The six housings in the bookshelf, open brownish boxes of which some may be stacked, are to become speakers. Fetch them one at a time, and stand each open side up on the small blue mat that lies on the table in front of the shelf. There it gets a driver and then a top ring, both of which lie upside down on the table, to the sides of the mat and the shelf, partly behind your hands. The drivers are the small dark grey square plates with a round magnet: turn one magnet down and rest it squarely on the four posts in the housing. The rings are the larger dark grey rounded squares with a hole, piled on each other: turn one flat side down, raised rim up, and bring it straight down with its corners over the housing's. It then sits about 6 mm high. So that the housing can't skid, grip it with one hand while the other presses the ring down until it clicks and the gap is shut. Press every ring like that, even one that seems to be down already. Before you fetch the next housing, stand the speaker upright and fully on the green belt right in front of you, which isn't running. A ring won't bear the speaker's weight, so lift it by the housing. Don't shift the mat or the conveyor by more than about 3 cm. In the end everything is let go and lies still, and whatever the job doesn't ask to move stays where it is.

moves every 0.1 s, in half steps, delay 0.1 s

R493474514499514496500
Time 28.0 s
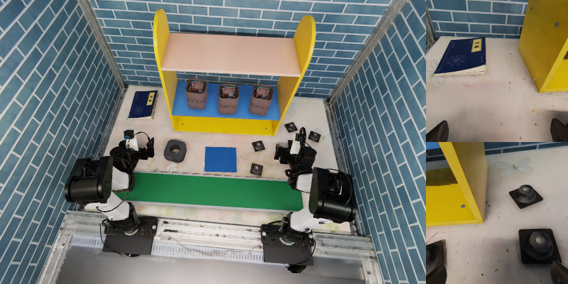C560 R587726376501547588600508495092 L424719383517525595599492485092

R484446529499528494500
R461410544506528492500
R454380557516528490500
R451382551517528492500
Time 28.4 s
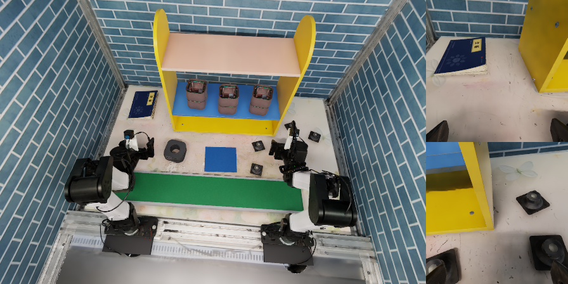C560 R580720380506547588599505491092 L424719383517525595599492485092

R449394543513528493500
R445400542511526493500
R441402543511524493500
R436400542513520495500
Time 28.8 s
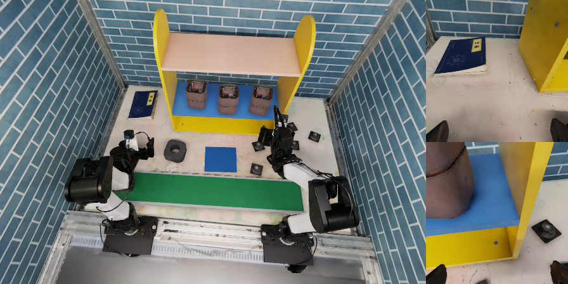C560 R568705389513541590599501485092 L424719383517525595599492485092

R434406543511520495500
R434410541511518495500
R431406539513516495500
R459432525509514496500
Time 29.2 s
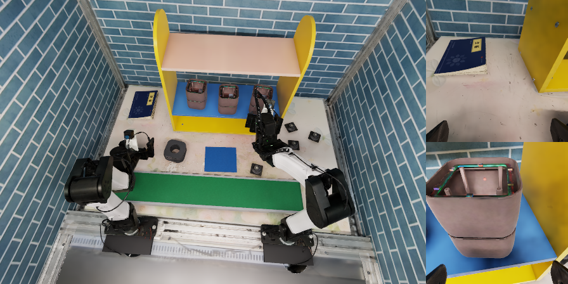C560 R554691396517534592598500482092 L424719383517525595599492485092

R488458511506512499500
R511482502502512500500
R511486502502510500500
R507484502504508501500
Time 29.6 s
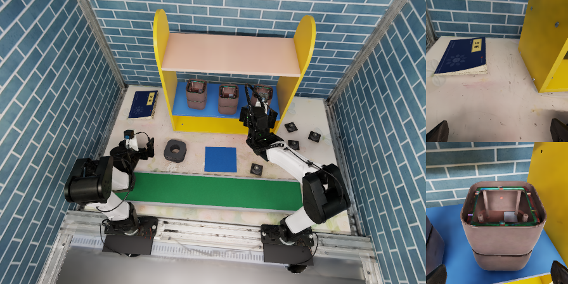C560 R549686398520533592598498479092 L424719383517525595599492485092

R505480503504506501500
R503480503505504503500
R501484504
R499490502
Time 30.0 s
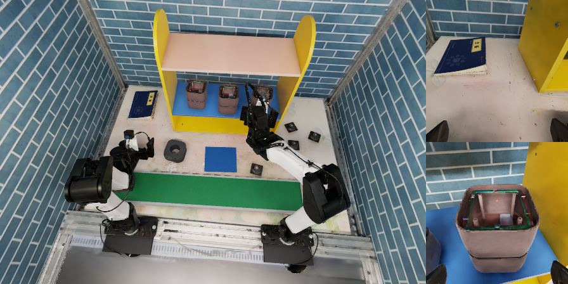C560 R550685399523532592597498477092 L424719383517525595599492485092

hold
hold
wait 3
R499492521504498501500
R501486539507496502500
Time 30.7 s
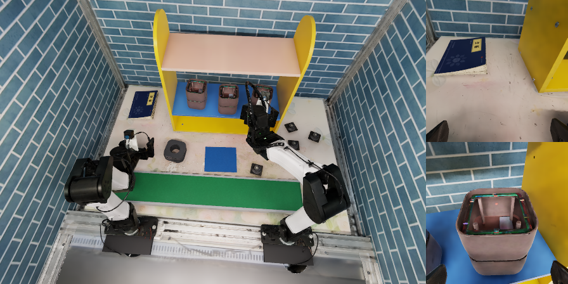C560 R550684399523531592597499476092 L424719383517525595599492485092

R501488539507496502500
R508490539506496501500
R511492538506496501500
R508490533506496501500
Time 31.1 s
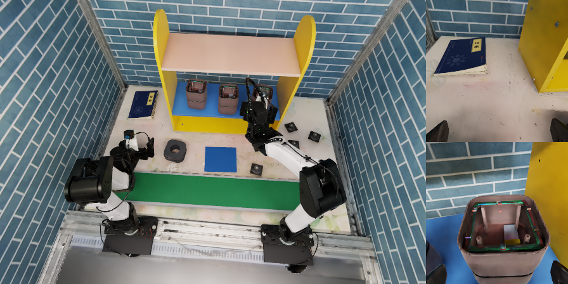C560 R550684404523530593597500476092 L424719383517525595599492485092

R508494531504496501500
R507496527
R509496529
R508498525
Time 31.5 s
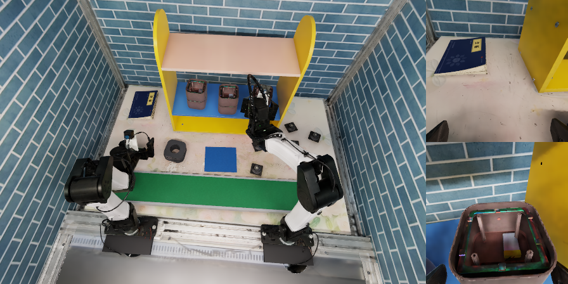C560 R552684408523530593597501476092 L424719383517525595599492485092

R507498521503498497500
R507498521
R509498520504498499500
R511498520502500500500
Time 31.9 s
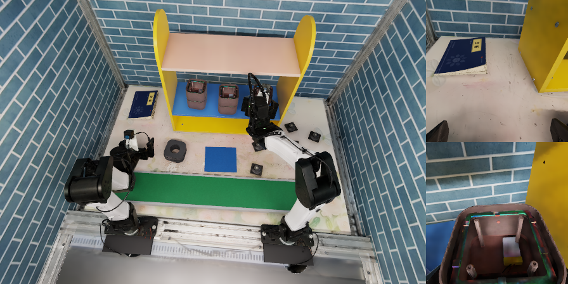C560 R552685410523531592597500476092 L424719383517525595599492485092

R508494517
R505492511
R504496507
R505500505
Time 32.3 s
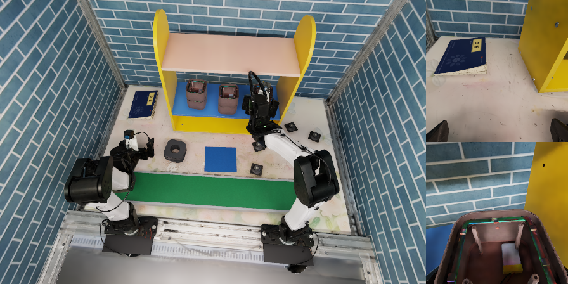C560 R553685412524530592597500475092 L424719383517525595599492485092

R505500505
R505500505
R503500505
hold
hold
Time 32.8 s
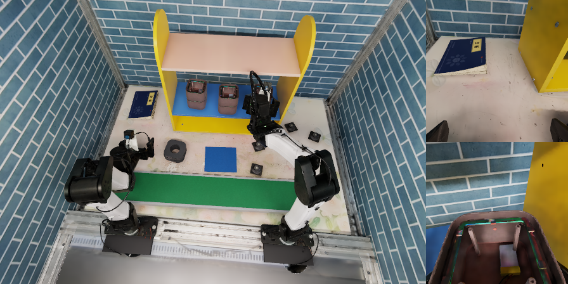C560 R554685412524530592597500475092 L424719383517525595599492485092

hold
R500496500
R500496500
hold
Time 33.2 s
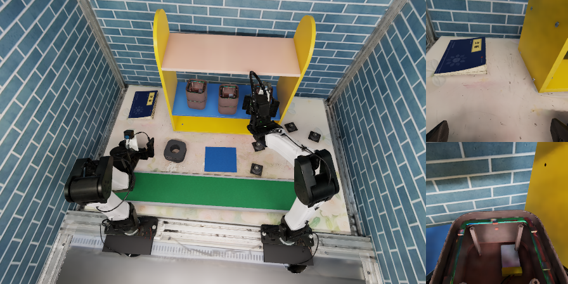C560 R554685413523530593597500476092 L424719383517525595599492485092

hold
hold
hold
R502500500500500500491
R502500500500500500491
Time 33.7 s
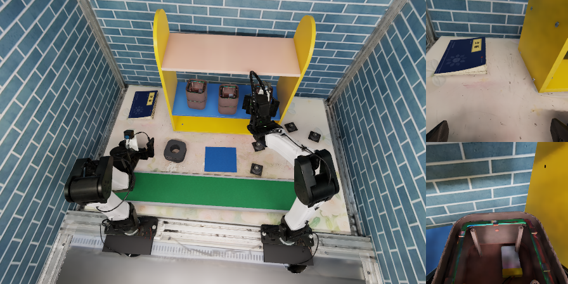C560 R554685413523530593597500476090 L424719383517525595599492485092

R502500500500500500482
R500502498500500500482
R500502498500500500482
R500502498500500500491
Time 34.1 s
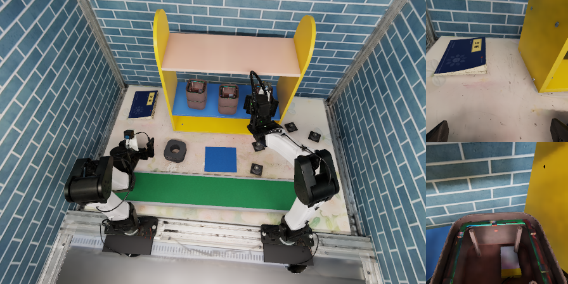C560 R554685413523530593597500476083 L424719383517525595599492485092

R500502498500500500491
R500500498500500500491
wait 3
R500494500
R500488500
R500480500
R500474500
R500466500
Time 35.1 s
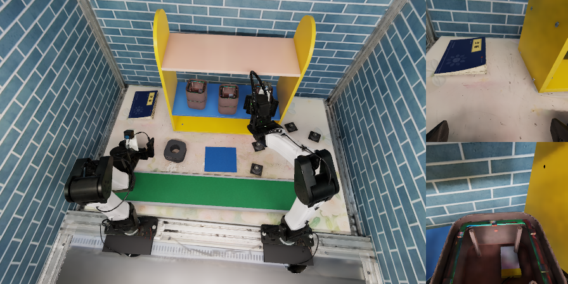C560 R554685413523530593597500476083 L424719383517525595599492485092

R500460500
R500460500
R500462500
R501466498
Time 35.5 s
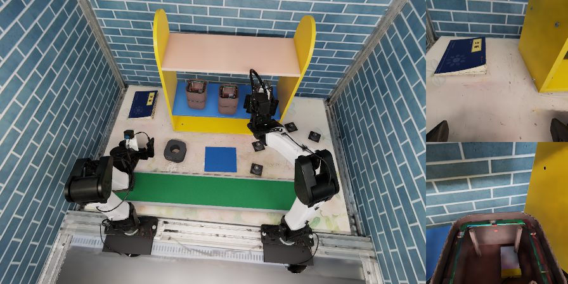C560 R554684413523531592597499476083 L424719383517525595599492485092

R501466498
R500464500
R500464500
R500466498
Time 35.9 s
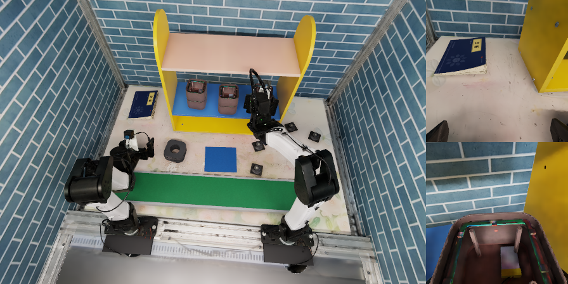C560 R554684413523532592597499476083 L424719383517525595599492485092

R501472498
R501482496
R500490500
R500500500
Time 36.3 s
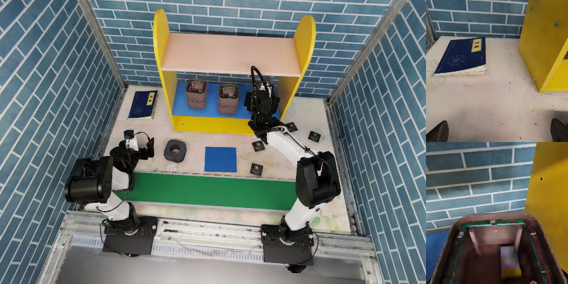C560 R554680413523530593597500476083 L424719383517526595599492485092

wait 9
R502504483500502500490
R502504465502504501490
R503504452
R504502448502506501490
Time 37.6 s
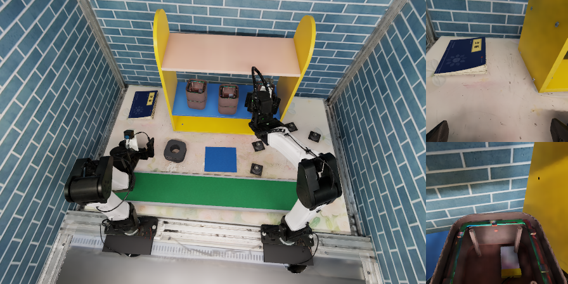C560 R555680411523530592597500475083 L424719383517526595599492485092

R498498451503504503490
R499504453
R500512451499506502490
R502518450496506501490
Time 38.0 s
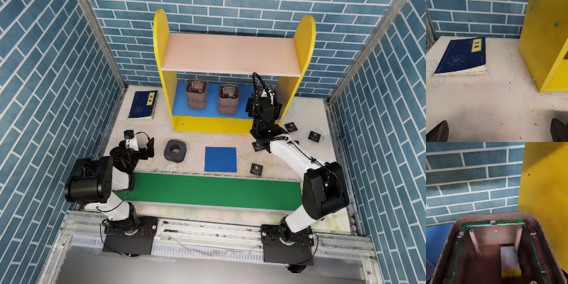C560 R554678403524529593597500475083 L424719383517526595599492485092

R502520448496506499490
R504524448493504498490
R505524443493506498490
R504526441494506499490
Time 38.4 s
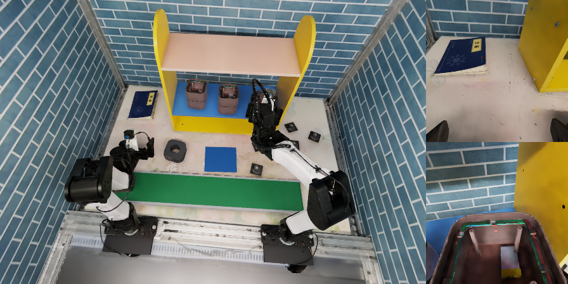C560 R554678396524529593597500475083 L424719383517526595599492485092

R498524435496502501490
R493522430496498501490
R474524445500482502490
R456528463502468501490
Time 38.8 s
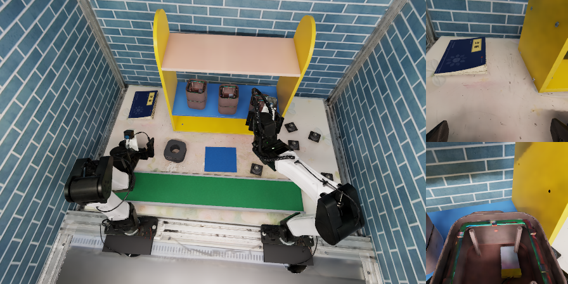C560 R553678387521529593597501477083 L424719383517526595599492485092

R445540478504456501490
R434544483504446501490
R430544484506440501490
R430538482508438500490
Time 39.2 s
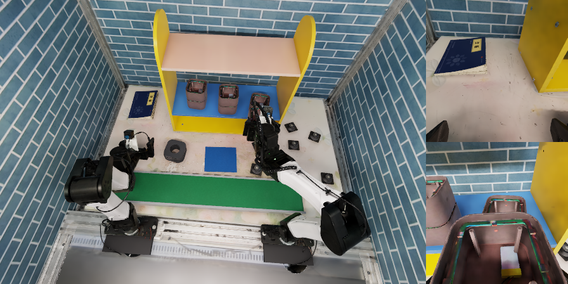C560 R547685382503530595600501497083 L424719383517526595599492485092

R430540484508438500490
R430544482508436500490
R431544480508436500490
R431550478508434500490
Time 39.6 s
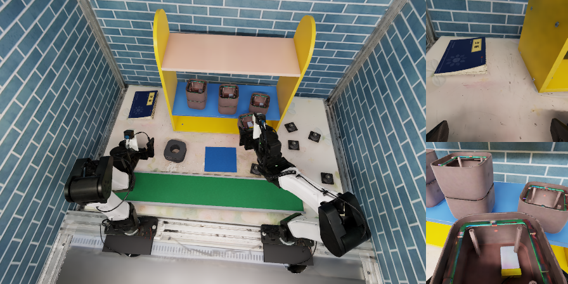C560 R538692379476529593597501525083 L424719383517526595599492485092

R430556476506434501490
R430556474506434501490
R431554470506434501490
R434552467508432500490
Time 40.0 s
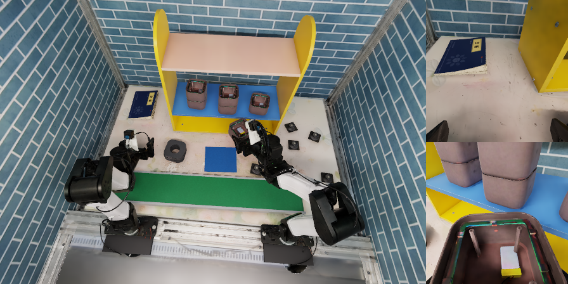C560 R530701377451529582586500551083 L424719383517526595599492485092

R436542473511434502490
R437536476513434501490
R436538474511436502490
R440536475511436502490
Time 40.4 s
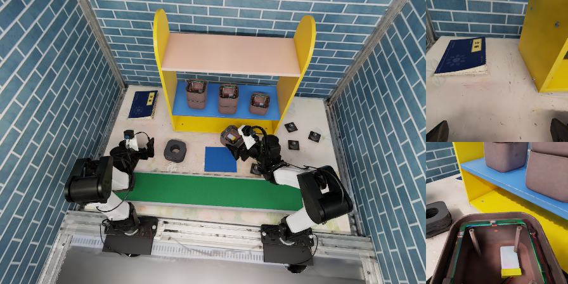C560 R523709374429529565568500574083 L424719383517526595599492485092

R444540475509438502490
R452554473502440500490
R456560470500446500490
R459558469498452499490
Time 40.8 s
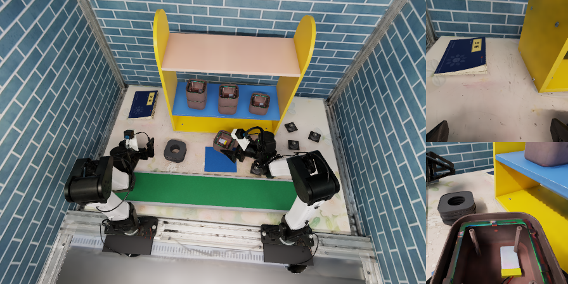C560 R515715373415528544545498589083 L424719383517526595599492485092

R467556467496460499490
R474544469494470499490
R485546473492478500490
R490548476489484498490
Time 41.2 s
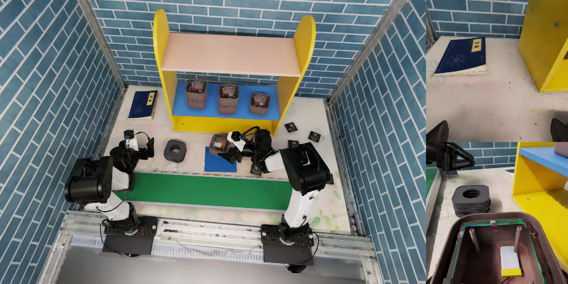C560 R511720372409527532531495595083 L424719383517526595599492485092

R493550479489488498490
R493546481489490498490
R492542483492492500490
R492540483492492500490
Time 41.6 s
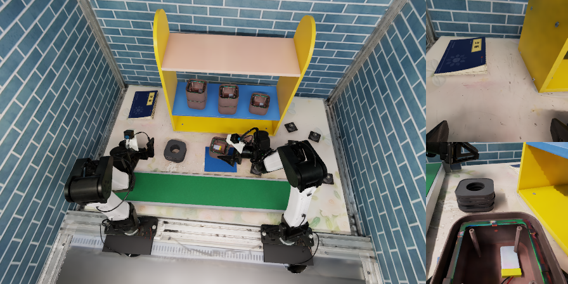C560 R511724371409528529529496596083 L424719383517526595599492485092

R492540483492492502490
R492534483492492502490
R492528483492492502490
R494522483492492502490
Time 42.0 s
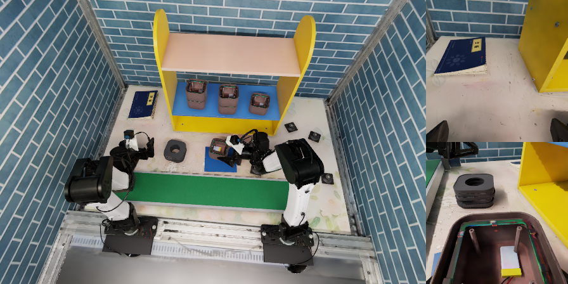C560 R511727371409529529529496596083 L424719383517526595599492485092

R493520481492492502490
R493522481492492500490
R493522481492492500490
R494522483492492500490
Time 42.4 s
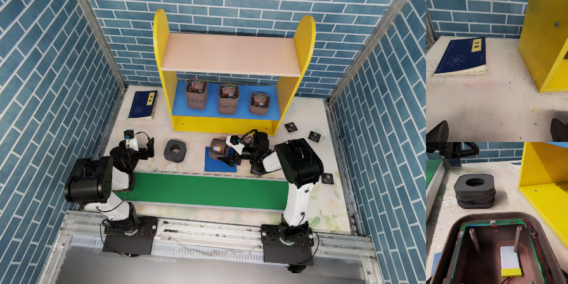C560 R511727371408528528528496596083 L424719383517526595599492485092

R495516487494494499490
R496508491
R499502494
hold
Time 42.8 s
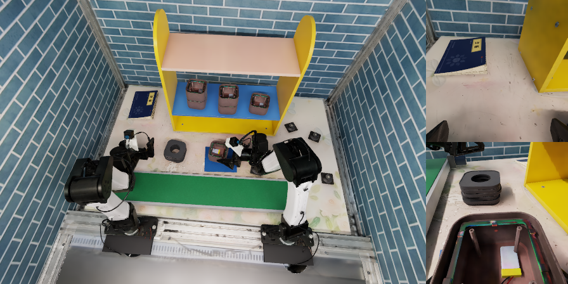C560 R510729369407528525525498597083 L424719383517526595599492485092

hold
hold
hold
hold
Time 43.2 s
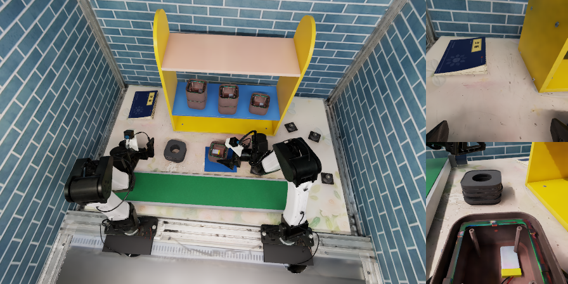C560 R510729368407529524525499597083 L424719383517526595599492485092

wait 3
R500504502
R499512502502500501490
R499514502
R499520502
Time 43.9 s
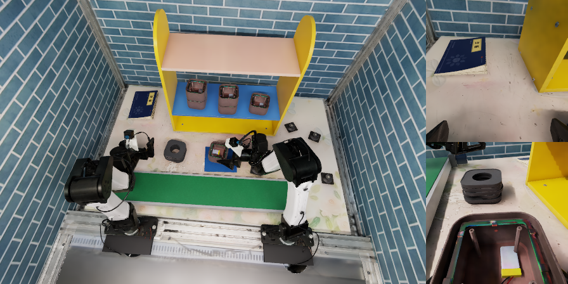C560 R510730368407529524525499597083 L424719383517526595599492485092

R499520502
R499518504
R499512504
R499504504
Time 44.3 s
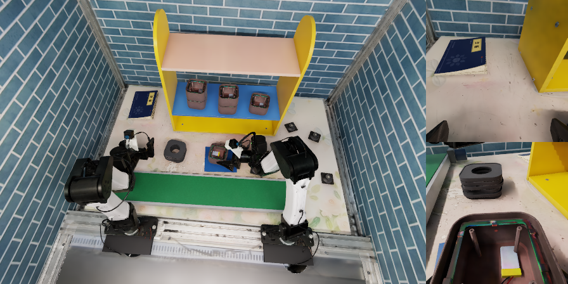C560 R510734368407530524525500597083 L424719383517526595599492485092

R499498504
hold
hold
hold
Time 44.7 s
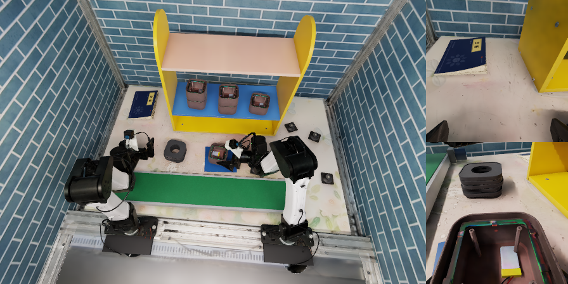C560 R510734368407529524525499597083 L424719383517526595599492485092

hold
hold
hold
hold
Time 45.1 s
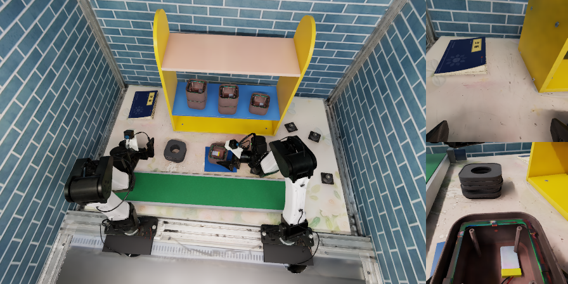C560 R510734369407528524525498597083 L424719383517526595599492485092

hold
R500500500500500500514
R500500500500500500510
R500502500500500500508
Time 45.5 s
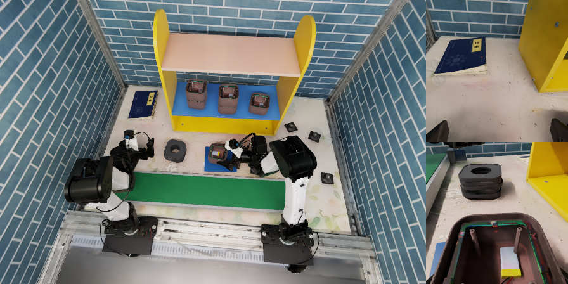C560 R510733369407528524525497597087 L424719383517526595599492485092

R502504500
R501506498
R501506498
R524506480491498498500
R544506460485494498500
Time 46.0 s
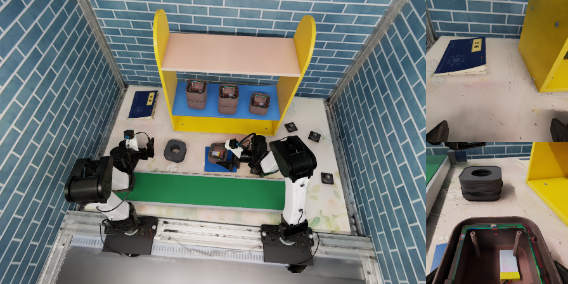C560 R510733369407527524524497597091 L424719383517526595599492485092

R563504456483496496500
R573494463484500496500
R566490476483512490500
R557496480476522485500
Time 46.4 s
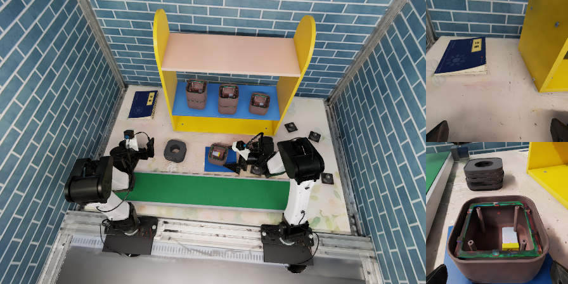C560 R519733366408530523525503597091 L424719383517526595599492485092

R548500476466530479500
R545502481461538475500
R547504480456544474500
R548508478454546472500
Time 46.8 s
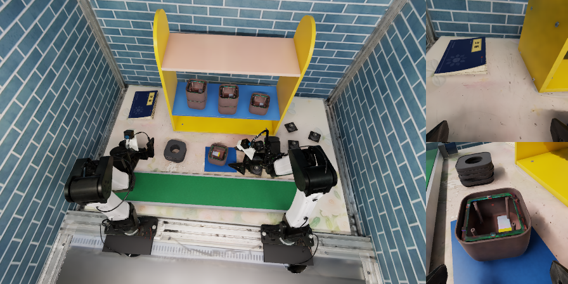C560 R524730364413539531537510592091 L424719383517526595599492485092

R549504482452548473500
R549496488452552473500
R546494485454550472500
R544492485456548472500
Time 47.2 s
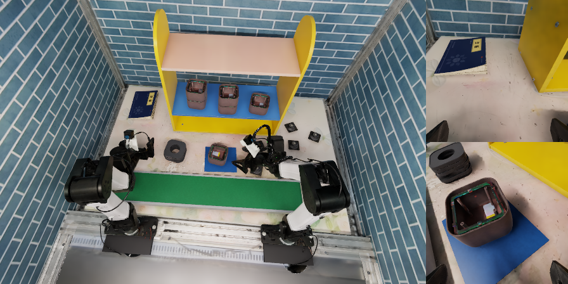C560 R530727363426555540557520580091 L424719383517526595599492485092

R545496483456548474500
R546500478456548474500
R545504474456546474500
R543500475461546475500
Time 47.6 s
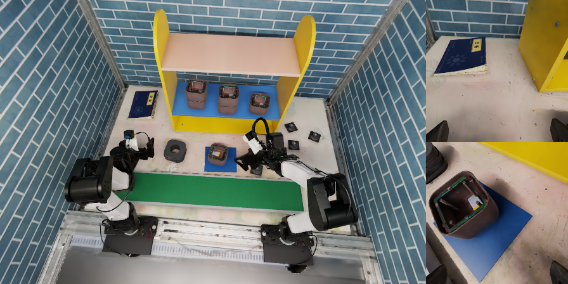C560 R535725362441569542574525562091 L424719383517526595599492485092

R543500475463544474500
R545500474463544474500
R545506474461544475500
R545510473460544473500
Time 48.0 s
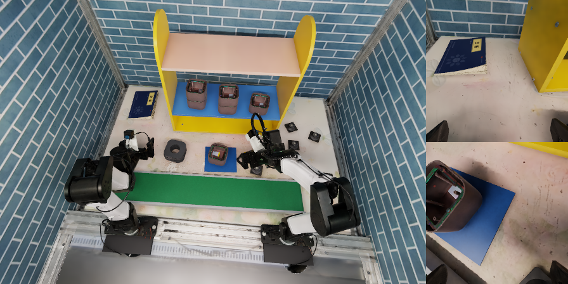C560 R539724360457582538587526542091 L424719383517526595599492485092

R544516471460544473500
R546520468458544473500
R547522466460544473500
R545518466460542473500
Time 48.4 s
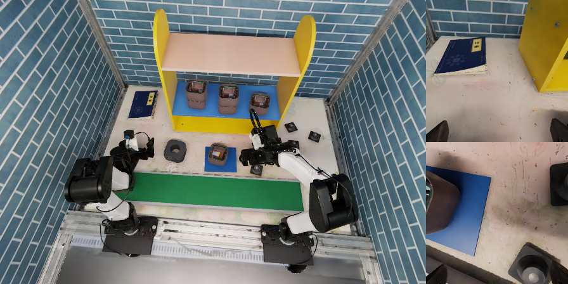C560 R543725359472591530595523520091 L424719383517526595599492485092

R542516469462542472500
R542516471462540472500
R542516471465538474500
R540514470468534477500
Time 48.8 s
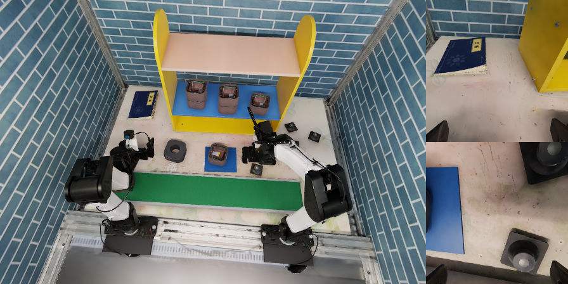C560 R547727357485597519599516499091 L424719383517526595599492485092

R536510469472530480500
R534508471474528480500
R535510473475526481500
R535510475475526481500
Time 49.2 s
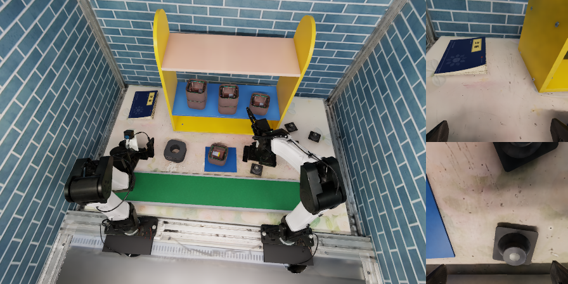C560 R549729356492599509598509484091 L424719383517526595599492485092

R531508476480518484500
R527502477486512487500
R523498478491508488500
R522496480493506487500
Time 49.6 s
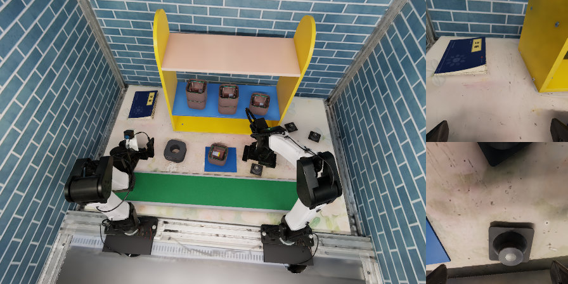C560 R550731355495600503597505477091 L424719383517526595599492485092

R522496482493504489500
R522496482493502489500
R519496485494502491500
R512496491497502495500
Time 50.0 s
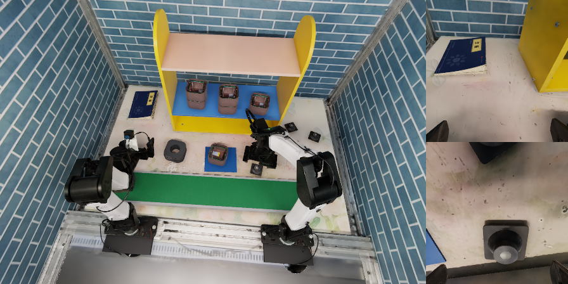C560 R551731354498600501597502476091 L424719383517526595599492485092

R507494496
R504496499
R500496502
R499496502
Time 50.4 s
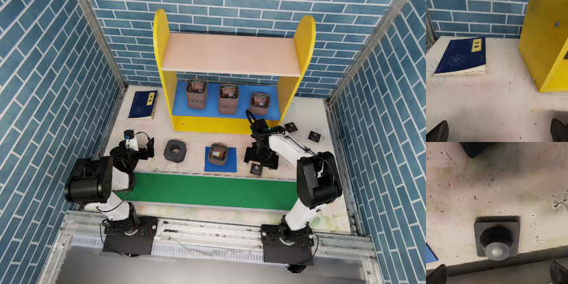C560 R553731353501600499597499475091 L424719383517526595599492485092

R499496502
R499496502
R499496502
R499496502
R499496502
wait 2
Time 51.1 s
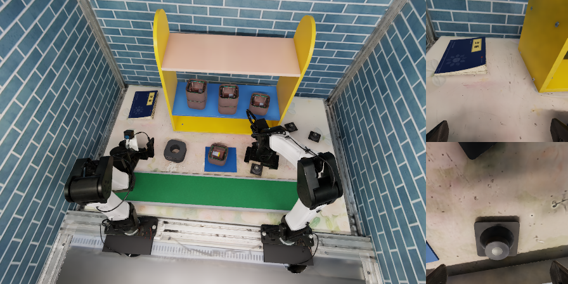C560 R553730353500600500597500475091 L424719383517526595599492485092

hold
R494518499500500502491
R489532498500500502491
R488540495499502502484
R491548490495502503489
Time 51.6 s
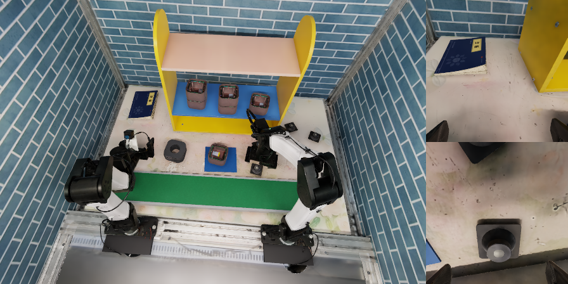C560 R553731354500600502597501474080 L424719383517526595599492485092

R492550485492500502494
R494550485492500500500
R496550483490498500500
R496548483490498500500
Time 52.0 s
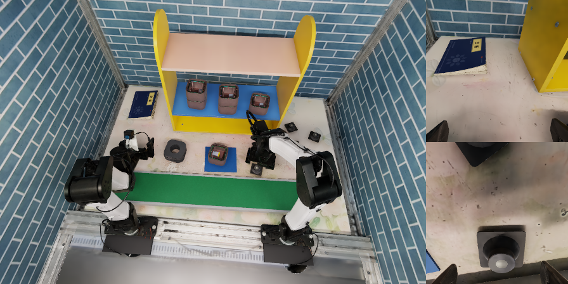C560 R552734354499600503596502473073 L424719383517526595599492485092

R498548482489498498500
R498544482491498498500
R500540482491498498500
R502538483491496498500
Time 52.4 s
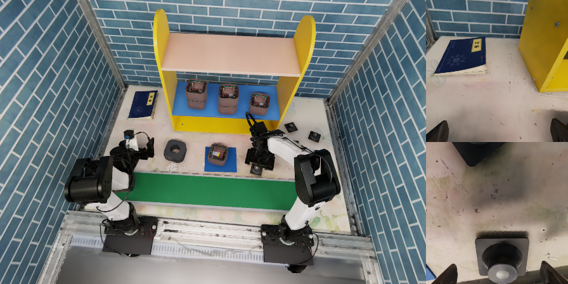C560 R552736355499600502596502473073 L424719383517526595599492485092

R500534484491496498500
R502534481491498496500
R501532479491498496500
R501532479489498497500
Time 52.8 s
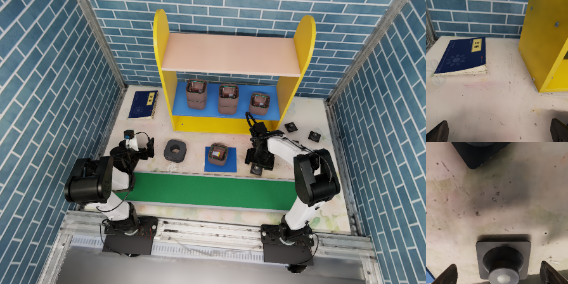C560 R552737355499600503596502473073 L424719383517526595599492485092

R501532479489496497500
R501532479489496497500
R502526481491498498500
R499514488
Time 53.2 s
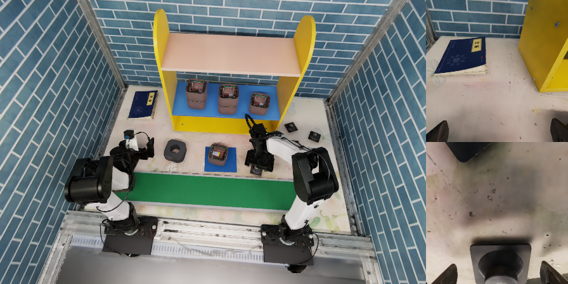C560 R552740353500600500596500473073 L424719383517526595599492485092

R497504497
hold
hold
hold
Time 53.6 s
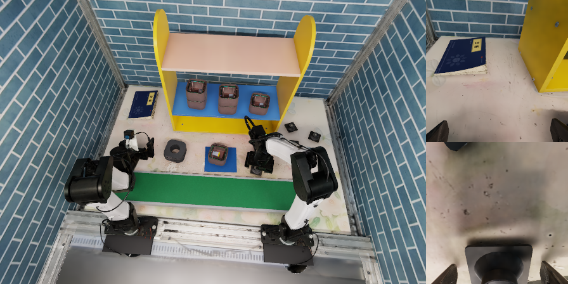C560 R552741353500600499596500473073 L424719383517526595599492485092

hold
R500502498
R499504496498498500500
R499504496
R499504496
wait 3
R500500498500498500491
R500500500500500500491
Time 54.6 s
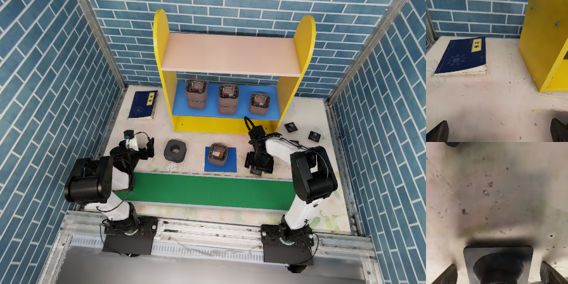C560 R552741352500600498597500474071 L424719383517526595599492485092

R500500500500500500482
R500500500500500500482
R500500500500500500482
R500500500500500500482
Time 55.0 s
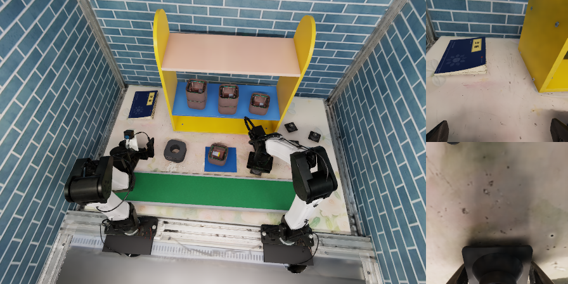C560 R552741352500600498597500474053 L424719383517526595599492485092

R500500500500500500491
R500500500500500500491
R500500500500500500491
hold
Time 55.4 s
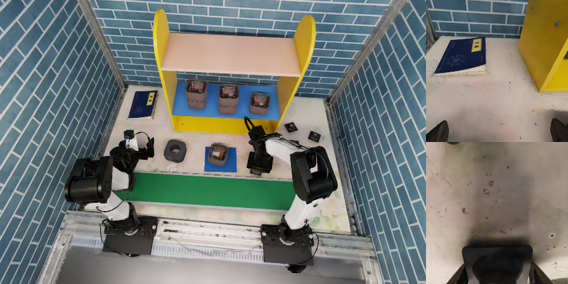C560 R552741352500600498597500474052 L424719383517526595599492485092

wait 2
R498470499 L515506494487504491491
R497440497499498502490 L530514487475510481491
R496438499 L530510488477510481492
R478428510512490514490 L544502487473514474500
R462430513525482525490 L556500484465516467500
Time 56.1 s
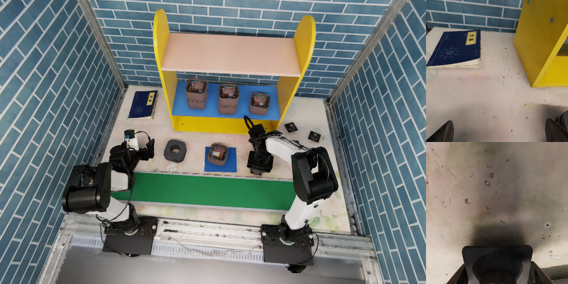C560 R552738351499600496597500475052 L427719381520531593598486483082

R451434518532476531490 L569488479461520460500
R447440519538472536490 L575480478458520457500
R444448522538470536490 L577486471454520454500
R440450525540468538490 L578492466451522452500
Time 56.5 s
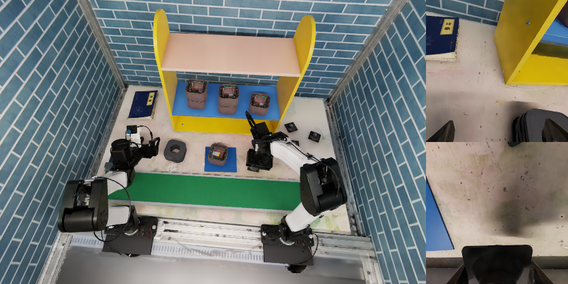C560 R547731352487599507598514486052 L436715380534538586592468478081

R437446530543466539490 L578488464451522450500
R437442530545466540490 L576482467453522452500
R440440531547466540490 L577478469453522452500
R440436533547468540490 L577478469456522453500
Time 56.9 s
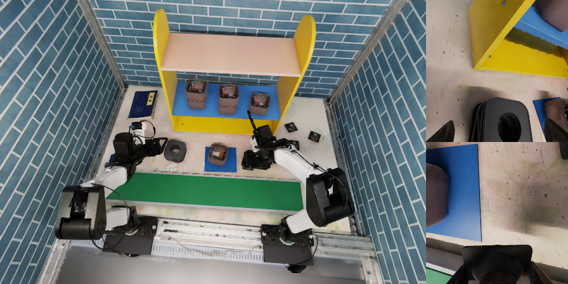C560 R540727352469593518595531504052 L446713377551546573580444479081

R440434533547468540490 L576476467456522453500
R441430535549468541490 L576478467456522453500
R440428533549468541490 L573476470456522455500
R442424533550468543490 L571472472456522455500
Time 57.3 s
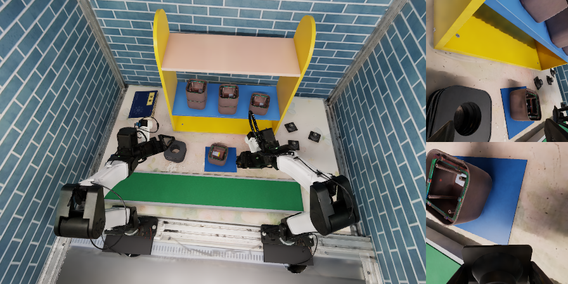C560 R533724353452584525587543523052 L457710374567545559565426484081

R440420533552466543490 L570464477462522456500
R442418533552466543490 L571456480466522455500
R444420532552468543490 L571456480469524456500
R446424530552468543490 L570452483471524456500
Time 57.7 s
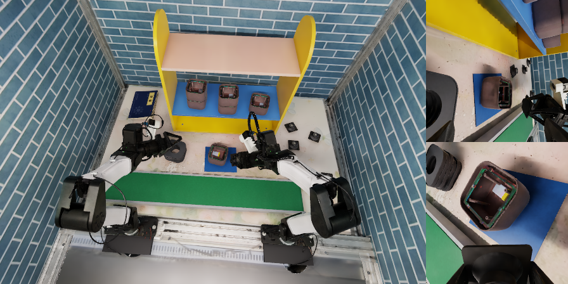C560 R525720355435571528575552542052 L466707371580540545548412494081

R445424526552466543490 L568448483473524455500
R442422524552466543490 L568448481473524455500
R444420522552464543490 L567452478471524456500
R445418520554464542490 L566456474469524456500
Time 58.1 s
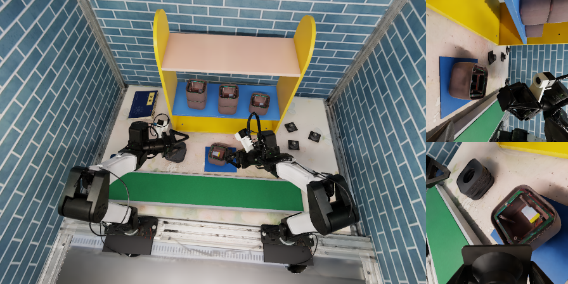C560 R518715356421554528558555559052 L476703368590529532529405504081

R447416517552466545490 L562462468467526459500
R448416513550468545490 L559468463463526460500
R449416512548468544490 L549482463463522468500
R451414510547468540490 L539490466467518475500
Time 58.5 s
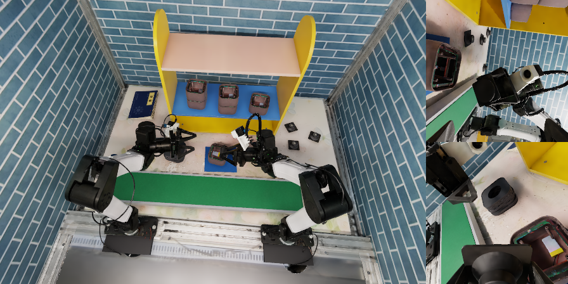C560 R511710358409535524540553575052 L485700365597515519512402518081

R463422509541474533490 L525488475477512483500
R467422508538476530490 L516490482483510488500
R470424512538480528490 L511494487485508491500
R470426513535480526490 L511500487488506493500
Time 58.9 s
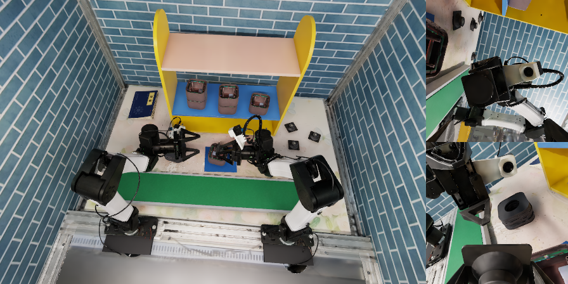C560 R507707359404522516525549584052 L489698363599508513504404527081

R474432512532484523490 L511504487488506495500
R476436510530486523490 L510504489491506496500
R475442508530486521490 L508504492491504498500
R475448508528486522490 L507504494493504498500
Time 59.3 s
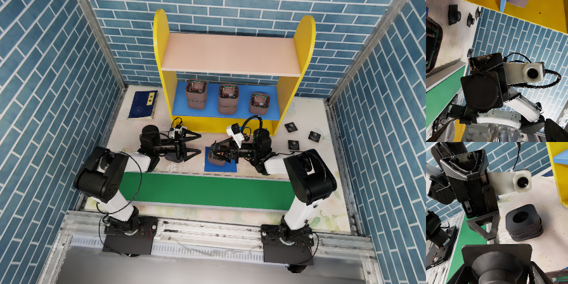C560 R503705360401513511516544588052 L490698363599506512502405530081

R478450510528486520490 L507502496494502499500
R483450508525490517490 L505504497494502499500
R490450509522494513490 L505504497
R493452506519496512490 L503504497
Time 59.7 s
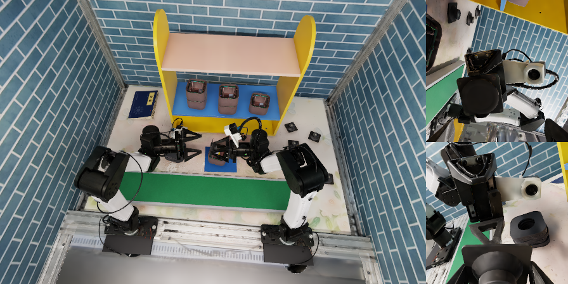C560 R501704360400507506509541591052 L491698363599505511502405532081

R496456507517498510490 L503502497
R496460509516498508490 L503504497
R496464509514498507490 L503504497
R496470507512500507490 L503504497
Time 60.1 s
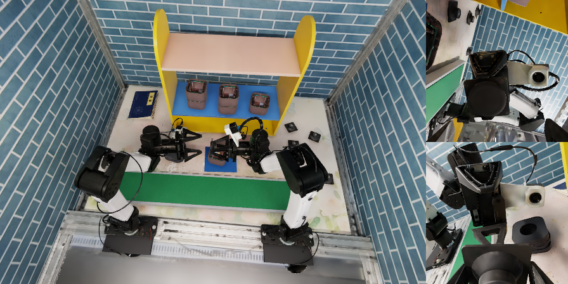C560 R500702360400505505507538592052 L491698362599505511502405533081

R499480504507500504490 L502502500
R500490502
hold
hold
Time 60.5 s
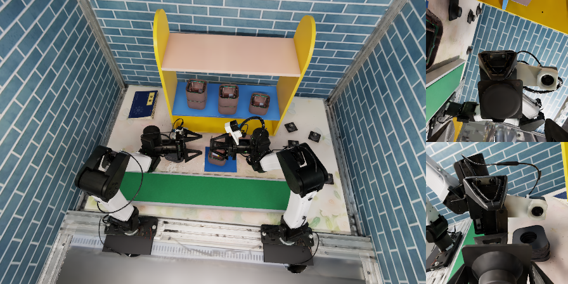C560 R500699361400502505505534594052 L491698362599506511502406534081

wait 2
L515494509501498498500
L527488516503494495500
L525486519505494495500
L527482516505494497500
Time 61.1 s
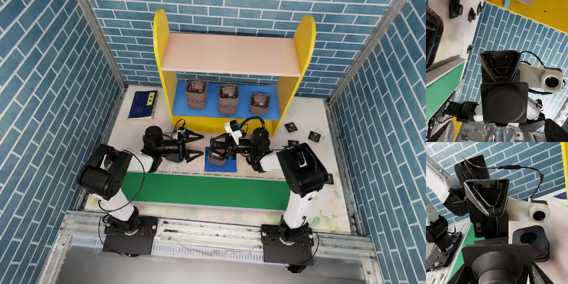C560 R500698361400502505505534594052 L494699362599505510502406535081

L524482515505494497500
L527486510503496497500
L519492510
L515494509
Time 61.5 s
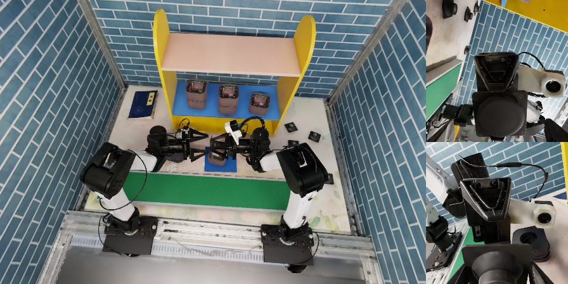C560 R500698361400502505505534594052 L498698362599505510501406534081

L512490507
L514488505
L515490502504500499500
L515492501
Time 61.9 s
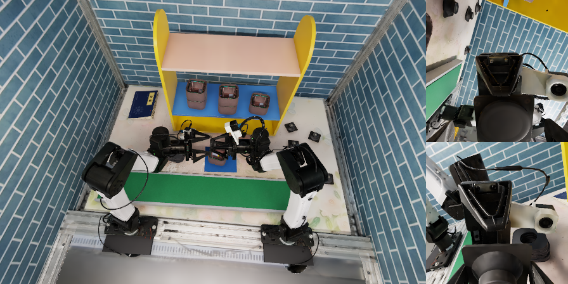C560 R500698361400502505505535594052 L500698362599505510501406535081

L511494503
L507496504
L502496508
L502492508
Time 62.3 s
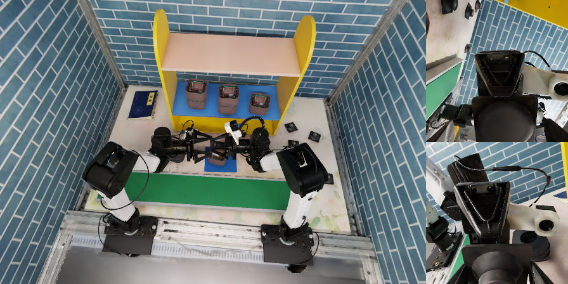C560 R500699361400502505506535594052 L501698361599505509502406535081

L502492508
L502492508
L501492506
L501494504
L500496502
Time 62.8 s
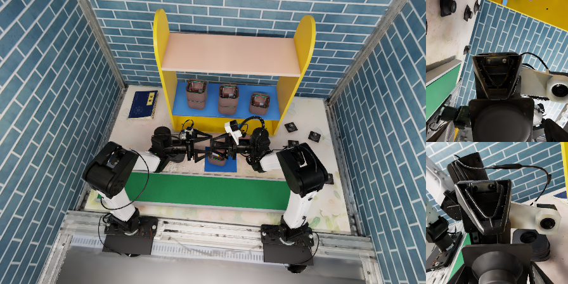C560 R500699361400502505506535594052 L501698362599505510501406534081

hold
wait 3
L500498500502500500491
L500498500502500500491
L500498500502500500482
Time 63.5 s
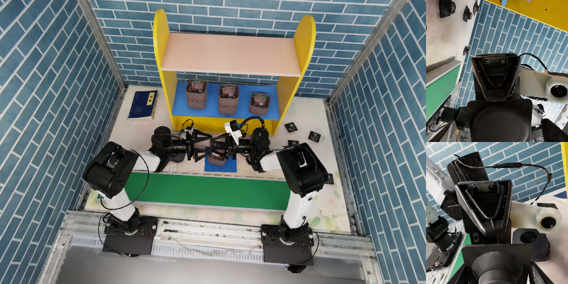C560 R500699361400502505506535594052 L501698362599505511501406534075

L500498500500500500482
L500498500500500500482
L500498500500500500482
L500500500500500500482
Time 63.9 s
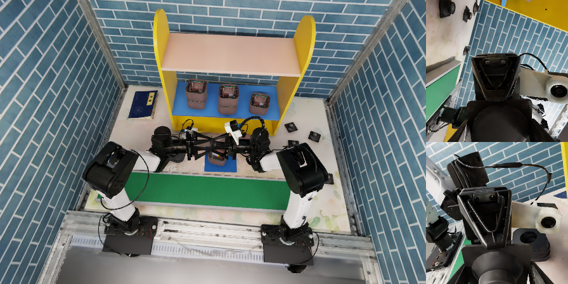C560 R500699361400502505506535594052 L501698362599505511501406534053

L500498500500500500482
L500500500500500500491
L500500500500500500491
L500498500500500500491
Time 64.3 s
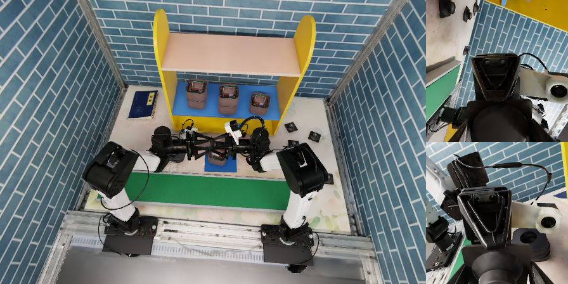C560 R500699361400502505506535594052 L501698362599505511501406534052

hold
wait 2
R500500500502500500514
R500500500502500500513
R500500500502500500510
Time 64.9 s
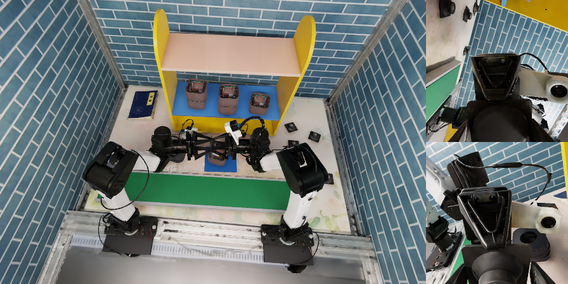C560 R500699361400502505505535594059 L501698362599505511501406534052

hold
hold
hold
R516504490500496500500 L493510498498504509490
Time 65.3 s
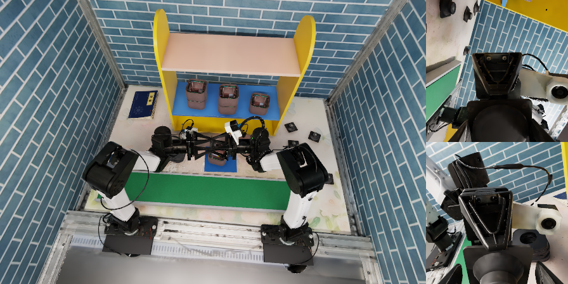C560 R500698361400502505505534594064 L501698362599505511501406534052

R531506482498494499500 L485522499497508519490
R553516483497500495500 L488526503502508533490
R571532487495508489500 L495528503510510541490
R580542499500518484500 L496536501511510547490
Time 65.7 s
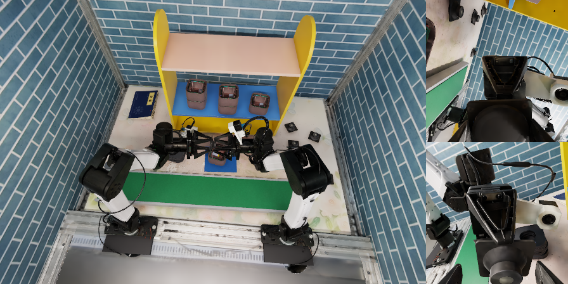C560 R505698360400503505506533594064 L501698363599513509510406532052

R581546511506528482500 L495550495508510551490
R560546510504524484500 L489556490502508543490
R564548507506524482500 L490562484500510543490
R572546509510526481500 L490562484501512545490
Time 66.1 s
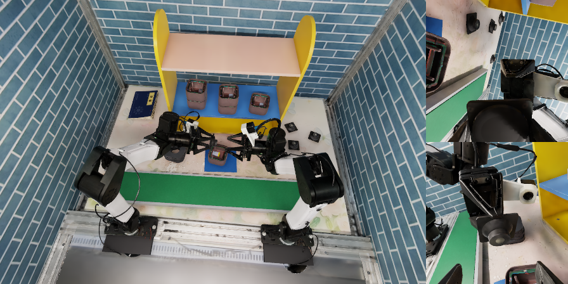C560 R516699362402508517519526595064 L502701365595532508529407523052

R567542506508524482500 L493550487501510539490
R572540507510524481500 L494546491503512538490
R574544507510524481500 L492556492502512543490
R564544501506520484500 L492554492499510537490
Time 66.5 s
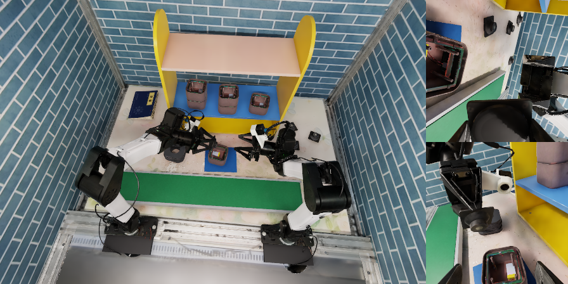C560 R528701365406513531533514593064 L502703365588547506546412516052

R563540503506520484500 L494552491502512541490
R554534503507516486500 L492554492505512546490
R548528503505514488500 L495554497506514550490
R543528500504514491500 L493556498509514553490
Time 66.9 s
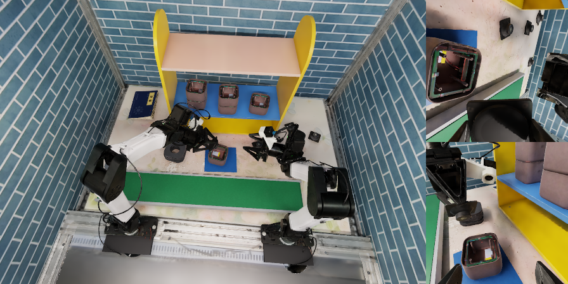C560 R538702368411517542543503590064 L503705366579561505561421507052

R528526497501508494500 L489560497508514556490
R520522497499506496500 L484562494506514558490
R511522495 L484560496506514558490
R507520494494502499500 L481558497506512558490
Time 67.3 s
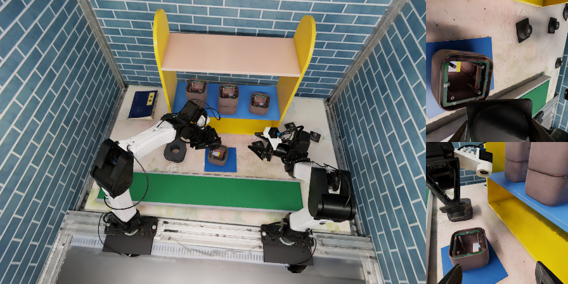C560 R542703369414518547547497588064 L506708368563577507577437494052

R504520493492500500500 L481558497506512558490
R502520493492500502500 L478558495506510558490
R502518493492500502500 L481558497506510558490
R501516494492500502500 L483556496506510558490
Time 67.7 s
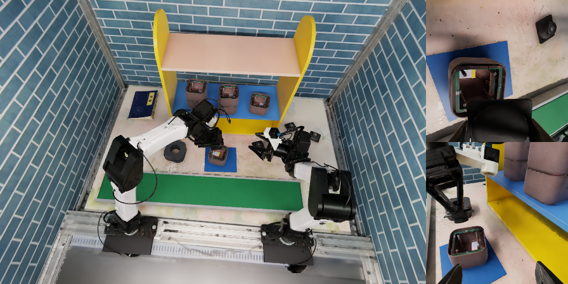C560 R543703369414518548548496588064 L507711369545589511589457484052

R501516494492500502500 L484554496505510554490
R501516494492500502500 L482552494504510550490
R501516494494500501500 L476548494502506543490
R499512496 L476546494499504539490
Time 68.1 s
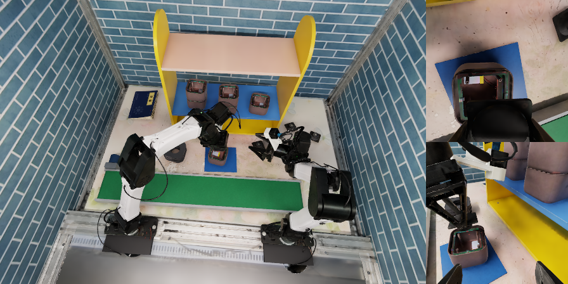C560 R543704369414518548548497588064 L510714369528595515594477475052

R500508498 L478544493498502535490
L484544494500502535490
L484544492500502533490
L479540491496502528490
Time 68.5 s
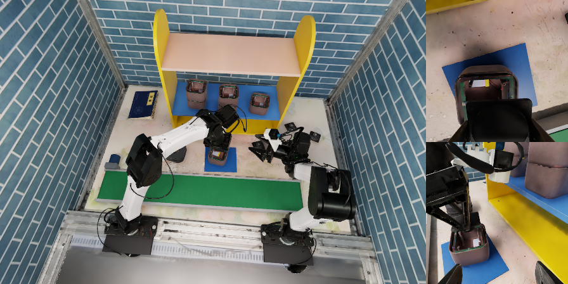C560 R543705368414519547548499588064 L511716369518597518595488471052

L475536492495500522490
L472532495494498518490
L474532494494496516490
L476532494491496515490
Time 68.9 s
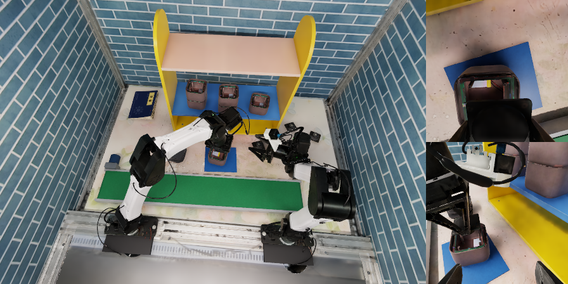C560 R543705368414519547548499588064 L512717369514597520595493470052

L478532493491496515490
L480528493493498512490
L484518496496498509490
L491506498
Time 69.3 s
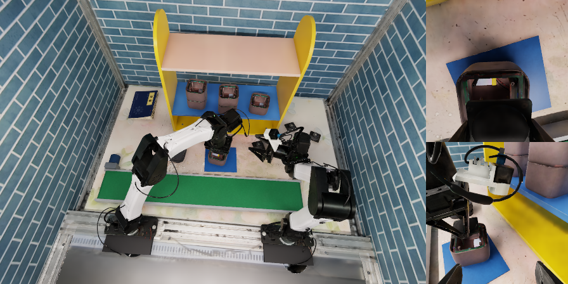C560 R543705368414519547548499588064 L510720368509598517595497470052

L494504499
hold
hold
hold
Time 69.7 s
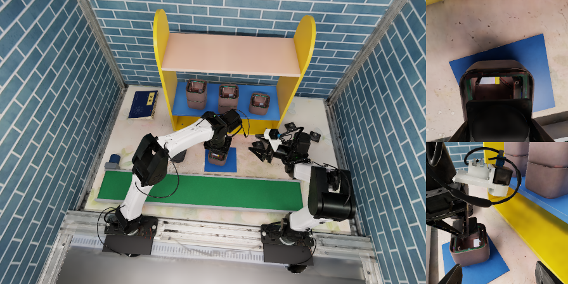C560 R543705368414519547548499588064 L509720368507598517596498470052

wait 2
L503512503498496499490
L506520507495496497490
L508526508495494495490
L509520510497494495490
L508514508496494493490
L507514502497496495490
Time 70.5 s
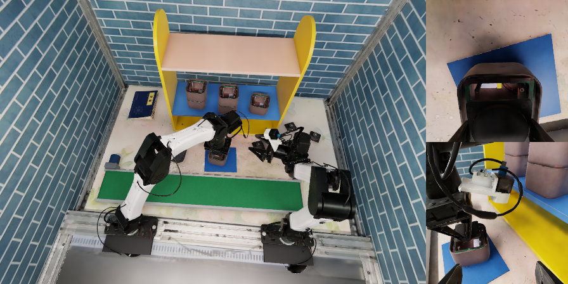C560 R543705368414519547548499588064 L509724369506599515596499472052

L504516499497496495490
L501518498495498497490
L500518498
L500514502500500498490
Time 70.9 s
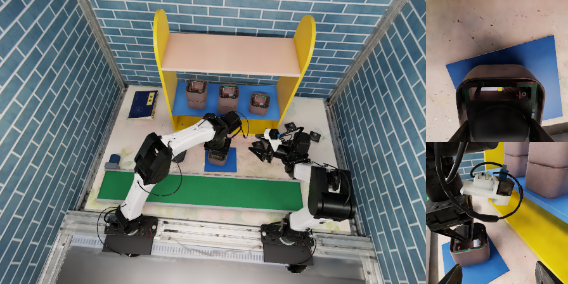C560 R543705368414519547548499588064 L508725369506599515596499472052

L502512501
L502510500
L502506500
L502506500
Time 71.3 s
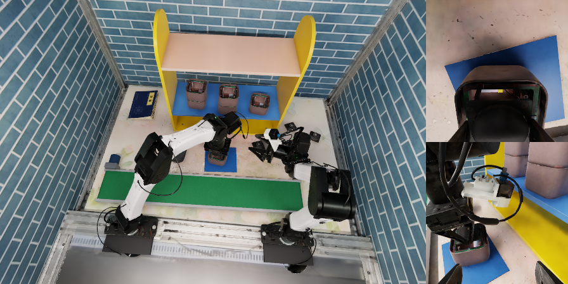C560 R543705368414519547548499588064 L508726369506599515596499473052

L502504500
hold
hold
hold
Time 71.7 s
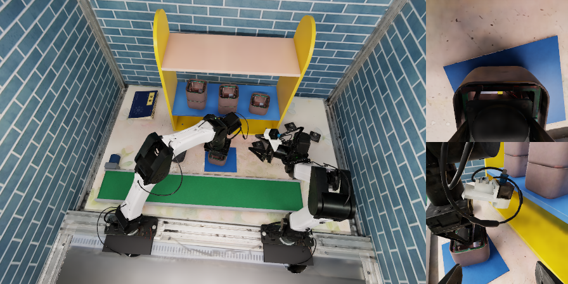C560 R543705368414519547548499588064 L508727369506599515596499473052

hold
hold
hold
L501498498
L501500498
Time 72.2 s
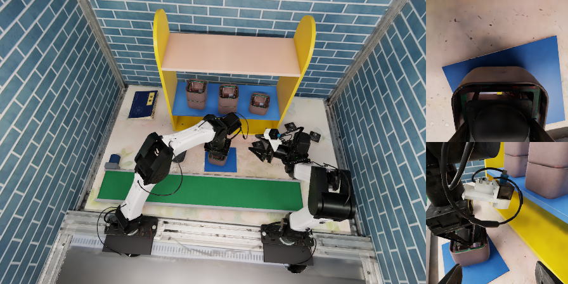C560 R543705368414519547548499588064 L509727369506599515596498472052

L501500498
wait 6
R500500500500500500491 L500498500500500500514
R500500500500500500491 L500498500500500500506
R500500500500500500482
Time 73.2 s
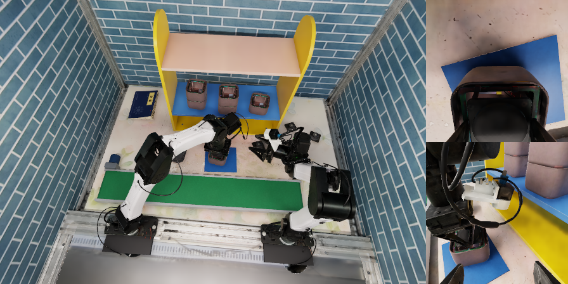C560 R543705368414519547548499588058 L509728369506599515596498472058

R500500500500500500486
R500500500500500500492
hold
hold
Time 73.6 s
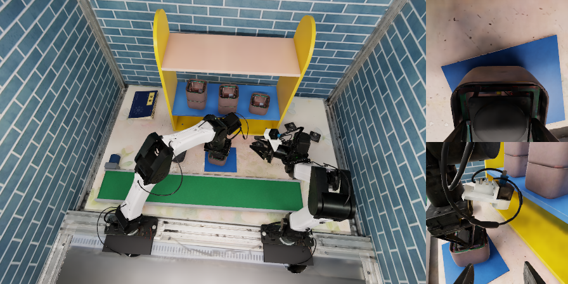C560 R543705368414519547548499588043 L509728369506599515596498472058

hold
L501474496
L501448494498502499500
R475512506492504485500 L482442492497504486500
R449522512483508471500 L462446495498506474500
R425524514480508462500 L436458489497506470500
R419514514486506458500 L428458499500504467500
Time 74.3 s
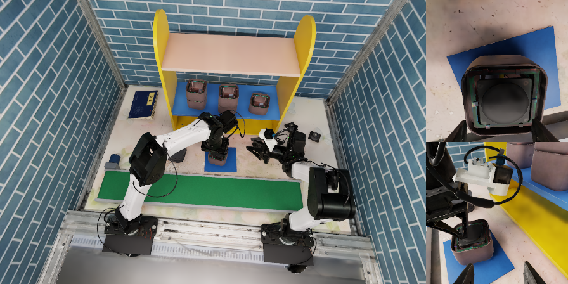C560 R538708368415526545547502588043 L504723367511599511596493473058

R425514512488506458500 L439460505504506466500
R453514511490508467500 L468470504505508472500
R455514509490508469500 L468474504504510474500
R448516507488506468500 L458474504504510474500
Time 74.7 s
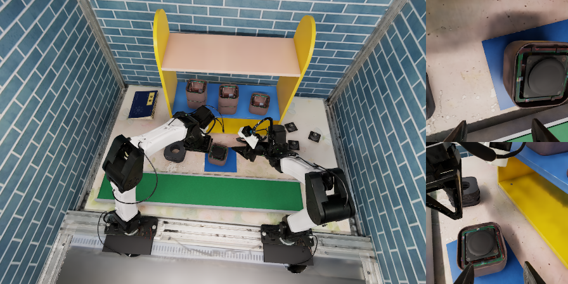C560 R525710369420543541545499589043 L491719367522597510595481476058

R425514504486502466500 L440472498502510473500
R442512506489502474500 L451470504504508476500
R448516505489504472500 L454466507504510476500
R447518501487504470500 L450470508504510474500
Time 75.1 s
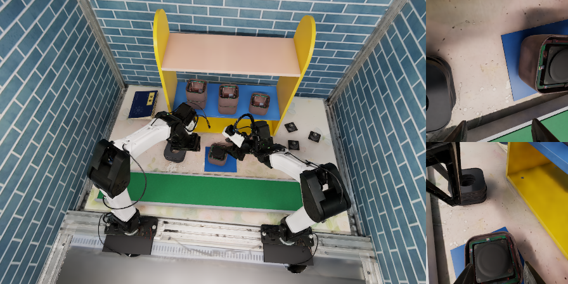C560 R513712368425555536542498591043 L481717367531595509593472477058

R426510502486500468500 L437474505502510473500
R419504497488498468500 L424472508499508471500
R425508498488500468500 L429470503497510472500
R431512494488500466500 L429472497495512472500
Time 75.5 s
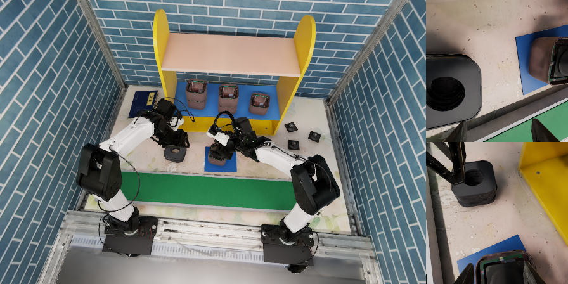C560 R500714368432567530538498592043 L468714370541591509590461480058

R458512496489502474500 L458480488495512481500
R459510494489502474500 L462478497499512480500
R454508491489500474500 L462474513501510479500
R432506490491498473500 L446468530503506477500
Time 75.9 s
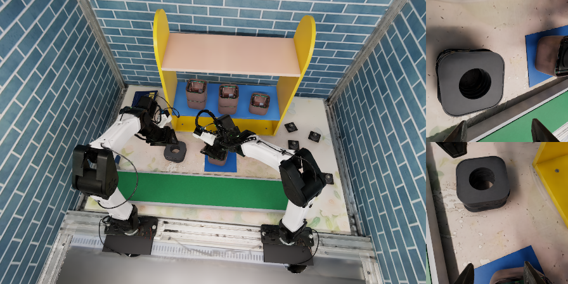C560 R491716367440576524536499593043 L458712371549587506586453481058

R441504488492496477500 L453472534503504481500
R447506486492498477500 L456480531503506481500
R448506490492498475500 L453486526501506479500
R436504491493496473500 L444484532501506477500
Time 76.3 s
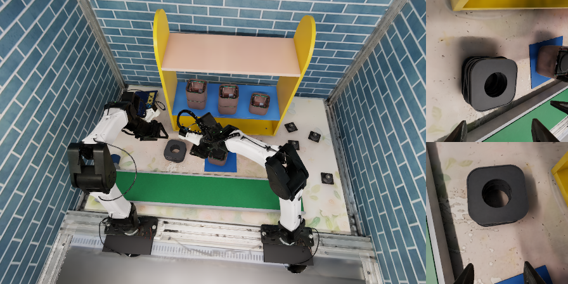C560 R479717366447582519532499595043 L448709377554583509583447483058

R445504487494496477500 L449484529501504479500
R455506484492498477500 L460486522502506481500
R468508485493498479500 L471488515500508482500
R467504492496498483500 L473488517500508484500
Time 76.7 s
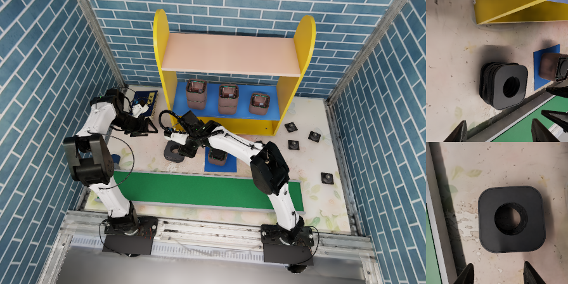C560 R468718365453587515528499596043 L437708382559580511580442486058

R472504488496498483500 L475490514500506484500
R478502487496498484500 L480492509501504485500
R483500488497500486500 L487490505501504485500
R489500488497500488500 L491492506501504487500
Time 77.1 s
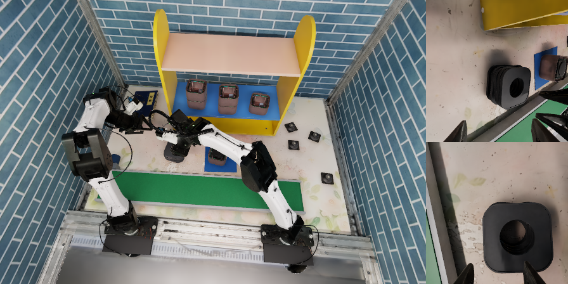C560 R462719366457589512526499597043 L431708385562578511578440485058

R491500490497500488500 L494492508501504487500
R489500490498498490500 L494492510501504487500
R491500490500498490500 L496492507501504487500
R497498488500500492500 L498494507500504490500
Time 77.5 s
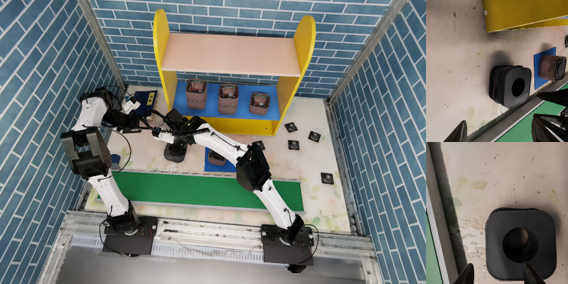C560 R459719366459591511526500597043 L429707386563576511577438485058

R503498487500500492500 L499494504500504490500
R504496491501500494500 L501494504500504490500
R502494493 L503494503500502490500
R501494494 L504494501500502490500
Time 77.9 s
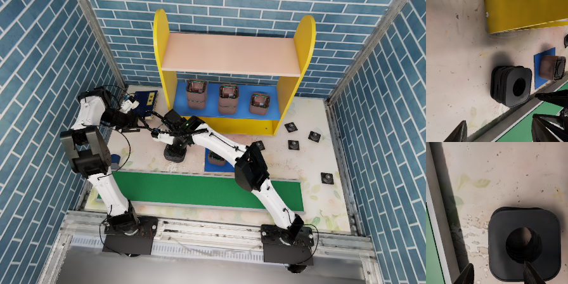C560 R459720365461591510525501597043 L428707387564576511577438485058

R499494494 L507494502502502491500
R499498496 L507494502502502491500
L507496502502502491500
L507496502500502492500
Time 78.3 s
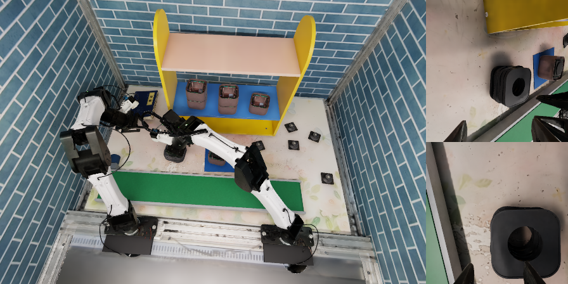C560 R459718364462592511525499597043 L428707387565575511576437485058

L504498501501502494500
hold
hold
hold
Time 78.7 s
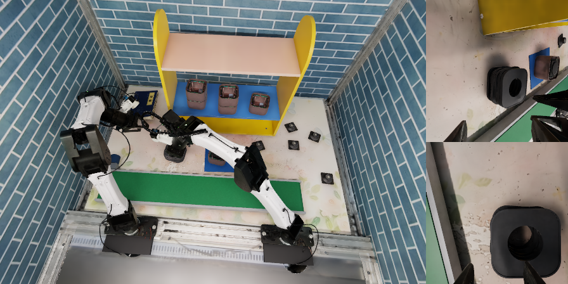C560 R459719364463592510525499597043 L428707387567573511574434484058

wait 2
R495518505
R492532508502502501500
R490536509
R493540506
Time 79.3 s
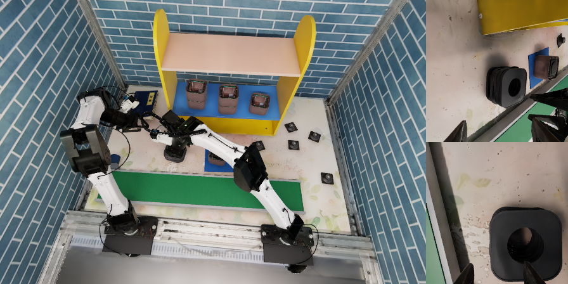C560 R458720364462592511525499597043 L429706387568573511573434484058

R495538503
R495536503
R494530501500502500500
R494524501
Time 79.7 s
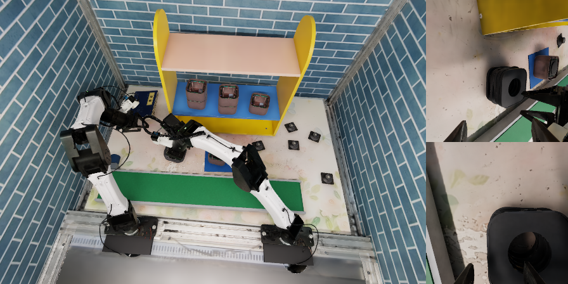C560 R458725365463592511526499597043 L429706387568573511573434484058

R496526501
R496528499
R497526497
R497526497500498498500
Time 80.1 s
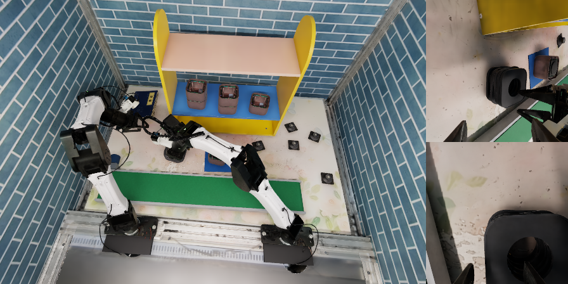C560 R457727365462592511527499596043 L429706387568573511573434484058

R497522495
R497516497
R495510497
R495506497
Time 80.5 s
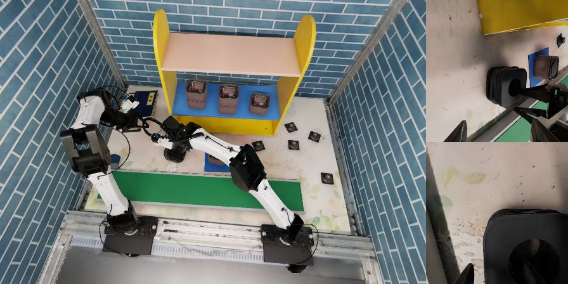C560 R458729365463592511527500596043 L429706387568573511573434484058

R495506497
R497506497
R499506496
R501506498
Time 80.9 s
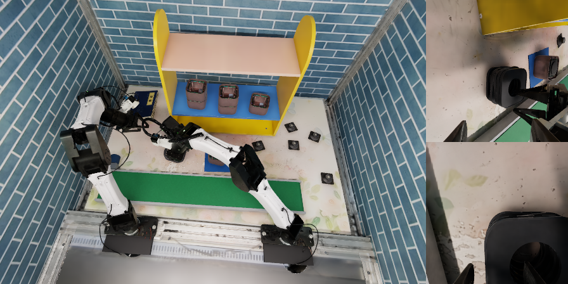C560 R457729365463592511527499596043 L429706387568573511573434484058

hold
hold
hold
R500500500500498502491
R502500500500498500491
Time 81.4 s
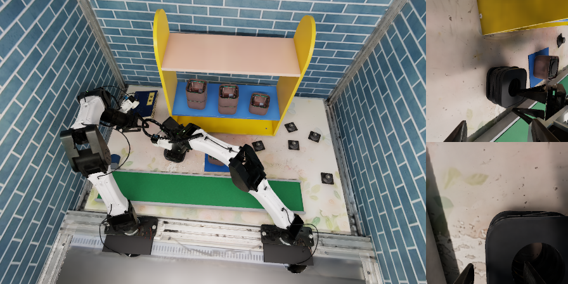C560 R457730365463592511526499596041 L429706387568573511573434484058

R500498500500498500482
R500494500500500502482
R500494500499500502482
R501494498498500500484
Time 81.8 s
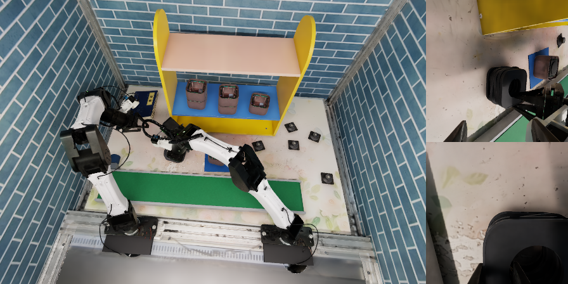C560 R457731365463592511526498597024 L429706387568573511573434484058

R501494498498500500484
R501494498498500500491
R501496498498500500491
R501496498498500500491
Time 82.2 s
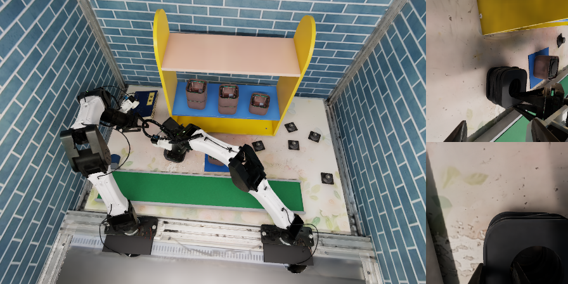C560 R457731365463592512525498597023 L429706387568573511573434484058

R501496498
R501496498
R501496498
R501496498
R501496498
R501496498
R501496498
R501496498
R501496498
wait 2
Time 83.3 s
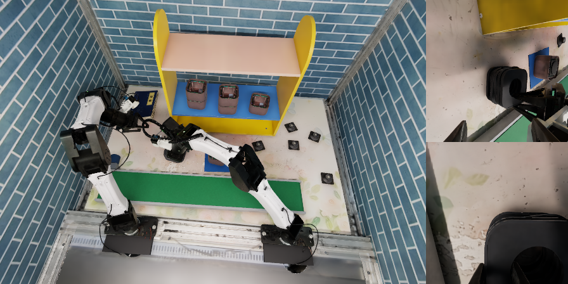C560 R457730365463592511525499597023 L429707387568573510574434484058

hold
R501470496496502501490 L500500500500500500491
R500440492493502504490 L500500500500500500491
R501442494495502503490 L500500500500500500489
R497442505494508518490 L500500500500500500494
R500450510491516529490
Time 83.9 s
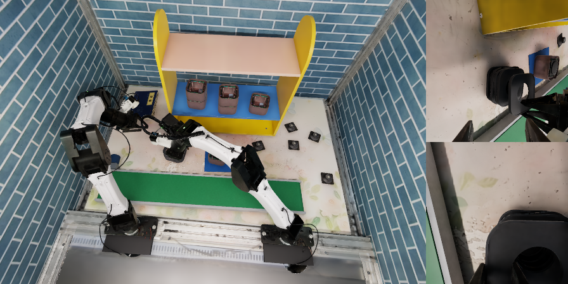C560 R457724362461592506525504597022 L429707387568573510574434484046

R507444513487524540490
R506426525490530550490
R501418531491532556490
R497420530491530556490
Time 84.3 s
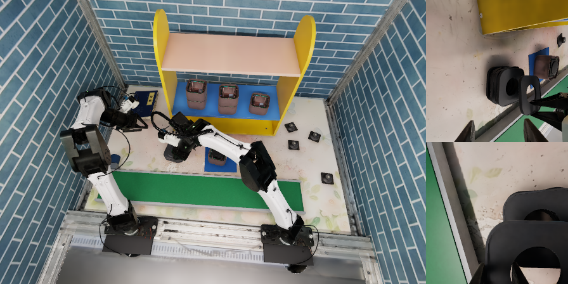C560 R463721360452588499535520591022 L429707387568573510574434484044

R496428526491530554490
R498434525491528554490
R500434525490528552490
R502428526492530553490
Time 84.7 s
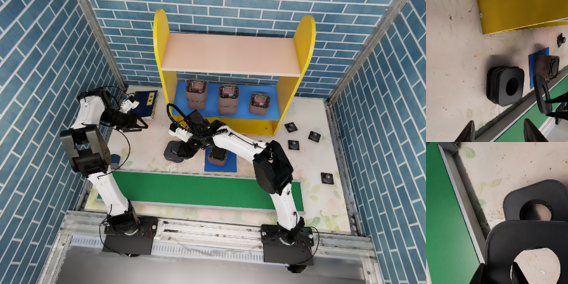C560 R467715359436577498544539581022 L429707387568573510574434484044

R503424528492530553490
R504422526492530553490
R507420527492530553490 L525498500507490488500
R509422527494530553490 L550496502517482477500
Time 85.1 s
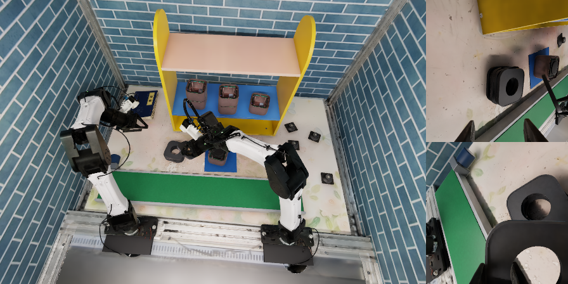C560 R472710359424564500548557567022 L429707387568573511574434484044

R509424527496528550490 L576486492521476466500
R509422527498528550490 L588464499529472460500
R502428526502522543490 L577454512530478464500
R504430526504522540490 L575452511526480463500
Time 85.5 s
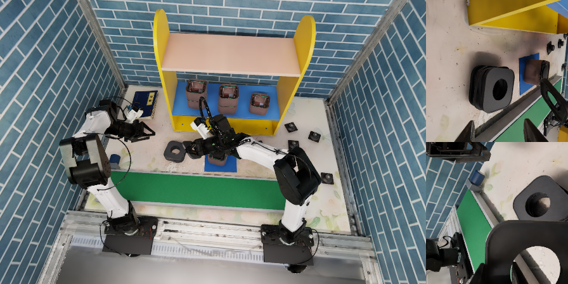C560 R476706359414551505546572552022 L438710380574565520567426492044

R507430527504522540490 L577454510523482459500
R512434524503522538490 L581460495519484458500
R515432527503526538490 L584452492518490456500
R515430529503528538490 L583444496520494454500
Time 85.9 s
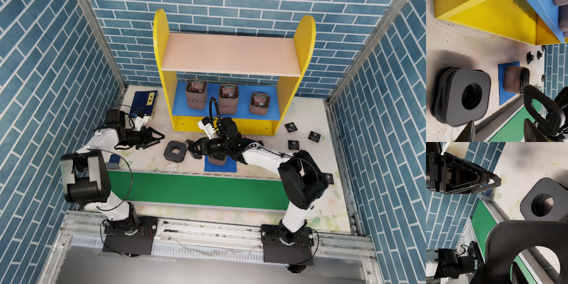C560 R479703359409541510541581541022 L449710375580552530556417496044

R517430529505528538490 L580442497518498454500
R522430532506532540490 L582446490513504452500
R527428535504536540490 L583448486510510450500
R523430534507534535490 L569448489512512456500
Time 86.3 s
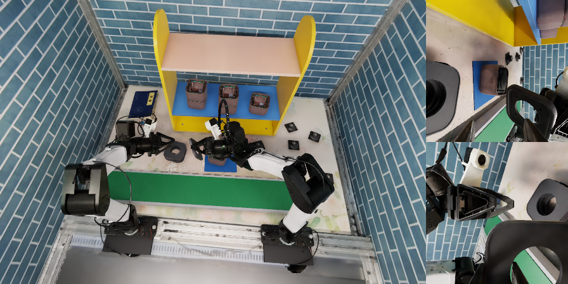C560 R482700359407532517535589529022 L462709370587536532539408499044

R525428533507532535490 L565446488512514458500
R524430529507530535490 L559450490511514460500
R525436527506530533490 L558460484508514465500
R521442526509526529490 L543462490509512471500
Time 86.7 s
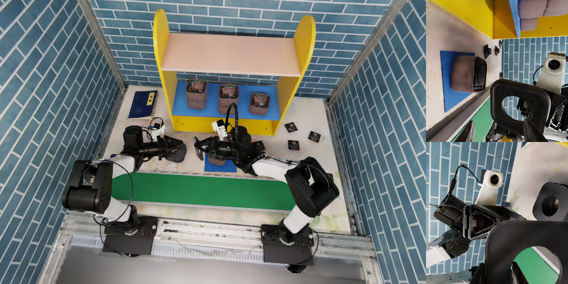C560 R485697359406524525528594517022 L471707366594521528521402501044

R520438524510526531490 L536458497514508474500
R520438522508526531490 L533460500515506478500
R521440519508524531490 L532468496514506480500
R519440520509524529490 L528470497514504482500
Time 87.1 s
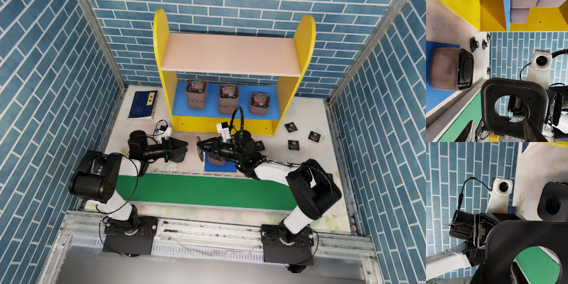C560 R487695359406519530522597508022 L477706364596511524510401503044

R515440519514520525490 L517472504515502486500
R516440517512520526490 L515474502514502488500
R518442516511522526490 L517476502512502489500
R520442514509522527490 L520482499510504489500
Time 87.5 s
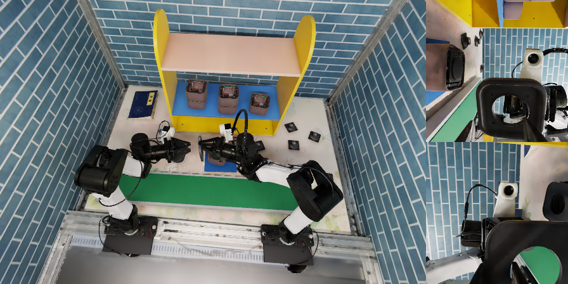C560 R489694359407515534516599502022 L479705363597505522505400503044

R520442514509522527490 L520486497508504490500
R516444515514520523490 L513486501510502491500
R512446516517516520490 L509482502513500493500
R508450515520514516490 L505484505513498495500
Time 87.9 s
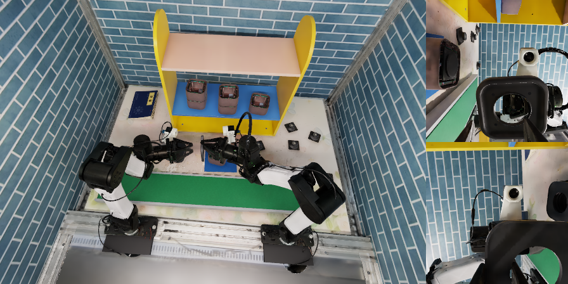C560 R491693359408512538511599496022 L482705362598503520502400505044

R508452515520512514490 L505486503512498497500
R507454513522512513490 L505488503512498497500
R507454513522512513490 L505488503512498497500
R507456511519510512490 L503490503510498498500
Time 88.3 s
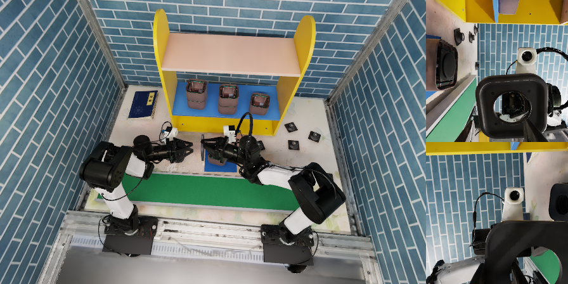C560 R491692360409510540509599496022 L482704362598501520501400503044

R504460507517508510490 L501492504508498498500
R500466502515504509490 L501496504
R498474500512502507490
R498486499507500504490
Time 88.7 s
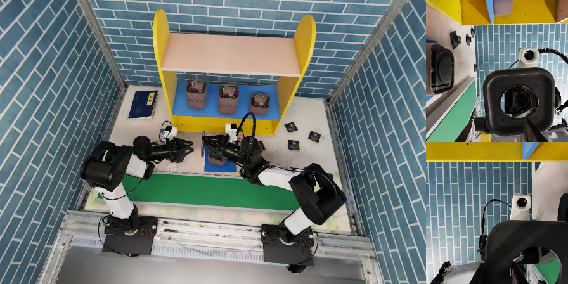C560 R492688361411504545506600501022 L482703363598500521500400500044

R500494500
hold
R500506498
R500508500
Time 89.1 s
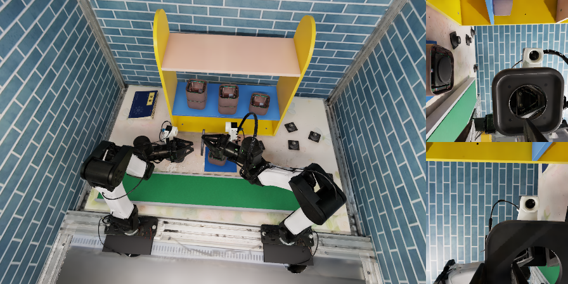C560 R492686361411501545503600504022 L482703363598500521500400499044

R500506500
R498506500
R498504500
R498504500
R498504500
R498504500
R498504500 L514498507499498502500
R498504500 L528496512498496507500
R498504500 L538494511499498506500
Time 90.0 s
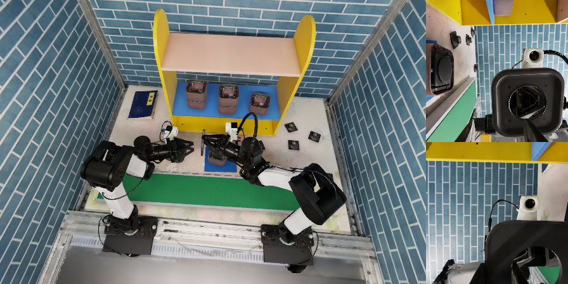C560 R492686361411501545504600505022 L483703363598500521500400500044

L533490508
L526486506505496503500
L516486504506496501500
L514484505506498499500
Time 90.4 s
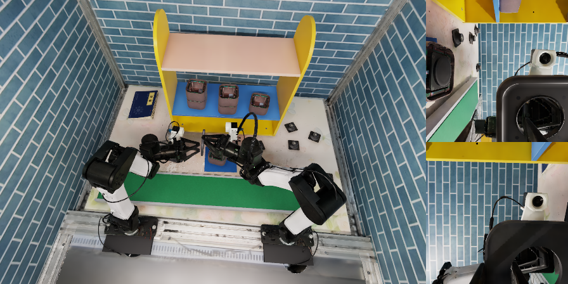C560 R492686361411501545504600505022 L489704363598503520503400503044

L513482503506500499500
L515484501506500499500
L516486498
L514488497504502499500
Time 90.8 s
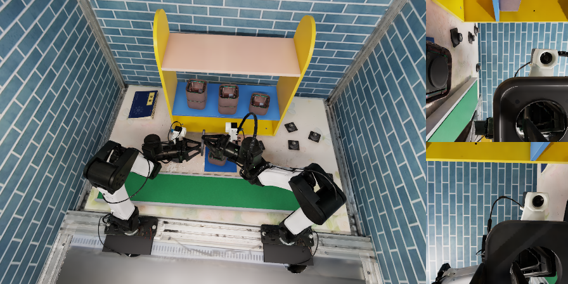C560 R492686361411502545504600504022 L491704362598503520503400502044

L510488498
L504488501
L503488503
L501488504
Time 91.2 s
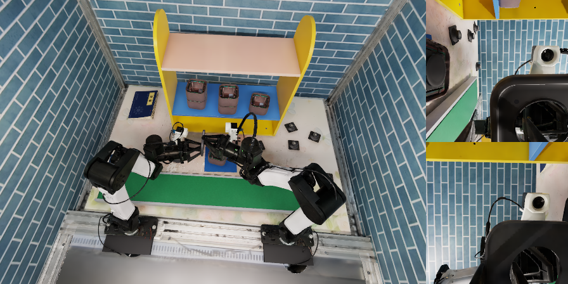C560 R492687361411502545504600504021 L493704362598503519503400502044

L501488504
L501490504
L500492502
L500492500
L500494500
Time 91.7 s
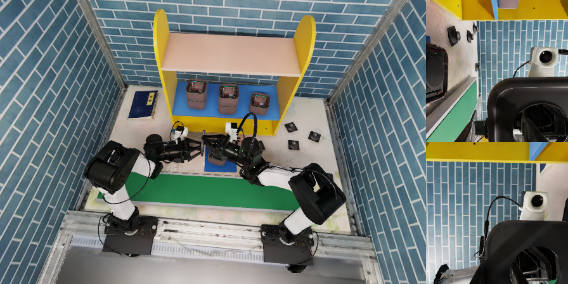C560 R492687361411502545504600504021 L493703362598503519503400501044

L500494500
L500494500
hold
hold
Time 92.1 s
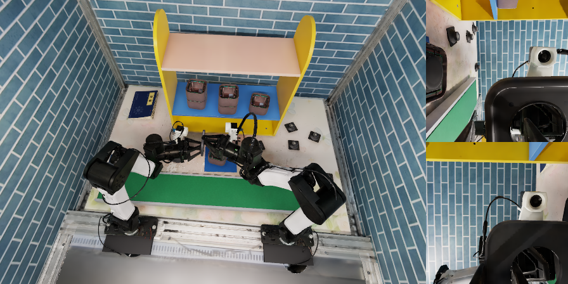C560 R492687361411502545504600504021 L493703362598503519503400501044

hold
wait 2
L500500500500500500491
L500502500500500500491
L500500500500500500482
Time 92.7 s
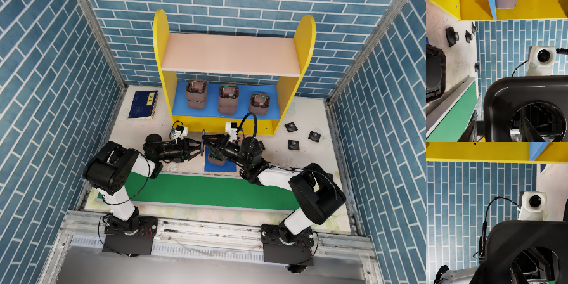C560 R492686361411502545504600504021 L493702362598503519503400500038

L500500500500500500482
L500502500500500500482
L500498498501500498485
L500498498501500498486
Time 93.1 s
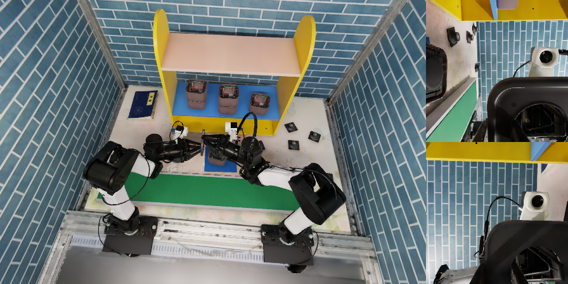C560 R492686361411502545504600505021 L493703362598503520503400501021

L500498498501500498491
L500498498501500498491
L500498498502500500491
hold
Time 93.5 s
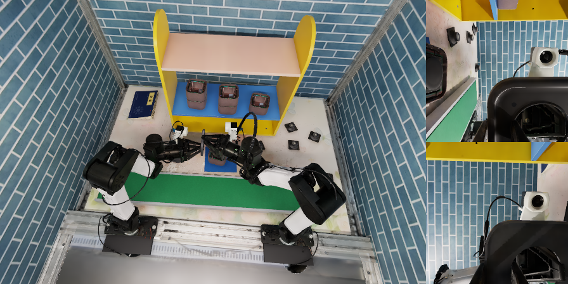C560 R492686361411502545504600505021 L493703362598503520503400501021

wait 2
R502502500498500500514
R502502500498500500512
R502504500500500500509
L500508498
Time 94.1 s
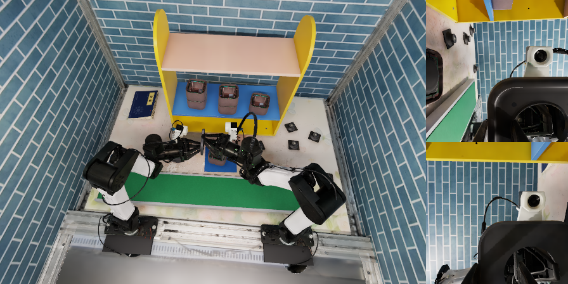C560 R492686361411501545504600504033 L493701362598501520502400498021

L500510498
L500510498
R514502490501496498500 L500510498
R528502481503490497500 L500510498
R543506481517488492500 L500510498
R553506483532488486500 L500506500
R549516490541488482500 L493514506494502510490
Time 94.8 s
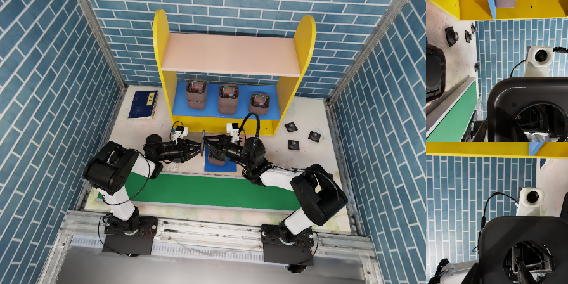C560 R495688360409503541505600506033 L493703362598502519503400500021

R540522494546488478500 L485526508489504521490
R531516492552486477500 L489526515494502536490
R528520495554486476500 L497518523505498546490
R530532495549484474500 L502520518509502553490
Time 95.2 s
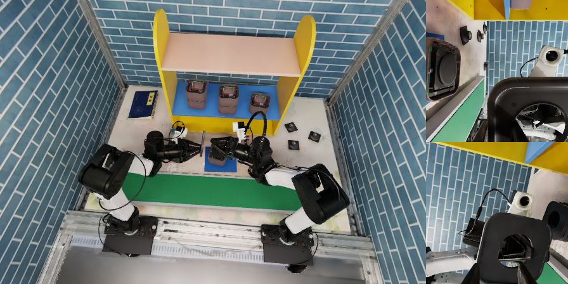C560 R501691360407505537515596524033 L492705363597513519513401503020

R530540495547484472500 L499536513505502561490
R530538495547484472500 L499550502501504564490
R530538495547486472500 L496550499502504565490
R528536497547486472500 L494548499504506565490
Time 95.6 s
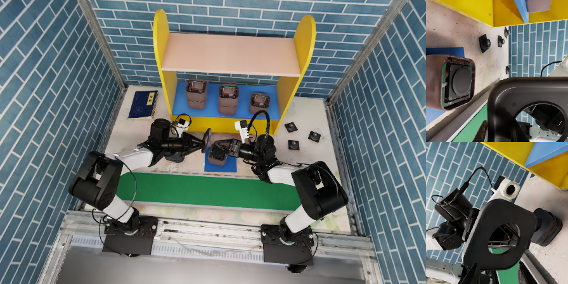C560 R505695361406508533523585546033 L494706367591536520537407496021

R529534499547486474500 L492544502505506563490
R529532501547486474500 L493538504507506562490
R528530505549486474500 L493540504505506563490
R528530505549486474500 L491542506505506563490
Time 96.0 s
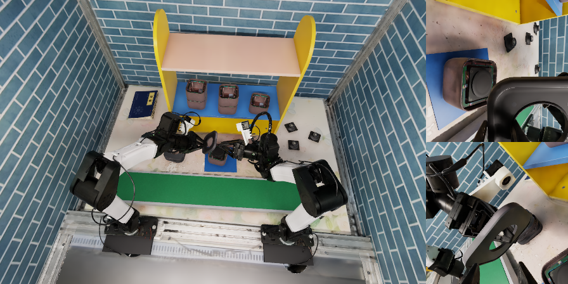C560 R510699361405512529529569566033 L495709368579558520561421490021

R529530507550484475500 L489538507505506563490
R528536505550486475500 L487536507505506563490
R530542505550486475500 L487532507505506563490
R528546504549486474500 L487532507505504563490
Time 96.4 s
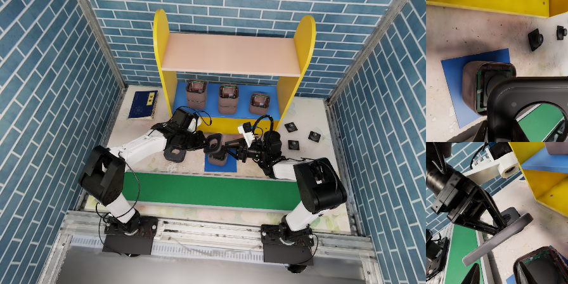C560 R514704363405516527532548582033 L497712369561576521579441483021

R530550505550486475500 L485532508505504563490
R530562503550486475500 L487530505505504561490
R529568501546488478500 L487528505505504554490
R522560499537490483500 L484524502503502545490
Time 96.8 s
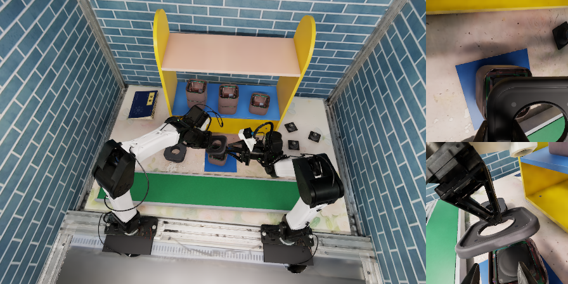C560 R518712364406522527532523592033 L499714371541588522590463477021

R519552495528492487500 L482520502502502541490
R517542492522492490500 L484518504503500536490
R516538490517494492500 L491514504502502533490
R514534488511494493500 L490514500501502529490
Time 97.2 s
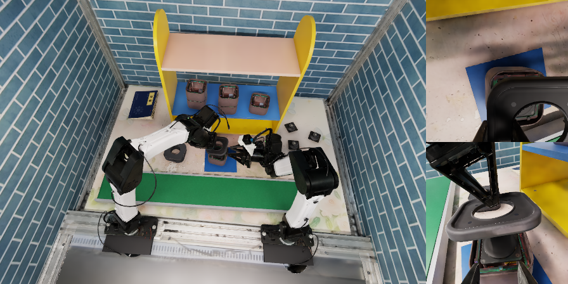C560 R520720365407525527530507595033 L500716372528593525594479475021

R512530489507496494500 L488512501500500525490
R510522489 L485512499499500521490
R510520491 L490512500499500521490
R511522493501498498500 L496514501499500523490
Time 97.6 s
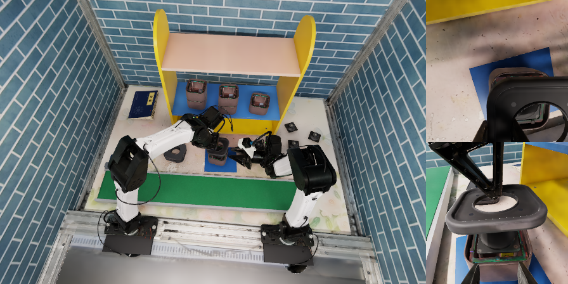C560 R521723365407526527529501596033 L500717372521594526595486473021

R511524495 L500514500500500527490
R511526495501500496500 L502516500501502529490
R511518495 L493514498500500525490
R509512496 L485512498498498519490
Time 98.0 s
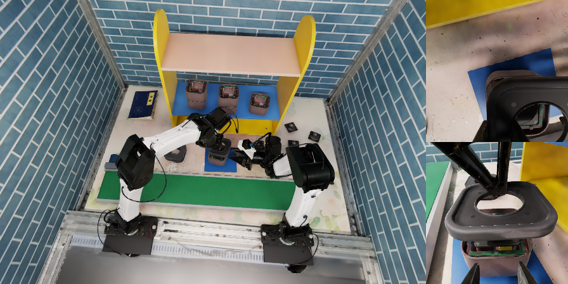C560 R522726365408527528528498596033 L503718373514595527596494471021

R509510496 L479510497498496515490
R509510496 L482508500499496513490
R509510496 L484508500498496511490
R509510496494500499500 L485506499498496511490
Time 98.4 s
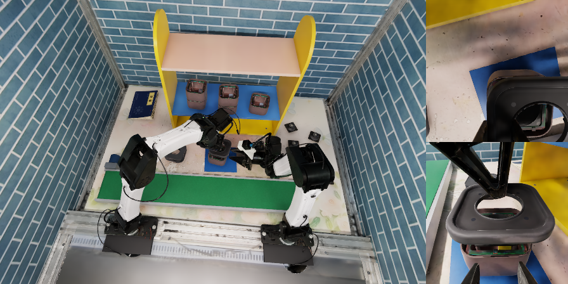C560 R522726365408527528528496596033 L502719372511596527596497471020

R507510494494500499500 L487506499498498509490
R502510491494500499500 L492504500498498507490
R500508492494498499500 L496504499
R500506492
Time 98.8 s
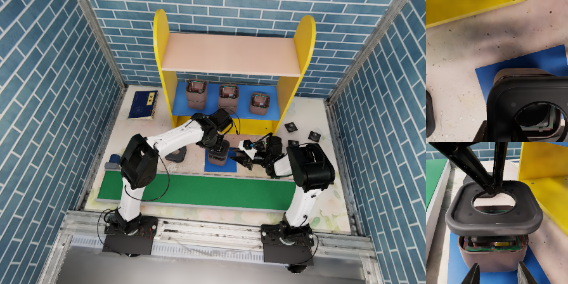C560 R523727365408527529529497596033 L501719372507596526596501472020

R499504496
hold
hold
hold
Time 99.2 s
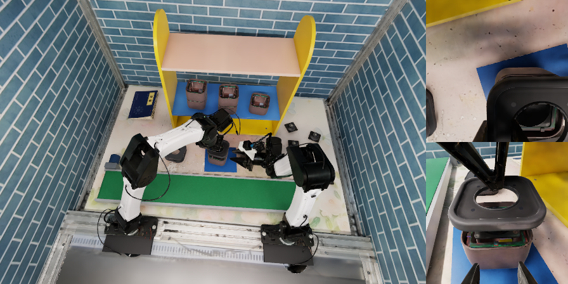C560 R523728364408528527528499596033 L500719372506596526596502472020

hold
hold
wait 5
R500498502502500501540
R500498502502500501540
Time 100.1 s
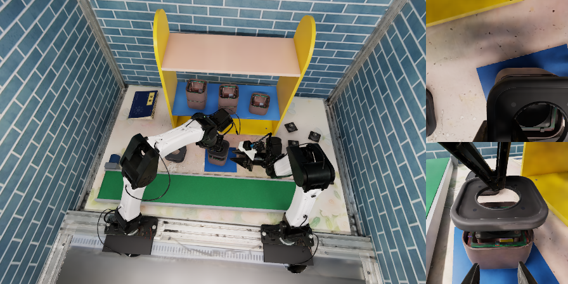C560 R523728364408528527528499596042 L500719372506596526596501472020

R500496502502500501540
R500494502502502501520
R500494502502502501511
R500496502
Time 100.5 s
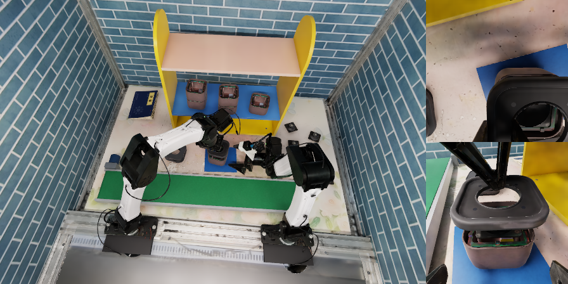C560 R523728364408528527528499596091 L500719372506596526596501472020

hold
hold
hold
hold
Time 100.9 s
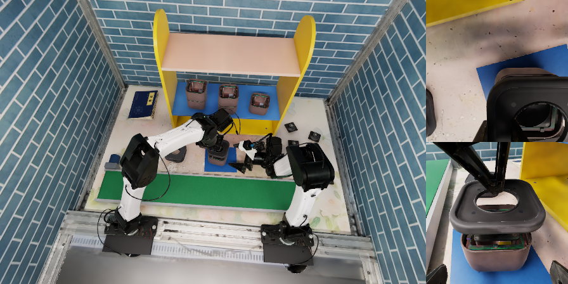C560 R523727364408527528528498596091 L500719372506596526596501472020

R488506511501502498500
R475510525506504499500
R463518526504504499500
R457518525
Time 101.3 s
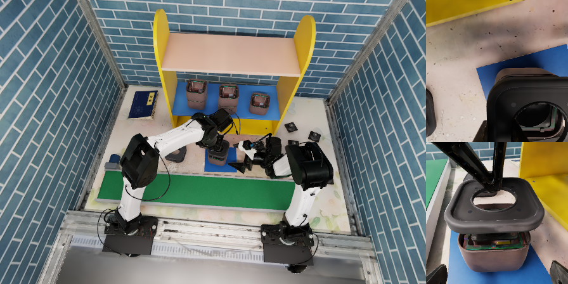C560 R522729365408527528529499596091 L500719372506596526596501472020

R466506521506504501500
R472502519506504501500
R476502518506504501500
R473506517
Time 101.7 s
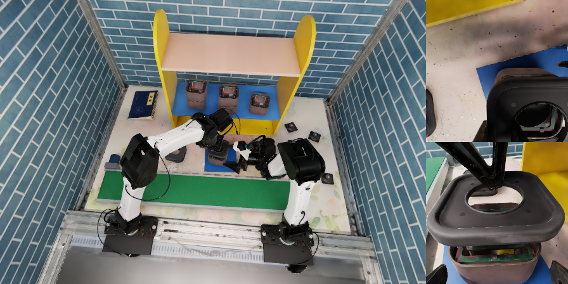C560 R517732366408527528529499596091 L501719372506596526596501472020

R477506514504502499500
R478504512
R478502512504500499500
R478504510
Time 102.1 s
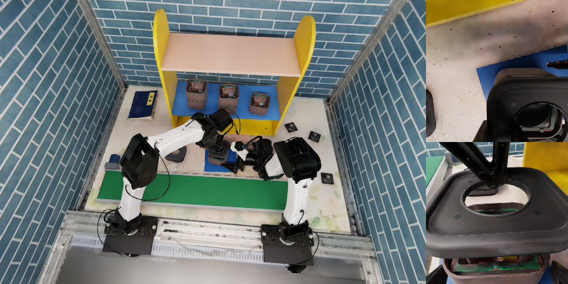C560 R515733366408527528529500596091 L501719372506596526596501472020

R477506508502498500500
R481504507
R485502508
R488498509
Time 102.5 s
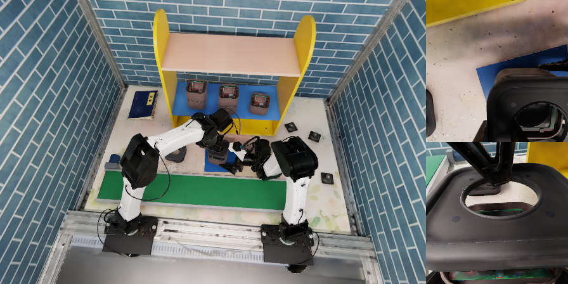C560 R513735366408527527528501596091 L501719372506596526596501472020

R490498511
R490498511
R490498509
R492498508
R495498505
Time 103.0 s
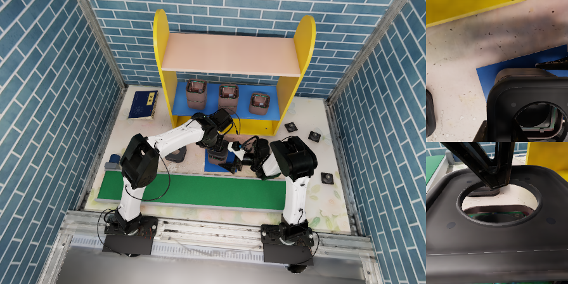C560 R512734367408527527528500596091 L501719372506596526596501472020

hold
hold
hold
hold
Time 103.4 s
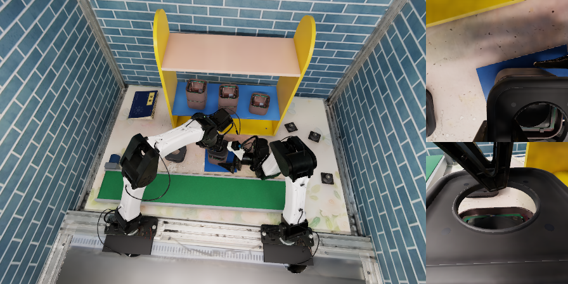C560 R512734368408527528528499596091 L501719372506596526596501472020

R500500498500500500491 L500506500
R500500498500500500491 L502512501
R500500498500500500482 L500512500498500499490
R500500500500500500482 L500518498
R500500500500500500482 L498520499
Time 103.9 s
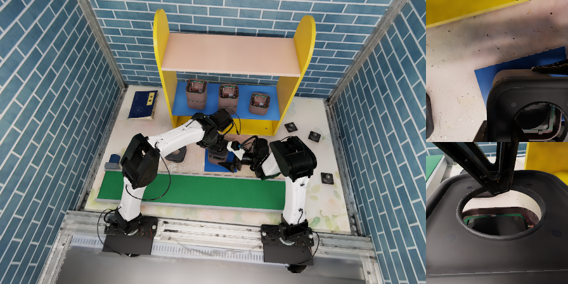C560 R512734368408527528528499596083 L501720373507596526596500472020

R500500500500500500491 L493520498
R500500498500500500491 L491520496
R500500500500500500491 L488518495
L488518495
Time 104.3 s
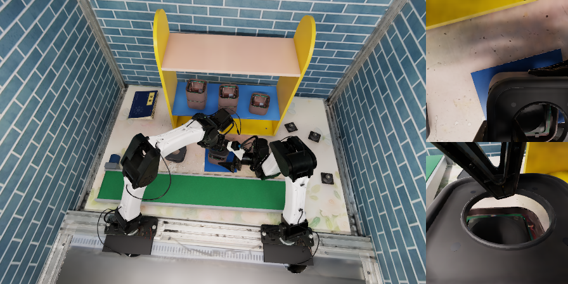C560 R512734368408527528528499596083 L502720373509596527596499472020

L486518493
L486518493
L488514495
L493506498
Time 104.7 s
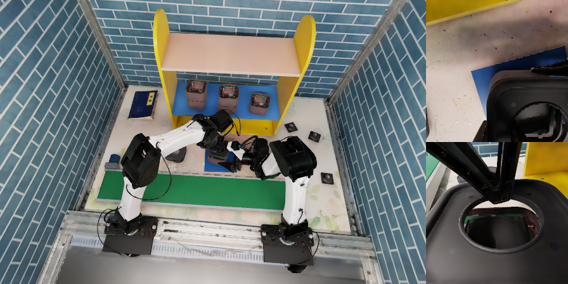C560 R512734368408527528528499596083 L502722373508596526596500472020

L496502499
hold
hold
hold
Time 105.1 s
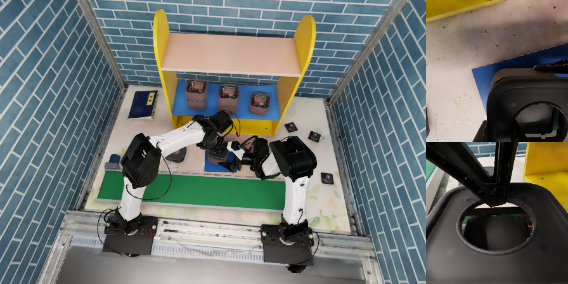C560 R512734368408527528528499596083 L501723372507596525596500472020

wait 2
L500502500
L500504500
L498506500500498500490
L498506500
L498508500500496500490
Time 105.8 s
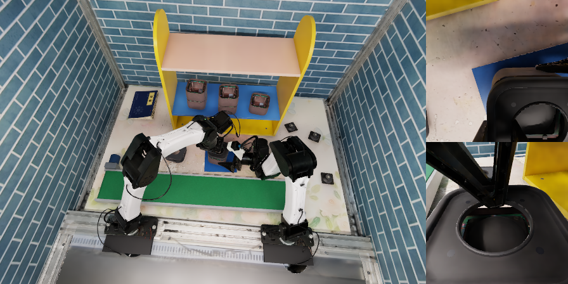C560 R512734368408527528528499596083 L501723372507597525596500472020

L498508500
L499510502
L500514502
L500510502
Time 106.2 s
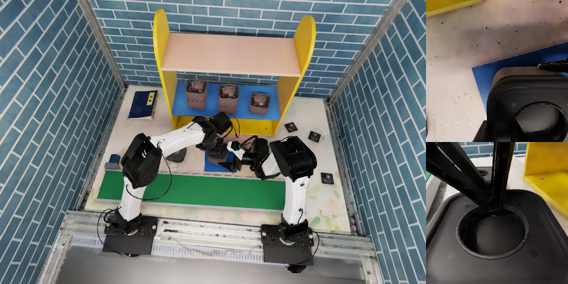C560 R512734368408527528528499596083 L501725372507597525596500472020

L499508502
L498506500
L498506500
L498504500
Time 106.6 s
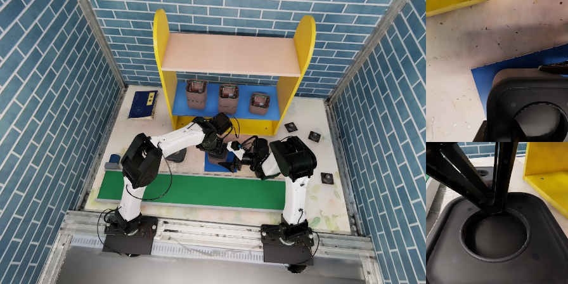C560 R512734368408527528528499596083 L501725372507597525596500473020

L500504500
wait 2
R500498498 L500502500500498500514
R500496500498500499490 L498502500500498500513
L498482499498500500510
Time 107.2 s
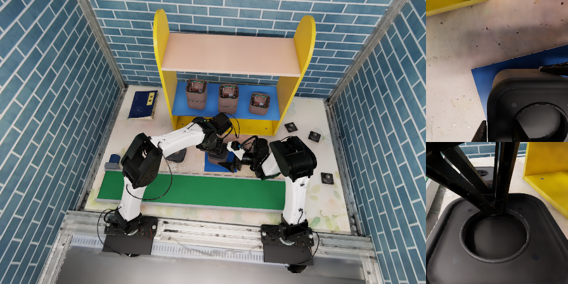C560 R512734368408527528528499596083 L501726372507597525596500474027

L497462497
L497450497
L502442500
L503458495495488495500
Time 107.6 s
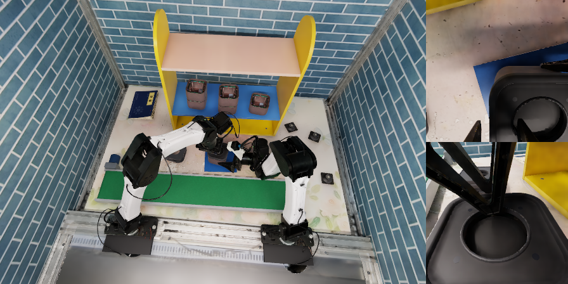C560 R512734368408527527528499596083 L500724371506597524597501474032

L502472491486474493500
L502480491484462492500
L500486492481454490500
L496488493480448493500
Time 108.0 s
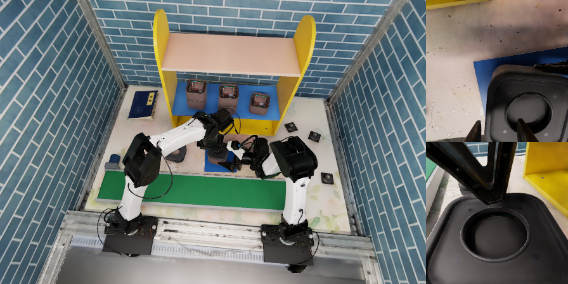C560 R512734368408528527528500596083 L501721371506598521599497485032

L496486493479446491500
L499484496481446490500
L498486492481446490500
L498486492479446491500
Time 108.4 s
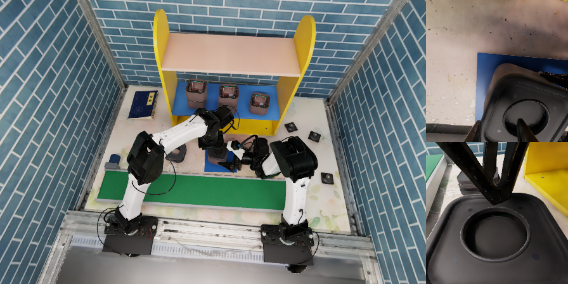C560 R512734368408528527528500596083 L501721371505599514599493511032

L500486492479446491500
L500484492479446491500
L498486490480446493500
L500486490480446493500
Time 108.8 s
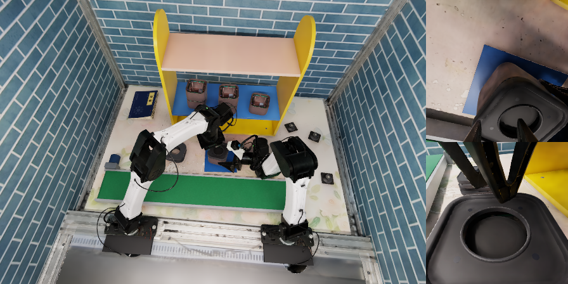C560 R512734368408528527528500596083 L501721371506600507592491537032

L502486491479446491500
L504486491477446491500
L504486491477446491500
L510486489479446491500
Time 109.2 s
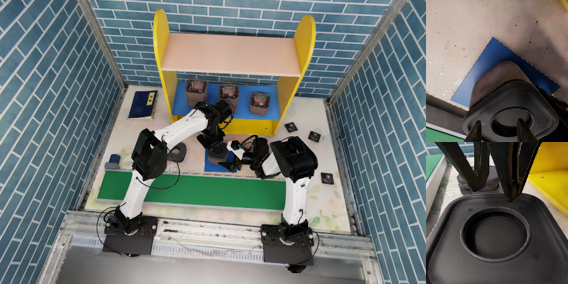C560 R512734368408528527528500596083 L502721372510600502579491560032

L515488486480448493500
L523488484482454492500
L527490483484462494500
L524490482484468496500
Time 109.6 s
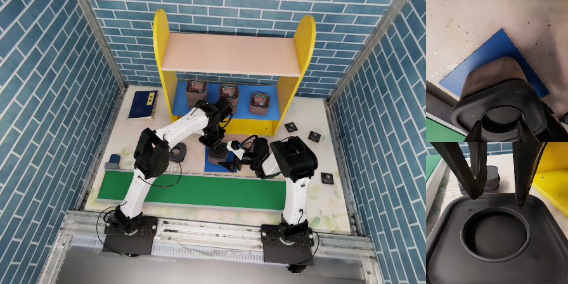C560 R512734368408528527528500596083 L504721371513599497562494578032

L520490483487476497500
L520488483489480497500
L520488483489480497500
L520488483491480496500
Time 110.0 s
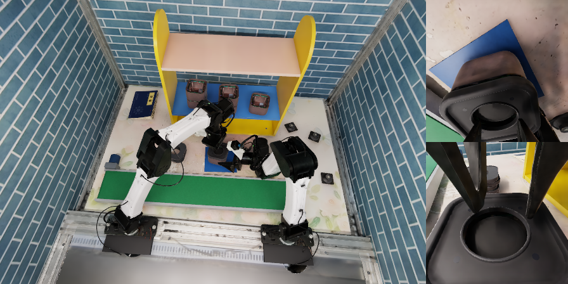C560 R512734368408528527528500596083 L507722371515599496551496586032

L521490485491480496500
L515490486491486496500
L512490489493492498500
L508488490495496497500
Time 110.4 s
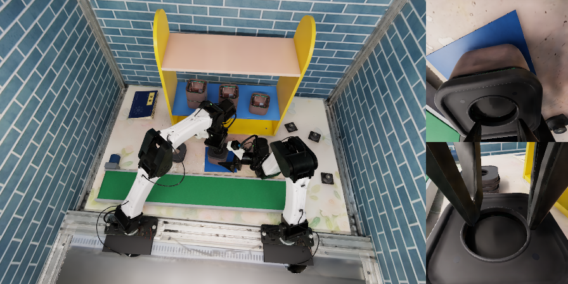C560 R512734368408528527528500596083 L509722370516598494543498590032

L506486490
L506486490
L506486490
L504486491
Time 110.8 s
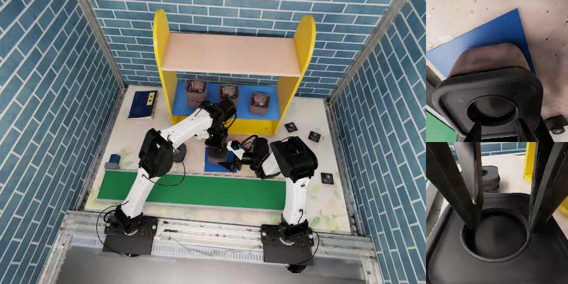C560 R512734368408528527528500596083 L510722370517598494541498591032

L502490489
L498494492
L497496497
L498496499
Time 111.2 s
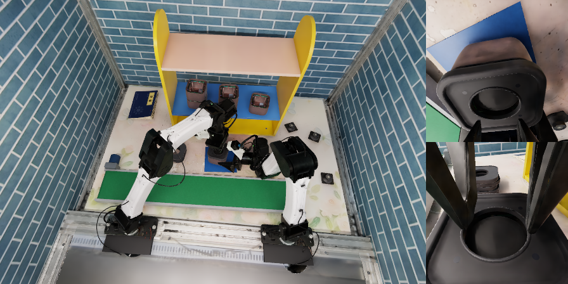C560 R512734368408528527528500596083 L510721369518598493542499591032

hold
hold
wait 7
L499506504503502497526
L498516509505502497526
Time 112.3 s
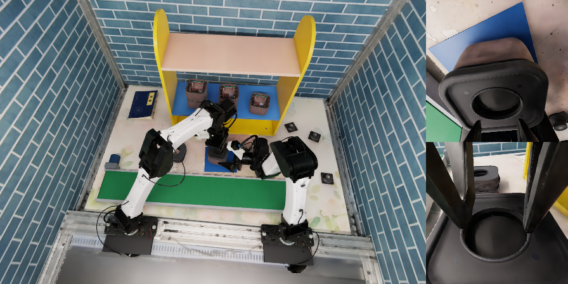C560 R512734368408528527528500596083 L510721369517598492542500591038

L498526509505502497514
L503526512505502497500
L505532511507502494500
L505552511
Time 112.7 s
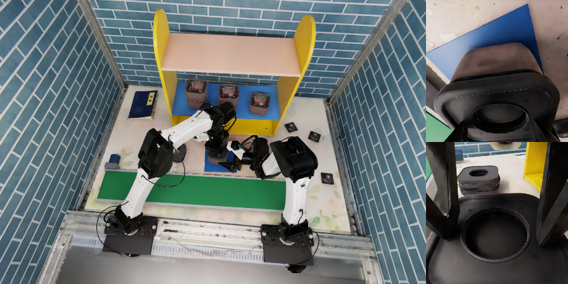C560 R512734368408528527528500596083 L510725369518598492542500591058

L502572508502502500500
L500592508
L499594504497502505500
L497592503496502507500
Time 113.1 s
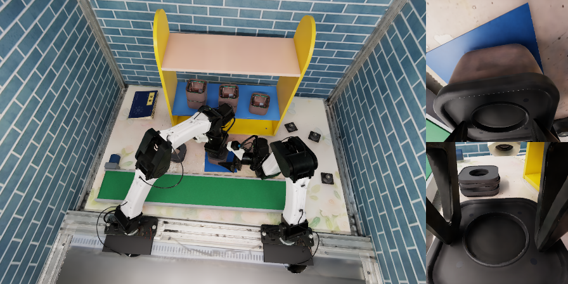C560 R512734368408528527528499596083 L510726368521598494542497591058

L493574504497502511500
L490556502495502512500
L492526502497502511500
L492498502497502511500
L495478503498500509500
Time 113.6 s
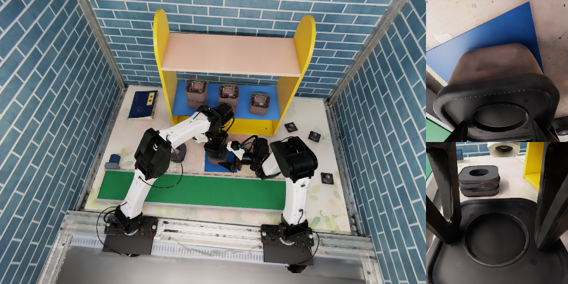C560 R512734368408528527529500596083 L510726369521598493541497591058

L497460505499500506500
L494476501498500507500
L491498498496500509500
L488518495494500510500
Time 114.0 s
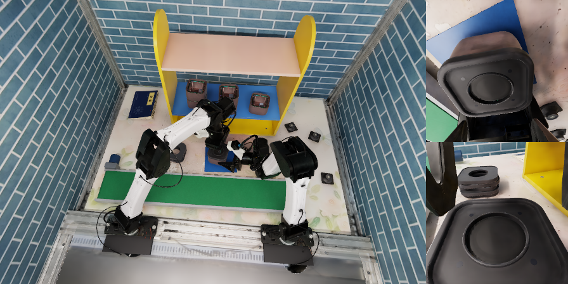C560 R512734368408528527529501596083 L511718370522597495541495591058

L489524497494500510500
L494524499496500509500
L494524501498500507500
L497522503498500507500
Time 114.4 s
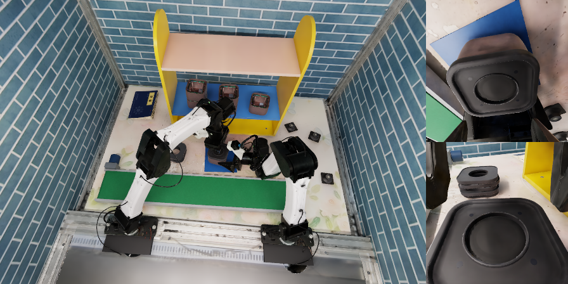C560 R512734368408528527529501596083 L510718369520598493541498591058

L499512502
L499506502
hold
hold
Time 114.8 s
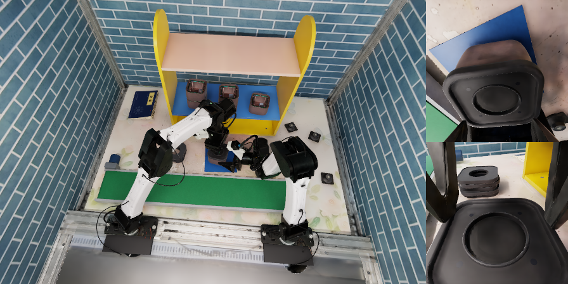C560 R512734368408528527529500596083 L509721369517598492541500591058

L500496500
hold
hold
L502496500
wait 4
R500496500 L483478504500504500500
R500492500 L463460509
R500490500 L437460520505510503500
R500490500 L416466527510514508500
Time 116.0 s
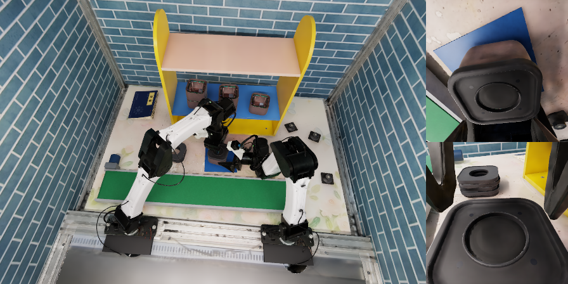C560 R512734368408528527528501596083 L508719370517598492543501590058

R500492500 L420468526512514507500
R500496500 L434470524522522507500
R500496500 L451476526532532505500
R501484496496500499490 L454480522538540505500
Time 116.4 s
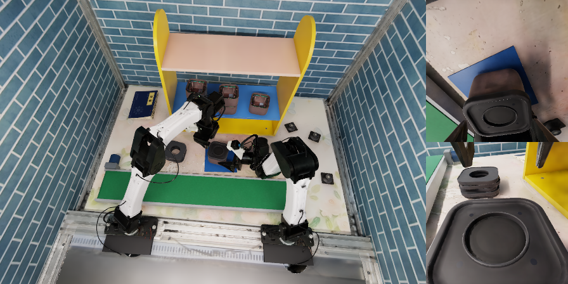C560 R512733368408528527528501596083 L497716374512599496548498588058

R502470491489500497490 L456476523542544504500
R504450491491504496490 L458474523544546504500
R505442488493508498490 L459474526544546504500
R490454469500510498490 L459476526542544504500
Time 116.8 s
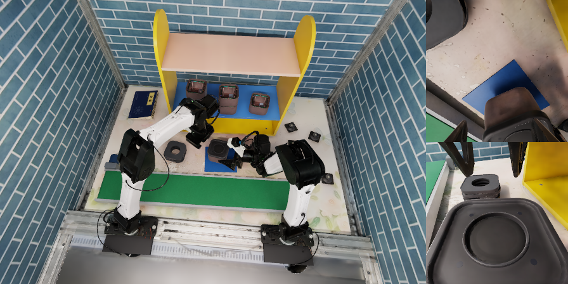C560 R512726367408529527528501596083 L490715373509599508565488575058

R477472448502512500490 L462478528540542505500
R475494448498510499490 L472480528534532504500
R461500460498510500490 L476480527534530504500
R451496477500512502490 L475482525532530505500
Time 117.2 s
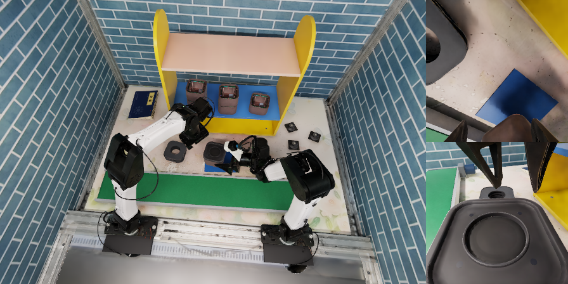C560 R507720358408528526527499596083 L485714374509598519578481559058

R441496477502510501490 L470482520532530505500
R433494479503508503490 L470478522532528505500
R432492492503510503490 L473476523533528502500
R426488500503510505490 L473478523532528503500
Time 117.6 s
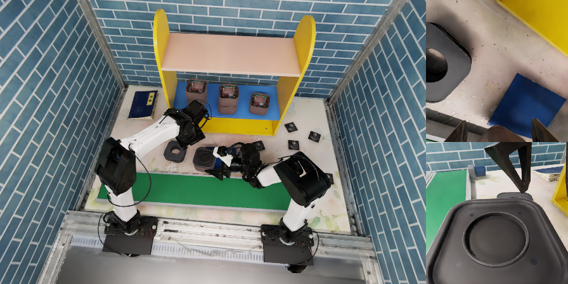C560 R496719351407529524524500597083 L480713374510596527586479545058

R443490512503512505490 L479482524527522502500
R441496510501512504490 L481480523529522501500
R439502503500510502490 L481480521530524503500
R424504492499506502490 L474480519532526503500
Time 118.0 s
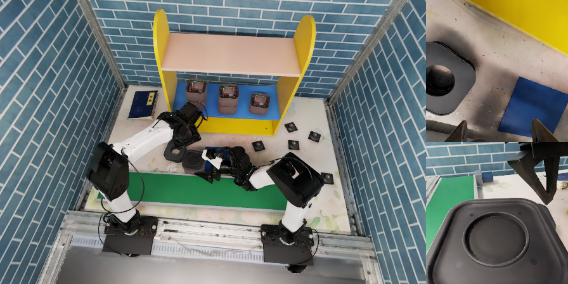C560 R485718348406528522523499597083 L477713374511594533591477533058

R444504499499508502490 L481478521529520501500
R445510501498508499490 L481478523529522501500
R441514502495508497490 L483478523529524501500
R424518492495506495490 L480480519531528501500
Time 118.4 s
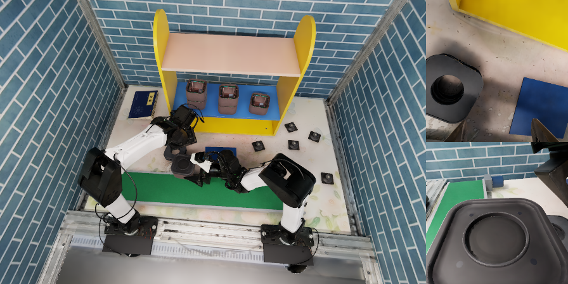C560 R474717344406527519520500598083 L474712374514591539595477521058

R443520495495506495490 L486478520527522500500
R446522499495508495490 L490476519528524497500
R441520502495508497490 L494476518530528497500
R422516501498506499490 L489480513530532497500
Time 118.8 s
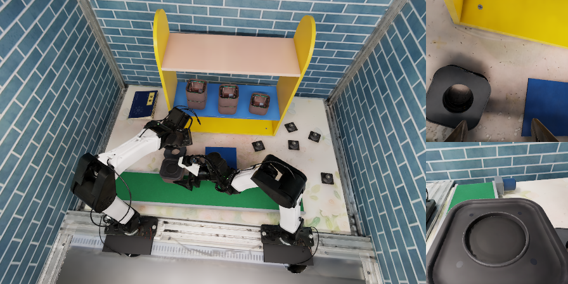C560 R464717339405529515516501599083 L470711374516588544597478509058

R438512499 L495478514526526496500
R440512500498506499490 L496474517528526495500
R437512505498506499490 L494474518530528495500
R420514503 L487476515532530496500
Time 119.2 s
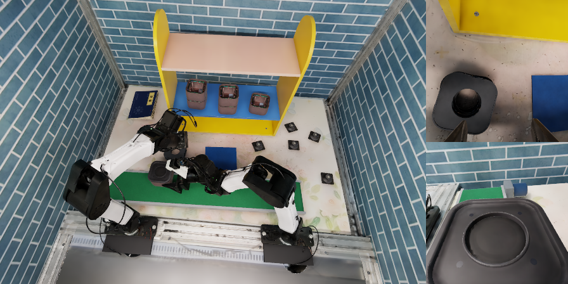C560 R453717336405529512513501599083 L467711374520586548598479496058

R439514503498506499490 L494474518530524497500
R440516500498506499490 L498472519530528497500
R435516504498504499490 L497472519532530496500
R418512502 L487474515534532498500
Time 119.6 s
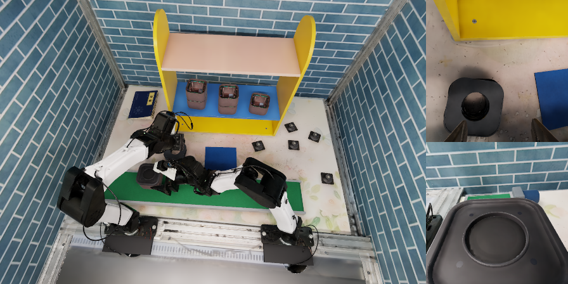C560 R442717333405529509510502600083 L464711373525582551597481484058

R439514503 L494474516530526497500
R442520498500504500490 L494470518534528498500
R445526501500504500490 L492470518534528498500
R439528503500504502490 L485472516534528498500
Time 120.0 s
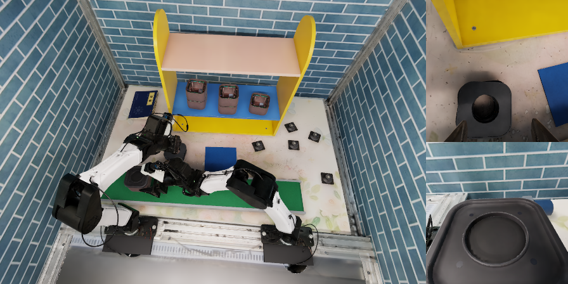C560 R431716330404529506506502600083 L461710373529579554595484472058

R456526505 L494470518530524497500
R475526506501506504490 L492468518533526498500
R486526512501508506490 L488470517535528500500
R490522517502508510490 L481472515535528502500
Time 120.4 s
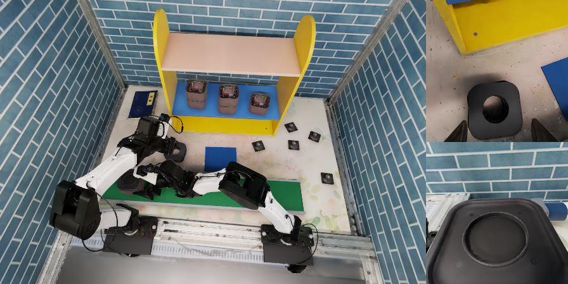C560 R425720328405530504504502600083 L457710373533576556592488462058

R490520517504508509490 L485470516535526500500
R492514516504508509490 L494470518533524500500
R493510514504506509490 L496472517529522499500
R495512514504506509490 L496472517529520499500
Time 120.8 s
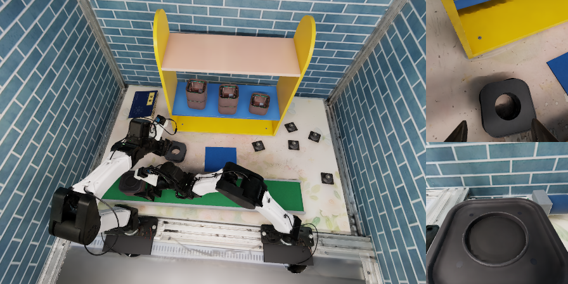C560 R425723328405531503504502600083 L453710373537572559588493453058

R495516514504506507490 L492472518529518499500
R497522511503506505490 L492472516529516499500
R498520511503506505490 L498472515524514498500
R497514511504506507490 L503472514522512497500
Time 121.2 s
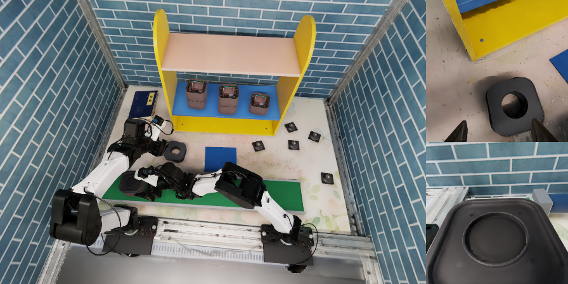C560 R425725328405531503504502600083 L450709374539571559586497448058

R497510511504506507490 L508474515522510497500
R497510511504506507490 L508474515519508495500
R498510511504506507490 L508474515519506495500
R498512511504506507490 L506474515519504495500
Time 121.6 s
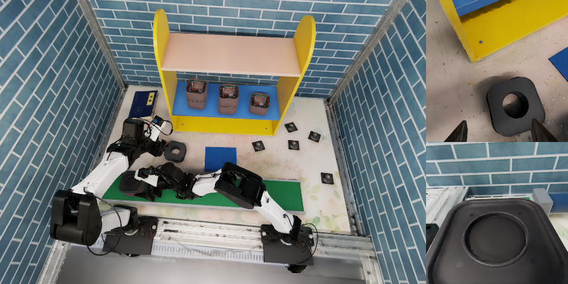C560 R425725329405530504504502600083 L450709374540570559584498446058

R498510511503506505490 L505476513517504496500
R500504508501504504490 L503480514514502497500
R502500508 L503486512510502498500
R501500506 L502492508
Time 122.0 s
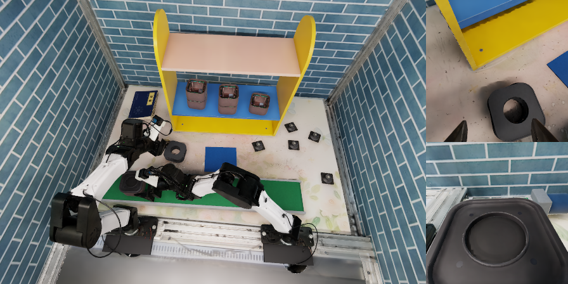C560 R424726329404528505505501600083 L451707375542565563583500444058

R503502503 L501498504
R503504503
R502506501
R502504501
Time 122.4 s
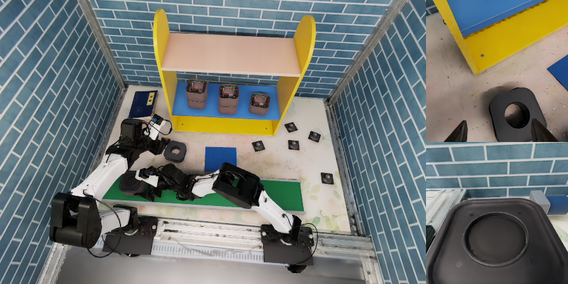C560 R424726329404527505506501600083 L451706376543563564583501444058

hold
hold
hold
hold
R500500500500500500514 L507484521508490498535
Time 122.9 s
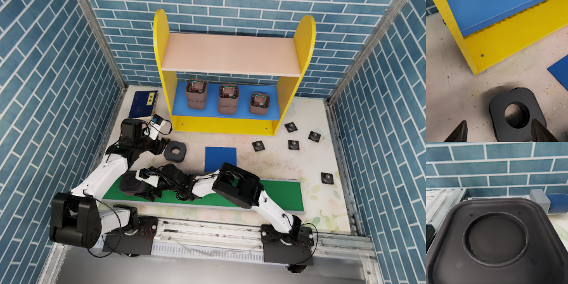C560 R425726329404527505506501600083 L451706376543563564583501444058

R500500500500500500510 L515466544516480496535
R500500500500500500508 L519454559521474495519
R518502498500498498500 L528444571525470492500
R534502496501498498500 L534430580528466489500
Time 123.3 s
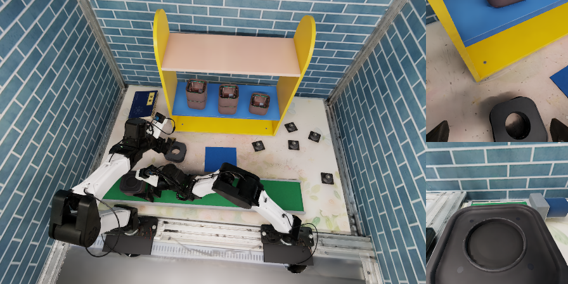C560 R424725329403525505506501600091 L454704379540561569585503448092

R548498492502496500500 L540414587534464486500
R534478496503496503500 L525422570528470487500
R531460501503496505500 L527424568527468485500
R531460499503498505500 L533424568527468485500
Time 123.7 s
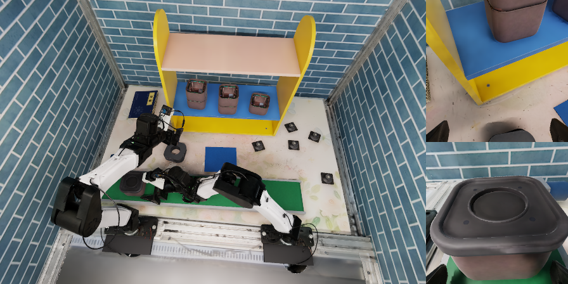C560 R430730328404528505505501600091 L460698387534552578590505457092

R538464495 L551420574529466485500
R530462497503498503500 L539426565527470485500
R542466512500506500500 L534426564527470485500
R560470526495516497500 L538428561527470483500
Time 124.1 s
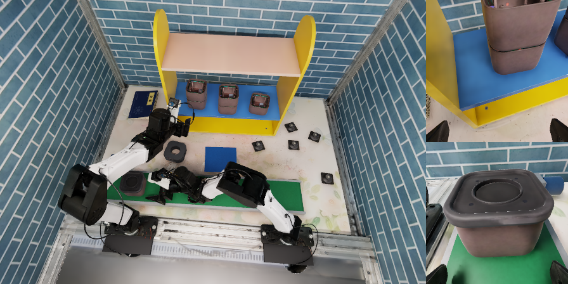C560 R436729328404529505506502600091 L468693395528544585594505466092

R572476534492522494500 L548430560525470484500
R575484539491524490500 L543440549521476485500
R575490539490524486500 L531448542518478487500
R583502537487526481500 L525454535516480488500
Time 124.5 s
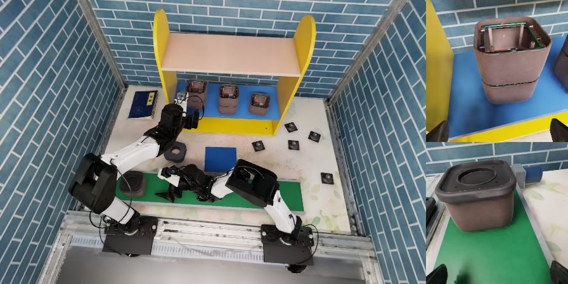C560 R447729332407533513515505599091 L476688401522536591597503475092

R564506527487520482500 L521460528514484490500
R568508527487520482500 L520466522512488491500
R573508527487520482500 L515468521510488491500
R590510531487524479500 L518468522510490491500
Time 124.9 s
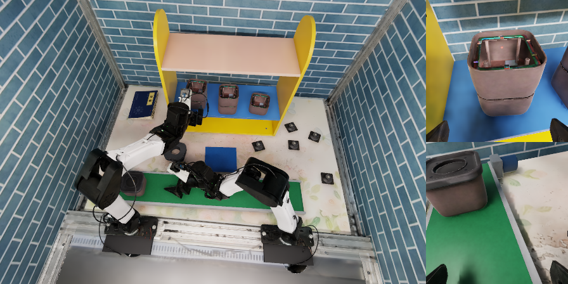C560 R457729337411540521526508596091 L479686404519533592598503479092

R566502525490518484500 L517468519510492491500
R566502525490518484500 L514474515509492494500
R574510523487518482500 L512476514507492494500
R591516525485522479500 L514478513507494494500
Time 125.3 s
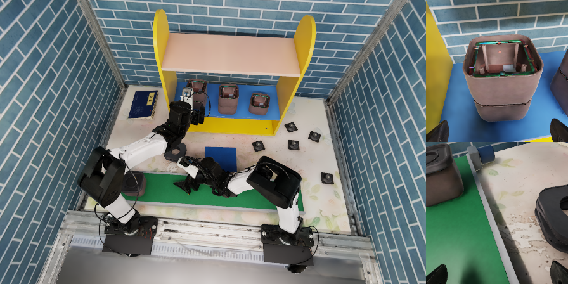C560 R468729342415545528536510593091 L480685405518532593598503480092

R598512531485526479500 L512478514505494495500
R596510530485526479500 L509478512505494495500
R593512527483524480500 L509476510505494495500
R595516526482522478500 L506478509505494495500
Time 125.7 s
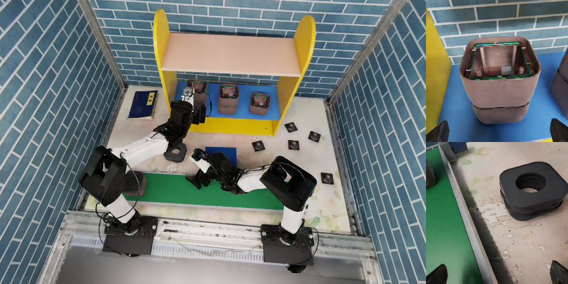C560 R481729348423552536548512587091 L481685405518531593598503480092

R599520525484522475500 L506480509505494495500
R597522519484522475500 L504484507503494497500
R599520517484520475500 L501492506
R599520517484520475500
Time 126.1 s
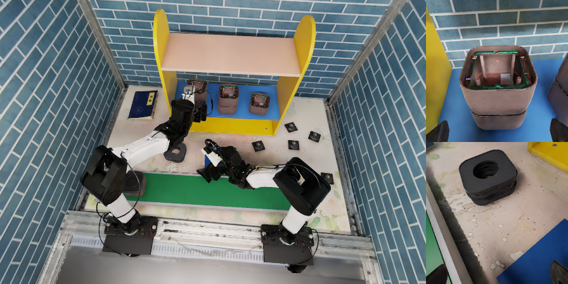C560 R494728355432559543560513579091 L482682406517529594598501482092

R599518519486518475500
R594512522486518477500
R591504525487518479500
R586494530489520480500
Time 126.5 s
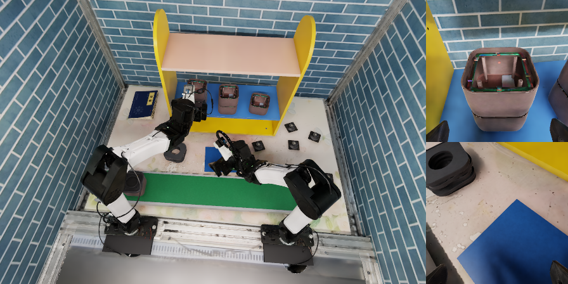C560 R508729361443566548571512569091 L482682407516529594599501483092

R557490521492512483500
R557488521492512485500
R567492521490514484500
R584496525487518482500
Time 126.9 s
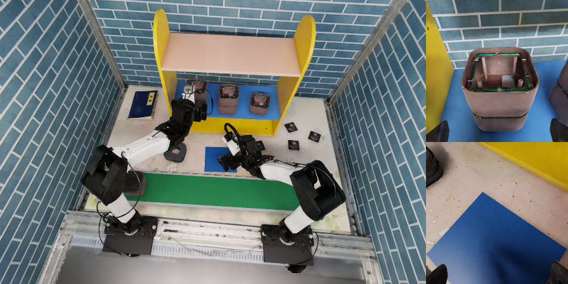C560 R518729366451571551578510562091 L482682407516529594599501483092

R564492517490514486500
R562496516490512484500
R568500516487514482500
R580502524486516483500
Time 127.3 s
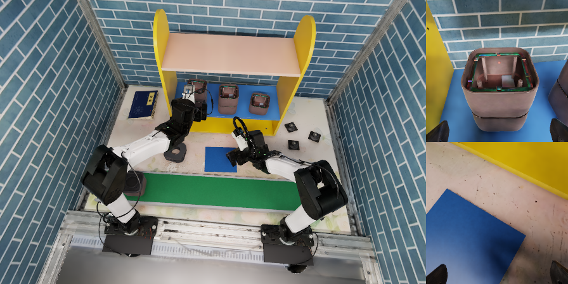C560 R529729371460575552584508553091 L482682407516529594599501483092

R566504517488514484500
R565510513486514485500
R569516512482514484500
R574514517482516484500
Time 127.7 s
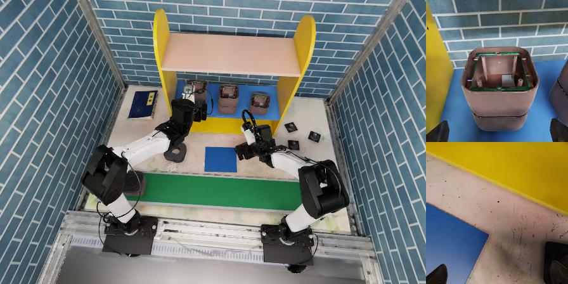C560 R539728377469578555590504544091 L482682407516529594599501483092

R565510513484514485500
R552512504485510487500
R545514497483508490500
R543514500483506490500
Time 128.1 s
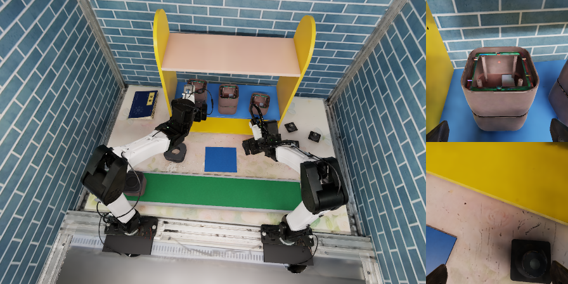C560 R548728381478580555594502535091 L482682407516529594599501483092

R539512501485506491500
R532510496486504493500
R525510494488504493500
R523510492486504493500
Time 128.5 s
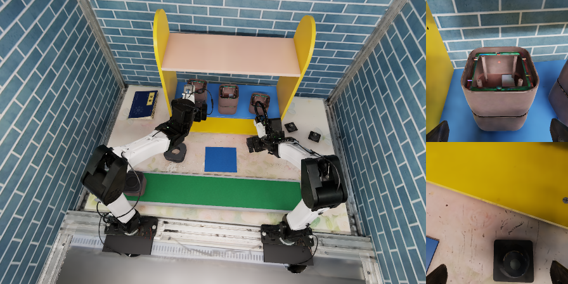C560 R554728383482582555595501531091 L482682407516529594599501483092

R521510495488502493500
R523510494488502493500
R523510492488502495500
R518510489488502495500
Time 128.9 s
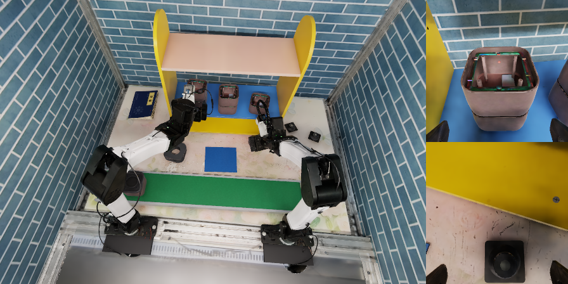C560 R556728385484582554596500528091 L482682407516529594599501483092

R512508489488500495500
R507508488488498495500
R505508488489498497500
R505508486489498497500
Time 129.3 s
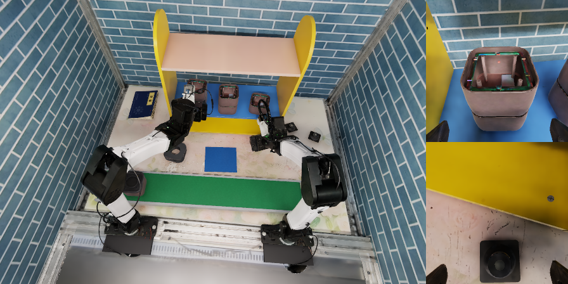C560 R557728385485583554596500527091 L482682407516529594599501483092

R505510486489498497500
R505508486489498497500
R503508489491498498500
R502506491493500498500
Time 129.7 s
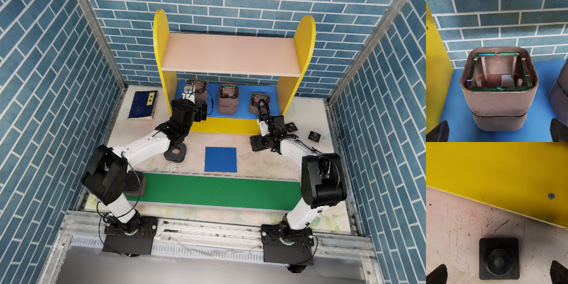C560 R558728384485584552596499528091 L482682407516529594599501483092

R501504494
hold
hold
hold
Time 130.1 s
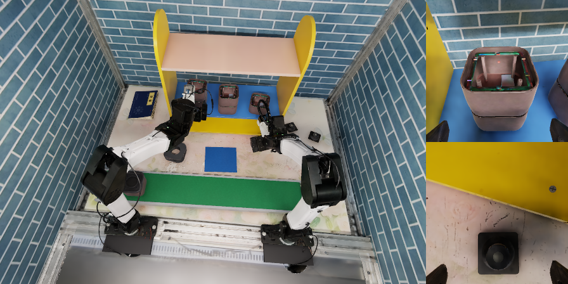C560 R558729383486586549596499528091 L482682407516529594599501483092

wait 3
R497516505503500503491 L507496519504502499500
R493536506505500505491 L513492538505506497500
R493550504503500505484 L514496550506504499500
R495558495501500504489 L508496551506504499500
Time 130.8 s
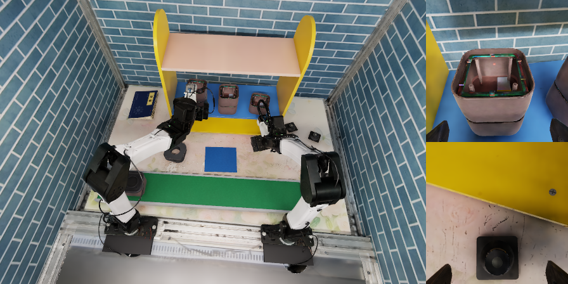C560 R558731384486585550596499528080 L484683409518530594598501481092

R496544493499500504494 L499492537506502499500
R497528495 L497490532
R495520497 L496490528506500499500
R494522493 L499492529
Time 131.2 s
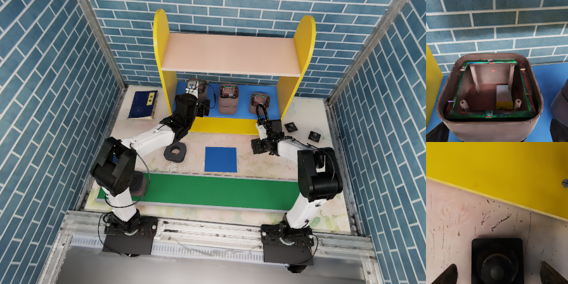C560 R558737384487585550596499528073 L485685415518530594598500481092

R495524489 L496494526504498501500
R497524486 L495496522
R497520488 L493496522
R498520490499500502500 L491498523
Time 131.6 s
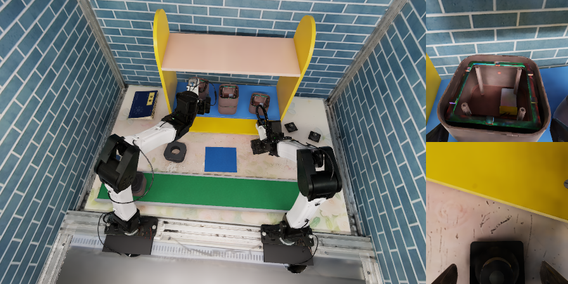C560 R558738385486585551596499528073 L486685418518530594598501481092

R498520490 L491498523502498501500
R497518488 L494496516
R497516488 L493494512
R497514488 L491494506
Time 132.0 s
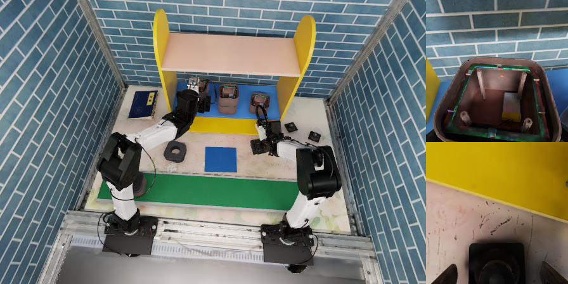C560 R558739385486585551596499528073 L486686420518530594598501481092

R499514488 L491496506
R499512488 L491496506
R497508495 L491496506
R496502499 L493496506
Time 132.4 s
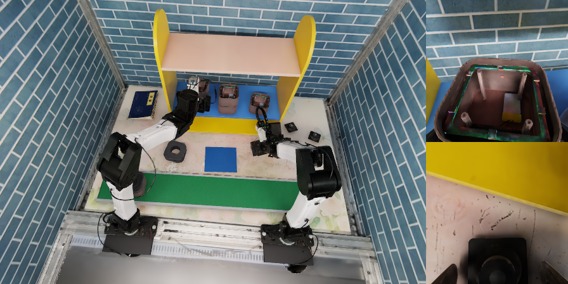C560 R558740383486585550596499528073 L485685420517530594598501482092

L495496503
L499496502
hold
hold
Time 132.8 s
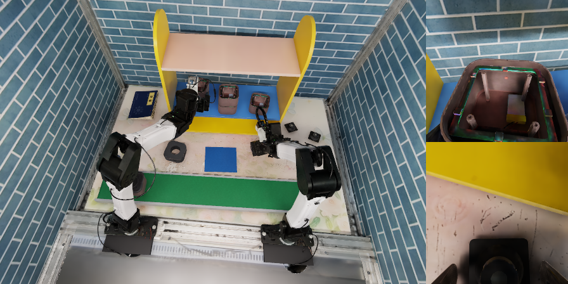C560 R558740384486585550596500527073 L485685421517530594598502482092

hold
R501500498500500500491 L495496481501498498500
R502500500500500500491 L490496461501496498500
R502500500500500500482 L488498460
R500498500500500500482 L484490452
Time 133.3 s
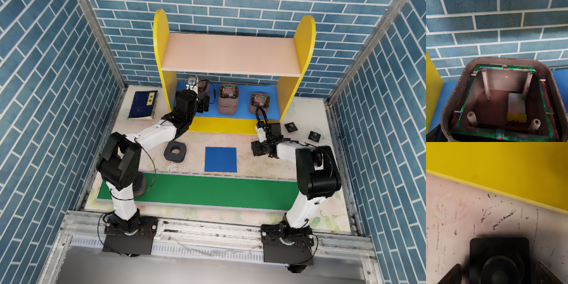C560 R558741383486585550596500528061 L484687420516530594598502482092

R500498500500500500482 L488474451505496497500
R500498500500500498482 L488470449505496495500
R500498500500500498491 L490474459505496495500
R500498500500500500491 L489480466503496495500
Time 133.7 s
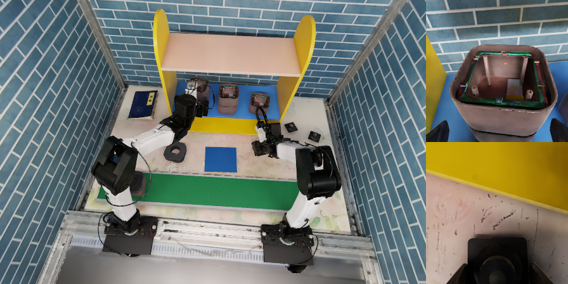C560 R558741383485585550596500528052 L483686415517530594598503482092

R502500501500500498491 L490486467
L489490464
L490486461500498498500
L490486461
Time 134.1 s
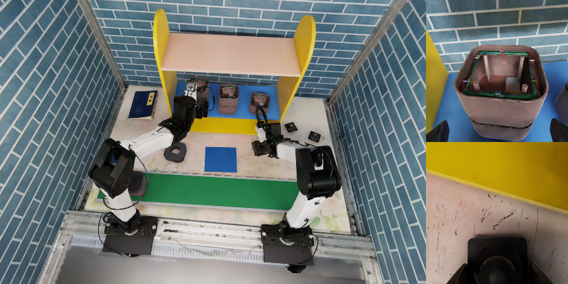C560 R558741383485585550596500528052 L483685412517529594598503482092

L489488464
L490494469
L489500474
L488504478
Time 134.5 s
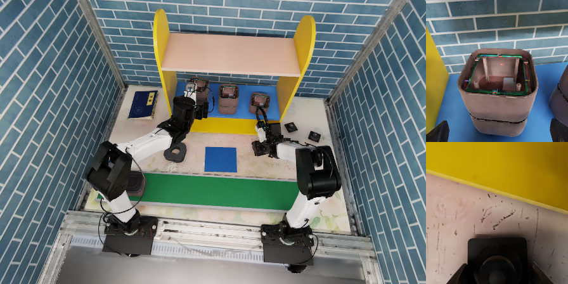C560 R558741383485585550596500528052 L484683410518528594598502481092

L488504478
L488504478
L488502478
L490500484
L493500489
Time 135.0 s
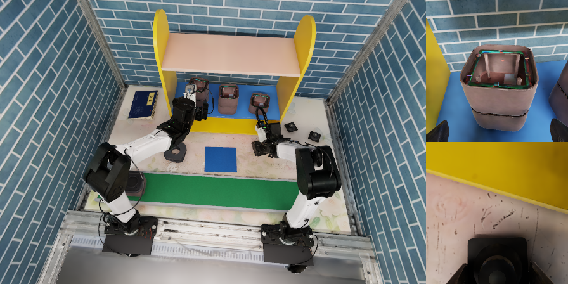C560 R558741383486586550596500528052 L483683408517528594598502482092

L497504495
L500508498
L500506500
hold
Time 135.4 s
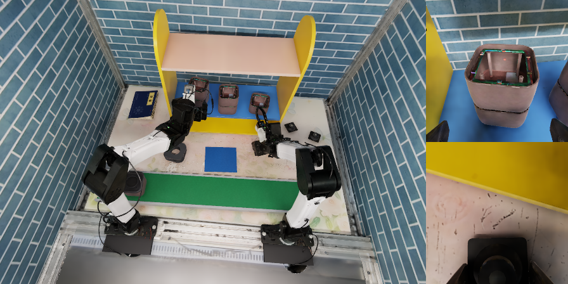C560 R558741383486586550596500528052 L482683407516529594599502483092

hold
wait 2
R496472493497500503490 L507502504502514500500
R494444485491502504490 L513504509502528500500
R486422477483508516490 L509506512502530500500
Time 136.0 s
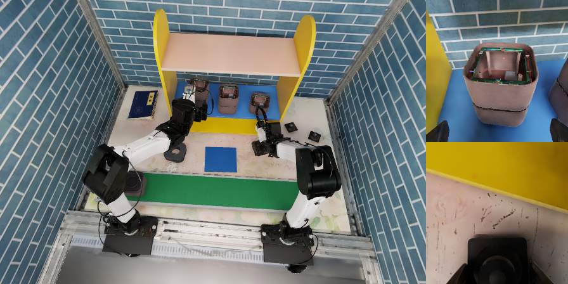C560 R558740383486587548596500528052 L483684407518530594598501481092

R481402472480514530490 L502498518504526499500
R475410467479520540490 L504490516506520499500
R472432460474522545490 L505488513506516499500
R474452453470526546490 L505486511506512501500
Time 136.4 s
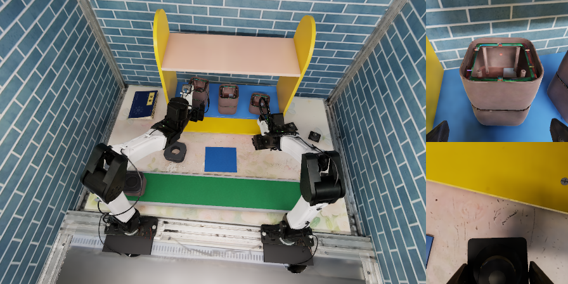C560 R556729382480588543597512522052 L481685409526531591596501472092

R474454453468526547490 L503482512506508499500
R473446455470526546490 L503482512508506498500
R472438462475526547490 L505482511508506498500
R470436462475526547490 L504482509508506498500
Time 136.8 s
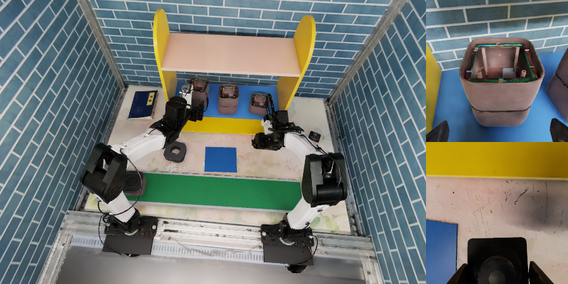C560 R554725377468589532595532506052 L481685409528531591595500470092

R470440460473526548490 L504482509508504500500
R470440460471526548490 L504482509508504500500
R472440460470526546490 L504482509508504500500
R472438460470526546490 L504484509506504499500
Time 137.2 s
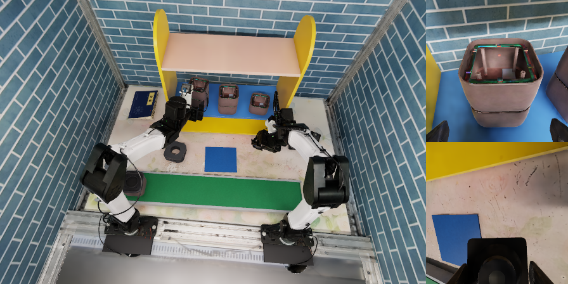C560 R551720373456586526587548487052 L481685410529531591595501469092

R470436460470524546490 L504486507
R470436460470524546490 L503490505
R470436460468524547490 L503492505
R472436460468524547490 L503494505
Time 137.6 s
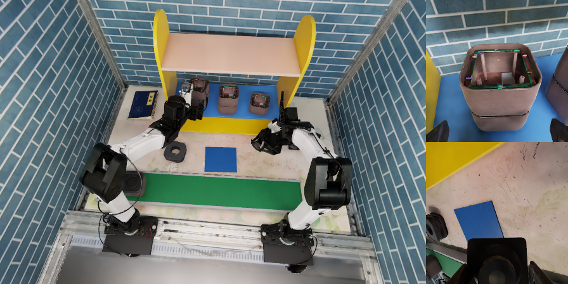C560 R549715369445581520575559469052 L482684410530529591595501468092

R472434460466524547490 L503496503
R470434460466524545490
R470432460466522545490 L500508502
R469436458464522546490 L500508500
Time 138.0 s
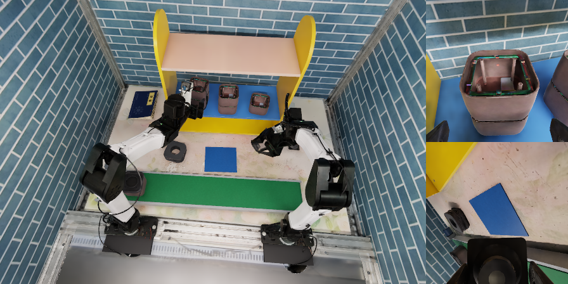C560 R547710365434573515559564450052 L482682411531528591595501468092

R472442453462524546490 L500508500
R474446451460524545490 L500506500
R473452449459522543490 L500504500
R476464452465516535490 L500504500
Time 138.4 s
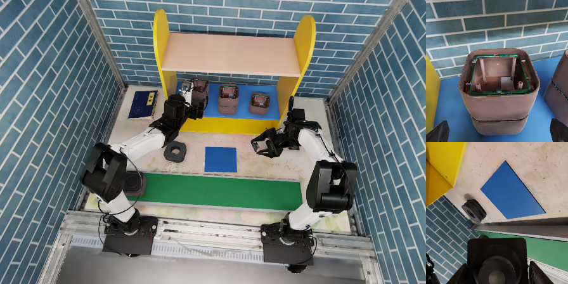C560 R545705362424564513542563434052 L482683411531528591595501468092

R479466458469514534490
R480464462473514531490
R483462463475514531490
R484466467480510526490
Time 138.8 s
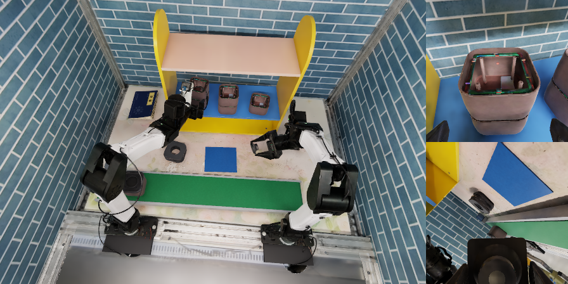C560 R543703360419558512530557424052 L482683411531528591595501468092

R484466469480510528490
R485466471480512528490
R484464469478512528490
R485468473485508524490
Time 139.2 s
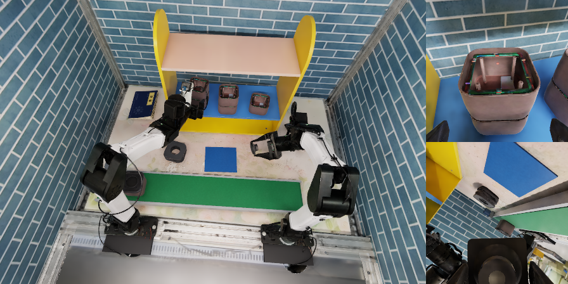C560 R542701358416553512521553418052 L482683411531528591595501468092

R488472478491506521490
R489478480494502516490
R491480480495502514490
R491478482497500513490
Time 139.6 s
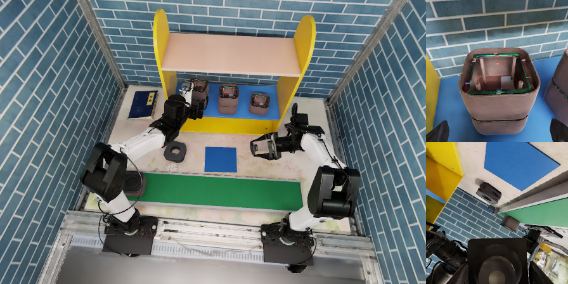C560 R542699358415550513517550415052 L482683411531528591595501468092

R491480482497500513490
R492482483497500513490
R494490485496500509490
R496496491497500505490
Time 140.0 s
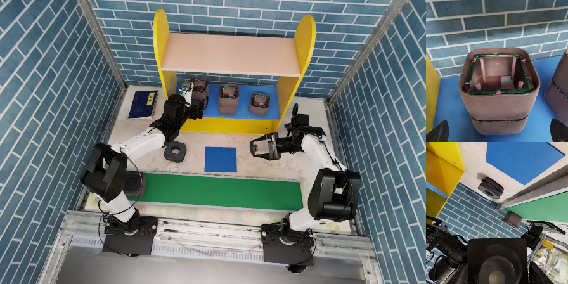C560 R541697356412547513514551415052 L482683411531528591595501468092

R499498496
hold
hold
hold
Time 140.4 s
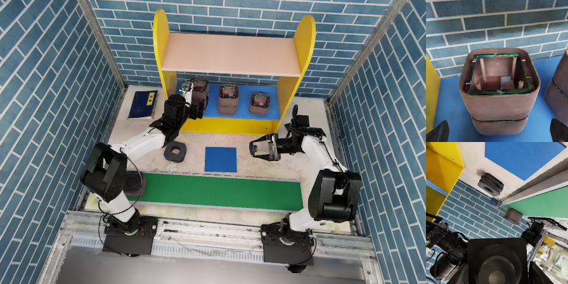C560 R541697355412545512513550414052 L482683411531528591595501468092

hold
L506498517
L514496534502500500500
L519502543
L513510538499502502500
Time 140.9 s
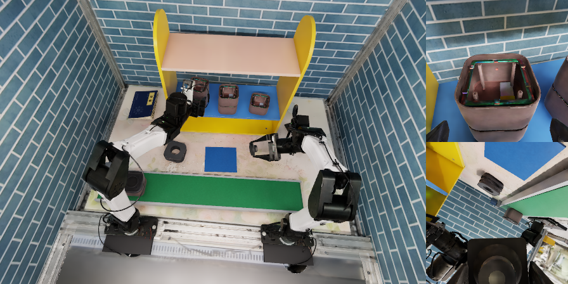C560 R541697355412545512513550414052 L484682414531528591595501468092

L506512525
L503506522
L507502519
L509504518
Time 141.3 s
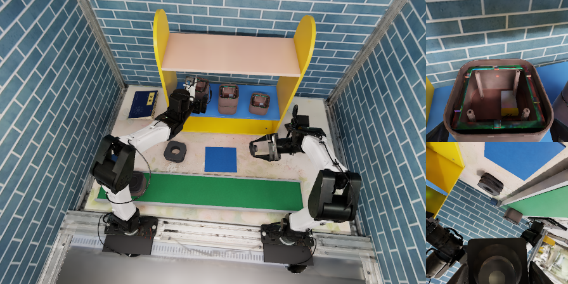C560 R541697355412545512513550414052 L485684419530528591595501469092

L508508515
L505508513
L504506516500502500500
L504504517
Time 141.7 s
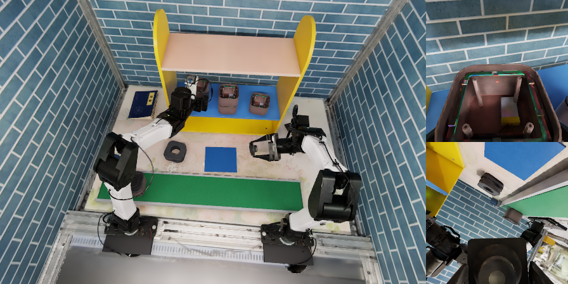C560 R541697355412545512513550414052 L486684421530528591595501469092

L503504514
L502502508
hold
hold
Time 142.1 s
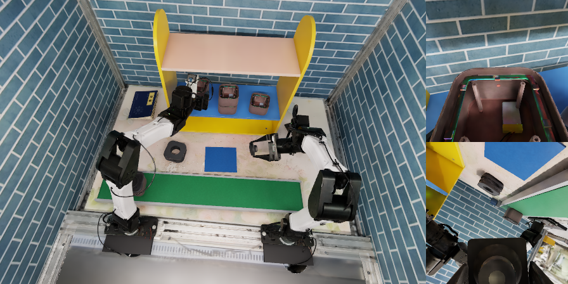C560 R541697355412545512513550414052 L486685423529529591595501469092

hold
L502500501500502500491
L502500501500502500491
L502500501500502500482
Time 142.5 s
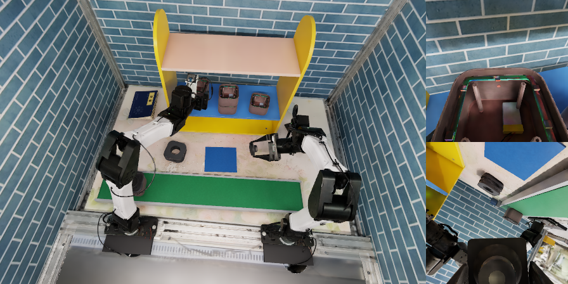C560 R541697355412545512513550414052 L486685423530528591595500469086

L500502500500500500482
L500500500500500502482
L500502500500500502491
L500502500500500500491
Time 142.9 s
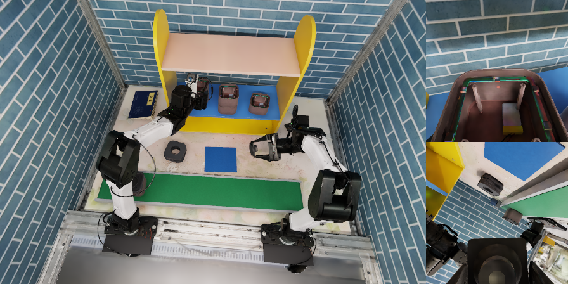C560 R541697355412545512513550414052 L486685424530528591595501469083

L500502500500500500491
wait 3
L500494500
L502486500
L502480500
L500472500
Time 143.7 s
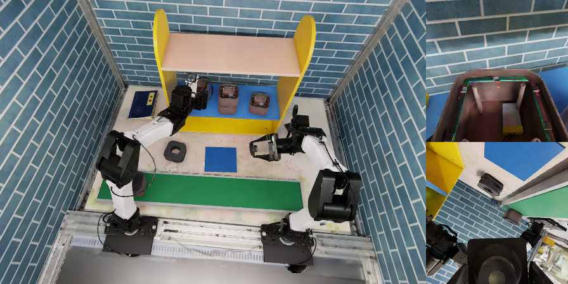C560 R541697355412545512514550414052 L486685424530529591595501468083

L500466500
L500460500
L500462500
L500466498
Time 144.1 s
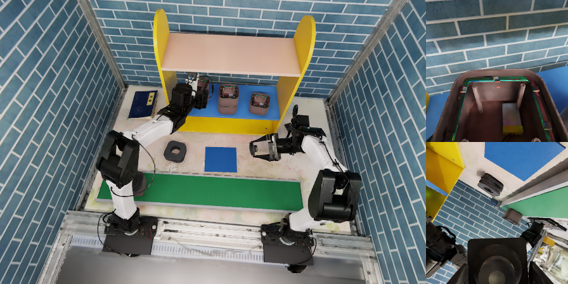C560 R541697355412545513514550415052 L486684424530531590595501468083

L500470498
L500470498505500497490
L500468498505500497490
L500466498507500496490
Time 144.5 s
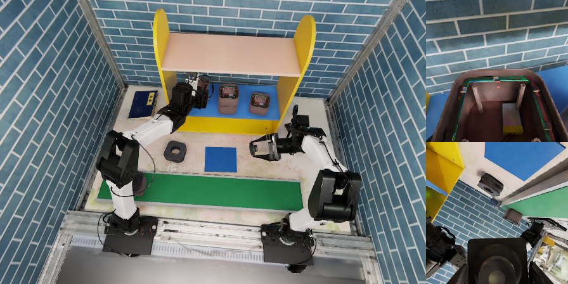C560 R541697355412545513514550415052 L486684424530532590595501468083

L500468498507500496490
L500472498505500497490
L500472498505500497490
L500472498505500497490
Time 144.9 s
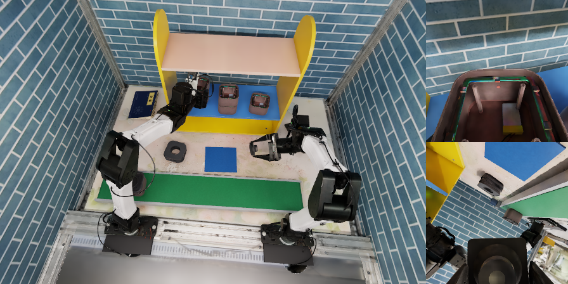C560 R541697355412545513514550415052 L487683424530531590595501468083

L497478497
L497482497
L499486496
L500494498
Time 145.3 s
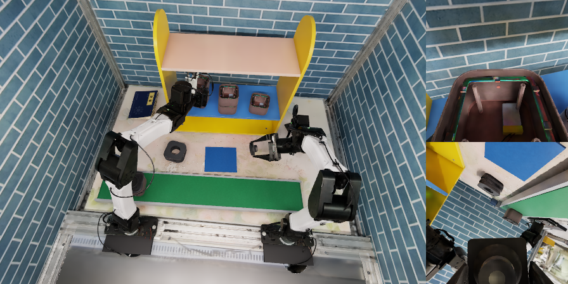C560 R541697355412545513514550415052 L486680424530529591595501468083

hold
L500504500
L500504502
L500504502
L500504502
L500504500
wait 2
L500504500
L500504500
L497502486502498500490
L495502470501496498490
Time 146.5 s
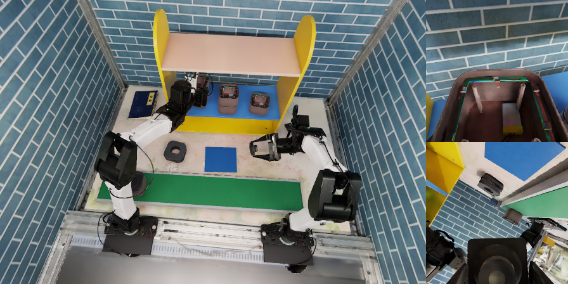C560 R541697355412545513514550415052 L486679424530529591595501468083

L494502458
L491500453
L497496453
L495502454
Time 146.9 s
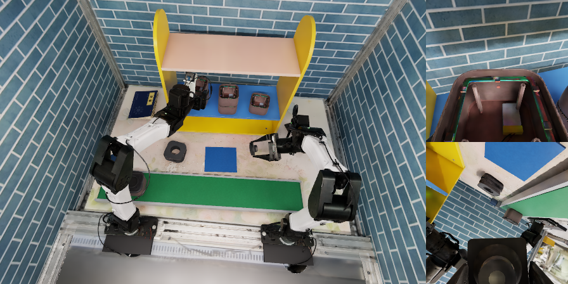C560 R541697355412545513514550415052 L485679418530528591595501468083

L493508454
L493512454
L493512454
L493510456
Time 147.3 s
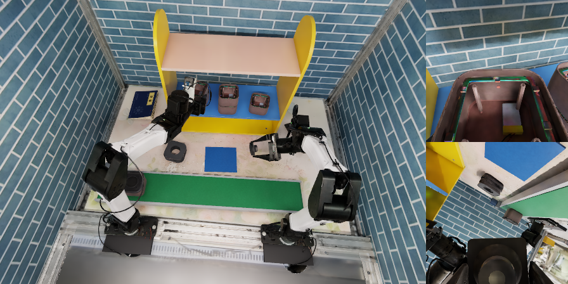C560 R541697355412545513514550415052 L485678412530527591595501468083

L491510453498494499490
L490512451498494499490
L488518441496494501490
L486522433494492501490
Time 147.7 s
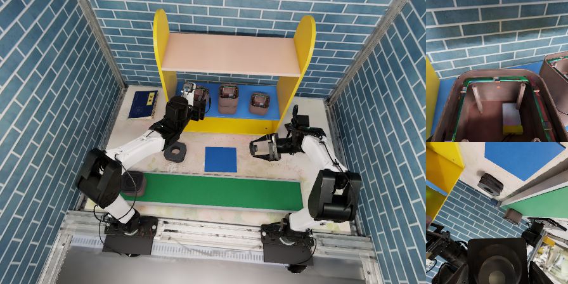C560 R541697355412545513514550415052 L484678404531527591595500468083

L490526426494496501490
L495528423492498502490
L514532431496514501490
L535536440500528500490
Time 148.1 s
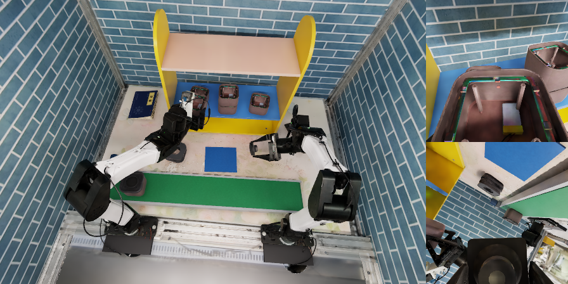C560 R541697355412545513514550415052 L485677393533526591594500466083

L546560454499542502490
L558574459499552504490
L560578460501558504490
L560582460503562503490
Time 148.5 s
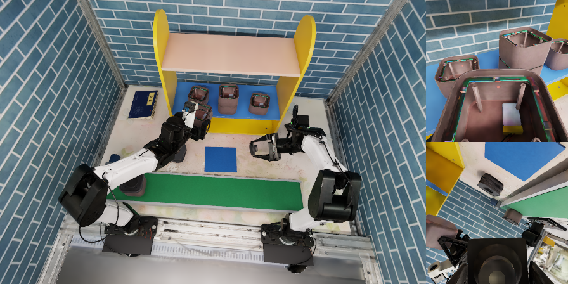C560 R541697355412545513514550415052 L490683385549525583586499450083

L559588463501562506490
L560592460501564506490
L559586457503564503490
L555584456503564503490
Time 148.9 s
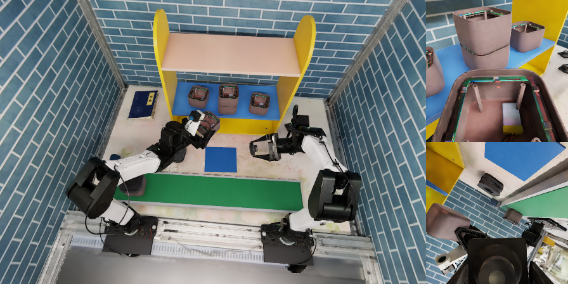C560 R541697355412545513514550415052 L498693381570525567569499428083

L556572460505562503490
L557560465508562500490
L555564464506560501490
L553564464506560501490
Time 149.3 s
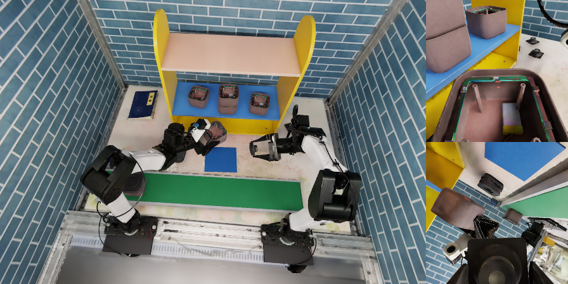C560 R541697355412545513514550415052 L505704377585526545547500412083

L549566465506558501490
L545572464504556501490
L539578466499550504490
L531578466497544505490
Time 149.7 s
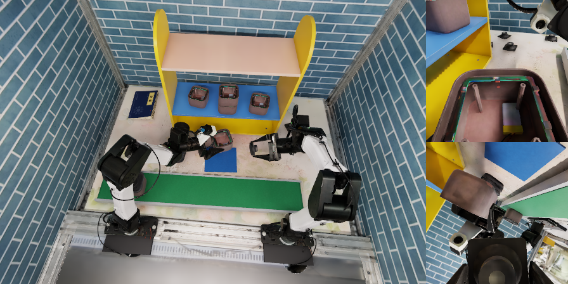C560 R541697355412545513514550415052 L512713373594525523523503403083

L523570468495536505490
L517568467491530506490
L510564473491522506490
L504562476489514507490
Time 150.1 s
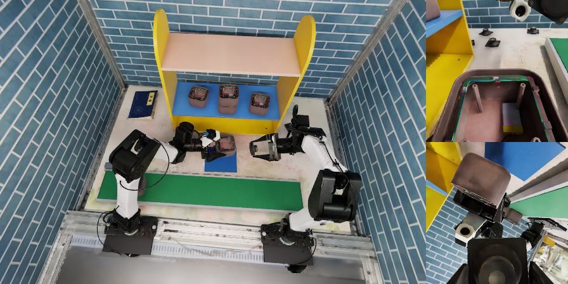C560 R541697355412545513514550415052 L516719371597525509508504400083

L501562479489510507490
L500558484489508507490
L500556484491506506490
L501554485491506506490
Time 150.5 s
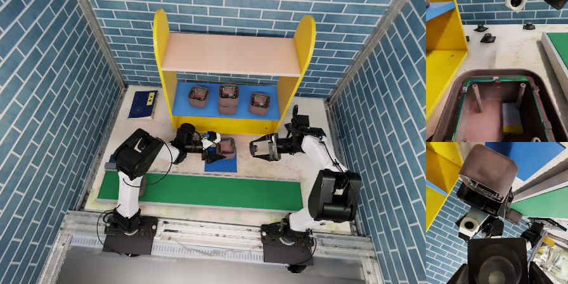C560 R541697355412545513514550415052 L516723370596526506506504400083

L501554485491506506490
L499550486491506506490
L501544485491506504490
L501536485493506504490
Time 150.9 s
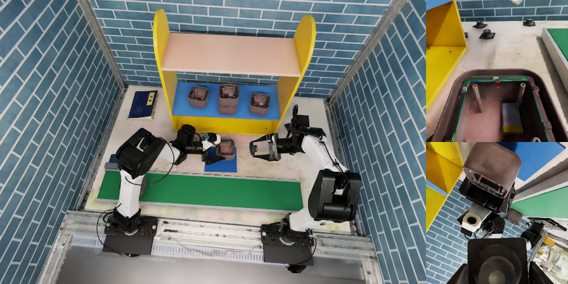C560 R541697355412545513514550415052 L516725370596526506505503400083

L501534485493506504490
L499536486491506504490
L499538486491506504490
L499534486491504504490
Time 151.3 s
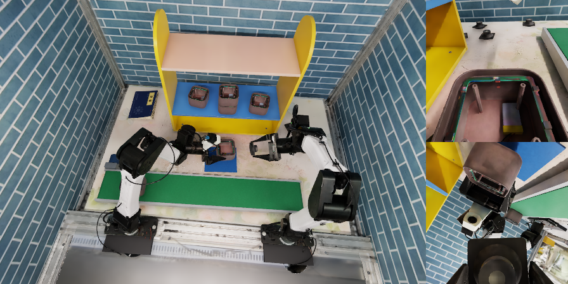C560 R541697355412545513514550415052 L516726370596526505505503400083

L500520490493504504490
L499506494
L499504496
L500504498
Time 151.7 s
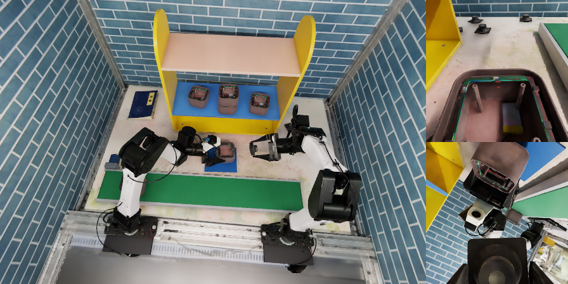C560 R541697355412545513514550415052 L516729369596527503503501400083

hold
hold
hold
hold
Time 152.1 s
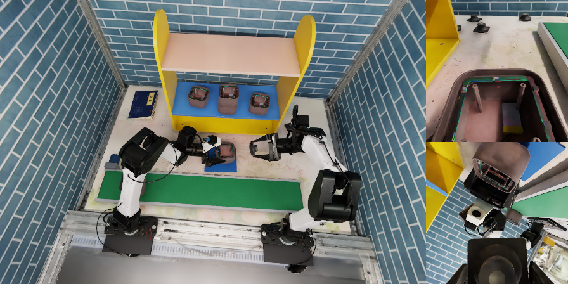C560 R541697355412545513514550415052 L516730369596528502503500400083

hold
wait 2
L500504502502500500490
L503510503503500497490
L503514503
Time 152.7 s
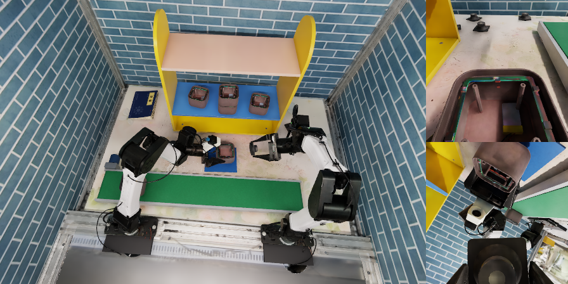C560 R541697355412545513514550415052 L516730369596528502503500400083

L502518501
L500516502
L500510502
L500506502
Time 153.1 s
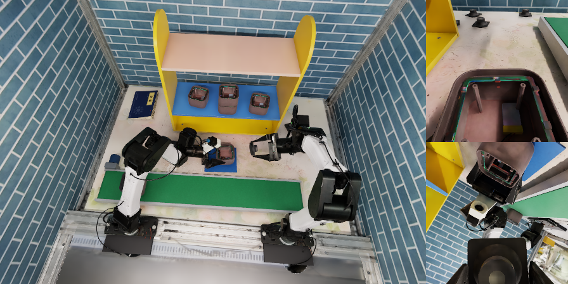C560 R541697355412545513514550415052 L516733369596528502502499400083

hold
hold
hold
hold
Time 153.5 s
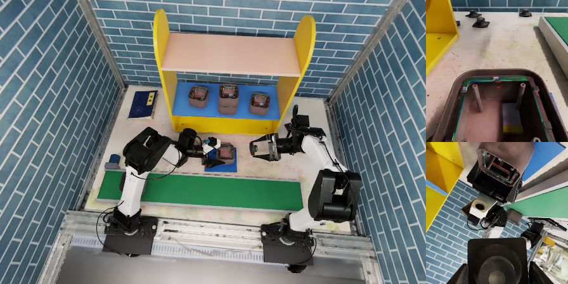C560 R541697355412545513514550415052 L516734369596528502502500400083

hold
hold
hold
hold
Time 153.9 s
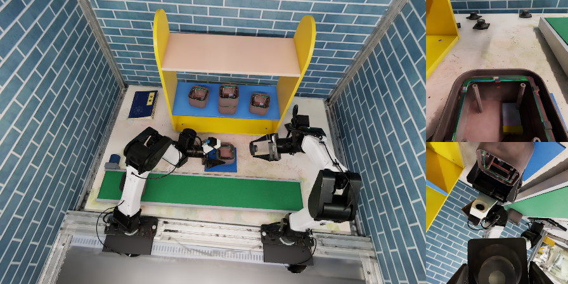C560 R541697355412545513514550415052 L516733369596527503502501400083

hold
L500502498497500503514
L500502498497500503511
L500502498497500503509
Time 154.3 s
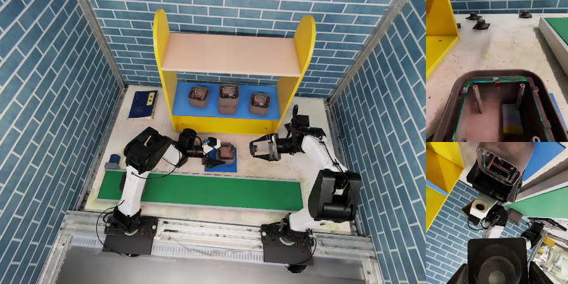C560 R541697355412545513514550415052 L516733369596527503502502400088

hold
hold
hold
R481496507514506505490 L479494491495502503500
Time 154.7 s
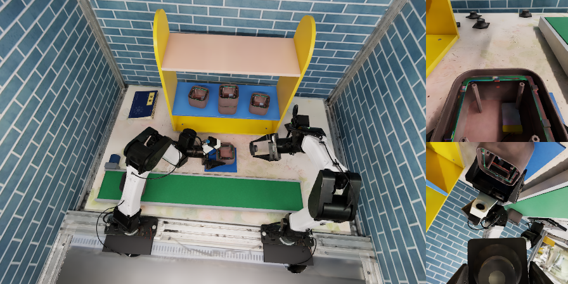C560 R541697355412545513514550415052 L516734369596527502502501400092

R462492513529512509490 L458486481493506504500
R448490515542518512490 L447472478494506501500
R437484522548522513490 L442460483
R439472536553526516490 L447454484
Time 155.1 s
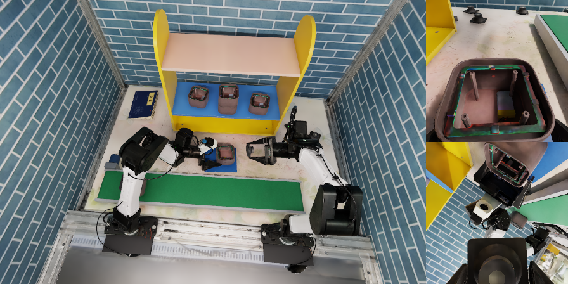C560 R536698354412541522508560420052 L511733367596529500501496400092

R441462543558530517490 L448456482498506499500
R444454547558530519490 L453442475493506496500
R447448544557530521490 L457430467487504491500
R459446541552528520490 L466432463485504491500
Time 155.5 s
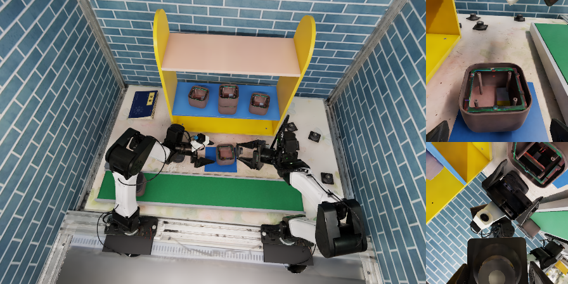C560 R525698355412531536499575434052 L503725367596527500501496400092

R456448531550528521490 L470428462485504489500
R450454523550526521490 L471424466483504488500
R450460514546524522490 L471428466483502488500
R453462511548522521490 L472424468485502487500
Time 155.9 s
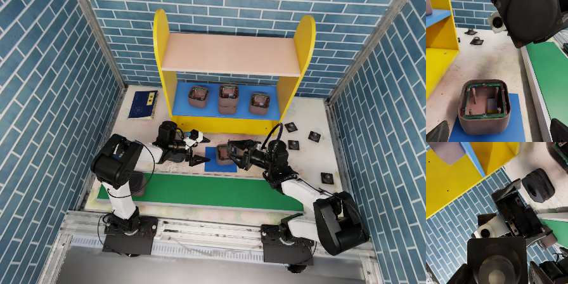C560 R516696356413517546490585449052 L499712363598521498500493400092

R460456512550522521490 L473426467485502489500
R463454509548520519490 L474430471485502489500
R479452507541518517490 L480452476486502493500
R487452507537518516490 L483464480486502495500
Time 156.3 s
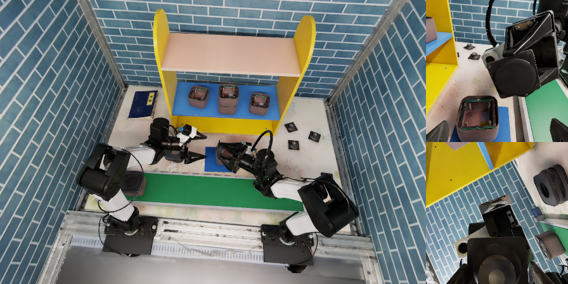C560 R507697355414507551485591462052 L496699360599514497498491400092

R489458505532516515490 L485474481487500497500
R484470502528512512490 L484472483489500497500
R487476499523510511490 L486472485491498496500
R492472500523510511490 L486478487491498496500
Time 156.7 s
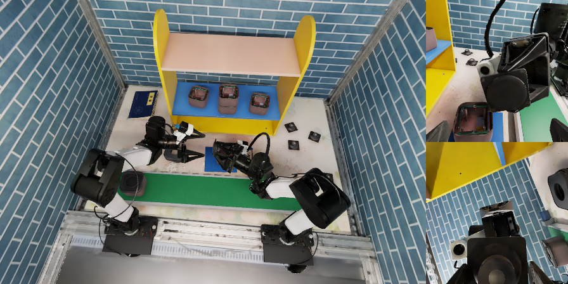C560 R503695356416500554481594470052 L494694359599512496498488401092

R494468501523510511490 L489484488491498498500
R494470501521510511490 L489484490495500497500
R492470502519508510490 L490480492
R492470500519508512490 L489480490497498497500
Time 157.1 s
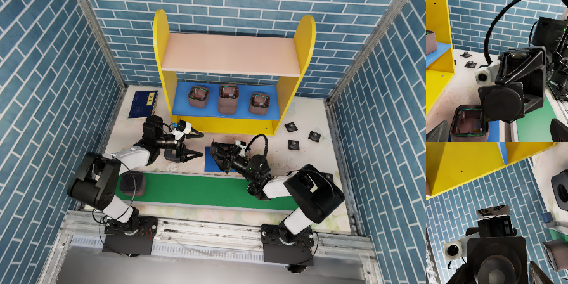C560 R501695355416497555480595474052 L493691358599510496498486401092

R494468501519508512490 L492482492
R497466503519508510490 L492488494
R501464504517508510490 L495496495
R503462503517508510490 L495498495
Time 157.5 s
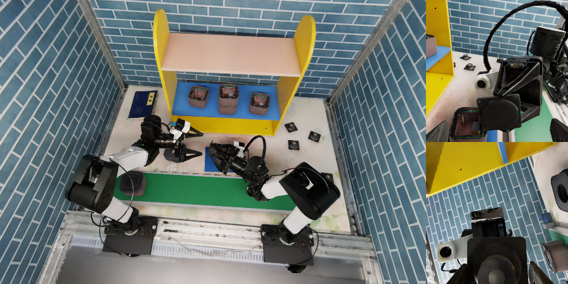C560 R500696355416496555480595476052 L492689357600509496498485401092

R500462502515506511490 L495498495
R500464502515506511490 L495498495
R502466501515504509490 L495498497
R503472503512504507490
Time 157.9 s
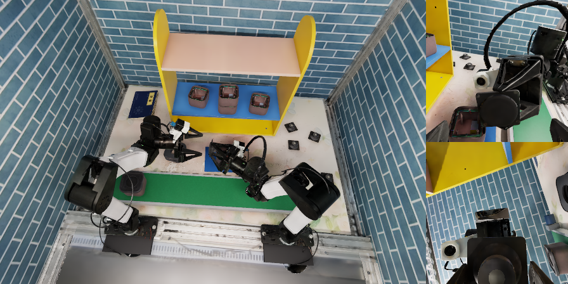C560 R500695355417494556478595479052 L492689357600509496498484401092

R502480501508502506490
R500490502
hold
hold
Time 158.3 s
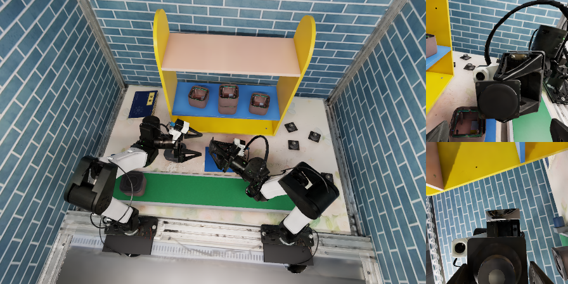C560 R500691356419488557475595484052 L492689357600509497498485401092

hold
hold
L516502506503498497491
L530502511505496497491
L528504512505496497492
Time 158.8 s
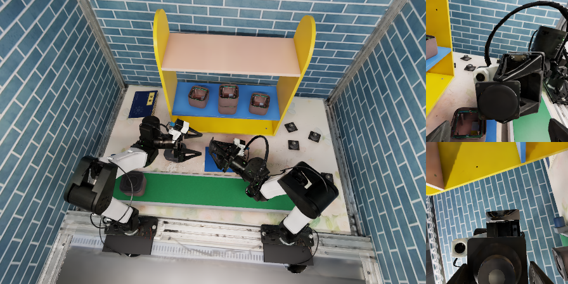C560 R500691356419488557475595484052 L492688357600508497498486401086

L534512512
L532512513498498499500
L534512512
L526510514
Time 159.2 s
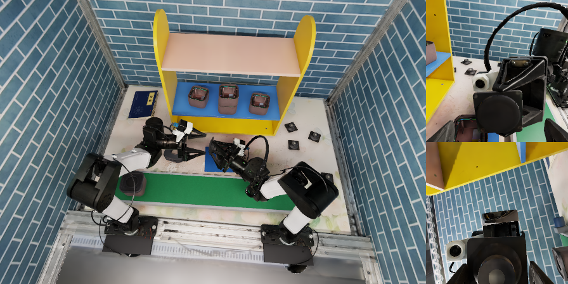C560 R500691356419488557475595484052 L496688357600506497498488401081

L524506513
L523504511
L525506508
L524510506499500502500
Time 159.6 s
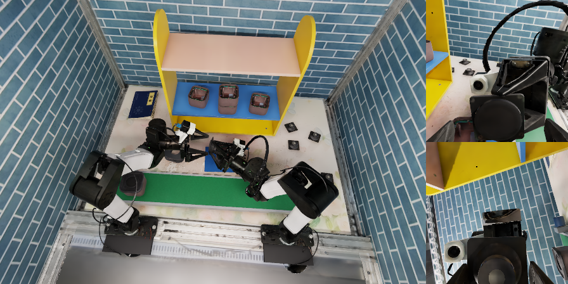C560 R500691356419488557475595484052 L498689356600506496497487401081

L522514505
L520512507
L517512510
L513510511
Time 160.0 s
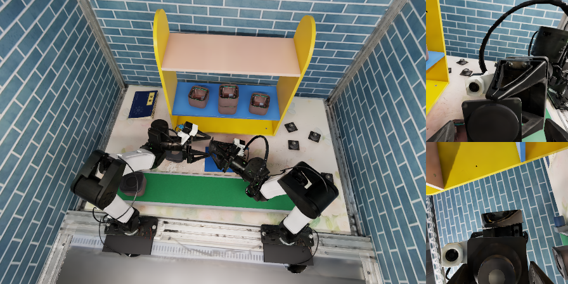C560 R500691355418488557475595483052 L500689355600506495496487401081

L511508512
L511508512
L511508512
L511506510
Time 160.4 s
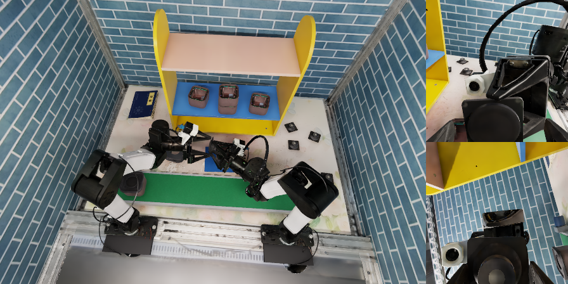C560 R500691355418488557475595483052 L500690355600507496497486401081

L506500509
L503496505
hold
hold
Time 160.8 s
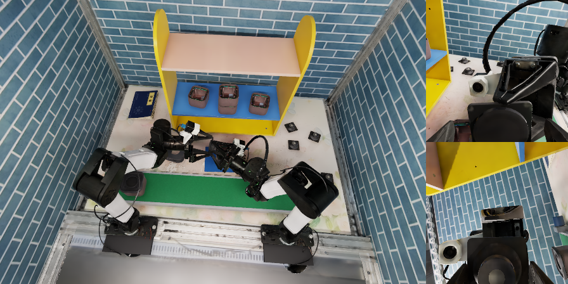C560 R500692355418488557475595483052 L501690357600507497498486401081

hold
hold
L500504498
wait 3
L500502498498502500491
L500502498498502500491
L500502500500502500482
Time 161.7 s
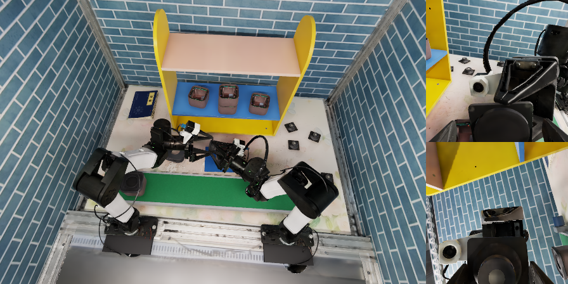C560 R500692355418489557475595483052 L501691357600507497498486401075

L500498498500502500482
L500498498500502500482
L500496498500502498482
L499496502502498500482
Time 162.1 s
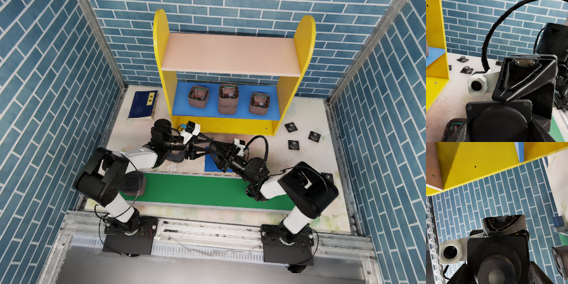C560 R500692356418489557475595483052 L502691356600508496497485401053

L499496502502498500482
L499496502502500500491
L499496502502500500491
L500496502502500500491
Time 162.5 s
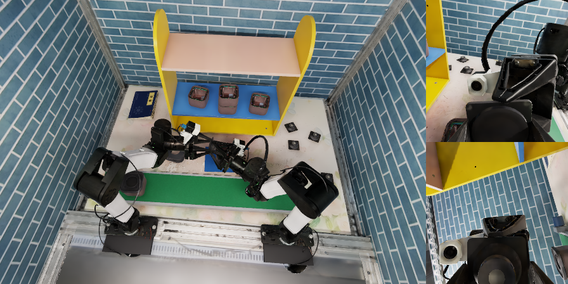C560 R500692356418489557475595483052 L502691356600508496497485401053

L500496500
L500496500
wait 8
R500498500500500500514
R500498500500500500513
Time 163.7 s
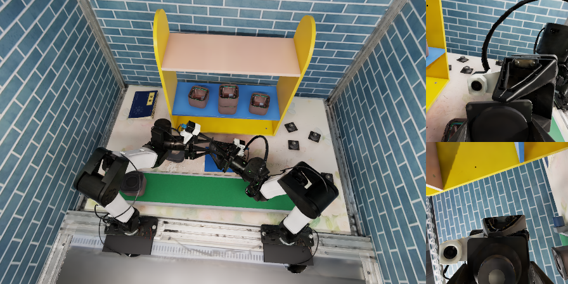C560 R500692356418489557475595483053 L502691356600508496497485401053

R500498500500500500510
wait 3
R514500488500496502500
R525502477502490501500
R540510478515490492500
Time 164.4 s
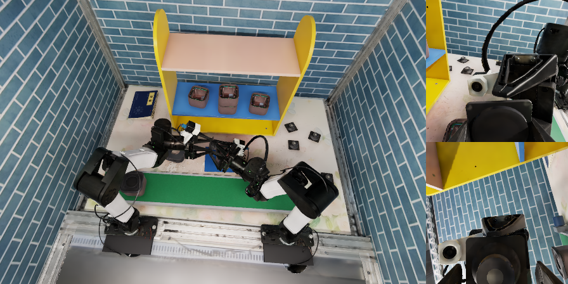C560 R500692355418488556475595483064 L502691357600508496497486401053

R551516483526492481500
R547518491537492473500 L492508502494500510490
R537520493541492467500 L484516504490502519490
R532524494543490465500 L493528512494498534490
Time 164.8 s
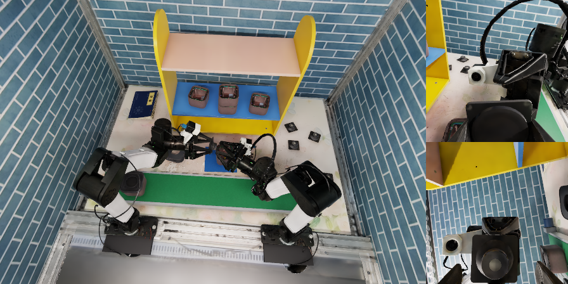C560 R508694356416490553483598492064 L501691357599509495497485401053

R528532497540490461500 L500540516499496546490
R527530502542492463500 L505564513495496557490
R526528504542492463500 L505586505491496564490
R526528506542492463500 L504594501490498568490
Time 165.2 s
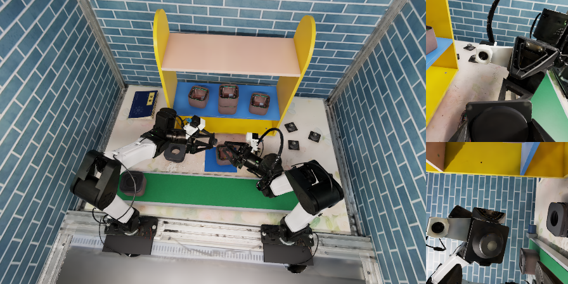C560 R513695357413492549498599513064 L503691361597525498501489401053

R527526510542492463500 L504600501490500570490
R529526507542492463500 L501598504492500570490
R528526505540494463500 L498592500494502567490
R528528504540494463500 L496584499495502565490
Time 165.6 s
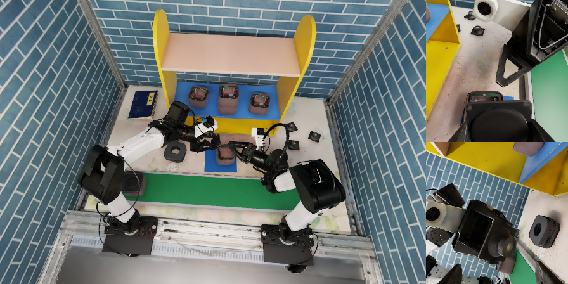C560 R519696360411495546513592536064 L506698364586551499504492400053

R530526503540494463500 L494580501495502565490
R530524505540494463500 L494578501493500565490
R532522505540494463500 L494576499493500565490
R532522503540492463500 L491576498493500565490
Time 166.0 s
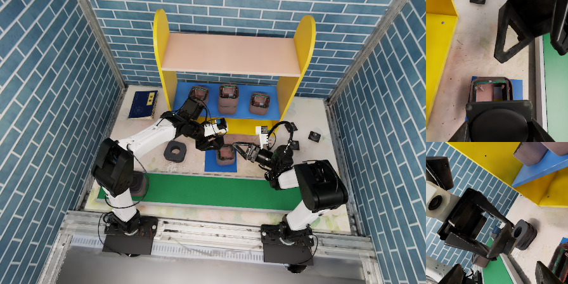C560 R524698362410500544527579555064 L510703366570571501505496400053

R532524503538492464500 L487574497494500567490
R532526503537494464500 L485574498492498568490
R532528503537494464500 L483572496492498568490
R532528503537494466500 L482572494492496568490
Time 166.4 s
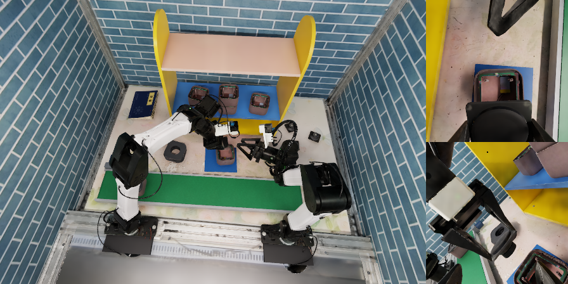C560 R530699364410505544538560571064 L513709369550587502505500400053

R532526503537494466500 L482572492490496568490
R532524503537494466500 L483568490490496558490
R533522502537494466500 L482564486490496550490
R532520503536494469500 L477556481490496542490
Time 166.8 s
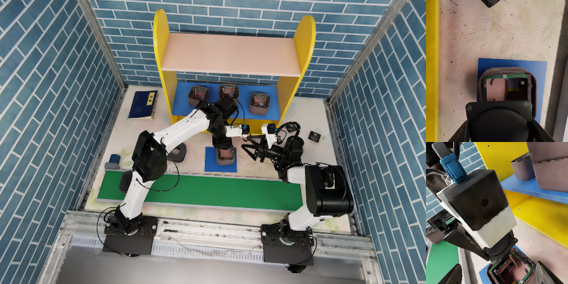C560 R535701366411510545545536582064 L517714371530595504504503400053

R529524501530496472500 L477546483490496533490
R522524497523496476500 L477540483490496527490
R517524496516496480500 L477538483489496523490
R515520494512498483500 L479538482489498521490
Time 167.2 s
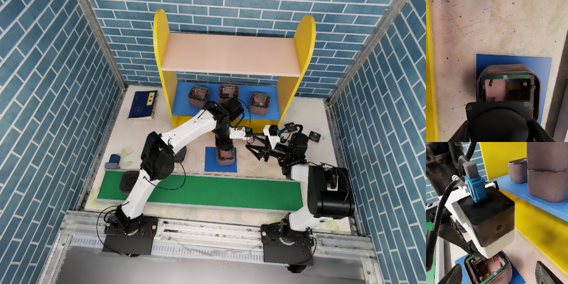C560 R540702368413514546548513587064 L518716371521598504504504400053

R516518496511498485500 L482538484488498519490
R517520494509498487500 L484538483490498517490
R516518496507498488500 L483538481490498517490
R509516494501498494500 L481538482490498517490
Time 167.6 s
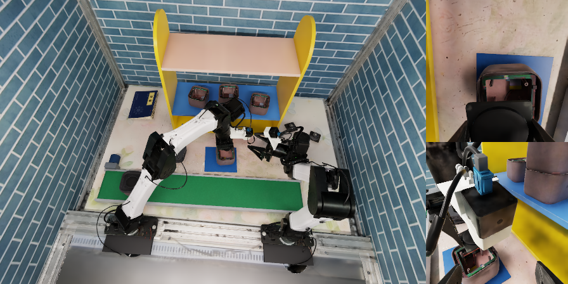C560 R542703369414516548549500587064 L518717371520598504503503400053

R504514491 L481536482490498517490
R500514490492498500500 L481536482490498517490
R500512490490498500500 L482536484490498517490
R500512490490498502500 L484532485491498515490
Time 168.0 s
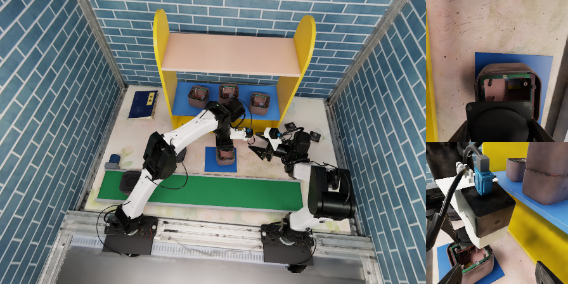C560 R543704370414517549549495587064 L518718371518598503503502400053

R500512490490498502500 L487520489494498510490
R500508492490498502500 L492504494
R500508492492500502500 L495498497
R501506494
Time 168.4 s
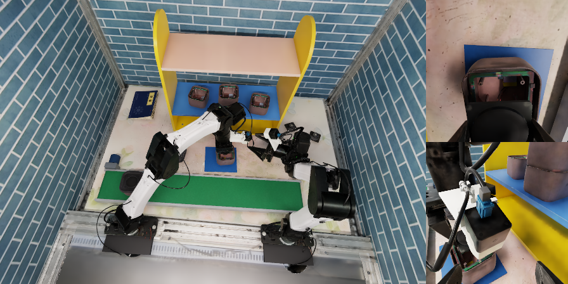C560 R543705369414518548548498588064 L516722369513599500504499400053

R501502496
hold
R499502496
R499504496
R499504496
R499504496
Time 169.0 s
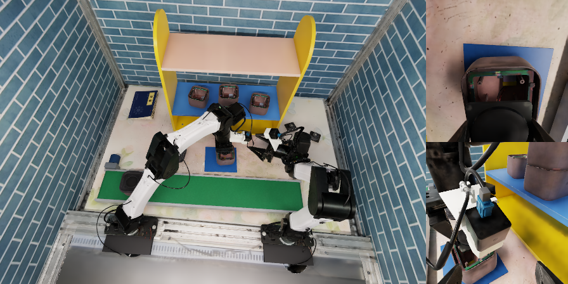C560 R543705369414518548548499588064 L516722369512599500504499400053

L502494501
L502494501
L502494501
L502494501
L505504503
L509510502
L511516502502498500490
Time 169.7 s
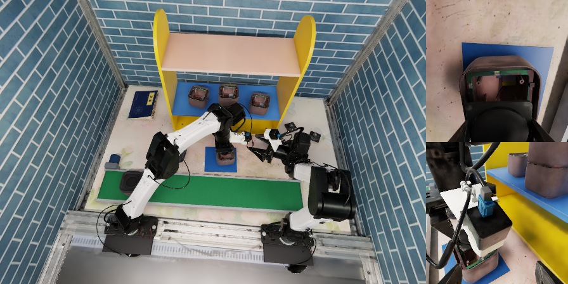C560 R543705368414518548548500588064 L516722369512599500504499400053

L510520500
L510524500
L507526502
L505524503
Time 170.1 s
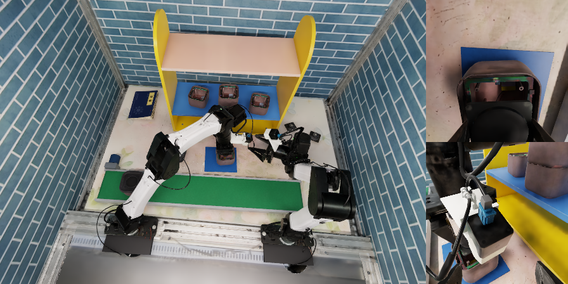C560 R543705368414518548548500588064 L517724369513599500504500400053

L503524503
L500524500
L500520500498500500490
L502516500
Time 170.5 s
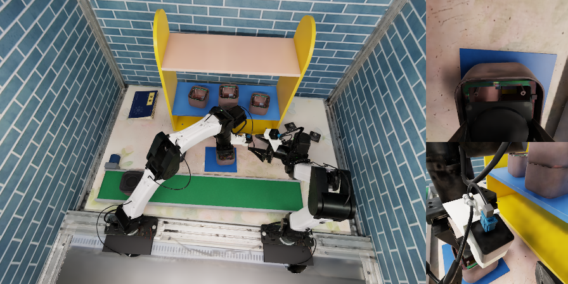C560 R543705368414518548548500588064 L517726369512599500505499400053

L502508501
L502508501
L502508501
L502508501
L502508501
L502508500
L500508500
L500508500
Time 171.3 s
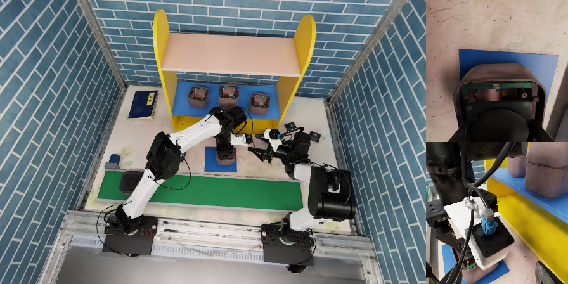C560 R543705368414518548548499588064 L517726369513599500505500400053

L500508500
L500508498
L500508498
L500506498
L500506500
L500504500
L500504500
L500502500
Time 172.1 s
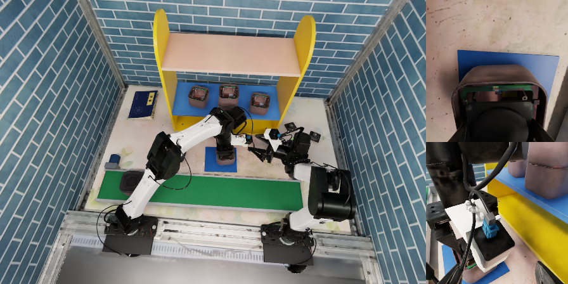C560 R543705368414518548548499588064 L517727369512599500505499400053

hold
L500496500
L500496500
L500496500
hold
hold
L500496500
L500496500
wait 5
R500500500500500500491 L500496500502500500514
R500500500500500500491 L500496500502500500506
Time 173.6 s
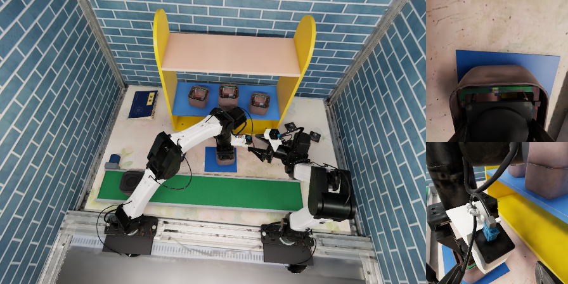C560 R543705368414518548548499588063 L517728369512599499505499400054

R500500500500500500482 L500496502
R500500500500500500486 L500494500
R500500500500500500492 L498494500
L498494500
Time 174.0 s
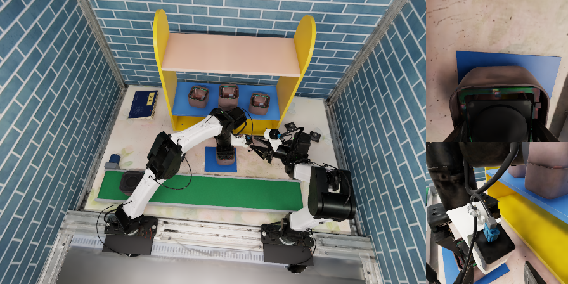C560 R543705368414518548548499588043 L518728369512599500505499400058

L498496500
L498496500
L495478495499500502500
L492462492495502505500
L470448495498502500500
L451446504501504496500
L423468498499504496500
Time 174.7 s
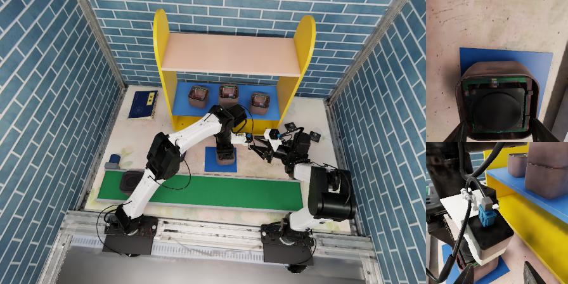C560 R543705368414518548548499588043 L516723368512599499504499400058

L415470504501504494500
L422476509504504491500
R483508506494502491500 L428480509504506491500
R466518511489506480500 L430484507504508493500
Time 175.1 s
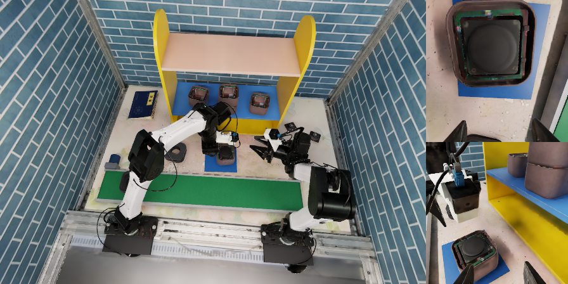C560 R543705368414519548549500587043 L500719366511599498505497400058

R454524513485510473500 L428484507502508493500
R438522517484506467500 L426482508503508495500
R432526517483506463500 L426482510503508495500
R426528516482504461500 L426484508503508495500
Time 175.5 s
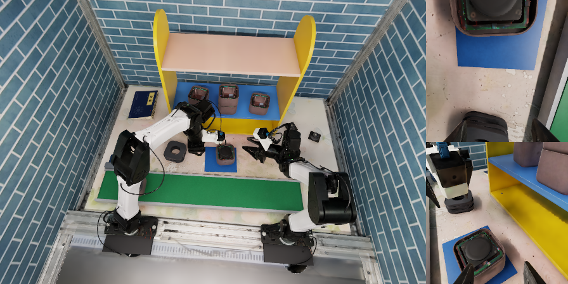C560 R534707369417531546548499588043 L487717367512599498505498400058

R449526510487506470500 L450490506501508496500
R451526510487506470500 L448490505499508496500
R444528508485504471500 L443490502498508499500
R423524506484500469500 L427492495494508499500
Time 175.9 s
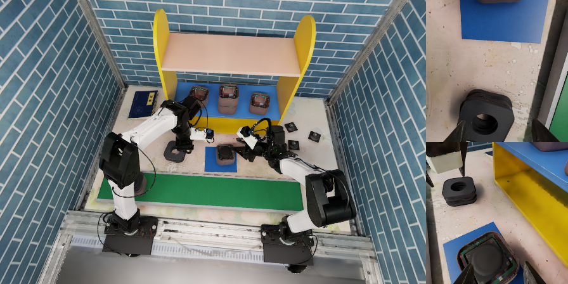C560 R523710369422546543548498588043 L476715368512599499504499400058

R440524507485500473500 L437490497494506499500
R444530506483502471500 L436490499494506499500
R441530504482502469500 L433490502494508499500
R424526500482498469500 L425490504493508498500
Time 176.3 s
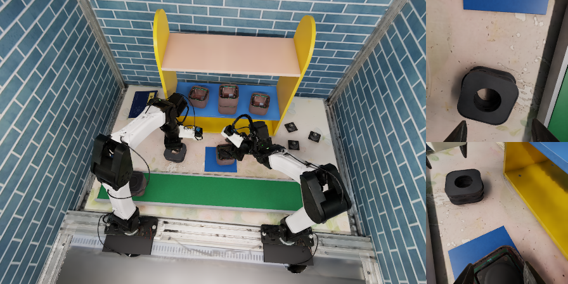C560 R512712368427557538544496590043 L465713369512599499504498400058

R419524497482498469500 L417484514497506497500
R425528496482498467500 L421482521499508496500
R427530495481498465500 L426478526499508496500
R454528497485502473500 L455482517499510496500
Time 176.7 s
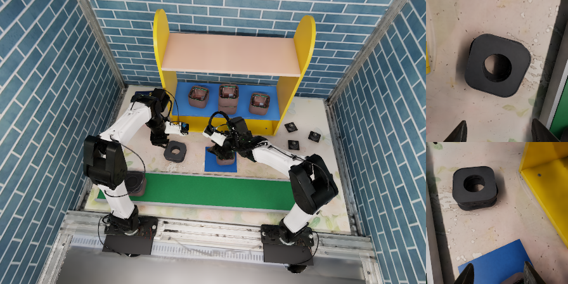C560 R497713368434568531539496592043 L451711373512599499505499400058

R453528493485500473500 L454484524499508496500
R446530491485498471500 L446492524497508497500
R423526490485494471500 L431494529495506497500
R444524489488496476500 L445502526493504498500
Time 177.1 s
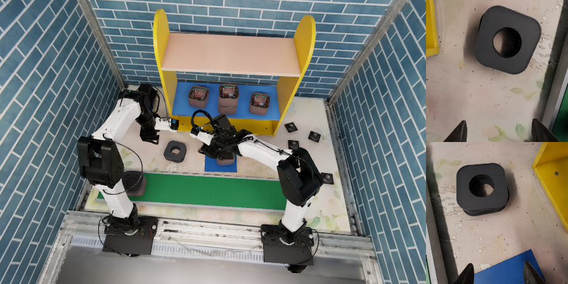C560 R487715367442577525536497593043 L442708376513599502504501400058

R449526486488498474500 L446508524491506498500
R448528488485498473500 L444508522491506498500
R428526493487496472500 L433504529493504498500
R443526485488494476500 L444504524493502498500
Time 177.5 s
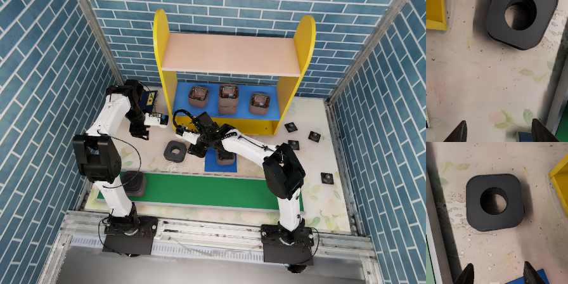C560 R476716367448583521533497595043 L431707381512599502505501400058

R460530481488496478500 L453506520493504498500
R472528486488498478500 L462508513493506498500
R468524494491498482500 L465510515494506499500
R467524492492498483500 L464510513494504499500
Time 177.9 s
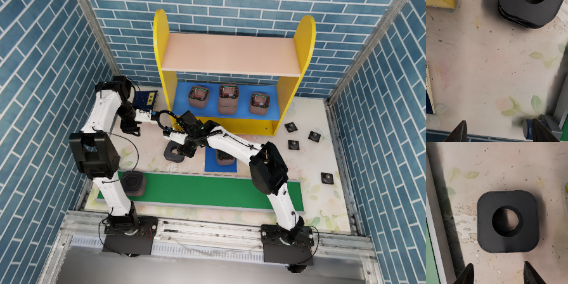C560 R467717366454587516529497596043 L423706384512599503506502400058

R476526485492498483500 L470512512492502500500
R482524486492498485500 L476512510492502500500
R486522487492498485500 L478514510492502500500
R487522489493498487500 L479514507492502500500
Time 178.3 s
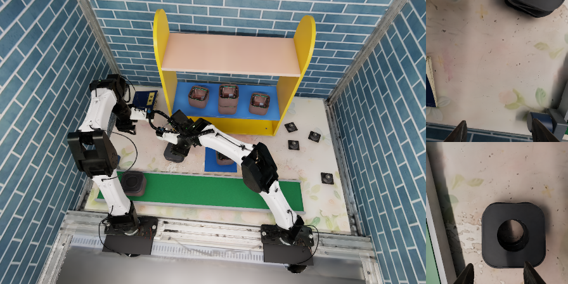C560 R462718366457589514528498596043 L419705386512599503506503400058

R485522489493498489500 L477514508492502500500
R487524489493498489500 L477514508494502499500
R489524488495498489500 L481514507494502499500
R493522489495498489500 L487514505492502500500
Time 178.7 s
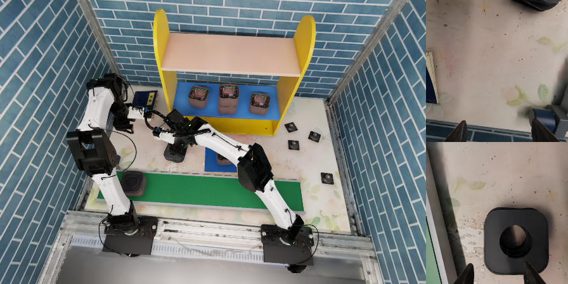C560 R459719366458590513527498596043 L416705386512599503506503400058

R497520488496498491500 L491514504492502500500
R500518490496500493500 L493514504492502500500
R502518491496500493500 L494516501492502500500
R500518492496500493500 L494516501492502500500
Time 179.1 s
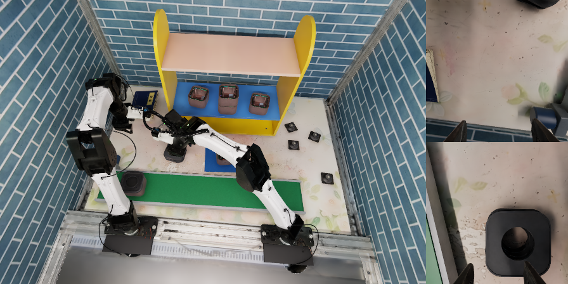C560 R459719366460591512527499596043 L416705387512599503506502400058

R500518492496500493500 L494514501494502499500
R500516492497500495500 L496508499
R501512494
R501506496
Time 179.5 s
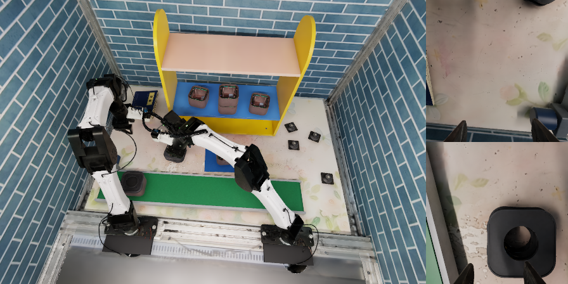C560 R459721365462592511526499596043 L415707387512599500505499400058

R500502500
hold
hold
hold
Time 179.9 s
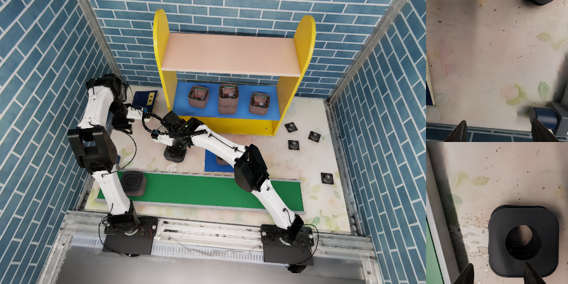C560 R459721364463592511527500596043 L415707387512599500505499400058

hold
hold
R493516504502504501500
R489530507504508501500
R489536507504510501500
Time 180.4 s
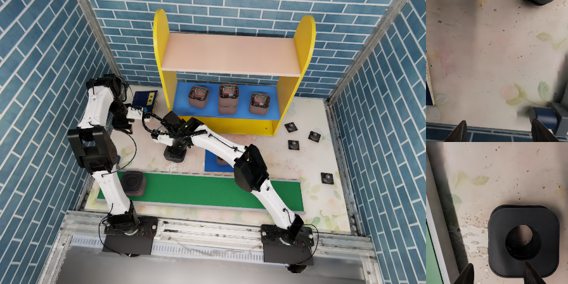C560 R459721365462592511527499596043 L415707387512599500505499400058

R490544502502508500500
R492542502
R495538503
R496534501
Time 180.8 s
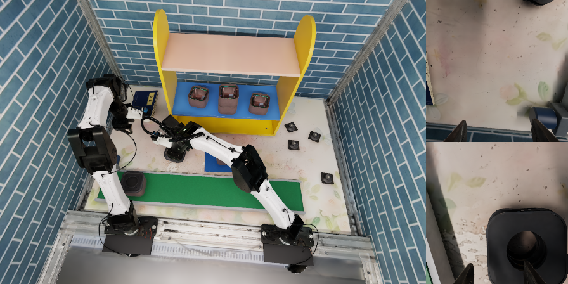C560 R458726365463592513531498595043 L415707387512599500505499400058

R496528501500502500500
R496528499
R496530499
R496528499
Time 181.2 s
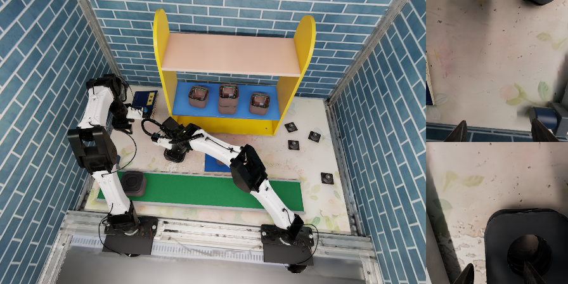C560 R457729365463592514532498595043 L415707387512599500505499400058

R495526497498498500500
R497522497
R497518497
R497514497
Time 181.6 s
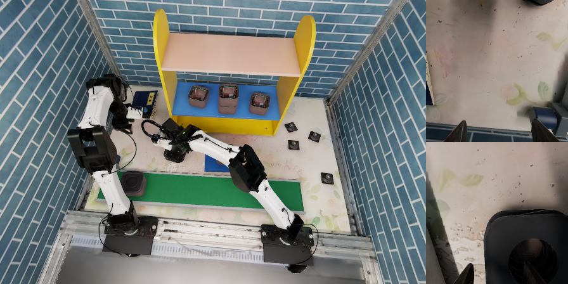C560 R457731365464592514532499595043 L415707387512599500505499400058

R497512497
R497512497
R497512497
R499512496
R501510496
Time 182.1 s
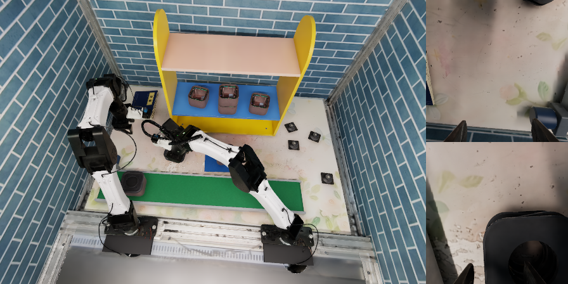C560 R457731365463592514532498595043 L415707387512599500505499400058

R499506496
hold
hold
hold
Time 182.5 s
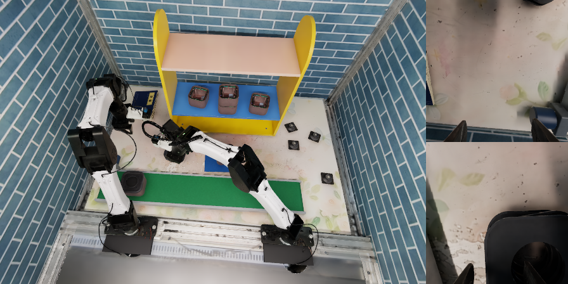C560 R457732365463592513531499595043 L415707387512599500505499400058

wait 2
R500500500500498500491
R500500500500498500491
R500500500500498500482
R502500500500500500482
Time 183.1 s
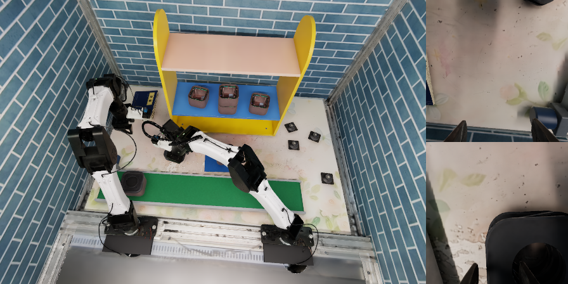C560 R457732365463592513531499595032 L415707387512599500505499400058

R502498500500500500482
R504500499500500498485
R504500499500500498486
R504500499500500498491
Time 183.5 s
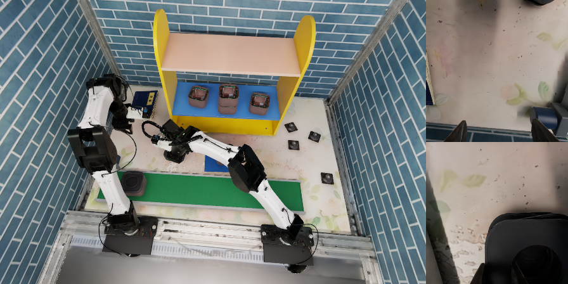C560 R456732365462592513530499595021 L415707387512599500505499400058

R504500499500500498491
R504500499500500498491
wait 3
R501470496498500500490 L518500500501490487491
R499440494495502503490 L535500500503480477491
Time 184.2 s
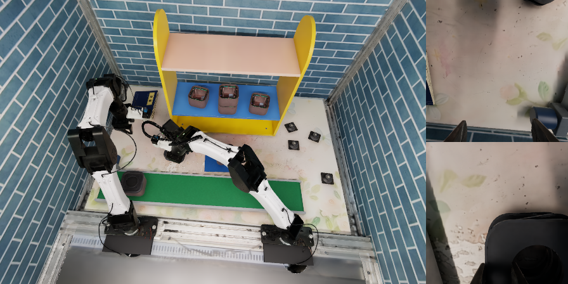C560 R456732365462592513530499595021 L415707387512599500505499400056

R497434495495502505490 L537500499504478474489
R496430501493510522490 L547494497505470468494
R505442503488518534490 L553486499507464463500
R519436503484526543490 L561482497508458459500
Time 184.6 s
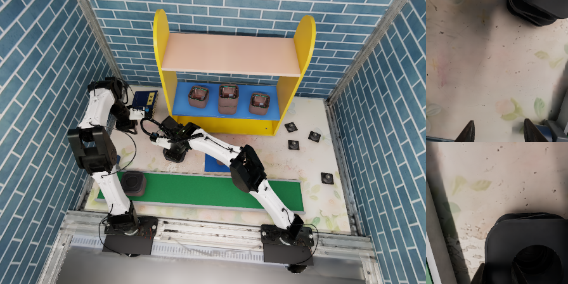C560 R457729363462592509531504595021 L420709386523597501514498401044

R514402517489532556490 L563482497507456455500
R518388524488536561490 L566482500507454453500
R512390526491536562490 L568482502507454453500
R510394522491534562490 L567482504509456453500
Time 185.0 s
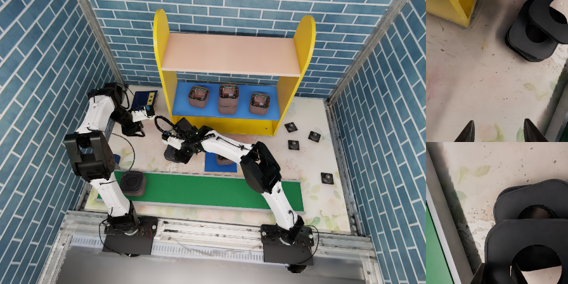C560 R464726360450586505542519588021 L428709383539592507533493406044

R509398520491532562490 L565478507509458453500
R511398520490532560490 L564476509509458453500
R512394522492534562490 L566474510507460453500
R513392521492534562490 L570474508505462452500
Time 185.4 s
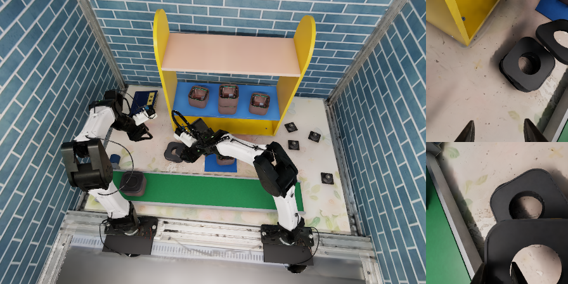C560 R470722360435576507552537577020 L436709380553583518551486415044

R517390520492532562490 L570472508503462452500
R518390522492532562490 L569472506498464451500
R520390522494532561490 L571470505496466450500
R521392519494532561490 L573468505493470448500
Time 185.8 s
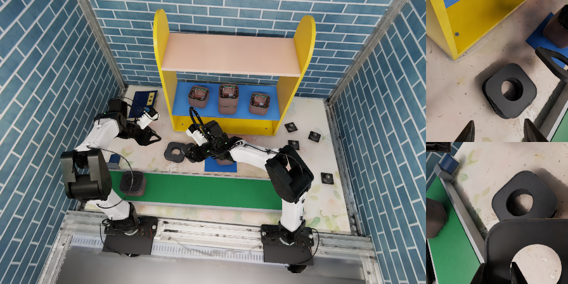C560 R476717359424563512555554563020 L445709378564572526562472427044

R523390519494532561490 L574468500491472447500
R526388520494532561490 L576466500487478448500
R530386521496532561490 L576464498485482446500
R535388524498536558490 L576464498481486447500
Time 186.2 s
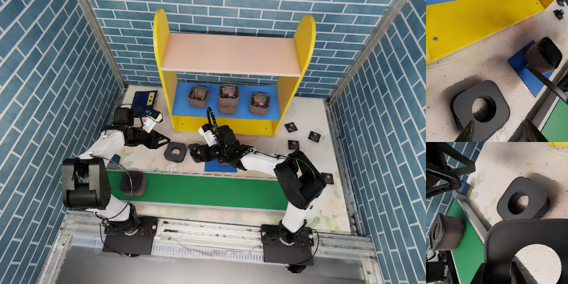C560 R481713359416550520553571547020 L455709375574561529563452440044

R538390530500540558490 L575468494477490448500
R540390529500542558490 L574470492473496449500
R544390528498542558490 L574472492471502449500
R545390526498542560490 L572472491472506451500
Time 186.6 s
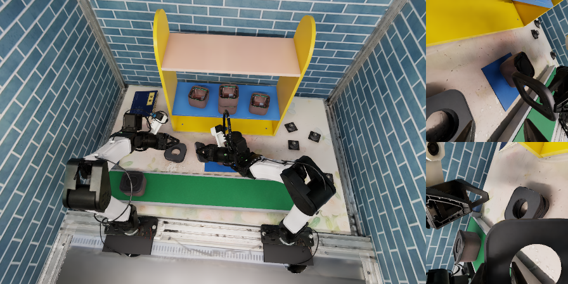C560 R487709359413537532546583531020 L465708372584548526554430453044

R547390523498540560490 L569478489470510452500
R549390523498540560490 L567480488472514453500
R550392521498540560490 L566476490474516453500
R551392516498540560490 L562478485473516455500
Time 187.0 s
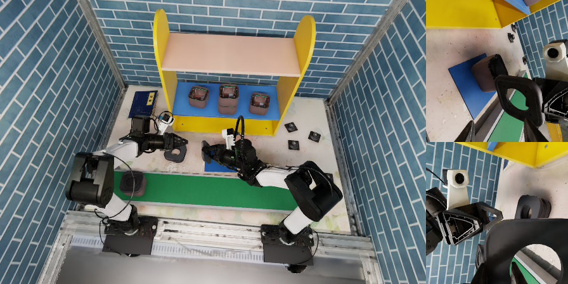C560 R493704359414525544534593514020 L475708370593533517537414466044

R548398511498538558490 L559480479469516458500
R538406511503528547490 L541480484480512470500
R532410513508524541490 L538478489483512471500
R525416508509520537490 L537476491488510474500
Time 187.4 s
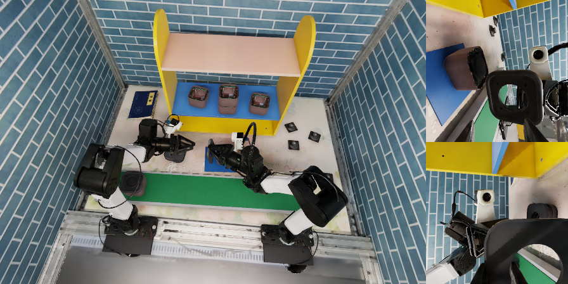C560 R499700360418515555519598501020 L483708367598520508521404482044

R524424504510518533490 L538484487486510475500
R519428503511514528490 L528486489491508482500
R515428502514510523490 L521480495496508483500
R511430503515508521490 L520478497498506484500
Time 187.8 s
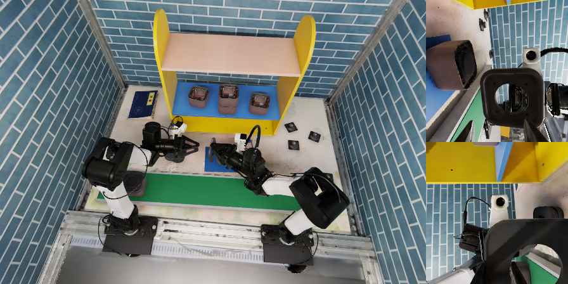C560 R501699360421512560512599497020 L488708365599511504512401492044

R511434502515508521490 L521486495496506484500
R511436502515508519490 L523490492496506484500
R510436500515508519490 L521490493496504484500
R510442500513506518490 L521490493496504484500
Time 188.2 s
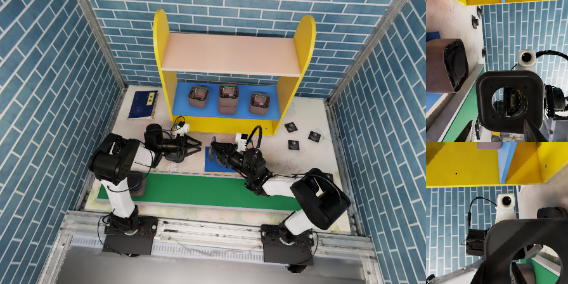C560 R501696360422509562509600497020 L491708365600506501506400498044

R506456501512504514490 L515488494499502488500
R504478501506502509490 L509486496504502491500
R502490500 L504486499507500494500
R502494500 L502490500507500494500
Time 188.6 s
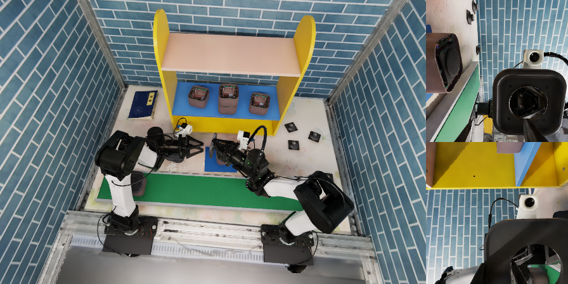C560 R502690360423501563503600501020 L493707364600502499502400502044

L502494500507500496500
L502494500507500496500
L502498500507500496500
hold
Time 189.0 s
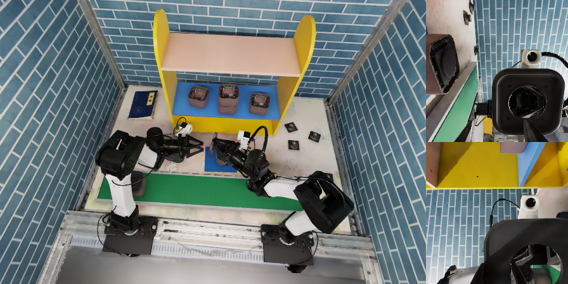C560 R502689360423500564501600502020 L493706364600500499500400500044

R500504500
R498504500
R498504500
R499504502
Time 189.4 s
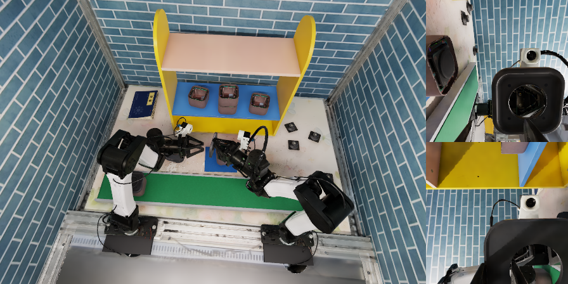C560 R502689360423499564501600502020 L493706364600499499499400498044

R499504502
R498504500
R498504500 L515498502500496502500
R498504500 L529494507500492502500
L538492505502492501500
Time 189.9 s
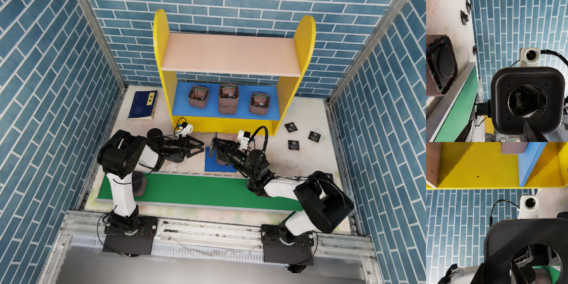C560 R502689360423499564501600502020 L494706364600499499499400499044

L534486506504492501500
L529482509508494500500
L518480514508494500500
L515478513510494500500
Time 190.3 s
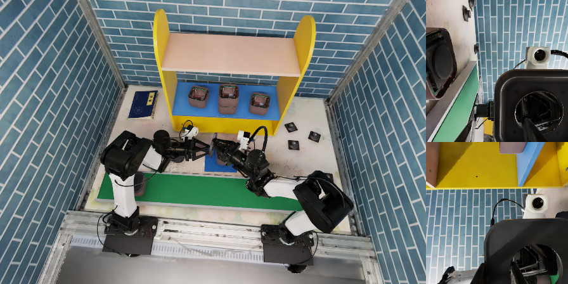C560 R502690360423500564501600502020 L499708362600501499501400501044

L515478511510494498500
L516478506510496498500
L517478504508498498500
L515480502508498498500
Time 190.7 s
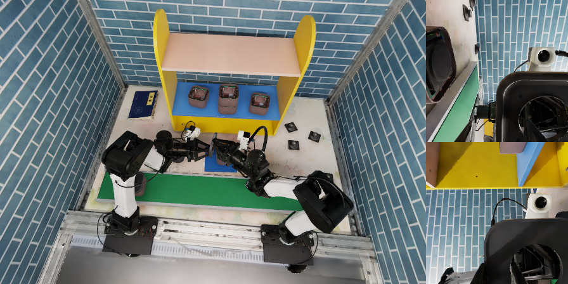C560 R502690360423500564501600502020 L502708361600501499501400501044

L512480505508498498500
L508480508508498498500
L505480511508498498500
L504480509508498498500
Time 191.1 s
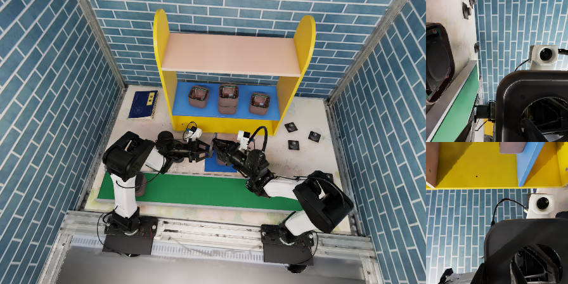C560 R502690360423500564501600502020 L503708360600501498501400501044

L505480511508498498500
L505480511508498498500
L502480510508498498500
L501482506508498498500
L499488504
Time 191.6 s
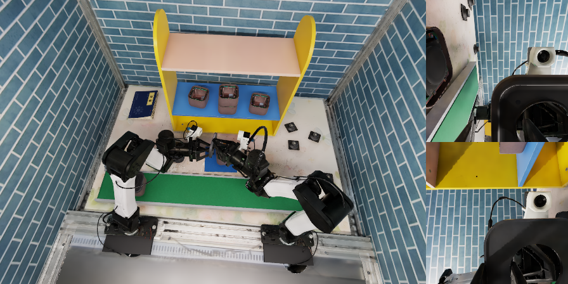C560 R502690360423500564501600502020 L503707361600501498501400499044

L500494502
hold
hold
hold
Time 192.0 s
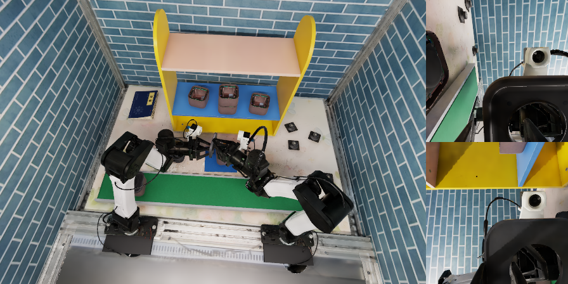C560 R502690360423500564501600502020 L503706361600501499501400497044

L500500500500500498491
L500500500500500498491
L500500500500500498482
L500500500498500500482
L500502500498500500482
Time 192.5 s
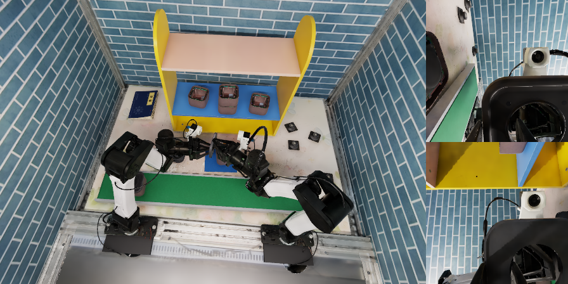C560 R502690360423499564501600502020 L503706362600500499500400497026

R500506500 L500500498500500500485
R500506500 L500500498500500500486
R500506500 L500500498500500500491
R500506500 L500500498500500500491
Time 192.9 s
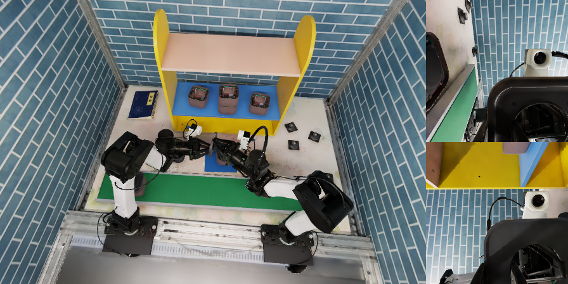C560 R502689360423499564501600503020 L503706362600501500501400498020

R500506500 L500500498500500500491
R500506500
R500506500
R500506500
R500506500
R500506500
R500506500
R500504500
R500504500
R500504500
R500504500
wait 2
R500504500500500498514
R500502500500500498513
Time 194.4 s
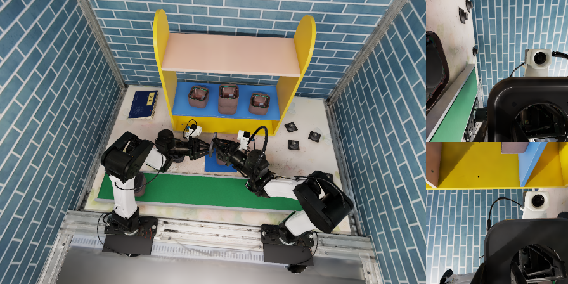C560 R502689360423499564501600502021 L503706362600501500501400499020

R500502500500500498510
R500492500
R502492500
R502492500
R511494487504494501500
R522498472504488501500
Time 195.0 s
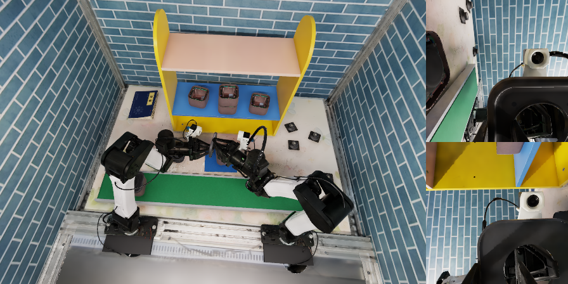C560 R502691360423501564502600501032 L503706361600501500501400499020

R529498468518482498500
R537496473533478494500
R534500486545476491500 L490510511495498512490
R527494491555474489500 L483522516489496523490
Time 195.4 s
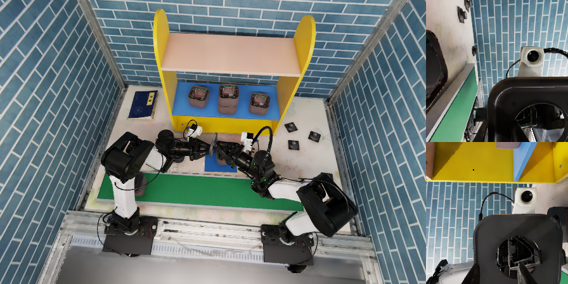C560 R507692358419501558506600506032 L504706361600501499501400497020

R517492494561470487500 L488530519491492537490
R515484494565470486500 L494538524493486549490
R516486496567468486500 L498548519493484557490
R518486498570468485500 L495560512489484564490
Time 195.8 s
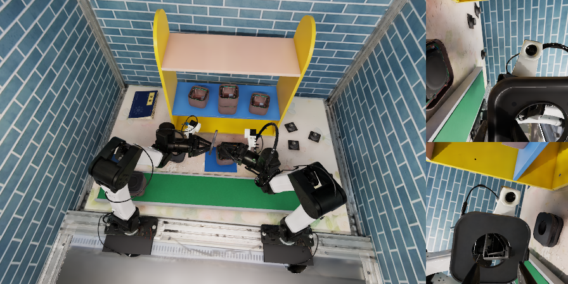C560 R511697360412499548513596525032 L503703364599513504513401494020

R520492497570468483500 L494568501486486569490
R521504495568468481500 L491570498487486571490
R521512495565468480500 L487564499489486573490
R522522497563468478500 L483556498493486572490
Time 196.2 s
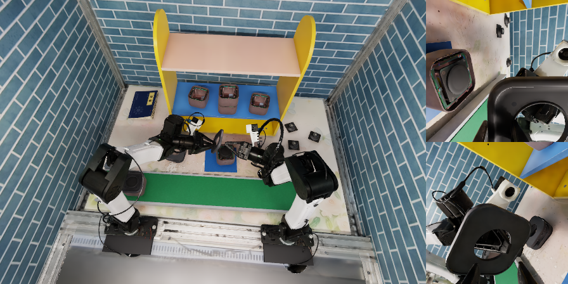C560 R515699363406497535516585551032 L504706366592539511540408494020

R524534496554470478500 L482556500493486572490
R524544496546470478500 L479558499492486570490
R524552496540470480500 L479554499492486570490
R524560496534470479500 L477558499492486570490
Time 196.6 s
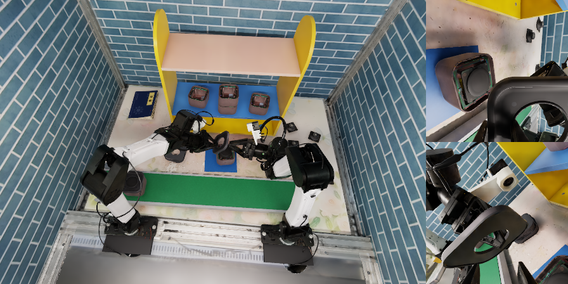C560 R519703364402500521515567572032 L506708367576562517564423494020

R524550498536472481500 L475562498489484571490
R527538500541474484500 L470566497489482571490
R527536502543476483500 L468562497489482571490
R529536501545478483500 L468558495489480571490
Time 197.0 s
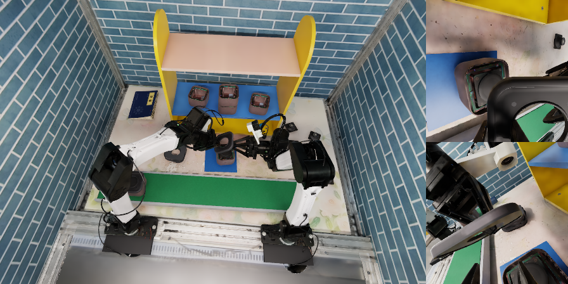C560 R523709367401506510512549586032 L507710368557579522582442496020

R530550497542478479500 L470554497490480568490
R532570488539476474500 L472554495490482568490
R534584479540472472500 L471554493490482568490
R537598474542468471500 L473552490491482566490
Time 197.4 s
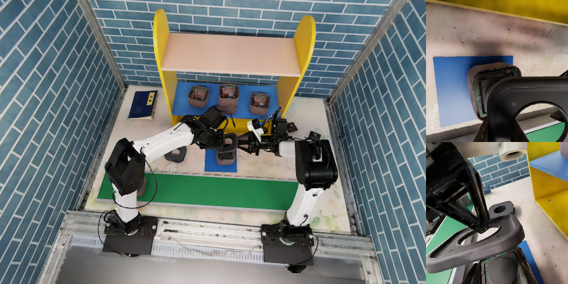C560 R526711372401513506509527596032 L510711370535590526593464499020

R533592467531472474500 L464548488491484554490
R529588460524474480500 L459546485491486546490
R523574457517478486500 L456542488489486540490
R516562457508482490500 L465540492490488535490
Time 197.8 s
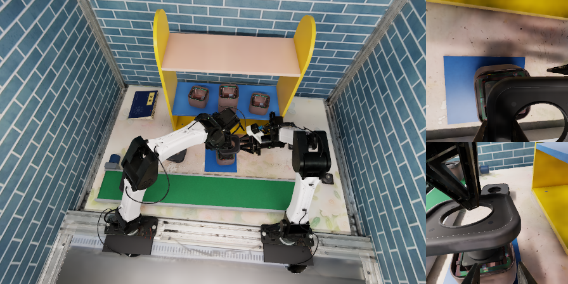C560 R529722374403523500501507600032 L511714370518594527598480502020

R512548466503488495500 L471540491492490533490
R509538477499492496500 L472540486491490531490
R509534485 L472538486491490529490
R507534486491498498500 L472536488492490527490
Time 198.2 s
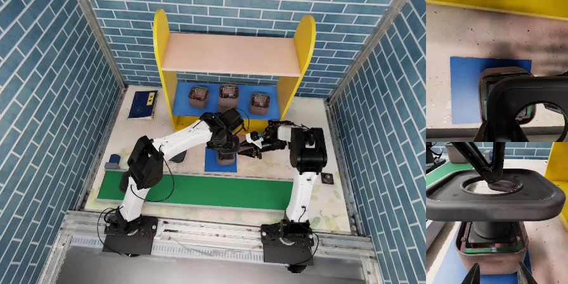C560 R530727371404528495494497600032 L512714370512595528599487503020

R508534490490500500500 L471536491492490527490
R508534490490500500500 L470536489492492527490
R508530490490500500500 L473536490492492525490
R506522492488502501500 L470536489491492523490
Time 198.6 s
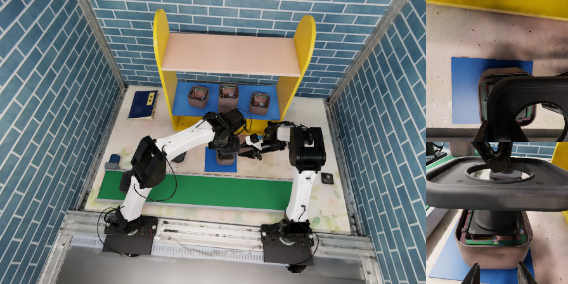C560 R531730370404529494492493599032 L512715370509595528599490504020

R506516492485502499500 L470534489491492523490
R506514492484502500500 L470534489491492521490
R506514492484502500500 L470534489491492521490
R504514493484504502500 L472532488492494518490
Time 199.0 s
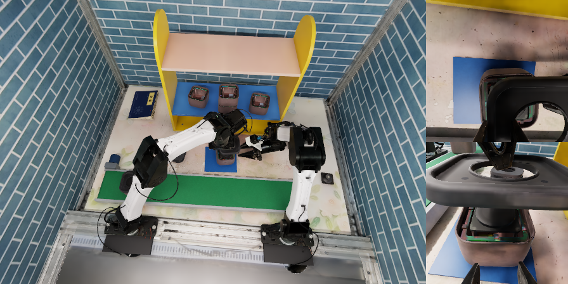C560 R531731370405529494491493599032 L512716370506596528600492505020

R505514495488504501500 L477520489493496514490
R503508495490502502500 L486506493496498507490
R501504494492502502500 L493498496
R499502494494500501500
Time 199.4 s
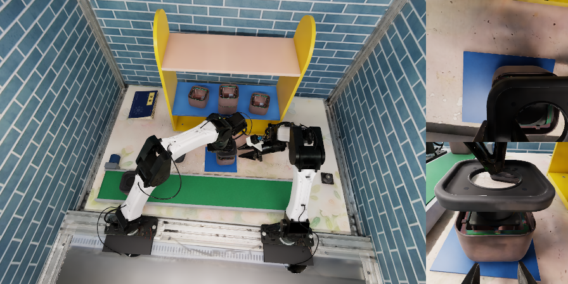C560 R532733370404529494493497600032 L509719369499597525600500507020

R497496495
R497496497
R497496497
R497496497
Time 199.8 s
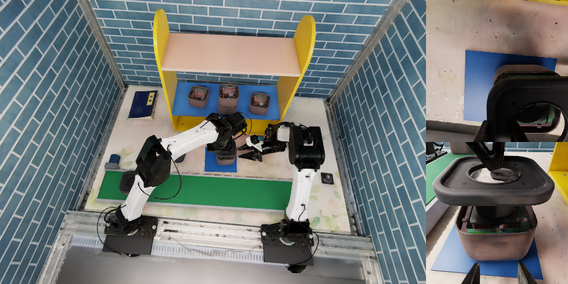C560 R532733370404529493493498600032 L508719369498597524600500508020

R497498497
hold
hold
R500498498500500502540
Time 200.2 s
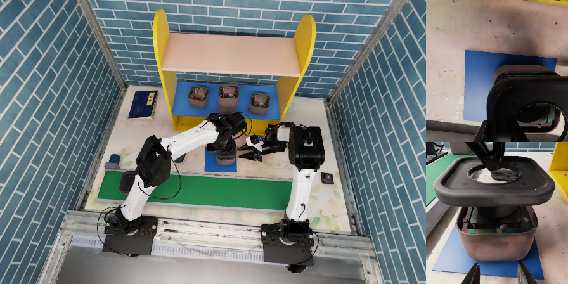C560 R532733369404529493493499600032 L508719369498597524600500508020

R500498500500500502540
R500498498500500502540
R500498500500500502520
R500498500500500500511
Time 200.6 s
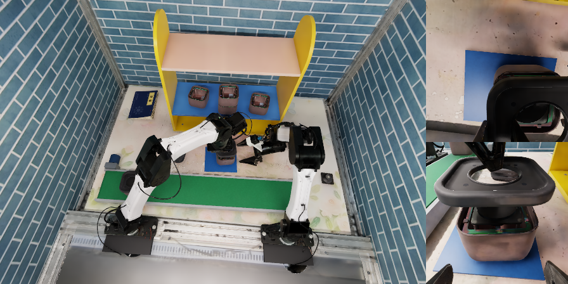C560 R532733369404529493493499600085 L508719369498597524600500508020

hold
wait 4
R480500503505502503500
R464500503507502504500
R464498505507502504500
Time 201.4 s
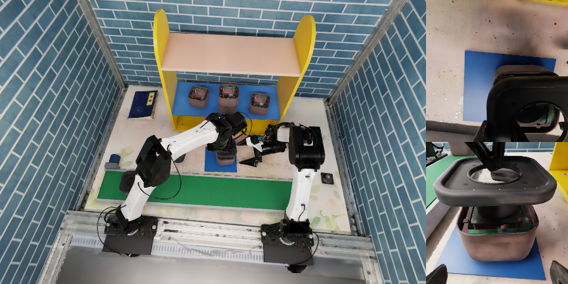C560 R531734368404528494494501600091 L508719369498597525600500508020

R460486514513500503500
R464478523515500502500
R467478518513500503500
R471480515511500502500
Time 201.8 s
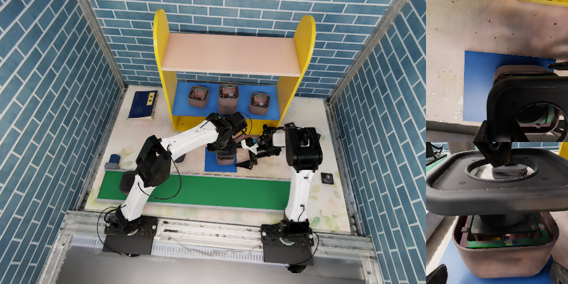C560 R526736367404527493493502600091 L508719369498597525600500508020

R474482512511500502500
R476482512510500500500
R476484510510500500500
R476484510508500500500
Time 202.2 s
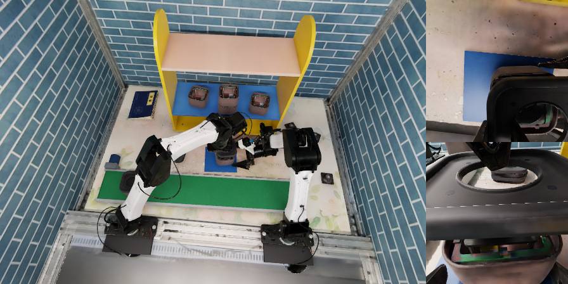C560 R523737367404527493494503600091 L508719369498597525600500508020

R478486510510500500500
R482484513510500500500
R489482513512500499500
R491480513512500499500
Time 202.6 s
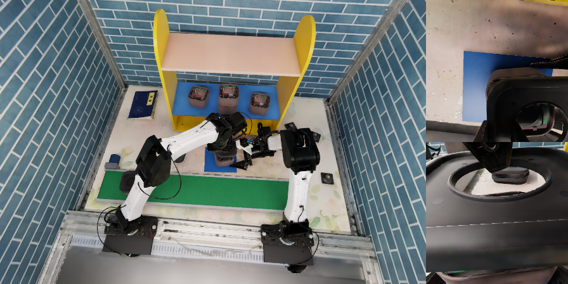C560 R521737367404527493494504600091 L508719369499597524600500508020

R493480512512500499500
R492482510512498499500
R494482510512498499500
R494484510512498499500
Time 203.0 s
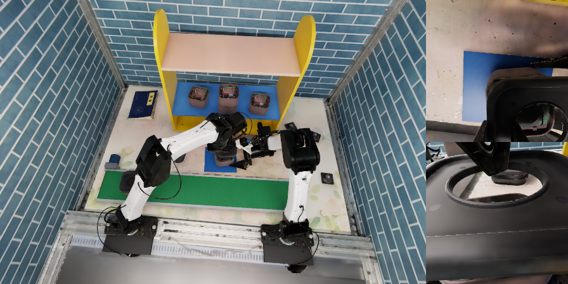C560 R521736367404527493494504600091 L509719369499597524600500508020

R496490509510500500500
R498496509508500498500
R499500506
R500504502
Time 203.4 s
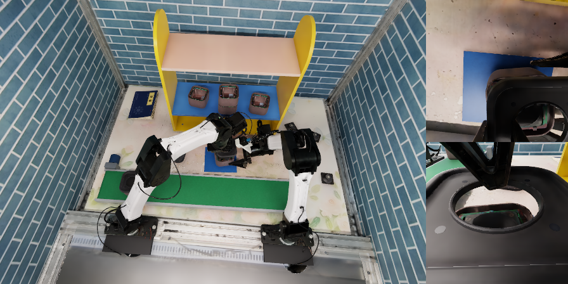C560 R520734368404527494493499600091 L509719369499597524600500508020

hold
hold
hold
hold
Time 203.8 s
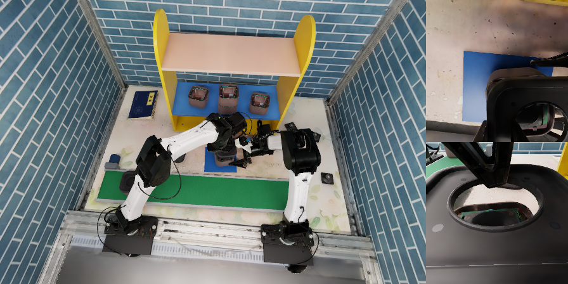C560 R520735368404528494493499600091 L509719369499597524600500508020

hold
hold
R500500500498500500491 L498504499502498500490
R500500500500500500491 L495508497502494500490
R500500500500500500482 L492512494502492501490
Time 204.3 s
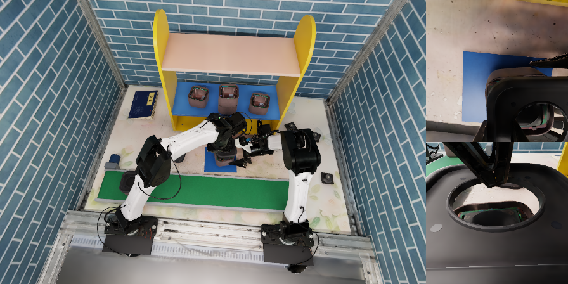C560 R520735368404528494493499600086 L509719369499597525600499508020

R500500502500500500482 L487518491503490503490
R500500500500500500482 L487518489503488503490
R500500500500500500491 L487516489505488503490
R500500500500500502491 L488506493505490503490
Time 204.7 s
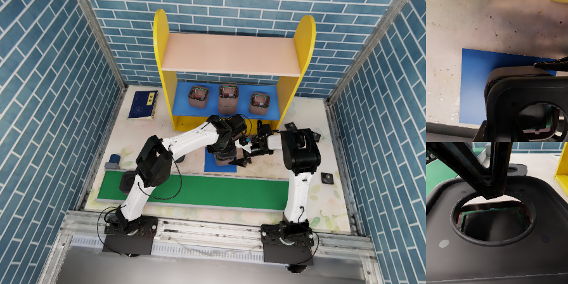C560 R520735369404528494493499600083 L508722368498597524599499511020

R500500500500500500491 L489500497507492502490
L489492498507494502490
L489492498505496503490
L487492497505498505490
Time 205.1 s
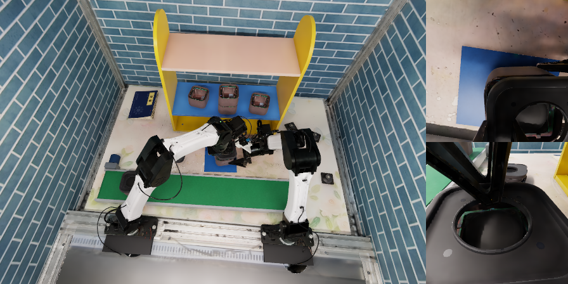C560 R520735369404528494493499600083 L509723368498597525599499514020

L487494497505498505490
L489494497
L491490498
L498484499
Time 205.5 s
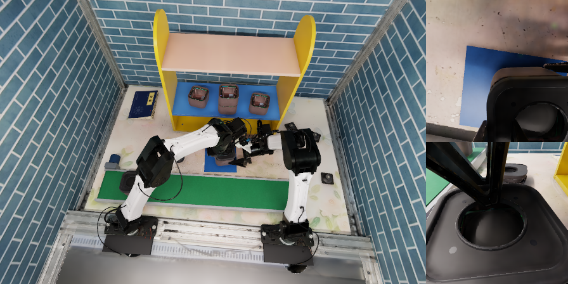C560 R520735369404528494493499600083 L507724367495597525599502514020

L498486500
L500492500
hold
hold
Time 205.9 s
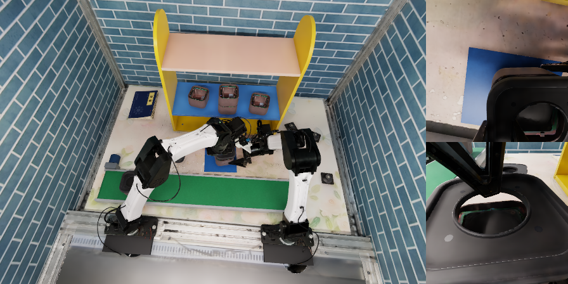C560 R520735369404528494493499600083 L507722368496596527599500515020

L500504498
L500504498
L500504500
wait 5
L498504500
L499504502
L499508502500498500490
L499510502
L497514503498496500490
L497516503
L497522503
L499528502
L500526502
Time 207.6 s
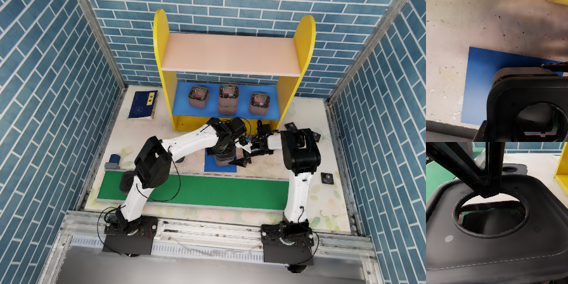C560 R520735369404528494493499600083 L507723367495596527599501515020

L501520504
L503516505
L501516504
L501516504
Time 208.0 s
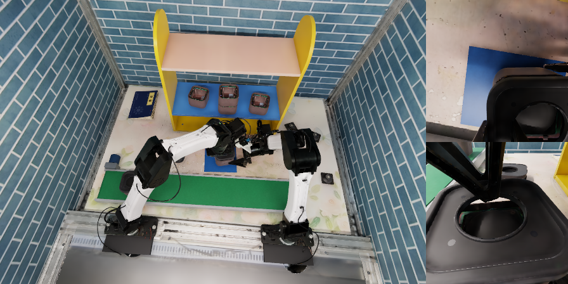C560 R520735369404528494493499600083 L507723367495596527599500515020

L501516504
L500516502
L500516500
L500512500
L500506500
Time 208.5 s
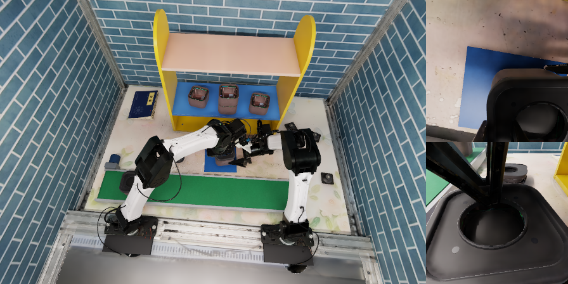C560 R520735369404528494493499600083 L507725368495596527599500516020

hold
hold
hold
R500498500 L502500501500500498514
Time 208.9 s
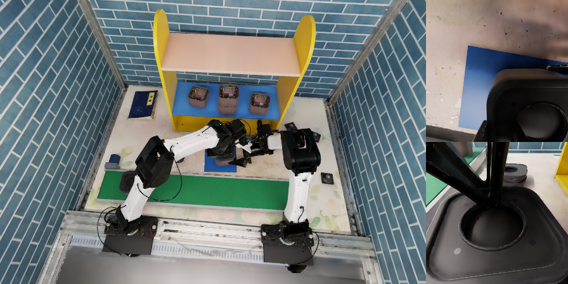C560 R520735369404528494493499600083 L507725367495596527599501516020

R500498498498500499490 L502500501500500498513
R500496498 L498482499500500500510
R500496500 L495462495
L494452493
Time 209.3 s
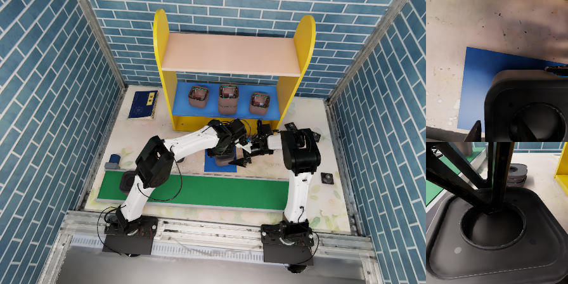C560 R520735369404528494493499600083 L507725368495596527599501516032

R500498500 L498442492498500499500
L501458487490488494500
L500474484481476490500
L500484484474466486500
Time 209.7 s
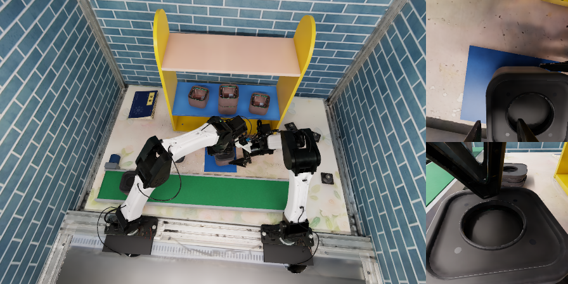C560 R520735369404529494493500600083 L508720367496597525598499518032

L498494484471460484500
L498494484471456482500
L500488484470456480500
L505484486472454480500
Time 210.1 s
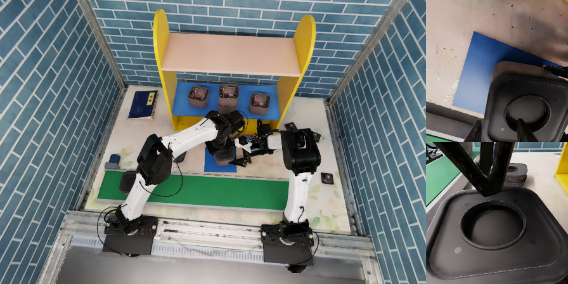C560 R520735369404529494493500600083 L507721367500599513593495537032

L505484488472454480500
L507486486470454480500
L509488485470456480500
L514490490472456478500
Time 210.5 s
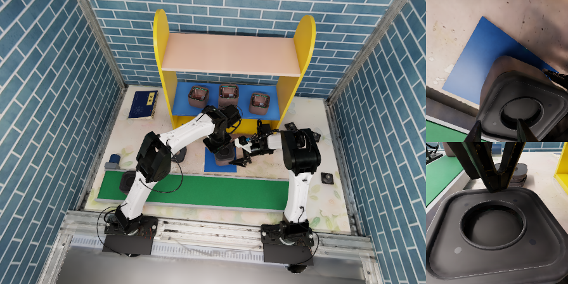C560 R520735369404529494493500600083 L508720367508600503581491558032

L519490493473456476500
L525486500475454475500
L530486503475456475500
L525488500481468482500
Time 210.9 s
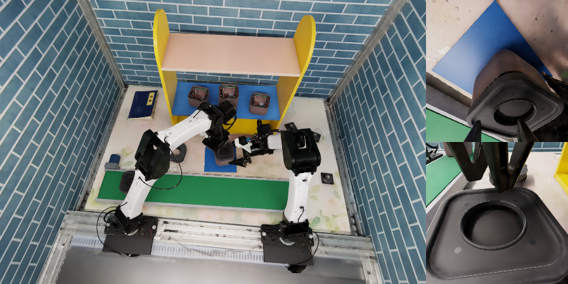C560 R520735369405529494493500600083 L509720368518598495565492575032

L527490500484474485500
L529488499486480487500
L531486501486480487500
L525486500489486490500
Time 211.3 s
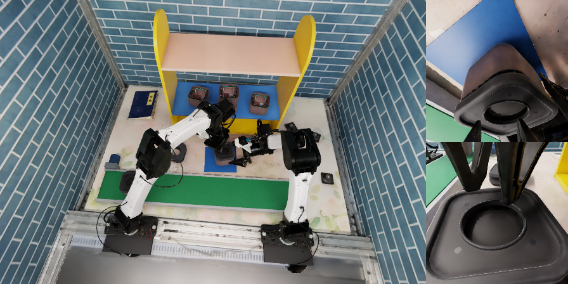C560 R520735369405529494493500600083 L512721368525596491554494584032

L522488499489484490500
L520488497488482493500
L521488495487482491500
L518488498490486492500
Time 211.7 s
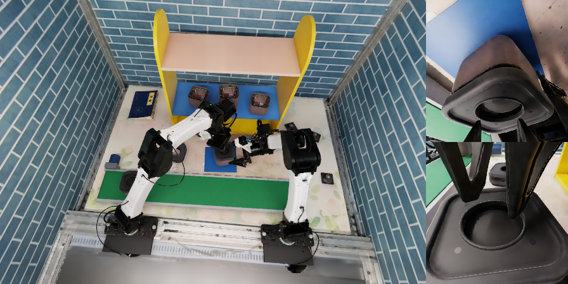C560 R520735369405529494493500600083 L515722369528595489547497588032

L511488495492492494500
L509486496495496495500
L508484498497498495500
L508484498
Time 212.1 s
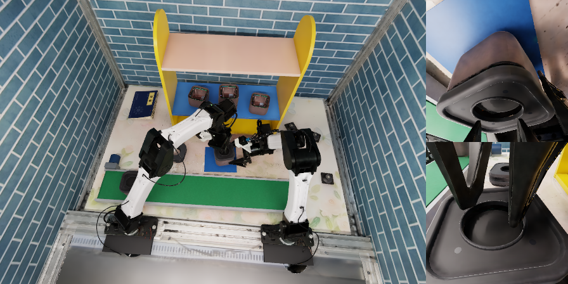C560 R520735369405529494493500600083 L516722368529595488543499590032

L505484497
L503488497
L501492496
L499494496
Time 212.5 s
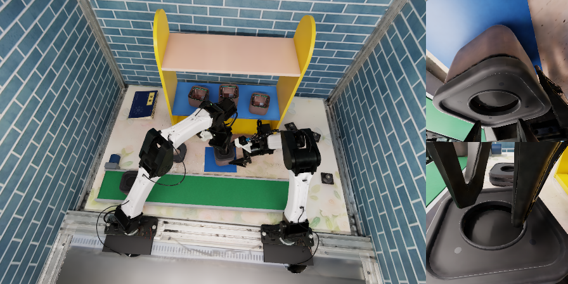C560 R520735369405529494493500600083 L517721369531594487543498590032

L499496496
hold
hold
hold
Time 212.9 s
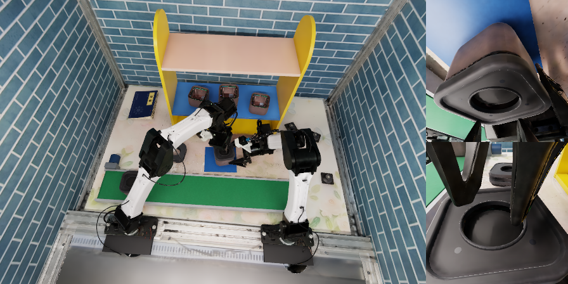C560 R520735369405529494493500600083 L517720368532594487543498590032

hold
L498506500500500500526
L497512503502500500526
L497524503501500498514
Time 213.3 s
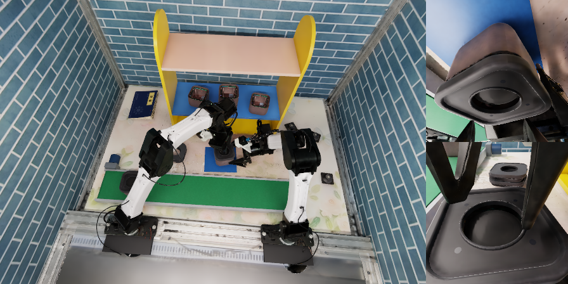C560 R520735369405529494493500600083 L517720368532594487543499590051

L497534503
L499542506
L504544509505500497500
L504562507
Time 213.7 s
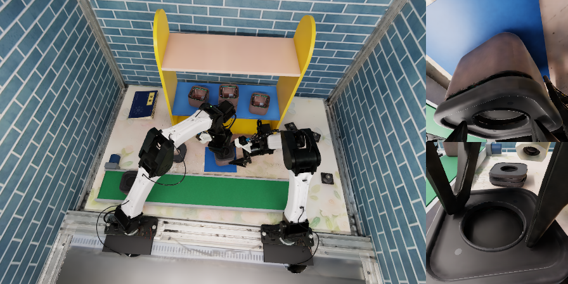C560 R520735369405529494493500600083 L516725368532594485542501591058

L501584506504500501500
L499590506501500506500
L497598505500500510500
L494584501499500513500
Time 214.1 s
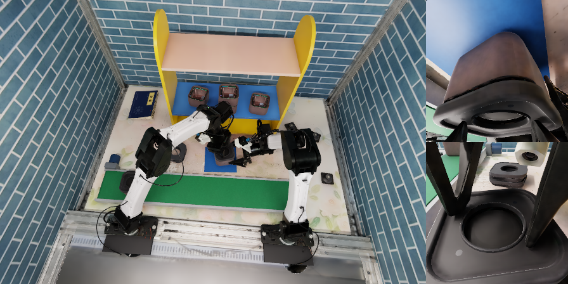C560 R520735369405529494493499600083 L516725368536592485541499591058

L489564498498500515500
L492530500501502514500
L492494502503502512500
L495474503503502512500
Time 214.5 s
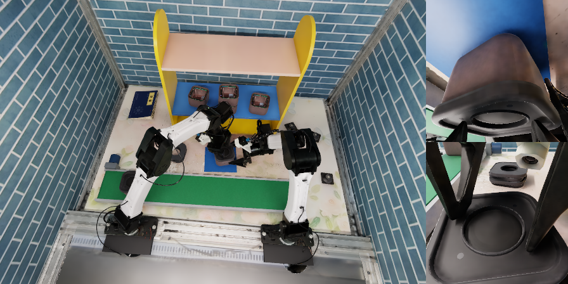C560 R520735369405529494493499600083 L516726368535592485541499591058

L497454503504502509500
L498464500503502505500
L492490494500502508500
L489512488498502509500
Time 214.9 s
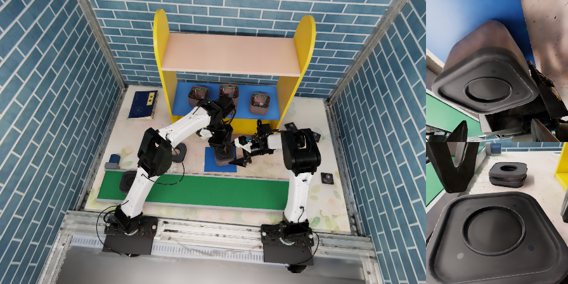C560 R520735369405529494494500600083 L517719370535593487541497591058

L494512491500502508500
L497512495501502506500
L497512497
L499510496
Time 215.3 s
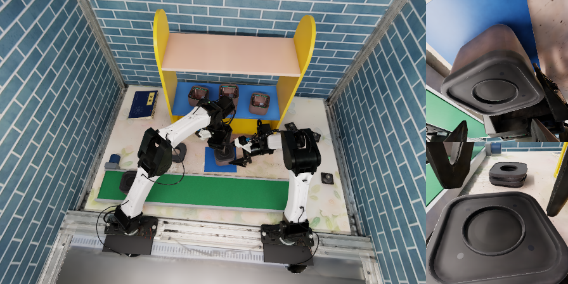C560 R520735369405529494494500600083 L516719369533593487541499591058

L500510498
L498510499
L498508499
L498508499
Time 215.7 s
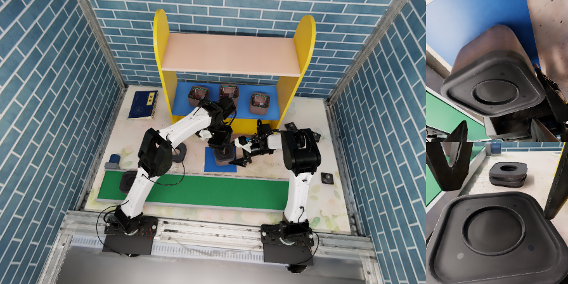C560 R520735369405529494494500600083 L516719369532594487542498591058

L498506499
L500504498
hold
hold
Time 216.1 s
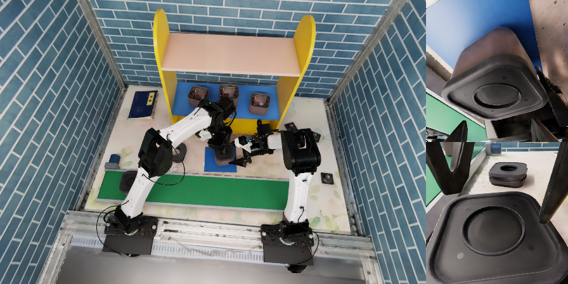C560 R520735369405529494494500600083 L516720369531594487542499591058

hold
R498500500500500502514
R500500500500500502509
R500500498500500502507
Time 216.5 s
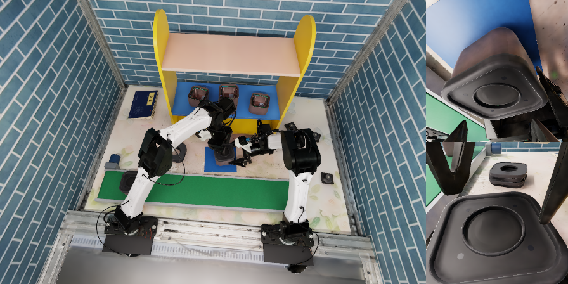C560 R520734369404529494493500600087 L516720369531594487542499591058

R500506500
R502508500
R502508500
R497508497
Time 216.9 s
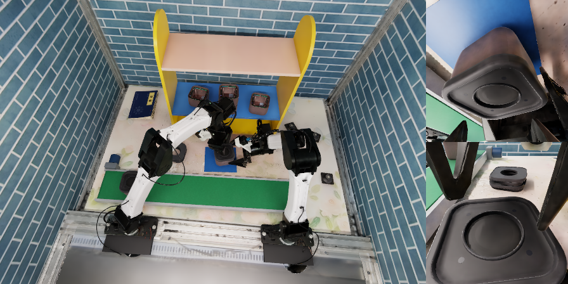C560 R520734369404527494493499600091 L516720369531594487542499591058

R495508497497498497500
R491506496500496498500
R491504498
R494504501
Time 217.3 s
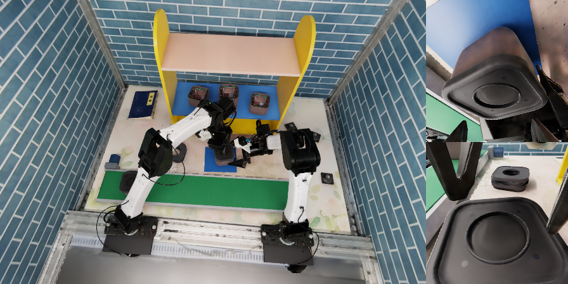C560 R519734368404527492492499600091 L516720369531594487542499591058

R497504505
R499504506
R499504506
R499504506
R499504506
R500506502
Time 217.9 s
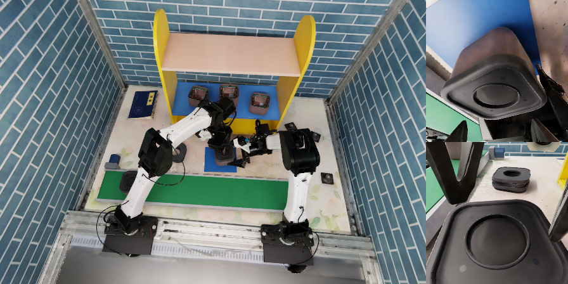C560 R518734368404527492491498600091 L516720369531594487542499591058

R500508500
R501508498
R500508500
R500508500
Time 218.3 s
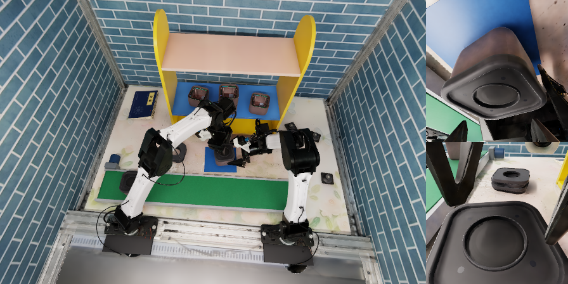C560 R518733368404527492491498600091 L516720369531594487542499591058

R500508500
R502508500
R502508500498498499491
R500506500500498500491
R500502500500500500482
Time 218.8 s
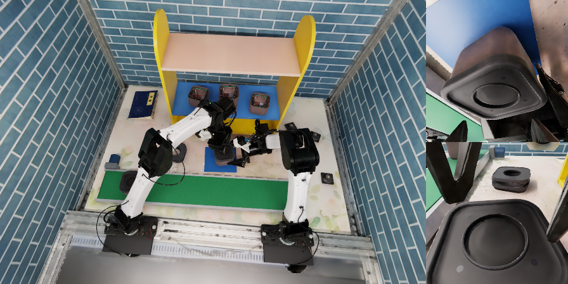C560 R518734368404527491491499600086 L516720369531594487542499591058

R501502498500500500482
R501502496500500500491
R501502496498500500491
R501502496500500500491
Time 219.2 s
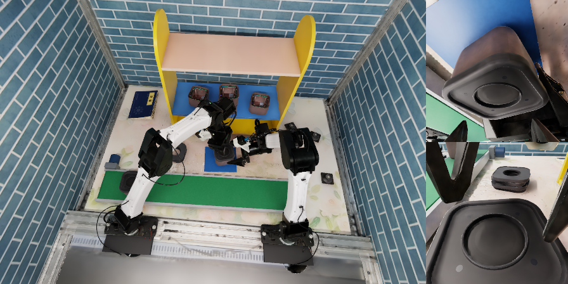C560 R518734369404527491490499600084 L516720369531594487542499591058

R501502496
R501502496
R501502496
hold
hold
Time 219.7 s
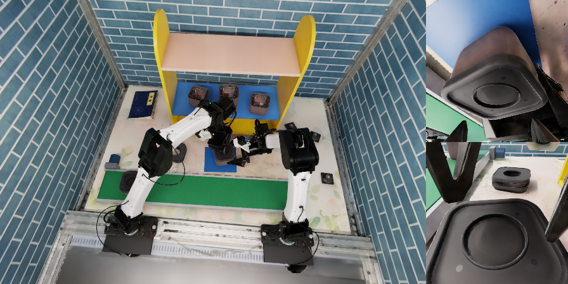C560 R518734368404527491490498600084 L516720369531594487542499591058

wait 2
R502496500 L480478503500502500500
R502492500 L461458508500506500500
R502492500 L434456516505510505500
R502492500 L416454527514512507500
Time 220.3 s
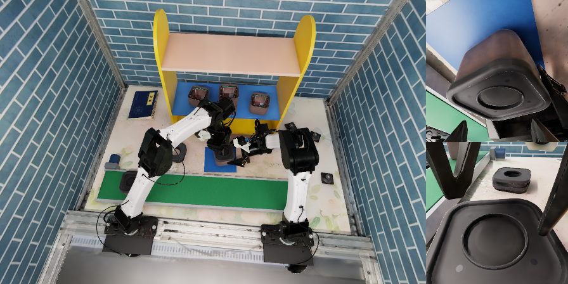C560 R518734368404526491490498600084 L514720368529594484544501590058

R502492501 L419454530518512506500
R502490500499502496490 L431452531532520505500
R500486500497504495490 L446454534542528502500
R501464512505514495490 L448458531548536505500
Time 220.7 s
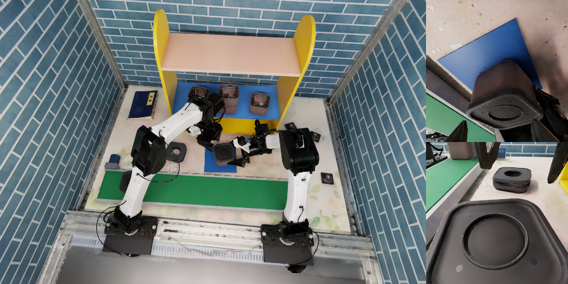C560 R518734368404527491490499600084 L503718372525596487549499587058

R500442525512524497490 L448458533552540504500
R483422525514530499490 L449458535555544505500
R465400525515534501490 L447458536555544507500
R438408515515524502490 L451458537553540506500
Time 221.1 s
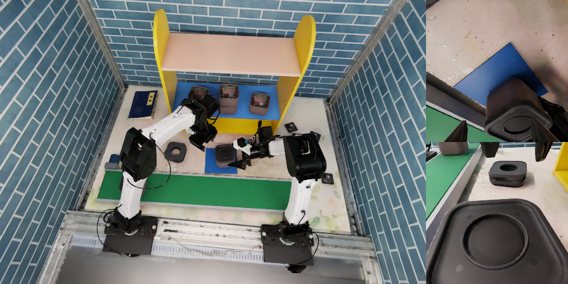C560 R519732365406534501502501600083 L495717371520598498566488575058

R420422503515516502490 L455460536549536507500
R420442501513510503490 L462460536544530504500
R422452492511510503490 L464460538544528504500
R422448492513508503490 L463462536542528504500
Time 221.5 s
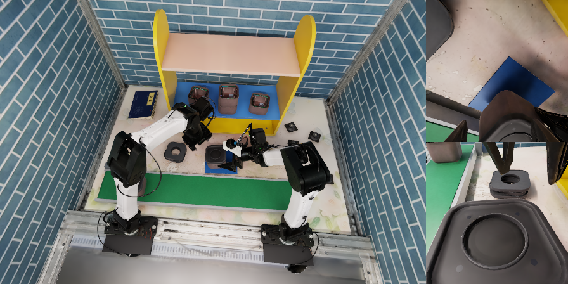C560 R508727360409540507508501600083 L489716372518598509578480559058

R420440491516508506490 L465460533542528504500
R414434492519506510490 L467458533542528504500
R411434491520506514490 L467458533544528504500
R411432491518506516490 L465458533544526504500
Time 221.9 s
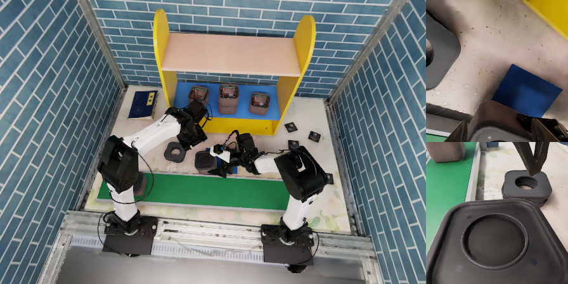C560 R497727354411545509510501599083 L484715372518597518586476545058

R406434478515504519490 L465458535544526504500
R399436465510500522490 L466456537544526504500
R394440454506496525490 L468456537545526506500
R390436447503492528490 L469456534545526506500
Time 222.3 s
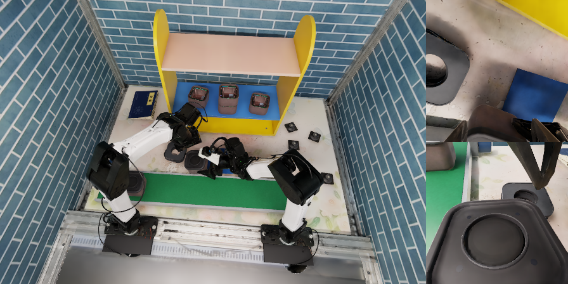C560 R486725352412545517516495599083 L479715372518595526592474529058

R396436462505498530490 L471456534544526504500
R402430487508506533490 L470456536544526504500
R418426508512510532490 L476456537540520503500
R412422503512508534490 L480456536539520501500
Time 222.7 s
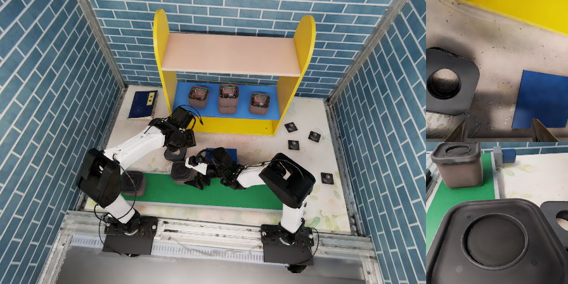C560 R473724341410543511512500599083 L474714372520592534596474514058

R406420494511508536490 L481456533539522501500
R395418483510508541490 L476456529539526501500
R414418492511506538490 L485454530536520497500
R417422489510504539490 L487452530538524497500
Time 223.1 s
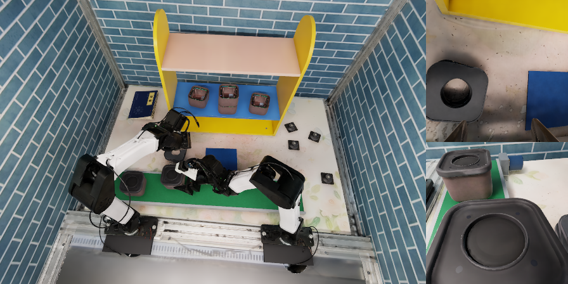C560 R463725335409540513514501599083 L470714372522589539597476501058

R417430487510504539490 L486454528540528496500
R416432484510502539490 L484456527540528496500
R432450482509498535490 L478450528545532499500
R456468488505498530490 L477446530551538500500
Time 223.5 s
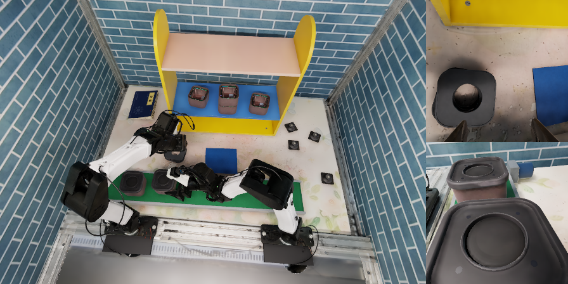C560 R455725330408536513515501599083 L467713371527586544596477487058

R469476501504498524490 L468446528556542503500
R476484502503498520490 L464446529559542504500
R480488501502498516490 L466444531557542505500
R482490500501498514490 L471444534555538505500
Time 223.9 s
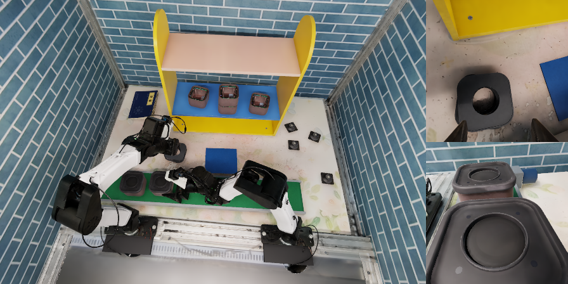C560 R453726329406531514514500599083 L459713371533580551593482468058

R484492500499498513490 L479444534550532504500
R485492498498498511490 L485446530544528504500
R485492498498496509490 L489448530540522503500
R487492497498496509490 L489450530537518501500
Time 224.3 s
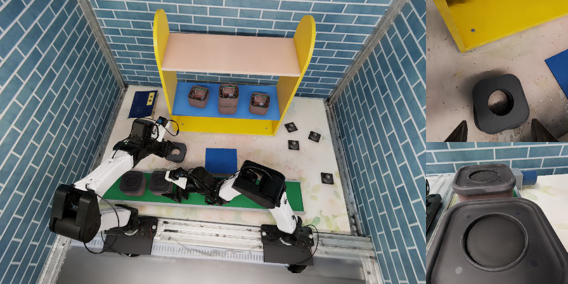C560 R453726329406530514514500599083 L454712372538575555588490453058

R486492495498496509490 L488452528535514502500
R486494495498496509490 L486452526535512500500
R486494495498496509490 L486452528533512500500
R486494495498496507490 L488452528533510500500
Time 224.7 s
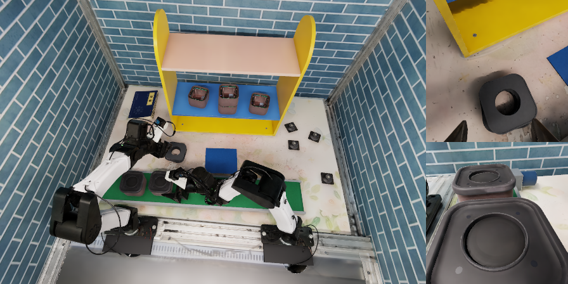C560 R453726329405529514514500599083 L452712372540572556585494448058

R488494495498496507490 L496454526529508499500
R488494495497496505490 L500454525527506500500
R489494497499496504490 L500454525526504498500
R491496496 L500454525524502498500
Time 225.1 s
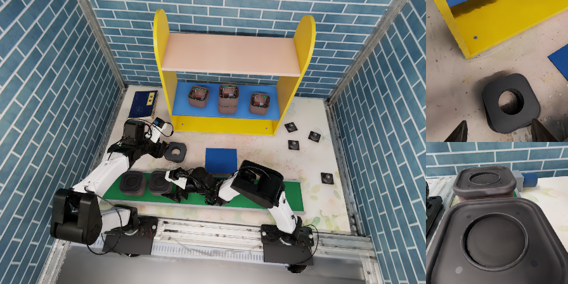C560 R452726329405528513514501599083 L451711372542571557583496445058

R495496497 L498454525524500498500
R497496497 L499460523522500497500
R497496497 L500470518516500498500
R498496499 L501484512510500500500
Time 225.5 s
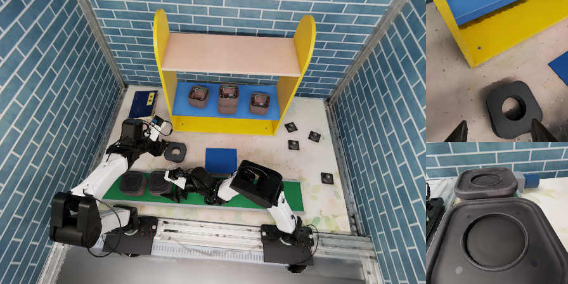C560 R451726329405527512513501599083 L451707374543566562583499444058

R498496499 L501494506
hold
hold
hold
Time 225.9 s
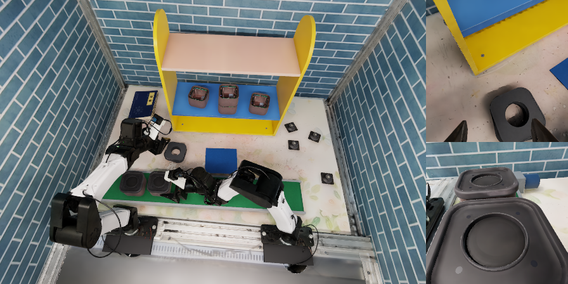C560 R451726329405527512513501599083 L451705376543564564583501444058

hold
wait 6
R500498500500500502514 L513486519506488499535
R500498500500500502509 L528468538516476496535
R500498500500500502507 L532460548517472496519
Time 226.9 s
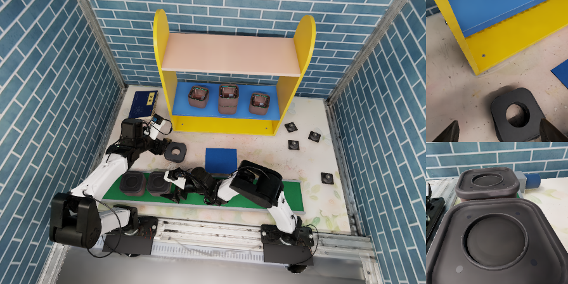C560 R451726328404527511512501599087 L452705376542563565583502445082

R517494502 L542454554521468493500
R531492499502500501500 L548450560520466491500
R544490495503498503500 L561438563524464488500
R543482498505498505500 L548436560524468488500
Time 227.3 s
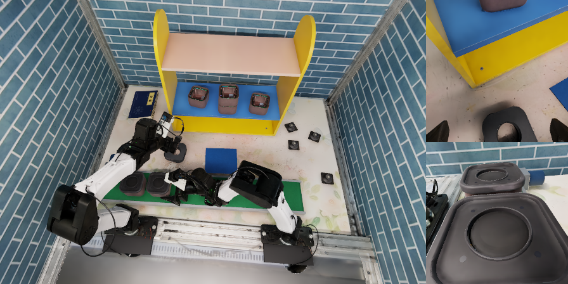C560 R453728326405530509511503599091 L461703380536559572588505452092

R540466503506500509500 L549434556523468486500
R541464506506502509500 L554438553521468487500
R545466507506502507500 L570438551521468487500
R538466511506504507500 L558446543519472487500
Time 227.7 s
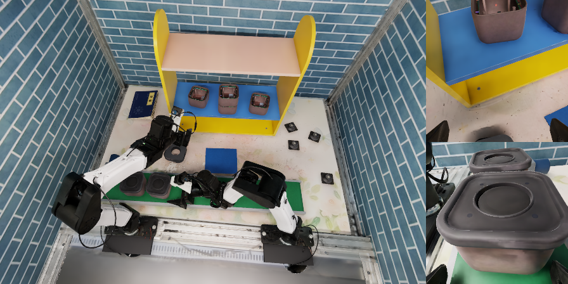C560 R458730324405532507508504600091 L471697385530552580592507461092

R551472514502510501500 L554448542517470486500
R563480515497514495500 L556448542517470486500
R579490518491520488500 L573446544519470485500
R562492520493518489500 L554456534516476488500
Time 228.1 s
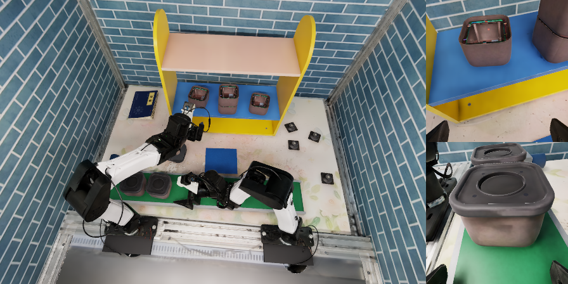C560 R466729323406534508510506599091 L482692389524546585595506470092

R571496520490522484500 L549460533516474490500
R583500521487526481500 L551460533514472490500
R600500521484530477500 L565458538516472490500
R606494521484530477500 L571464530515474492500
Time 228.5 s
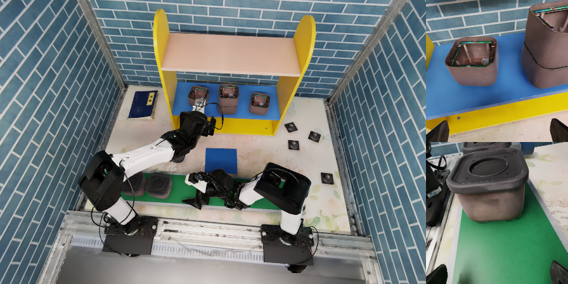C560 R476728324410542512518510598091 L493688393519540590597505478092

R607498517484530475500 L562472528511474495500
R612502512483528473500 L558476527509474496500
R593510508484524477500 L543486523508476498500
R596512503484522475500 L537494516506480499500
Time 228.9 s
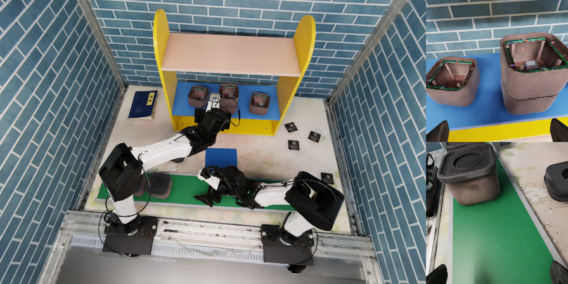C560 R489723326415549520530513595091 L505683397513533593599503485092

R600514498484520475500 L534500514504482499500
R606508497486518475500 L540498513504486499500
R604494497486518477500 L536498512504488499500
R600490496484516477500 L529500509502490500500
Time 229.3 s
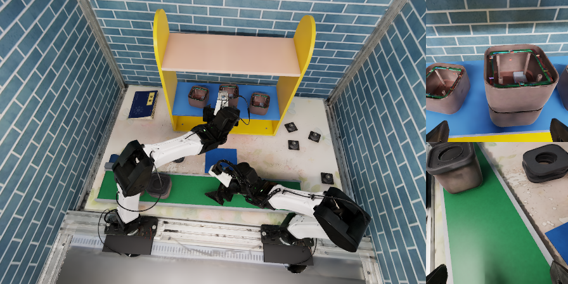C560 R501720327421556525540515590091 L512682399509530595599501490092

R593486494483512480500 L525500508502490500500
R592484496485512479500 L521500509502490500500
R594484498485514479500 L518502506502492501500
R594492496485512479500 L516506504500494502500
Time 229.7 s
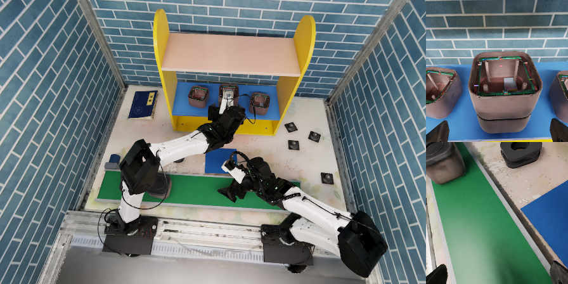C560 R515716329428563529549517585091 L516681400508528596600500492092

R595496501483514480500 L509506504500494502500
R593496510485514481500 L505506505500494502500
R588494513487512482500 L503506503500494502500
R583494519489510482500 L505506503
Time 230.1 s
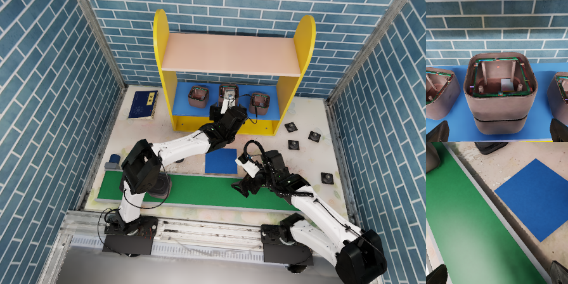C560 R529713333437571532560518578091 L517680400507528596600500492092

R579498522489510482500 L505508503
R581502528489510482500 L505506503
R557502515491506488500 L503508503
R558504517493506487500 L500504502
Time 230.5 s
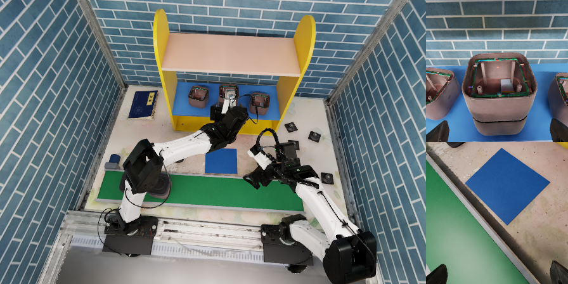C560 R542712339447577534569516571091 L518681400506528596600501493092

R562504520492508485500
R578504532491514482500
R566504527494510483500
R568504527493510481500
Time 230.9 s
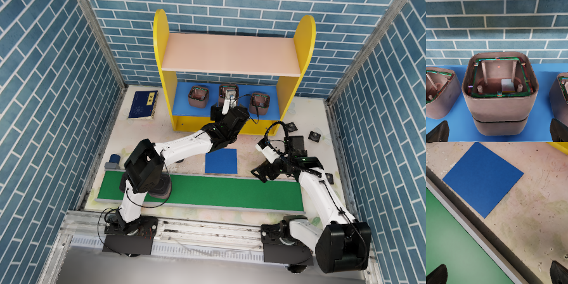C560 R551712345453581535574515566091 L518681400505528596600501495092

R576506525491512480500
R589506534488516478500
R574506523489514482500
R573508521487512482500
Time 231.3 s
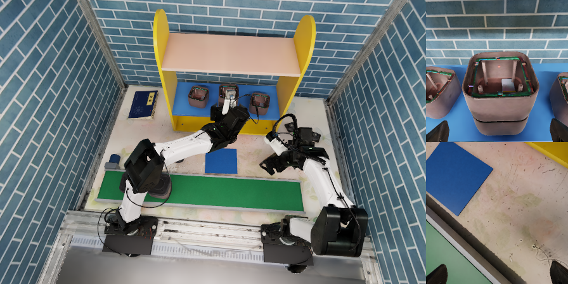C560 R561712352462585536580511560091 L518681400505528596600501495092

R577508520487514482500
R587506528485516481500
R567506514488512484500
R565506515488512484500
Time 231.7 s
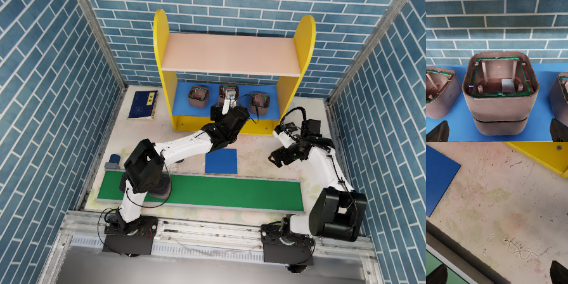C560 R572713359470589535584508553091 L518681400505528596600501495092

R570506516486514485500
R585506527484518483500
R568506516486514485500
R562510518486514487500
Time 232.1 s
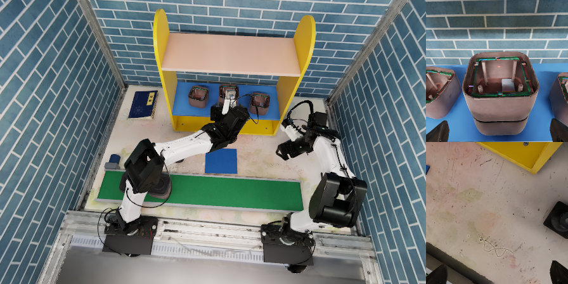C560 R581713366478592533588504547091 L518681400505528596600501495092

R561512522485514487500
R573514538485518487500
R559512521487516491500
R551514523487516491500
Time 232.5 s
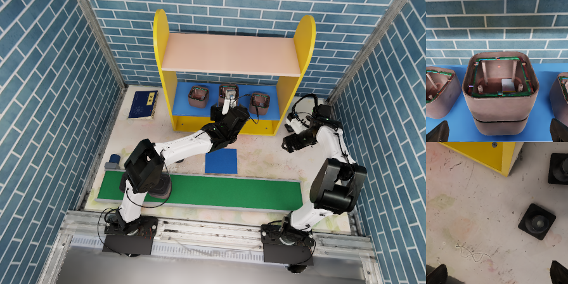C560 R589714373484594531591501542091 L518681400505528596600501495092

R549516531488514493500
R554520551488516493500
R547530556488514493500
R538534555486512495500
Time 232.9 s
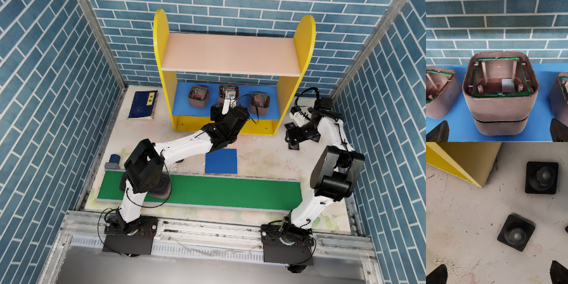C560 R595717383488595530593500538091 L518681400505528596600501495092

R529532553486510495500
R526534555489508497500
R519534553489506497500
R514534548487504499500
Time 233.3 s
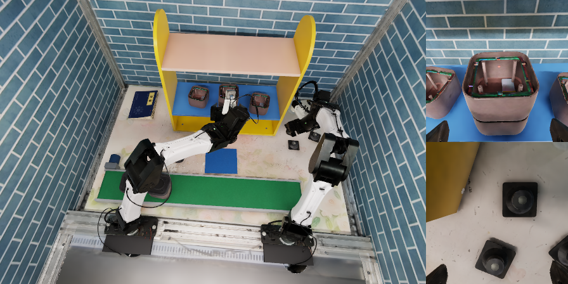C560 R600722396491595529594499534091 L518681400505528596600501495092

R511526526487504499500
R510522516489504498500
R510518508489504498500
R510518514491504498500
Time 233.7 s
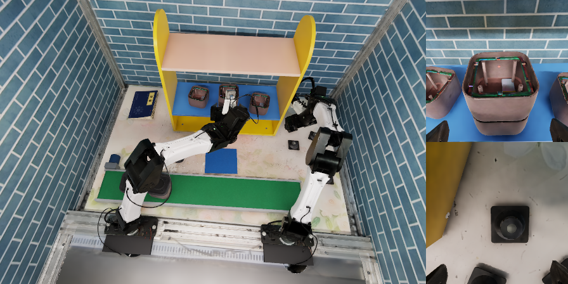C560 R601726404491595528594499534091 L518681400505528596600501495092

R509520512491504498500
R507520504489504498500
R506518499489504498500
R508514498489502498500
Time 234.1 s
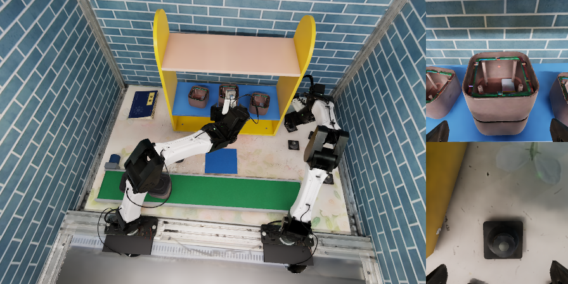C560 R602728410491595529594499533091 L518681400505528596600501495092

R507514496489502498500
R507514496489502498500
R507516494489502498500
R505514488489502498500
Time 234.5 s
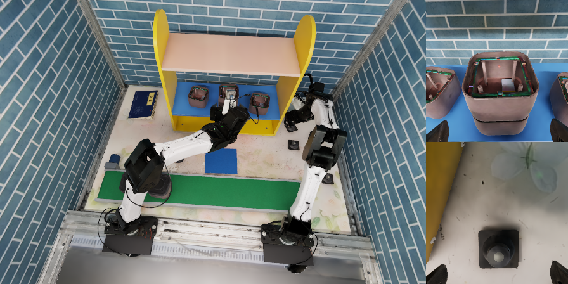C560 R602729412491595529594499533091 L518681400505528596600501495092

R504510484489502498500
R503508481489502498500
R504506483491502498500
R504508483491502498500
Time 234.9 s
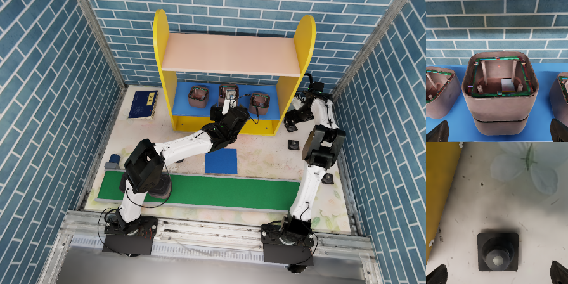C560 R602729413491595528594499534091 L518681400505528596600501495092

R506508482491502498500
R504508484491502498500
R503506487494502499500
R502504493
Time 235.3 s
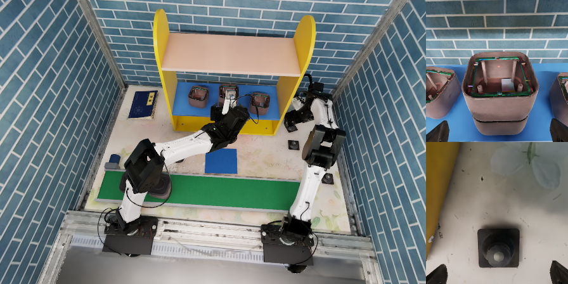C560 R602730411492596526594499533091 L518681400505528596600501495092

R501502498
hold
hold
hold
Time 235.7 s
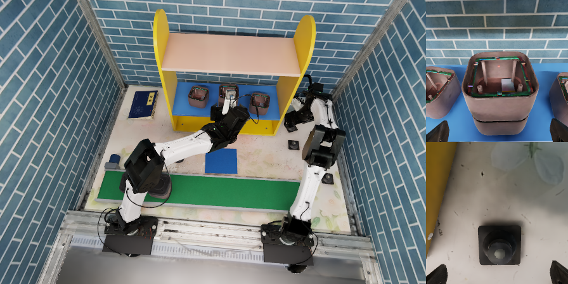C560 R602730411492597524594500533091 L518681400505528596600501495092

R507518504504500499491 L503502512500502500500
R512538507505500497491 L508502525
R512556505503500497484 L506502532498504500500
R509564502501500498489 L502504534
R507552502502500500494 L494504534
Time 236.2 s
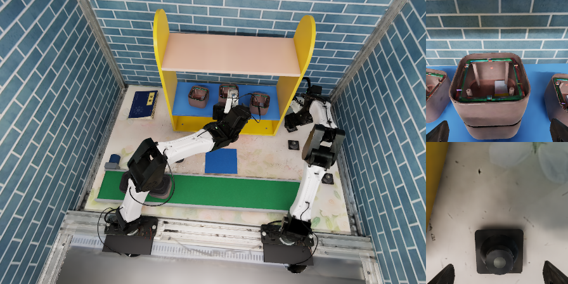C560 R603735411492597525595499533075 L521682402507528596600500493092

R507540502 L492504535
R504528501 L494506532
R504520501 L494508532
R504516499 L494504524
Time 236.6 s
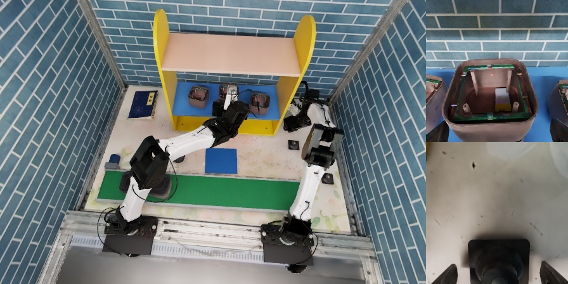C560 R603740411492597525595499533072 L520683407507529596600500492092

R504512499 L493502522499498504500
R501510498 L493502522
R501510496 L493502522
R501506496 L489504523
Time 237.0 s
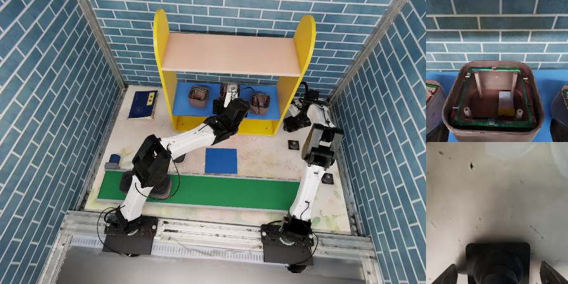C560 R603741411493596525595499533072 L521683410507528596600500493092

R502500500 L487504524500498502500
R501498498 L487504524
L490502519
L491498515
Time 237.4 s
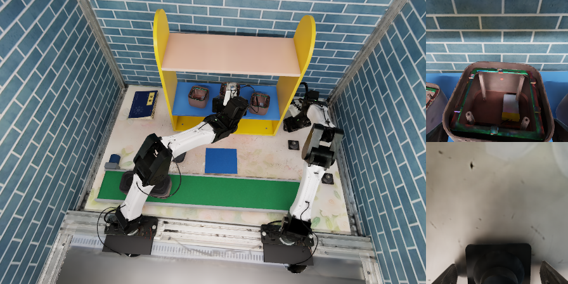C560 R603741411492596526595499533072 L520684412506529596600500494092

L494494510
L494494508
L494494508
L494494508
L494494508
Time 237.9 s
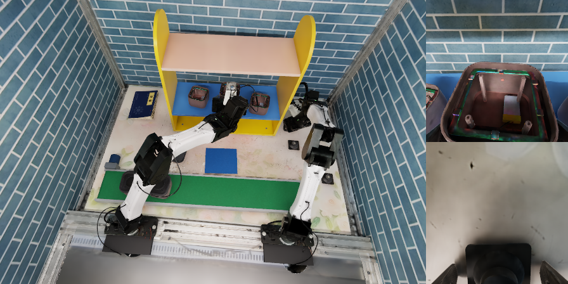C560 R603741411492596526595499533072 L520684413506529596600500494092

L495496505
L497498503
hold
hold
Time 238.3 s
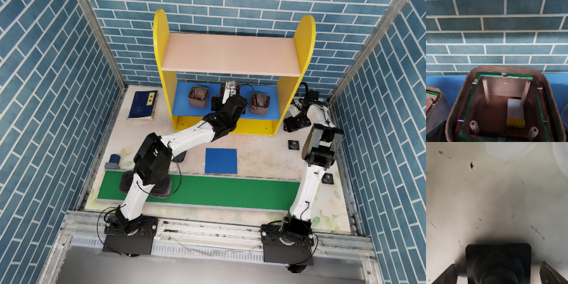C560 R603741411492596526595499533072 L519683414505529596600501494092

hold
hold
hold
hold
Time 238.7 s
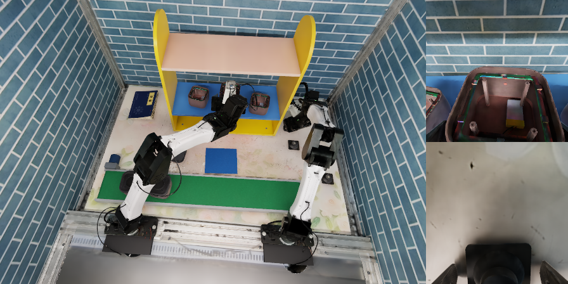C560 R603741411492596526595499533072 L519683414506528596600501494092

R501496498 L505500503500508500500
R501496496 L508500508500516500500
R501494496 L508500508500516500500
R501496496 L502504510500516502500
R501496498 L502504510499516504500
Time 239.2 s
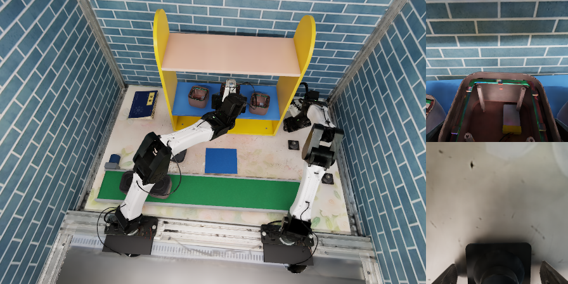C560 R603741411492596526594499533072 L520683416511528595599500489092

R500498498 L501504506499512502500
L500498500500508502500
L501498496
L501498494
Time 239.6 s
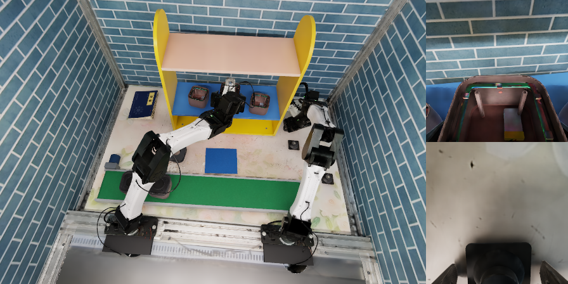C560 R603741411492596526594499533072 L520683418515528595599501484092

L501500494
L499500494
L499498494
L499494494
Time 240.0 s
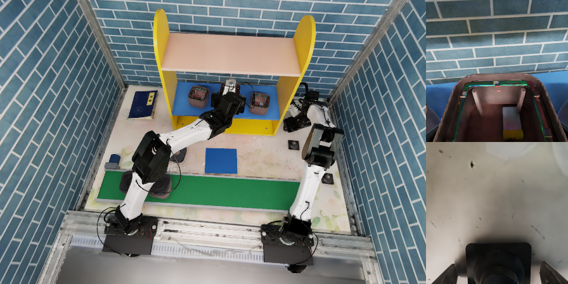C560 R603741411492596526594499533072 L520684417516529595599502483092

L499490496
L499486496
L498484499
L498484499
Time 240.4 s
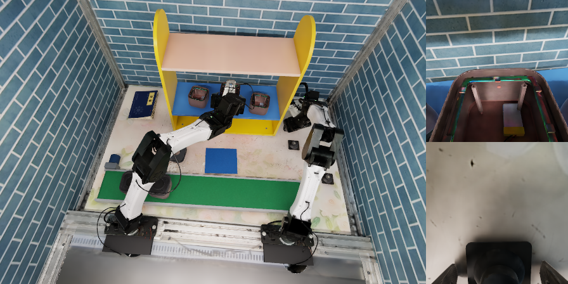C560 R603741411492596525594499533072 L520685417516529594598502483092

L498484499
L500486498
L500492498
hold
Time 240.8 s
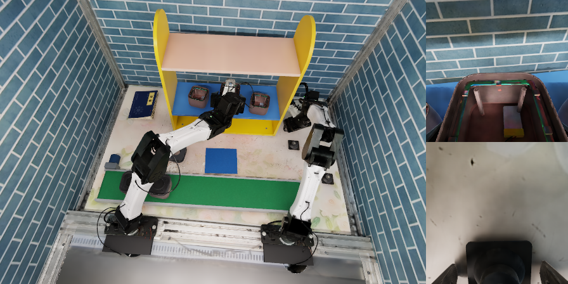C560 R603741411492596525594499533072 L520684417516528595599501483092

hold
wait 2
R500498502500500500491 L500502500498500500491
R500498502500500500491 L500502500498500500491
R500498502500500500482 L500502500498500500482
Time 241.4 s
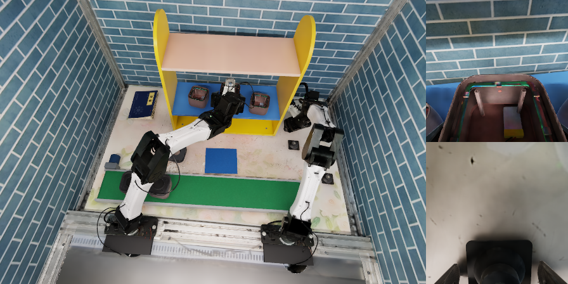C560 R603741410492597525594499533066 L520683417516528595599501483086

R501498504500500502482 L500502500498500500482
R499498506502500501482 L498502500498500500482
R500498508502500501482 L498502500498500500491
R500496510504500501491 L500502500498500500491
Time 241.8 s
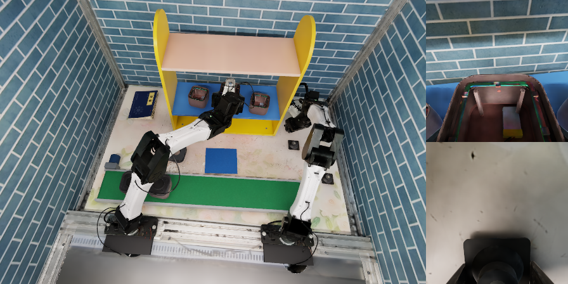C560 R603741410492597523594500533053 L520683417516528595598501483083

R500498508504500501491 L500502500498500500491
R500496510504500501491
R500498510
R500498510
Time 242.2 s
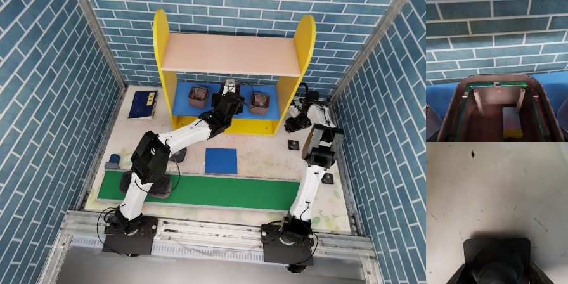C560 R603741410492597523594500533053 L520683417516528595598501483083

R500500508
R499502506
R499502504
R499502504
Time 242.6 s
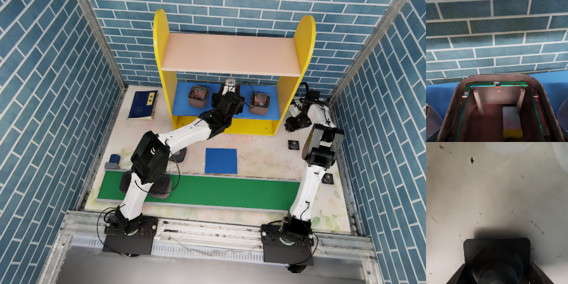C560 R603741410492597525594499533052 L520683417516529594598502483083

hold
hold
R500504498
R500506498
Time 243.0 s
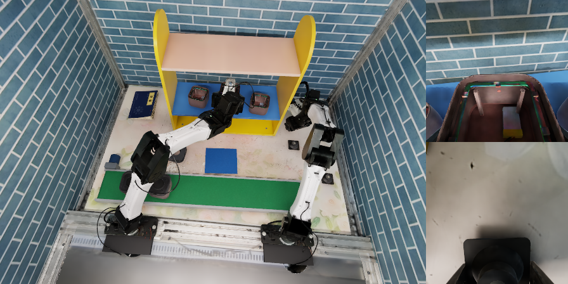C560 R603740411492596526594499533052 L520683417516529594598502483083

R500506498
R500506498
hold
hold
hold
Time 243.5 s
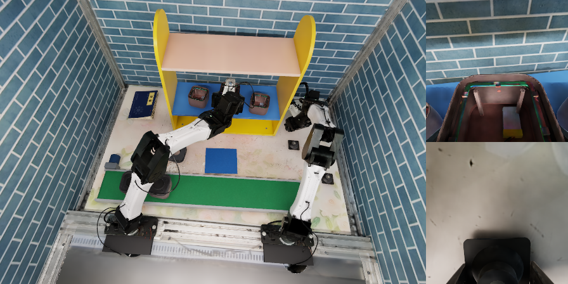C560 R603741411492596525594499533052 L520683417516529594598502483083

hold
R497468495498500500490 L500494500
R496440491496500501490 L500486500
R496442491 L500486500
R489446462495498503490 L500480500
R482458426489498507490 L500474500
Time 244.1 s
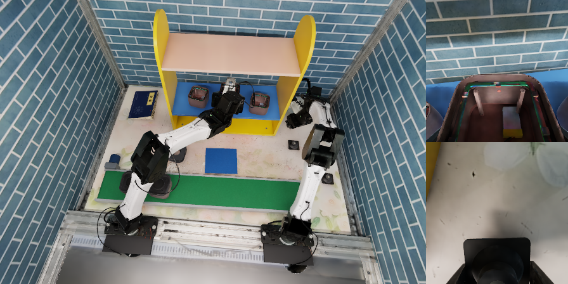C560 R603736412492596526594499533052 L520683417516530594598502482083

R481460424489498507490 L500474502
R486438425500498502490 L500472502
R489426429510498500490 L500468502505498495490
R487434431510498500490 L500468502507498494490
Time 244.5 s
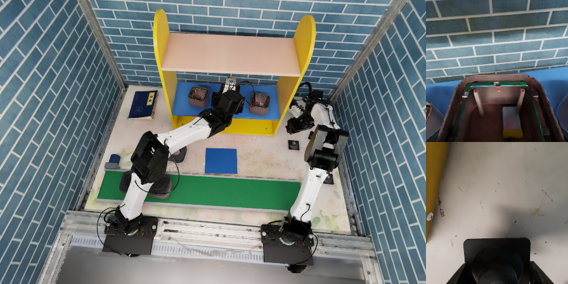C560 R601734401489597519595504532052 L520683416516532593598504482083

R490434434508498500490 L499466504507498494490
R491442436506498501490 L499466504509498494490
R484452417499498502490 L499464504509498494490
R484460428 L501464504508498492490
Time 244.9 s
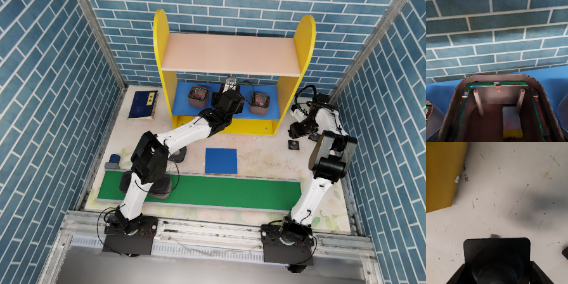C560 R600727390488597521595504532052 L520683416516533593598504482083

R479458425495502505490 L501464506508498492490
R474460418490504509490 L501462506508498492490
R467460401484508510490 L501464506508498492490
R468464413486508510490 L501466504508498492490
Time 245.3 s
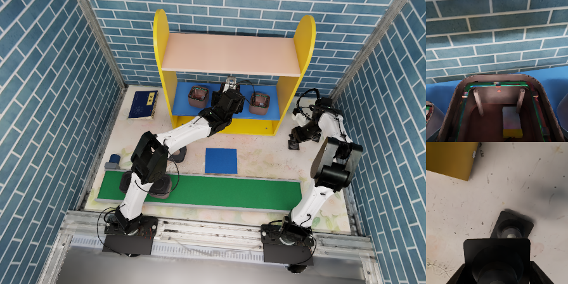C560 R598722381487597520595507531052 L520682416516533593598504482083

R460462413484508510490 L501472504509498494490
R454462412482510513490 L501476504507498494490
R446460404479510515490 L499476504507498494490
R453466417482508513490 L499480502507498496490
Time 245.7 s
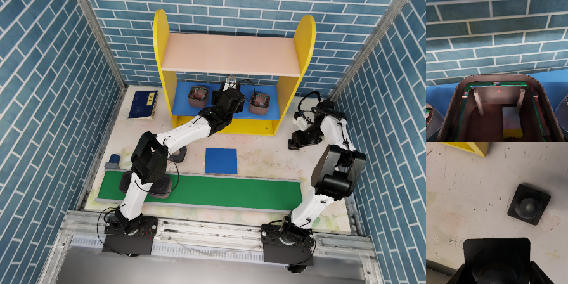C560 R594717371484598515596512526052 L520680417516532593598503482083

R445464417479510515490 L499486502
R436464415476510518490 L496492501
R426462409472512521490 L496496499
R418456409471514524490 L496500499
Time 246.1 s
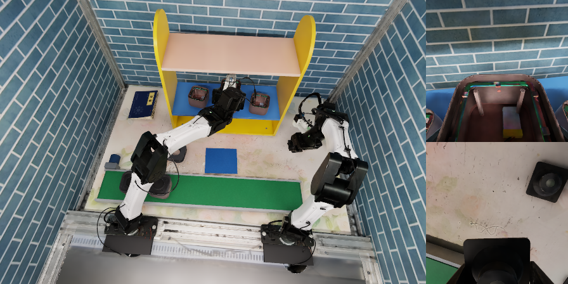C560 R589711363479597510596519520052 L520678417516529594598501483083

R415450412469518526490 L498502499
R421454421471516524490 L498502499
R415452430469518526490
R411448439470520528490
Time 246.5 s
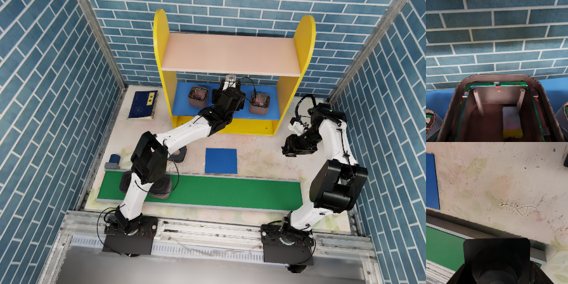C560 R579706355470595502595530511052 L520678417516528595599501483083

R425452453477518522490 L498504499
R420458460471520526490 L500504498
R413466464464522529490 L500504498
R401470475461522532490 L500504498
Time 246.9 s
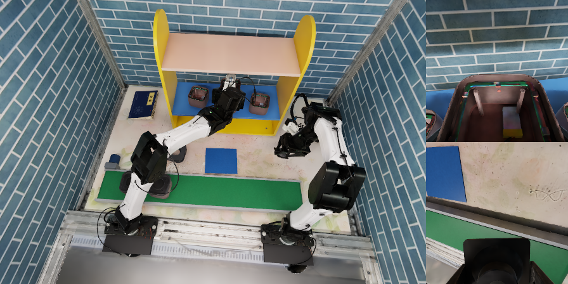C560 R568701352460591495592540499052 L520678417516528595599501483083

R396478486457522533490 L498504499
R424486486463516526490 L498504499
R434488490466516523490 L500504498
R439486488468514520490 L500504500
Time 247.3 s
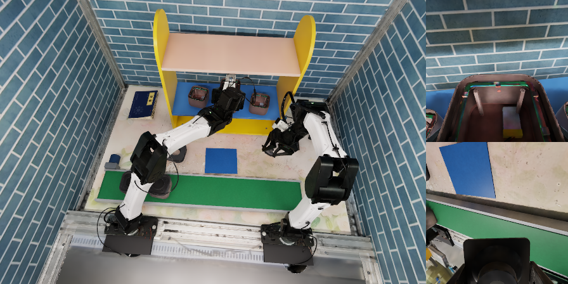C560 R556699353448584487585550486052 L520678417516528595599502483083

R436486491470512520490 L500504500
R448488488473510517490 L500504500
R457488486475508514490
R462488487479508513490 L500504500
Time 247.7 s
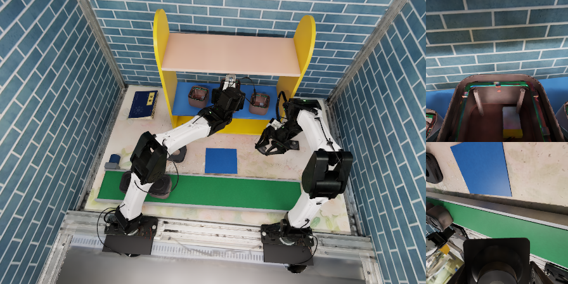C560 R549699355441579483580554476052 L520678417516528595599502483083

R462490487481506513490
R463492482480504511490
R466492486482504511490
R468492487484504510490
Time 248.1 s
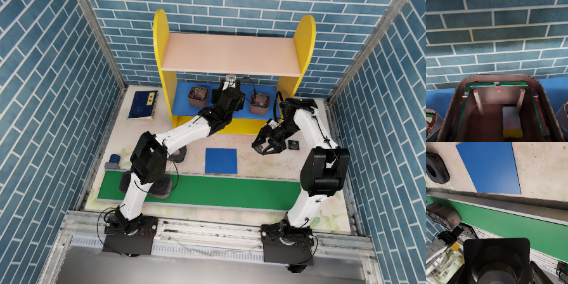C560 R545699356438576480577556471052 L520678417516528595599502483083

R469492489484504510490
R472490488486502510490
R477492489487500507490
R482492486489500507490
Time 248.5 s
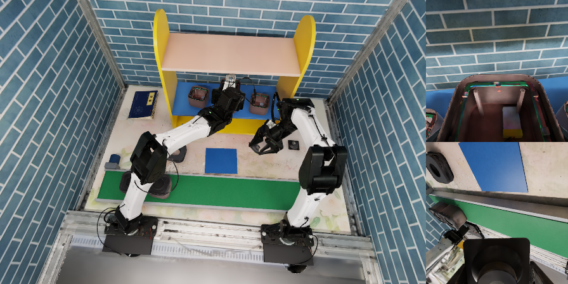C560 R543699356435573479575557467052 L520678417516528595599502483083

R486490485491500504490
R486490483491498504490
R486490483493498504490
R489492482493498504490
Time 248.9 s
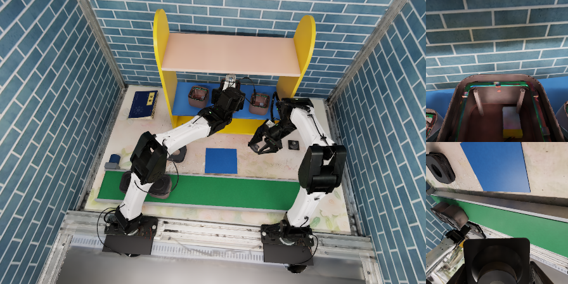C560 R542699356435573478575557466052 L520678417516528595599502483083

R494494485493500504490
R497496488494500501490
R500498492
R501500496
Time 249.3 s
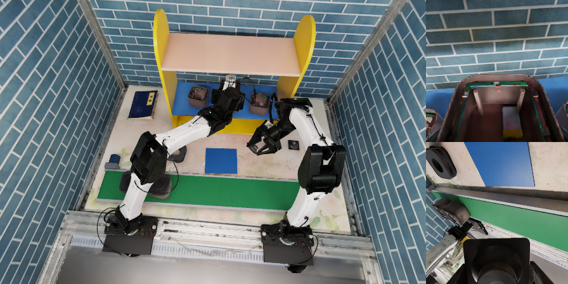C560 R541698355434571476574558465052 L520678417516528595599502483083

hold
hold
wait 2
L496500484500498498490
L492498469503496497490
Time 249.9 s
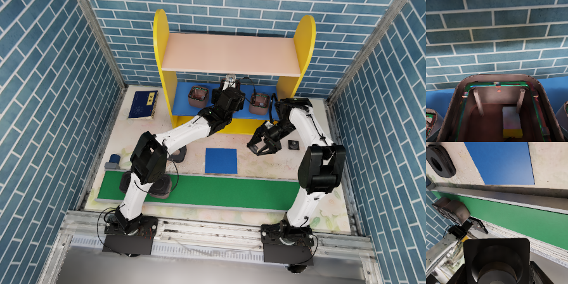C560 R541698354434571476574557464052 L520678417516529595599502483083

L490496459503494495490
L497482455506496492490
L502472458508496490490
L501474461508496490490
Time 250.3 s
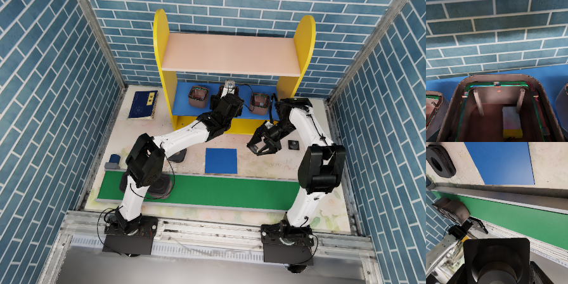C560 R541698354434571476574557464052 L518681410515531594599504483083

L497478462506494492490
L497484462504494493490
L496488460504496493490
L496488460504496493490
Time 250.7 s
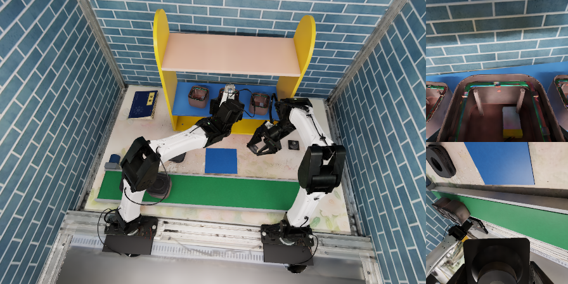C560 R541698354434571476574557464052 L518679404515530594599503484083

L495490456505494495490
L495488454505494495490
L500490442504498493490
L506492433504502491490
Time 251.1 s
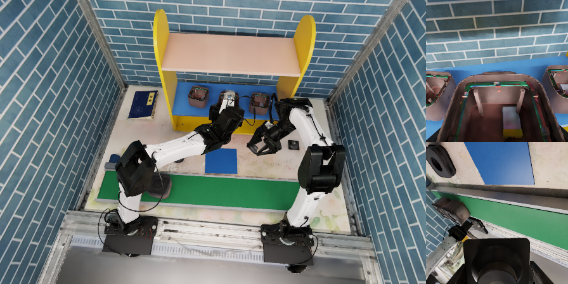C560 R541698354434571476574557464052 L517679396515529594599503483083

L512500441504518491490
L518508454503532489490
L517522467504544491490
L520528472506554492490
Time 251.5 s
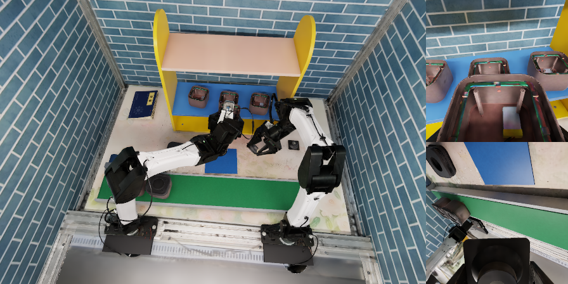C560 R541698354434571476574557464052 L518681385524529592597501474083

L519530475509560494490
L520526474509564494490
L522520472510566491490
L523516470512568491490
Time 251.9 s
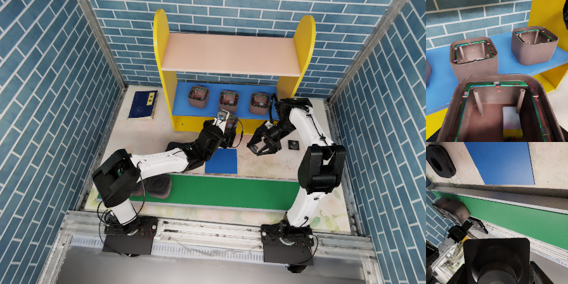C560 R541698354434571476574557464052 L515691381546531583587500451083

L523524468512570491490
L522534466511570493490
L520534462511572493490
L519536460511572493490
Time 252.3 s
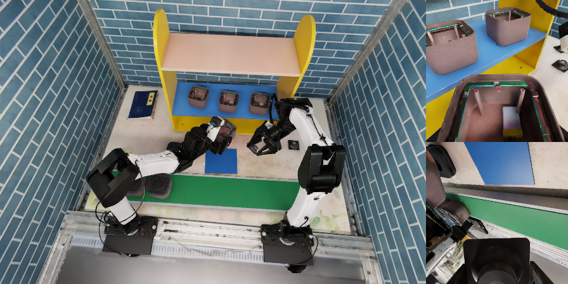C560 R541698354434571476574557464052 L513700378567532567571499429083

L517540459511574493490
L512552458509574494490
L510560458509574496490
L508558459509574494490
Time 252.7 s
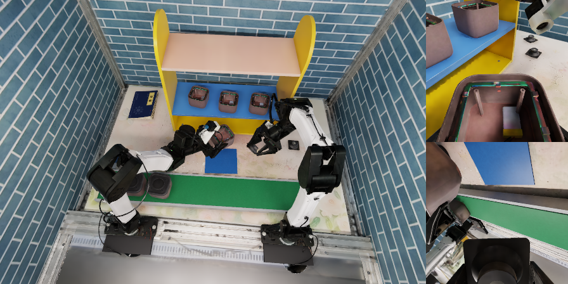C560 R541698354434571476574557464052 L512705375584529545548499412083

L505560462505572495490
L499564463503570497490
L504542472503554497490
L504536476505548495490
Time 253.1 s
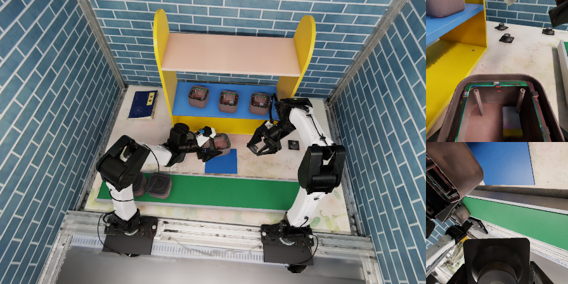C560 R541698355434571476574557465052 L509715372593529521522498403083

L503540479503544495490
L500550482501542498490
L497556486498530500490
L500550484498524499490
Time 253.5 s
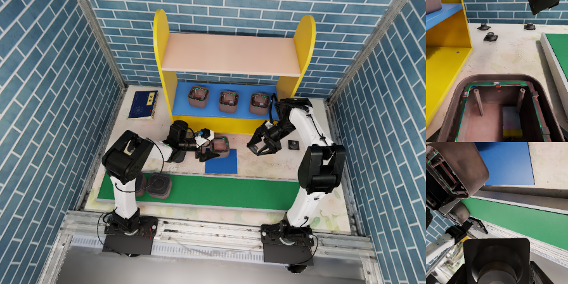C560 R541698355434571476574557465052 L509719371596527507506502400083

L502544485496518499490
L503540489496514499490
L502536493498512499490
L503534495498512499490
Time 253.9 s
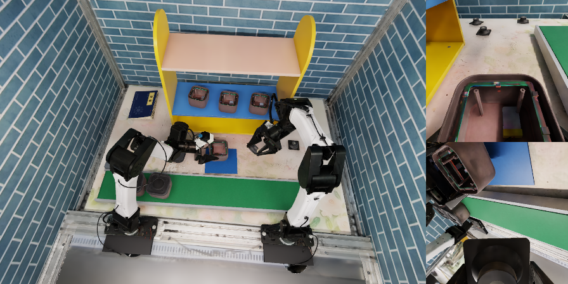C560 R541698354434571476574557465052 L508723369596528502502501400083

L503536497497510497490
L503530497497510497490
L503522497499510496490
L503516497499510496490
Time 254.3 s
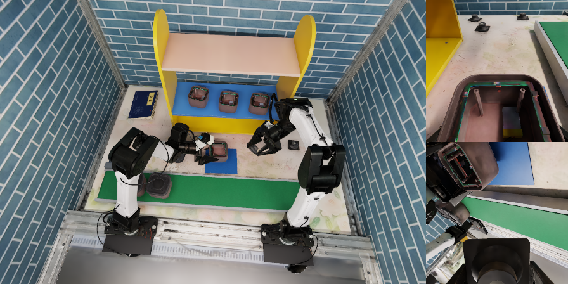C560 R541698354434571476574557465052 L508726369596529502501501400083

L503516497497510497490
L503516497497510497490
L503516497497510497490
L503516495497508497490
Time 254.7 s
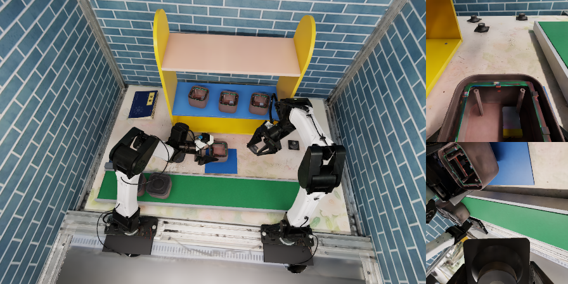C560 R541698354434571476574557465052 L508727369596528500500501400083

L501510494498506499490
L501502496
hold
hold
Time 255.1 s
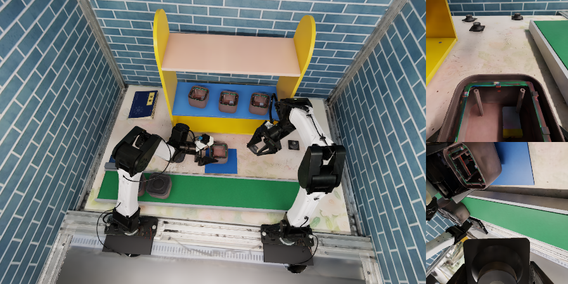C560 R541698354434571476574557465052 L509728368596527497497500400083

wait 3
L500508500
L500514500500500500490
L500518500
L500520500
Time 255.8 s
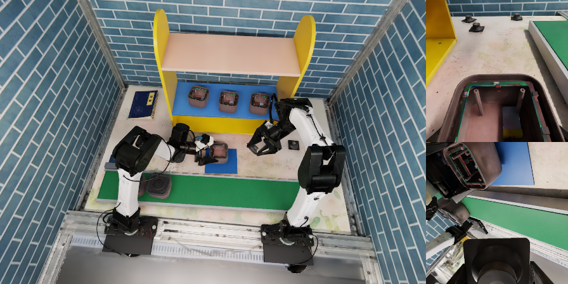C560 R541698354434571476574557465052 L509729368596527497496500400083

L500518500
L500510502
L500506502
hold
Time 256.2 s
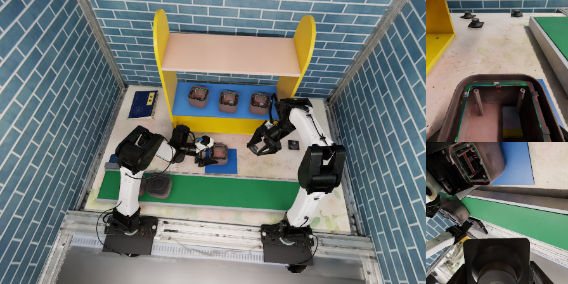C560 R541698354434571476574557465052 L509732368596527496496500400083

hold
hold
hold
R477496506509512510490 L500500500500500500514
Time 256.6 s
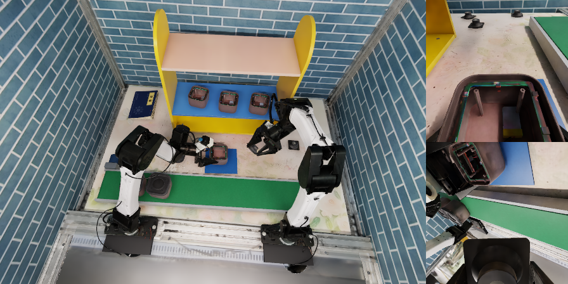C560 R541698354434571476574557465052 L509732368596527497496500400083

R454490513515524519490 L500500500500500500511
R426474510522534530490 L480494486494504501509
R408448512530542538490 L458490473487506505500
R429446520527534533490 L458492473487506505500
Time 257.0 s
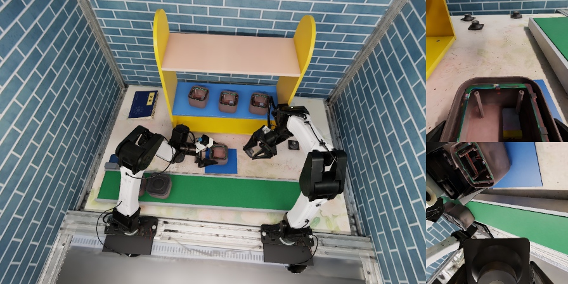C560 R535701352429568484568561460052 L508731369596526496495501400092

R427440522522530538490 L456480472489504505500
R423440523516528541490 L459472475492504502500
R427448512514524540490 L461474475490502502500
R420434503511520547490 L458462479490496500500
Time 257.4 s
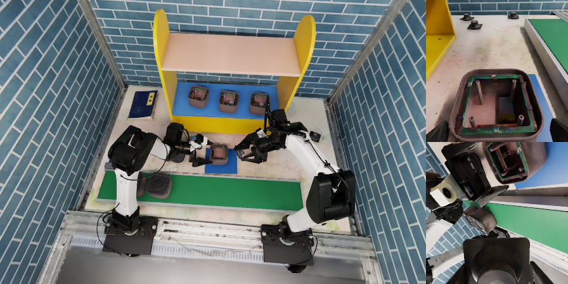C560 R525698349420560498554571455052 L502728368596526495495499400092

R418420508513516554490 L455452478487492499500
R426426508512512551490 L461454477487492499500
R430422507512506551490 L472440472486484493500
R434416508515504552490 L484432461483476488500
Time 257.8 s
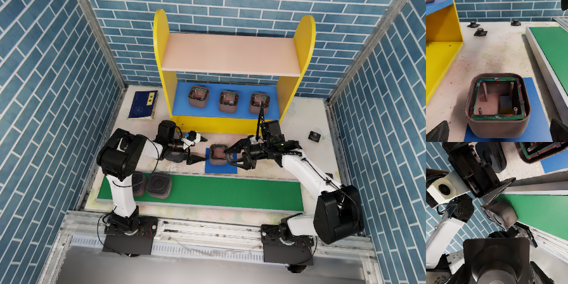C560 R514696346411545505537578450052 L496721368597524499499501400092

R437416503515500552490 L490430457482472484500
R442424500513500546490 L491416465481470480500
R450430504512500540490 L496410466476470477500
R458436504513500536490 L494420467474474478500
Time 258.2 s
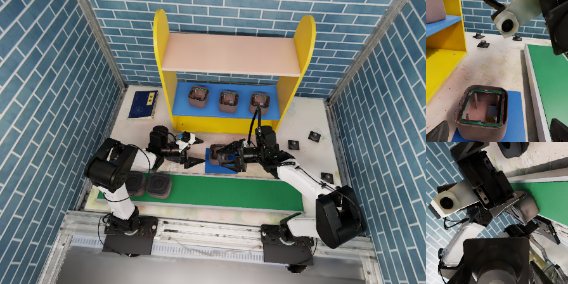C560 R506693344405530505523582447052 L493711361598517507508493401092

R467444508512500530490 L492420461469476473500
R473454509510502524490 L490424459466478469500
R480456511511502520490 L489440464467480473500
R483456508513502518490 L490440467468482471500
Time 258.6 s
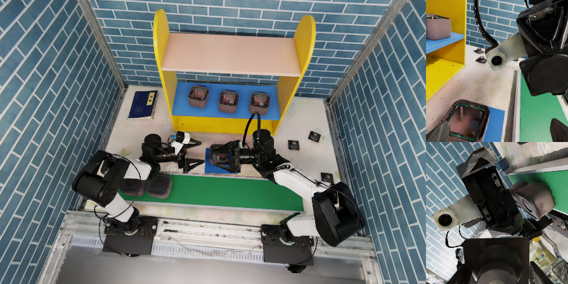C560 R501691343402521505515582445052 L492700354599506513514479403092

R486458510514502517490 L491444473470484470500
R485460508514502515490 L491450473471486472500
R490464509514502513490 L492460483478488477500
R492466510513502511490 L492462485481488480500
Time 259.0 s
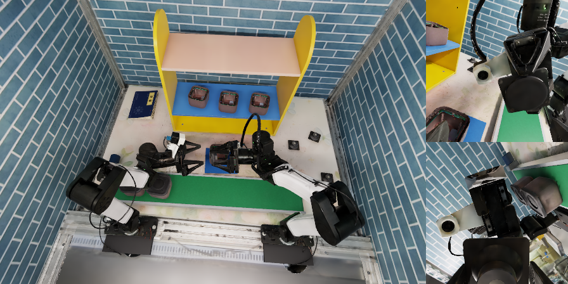C560 R500689342402518504512582445052 L492693349599496516514466407092

R495468512515502511490 L493468487483488481500
R495470512515502509490 L492472485484490483500
R495470512515502509490 L493474487486490485500
R495472512515502509490 L491476490486490487500
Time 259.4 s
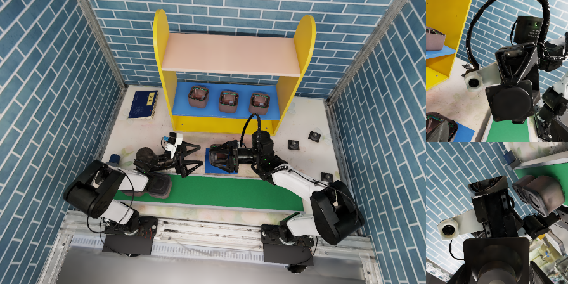C560 R500689342401517504511583445052 L491689346598490517512459409092

R497472511513502509490 L493478489486490487500
R496476509512502507490 L491480490486490487500
R498480507510502506490 L492484494487490489500
R499486504507502502490 L493488498490490492500
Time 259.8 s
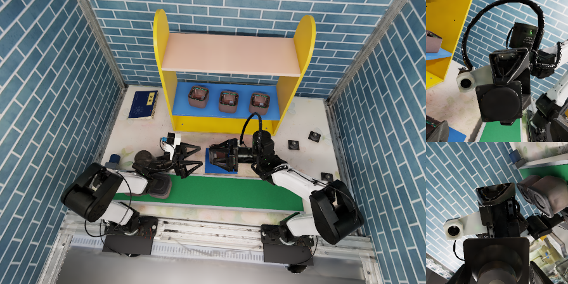C560 R499687343401514505509585448052 L491686344597487518510455411092

R499490502 L494490499492490494500
R498494500 L494496501493490496500
R500494500 L492500502493490496500
R500494500 L492500502493492498500
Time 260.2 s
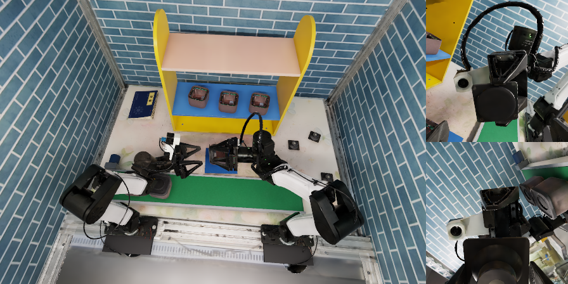C560 R499686344401513506508586449052 L491685344597485519510454412092

R500494500 L492500502493492498500
R500494500 L494498501495492497500
R500494500 L497500503496494499500
R500494500 L499504504
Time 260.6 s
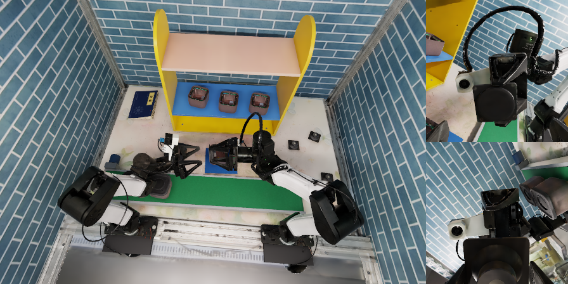C560 R499686344401513507508586449052 L491685344596484522512452413092

R500496500 L501504504
L500504502
L502504500
hold
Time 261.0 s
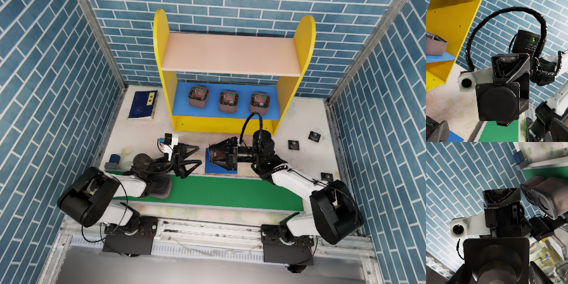C560 R499686344401513507508586449052 L490685344596484524513451414092

hold
hold
hold
hold
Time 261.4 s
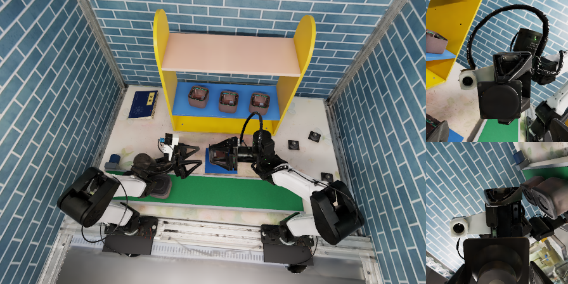C560 R499685344401513507508586450052 L490685344596485524513451414092

L515492509503498497491
L525488517507496494491
L524488521507494494492
L526486522507494496500
L525482517509494496500
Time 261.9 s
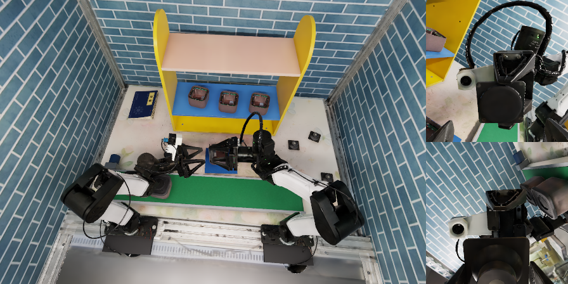C560 R499685344401513507508586450052 L494686345596485524513449415082

L528484514509498496500
L520492514508496498500
L518496514506496499500
L517494510506498499500
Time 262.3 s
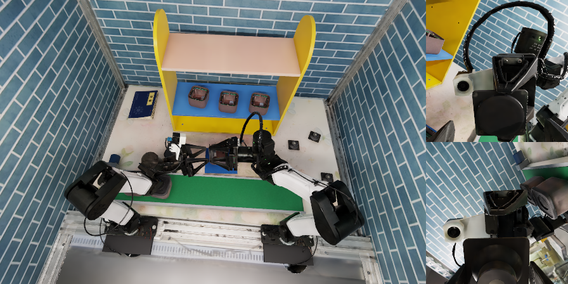C560 R499685344401513507508586450052 L497686345596484524513449415081

L519494510
L518496508506500501500
L518498506504500501500
L514498507
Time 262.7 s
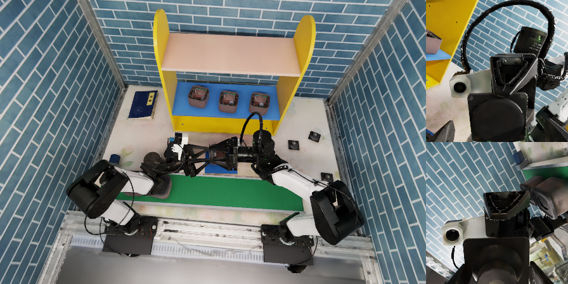C560 R499685344401513507508586450052 L499685345596484523512449415081

L511500510
L507500511
L507498511
L507498511
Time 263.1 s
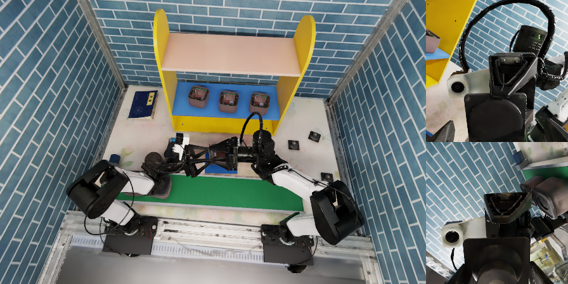C560 R499685344401513507508586450052 L500686344596485523512449415081

L507498511
L506498509
L503498505
hold
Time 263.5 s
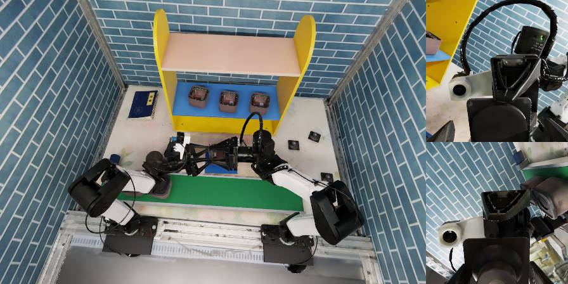C560 R499685344401513507508586450052 L500685346596484523513450414081

hold
hold
hold
L500500500500500500491
L500500500500500500491
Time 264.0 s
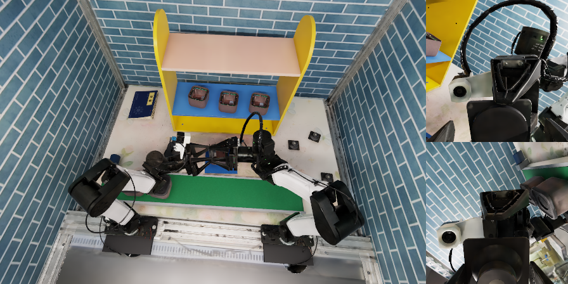C560 R499685344401513507508586450052 L501685346596484523513451414079

L500500500500500500482
L500500500500500500482
L500500500500500500482
L500500500500500500482
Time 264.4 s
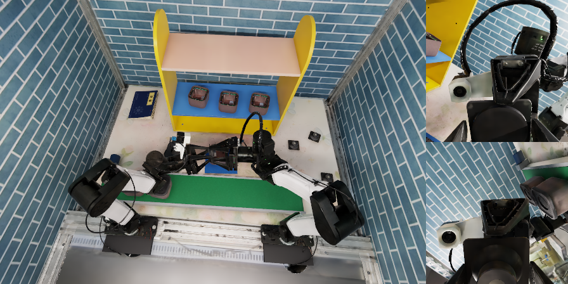C560 R499685344401513507508586450052 L501685346596484523513451414056

L500500500500500500482
L500500500500502500482
L500500500500502500491
L500500500500500500491
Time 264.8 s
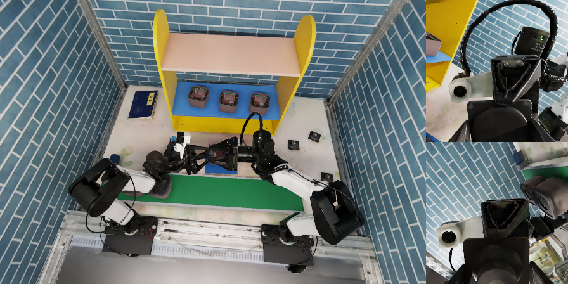C560 R499685344401513507508586450052 L501685346596484523513451414053

L500500500500500500491
hold
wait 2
R500500500500500500514
R500500500500500500513
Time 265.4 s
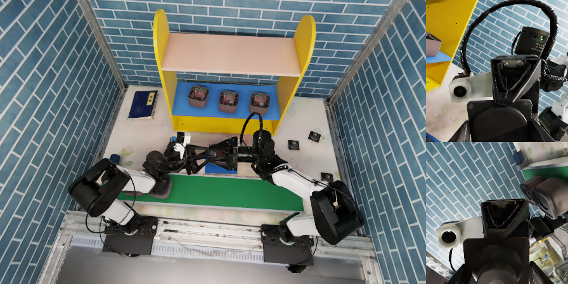C560 R499685344401513507508586450053 L501685346596484523513451414053

R500500500500500500510
hold
L500496498
L500496498
R517510492498496499500 L497512497500506510490
R533518484495492497500 L495528497497512523490
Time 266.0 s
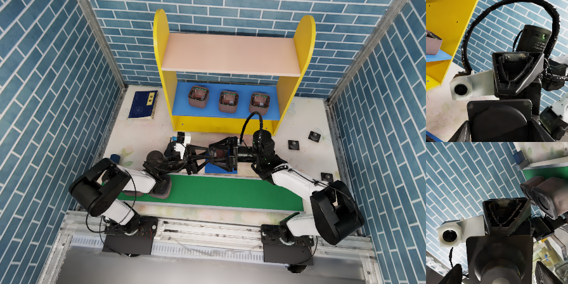C560 R499685344401513506508586450064 L501686346596485523513451414053

R548514494509492494500 L497534503500518535490
R558508509523494492500 L499540506503520545490
R553516516536496487500 L504548507504522550490
R543522516544496485500 L503552505505522552490
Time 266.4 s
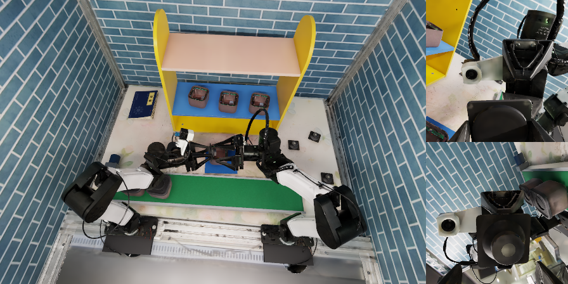C560 R505684345401514506510590457064 L501688349598498518515455412052

R538526513547496482500 L499562506501522555490
R538530511549496482500 L497572505500520558490
R537532516549496482500 L493572506500518560490
R537532518549496482500 L491576506501516562490
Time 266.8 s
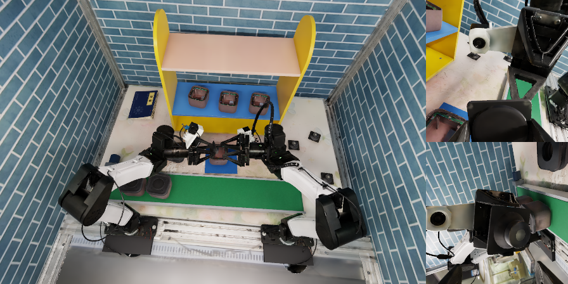C560 R511686349402519511517597481064 L503692353597521511518464408052

R538536520549498482500 L489580507501516564490
R538538520549500480500 L486582503501516564490
R538546522546500478500 L486576501503518563490
R541552523546502476500 L487568499503520561490
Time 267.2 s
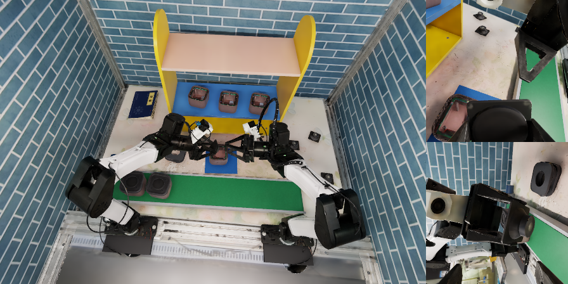C560 R516688352404523516524597508064 L504698358589546507521475406052

R542558519544502477500 L487564499503522561490
R541564515540500478500 L485560499502520559490
R538564513540498478500 L481560498502520559490
R538562513538498480500 L481560497502520559490
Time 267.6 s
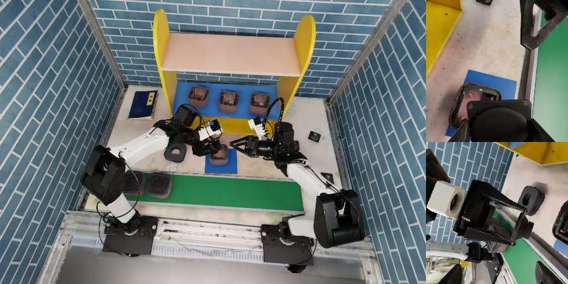C560 R521690356406525524533588535064 L506704362574567504517486403052

R538558513540500480500 L479558499503520561490
R538554513542500479500 L479556499503520561490
R538552513547498480500 L477554499501518562490
R539550515547498480500 L475552498501518562490
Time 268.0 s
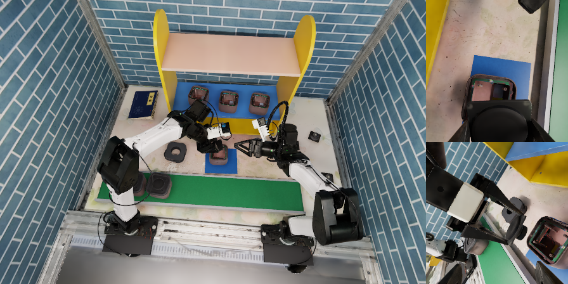C560 R526694359408527530540573555064 L507710366555583502510496401052

R538550513547496482500 L475552498499516562490
R535546510548494484500 L475550498498516560490
R534542506548492484500 L478546493498514552490
R532540505548492486500 L479542489496512544490
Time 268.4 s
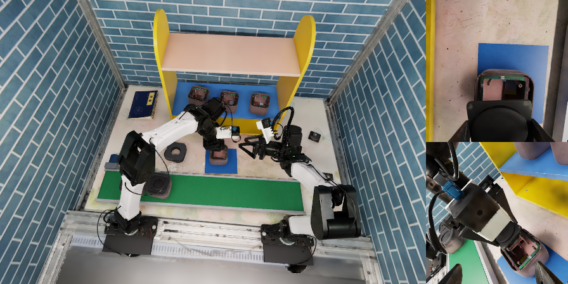C560 R532697363411526537545551573064 L510715370534594504502503400052

R532540503546492487500 L478534485494508534490
R532544503544494485500 L480528484493506529490
R532542503540496486500 L479524482491504523490
R530540503534496488500 L481520480490502517490
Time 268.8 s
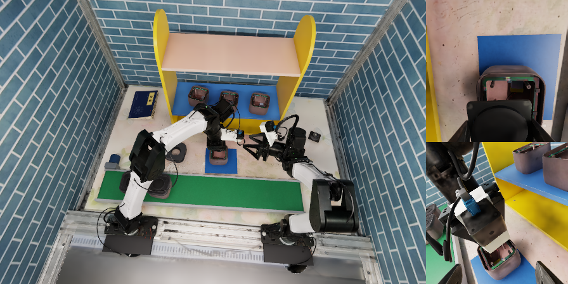C560 R536699366412522543547526584064 L510718371522597505496506400052

R525538500527496491500 L482518478489500515490
R522536497517496494500 L482516478491500513490
R517536494511498495500 L485514479490500511490
R517536494507498496500 L483514480490500511490
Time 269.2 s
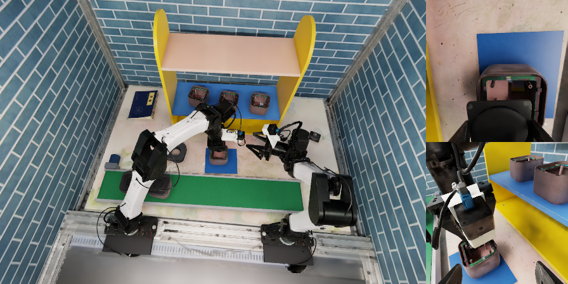C560 R540700368413519546548506587064 L510719371520598505495506400052

R517540494505498497500 L483514480490500511490
R517540494503500497500 L483514480490500511490
R512538491 L485514481490500509490
R507536486492498500500 L490510486493500506490
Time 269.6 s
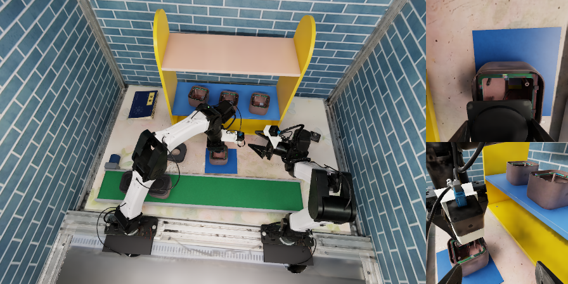C560 R542701370414517548548496587064 L509720370518598503495504400052

R507536486488498501500 L494504491
R506538484486498503500 L497500497
R504538484483500504500
R504538484483500504500
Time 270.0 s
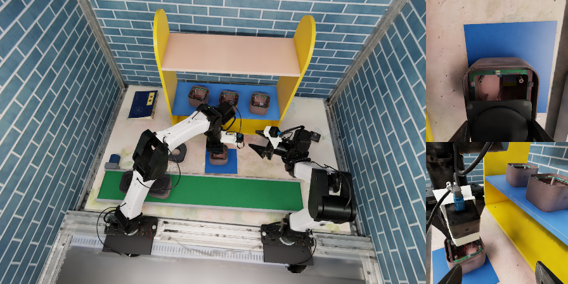C560 R543701370414517549548492587064 L508721369516599501495501400052

R503532487484500504500
R502520491488500503500
R501510494492500502500
R499506496494500501500
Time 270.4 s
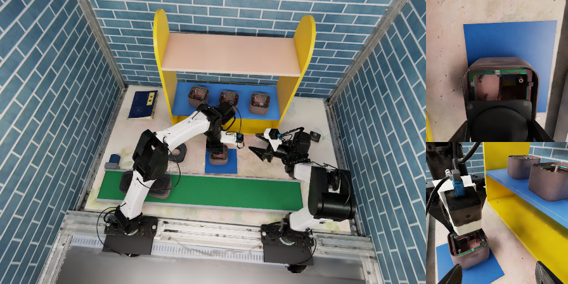C560 R543704369414518548548497588064 L508721369516599501495501400052

R499504496
hold
hold
hold
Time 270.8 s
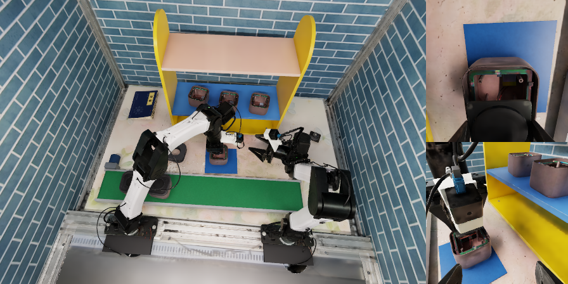C560 R543705368414519547548499588064 L508721369516599501495501400052

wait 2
L510508500498498499490
L516516500
L519518502
L516522500
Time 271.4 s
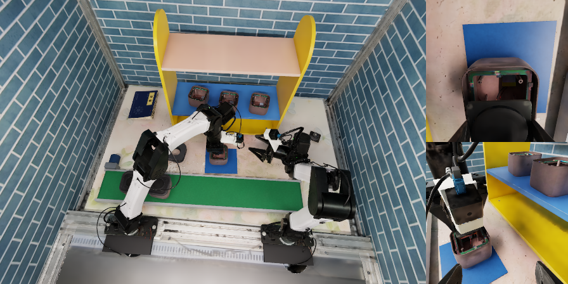C560 R543705368414519547548500588064 L508722369515599500495501400052

L515520501498498499490
L510518500
L507524496496498501490
L505526495
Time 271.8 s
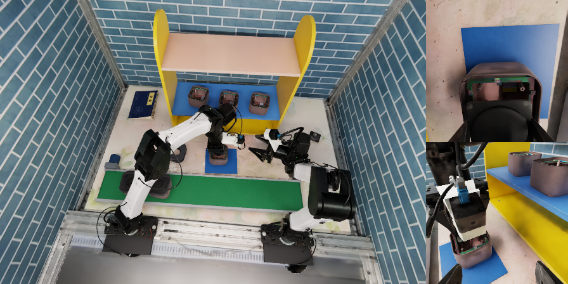C560 R543705368414519547548500588064 L509723369516599500495501400052

L501528494
L499526494497498503490
L499522496
L499518496
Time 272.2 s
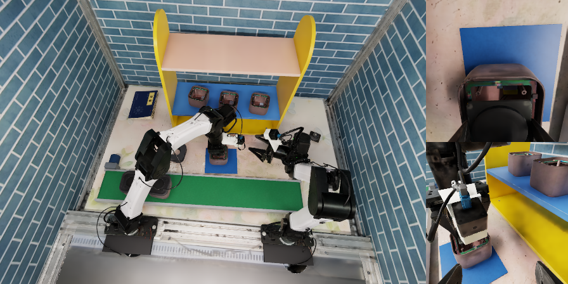C560 R543705368414519547548500588064 L510725369516599500495500400052

L499516496
L499516496
L499516496
L499512496
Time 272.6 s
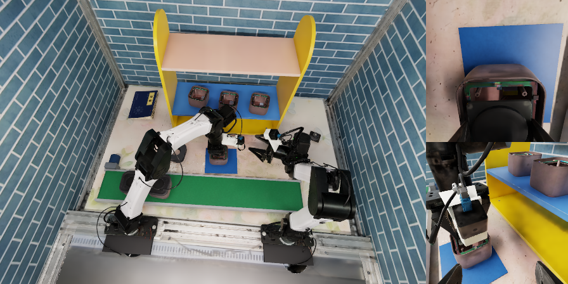C560 R543705368414519547548500588064 L509726369516599499495500400052

L499510496
L500506498
L501502498
hold
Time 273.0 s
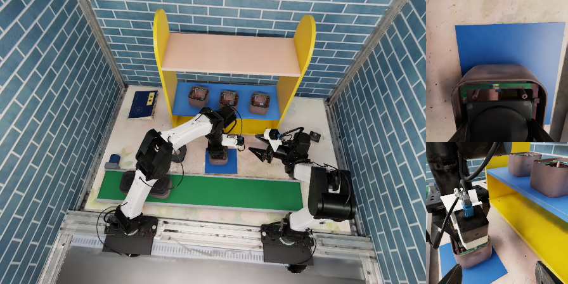C560 R543705368414519547548499588064 L509727369515599499496499400052

hold
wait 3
R500500502500500500491 L500500502500500500514
R500500500500500500491 L500500502500500500506
R500500500500500500482
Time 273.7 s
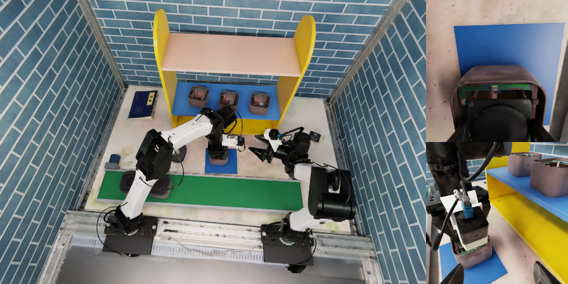C560 R543705368414519547548499588058 L509727368515599499496499400058

R500500502500500500486
R500500502500500500492
hold
hold
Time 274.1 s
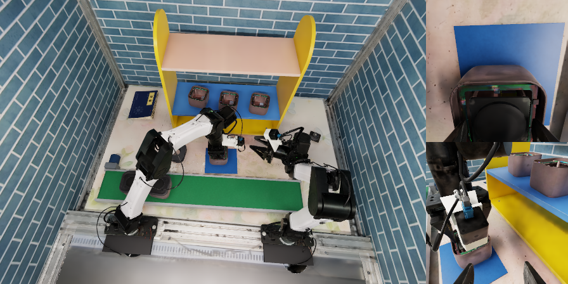C560 R543705368414519547548499588043 L509727368515599498496499400058

hold
L497472497
L494444493498502500500
L466442488
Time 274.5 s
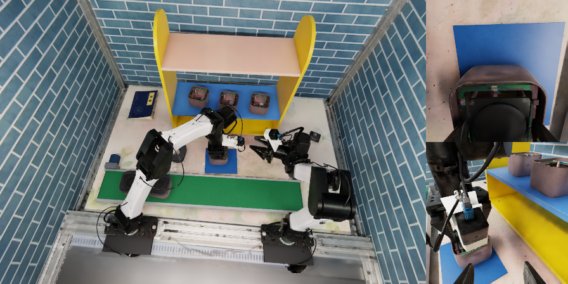C560 R543705368414519547548499588043 L509727368514599498496499400058

L436450483494504501500
L429468478495506503500
R481510507493504489500 L415462490500506498500
R462520511487508479500 L416456502506506492500
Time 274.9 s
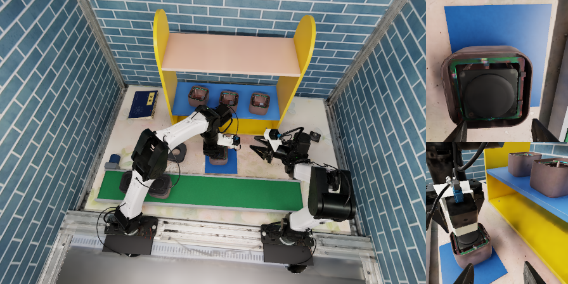C560 R543705368414519548548500587043 L503724366512599494496495400058

R456522515485510473500 L420458503510506489500
R442520514488508468500 L423456506510508489500
R437526511486508466500 L425460504510508491500
R424530508485506463500 L419466499507508494500
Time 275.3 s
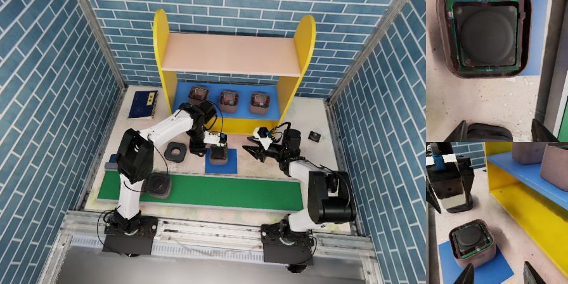C560 R535708369417532546549500587043 L489720367514599495496496400058

R449522508488506470500 L437470497507508496500
R451520510489506472500 L437470495505508497500
R446524507487506472500 L430472490501510498500
R425526504484502469500 L414472486500508500500
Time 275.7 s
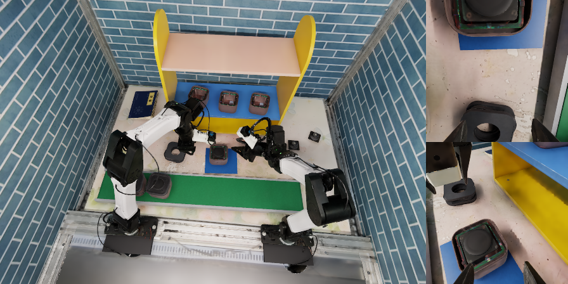C560 R524711369422546543548499588043 L479718368515599496495497400058

R437526503486502475500 L422474486498506500500
R441528504485504473500 L423472488500508500500
R440530500485504471500 L420472491500510498500
R423526498484500469500 L412472493500510498500
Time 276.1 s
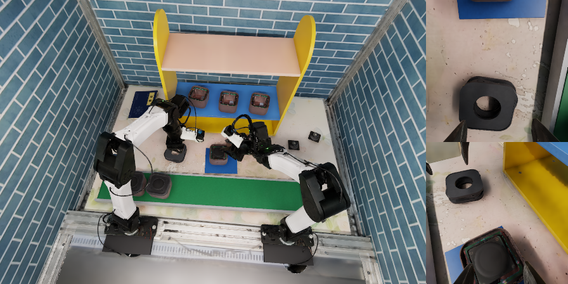C560 R512713368428558538545498589043 L468716369515599496496496400058

R419524497486500468500 L406468504501508498500
R425526496484502469500 L412466509503510497500
R429528495484502467500 L417462514505510497500
R453526495488502474500 L445464509505510497500
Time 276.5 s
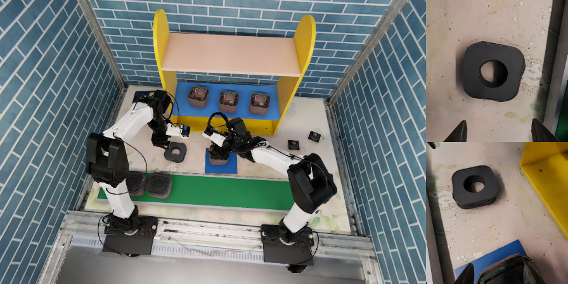C560 R497715367435569531541498591043 L453714372515599496497496400058

R453524493488502474500 L446464513505510497500
R446526491488500474500 L438472515503508497500
R423524490487496472500 L424476519500508498500
R441520488490498478500 L437486511
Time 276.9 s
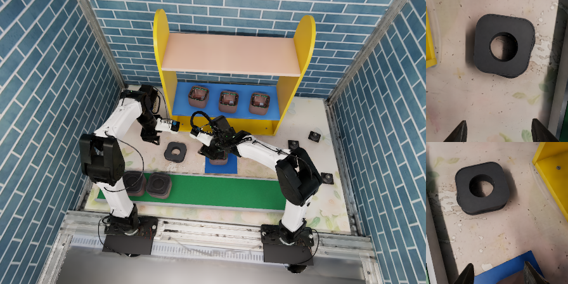C560 R487717367443578525539498592043 L443710377516599499496500400058

R447524486490498478500 L441492510496508501500
R448526488489498474500 L438492509496508501500
R430524492489496474500 L428488516498506500500
R443522487490496478500 L435488512
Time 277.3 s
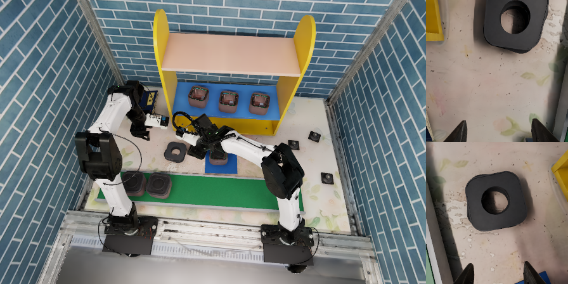C560 R476719366449584521535498594043 L433709381516599500496500400058

R456526482491498480500 L444492506496504501500
R470524485491500480500 L455492501497506503500
R465522492494500483500 L459492502497506503500
R467520490494498485500 L461494499497504503500
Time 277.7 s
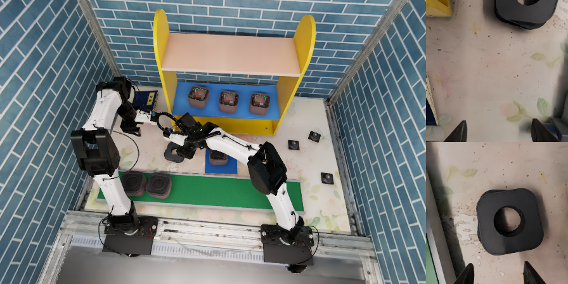C560 R467720366455588517533499595043 L424708385516599501497501400058

R474520488494498485500 L465494498497504503500
R481520488495498487500 L470496495495504503500
R485518489495500489500 L474496494495504503500
R487518489495500489500 L475496492495504503500
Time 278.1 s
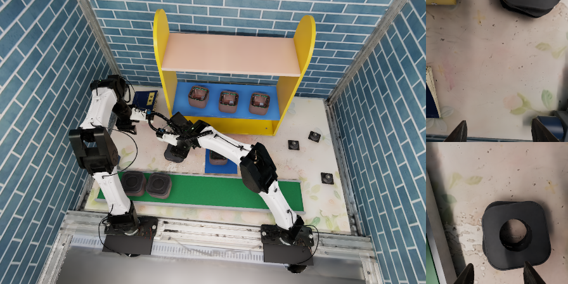C560 R462721365458590515531499595043 L419708387516599501497502400058

R483518490496500491500 L475496492495504503500
R481516490498498490500 L473496492497504503500
R485518489498498490500 L477496491
R491516490498500492500 L483496490497502503500
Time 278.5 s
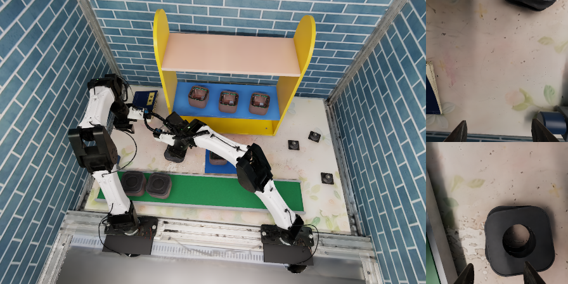C560 R459721365460591513531500595043 L417708388516599501497502400058

R498516490498500492500 L489496488495502503500
R500514492499500494500 L491496490495504503500
R499514494 L493498487495504503500
R497512495 L493498487495504503500
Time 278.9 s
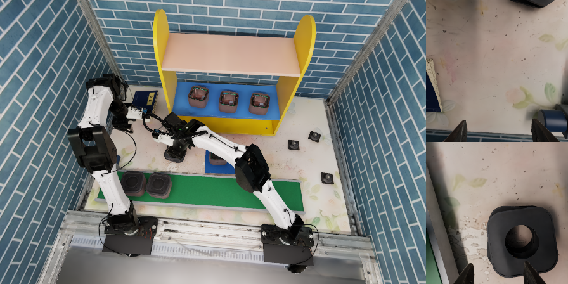C560 R459722365461591513530500595043 L416707388516599501497502400058

R497512495 L493498487
R497508495 L494498491
R498504499 L497498495
hold
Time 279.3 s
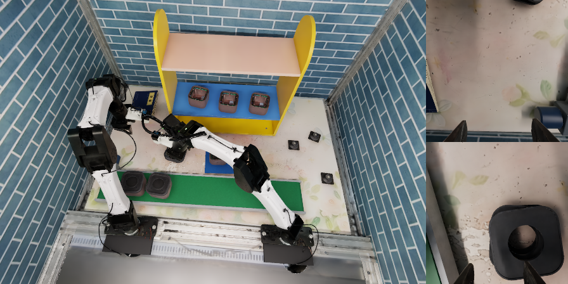C560 R459723364463592512530500595043 L415708387514599499496499400058

hold
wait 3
R499518504500490502500
R499532506500482502500
R499540506499478502500
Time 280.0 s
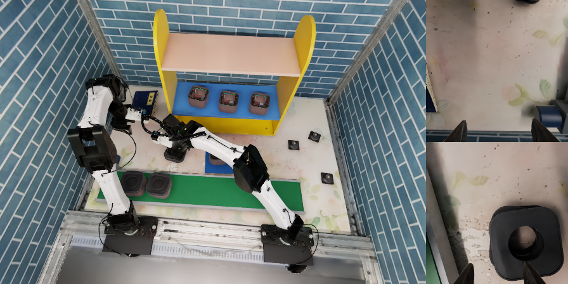C560 R458724364463592512529499596043 L415708387514599498495499400058

R499546502499480502500
R503544503498484500500
R503538505499488502500
R501532506499490502500
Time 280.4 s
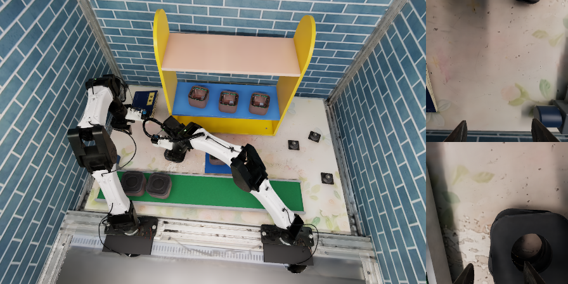C560 R458728364462592509522499598043 L415708387514599498495499400058

R503528503499492502500
R502528501
R502530500
R502528500498498500500
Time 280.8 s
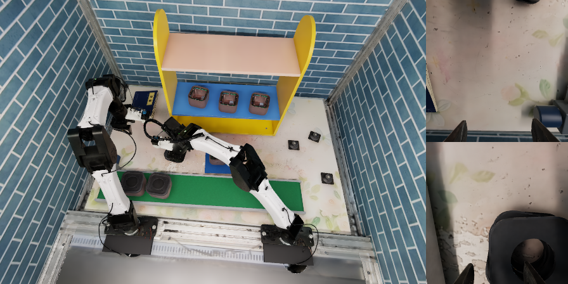C560 R457731364462592509519499598043 L415708387514599498495499400058

R500526500
R500522498
R502520500
R502516501
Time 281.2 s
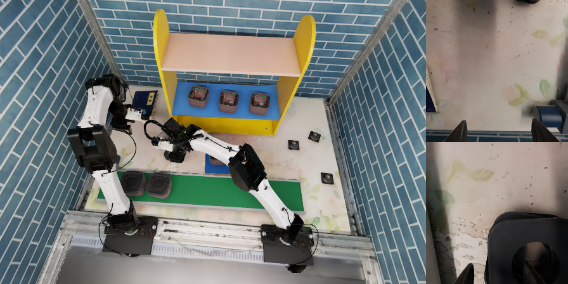C560 R457733364462592509519499598043 L415708387514599498495499400058

R504514501
R504514501
R504514501
R504512499
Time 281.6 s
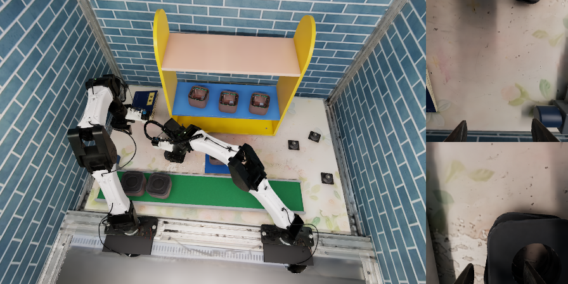C560 R457733364462592509519499598043 L415708387514599498495499400058

R501506498
hold
hold
hold
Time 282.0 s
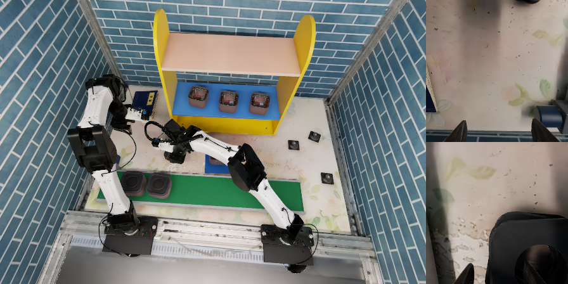C560 R457734364461592508519499598043 L415708387514599499495499400058

hold
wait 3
R500500500500502498491
R500500500500502498491
R500500500500502500482
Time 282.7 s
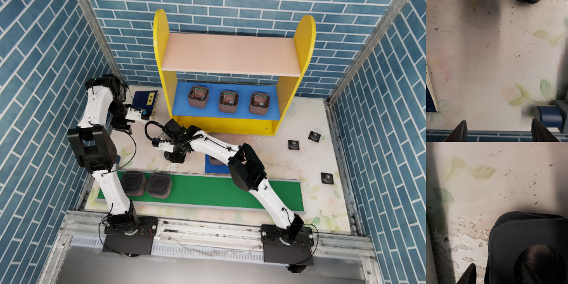C560 R457734364461592508519500598037 L415708387514599499495499400058

R500500500500500500482
R500498500500500500482
R500498500500500500485
R500498500500502500486
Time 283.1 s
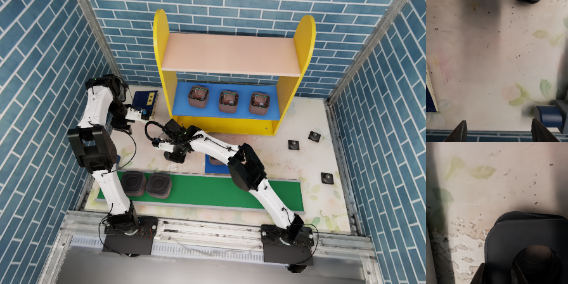C560 R457735364461592508519499598020 L415708387514599499495499400058

R500498500500500500491
R500498500500500500491
R500498500500500500491
hold
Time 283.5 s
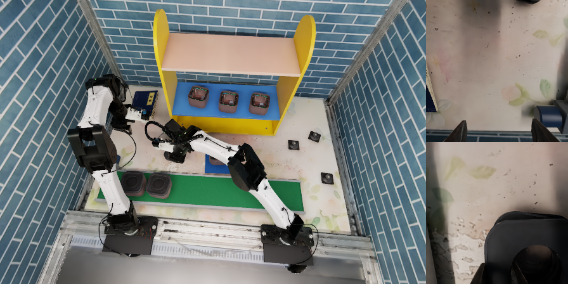C560 R457735364461592508519499598020 L415707387514599499495499400058

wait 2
R501468496498500500490 L518500500503488489491
R500440492494502501490 L536502497505476478491
R498436492 L536504497504476476489
R501432494490508517490 L546502495504468472494
R510446489482516529490 L554504495505464468500
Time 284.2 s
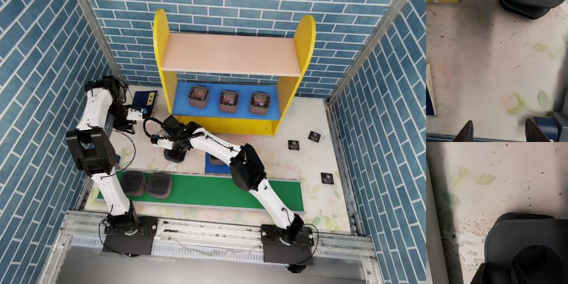C560 R457728364460592507519501598020 L418707386521598502503502400046

R522442488476522537490 L564504491503456462500
R518412500481526548490 L566498492505454460500
R506388507485528555490 L565494496504452458500
R503386505485528557490 L565496498504454458500
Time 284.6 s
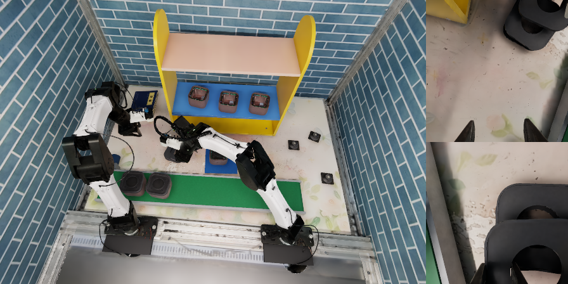C560 R464729361454589499530517594020 L426707382535593509523501403044

R504396499485526555490 L564496499504454458500
R509406496482526552490 L562496499503456460500
R512410497482526552490 L562492501503456460500
R514406499482526552490 L560490502502456458500
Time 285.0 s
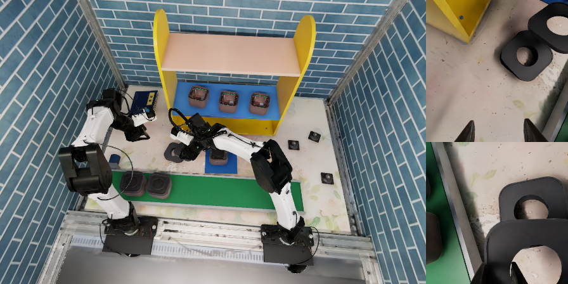C560 R469721360438578498540534585020 L434706378547586519543497410044

R515404501484526553490 L562492501500456457500
R515402501484524553490 L562490499497458455500
R516400498486524553490 L564488501495460454500
R518402498486524553490 L566488500495462454500
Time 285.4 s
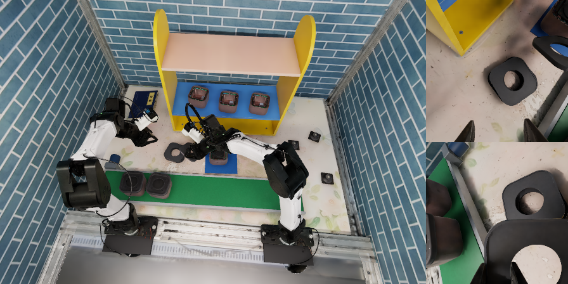C560 R475716359425566499546552572020 L442705375556578529560486421044

R520402497486524553490 L565486498491464453500
R520402499486524553490 L567484498488466451500
R521400501488526552490 L565482498486470450500
R525400500488526552490 L567482496483474449500
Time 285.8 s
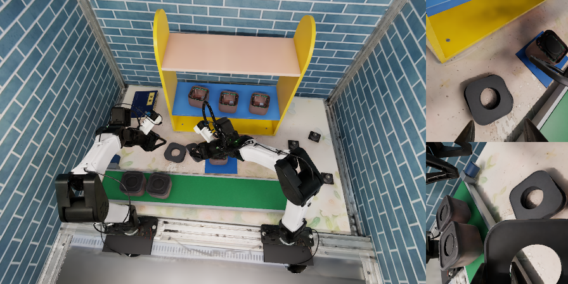C560 R481710357415553504545569557020 L451704371565568535568469434044

R526400498488526552490 L567482496481478449500
R529400499488526552490 L568480494479480449500
R532402505490530550490 L568478494479486448500
R535404510491532547490 L566476492477488448500
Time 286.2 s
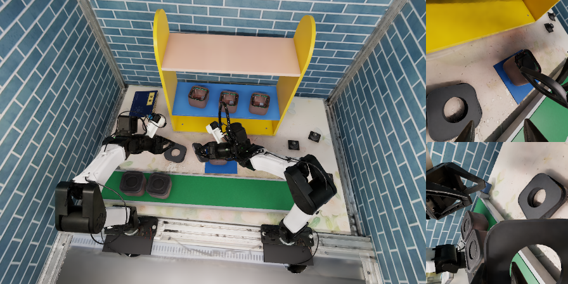C560 R486704356408538513540583539020 L461704367575556535566447446044

R537404509491534547490 L565476494477494448500
R539404509492536549490 L564476493475496450500
R541406506492536549490 L562476493477500450500
R543406506490536550490 L562480491475502450500
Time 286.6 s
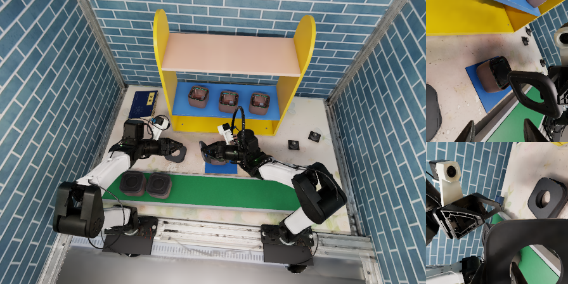C560 R492699355406525524531593521020 L470703363584544532554426459044

R545406506490534550490 L560478492475504450500
R546406503490534550490 L558480492475504450500
R539416501494530543490 L557482488474504453500
R532424496497524538490 L554482485472504453500
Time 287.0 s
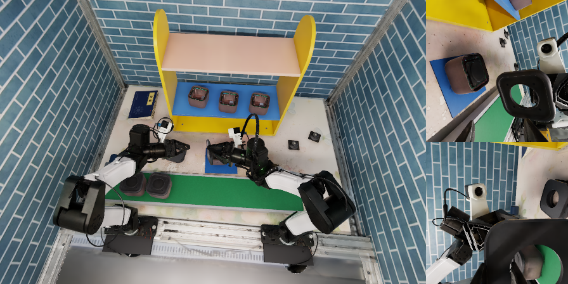C560 R498693354408514536517599504020 L478702360592529525536411473044

R520434499505516528490 L539480490483504465500
R516442500508512523490 L534478498486498466500
R515446501509510518490 L533476502488496468500
R514448497511510518490 L533484500489496472500
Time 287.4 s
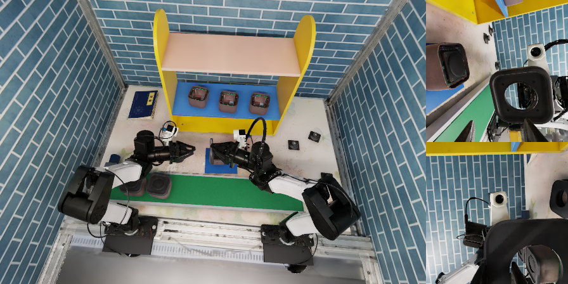C560 R500690354409509542508600496020 L484702357596517521520403486044

R512450497514508515490 L527486502490494476500
R510454498515506513490 L520482505495494479500
R508454498515506511490 L517484504497496480500
R507456496515506511490 L517490504496496483500
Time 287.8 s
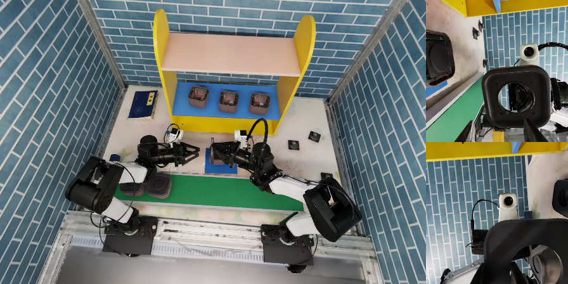C560 R501689354410508543506600494021 L489701356598509519510401495044

R507456496515504511490 L516494500496496483500
R505460495515504511490 L518494498496496483500
R501472496510502508490 L511494502499496486500
R500484498507500504490 L505492505502496489500
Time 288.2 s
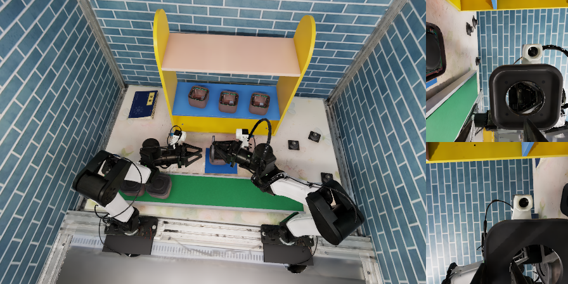C560 R502685354411502545502600498021 L492701355598504518504400501044

R500492498 L501492506506494492500
L499496506505494495500
L499500506505494495500
R498504499 L499502506503494497500
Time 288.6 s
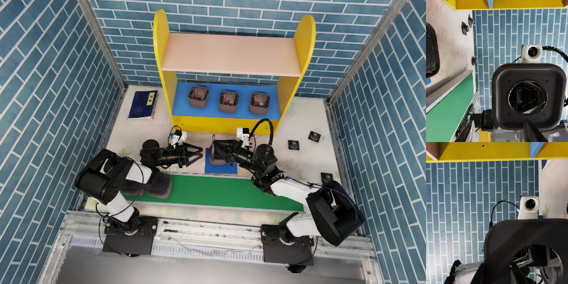C560 R502683354411499546500600501021 L492700355598501518501400501044

R500504498 L501502504503496497500
R500504498 L501496504505496497500
R500504498 L500496502
R500504498
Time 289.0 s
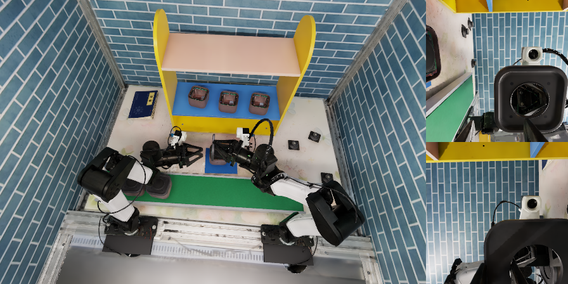C560 R502683354411499546500600501021 L492701355598500520500400500044

hold
hold
hold
hold
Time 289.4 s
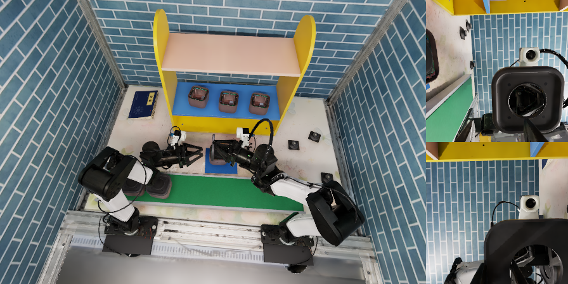C560 R502683354411499545500600501021 L492700355598499521499400498044

hold
L515498509500498502500
L529494516501494504500
L527494516501494504500
L529494518503494503500
L527496516503494503500
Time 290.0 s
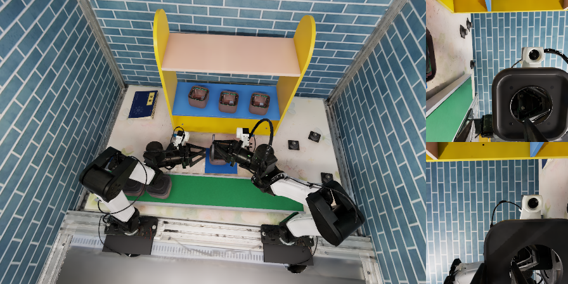C560 R502683354411499545500600501021 L495700355598500521500400500044

L530498511
L521498511
L517500512502498501500
L517496510
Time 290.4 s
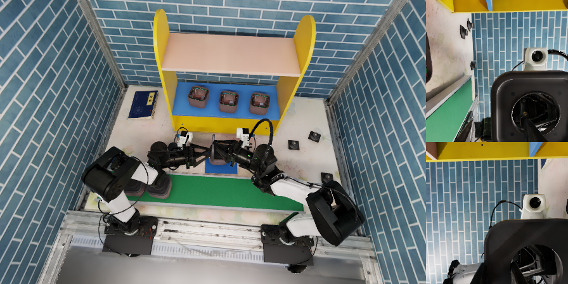C560 R502684354411500545500600501021 L499701355598501522501400500044

L520492507
L521490503506502499500
L519490503
L516490504
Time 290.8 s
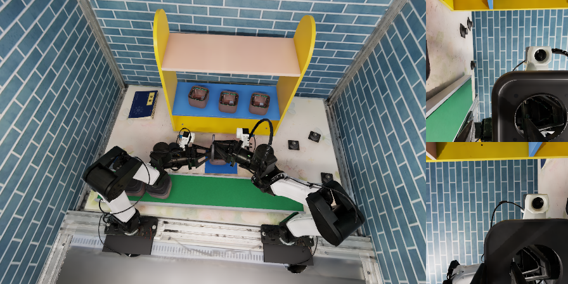C560 R502684354411500545500600501021 L501701354598502521501400501044

L510486508
L507484511506500499500
L505484511506500499500
L505484511506500499500
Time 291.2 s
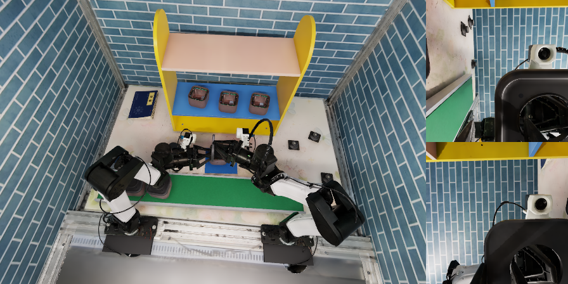C560 R502684354411500545500600501021 L502702354598502521502400501044

L504486509
L504488507
L501494504
hold
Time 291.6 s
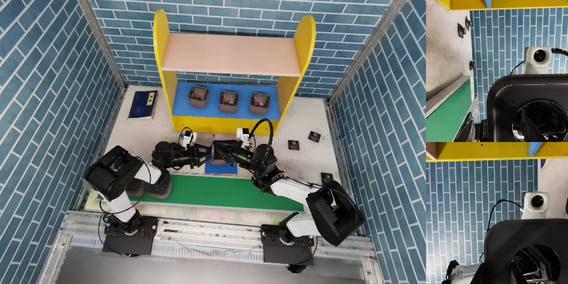C560 R502684354411500545500600501021 L503700355598501521501400499044

hold
L500496500
L500494500
L500494500
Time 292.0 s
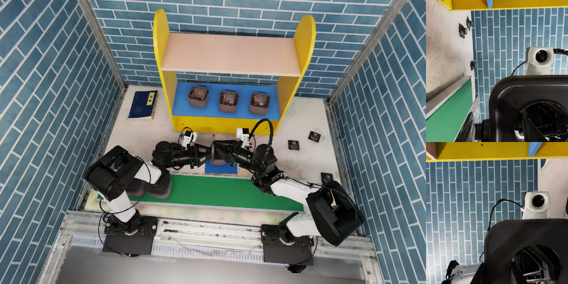C560 R502684354411500545500600501021 L503701355598501521502400499044

L500494498
L500496498
L500496498
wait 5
L500500500500500500491
L500500500500500500491
L500500500500500500482
L500500500500500500482
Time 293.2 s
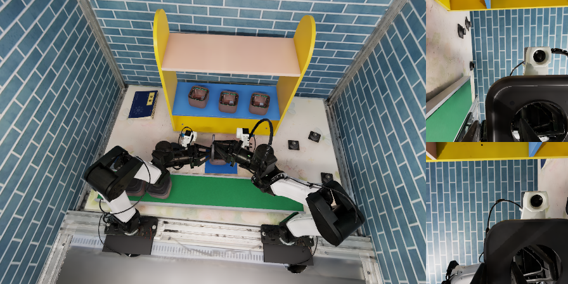C560 R502684354411500545500600501021 L503700355598501521501400499033

L500500500500500500482
L500500500500500500485
L500500500502500500486
L500500500502500500491
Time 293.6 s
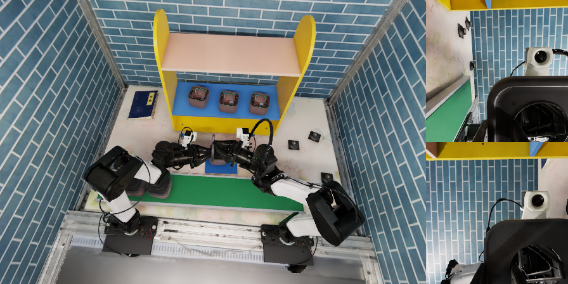C560 R502684354411500545501600502021 L503700355598501521501400499021

L500500500502500500491
L500500500502500500491
hold
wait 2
R500502500498500500514
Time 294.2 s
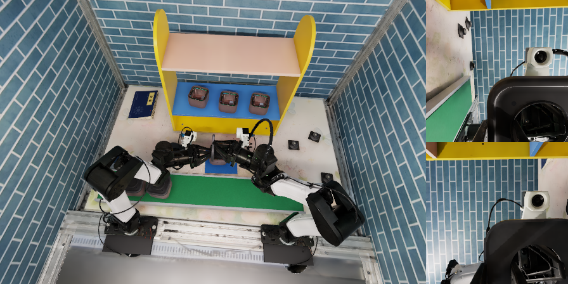C560 R502684354411500545501600502021 L503700355598501521501400499021

R498500500498500500513
R498500500498500500510
hold
L500504500
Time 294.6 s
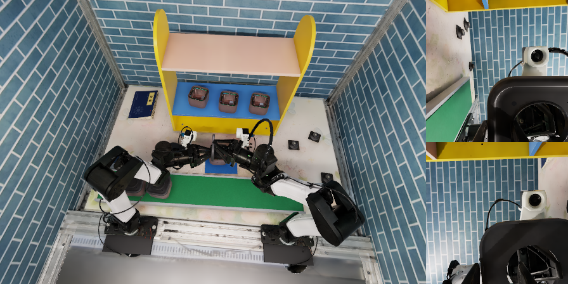C560 R502684354411500545500600500032 L503699355598500521501400497021

L500504500
R514506488501494498500 L500506500
R525512477501488496500 L500506500
R535512481518484491500 L500506500
R537510491534484489500 L500504500
R528504504548482486500
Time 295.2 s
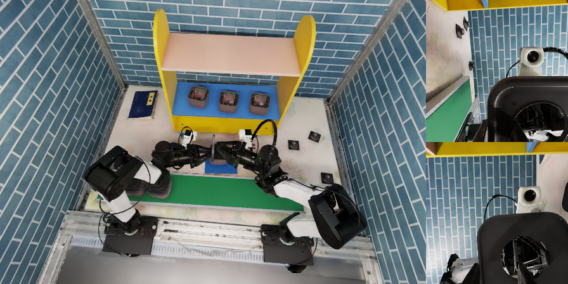C560 R506685352409501542502600502032 L503699355598500520501400497021

R517496510558480486500 L500504500
R511500512562478485500 L492520502491502513490
R512498514566478484500 L485536506486504526490
R512498516570478483500 L485536514489500540490
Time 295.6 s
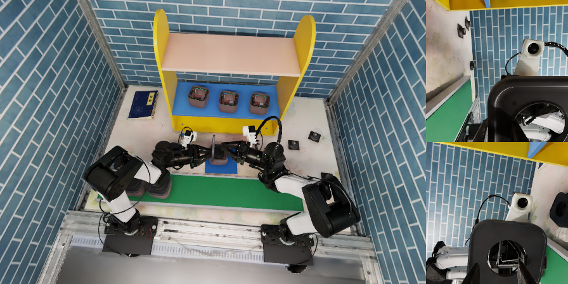C560 R510689355406500535508597521032 L503701355598503520503400499020

R514500515571478480500 L489522521498496550490
R514514513565476478500 L494518516503498555490
R514528513558476477500 L490534511501498562490
R514534513554476478500 L484552504496498567490
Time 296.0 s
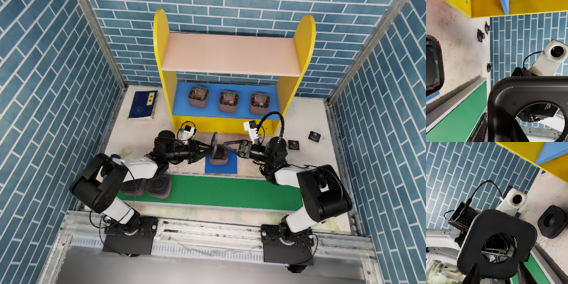C560 R513691357403501525513586548032 L502701359595521522522402499020

R515540513550478477500 L481558497492500570490
R515542513548478478500 L481556497494500569490
R518542514546478478500 L477552499496500567490
R518550514544478479500 L477546499498502566490
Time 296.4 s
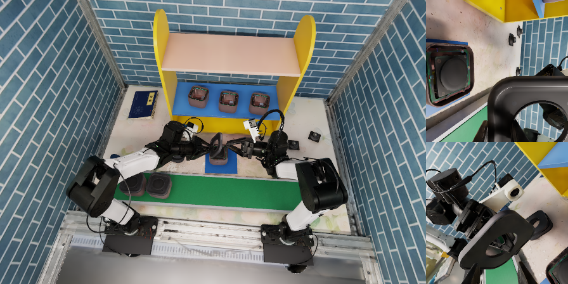C560 R516695360402505517516570570032 L502706362585548523549413501020

R519558512540478480500 L476548502498502566490
R518564508538478480500 L475548500498502566490
R518568508539478482500 L473546498498502566490
R520574505541480482500 L471542499498502566490
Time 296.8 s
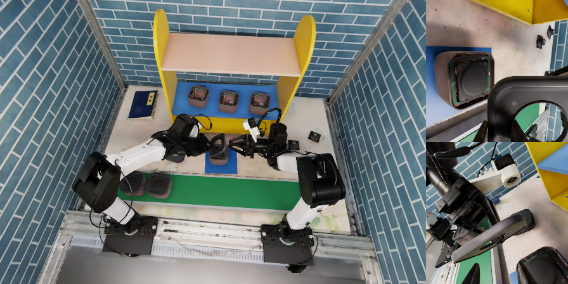C560 R518701363401512511516550585032 L502709364569568524570429499020

R520580505543480483500 L469538501498500566490
R520592505543482481500 L467536502497500565490
R518600506541482482500 L467534498497500563490
R515586502531486484500 L466530494496500552490
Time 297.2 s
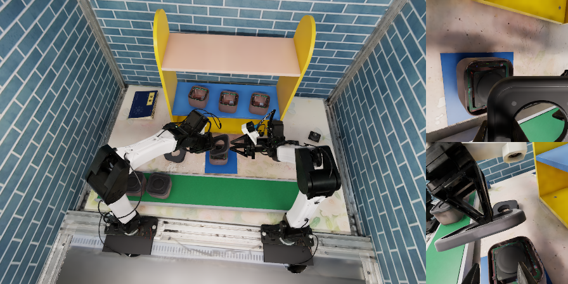C560 R521712367402520507512526596032 L502712367549583525586450498020

R515580501526488488500 L467526492495502548490
R513570503522492488500 L469522491496502544490
R512564505518492491500 L474518494495502540490
R512558505513494493500 L475516492496502536490
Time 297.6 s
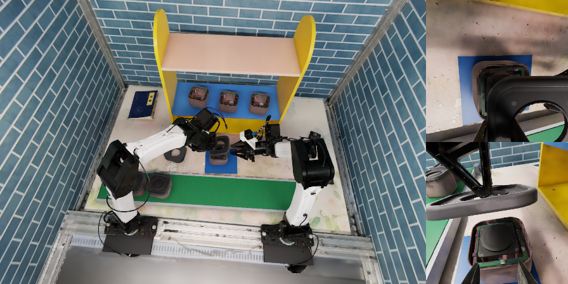C560 R522722368403525506508508599032 L502714368533591525594466498020

R511548502507494494500 L476518494495500538490
R510542500503496495500 L478518493495500540490
R507536496500496498500 L480518495495500540490
R507532494 L475518490496500534490
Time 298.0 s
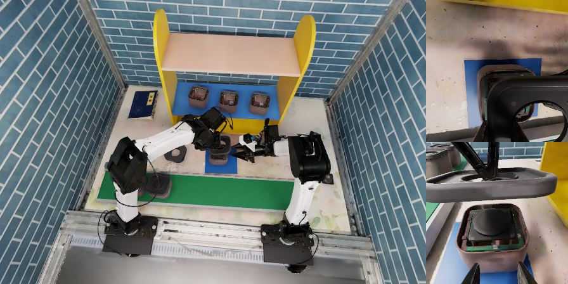C560 R523728369404528505505499600032 L503716370522594525597478497020

R507526494494498499500 L472516488496500534490
R505522495494498499500 L475516490496500534490
R505520495492498502500 L482516494494500536490
R504520493490498502500 L480516493494500534490
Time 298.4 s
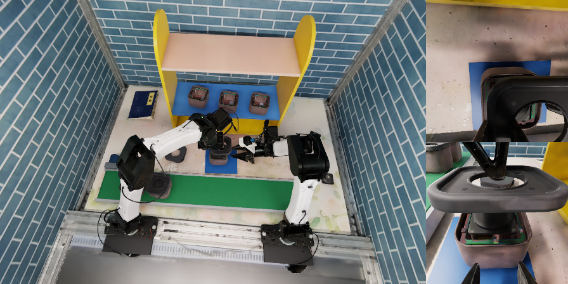C560 R523730369404528505504495600032 L504717371513596526599487497020

R504520493488500501500 L472514486495498528490
R504514493488500501500 L465510484496498524490
R504514493488500501500 L467504483495498520490
R504514493488500501500 L471504484496498517490
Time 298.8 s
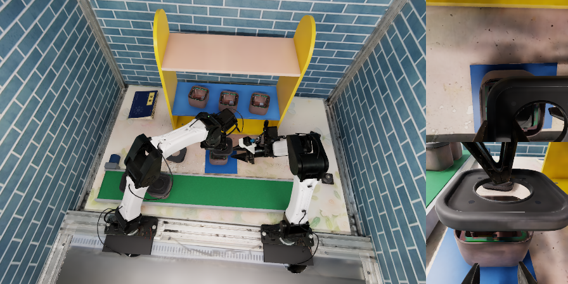C560 R523731369404528505503495600032 L504719371507597525600494496020

R505512495488500501500 L474504486496498516490
R505512495488500503500 L478506487495498514490
R503506495492500502500 L483504490496498509490
R501502496 L490504494497498505490
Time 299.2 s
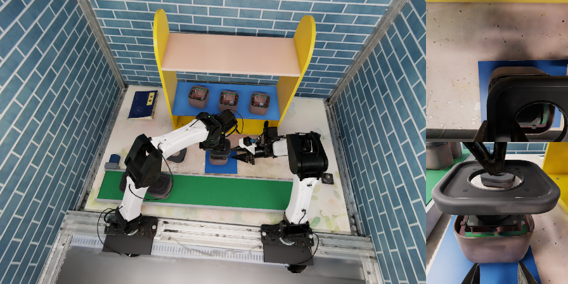C560 R524733368404529504504498600032 L502719370501597524600499497020

R499496496 L495502495
R497496497
R498496499
R498496499
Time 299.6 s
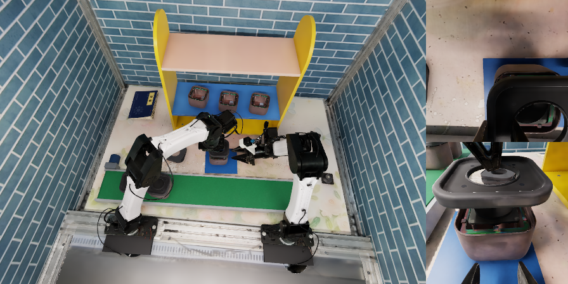C560 R524733368404529504504500600032 L501719370499597523600501498020

R498496499
R498496499
hold
hold
hold
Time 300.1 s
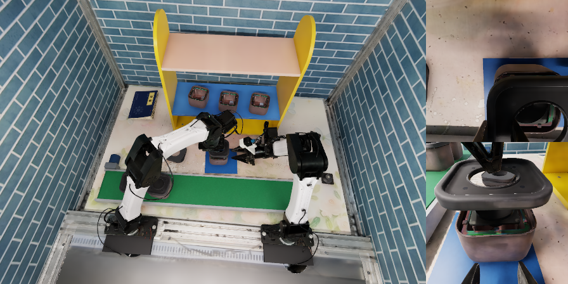C560 R524733368404528504504500600032 L501719370499597523600501498020

hold
hold
hold
R502500500498500500540
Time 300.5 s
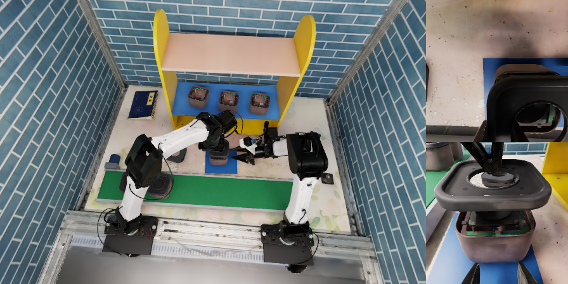C560 R524733368404528504504499600032 L501719370499597523600501498020

R502500500498500500540
R500500498498500500540
R500502498498500500520
R500502498498500500511
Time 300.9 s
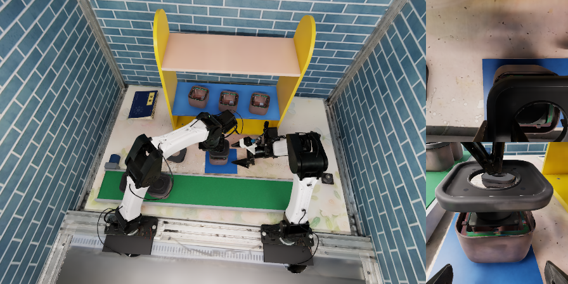C560 R524733368404528504504499600085 L501719370500597524600501498020

hold
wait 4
R488506501501500498500
R474510502503502497500
R467512502
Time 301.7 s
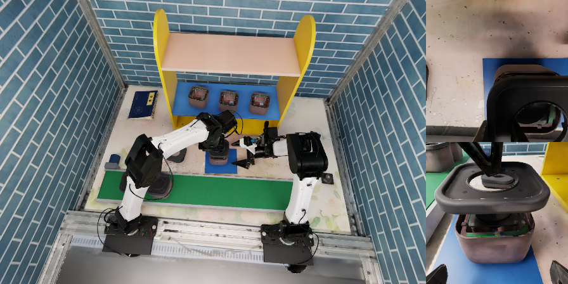C560 R524732368404527504504500600091 L501719370500597523600501498020

R459516500501502498500
R471512507
R476510512503504495500
R479508513503504495500
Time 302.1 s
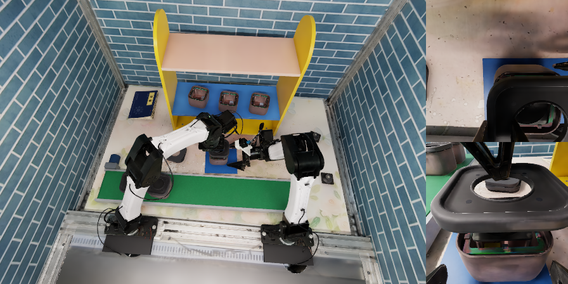C560 R519733367403526502502501600091 L501719370500597523600501498020

R476510510503504495500
R482510509503504495500
R483510508503504495500
R483508508503504495500
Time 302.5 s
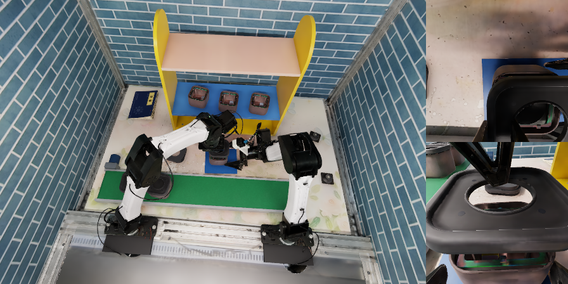C560 R516733367403525502502501600091 L501719369500597523600501498020

R479508507503504495500
R477508508505504495500
R483508508505504495500
R490510509505504495500
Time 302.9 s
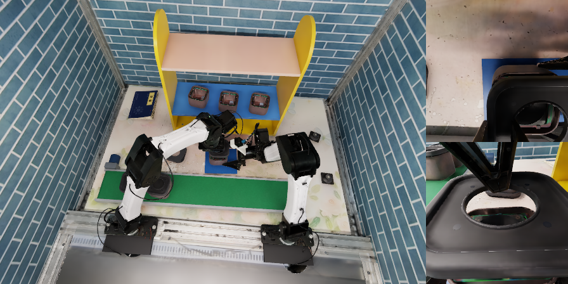C560 R513733367403525501502502600091 L501719369500597523600501498020

R494510510503504495500
R496510509505504495500
R496508509505504495500
R496506509505504495500
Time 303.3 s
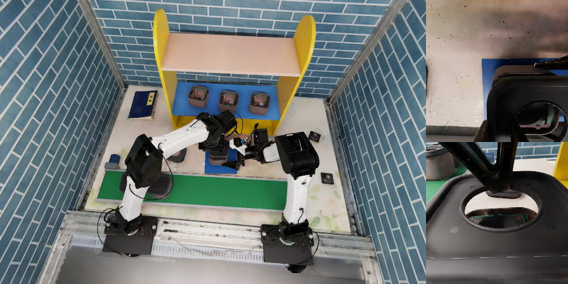C560 R513734367403525501502502600091 L501719369500597523600501498020

R496506509505504495500
R498504507503502497500
R497502505
hold
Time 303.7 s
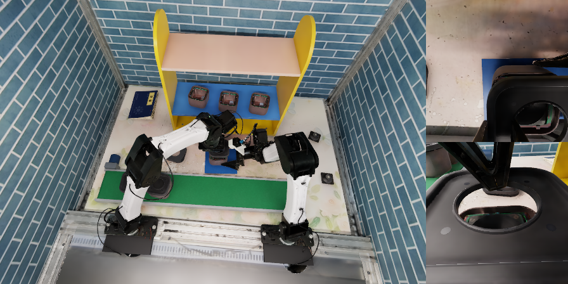C560 R512734368404527503503501600091 L501719369500597523600501498020

hold
hold
hold
R500498502500500500491 L500506500
R500498502500500500491 L500512498
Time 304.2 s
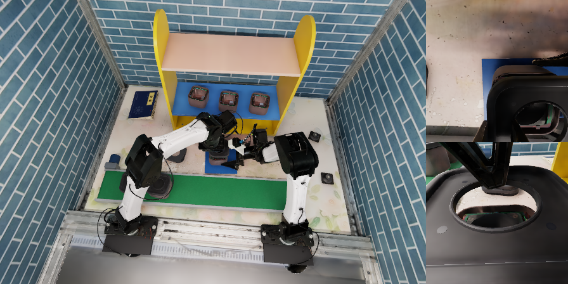C560 R512735368404527503503500600089 L501719369500597523600501498020

R500498502500500500482 L500510498
R500498502500500500482 L502510500503500497490
R500498502500500500482 L503510503505500497490
R500498502500500500491 L503506503505500497490
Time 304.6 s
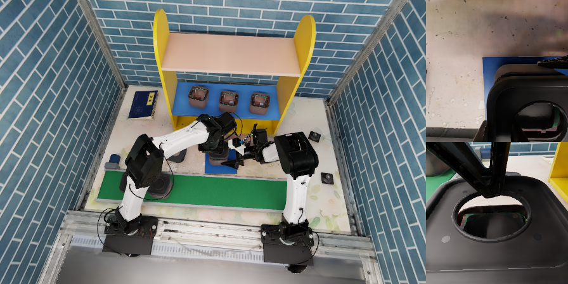C560 R512735368404527503503500600083 L500722369499597522600502497020

R500498500500500500491 L506494507505500495490
R500498500500500500491 L505488505505500495490
L503486503
L501486504
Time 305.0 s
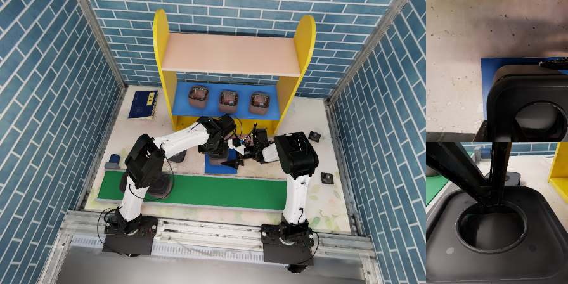C560 R512735368404527503503500600083 L500724369499597523600501497020

L503486503
L503488503
L500492502
hold
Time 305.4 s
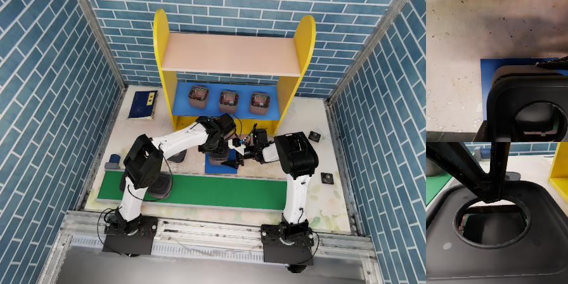C560 R512735368404527503503500600083 L500722369501597524600500497020

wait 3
L500504500
L500506502
L500508502
L500510502
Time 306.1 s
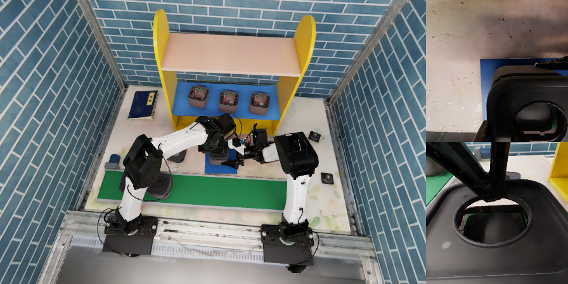C560 R512735368404527503503500600083 L501722369501597525600499497020

L499516502
L499520502
L500520502
L500514502
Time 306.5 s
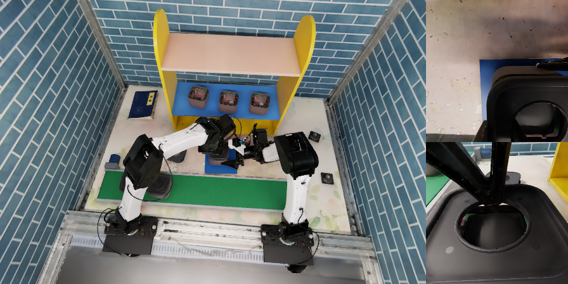C560 R512735368404527503503500600083 L500724369501597525600499497020

L501510504
L500508502
L499510502
L498510500
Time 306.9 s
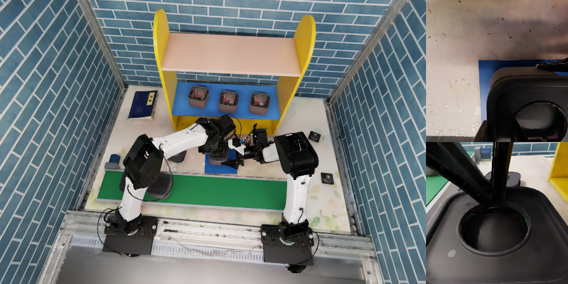C560 R512735368404527503503500600083 L501724369502597525600499497020

L498510500
L498508500
L498508500
L498508500
L500508500
L500506500
L500506500
L500506500
L500506500
L500506500
hold
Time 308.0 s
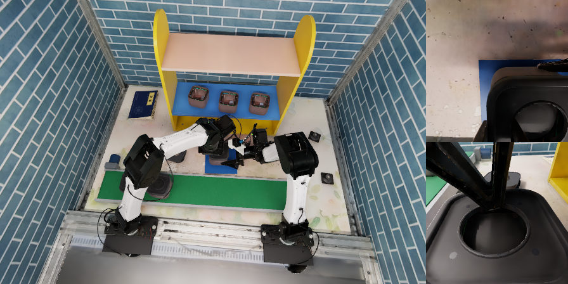C560 R512735368404527503503500600083 L501725369501597525600499497020

hold
hold
L500502502500498500514
R500498500498500499490 L500502502500498500513
L500480498500500500510
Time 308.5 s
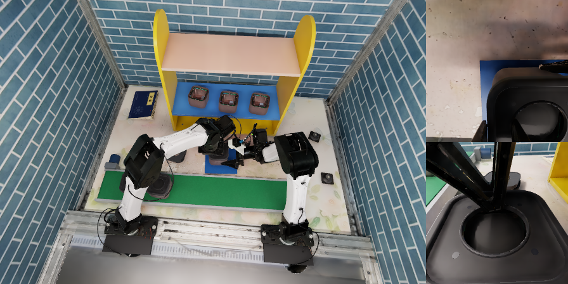C560 R512735368404527503503500600083 L500726369501597525600500498027

R500496500 L499454496
R499498502 L499440496
L499438494500500498500
R499500504 L497454488490486494500
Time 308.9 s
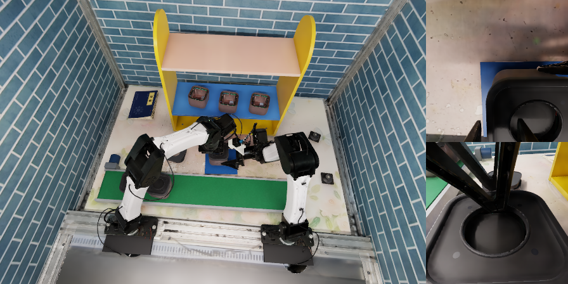C560 R512734367404528503503502600083 L501723370500597524600500498032

R499500504 L496472484484474492500
L496482484478460487500
L496492484474454488500
L493496487472448488500
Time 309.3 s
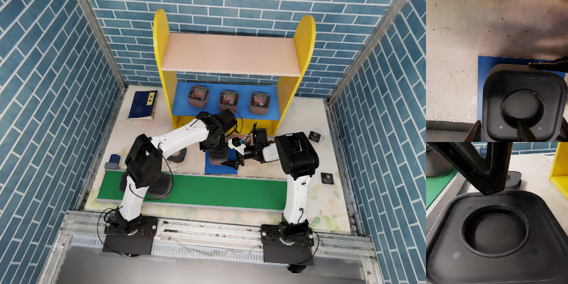C560 R512734368404528502503503600083 L502719369503598520600496508032

L495492487474448486500
L496490484474446486500
L498488484474446486500
L501488487474446486500
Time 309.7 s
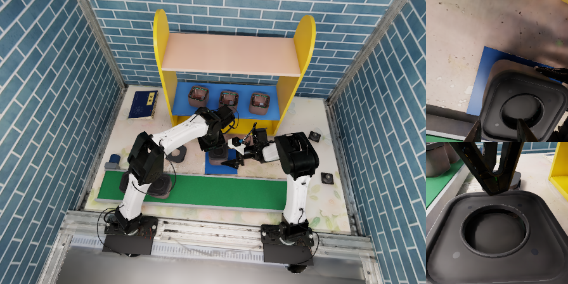C560 R512734368404528503503502600083 L502719369505599510594492532032

L499490488474446486500
L499492486472446486500
L501490487472446486500
L505490488474446486500
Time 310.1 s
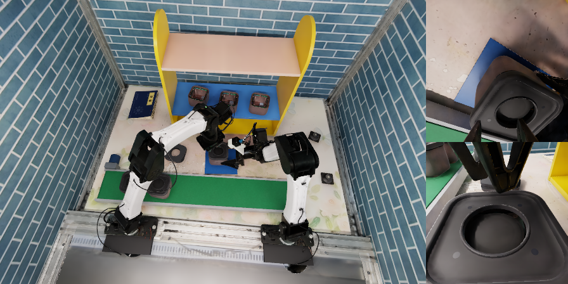C560 R512734368404528503504502600083 L502719369511599502583490555032

L507490488474446486500
L515490492475448483500
L522492497475448483500
L529494499480454484500
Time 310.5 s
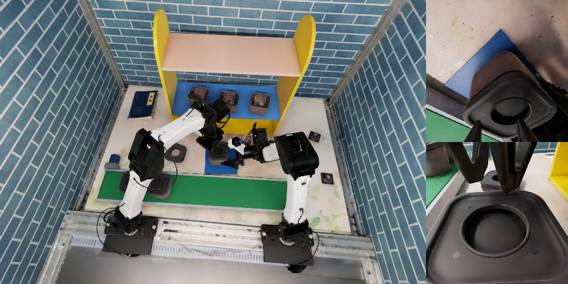C560 R512734368404528503504502600083 L503719369517599496566492575032

L532494496482464486500
L530492495487472489500
L528490495489476488500
L521488495492482492500
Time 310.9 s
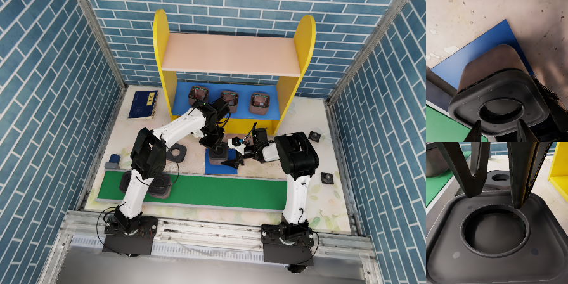C560 R512734368404528503504502600083 L506720370522597493552494585032

L519490493488482493500
L520494491486478493500
L521498487484476494500
L515496486486482495500
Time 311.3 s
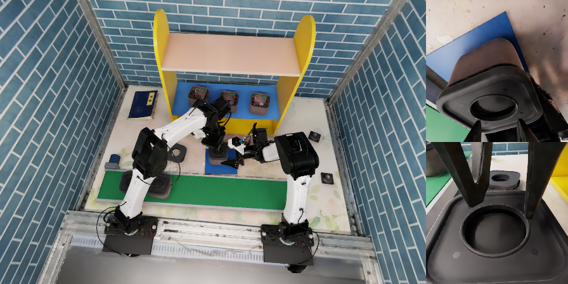C560 R512734368404528503504501600083 L508721370525597493544496590032

L513492486491488496500
L511490487493494496500
L510488489495496495500
L510488489495498497500
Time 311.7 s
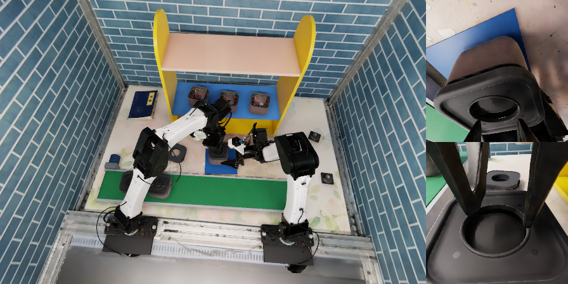C560 R512734368404528503504501600083 L509721370526596491539498592032

L507488488495498497500
L505490488
L502494489
L499496494
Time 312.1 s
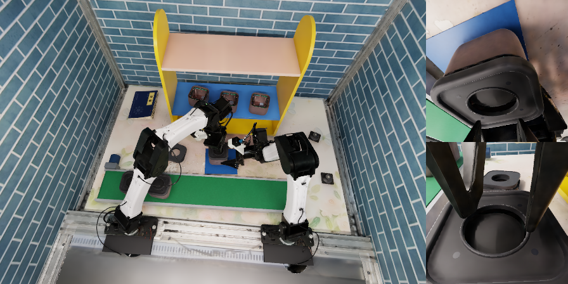C560 R512734368404528503504501600083 L511720369527596491538498593032

L497496497
L498496499
hold
hold
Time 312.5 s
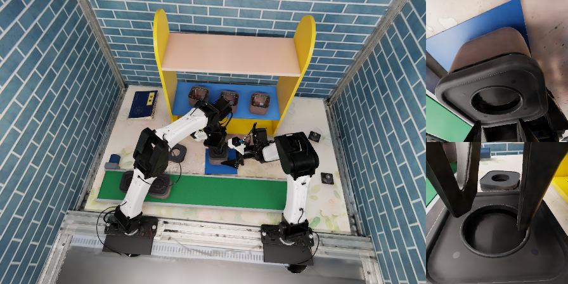C560 R512734368404528503504501600083 L510720369527596490538499593032

hold
L496506507504500499526
L491514513508500500526
L491526513508500500514
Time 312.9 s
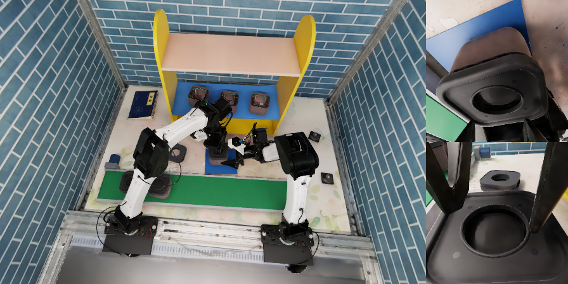C560 R512734368404528503504501600083 L510721369527596490538499593051

L491536513506500501500
L495542514508500500500
L498552515508500500500
L495568512506500501500
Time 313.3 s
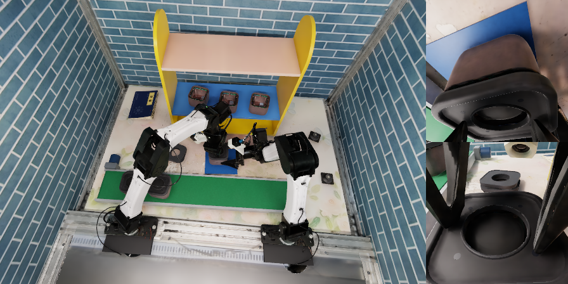C560 R512735368404528503503501600083 L510725368527596489538500593058

L495584512
L492590510501500506500
L490596509500500508500
L486574510501500512500
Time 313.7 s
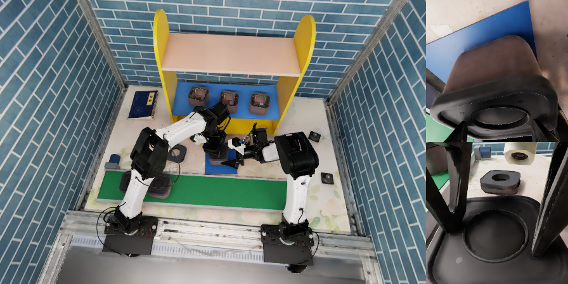C560 R512735368404528503503500600083 L510726368530595490537498593058

L485558508499500513500
L485526508501500512500
L487496507501500512500
L491474506502500510500
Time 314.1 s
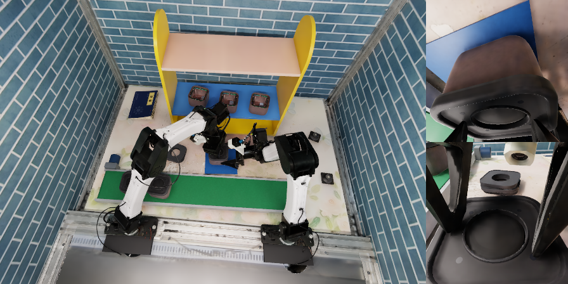C560 R512735368404528503503501600083 L510726368530595489537499593058

L493454506501500506500
L494466499
L491488496499500506500
L488506493498500507500
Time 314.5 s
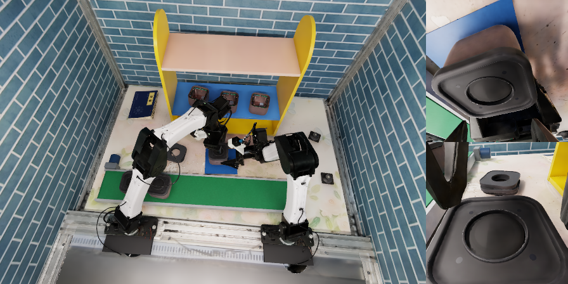C560 R512734368404528503504502600083 L511719370530595491537497593058

L488510495499500506500
L491508498
L494508499
L494508499
L493508498
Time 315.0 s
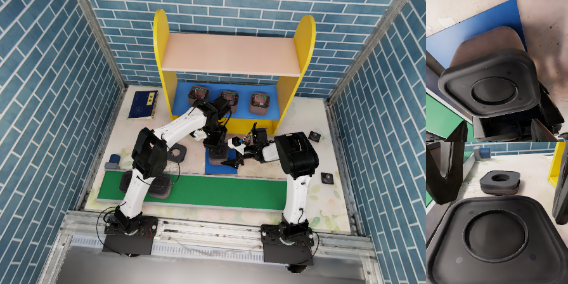C560 R512734368404528503504502600083 L510719369529595491537498593058

L495508497
L496506499
hold
hold
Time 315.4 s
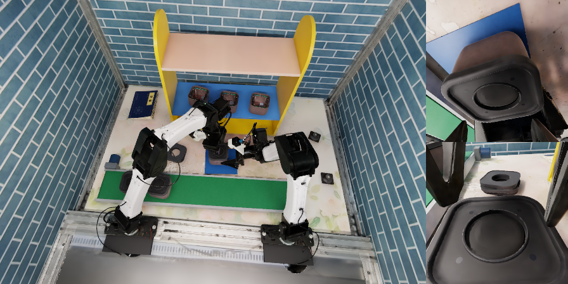C560 R512734368404528503503502600083 L509720369527596490537499593058

hold
R500494500 L482478502500504498500
R500490500 L460458504498506499500
R500490500 L434456510503510505500
R500490500 L415456521512516507500
R500490500 L421456523518516506500
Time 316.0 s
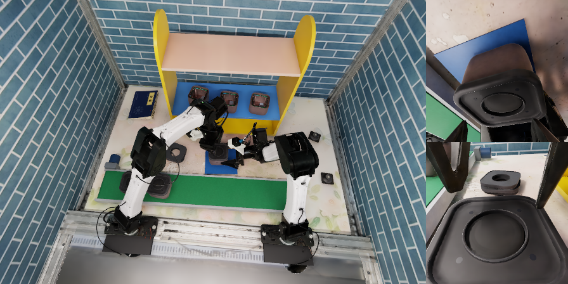C560 R512735368404528503503501600083 L504720370524596488538501592058

R500490500 L436460524528526505500
R500490500 L451466528536534504500
R499472504500500500490 L458472529542542504500
R499454504496500499490 L460472528545546506500
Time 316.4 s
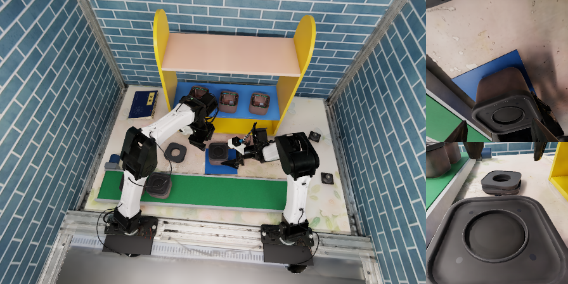C560 R512734368404528502503503600083 L494716372519598495548495588058

R498438507500504498490 L458470531547546505500
R498428509503508497490 L458468531549548507500
R478444485508510498490 L460468530547546505500
R460464464510512500490 L464468531545544506500
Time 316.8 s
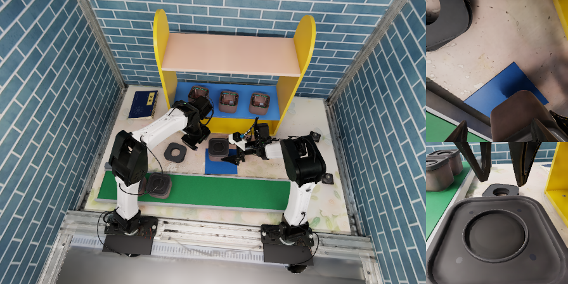C560 R512723368404527504504500600083 L487716372516599507566484573058

R458488457508512500490 L473470533538536505500
R455496460506514501490 L475472533536532506500
R454488470509518502490 L477472530536532504500
R451482469509520504490 L474472527536530504500
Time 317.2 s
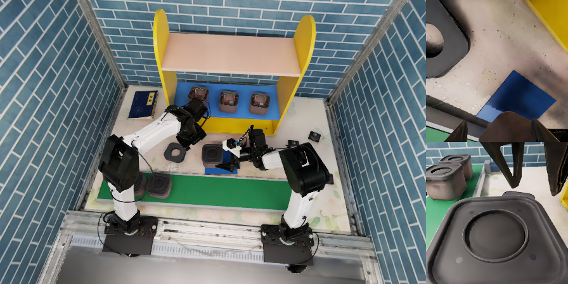C560 R505721357404528504504501600083 L483715373514597517578478558058

R448480463510518506490 L474468527536532504500
R448478465508520506490 L475466531538532505500
R449478469508520506490 L477468530538532505500
R449476469508520508490 L476468529538532505500
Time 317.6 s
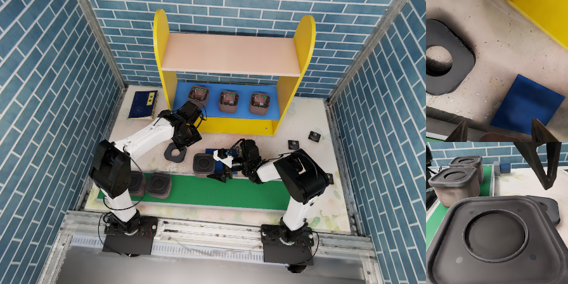C560 R496721346404529504505502600083 L478714372515596525586475544058

R449474469510520508490 L477468530538532505500
R449474467511520510490 L477466532538532503500
R448480465511518510490 L477464532538532505500
R450486465509516510490 L477464532540532505500
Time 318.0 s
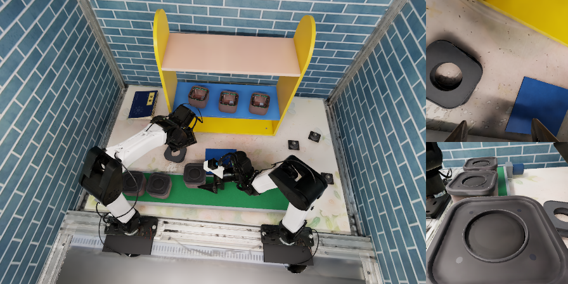C560 R487721334405530504505503600083 L474713372516593533592474528058

R456492470509516510490 L480464530540532505500
R470506485507512511490 L482464527542538502500
R482522500506510509490 L484462527543544500500
R496530516503512505490 L480460528548548501500
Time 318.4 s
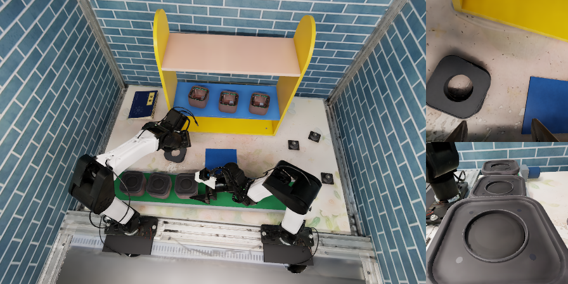C560 R480722325404529502503503600083 L469713372519590540596475511058

R500526516505512505490 L482456529550550502500
R498510517508510508490 L484454529552552502500
R496506517508510508490 L485452530554554503500
R496504516508508506490 L481452531554554503500
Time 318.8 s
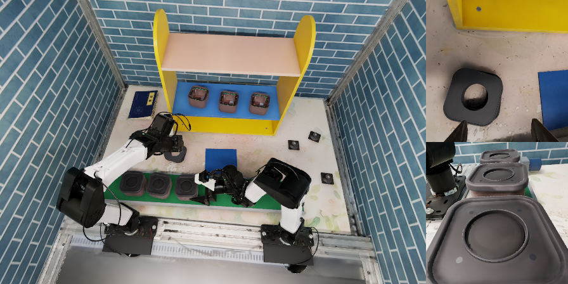C560 R480726325405530502504503600083 L463713371525584548597478488058

R496502516506508507490 L480450530555552505500
R496502516505508505490 L480450530553550506500
R496502516505508505490 L484450529551546506500
R498502515505508505490 L491452529547538505500
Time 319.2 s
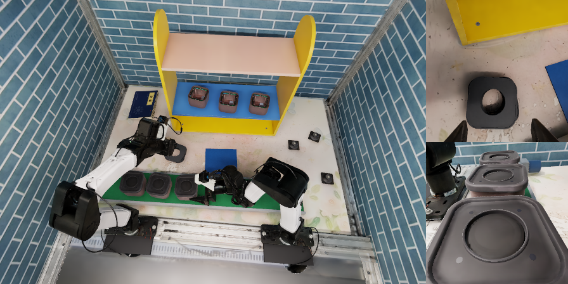C560 R480726325404529503503503600083 L456712371532577555593485466058

R496502516505508505490 L495454528540532505500
R496502516505508505490 L496454528535528502500
R497500513505508503490 L495456528533524502500
R499500513502506501490 L494458526533520500500
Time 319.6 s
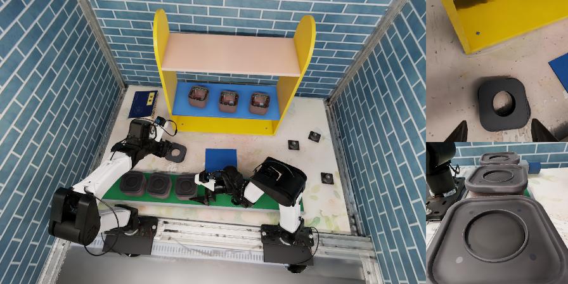C560 R479727325404527503504502600083 L453711372537573557588492454058

R498498511502506501490 L496460524533520500500
R500500508 L496458524531518501500
R499498506 L500456525529516499500
L506456525526512498500
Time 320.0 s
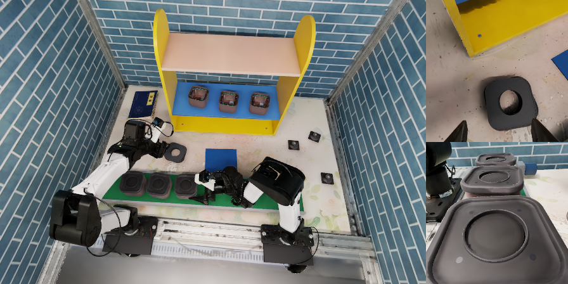C560 R479727326404527506506501600083 L450711372539571558585496448058

L508458523524510498500
L508460523524508496500
L506460523524506496500
L506460523522506497500
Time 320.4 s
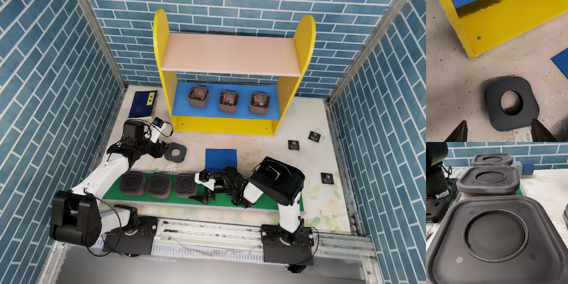C560 R479727327404527507507500600083 L450710372540570559584497446058

L505464521520504497500
L504472517516504498500
L503482514510502498500
L502490508
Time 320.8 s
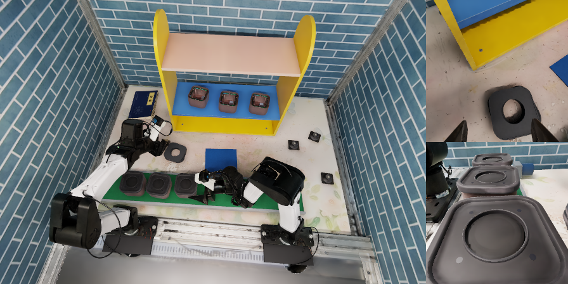C560 R479727327404527507507500600083 L451707375542565563583500444058

L501496504
hold
hold
hold
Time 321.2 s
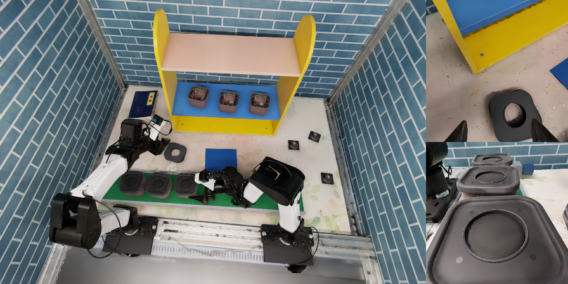C560 R479727327404527507507500600083 L451706375543564564583501444058

R500500498500498500514 L512488526512488497535
R500500498500498500510 L525474550523478492535
R500500498500498500508 L522476548521476493519
R510500498 L527476553520474489500
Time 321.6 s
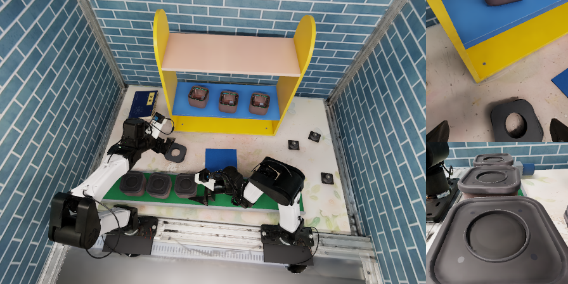C560 R479727326404527506507500600091 L454702378542558569584503446092

R519498495500498500500 L530474556521472487500
R529498493502496500500 L542466562525472486500
R535498491 L551462566527470483500
R536494495 L552452570529470483500
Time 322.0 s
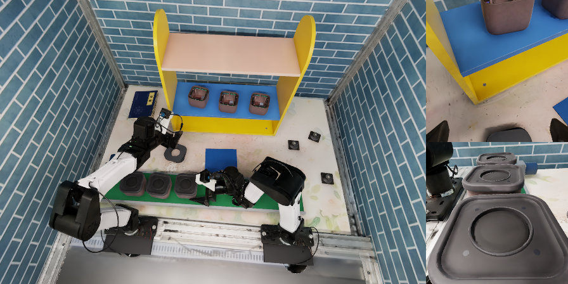C560 R481727325404527505505501600091 L461700385540550577588504452092

R534494496 L555444575530470480500
R528494497 L541442566528472481500
R533502494501498498500 L540448571524474482500
R539508492499498496500 L541456574523476484500
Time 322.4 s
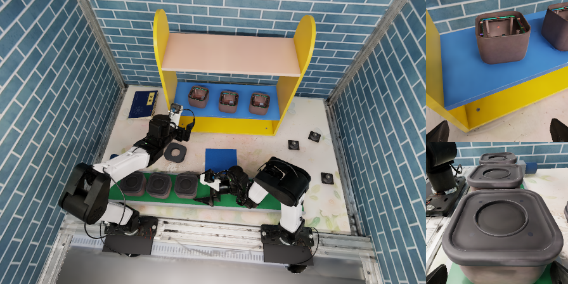C560 R484726325404527504504501600091 L471697393536539585592504460092

R545514491496498493500 L550464578521480485500
R565522494494502483500 L542476570516484488500
R580530499491504473500 L529484561510486491500
R574534498491504471500 L517484545508488492500
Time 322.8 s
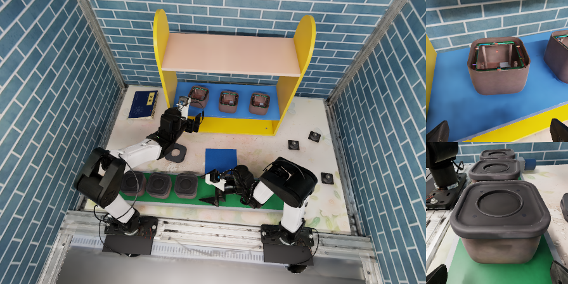C560 R491726326404529504505501600091 L479695403532532589594502465092

R571528511494506468500 L513486536507490494500
R571524522498508466500 L509492527505490495500
R576512535502512465500 L511496526503492495500
R581508538503514462500 L510500522503494497500
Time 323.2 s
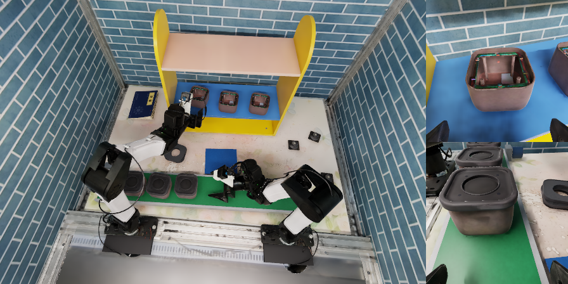C560 R501724331408538511511498599091 L480694408531530590594502467092

R586518532500514457500 L509502518501494498500
R588532524495516454500 L508502515
R594534520494516452500 L507498513
R597532519492514452500 L505496511
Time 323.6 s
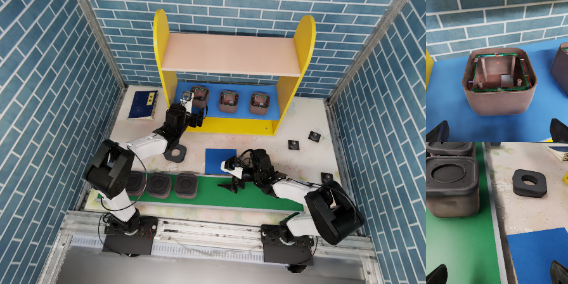C560 R511720339416549522519489598091 L481695409531530590595502467092

R600526521495514454500 L504496509
R598522521495512456500 L504496509
R595520520495510456500 L504498507
R593518518496508458500 L501498506
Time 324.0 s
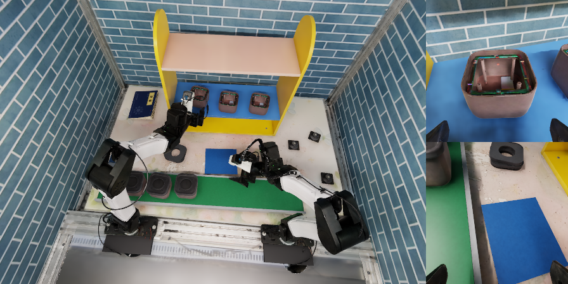C560 R524720346428562530525482595091 L482695410530530591595502469092

R594518520494506458500
R595522520490504459500
R595528518486504460500
R596532515482502461500
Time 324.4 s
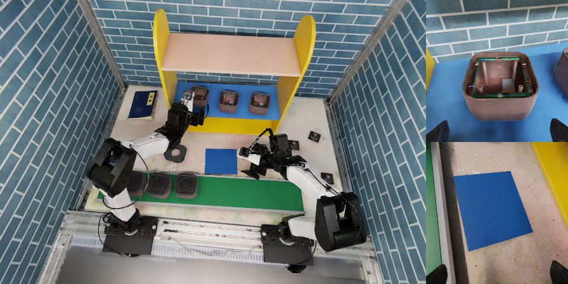C560 R537719354441572537527475593091 L482694410528529591595501470092

R596532512482500461500
R594528512482500461500
R594526512478498462500
R593528510477496464500
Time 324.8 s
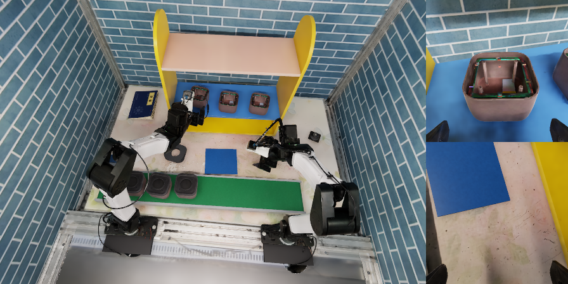C560 R551719362455581537525472593091 L482694410528529591595501470092

R595530508473496465500
R593534502471496466500
R593534500467494467500
R590532498465494467500
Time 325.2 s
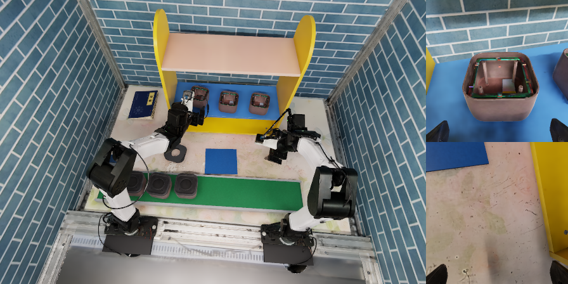C560 R564720370468589533521473594091 L482694410528529591595501470092

R590534498464492470500
R589534495462492472500
R589536493462492472500
R589536493460492473500
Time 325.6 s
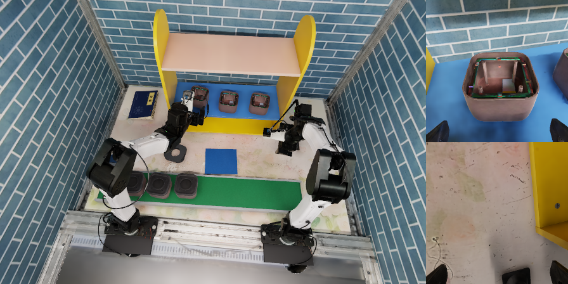C560 R578722378480594526516477596091 L482694410528529591595501470092

R584536490461492475500
R577534487461494477500
R557530472465494484500
R548528468466496486500
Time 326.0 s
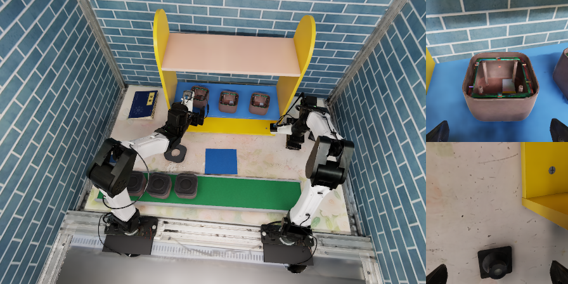C560 R590725386491598519512482598091 L482694410528529591595501470092

R541526465469496489500
R540526472469496489500
R537526468471498491500
R531526466471498493500
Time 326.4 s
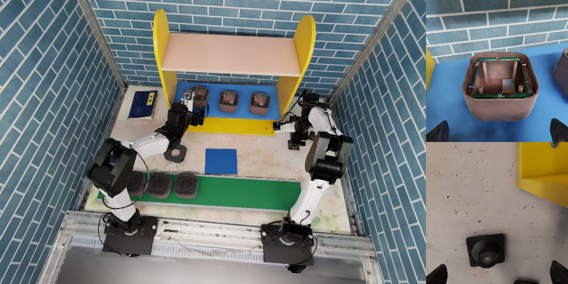C560 R596726388497599515510486598091 L482694410528529591595501470092

R525524461472498495500
R523522461472498495500
R522522462472498496500
R522522464472498496500
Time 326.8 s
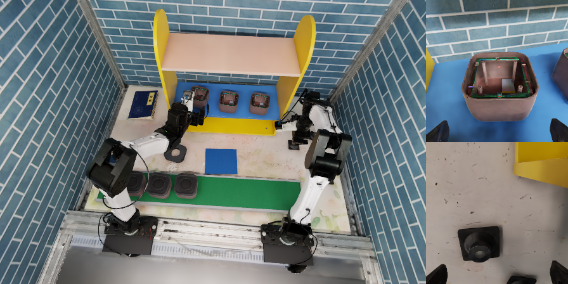C560 R599727390500599512509488599091 L482694410528529591595501470092

R519522460474498496500
R514522457475498498500
R511520452475500498500
R507520455475500500500
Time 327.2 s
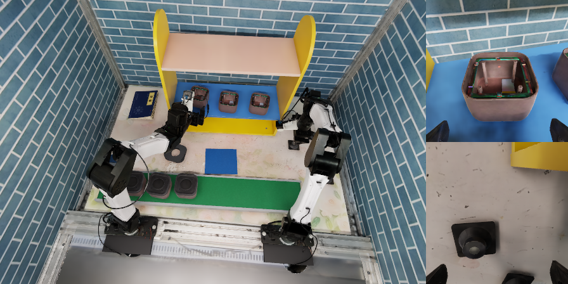C560 R601728391502599511509489599091 L482694410528529591595501470092

R507520455477500499500
R507520455478500501500
R507520455478500501500
R504518458480500501500
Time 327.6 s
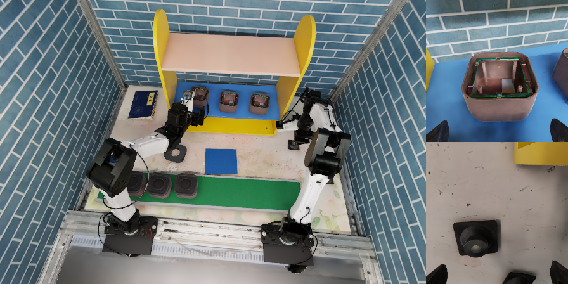C560 R601728390502600509509491599091 L482694410528529591595501470092

R500514467482500500500
R496506476488498501500
R496502484492498502500
R497498495
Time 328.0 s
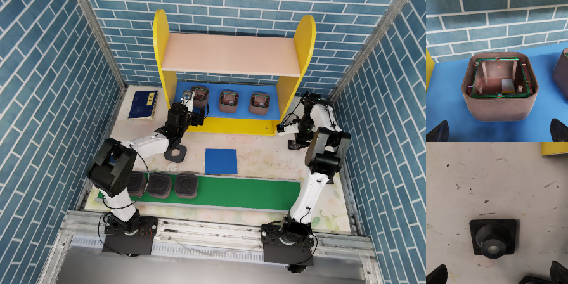C560 R602730386502600501509499600091 L482694410528529591595501470092

hold
R499498504
R499498504
R499498504
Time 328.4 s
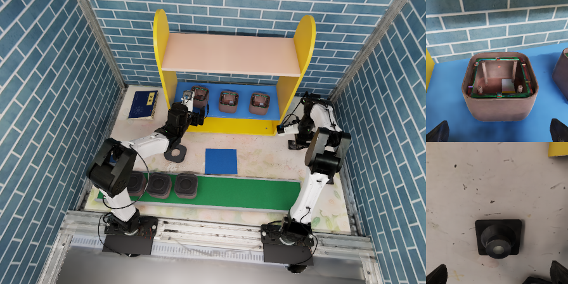C560 R602730385502600500508500600091 L482694410528529591595501470092

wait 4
R499522504502502500491 L503500514500502500500
R500546508504502501491 L509500527500504502500
R501558506504502501484 L509504535
R500568498500502502489 L506512533497504505500
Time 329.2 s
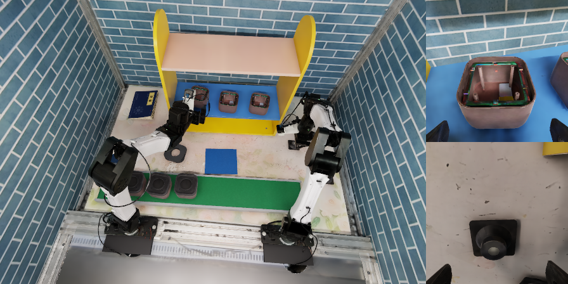C560 R602732386502600501508499600080 L484694413530528591595500469092

R497556497500502502494 L499516531497502505500
R498542499 L497514530
R498528499 L497512519
R498520499 L496512517
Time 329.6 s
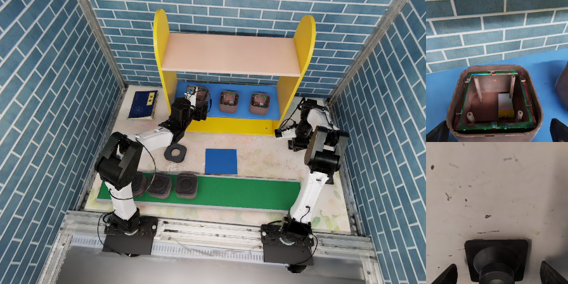C560 R602739385502600501508499600073 L485695418531528591595500468092

R497518497 L496510517
R497518495 L497510521497498505500
R496518493 L496510516
R496516491 L495510514497498503500
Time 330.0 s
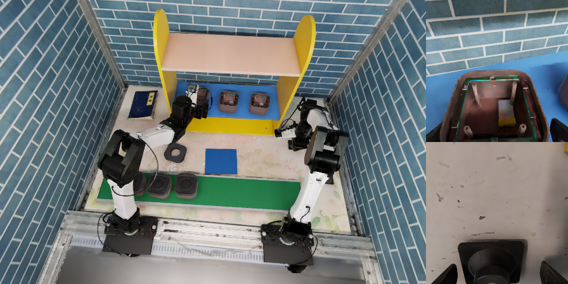C560 R602740386503600502508497600073 L486695421531528591595500467092

R496514491 L493510514499496502500
R496512491 L494512518
R498510492 L493512514
R499506496 L490508511
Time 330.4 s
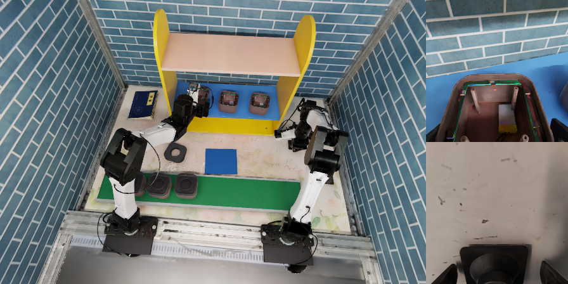C560 R602741386502600502508498600073 L487696422531529591595500467092

R500504498 L487504505
R501504498 L487502505
R501504498 L487504505
L487502505
L489504505
L492504502
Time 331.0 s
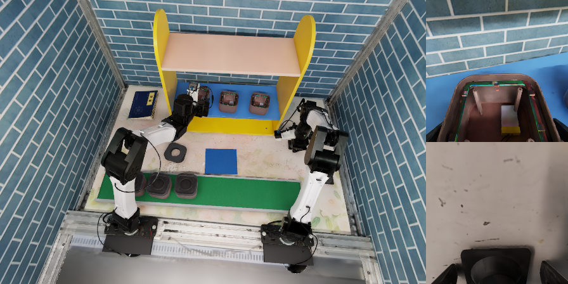C560 R602741385501600501509499600073 L487696423530529591595500468092

L496504501
hold
hold
hold
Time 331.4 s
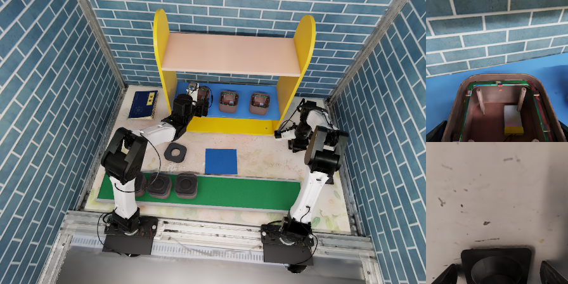C560 R602741385501600501509499600073 L486696423530529591595501469092

hold
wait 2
R500500500498500499491 L500500500500500500491
R500500500498500499491 L502498500500500500491
R500498500500500498482 L502498500500500500482
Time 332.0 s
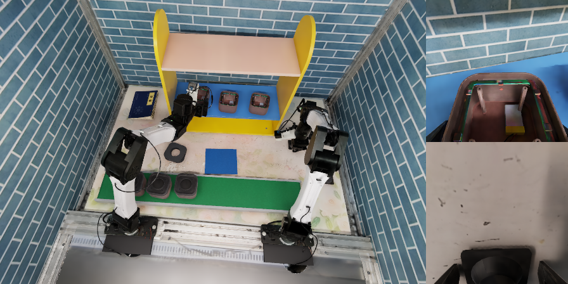C560 R602742385501600501509499600067 L486697424529529591595501469086

R500496500500500498482 L502498500500500500482
R500496502500500498482 L502500500500500500482
R500496502500500498482 L500498500500500500491
R500496502500500498482 L500500500500500500491
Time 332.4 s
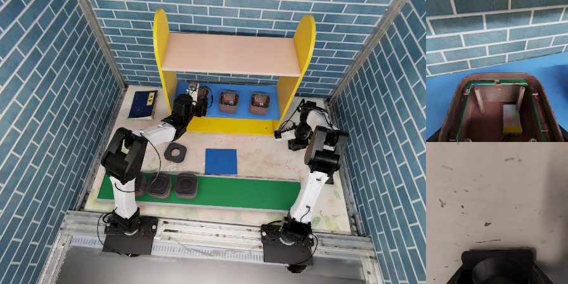C560 R602742385501600501509499600052 L486697424529529591595501469083

R500496502500500498491 L500500500500500500491
R502496501500500500491 L500500500
R502496501500500500491
L500500500
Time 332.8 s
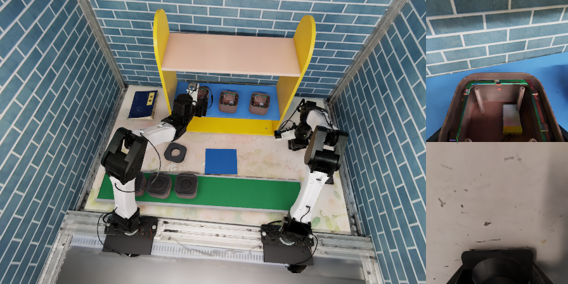C560 R602742385501600500510500600052 L486697424529529591595501469083

hold
hold
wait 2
R495470497500500502490 L500486498
R488440495499500506490 L499474496
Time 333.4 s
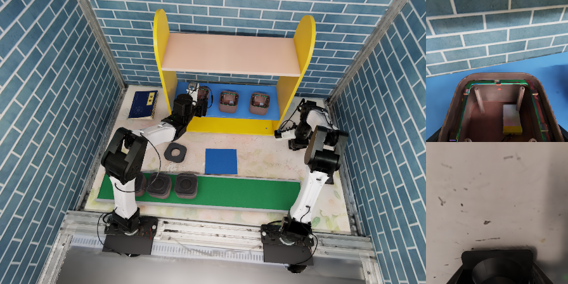C560 R602741385502600500510500600052 L486697424529530591595501469083

R488440495 L499474494498498500490
R468440485504500517490 L491480465498496500490
R443444471507502529490 L482484436496494501490
R439446470508502531490 L478486429496494501490
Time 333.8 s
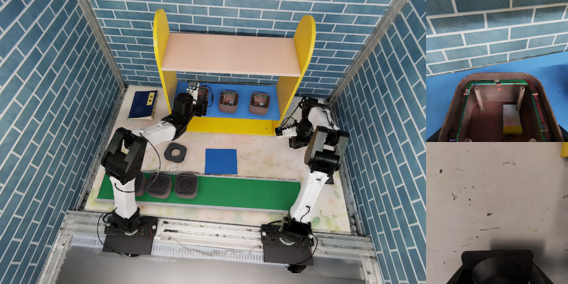C560 R600737385498600499510501600052 L485696423528531591595502470083

R433446477517502535490 L481482414
R431450488524504537490 L484478411
R436460493525504535490 L486476417501496496490
R435456497527502537490 L492472416502498493490
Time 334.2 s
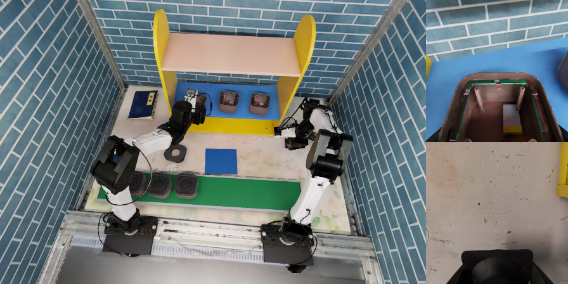C560 R592731380484599503511499599052 L483696411526534590596505471083

R431452496528502538490 L493470413504498493490
R432454492526502537490 L491472414504500491490
R425450488525502541490 L507468412507512488490
R419448489525500543490 L523468416511524485490
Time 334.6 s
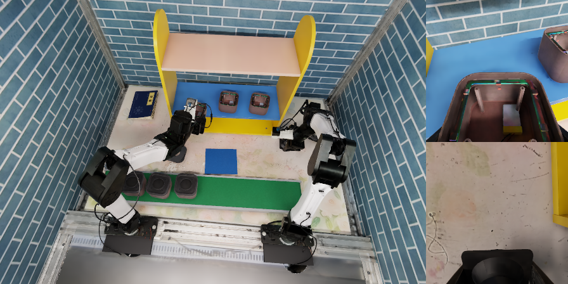C560 R584728377469595510513493599052 L484695398527535590595505469083

R425450489524498539490 L527472425511528485490
R420446485523498544490 L538480437513538485490
R411442481525496550490 L544484446515548484490
R424450484521496542490 L538482460513540486490
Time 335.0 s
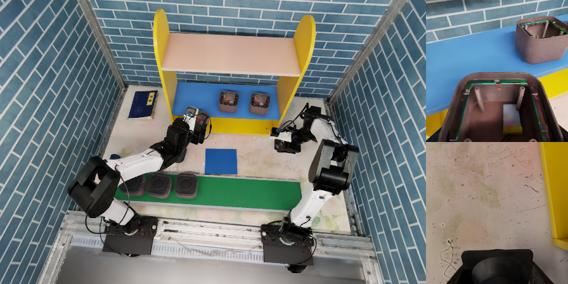C560 R575724374454587517515489598052 L486696388538535586591503458083

R420446483521494544490 L539492459511546487490
R413444480520494549490 L542498461513550486490
R425452481518494541490 L531496468512542489490
R421444478517492545490 L536508462510548491490
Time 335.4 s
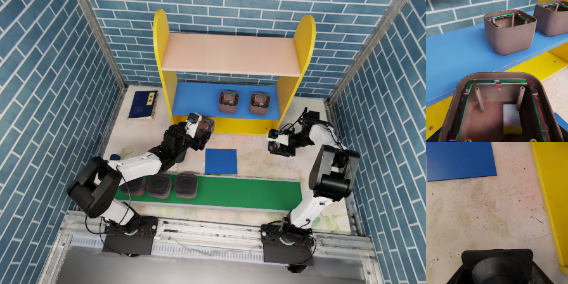C560 R566720370439577520515487598052 L491700383555533577581501442083

R417440479519492551490 L541516459510554491490
R431448480517492543490 L532512463510544491490
R424444475515490546490 L533518459508548492490
R420438474516488550490 L536514454510552491490
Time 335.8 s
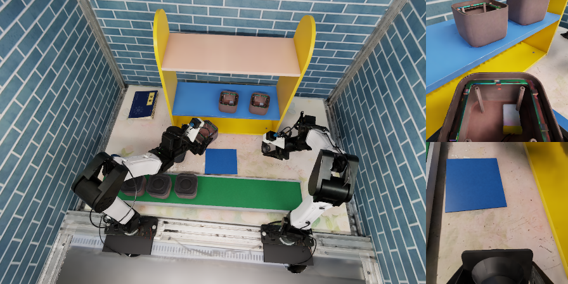C560 R557716366427565520515486598052 L495705380568533565569500427083

R407434467516484558490 L541510457512558489490
R405430464517482562490 L543510458514562488490
R407428465518482564490 L544512454514564488490
R408426463519482561490 L547506456514564488490
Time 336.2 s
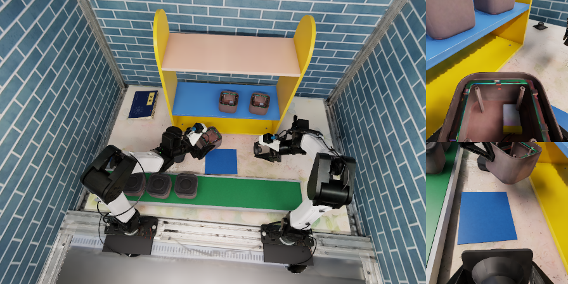C560 R546712362414548517511486598052 L499712376582533548551499414083

R419432464515482554490 L545506456514564488490
R432436467513484546490 L540510455510562489490
R458446481513488536490 L526504463510546491490
R469454483509490529490 L522510462508542492490
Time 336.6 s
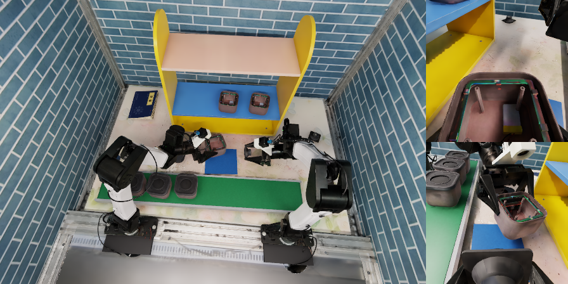C560 R535707357406530512508486599052 L505718372591532526528499404083

R476458485508490525490 L520512464506540492490
R474464480507490521490 L520516470504538493490
R480466478507490519490 L512508474504530493490
R485468481508492517490 L506506476502522493490
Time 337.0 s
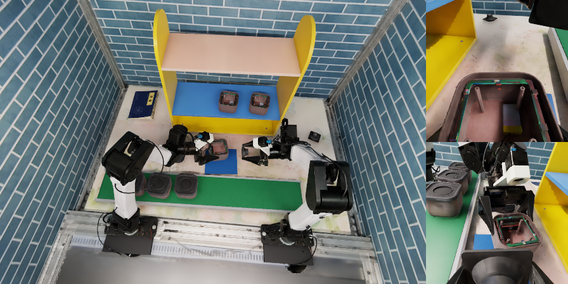C560 R532706356404525511508486599052 L508723369594531513513500401083

R488468484508492515490 L503506477501516494490
R487472482508492515490 L502510481501512494490
R487472481508492515490 L502508483501512494490
R487474481507492513490 L502504485502510493490
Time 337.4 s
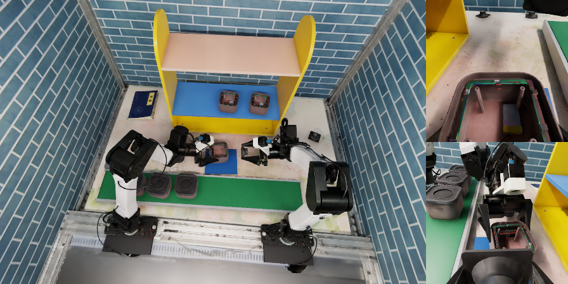C560 R531705357403523511508487599052 L508726368594532509510499400083

R487474481507492513490 L502502485502510493490
R487472481507492513490 L502502485504510493490
R489472480507492513490 L502498485504510493490
R489474480509492512490 L502494485502510493490
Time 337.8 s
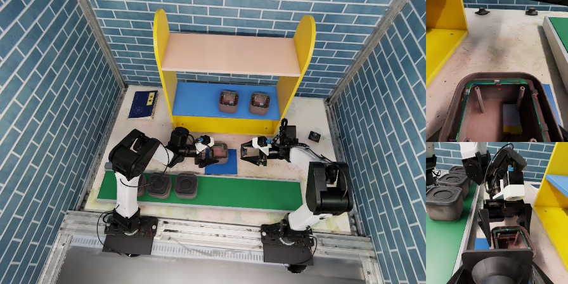C560 R531705356403523511508488599052 L508729368594532509509500400083

R489474482509492512490 L502488485502510493490
R489474480509492512490 L502488485502510493490
R492476485507492511490 L502488485502510493490
R496482491506494507490 L502488485502510493490
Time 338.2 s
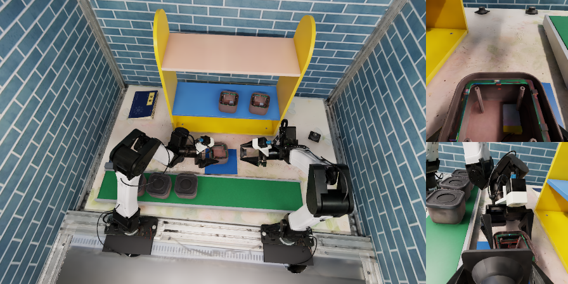C560 R530703355403520510507486599052 L508729368594532508509500400083

R499492496503496503490 L501490485502508493490
L500492490501506496490
L498498492
L496502493
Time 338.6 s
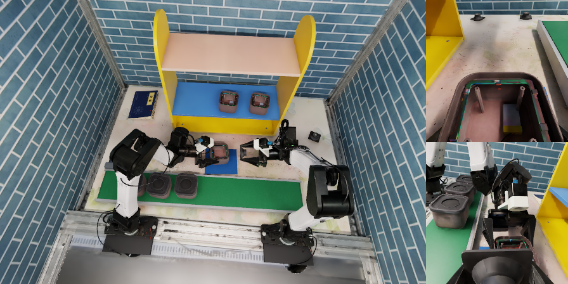C560 R529702354402517508505484599052 L509727367596528505505502400083

R501498504 L497504497
R499500504 L495504497
R499500504 L498504499
L498504499
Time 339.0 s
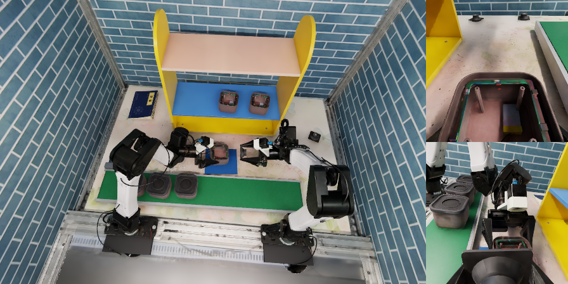C560 R529701354402517508505484599052 L508727366596528505504501400083

hold
R501502504
R501502504
L500506500
R500504502 L500512500
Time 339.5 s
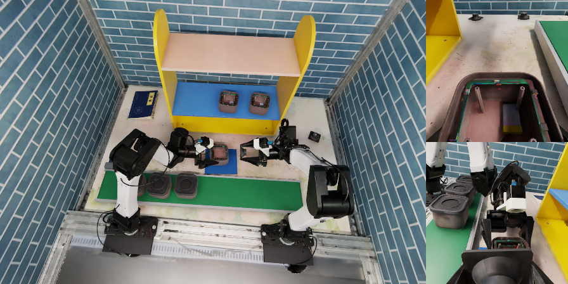C560 R529701354402517508505483599052 L508728366596529504504501400083

R500506500 L500516500502500500490
R500506500 L500522502
R500504500 L500526500
R500504500 L500522500498500500490
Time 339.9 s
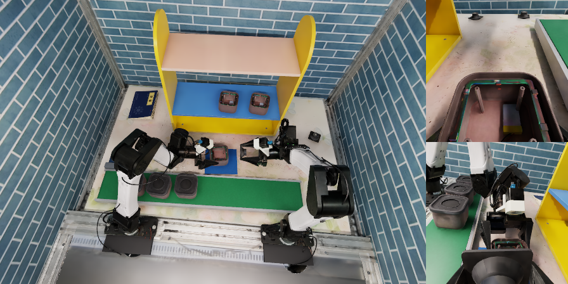C560 R529701354402517508505483599052 L508729366596528505504501400083

R500504500 L500512502
R500504500 L500506502
R500504500 L500504502
R500504500 L500504502
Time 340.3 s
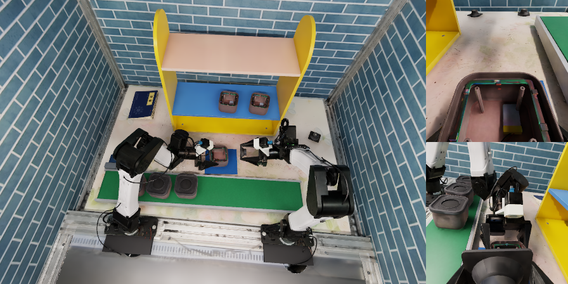C560 R529701354402517508505484599052 L508731366596529504504500400083

R500504500 L500504502
R500504500 L500504502
R500504500
hold
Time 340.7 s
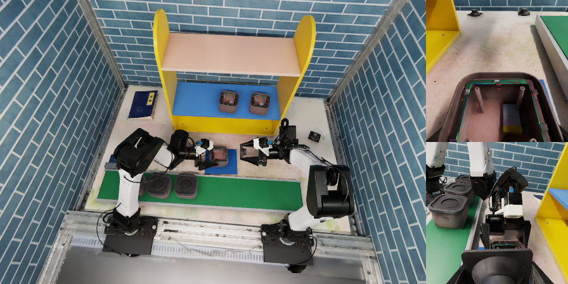C560 R529701354402517508505484599052 L508732366596529504505500400083

hold
hold
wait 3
R473492509510502508490 L502498501500500500514
R447482519522504513490 L502498501502500500511
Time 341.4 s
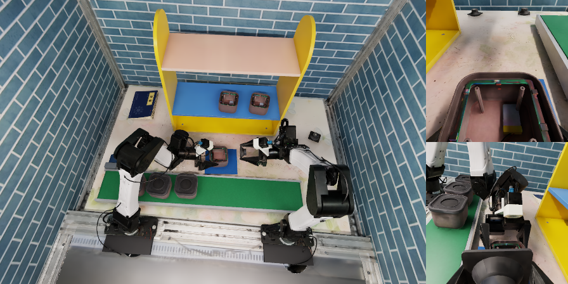C560 R529702354402517508505484599052 L508732366596529504505500400083

R433470529529506516490 L502498501502500500509
R428440540538506520490 L480498484495504503500
R421430540541506523490 L456498470489508505500
R429434530534504522490 L439490468487506505500
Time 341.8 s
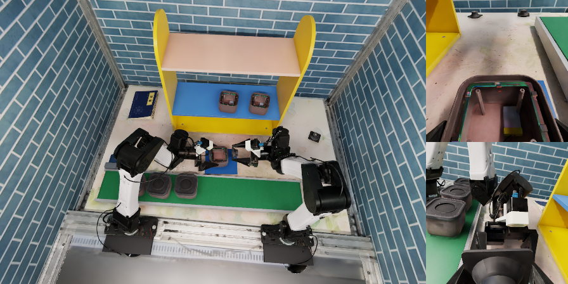C560 R520703355401512507504479598052 L507731366596528504504501400092

R442436524528504522490 L434480467489506505500
R468444520523504517490 L449454486487504499500
R481454517519504512490 L463438499483502496500
R489462515516504508490 L474440502481502497500
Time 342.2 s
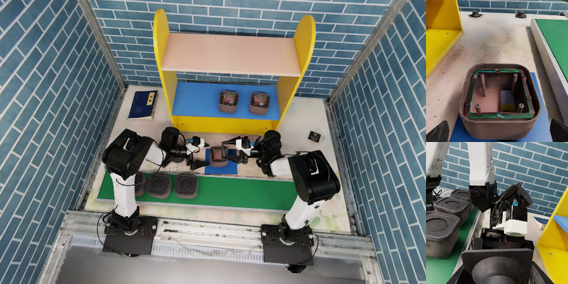C560 R510699356400504505503473596053 L498727366596528503504497400092

R494468516514506507490 L488430511474500494500
R496472517514506505490 L500422516469498491500
R498476517512506505490 L502420516465496490500
R498478517511506503490 L507416511462496487500
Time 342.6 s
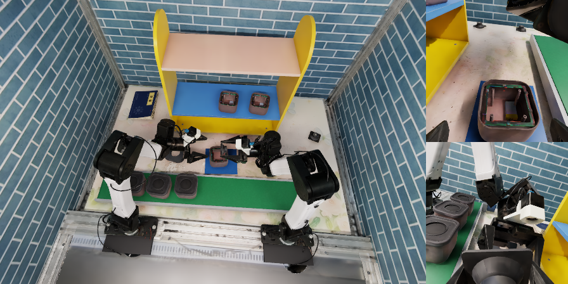C560 R510698356400503504503471596053 L497717370597524502504489401092

R498478517511506503490 L508412506461496485500
R498480515509506504490 L507430488455494484500
R500486510507504502490 L506442476451494483500
R499492504 L506450468449494484500
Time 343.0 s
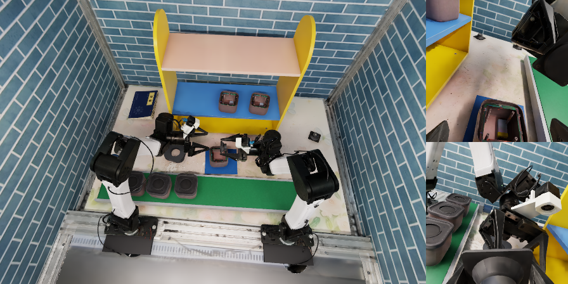C560 R509695357400501506505468595053 L498707372599517501506471404092

L506456464447494484500
L507458469447490484500
L508456475449486484500
L507456478450486481500
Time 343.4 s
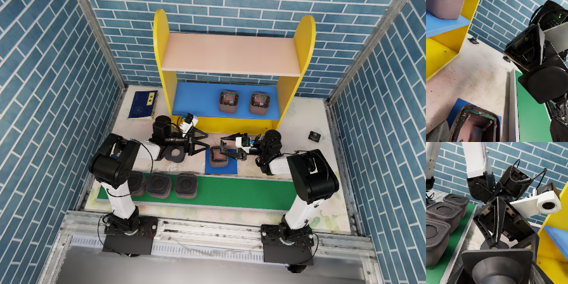C560 R509695358400501507506467594053 L498703369600510501506447415092

L507458478450484481500
L506460476448486482500
L506462474448486482500
L506462476450486481500
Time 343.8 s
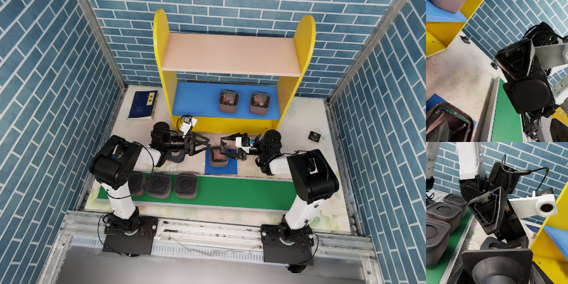C560 R509695358400501507506467594053 L499700365600503503504427432092

L505464480457488484500
L504468484463488484500
L503470487468488487500
L502474485469490489500
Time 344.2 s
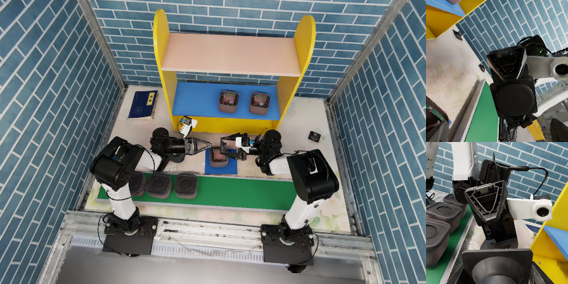C560 R509695358400501507506467594053 L501698361600498505501413450092

L502474485470490489500
L503476489475492490500
L501482494484492492500
L498484499490492494500
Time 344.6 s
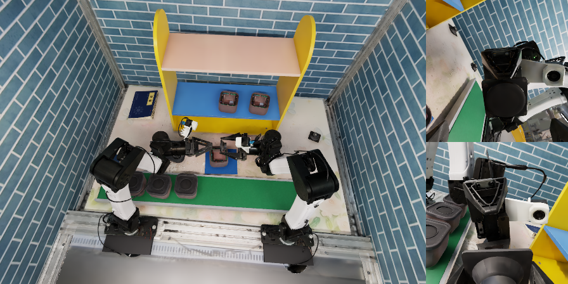C560 R509695358400501507506467594053 L502696359600495506498407462092

L498488499495490497500
L498492499498490499500
L498492499498492499500
L498490500500494498500
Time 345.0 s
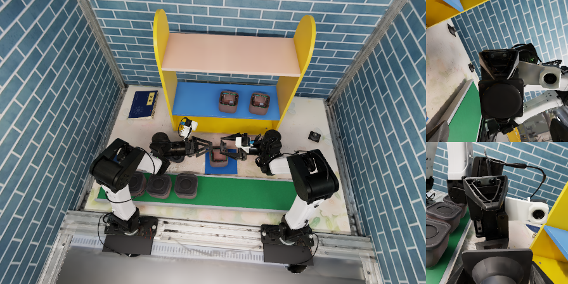C560 R509695358400501507506467594053 L502695359600494508497406465092

L499494502
hold
hold
hold
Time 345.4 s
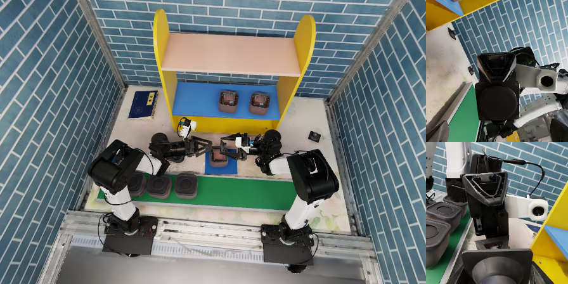C560 R509695358400501507506467594053 L501694359599494510498406465092

hold
L514502507500498500491
L528502514498496500491
L528502514498496500492
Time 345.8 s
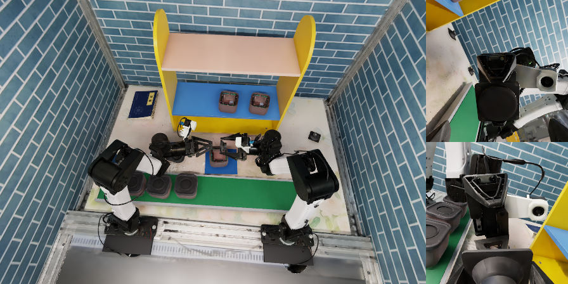C560 R509695358400501507506467594053 L502694359599493511498406465086

L530504515
L529508516
L530512513
L524514515499500504500
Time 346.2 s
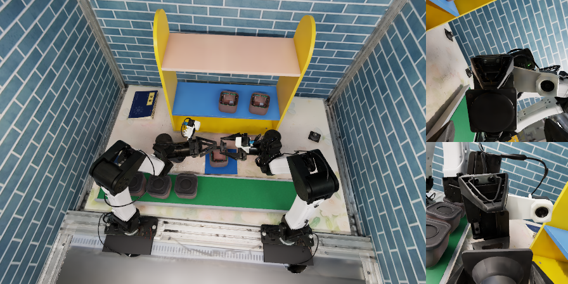C560 R509695358400501507506467594053 L506692358599492511497406465081

L522516515
L522516513
L523516509
L522516505500502502500
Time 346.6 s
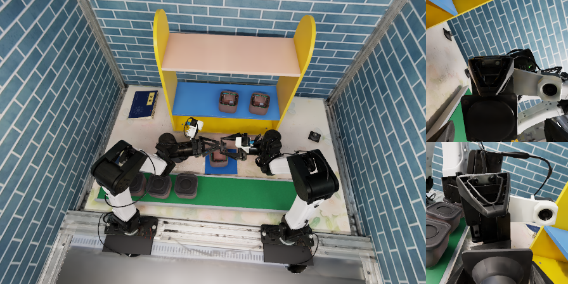C560 R509695358400501507506467594053 L509692358599493511497406465081

L520514505
L516512508
L513508509
L509506512
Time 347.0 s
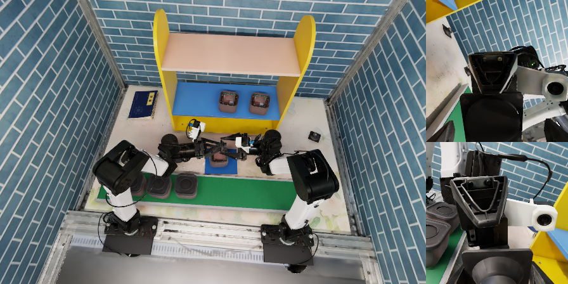C560 R509695358400501507506467594053 L510693357599493510497406466081

L507508513
L507508513
L507508513
L506506509
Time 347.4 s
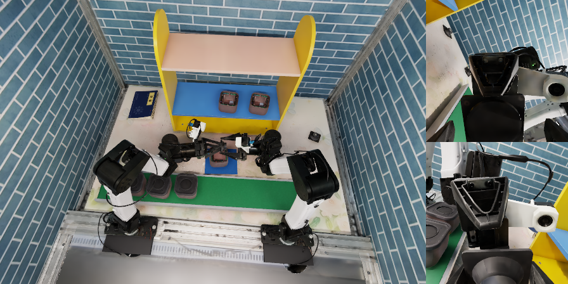C560 R509695358400501507506467594053 L511694358599493510497406466081

L503502505
hold
hold
hold
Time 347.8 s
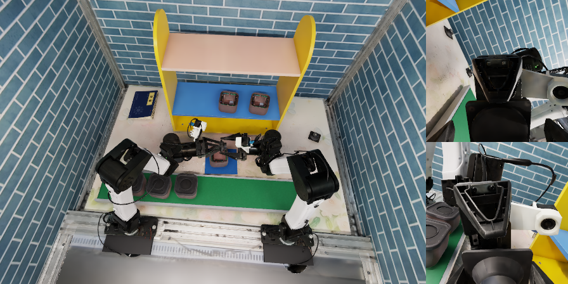C560 R509695358400501507506467594053 L512694359599494510498406465081

hold
hold
L500500500500502500491
L500498500500502500491
L500498500500502500482
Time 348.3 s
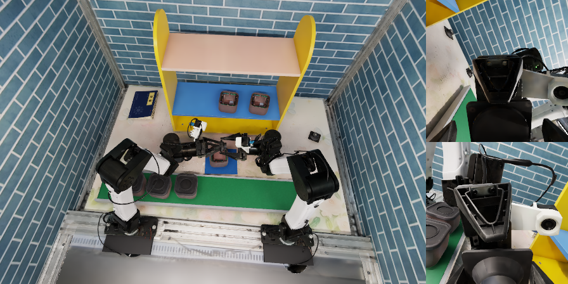C560 R509695358400501507506467594053 L512694359599494510498406465075

L499500496500502500482
L499500496498502500482
L499500496498502500482
L500500498500500500482
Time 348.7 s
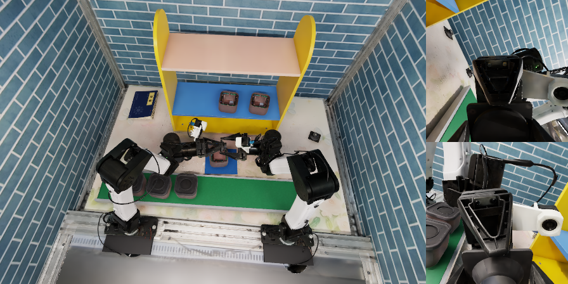C560 R509695358400501507506467594053 L512694359599494510498406465053

L500500498498500500482
L500500498498500500491
L498500499500500500491
L500500498498500500491
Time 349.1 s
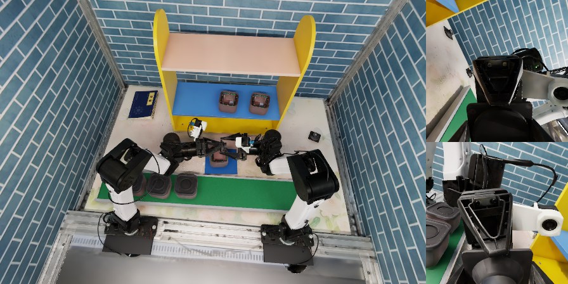C560 R509695358400501507506467594053 L512694359599494510498406465053

hold
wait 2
R500502502500500500514
R500500502500500500513
R500500500500500500510
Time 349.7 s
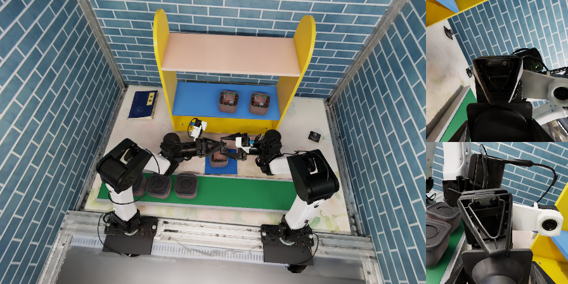C560 R509695358400501507506467594059 L512694359599494510498406465053

R500502500
hold
hold
R517504492498496500500 L487524499491500515490
R531506482498494499500 L477550499484500527490
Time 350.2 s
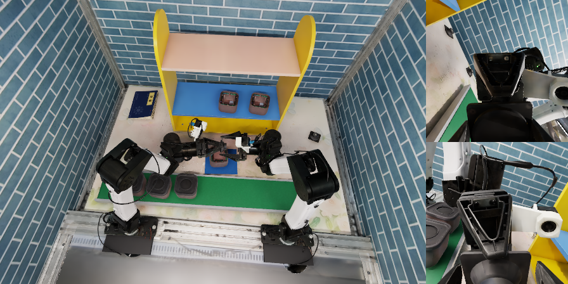C560 R509695358400501507506466594064 L512695359599495510498406467053

R553518489487502497500 L483544508487492540490
R571532497476512494500 L493532520493486547490
R577540510468524494500 L498530519495486555490
R574544523463534493500 L499532523495484557490
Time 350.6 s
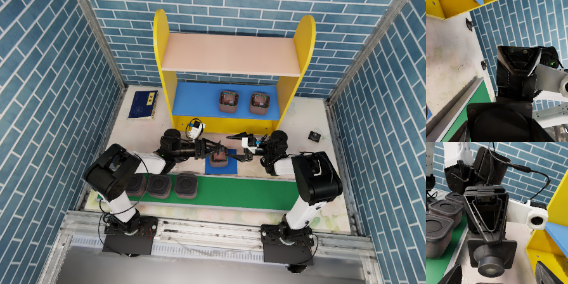C560 R516695358400502510509469595064 L509698359598511513515405473053

R575550527459538492500 L495548514492486562490
R579556530456544490500 L489562505490488566490
R585556529456544490500 L487564505490488566490
R587558526457544492500 L485558506491488566490
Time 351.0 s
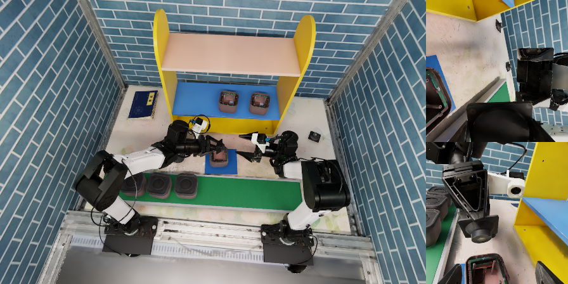C560 R528699363404508527526483595064 L510702362591537519541411478053

R573550521464536494500 L485550506493490564490
R560540516472530495500 L483548506493490564490
R544530510479520497500 L483548508491490564490
R535522508485516498500 L481558507490490566490
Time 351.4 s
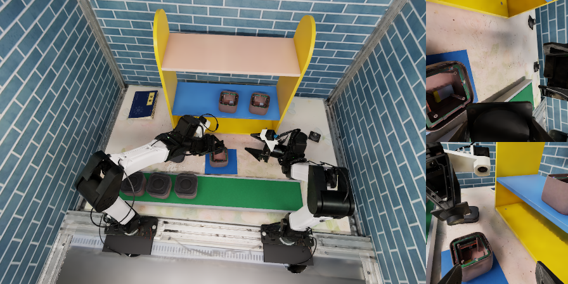C560 R539703368411515543543494590064 L509705363577560522564425483053

R526518506487510499500 L478562503488488567490
R519514503490508500500 L476558502486488567490
R515510501492504500500 L474554502485486565490
R511506502494504499500 L474550502485486565490
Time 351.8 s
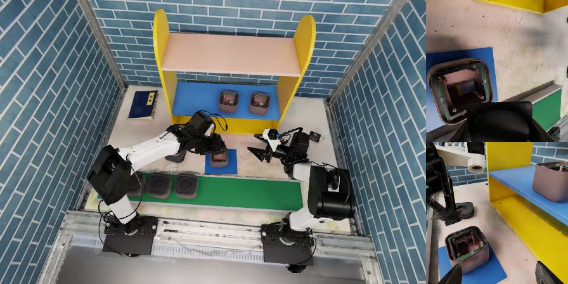C560 R542705368413518547547498588064 L510709364557579522582444490053

R508504500 L473550500487486563490
R509502502 L475550498487486563490
R509500502 L476550496486488561490
R507500502 L476548496488488559490
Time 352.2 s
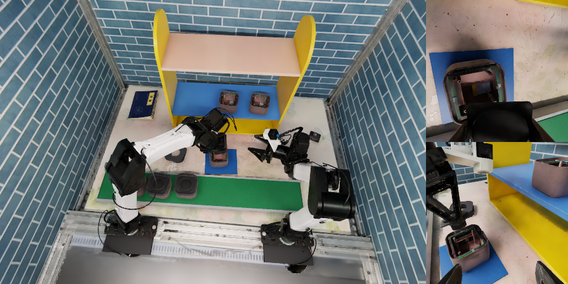C560 R543705368414519547548500588064 L511713366535591521594465496053

R504500501 L474542494489490548490
L471538493490490544490
L471536493489492540490
L480534495491492537490
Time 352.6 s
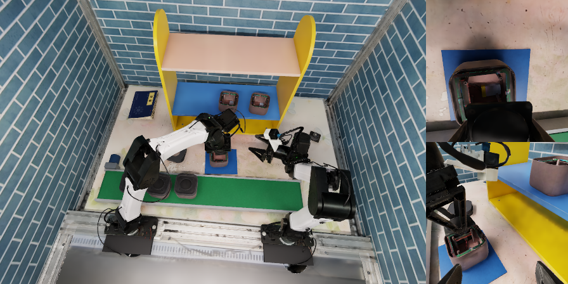C560 R543706368414519547548500588064 L511716366518597519598482500053

L482538494491494537490
L477534489491494531490
L474528488492496527490
L470522489493496522490
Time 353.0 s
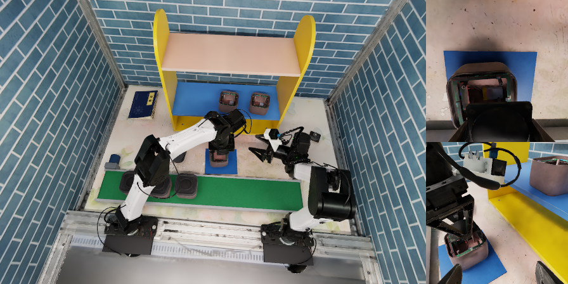C560 R543706368414519547548500588064 L513718367509598517600491502053

L475518492496498517490
L480520493496498516490
L480522493496498516490
L482522494496498516490
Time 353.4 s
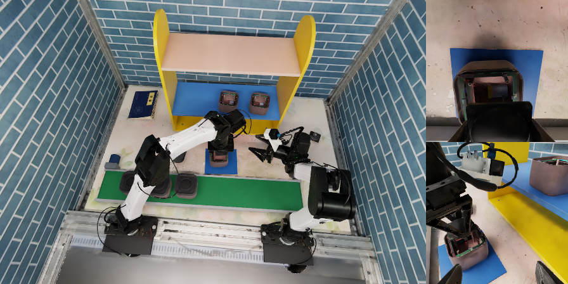C560 R543706368414519547548500588064 L511719366506598516600494503053

L488516495497500511490
L495504497
L498496499
L500494502
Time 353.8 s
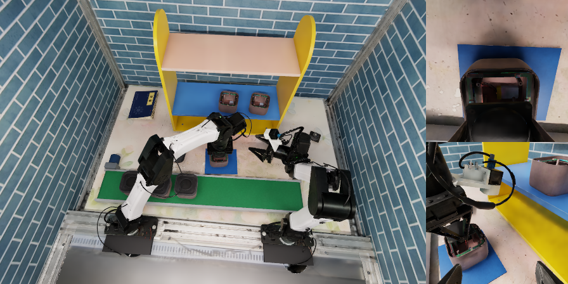C560 R543706368414519547548500588064 L509722366500599514600500503053

L502496501
L502496501
L502496501
hold
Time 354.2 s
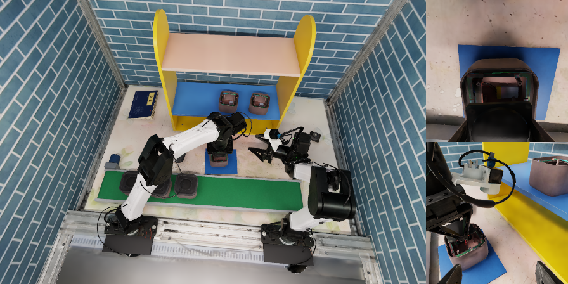C560 R543706368414519547548500588064 L509721366500599514600500503052

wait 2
L499508504
L498516511502500501490
L497522513
L498526515505500503490
L495532514
L494538508
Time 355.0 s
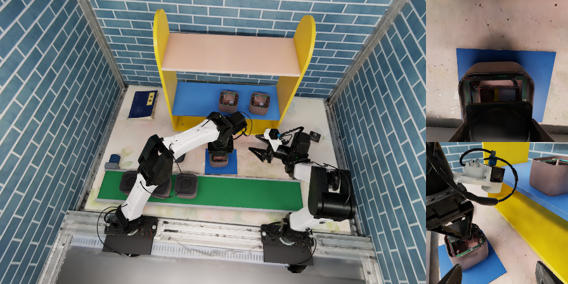C560 R543706368414519547548500588064 L510721367501599516600499503052

L490542502
L494540499497500503490
L495534497
L498528499
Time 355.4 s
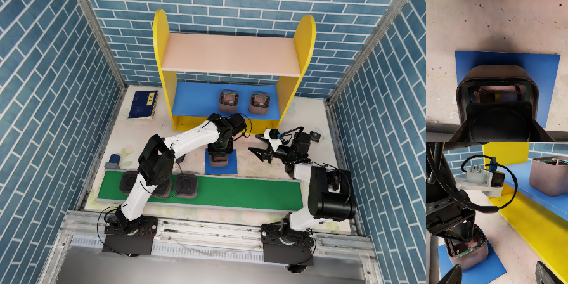C560 R543706368414519547548500588064 L510724367500599517600499503052

L496524499
L496524499
L493524498
L493524498
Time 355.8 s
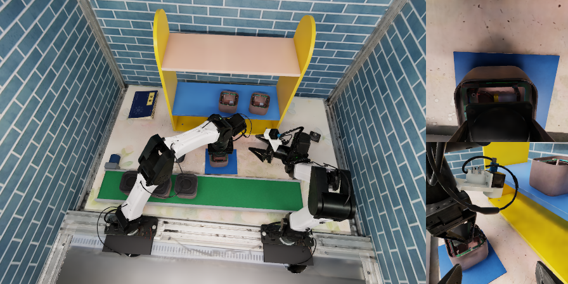C560 R543706368414519547548500588064 L510724367501598517600499503052

L495520497
L498514499
L500506500
hold
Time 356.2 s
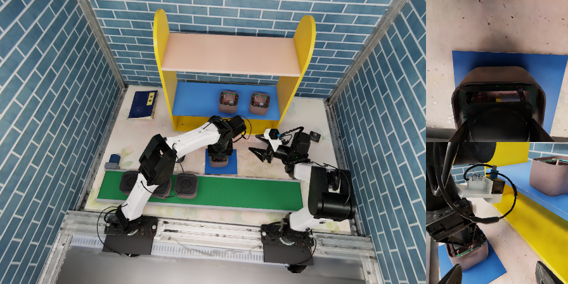C560 R543706368414519547548500588064 L509727367499599516600500503052

hold
hold
L498500499498500499514
L498498499498500499506
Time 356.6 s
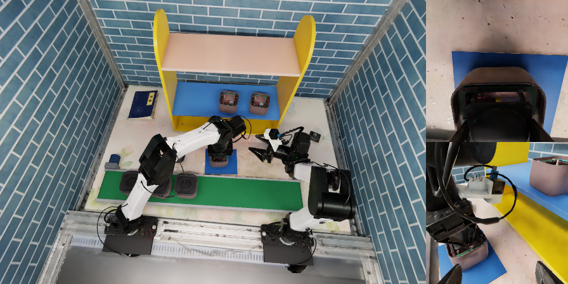C560 R543706368414519547548500588064 L509727367499599516600500503054

hold
hold
L501498498
hold
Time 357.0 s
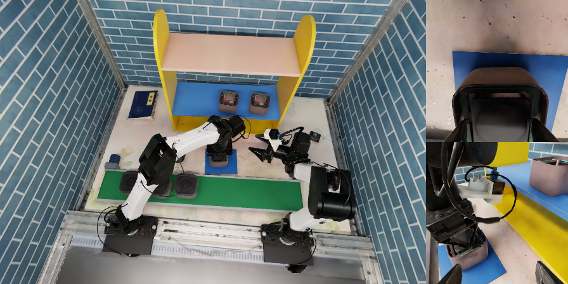C560 R543705368414519547548500588064 L509727367500599515600500504058

hold
L499472494500502502500
L496448491
L476438487495508503500
L459436485490512502500
L434442490489518498500
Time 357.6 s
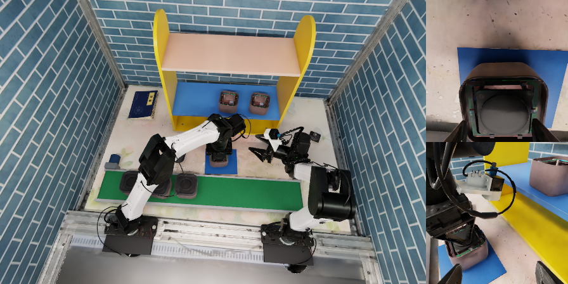C560 R543705368414519547548500588064 L508725366498599513600502501058

L416442502490520494500
L427450504494518493500
L433464510498518492500
L433482512498520492500
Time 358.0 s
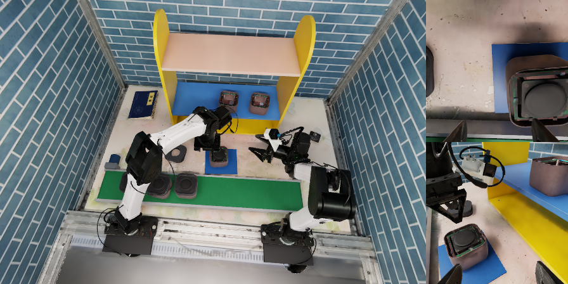C560 R543705368414519547548500588064 L495719367499600507600501496058

L441490510498518492500
L438494517501516494500
L441500519502516493500
L441504512503516495500
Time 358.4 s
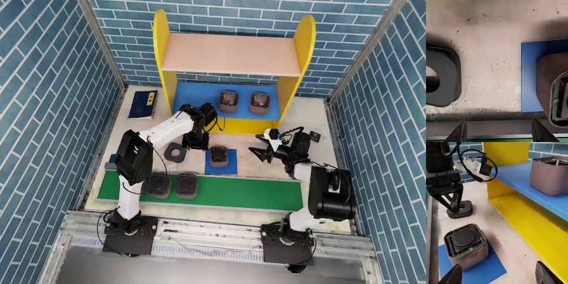C560 R543705368414519547548500588064 L483721368500600503599501489058

L462498511503514495500
L472494513505512495500
L478494512505510495500
L475498506503508495500
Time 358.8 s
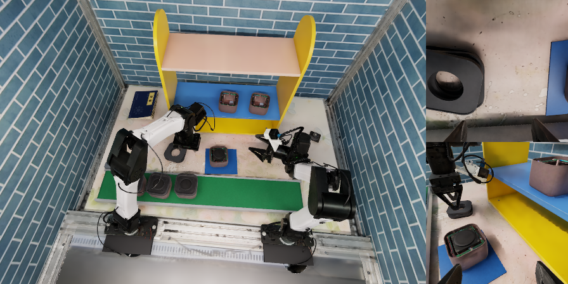C560 R543705368414519547548500588064 L475724369500600500599500484058

L473494509503506495500
L480492509505506497500
L485488508505504497500
L489488507505504497500
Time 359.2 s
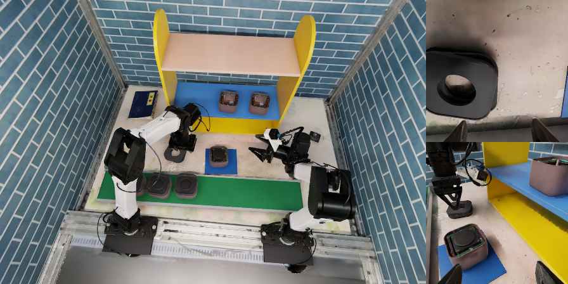C560 R543705368414519547548500588064 L470727370499600498598500482058

L487488507505504497500
L485488506
L487488505
L493484506
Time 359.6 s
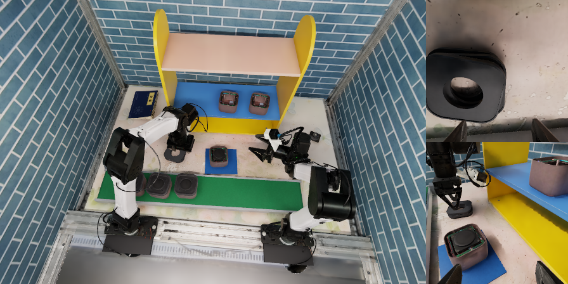C560 R543705368414519547548500588064 L468728370499600498598500480058

L499482506505502497500
L501480506
L503480503
L503480503
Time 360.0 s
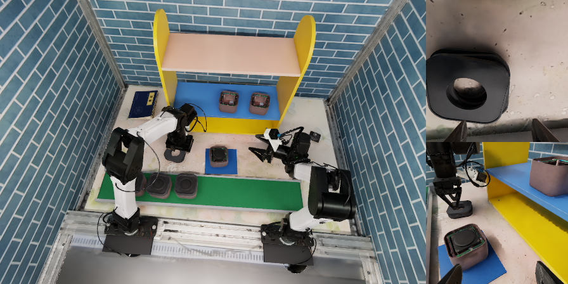C560 R543705368414519548548500588064 L467728370499600498598500479058

L503480503
L503482503
L501486504
L500492502
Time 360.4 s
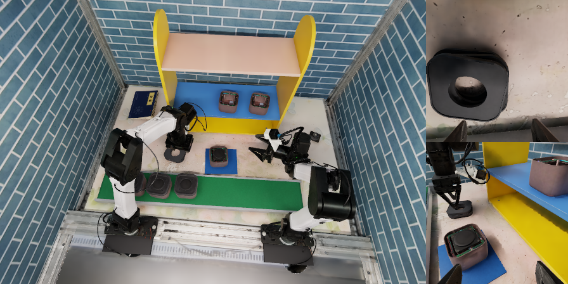C560 R543705368414519548548500588064 L467727370500600500598500479058

hold
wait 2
L499514502502516500491
L496528501504534499491
L495540497502536500488
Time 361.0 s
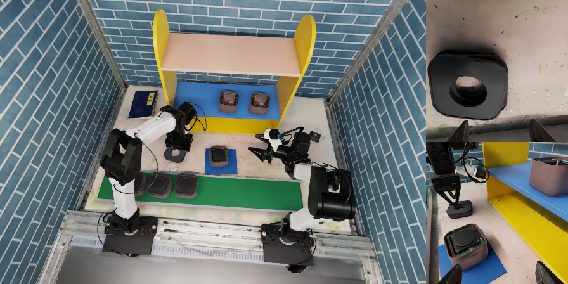C560 R543705368414519548548500588064 L467726371501600501597499476052

L493544496500530500493
L496540499500522500500
L498536500500516500500
L498534499498512500500
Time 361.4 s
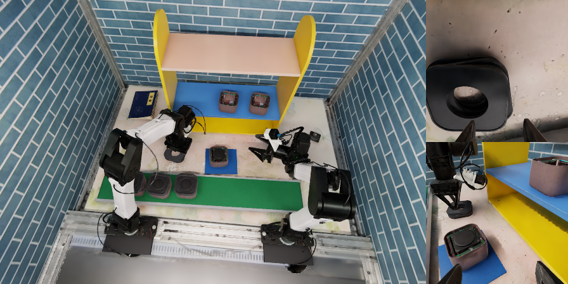C560 R543705368414519548548500588064 L467730370501600501593499463043

L499536496496506501500
L499538496
L497542495
L497542495495500503500
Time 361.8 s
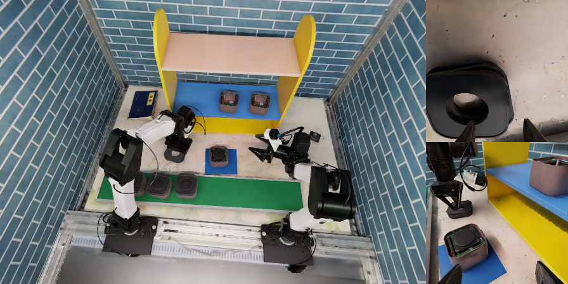C560 R543705368414519548548500588064 L467731371502600502592499460043

L497544495495498503500
L497540495493498504500
L496540493493498504500
L496538491493500506500
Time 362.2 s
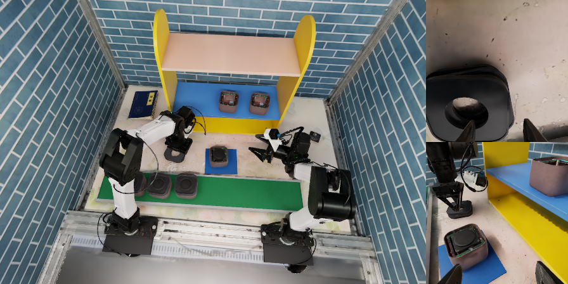C560 R543705368414519548548500588064 L467732371503600503592499460043

L496536493493498504500
L496536491493498504500
L496536491493498504500
L496532491493500504500
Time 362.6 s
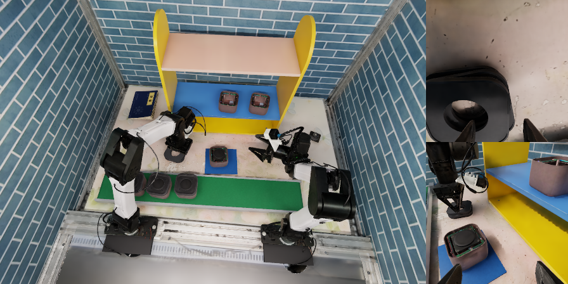C560 R543705368414519548548500588064 L467734371502600503592499460043

L499520494
L500506498
hold
hold
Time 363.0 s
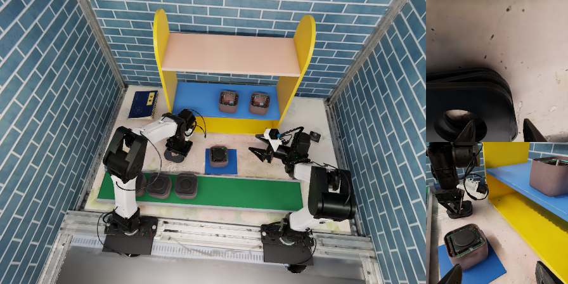C560 R543705368414519548548500588064 L467737370501600500592499460043

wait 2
L500498500500500500491
L500498500500500500491
L500498500500500500482
L500498500500500500482
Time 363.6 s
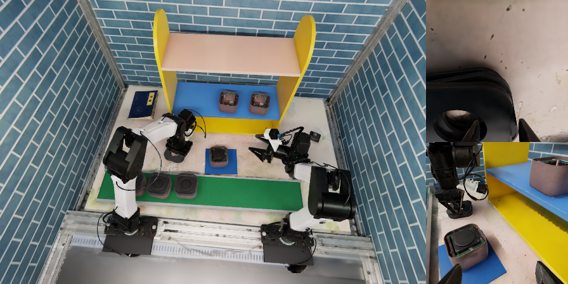C560 R543705368414519548548500588064 L467737370501600500592499460032

L500498500500500500482
L500498500500500500486
L500498500500500500486
L500498500500500500491
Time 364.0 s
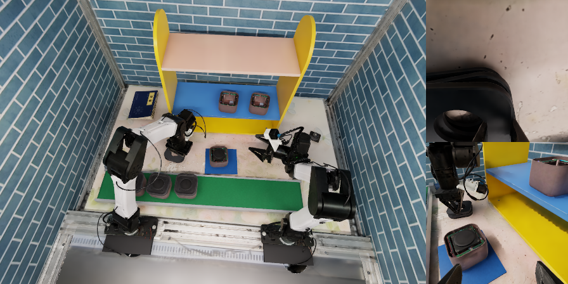C560 R543705368414519548548500588064 L467737370501600500592499460020

L500498500500500500491
L500498500500500500491
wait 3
R491502496487502507491 L503468497498498499490
R484504494472504513491 L506440492497498495490
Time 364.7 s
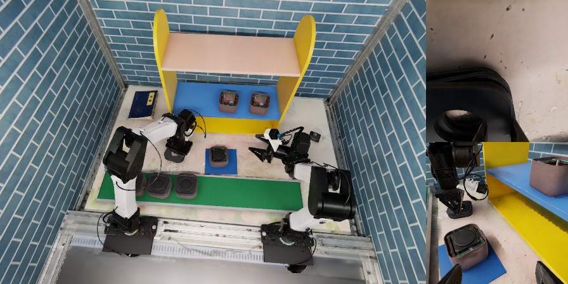C560 R543705368414519548548500587063 L466737370501600500592499460020

R484504492472506513482 L507436494497498495490
R477506489465504517486 L519430493499490480490
R470506487458504521492 L528430489500482467490
R465510484452504524500 L538434497506476455490
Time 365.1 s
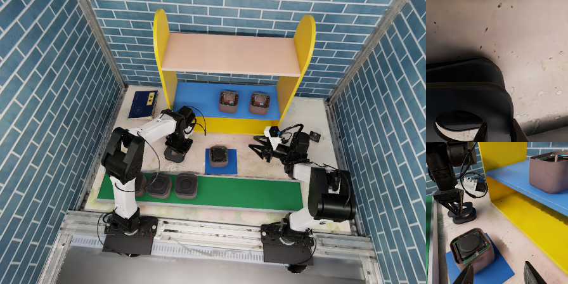C560 R542704368414519547549513586043 L468731369505600497592494461020

R465512482448504525500 L545444506510474448490
R467516481447504525500 L546454503508472447490
R469516481447504525500 L549458507507472445490
R469518483445504526500 L552454510509472444490
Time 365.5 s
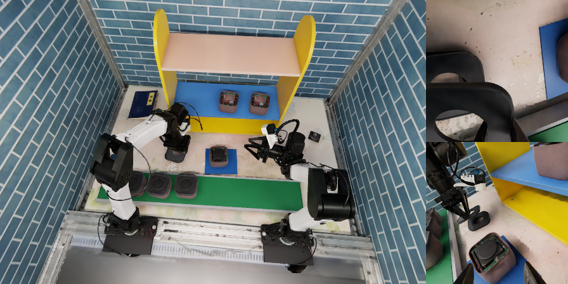C560 R537704366412518543547537580043 L472724367526597500593475473020

R467522483445504526500 L552448512511472444490
R467522483445506526500 L552444512510474442490
R467524483444506524500 L551440514510474442490
R467522483444506524500 L551438514510478440490
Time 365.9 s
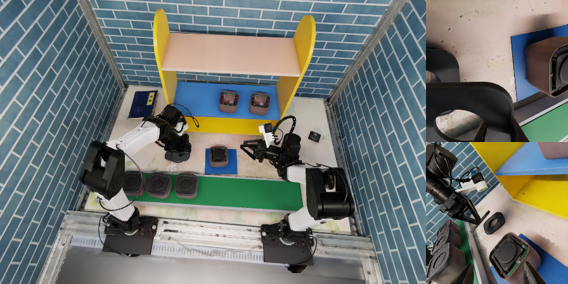C560 R532704364410517539541560568043 L476720366546589506588455486020

R468518485445504526500 L553434514508480440490
R470520485445504526500 L554430511508482438490
R470520485445504526500 L556424511507484436490
R470516485447506525500 L556420509507488435490
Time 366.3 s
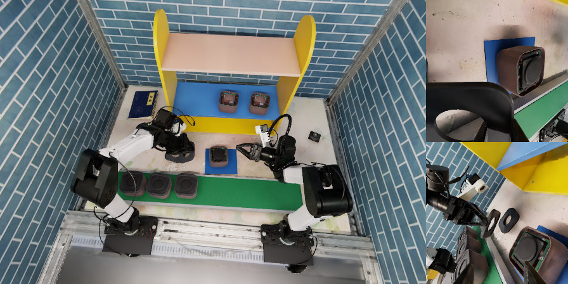C560 R527705362408515536533580551043 L481715365564576511576435497020

R468514485448506525500 L558416509507492435490
R470514485448506525500 L559410506506498433490
R470512487448506525500 L560408500504504433490
R470512487448506525500 L559408498502510434490
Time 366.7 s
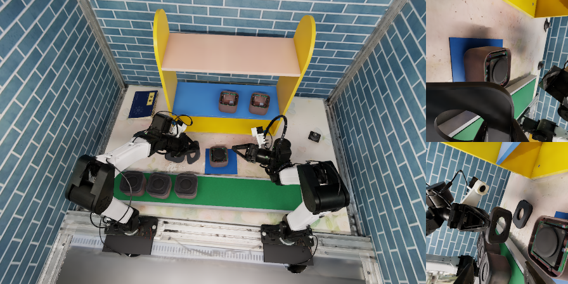C560 R522705360406512533522593530043 L487710363581557514557418505020

R470510487449506527500 L558410494501514436490
R470514485448504525500 L553414491499518438490
R471516484448504525500 L551422488498522443490
R481512488463504517500 L538440489502520458490
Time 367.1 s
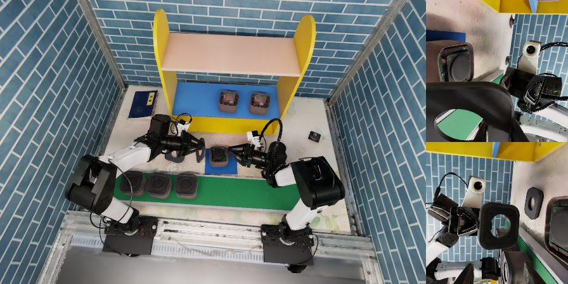C560 R517706358405508531511599506043 L493702363593535510534407510020

R483510490470504513500 L536444487501520461490
R485508491476504512500 L534444486501518463490
R485512491478502510500 L531452484500518465490
R487514491483502506500 L527456485501516469490
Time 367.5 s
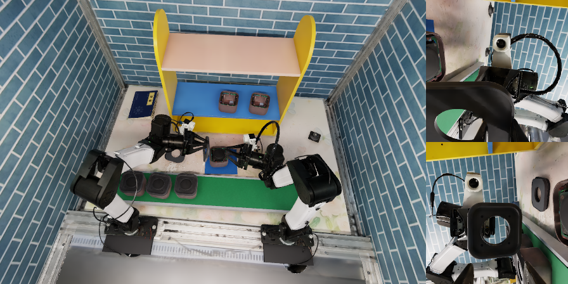C560 R515705357405506530503600491043 L498697362598520503519403515020

R492512492487502505500 L524454490505512472490
R492510494491502504500 L523454492508510473490
R492512494492502502500 L520458491508510475490
R492514494492502502500 L520462491506510476490
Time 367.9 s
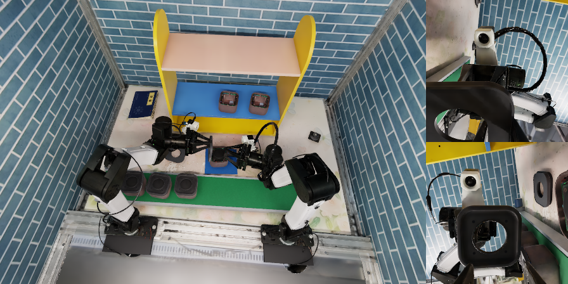C560 R513705356405505529500599486043 L501694362600510499510402519020

R492512494494502501500 L514468490507508480490
R495512495 L510472489511508485490
R497514497 L506474490512506489490
R497514497 L504478491512504491490
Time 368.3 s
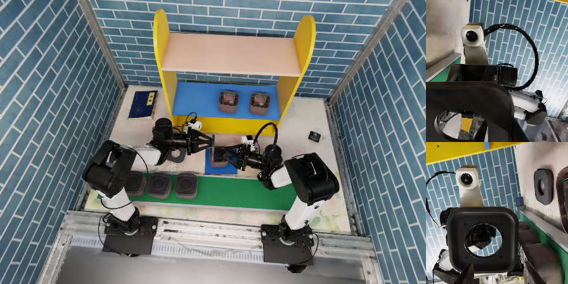C560 R513705356404504529499599484043 L503692362600504497504402521021

R497514497 L504482491513504493490
R497512497 L504484493513504493490
R499508496 L504488493511504493490
L503490495507502496490
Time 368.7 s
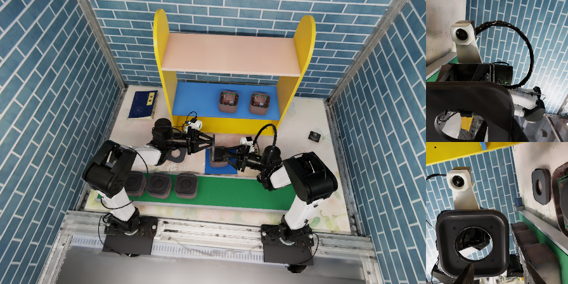C560 R512706356405505530500598482043 L503691361600502496502402518021

L501494498
hold
hold
hold
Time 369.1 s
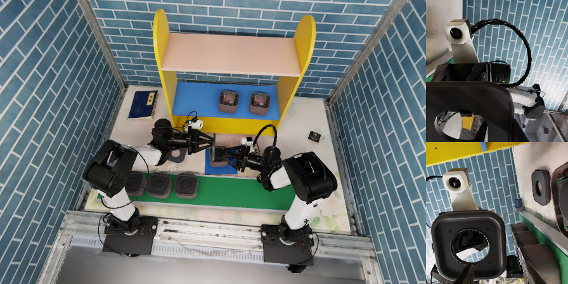C560 R512707356405505530499599483043 L503690360600500495501401516021

hold
R486498510500502500500
R474494519500506502500
R474492521500506502500
R473490523502506501500
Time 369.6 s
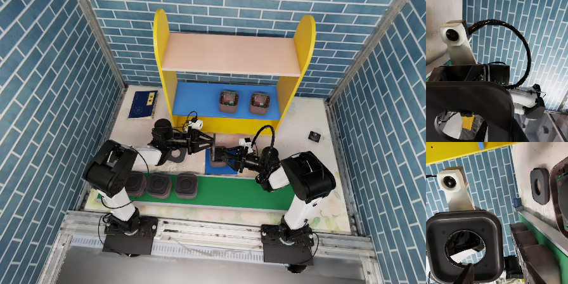C560 R510708355405505530500598482043 L503690360600500495501401516021

R476488520
R473492515500502502500
R481494513
R482492513
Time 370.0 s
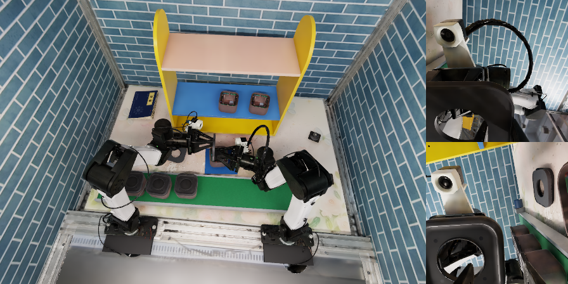C560 R506708356405505531499598482043 L503690360600500495501401516021

R484490510
R482490509502500500500
R481490507
R481490507502498501500
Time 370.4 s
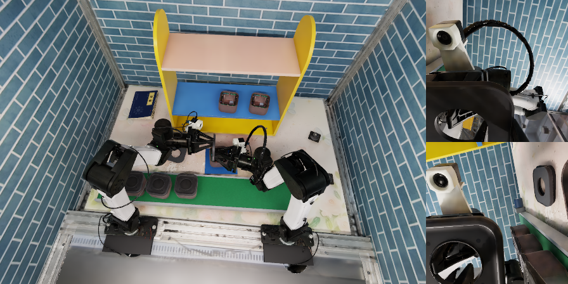C560 R504708356405505531499598481043 L503690360600501495501401516021

R487490505
R492490510
R495488512
R495488512
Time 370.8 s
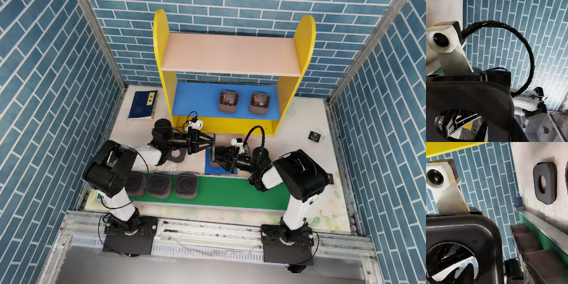C560 R502708355405505530500598481043 L503690360600501495501401516021

R497490511
R497490511
R496492509
R499496504
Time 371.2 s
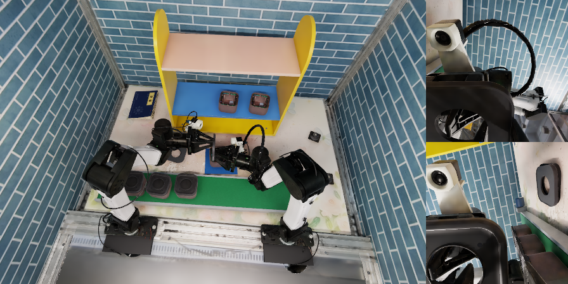C560 R502707356405504530499598483043 L503690360600501495501401516021

hold
hold
hold
hold
hold
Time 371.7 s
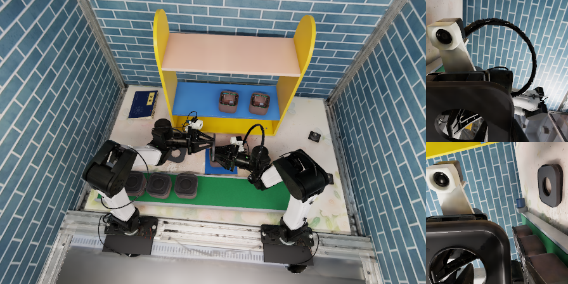C560 R502706356405504530499598483043 L503690360600501495501401516021

hold
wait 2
R500498500502500500491
R500498500502500500491
R500498502502500500482
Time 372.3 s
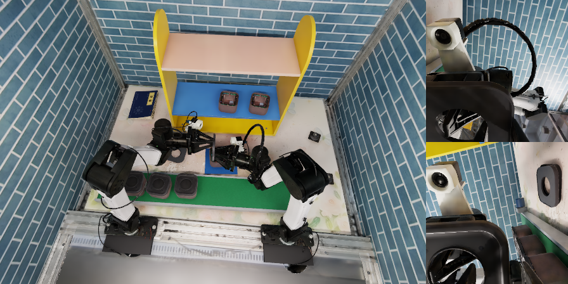C560 R502707356405505530499598482037 L503690360600501495501401516021

R500498500502500500482
R500498500502500500482
R500498500502500500485
R500498500502500500486
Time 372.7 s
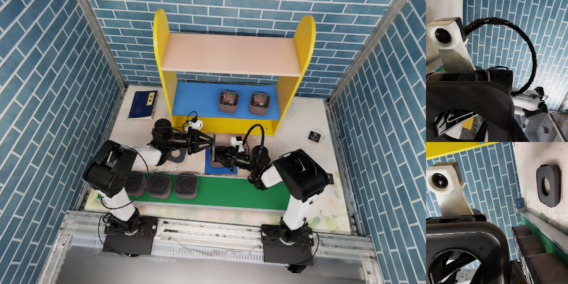C560 R502707356405505530499598482021 L503690360600501495501401516020

R500498500502500500491
R500498500502500500491
R500498500502500500491
hold
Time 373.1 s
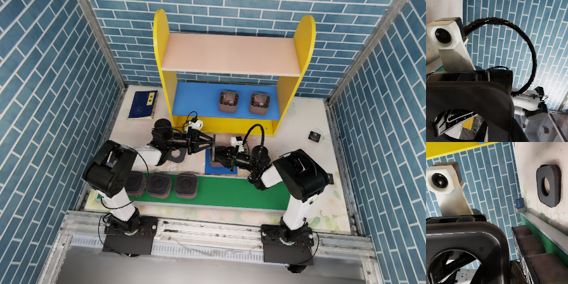C560 R502707356405505530499598482021 L503690360600501495501401516021

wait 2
L500500500501500498514
L500500500502500500514
L500500500500500500511
R500496500
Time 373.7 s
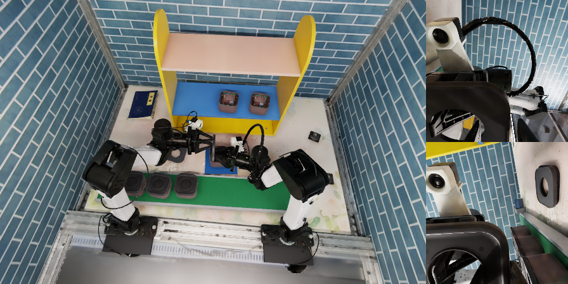C560 R502707356405505530500598482021 L503690360600500495501401515033

R500494500
R500494500
R500494500 L482504494498504500500
R500496500 L464508486499506502500
R500496500 L456516490511508503500
L454518497524506504500
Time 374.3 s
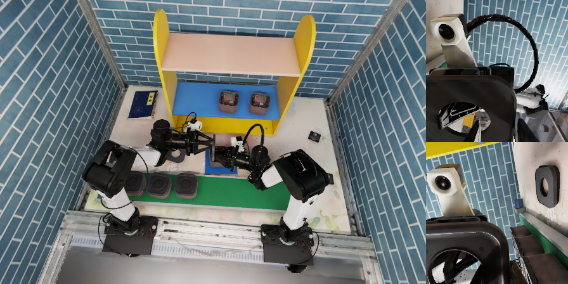C560 R502707356405505530500598483021 L501691359600501494502401516033

L471514507540506505500
L484512512548506505500
R510516498493496489490 L493514512555506505500
R519536493487494479490 L495512514559506504500
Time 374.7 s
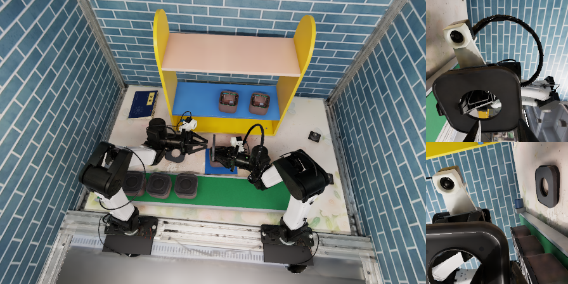C560 R502707356405506530500598482021 L497693360600504492504400499033

R522532499491492465490 L496514516559506504500
R522528507495492456490 L495518514559506504500
R523532511497494447490 L494518518559504506500
R527546510495498439490 L495522520559502506500
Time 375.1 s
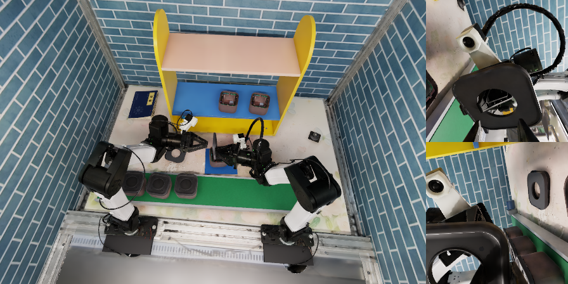C560 R504705358406516529512598484021 L497696361599509492506404472033

R530568497490498434490 L493526522560500508500
R530578488485496432490 L494528524560500508500
R532572486488494433490 L494528524560500508500
R534562486490492434490 L496528524560502508500
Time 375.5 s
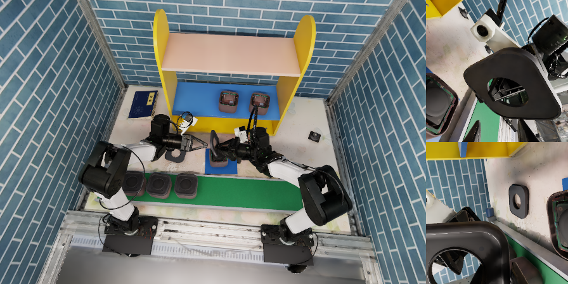C560 R506706362413539530537592487021 L496700362599514493508415447033

R533560484492490434490 L495530522560504508500
R531560482490490434490 L495534522560504508500
R531556482492490434490 L494544518558504509500
R533558484490490434490 L493554512554504509500
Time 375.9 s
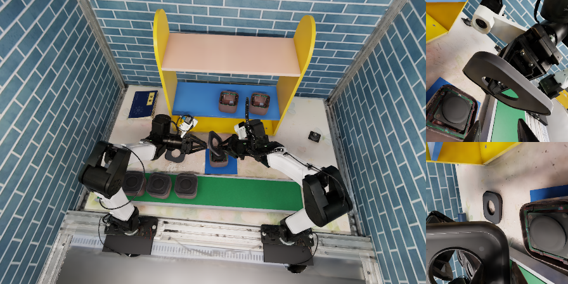C560 R509708364426560530560579490021 L496702363598518496509435425033

R535562485488490435490 L493556512554504509500
R537562485488490435490 L494556510553504508500
R537560485488492435490 L494562510555504507500
R537554483490492434490 L497564511557504507500
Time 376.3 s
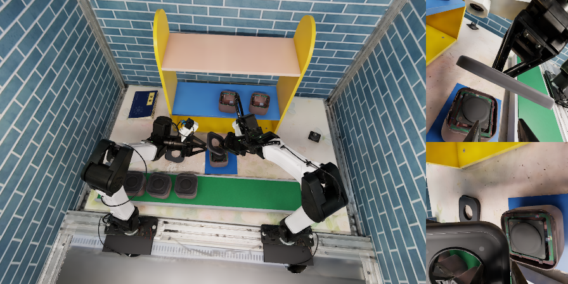C560 R511710365443577530579561494021 L496708364598522499508458410033

R537552485491492436490 L497572513559504506500
R539550484489492439490 L497574513557504505500
R539548484487494448490 L497566511548504505500
R535546483486494452490 L496556509538504503500
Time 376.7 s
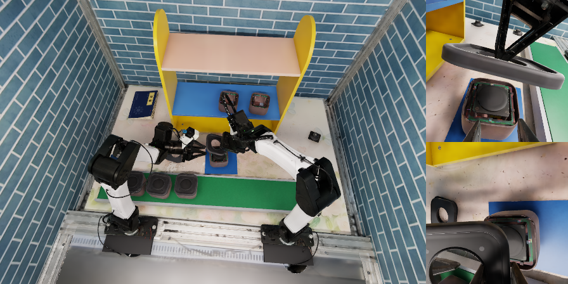C560 R513711367462588530591540498021 L495718365597524503507481402033

R531542482488496458490 L498544509530502503500
R526540481488494460490 L497542505521502503500
R524538482489496464490 L496540501513502503500
R522536482487496472490 L498532500509502502500
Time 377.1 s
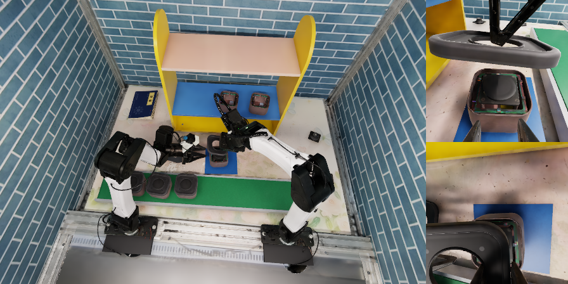C560 R515713367475592530596526500021 L495723366597525505506496400033

R522536482488496470490 L498530499507502502500
R521536485488496466490 L498532499
R519536485489494462490 L497536497505502503500
R519536483488496466490 L497534497
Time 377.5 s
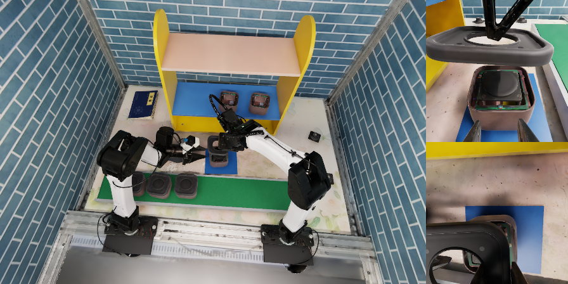C560 R515713368483594531598517501021 L495725366597525505505500400033

R522538482489496462490 L498528499
R525540484489496455490 L500522498
R521538485489496462490 L500522498
R524536480487498470490 L500522498
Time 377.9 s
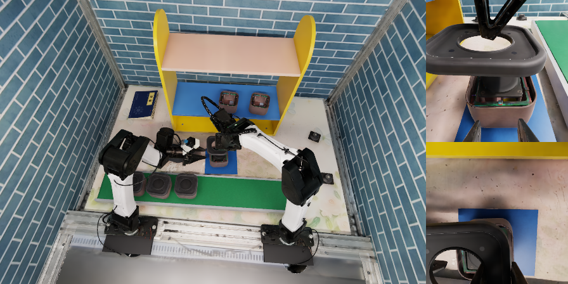C560 R514715369493595532600506503021 L495726366597525505505502400033

R529532476486500477490 L500520498
R528528479487500481490 L500520498
R524526480487500482490 L500520498
R522526480488500484490 L500516498
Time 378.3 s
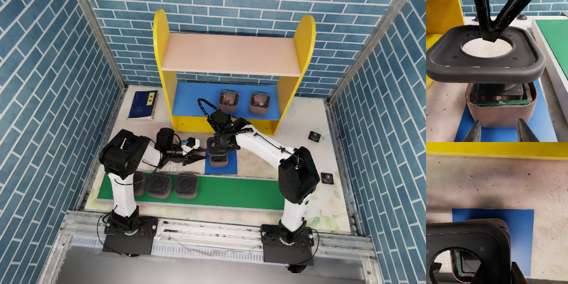C560 R515716369498595531600501503021 L495728366597526505505502400033

R518524481488498486490 L500508498
R513518486491498490490
R508510490494498493490
R503504495
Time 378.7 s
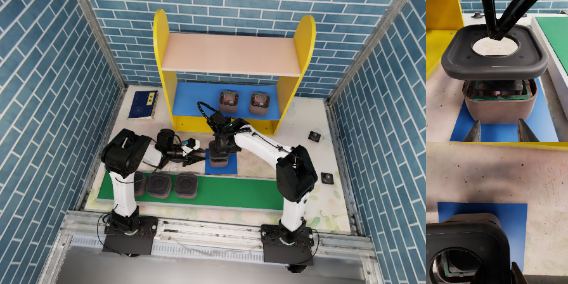C560 R518718367504596527600495504021 L495729365596526505505501400033

hold
hold
hold
hold
L500500500502502500540
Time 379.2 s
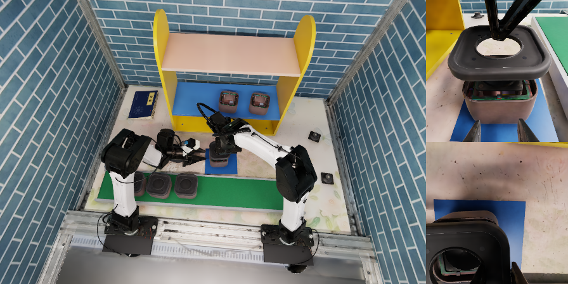C560 R518719366505596526600494504021 L495729365596526505504501400033

L500500500502502500540
L500500500500502500540
L500500500500500498520
L500500500500500498511
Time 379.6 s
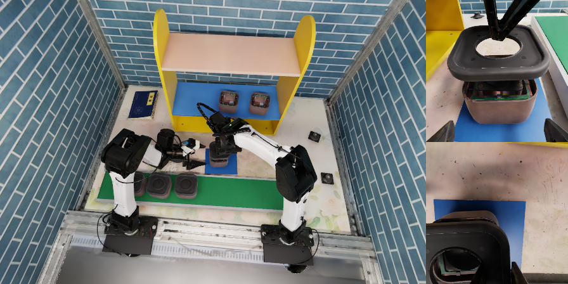C560 R518719366505597526600494504021 L495729365596526505504502400086

hold
hold
hold
hold
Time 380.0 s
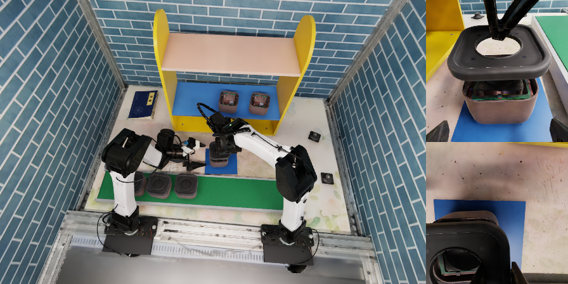C560 R518719366505597526600494504021 L495729366596526505504503400091

hold
L510500508500498500500
L522500515502496500500
L530504515
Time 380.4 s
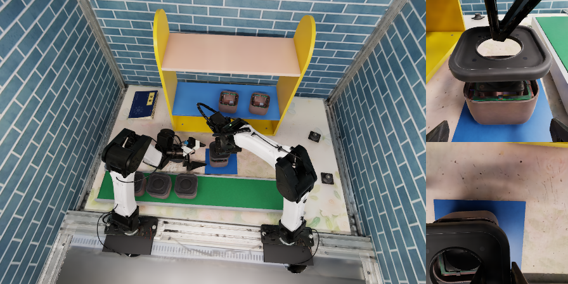C560 R518719366505597526600494504021 L495729366597526505504502400091

L535504518
L533502519506496499500
L531502519506494499500
L523500519504494499500
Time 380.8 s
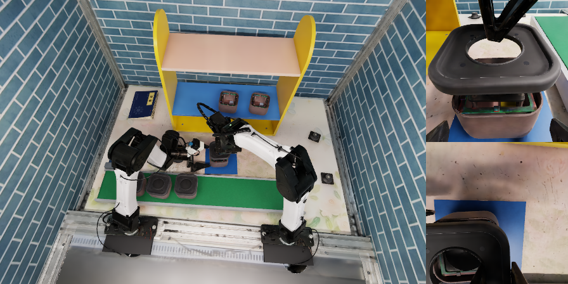C560 R518719366504596526600494504021 L500731365597525503503501400091

L521498518504494499500
L519498518504496499500
L520498516504496501500
L522500513
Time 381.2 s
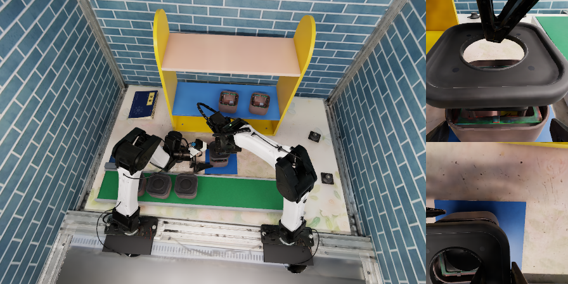C560 R518719366504596526600494504021 L503733365597525503503501400091

L521502509
L521504509502498501500
L517504512
L512498514
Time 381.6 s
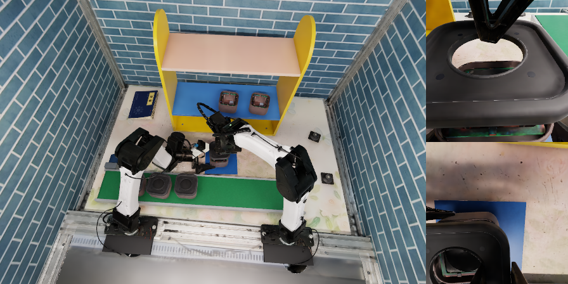C560 R518719366504596526600494504021 L505734364597526502502501400092

L507496513
L505496513
L505496513
L505496513
L505498511
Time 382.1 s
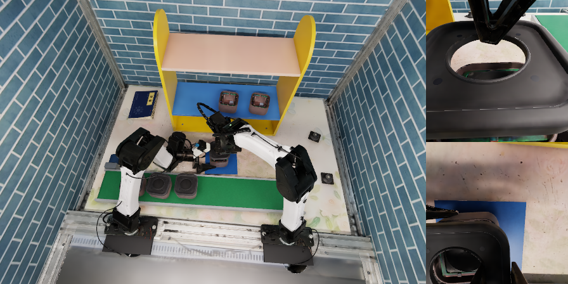C560 R518719366504596526600494504021 L506734365597526502502501400092

L504500507
hold
hold
hold
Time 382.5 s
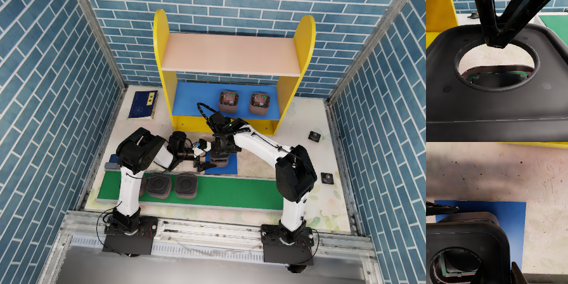C560 R518719366504596526600494504021 L506733366597526504504502400092

hold
hold
R500506500499502502490 L500500498500500500491
R500512502499502504490 L500500498500500500491
R500514502499502504490 L500500498500500500482
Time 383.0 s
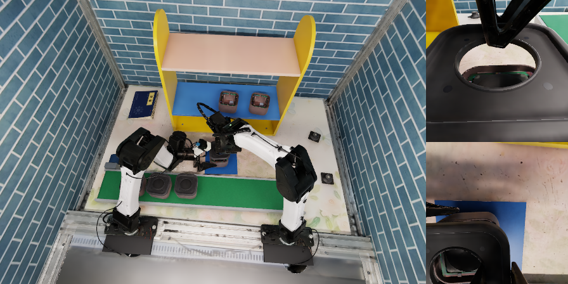C560 R518719366504596526600495504021 L506733366597526504504502400086

R504520499498504507490 L498500499500500500482
R507526496496504507490 L498500500500500500482
R508526492493504506490 L498500499500500500491
R509518494495504503490 L498500499500500500491
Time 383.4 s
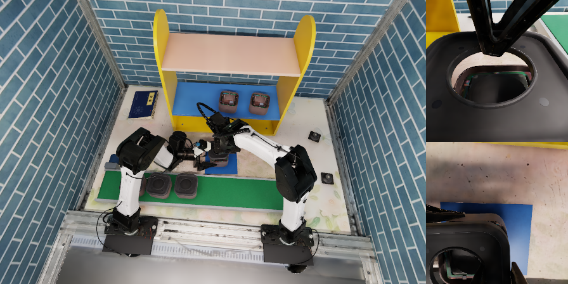C560 R516720367501596527600498505021 L507733366597526504504502400083

R510512498 L498500499500500500491
R512512497 L498500500
R513512495 L498500499
R513512495 L500500498
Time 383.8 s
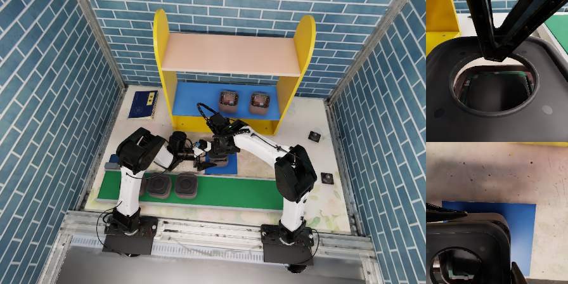C560 R516721367500596527600499505021 L507733366597526504504502400083

R513510495
R507506496
R504502499
hold
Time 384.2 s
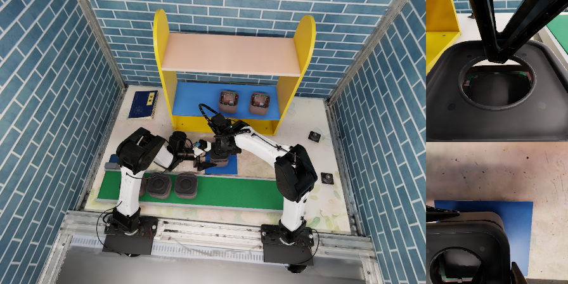C560 R517722366501597525600499503021 L507733366597526504504502400083

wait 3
R500502500
R500506500500502500490
R500508500
R500508500499504502490
R500512500
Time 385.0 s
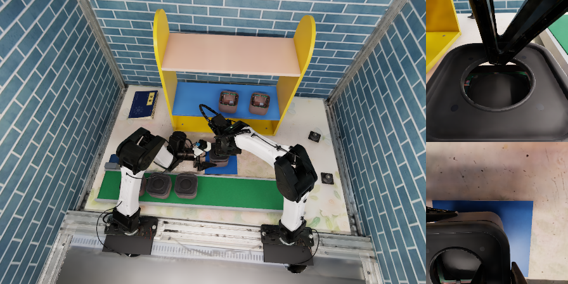C560 R518723366501597525600499502021 L506733366597526504504502400083

R500516500
R500514500
R498510500
R499506502
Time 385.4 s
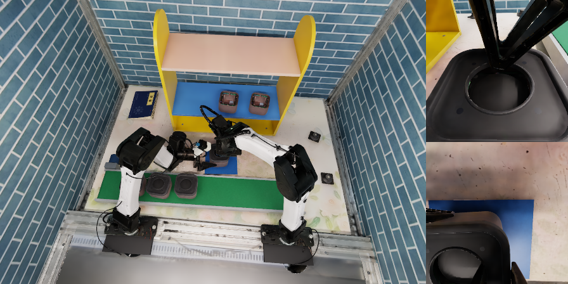C560 R518725366500597524600500501020 L506733366597526504504502400083

R499504502
R500504500
R500504500
R500504500
R500504500
hold
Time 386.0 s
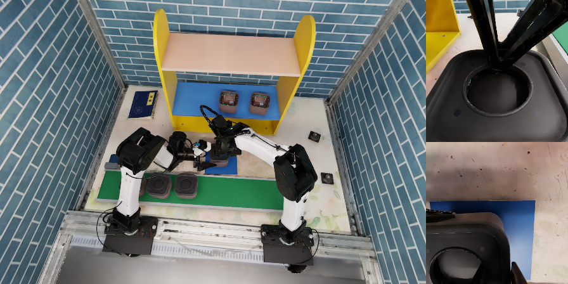C560 R518725366500597524600500501020 L506733366597526504504502400083

hold
hold
R500502502501500498514 L500498500
R500502502501500498512 L500496500
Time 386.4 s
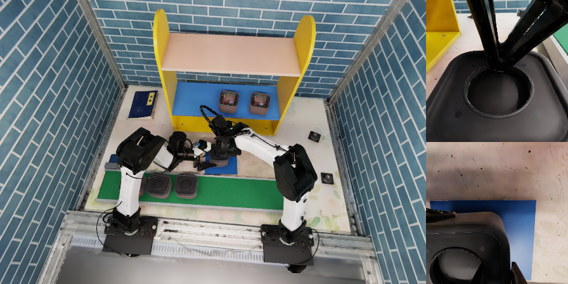C560 R517725366499597524600500501022 L506733366597526504504502400083

R502484500500500498509
R503460497 L500496500
R501448496
R500440498500502502500
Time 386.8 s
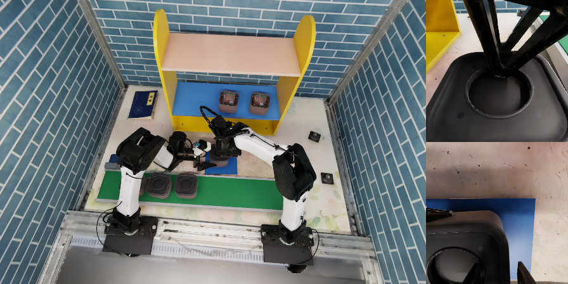C560 R518725365501597522600499501032 L506733366597526504504502400083

R499452494495512505500
R498466490490524509500
R499474488486536512500
R499482488482544513500
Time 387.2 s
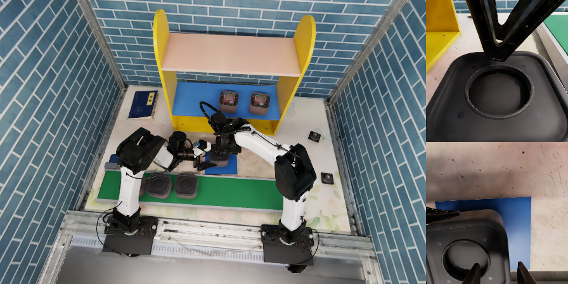C560 R517720366500598521600501494032 L506733366597526504504502400083

R497488488482548513500
R497490488481548513500
R497488488481550513500
R497486488481550513500
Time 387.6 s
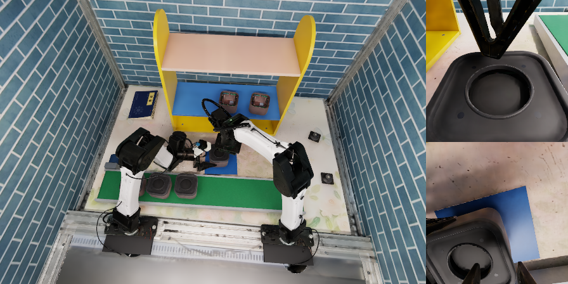C560 R517720366499599514596505472032 L506733366596526504504502400083

R497486488483552514500
R497486486482550513500
R495486487481550513500
R493486489481550513500
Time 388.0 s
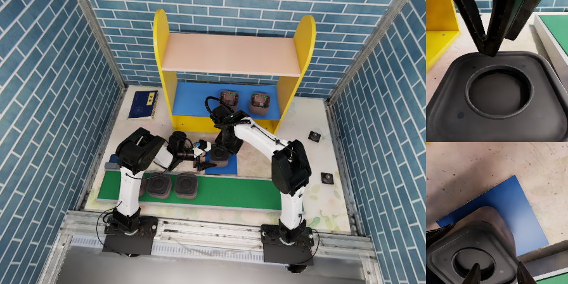C560 R517720366497600508585507448032 L506733366596526504504502400083

R493488489481552515500
R495488487481552513500
R491486488481552513500
R487486491481552513500
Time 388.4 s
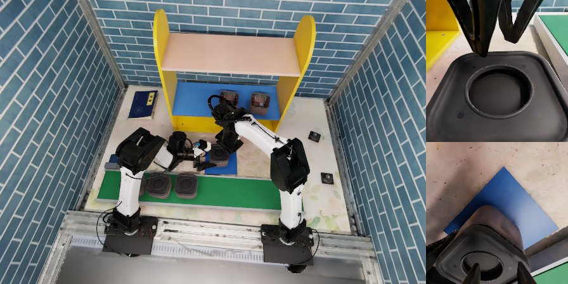C560 R516720366492600503569507428032 L506733366596526504504502400083

R479488489481550513500
R474490486481548513500
R468492487482542513500
R468490487486534510500
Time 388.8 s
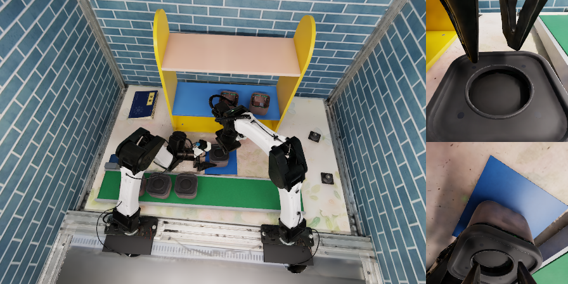C560 R514720366486599498549505413032 L506733366596526504504502400083

R470490489490528509500
R477488489491520506500
R474490488491518506500
R471490491493516506500
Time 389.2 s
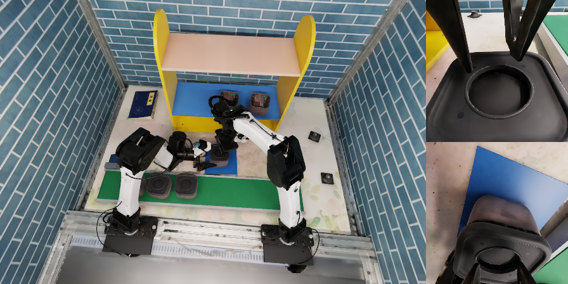C560 R512721367483599497535503406032 L506733366596526504504502400083

R469492489493516506500
R469490489493516506500
R475488490495510505500
R480486493497504505500
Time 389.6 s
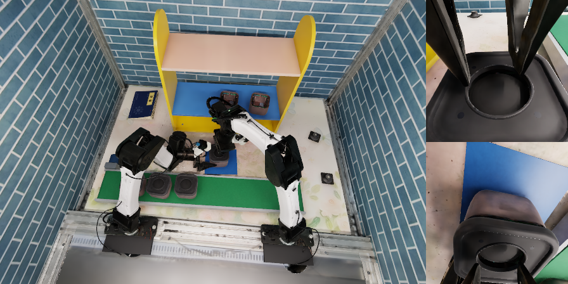C560 R509722367482598496527501404032 L506733366596526504504502400083

R485486491
R485486491
R485486491
R487488491
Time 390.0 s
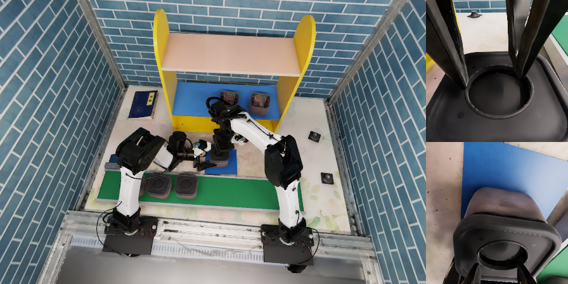C560 R508721367481598496525500403032 L506733366596526504504502400083

R489490490
R495494489
R500496492
R501496496
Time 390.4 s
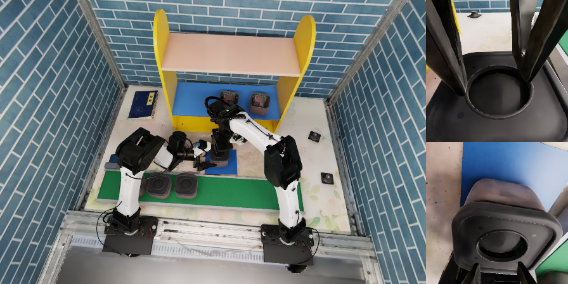C560 R507720366480598495526501403032 L506733366596526504504502400083

hold
hold
hold
hold
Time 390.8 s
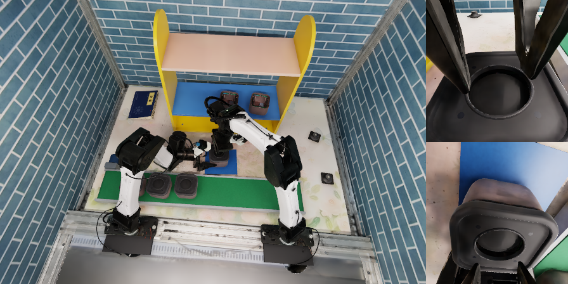C560 R507720366480598495526500403032 L506733366596526504504502400083

R503510503504502499526
R506520507505504497526
R506534507505504497514
R506544507503504497500
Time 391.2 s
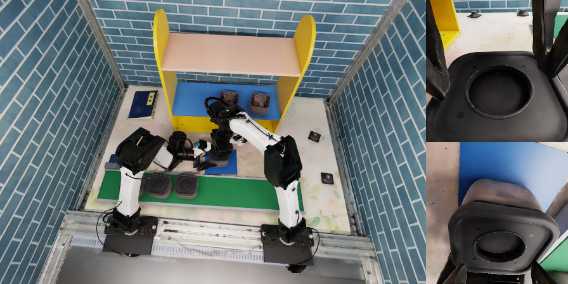C560 R507721366480598495525500403057 L506733366596526504504502400083

R504554507
R502564508
R503572505
R505586503
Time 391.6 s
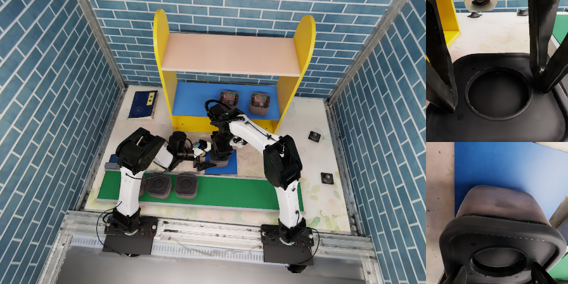C560 R507724365480598496524501403057 L506733366596526504504502400083

R507590502499500494500
R508590500496500493500
R510576498493500489500
R511560495491500490500
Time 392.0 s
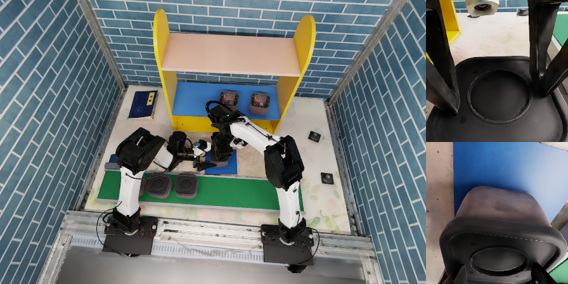C560 R507725365479598497524502403057 L506733366596526504504502400083

R511530495494500491500
R509500496494500491500
R507478496494498493500
R504456499497498497500
R503462497
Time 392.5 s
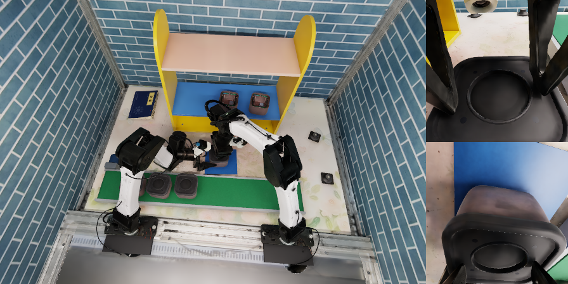C560 R507724366480598496524501403057 L506733366596526504504502400083

R507480494
R510498489
R506500492
R505500497
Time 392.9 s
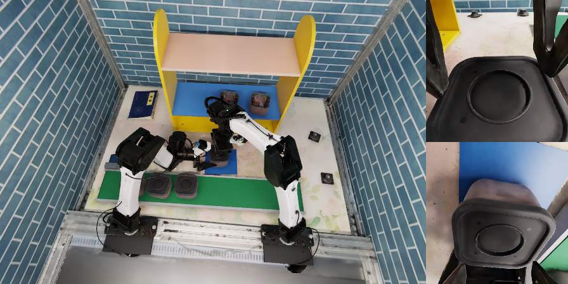C560 R507720366480598495524500403057 L506733366596526504504501400083

R503498497
R504498499
hold
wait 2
R521480501500496500500 L500494500
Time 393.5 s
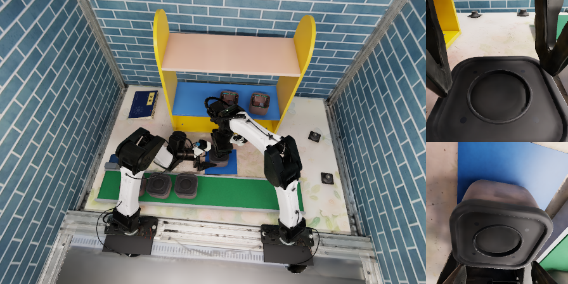C560 R507720365481598494524499403057 L506733366596526504504501400083

R540460503498496500500 L502490500
R567458504498494499500 L499480496497500503490
R587458510500494498500 L496474493491500506490
R580464509501494498500 L494478491487500507490
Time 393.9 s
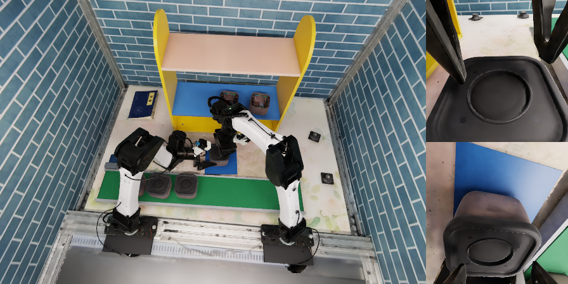C560 R512718365483598491527496404057 L506730366597525504504503400083

R581480505505486497500 L497472497487496507490
R587498501511480493500 L501468504489494507490
R589508501513478493500 L504462509491492506490
R592504504515478494500 L529458499497492503490
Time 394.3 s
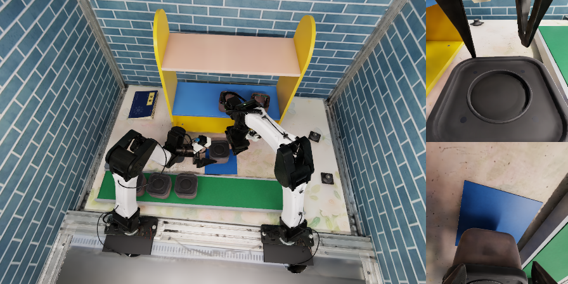C560 R525716365485598492533498406057 L506724366596526505505501400083

R594504506515476494500 L551454488498494500490
R590502505515476494500 L564464474498494500490
R588502505515474492500 L569472469496496501490
R586502506513474493500 L568472473496494501490
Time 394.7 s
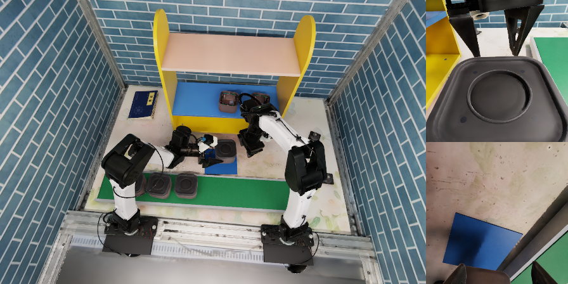C560 R539717364489599494542499409057 L514716362597526505504503400083

R587504503513474493500 L570468475498492500490
R567502504511480495500 L551474488498492500490
R568502508511480495500 L551484483496492501490
R572502515513478495500 L556494478493492504490
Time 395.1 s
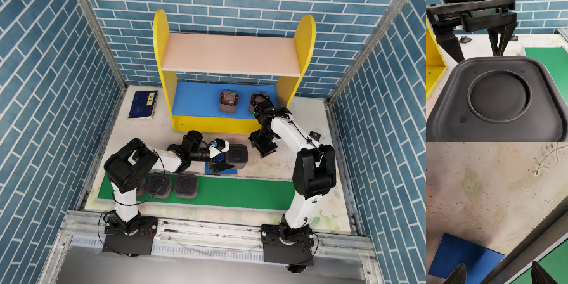C560 R551718363492600496551500414057 L524713355597525503502503400083

R582504515511478493500 L567500471493494506490
R567502514511484493500 L556502476493496504490
R566506517509482494500 L555506480495494503490
R571510520509480494500 L557514480493494506490
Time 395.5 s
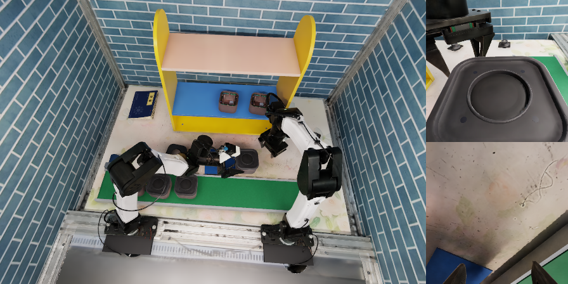C560 R562719364495600498558501419057 L534710347597525501500503400083

R581514521507478494500 L570516475495494505490
R568514518507484494500 L558522477493496506490
R566512527506482492500 L558528477493494506490
R569510539508482492500 L561532479493494506490
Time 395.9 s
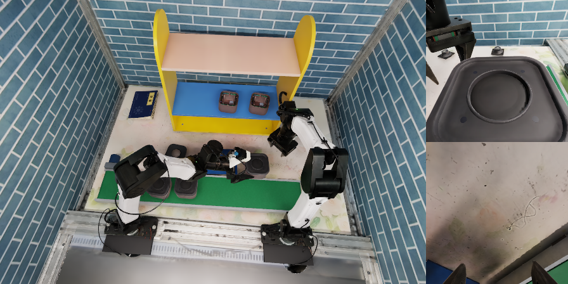C560 R573720366497600500565502424057 L543708341597524499498503400083

R580508548511480493500 L572530474495494503490
R572504548511486493500 L560526477497496503490
R570506551511484493500 L559530473497496503490
R572508550510482491500 L562532477497494503490
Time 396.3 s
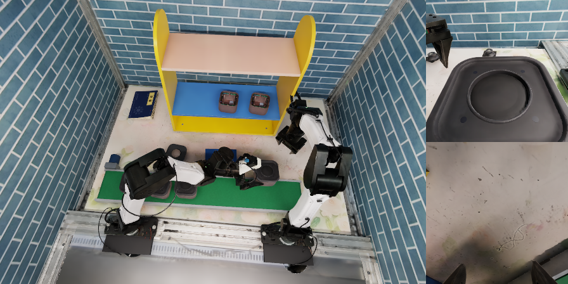C560 R583720369499600502570502429057 L552710334597525497497502400083

R581514552508482492500 L573536470497494503490
R570512543507488494500 L558534476497496505490
R571512546507486494500 L555534474497496503490
R573512552508484492500 L556534476498496500490
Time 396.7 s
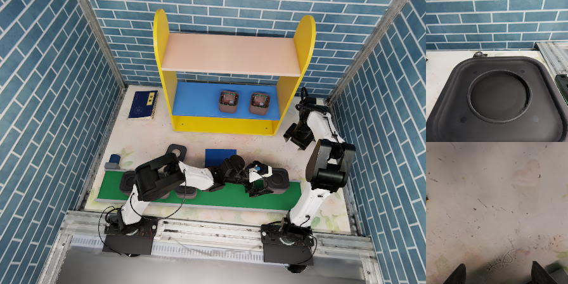C560 R593722374502600504575501434057 L561712327597525495494501400083

R580514559508482492500 L564538474498498499490
R592520556504482493500 L546546478
R595522551502482493500 L530544487
R582520542501484496500 L516536500499496496490
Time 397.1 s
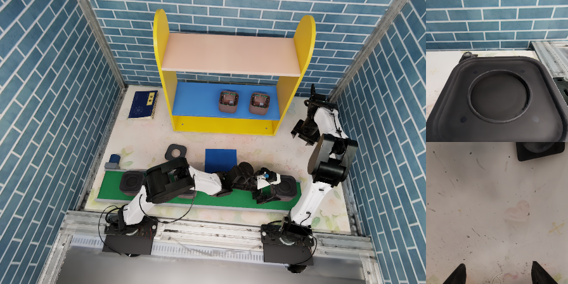C560 R604723382504600506580501441057 L568717321596526493492500400083

R577520539499484496500 L512530507501496496490
R575520539499484496500 L509530510501496496490
R574520542501484496500 L506530509
R556520525501488498500 L506526509
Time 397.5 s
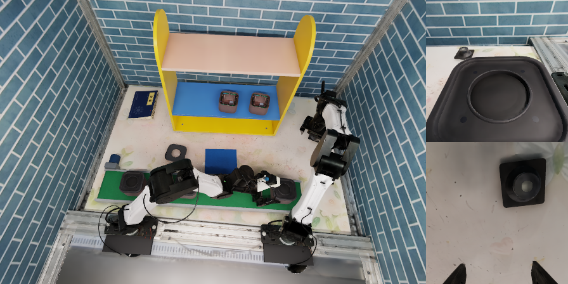C560 R615725389505600508585500447057 L569721321596526492492500400083

R546518520501490498500 L504526509500496500490
R540516521502492500500 L502526508
R544516528504494499500 L502526508
R541518525 L501528506
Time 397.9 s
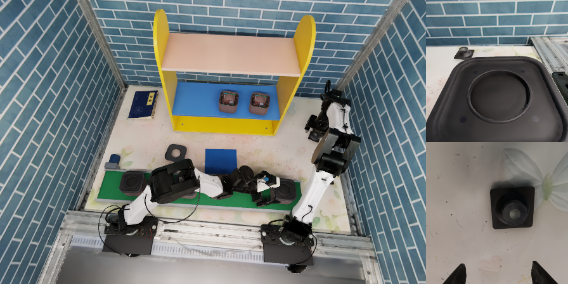C560 R621727392506599509588499452057 L569721321596525492492500400083

R535518518502496501500 L501528506
R529516516 L499530506
R526514514 L499532506
R526514514502498501500 L499532506
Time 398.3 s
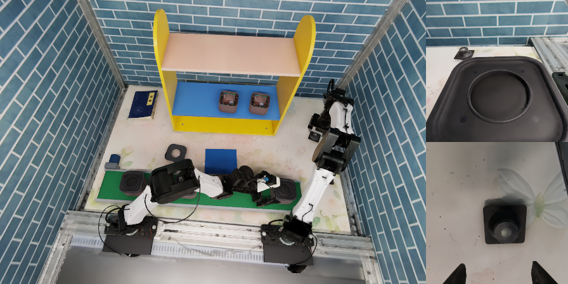C560 R626728395507599509589498454057 L569721321596525492492500400083

R526516514 L499534506501498504490
R524516513 L499534504
R519516510 L499534504
R514514507 L499530504
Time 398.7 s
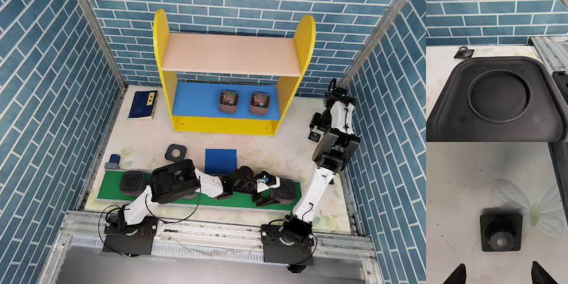C560 R628728396507599510590498456057 L569723321596526492492500400083

R512514505 L499516506
R514512505 L499504504
R514514505 L499504502
R514514507
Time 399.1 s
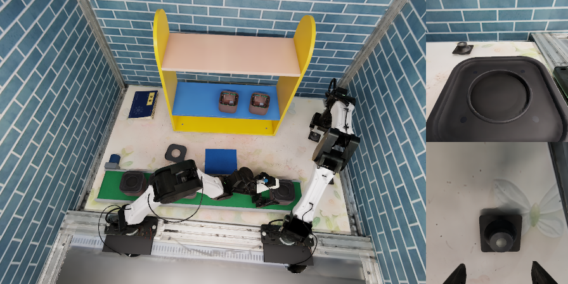C560 R628728396507599509590498456057 L569725321596526492492500400083

R512512505
R508506506
R501500506
R500496508
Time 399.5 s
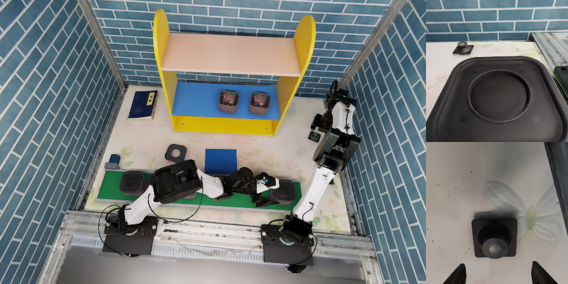C560 R630730396506599509589498455057 L569725321596526492492500400083

R499498506
R499498504
hold
hold
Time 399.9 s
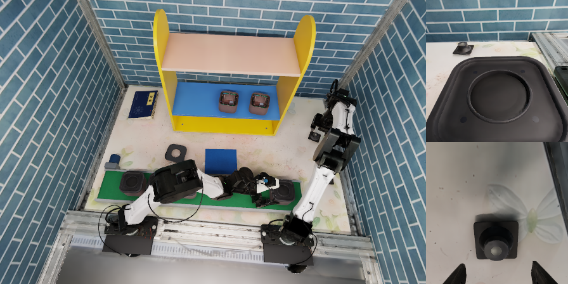C560 R630730397506599510589499455057 L569725321596526492492500400083

hold
hold
L500502500498500500514
L500502500498500500510
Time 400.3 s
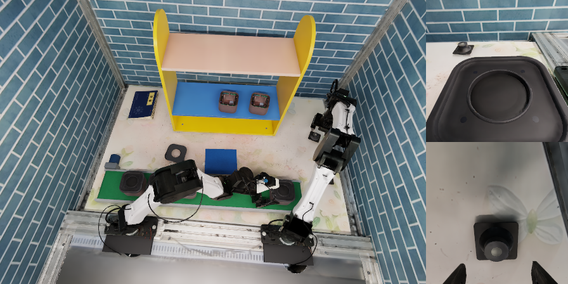C560 R630730397506599510589499455057 L569725321596526492492500400083

L500502498498500500508
L500506498
L498508499
L498508500
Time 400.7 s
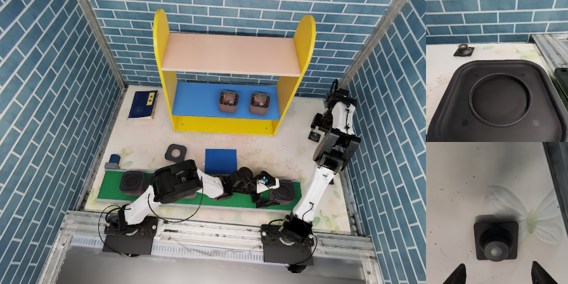C560 R630730397506599510589499455057 L569724321597525493492501400092

L484502500500502502500
L469496499502506500500
L459492500
L456474505503504495500
L456452507506504490500
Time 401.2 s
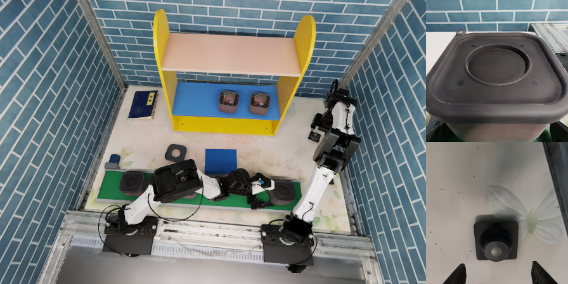C560 R630730397506599510589499455057 L564730321595529492492499400092

L452450508504502491500
L452446530504488491500
L451442553502474491500
L464442554502472491500
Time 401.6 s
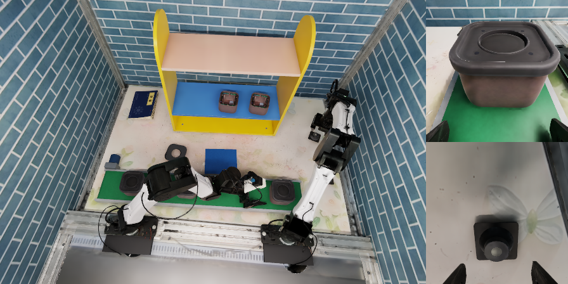C560 R630730397506599510589499455057 L556729323595530495495499400092

L467442568502464493500
L467446576501458498500
L471452565500464500500
L466450572500462500500
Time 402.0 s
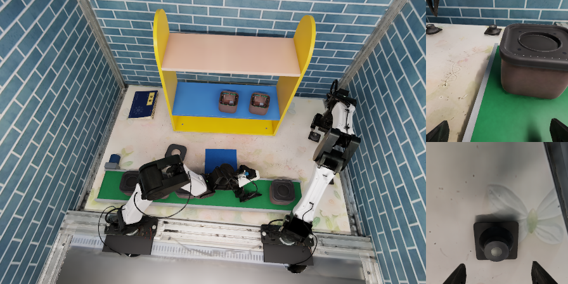C560 R630730397506599510589499455057 L550726332595530511511500401092

L461454577498458500500
L463462567498462500500
L462458573498460500500
L461452575498458500500
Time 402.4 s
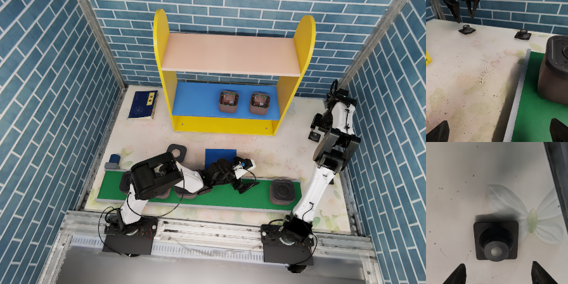C560 R630730397506599510589499455057 L546722343591530528529501404092

L465454566498462500500
L464438579501458496500
L466426589502454493500
L462422596502448493500
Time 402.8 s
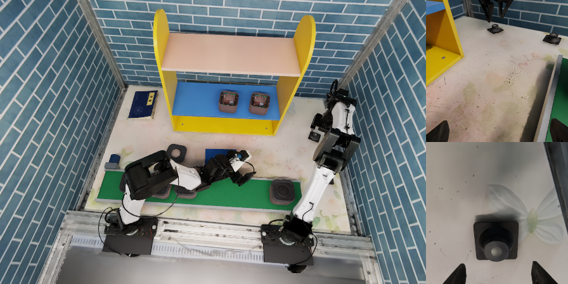C560 R630730397506599510589499455057 L541719353584532544546501411092

L459416601502446493500
L465426576502458493500
L460434574501458496500
L457438576500456498500
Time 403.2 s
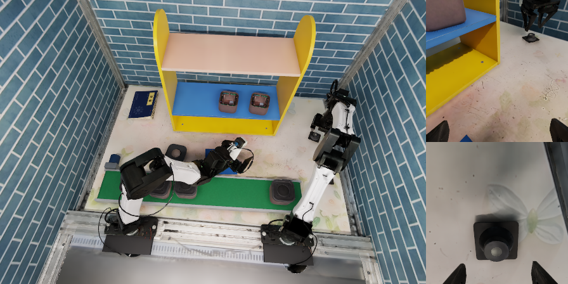C560 R630730397506599510589499455057 L536713365572530562565502424092

L462440565501462498500
L458438572501458498500
L453444575500454498500
L462448563500462498500
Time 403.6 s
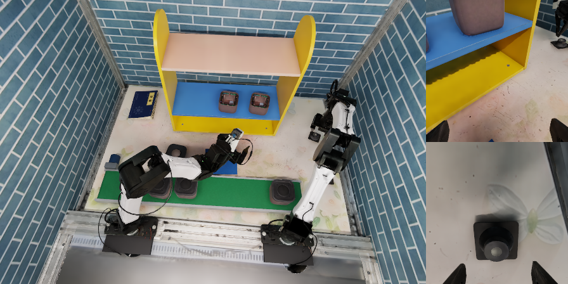C560 R630730397506599510589499455057 L531710375559532574577503437092

L459448568501460498500
L454456571500458500500
L461462559500464500500
L461466561498464500500
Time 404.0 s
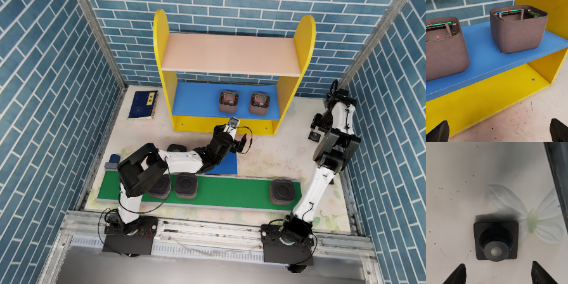C560 R630730397506599510589499455057 L526702385546529584588502452092

L462482555497466503500
L464486554495466503500
L469490541497474503500
L473490533497478503500
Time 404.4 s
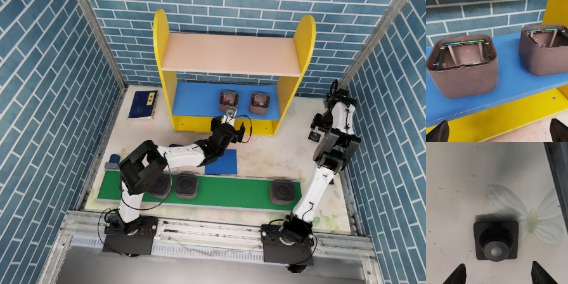C560 R630730397506599510589499455057 L523698394533528590594501465092

L477490530497480503500
L480488530497482503500
L480486530499482502500
L479488524499484502500
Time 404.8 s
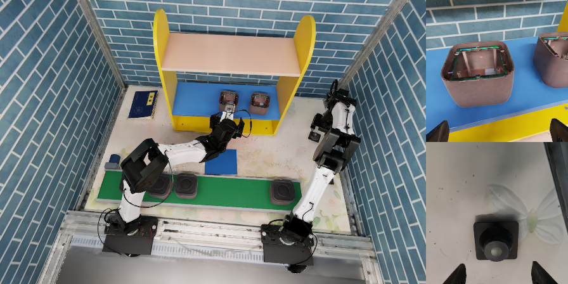C560 R630730397506599510589499455057 L521697398526528592596501472092

L481490523499486502500
L481490521499486502500
L483490523499486502500
L486490518499488502500
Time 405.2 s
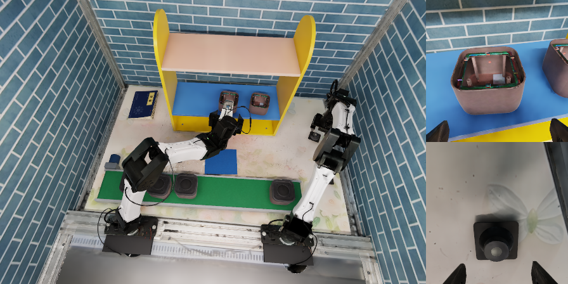C560 R630730397506599510589499455057 L519696401522528593597501477092

L487492514497490503500
L488496509497492503500
L489496507497494503500
L489496507499494502500
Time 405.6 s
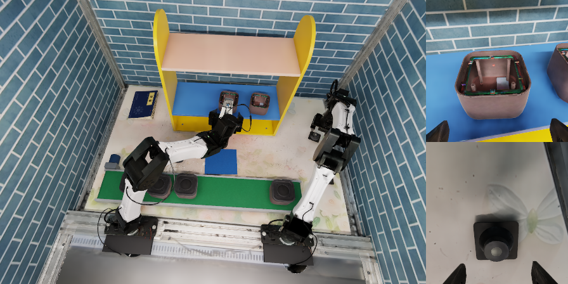C560 R630730397506599510589499455057 L519695402520528594598501479092

L491496506499494502500
L493496506
L495498503
hold
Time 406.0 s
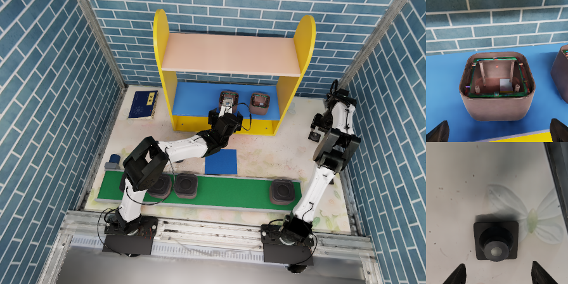C560 R630730397506599510589499455057 L518694403517529594598501481092

hold
hold
hold
hold
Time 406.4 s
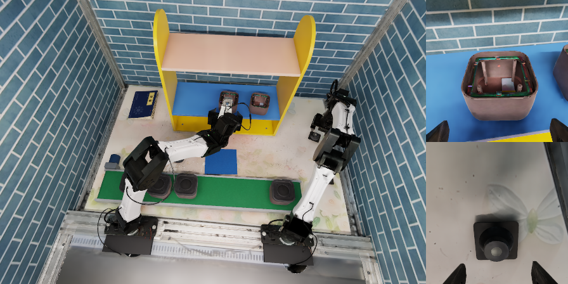C560 R630730397506599510589499455057 L517695403516529594598502482092

R500514508504498499514 L507498513500504498500
R499530515508498500514 L514496525501506498500
R499544513508498500508 L516496533501506498500
R501544514508498500500 L514500534501506498500
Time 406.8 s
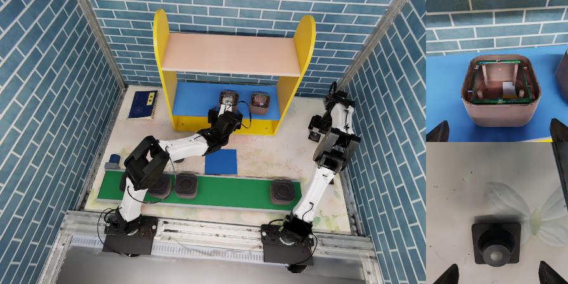C560 R629734396506599509589499455070 L517694405516529594599501483092

R504522517510498498500 L515500519500508500500
R505512519508498498500 L514502517500508502500
R504514516506498499500 L513504519499508502500
R502512510 L512504516499508504500
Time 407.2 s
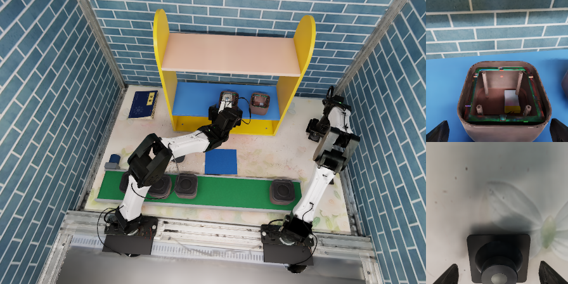C560 R629739396505599510589500455071 L518695410516528595599500484092

R501516506 L510506516499508504500
R501516504 L510508514499508504500
R501514504 L512506516499506504500
R501510506 L511504512499506504500
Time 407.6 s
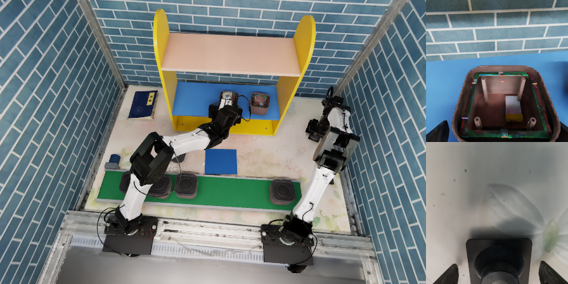C560 R629740396505599511589500455071 L518696413516529594599500484092

R501508506500500500500 L511502512499506504500
R503506505 L511500512499506502500
R503504505500500498500 L512500514
R505502505 L511502512
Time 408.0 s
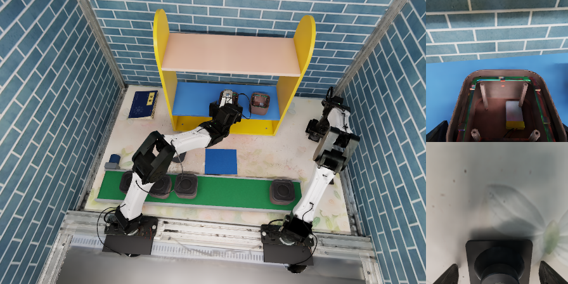C560 R629741396506599511589500455071 L518696415515529595599500484092

R503504505 L510502506500506502500
R505502505 L511502502500506502500
R503504505 L510502500500506502500
R505504505 L510500500500506502500
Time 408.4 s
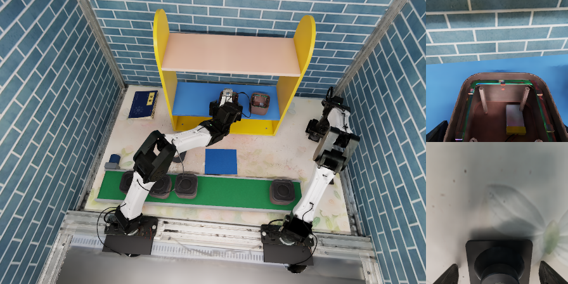C560 R629741397506599511589500455071 L518697416515529594599500484092

R503504503 L510498500500506502500
R502506501 L510496500500506502500
R500510498 L508496498
R499512496 L506498499
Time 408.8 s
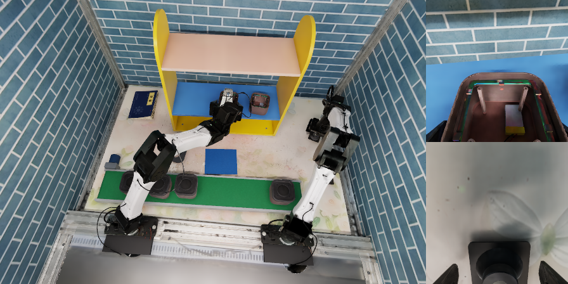C560 R630739398506599513589500455071 L519697416516529594599501483092

R501514496 L504500499
R501512496
R499508496
hold
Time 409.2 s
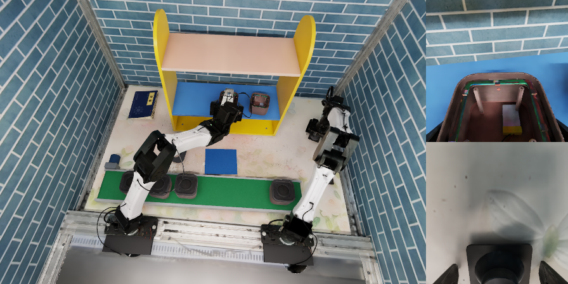C560 R630741397506599512589500455071 L520697416517530594598502482092

hold
hold
R502498500502500500491 L500500500500500500491
R500498500502500500491 L500500500500500500491
R500498500502500500482 L500498500500500500482
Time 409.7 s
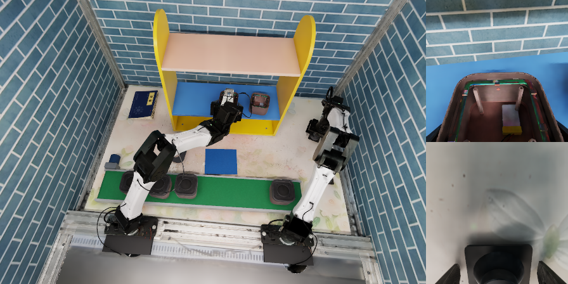C560 R630741397506599511589500455065 L520697416517530594598502482086

R498498500500500500482 L500498500500500500482
R500498500500500500482 L500500500500500500482
R500498500500500500482 L500498500500500500491
R500498500500500500491 L500500500500500500491
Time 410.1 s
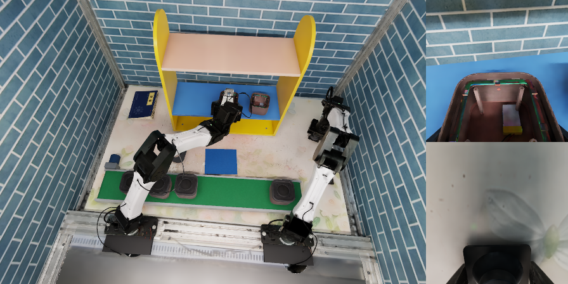C560 R630741397506599511589500455053 L520697416517530594598502482083

R500498500500500500491 L500498500500500500491
R500498500500500500491
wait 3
R493470496499500502490 L499486496
R487440491498500507490 L499472494500498500490
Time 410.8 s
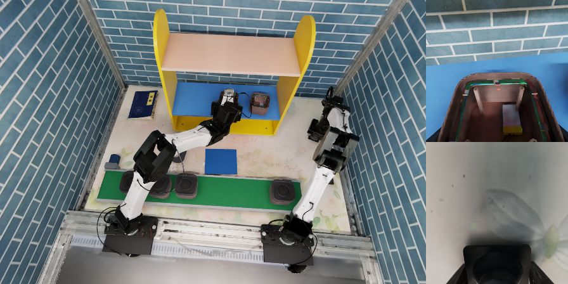C560 R630741397506599511589500455052 L520697416517530594598502482083

R487436491498500507490 L496470493
R465434484501498514490 L488472470500496500490
R438446472500498525490 L481476447500492500490
R423450463501498531490 L473478431499492502490
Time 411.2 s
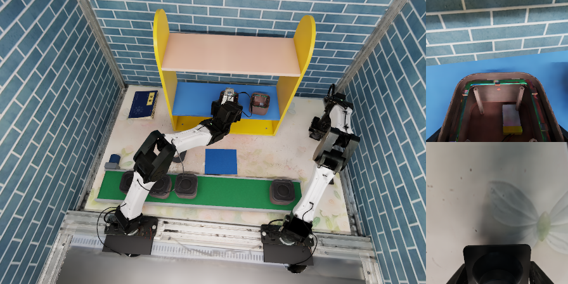C560 R628736395503600509589501455052 L519697416516531594598503482083

R412444462505498536490 L475474415500492500490
R407442463509496537490 L479470413501494498490
R400442463510496539490 L479466413503494495490
R422452478510496531490 L480466437505492495490
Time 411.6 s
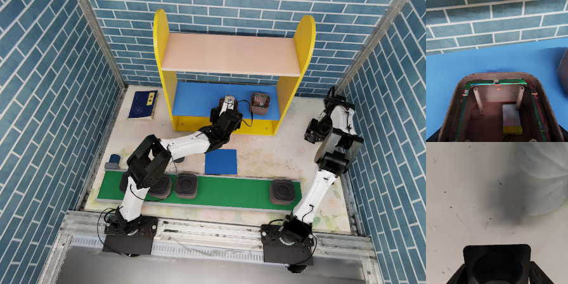C560 R618731388488599508588515455052 L518696404516533593598506481083

R422452478510496531490 L484462436505498488490
R417452473508496533490 L489460431508504484490
R406450461507496537490 L492458418510510481490
R426452475509496529490 L499452436512508481490
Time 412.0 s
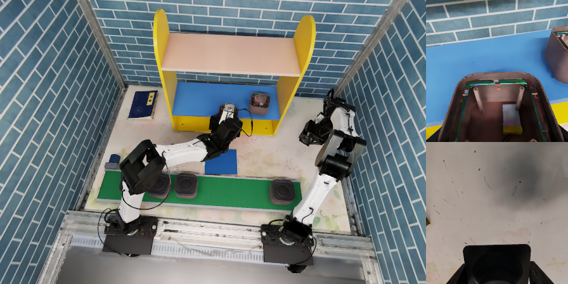C560 R608727383475596510585527455052 L518696394518534592597506478083

R423450473510496531490 L504458456510514481490
R418450469508496533490 L503466470510520481490
R406450459505496538490 L501476469507530486490
R423454472506496532490 L503472477507524488490
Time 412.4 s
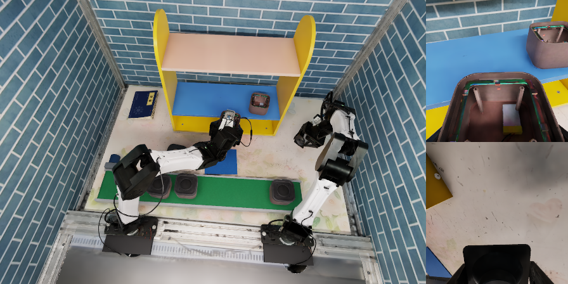C560 R599722378463592512582538456052 L519696386528533590595503470083

R421452470504496534490 L501468479509526487490
R417452465505498536490 L501468477511530485490
R404448452502496541490 L495476472511536487490
R421452464502498533490 L499468480511528487490
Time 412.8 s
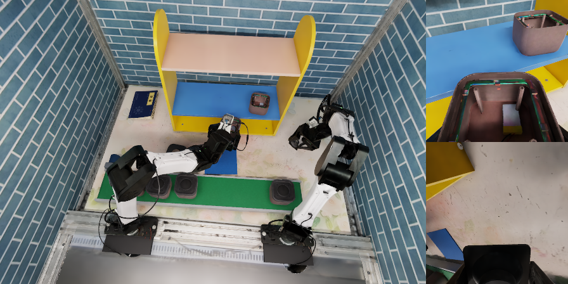C560 R590718373452587512576548457052 L519700383539534586590503457083

R422448466502498534490 L503466479511530485490
R417450463501498537490 L504466474513534485490
R406448451498496542490 L497474470511538485490
R399442449497496546490 L495476470513540486490
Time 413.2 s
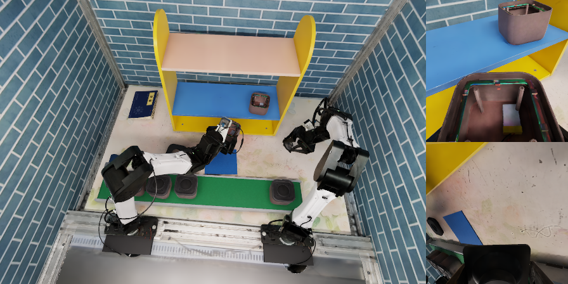C560 R581713368442581512570557457052 L518703380551534579583502445083

R397438449497498548490 L498474467513544485490
R401440448495498548490 L500472467515544484490
R401438448493498549490 L502476465513546485490
R401438450493498549490 L502480465513546486490
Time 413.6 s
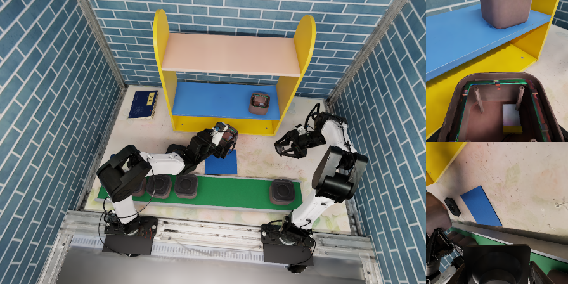C560 R569708361429570509561567458052 L516708378564536568572501431083

R404438452493498547490 L501482463513546486490
R404436452491500547490 L501486461513546486490
R404434453492500549490 L498492459511548487490
R409438456492500549490 L499496461512546489490
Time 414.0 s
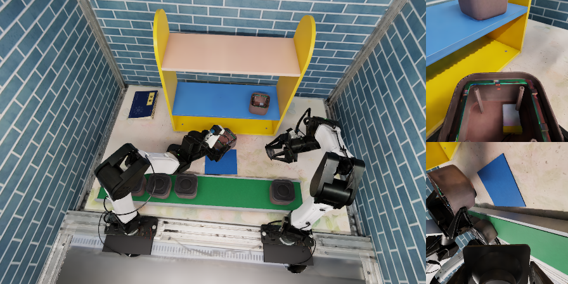C560 R556702354418558505550575457052 L514711374577534554558500419083

R408438459493500549490 L496506460510548489490
R408438461495498548490 L495516456508552492490
R416442467499498546490 L495520456506548492490
R424444469500498541490 L492524459507552494490
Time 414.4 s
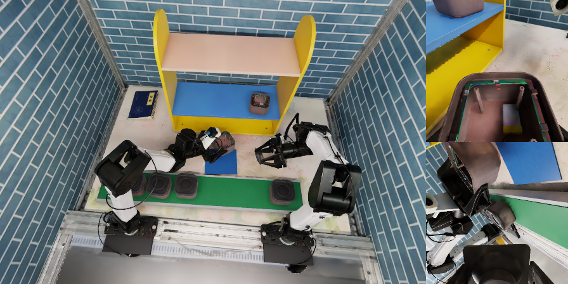C560 R543697347410543501538581455052 L513714372586532539541499409083

R433450471497498538490 L491524463507556494490
R450456479497498532490 L494516468507546494490
R459460483498498527490 L495512472508544492490
R466464488498500525490 L497510470508542492490
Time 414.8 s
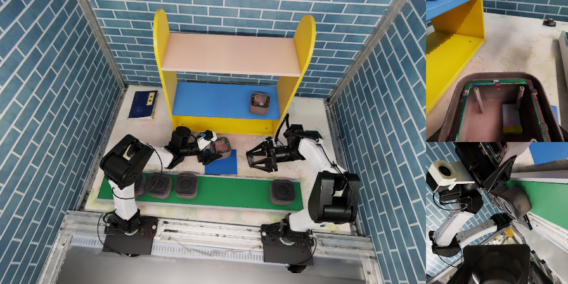C560 R535693342406533498531584454052 L510720370592533521523498403083

R470468485497498523490 L495514472506538492490
R474470488499498521490 L494520477505528495490
R482472494498498519490 L497518478503520495490
R486476493500498516490 L499514480503516495490
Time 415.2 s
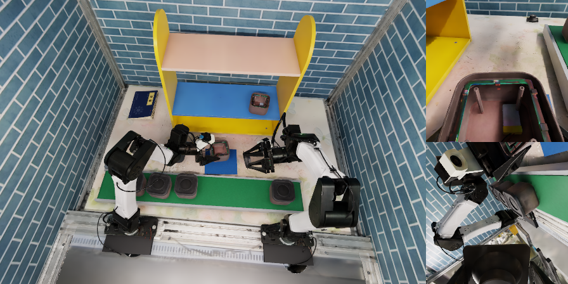C560 R531692341405530498527584453052 L509724368595531509510500400083

R485476491499498515490 L501510485503512495490
R485476491499498515490 L500506490505510495490
R485476489499498515490 L500504492505508495490
R487476491502498516490 L500504492505508495490
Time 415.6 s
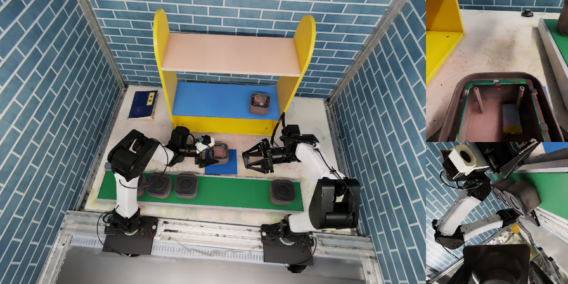C560 R531692340404529497527583452052 L508728367595532506507499400083

R487478491502498516490 L501500494504508493490
R489478490501496514490 L502494493504508493490
R490476492501496514490 L502490493506508492490
R490476492501496514490 L502486491506506492490
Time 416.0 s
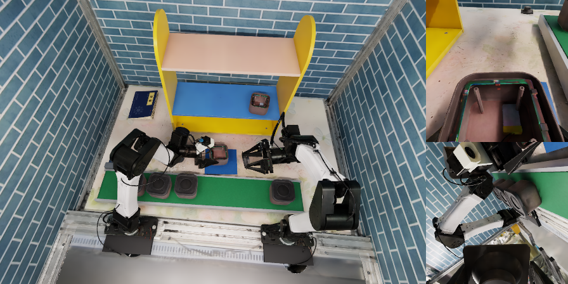C560 R530692340404529498526583451052 L508730367595532505506499400083

R490476494503496514490 L502486491504506493490
R490478494503498514490 L502488491505506495490
R495484495502498510490 L502492489503506495490
R497488497501500506490 L500496492
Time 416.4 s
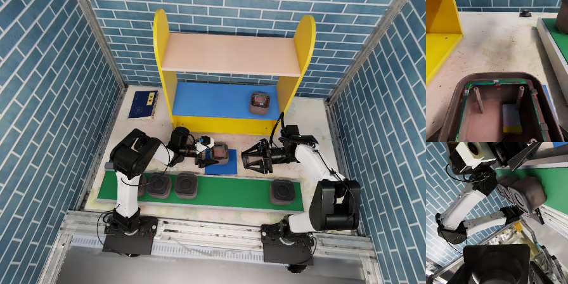C560 R529690340403525497523585452052 L509728367595530505505501400083

R500496498 L499498494
L497504495
L497506497
L497506497
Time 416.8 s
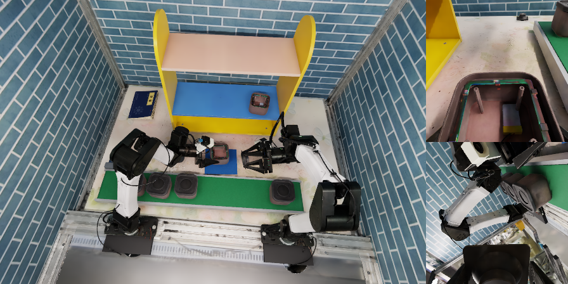C560 R529688339403522497521586453052 L509727367596528503503502400083

R500504500 L497506497
L497506497
L498504499
hold
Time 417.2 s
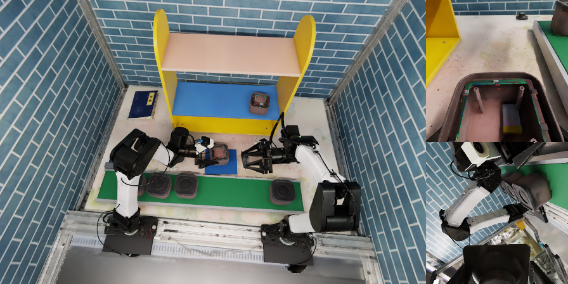C560 R529688339403522497521585452052 L509727366596528503503502400083

hold
hold
L500508500
L500514500
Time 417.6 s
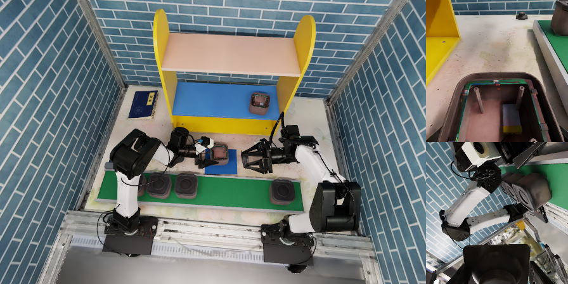C560 R529689339403522497521585452052 L508728366596528503503502400083

L500518500502500500490
L502520500
L502518500
L502514501502500500490
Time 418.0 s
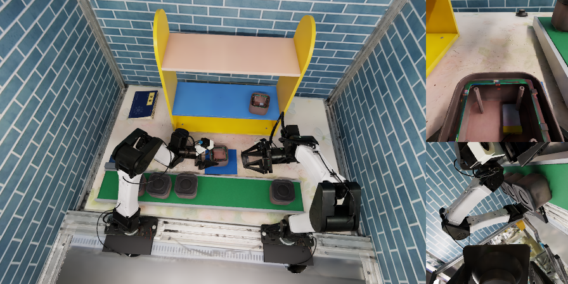C560 R529689339403522497521585452052 L508730366596529503503501400083

L502508501
L502502501
hold
hold
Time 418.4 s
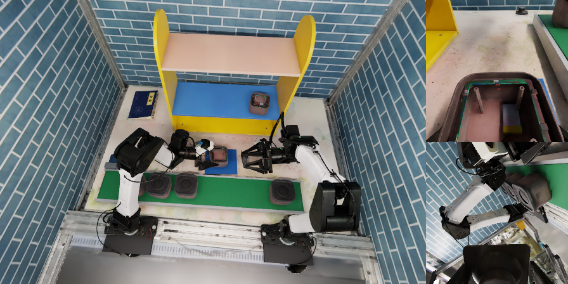C560 R529689339403522497521585452052 L508732366596529503503501400083

hold
hold
hold
hold
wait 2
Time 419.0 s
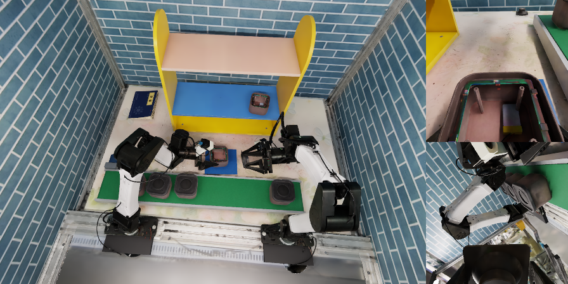C560 R529689339403523497521585452052 L508732366596528503503502400083

hold
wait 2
L500500502500500500514
L500500502500500500511
L500500502500500500508
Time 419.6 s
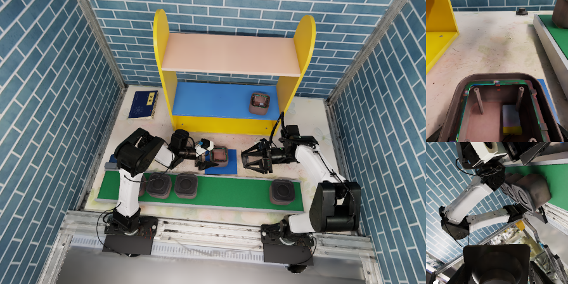C560 R529689339403523497522585452052 L508732366596528503503502400088

hold
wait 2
L476500485494504501500
L454500470491508504500
L435494469488508503500
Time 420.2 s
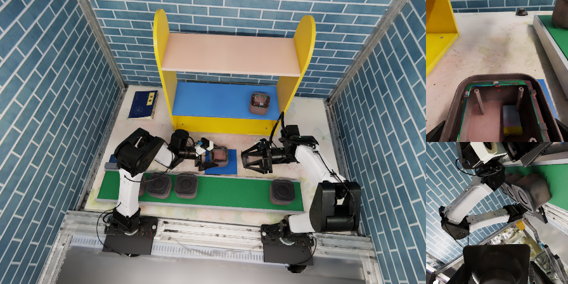C560 R529689339403523497522585452052 L507732366596528503502502400092

L427482471488506501500
L448446488492504494500
L467424500491502490500
L481408505488500486500
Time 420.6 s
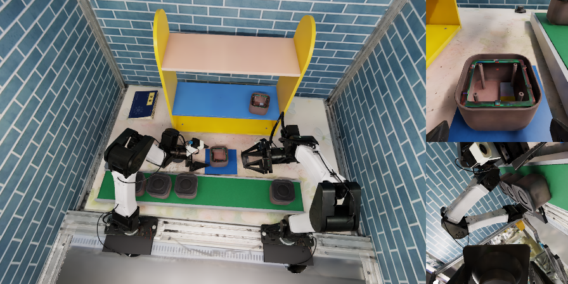C560 R529689339403523497522585452052 L498730366596529503503499400092

L488426503489500488500
L490420500486498487500
L493412496486496483500
L493394496487494479500
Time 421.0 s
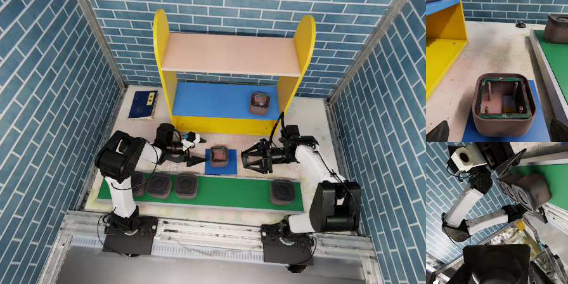C560 R529689339403523497522585452052 L496720367597524503504496400092

L492408494491496482500
R471496509503502505490 L491416480487492479500
R443492520507502511490 L488422466482486476500
R431486529512504514490 L488424460479484474500
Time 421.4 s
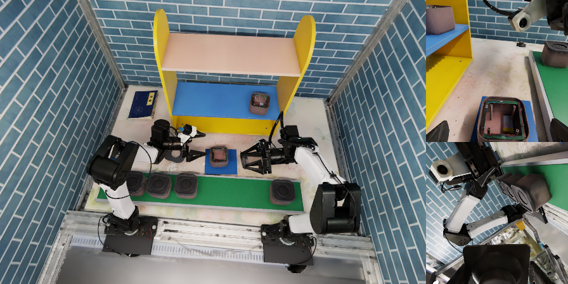C560 R527690338403523496522585452052 L495708367599515506508492401092

R423472548508508517490 L488418460481484472500
R417468557507510519490 L490420459478484470500
R412466552502510518490 L489430453474484471500
R412460544503508520490 L489432445470484470500
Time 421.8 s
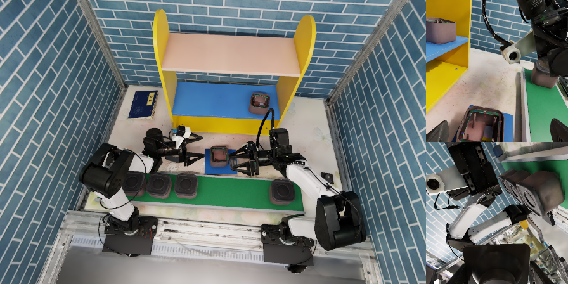C560 R516691339402518495518585451052 L493700360599505511512479403092

R423462539503508520490 L489432445470484470500
R441462535504508517490 L488436449472486470500
R460464530508508515490 L488444460477486473500
R472470528509508512490 L490454469480488478500
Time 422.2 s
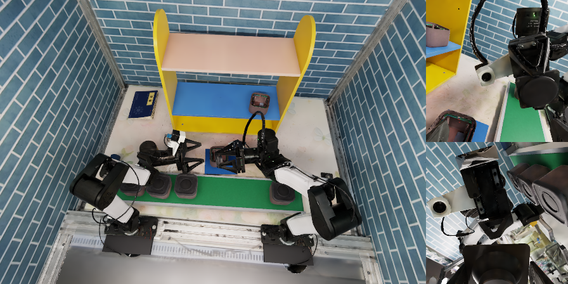C560 R504689340401512493514584448052 L492693350599495516513465407092

R481474525509508510490 L492460475485490481500
R485478522508506508490 L491464482490490484500
R486482520508506506490 L492472483490490486500
R486484520508504506490 L492474483491492488500
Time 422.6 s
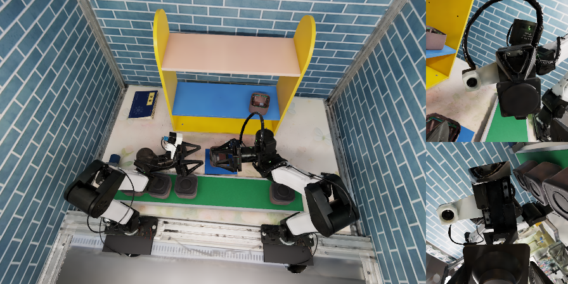C560 R502688341401509493511585448052 L492689346598490518512457410092

R486484520510504506490 L492474485491492488500
R487484522510504506490 L492474485493492489500
R486482520510506506490 L492478485493494489500
R489480521510506506490 L491484490494494491500
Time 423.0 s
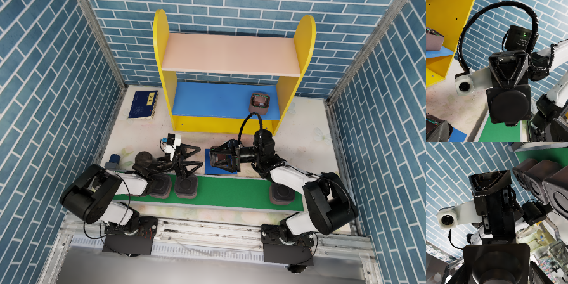C560 R500688341401509492512584447052 L492687344597487520512454412092

R491480523512506505490 L493490496494494493500
R494480524512506505490 L493490498497494495500
R493480522512506505490 L493488498499494494500
R494480524512506505490 L493488498499494496500
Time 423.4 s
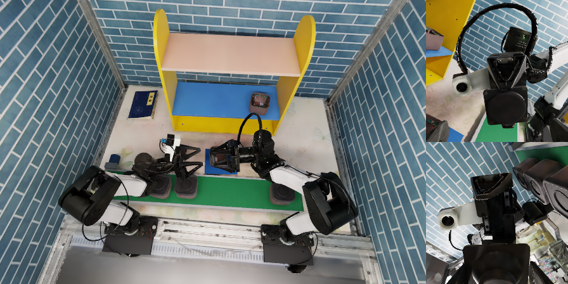C560 R500688341401509492512584447052 L491687343597487521512452413092

R495480520510506506490 L493488498501496496500
R496482516509504504490 L495490497
R498488509505502503490
R499494504
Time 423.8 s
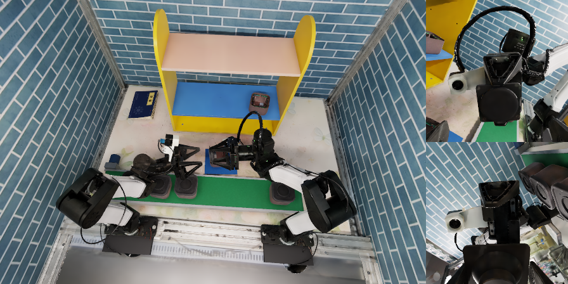C560 R499686343400507495509586450052 L491685343596485522512452413092

hold
hold
hold
L515496511500496500491
L526496520500492502491
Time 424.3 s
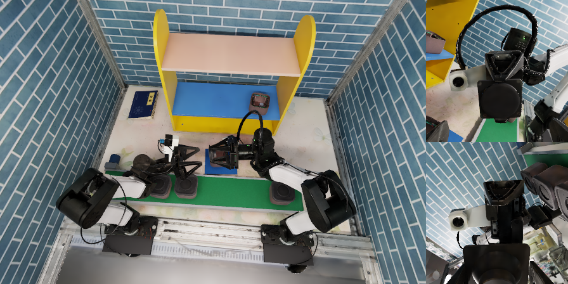C560 R499685343400506495508587451052 L491685343596485523513452413090

L526496522500492502492
L529498526501492504500
L529504524501494504500
L531506519
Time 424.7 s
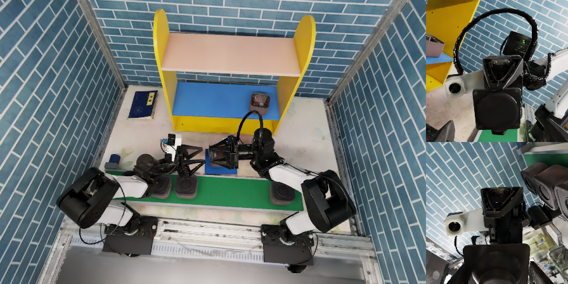C560 R499685343400506495508587451052 L494684343596483524514452414081

L525506519
L522502515503498503500
L522502513
L521502511
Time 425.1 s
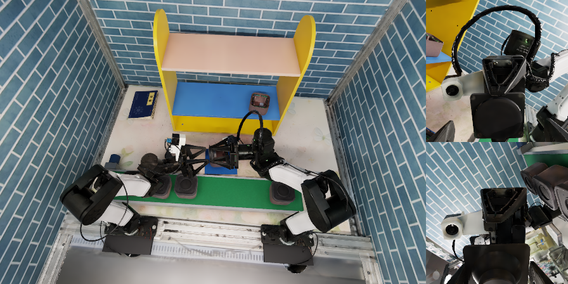C560 R499685343400506495508587451052 L497684344596484525514451414081

L521502509503502503500
L520502507
L518504508
L514502507
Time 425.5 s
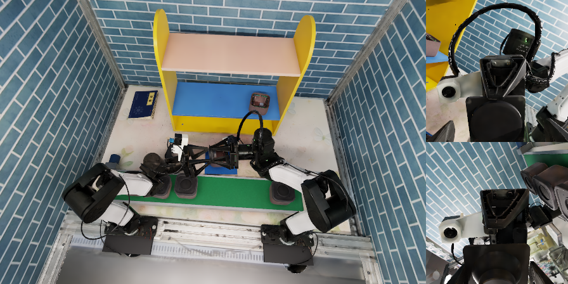C560 R499685343400507495508587451052 L499684343596484524513451414081

L511502512
L509502512
L509502512
L509504512
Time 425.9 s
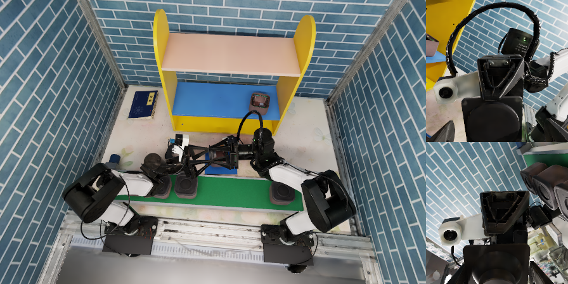C560 R499686343400507495508587451052 L500684343596484523513452413081

L507504511
L503506505
L500504502
hold
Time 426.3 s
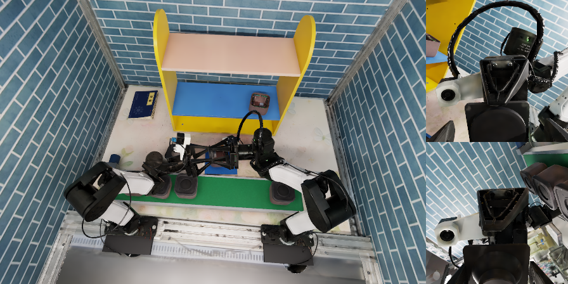C560 R499686343400507495508587451052 L501684344596485524514452413081

hold
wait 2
L500498500500502500491
L502498500500502500491
L501498498500502500482
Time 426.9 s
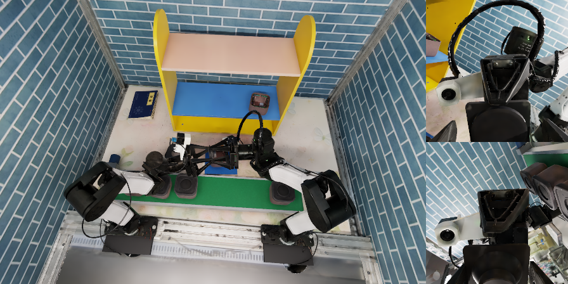C560 R499686343400507495508587451052 L501684345596485524514453413075

L501500498498502500482
L500502498498502500482
L500500498498502500482
L500498498500502498482
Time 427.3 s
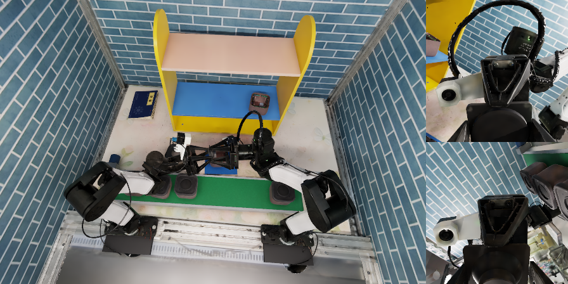C560 R499686343400507494509587451052 L501685345596486524514452413053

L500498498500500498482
L500498498500500498491
L500498498500500498491
L500500498500500498491
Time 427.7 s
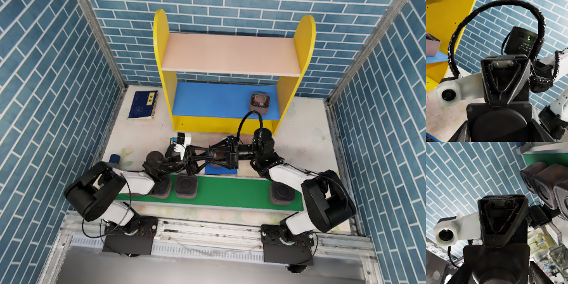C560 R499686343400507494509586451052 L501685345596486524514452413053

hold
hold
hold
hold
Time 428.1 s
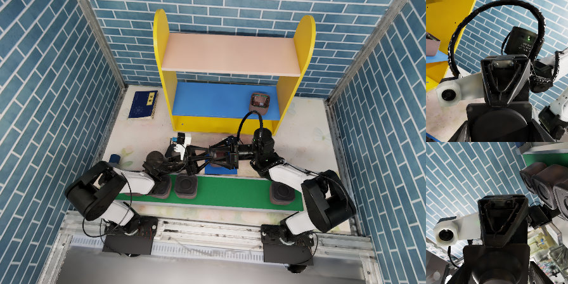C560 R499686343400507494509586450052 L501685345596485524514452413053

hold
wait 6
R500498500502500500514
R500498500502500500513
R500500500502500500510
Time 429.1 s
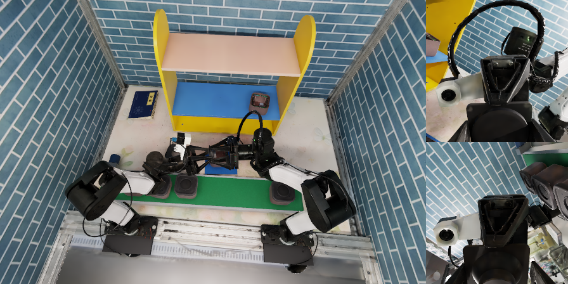C560 R499686343400507494509586450059 L501685345596485523514452413053

hold
hold
hold
R518510491495496497500 L498520500495506514490
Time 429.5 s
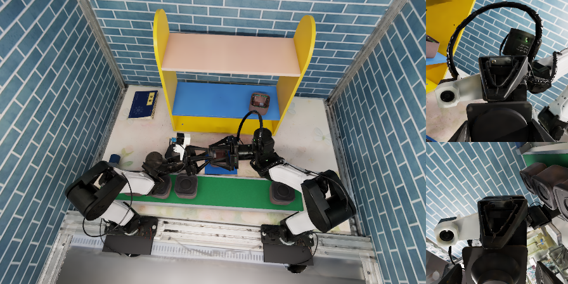C560 R499686343400507494509587451064 L501684344596484523513453413053

R537520485490492494500 L498538500492512527490
R550514494504494493500 L501544506495516538490
R556504503521494493500 L507538511503518545490
R549504507537496491500 L511530518508520548490
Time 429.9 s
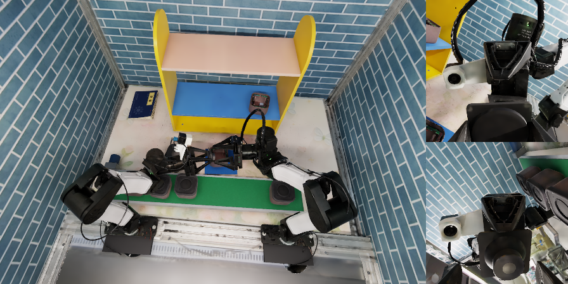C560 R504688345401510495511587451064 L500689345598495519515451414053

R540504511547496489500 L508536517508520551490
R533508510552498487500 L506552515506518556490
R533514510554500485500 L503566512502518559490
R534514512554500485500 L501568512503516561490
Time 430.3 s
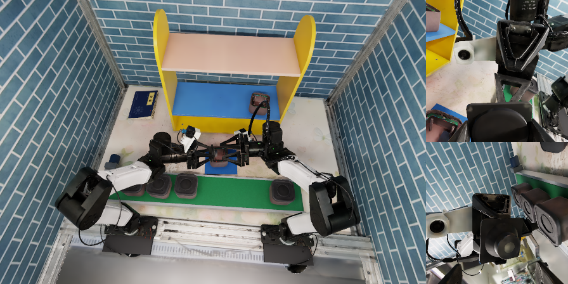C560 R510689348401516499515595472064 L502691349598516513519460410053

R534512514556500484500 L498568515503514563490
R535510516558500484500 L495570514504514565490
R534508514560498485500 L492568510506516565490
R534510514560498485500 L492562508505518563490
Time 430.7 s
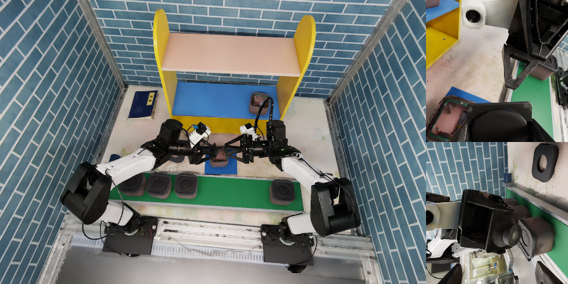C560 R515692352403523506523597497064 L504697354591540509523469408053

R534508514560498485500 L491558504505520563490
R536514512558498484500 L491556504505520561490
R537522507556498484500 L488552503505520561490
R533518508556498484500 L486552503505520561490
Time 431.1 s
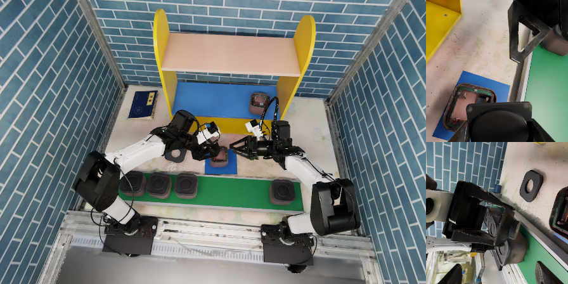C560 R521695355405528514531592525064 L506704358578562506523480405053

R531514509556498486500 L484550504505520561490
R530512511556498486500 L483548504505520561490
R530510513558498486500 L480546503503520563490
R532512515560498485500 L480544501503520563490
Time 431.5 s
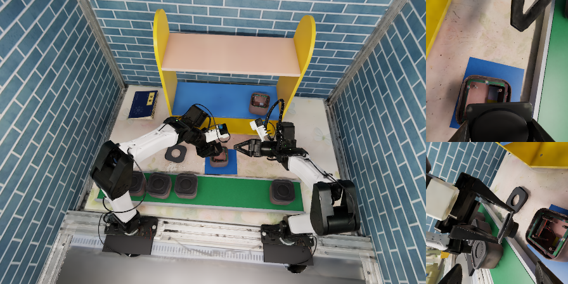C560 R526698358407531522537579548064 L507710362560580504519491402053

R532514515560498485500 L478544501501520564490
R535518516560498485500 L477542499501518562490
R535520518560498485500 L477542499501518562490
R533518519560498485500 L478538495499516554490
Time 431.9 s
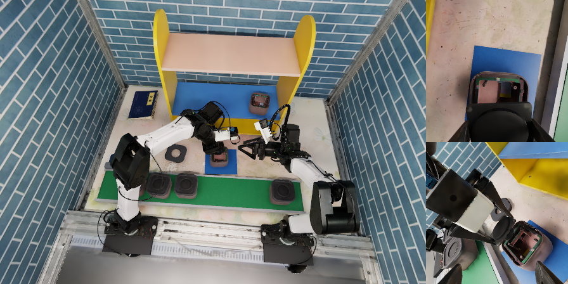C560 R531700361410530531543559568064 L510715366539592504512499401053

R531520517558498486500 L479532491497516546490
R530518513554498487500 L478526487494512536490
R530516511553496489500 L478518485495510530490
R529514509549496490500 L479512482494506524490
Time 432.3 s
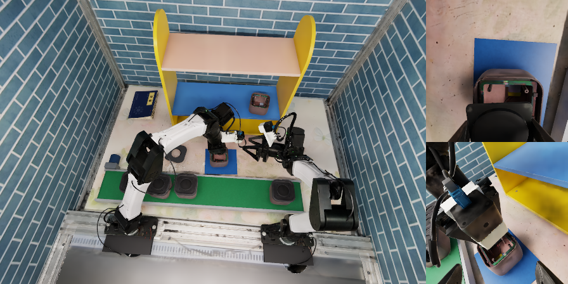C560 R536702365412527540547534581064 L511719368524597505506503400053

R524512506545494491500 L481510482492504518490
R514508499534492496500 L483508481492504516490
R509506496526494498500 L481506482491504515490
R507508496520494499500 L481506482491504515490
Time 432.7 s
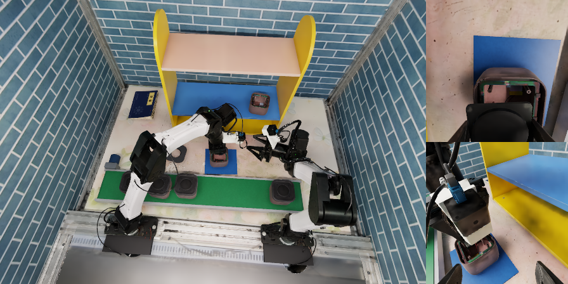C560 R541704368414523546549512586064 L511720368521598505505504400053

R509510496516496498500 L481504480493504512490
R512512497516496498500 L483504480493504512490
R511512495514498499500 L483506480493504512490
R506512492506496501500 L483504481492502510490
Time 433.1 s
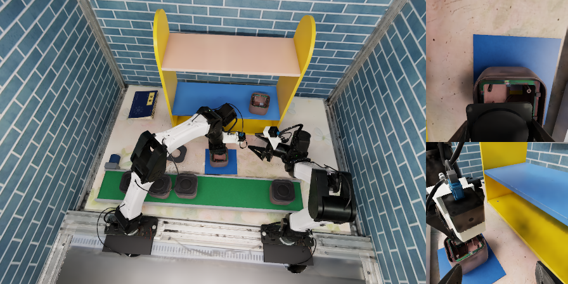C560 R543704369415520549550501587064 L511720368519598505504504400053

R502510489 L486504485494502508490
R497508488497494503500 L487504491496500507490
R497510486495496505500 L492502494
R497510488495496505500 L497502497
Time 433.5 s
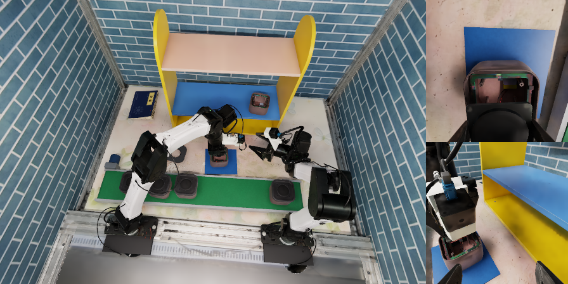C560 R544704370415519550550496587064 L509721366516599502503501400053

R497510486493496506500
R497510488491496504500
R498506490493498504500
R499504494495498503500
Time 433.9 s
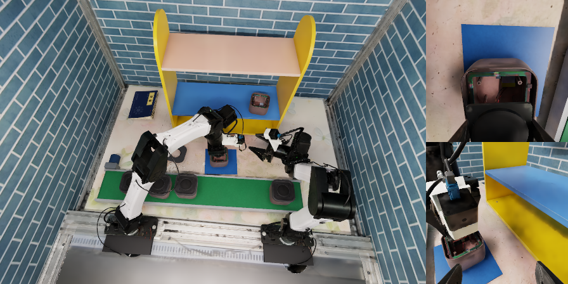C560 R543705369414518548548497587064 L509721366515599501503501400053

R501506496
hold
hold
hold
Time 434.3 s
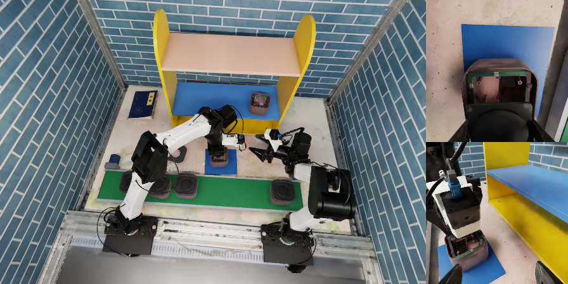C560 R543705368414518547548499588064 L509721366515599501503501400053

hold
L511508503497500497490
L517514504495502497490
L521516503495502495490
L514516497495502495490
L506512492
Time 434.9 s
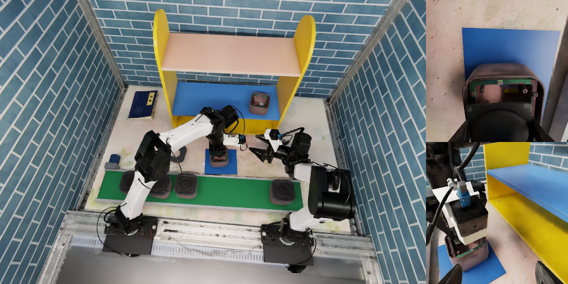C560 R543705368414518547548499588064 L510724367514599500503500400053

L504512491495500497490
L499518488
L497520486
L495520489494502501490
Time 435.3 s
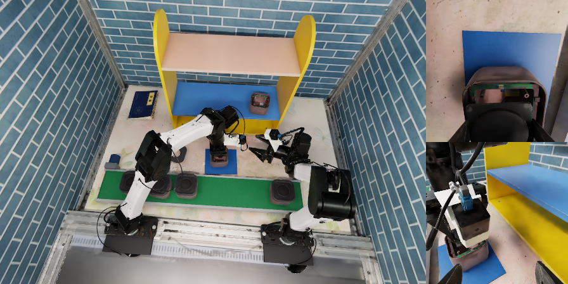C560 R543705368414518547548499588064 L511725367515599500503500400053

L496516493498500500490
L497512495
L496512493
L496508493
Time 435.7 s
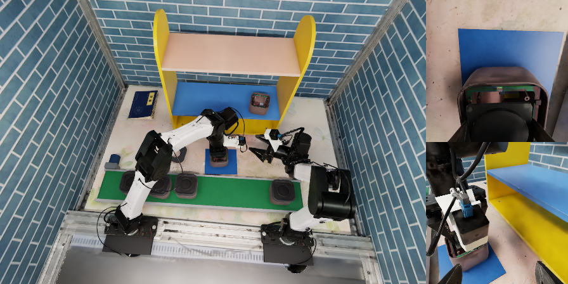C560 R543705368414518547548499588064 L511726367515599500503500400053

L496504493
L496504493
L496504493
L497502495
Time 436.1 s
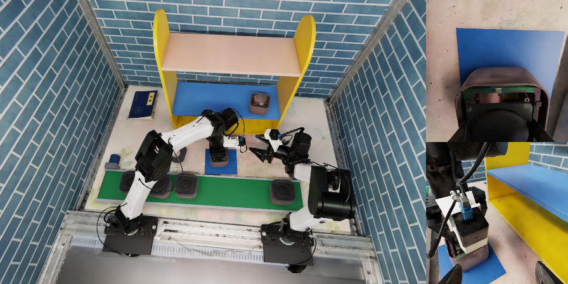C560 R543705368414518547548499588064 L510727366514599500502499400053

L499496496
L500494498
L500494498
L500494498
L500494498
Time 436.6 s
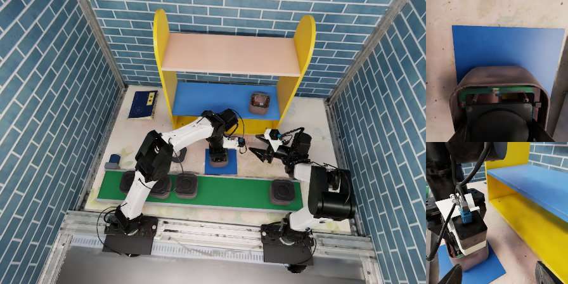C560 R543705368414518547548499588064 L510728366514599499502499400053

L500494498
L500494498
L500494498
L501494498
L500494500498500500514
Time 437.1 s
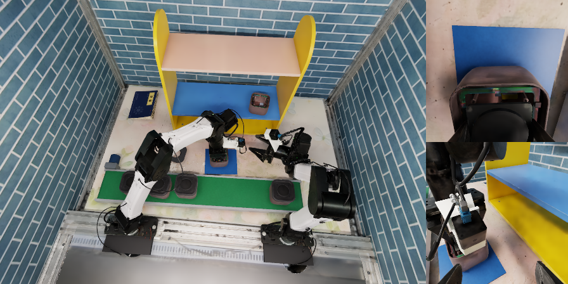C560 R543705368414518547548499588064 L510728366514599500502499400053

L500494500498500500506
L500494500
L500496502
L501496504
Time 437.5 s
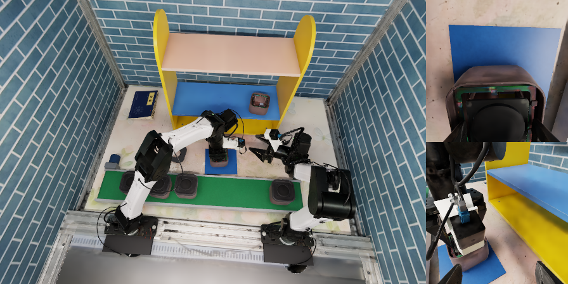C560 R543705368414518547548499588064 L510728365514599498502498400058

L503496505
L503498505
L499476502
L491456496500498502500
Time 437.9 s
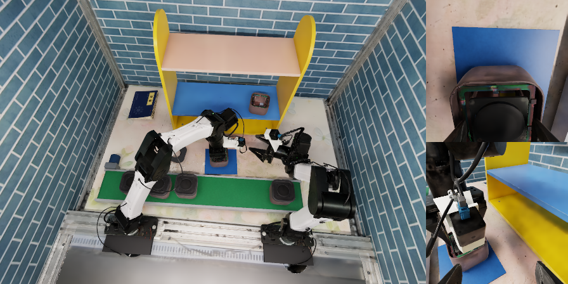C560 R543705368414518547548499588064 L510726366514599499502498400058

L471450499499484506500
L451452504500470510500
L435468504500460510500
L428480509500452510500
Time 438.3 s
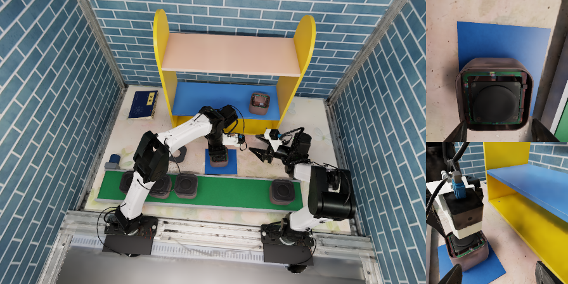C560 R543705368414518547548499588064 L508720365513599499509498400058

L422492511500448508500
L424500508498446509500
L429504511500446508500
L436504516503446505500
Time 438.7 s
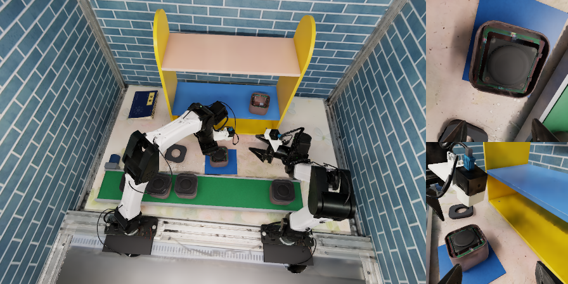C560 R543705368414518547548499588064 L498717366510599500533497405058

L436508516503446505500
L433514514503446505500
L432522515502446508500
L431526513502446508500
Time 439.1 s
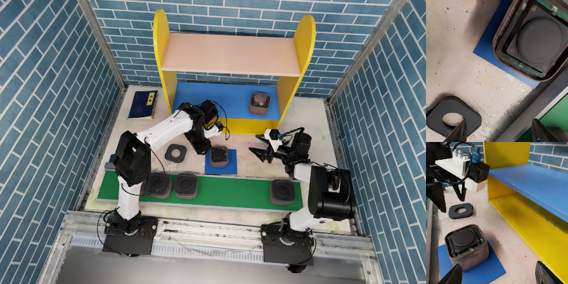C560 R543705368414518547548499588064 L488717367509600501556496417058

L431532513502446508500
L431536513502448508500
L449528512503462505500
L455526511503466505500
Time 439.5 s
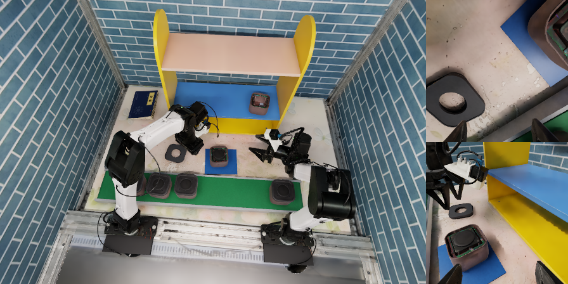C560 R543705368414518547548499588064 L479721368505600501575497434058

L457526509503468505500
L454528505501470506500
L460522506501476506500
L466520504501480506500
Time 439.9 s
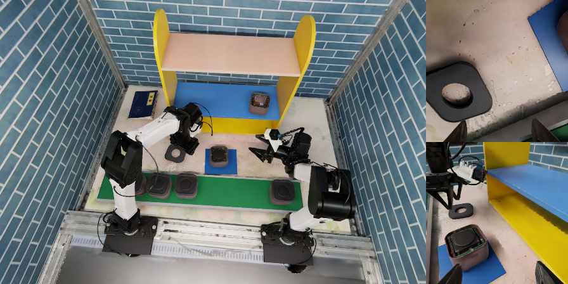C560 R543705368414518547548499588064 L473724368505600501584497445058

L470520503501482506500
L469520501499482506500
L467520502499484506500
L469520499499484506500
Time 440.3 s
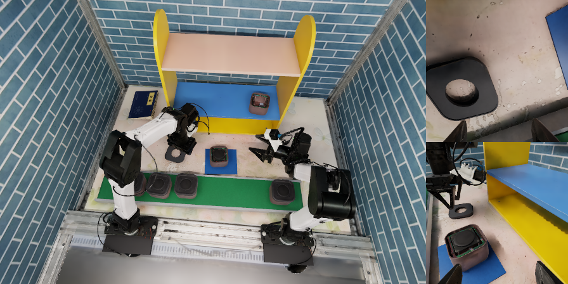C560 R543705368414518547548499588064 L471725369504600500588497452058

L468522497499484506500
L470520497499486506500
L475514500499490506500
L479510499501494506500
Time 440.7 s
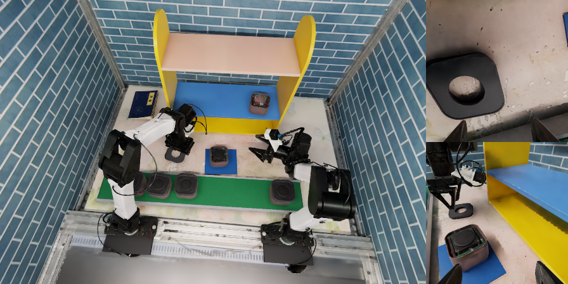C560 R543705368414518547548499588064 L468727369504600499591497458058

L483510498501496506500
L485510498501498506500
L485510498501498506500
L485510498501498506500
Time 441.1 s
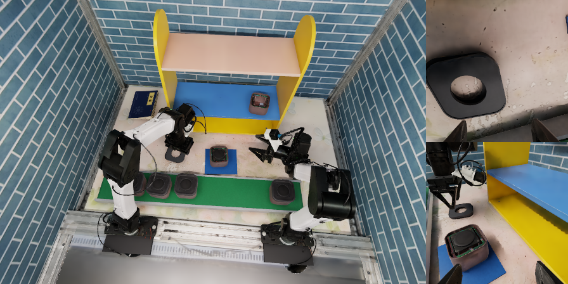C560 R543705368414518547548499588064 L468727369504600500591497459058

L485508498501498506500
L490506500
L494502501
hold
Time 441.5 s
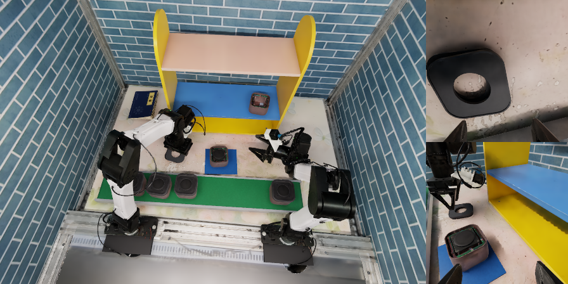C560 R543705368414518547548499588064 L466728368501600500592499460058

hold
hold
hold
L508516508500486498491
L516530515501474498491
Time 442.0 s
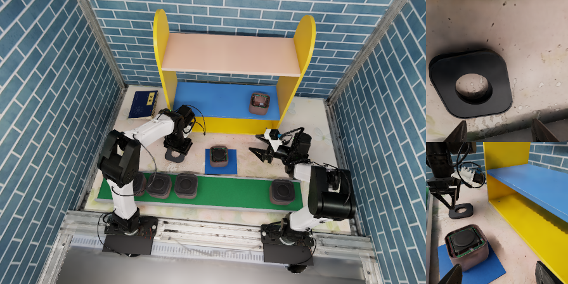C560 R543705368414518547548499588064 L466728369501600501592499461056

L516534517501472498488
L513544511498478500493
L507552504494484501500
L504556499491488504500
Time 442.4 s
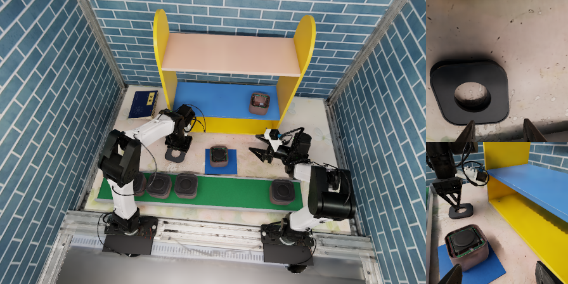C560 R543705368414518547548499588064 L468729371503600504596498472043

L503552497491490504500
L503542497493494504500
L501538498495496503500
L500540498493498504500
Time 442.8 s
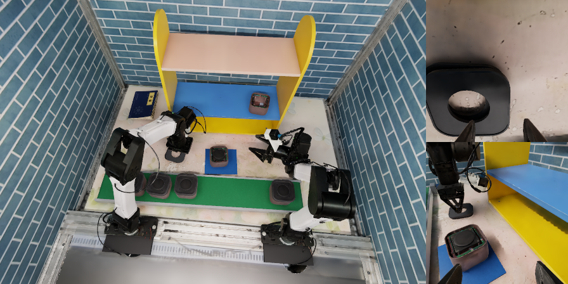C560 R543705368414518547548499588064 L468733372502600503597499477043

L500542498493500504500
L500540500493502504500
L500538498493502504500
L500532498495502503500
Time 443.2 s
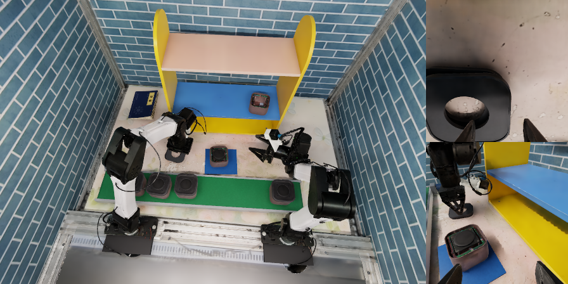C560 R543705368414518547548499588064 L468735372502600503597499477043

L499530496493502504500
L499528496493502504500
L499528494493502504500
L499528494493502504500
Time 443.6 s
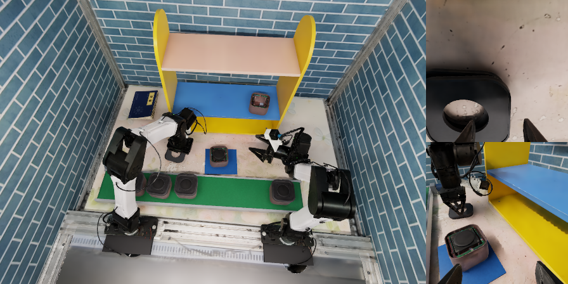C560 R543705368414518547548499588064 L468736372502600503597499477043

L499522496495502503500
L500512498
hold
hold
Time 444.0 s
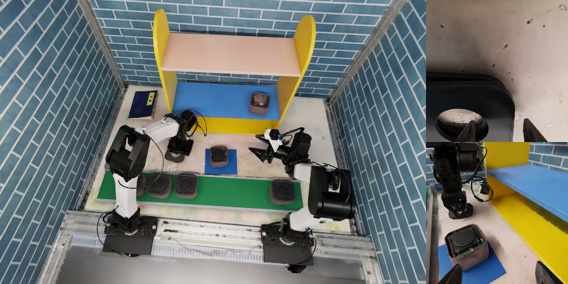C560 R543705368414518547548499588064 L468739372501600500597500477043

hold
L504502499
L506504499
L504504499
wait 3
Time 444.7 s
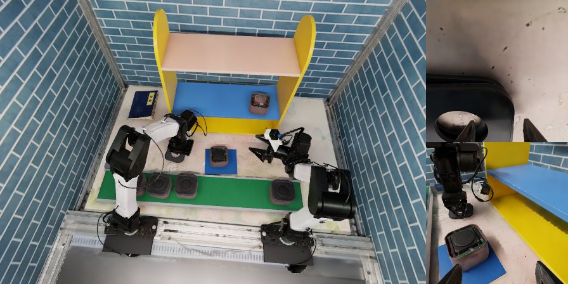C560 R543705368414518547548499588064 L468739372501600501597499477043

L501502498498502500491
L501502498498502500491
L501500498498502500482
L502498500500502500482
L502496500500502500482
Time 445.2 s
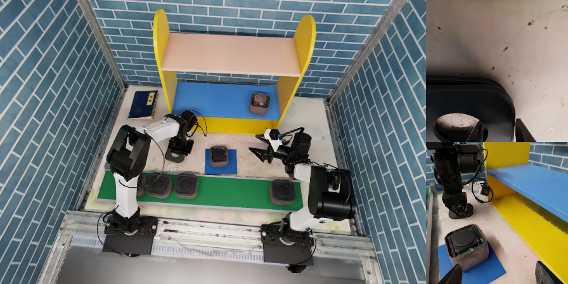C560 R543705368414518547548499588064 L468740372500600500597500477025

L502496500500500500486
L500496500500500500486
L500496500500500500491
L500496502500500500491
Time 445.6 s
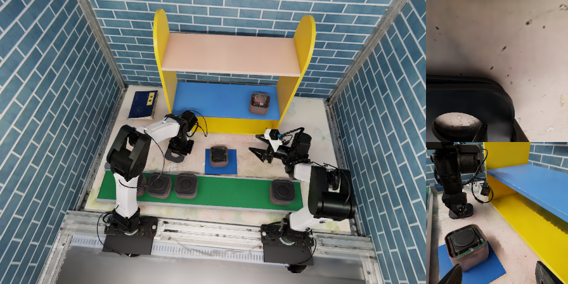C560 R543705368414518547548499588064 L468740372500600500597500477020

L500496502500500500491
L500496502
L501496504
L501498504
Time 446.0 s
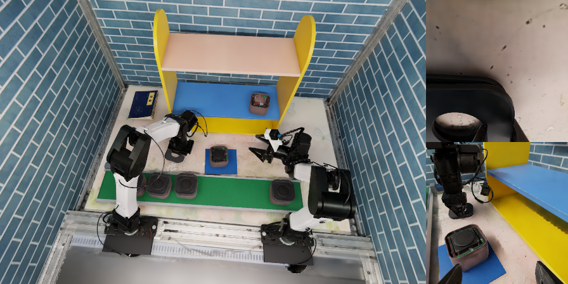C560 R543705368414518547548499588064 L468740372500600500597500476020

hold
hold
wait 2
R487498499487504507491 L503472497497498497490
R477496497477508514491 L506442492496498493490
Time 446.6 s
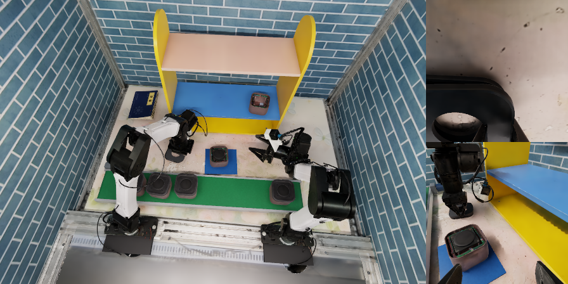C560 R543705368414518547548500588063 L468739372500600500597500476020

R477496497473508515482 L508434492496498493490
R464490494468506520487 L516434490499492478490
R460482495465506525493 L524434488503486462490
R451482492460506528500 L532430488508482449490
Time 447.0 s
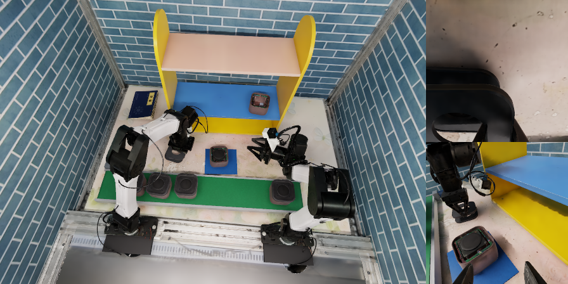C560 R540707367414520547550517585044 L470733372504600498597496477020

R451482492456506531500 L532434488509478442490
R451484493454506532500 L537440491508476440490
R453486495454506532500 L542442496508476438490
R452486495454504532500 L543442498509476436490
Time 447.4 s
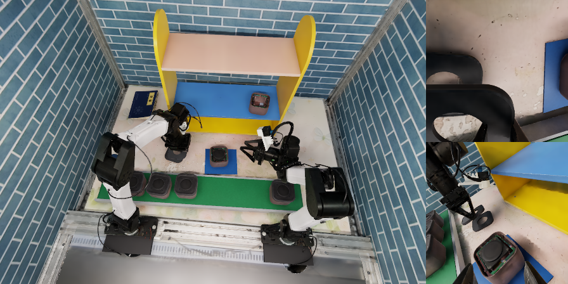C560 R532707365412519544547543577044 L472725370526597502596475485020

R451486493454504532500 L543436498510476434490
R451482493454504532500 L543432498510478432490
R451478492455504534500 L546426501512480431490
R453478493457504533500 L548424501512484431490
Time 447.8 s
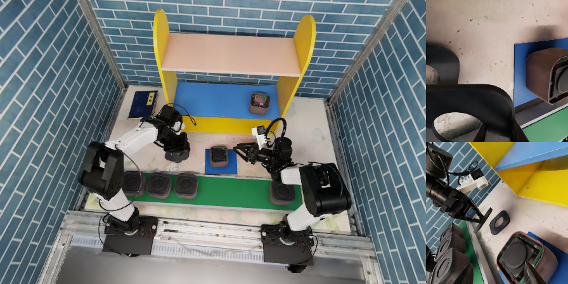C560 R524707363410517540540567562044 L475720368549587509587451496020

R453476493457504533500 L547420499510486430490
R453476495459502533500 L547416497510490430490
R453472495459502535500 L547410497510494430490
R453470495460502537500 L546406493511500427490
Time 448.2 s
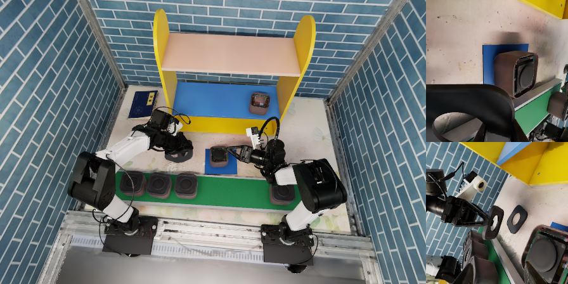C560 R517707361408514536529586542044 L479714366569571515572430503021

R454464497462502536500 L545400489511506427490
R452460499464502538500 L542396486511512429490
R451458500464500538500 L541392482511518429490
R455458503471500534500 L538398480510524434490
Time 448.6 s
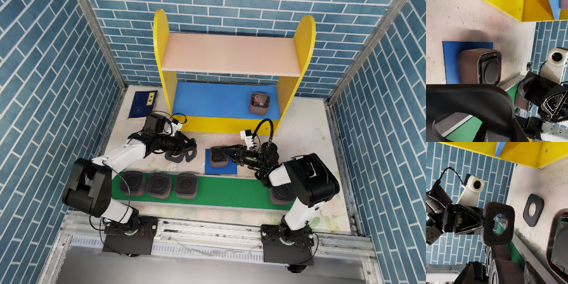C560 R510707359406510533516597519044 L485706364586549516549413505020

R460454506479500530500 L534410477508528438490
R471452507489500523500 L531416474507528445490
R477456506497500519500 L528430471505528452490
R483462504501500514500 L521442470505526460490
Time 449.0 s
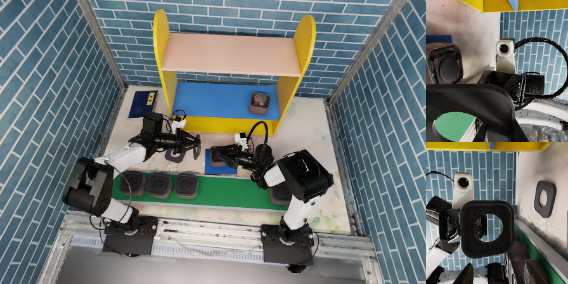C560 R505707358405506531507600501044 L489697363596526509526404502020

R485464506505500511500 L514450474507520469490
R487466505509500510500 L511452477508518473490
R487466505511500510500 L511458477508516475490
R488468503510500508500 L513462476508516475490
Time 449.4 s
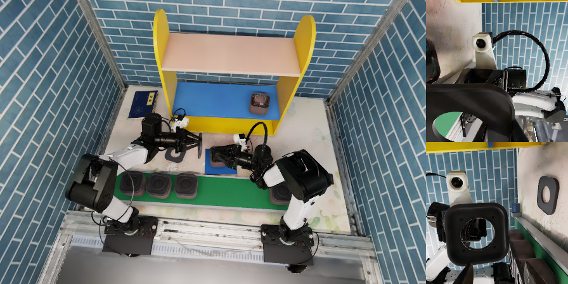C560 R504707357405505531504600496044 L491692362599514503514401503021

R488470501510500508500 L513466476507516478490
R488470501510500508500 L511462477509516477490
R490470500510500508500 L507462478509514479490
R490470502512500507500 L503468477511512485490
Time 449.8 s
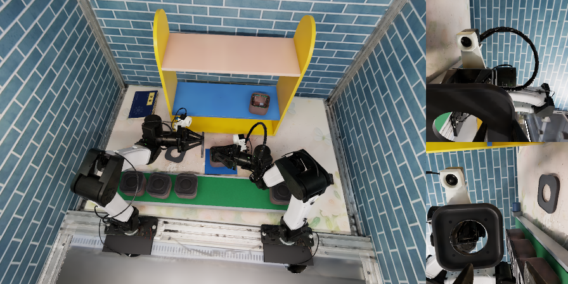C560 R504707357405505530504600495044 L494689362600505500505400504021

R492470502512500507500 L500474475510510489490
R492470502512500507500 L498480476510508491490
R492472502512500507500 L499486478511508493490
R492474502512500505500 L499488480509506496490
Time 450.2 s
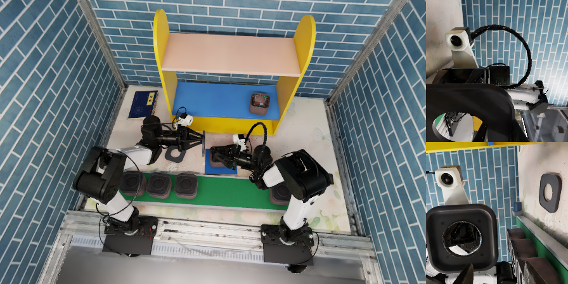C560 R503706357405504530503600495044 L494687362600502498502400504020

R495480503509500504500 L499492480509506496490
R497486505507500502500 L498492484507506496490
R499492504 L497490488507504496490
L499490494507502496490
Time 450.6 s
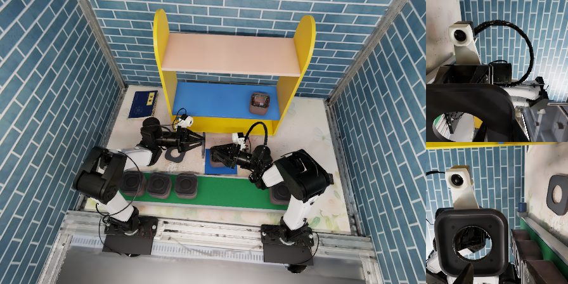C560 R503703357405501530500600500044 L494687360600501496501400502021

L500494498
hold
hold
hold
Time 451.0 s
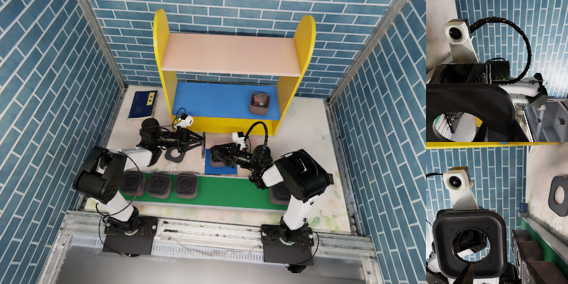C560 R503703357405500530500600501044 L494686359600499495499400499021

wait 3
R486502510500504498500
R473504517501508496500
R473504517501508496500
R474510511499506494500
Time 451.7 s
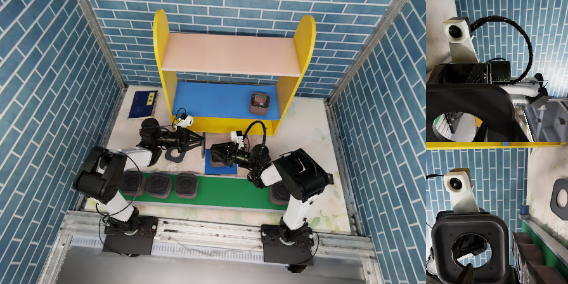C560 R500702358405499531500600502044 L494686359600499495499400499021

R477512506497504495500
R474512502497502495500
R480510501
R484510502
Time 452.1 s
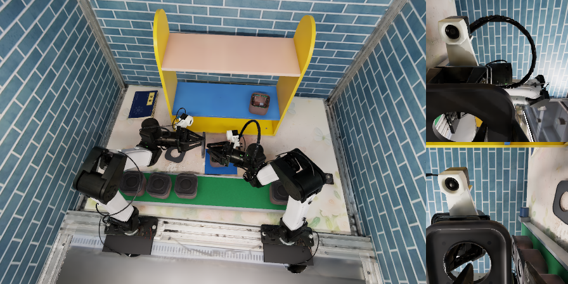C560 R496702359405500532501600503044 L494686359600499495499400499021

R485510499496500499500
R483510498
R484506494
R484498492498498500500
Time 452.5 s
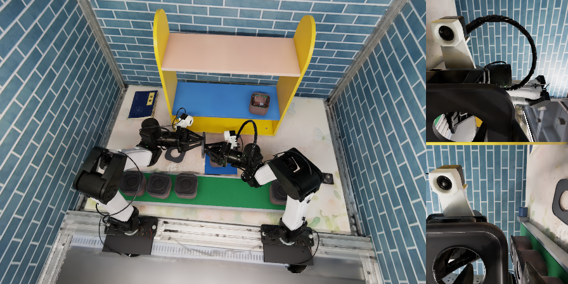C560 R494703359405501532502600502044 L494686359600499495499400499021

R488496495
R493496498
hold
hold
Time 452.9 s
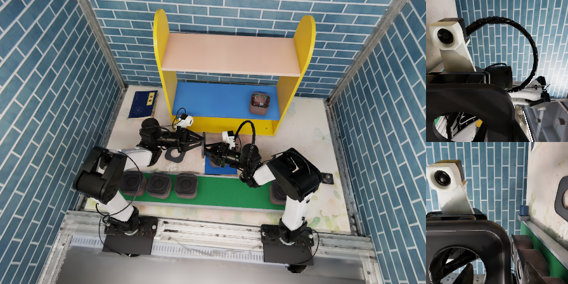C560 R492703358405501531502600503044 L494686359600499495499400499021

hold
R498500499496500501491
R498500499496500501491
R498500499498500500482
R500500500498500500482
R500500500498500500482
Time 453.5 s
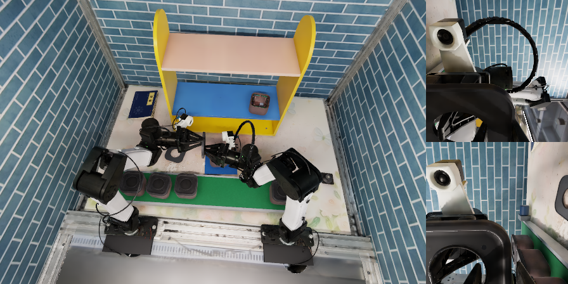C560 R492703358405501531502600502026 L494686359600499495499400499021

R500500500500498500485
R500500500502498500486
R500498498502498500491
R500498498502498500491
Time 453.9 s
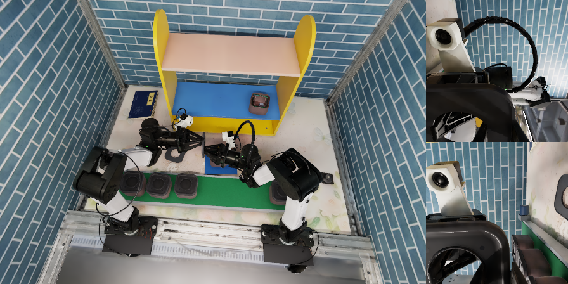C560 R492703358405501531501600500021 L494686359600499495499400499021

R500498500502498500491
hold
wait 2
L500500500500500500514
L500500500500500500514
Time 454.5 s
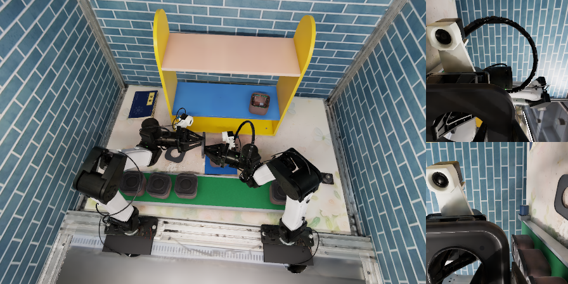C560 R492703358405501531501600500021 L494686359600499495499400499022

L500500500498500500511
hold
R504504499
R502504500
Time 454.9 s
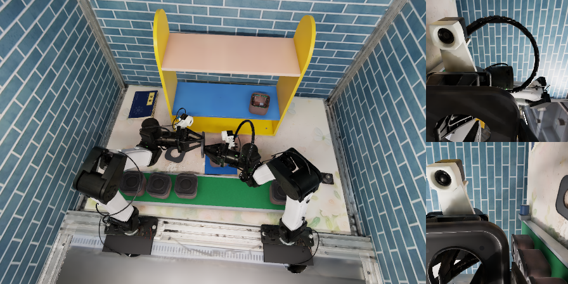C560 R491702358405501530502600502021 L494686359600499495499400500033

R515530492488500486490
R527556485479496474490
R533546492484496461490
R533526502493496454490
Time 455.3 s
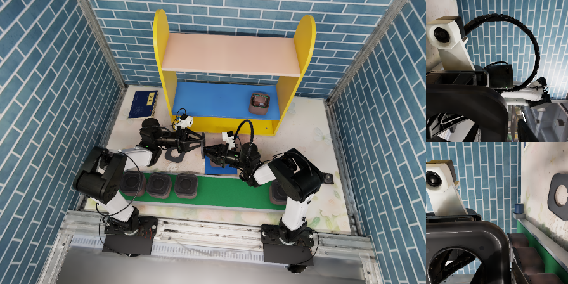C560 R493705358405507529507600499021 L494686359600500495500400501033

R535530508493502446490 L482496494504504499500
R539538515493504440490 L466498486506506499500
R543546508493506436490 L459506492517508502500
R548552505492506434490 L461512499530506503500
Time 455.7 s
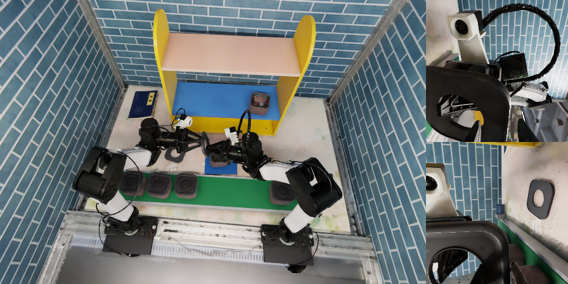C560 R497705360408527529529596500021 L492687359600500494500400501033

R547548497492502434490 L479516505542506504500
R546542493494498435490 L496522507550506504500
R546540493494498435490 L505524511557504505500
R545540491494498435490 L508528517559502506500
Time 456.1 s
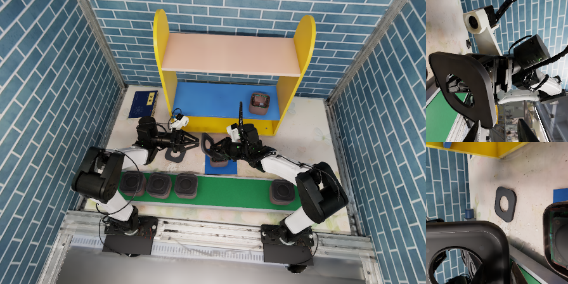C560 R502709362421553530555583499021 L489690360600503493502401485033

R548536492495498437490 L506534517560502508500
R545536491495498437490 L509538518560502510500
R545540491495498437490 L510540516562502509500
R545544491493498436490 L509542512560504508500
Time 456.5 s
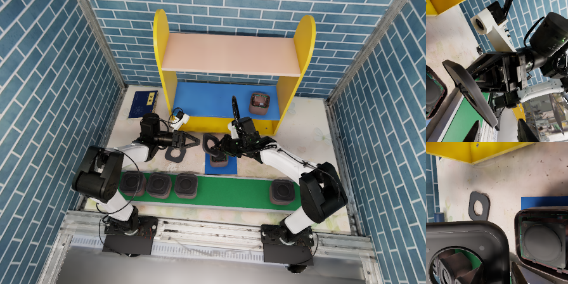C560 R507711364437572531575566500021 L490694362599508494505409458033

R548542492493498436490 L509542512560504508500
R548536492494498435490 L508538515562504508500
R548532492494498435490 L510534514564506507500
R550532492494500435490 L510534516564506507500
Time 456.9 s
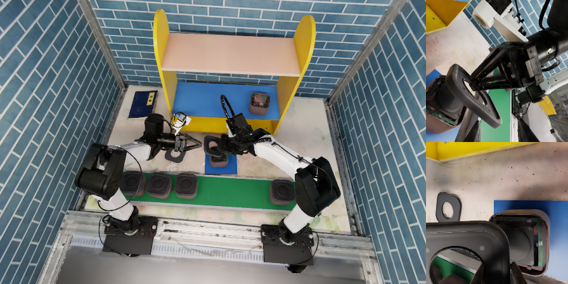C560 R511714365458586530590543502021 L491700363599514495507424436033

R550530494494500435490 L510538514564506507500
R550530494495500437490 L507540513565504507500
R541526492495500446490 L507548511565506507500
R533522492495500456490 L506556507564506507500
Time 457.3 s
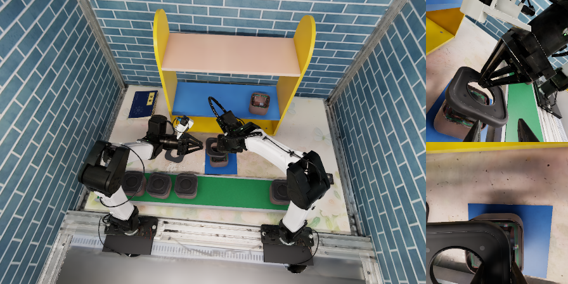C560 R514716367481594529598518503021 L492705364598518497508445417033

R528518489494500467490 L507566504564506507500
R524516490495502472490 L507568502562506508500
R520514489495502479490 L507572504559506506500
R516512488496502483490 L506570507555506505500
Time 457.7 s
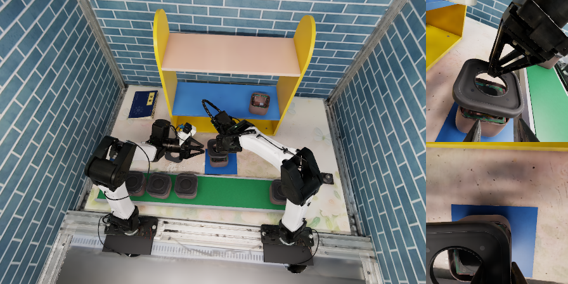C560 R516718367493595529600506504021 L493714365597523500507469405033

R512510489495502487490 L506560507546504503500
R512508489495502489490 L503550505537504501500
R512508489496502491490 L505538503533504500500
R512508489496502491490 L502534501527504500500
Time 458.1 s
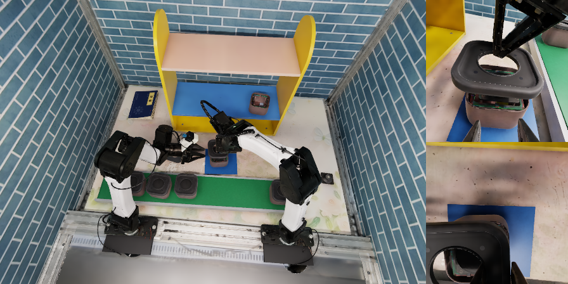C560 R516718367495596529600504504021 L494724366597525503506486401033

R512510489496502491490 L503530497523504501500
R510508489496502491490 L501528498516504500500
R506506492497502495490 L501526498515504501500
R503502495 L501526496513504501500
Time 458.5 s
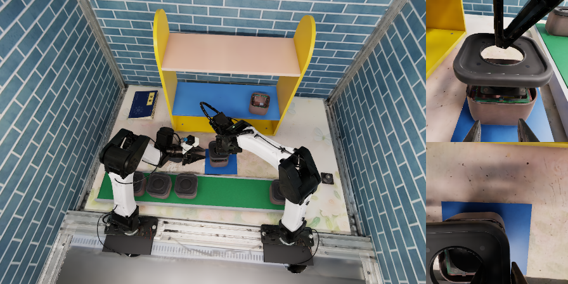C560 R517719366499596527600500505021 L494728366597525503505495400033

L501524496513502501500
L501522496513502501500
L501518496508502500500
L499514496506502501500
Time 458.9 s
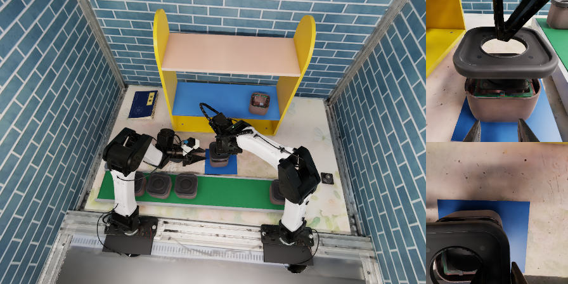C560 R518720366500596527600499504020 L495730366597525504504499400033

L499510494
L499508494
L499510494
L499510494
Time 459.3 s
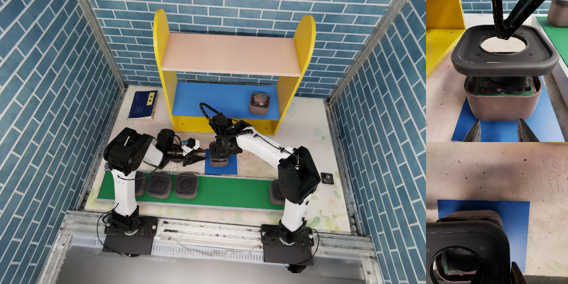C560 R518720366500596527600499503020 L495731366597525504504501400033

L499510494
L499506494
L500502498
hold
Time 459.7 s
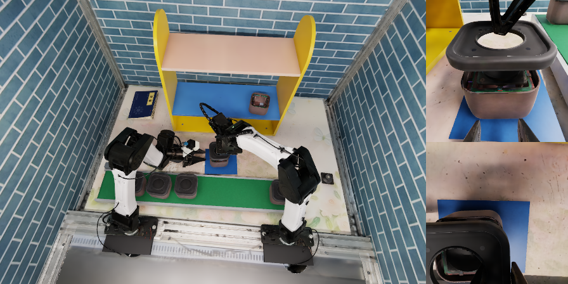C560 R518720366500596527600499503020 L495732366597525504504502400033

hold
hold
L502500500500500500540
L502500500500500500540
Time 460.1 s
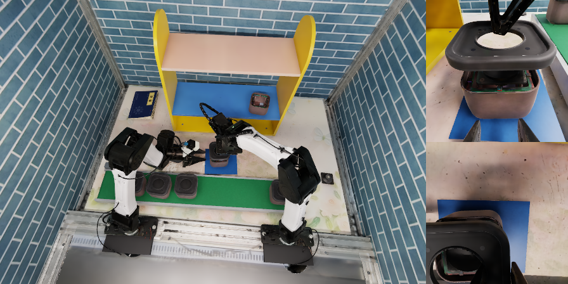C560 R518720366500596527600499503020 L495732366597525504504502400042

L500500500500500500540
L500500500498500500520
L500500500498500500511
hold
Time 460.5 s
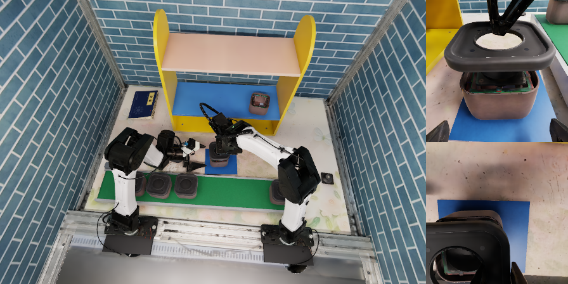C560 R518720366500596527600499503020 L495732366597525504503502400091

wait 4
L513500509502498500500
L526498520504496499500
L536498520504496499500
L540496519505496497500
L529492516505496497500
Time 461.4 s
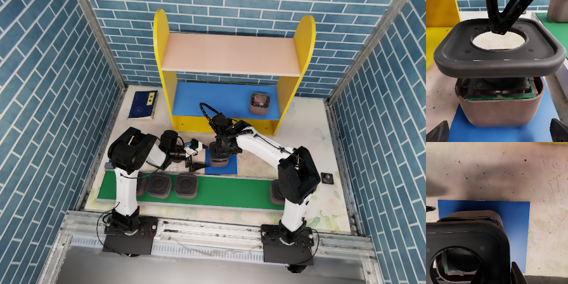C560 R518720366500596527600499503020 L498733366596526503503502400092

L524494513503496497500
L524492513503496497500
L526490514503496497500
L520490514
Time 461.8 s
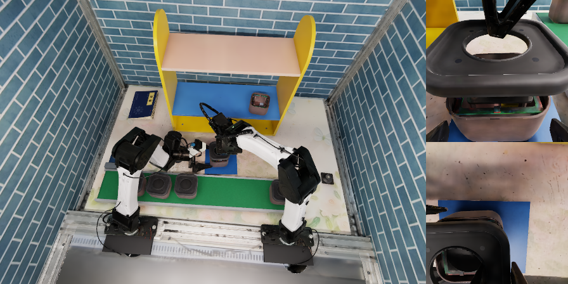C560 R518720366500596527600499503020 L502734365596526503503501400092

L517492512
L517492510503498497500
L521494509
L521492509
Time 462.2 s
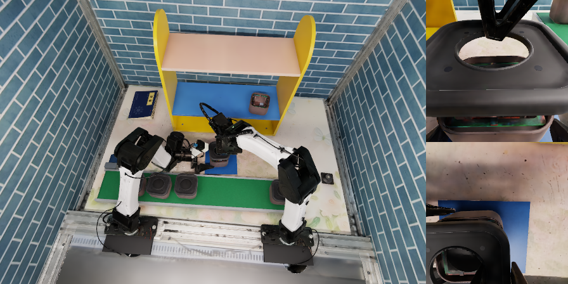C560 R518720366500596527600499503020 L504734365596527503503501400092

L515492511
L511490512
L507490511
L507490511
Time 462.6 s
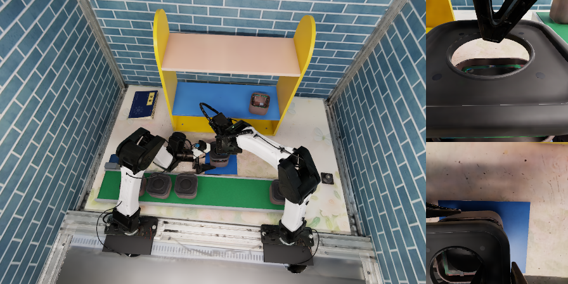C560 R518720366500596527600499503020 L505735365596527503503501400092

L507488511
L507490511
L505490511
L504492509
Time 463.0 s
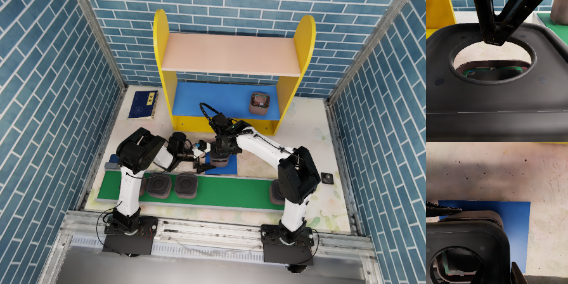C560 R518720366499596527600500504020 L506734365596526503503501400092

L501496504
hold
hold
hold
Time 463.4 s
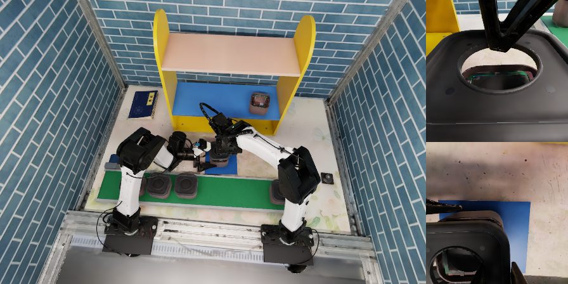C560 R518720366499596527600500504020 L506733366597525504504503400092

hold
R502506501 L500502500498502500491
R503512503498502500490 L500502500498502500491
R503512503 L500502500498502500482
R505516503 L500500498498500500482
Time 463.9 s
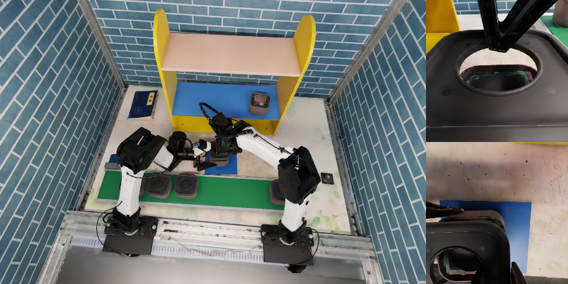C560 R517719366499596527600500504020 L507733366597525504504503400083

R507522502 L500500498498502500482
R506522501 L500500498498502500491
R510522500 L500500498498502500491
R512524497495502497490 L499502496498500500491
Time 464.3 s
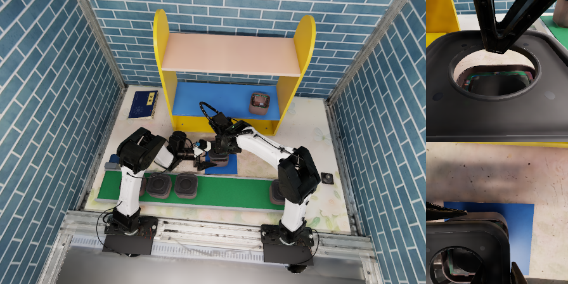C560 R517719367498596528600501504020 L507733366597525504503503400083

R511524495495502497490
R513524495495502495490
R513524495493502496490
R513522495495502495490
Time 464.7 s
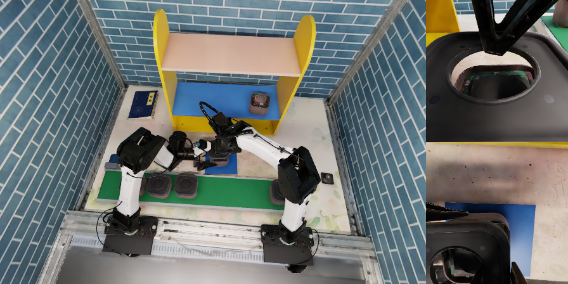C560 R516720367497596528600502504020 L507733366597525504503503400083

R509518496495502497490
R507516496
R504510501
R502506501
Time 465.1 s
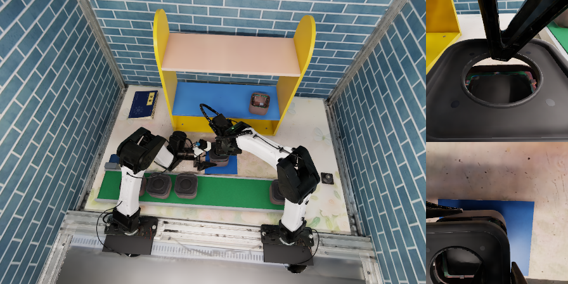C560 R517722366499596526600500504020 L507733366597525504503503400083

hold
hold
hold
hold
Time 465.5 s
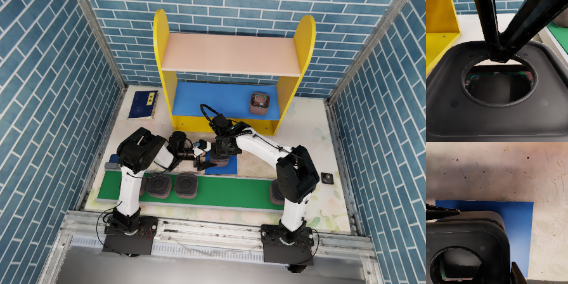C560 R518722366499597526600500503020 L507733366597525504503503400083

hold
R500502500
R500506502500502498490
R502508501
R502510501500504498490
R503512503
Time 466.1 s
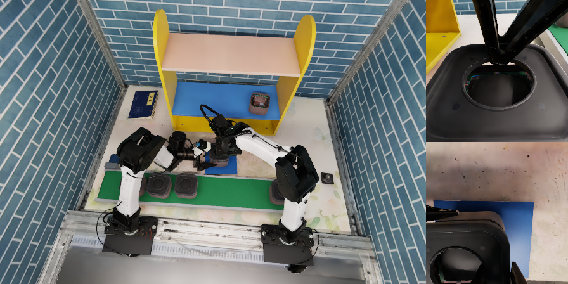C560 R518723366499597525600500502020 L506733366597525504503503400083

R503514503
R503512503
R501508504
R501502504
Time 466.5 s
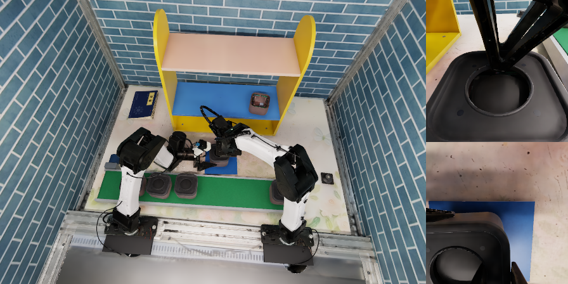C560 R518725366500597525600500501020 L506733366597525504503503400083

hold
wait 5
R500500502502502500514 L500498500
R500500502502502500512 L500496500
R502482500500500500509 L500496500
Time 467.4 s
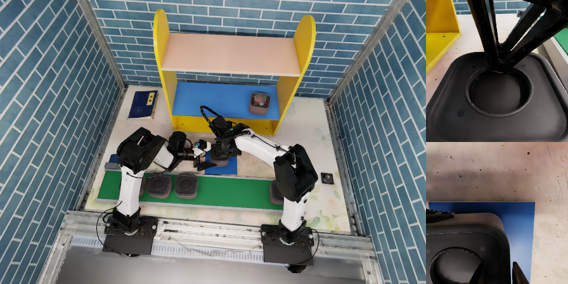C560 R518725366500597526600500501027 L506733366597525504503502400083

R504464493497498497500 L500494500
R504454491 L500496500
R502444491498498499500 L500496500
R500458490493510504500 L500496502
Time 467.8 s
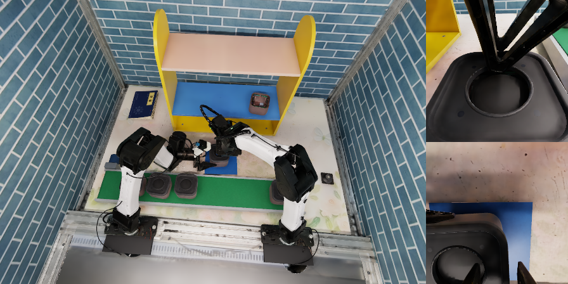C560 R518723366500597525600499500032 L506733366597525504503502400083

R498472484485522508500 L500496502
R498478484482534511500 L500496502
R496484484481542513500 L500496502
R498488484479546513500 L500496502
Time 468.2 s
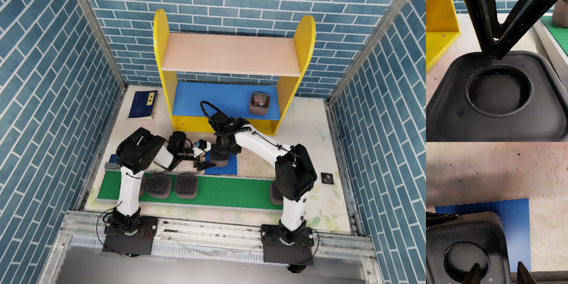C560 R518720366501598522599502489032 L506733366597525504503502400083

R498488482479548513500
R496486484479550515500
R494484483479550515500
R494486483477550516500
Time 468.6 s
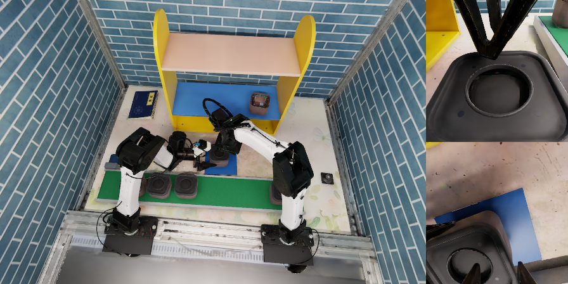C560 R518721366500599515594506465032 L506733366597526504503501400083

R494486483477550516500
R494486483477550514500
R496486483477550514500
R494484483477548514500
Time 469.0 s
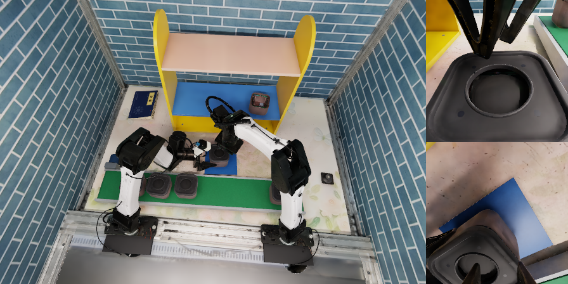C560 R517720367496600508581508442032 L506733366597526504503501400083

R493484481477548516500
R489484482477550516500
R487486481477550516500
R477486483479548513500
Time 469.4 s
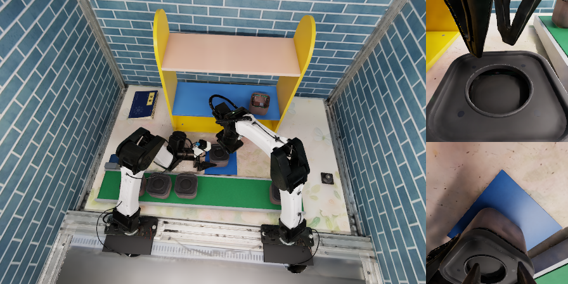C560 R516720367491600503564508424032 L506733366597526504503501400083

R470488480479546513500
R465488482481540513500
R467488481482534511500
R469488481483528508500
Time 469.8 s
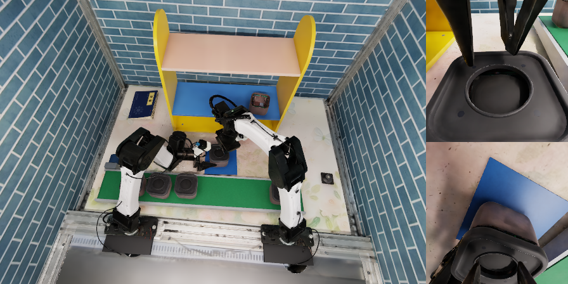C560 R513721367486599499544506411032 L506733366597526504503501400083

R472486480487518507500
R472486478487514507500
R472486480489514507500
R471488482489516507500
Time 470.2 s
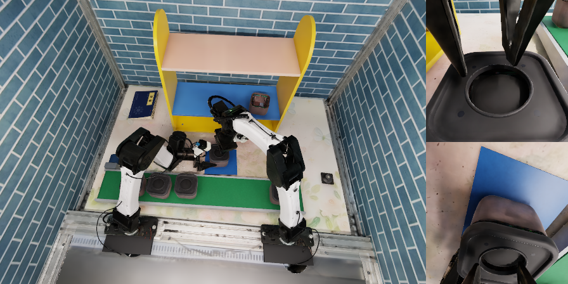C560 R511721368483599498533504406032 L506733366597526504503501400083

R471488482489514507500
R473488484491510506500
R478486485493504506500
R484484483495500503500
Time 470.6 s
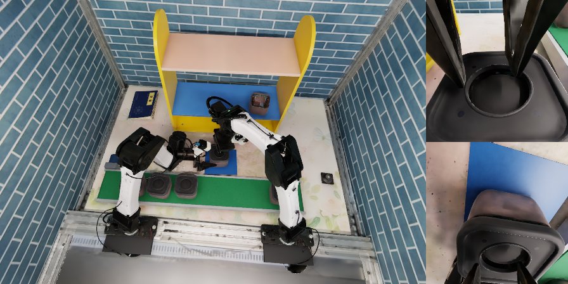C560 R509722367482598497525502403032 L506733366597526504503501400083

R486484485495496503500
R486484485495496503500
R484484485495496503500
R490488484495496503500
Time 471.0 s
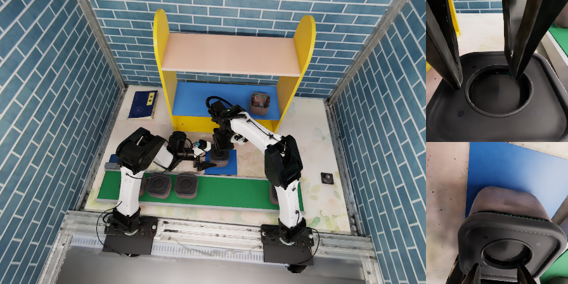C560 R508721368481598497524502403032 L506733366597526504503501400083

R496494484494496501500
R502498489
R502498493
hold
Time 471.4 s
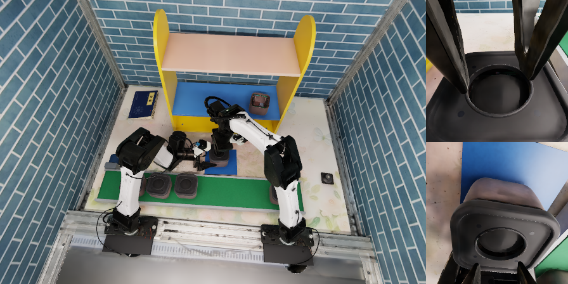C560 R507720366480598495525500403032 L506733366597526504503501400083

hold
hold
hold
R501508506504508499526
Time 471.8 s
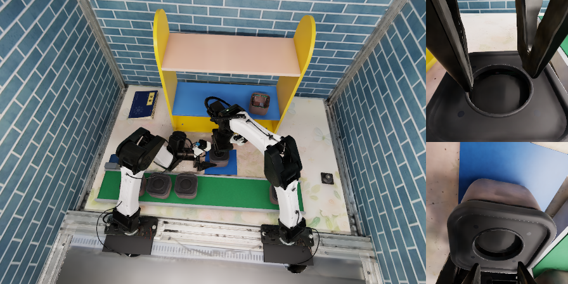C560 R507720365480598494525499403032 L506733366597526504503501400083

R504518509508516498526
R502532510506514499514
R504540507506512499500
R500546508506508499500
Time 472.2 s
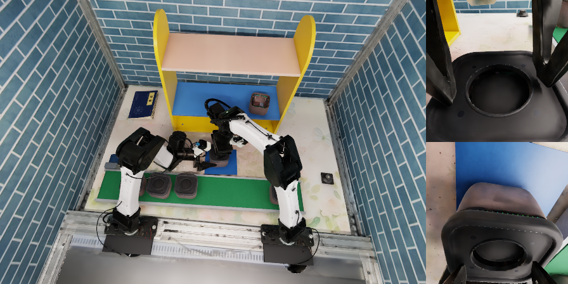C560 R507723365481598495522499402057 L506733366597526504503501400083

R500558508504506499500
R501572506503506497500
R503586505501504496500
R505590503499504494500
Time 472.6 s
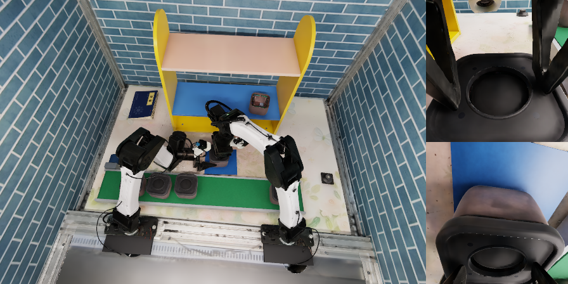C560 R507725365479598496521501402057 L506733366597526504503502400083

R506590501498504492500
R508574498496504491500
R510560498494504491500
R510530498494504491500
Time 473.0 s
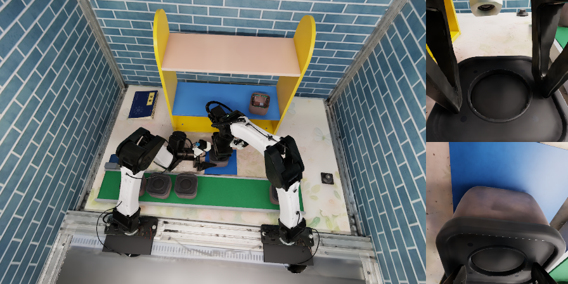C560 R507725365479598497520502402057 L506733366597526504503502400083

R508498498494504493500
R506476499497502495500
R501456498
R503462497
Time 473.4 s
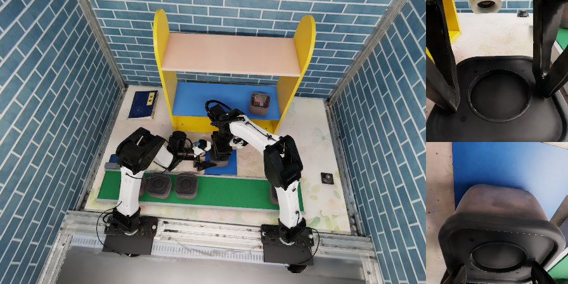C560 R507724366479598496520501402057 L506733366597526504504500400083

R505478495
R508496492
R509500494
R505500497
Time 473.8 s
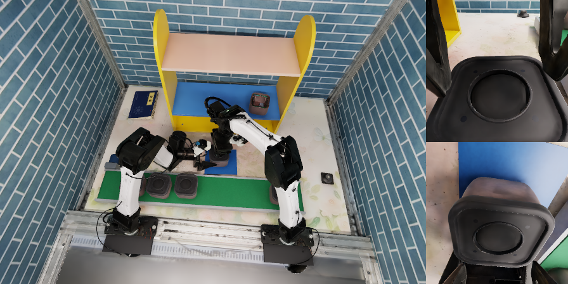C560 R506720366479598496521500402057 L506733366597526504504500400083

R504500499
hold
hold
hold
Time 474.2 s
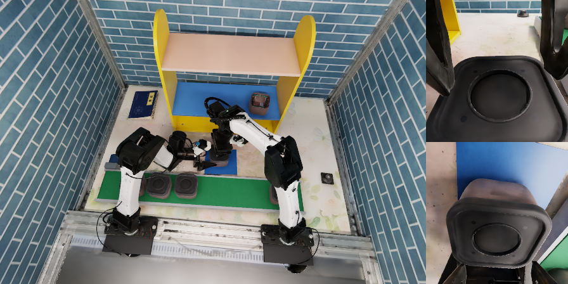C560 R507720365480598496520500402057 L506733366597526504504500400083

hold
R522478499498496500500 L500494498
R541458500496494501500 L501490498
R569458497496490501500 L499480496494500501490
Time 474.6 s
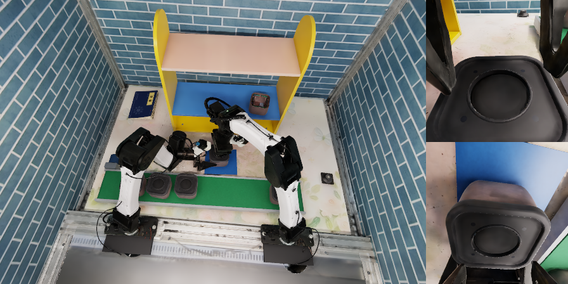C560 R508720365482598495520498402057 L506733366597526504504501400083

R586458499499486502500 L497472495489500505490
R582466496500486502500 L494474493485498508490
R582484490504476501500 L493474496485494508490
R582500490508468498500 L492476502487488507490
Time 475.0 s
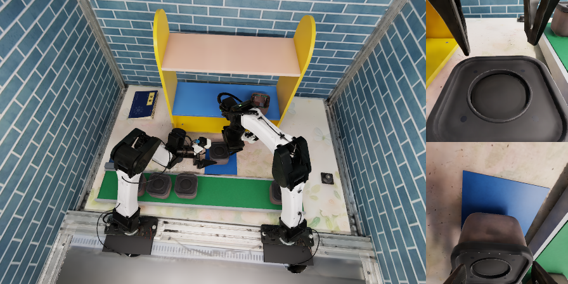C560 R520716366483598493523497403057 L506727366597525504504502400083

R589508495512462497500 L493476506488482509490
R591506500516462498500 L499474504489474507490
R593502500516460500500 L506474499491468504490
R592502496514460499500 L512476497492462502490
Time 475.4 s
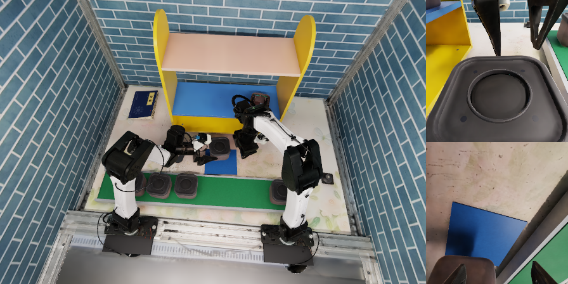C560 R533718362486599492537497407057 L507720368596526511511503401083

R562498501512468499500 L507484502494468499490
R562502499510468500500 L508480506495464497490
R569504495510466500500 L510476506497460497490
R583508486510462498500 L515470501497456497490
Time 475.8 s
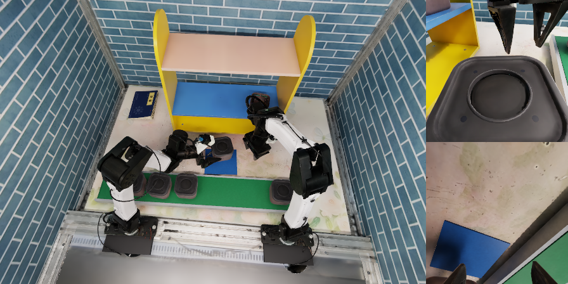C560 R545719361488599492549499413057 L509718365593528523523502403083

R566500494510472500500 L513472501499466496490
R565500496510468500500 L508474506497462495490
R569504497510466498500 L505482503495456497490
R583508488508462498500 L507484496494452499490
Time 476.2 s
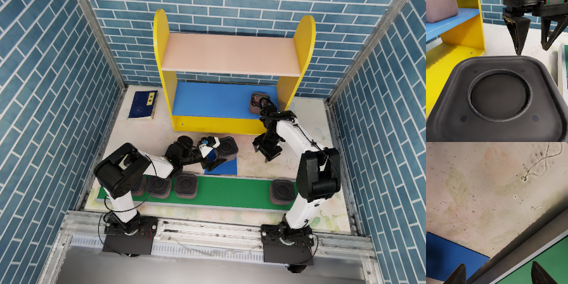C560 R556720358490599493560500420057 L513714363589528535536502407083

R568504494508472498500 L505484497495462497490
R566502494510468498500 L502484501495460497490
R570504493510466498500 L502490501495454497490
R583508488509462496500 L509488494496450499490
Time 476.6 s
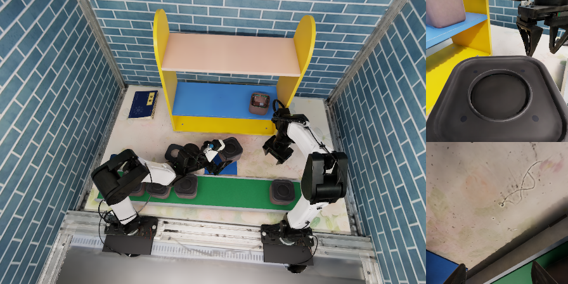C560 R567722356492599493569500428057 L517711359584527547548502412083

R566506494507472496500 L505488495495460497490
R565504494509468496500 L502488500497456497490
R570506493510466498500 L504488501499452496490
R585508487508462498500 L514486490501446496490
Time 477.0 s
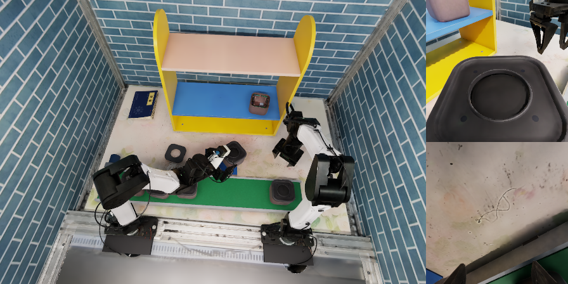C560 R578723354495600493578500437057 L520711354576530558560502420083

R568504494507472496500 L513484495501458494490
R565506494507468496500 L506496499499456496490
R568510492507464496500 L499516496498452499490
R585516485505462497500 L503526481499448502490
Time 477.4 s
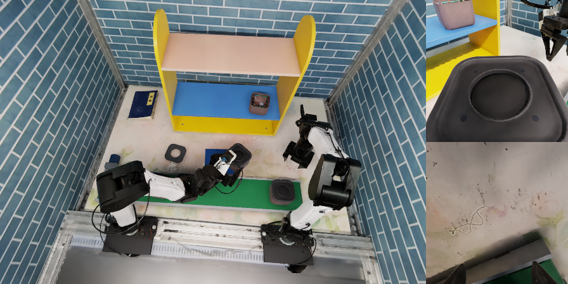C560 R589725352497600494585500447057 L525707349568526568570502429083

R569512489505470497500 L502524481499460502490
R566510494505468497500 L496524483499458504490
R571512497505466497500 L491526482501454504490
R585514496505464497500 L497534472501450506490
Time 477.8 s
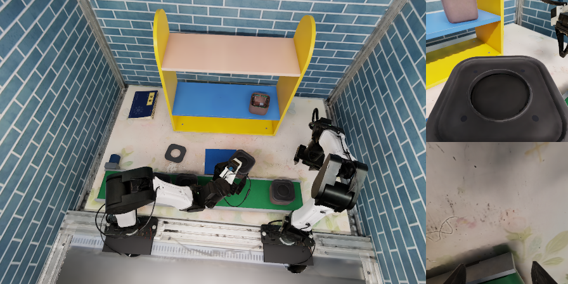C560 R600726350499600495591499458057 L528709342559526576579502439083

R571514497505472497500 L495536472502460508490
R572512501505468497500 L491534473502458508490
R579508503507468496500 L489530472504456507490
R593508502507466494500 L497530462506454507490
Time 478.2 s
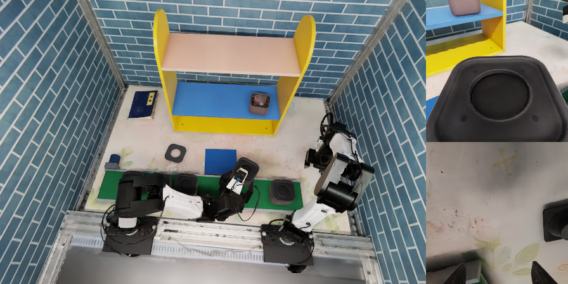C560 R611727347501600496595498468057 L533711334549527583586502449083

R581506503507472494500 L491530465508464508490
R566506502507474496500 L488542466506466509490
R556506501505478497500 L483548473508468508490
R551506500504480499500 L489546474508468508490
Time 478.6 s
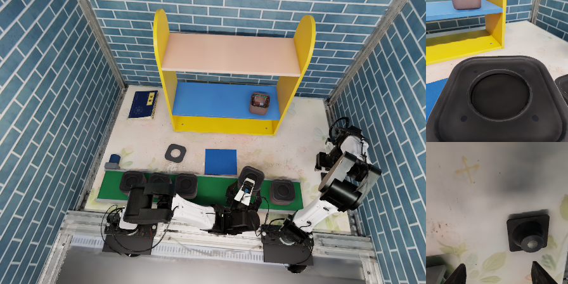C560 R622728345503600498598497478057 L538713325542527587590499457083

R546506501504486499500 L484540477508474508490
R542506502504486499500 L481540488510480506490
R537506501504488501500 L476538502511482503490
R535508500504490501500 L480538509511484502490
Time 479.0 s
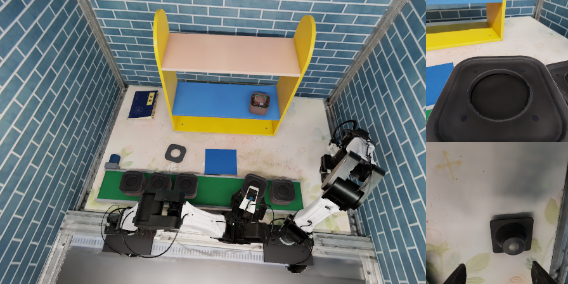C560 R627729343503600498599497484057 L541717319538529588592495462083

R527506500504492501500 L478536510512486505490
R519506503504492501500 L478530510512488507490
R514504505503494503500 L476528510513488509490
R513506503503496503500 L474532511513488511490
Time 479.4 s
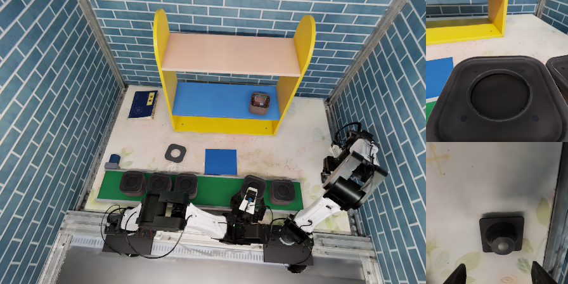C560 R630729342503600497599497487057 L541720319537530588593493463083

R513506503503496503500 L472538511514488513490
R513504503 L472536511514490513490
R511504503 L472530511513490511490
R510504506 L470524512513490511490
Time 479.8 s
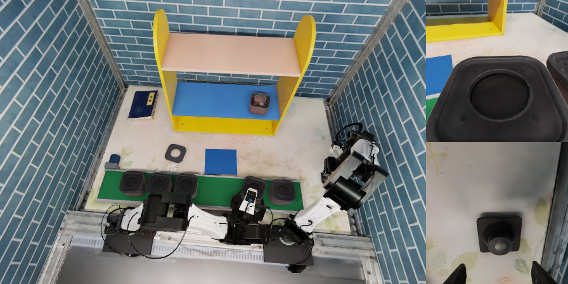C560 R630729342503600497599497488057 L542722319537529588593493463083

R510504506 L468526512512488516490
R510504506 L466526512512488516490
R508504506 L468526512513488518490
R506502507 L470522512512490516490
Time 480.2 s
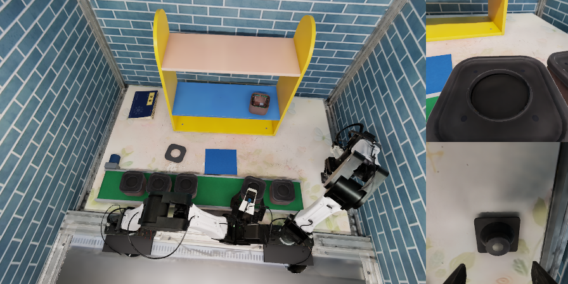C560 R631730341502600497599497489057 L541723320537529588593493464083

R502500508 L475512508511492510490
R501500506 L483504506508494506490
L488504503505496505490
L494502501
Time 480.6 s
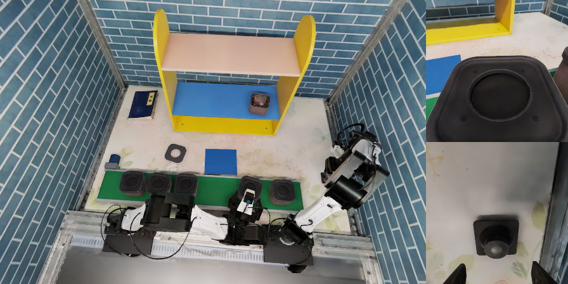C560 R632730342502600499599498489057 L538725321532527591594499467083

hold
hold
hold
hold
L502500500500500498514
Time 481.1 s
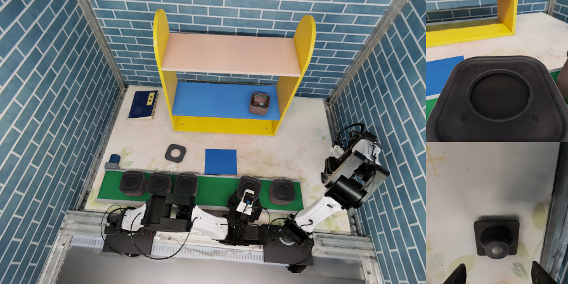C560 R632730342501600499599498489057 L537725321531526591595501468083

L502500500500500498510
L502500500500500498508
L503502497
L503504497
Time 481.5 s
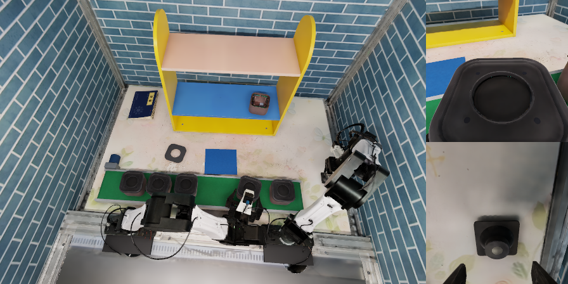C560 R632730342501600499599499489057 L537725321530525592595501468092

L503504497
L496494491498500500500
L488484484500498502500
L483482471
L479476466503498503500
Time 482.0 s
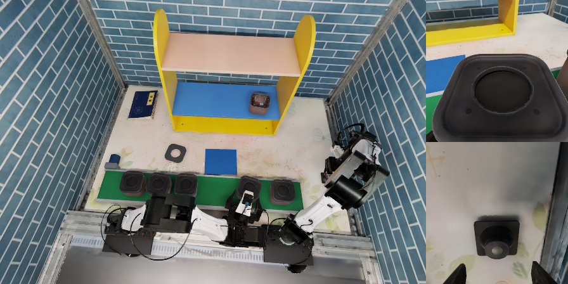C560 R632730342501600499599499489057 L536725319531526592595501468092

L477476458503498505500
L473478455504496507500
L479434458505496505500
L487396462505496503500
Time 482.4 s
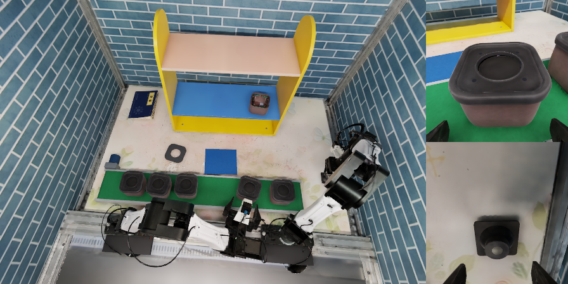C560 R632730342501600499599499489057 L534724311531526591594503467092

L499368486504496499500
L510346506503496495500
L515362537500498492500
L522386563496498491500
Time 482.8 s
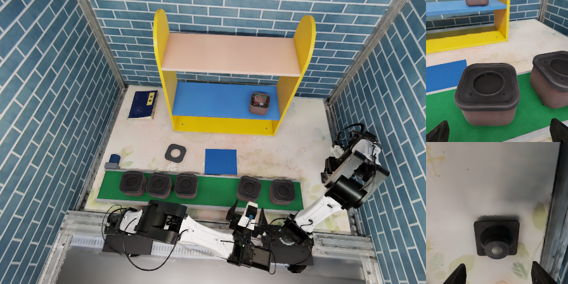C560 R632730342501600499599499489057 L537709306532526591594500467092

L517422568497500495500
L518442572
L519452569497506503500
L520448573499506502500
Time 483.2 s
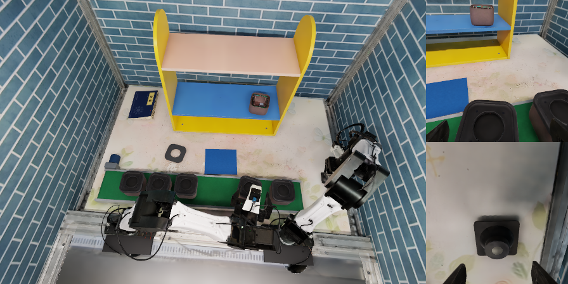C560 R632730342501600499599499489057 L540699317530524592595496471092

L523436579498506499500
L525428578499506496500
L527424576499508494500
L526428555498510492500
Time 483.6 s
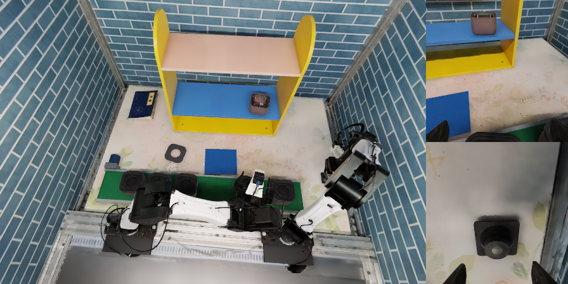C560 R632730342501600499599499489057 L542695330527524593596498472092

L529430561498510492500
L531434569501508494500
L532438579501508494500
L530446587501508496500
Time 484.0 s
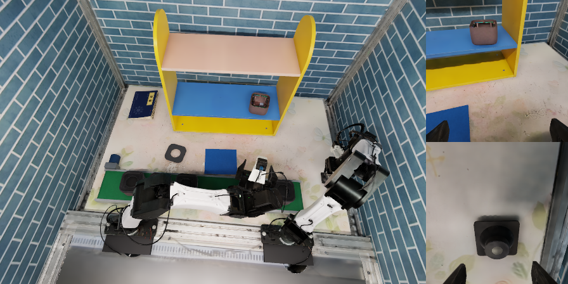C560 R632730342501600499599499489057 L544691341527524593596499473092

L532458587501508498500
L536468586501510498500
L537478586501510498500
L536482588501510498500
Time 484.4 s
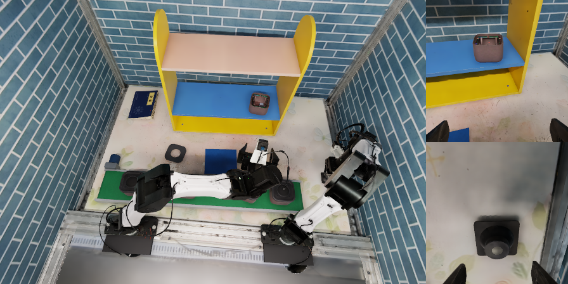C560 R632730342501600499599499489057 L546686355525523594597499475092

L536482588501510498500
L534486588501510498500
L530490587501510496500
L528494588503510495500
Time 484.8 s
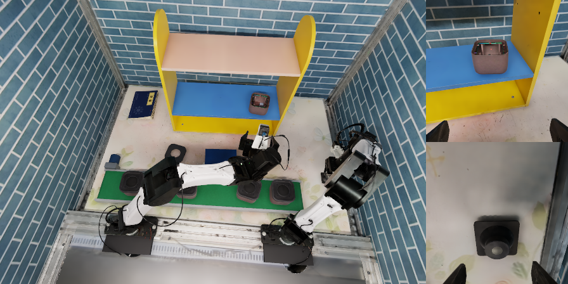C560 R632730342501600499599499489057 L548688370523523595597500476092

L525488562503510495500
L525490562503510495500
L524490566503508495500
L525490576502508493500
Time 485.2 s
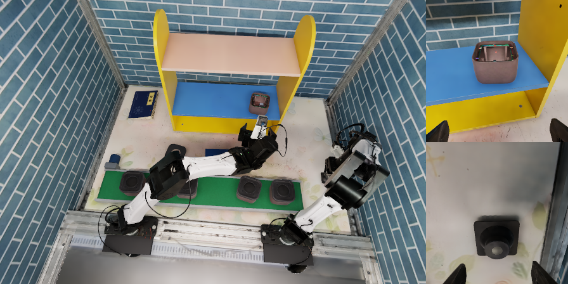C560 R632730342501600499599499489057 L549691381522524595597502477092

L520490563503508495500
L514492556503506495500
L515486546503508495500
L519482543502508493500
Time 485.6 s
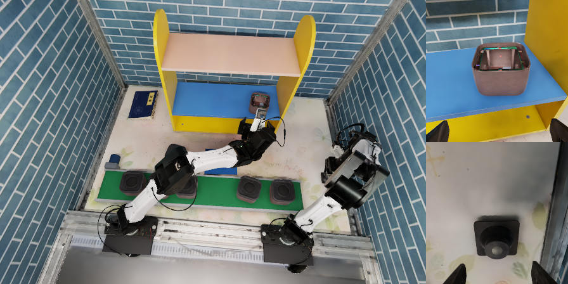C560 R632730342501600499599499489057 L549695391519524595598503479092

L520482538502508493500
L515484535503508495500
L512486532503508497500
L513486528501508498500
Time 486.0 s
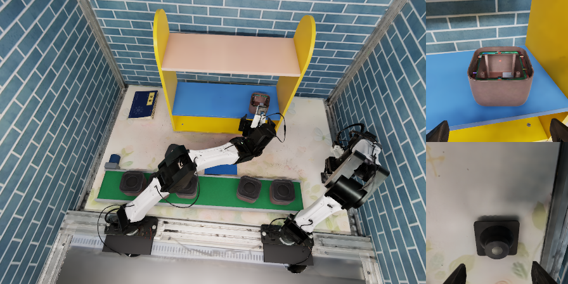C560 R632730342501600499599499489057 L550696395519524595598502480092

L514484525503508495500
L514482525503508495500
L512484526503508495500
L513480521503508495500
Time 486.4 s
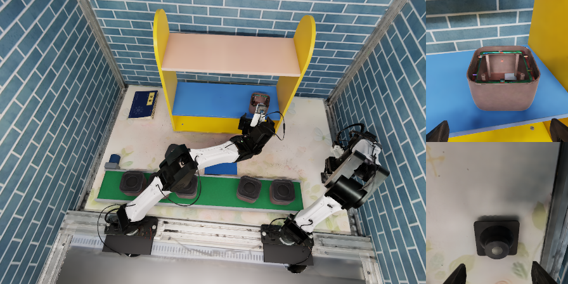C560 R632730342501600499599499489057 L550697398519524595598503480092

L512478516503508495500
L513476511503508495500
L515474509503508495500
L515474509503508495500
L513476509503508495500
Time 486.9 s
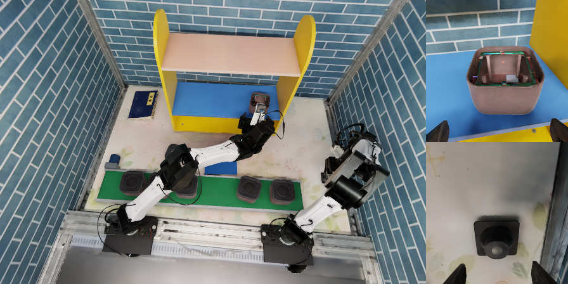C560 R632730342501600499599499489057 L550697399519524595598502480092

L510482508501508496500
L506490507
L505490503
L504490501
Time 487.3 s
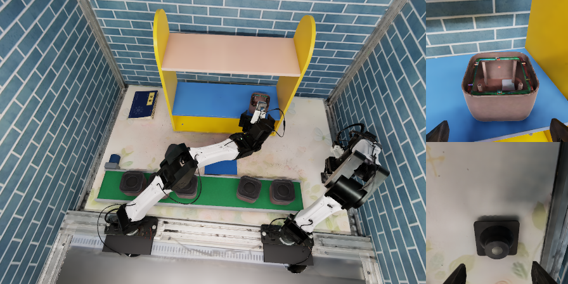C560 R632730342501600499599499489057 L551696400522524595597502477092

L502490500
L502492500
L500496500
L500496500
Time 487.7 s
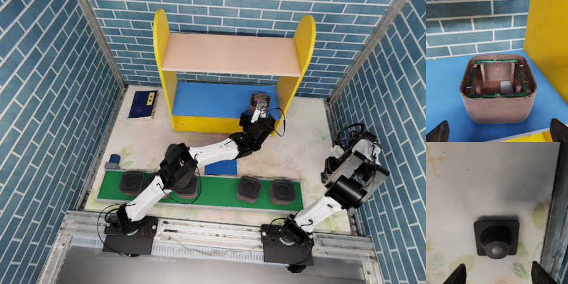C560 R632730342501600499599499489057 L551695401523523594597501476092

hold
hold
hold
R498520500502502500515 L502500510500500502500
R498542500502502501515 L509504520499504502500
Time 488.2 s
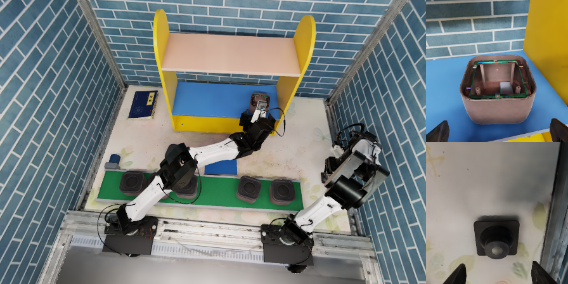C560 R632730342502600499599498489060 L551695401523523595597501476092

R498556499500502502508 L507508529
R495562495 L502524533496502507500
R495542497 L497534523495500512500
R496530499 L499536521495500512500
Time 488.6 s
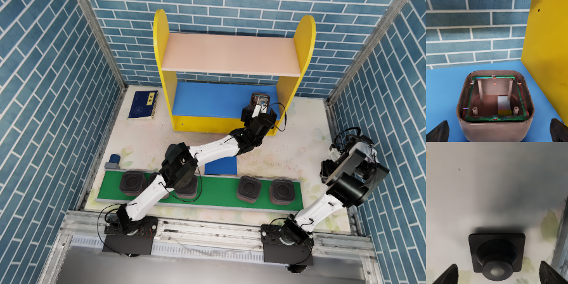C560 R631737342501600498599499489071 L553691405524520595597498476092

R496524499 L500534518495502512500
R493520498 L501528514494502510500
R493518496 L498528519496500509500
R493514496 L498526519496500509500
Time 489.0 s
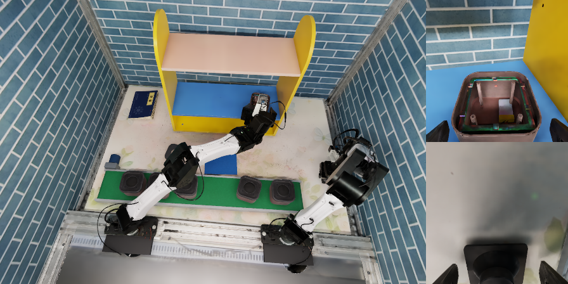C560 R632740342502600499599498489071 L553693408524521595597499476092

R492514494 L500528518496500509500
R490512492 L500530518494500508500
R490510492 L500528518496500507500
R492508494 L500528518496498507500
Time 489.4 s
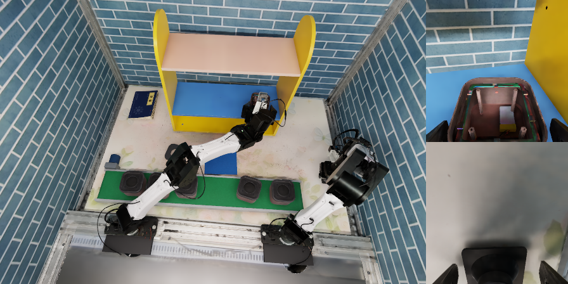C560 R632740342503600500599497489071 L554693411524520595597498476092

R492508494 L499528513496498507500
R492508494 L498528507494500510500
R492506494 L495530503494500510500
R493506496 L494526501494500510500
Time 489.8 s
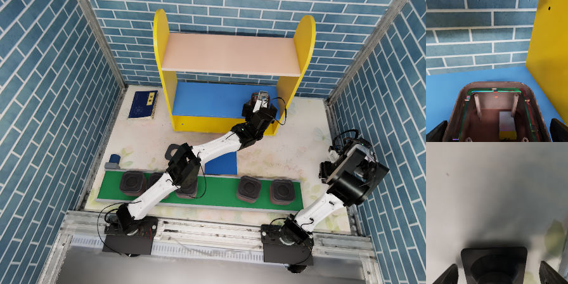C560 R632741342502600499599498489071 L555693412523519595597498477092

R493504496 L494524501494500508500
R494504499 L494524501494500508500
R496502499 L497522503496500507500
L499516502
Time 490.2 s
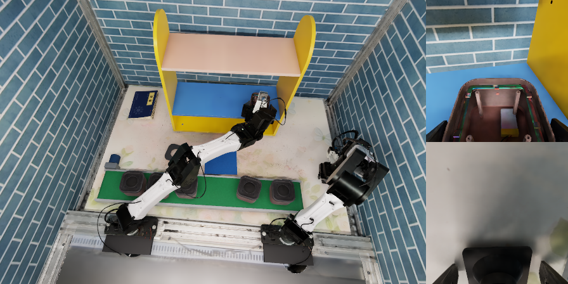C560 R631741342501600499599499488071 L554695413523521595597500477092

L500512500
L500506500
hold
L500496500
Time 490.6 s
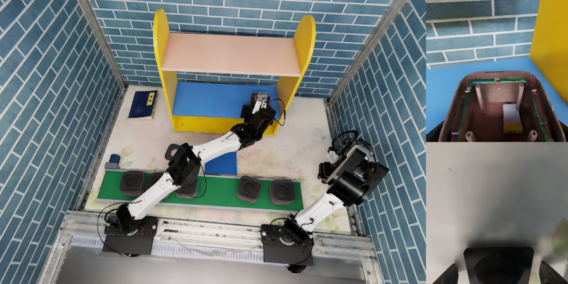C560 R631741342501600499599499488071 L554697413522523595597501477092

L500496500
L500496500
L500496500
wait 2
L500496500
hold
R500500500498500500491 L500496500501500498491
R500500500498500500491 L500496500501500498491
R500500502498500500482 L500496500500500498482
R502498501500500498482 L500498498500500500482
R503498503500500498482 L500500498500500500482
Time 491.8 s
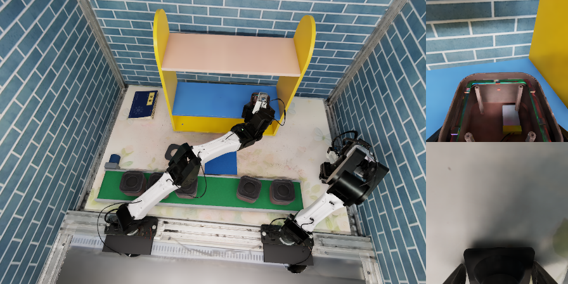C560 R631742341501600499599499488055 L554697413522523595597501477083

R503498503500500498482 L500500498500500500491
R503498503500500498491 L500500498500500500491
R504498501500500498491 L500500498500500500491
R504498501500500498491
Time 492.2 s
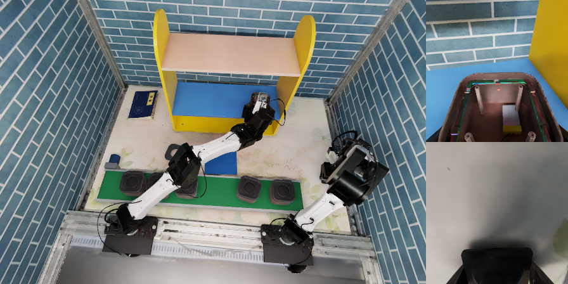C560 R631742341501600499599499488052 L554697413523522595597501477083

R504498501
R502496501
R502498501
R502498501
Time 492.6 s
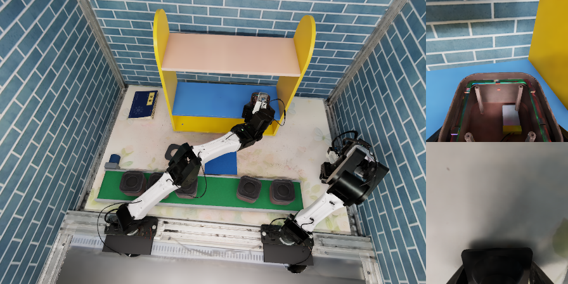C560 R631742342501600499599499488052 L554697413523522595597500477083

hold
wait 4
R492466500501498504490 L497482497500498500490
R485436499501498506490 L496464493501498498490
R457428502510492514490 L491462471503496495490
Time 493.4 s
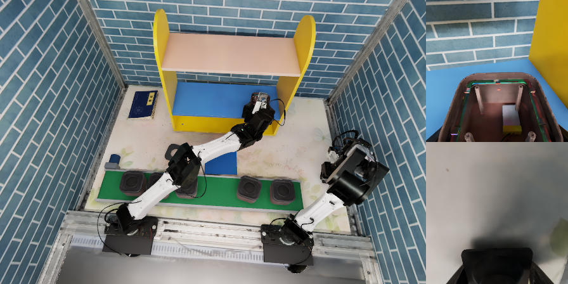C560 R632740342500600498599499488052 L554697413523522595597501477083

R429432503519488520490 L486460452504492493490
R416448502522484521490 L488460443506492492490
R411464507528482522490 L497456431507494488490
R411476516532480521490 L501452421509496485490
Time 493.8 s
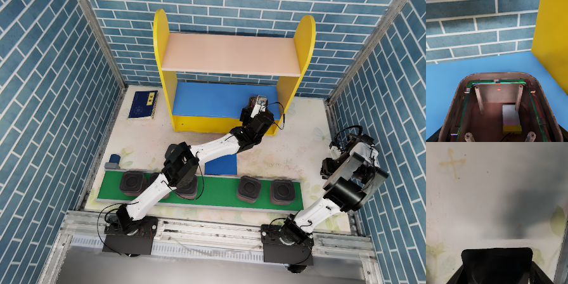C560 R626731343496600506599505491052 L551696406520525595598504478083

R420478520533480519490 L500448426508496484490
R422472525537480518490 L503450421508504484490
R420470528539480517490 L505452420508508482490
R415470525540480519490 L501452419505512480490
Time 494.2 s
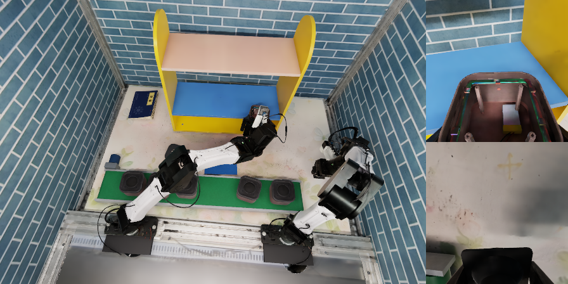C560 R615728344486598517599514498052 L551696393522526594597505476083

R407466523543476523490 L501460438504522483490
R401464524545476524490 L500464457503532481490
R413468521540478521490 L503456479505532478490
R409466522541476523490 L499452486505536480490
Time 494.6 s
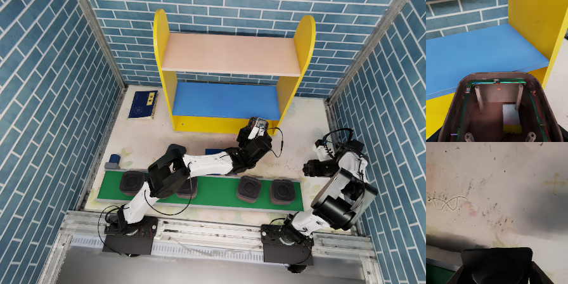C560 R604725345476592530597522509052 L548701381532532589593507464083

R407462523541474525490 L495450489505542480490
R418468518536478522490 L498448490508538482490
R412464518537476524490 L495448489507542480490
R406462519540474527490 L496450484507546480490
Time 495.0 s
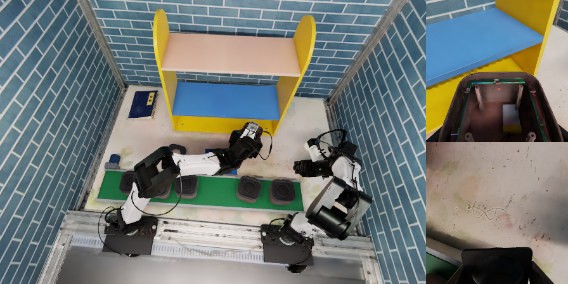C560 R593721347465585540593529521052 L542705378545537581586506449083

R417466516535476524490 L498450484510540481490
R414462517535474526490 L496450484511544479490
R410460518536474528490 L496448483513550476490
R421464513533476525490 L501446485513544476490
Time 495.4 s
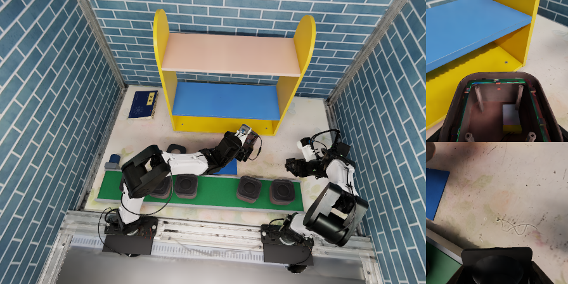C560 R582718349453576545588535533052 L536710374559542569575504434083

R414462511532476529490 L497444486515546476490
R411456514533474533490 L498444482518552473490
R422462511528478530490 L502442483518544473490
R418462510527474533490 L494446485522548472490
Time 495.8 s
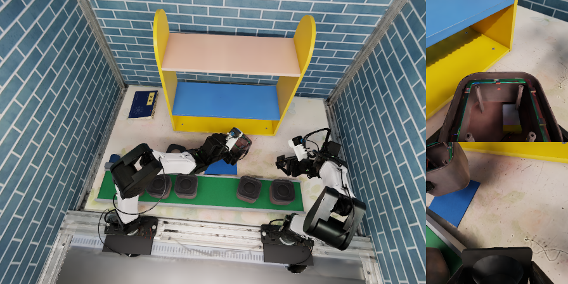C560 R571715350440565547579539547052 L529714371571544555561499421083

R412460509527470537490 L491446482523554470490
R399458508530464538490 L477458475523562468490
R397458507530462540490 L471468476525562467490
R425464504525470533490 L491456480525552469490
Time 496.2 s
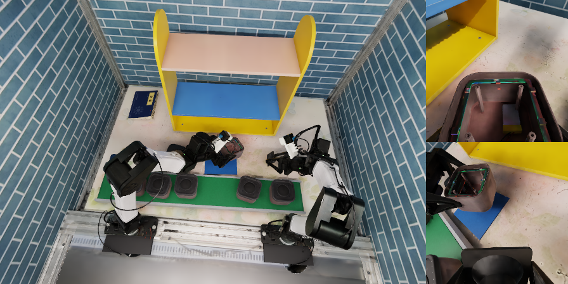C560 R559711352427553543567543561052 L520719368582542538544495411083

R429464503525470533490 L490462478527554469490
R426462502523470534490 L481478480525554469490
R429466497520470530490 L477492481522548474490
R427466495520468530490 L470508489519544479490
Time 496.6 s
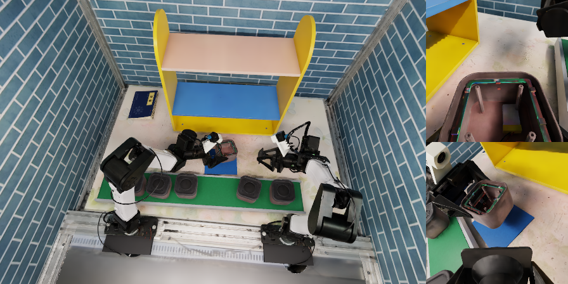C560 R549708354416541536553544573052 L514719366592533522525494403083

R433466494520470530490 L477506489521542478490
R432468492517470529490 L480502493523540478490
R452472489514478523490 L488496495520530481490
R459472492513480521490 L499496496519522485490
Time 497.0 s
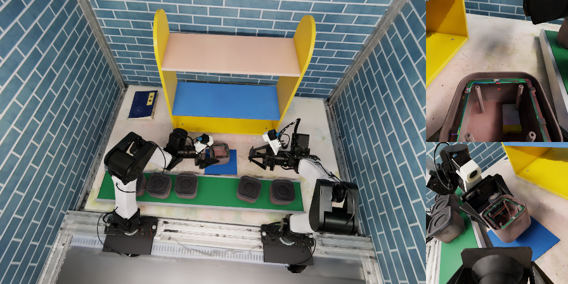C560 R540706354409531528539545580052 L507724366595528509512493401083

R465474490513482519490 L507496496519516487490
R462480489511480518490 L508504500516514490490
R466482486510482516490 L507508504514510490490
R470482487510482516490 L507506504514510490490
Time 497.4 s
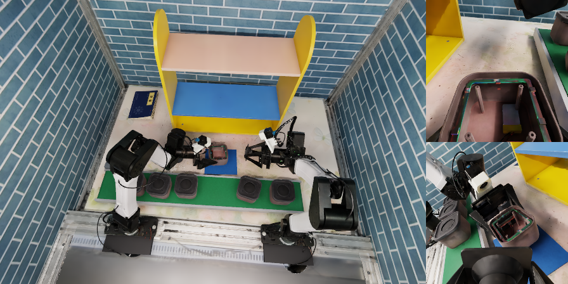C560 R535704355406525524533544584052 L506726365596526506507495400083

R471482484510484514490 L506502509514508490490
R473482484510482514490 L507500511514508490490
R473484482510482514490 L507500511514508490490
R479486482507484513490 L507498511514508490490
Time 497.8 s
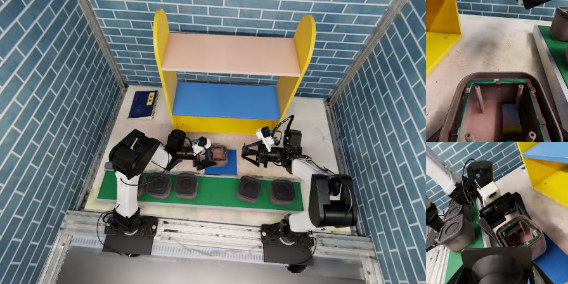C560 R532703356404521520528543586052 L506728365596526505507494400083

R484488483507488511490 L509492510514506490490
R489490482506490509490 L509488510514506490490
R491492480506490507490 L509486510514506490490
R491492480506490507490 L509488510514506490490
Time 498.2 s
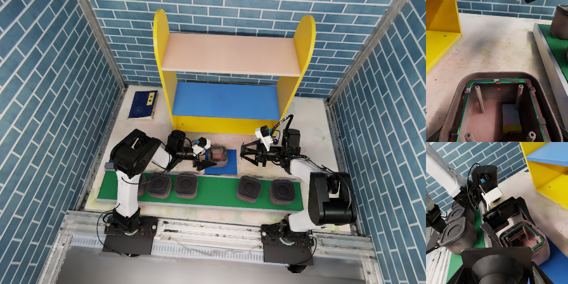C560 R531702356404519519526543586052 L506729365596526505506494400083

R491492480506490507490 L509488510514506490490
R492494483505492505490 L509488510512506491490
R495494489505494503490 L509486510511504493490
R499494494 L506484509509504496490
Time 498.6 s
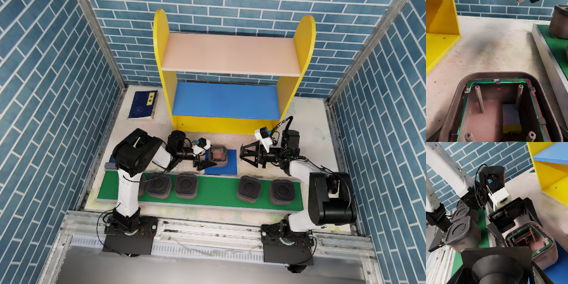C560 R530702354403516516522543588052 L506729365597524504505497400083

R500496498 L503490503505502497490
hold
hold
L500504500
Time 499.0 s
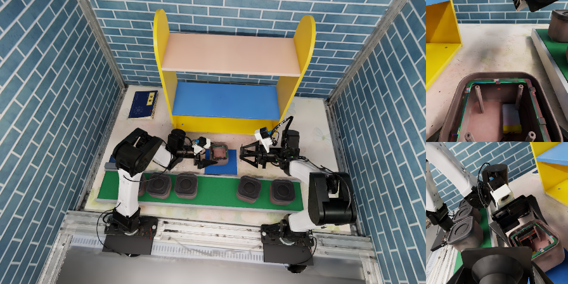C560 R530702354402516515520543588052 L507727366598521503503501400083

L500506500
L500506498
L500506498
L500504498
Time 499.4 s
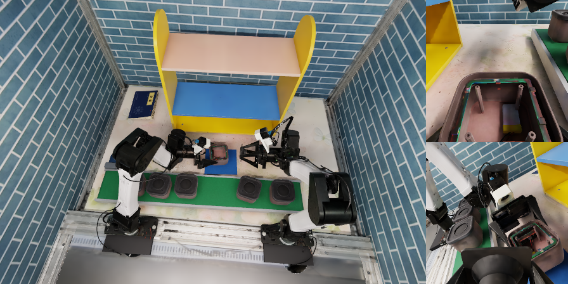C560 R530702354402516515520542588052 L507727366598521503503501400083

L500504500
L500504498
L500504500
L498504500
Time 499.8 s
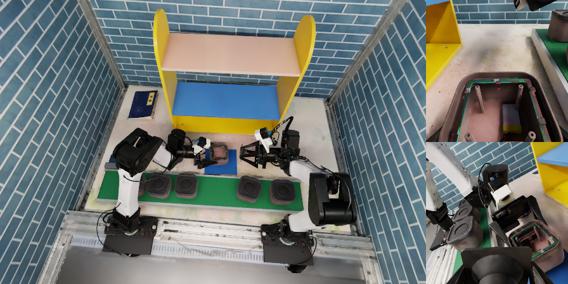C560 R530702354402516515520542588052 L507727366598521503503501400083

L500510502500500500490
L503514503501500498490
L503512503
L503506505
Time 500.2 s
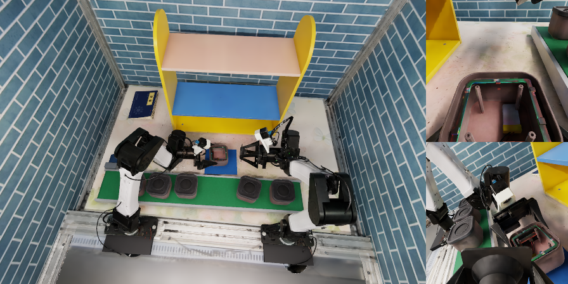C560 R530702353402516515520542588052 L507730366598522503503499400083

L503498505505500497490
L503500505
L503500503
L503498505
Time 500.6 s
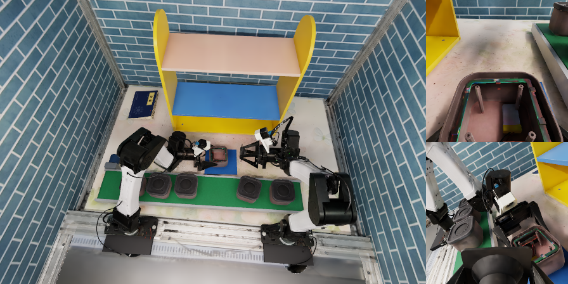C560 R530702353402516515520542588052 L507732366598522503503500400083

L503496503
L503496503
L501496504
L503496503
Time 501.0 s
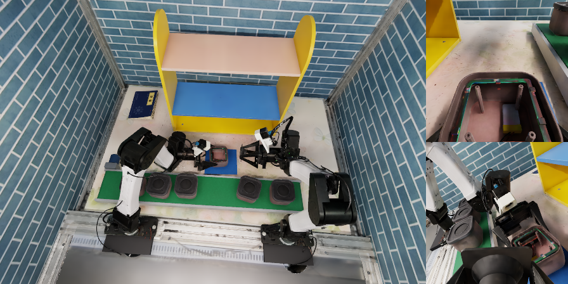C560 R530702354402516515520542588052 L507732366598521503503501400083

L503498503
L503498503
L500498502
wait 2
L500498500500500500514
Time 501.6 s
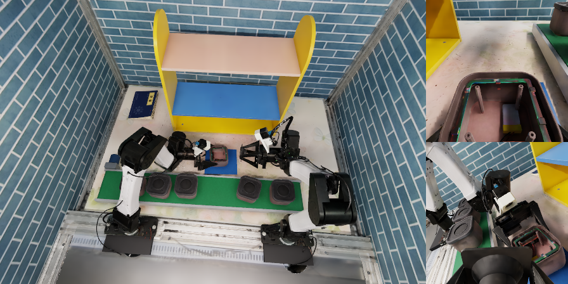C560 R530702354402516515521542588052 L507732366598521503503501400083

L500498500500500500511
L500498500500500500508
hold
hold
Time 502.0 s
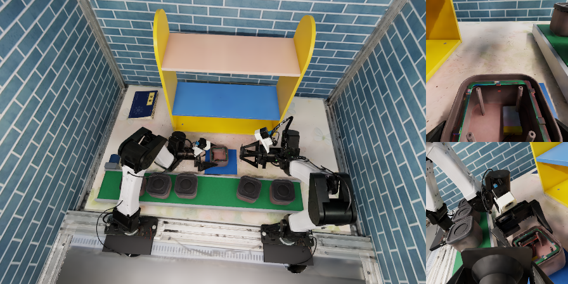C560 R530702354402516515521542588052 L507731366598521503503501400092

hold
L480498484495504503500
L458494471489510505500
L441486469488508503500
L434476473490508502500
L440456475484504500500
L447444476473502498500
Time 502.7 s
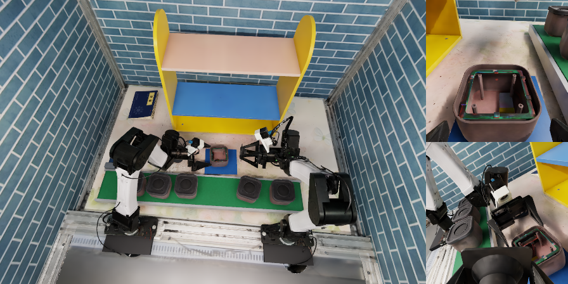C560 R530702354402516515521542588052 L499729366598521502503497400092

R485498508514500499490 L463426474464500494500
R471498517528502497490 L478420477457498492500
R470498520532502496490 L490438476457500494500
R458502521538500497490 L492444475457498492500
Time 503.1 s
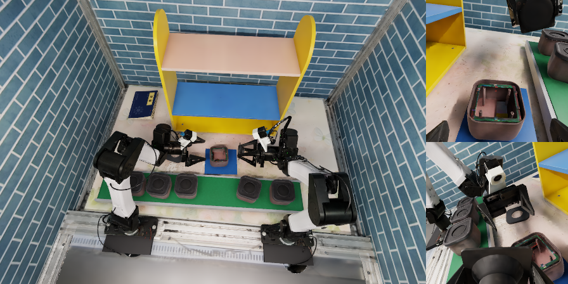C560 R527700355402515515520534592052 L495716366598517502504487401092

R448504521542500496490 L492446477456498490500
R433498522548498501490 L491448480452496489500
R431486527552498504490 L491450480452496487500
R429484528556498509490 L489458480450496488500
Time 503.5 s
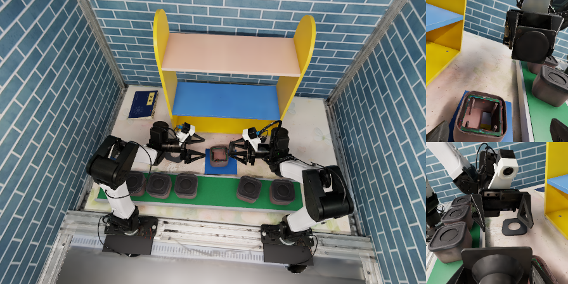C560 R517699356402513513515515598052 L494708364599513501505468405092

R431480527555498513490 L489466482450496490500
R446480524547500513490 L492472483461496491500
R459486518534500512490 L492472485463496491500
R466492514525500510490 L492472485460494489500
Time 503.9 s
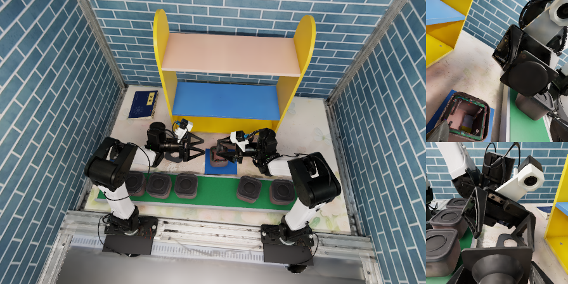C560 R506698358401507510509494599052 L494704363600508501505447416092

R476496512518502506490 L493478487469496491500
R482506509514502505490 L493482489465492492500
R485506508511502503490 L492484494461490491500
R487512505511502503490 L492488492453488491500
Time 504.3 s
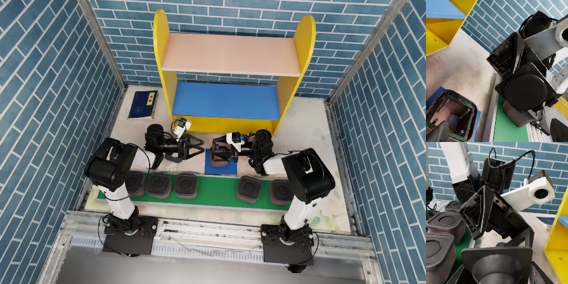C560 R501697358400503507507487599052 L493702362600505502504432427092

R488514501507500502490 L494488493448488490500
R495512503506502501490 L494490493446488489500
R498510507504504501490 L494490493446488489500
R500510508504504501490 L494488491446488489500
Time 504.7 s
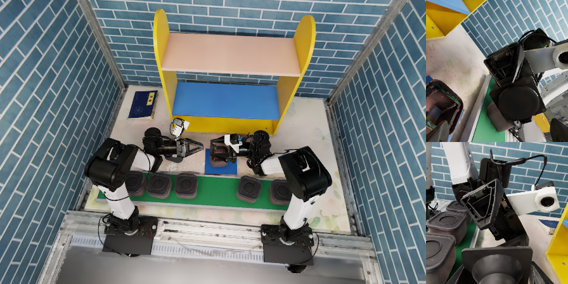C560 R500698357400502506505485599052 L492700361600501505503416446092

R500510508 L496488491446490489500
R500510508 L496490493461492491500
R500510508 L498488492463492491500
R499508506 L498488492461492491500
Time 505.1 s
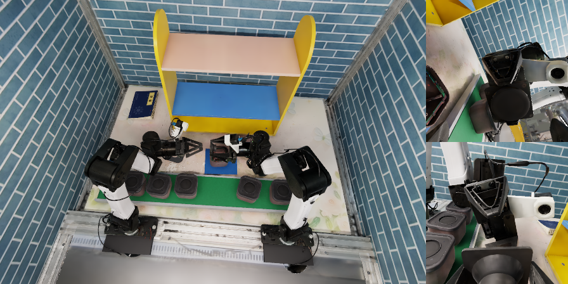C560 R500698357400502506505484599052 L492699360600498508501406467092

R501504504 L498490492469494493500
L497492497483494496500
L498492499493494498500
L498492499498494499500
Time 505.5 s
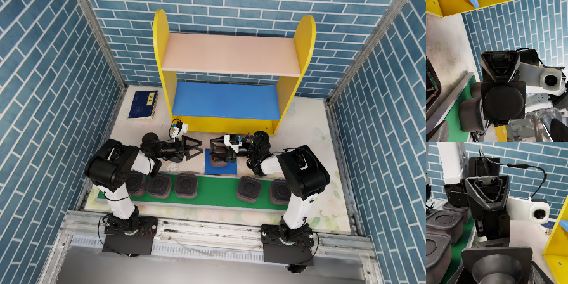C560 R499698358400502507507482598052 L492699360600497509499402481092

R500504500 L497492497
R500504498 L497492497
R500504498 L499494496
hold
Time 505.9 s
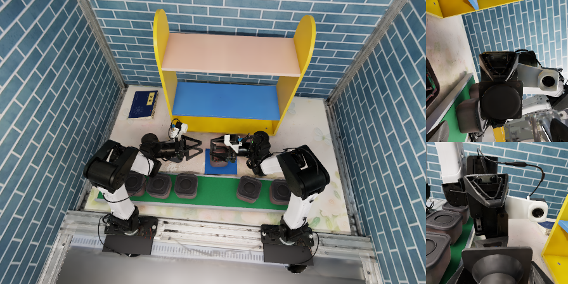C560 R499698358400501507507482598052 L491698360599497510499402482092

hold
hold
hold
hold
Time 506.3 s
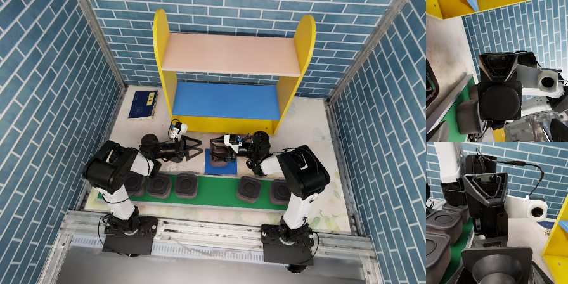C560 R499698358400501507507482598052 L491698360599497512499402482092

hold
L514500507502498500491
L528498514502496500491
L527498516502496500492
L527498518
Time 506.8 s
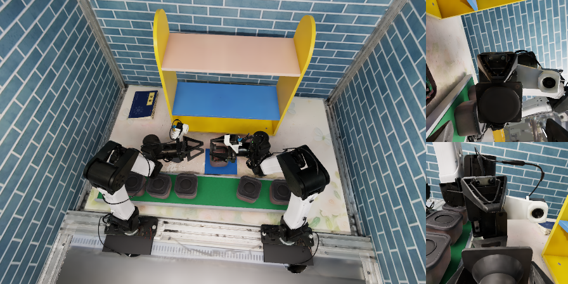C560 R499698358400501507507482598052 L494697359599496512498402482083

L527504516502498501500
L528508512
L522510513
L518512514
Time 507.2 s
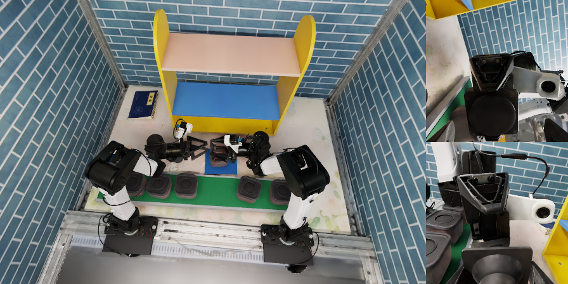C560 R499699358400502507507483598052 L497696359599495511498402480081

L519512512
L521512509499500502500
L520510507
L518508508500502502500
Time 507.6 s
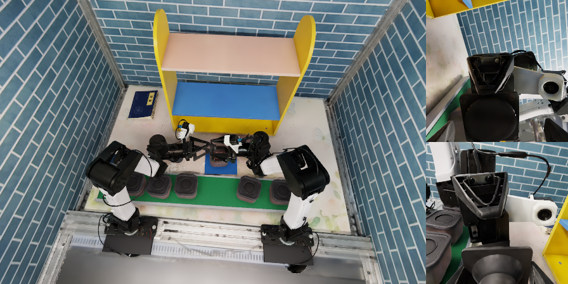C560 R499699358400502507507483598052 L499696358599495511498402480081

L515510509
L511510512
L507512513
L507512513
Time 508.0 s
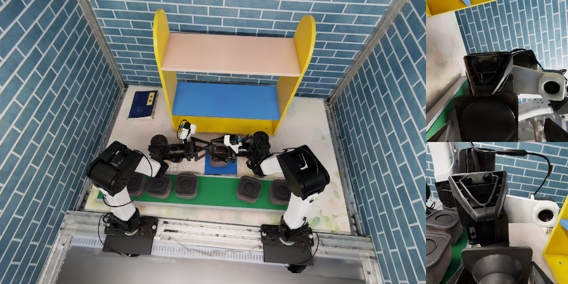C560 R499699358400502507507483598052 L501696357599495510497402480081

L507512513
L507512513
L505510511
L503506505
hold
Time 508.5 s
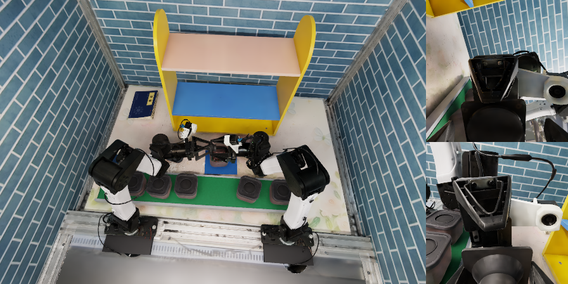C560 R499699358400502507507483598052 L501697359599496510498402480081

hold
hold
L500500500500500500491
L500500500500500500491
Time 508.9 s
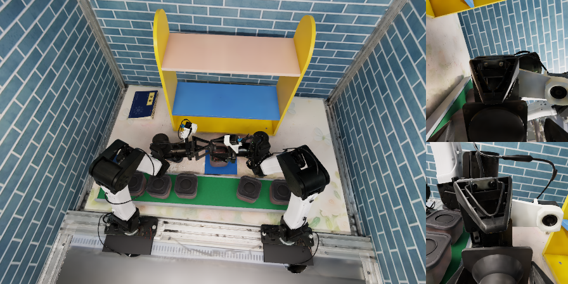C560 R499699358400502507507483598052 L502697359599496510498402480079

L500500500500500500482
L500500500500500500482
L500500500500500500482
L500498500500500498482
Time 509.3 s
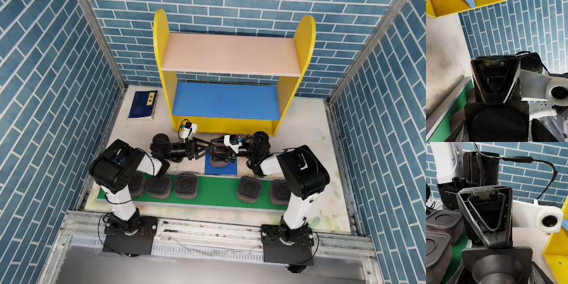C560 R499699358400502507507483598052 L502698359599497511499402481056

L500494498501502498482
L500494498501502498482
L500494498501502498491
L500494498501502498491
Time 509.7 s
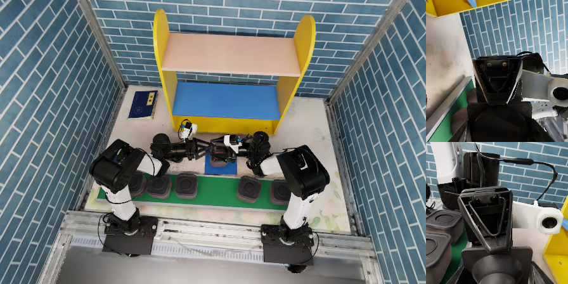C560 R499699358400502507507483598052 L502698359599497511499402481053

L500494498501502498491
L500494498
L500494498
L500492500
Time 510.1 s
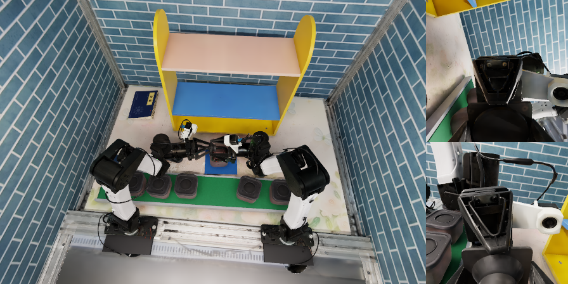C560 R499699358400502507507483598052 L502698359599497511499402481053

L500494500
L500492500
L500494500
L500494500
L500494500
L500494500
L500494500
L500494500
L500494498
R502498500500500500514 L500494498
R500500500500500500513 L500494498
R500500500500500500510
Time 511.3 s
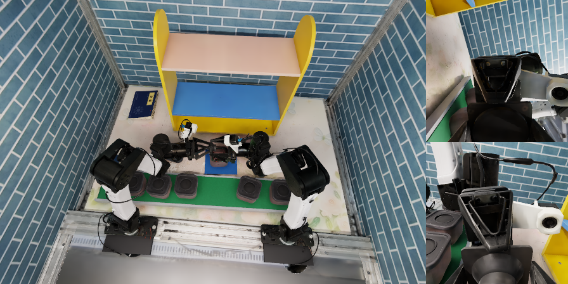C560 R499699358400502507507483598059 L502697359599495510497402480052

L498510500497496503490
L498516500493496506490
L499516502493496506490
R518502489500498500500 L489536505485496516490
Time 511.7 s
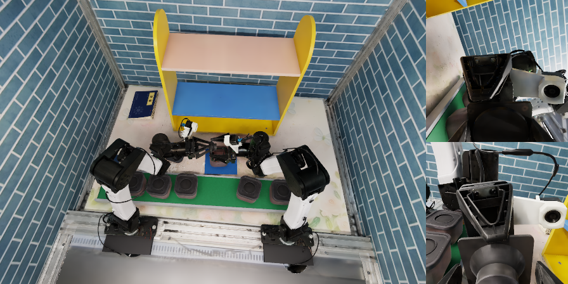C560 R499699358400502507507483598064 L502695359599494508496403478052

R534504479500494498500 L482552509478496528490
R558516484491502496500 L486548512482492537490
R578516497486510493500 L496542516491488546490
R566510502488512493500 L502532516495488540490
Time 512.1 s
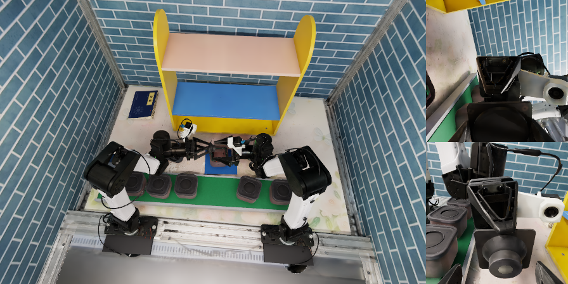C560 R505702356400504508508487599064 L500699360599506511507401485052

R568512510486516493500 L502534516498490542490
R571516513484522492500 L501544506493492545490
R574522515481524490500 L500544502493494545490
R581518519483528490500 L500536498494494545490
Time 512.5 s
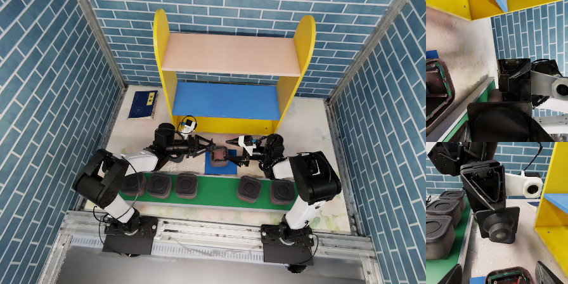C560 R516704359402508518518493598064 L501702362596523516526404486052

R582518523485530489500 L498534499494496545490
R586522524483532490500 L497534497494496545490
R585516529487532491500 L498538499495496548490
R586508530492532492500 L498542499494496553490
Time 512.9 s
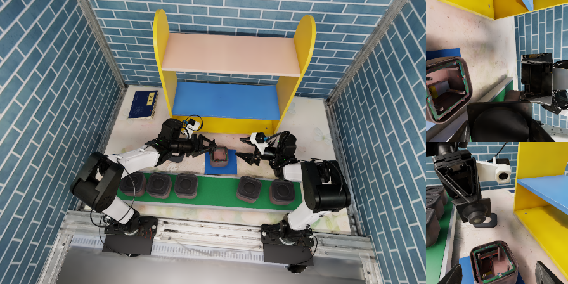C560 R529705363407513533533498594064 L502705363589542518544411489052

R561504522494522493500 L495536497494496545490
R548498519499518494500 L494538499495496547490
R539494517501514494500 L491548498492494551490
R534492514501510496500 L496548499491494558490
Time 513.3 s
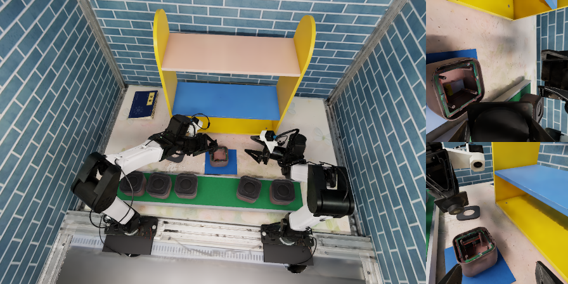C560 R539706367412517544545501589064 L503707364579558521561421490052

R531490511501508498500 L496546499492494562490
R518490508 L491548498491492564490
R512488505 L485552498489492564490
R507486504 L481554497488490567490
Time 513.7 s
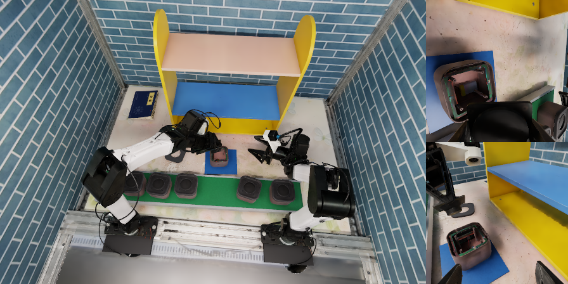C560 R543707368414519547548502588064 L506709365562575522578438492052

R505486505 L478554493486488567490
R505486505 L480552493488488567490
R505484505 L481550490489488564490
R505486505 L481548490489488563490
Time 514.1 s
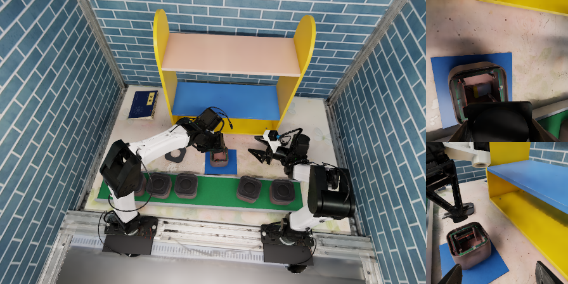C560 R543707368414519547548502587064 L509712367540589523592460495052

R503488503 L479546489488490559490
R500494500 L472540488490490550490
L470538485490492544490
L470534485489492540490
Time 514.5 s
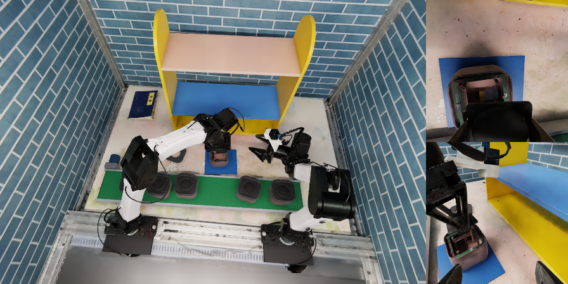C560 R544706368414519548549500587064 L512716368521595522598479498052

L478532487490492535490
L481534488490494535490
L478534485490494533490
L473530484491496529490
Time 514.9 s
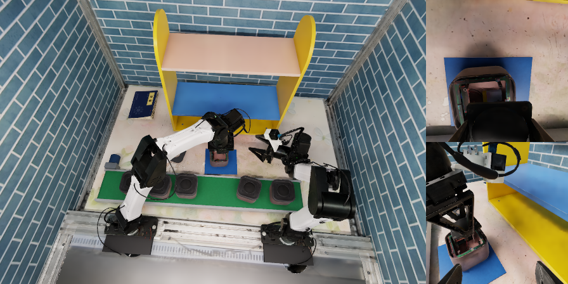C560 R543705368414519547548500588064 L513717369512597522599488499052

L469526483492496525490
L467522483493496520490
L472520486494496518490
L474520488494496516490
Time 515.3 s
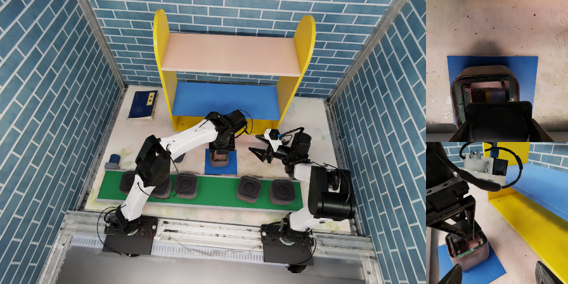C560 R543705368414518547548500588064 L513718368507598521600493500052

L476520485494496516490
L478520487493496514490
L485516489495498512490
L490508494498498507490
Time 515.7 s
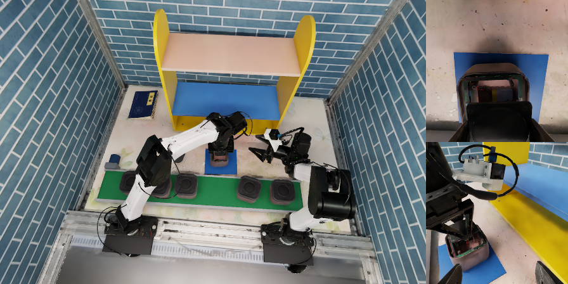C560 R543705368414518547548500588064 L510720367502598519600498501052

L496500499
L500496500
L502496500
L502496501
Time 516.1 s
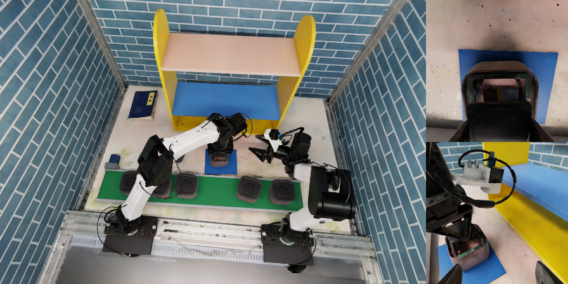C560 R543705368414518547548500588064 L509721366499598518600500502052

L502496501
L502496501
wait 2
L499508504
L498516509
L498522511502500501490
L497526513
L495532512
L492532508
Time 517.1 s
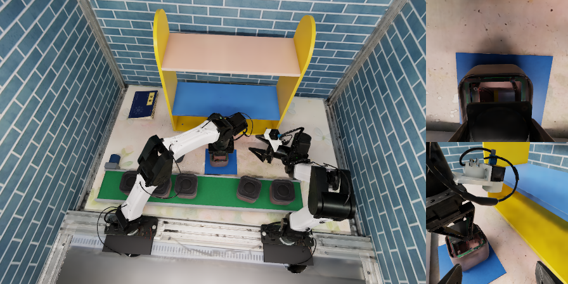C560 R543705368414518547548500588064 L510721367501598520600499502052

L491536504
L488538503
L490536500
L491534498497500503490
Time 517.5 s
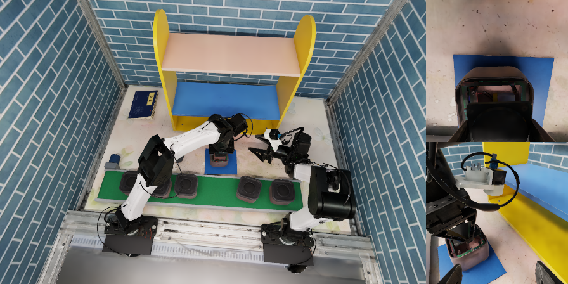C560 R543705368414518547548500588064 L511723368501598520600499502052

L492528500
L492526500
L494522499
L492522500
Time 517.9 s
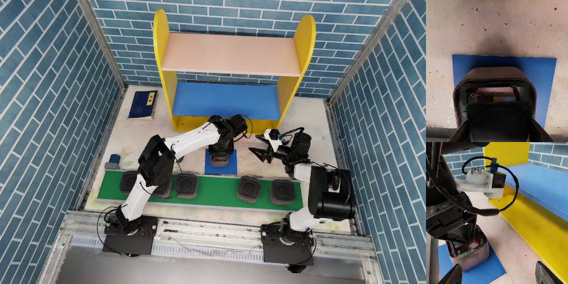C560 R543705368414518547548500588064 L510724368501598520600499502052

L492522500
L492520500
L494514501
L498508500
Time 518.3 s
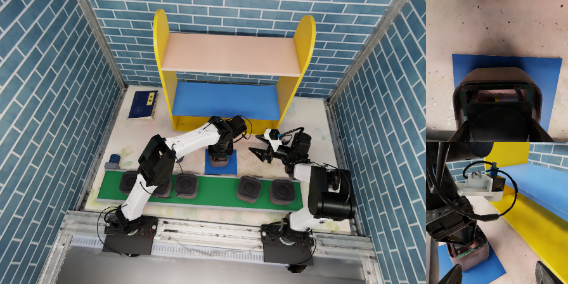C560 R543705368414518547548500588064 L510726368500598519600500503052

hold
hold
hold
L503500495
L504500493
L504500493
L503500495
hold
hold
hold
L501498498
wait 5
L501498498498502500514
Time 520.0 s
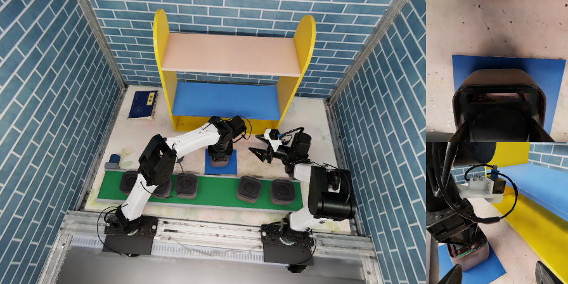C560 R543705368414518547548500588064 L509727368499598519600500503052

L501498498500502500506
hold
L502498501
hold
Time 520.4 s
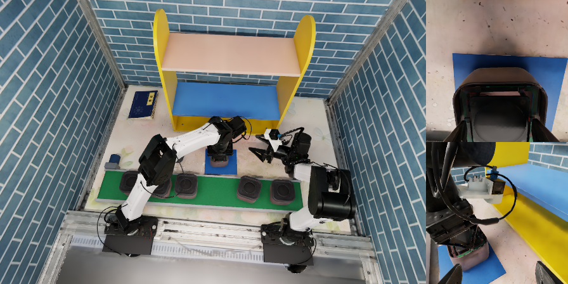C560 R543705368414518547548500588064 L509727367499598518600501503058

L502498501
L500498502
L500472498
L497446495500502500500
L471442491492510500500
L443450485486516501500
L415464490485524499500
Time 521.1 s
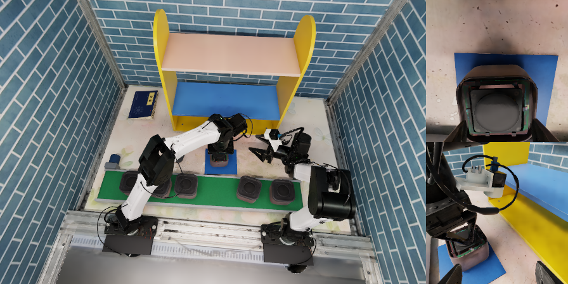C560 R543705368414518547548500588064 L509723367500599517600500500058

L398464504488528495500
L422464511496524491500
L433476512498524490500
L435490512498524492500
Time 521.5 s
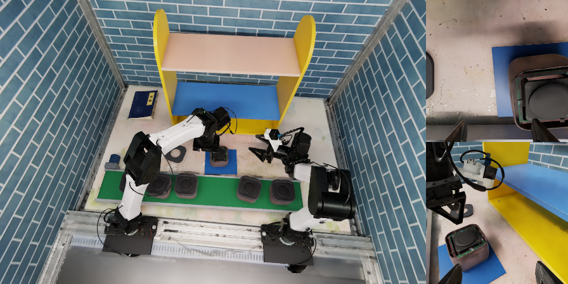C560 R543705368414518547548500588064 L495721368500600509600501490058

L430500507497524495500
L422506511497522497500
L423510515499520496500
L431514511501520496500
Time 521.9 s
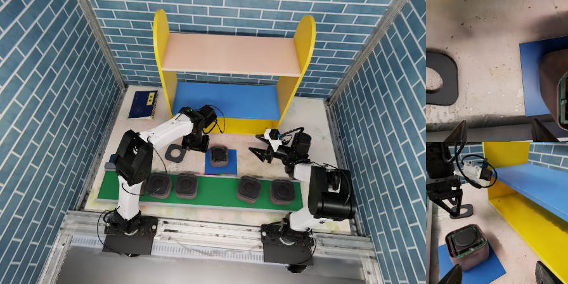C560 R543705368414518547548500588064 L483724368500600504598501481058

L455506509502516493500
L463504507502514493500
L469500508503512495500
L468500504503510495500
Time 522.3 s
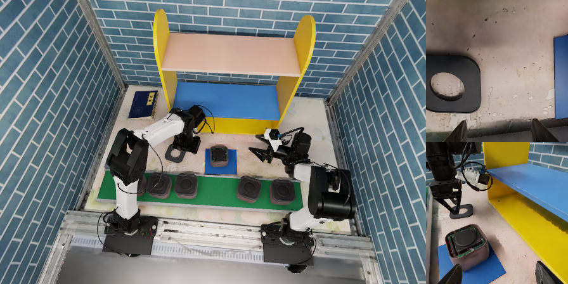C560 R543705368414518547548500588064 L475728369500600501597500474058

L468498506501506498500
L472496505503506497500
L478494503503504495500
L477496499
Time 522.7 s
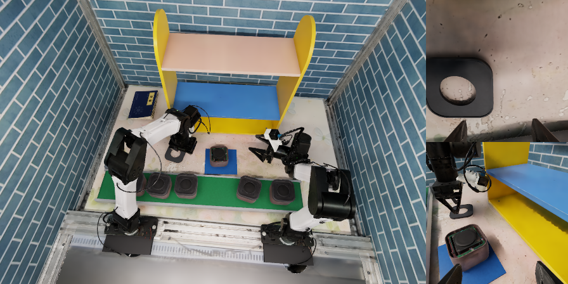C560 R543705368414518547548500588064 L470730370500600500595500470058

L480494501501502498500
L480492501
L482492502503502497500
L484492500
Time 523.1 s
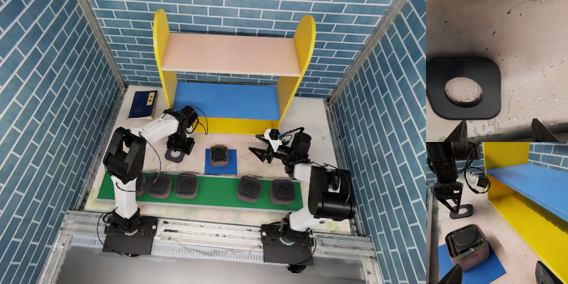C560 R543705368414518547548500588064 L468732370500600499595500469058

L487490499
L492486500
L494486499
L494486499
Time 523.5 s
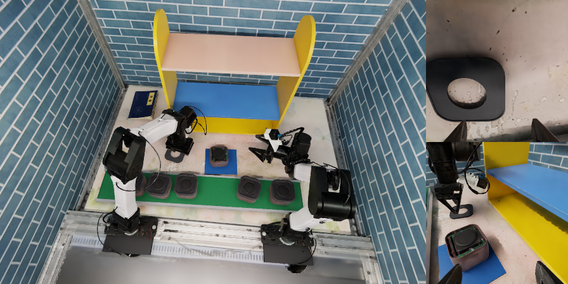C560 R543705368414518547548500588064 L467732370499600499595500468058

L496486499
L498490500
hold
hold
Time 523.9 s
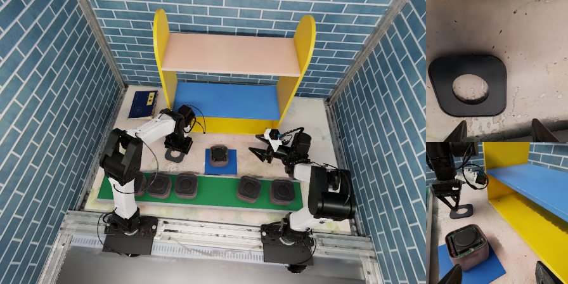C560 R543705368414518547548500588064 L466730370501600501595499468058

L500504498
hold
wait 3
L499518504500500500491
L500534508500502500491
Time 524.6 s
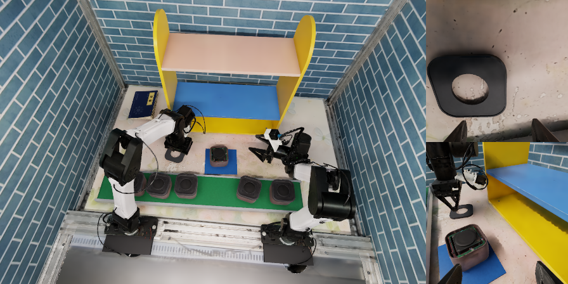C560 R543705368414518547548500588064 L466730370501600501595499468056

L500538508500502502488
L502542508500502502493
L501546506
L499548504
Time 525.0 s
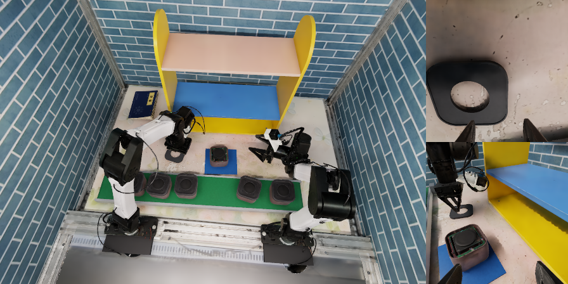C560 R543705368414518547548500588064 L466733371502600503595499468043

L499544502495502505500
L499540504495502505500
L499540502495500505500
L499536502
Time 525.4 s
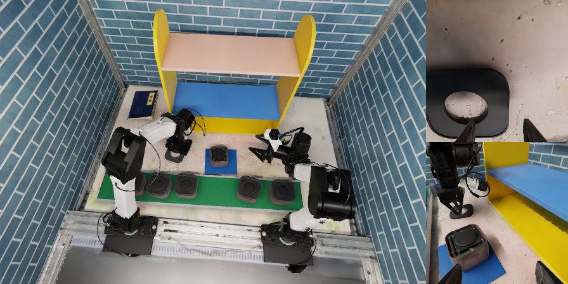C560 R543705368414518547548500588064 L467737372502600502595499468043

L499532502
L500530500497500503500
L498528500
L498526499495500503500
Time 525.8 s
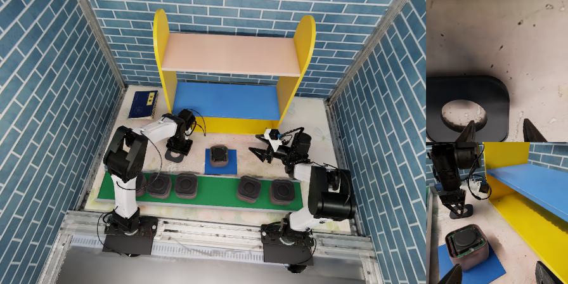C560 R543705368414518547548500588064 L467738372502600503595499468043

L497524497495500503500
L497524497495500503500
L497522497495500503500
L497522495495500503500
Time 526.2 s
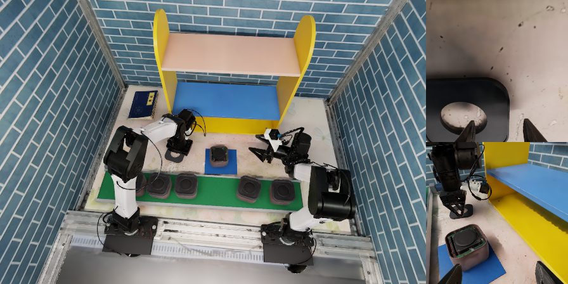C560 R543705368414518547548500588064 L467739373502600503595499468043

L497520495495500503500
L498512499
L500504500
hold
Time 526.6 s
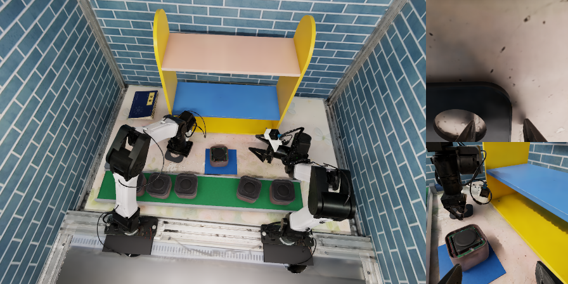C560 R543705368414518547548500588064 L467742372501600500595499468043

hold
hold
L500498500500500500491
L500498500500500500491
L500498500500500500482
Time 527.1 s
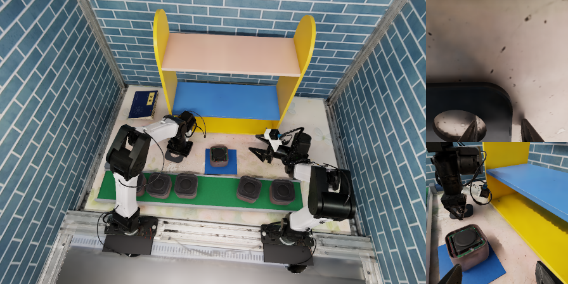C560 R543705368414518547548500588064 L467742372501600500595499468037

L500498502500500500482
L500498500500500500482
L500498500500500500486
L500498502500500500486
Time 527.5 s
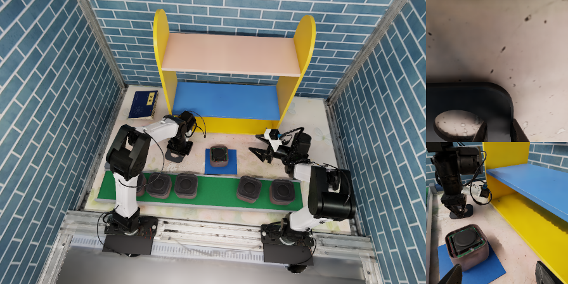C560 R543705368414518547548500588064 L467742372501600500595499468021

L500498500500500500491
L500498500500500500491
L500498502500500500491
hold
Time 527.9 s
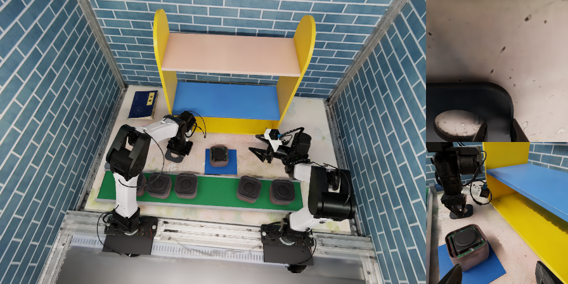C560 R543705368414518547548500588064 L467742372501600500595499468020

hold
hold
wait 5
R489500497487504505491 L503472495497498497490
R480500495474506512491 L508442492497498495490
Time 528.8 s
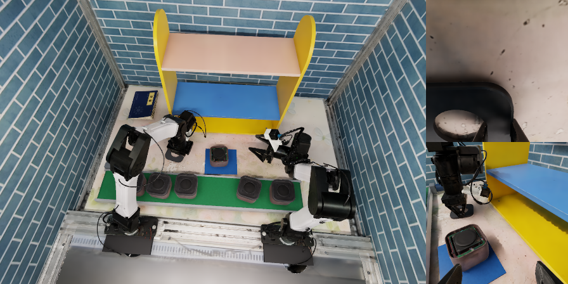C560 R543705368414518548548500587063 L467741372501600500595499468020

R480500495470508513482 L510434491496498493490
R470502489464506519486 L516432482497490478490
R464504488458504521492 L520430470496482466490
R460502487454504524500 L526430481503478454490
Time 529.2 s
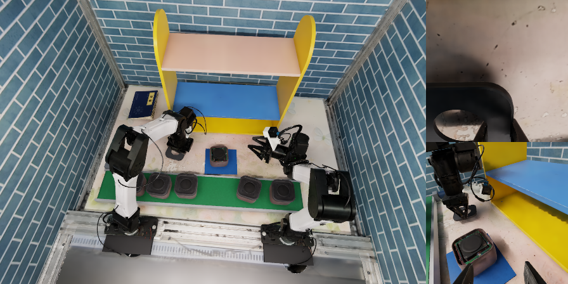C560 R540705368414519547550514585043 L468735372505600498595494469020

R458500488453504526500 L533436492506476449490
R460500487451504526500 L538446495507474445490
R460500489451504526500 L543448498509472442490
R460502489449504527500 L542446496509472442490
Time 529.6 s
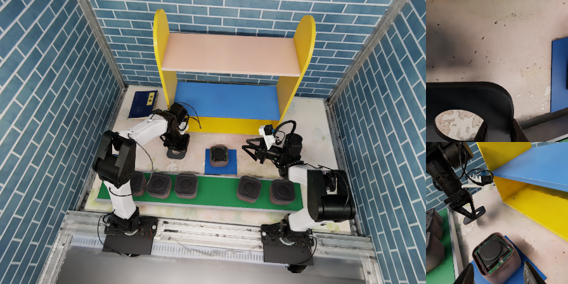C560 R534705365412519543547539579043 L470728370526597500595475481020

R460506489447506527500 L543440500509474442490
R460510489447506525500 L544436502508474440490
R461510491447506525500 L544436502508476440490
R461510493447506525500 L543434498508478438490
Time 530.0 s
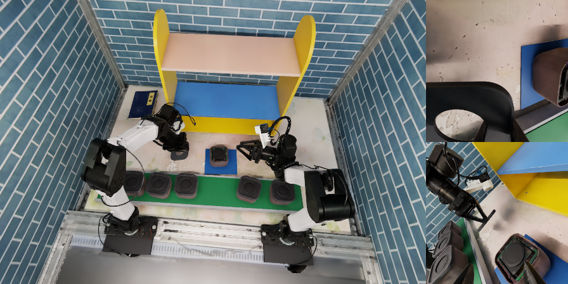C560 R528704363410517540541561567043 L474722369547588507588454493020

R461510491447504527500 L545430497508480438490
R461508491449504527500 L545424497507482436490
R461506491449504527500 L545418497507486436490
R461502491451506526500 L545414497507490435490
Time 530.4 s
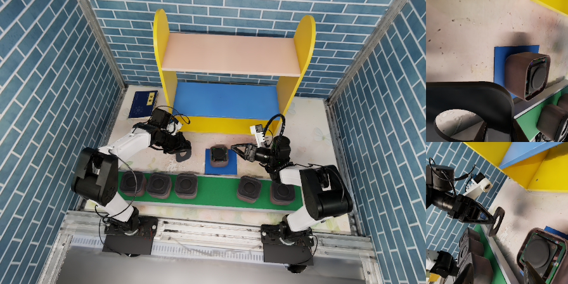C560 R521704362408515536533581549043 L477717367565575513575434503020

R461502491451506526500 L544410495506494433490
R461502493451506526500 L543408491504498433490
R461502493451506526500 L544404485504504433490
R462502495451506526500 L543400483503510435490
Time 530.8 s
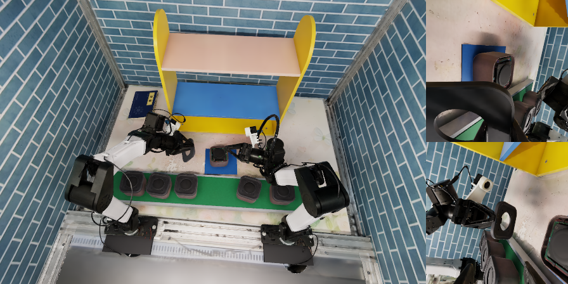C560 R515703359407512533522593528043 L481710366581556516555417511020

R461500493453506526500 L540400480503516435490
R461502493453504526500 L538404478501522438490
R461502491453504526500 L535412473500526442490
R465502492460504522500 L534420471500528449490
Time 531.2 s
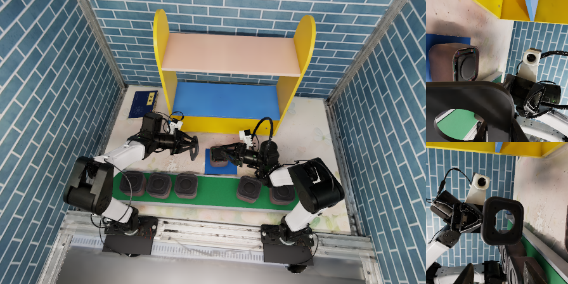C560 R509703357405509531511599504043 L486701365593534512532406513020

R472498495467504518500 L530434470497528455490
R479496497477504514500 L525444469497526462490
R485498499484502510500 L520448472500522467490
R488500501489502507500 L518450473504518472490
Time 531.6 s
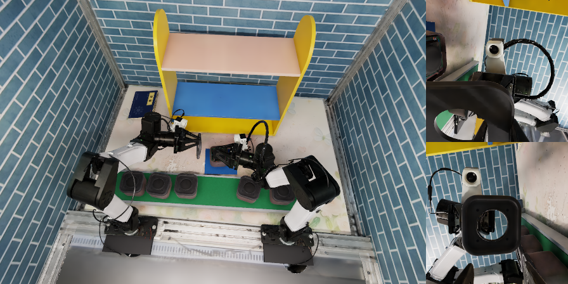C560 R505703356405507530503599487043 L490694364599516504515403518021

R488500503493502506500 L516452473506516476490
R488498501 L514456474507514478490
R488498501499500504500 L513460476505514478490
R490498502 L511468477506512482490
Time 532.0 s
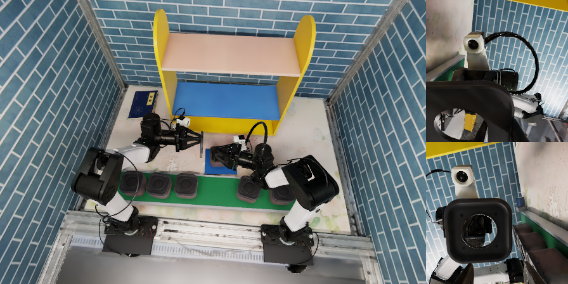C560 R504703355405507530501598482043 L492690364600506500506402519021

R491498504 L508472475507510486490
R491498504 L504476474510510489490
R491496504 L503480477508508492490
R493496504 L503488477509506494490
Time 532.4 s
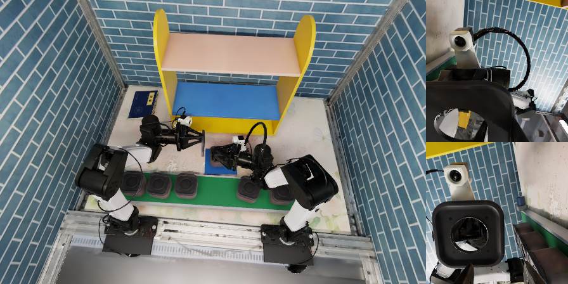C560 R503704355405506529501598481043 L493687364600500497501402520021

R497492505 L501492479507506496490
R499492504 L502492483507504496490
R499496502 L502490489508504498490
L501492494506502499490
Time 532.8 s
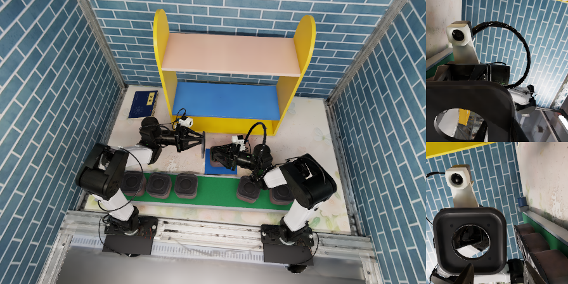C560 R503703356405505530500598483043 L493687362600499495500402519021

L499494496
L500494498
L500496500
L500496500
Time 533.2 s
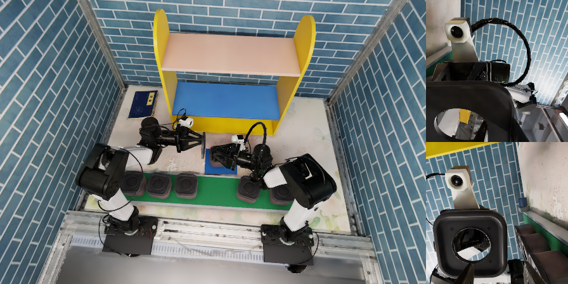C560 R502703356405505530500599483043 L493687361600499494500402518021

L500496500
L500496500
L500496500
hold
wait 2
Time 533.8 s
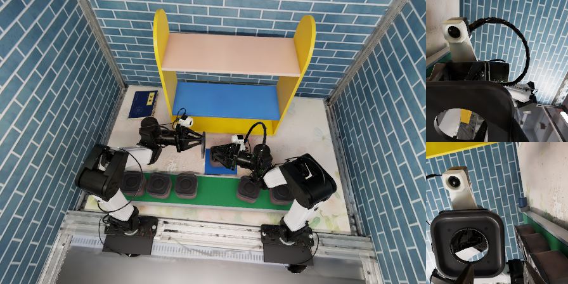C560 R502703356405505530500599483043 L493686361600499493500401517021

hold
R486500510496504499500
R473502517494508499500
R475502516494508499500
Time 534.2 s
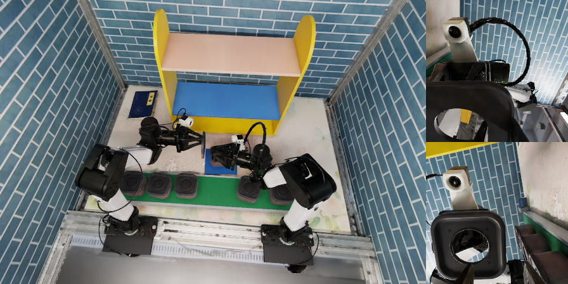C560 R501702356405504530499599483043 L493686361600499493500401517021

R476508512493506498500
R480510509493506498500
R475508506494504499500
R483506504
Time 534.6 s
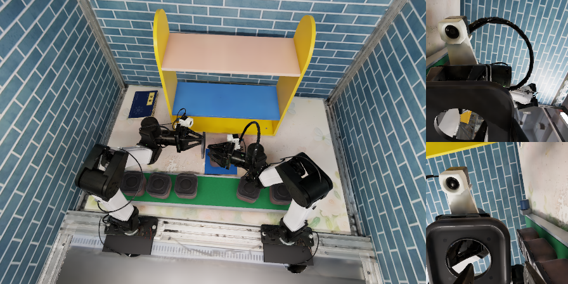C560 R496702357405505532499598483043 L493686361600499493500402517021

R486506503
R488500503498502499500
R486500501
R485500499500498498500
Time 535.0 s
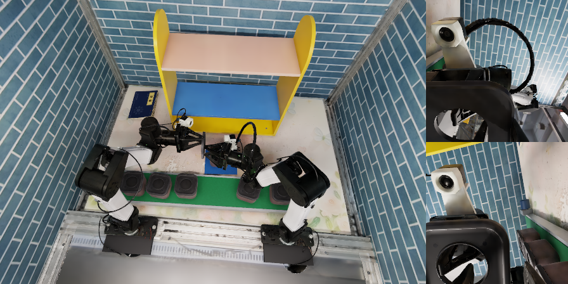C560 R494702357405505532499598482043 L493686361600499493500402517021

R487502497
R491504498
R496506499
R499506502
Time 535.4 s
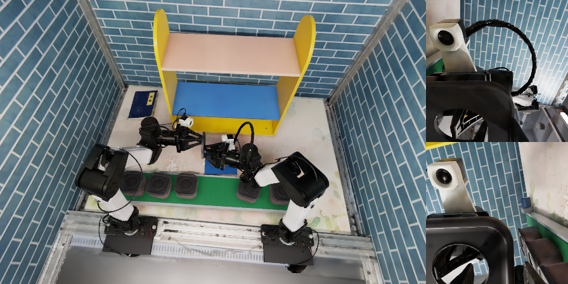C560 R491702356405505530499598482043 L493686361600499493500402517021

R499504504
R501504504
R500504502
R500504502
hold
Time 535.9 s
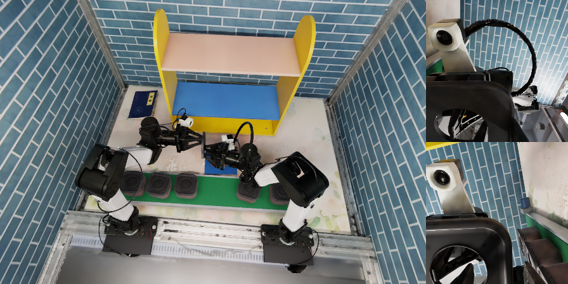C560 R491702356405505531500598481043 L493686361600499494500402517021

hold
hold
hold
hold
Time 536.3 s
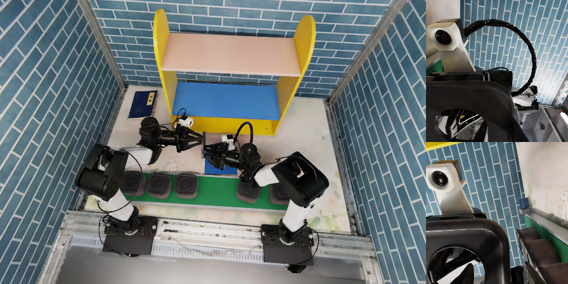C560 R491703356405506531500598481043 L493686361600499494500402517021

R500498500502500501491
R500500500500500502491
R500498500500500502482
R500496500502500501482
R500496500502500501482
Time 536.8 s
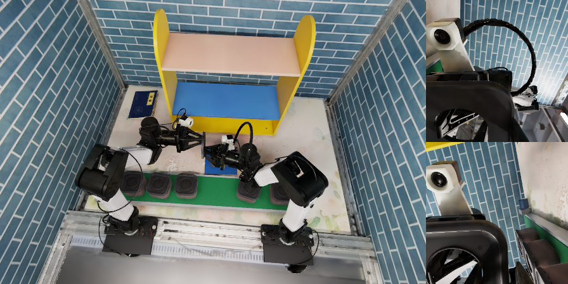C560 R491703357405506531500598481026 L493686361600499494500402518021

R501498498500498502485
R501498498500498502485
R501498498500498500491
R500498498502498500491
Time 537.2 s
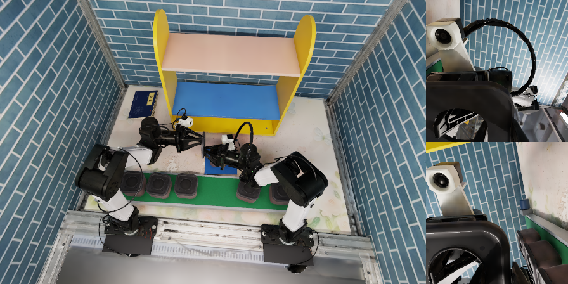C560 R491703357405506532500598481022 L493686361600499494500401517021

R500498498502498500491
hold
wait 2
L500500500500500500514
L500500500500500500514
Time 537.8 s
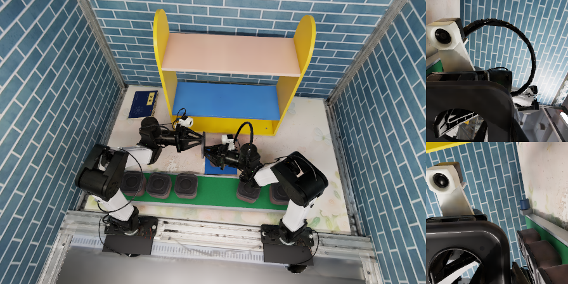C560 R491703357405506532500598481022 L493686361600499494500401517022

L500500500500500500511
hold
R503500503
R503500503
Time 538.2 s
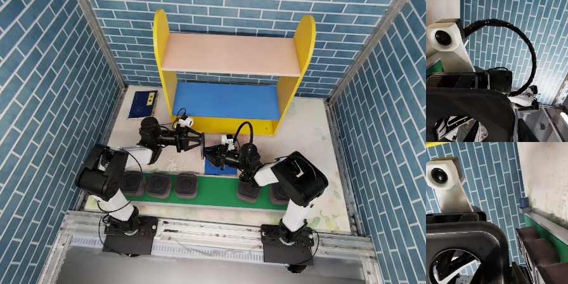C560 R491703356405506530500598483021 L493686361600499494500401517033

R516524498491500488490
R526548489484496475490
R532540496489494462490 L482500494500504500500
R532526503495494454490 L466502486500506500500
R535532510497498445490 L459508494513506503500
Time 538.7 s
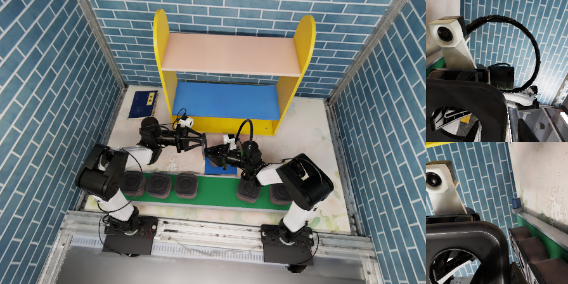C560 R494704356405514529509598482021 L493686361600499493500402517033

R538540513497500439490 L459516500526506504500
R545552506494500435490 L477528499536508506500
R549558500492498432490 L494536499543508506500
R550556494494496434490 L505540503549508507500
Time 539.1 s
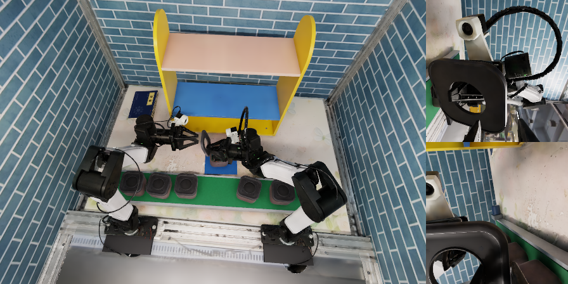C560 R497705360411536529533593486021 L488687362600501493501400505033

R547548489496494433490 L505544505551504508500
R549548488496494435490 L506550507553504508500
R549548488496494435490 L508554506554502509500
R549546490498494435490 L508552506556504509500
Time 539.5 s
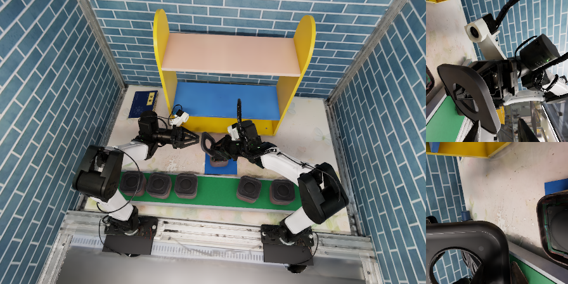C560 R502708362424559528558580488021 L489690363600506493504402479033

R549548490496494433490 L508552506556506509500
R547552491496494433490 L505552505554506509500
R551552490494494434490 L507554502554506509500
R553550489494494434490 L507556502553506508500
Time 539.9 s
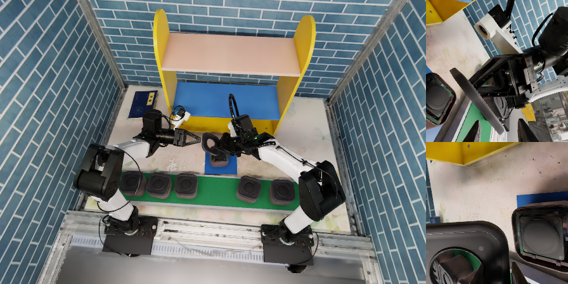C560 R507710365442576529578562493021 L490694365599511494507413451033

R553546489494494434490 L507554504555508507500
R551542490496494433490 L507556504555508507500
R553540489496496433490 L506556501555508507500
R553540489496496433490 L506560499557508507500
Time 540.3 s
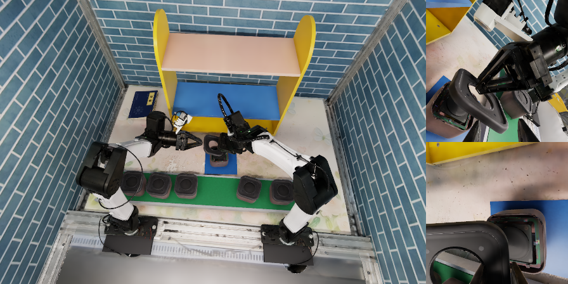C560 R511713366463588529592539498021 L491700366599516496509430429033

R553536491496496435490 L503564497557508507500
R545532491496496443490 L503570497557506507500
R538528489494498452490 L503572495557506507500
R534524486495498462490 L505576495555508507500
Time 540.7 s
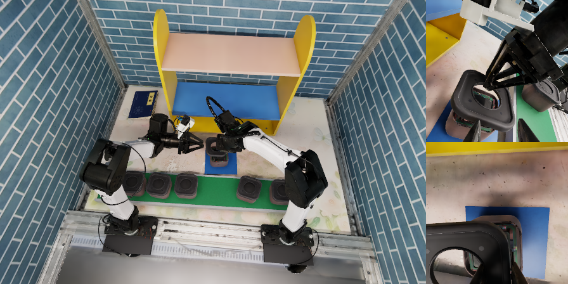C560 R514716368484594530599516502021 L493706366598520499509453412033

R529522485494500468490 L505576497555508507500
R525520484494502477490 L505584497553508506500
R520518483493502481490 L502586493547508505500
R519516483492502485490 L502578491538506503500
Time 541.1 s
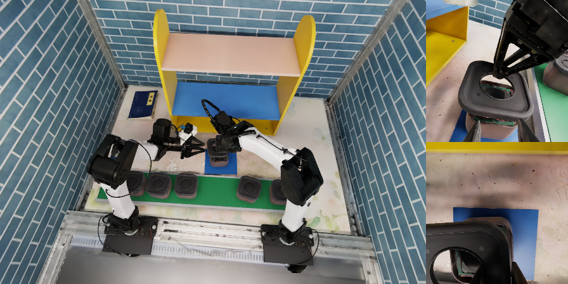C560 R516718368493595531600507503021 L494715367597523502507477403033

R517516484492502485490 L500566490530506503500
R517516484493502487490 L500554490525506502500
R517516484493502487490 L500548490519506502500
R515512484493502489490 L499546486513506501500
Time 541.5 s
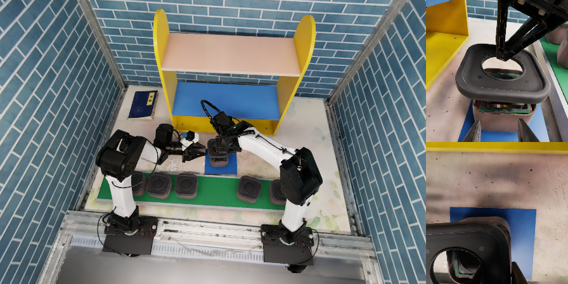C560 R516718368495595531600504503021 L495723368597524504506493400033

R511510487494502493490 L498544484509506502500
R506506492497502495490 L498542482507504502500
R503502497 L498542482505504503500
L497544480504504501500
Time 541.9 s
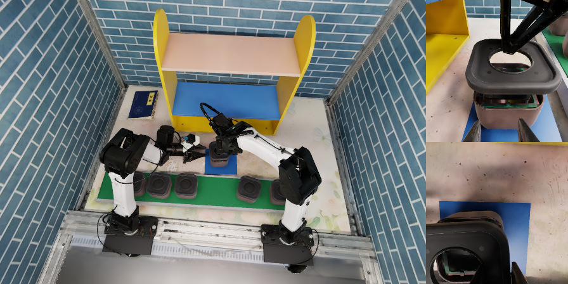C560 R518720366499596528600500503021 L495726368597524505505500400033

L495542481
R497498503 L495534481
R497498503 L495526481
L495524481
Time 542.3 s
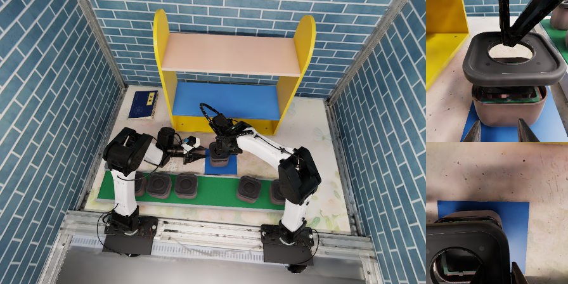C560 R518720366500596528600500502021 L495729368597524505505502400033

L495524479497504503500
L495526479495504503500
L495524481495504503500
L497518486494504501500
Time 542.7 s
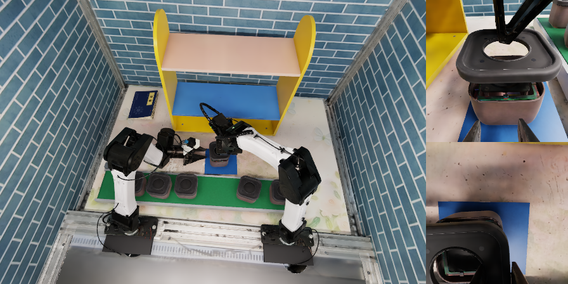C560 R518720366500596528600500502021 L495730367597525505504503400033

L498508490
L499502494
L499500494
L499500496
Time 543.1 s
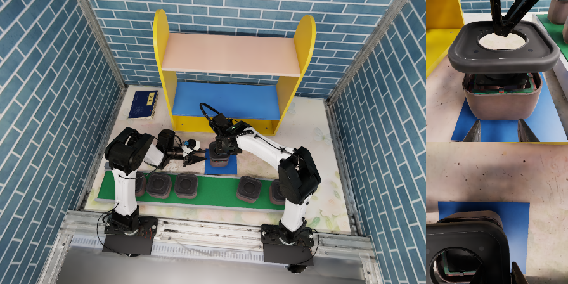C560 R518720366500596528600500502021 L495732366597525504504502400033

hold
hold
hold
hold
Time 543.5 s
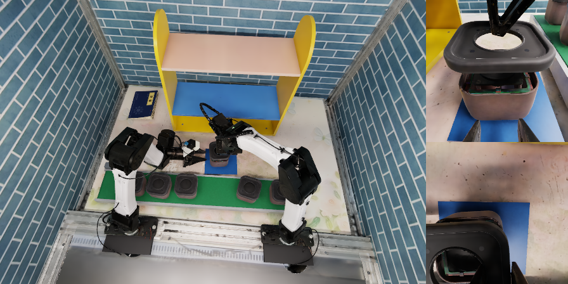C560 R518720366500596528600500502021 L495732366597525503503501400033

hold
hold
L500498502502498500540
L500498502502498500540
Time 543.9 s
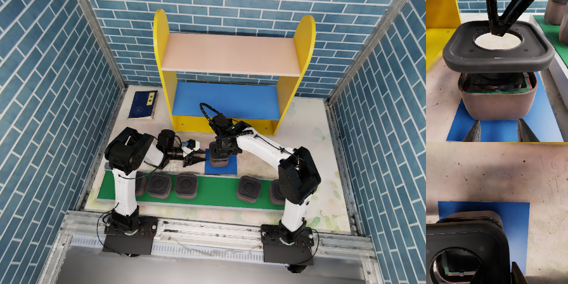C560 R518720366500596528600500502021 L495732366597525502502501400042

L500498502502498500540
L500498502502498500520
L500498502502498500511
hold
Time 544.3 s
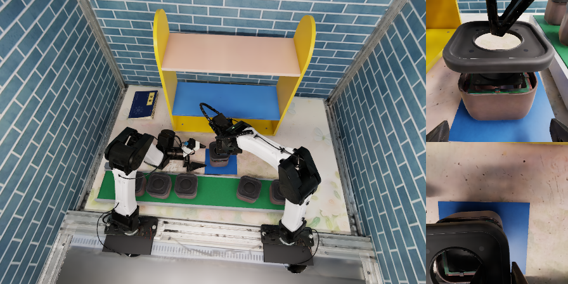C560 R518720366500596528600500502021 L495732365597525503502501400091

hold
hold
hold
hold
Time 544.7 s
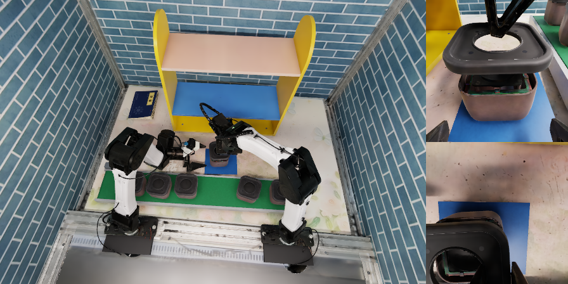C560 R518720366500596528600500502021 L495731366597525503502502400092

L513500509
L527500518502496500500
L537500516
L543500514
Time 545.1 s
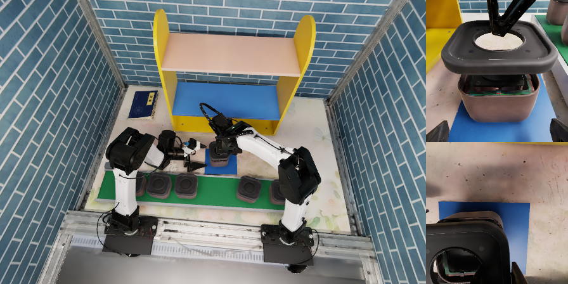C560 R518720366500596528600500502021 L496732366597525504503501400092

L530494515
L529492516
L526492514
L528492512503500497500
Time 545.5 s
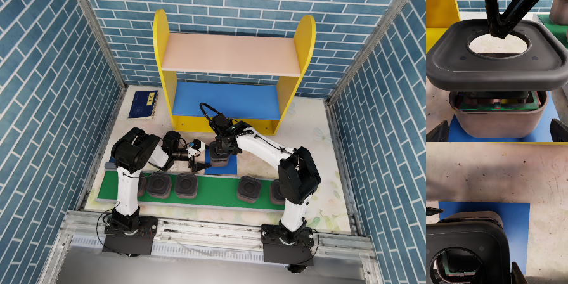C560 R518720366500596528600500502021 L501733366597526504504501400092

L523492511
L521492511
L521494509504500499500
L524494504
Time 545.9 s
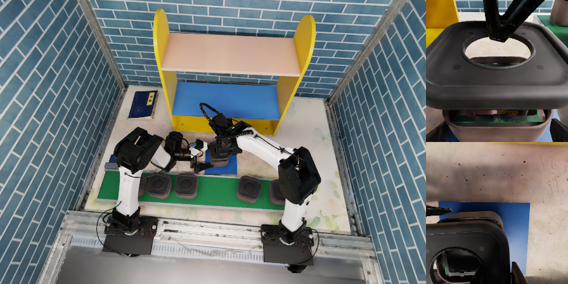C560 R518720366500596528600500502021 L503734366597525504504500400092

L524494504504502499500
L518494508
L513494511
L511494510
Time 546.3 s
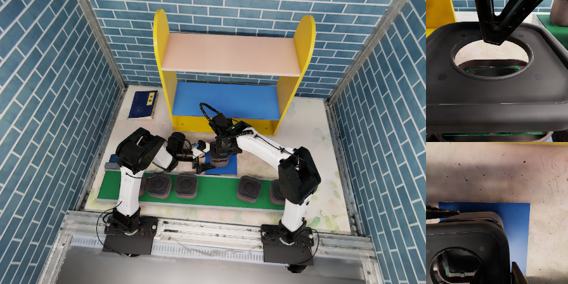C560 R518720366500596528600500502021 L505734365597526503503500400092

L509492510
L509492510
L509490510
L508492508
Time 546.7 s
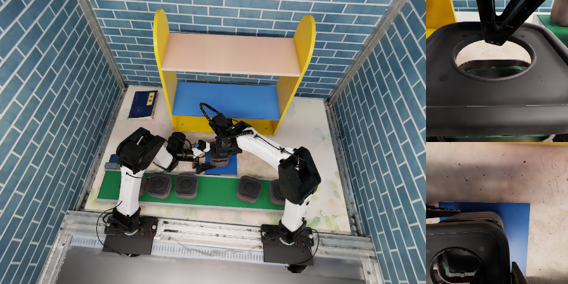C560 R518720366500596528600500502021 L506734365597526503503500400092

L505496503
hold
hold
hold
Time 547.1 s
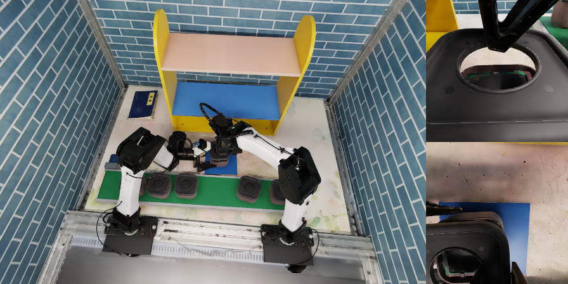C560 R518720366500596528600500502021 L506733366597525503503501400092

R502506501499502502490 L500500500500500500491
R502512501497504503490 L500500500500500500491
R504512501497504503490 L500500500500500500482
R506516501495506503490 L500500500500500500482
R506518499495506503490 L500500500500500500482
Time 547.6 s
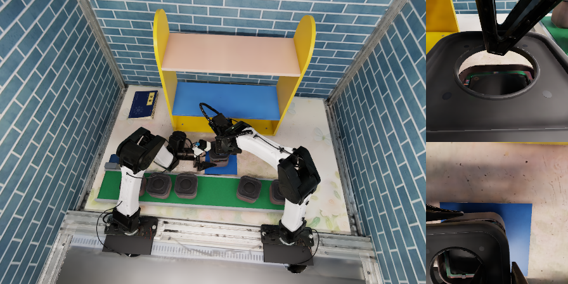C560 R517720366499596528600501502021 L506733366597525503503501400083

R506516499495506503490 L500500500500500500491
R507514496496504501490 L500500500500500500491
R509512496 L500500500500500500491
R512512497
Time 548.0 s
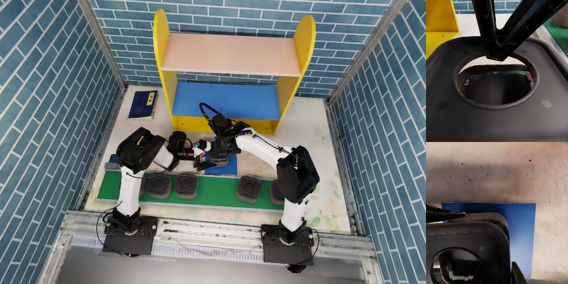C560 R516721366498596527600502502021 L506733366597525503503501400083

R511512495
R511512495
R511512495
R511510495
R507506496
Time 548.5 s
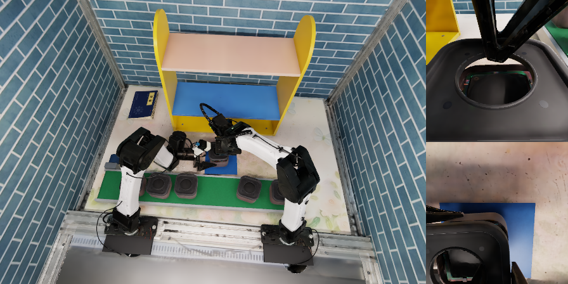C560 R517722366498596527600502501021 L506733366597525503503501400083

R503502497
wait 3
R500502500
R500506500
R500508500500502500490
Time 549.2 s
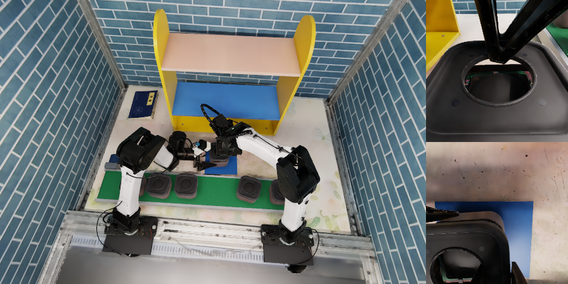C560 R518723366498597526600502500021 L506733366597525503503501400083

R500510500
R498512500
R498516500
R499514502
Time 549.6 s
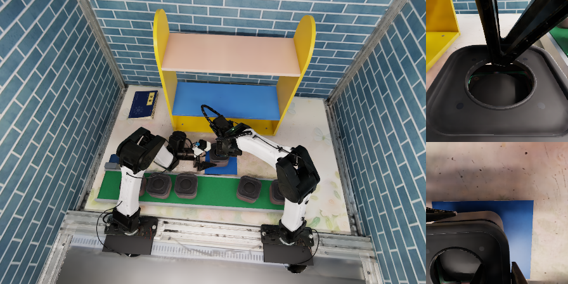C560 R518724365499597526600502499021 L506733366597525503503501400083

R497510503
R497506503
R498504500
R498504500
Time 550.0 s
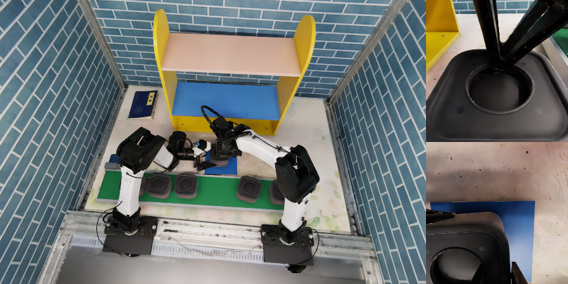C560 R518725366498597526600502499021 L506733366597525503503501400083

R498504500
R498504500
R498504500
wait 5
R500502502498500500514 L500498500
R500500500498502500512 L500494500
R501480498500500500508 L500494500
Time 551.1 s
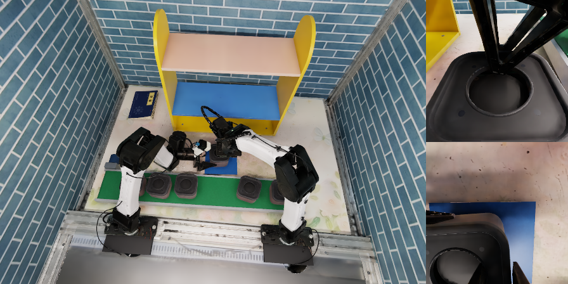C560 R518726366499597526600501499028 L506733366597525503503501400083

R501454494 L500494500
R502446493 L500494500
R501436496500500502500 L500494500
R501448494495514505500 L500494500
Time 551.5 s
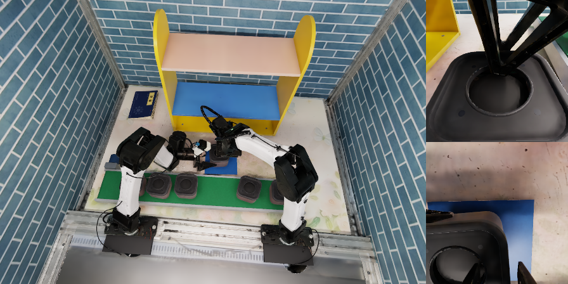C560 R518725366500597524600501499032 L506733366597525503503501400083

R500460490490526509500 L500494500
R501470487486536512500 L500494500
R501480487482544513500 L500496500
R503486487480548511500 L500496500
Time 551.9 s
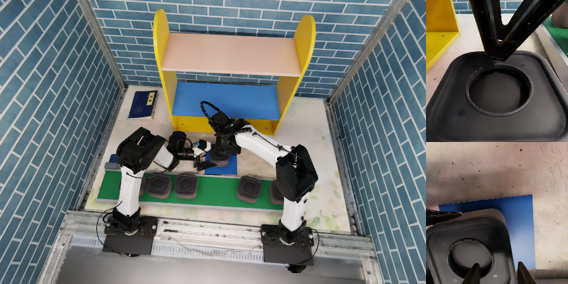C560 R517720365498598522599505487032 L506733366597525503503501400083

R506486490480550511500 L500496500
R506486490482552511500 L500496500
R506484490482552513500 L500496500
R503484489482552513500 L500496500
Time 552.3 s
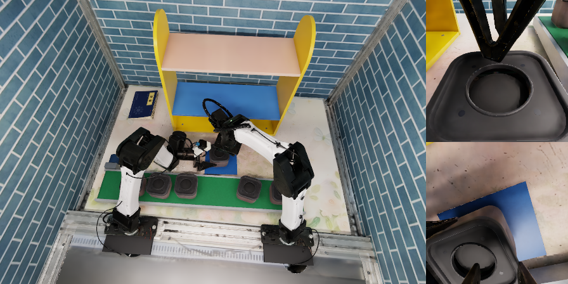C560 R516720365497599514592508463032 L506733366597525503503501400083

R504484491481552513500
R502484491480552511500
R502484491480552511500
R501486487480552511500
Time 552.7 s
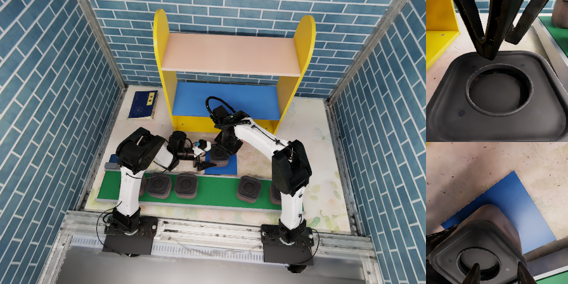C560 R516720366494600508579509440032 L506733366597526503503501400083

R501484487480552511500
R499484488480552511500
R498484490481552513500
R489486488482550511500
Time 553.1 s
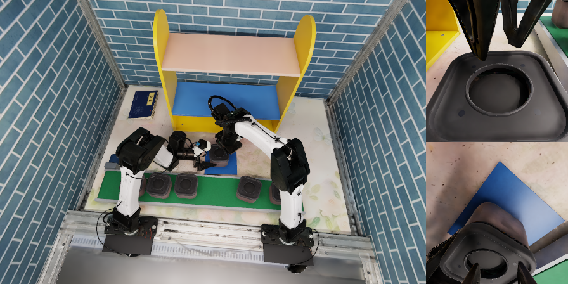C560 R515720366489599502561508421032 L506733366597526503503501400083

R481488488482548511500
R473488490484542510500
R473490490485536508500
R477488489487528507500
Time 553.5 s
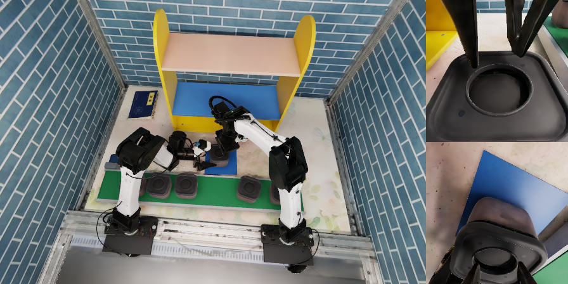C560 R512721366484599499540505408032 L506733366597526503503501400083

R481486488491520504500
R482486486493516504500
R481488488493516504500
R477488489493516504500
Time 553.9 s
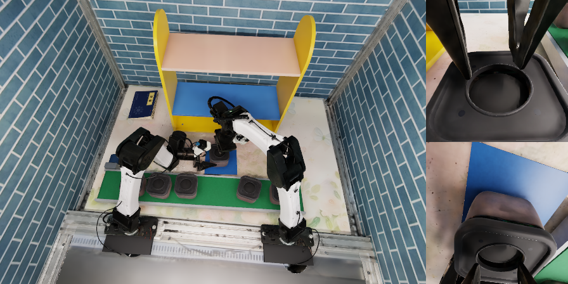C560 R510721366482598497528503404032 L506733366597526503503501400083

R476490494495516503500
R482488492497510503500
R487486491497506503500
R492484492
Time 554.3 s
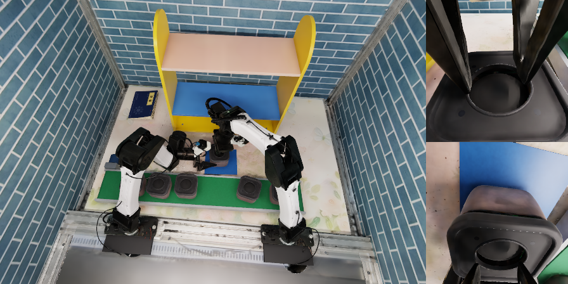C560 R508722366481598496520500402032 L506733366597526503503501400083

R494484491
R494484493
R494484493
R494486493
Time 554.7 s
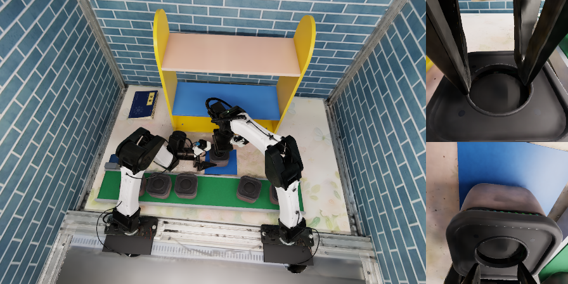C560 R507721367480598497519501402032 L506733366597526503503501400083

R500492490
R502496491
R505496495
R503496497
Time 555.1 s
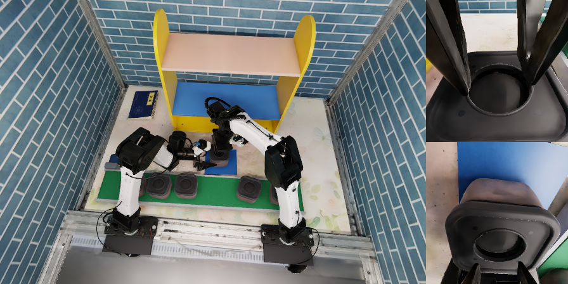C560 R507720366479598496519500402032 L506733366597525503503501400083

R502496500
R500496502
R500496502
R500496502
R500496502
R500496502
R500496502
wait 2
R505512505504502491526
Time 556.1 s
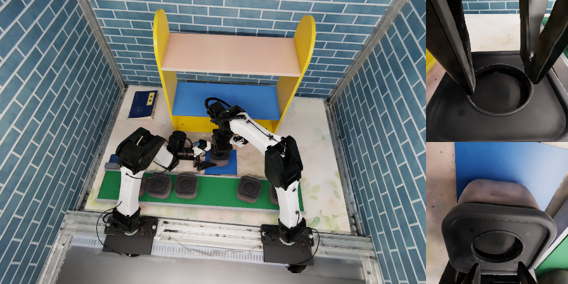C560 R507720365480598495520499402032 L506733366597525503503501400083

R511528512508504482526
R507546511506504484514
R502564508506502490500
R501580506501502494500
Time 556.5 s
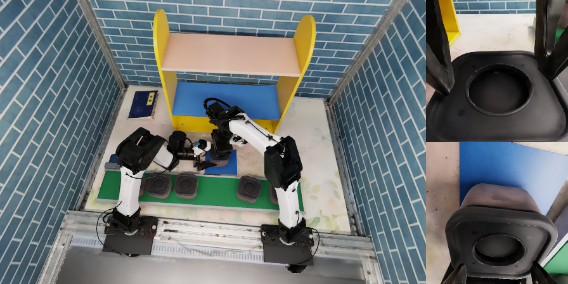C560 R507721366483599498520502402057 L506733366597525503503501400083

R504594501498504492500
R504588501498504492500
R509598496496504491500
R513590493493502489500
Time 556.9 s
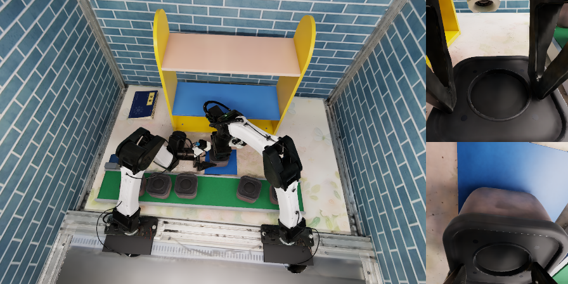C560 R507725366482598500520503402057 L506733366597526504503501400083

R516590488490502486500
R514546488488502486500
R512504489491502488500
R510480489491502490500
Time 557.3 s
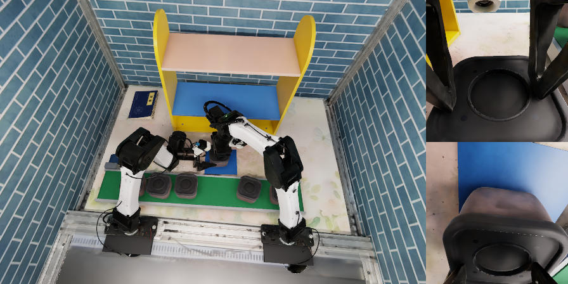C560 R507725366482598500520504402057 L506733366597526504503501400083

R507456494494500493500
R507468494495500495500
R508490490494500493500
R511512485492500492500
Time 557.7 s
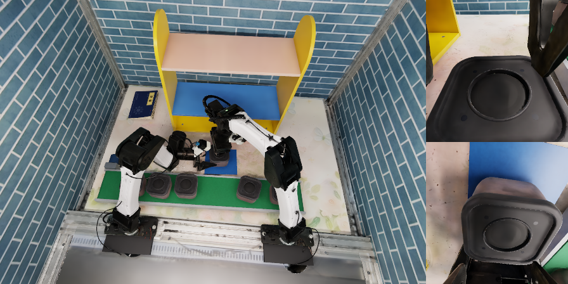C560 R506718367482598500520504402057 L506733366597525503503501400083

R510514489494500493500
R507514494497500495500
R505514495
R503514497
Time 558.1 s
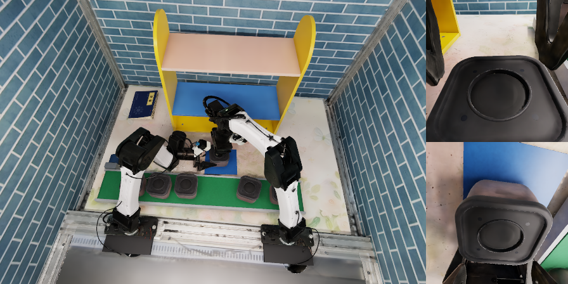C560 R507718366483599498520502402057 L506733366597525503503501400083

R503514497
R505514497
R503512497
R503512495
R503510495
R501506498
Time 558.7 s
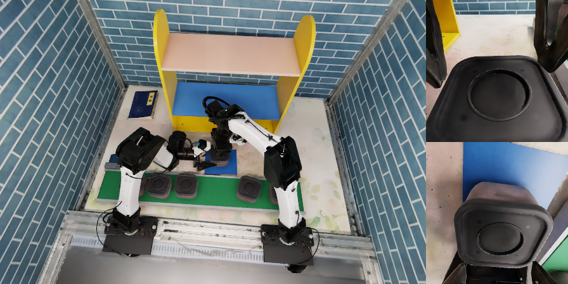C560 R507719366485599498520501402057 L506733366597525503503501400083

R500502500
hold
hold
hold
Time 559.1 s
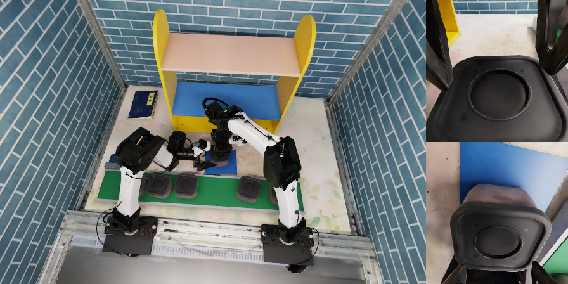C560 R507720366485599497520500402057 L506733366597525503503501400083

R523480501498498500500 L502494501
R546462501498496499500 L500490502
R571458505503490495500 L500490502
R590456513510484491500 L502492501
R578456514515484492500
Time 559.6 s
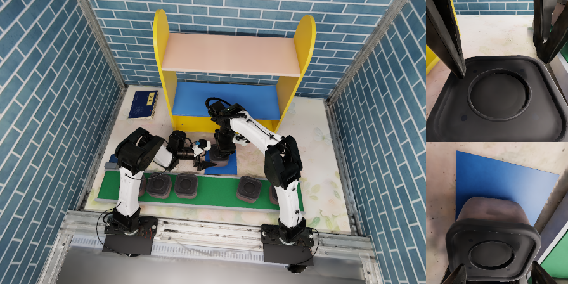C560 R513720365488599494523497403057 L506732366597525503503501400083

R560454518525474494500
R542458527536468495500
R538462528540458494500
R534462531544454493500
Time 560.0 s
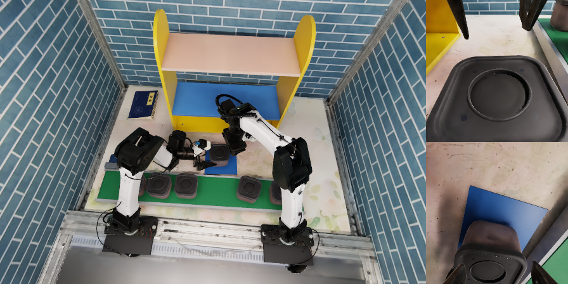C560 R523717366494600500534502406057 L506732366597525503503501400083

R532460531544452493500 L497486497495500503490
R534460531543454491500 L494474491489500507490
R532460531543454491500 L492452494489494507490
R532460531543454491500 L491444498490488509490
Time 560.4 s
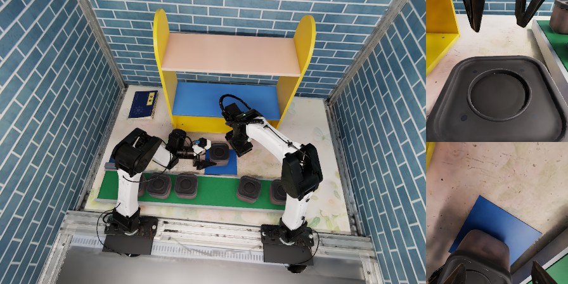C560 R528716365497599512555511417057 L506728366596526503503499400083

R530460532543456491500 L488440493490476509490
R527460533541458492500 L486442487488466509490
R521460534538466495500 L486460483486464510490
R521458534538466495500 L485462481485456508490
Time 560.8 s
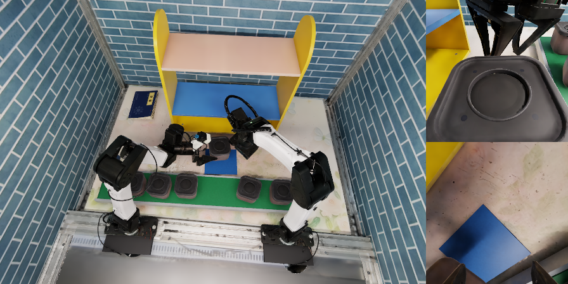C560 R532715365499597524572517433057 L506713364596526511511502401083

R523460534540464494500 L483464481487448507490
R520462530534470496500 L482478486489454505490
R520458530536468495500 L482478484492448502490
R520456532540464494500 L482482484494442501490
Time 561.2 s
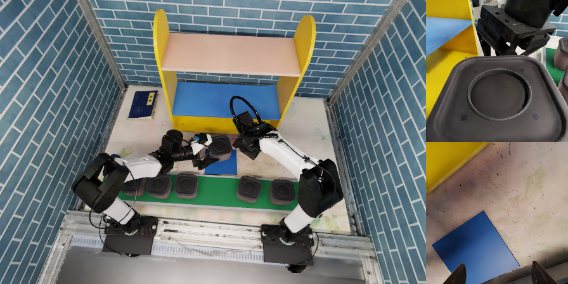C560 R536715365498595533583519448057 L506703359592528527527502404083

R521458526542458496500 L478494468492434502490
R517454527543452498500 L477494466496430499490
R512450532545450499500 L471502476498424499490
R508450533545448499500 L465514482496418499490
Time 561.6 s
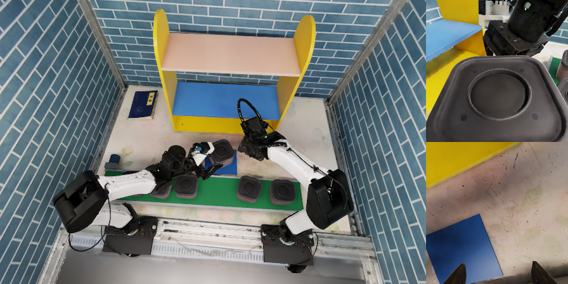C560 R541715364495591541592520467057 L507698348585527545546502411083

R510450531547448499500 L467516483498416499490
R510448531549446496500 L469510483499412496490
R508446531550446496500 L464514480501412498490
R506442532550444496500 L460516479504410501490
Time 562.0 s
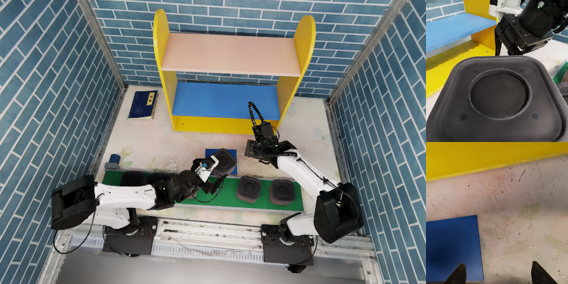C560 R546714364488586550598518492057 L509700337570528565567503426083

R506442532550444496500 L461512475508414500490
R507440529552444495500 L459510469513418501490
R509442529552446495500 L465524467512428497490
R511442526552446495500 L471542466511436493490
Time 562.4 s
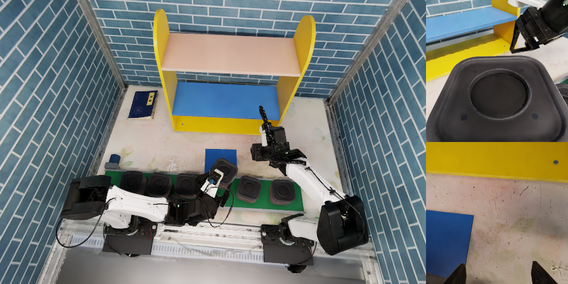C560 R550713364480580557598513517057 L510700327550529582585502448083

R500440527545458497500 L466542486512450497490
R500442527541464498500 L463558501511464495490
R500444525539472499500 L462564511512476491490
R501450522533478500500 L468554514513482493490
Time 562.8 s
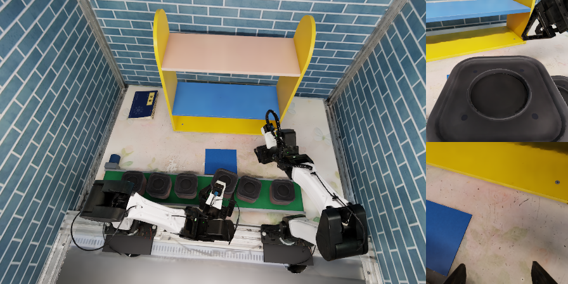C560 R554712365472574561594507534057 L512707320538530588592496462083

R503452522531484501500 L467562516515484501490
R499450523529486501500 L471554515515486502490
R501452522527488502500 L473550515516486504490
R501452522525490502500 L469550516516486508490
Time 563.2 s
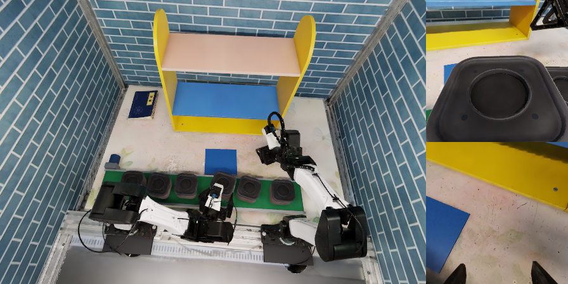C560 R555712365470573562591503540057 L511715321537530588593493463083

R501452522524492504500 L469542516516488508490
R501454522524494504500 L467538516516488508490
R499454523524494504500 L465530517517488510490
R497454521522494505500 L469528516517488512490
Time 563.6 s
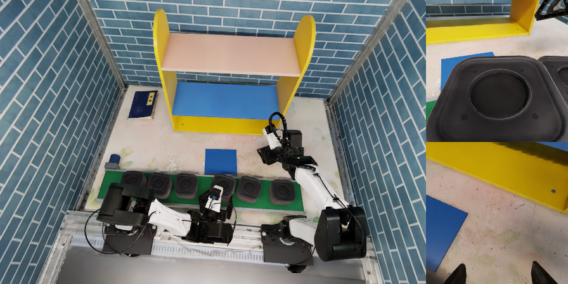C560 R556712365470572562591502542057 L511719321537530588593492463083

R497454521522494505500 L469530516515488513490
R495454522522496505500 L469534516516488515490
R495454522522496507500 L469534516516490515490
R495456520520496505500 L469528516515490513490
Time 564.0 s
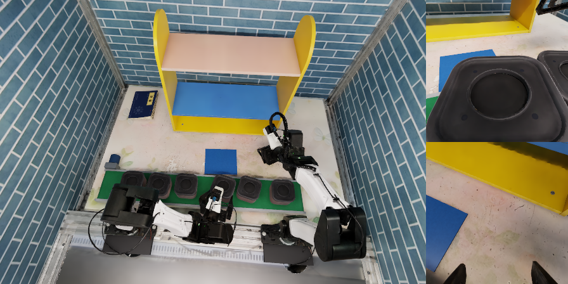C560 R556711365469571563590501543057 L512722321537530588593493463083

R498466517516498504500 L467522516515490513490
R497480511509498502500 L465520517516488515490
R498488507 L463522517516488515490
R499494504 L463522515516488515490
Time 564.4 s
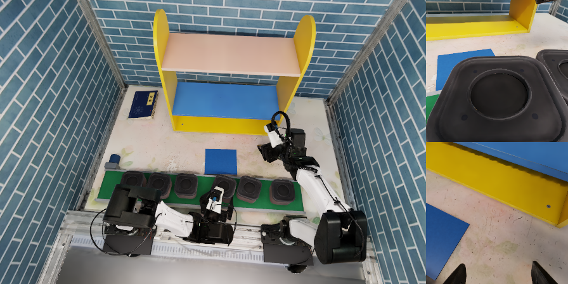C560 R556707367467566567590500544057 L512722320538530588593492463083

R500496502 L463520515516488515490
R500496502 L465514515515490513490
R500496502 L472506513513492509490
R500496502 L480504509508494506490
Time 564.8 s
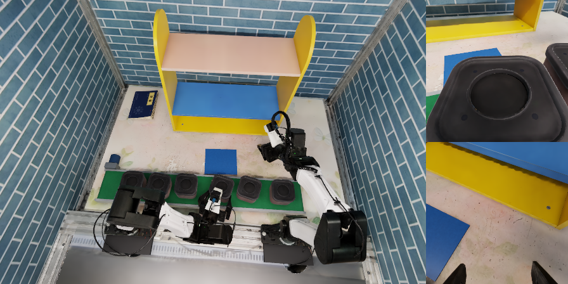C560 R556707367466566568590500544057 L509724322534528590594497465083

R500496502 L491502504505496505490
L497500503
hold
hold
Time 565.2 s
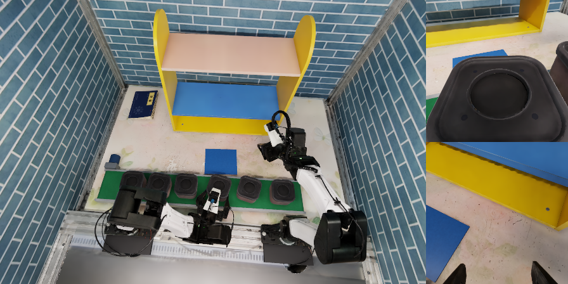C560 R556706368466565568590500544057 L507725322531526591594501467083

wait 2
L504498499
R501504498 L504498499
R501504498 L504498499
R501504498 L504498499
L504498499
L504498499500500498514
L504498499500500498510
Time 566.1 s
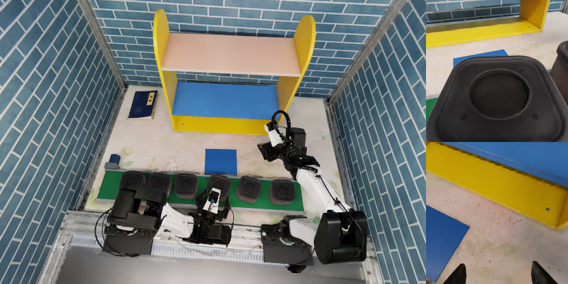C560 R556706368466565568590500544057 L507725322531526592595501467083

L504498499500500498508
hold
hold
hold
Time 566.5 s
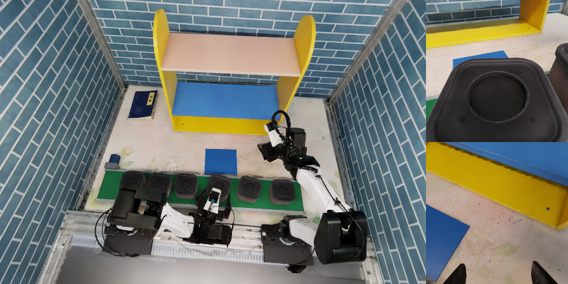C560 R556706368466565568590500545057 L508724322531525592595501468091

L490494492501498504500
L480488484504496507500
L473486474504496509500
L469488464504498509500
L467490457504500507500
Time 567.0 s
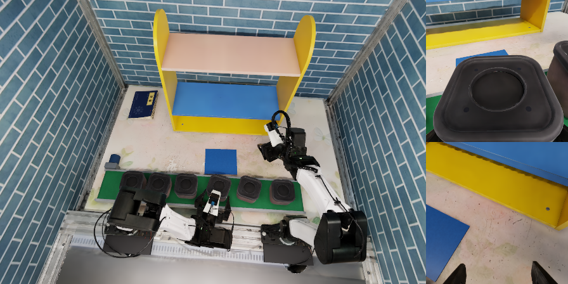C560 R556706368466565568590500545057 L507724319530525592595503468091

L466494453506500507500
L476458463500504502500
L484422475498508499500
L479404507490518494500
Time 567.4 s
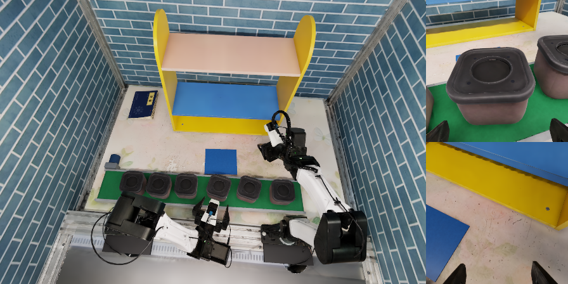C560 R556706368466565568590500544057 L505721311533525591594503466091

L478396526483528490500
L474422544489542498500
L487442547495554505500
L494462545503564514500
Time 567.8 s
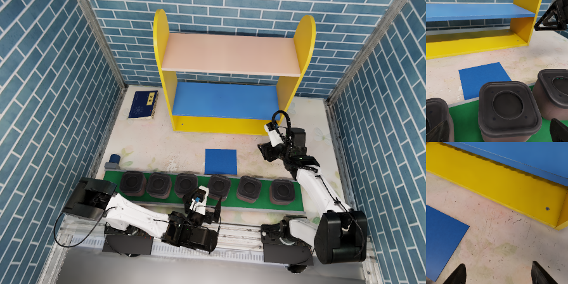C560 R556706368467565568590500544057 L498705318542527586590493458091

L498464544508568515500
L508470525509562512500
L507478521509564512500
L502488524507568513500
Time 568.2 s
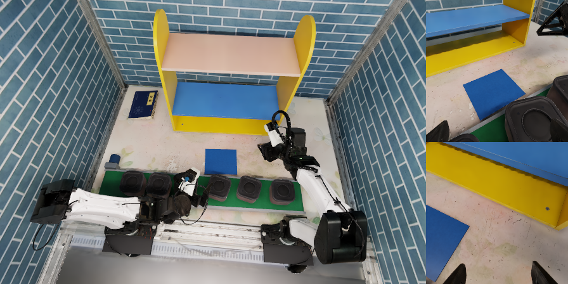C560 R556706368467565568590500544057 L492700329556530578582498442091

L494496526504562509500
L501484522507566504500
L512480516511572502500
L512474522512572497500
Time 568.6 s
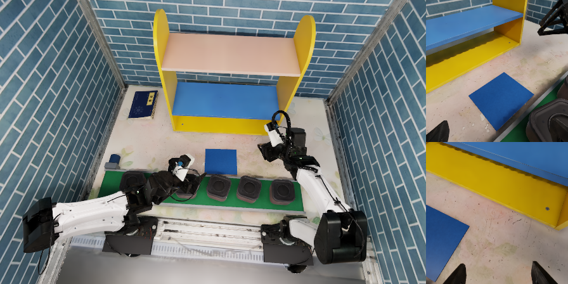C560 R556706368467565568590500544057 L486698341566532568572501430091

L507474521513570493500
L511470520512572491500
L509456527518570487500
L518438514523562484500
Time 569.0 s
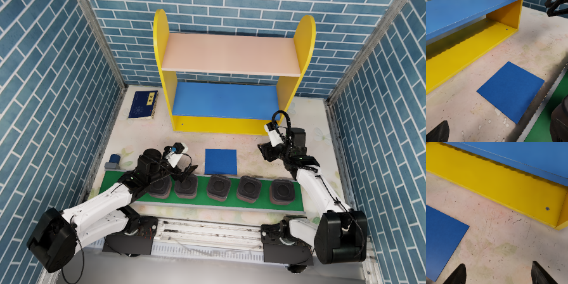C560 R556706368467565568590500544057 L479704352573540555560499420091

L512444514522560482500
L502460518519556485500
L486476536516552488500
L493476522516546488500
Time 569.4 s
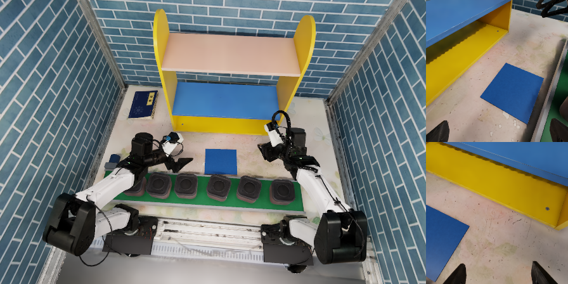C560 R556706368467565568590500544057 L476704360582539542547496412091

L497476513516546490500
L496476509516542490500
L495480514514538490500
L493484512514534490500
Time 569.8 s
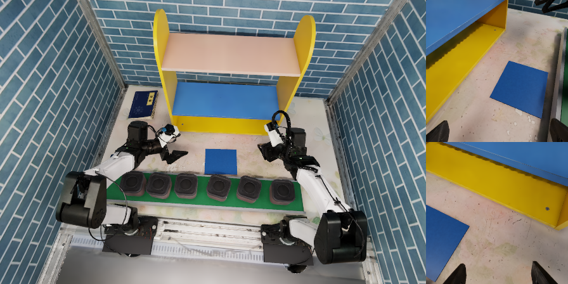C560 R556706368467565568590500544057 L472705368586539533537497407091

L499484502512532491500
L501482498512528489500
L503478495512526489500
L502478493509522487500
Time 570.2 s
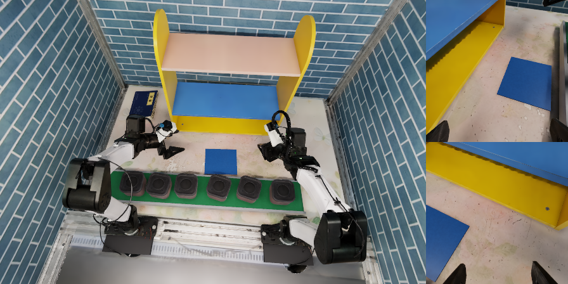C560 R556706368467565568590500544057 L469707372588539527530499405091

L504476493509520487500
L504476493509520487500
L505478495507520488500
L504478499507518488500
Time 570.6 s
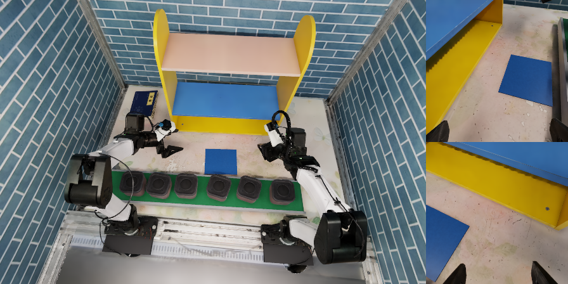C560 R556706368467565568590500544057 L468708373588540524527499404091

L507476494507518486500
L509474487507516486500
L511472485506516484500
L511472487506514484500
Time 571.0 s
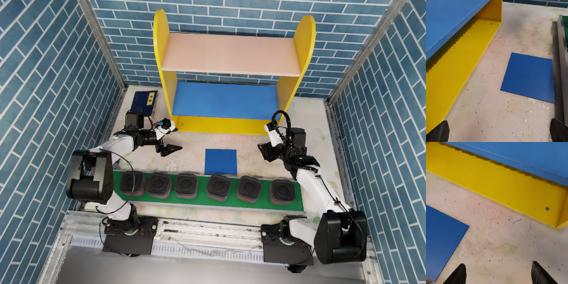C560 R556706368467565568590500544057 L467708374588541523525500403091

L511470487508514484500
L512472489508512484500
L510474489507512486500
L508478492505510488500
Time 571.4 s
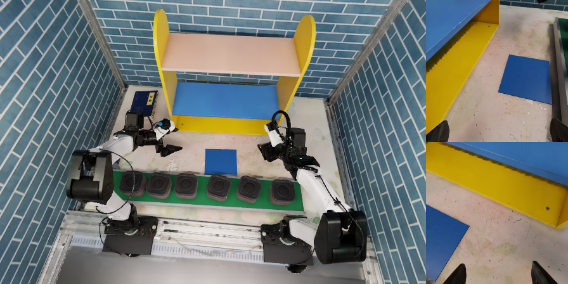C560 R556706368467565568590500544057 L468707374590539521523500403091

L507482494504508491500
L505488497503504495500
L503494497
hold
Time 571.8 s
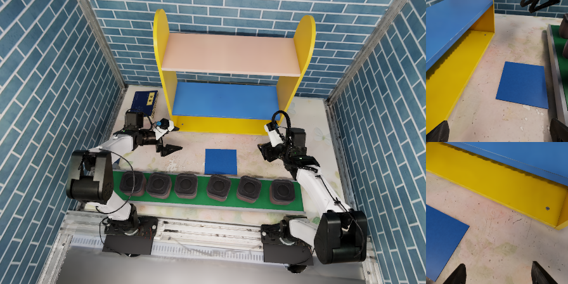C560 R556706368467565568590500544057 L469705373592534518519501402091

hold
hold
hold
hold
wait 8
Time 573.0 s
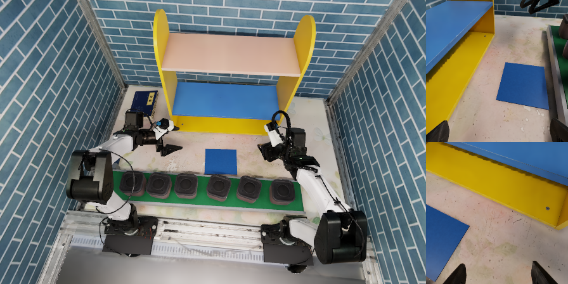C560 R556706368467565568590500544057 L469704373592534519519502402091

hold
hold
hold
hold
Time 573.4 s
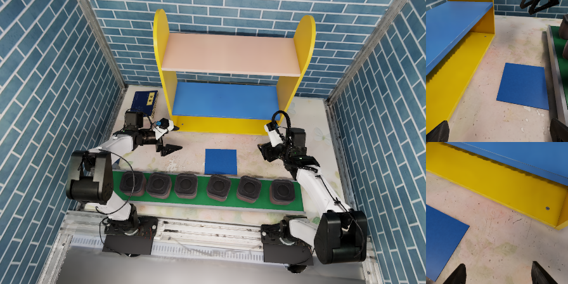C560 R556706368467565568590500544057 L469704373592534519519502402091

done
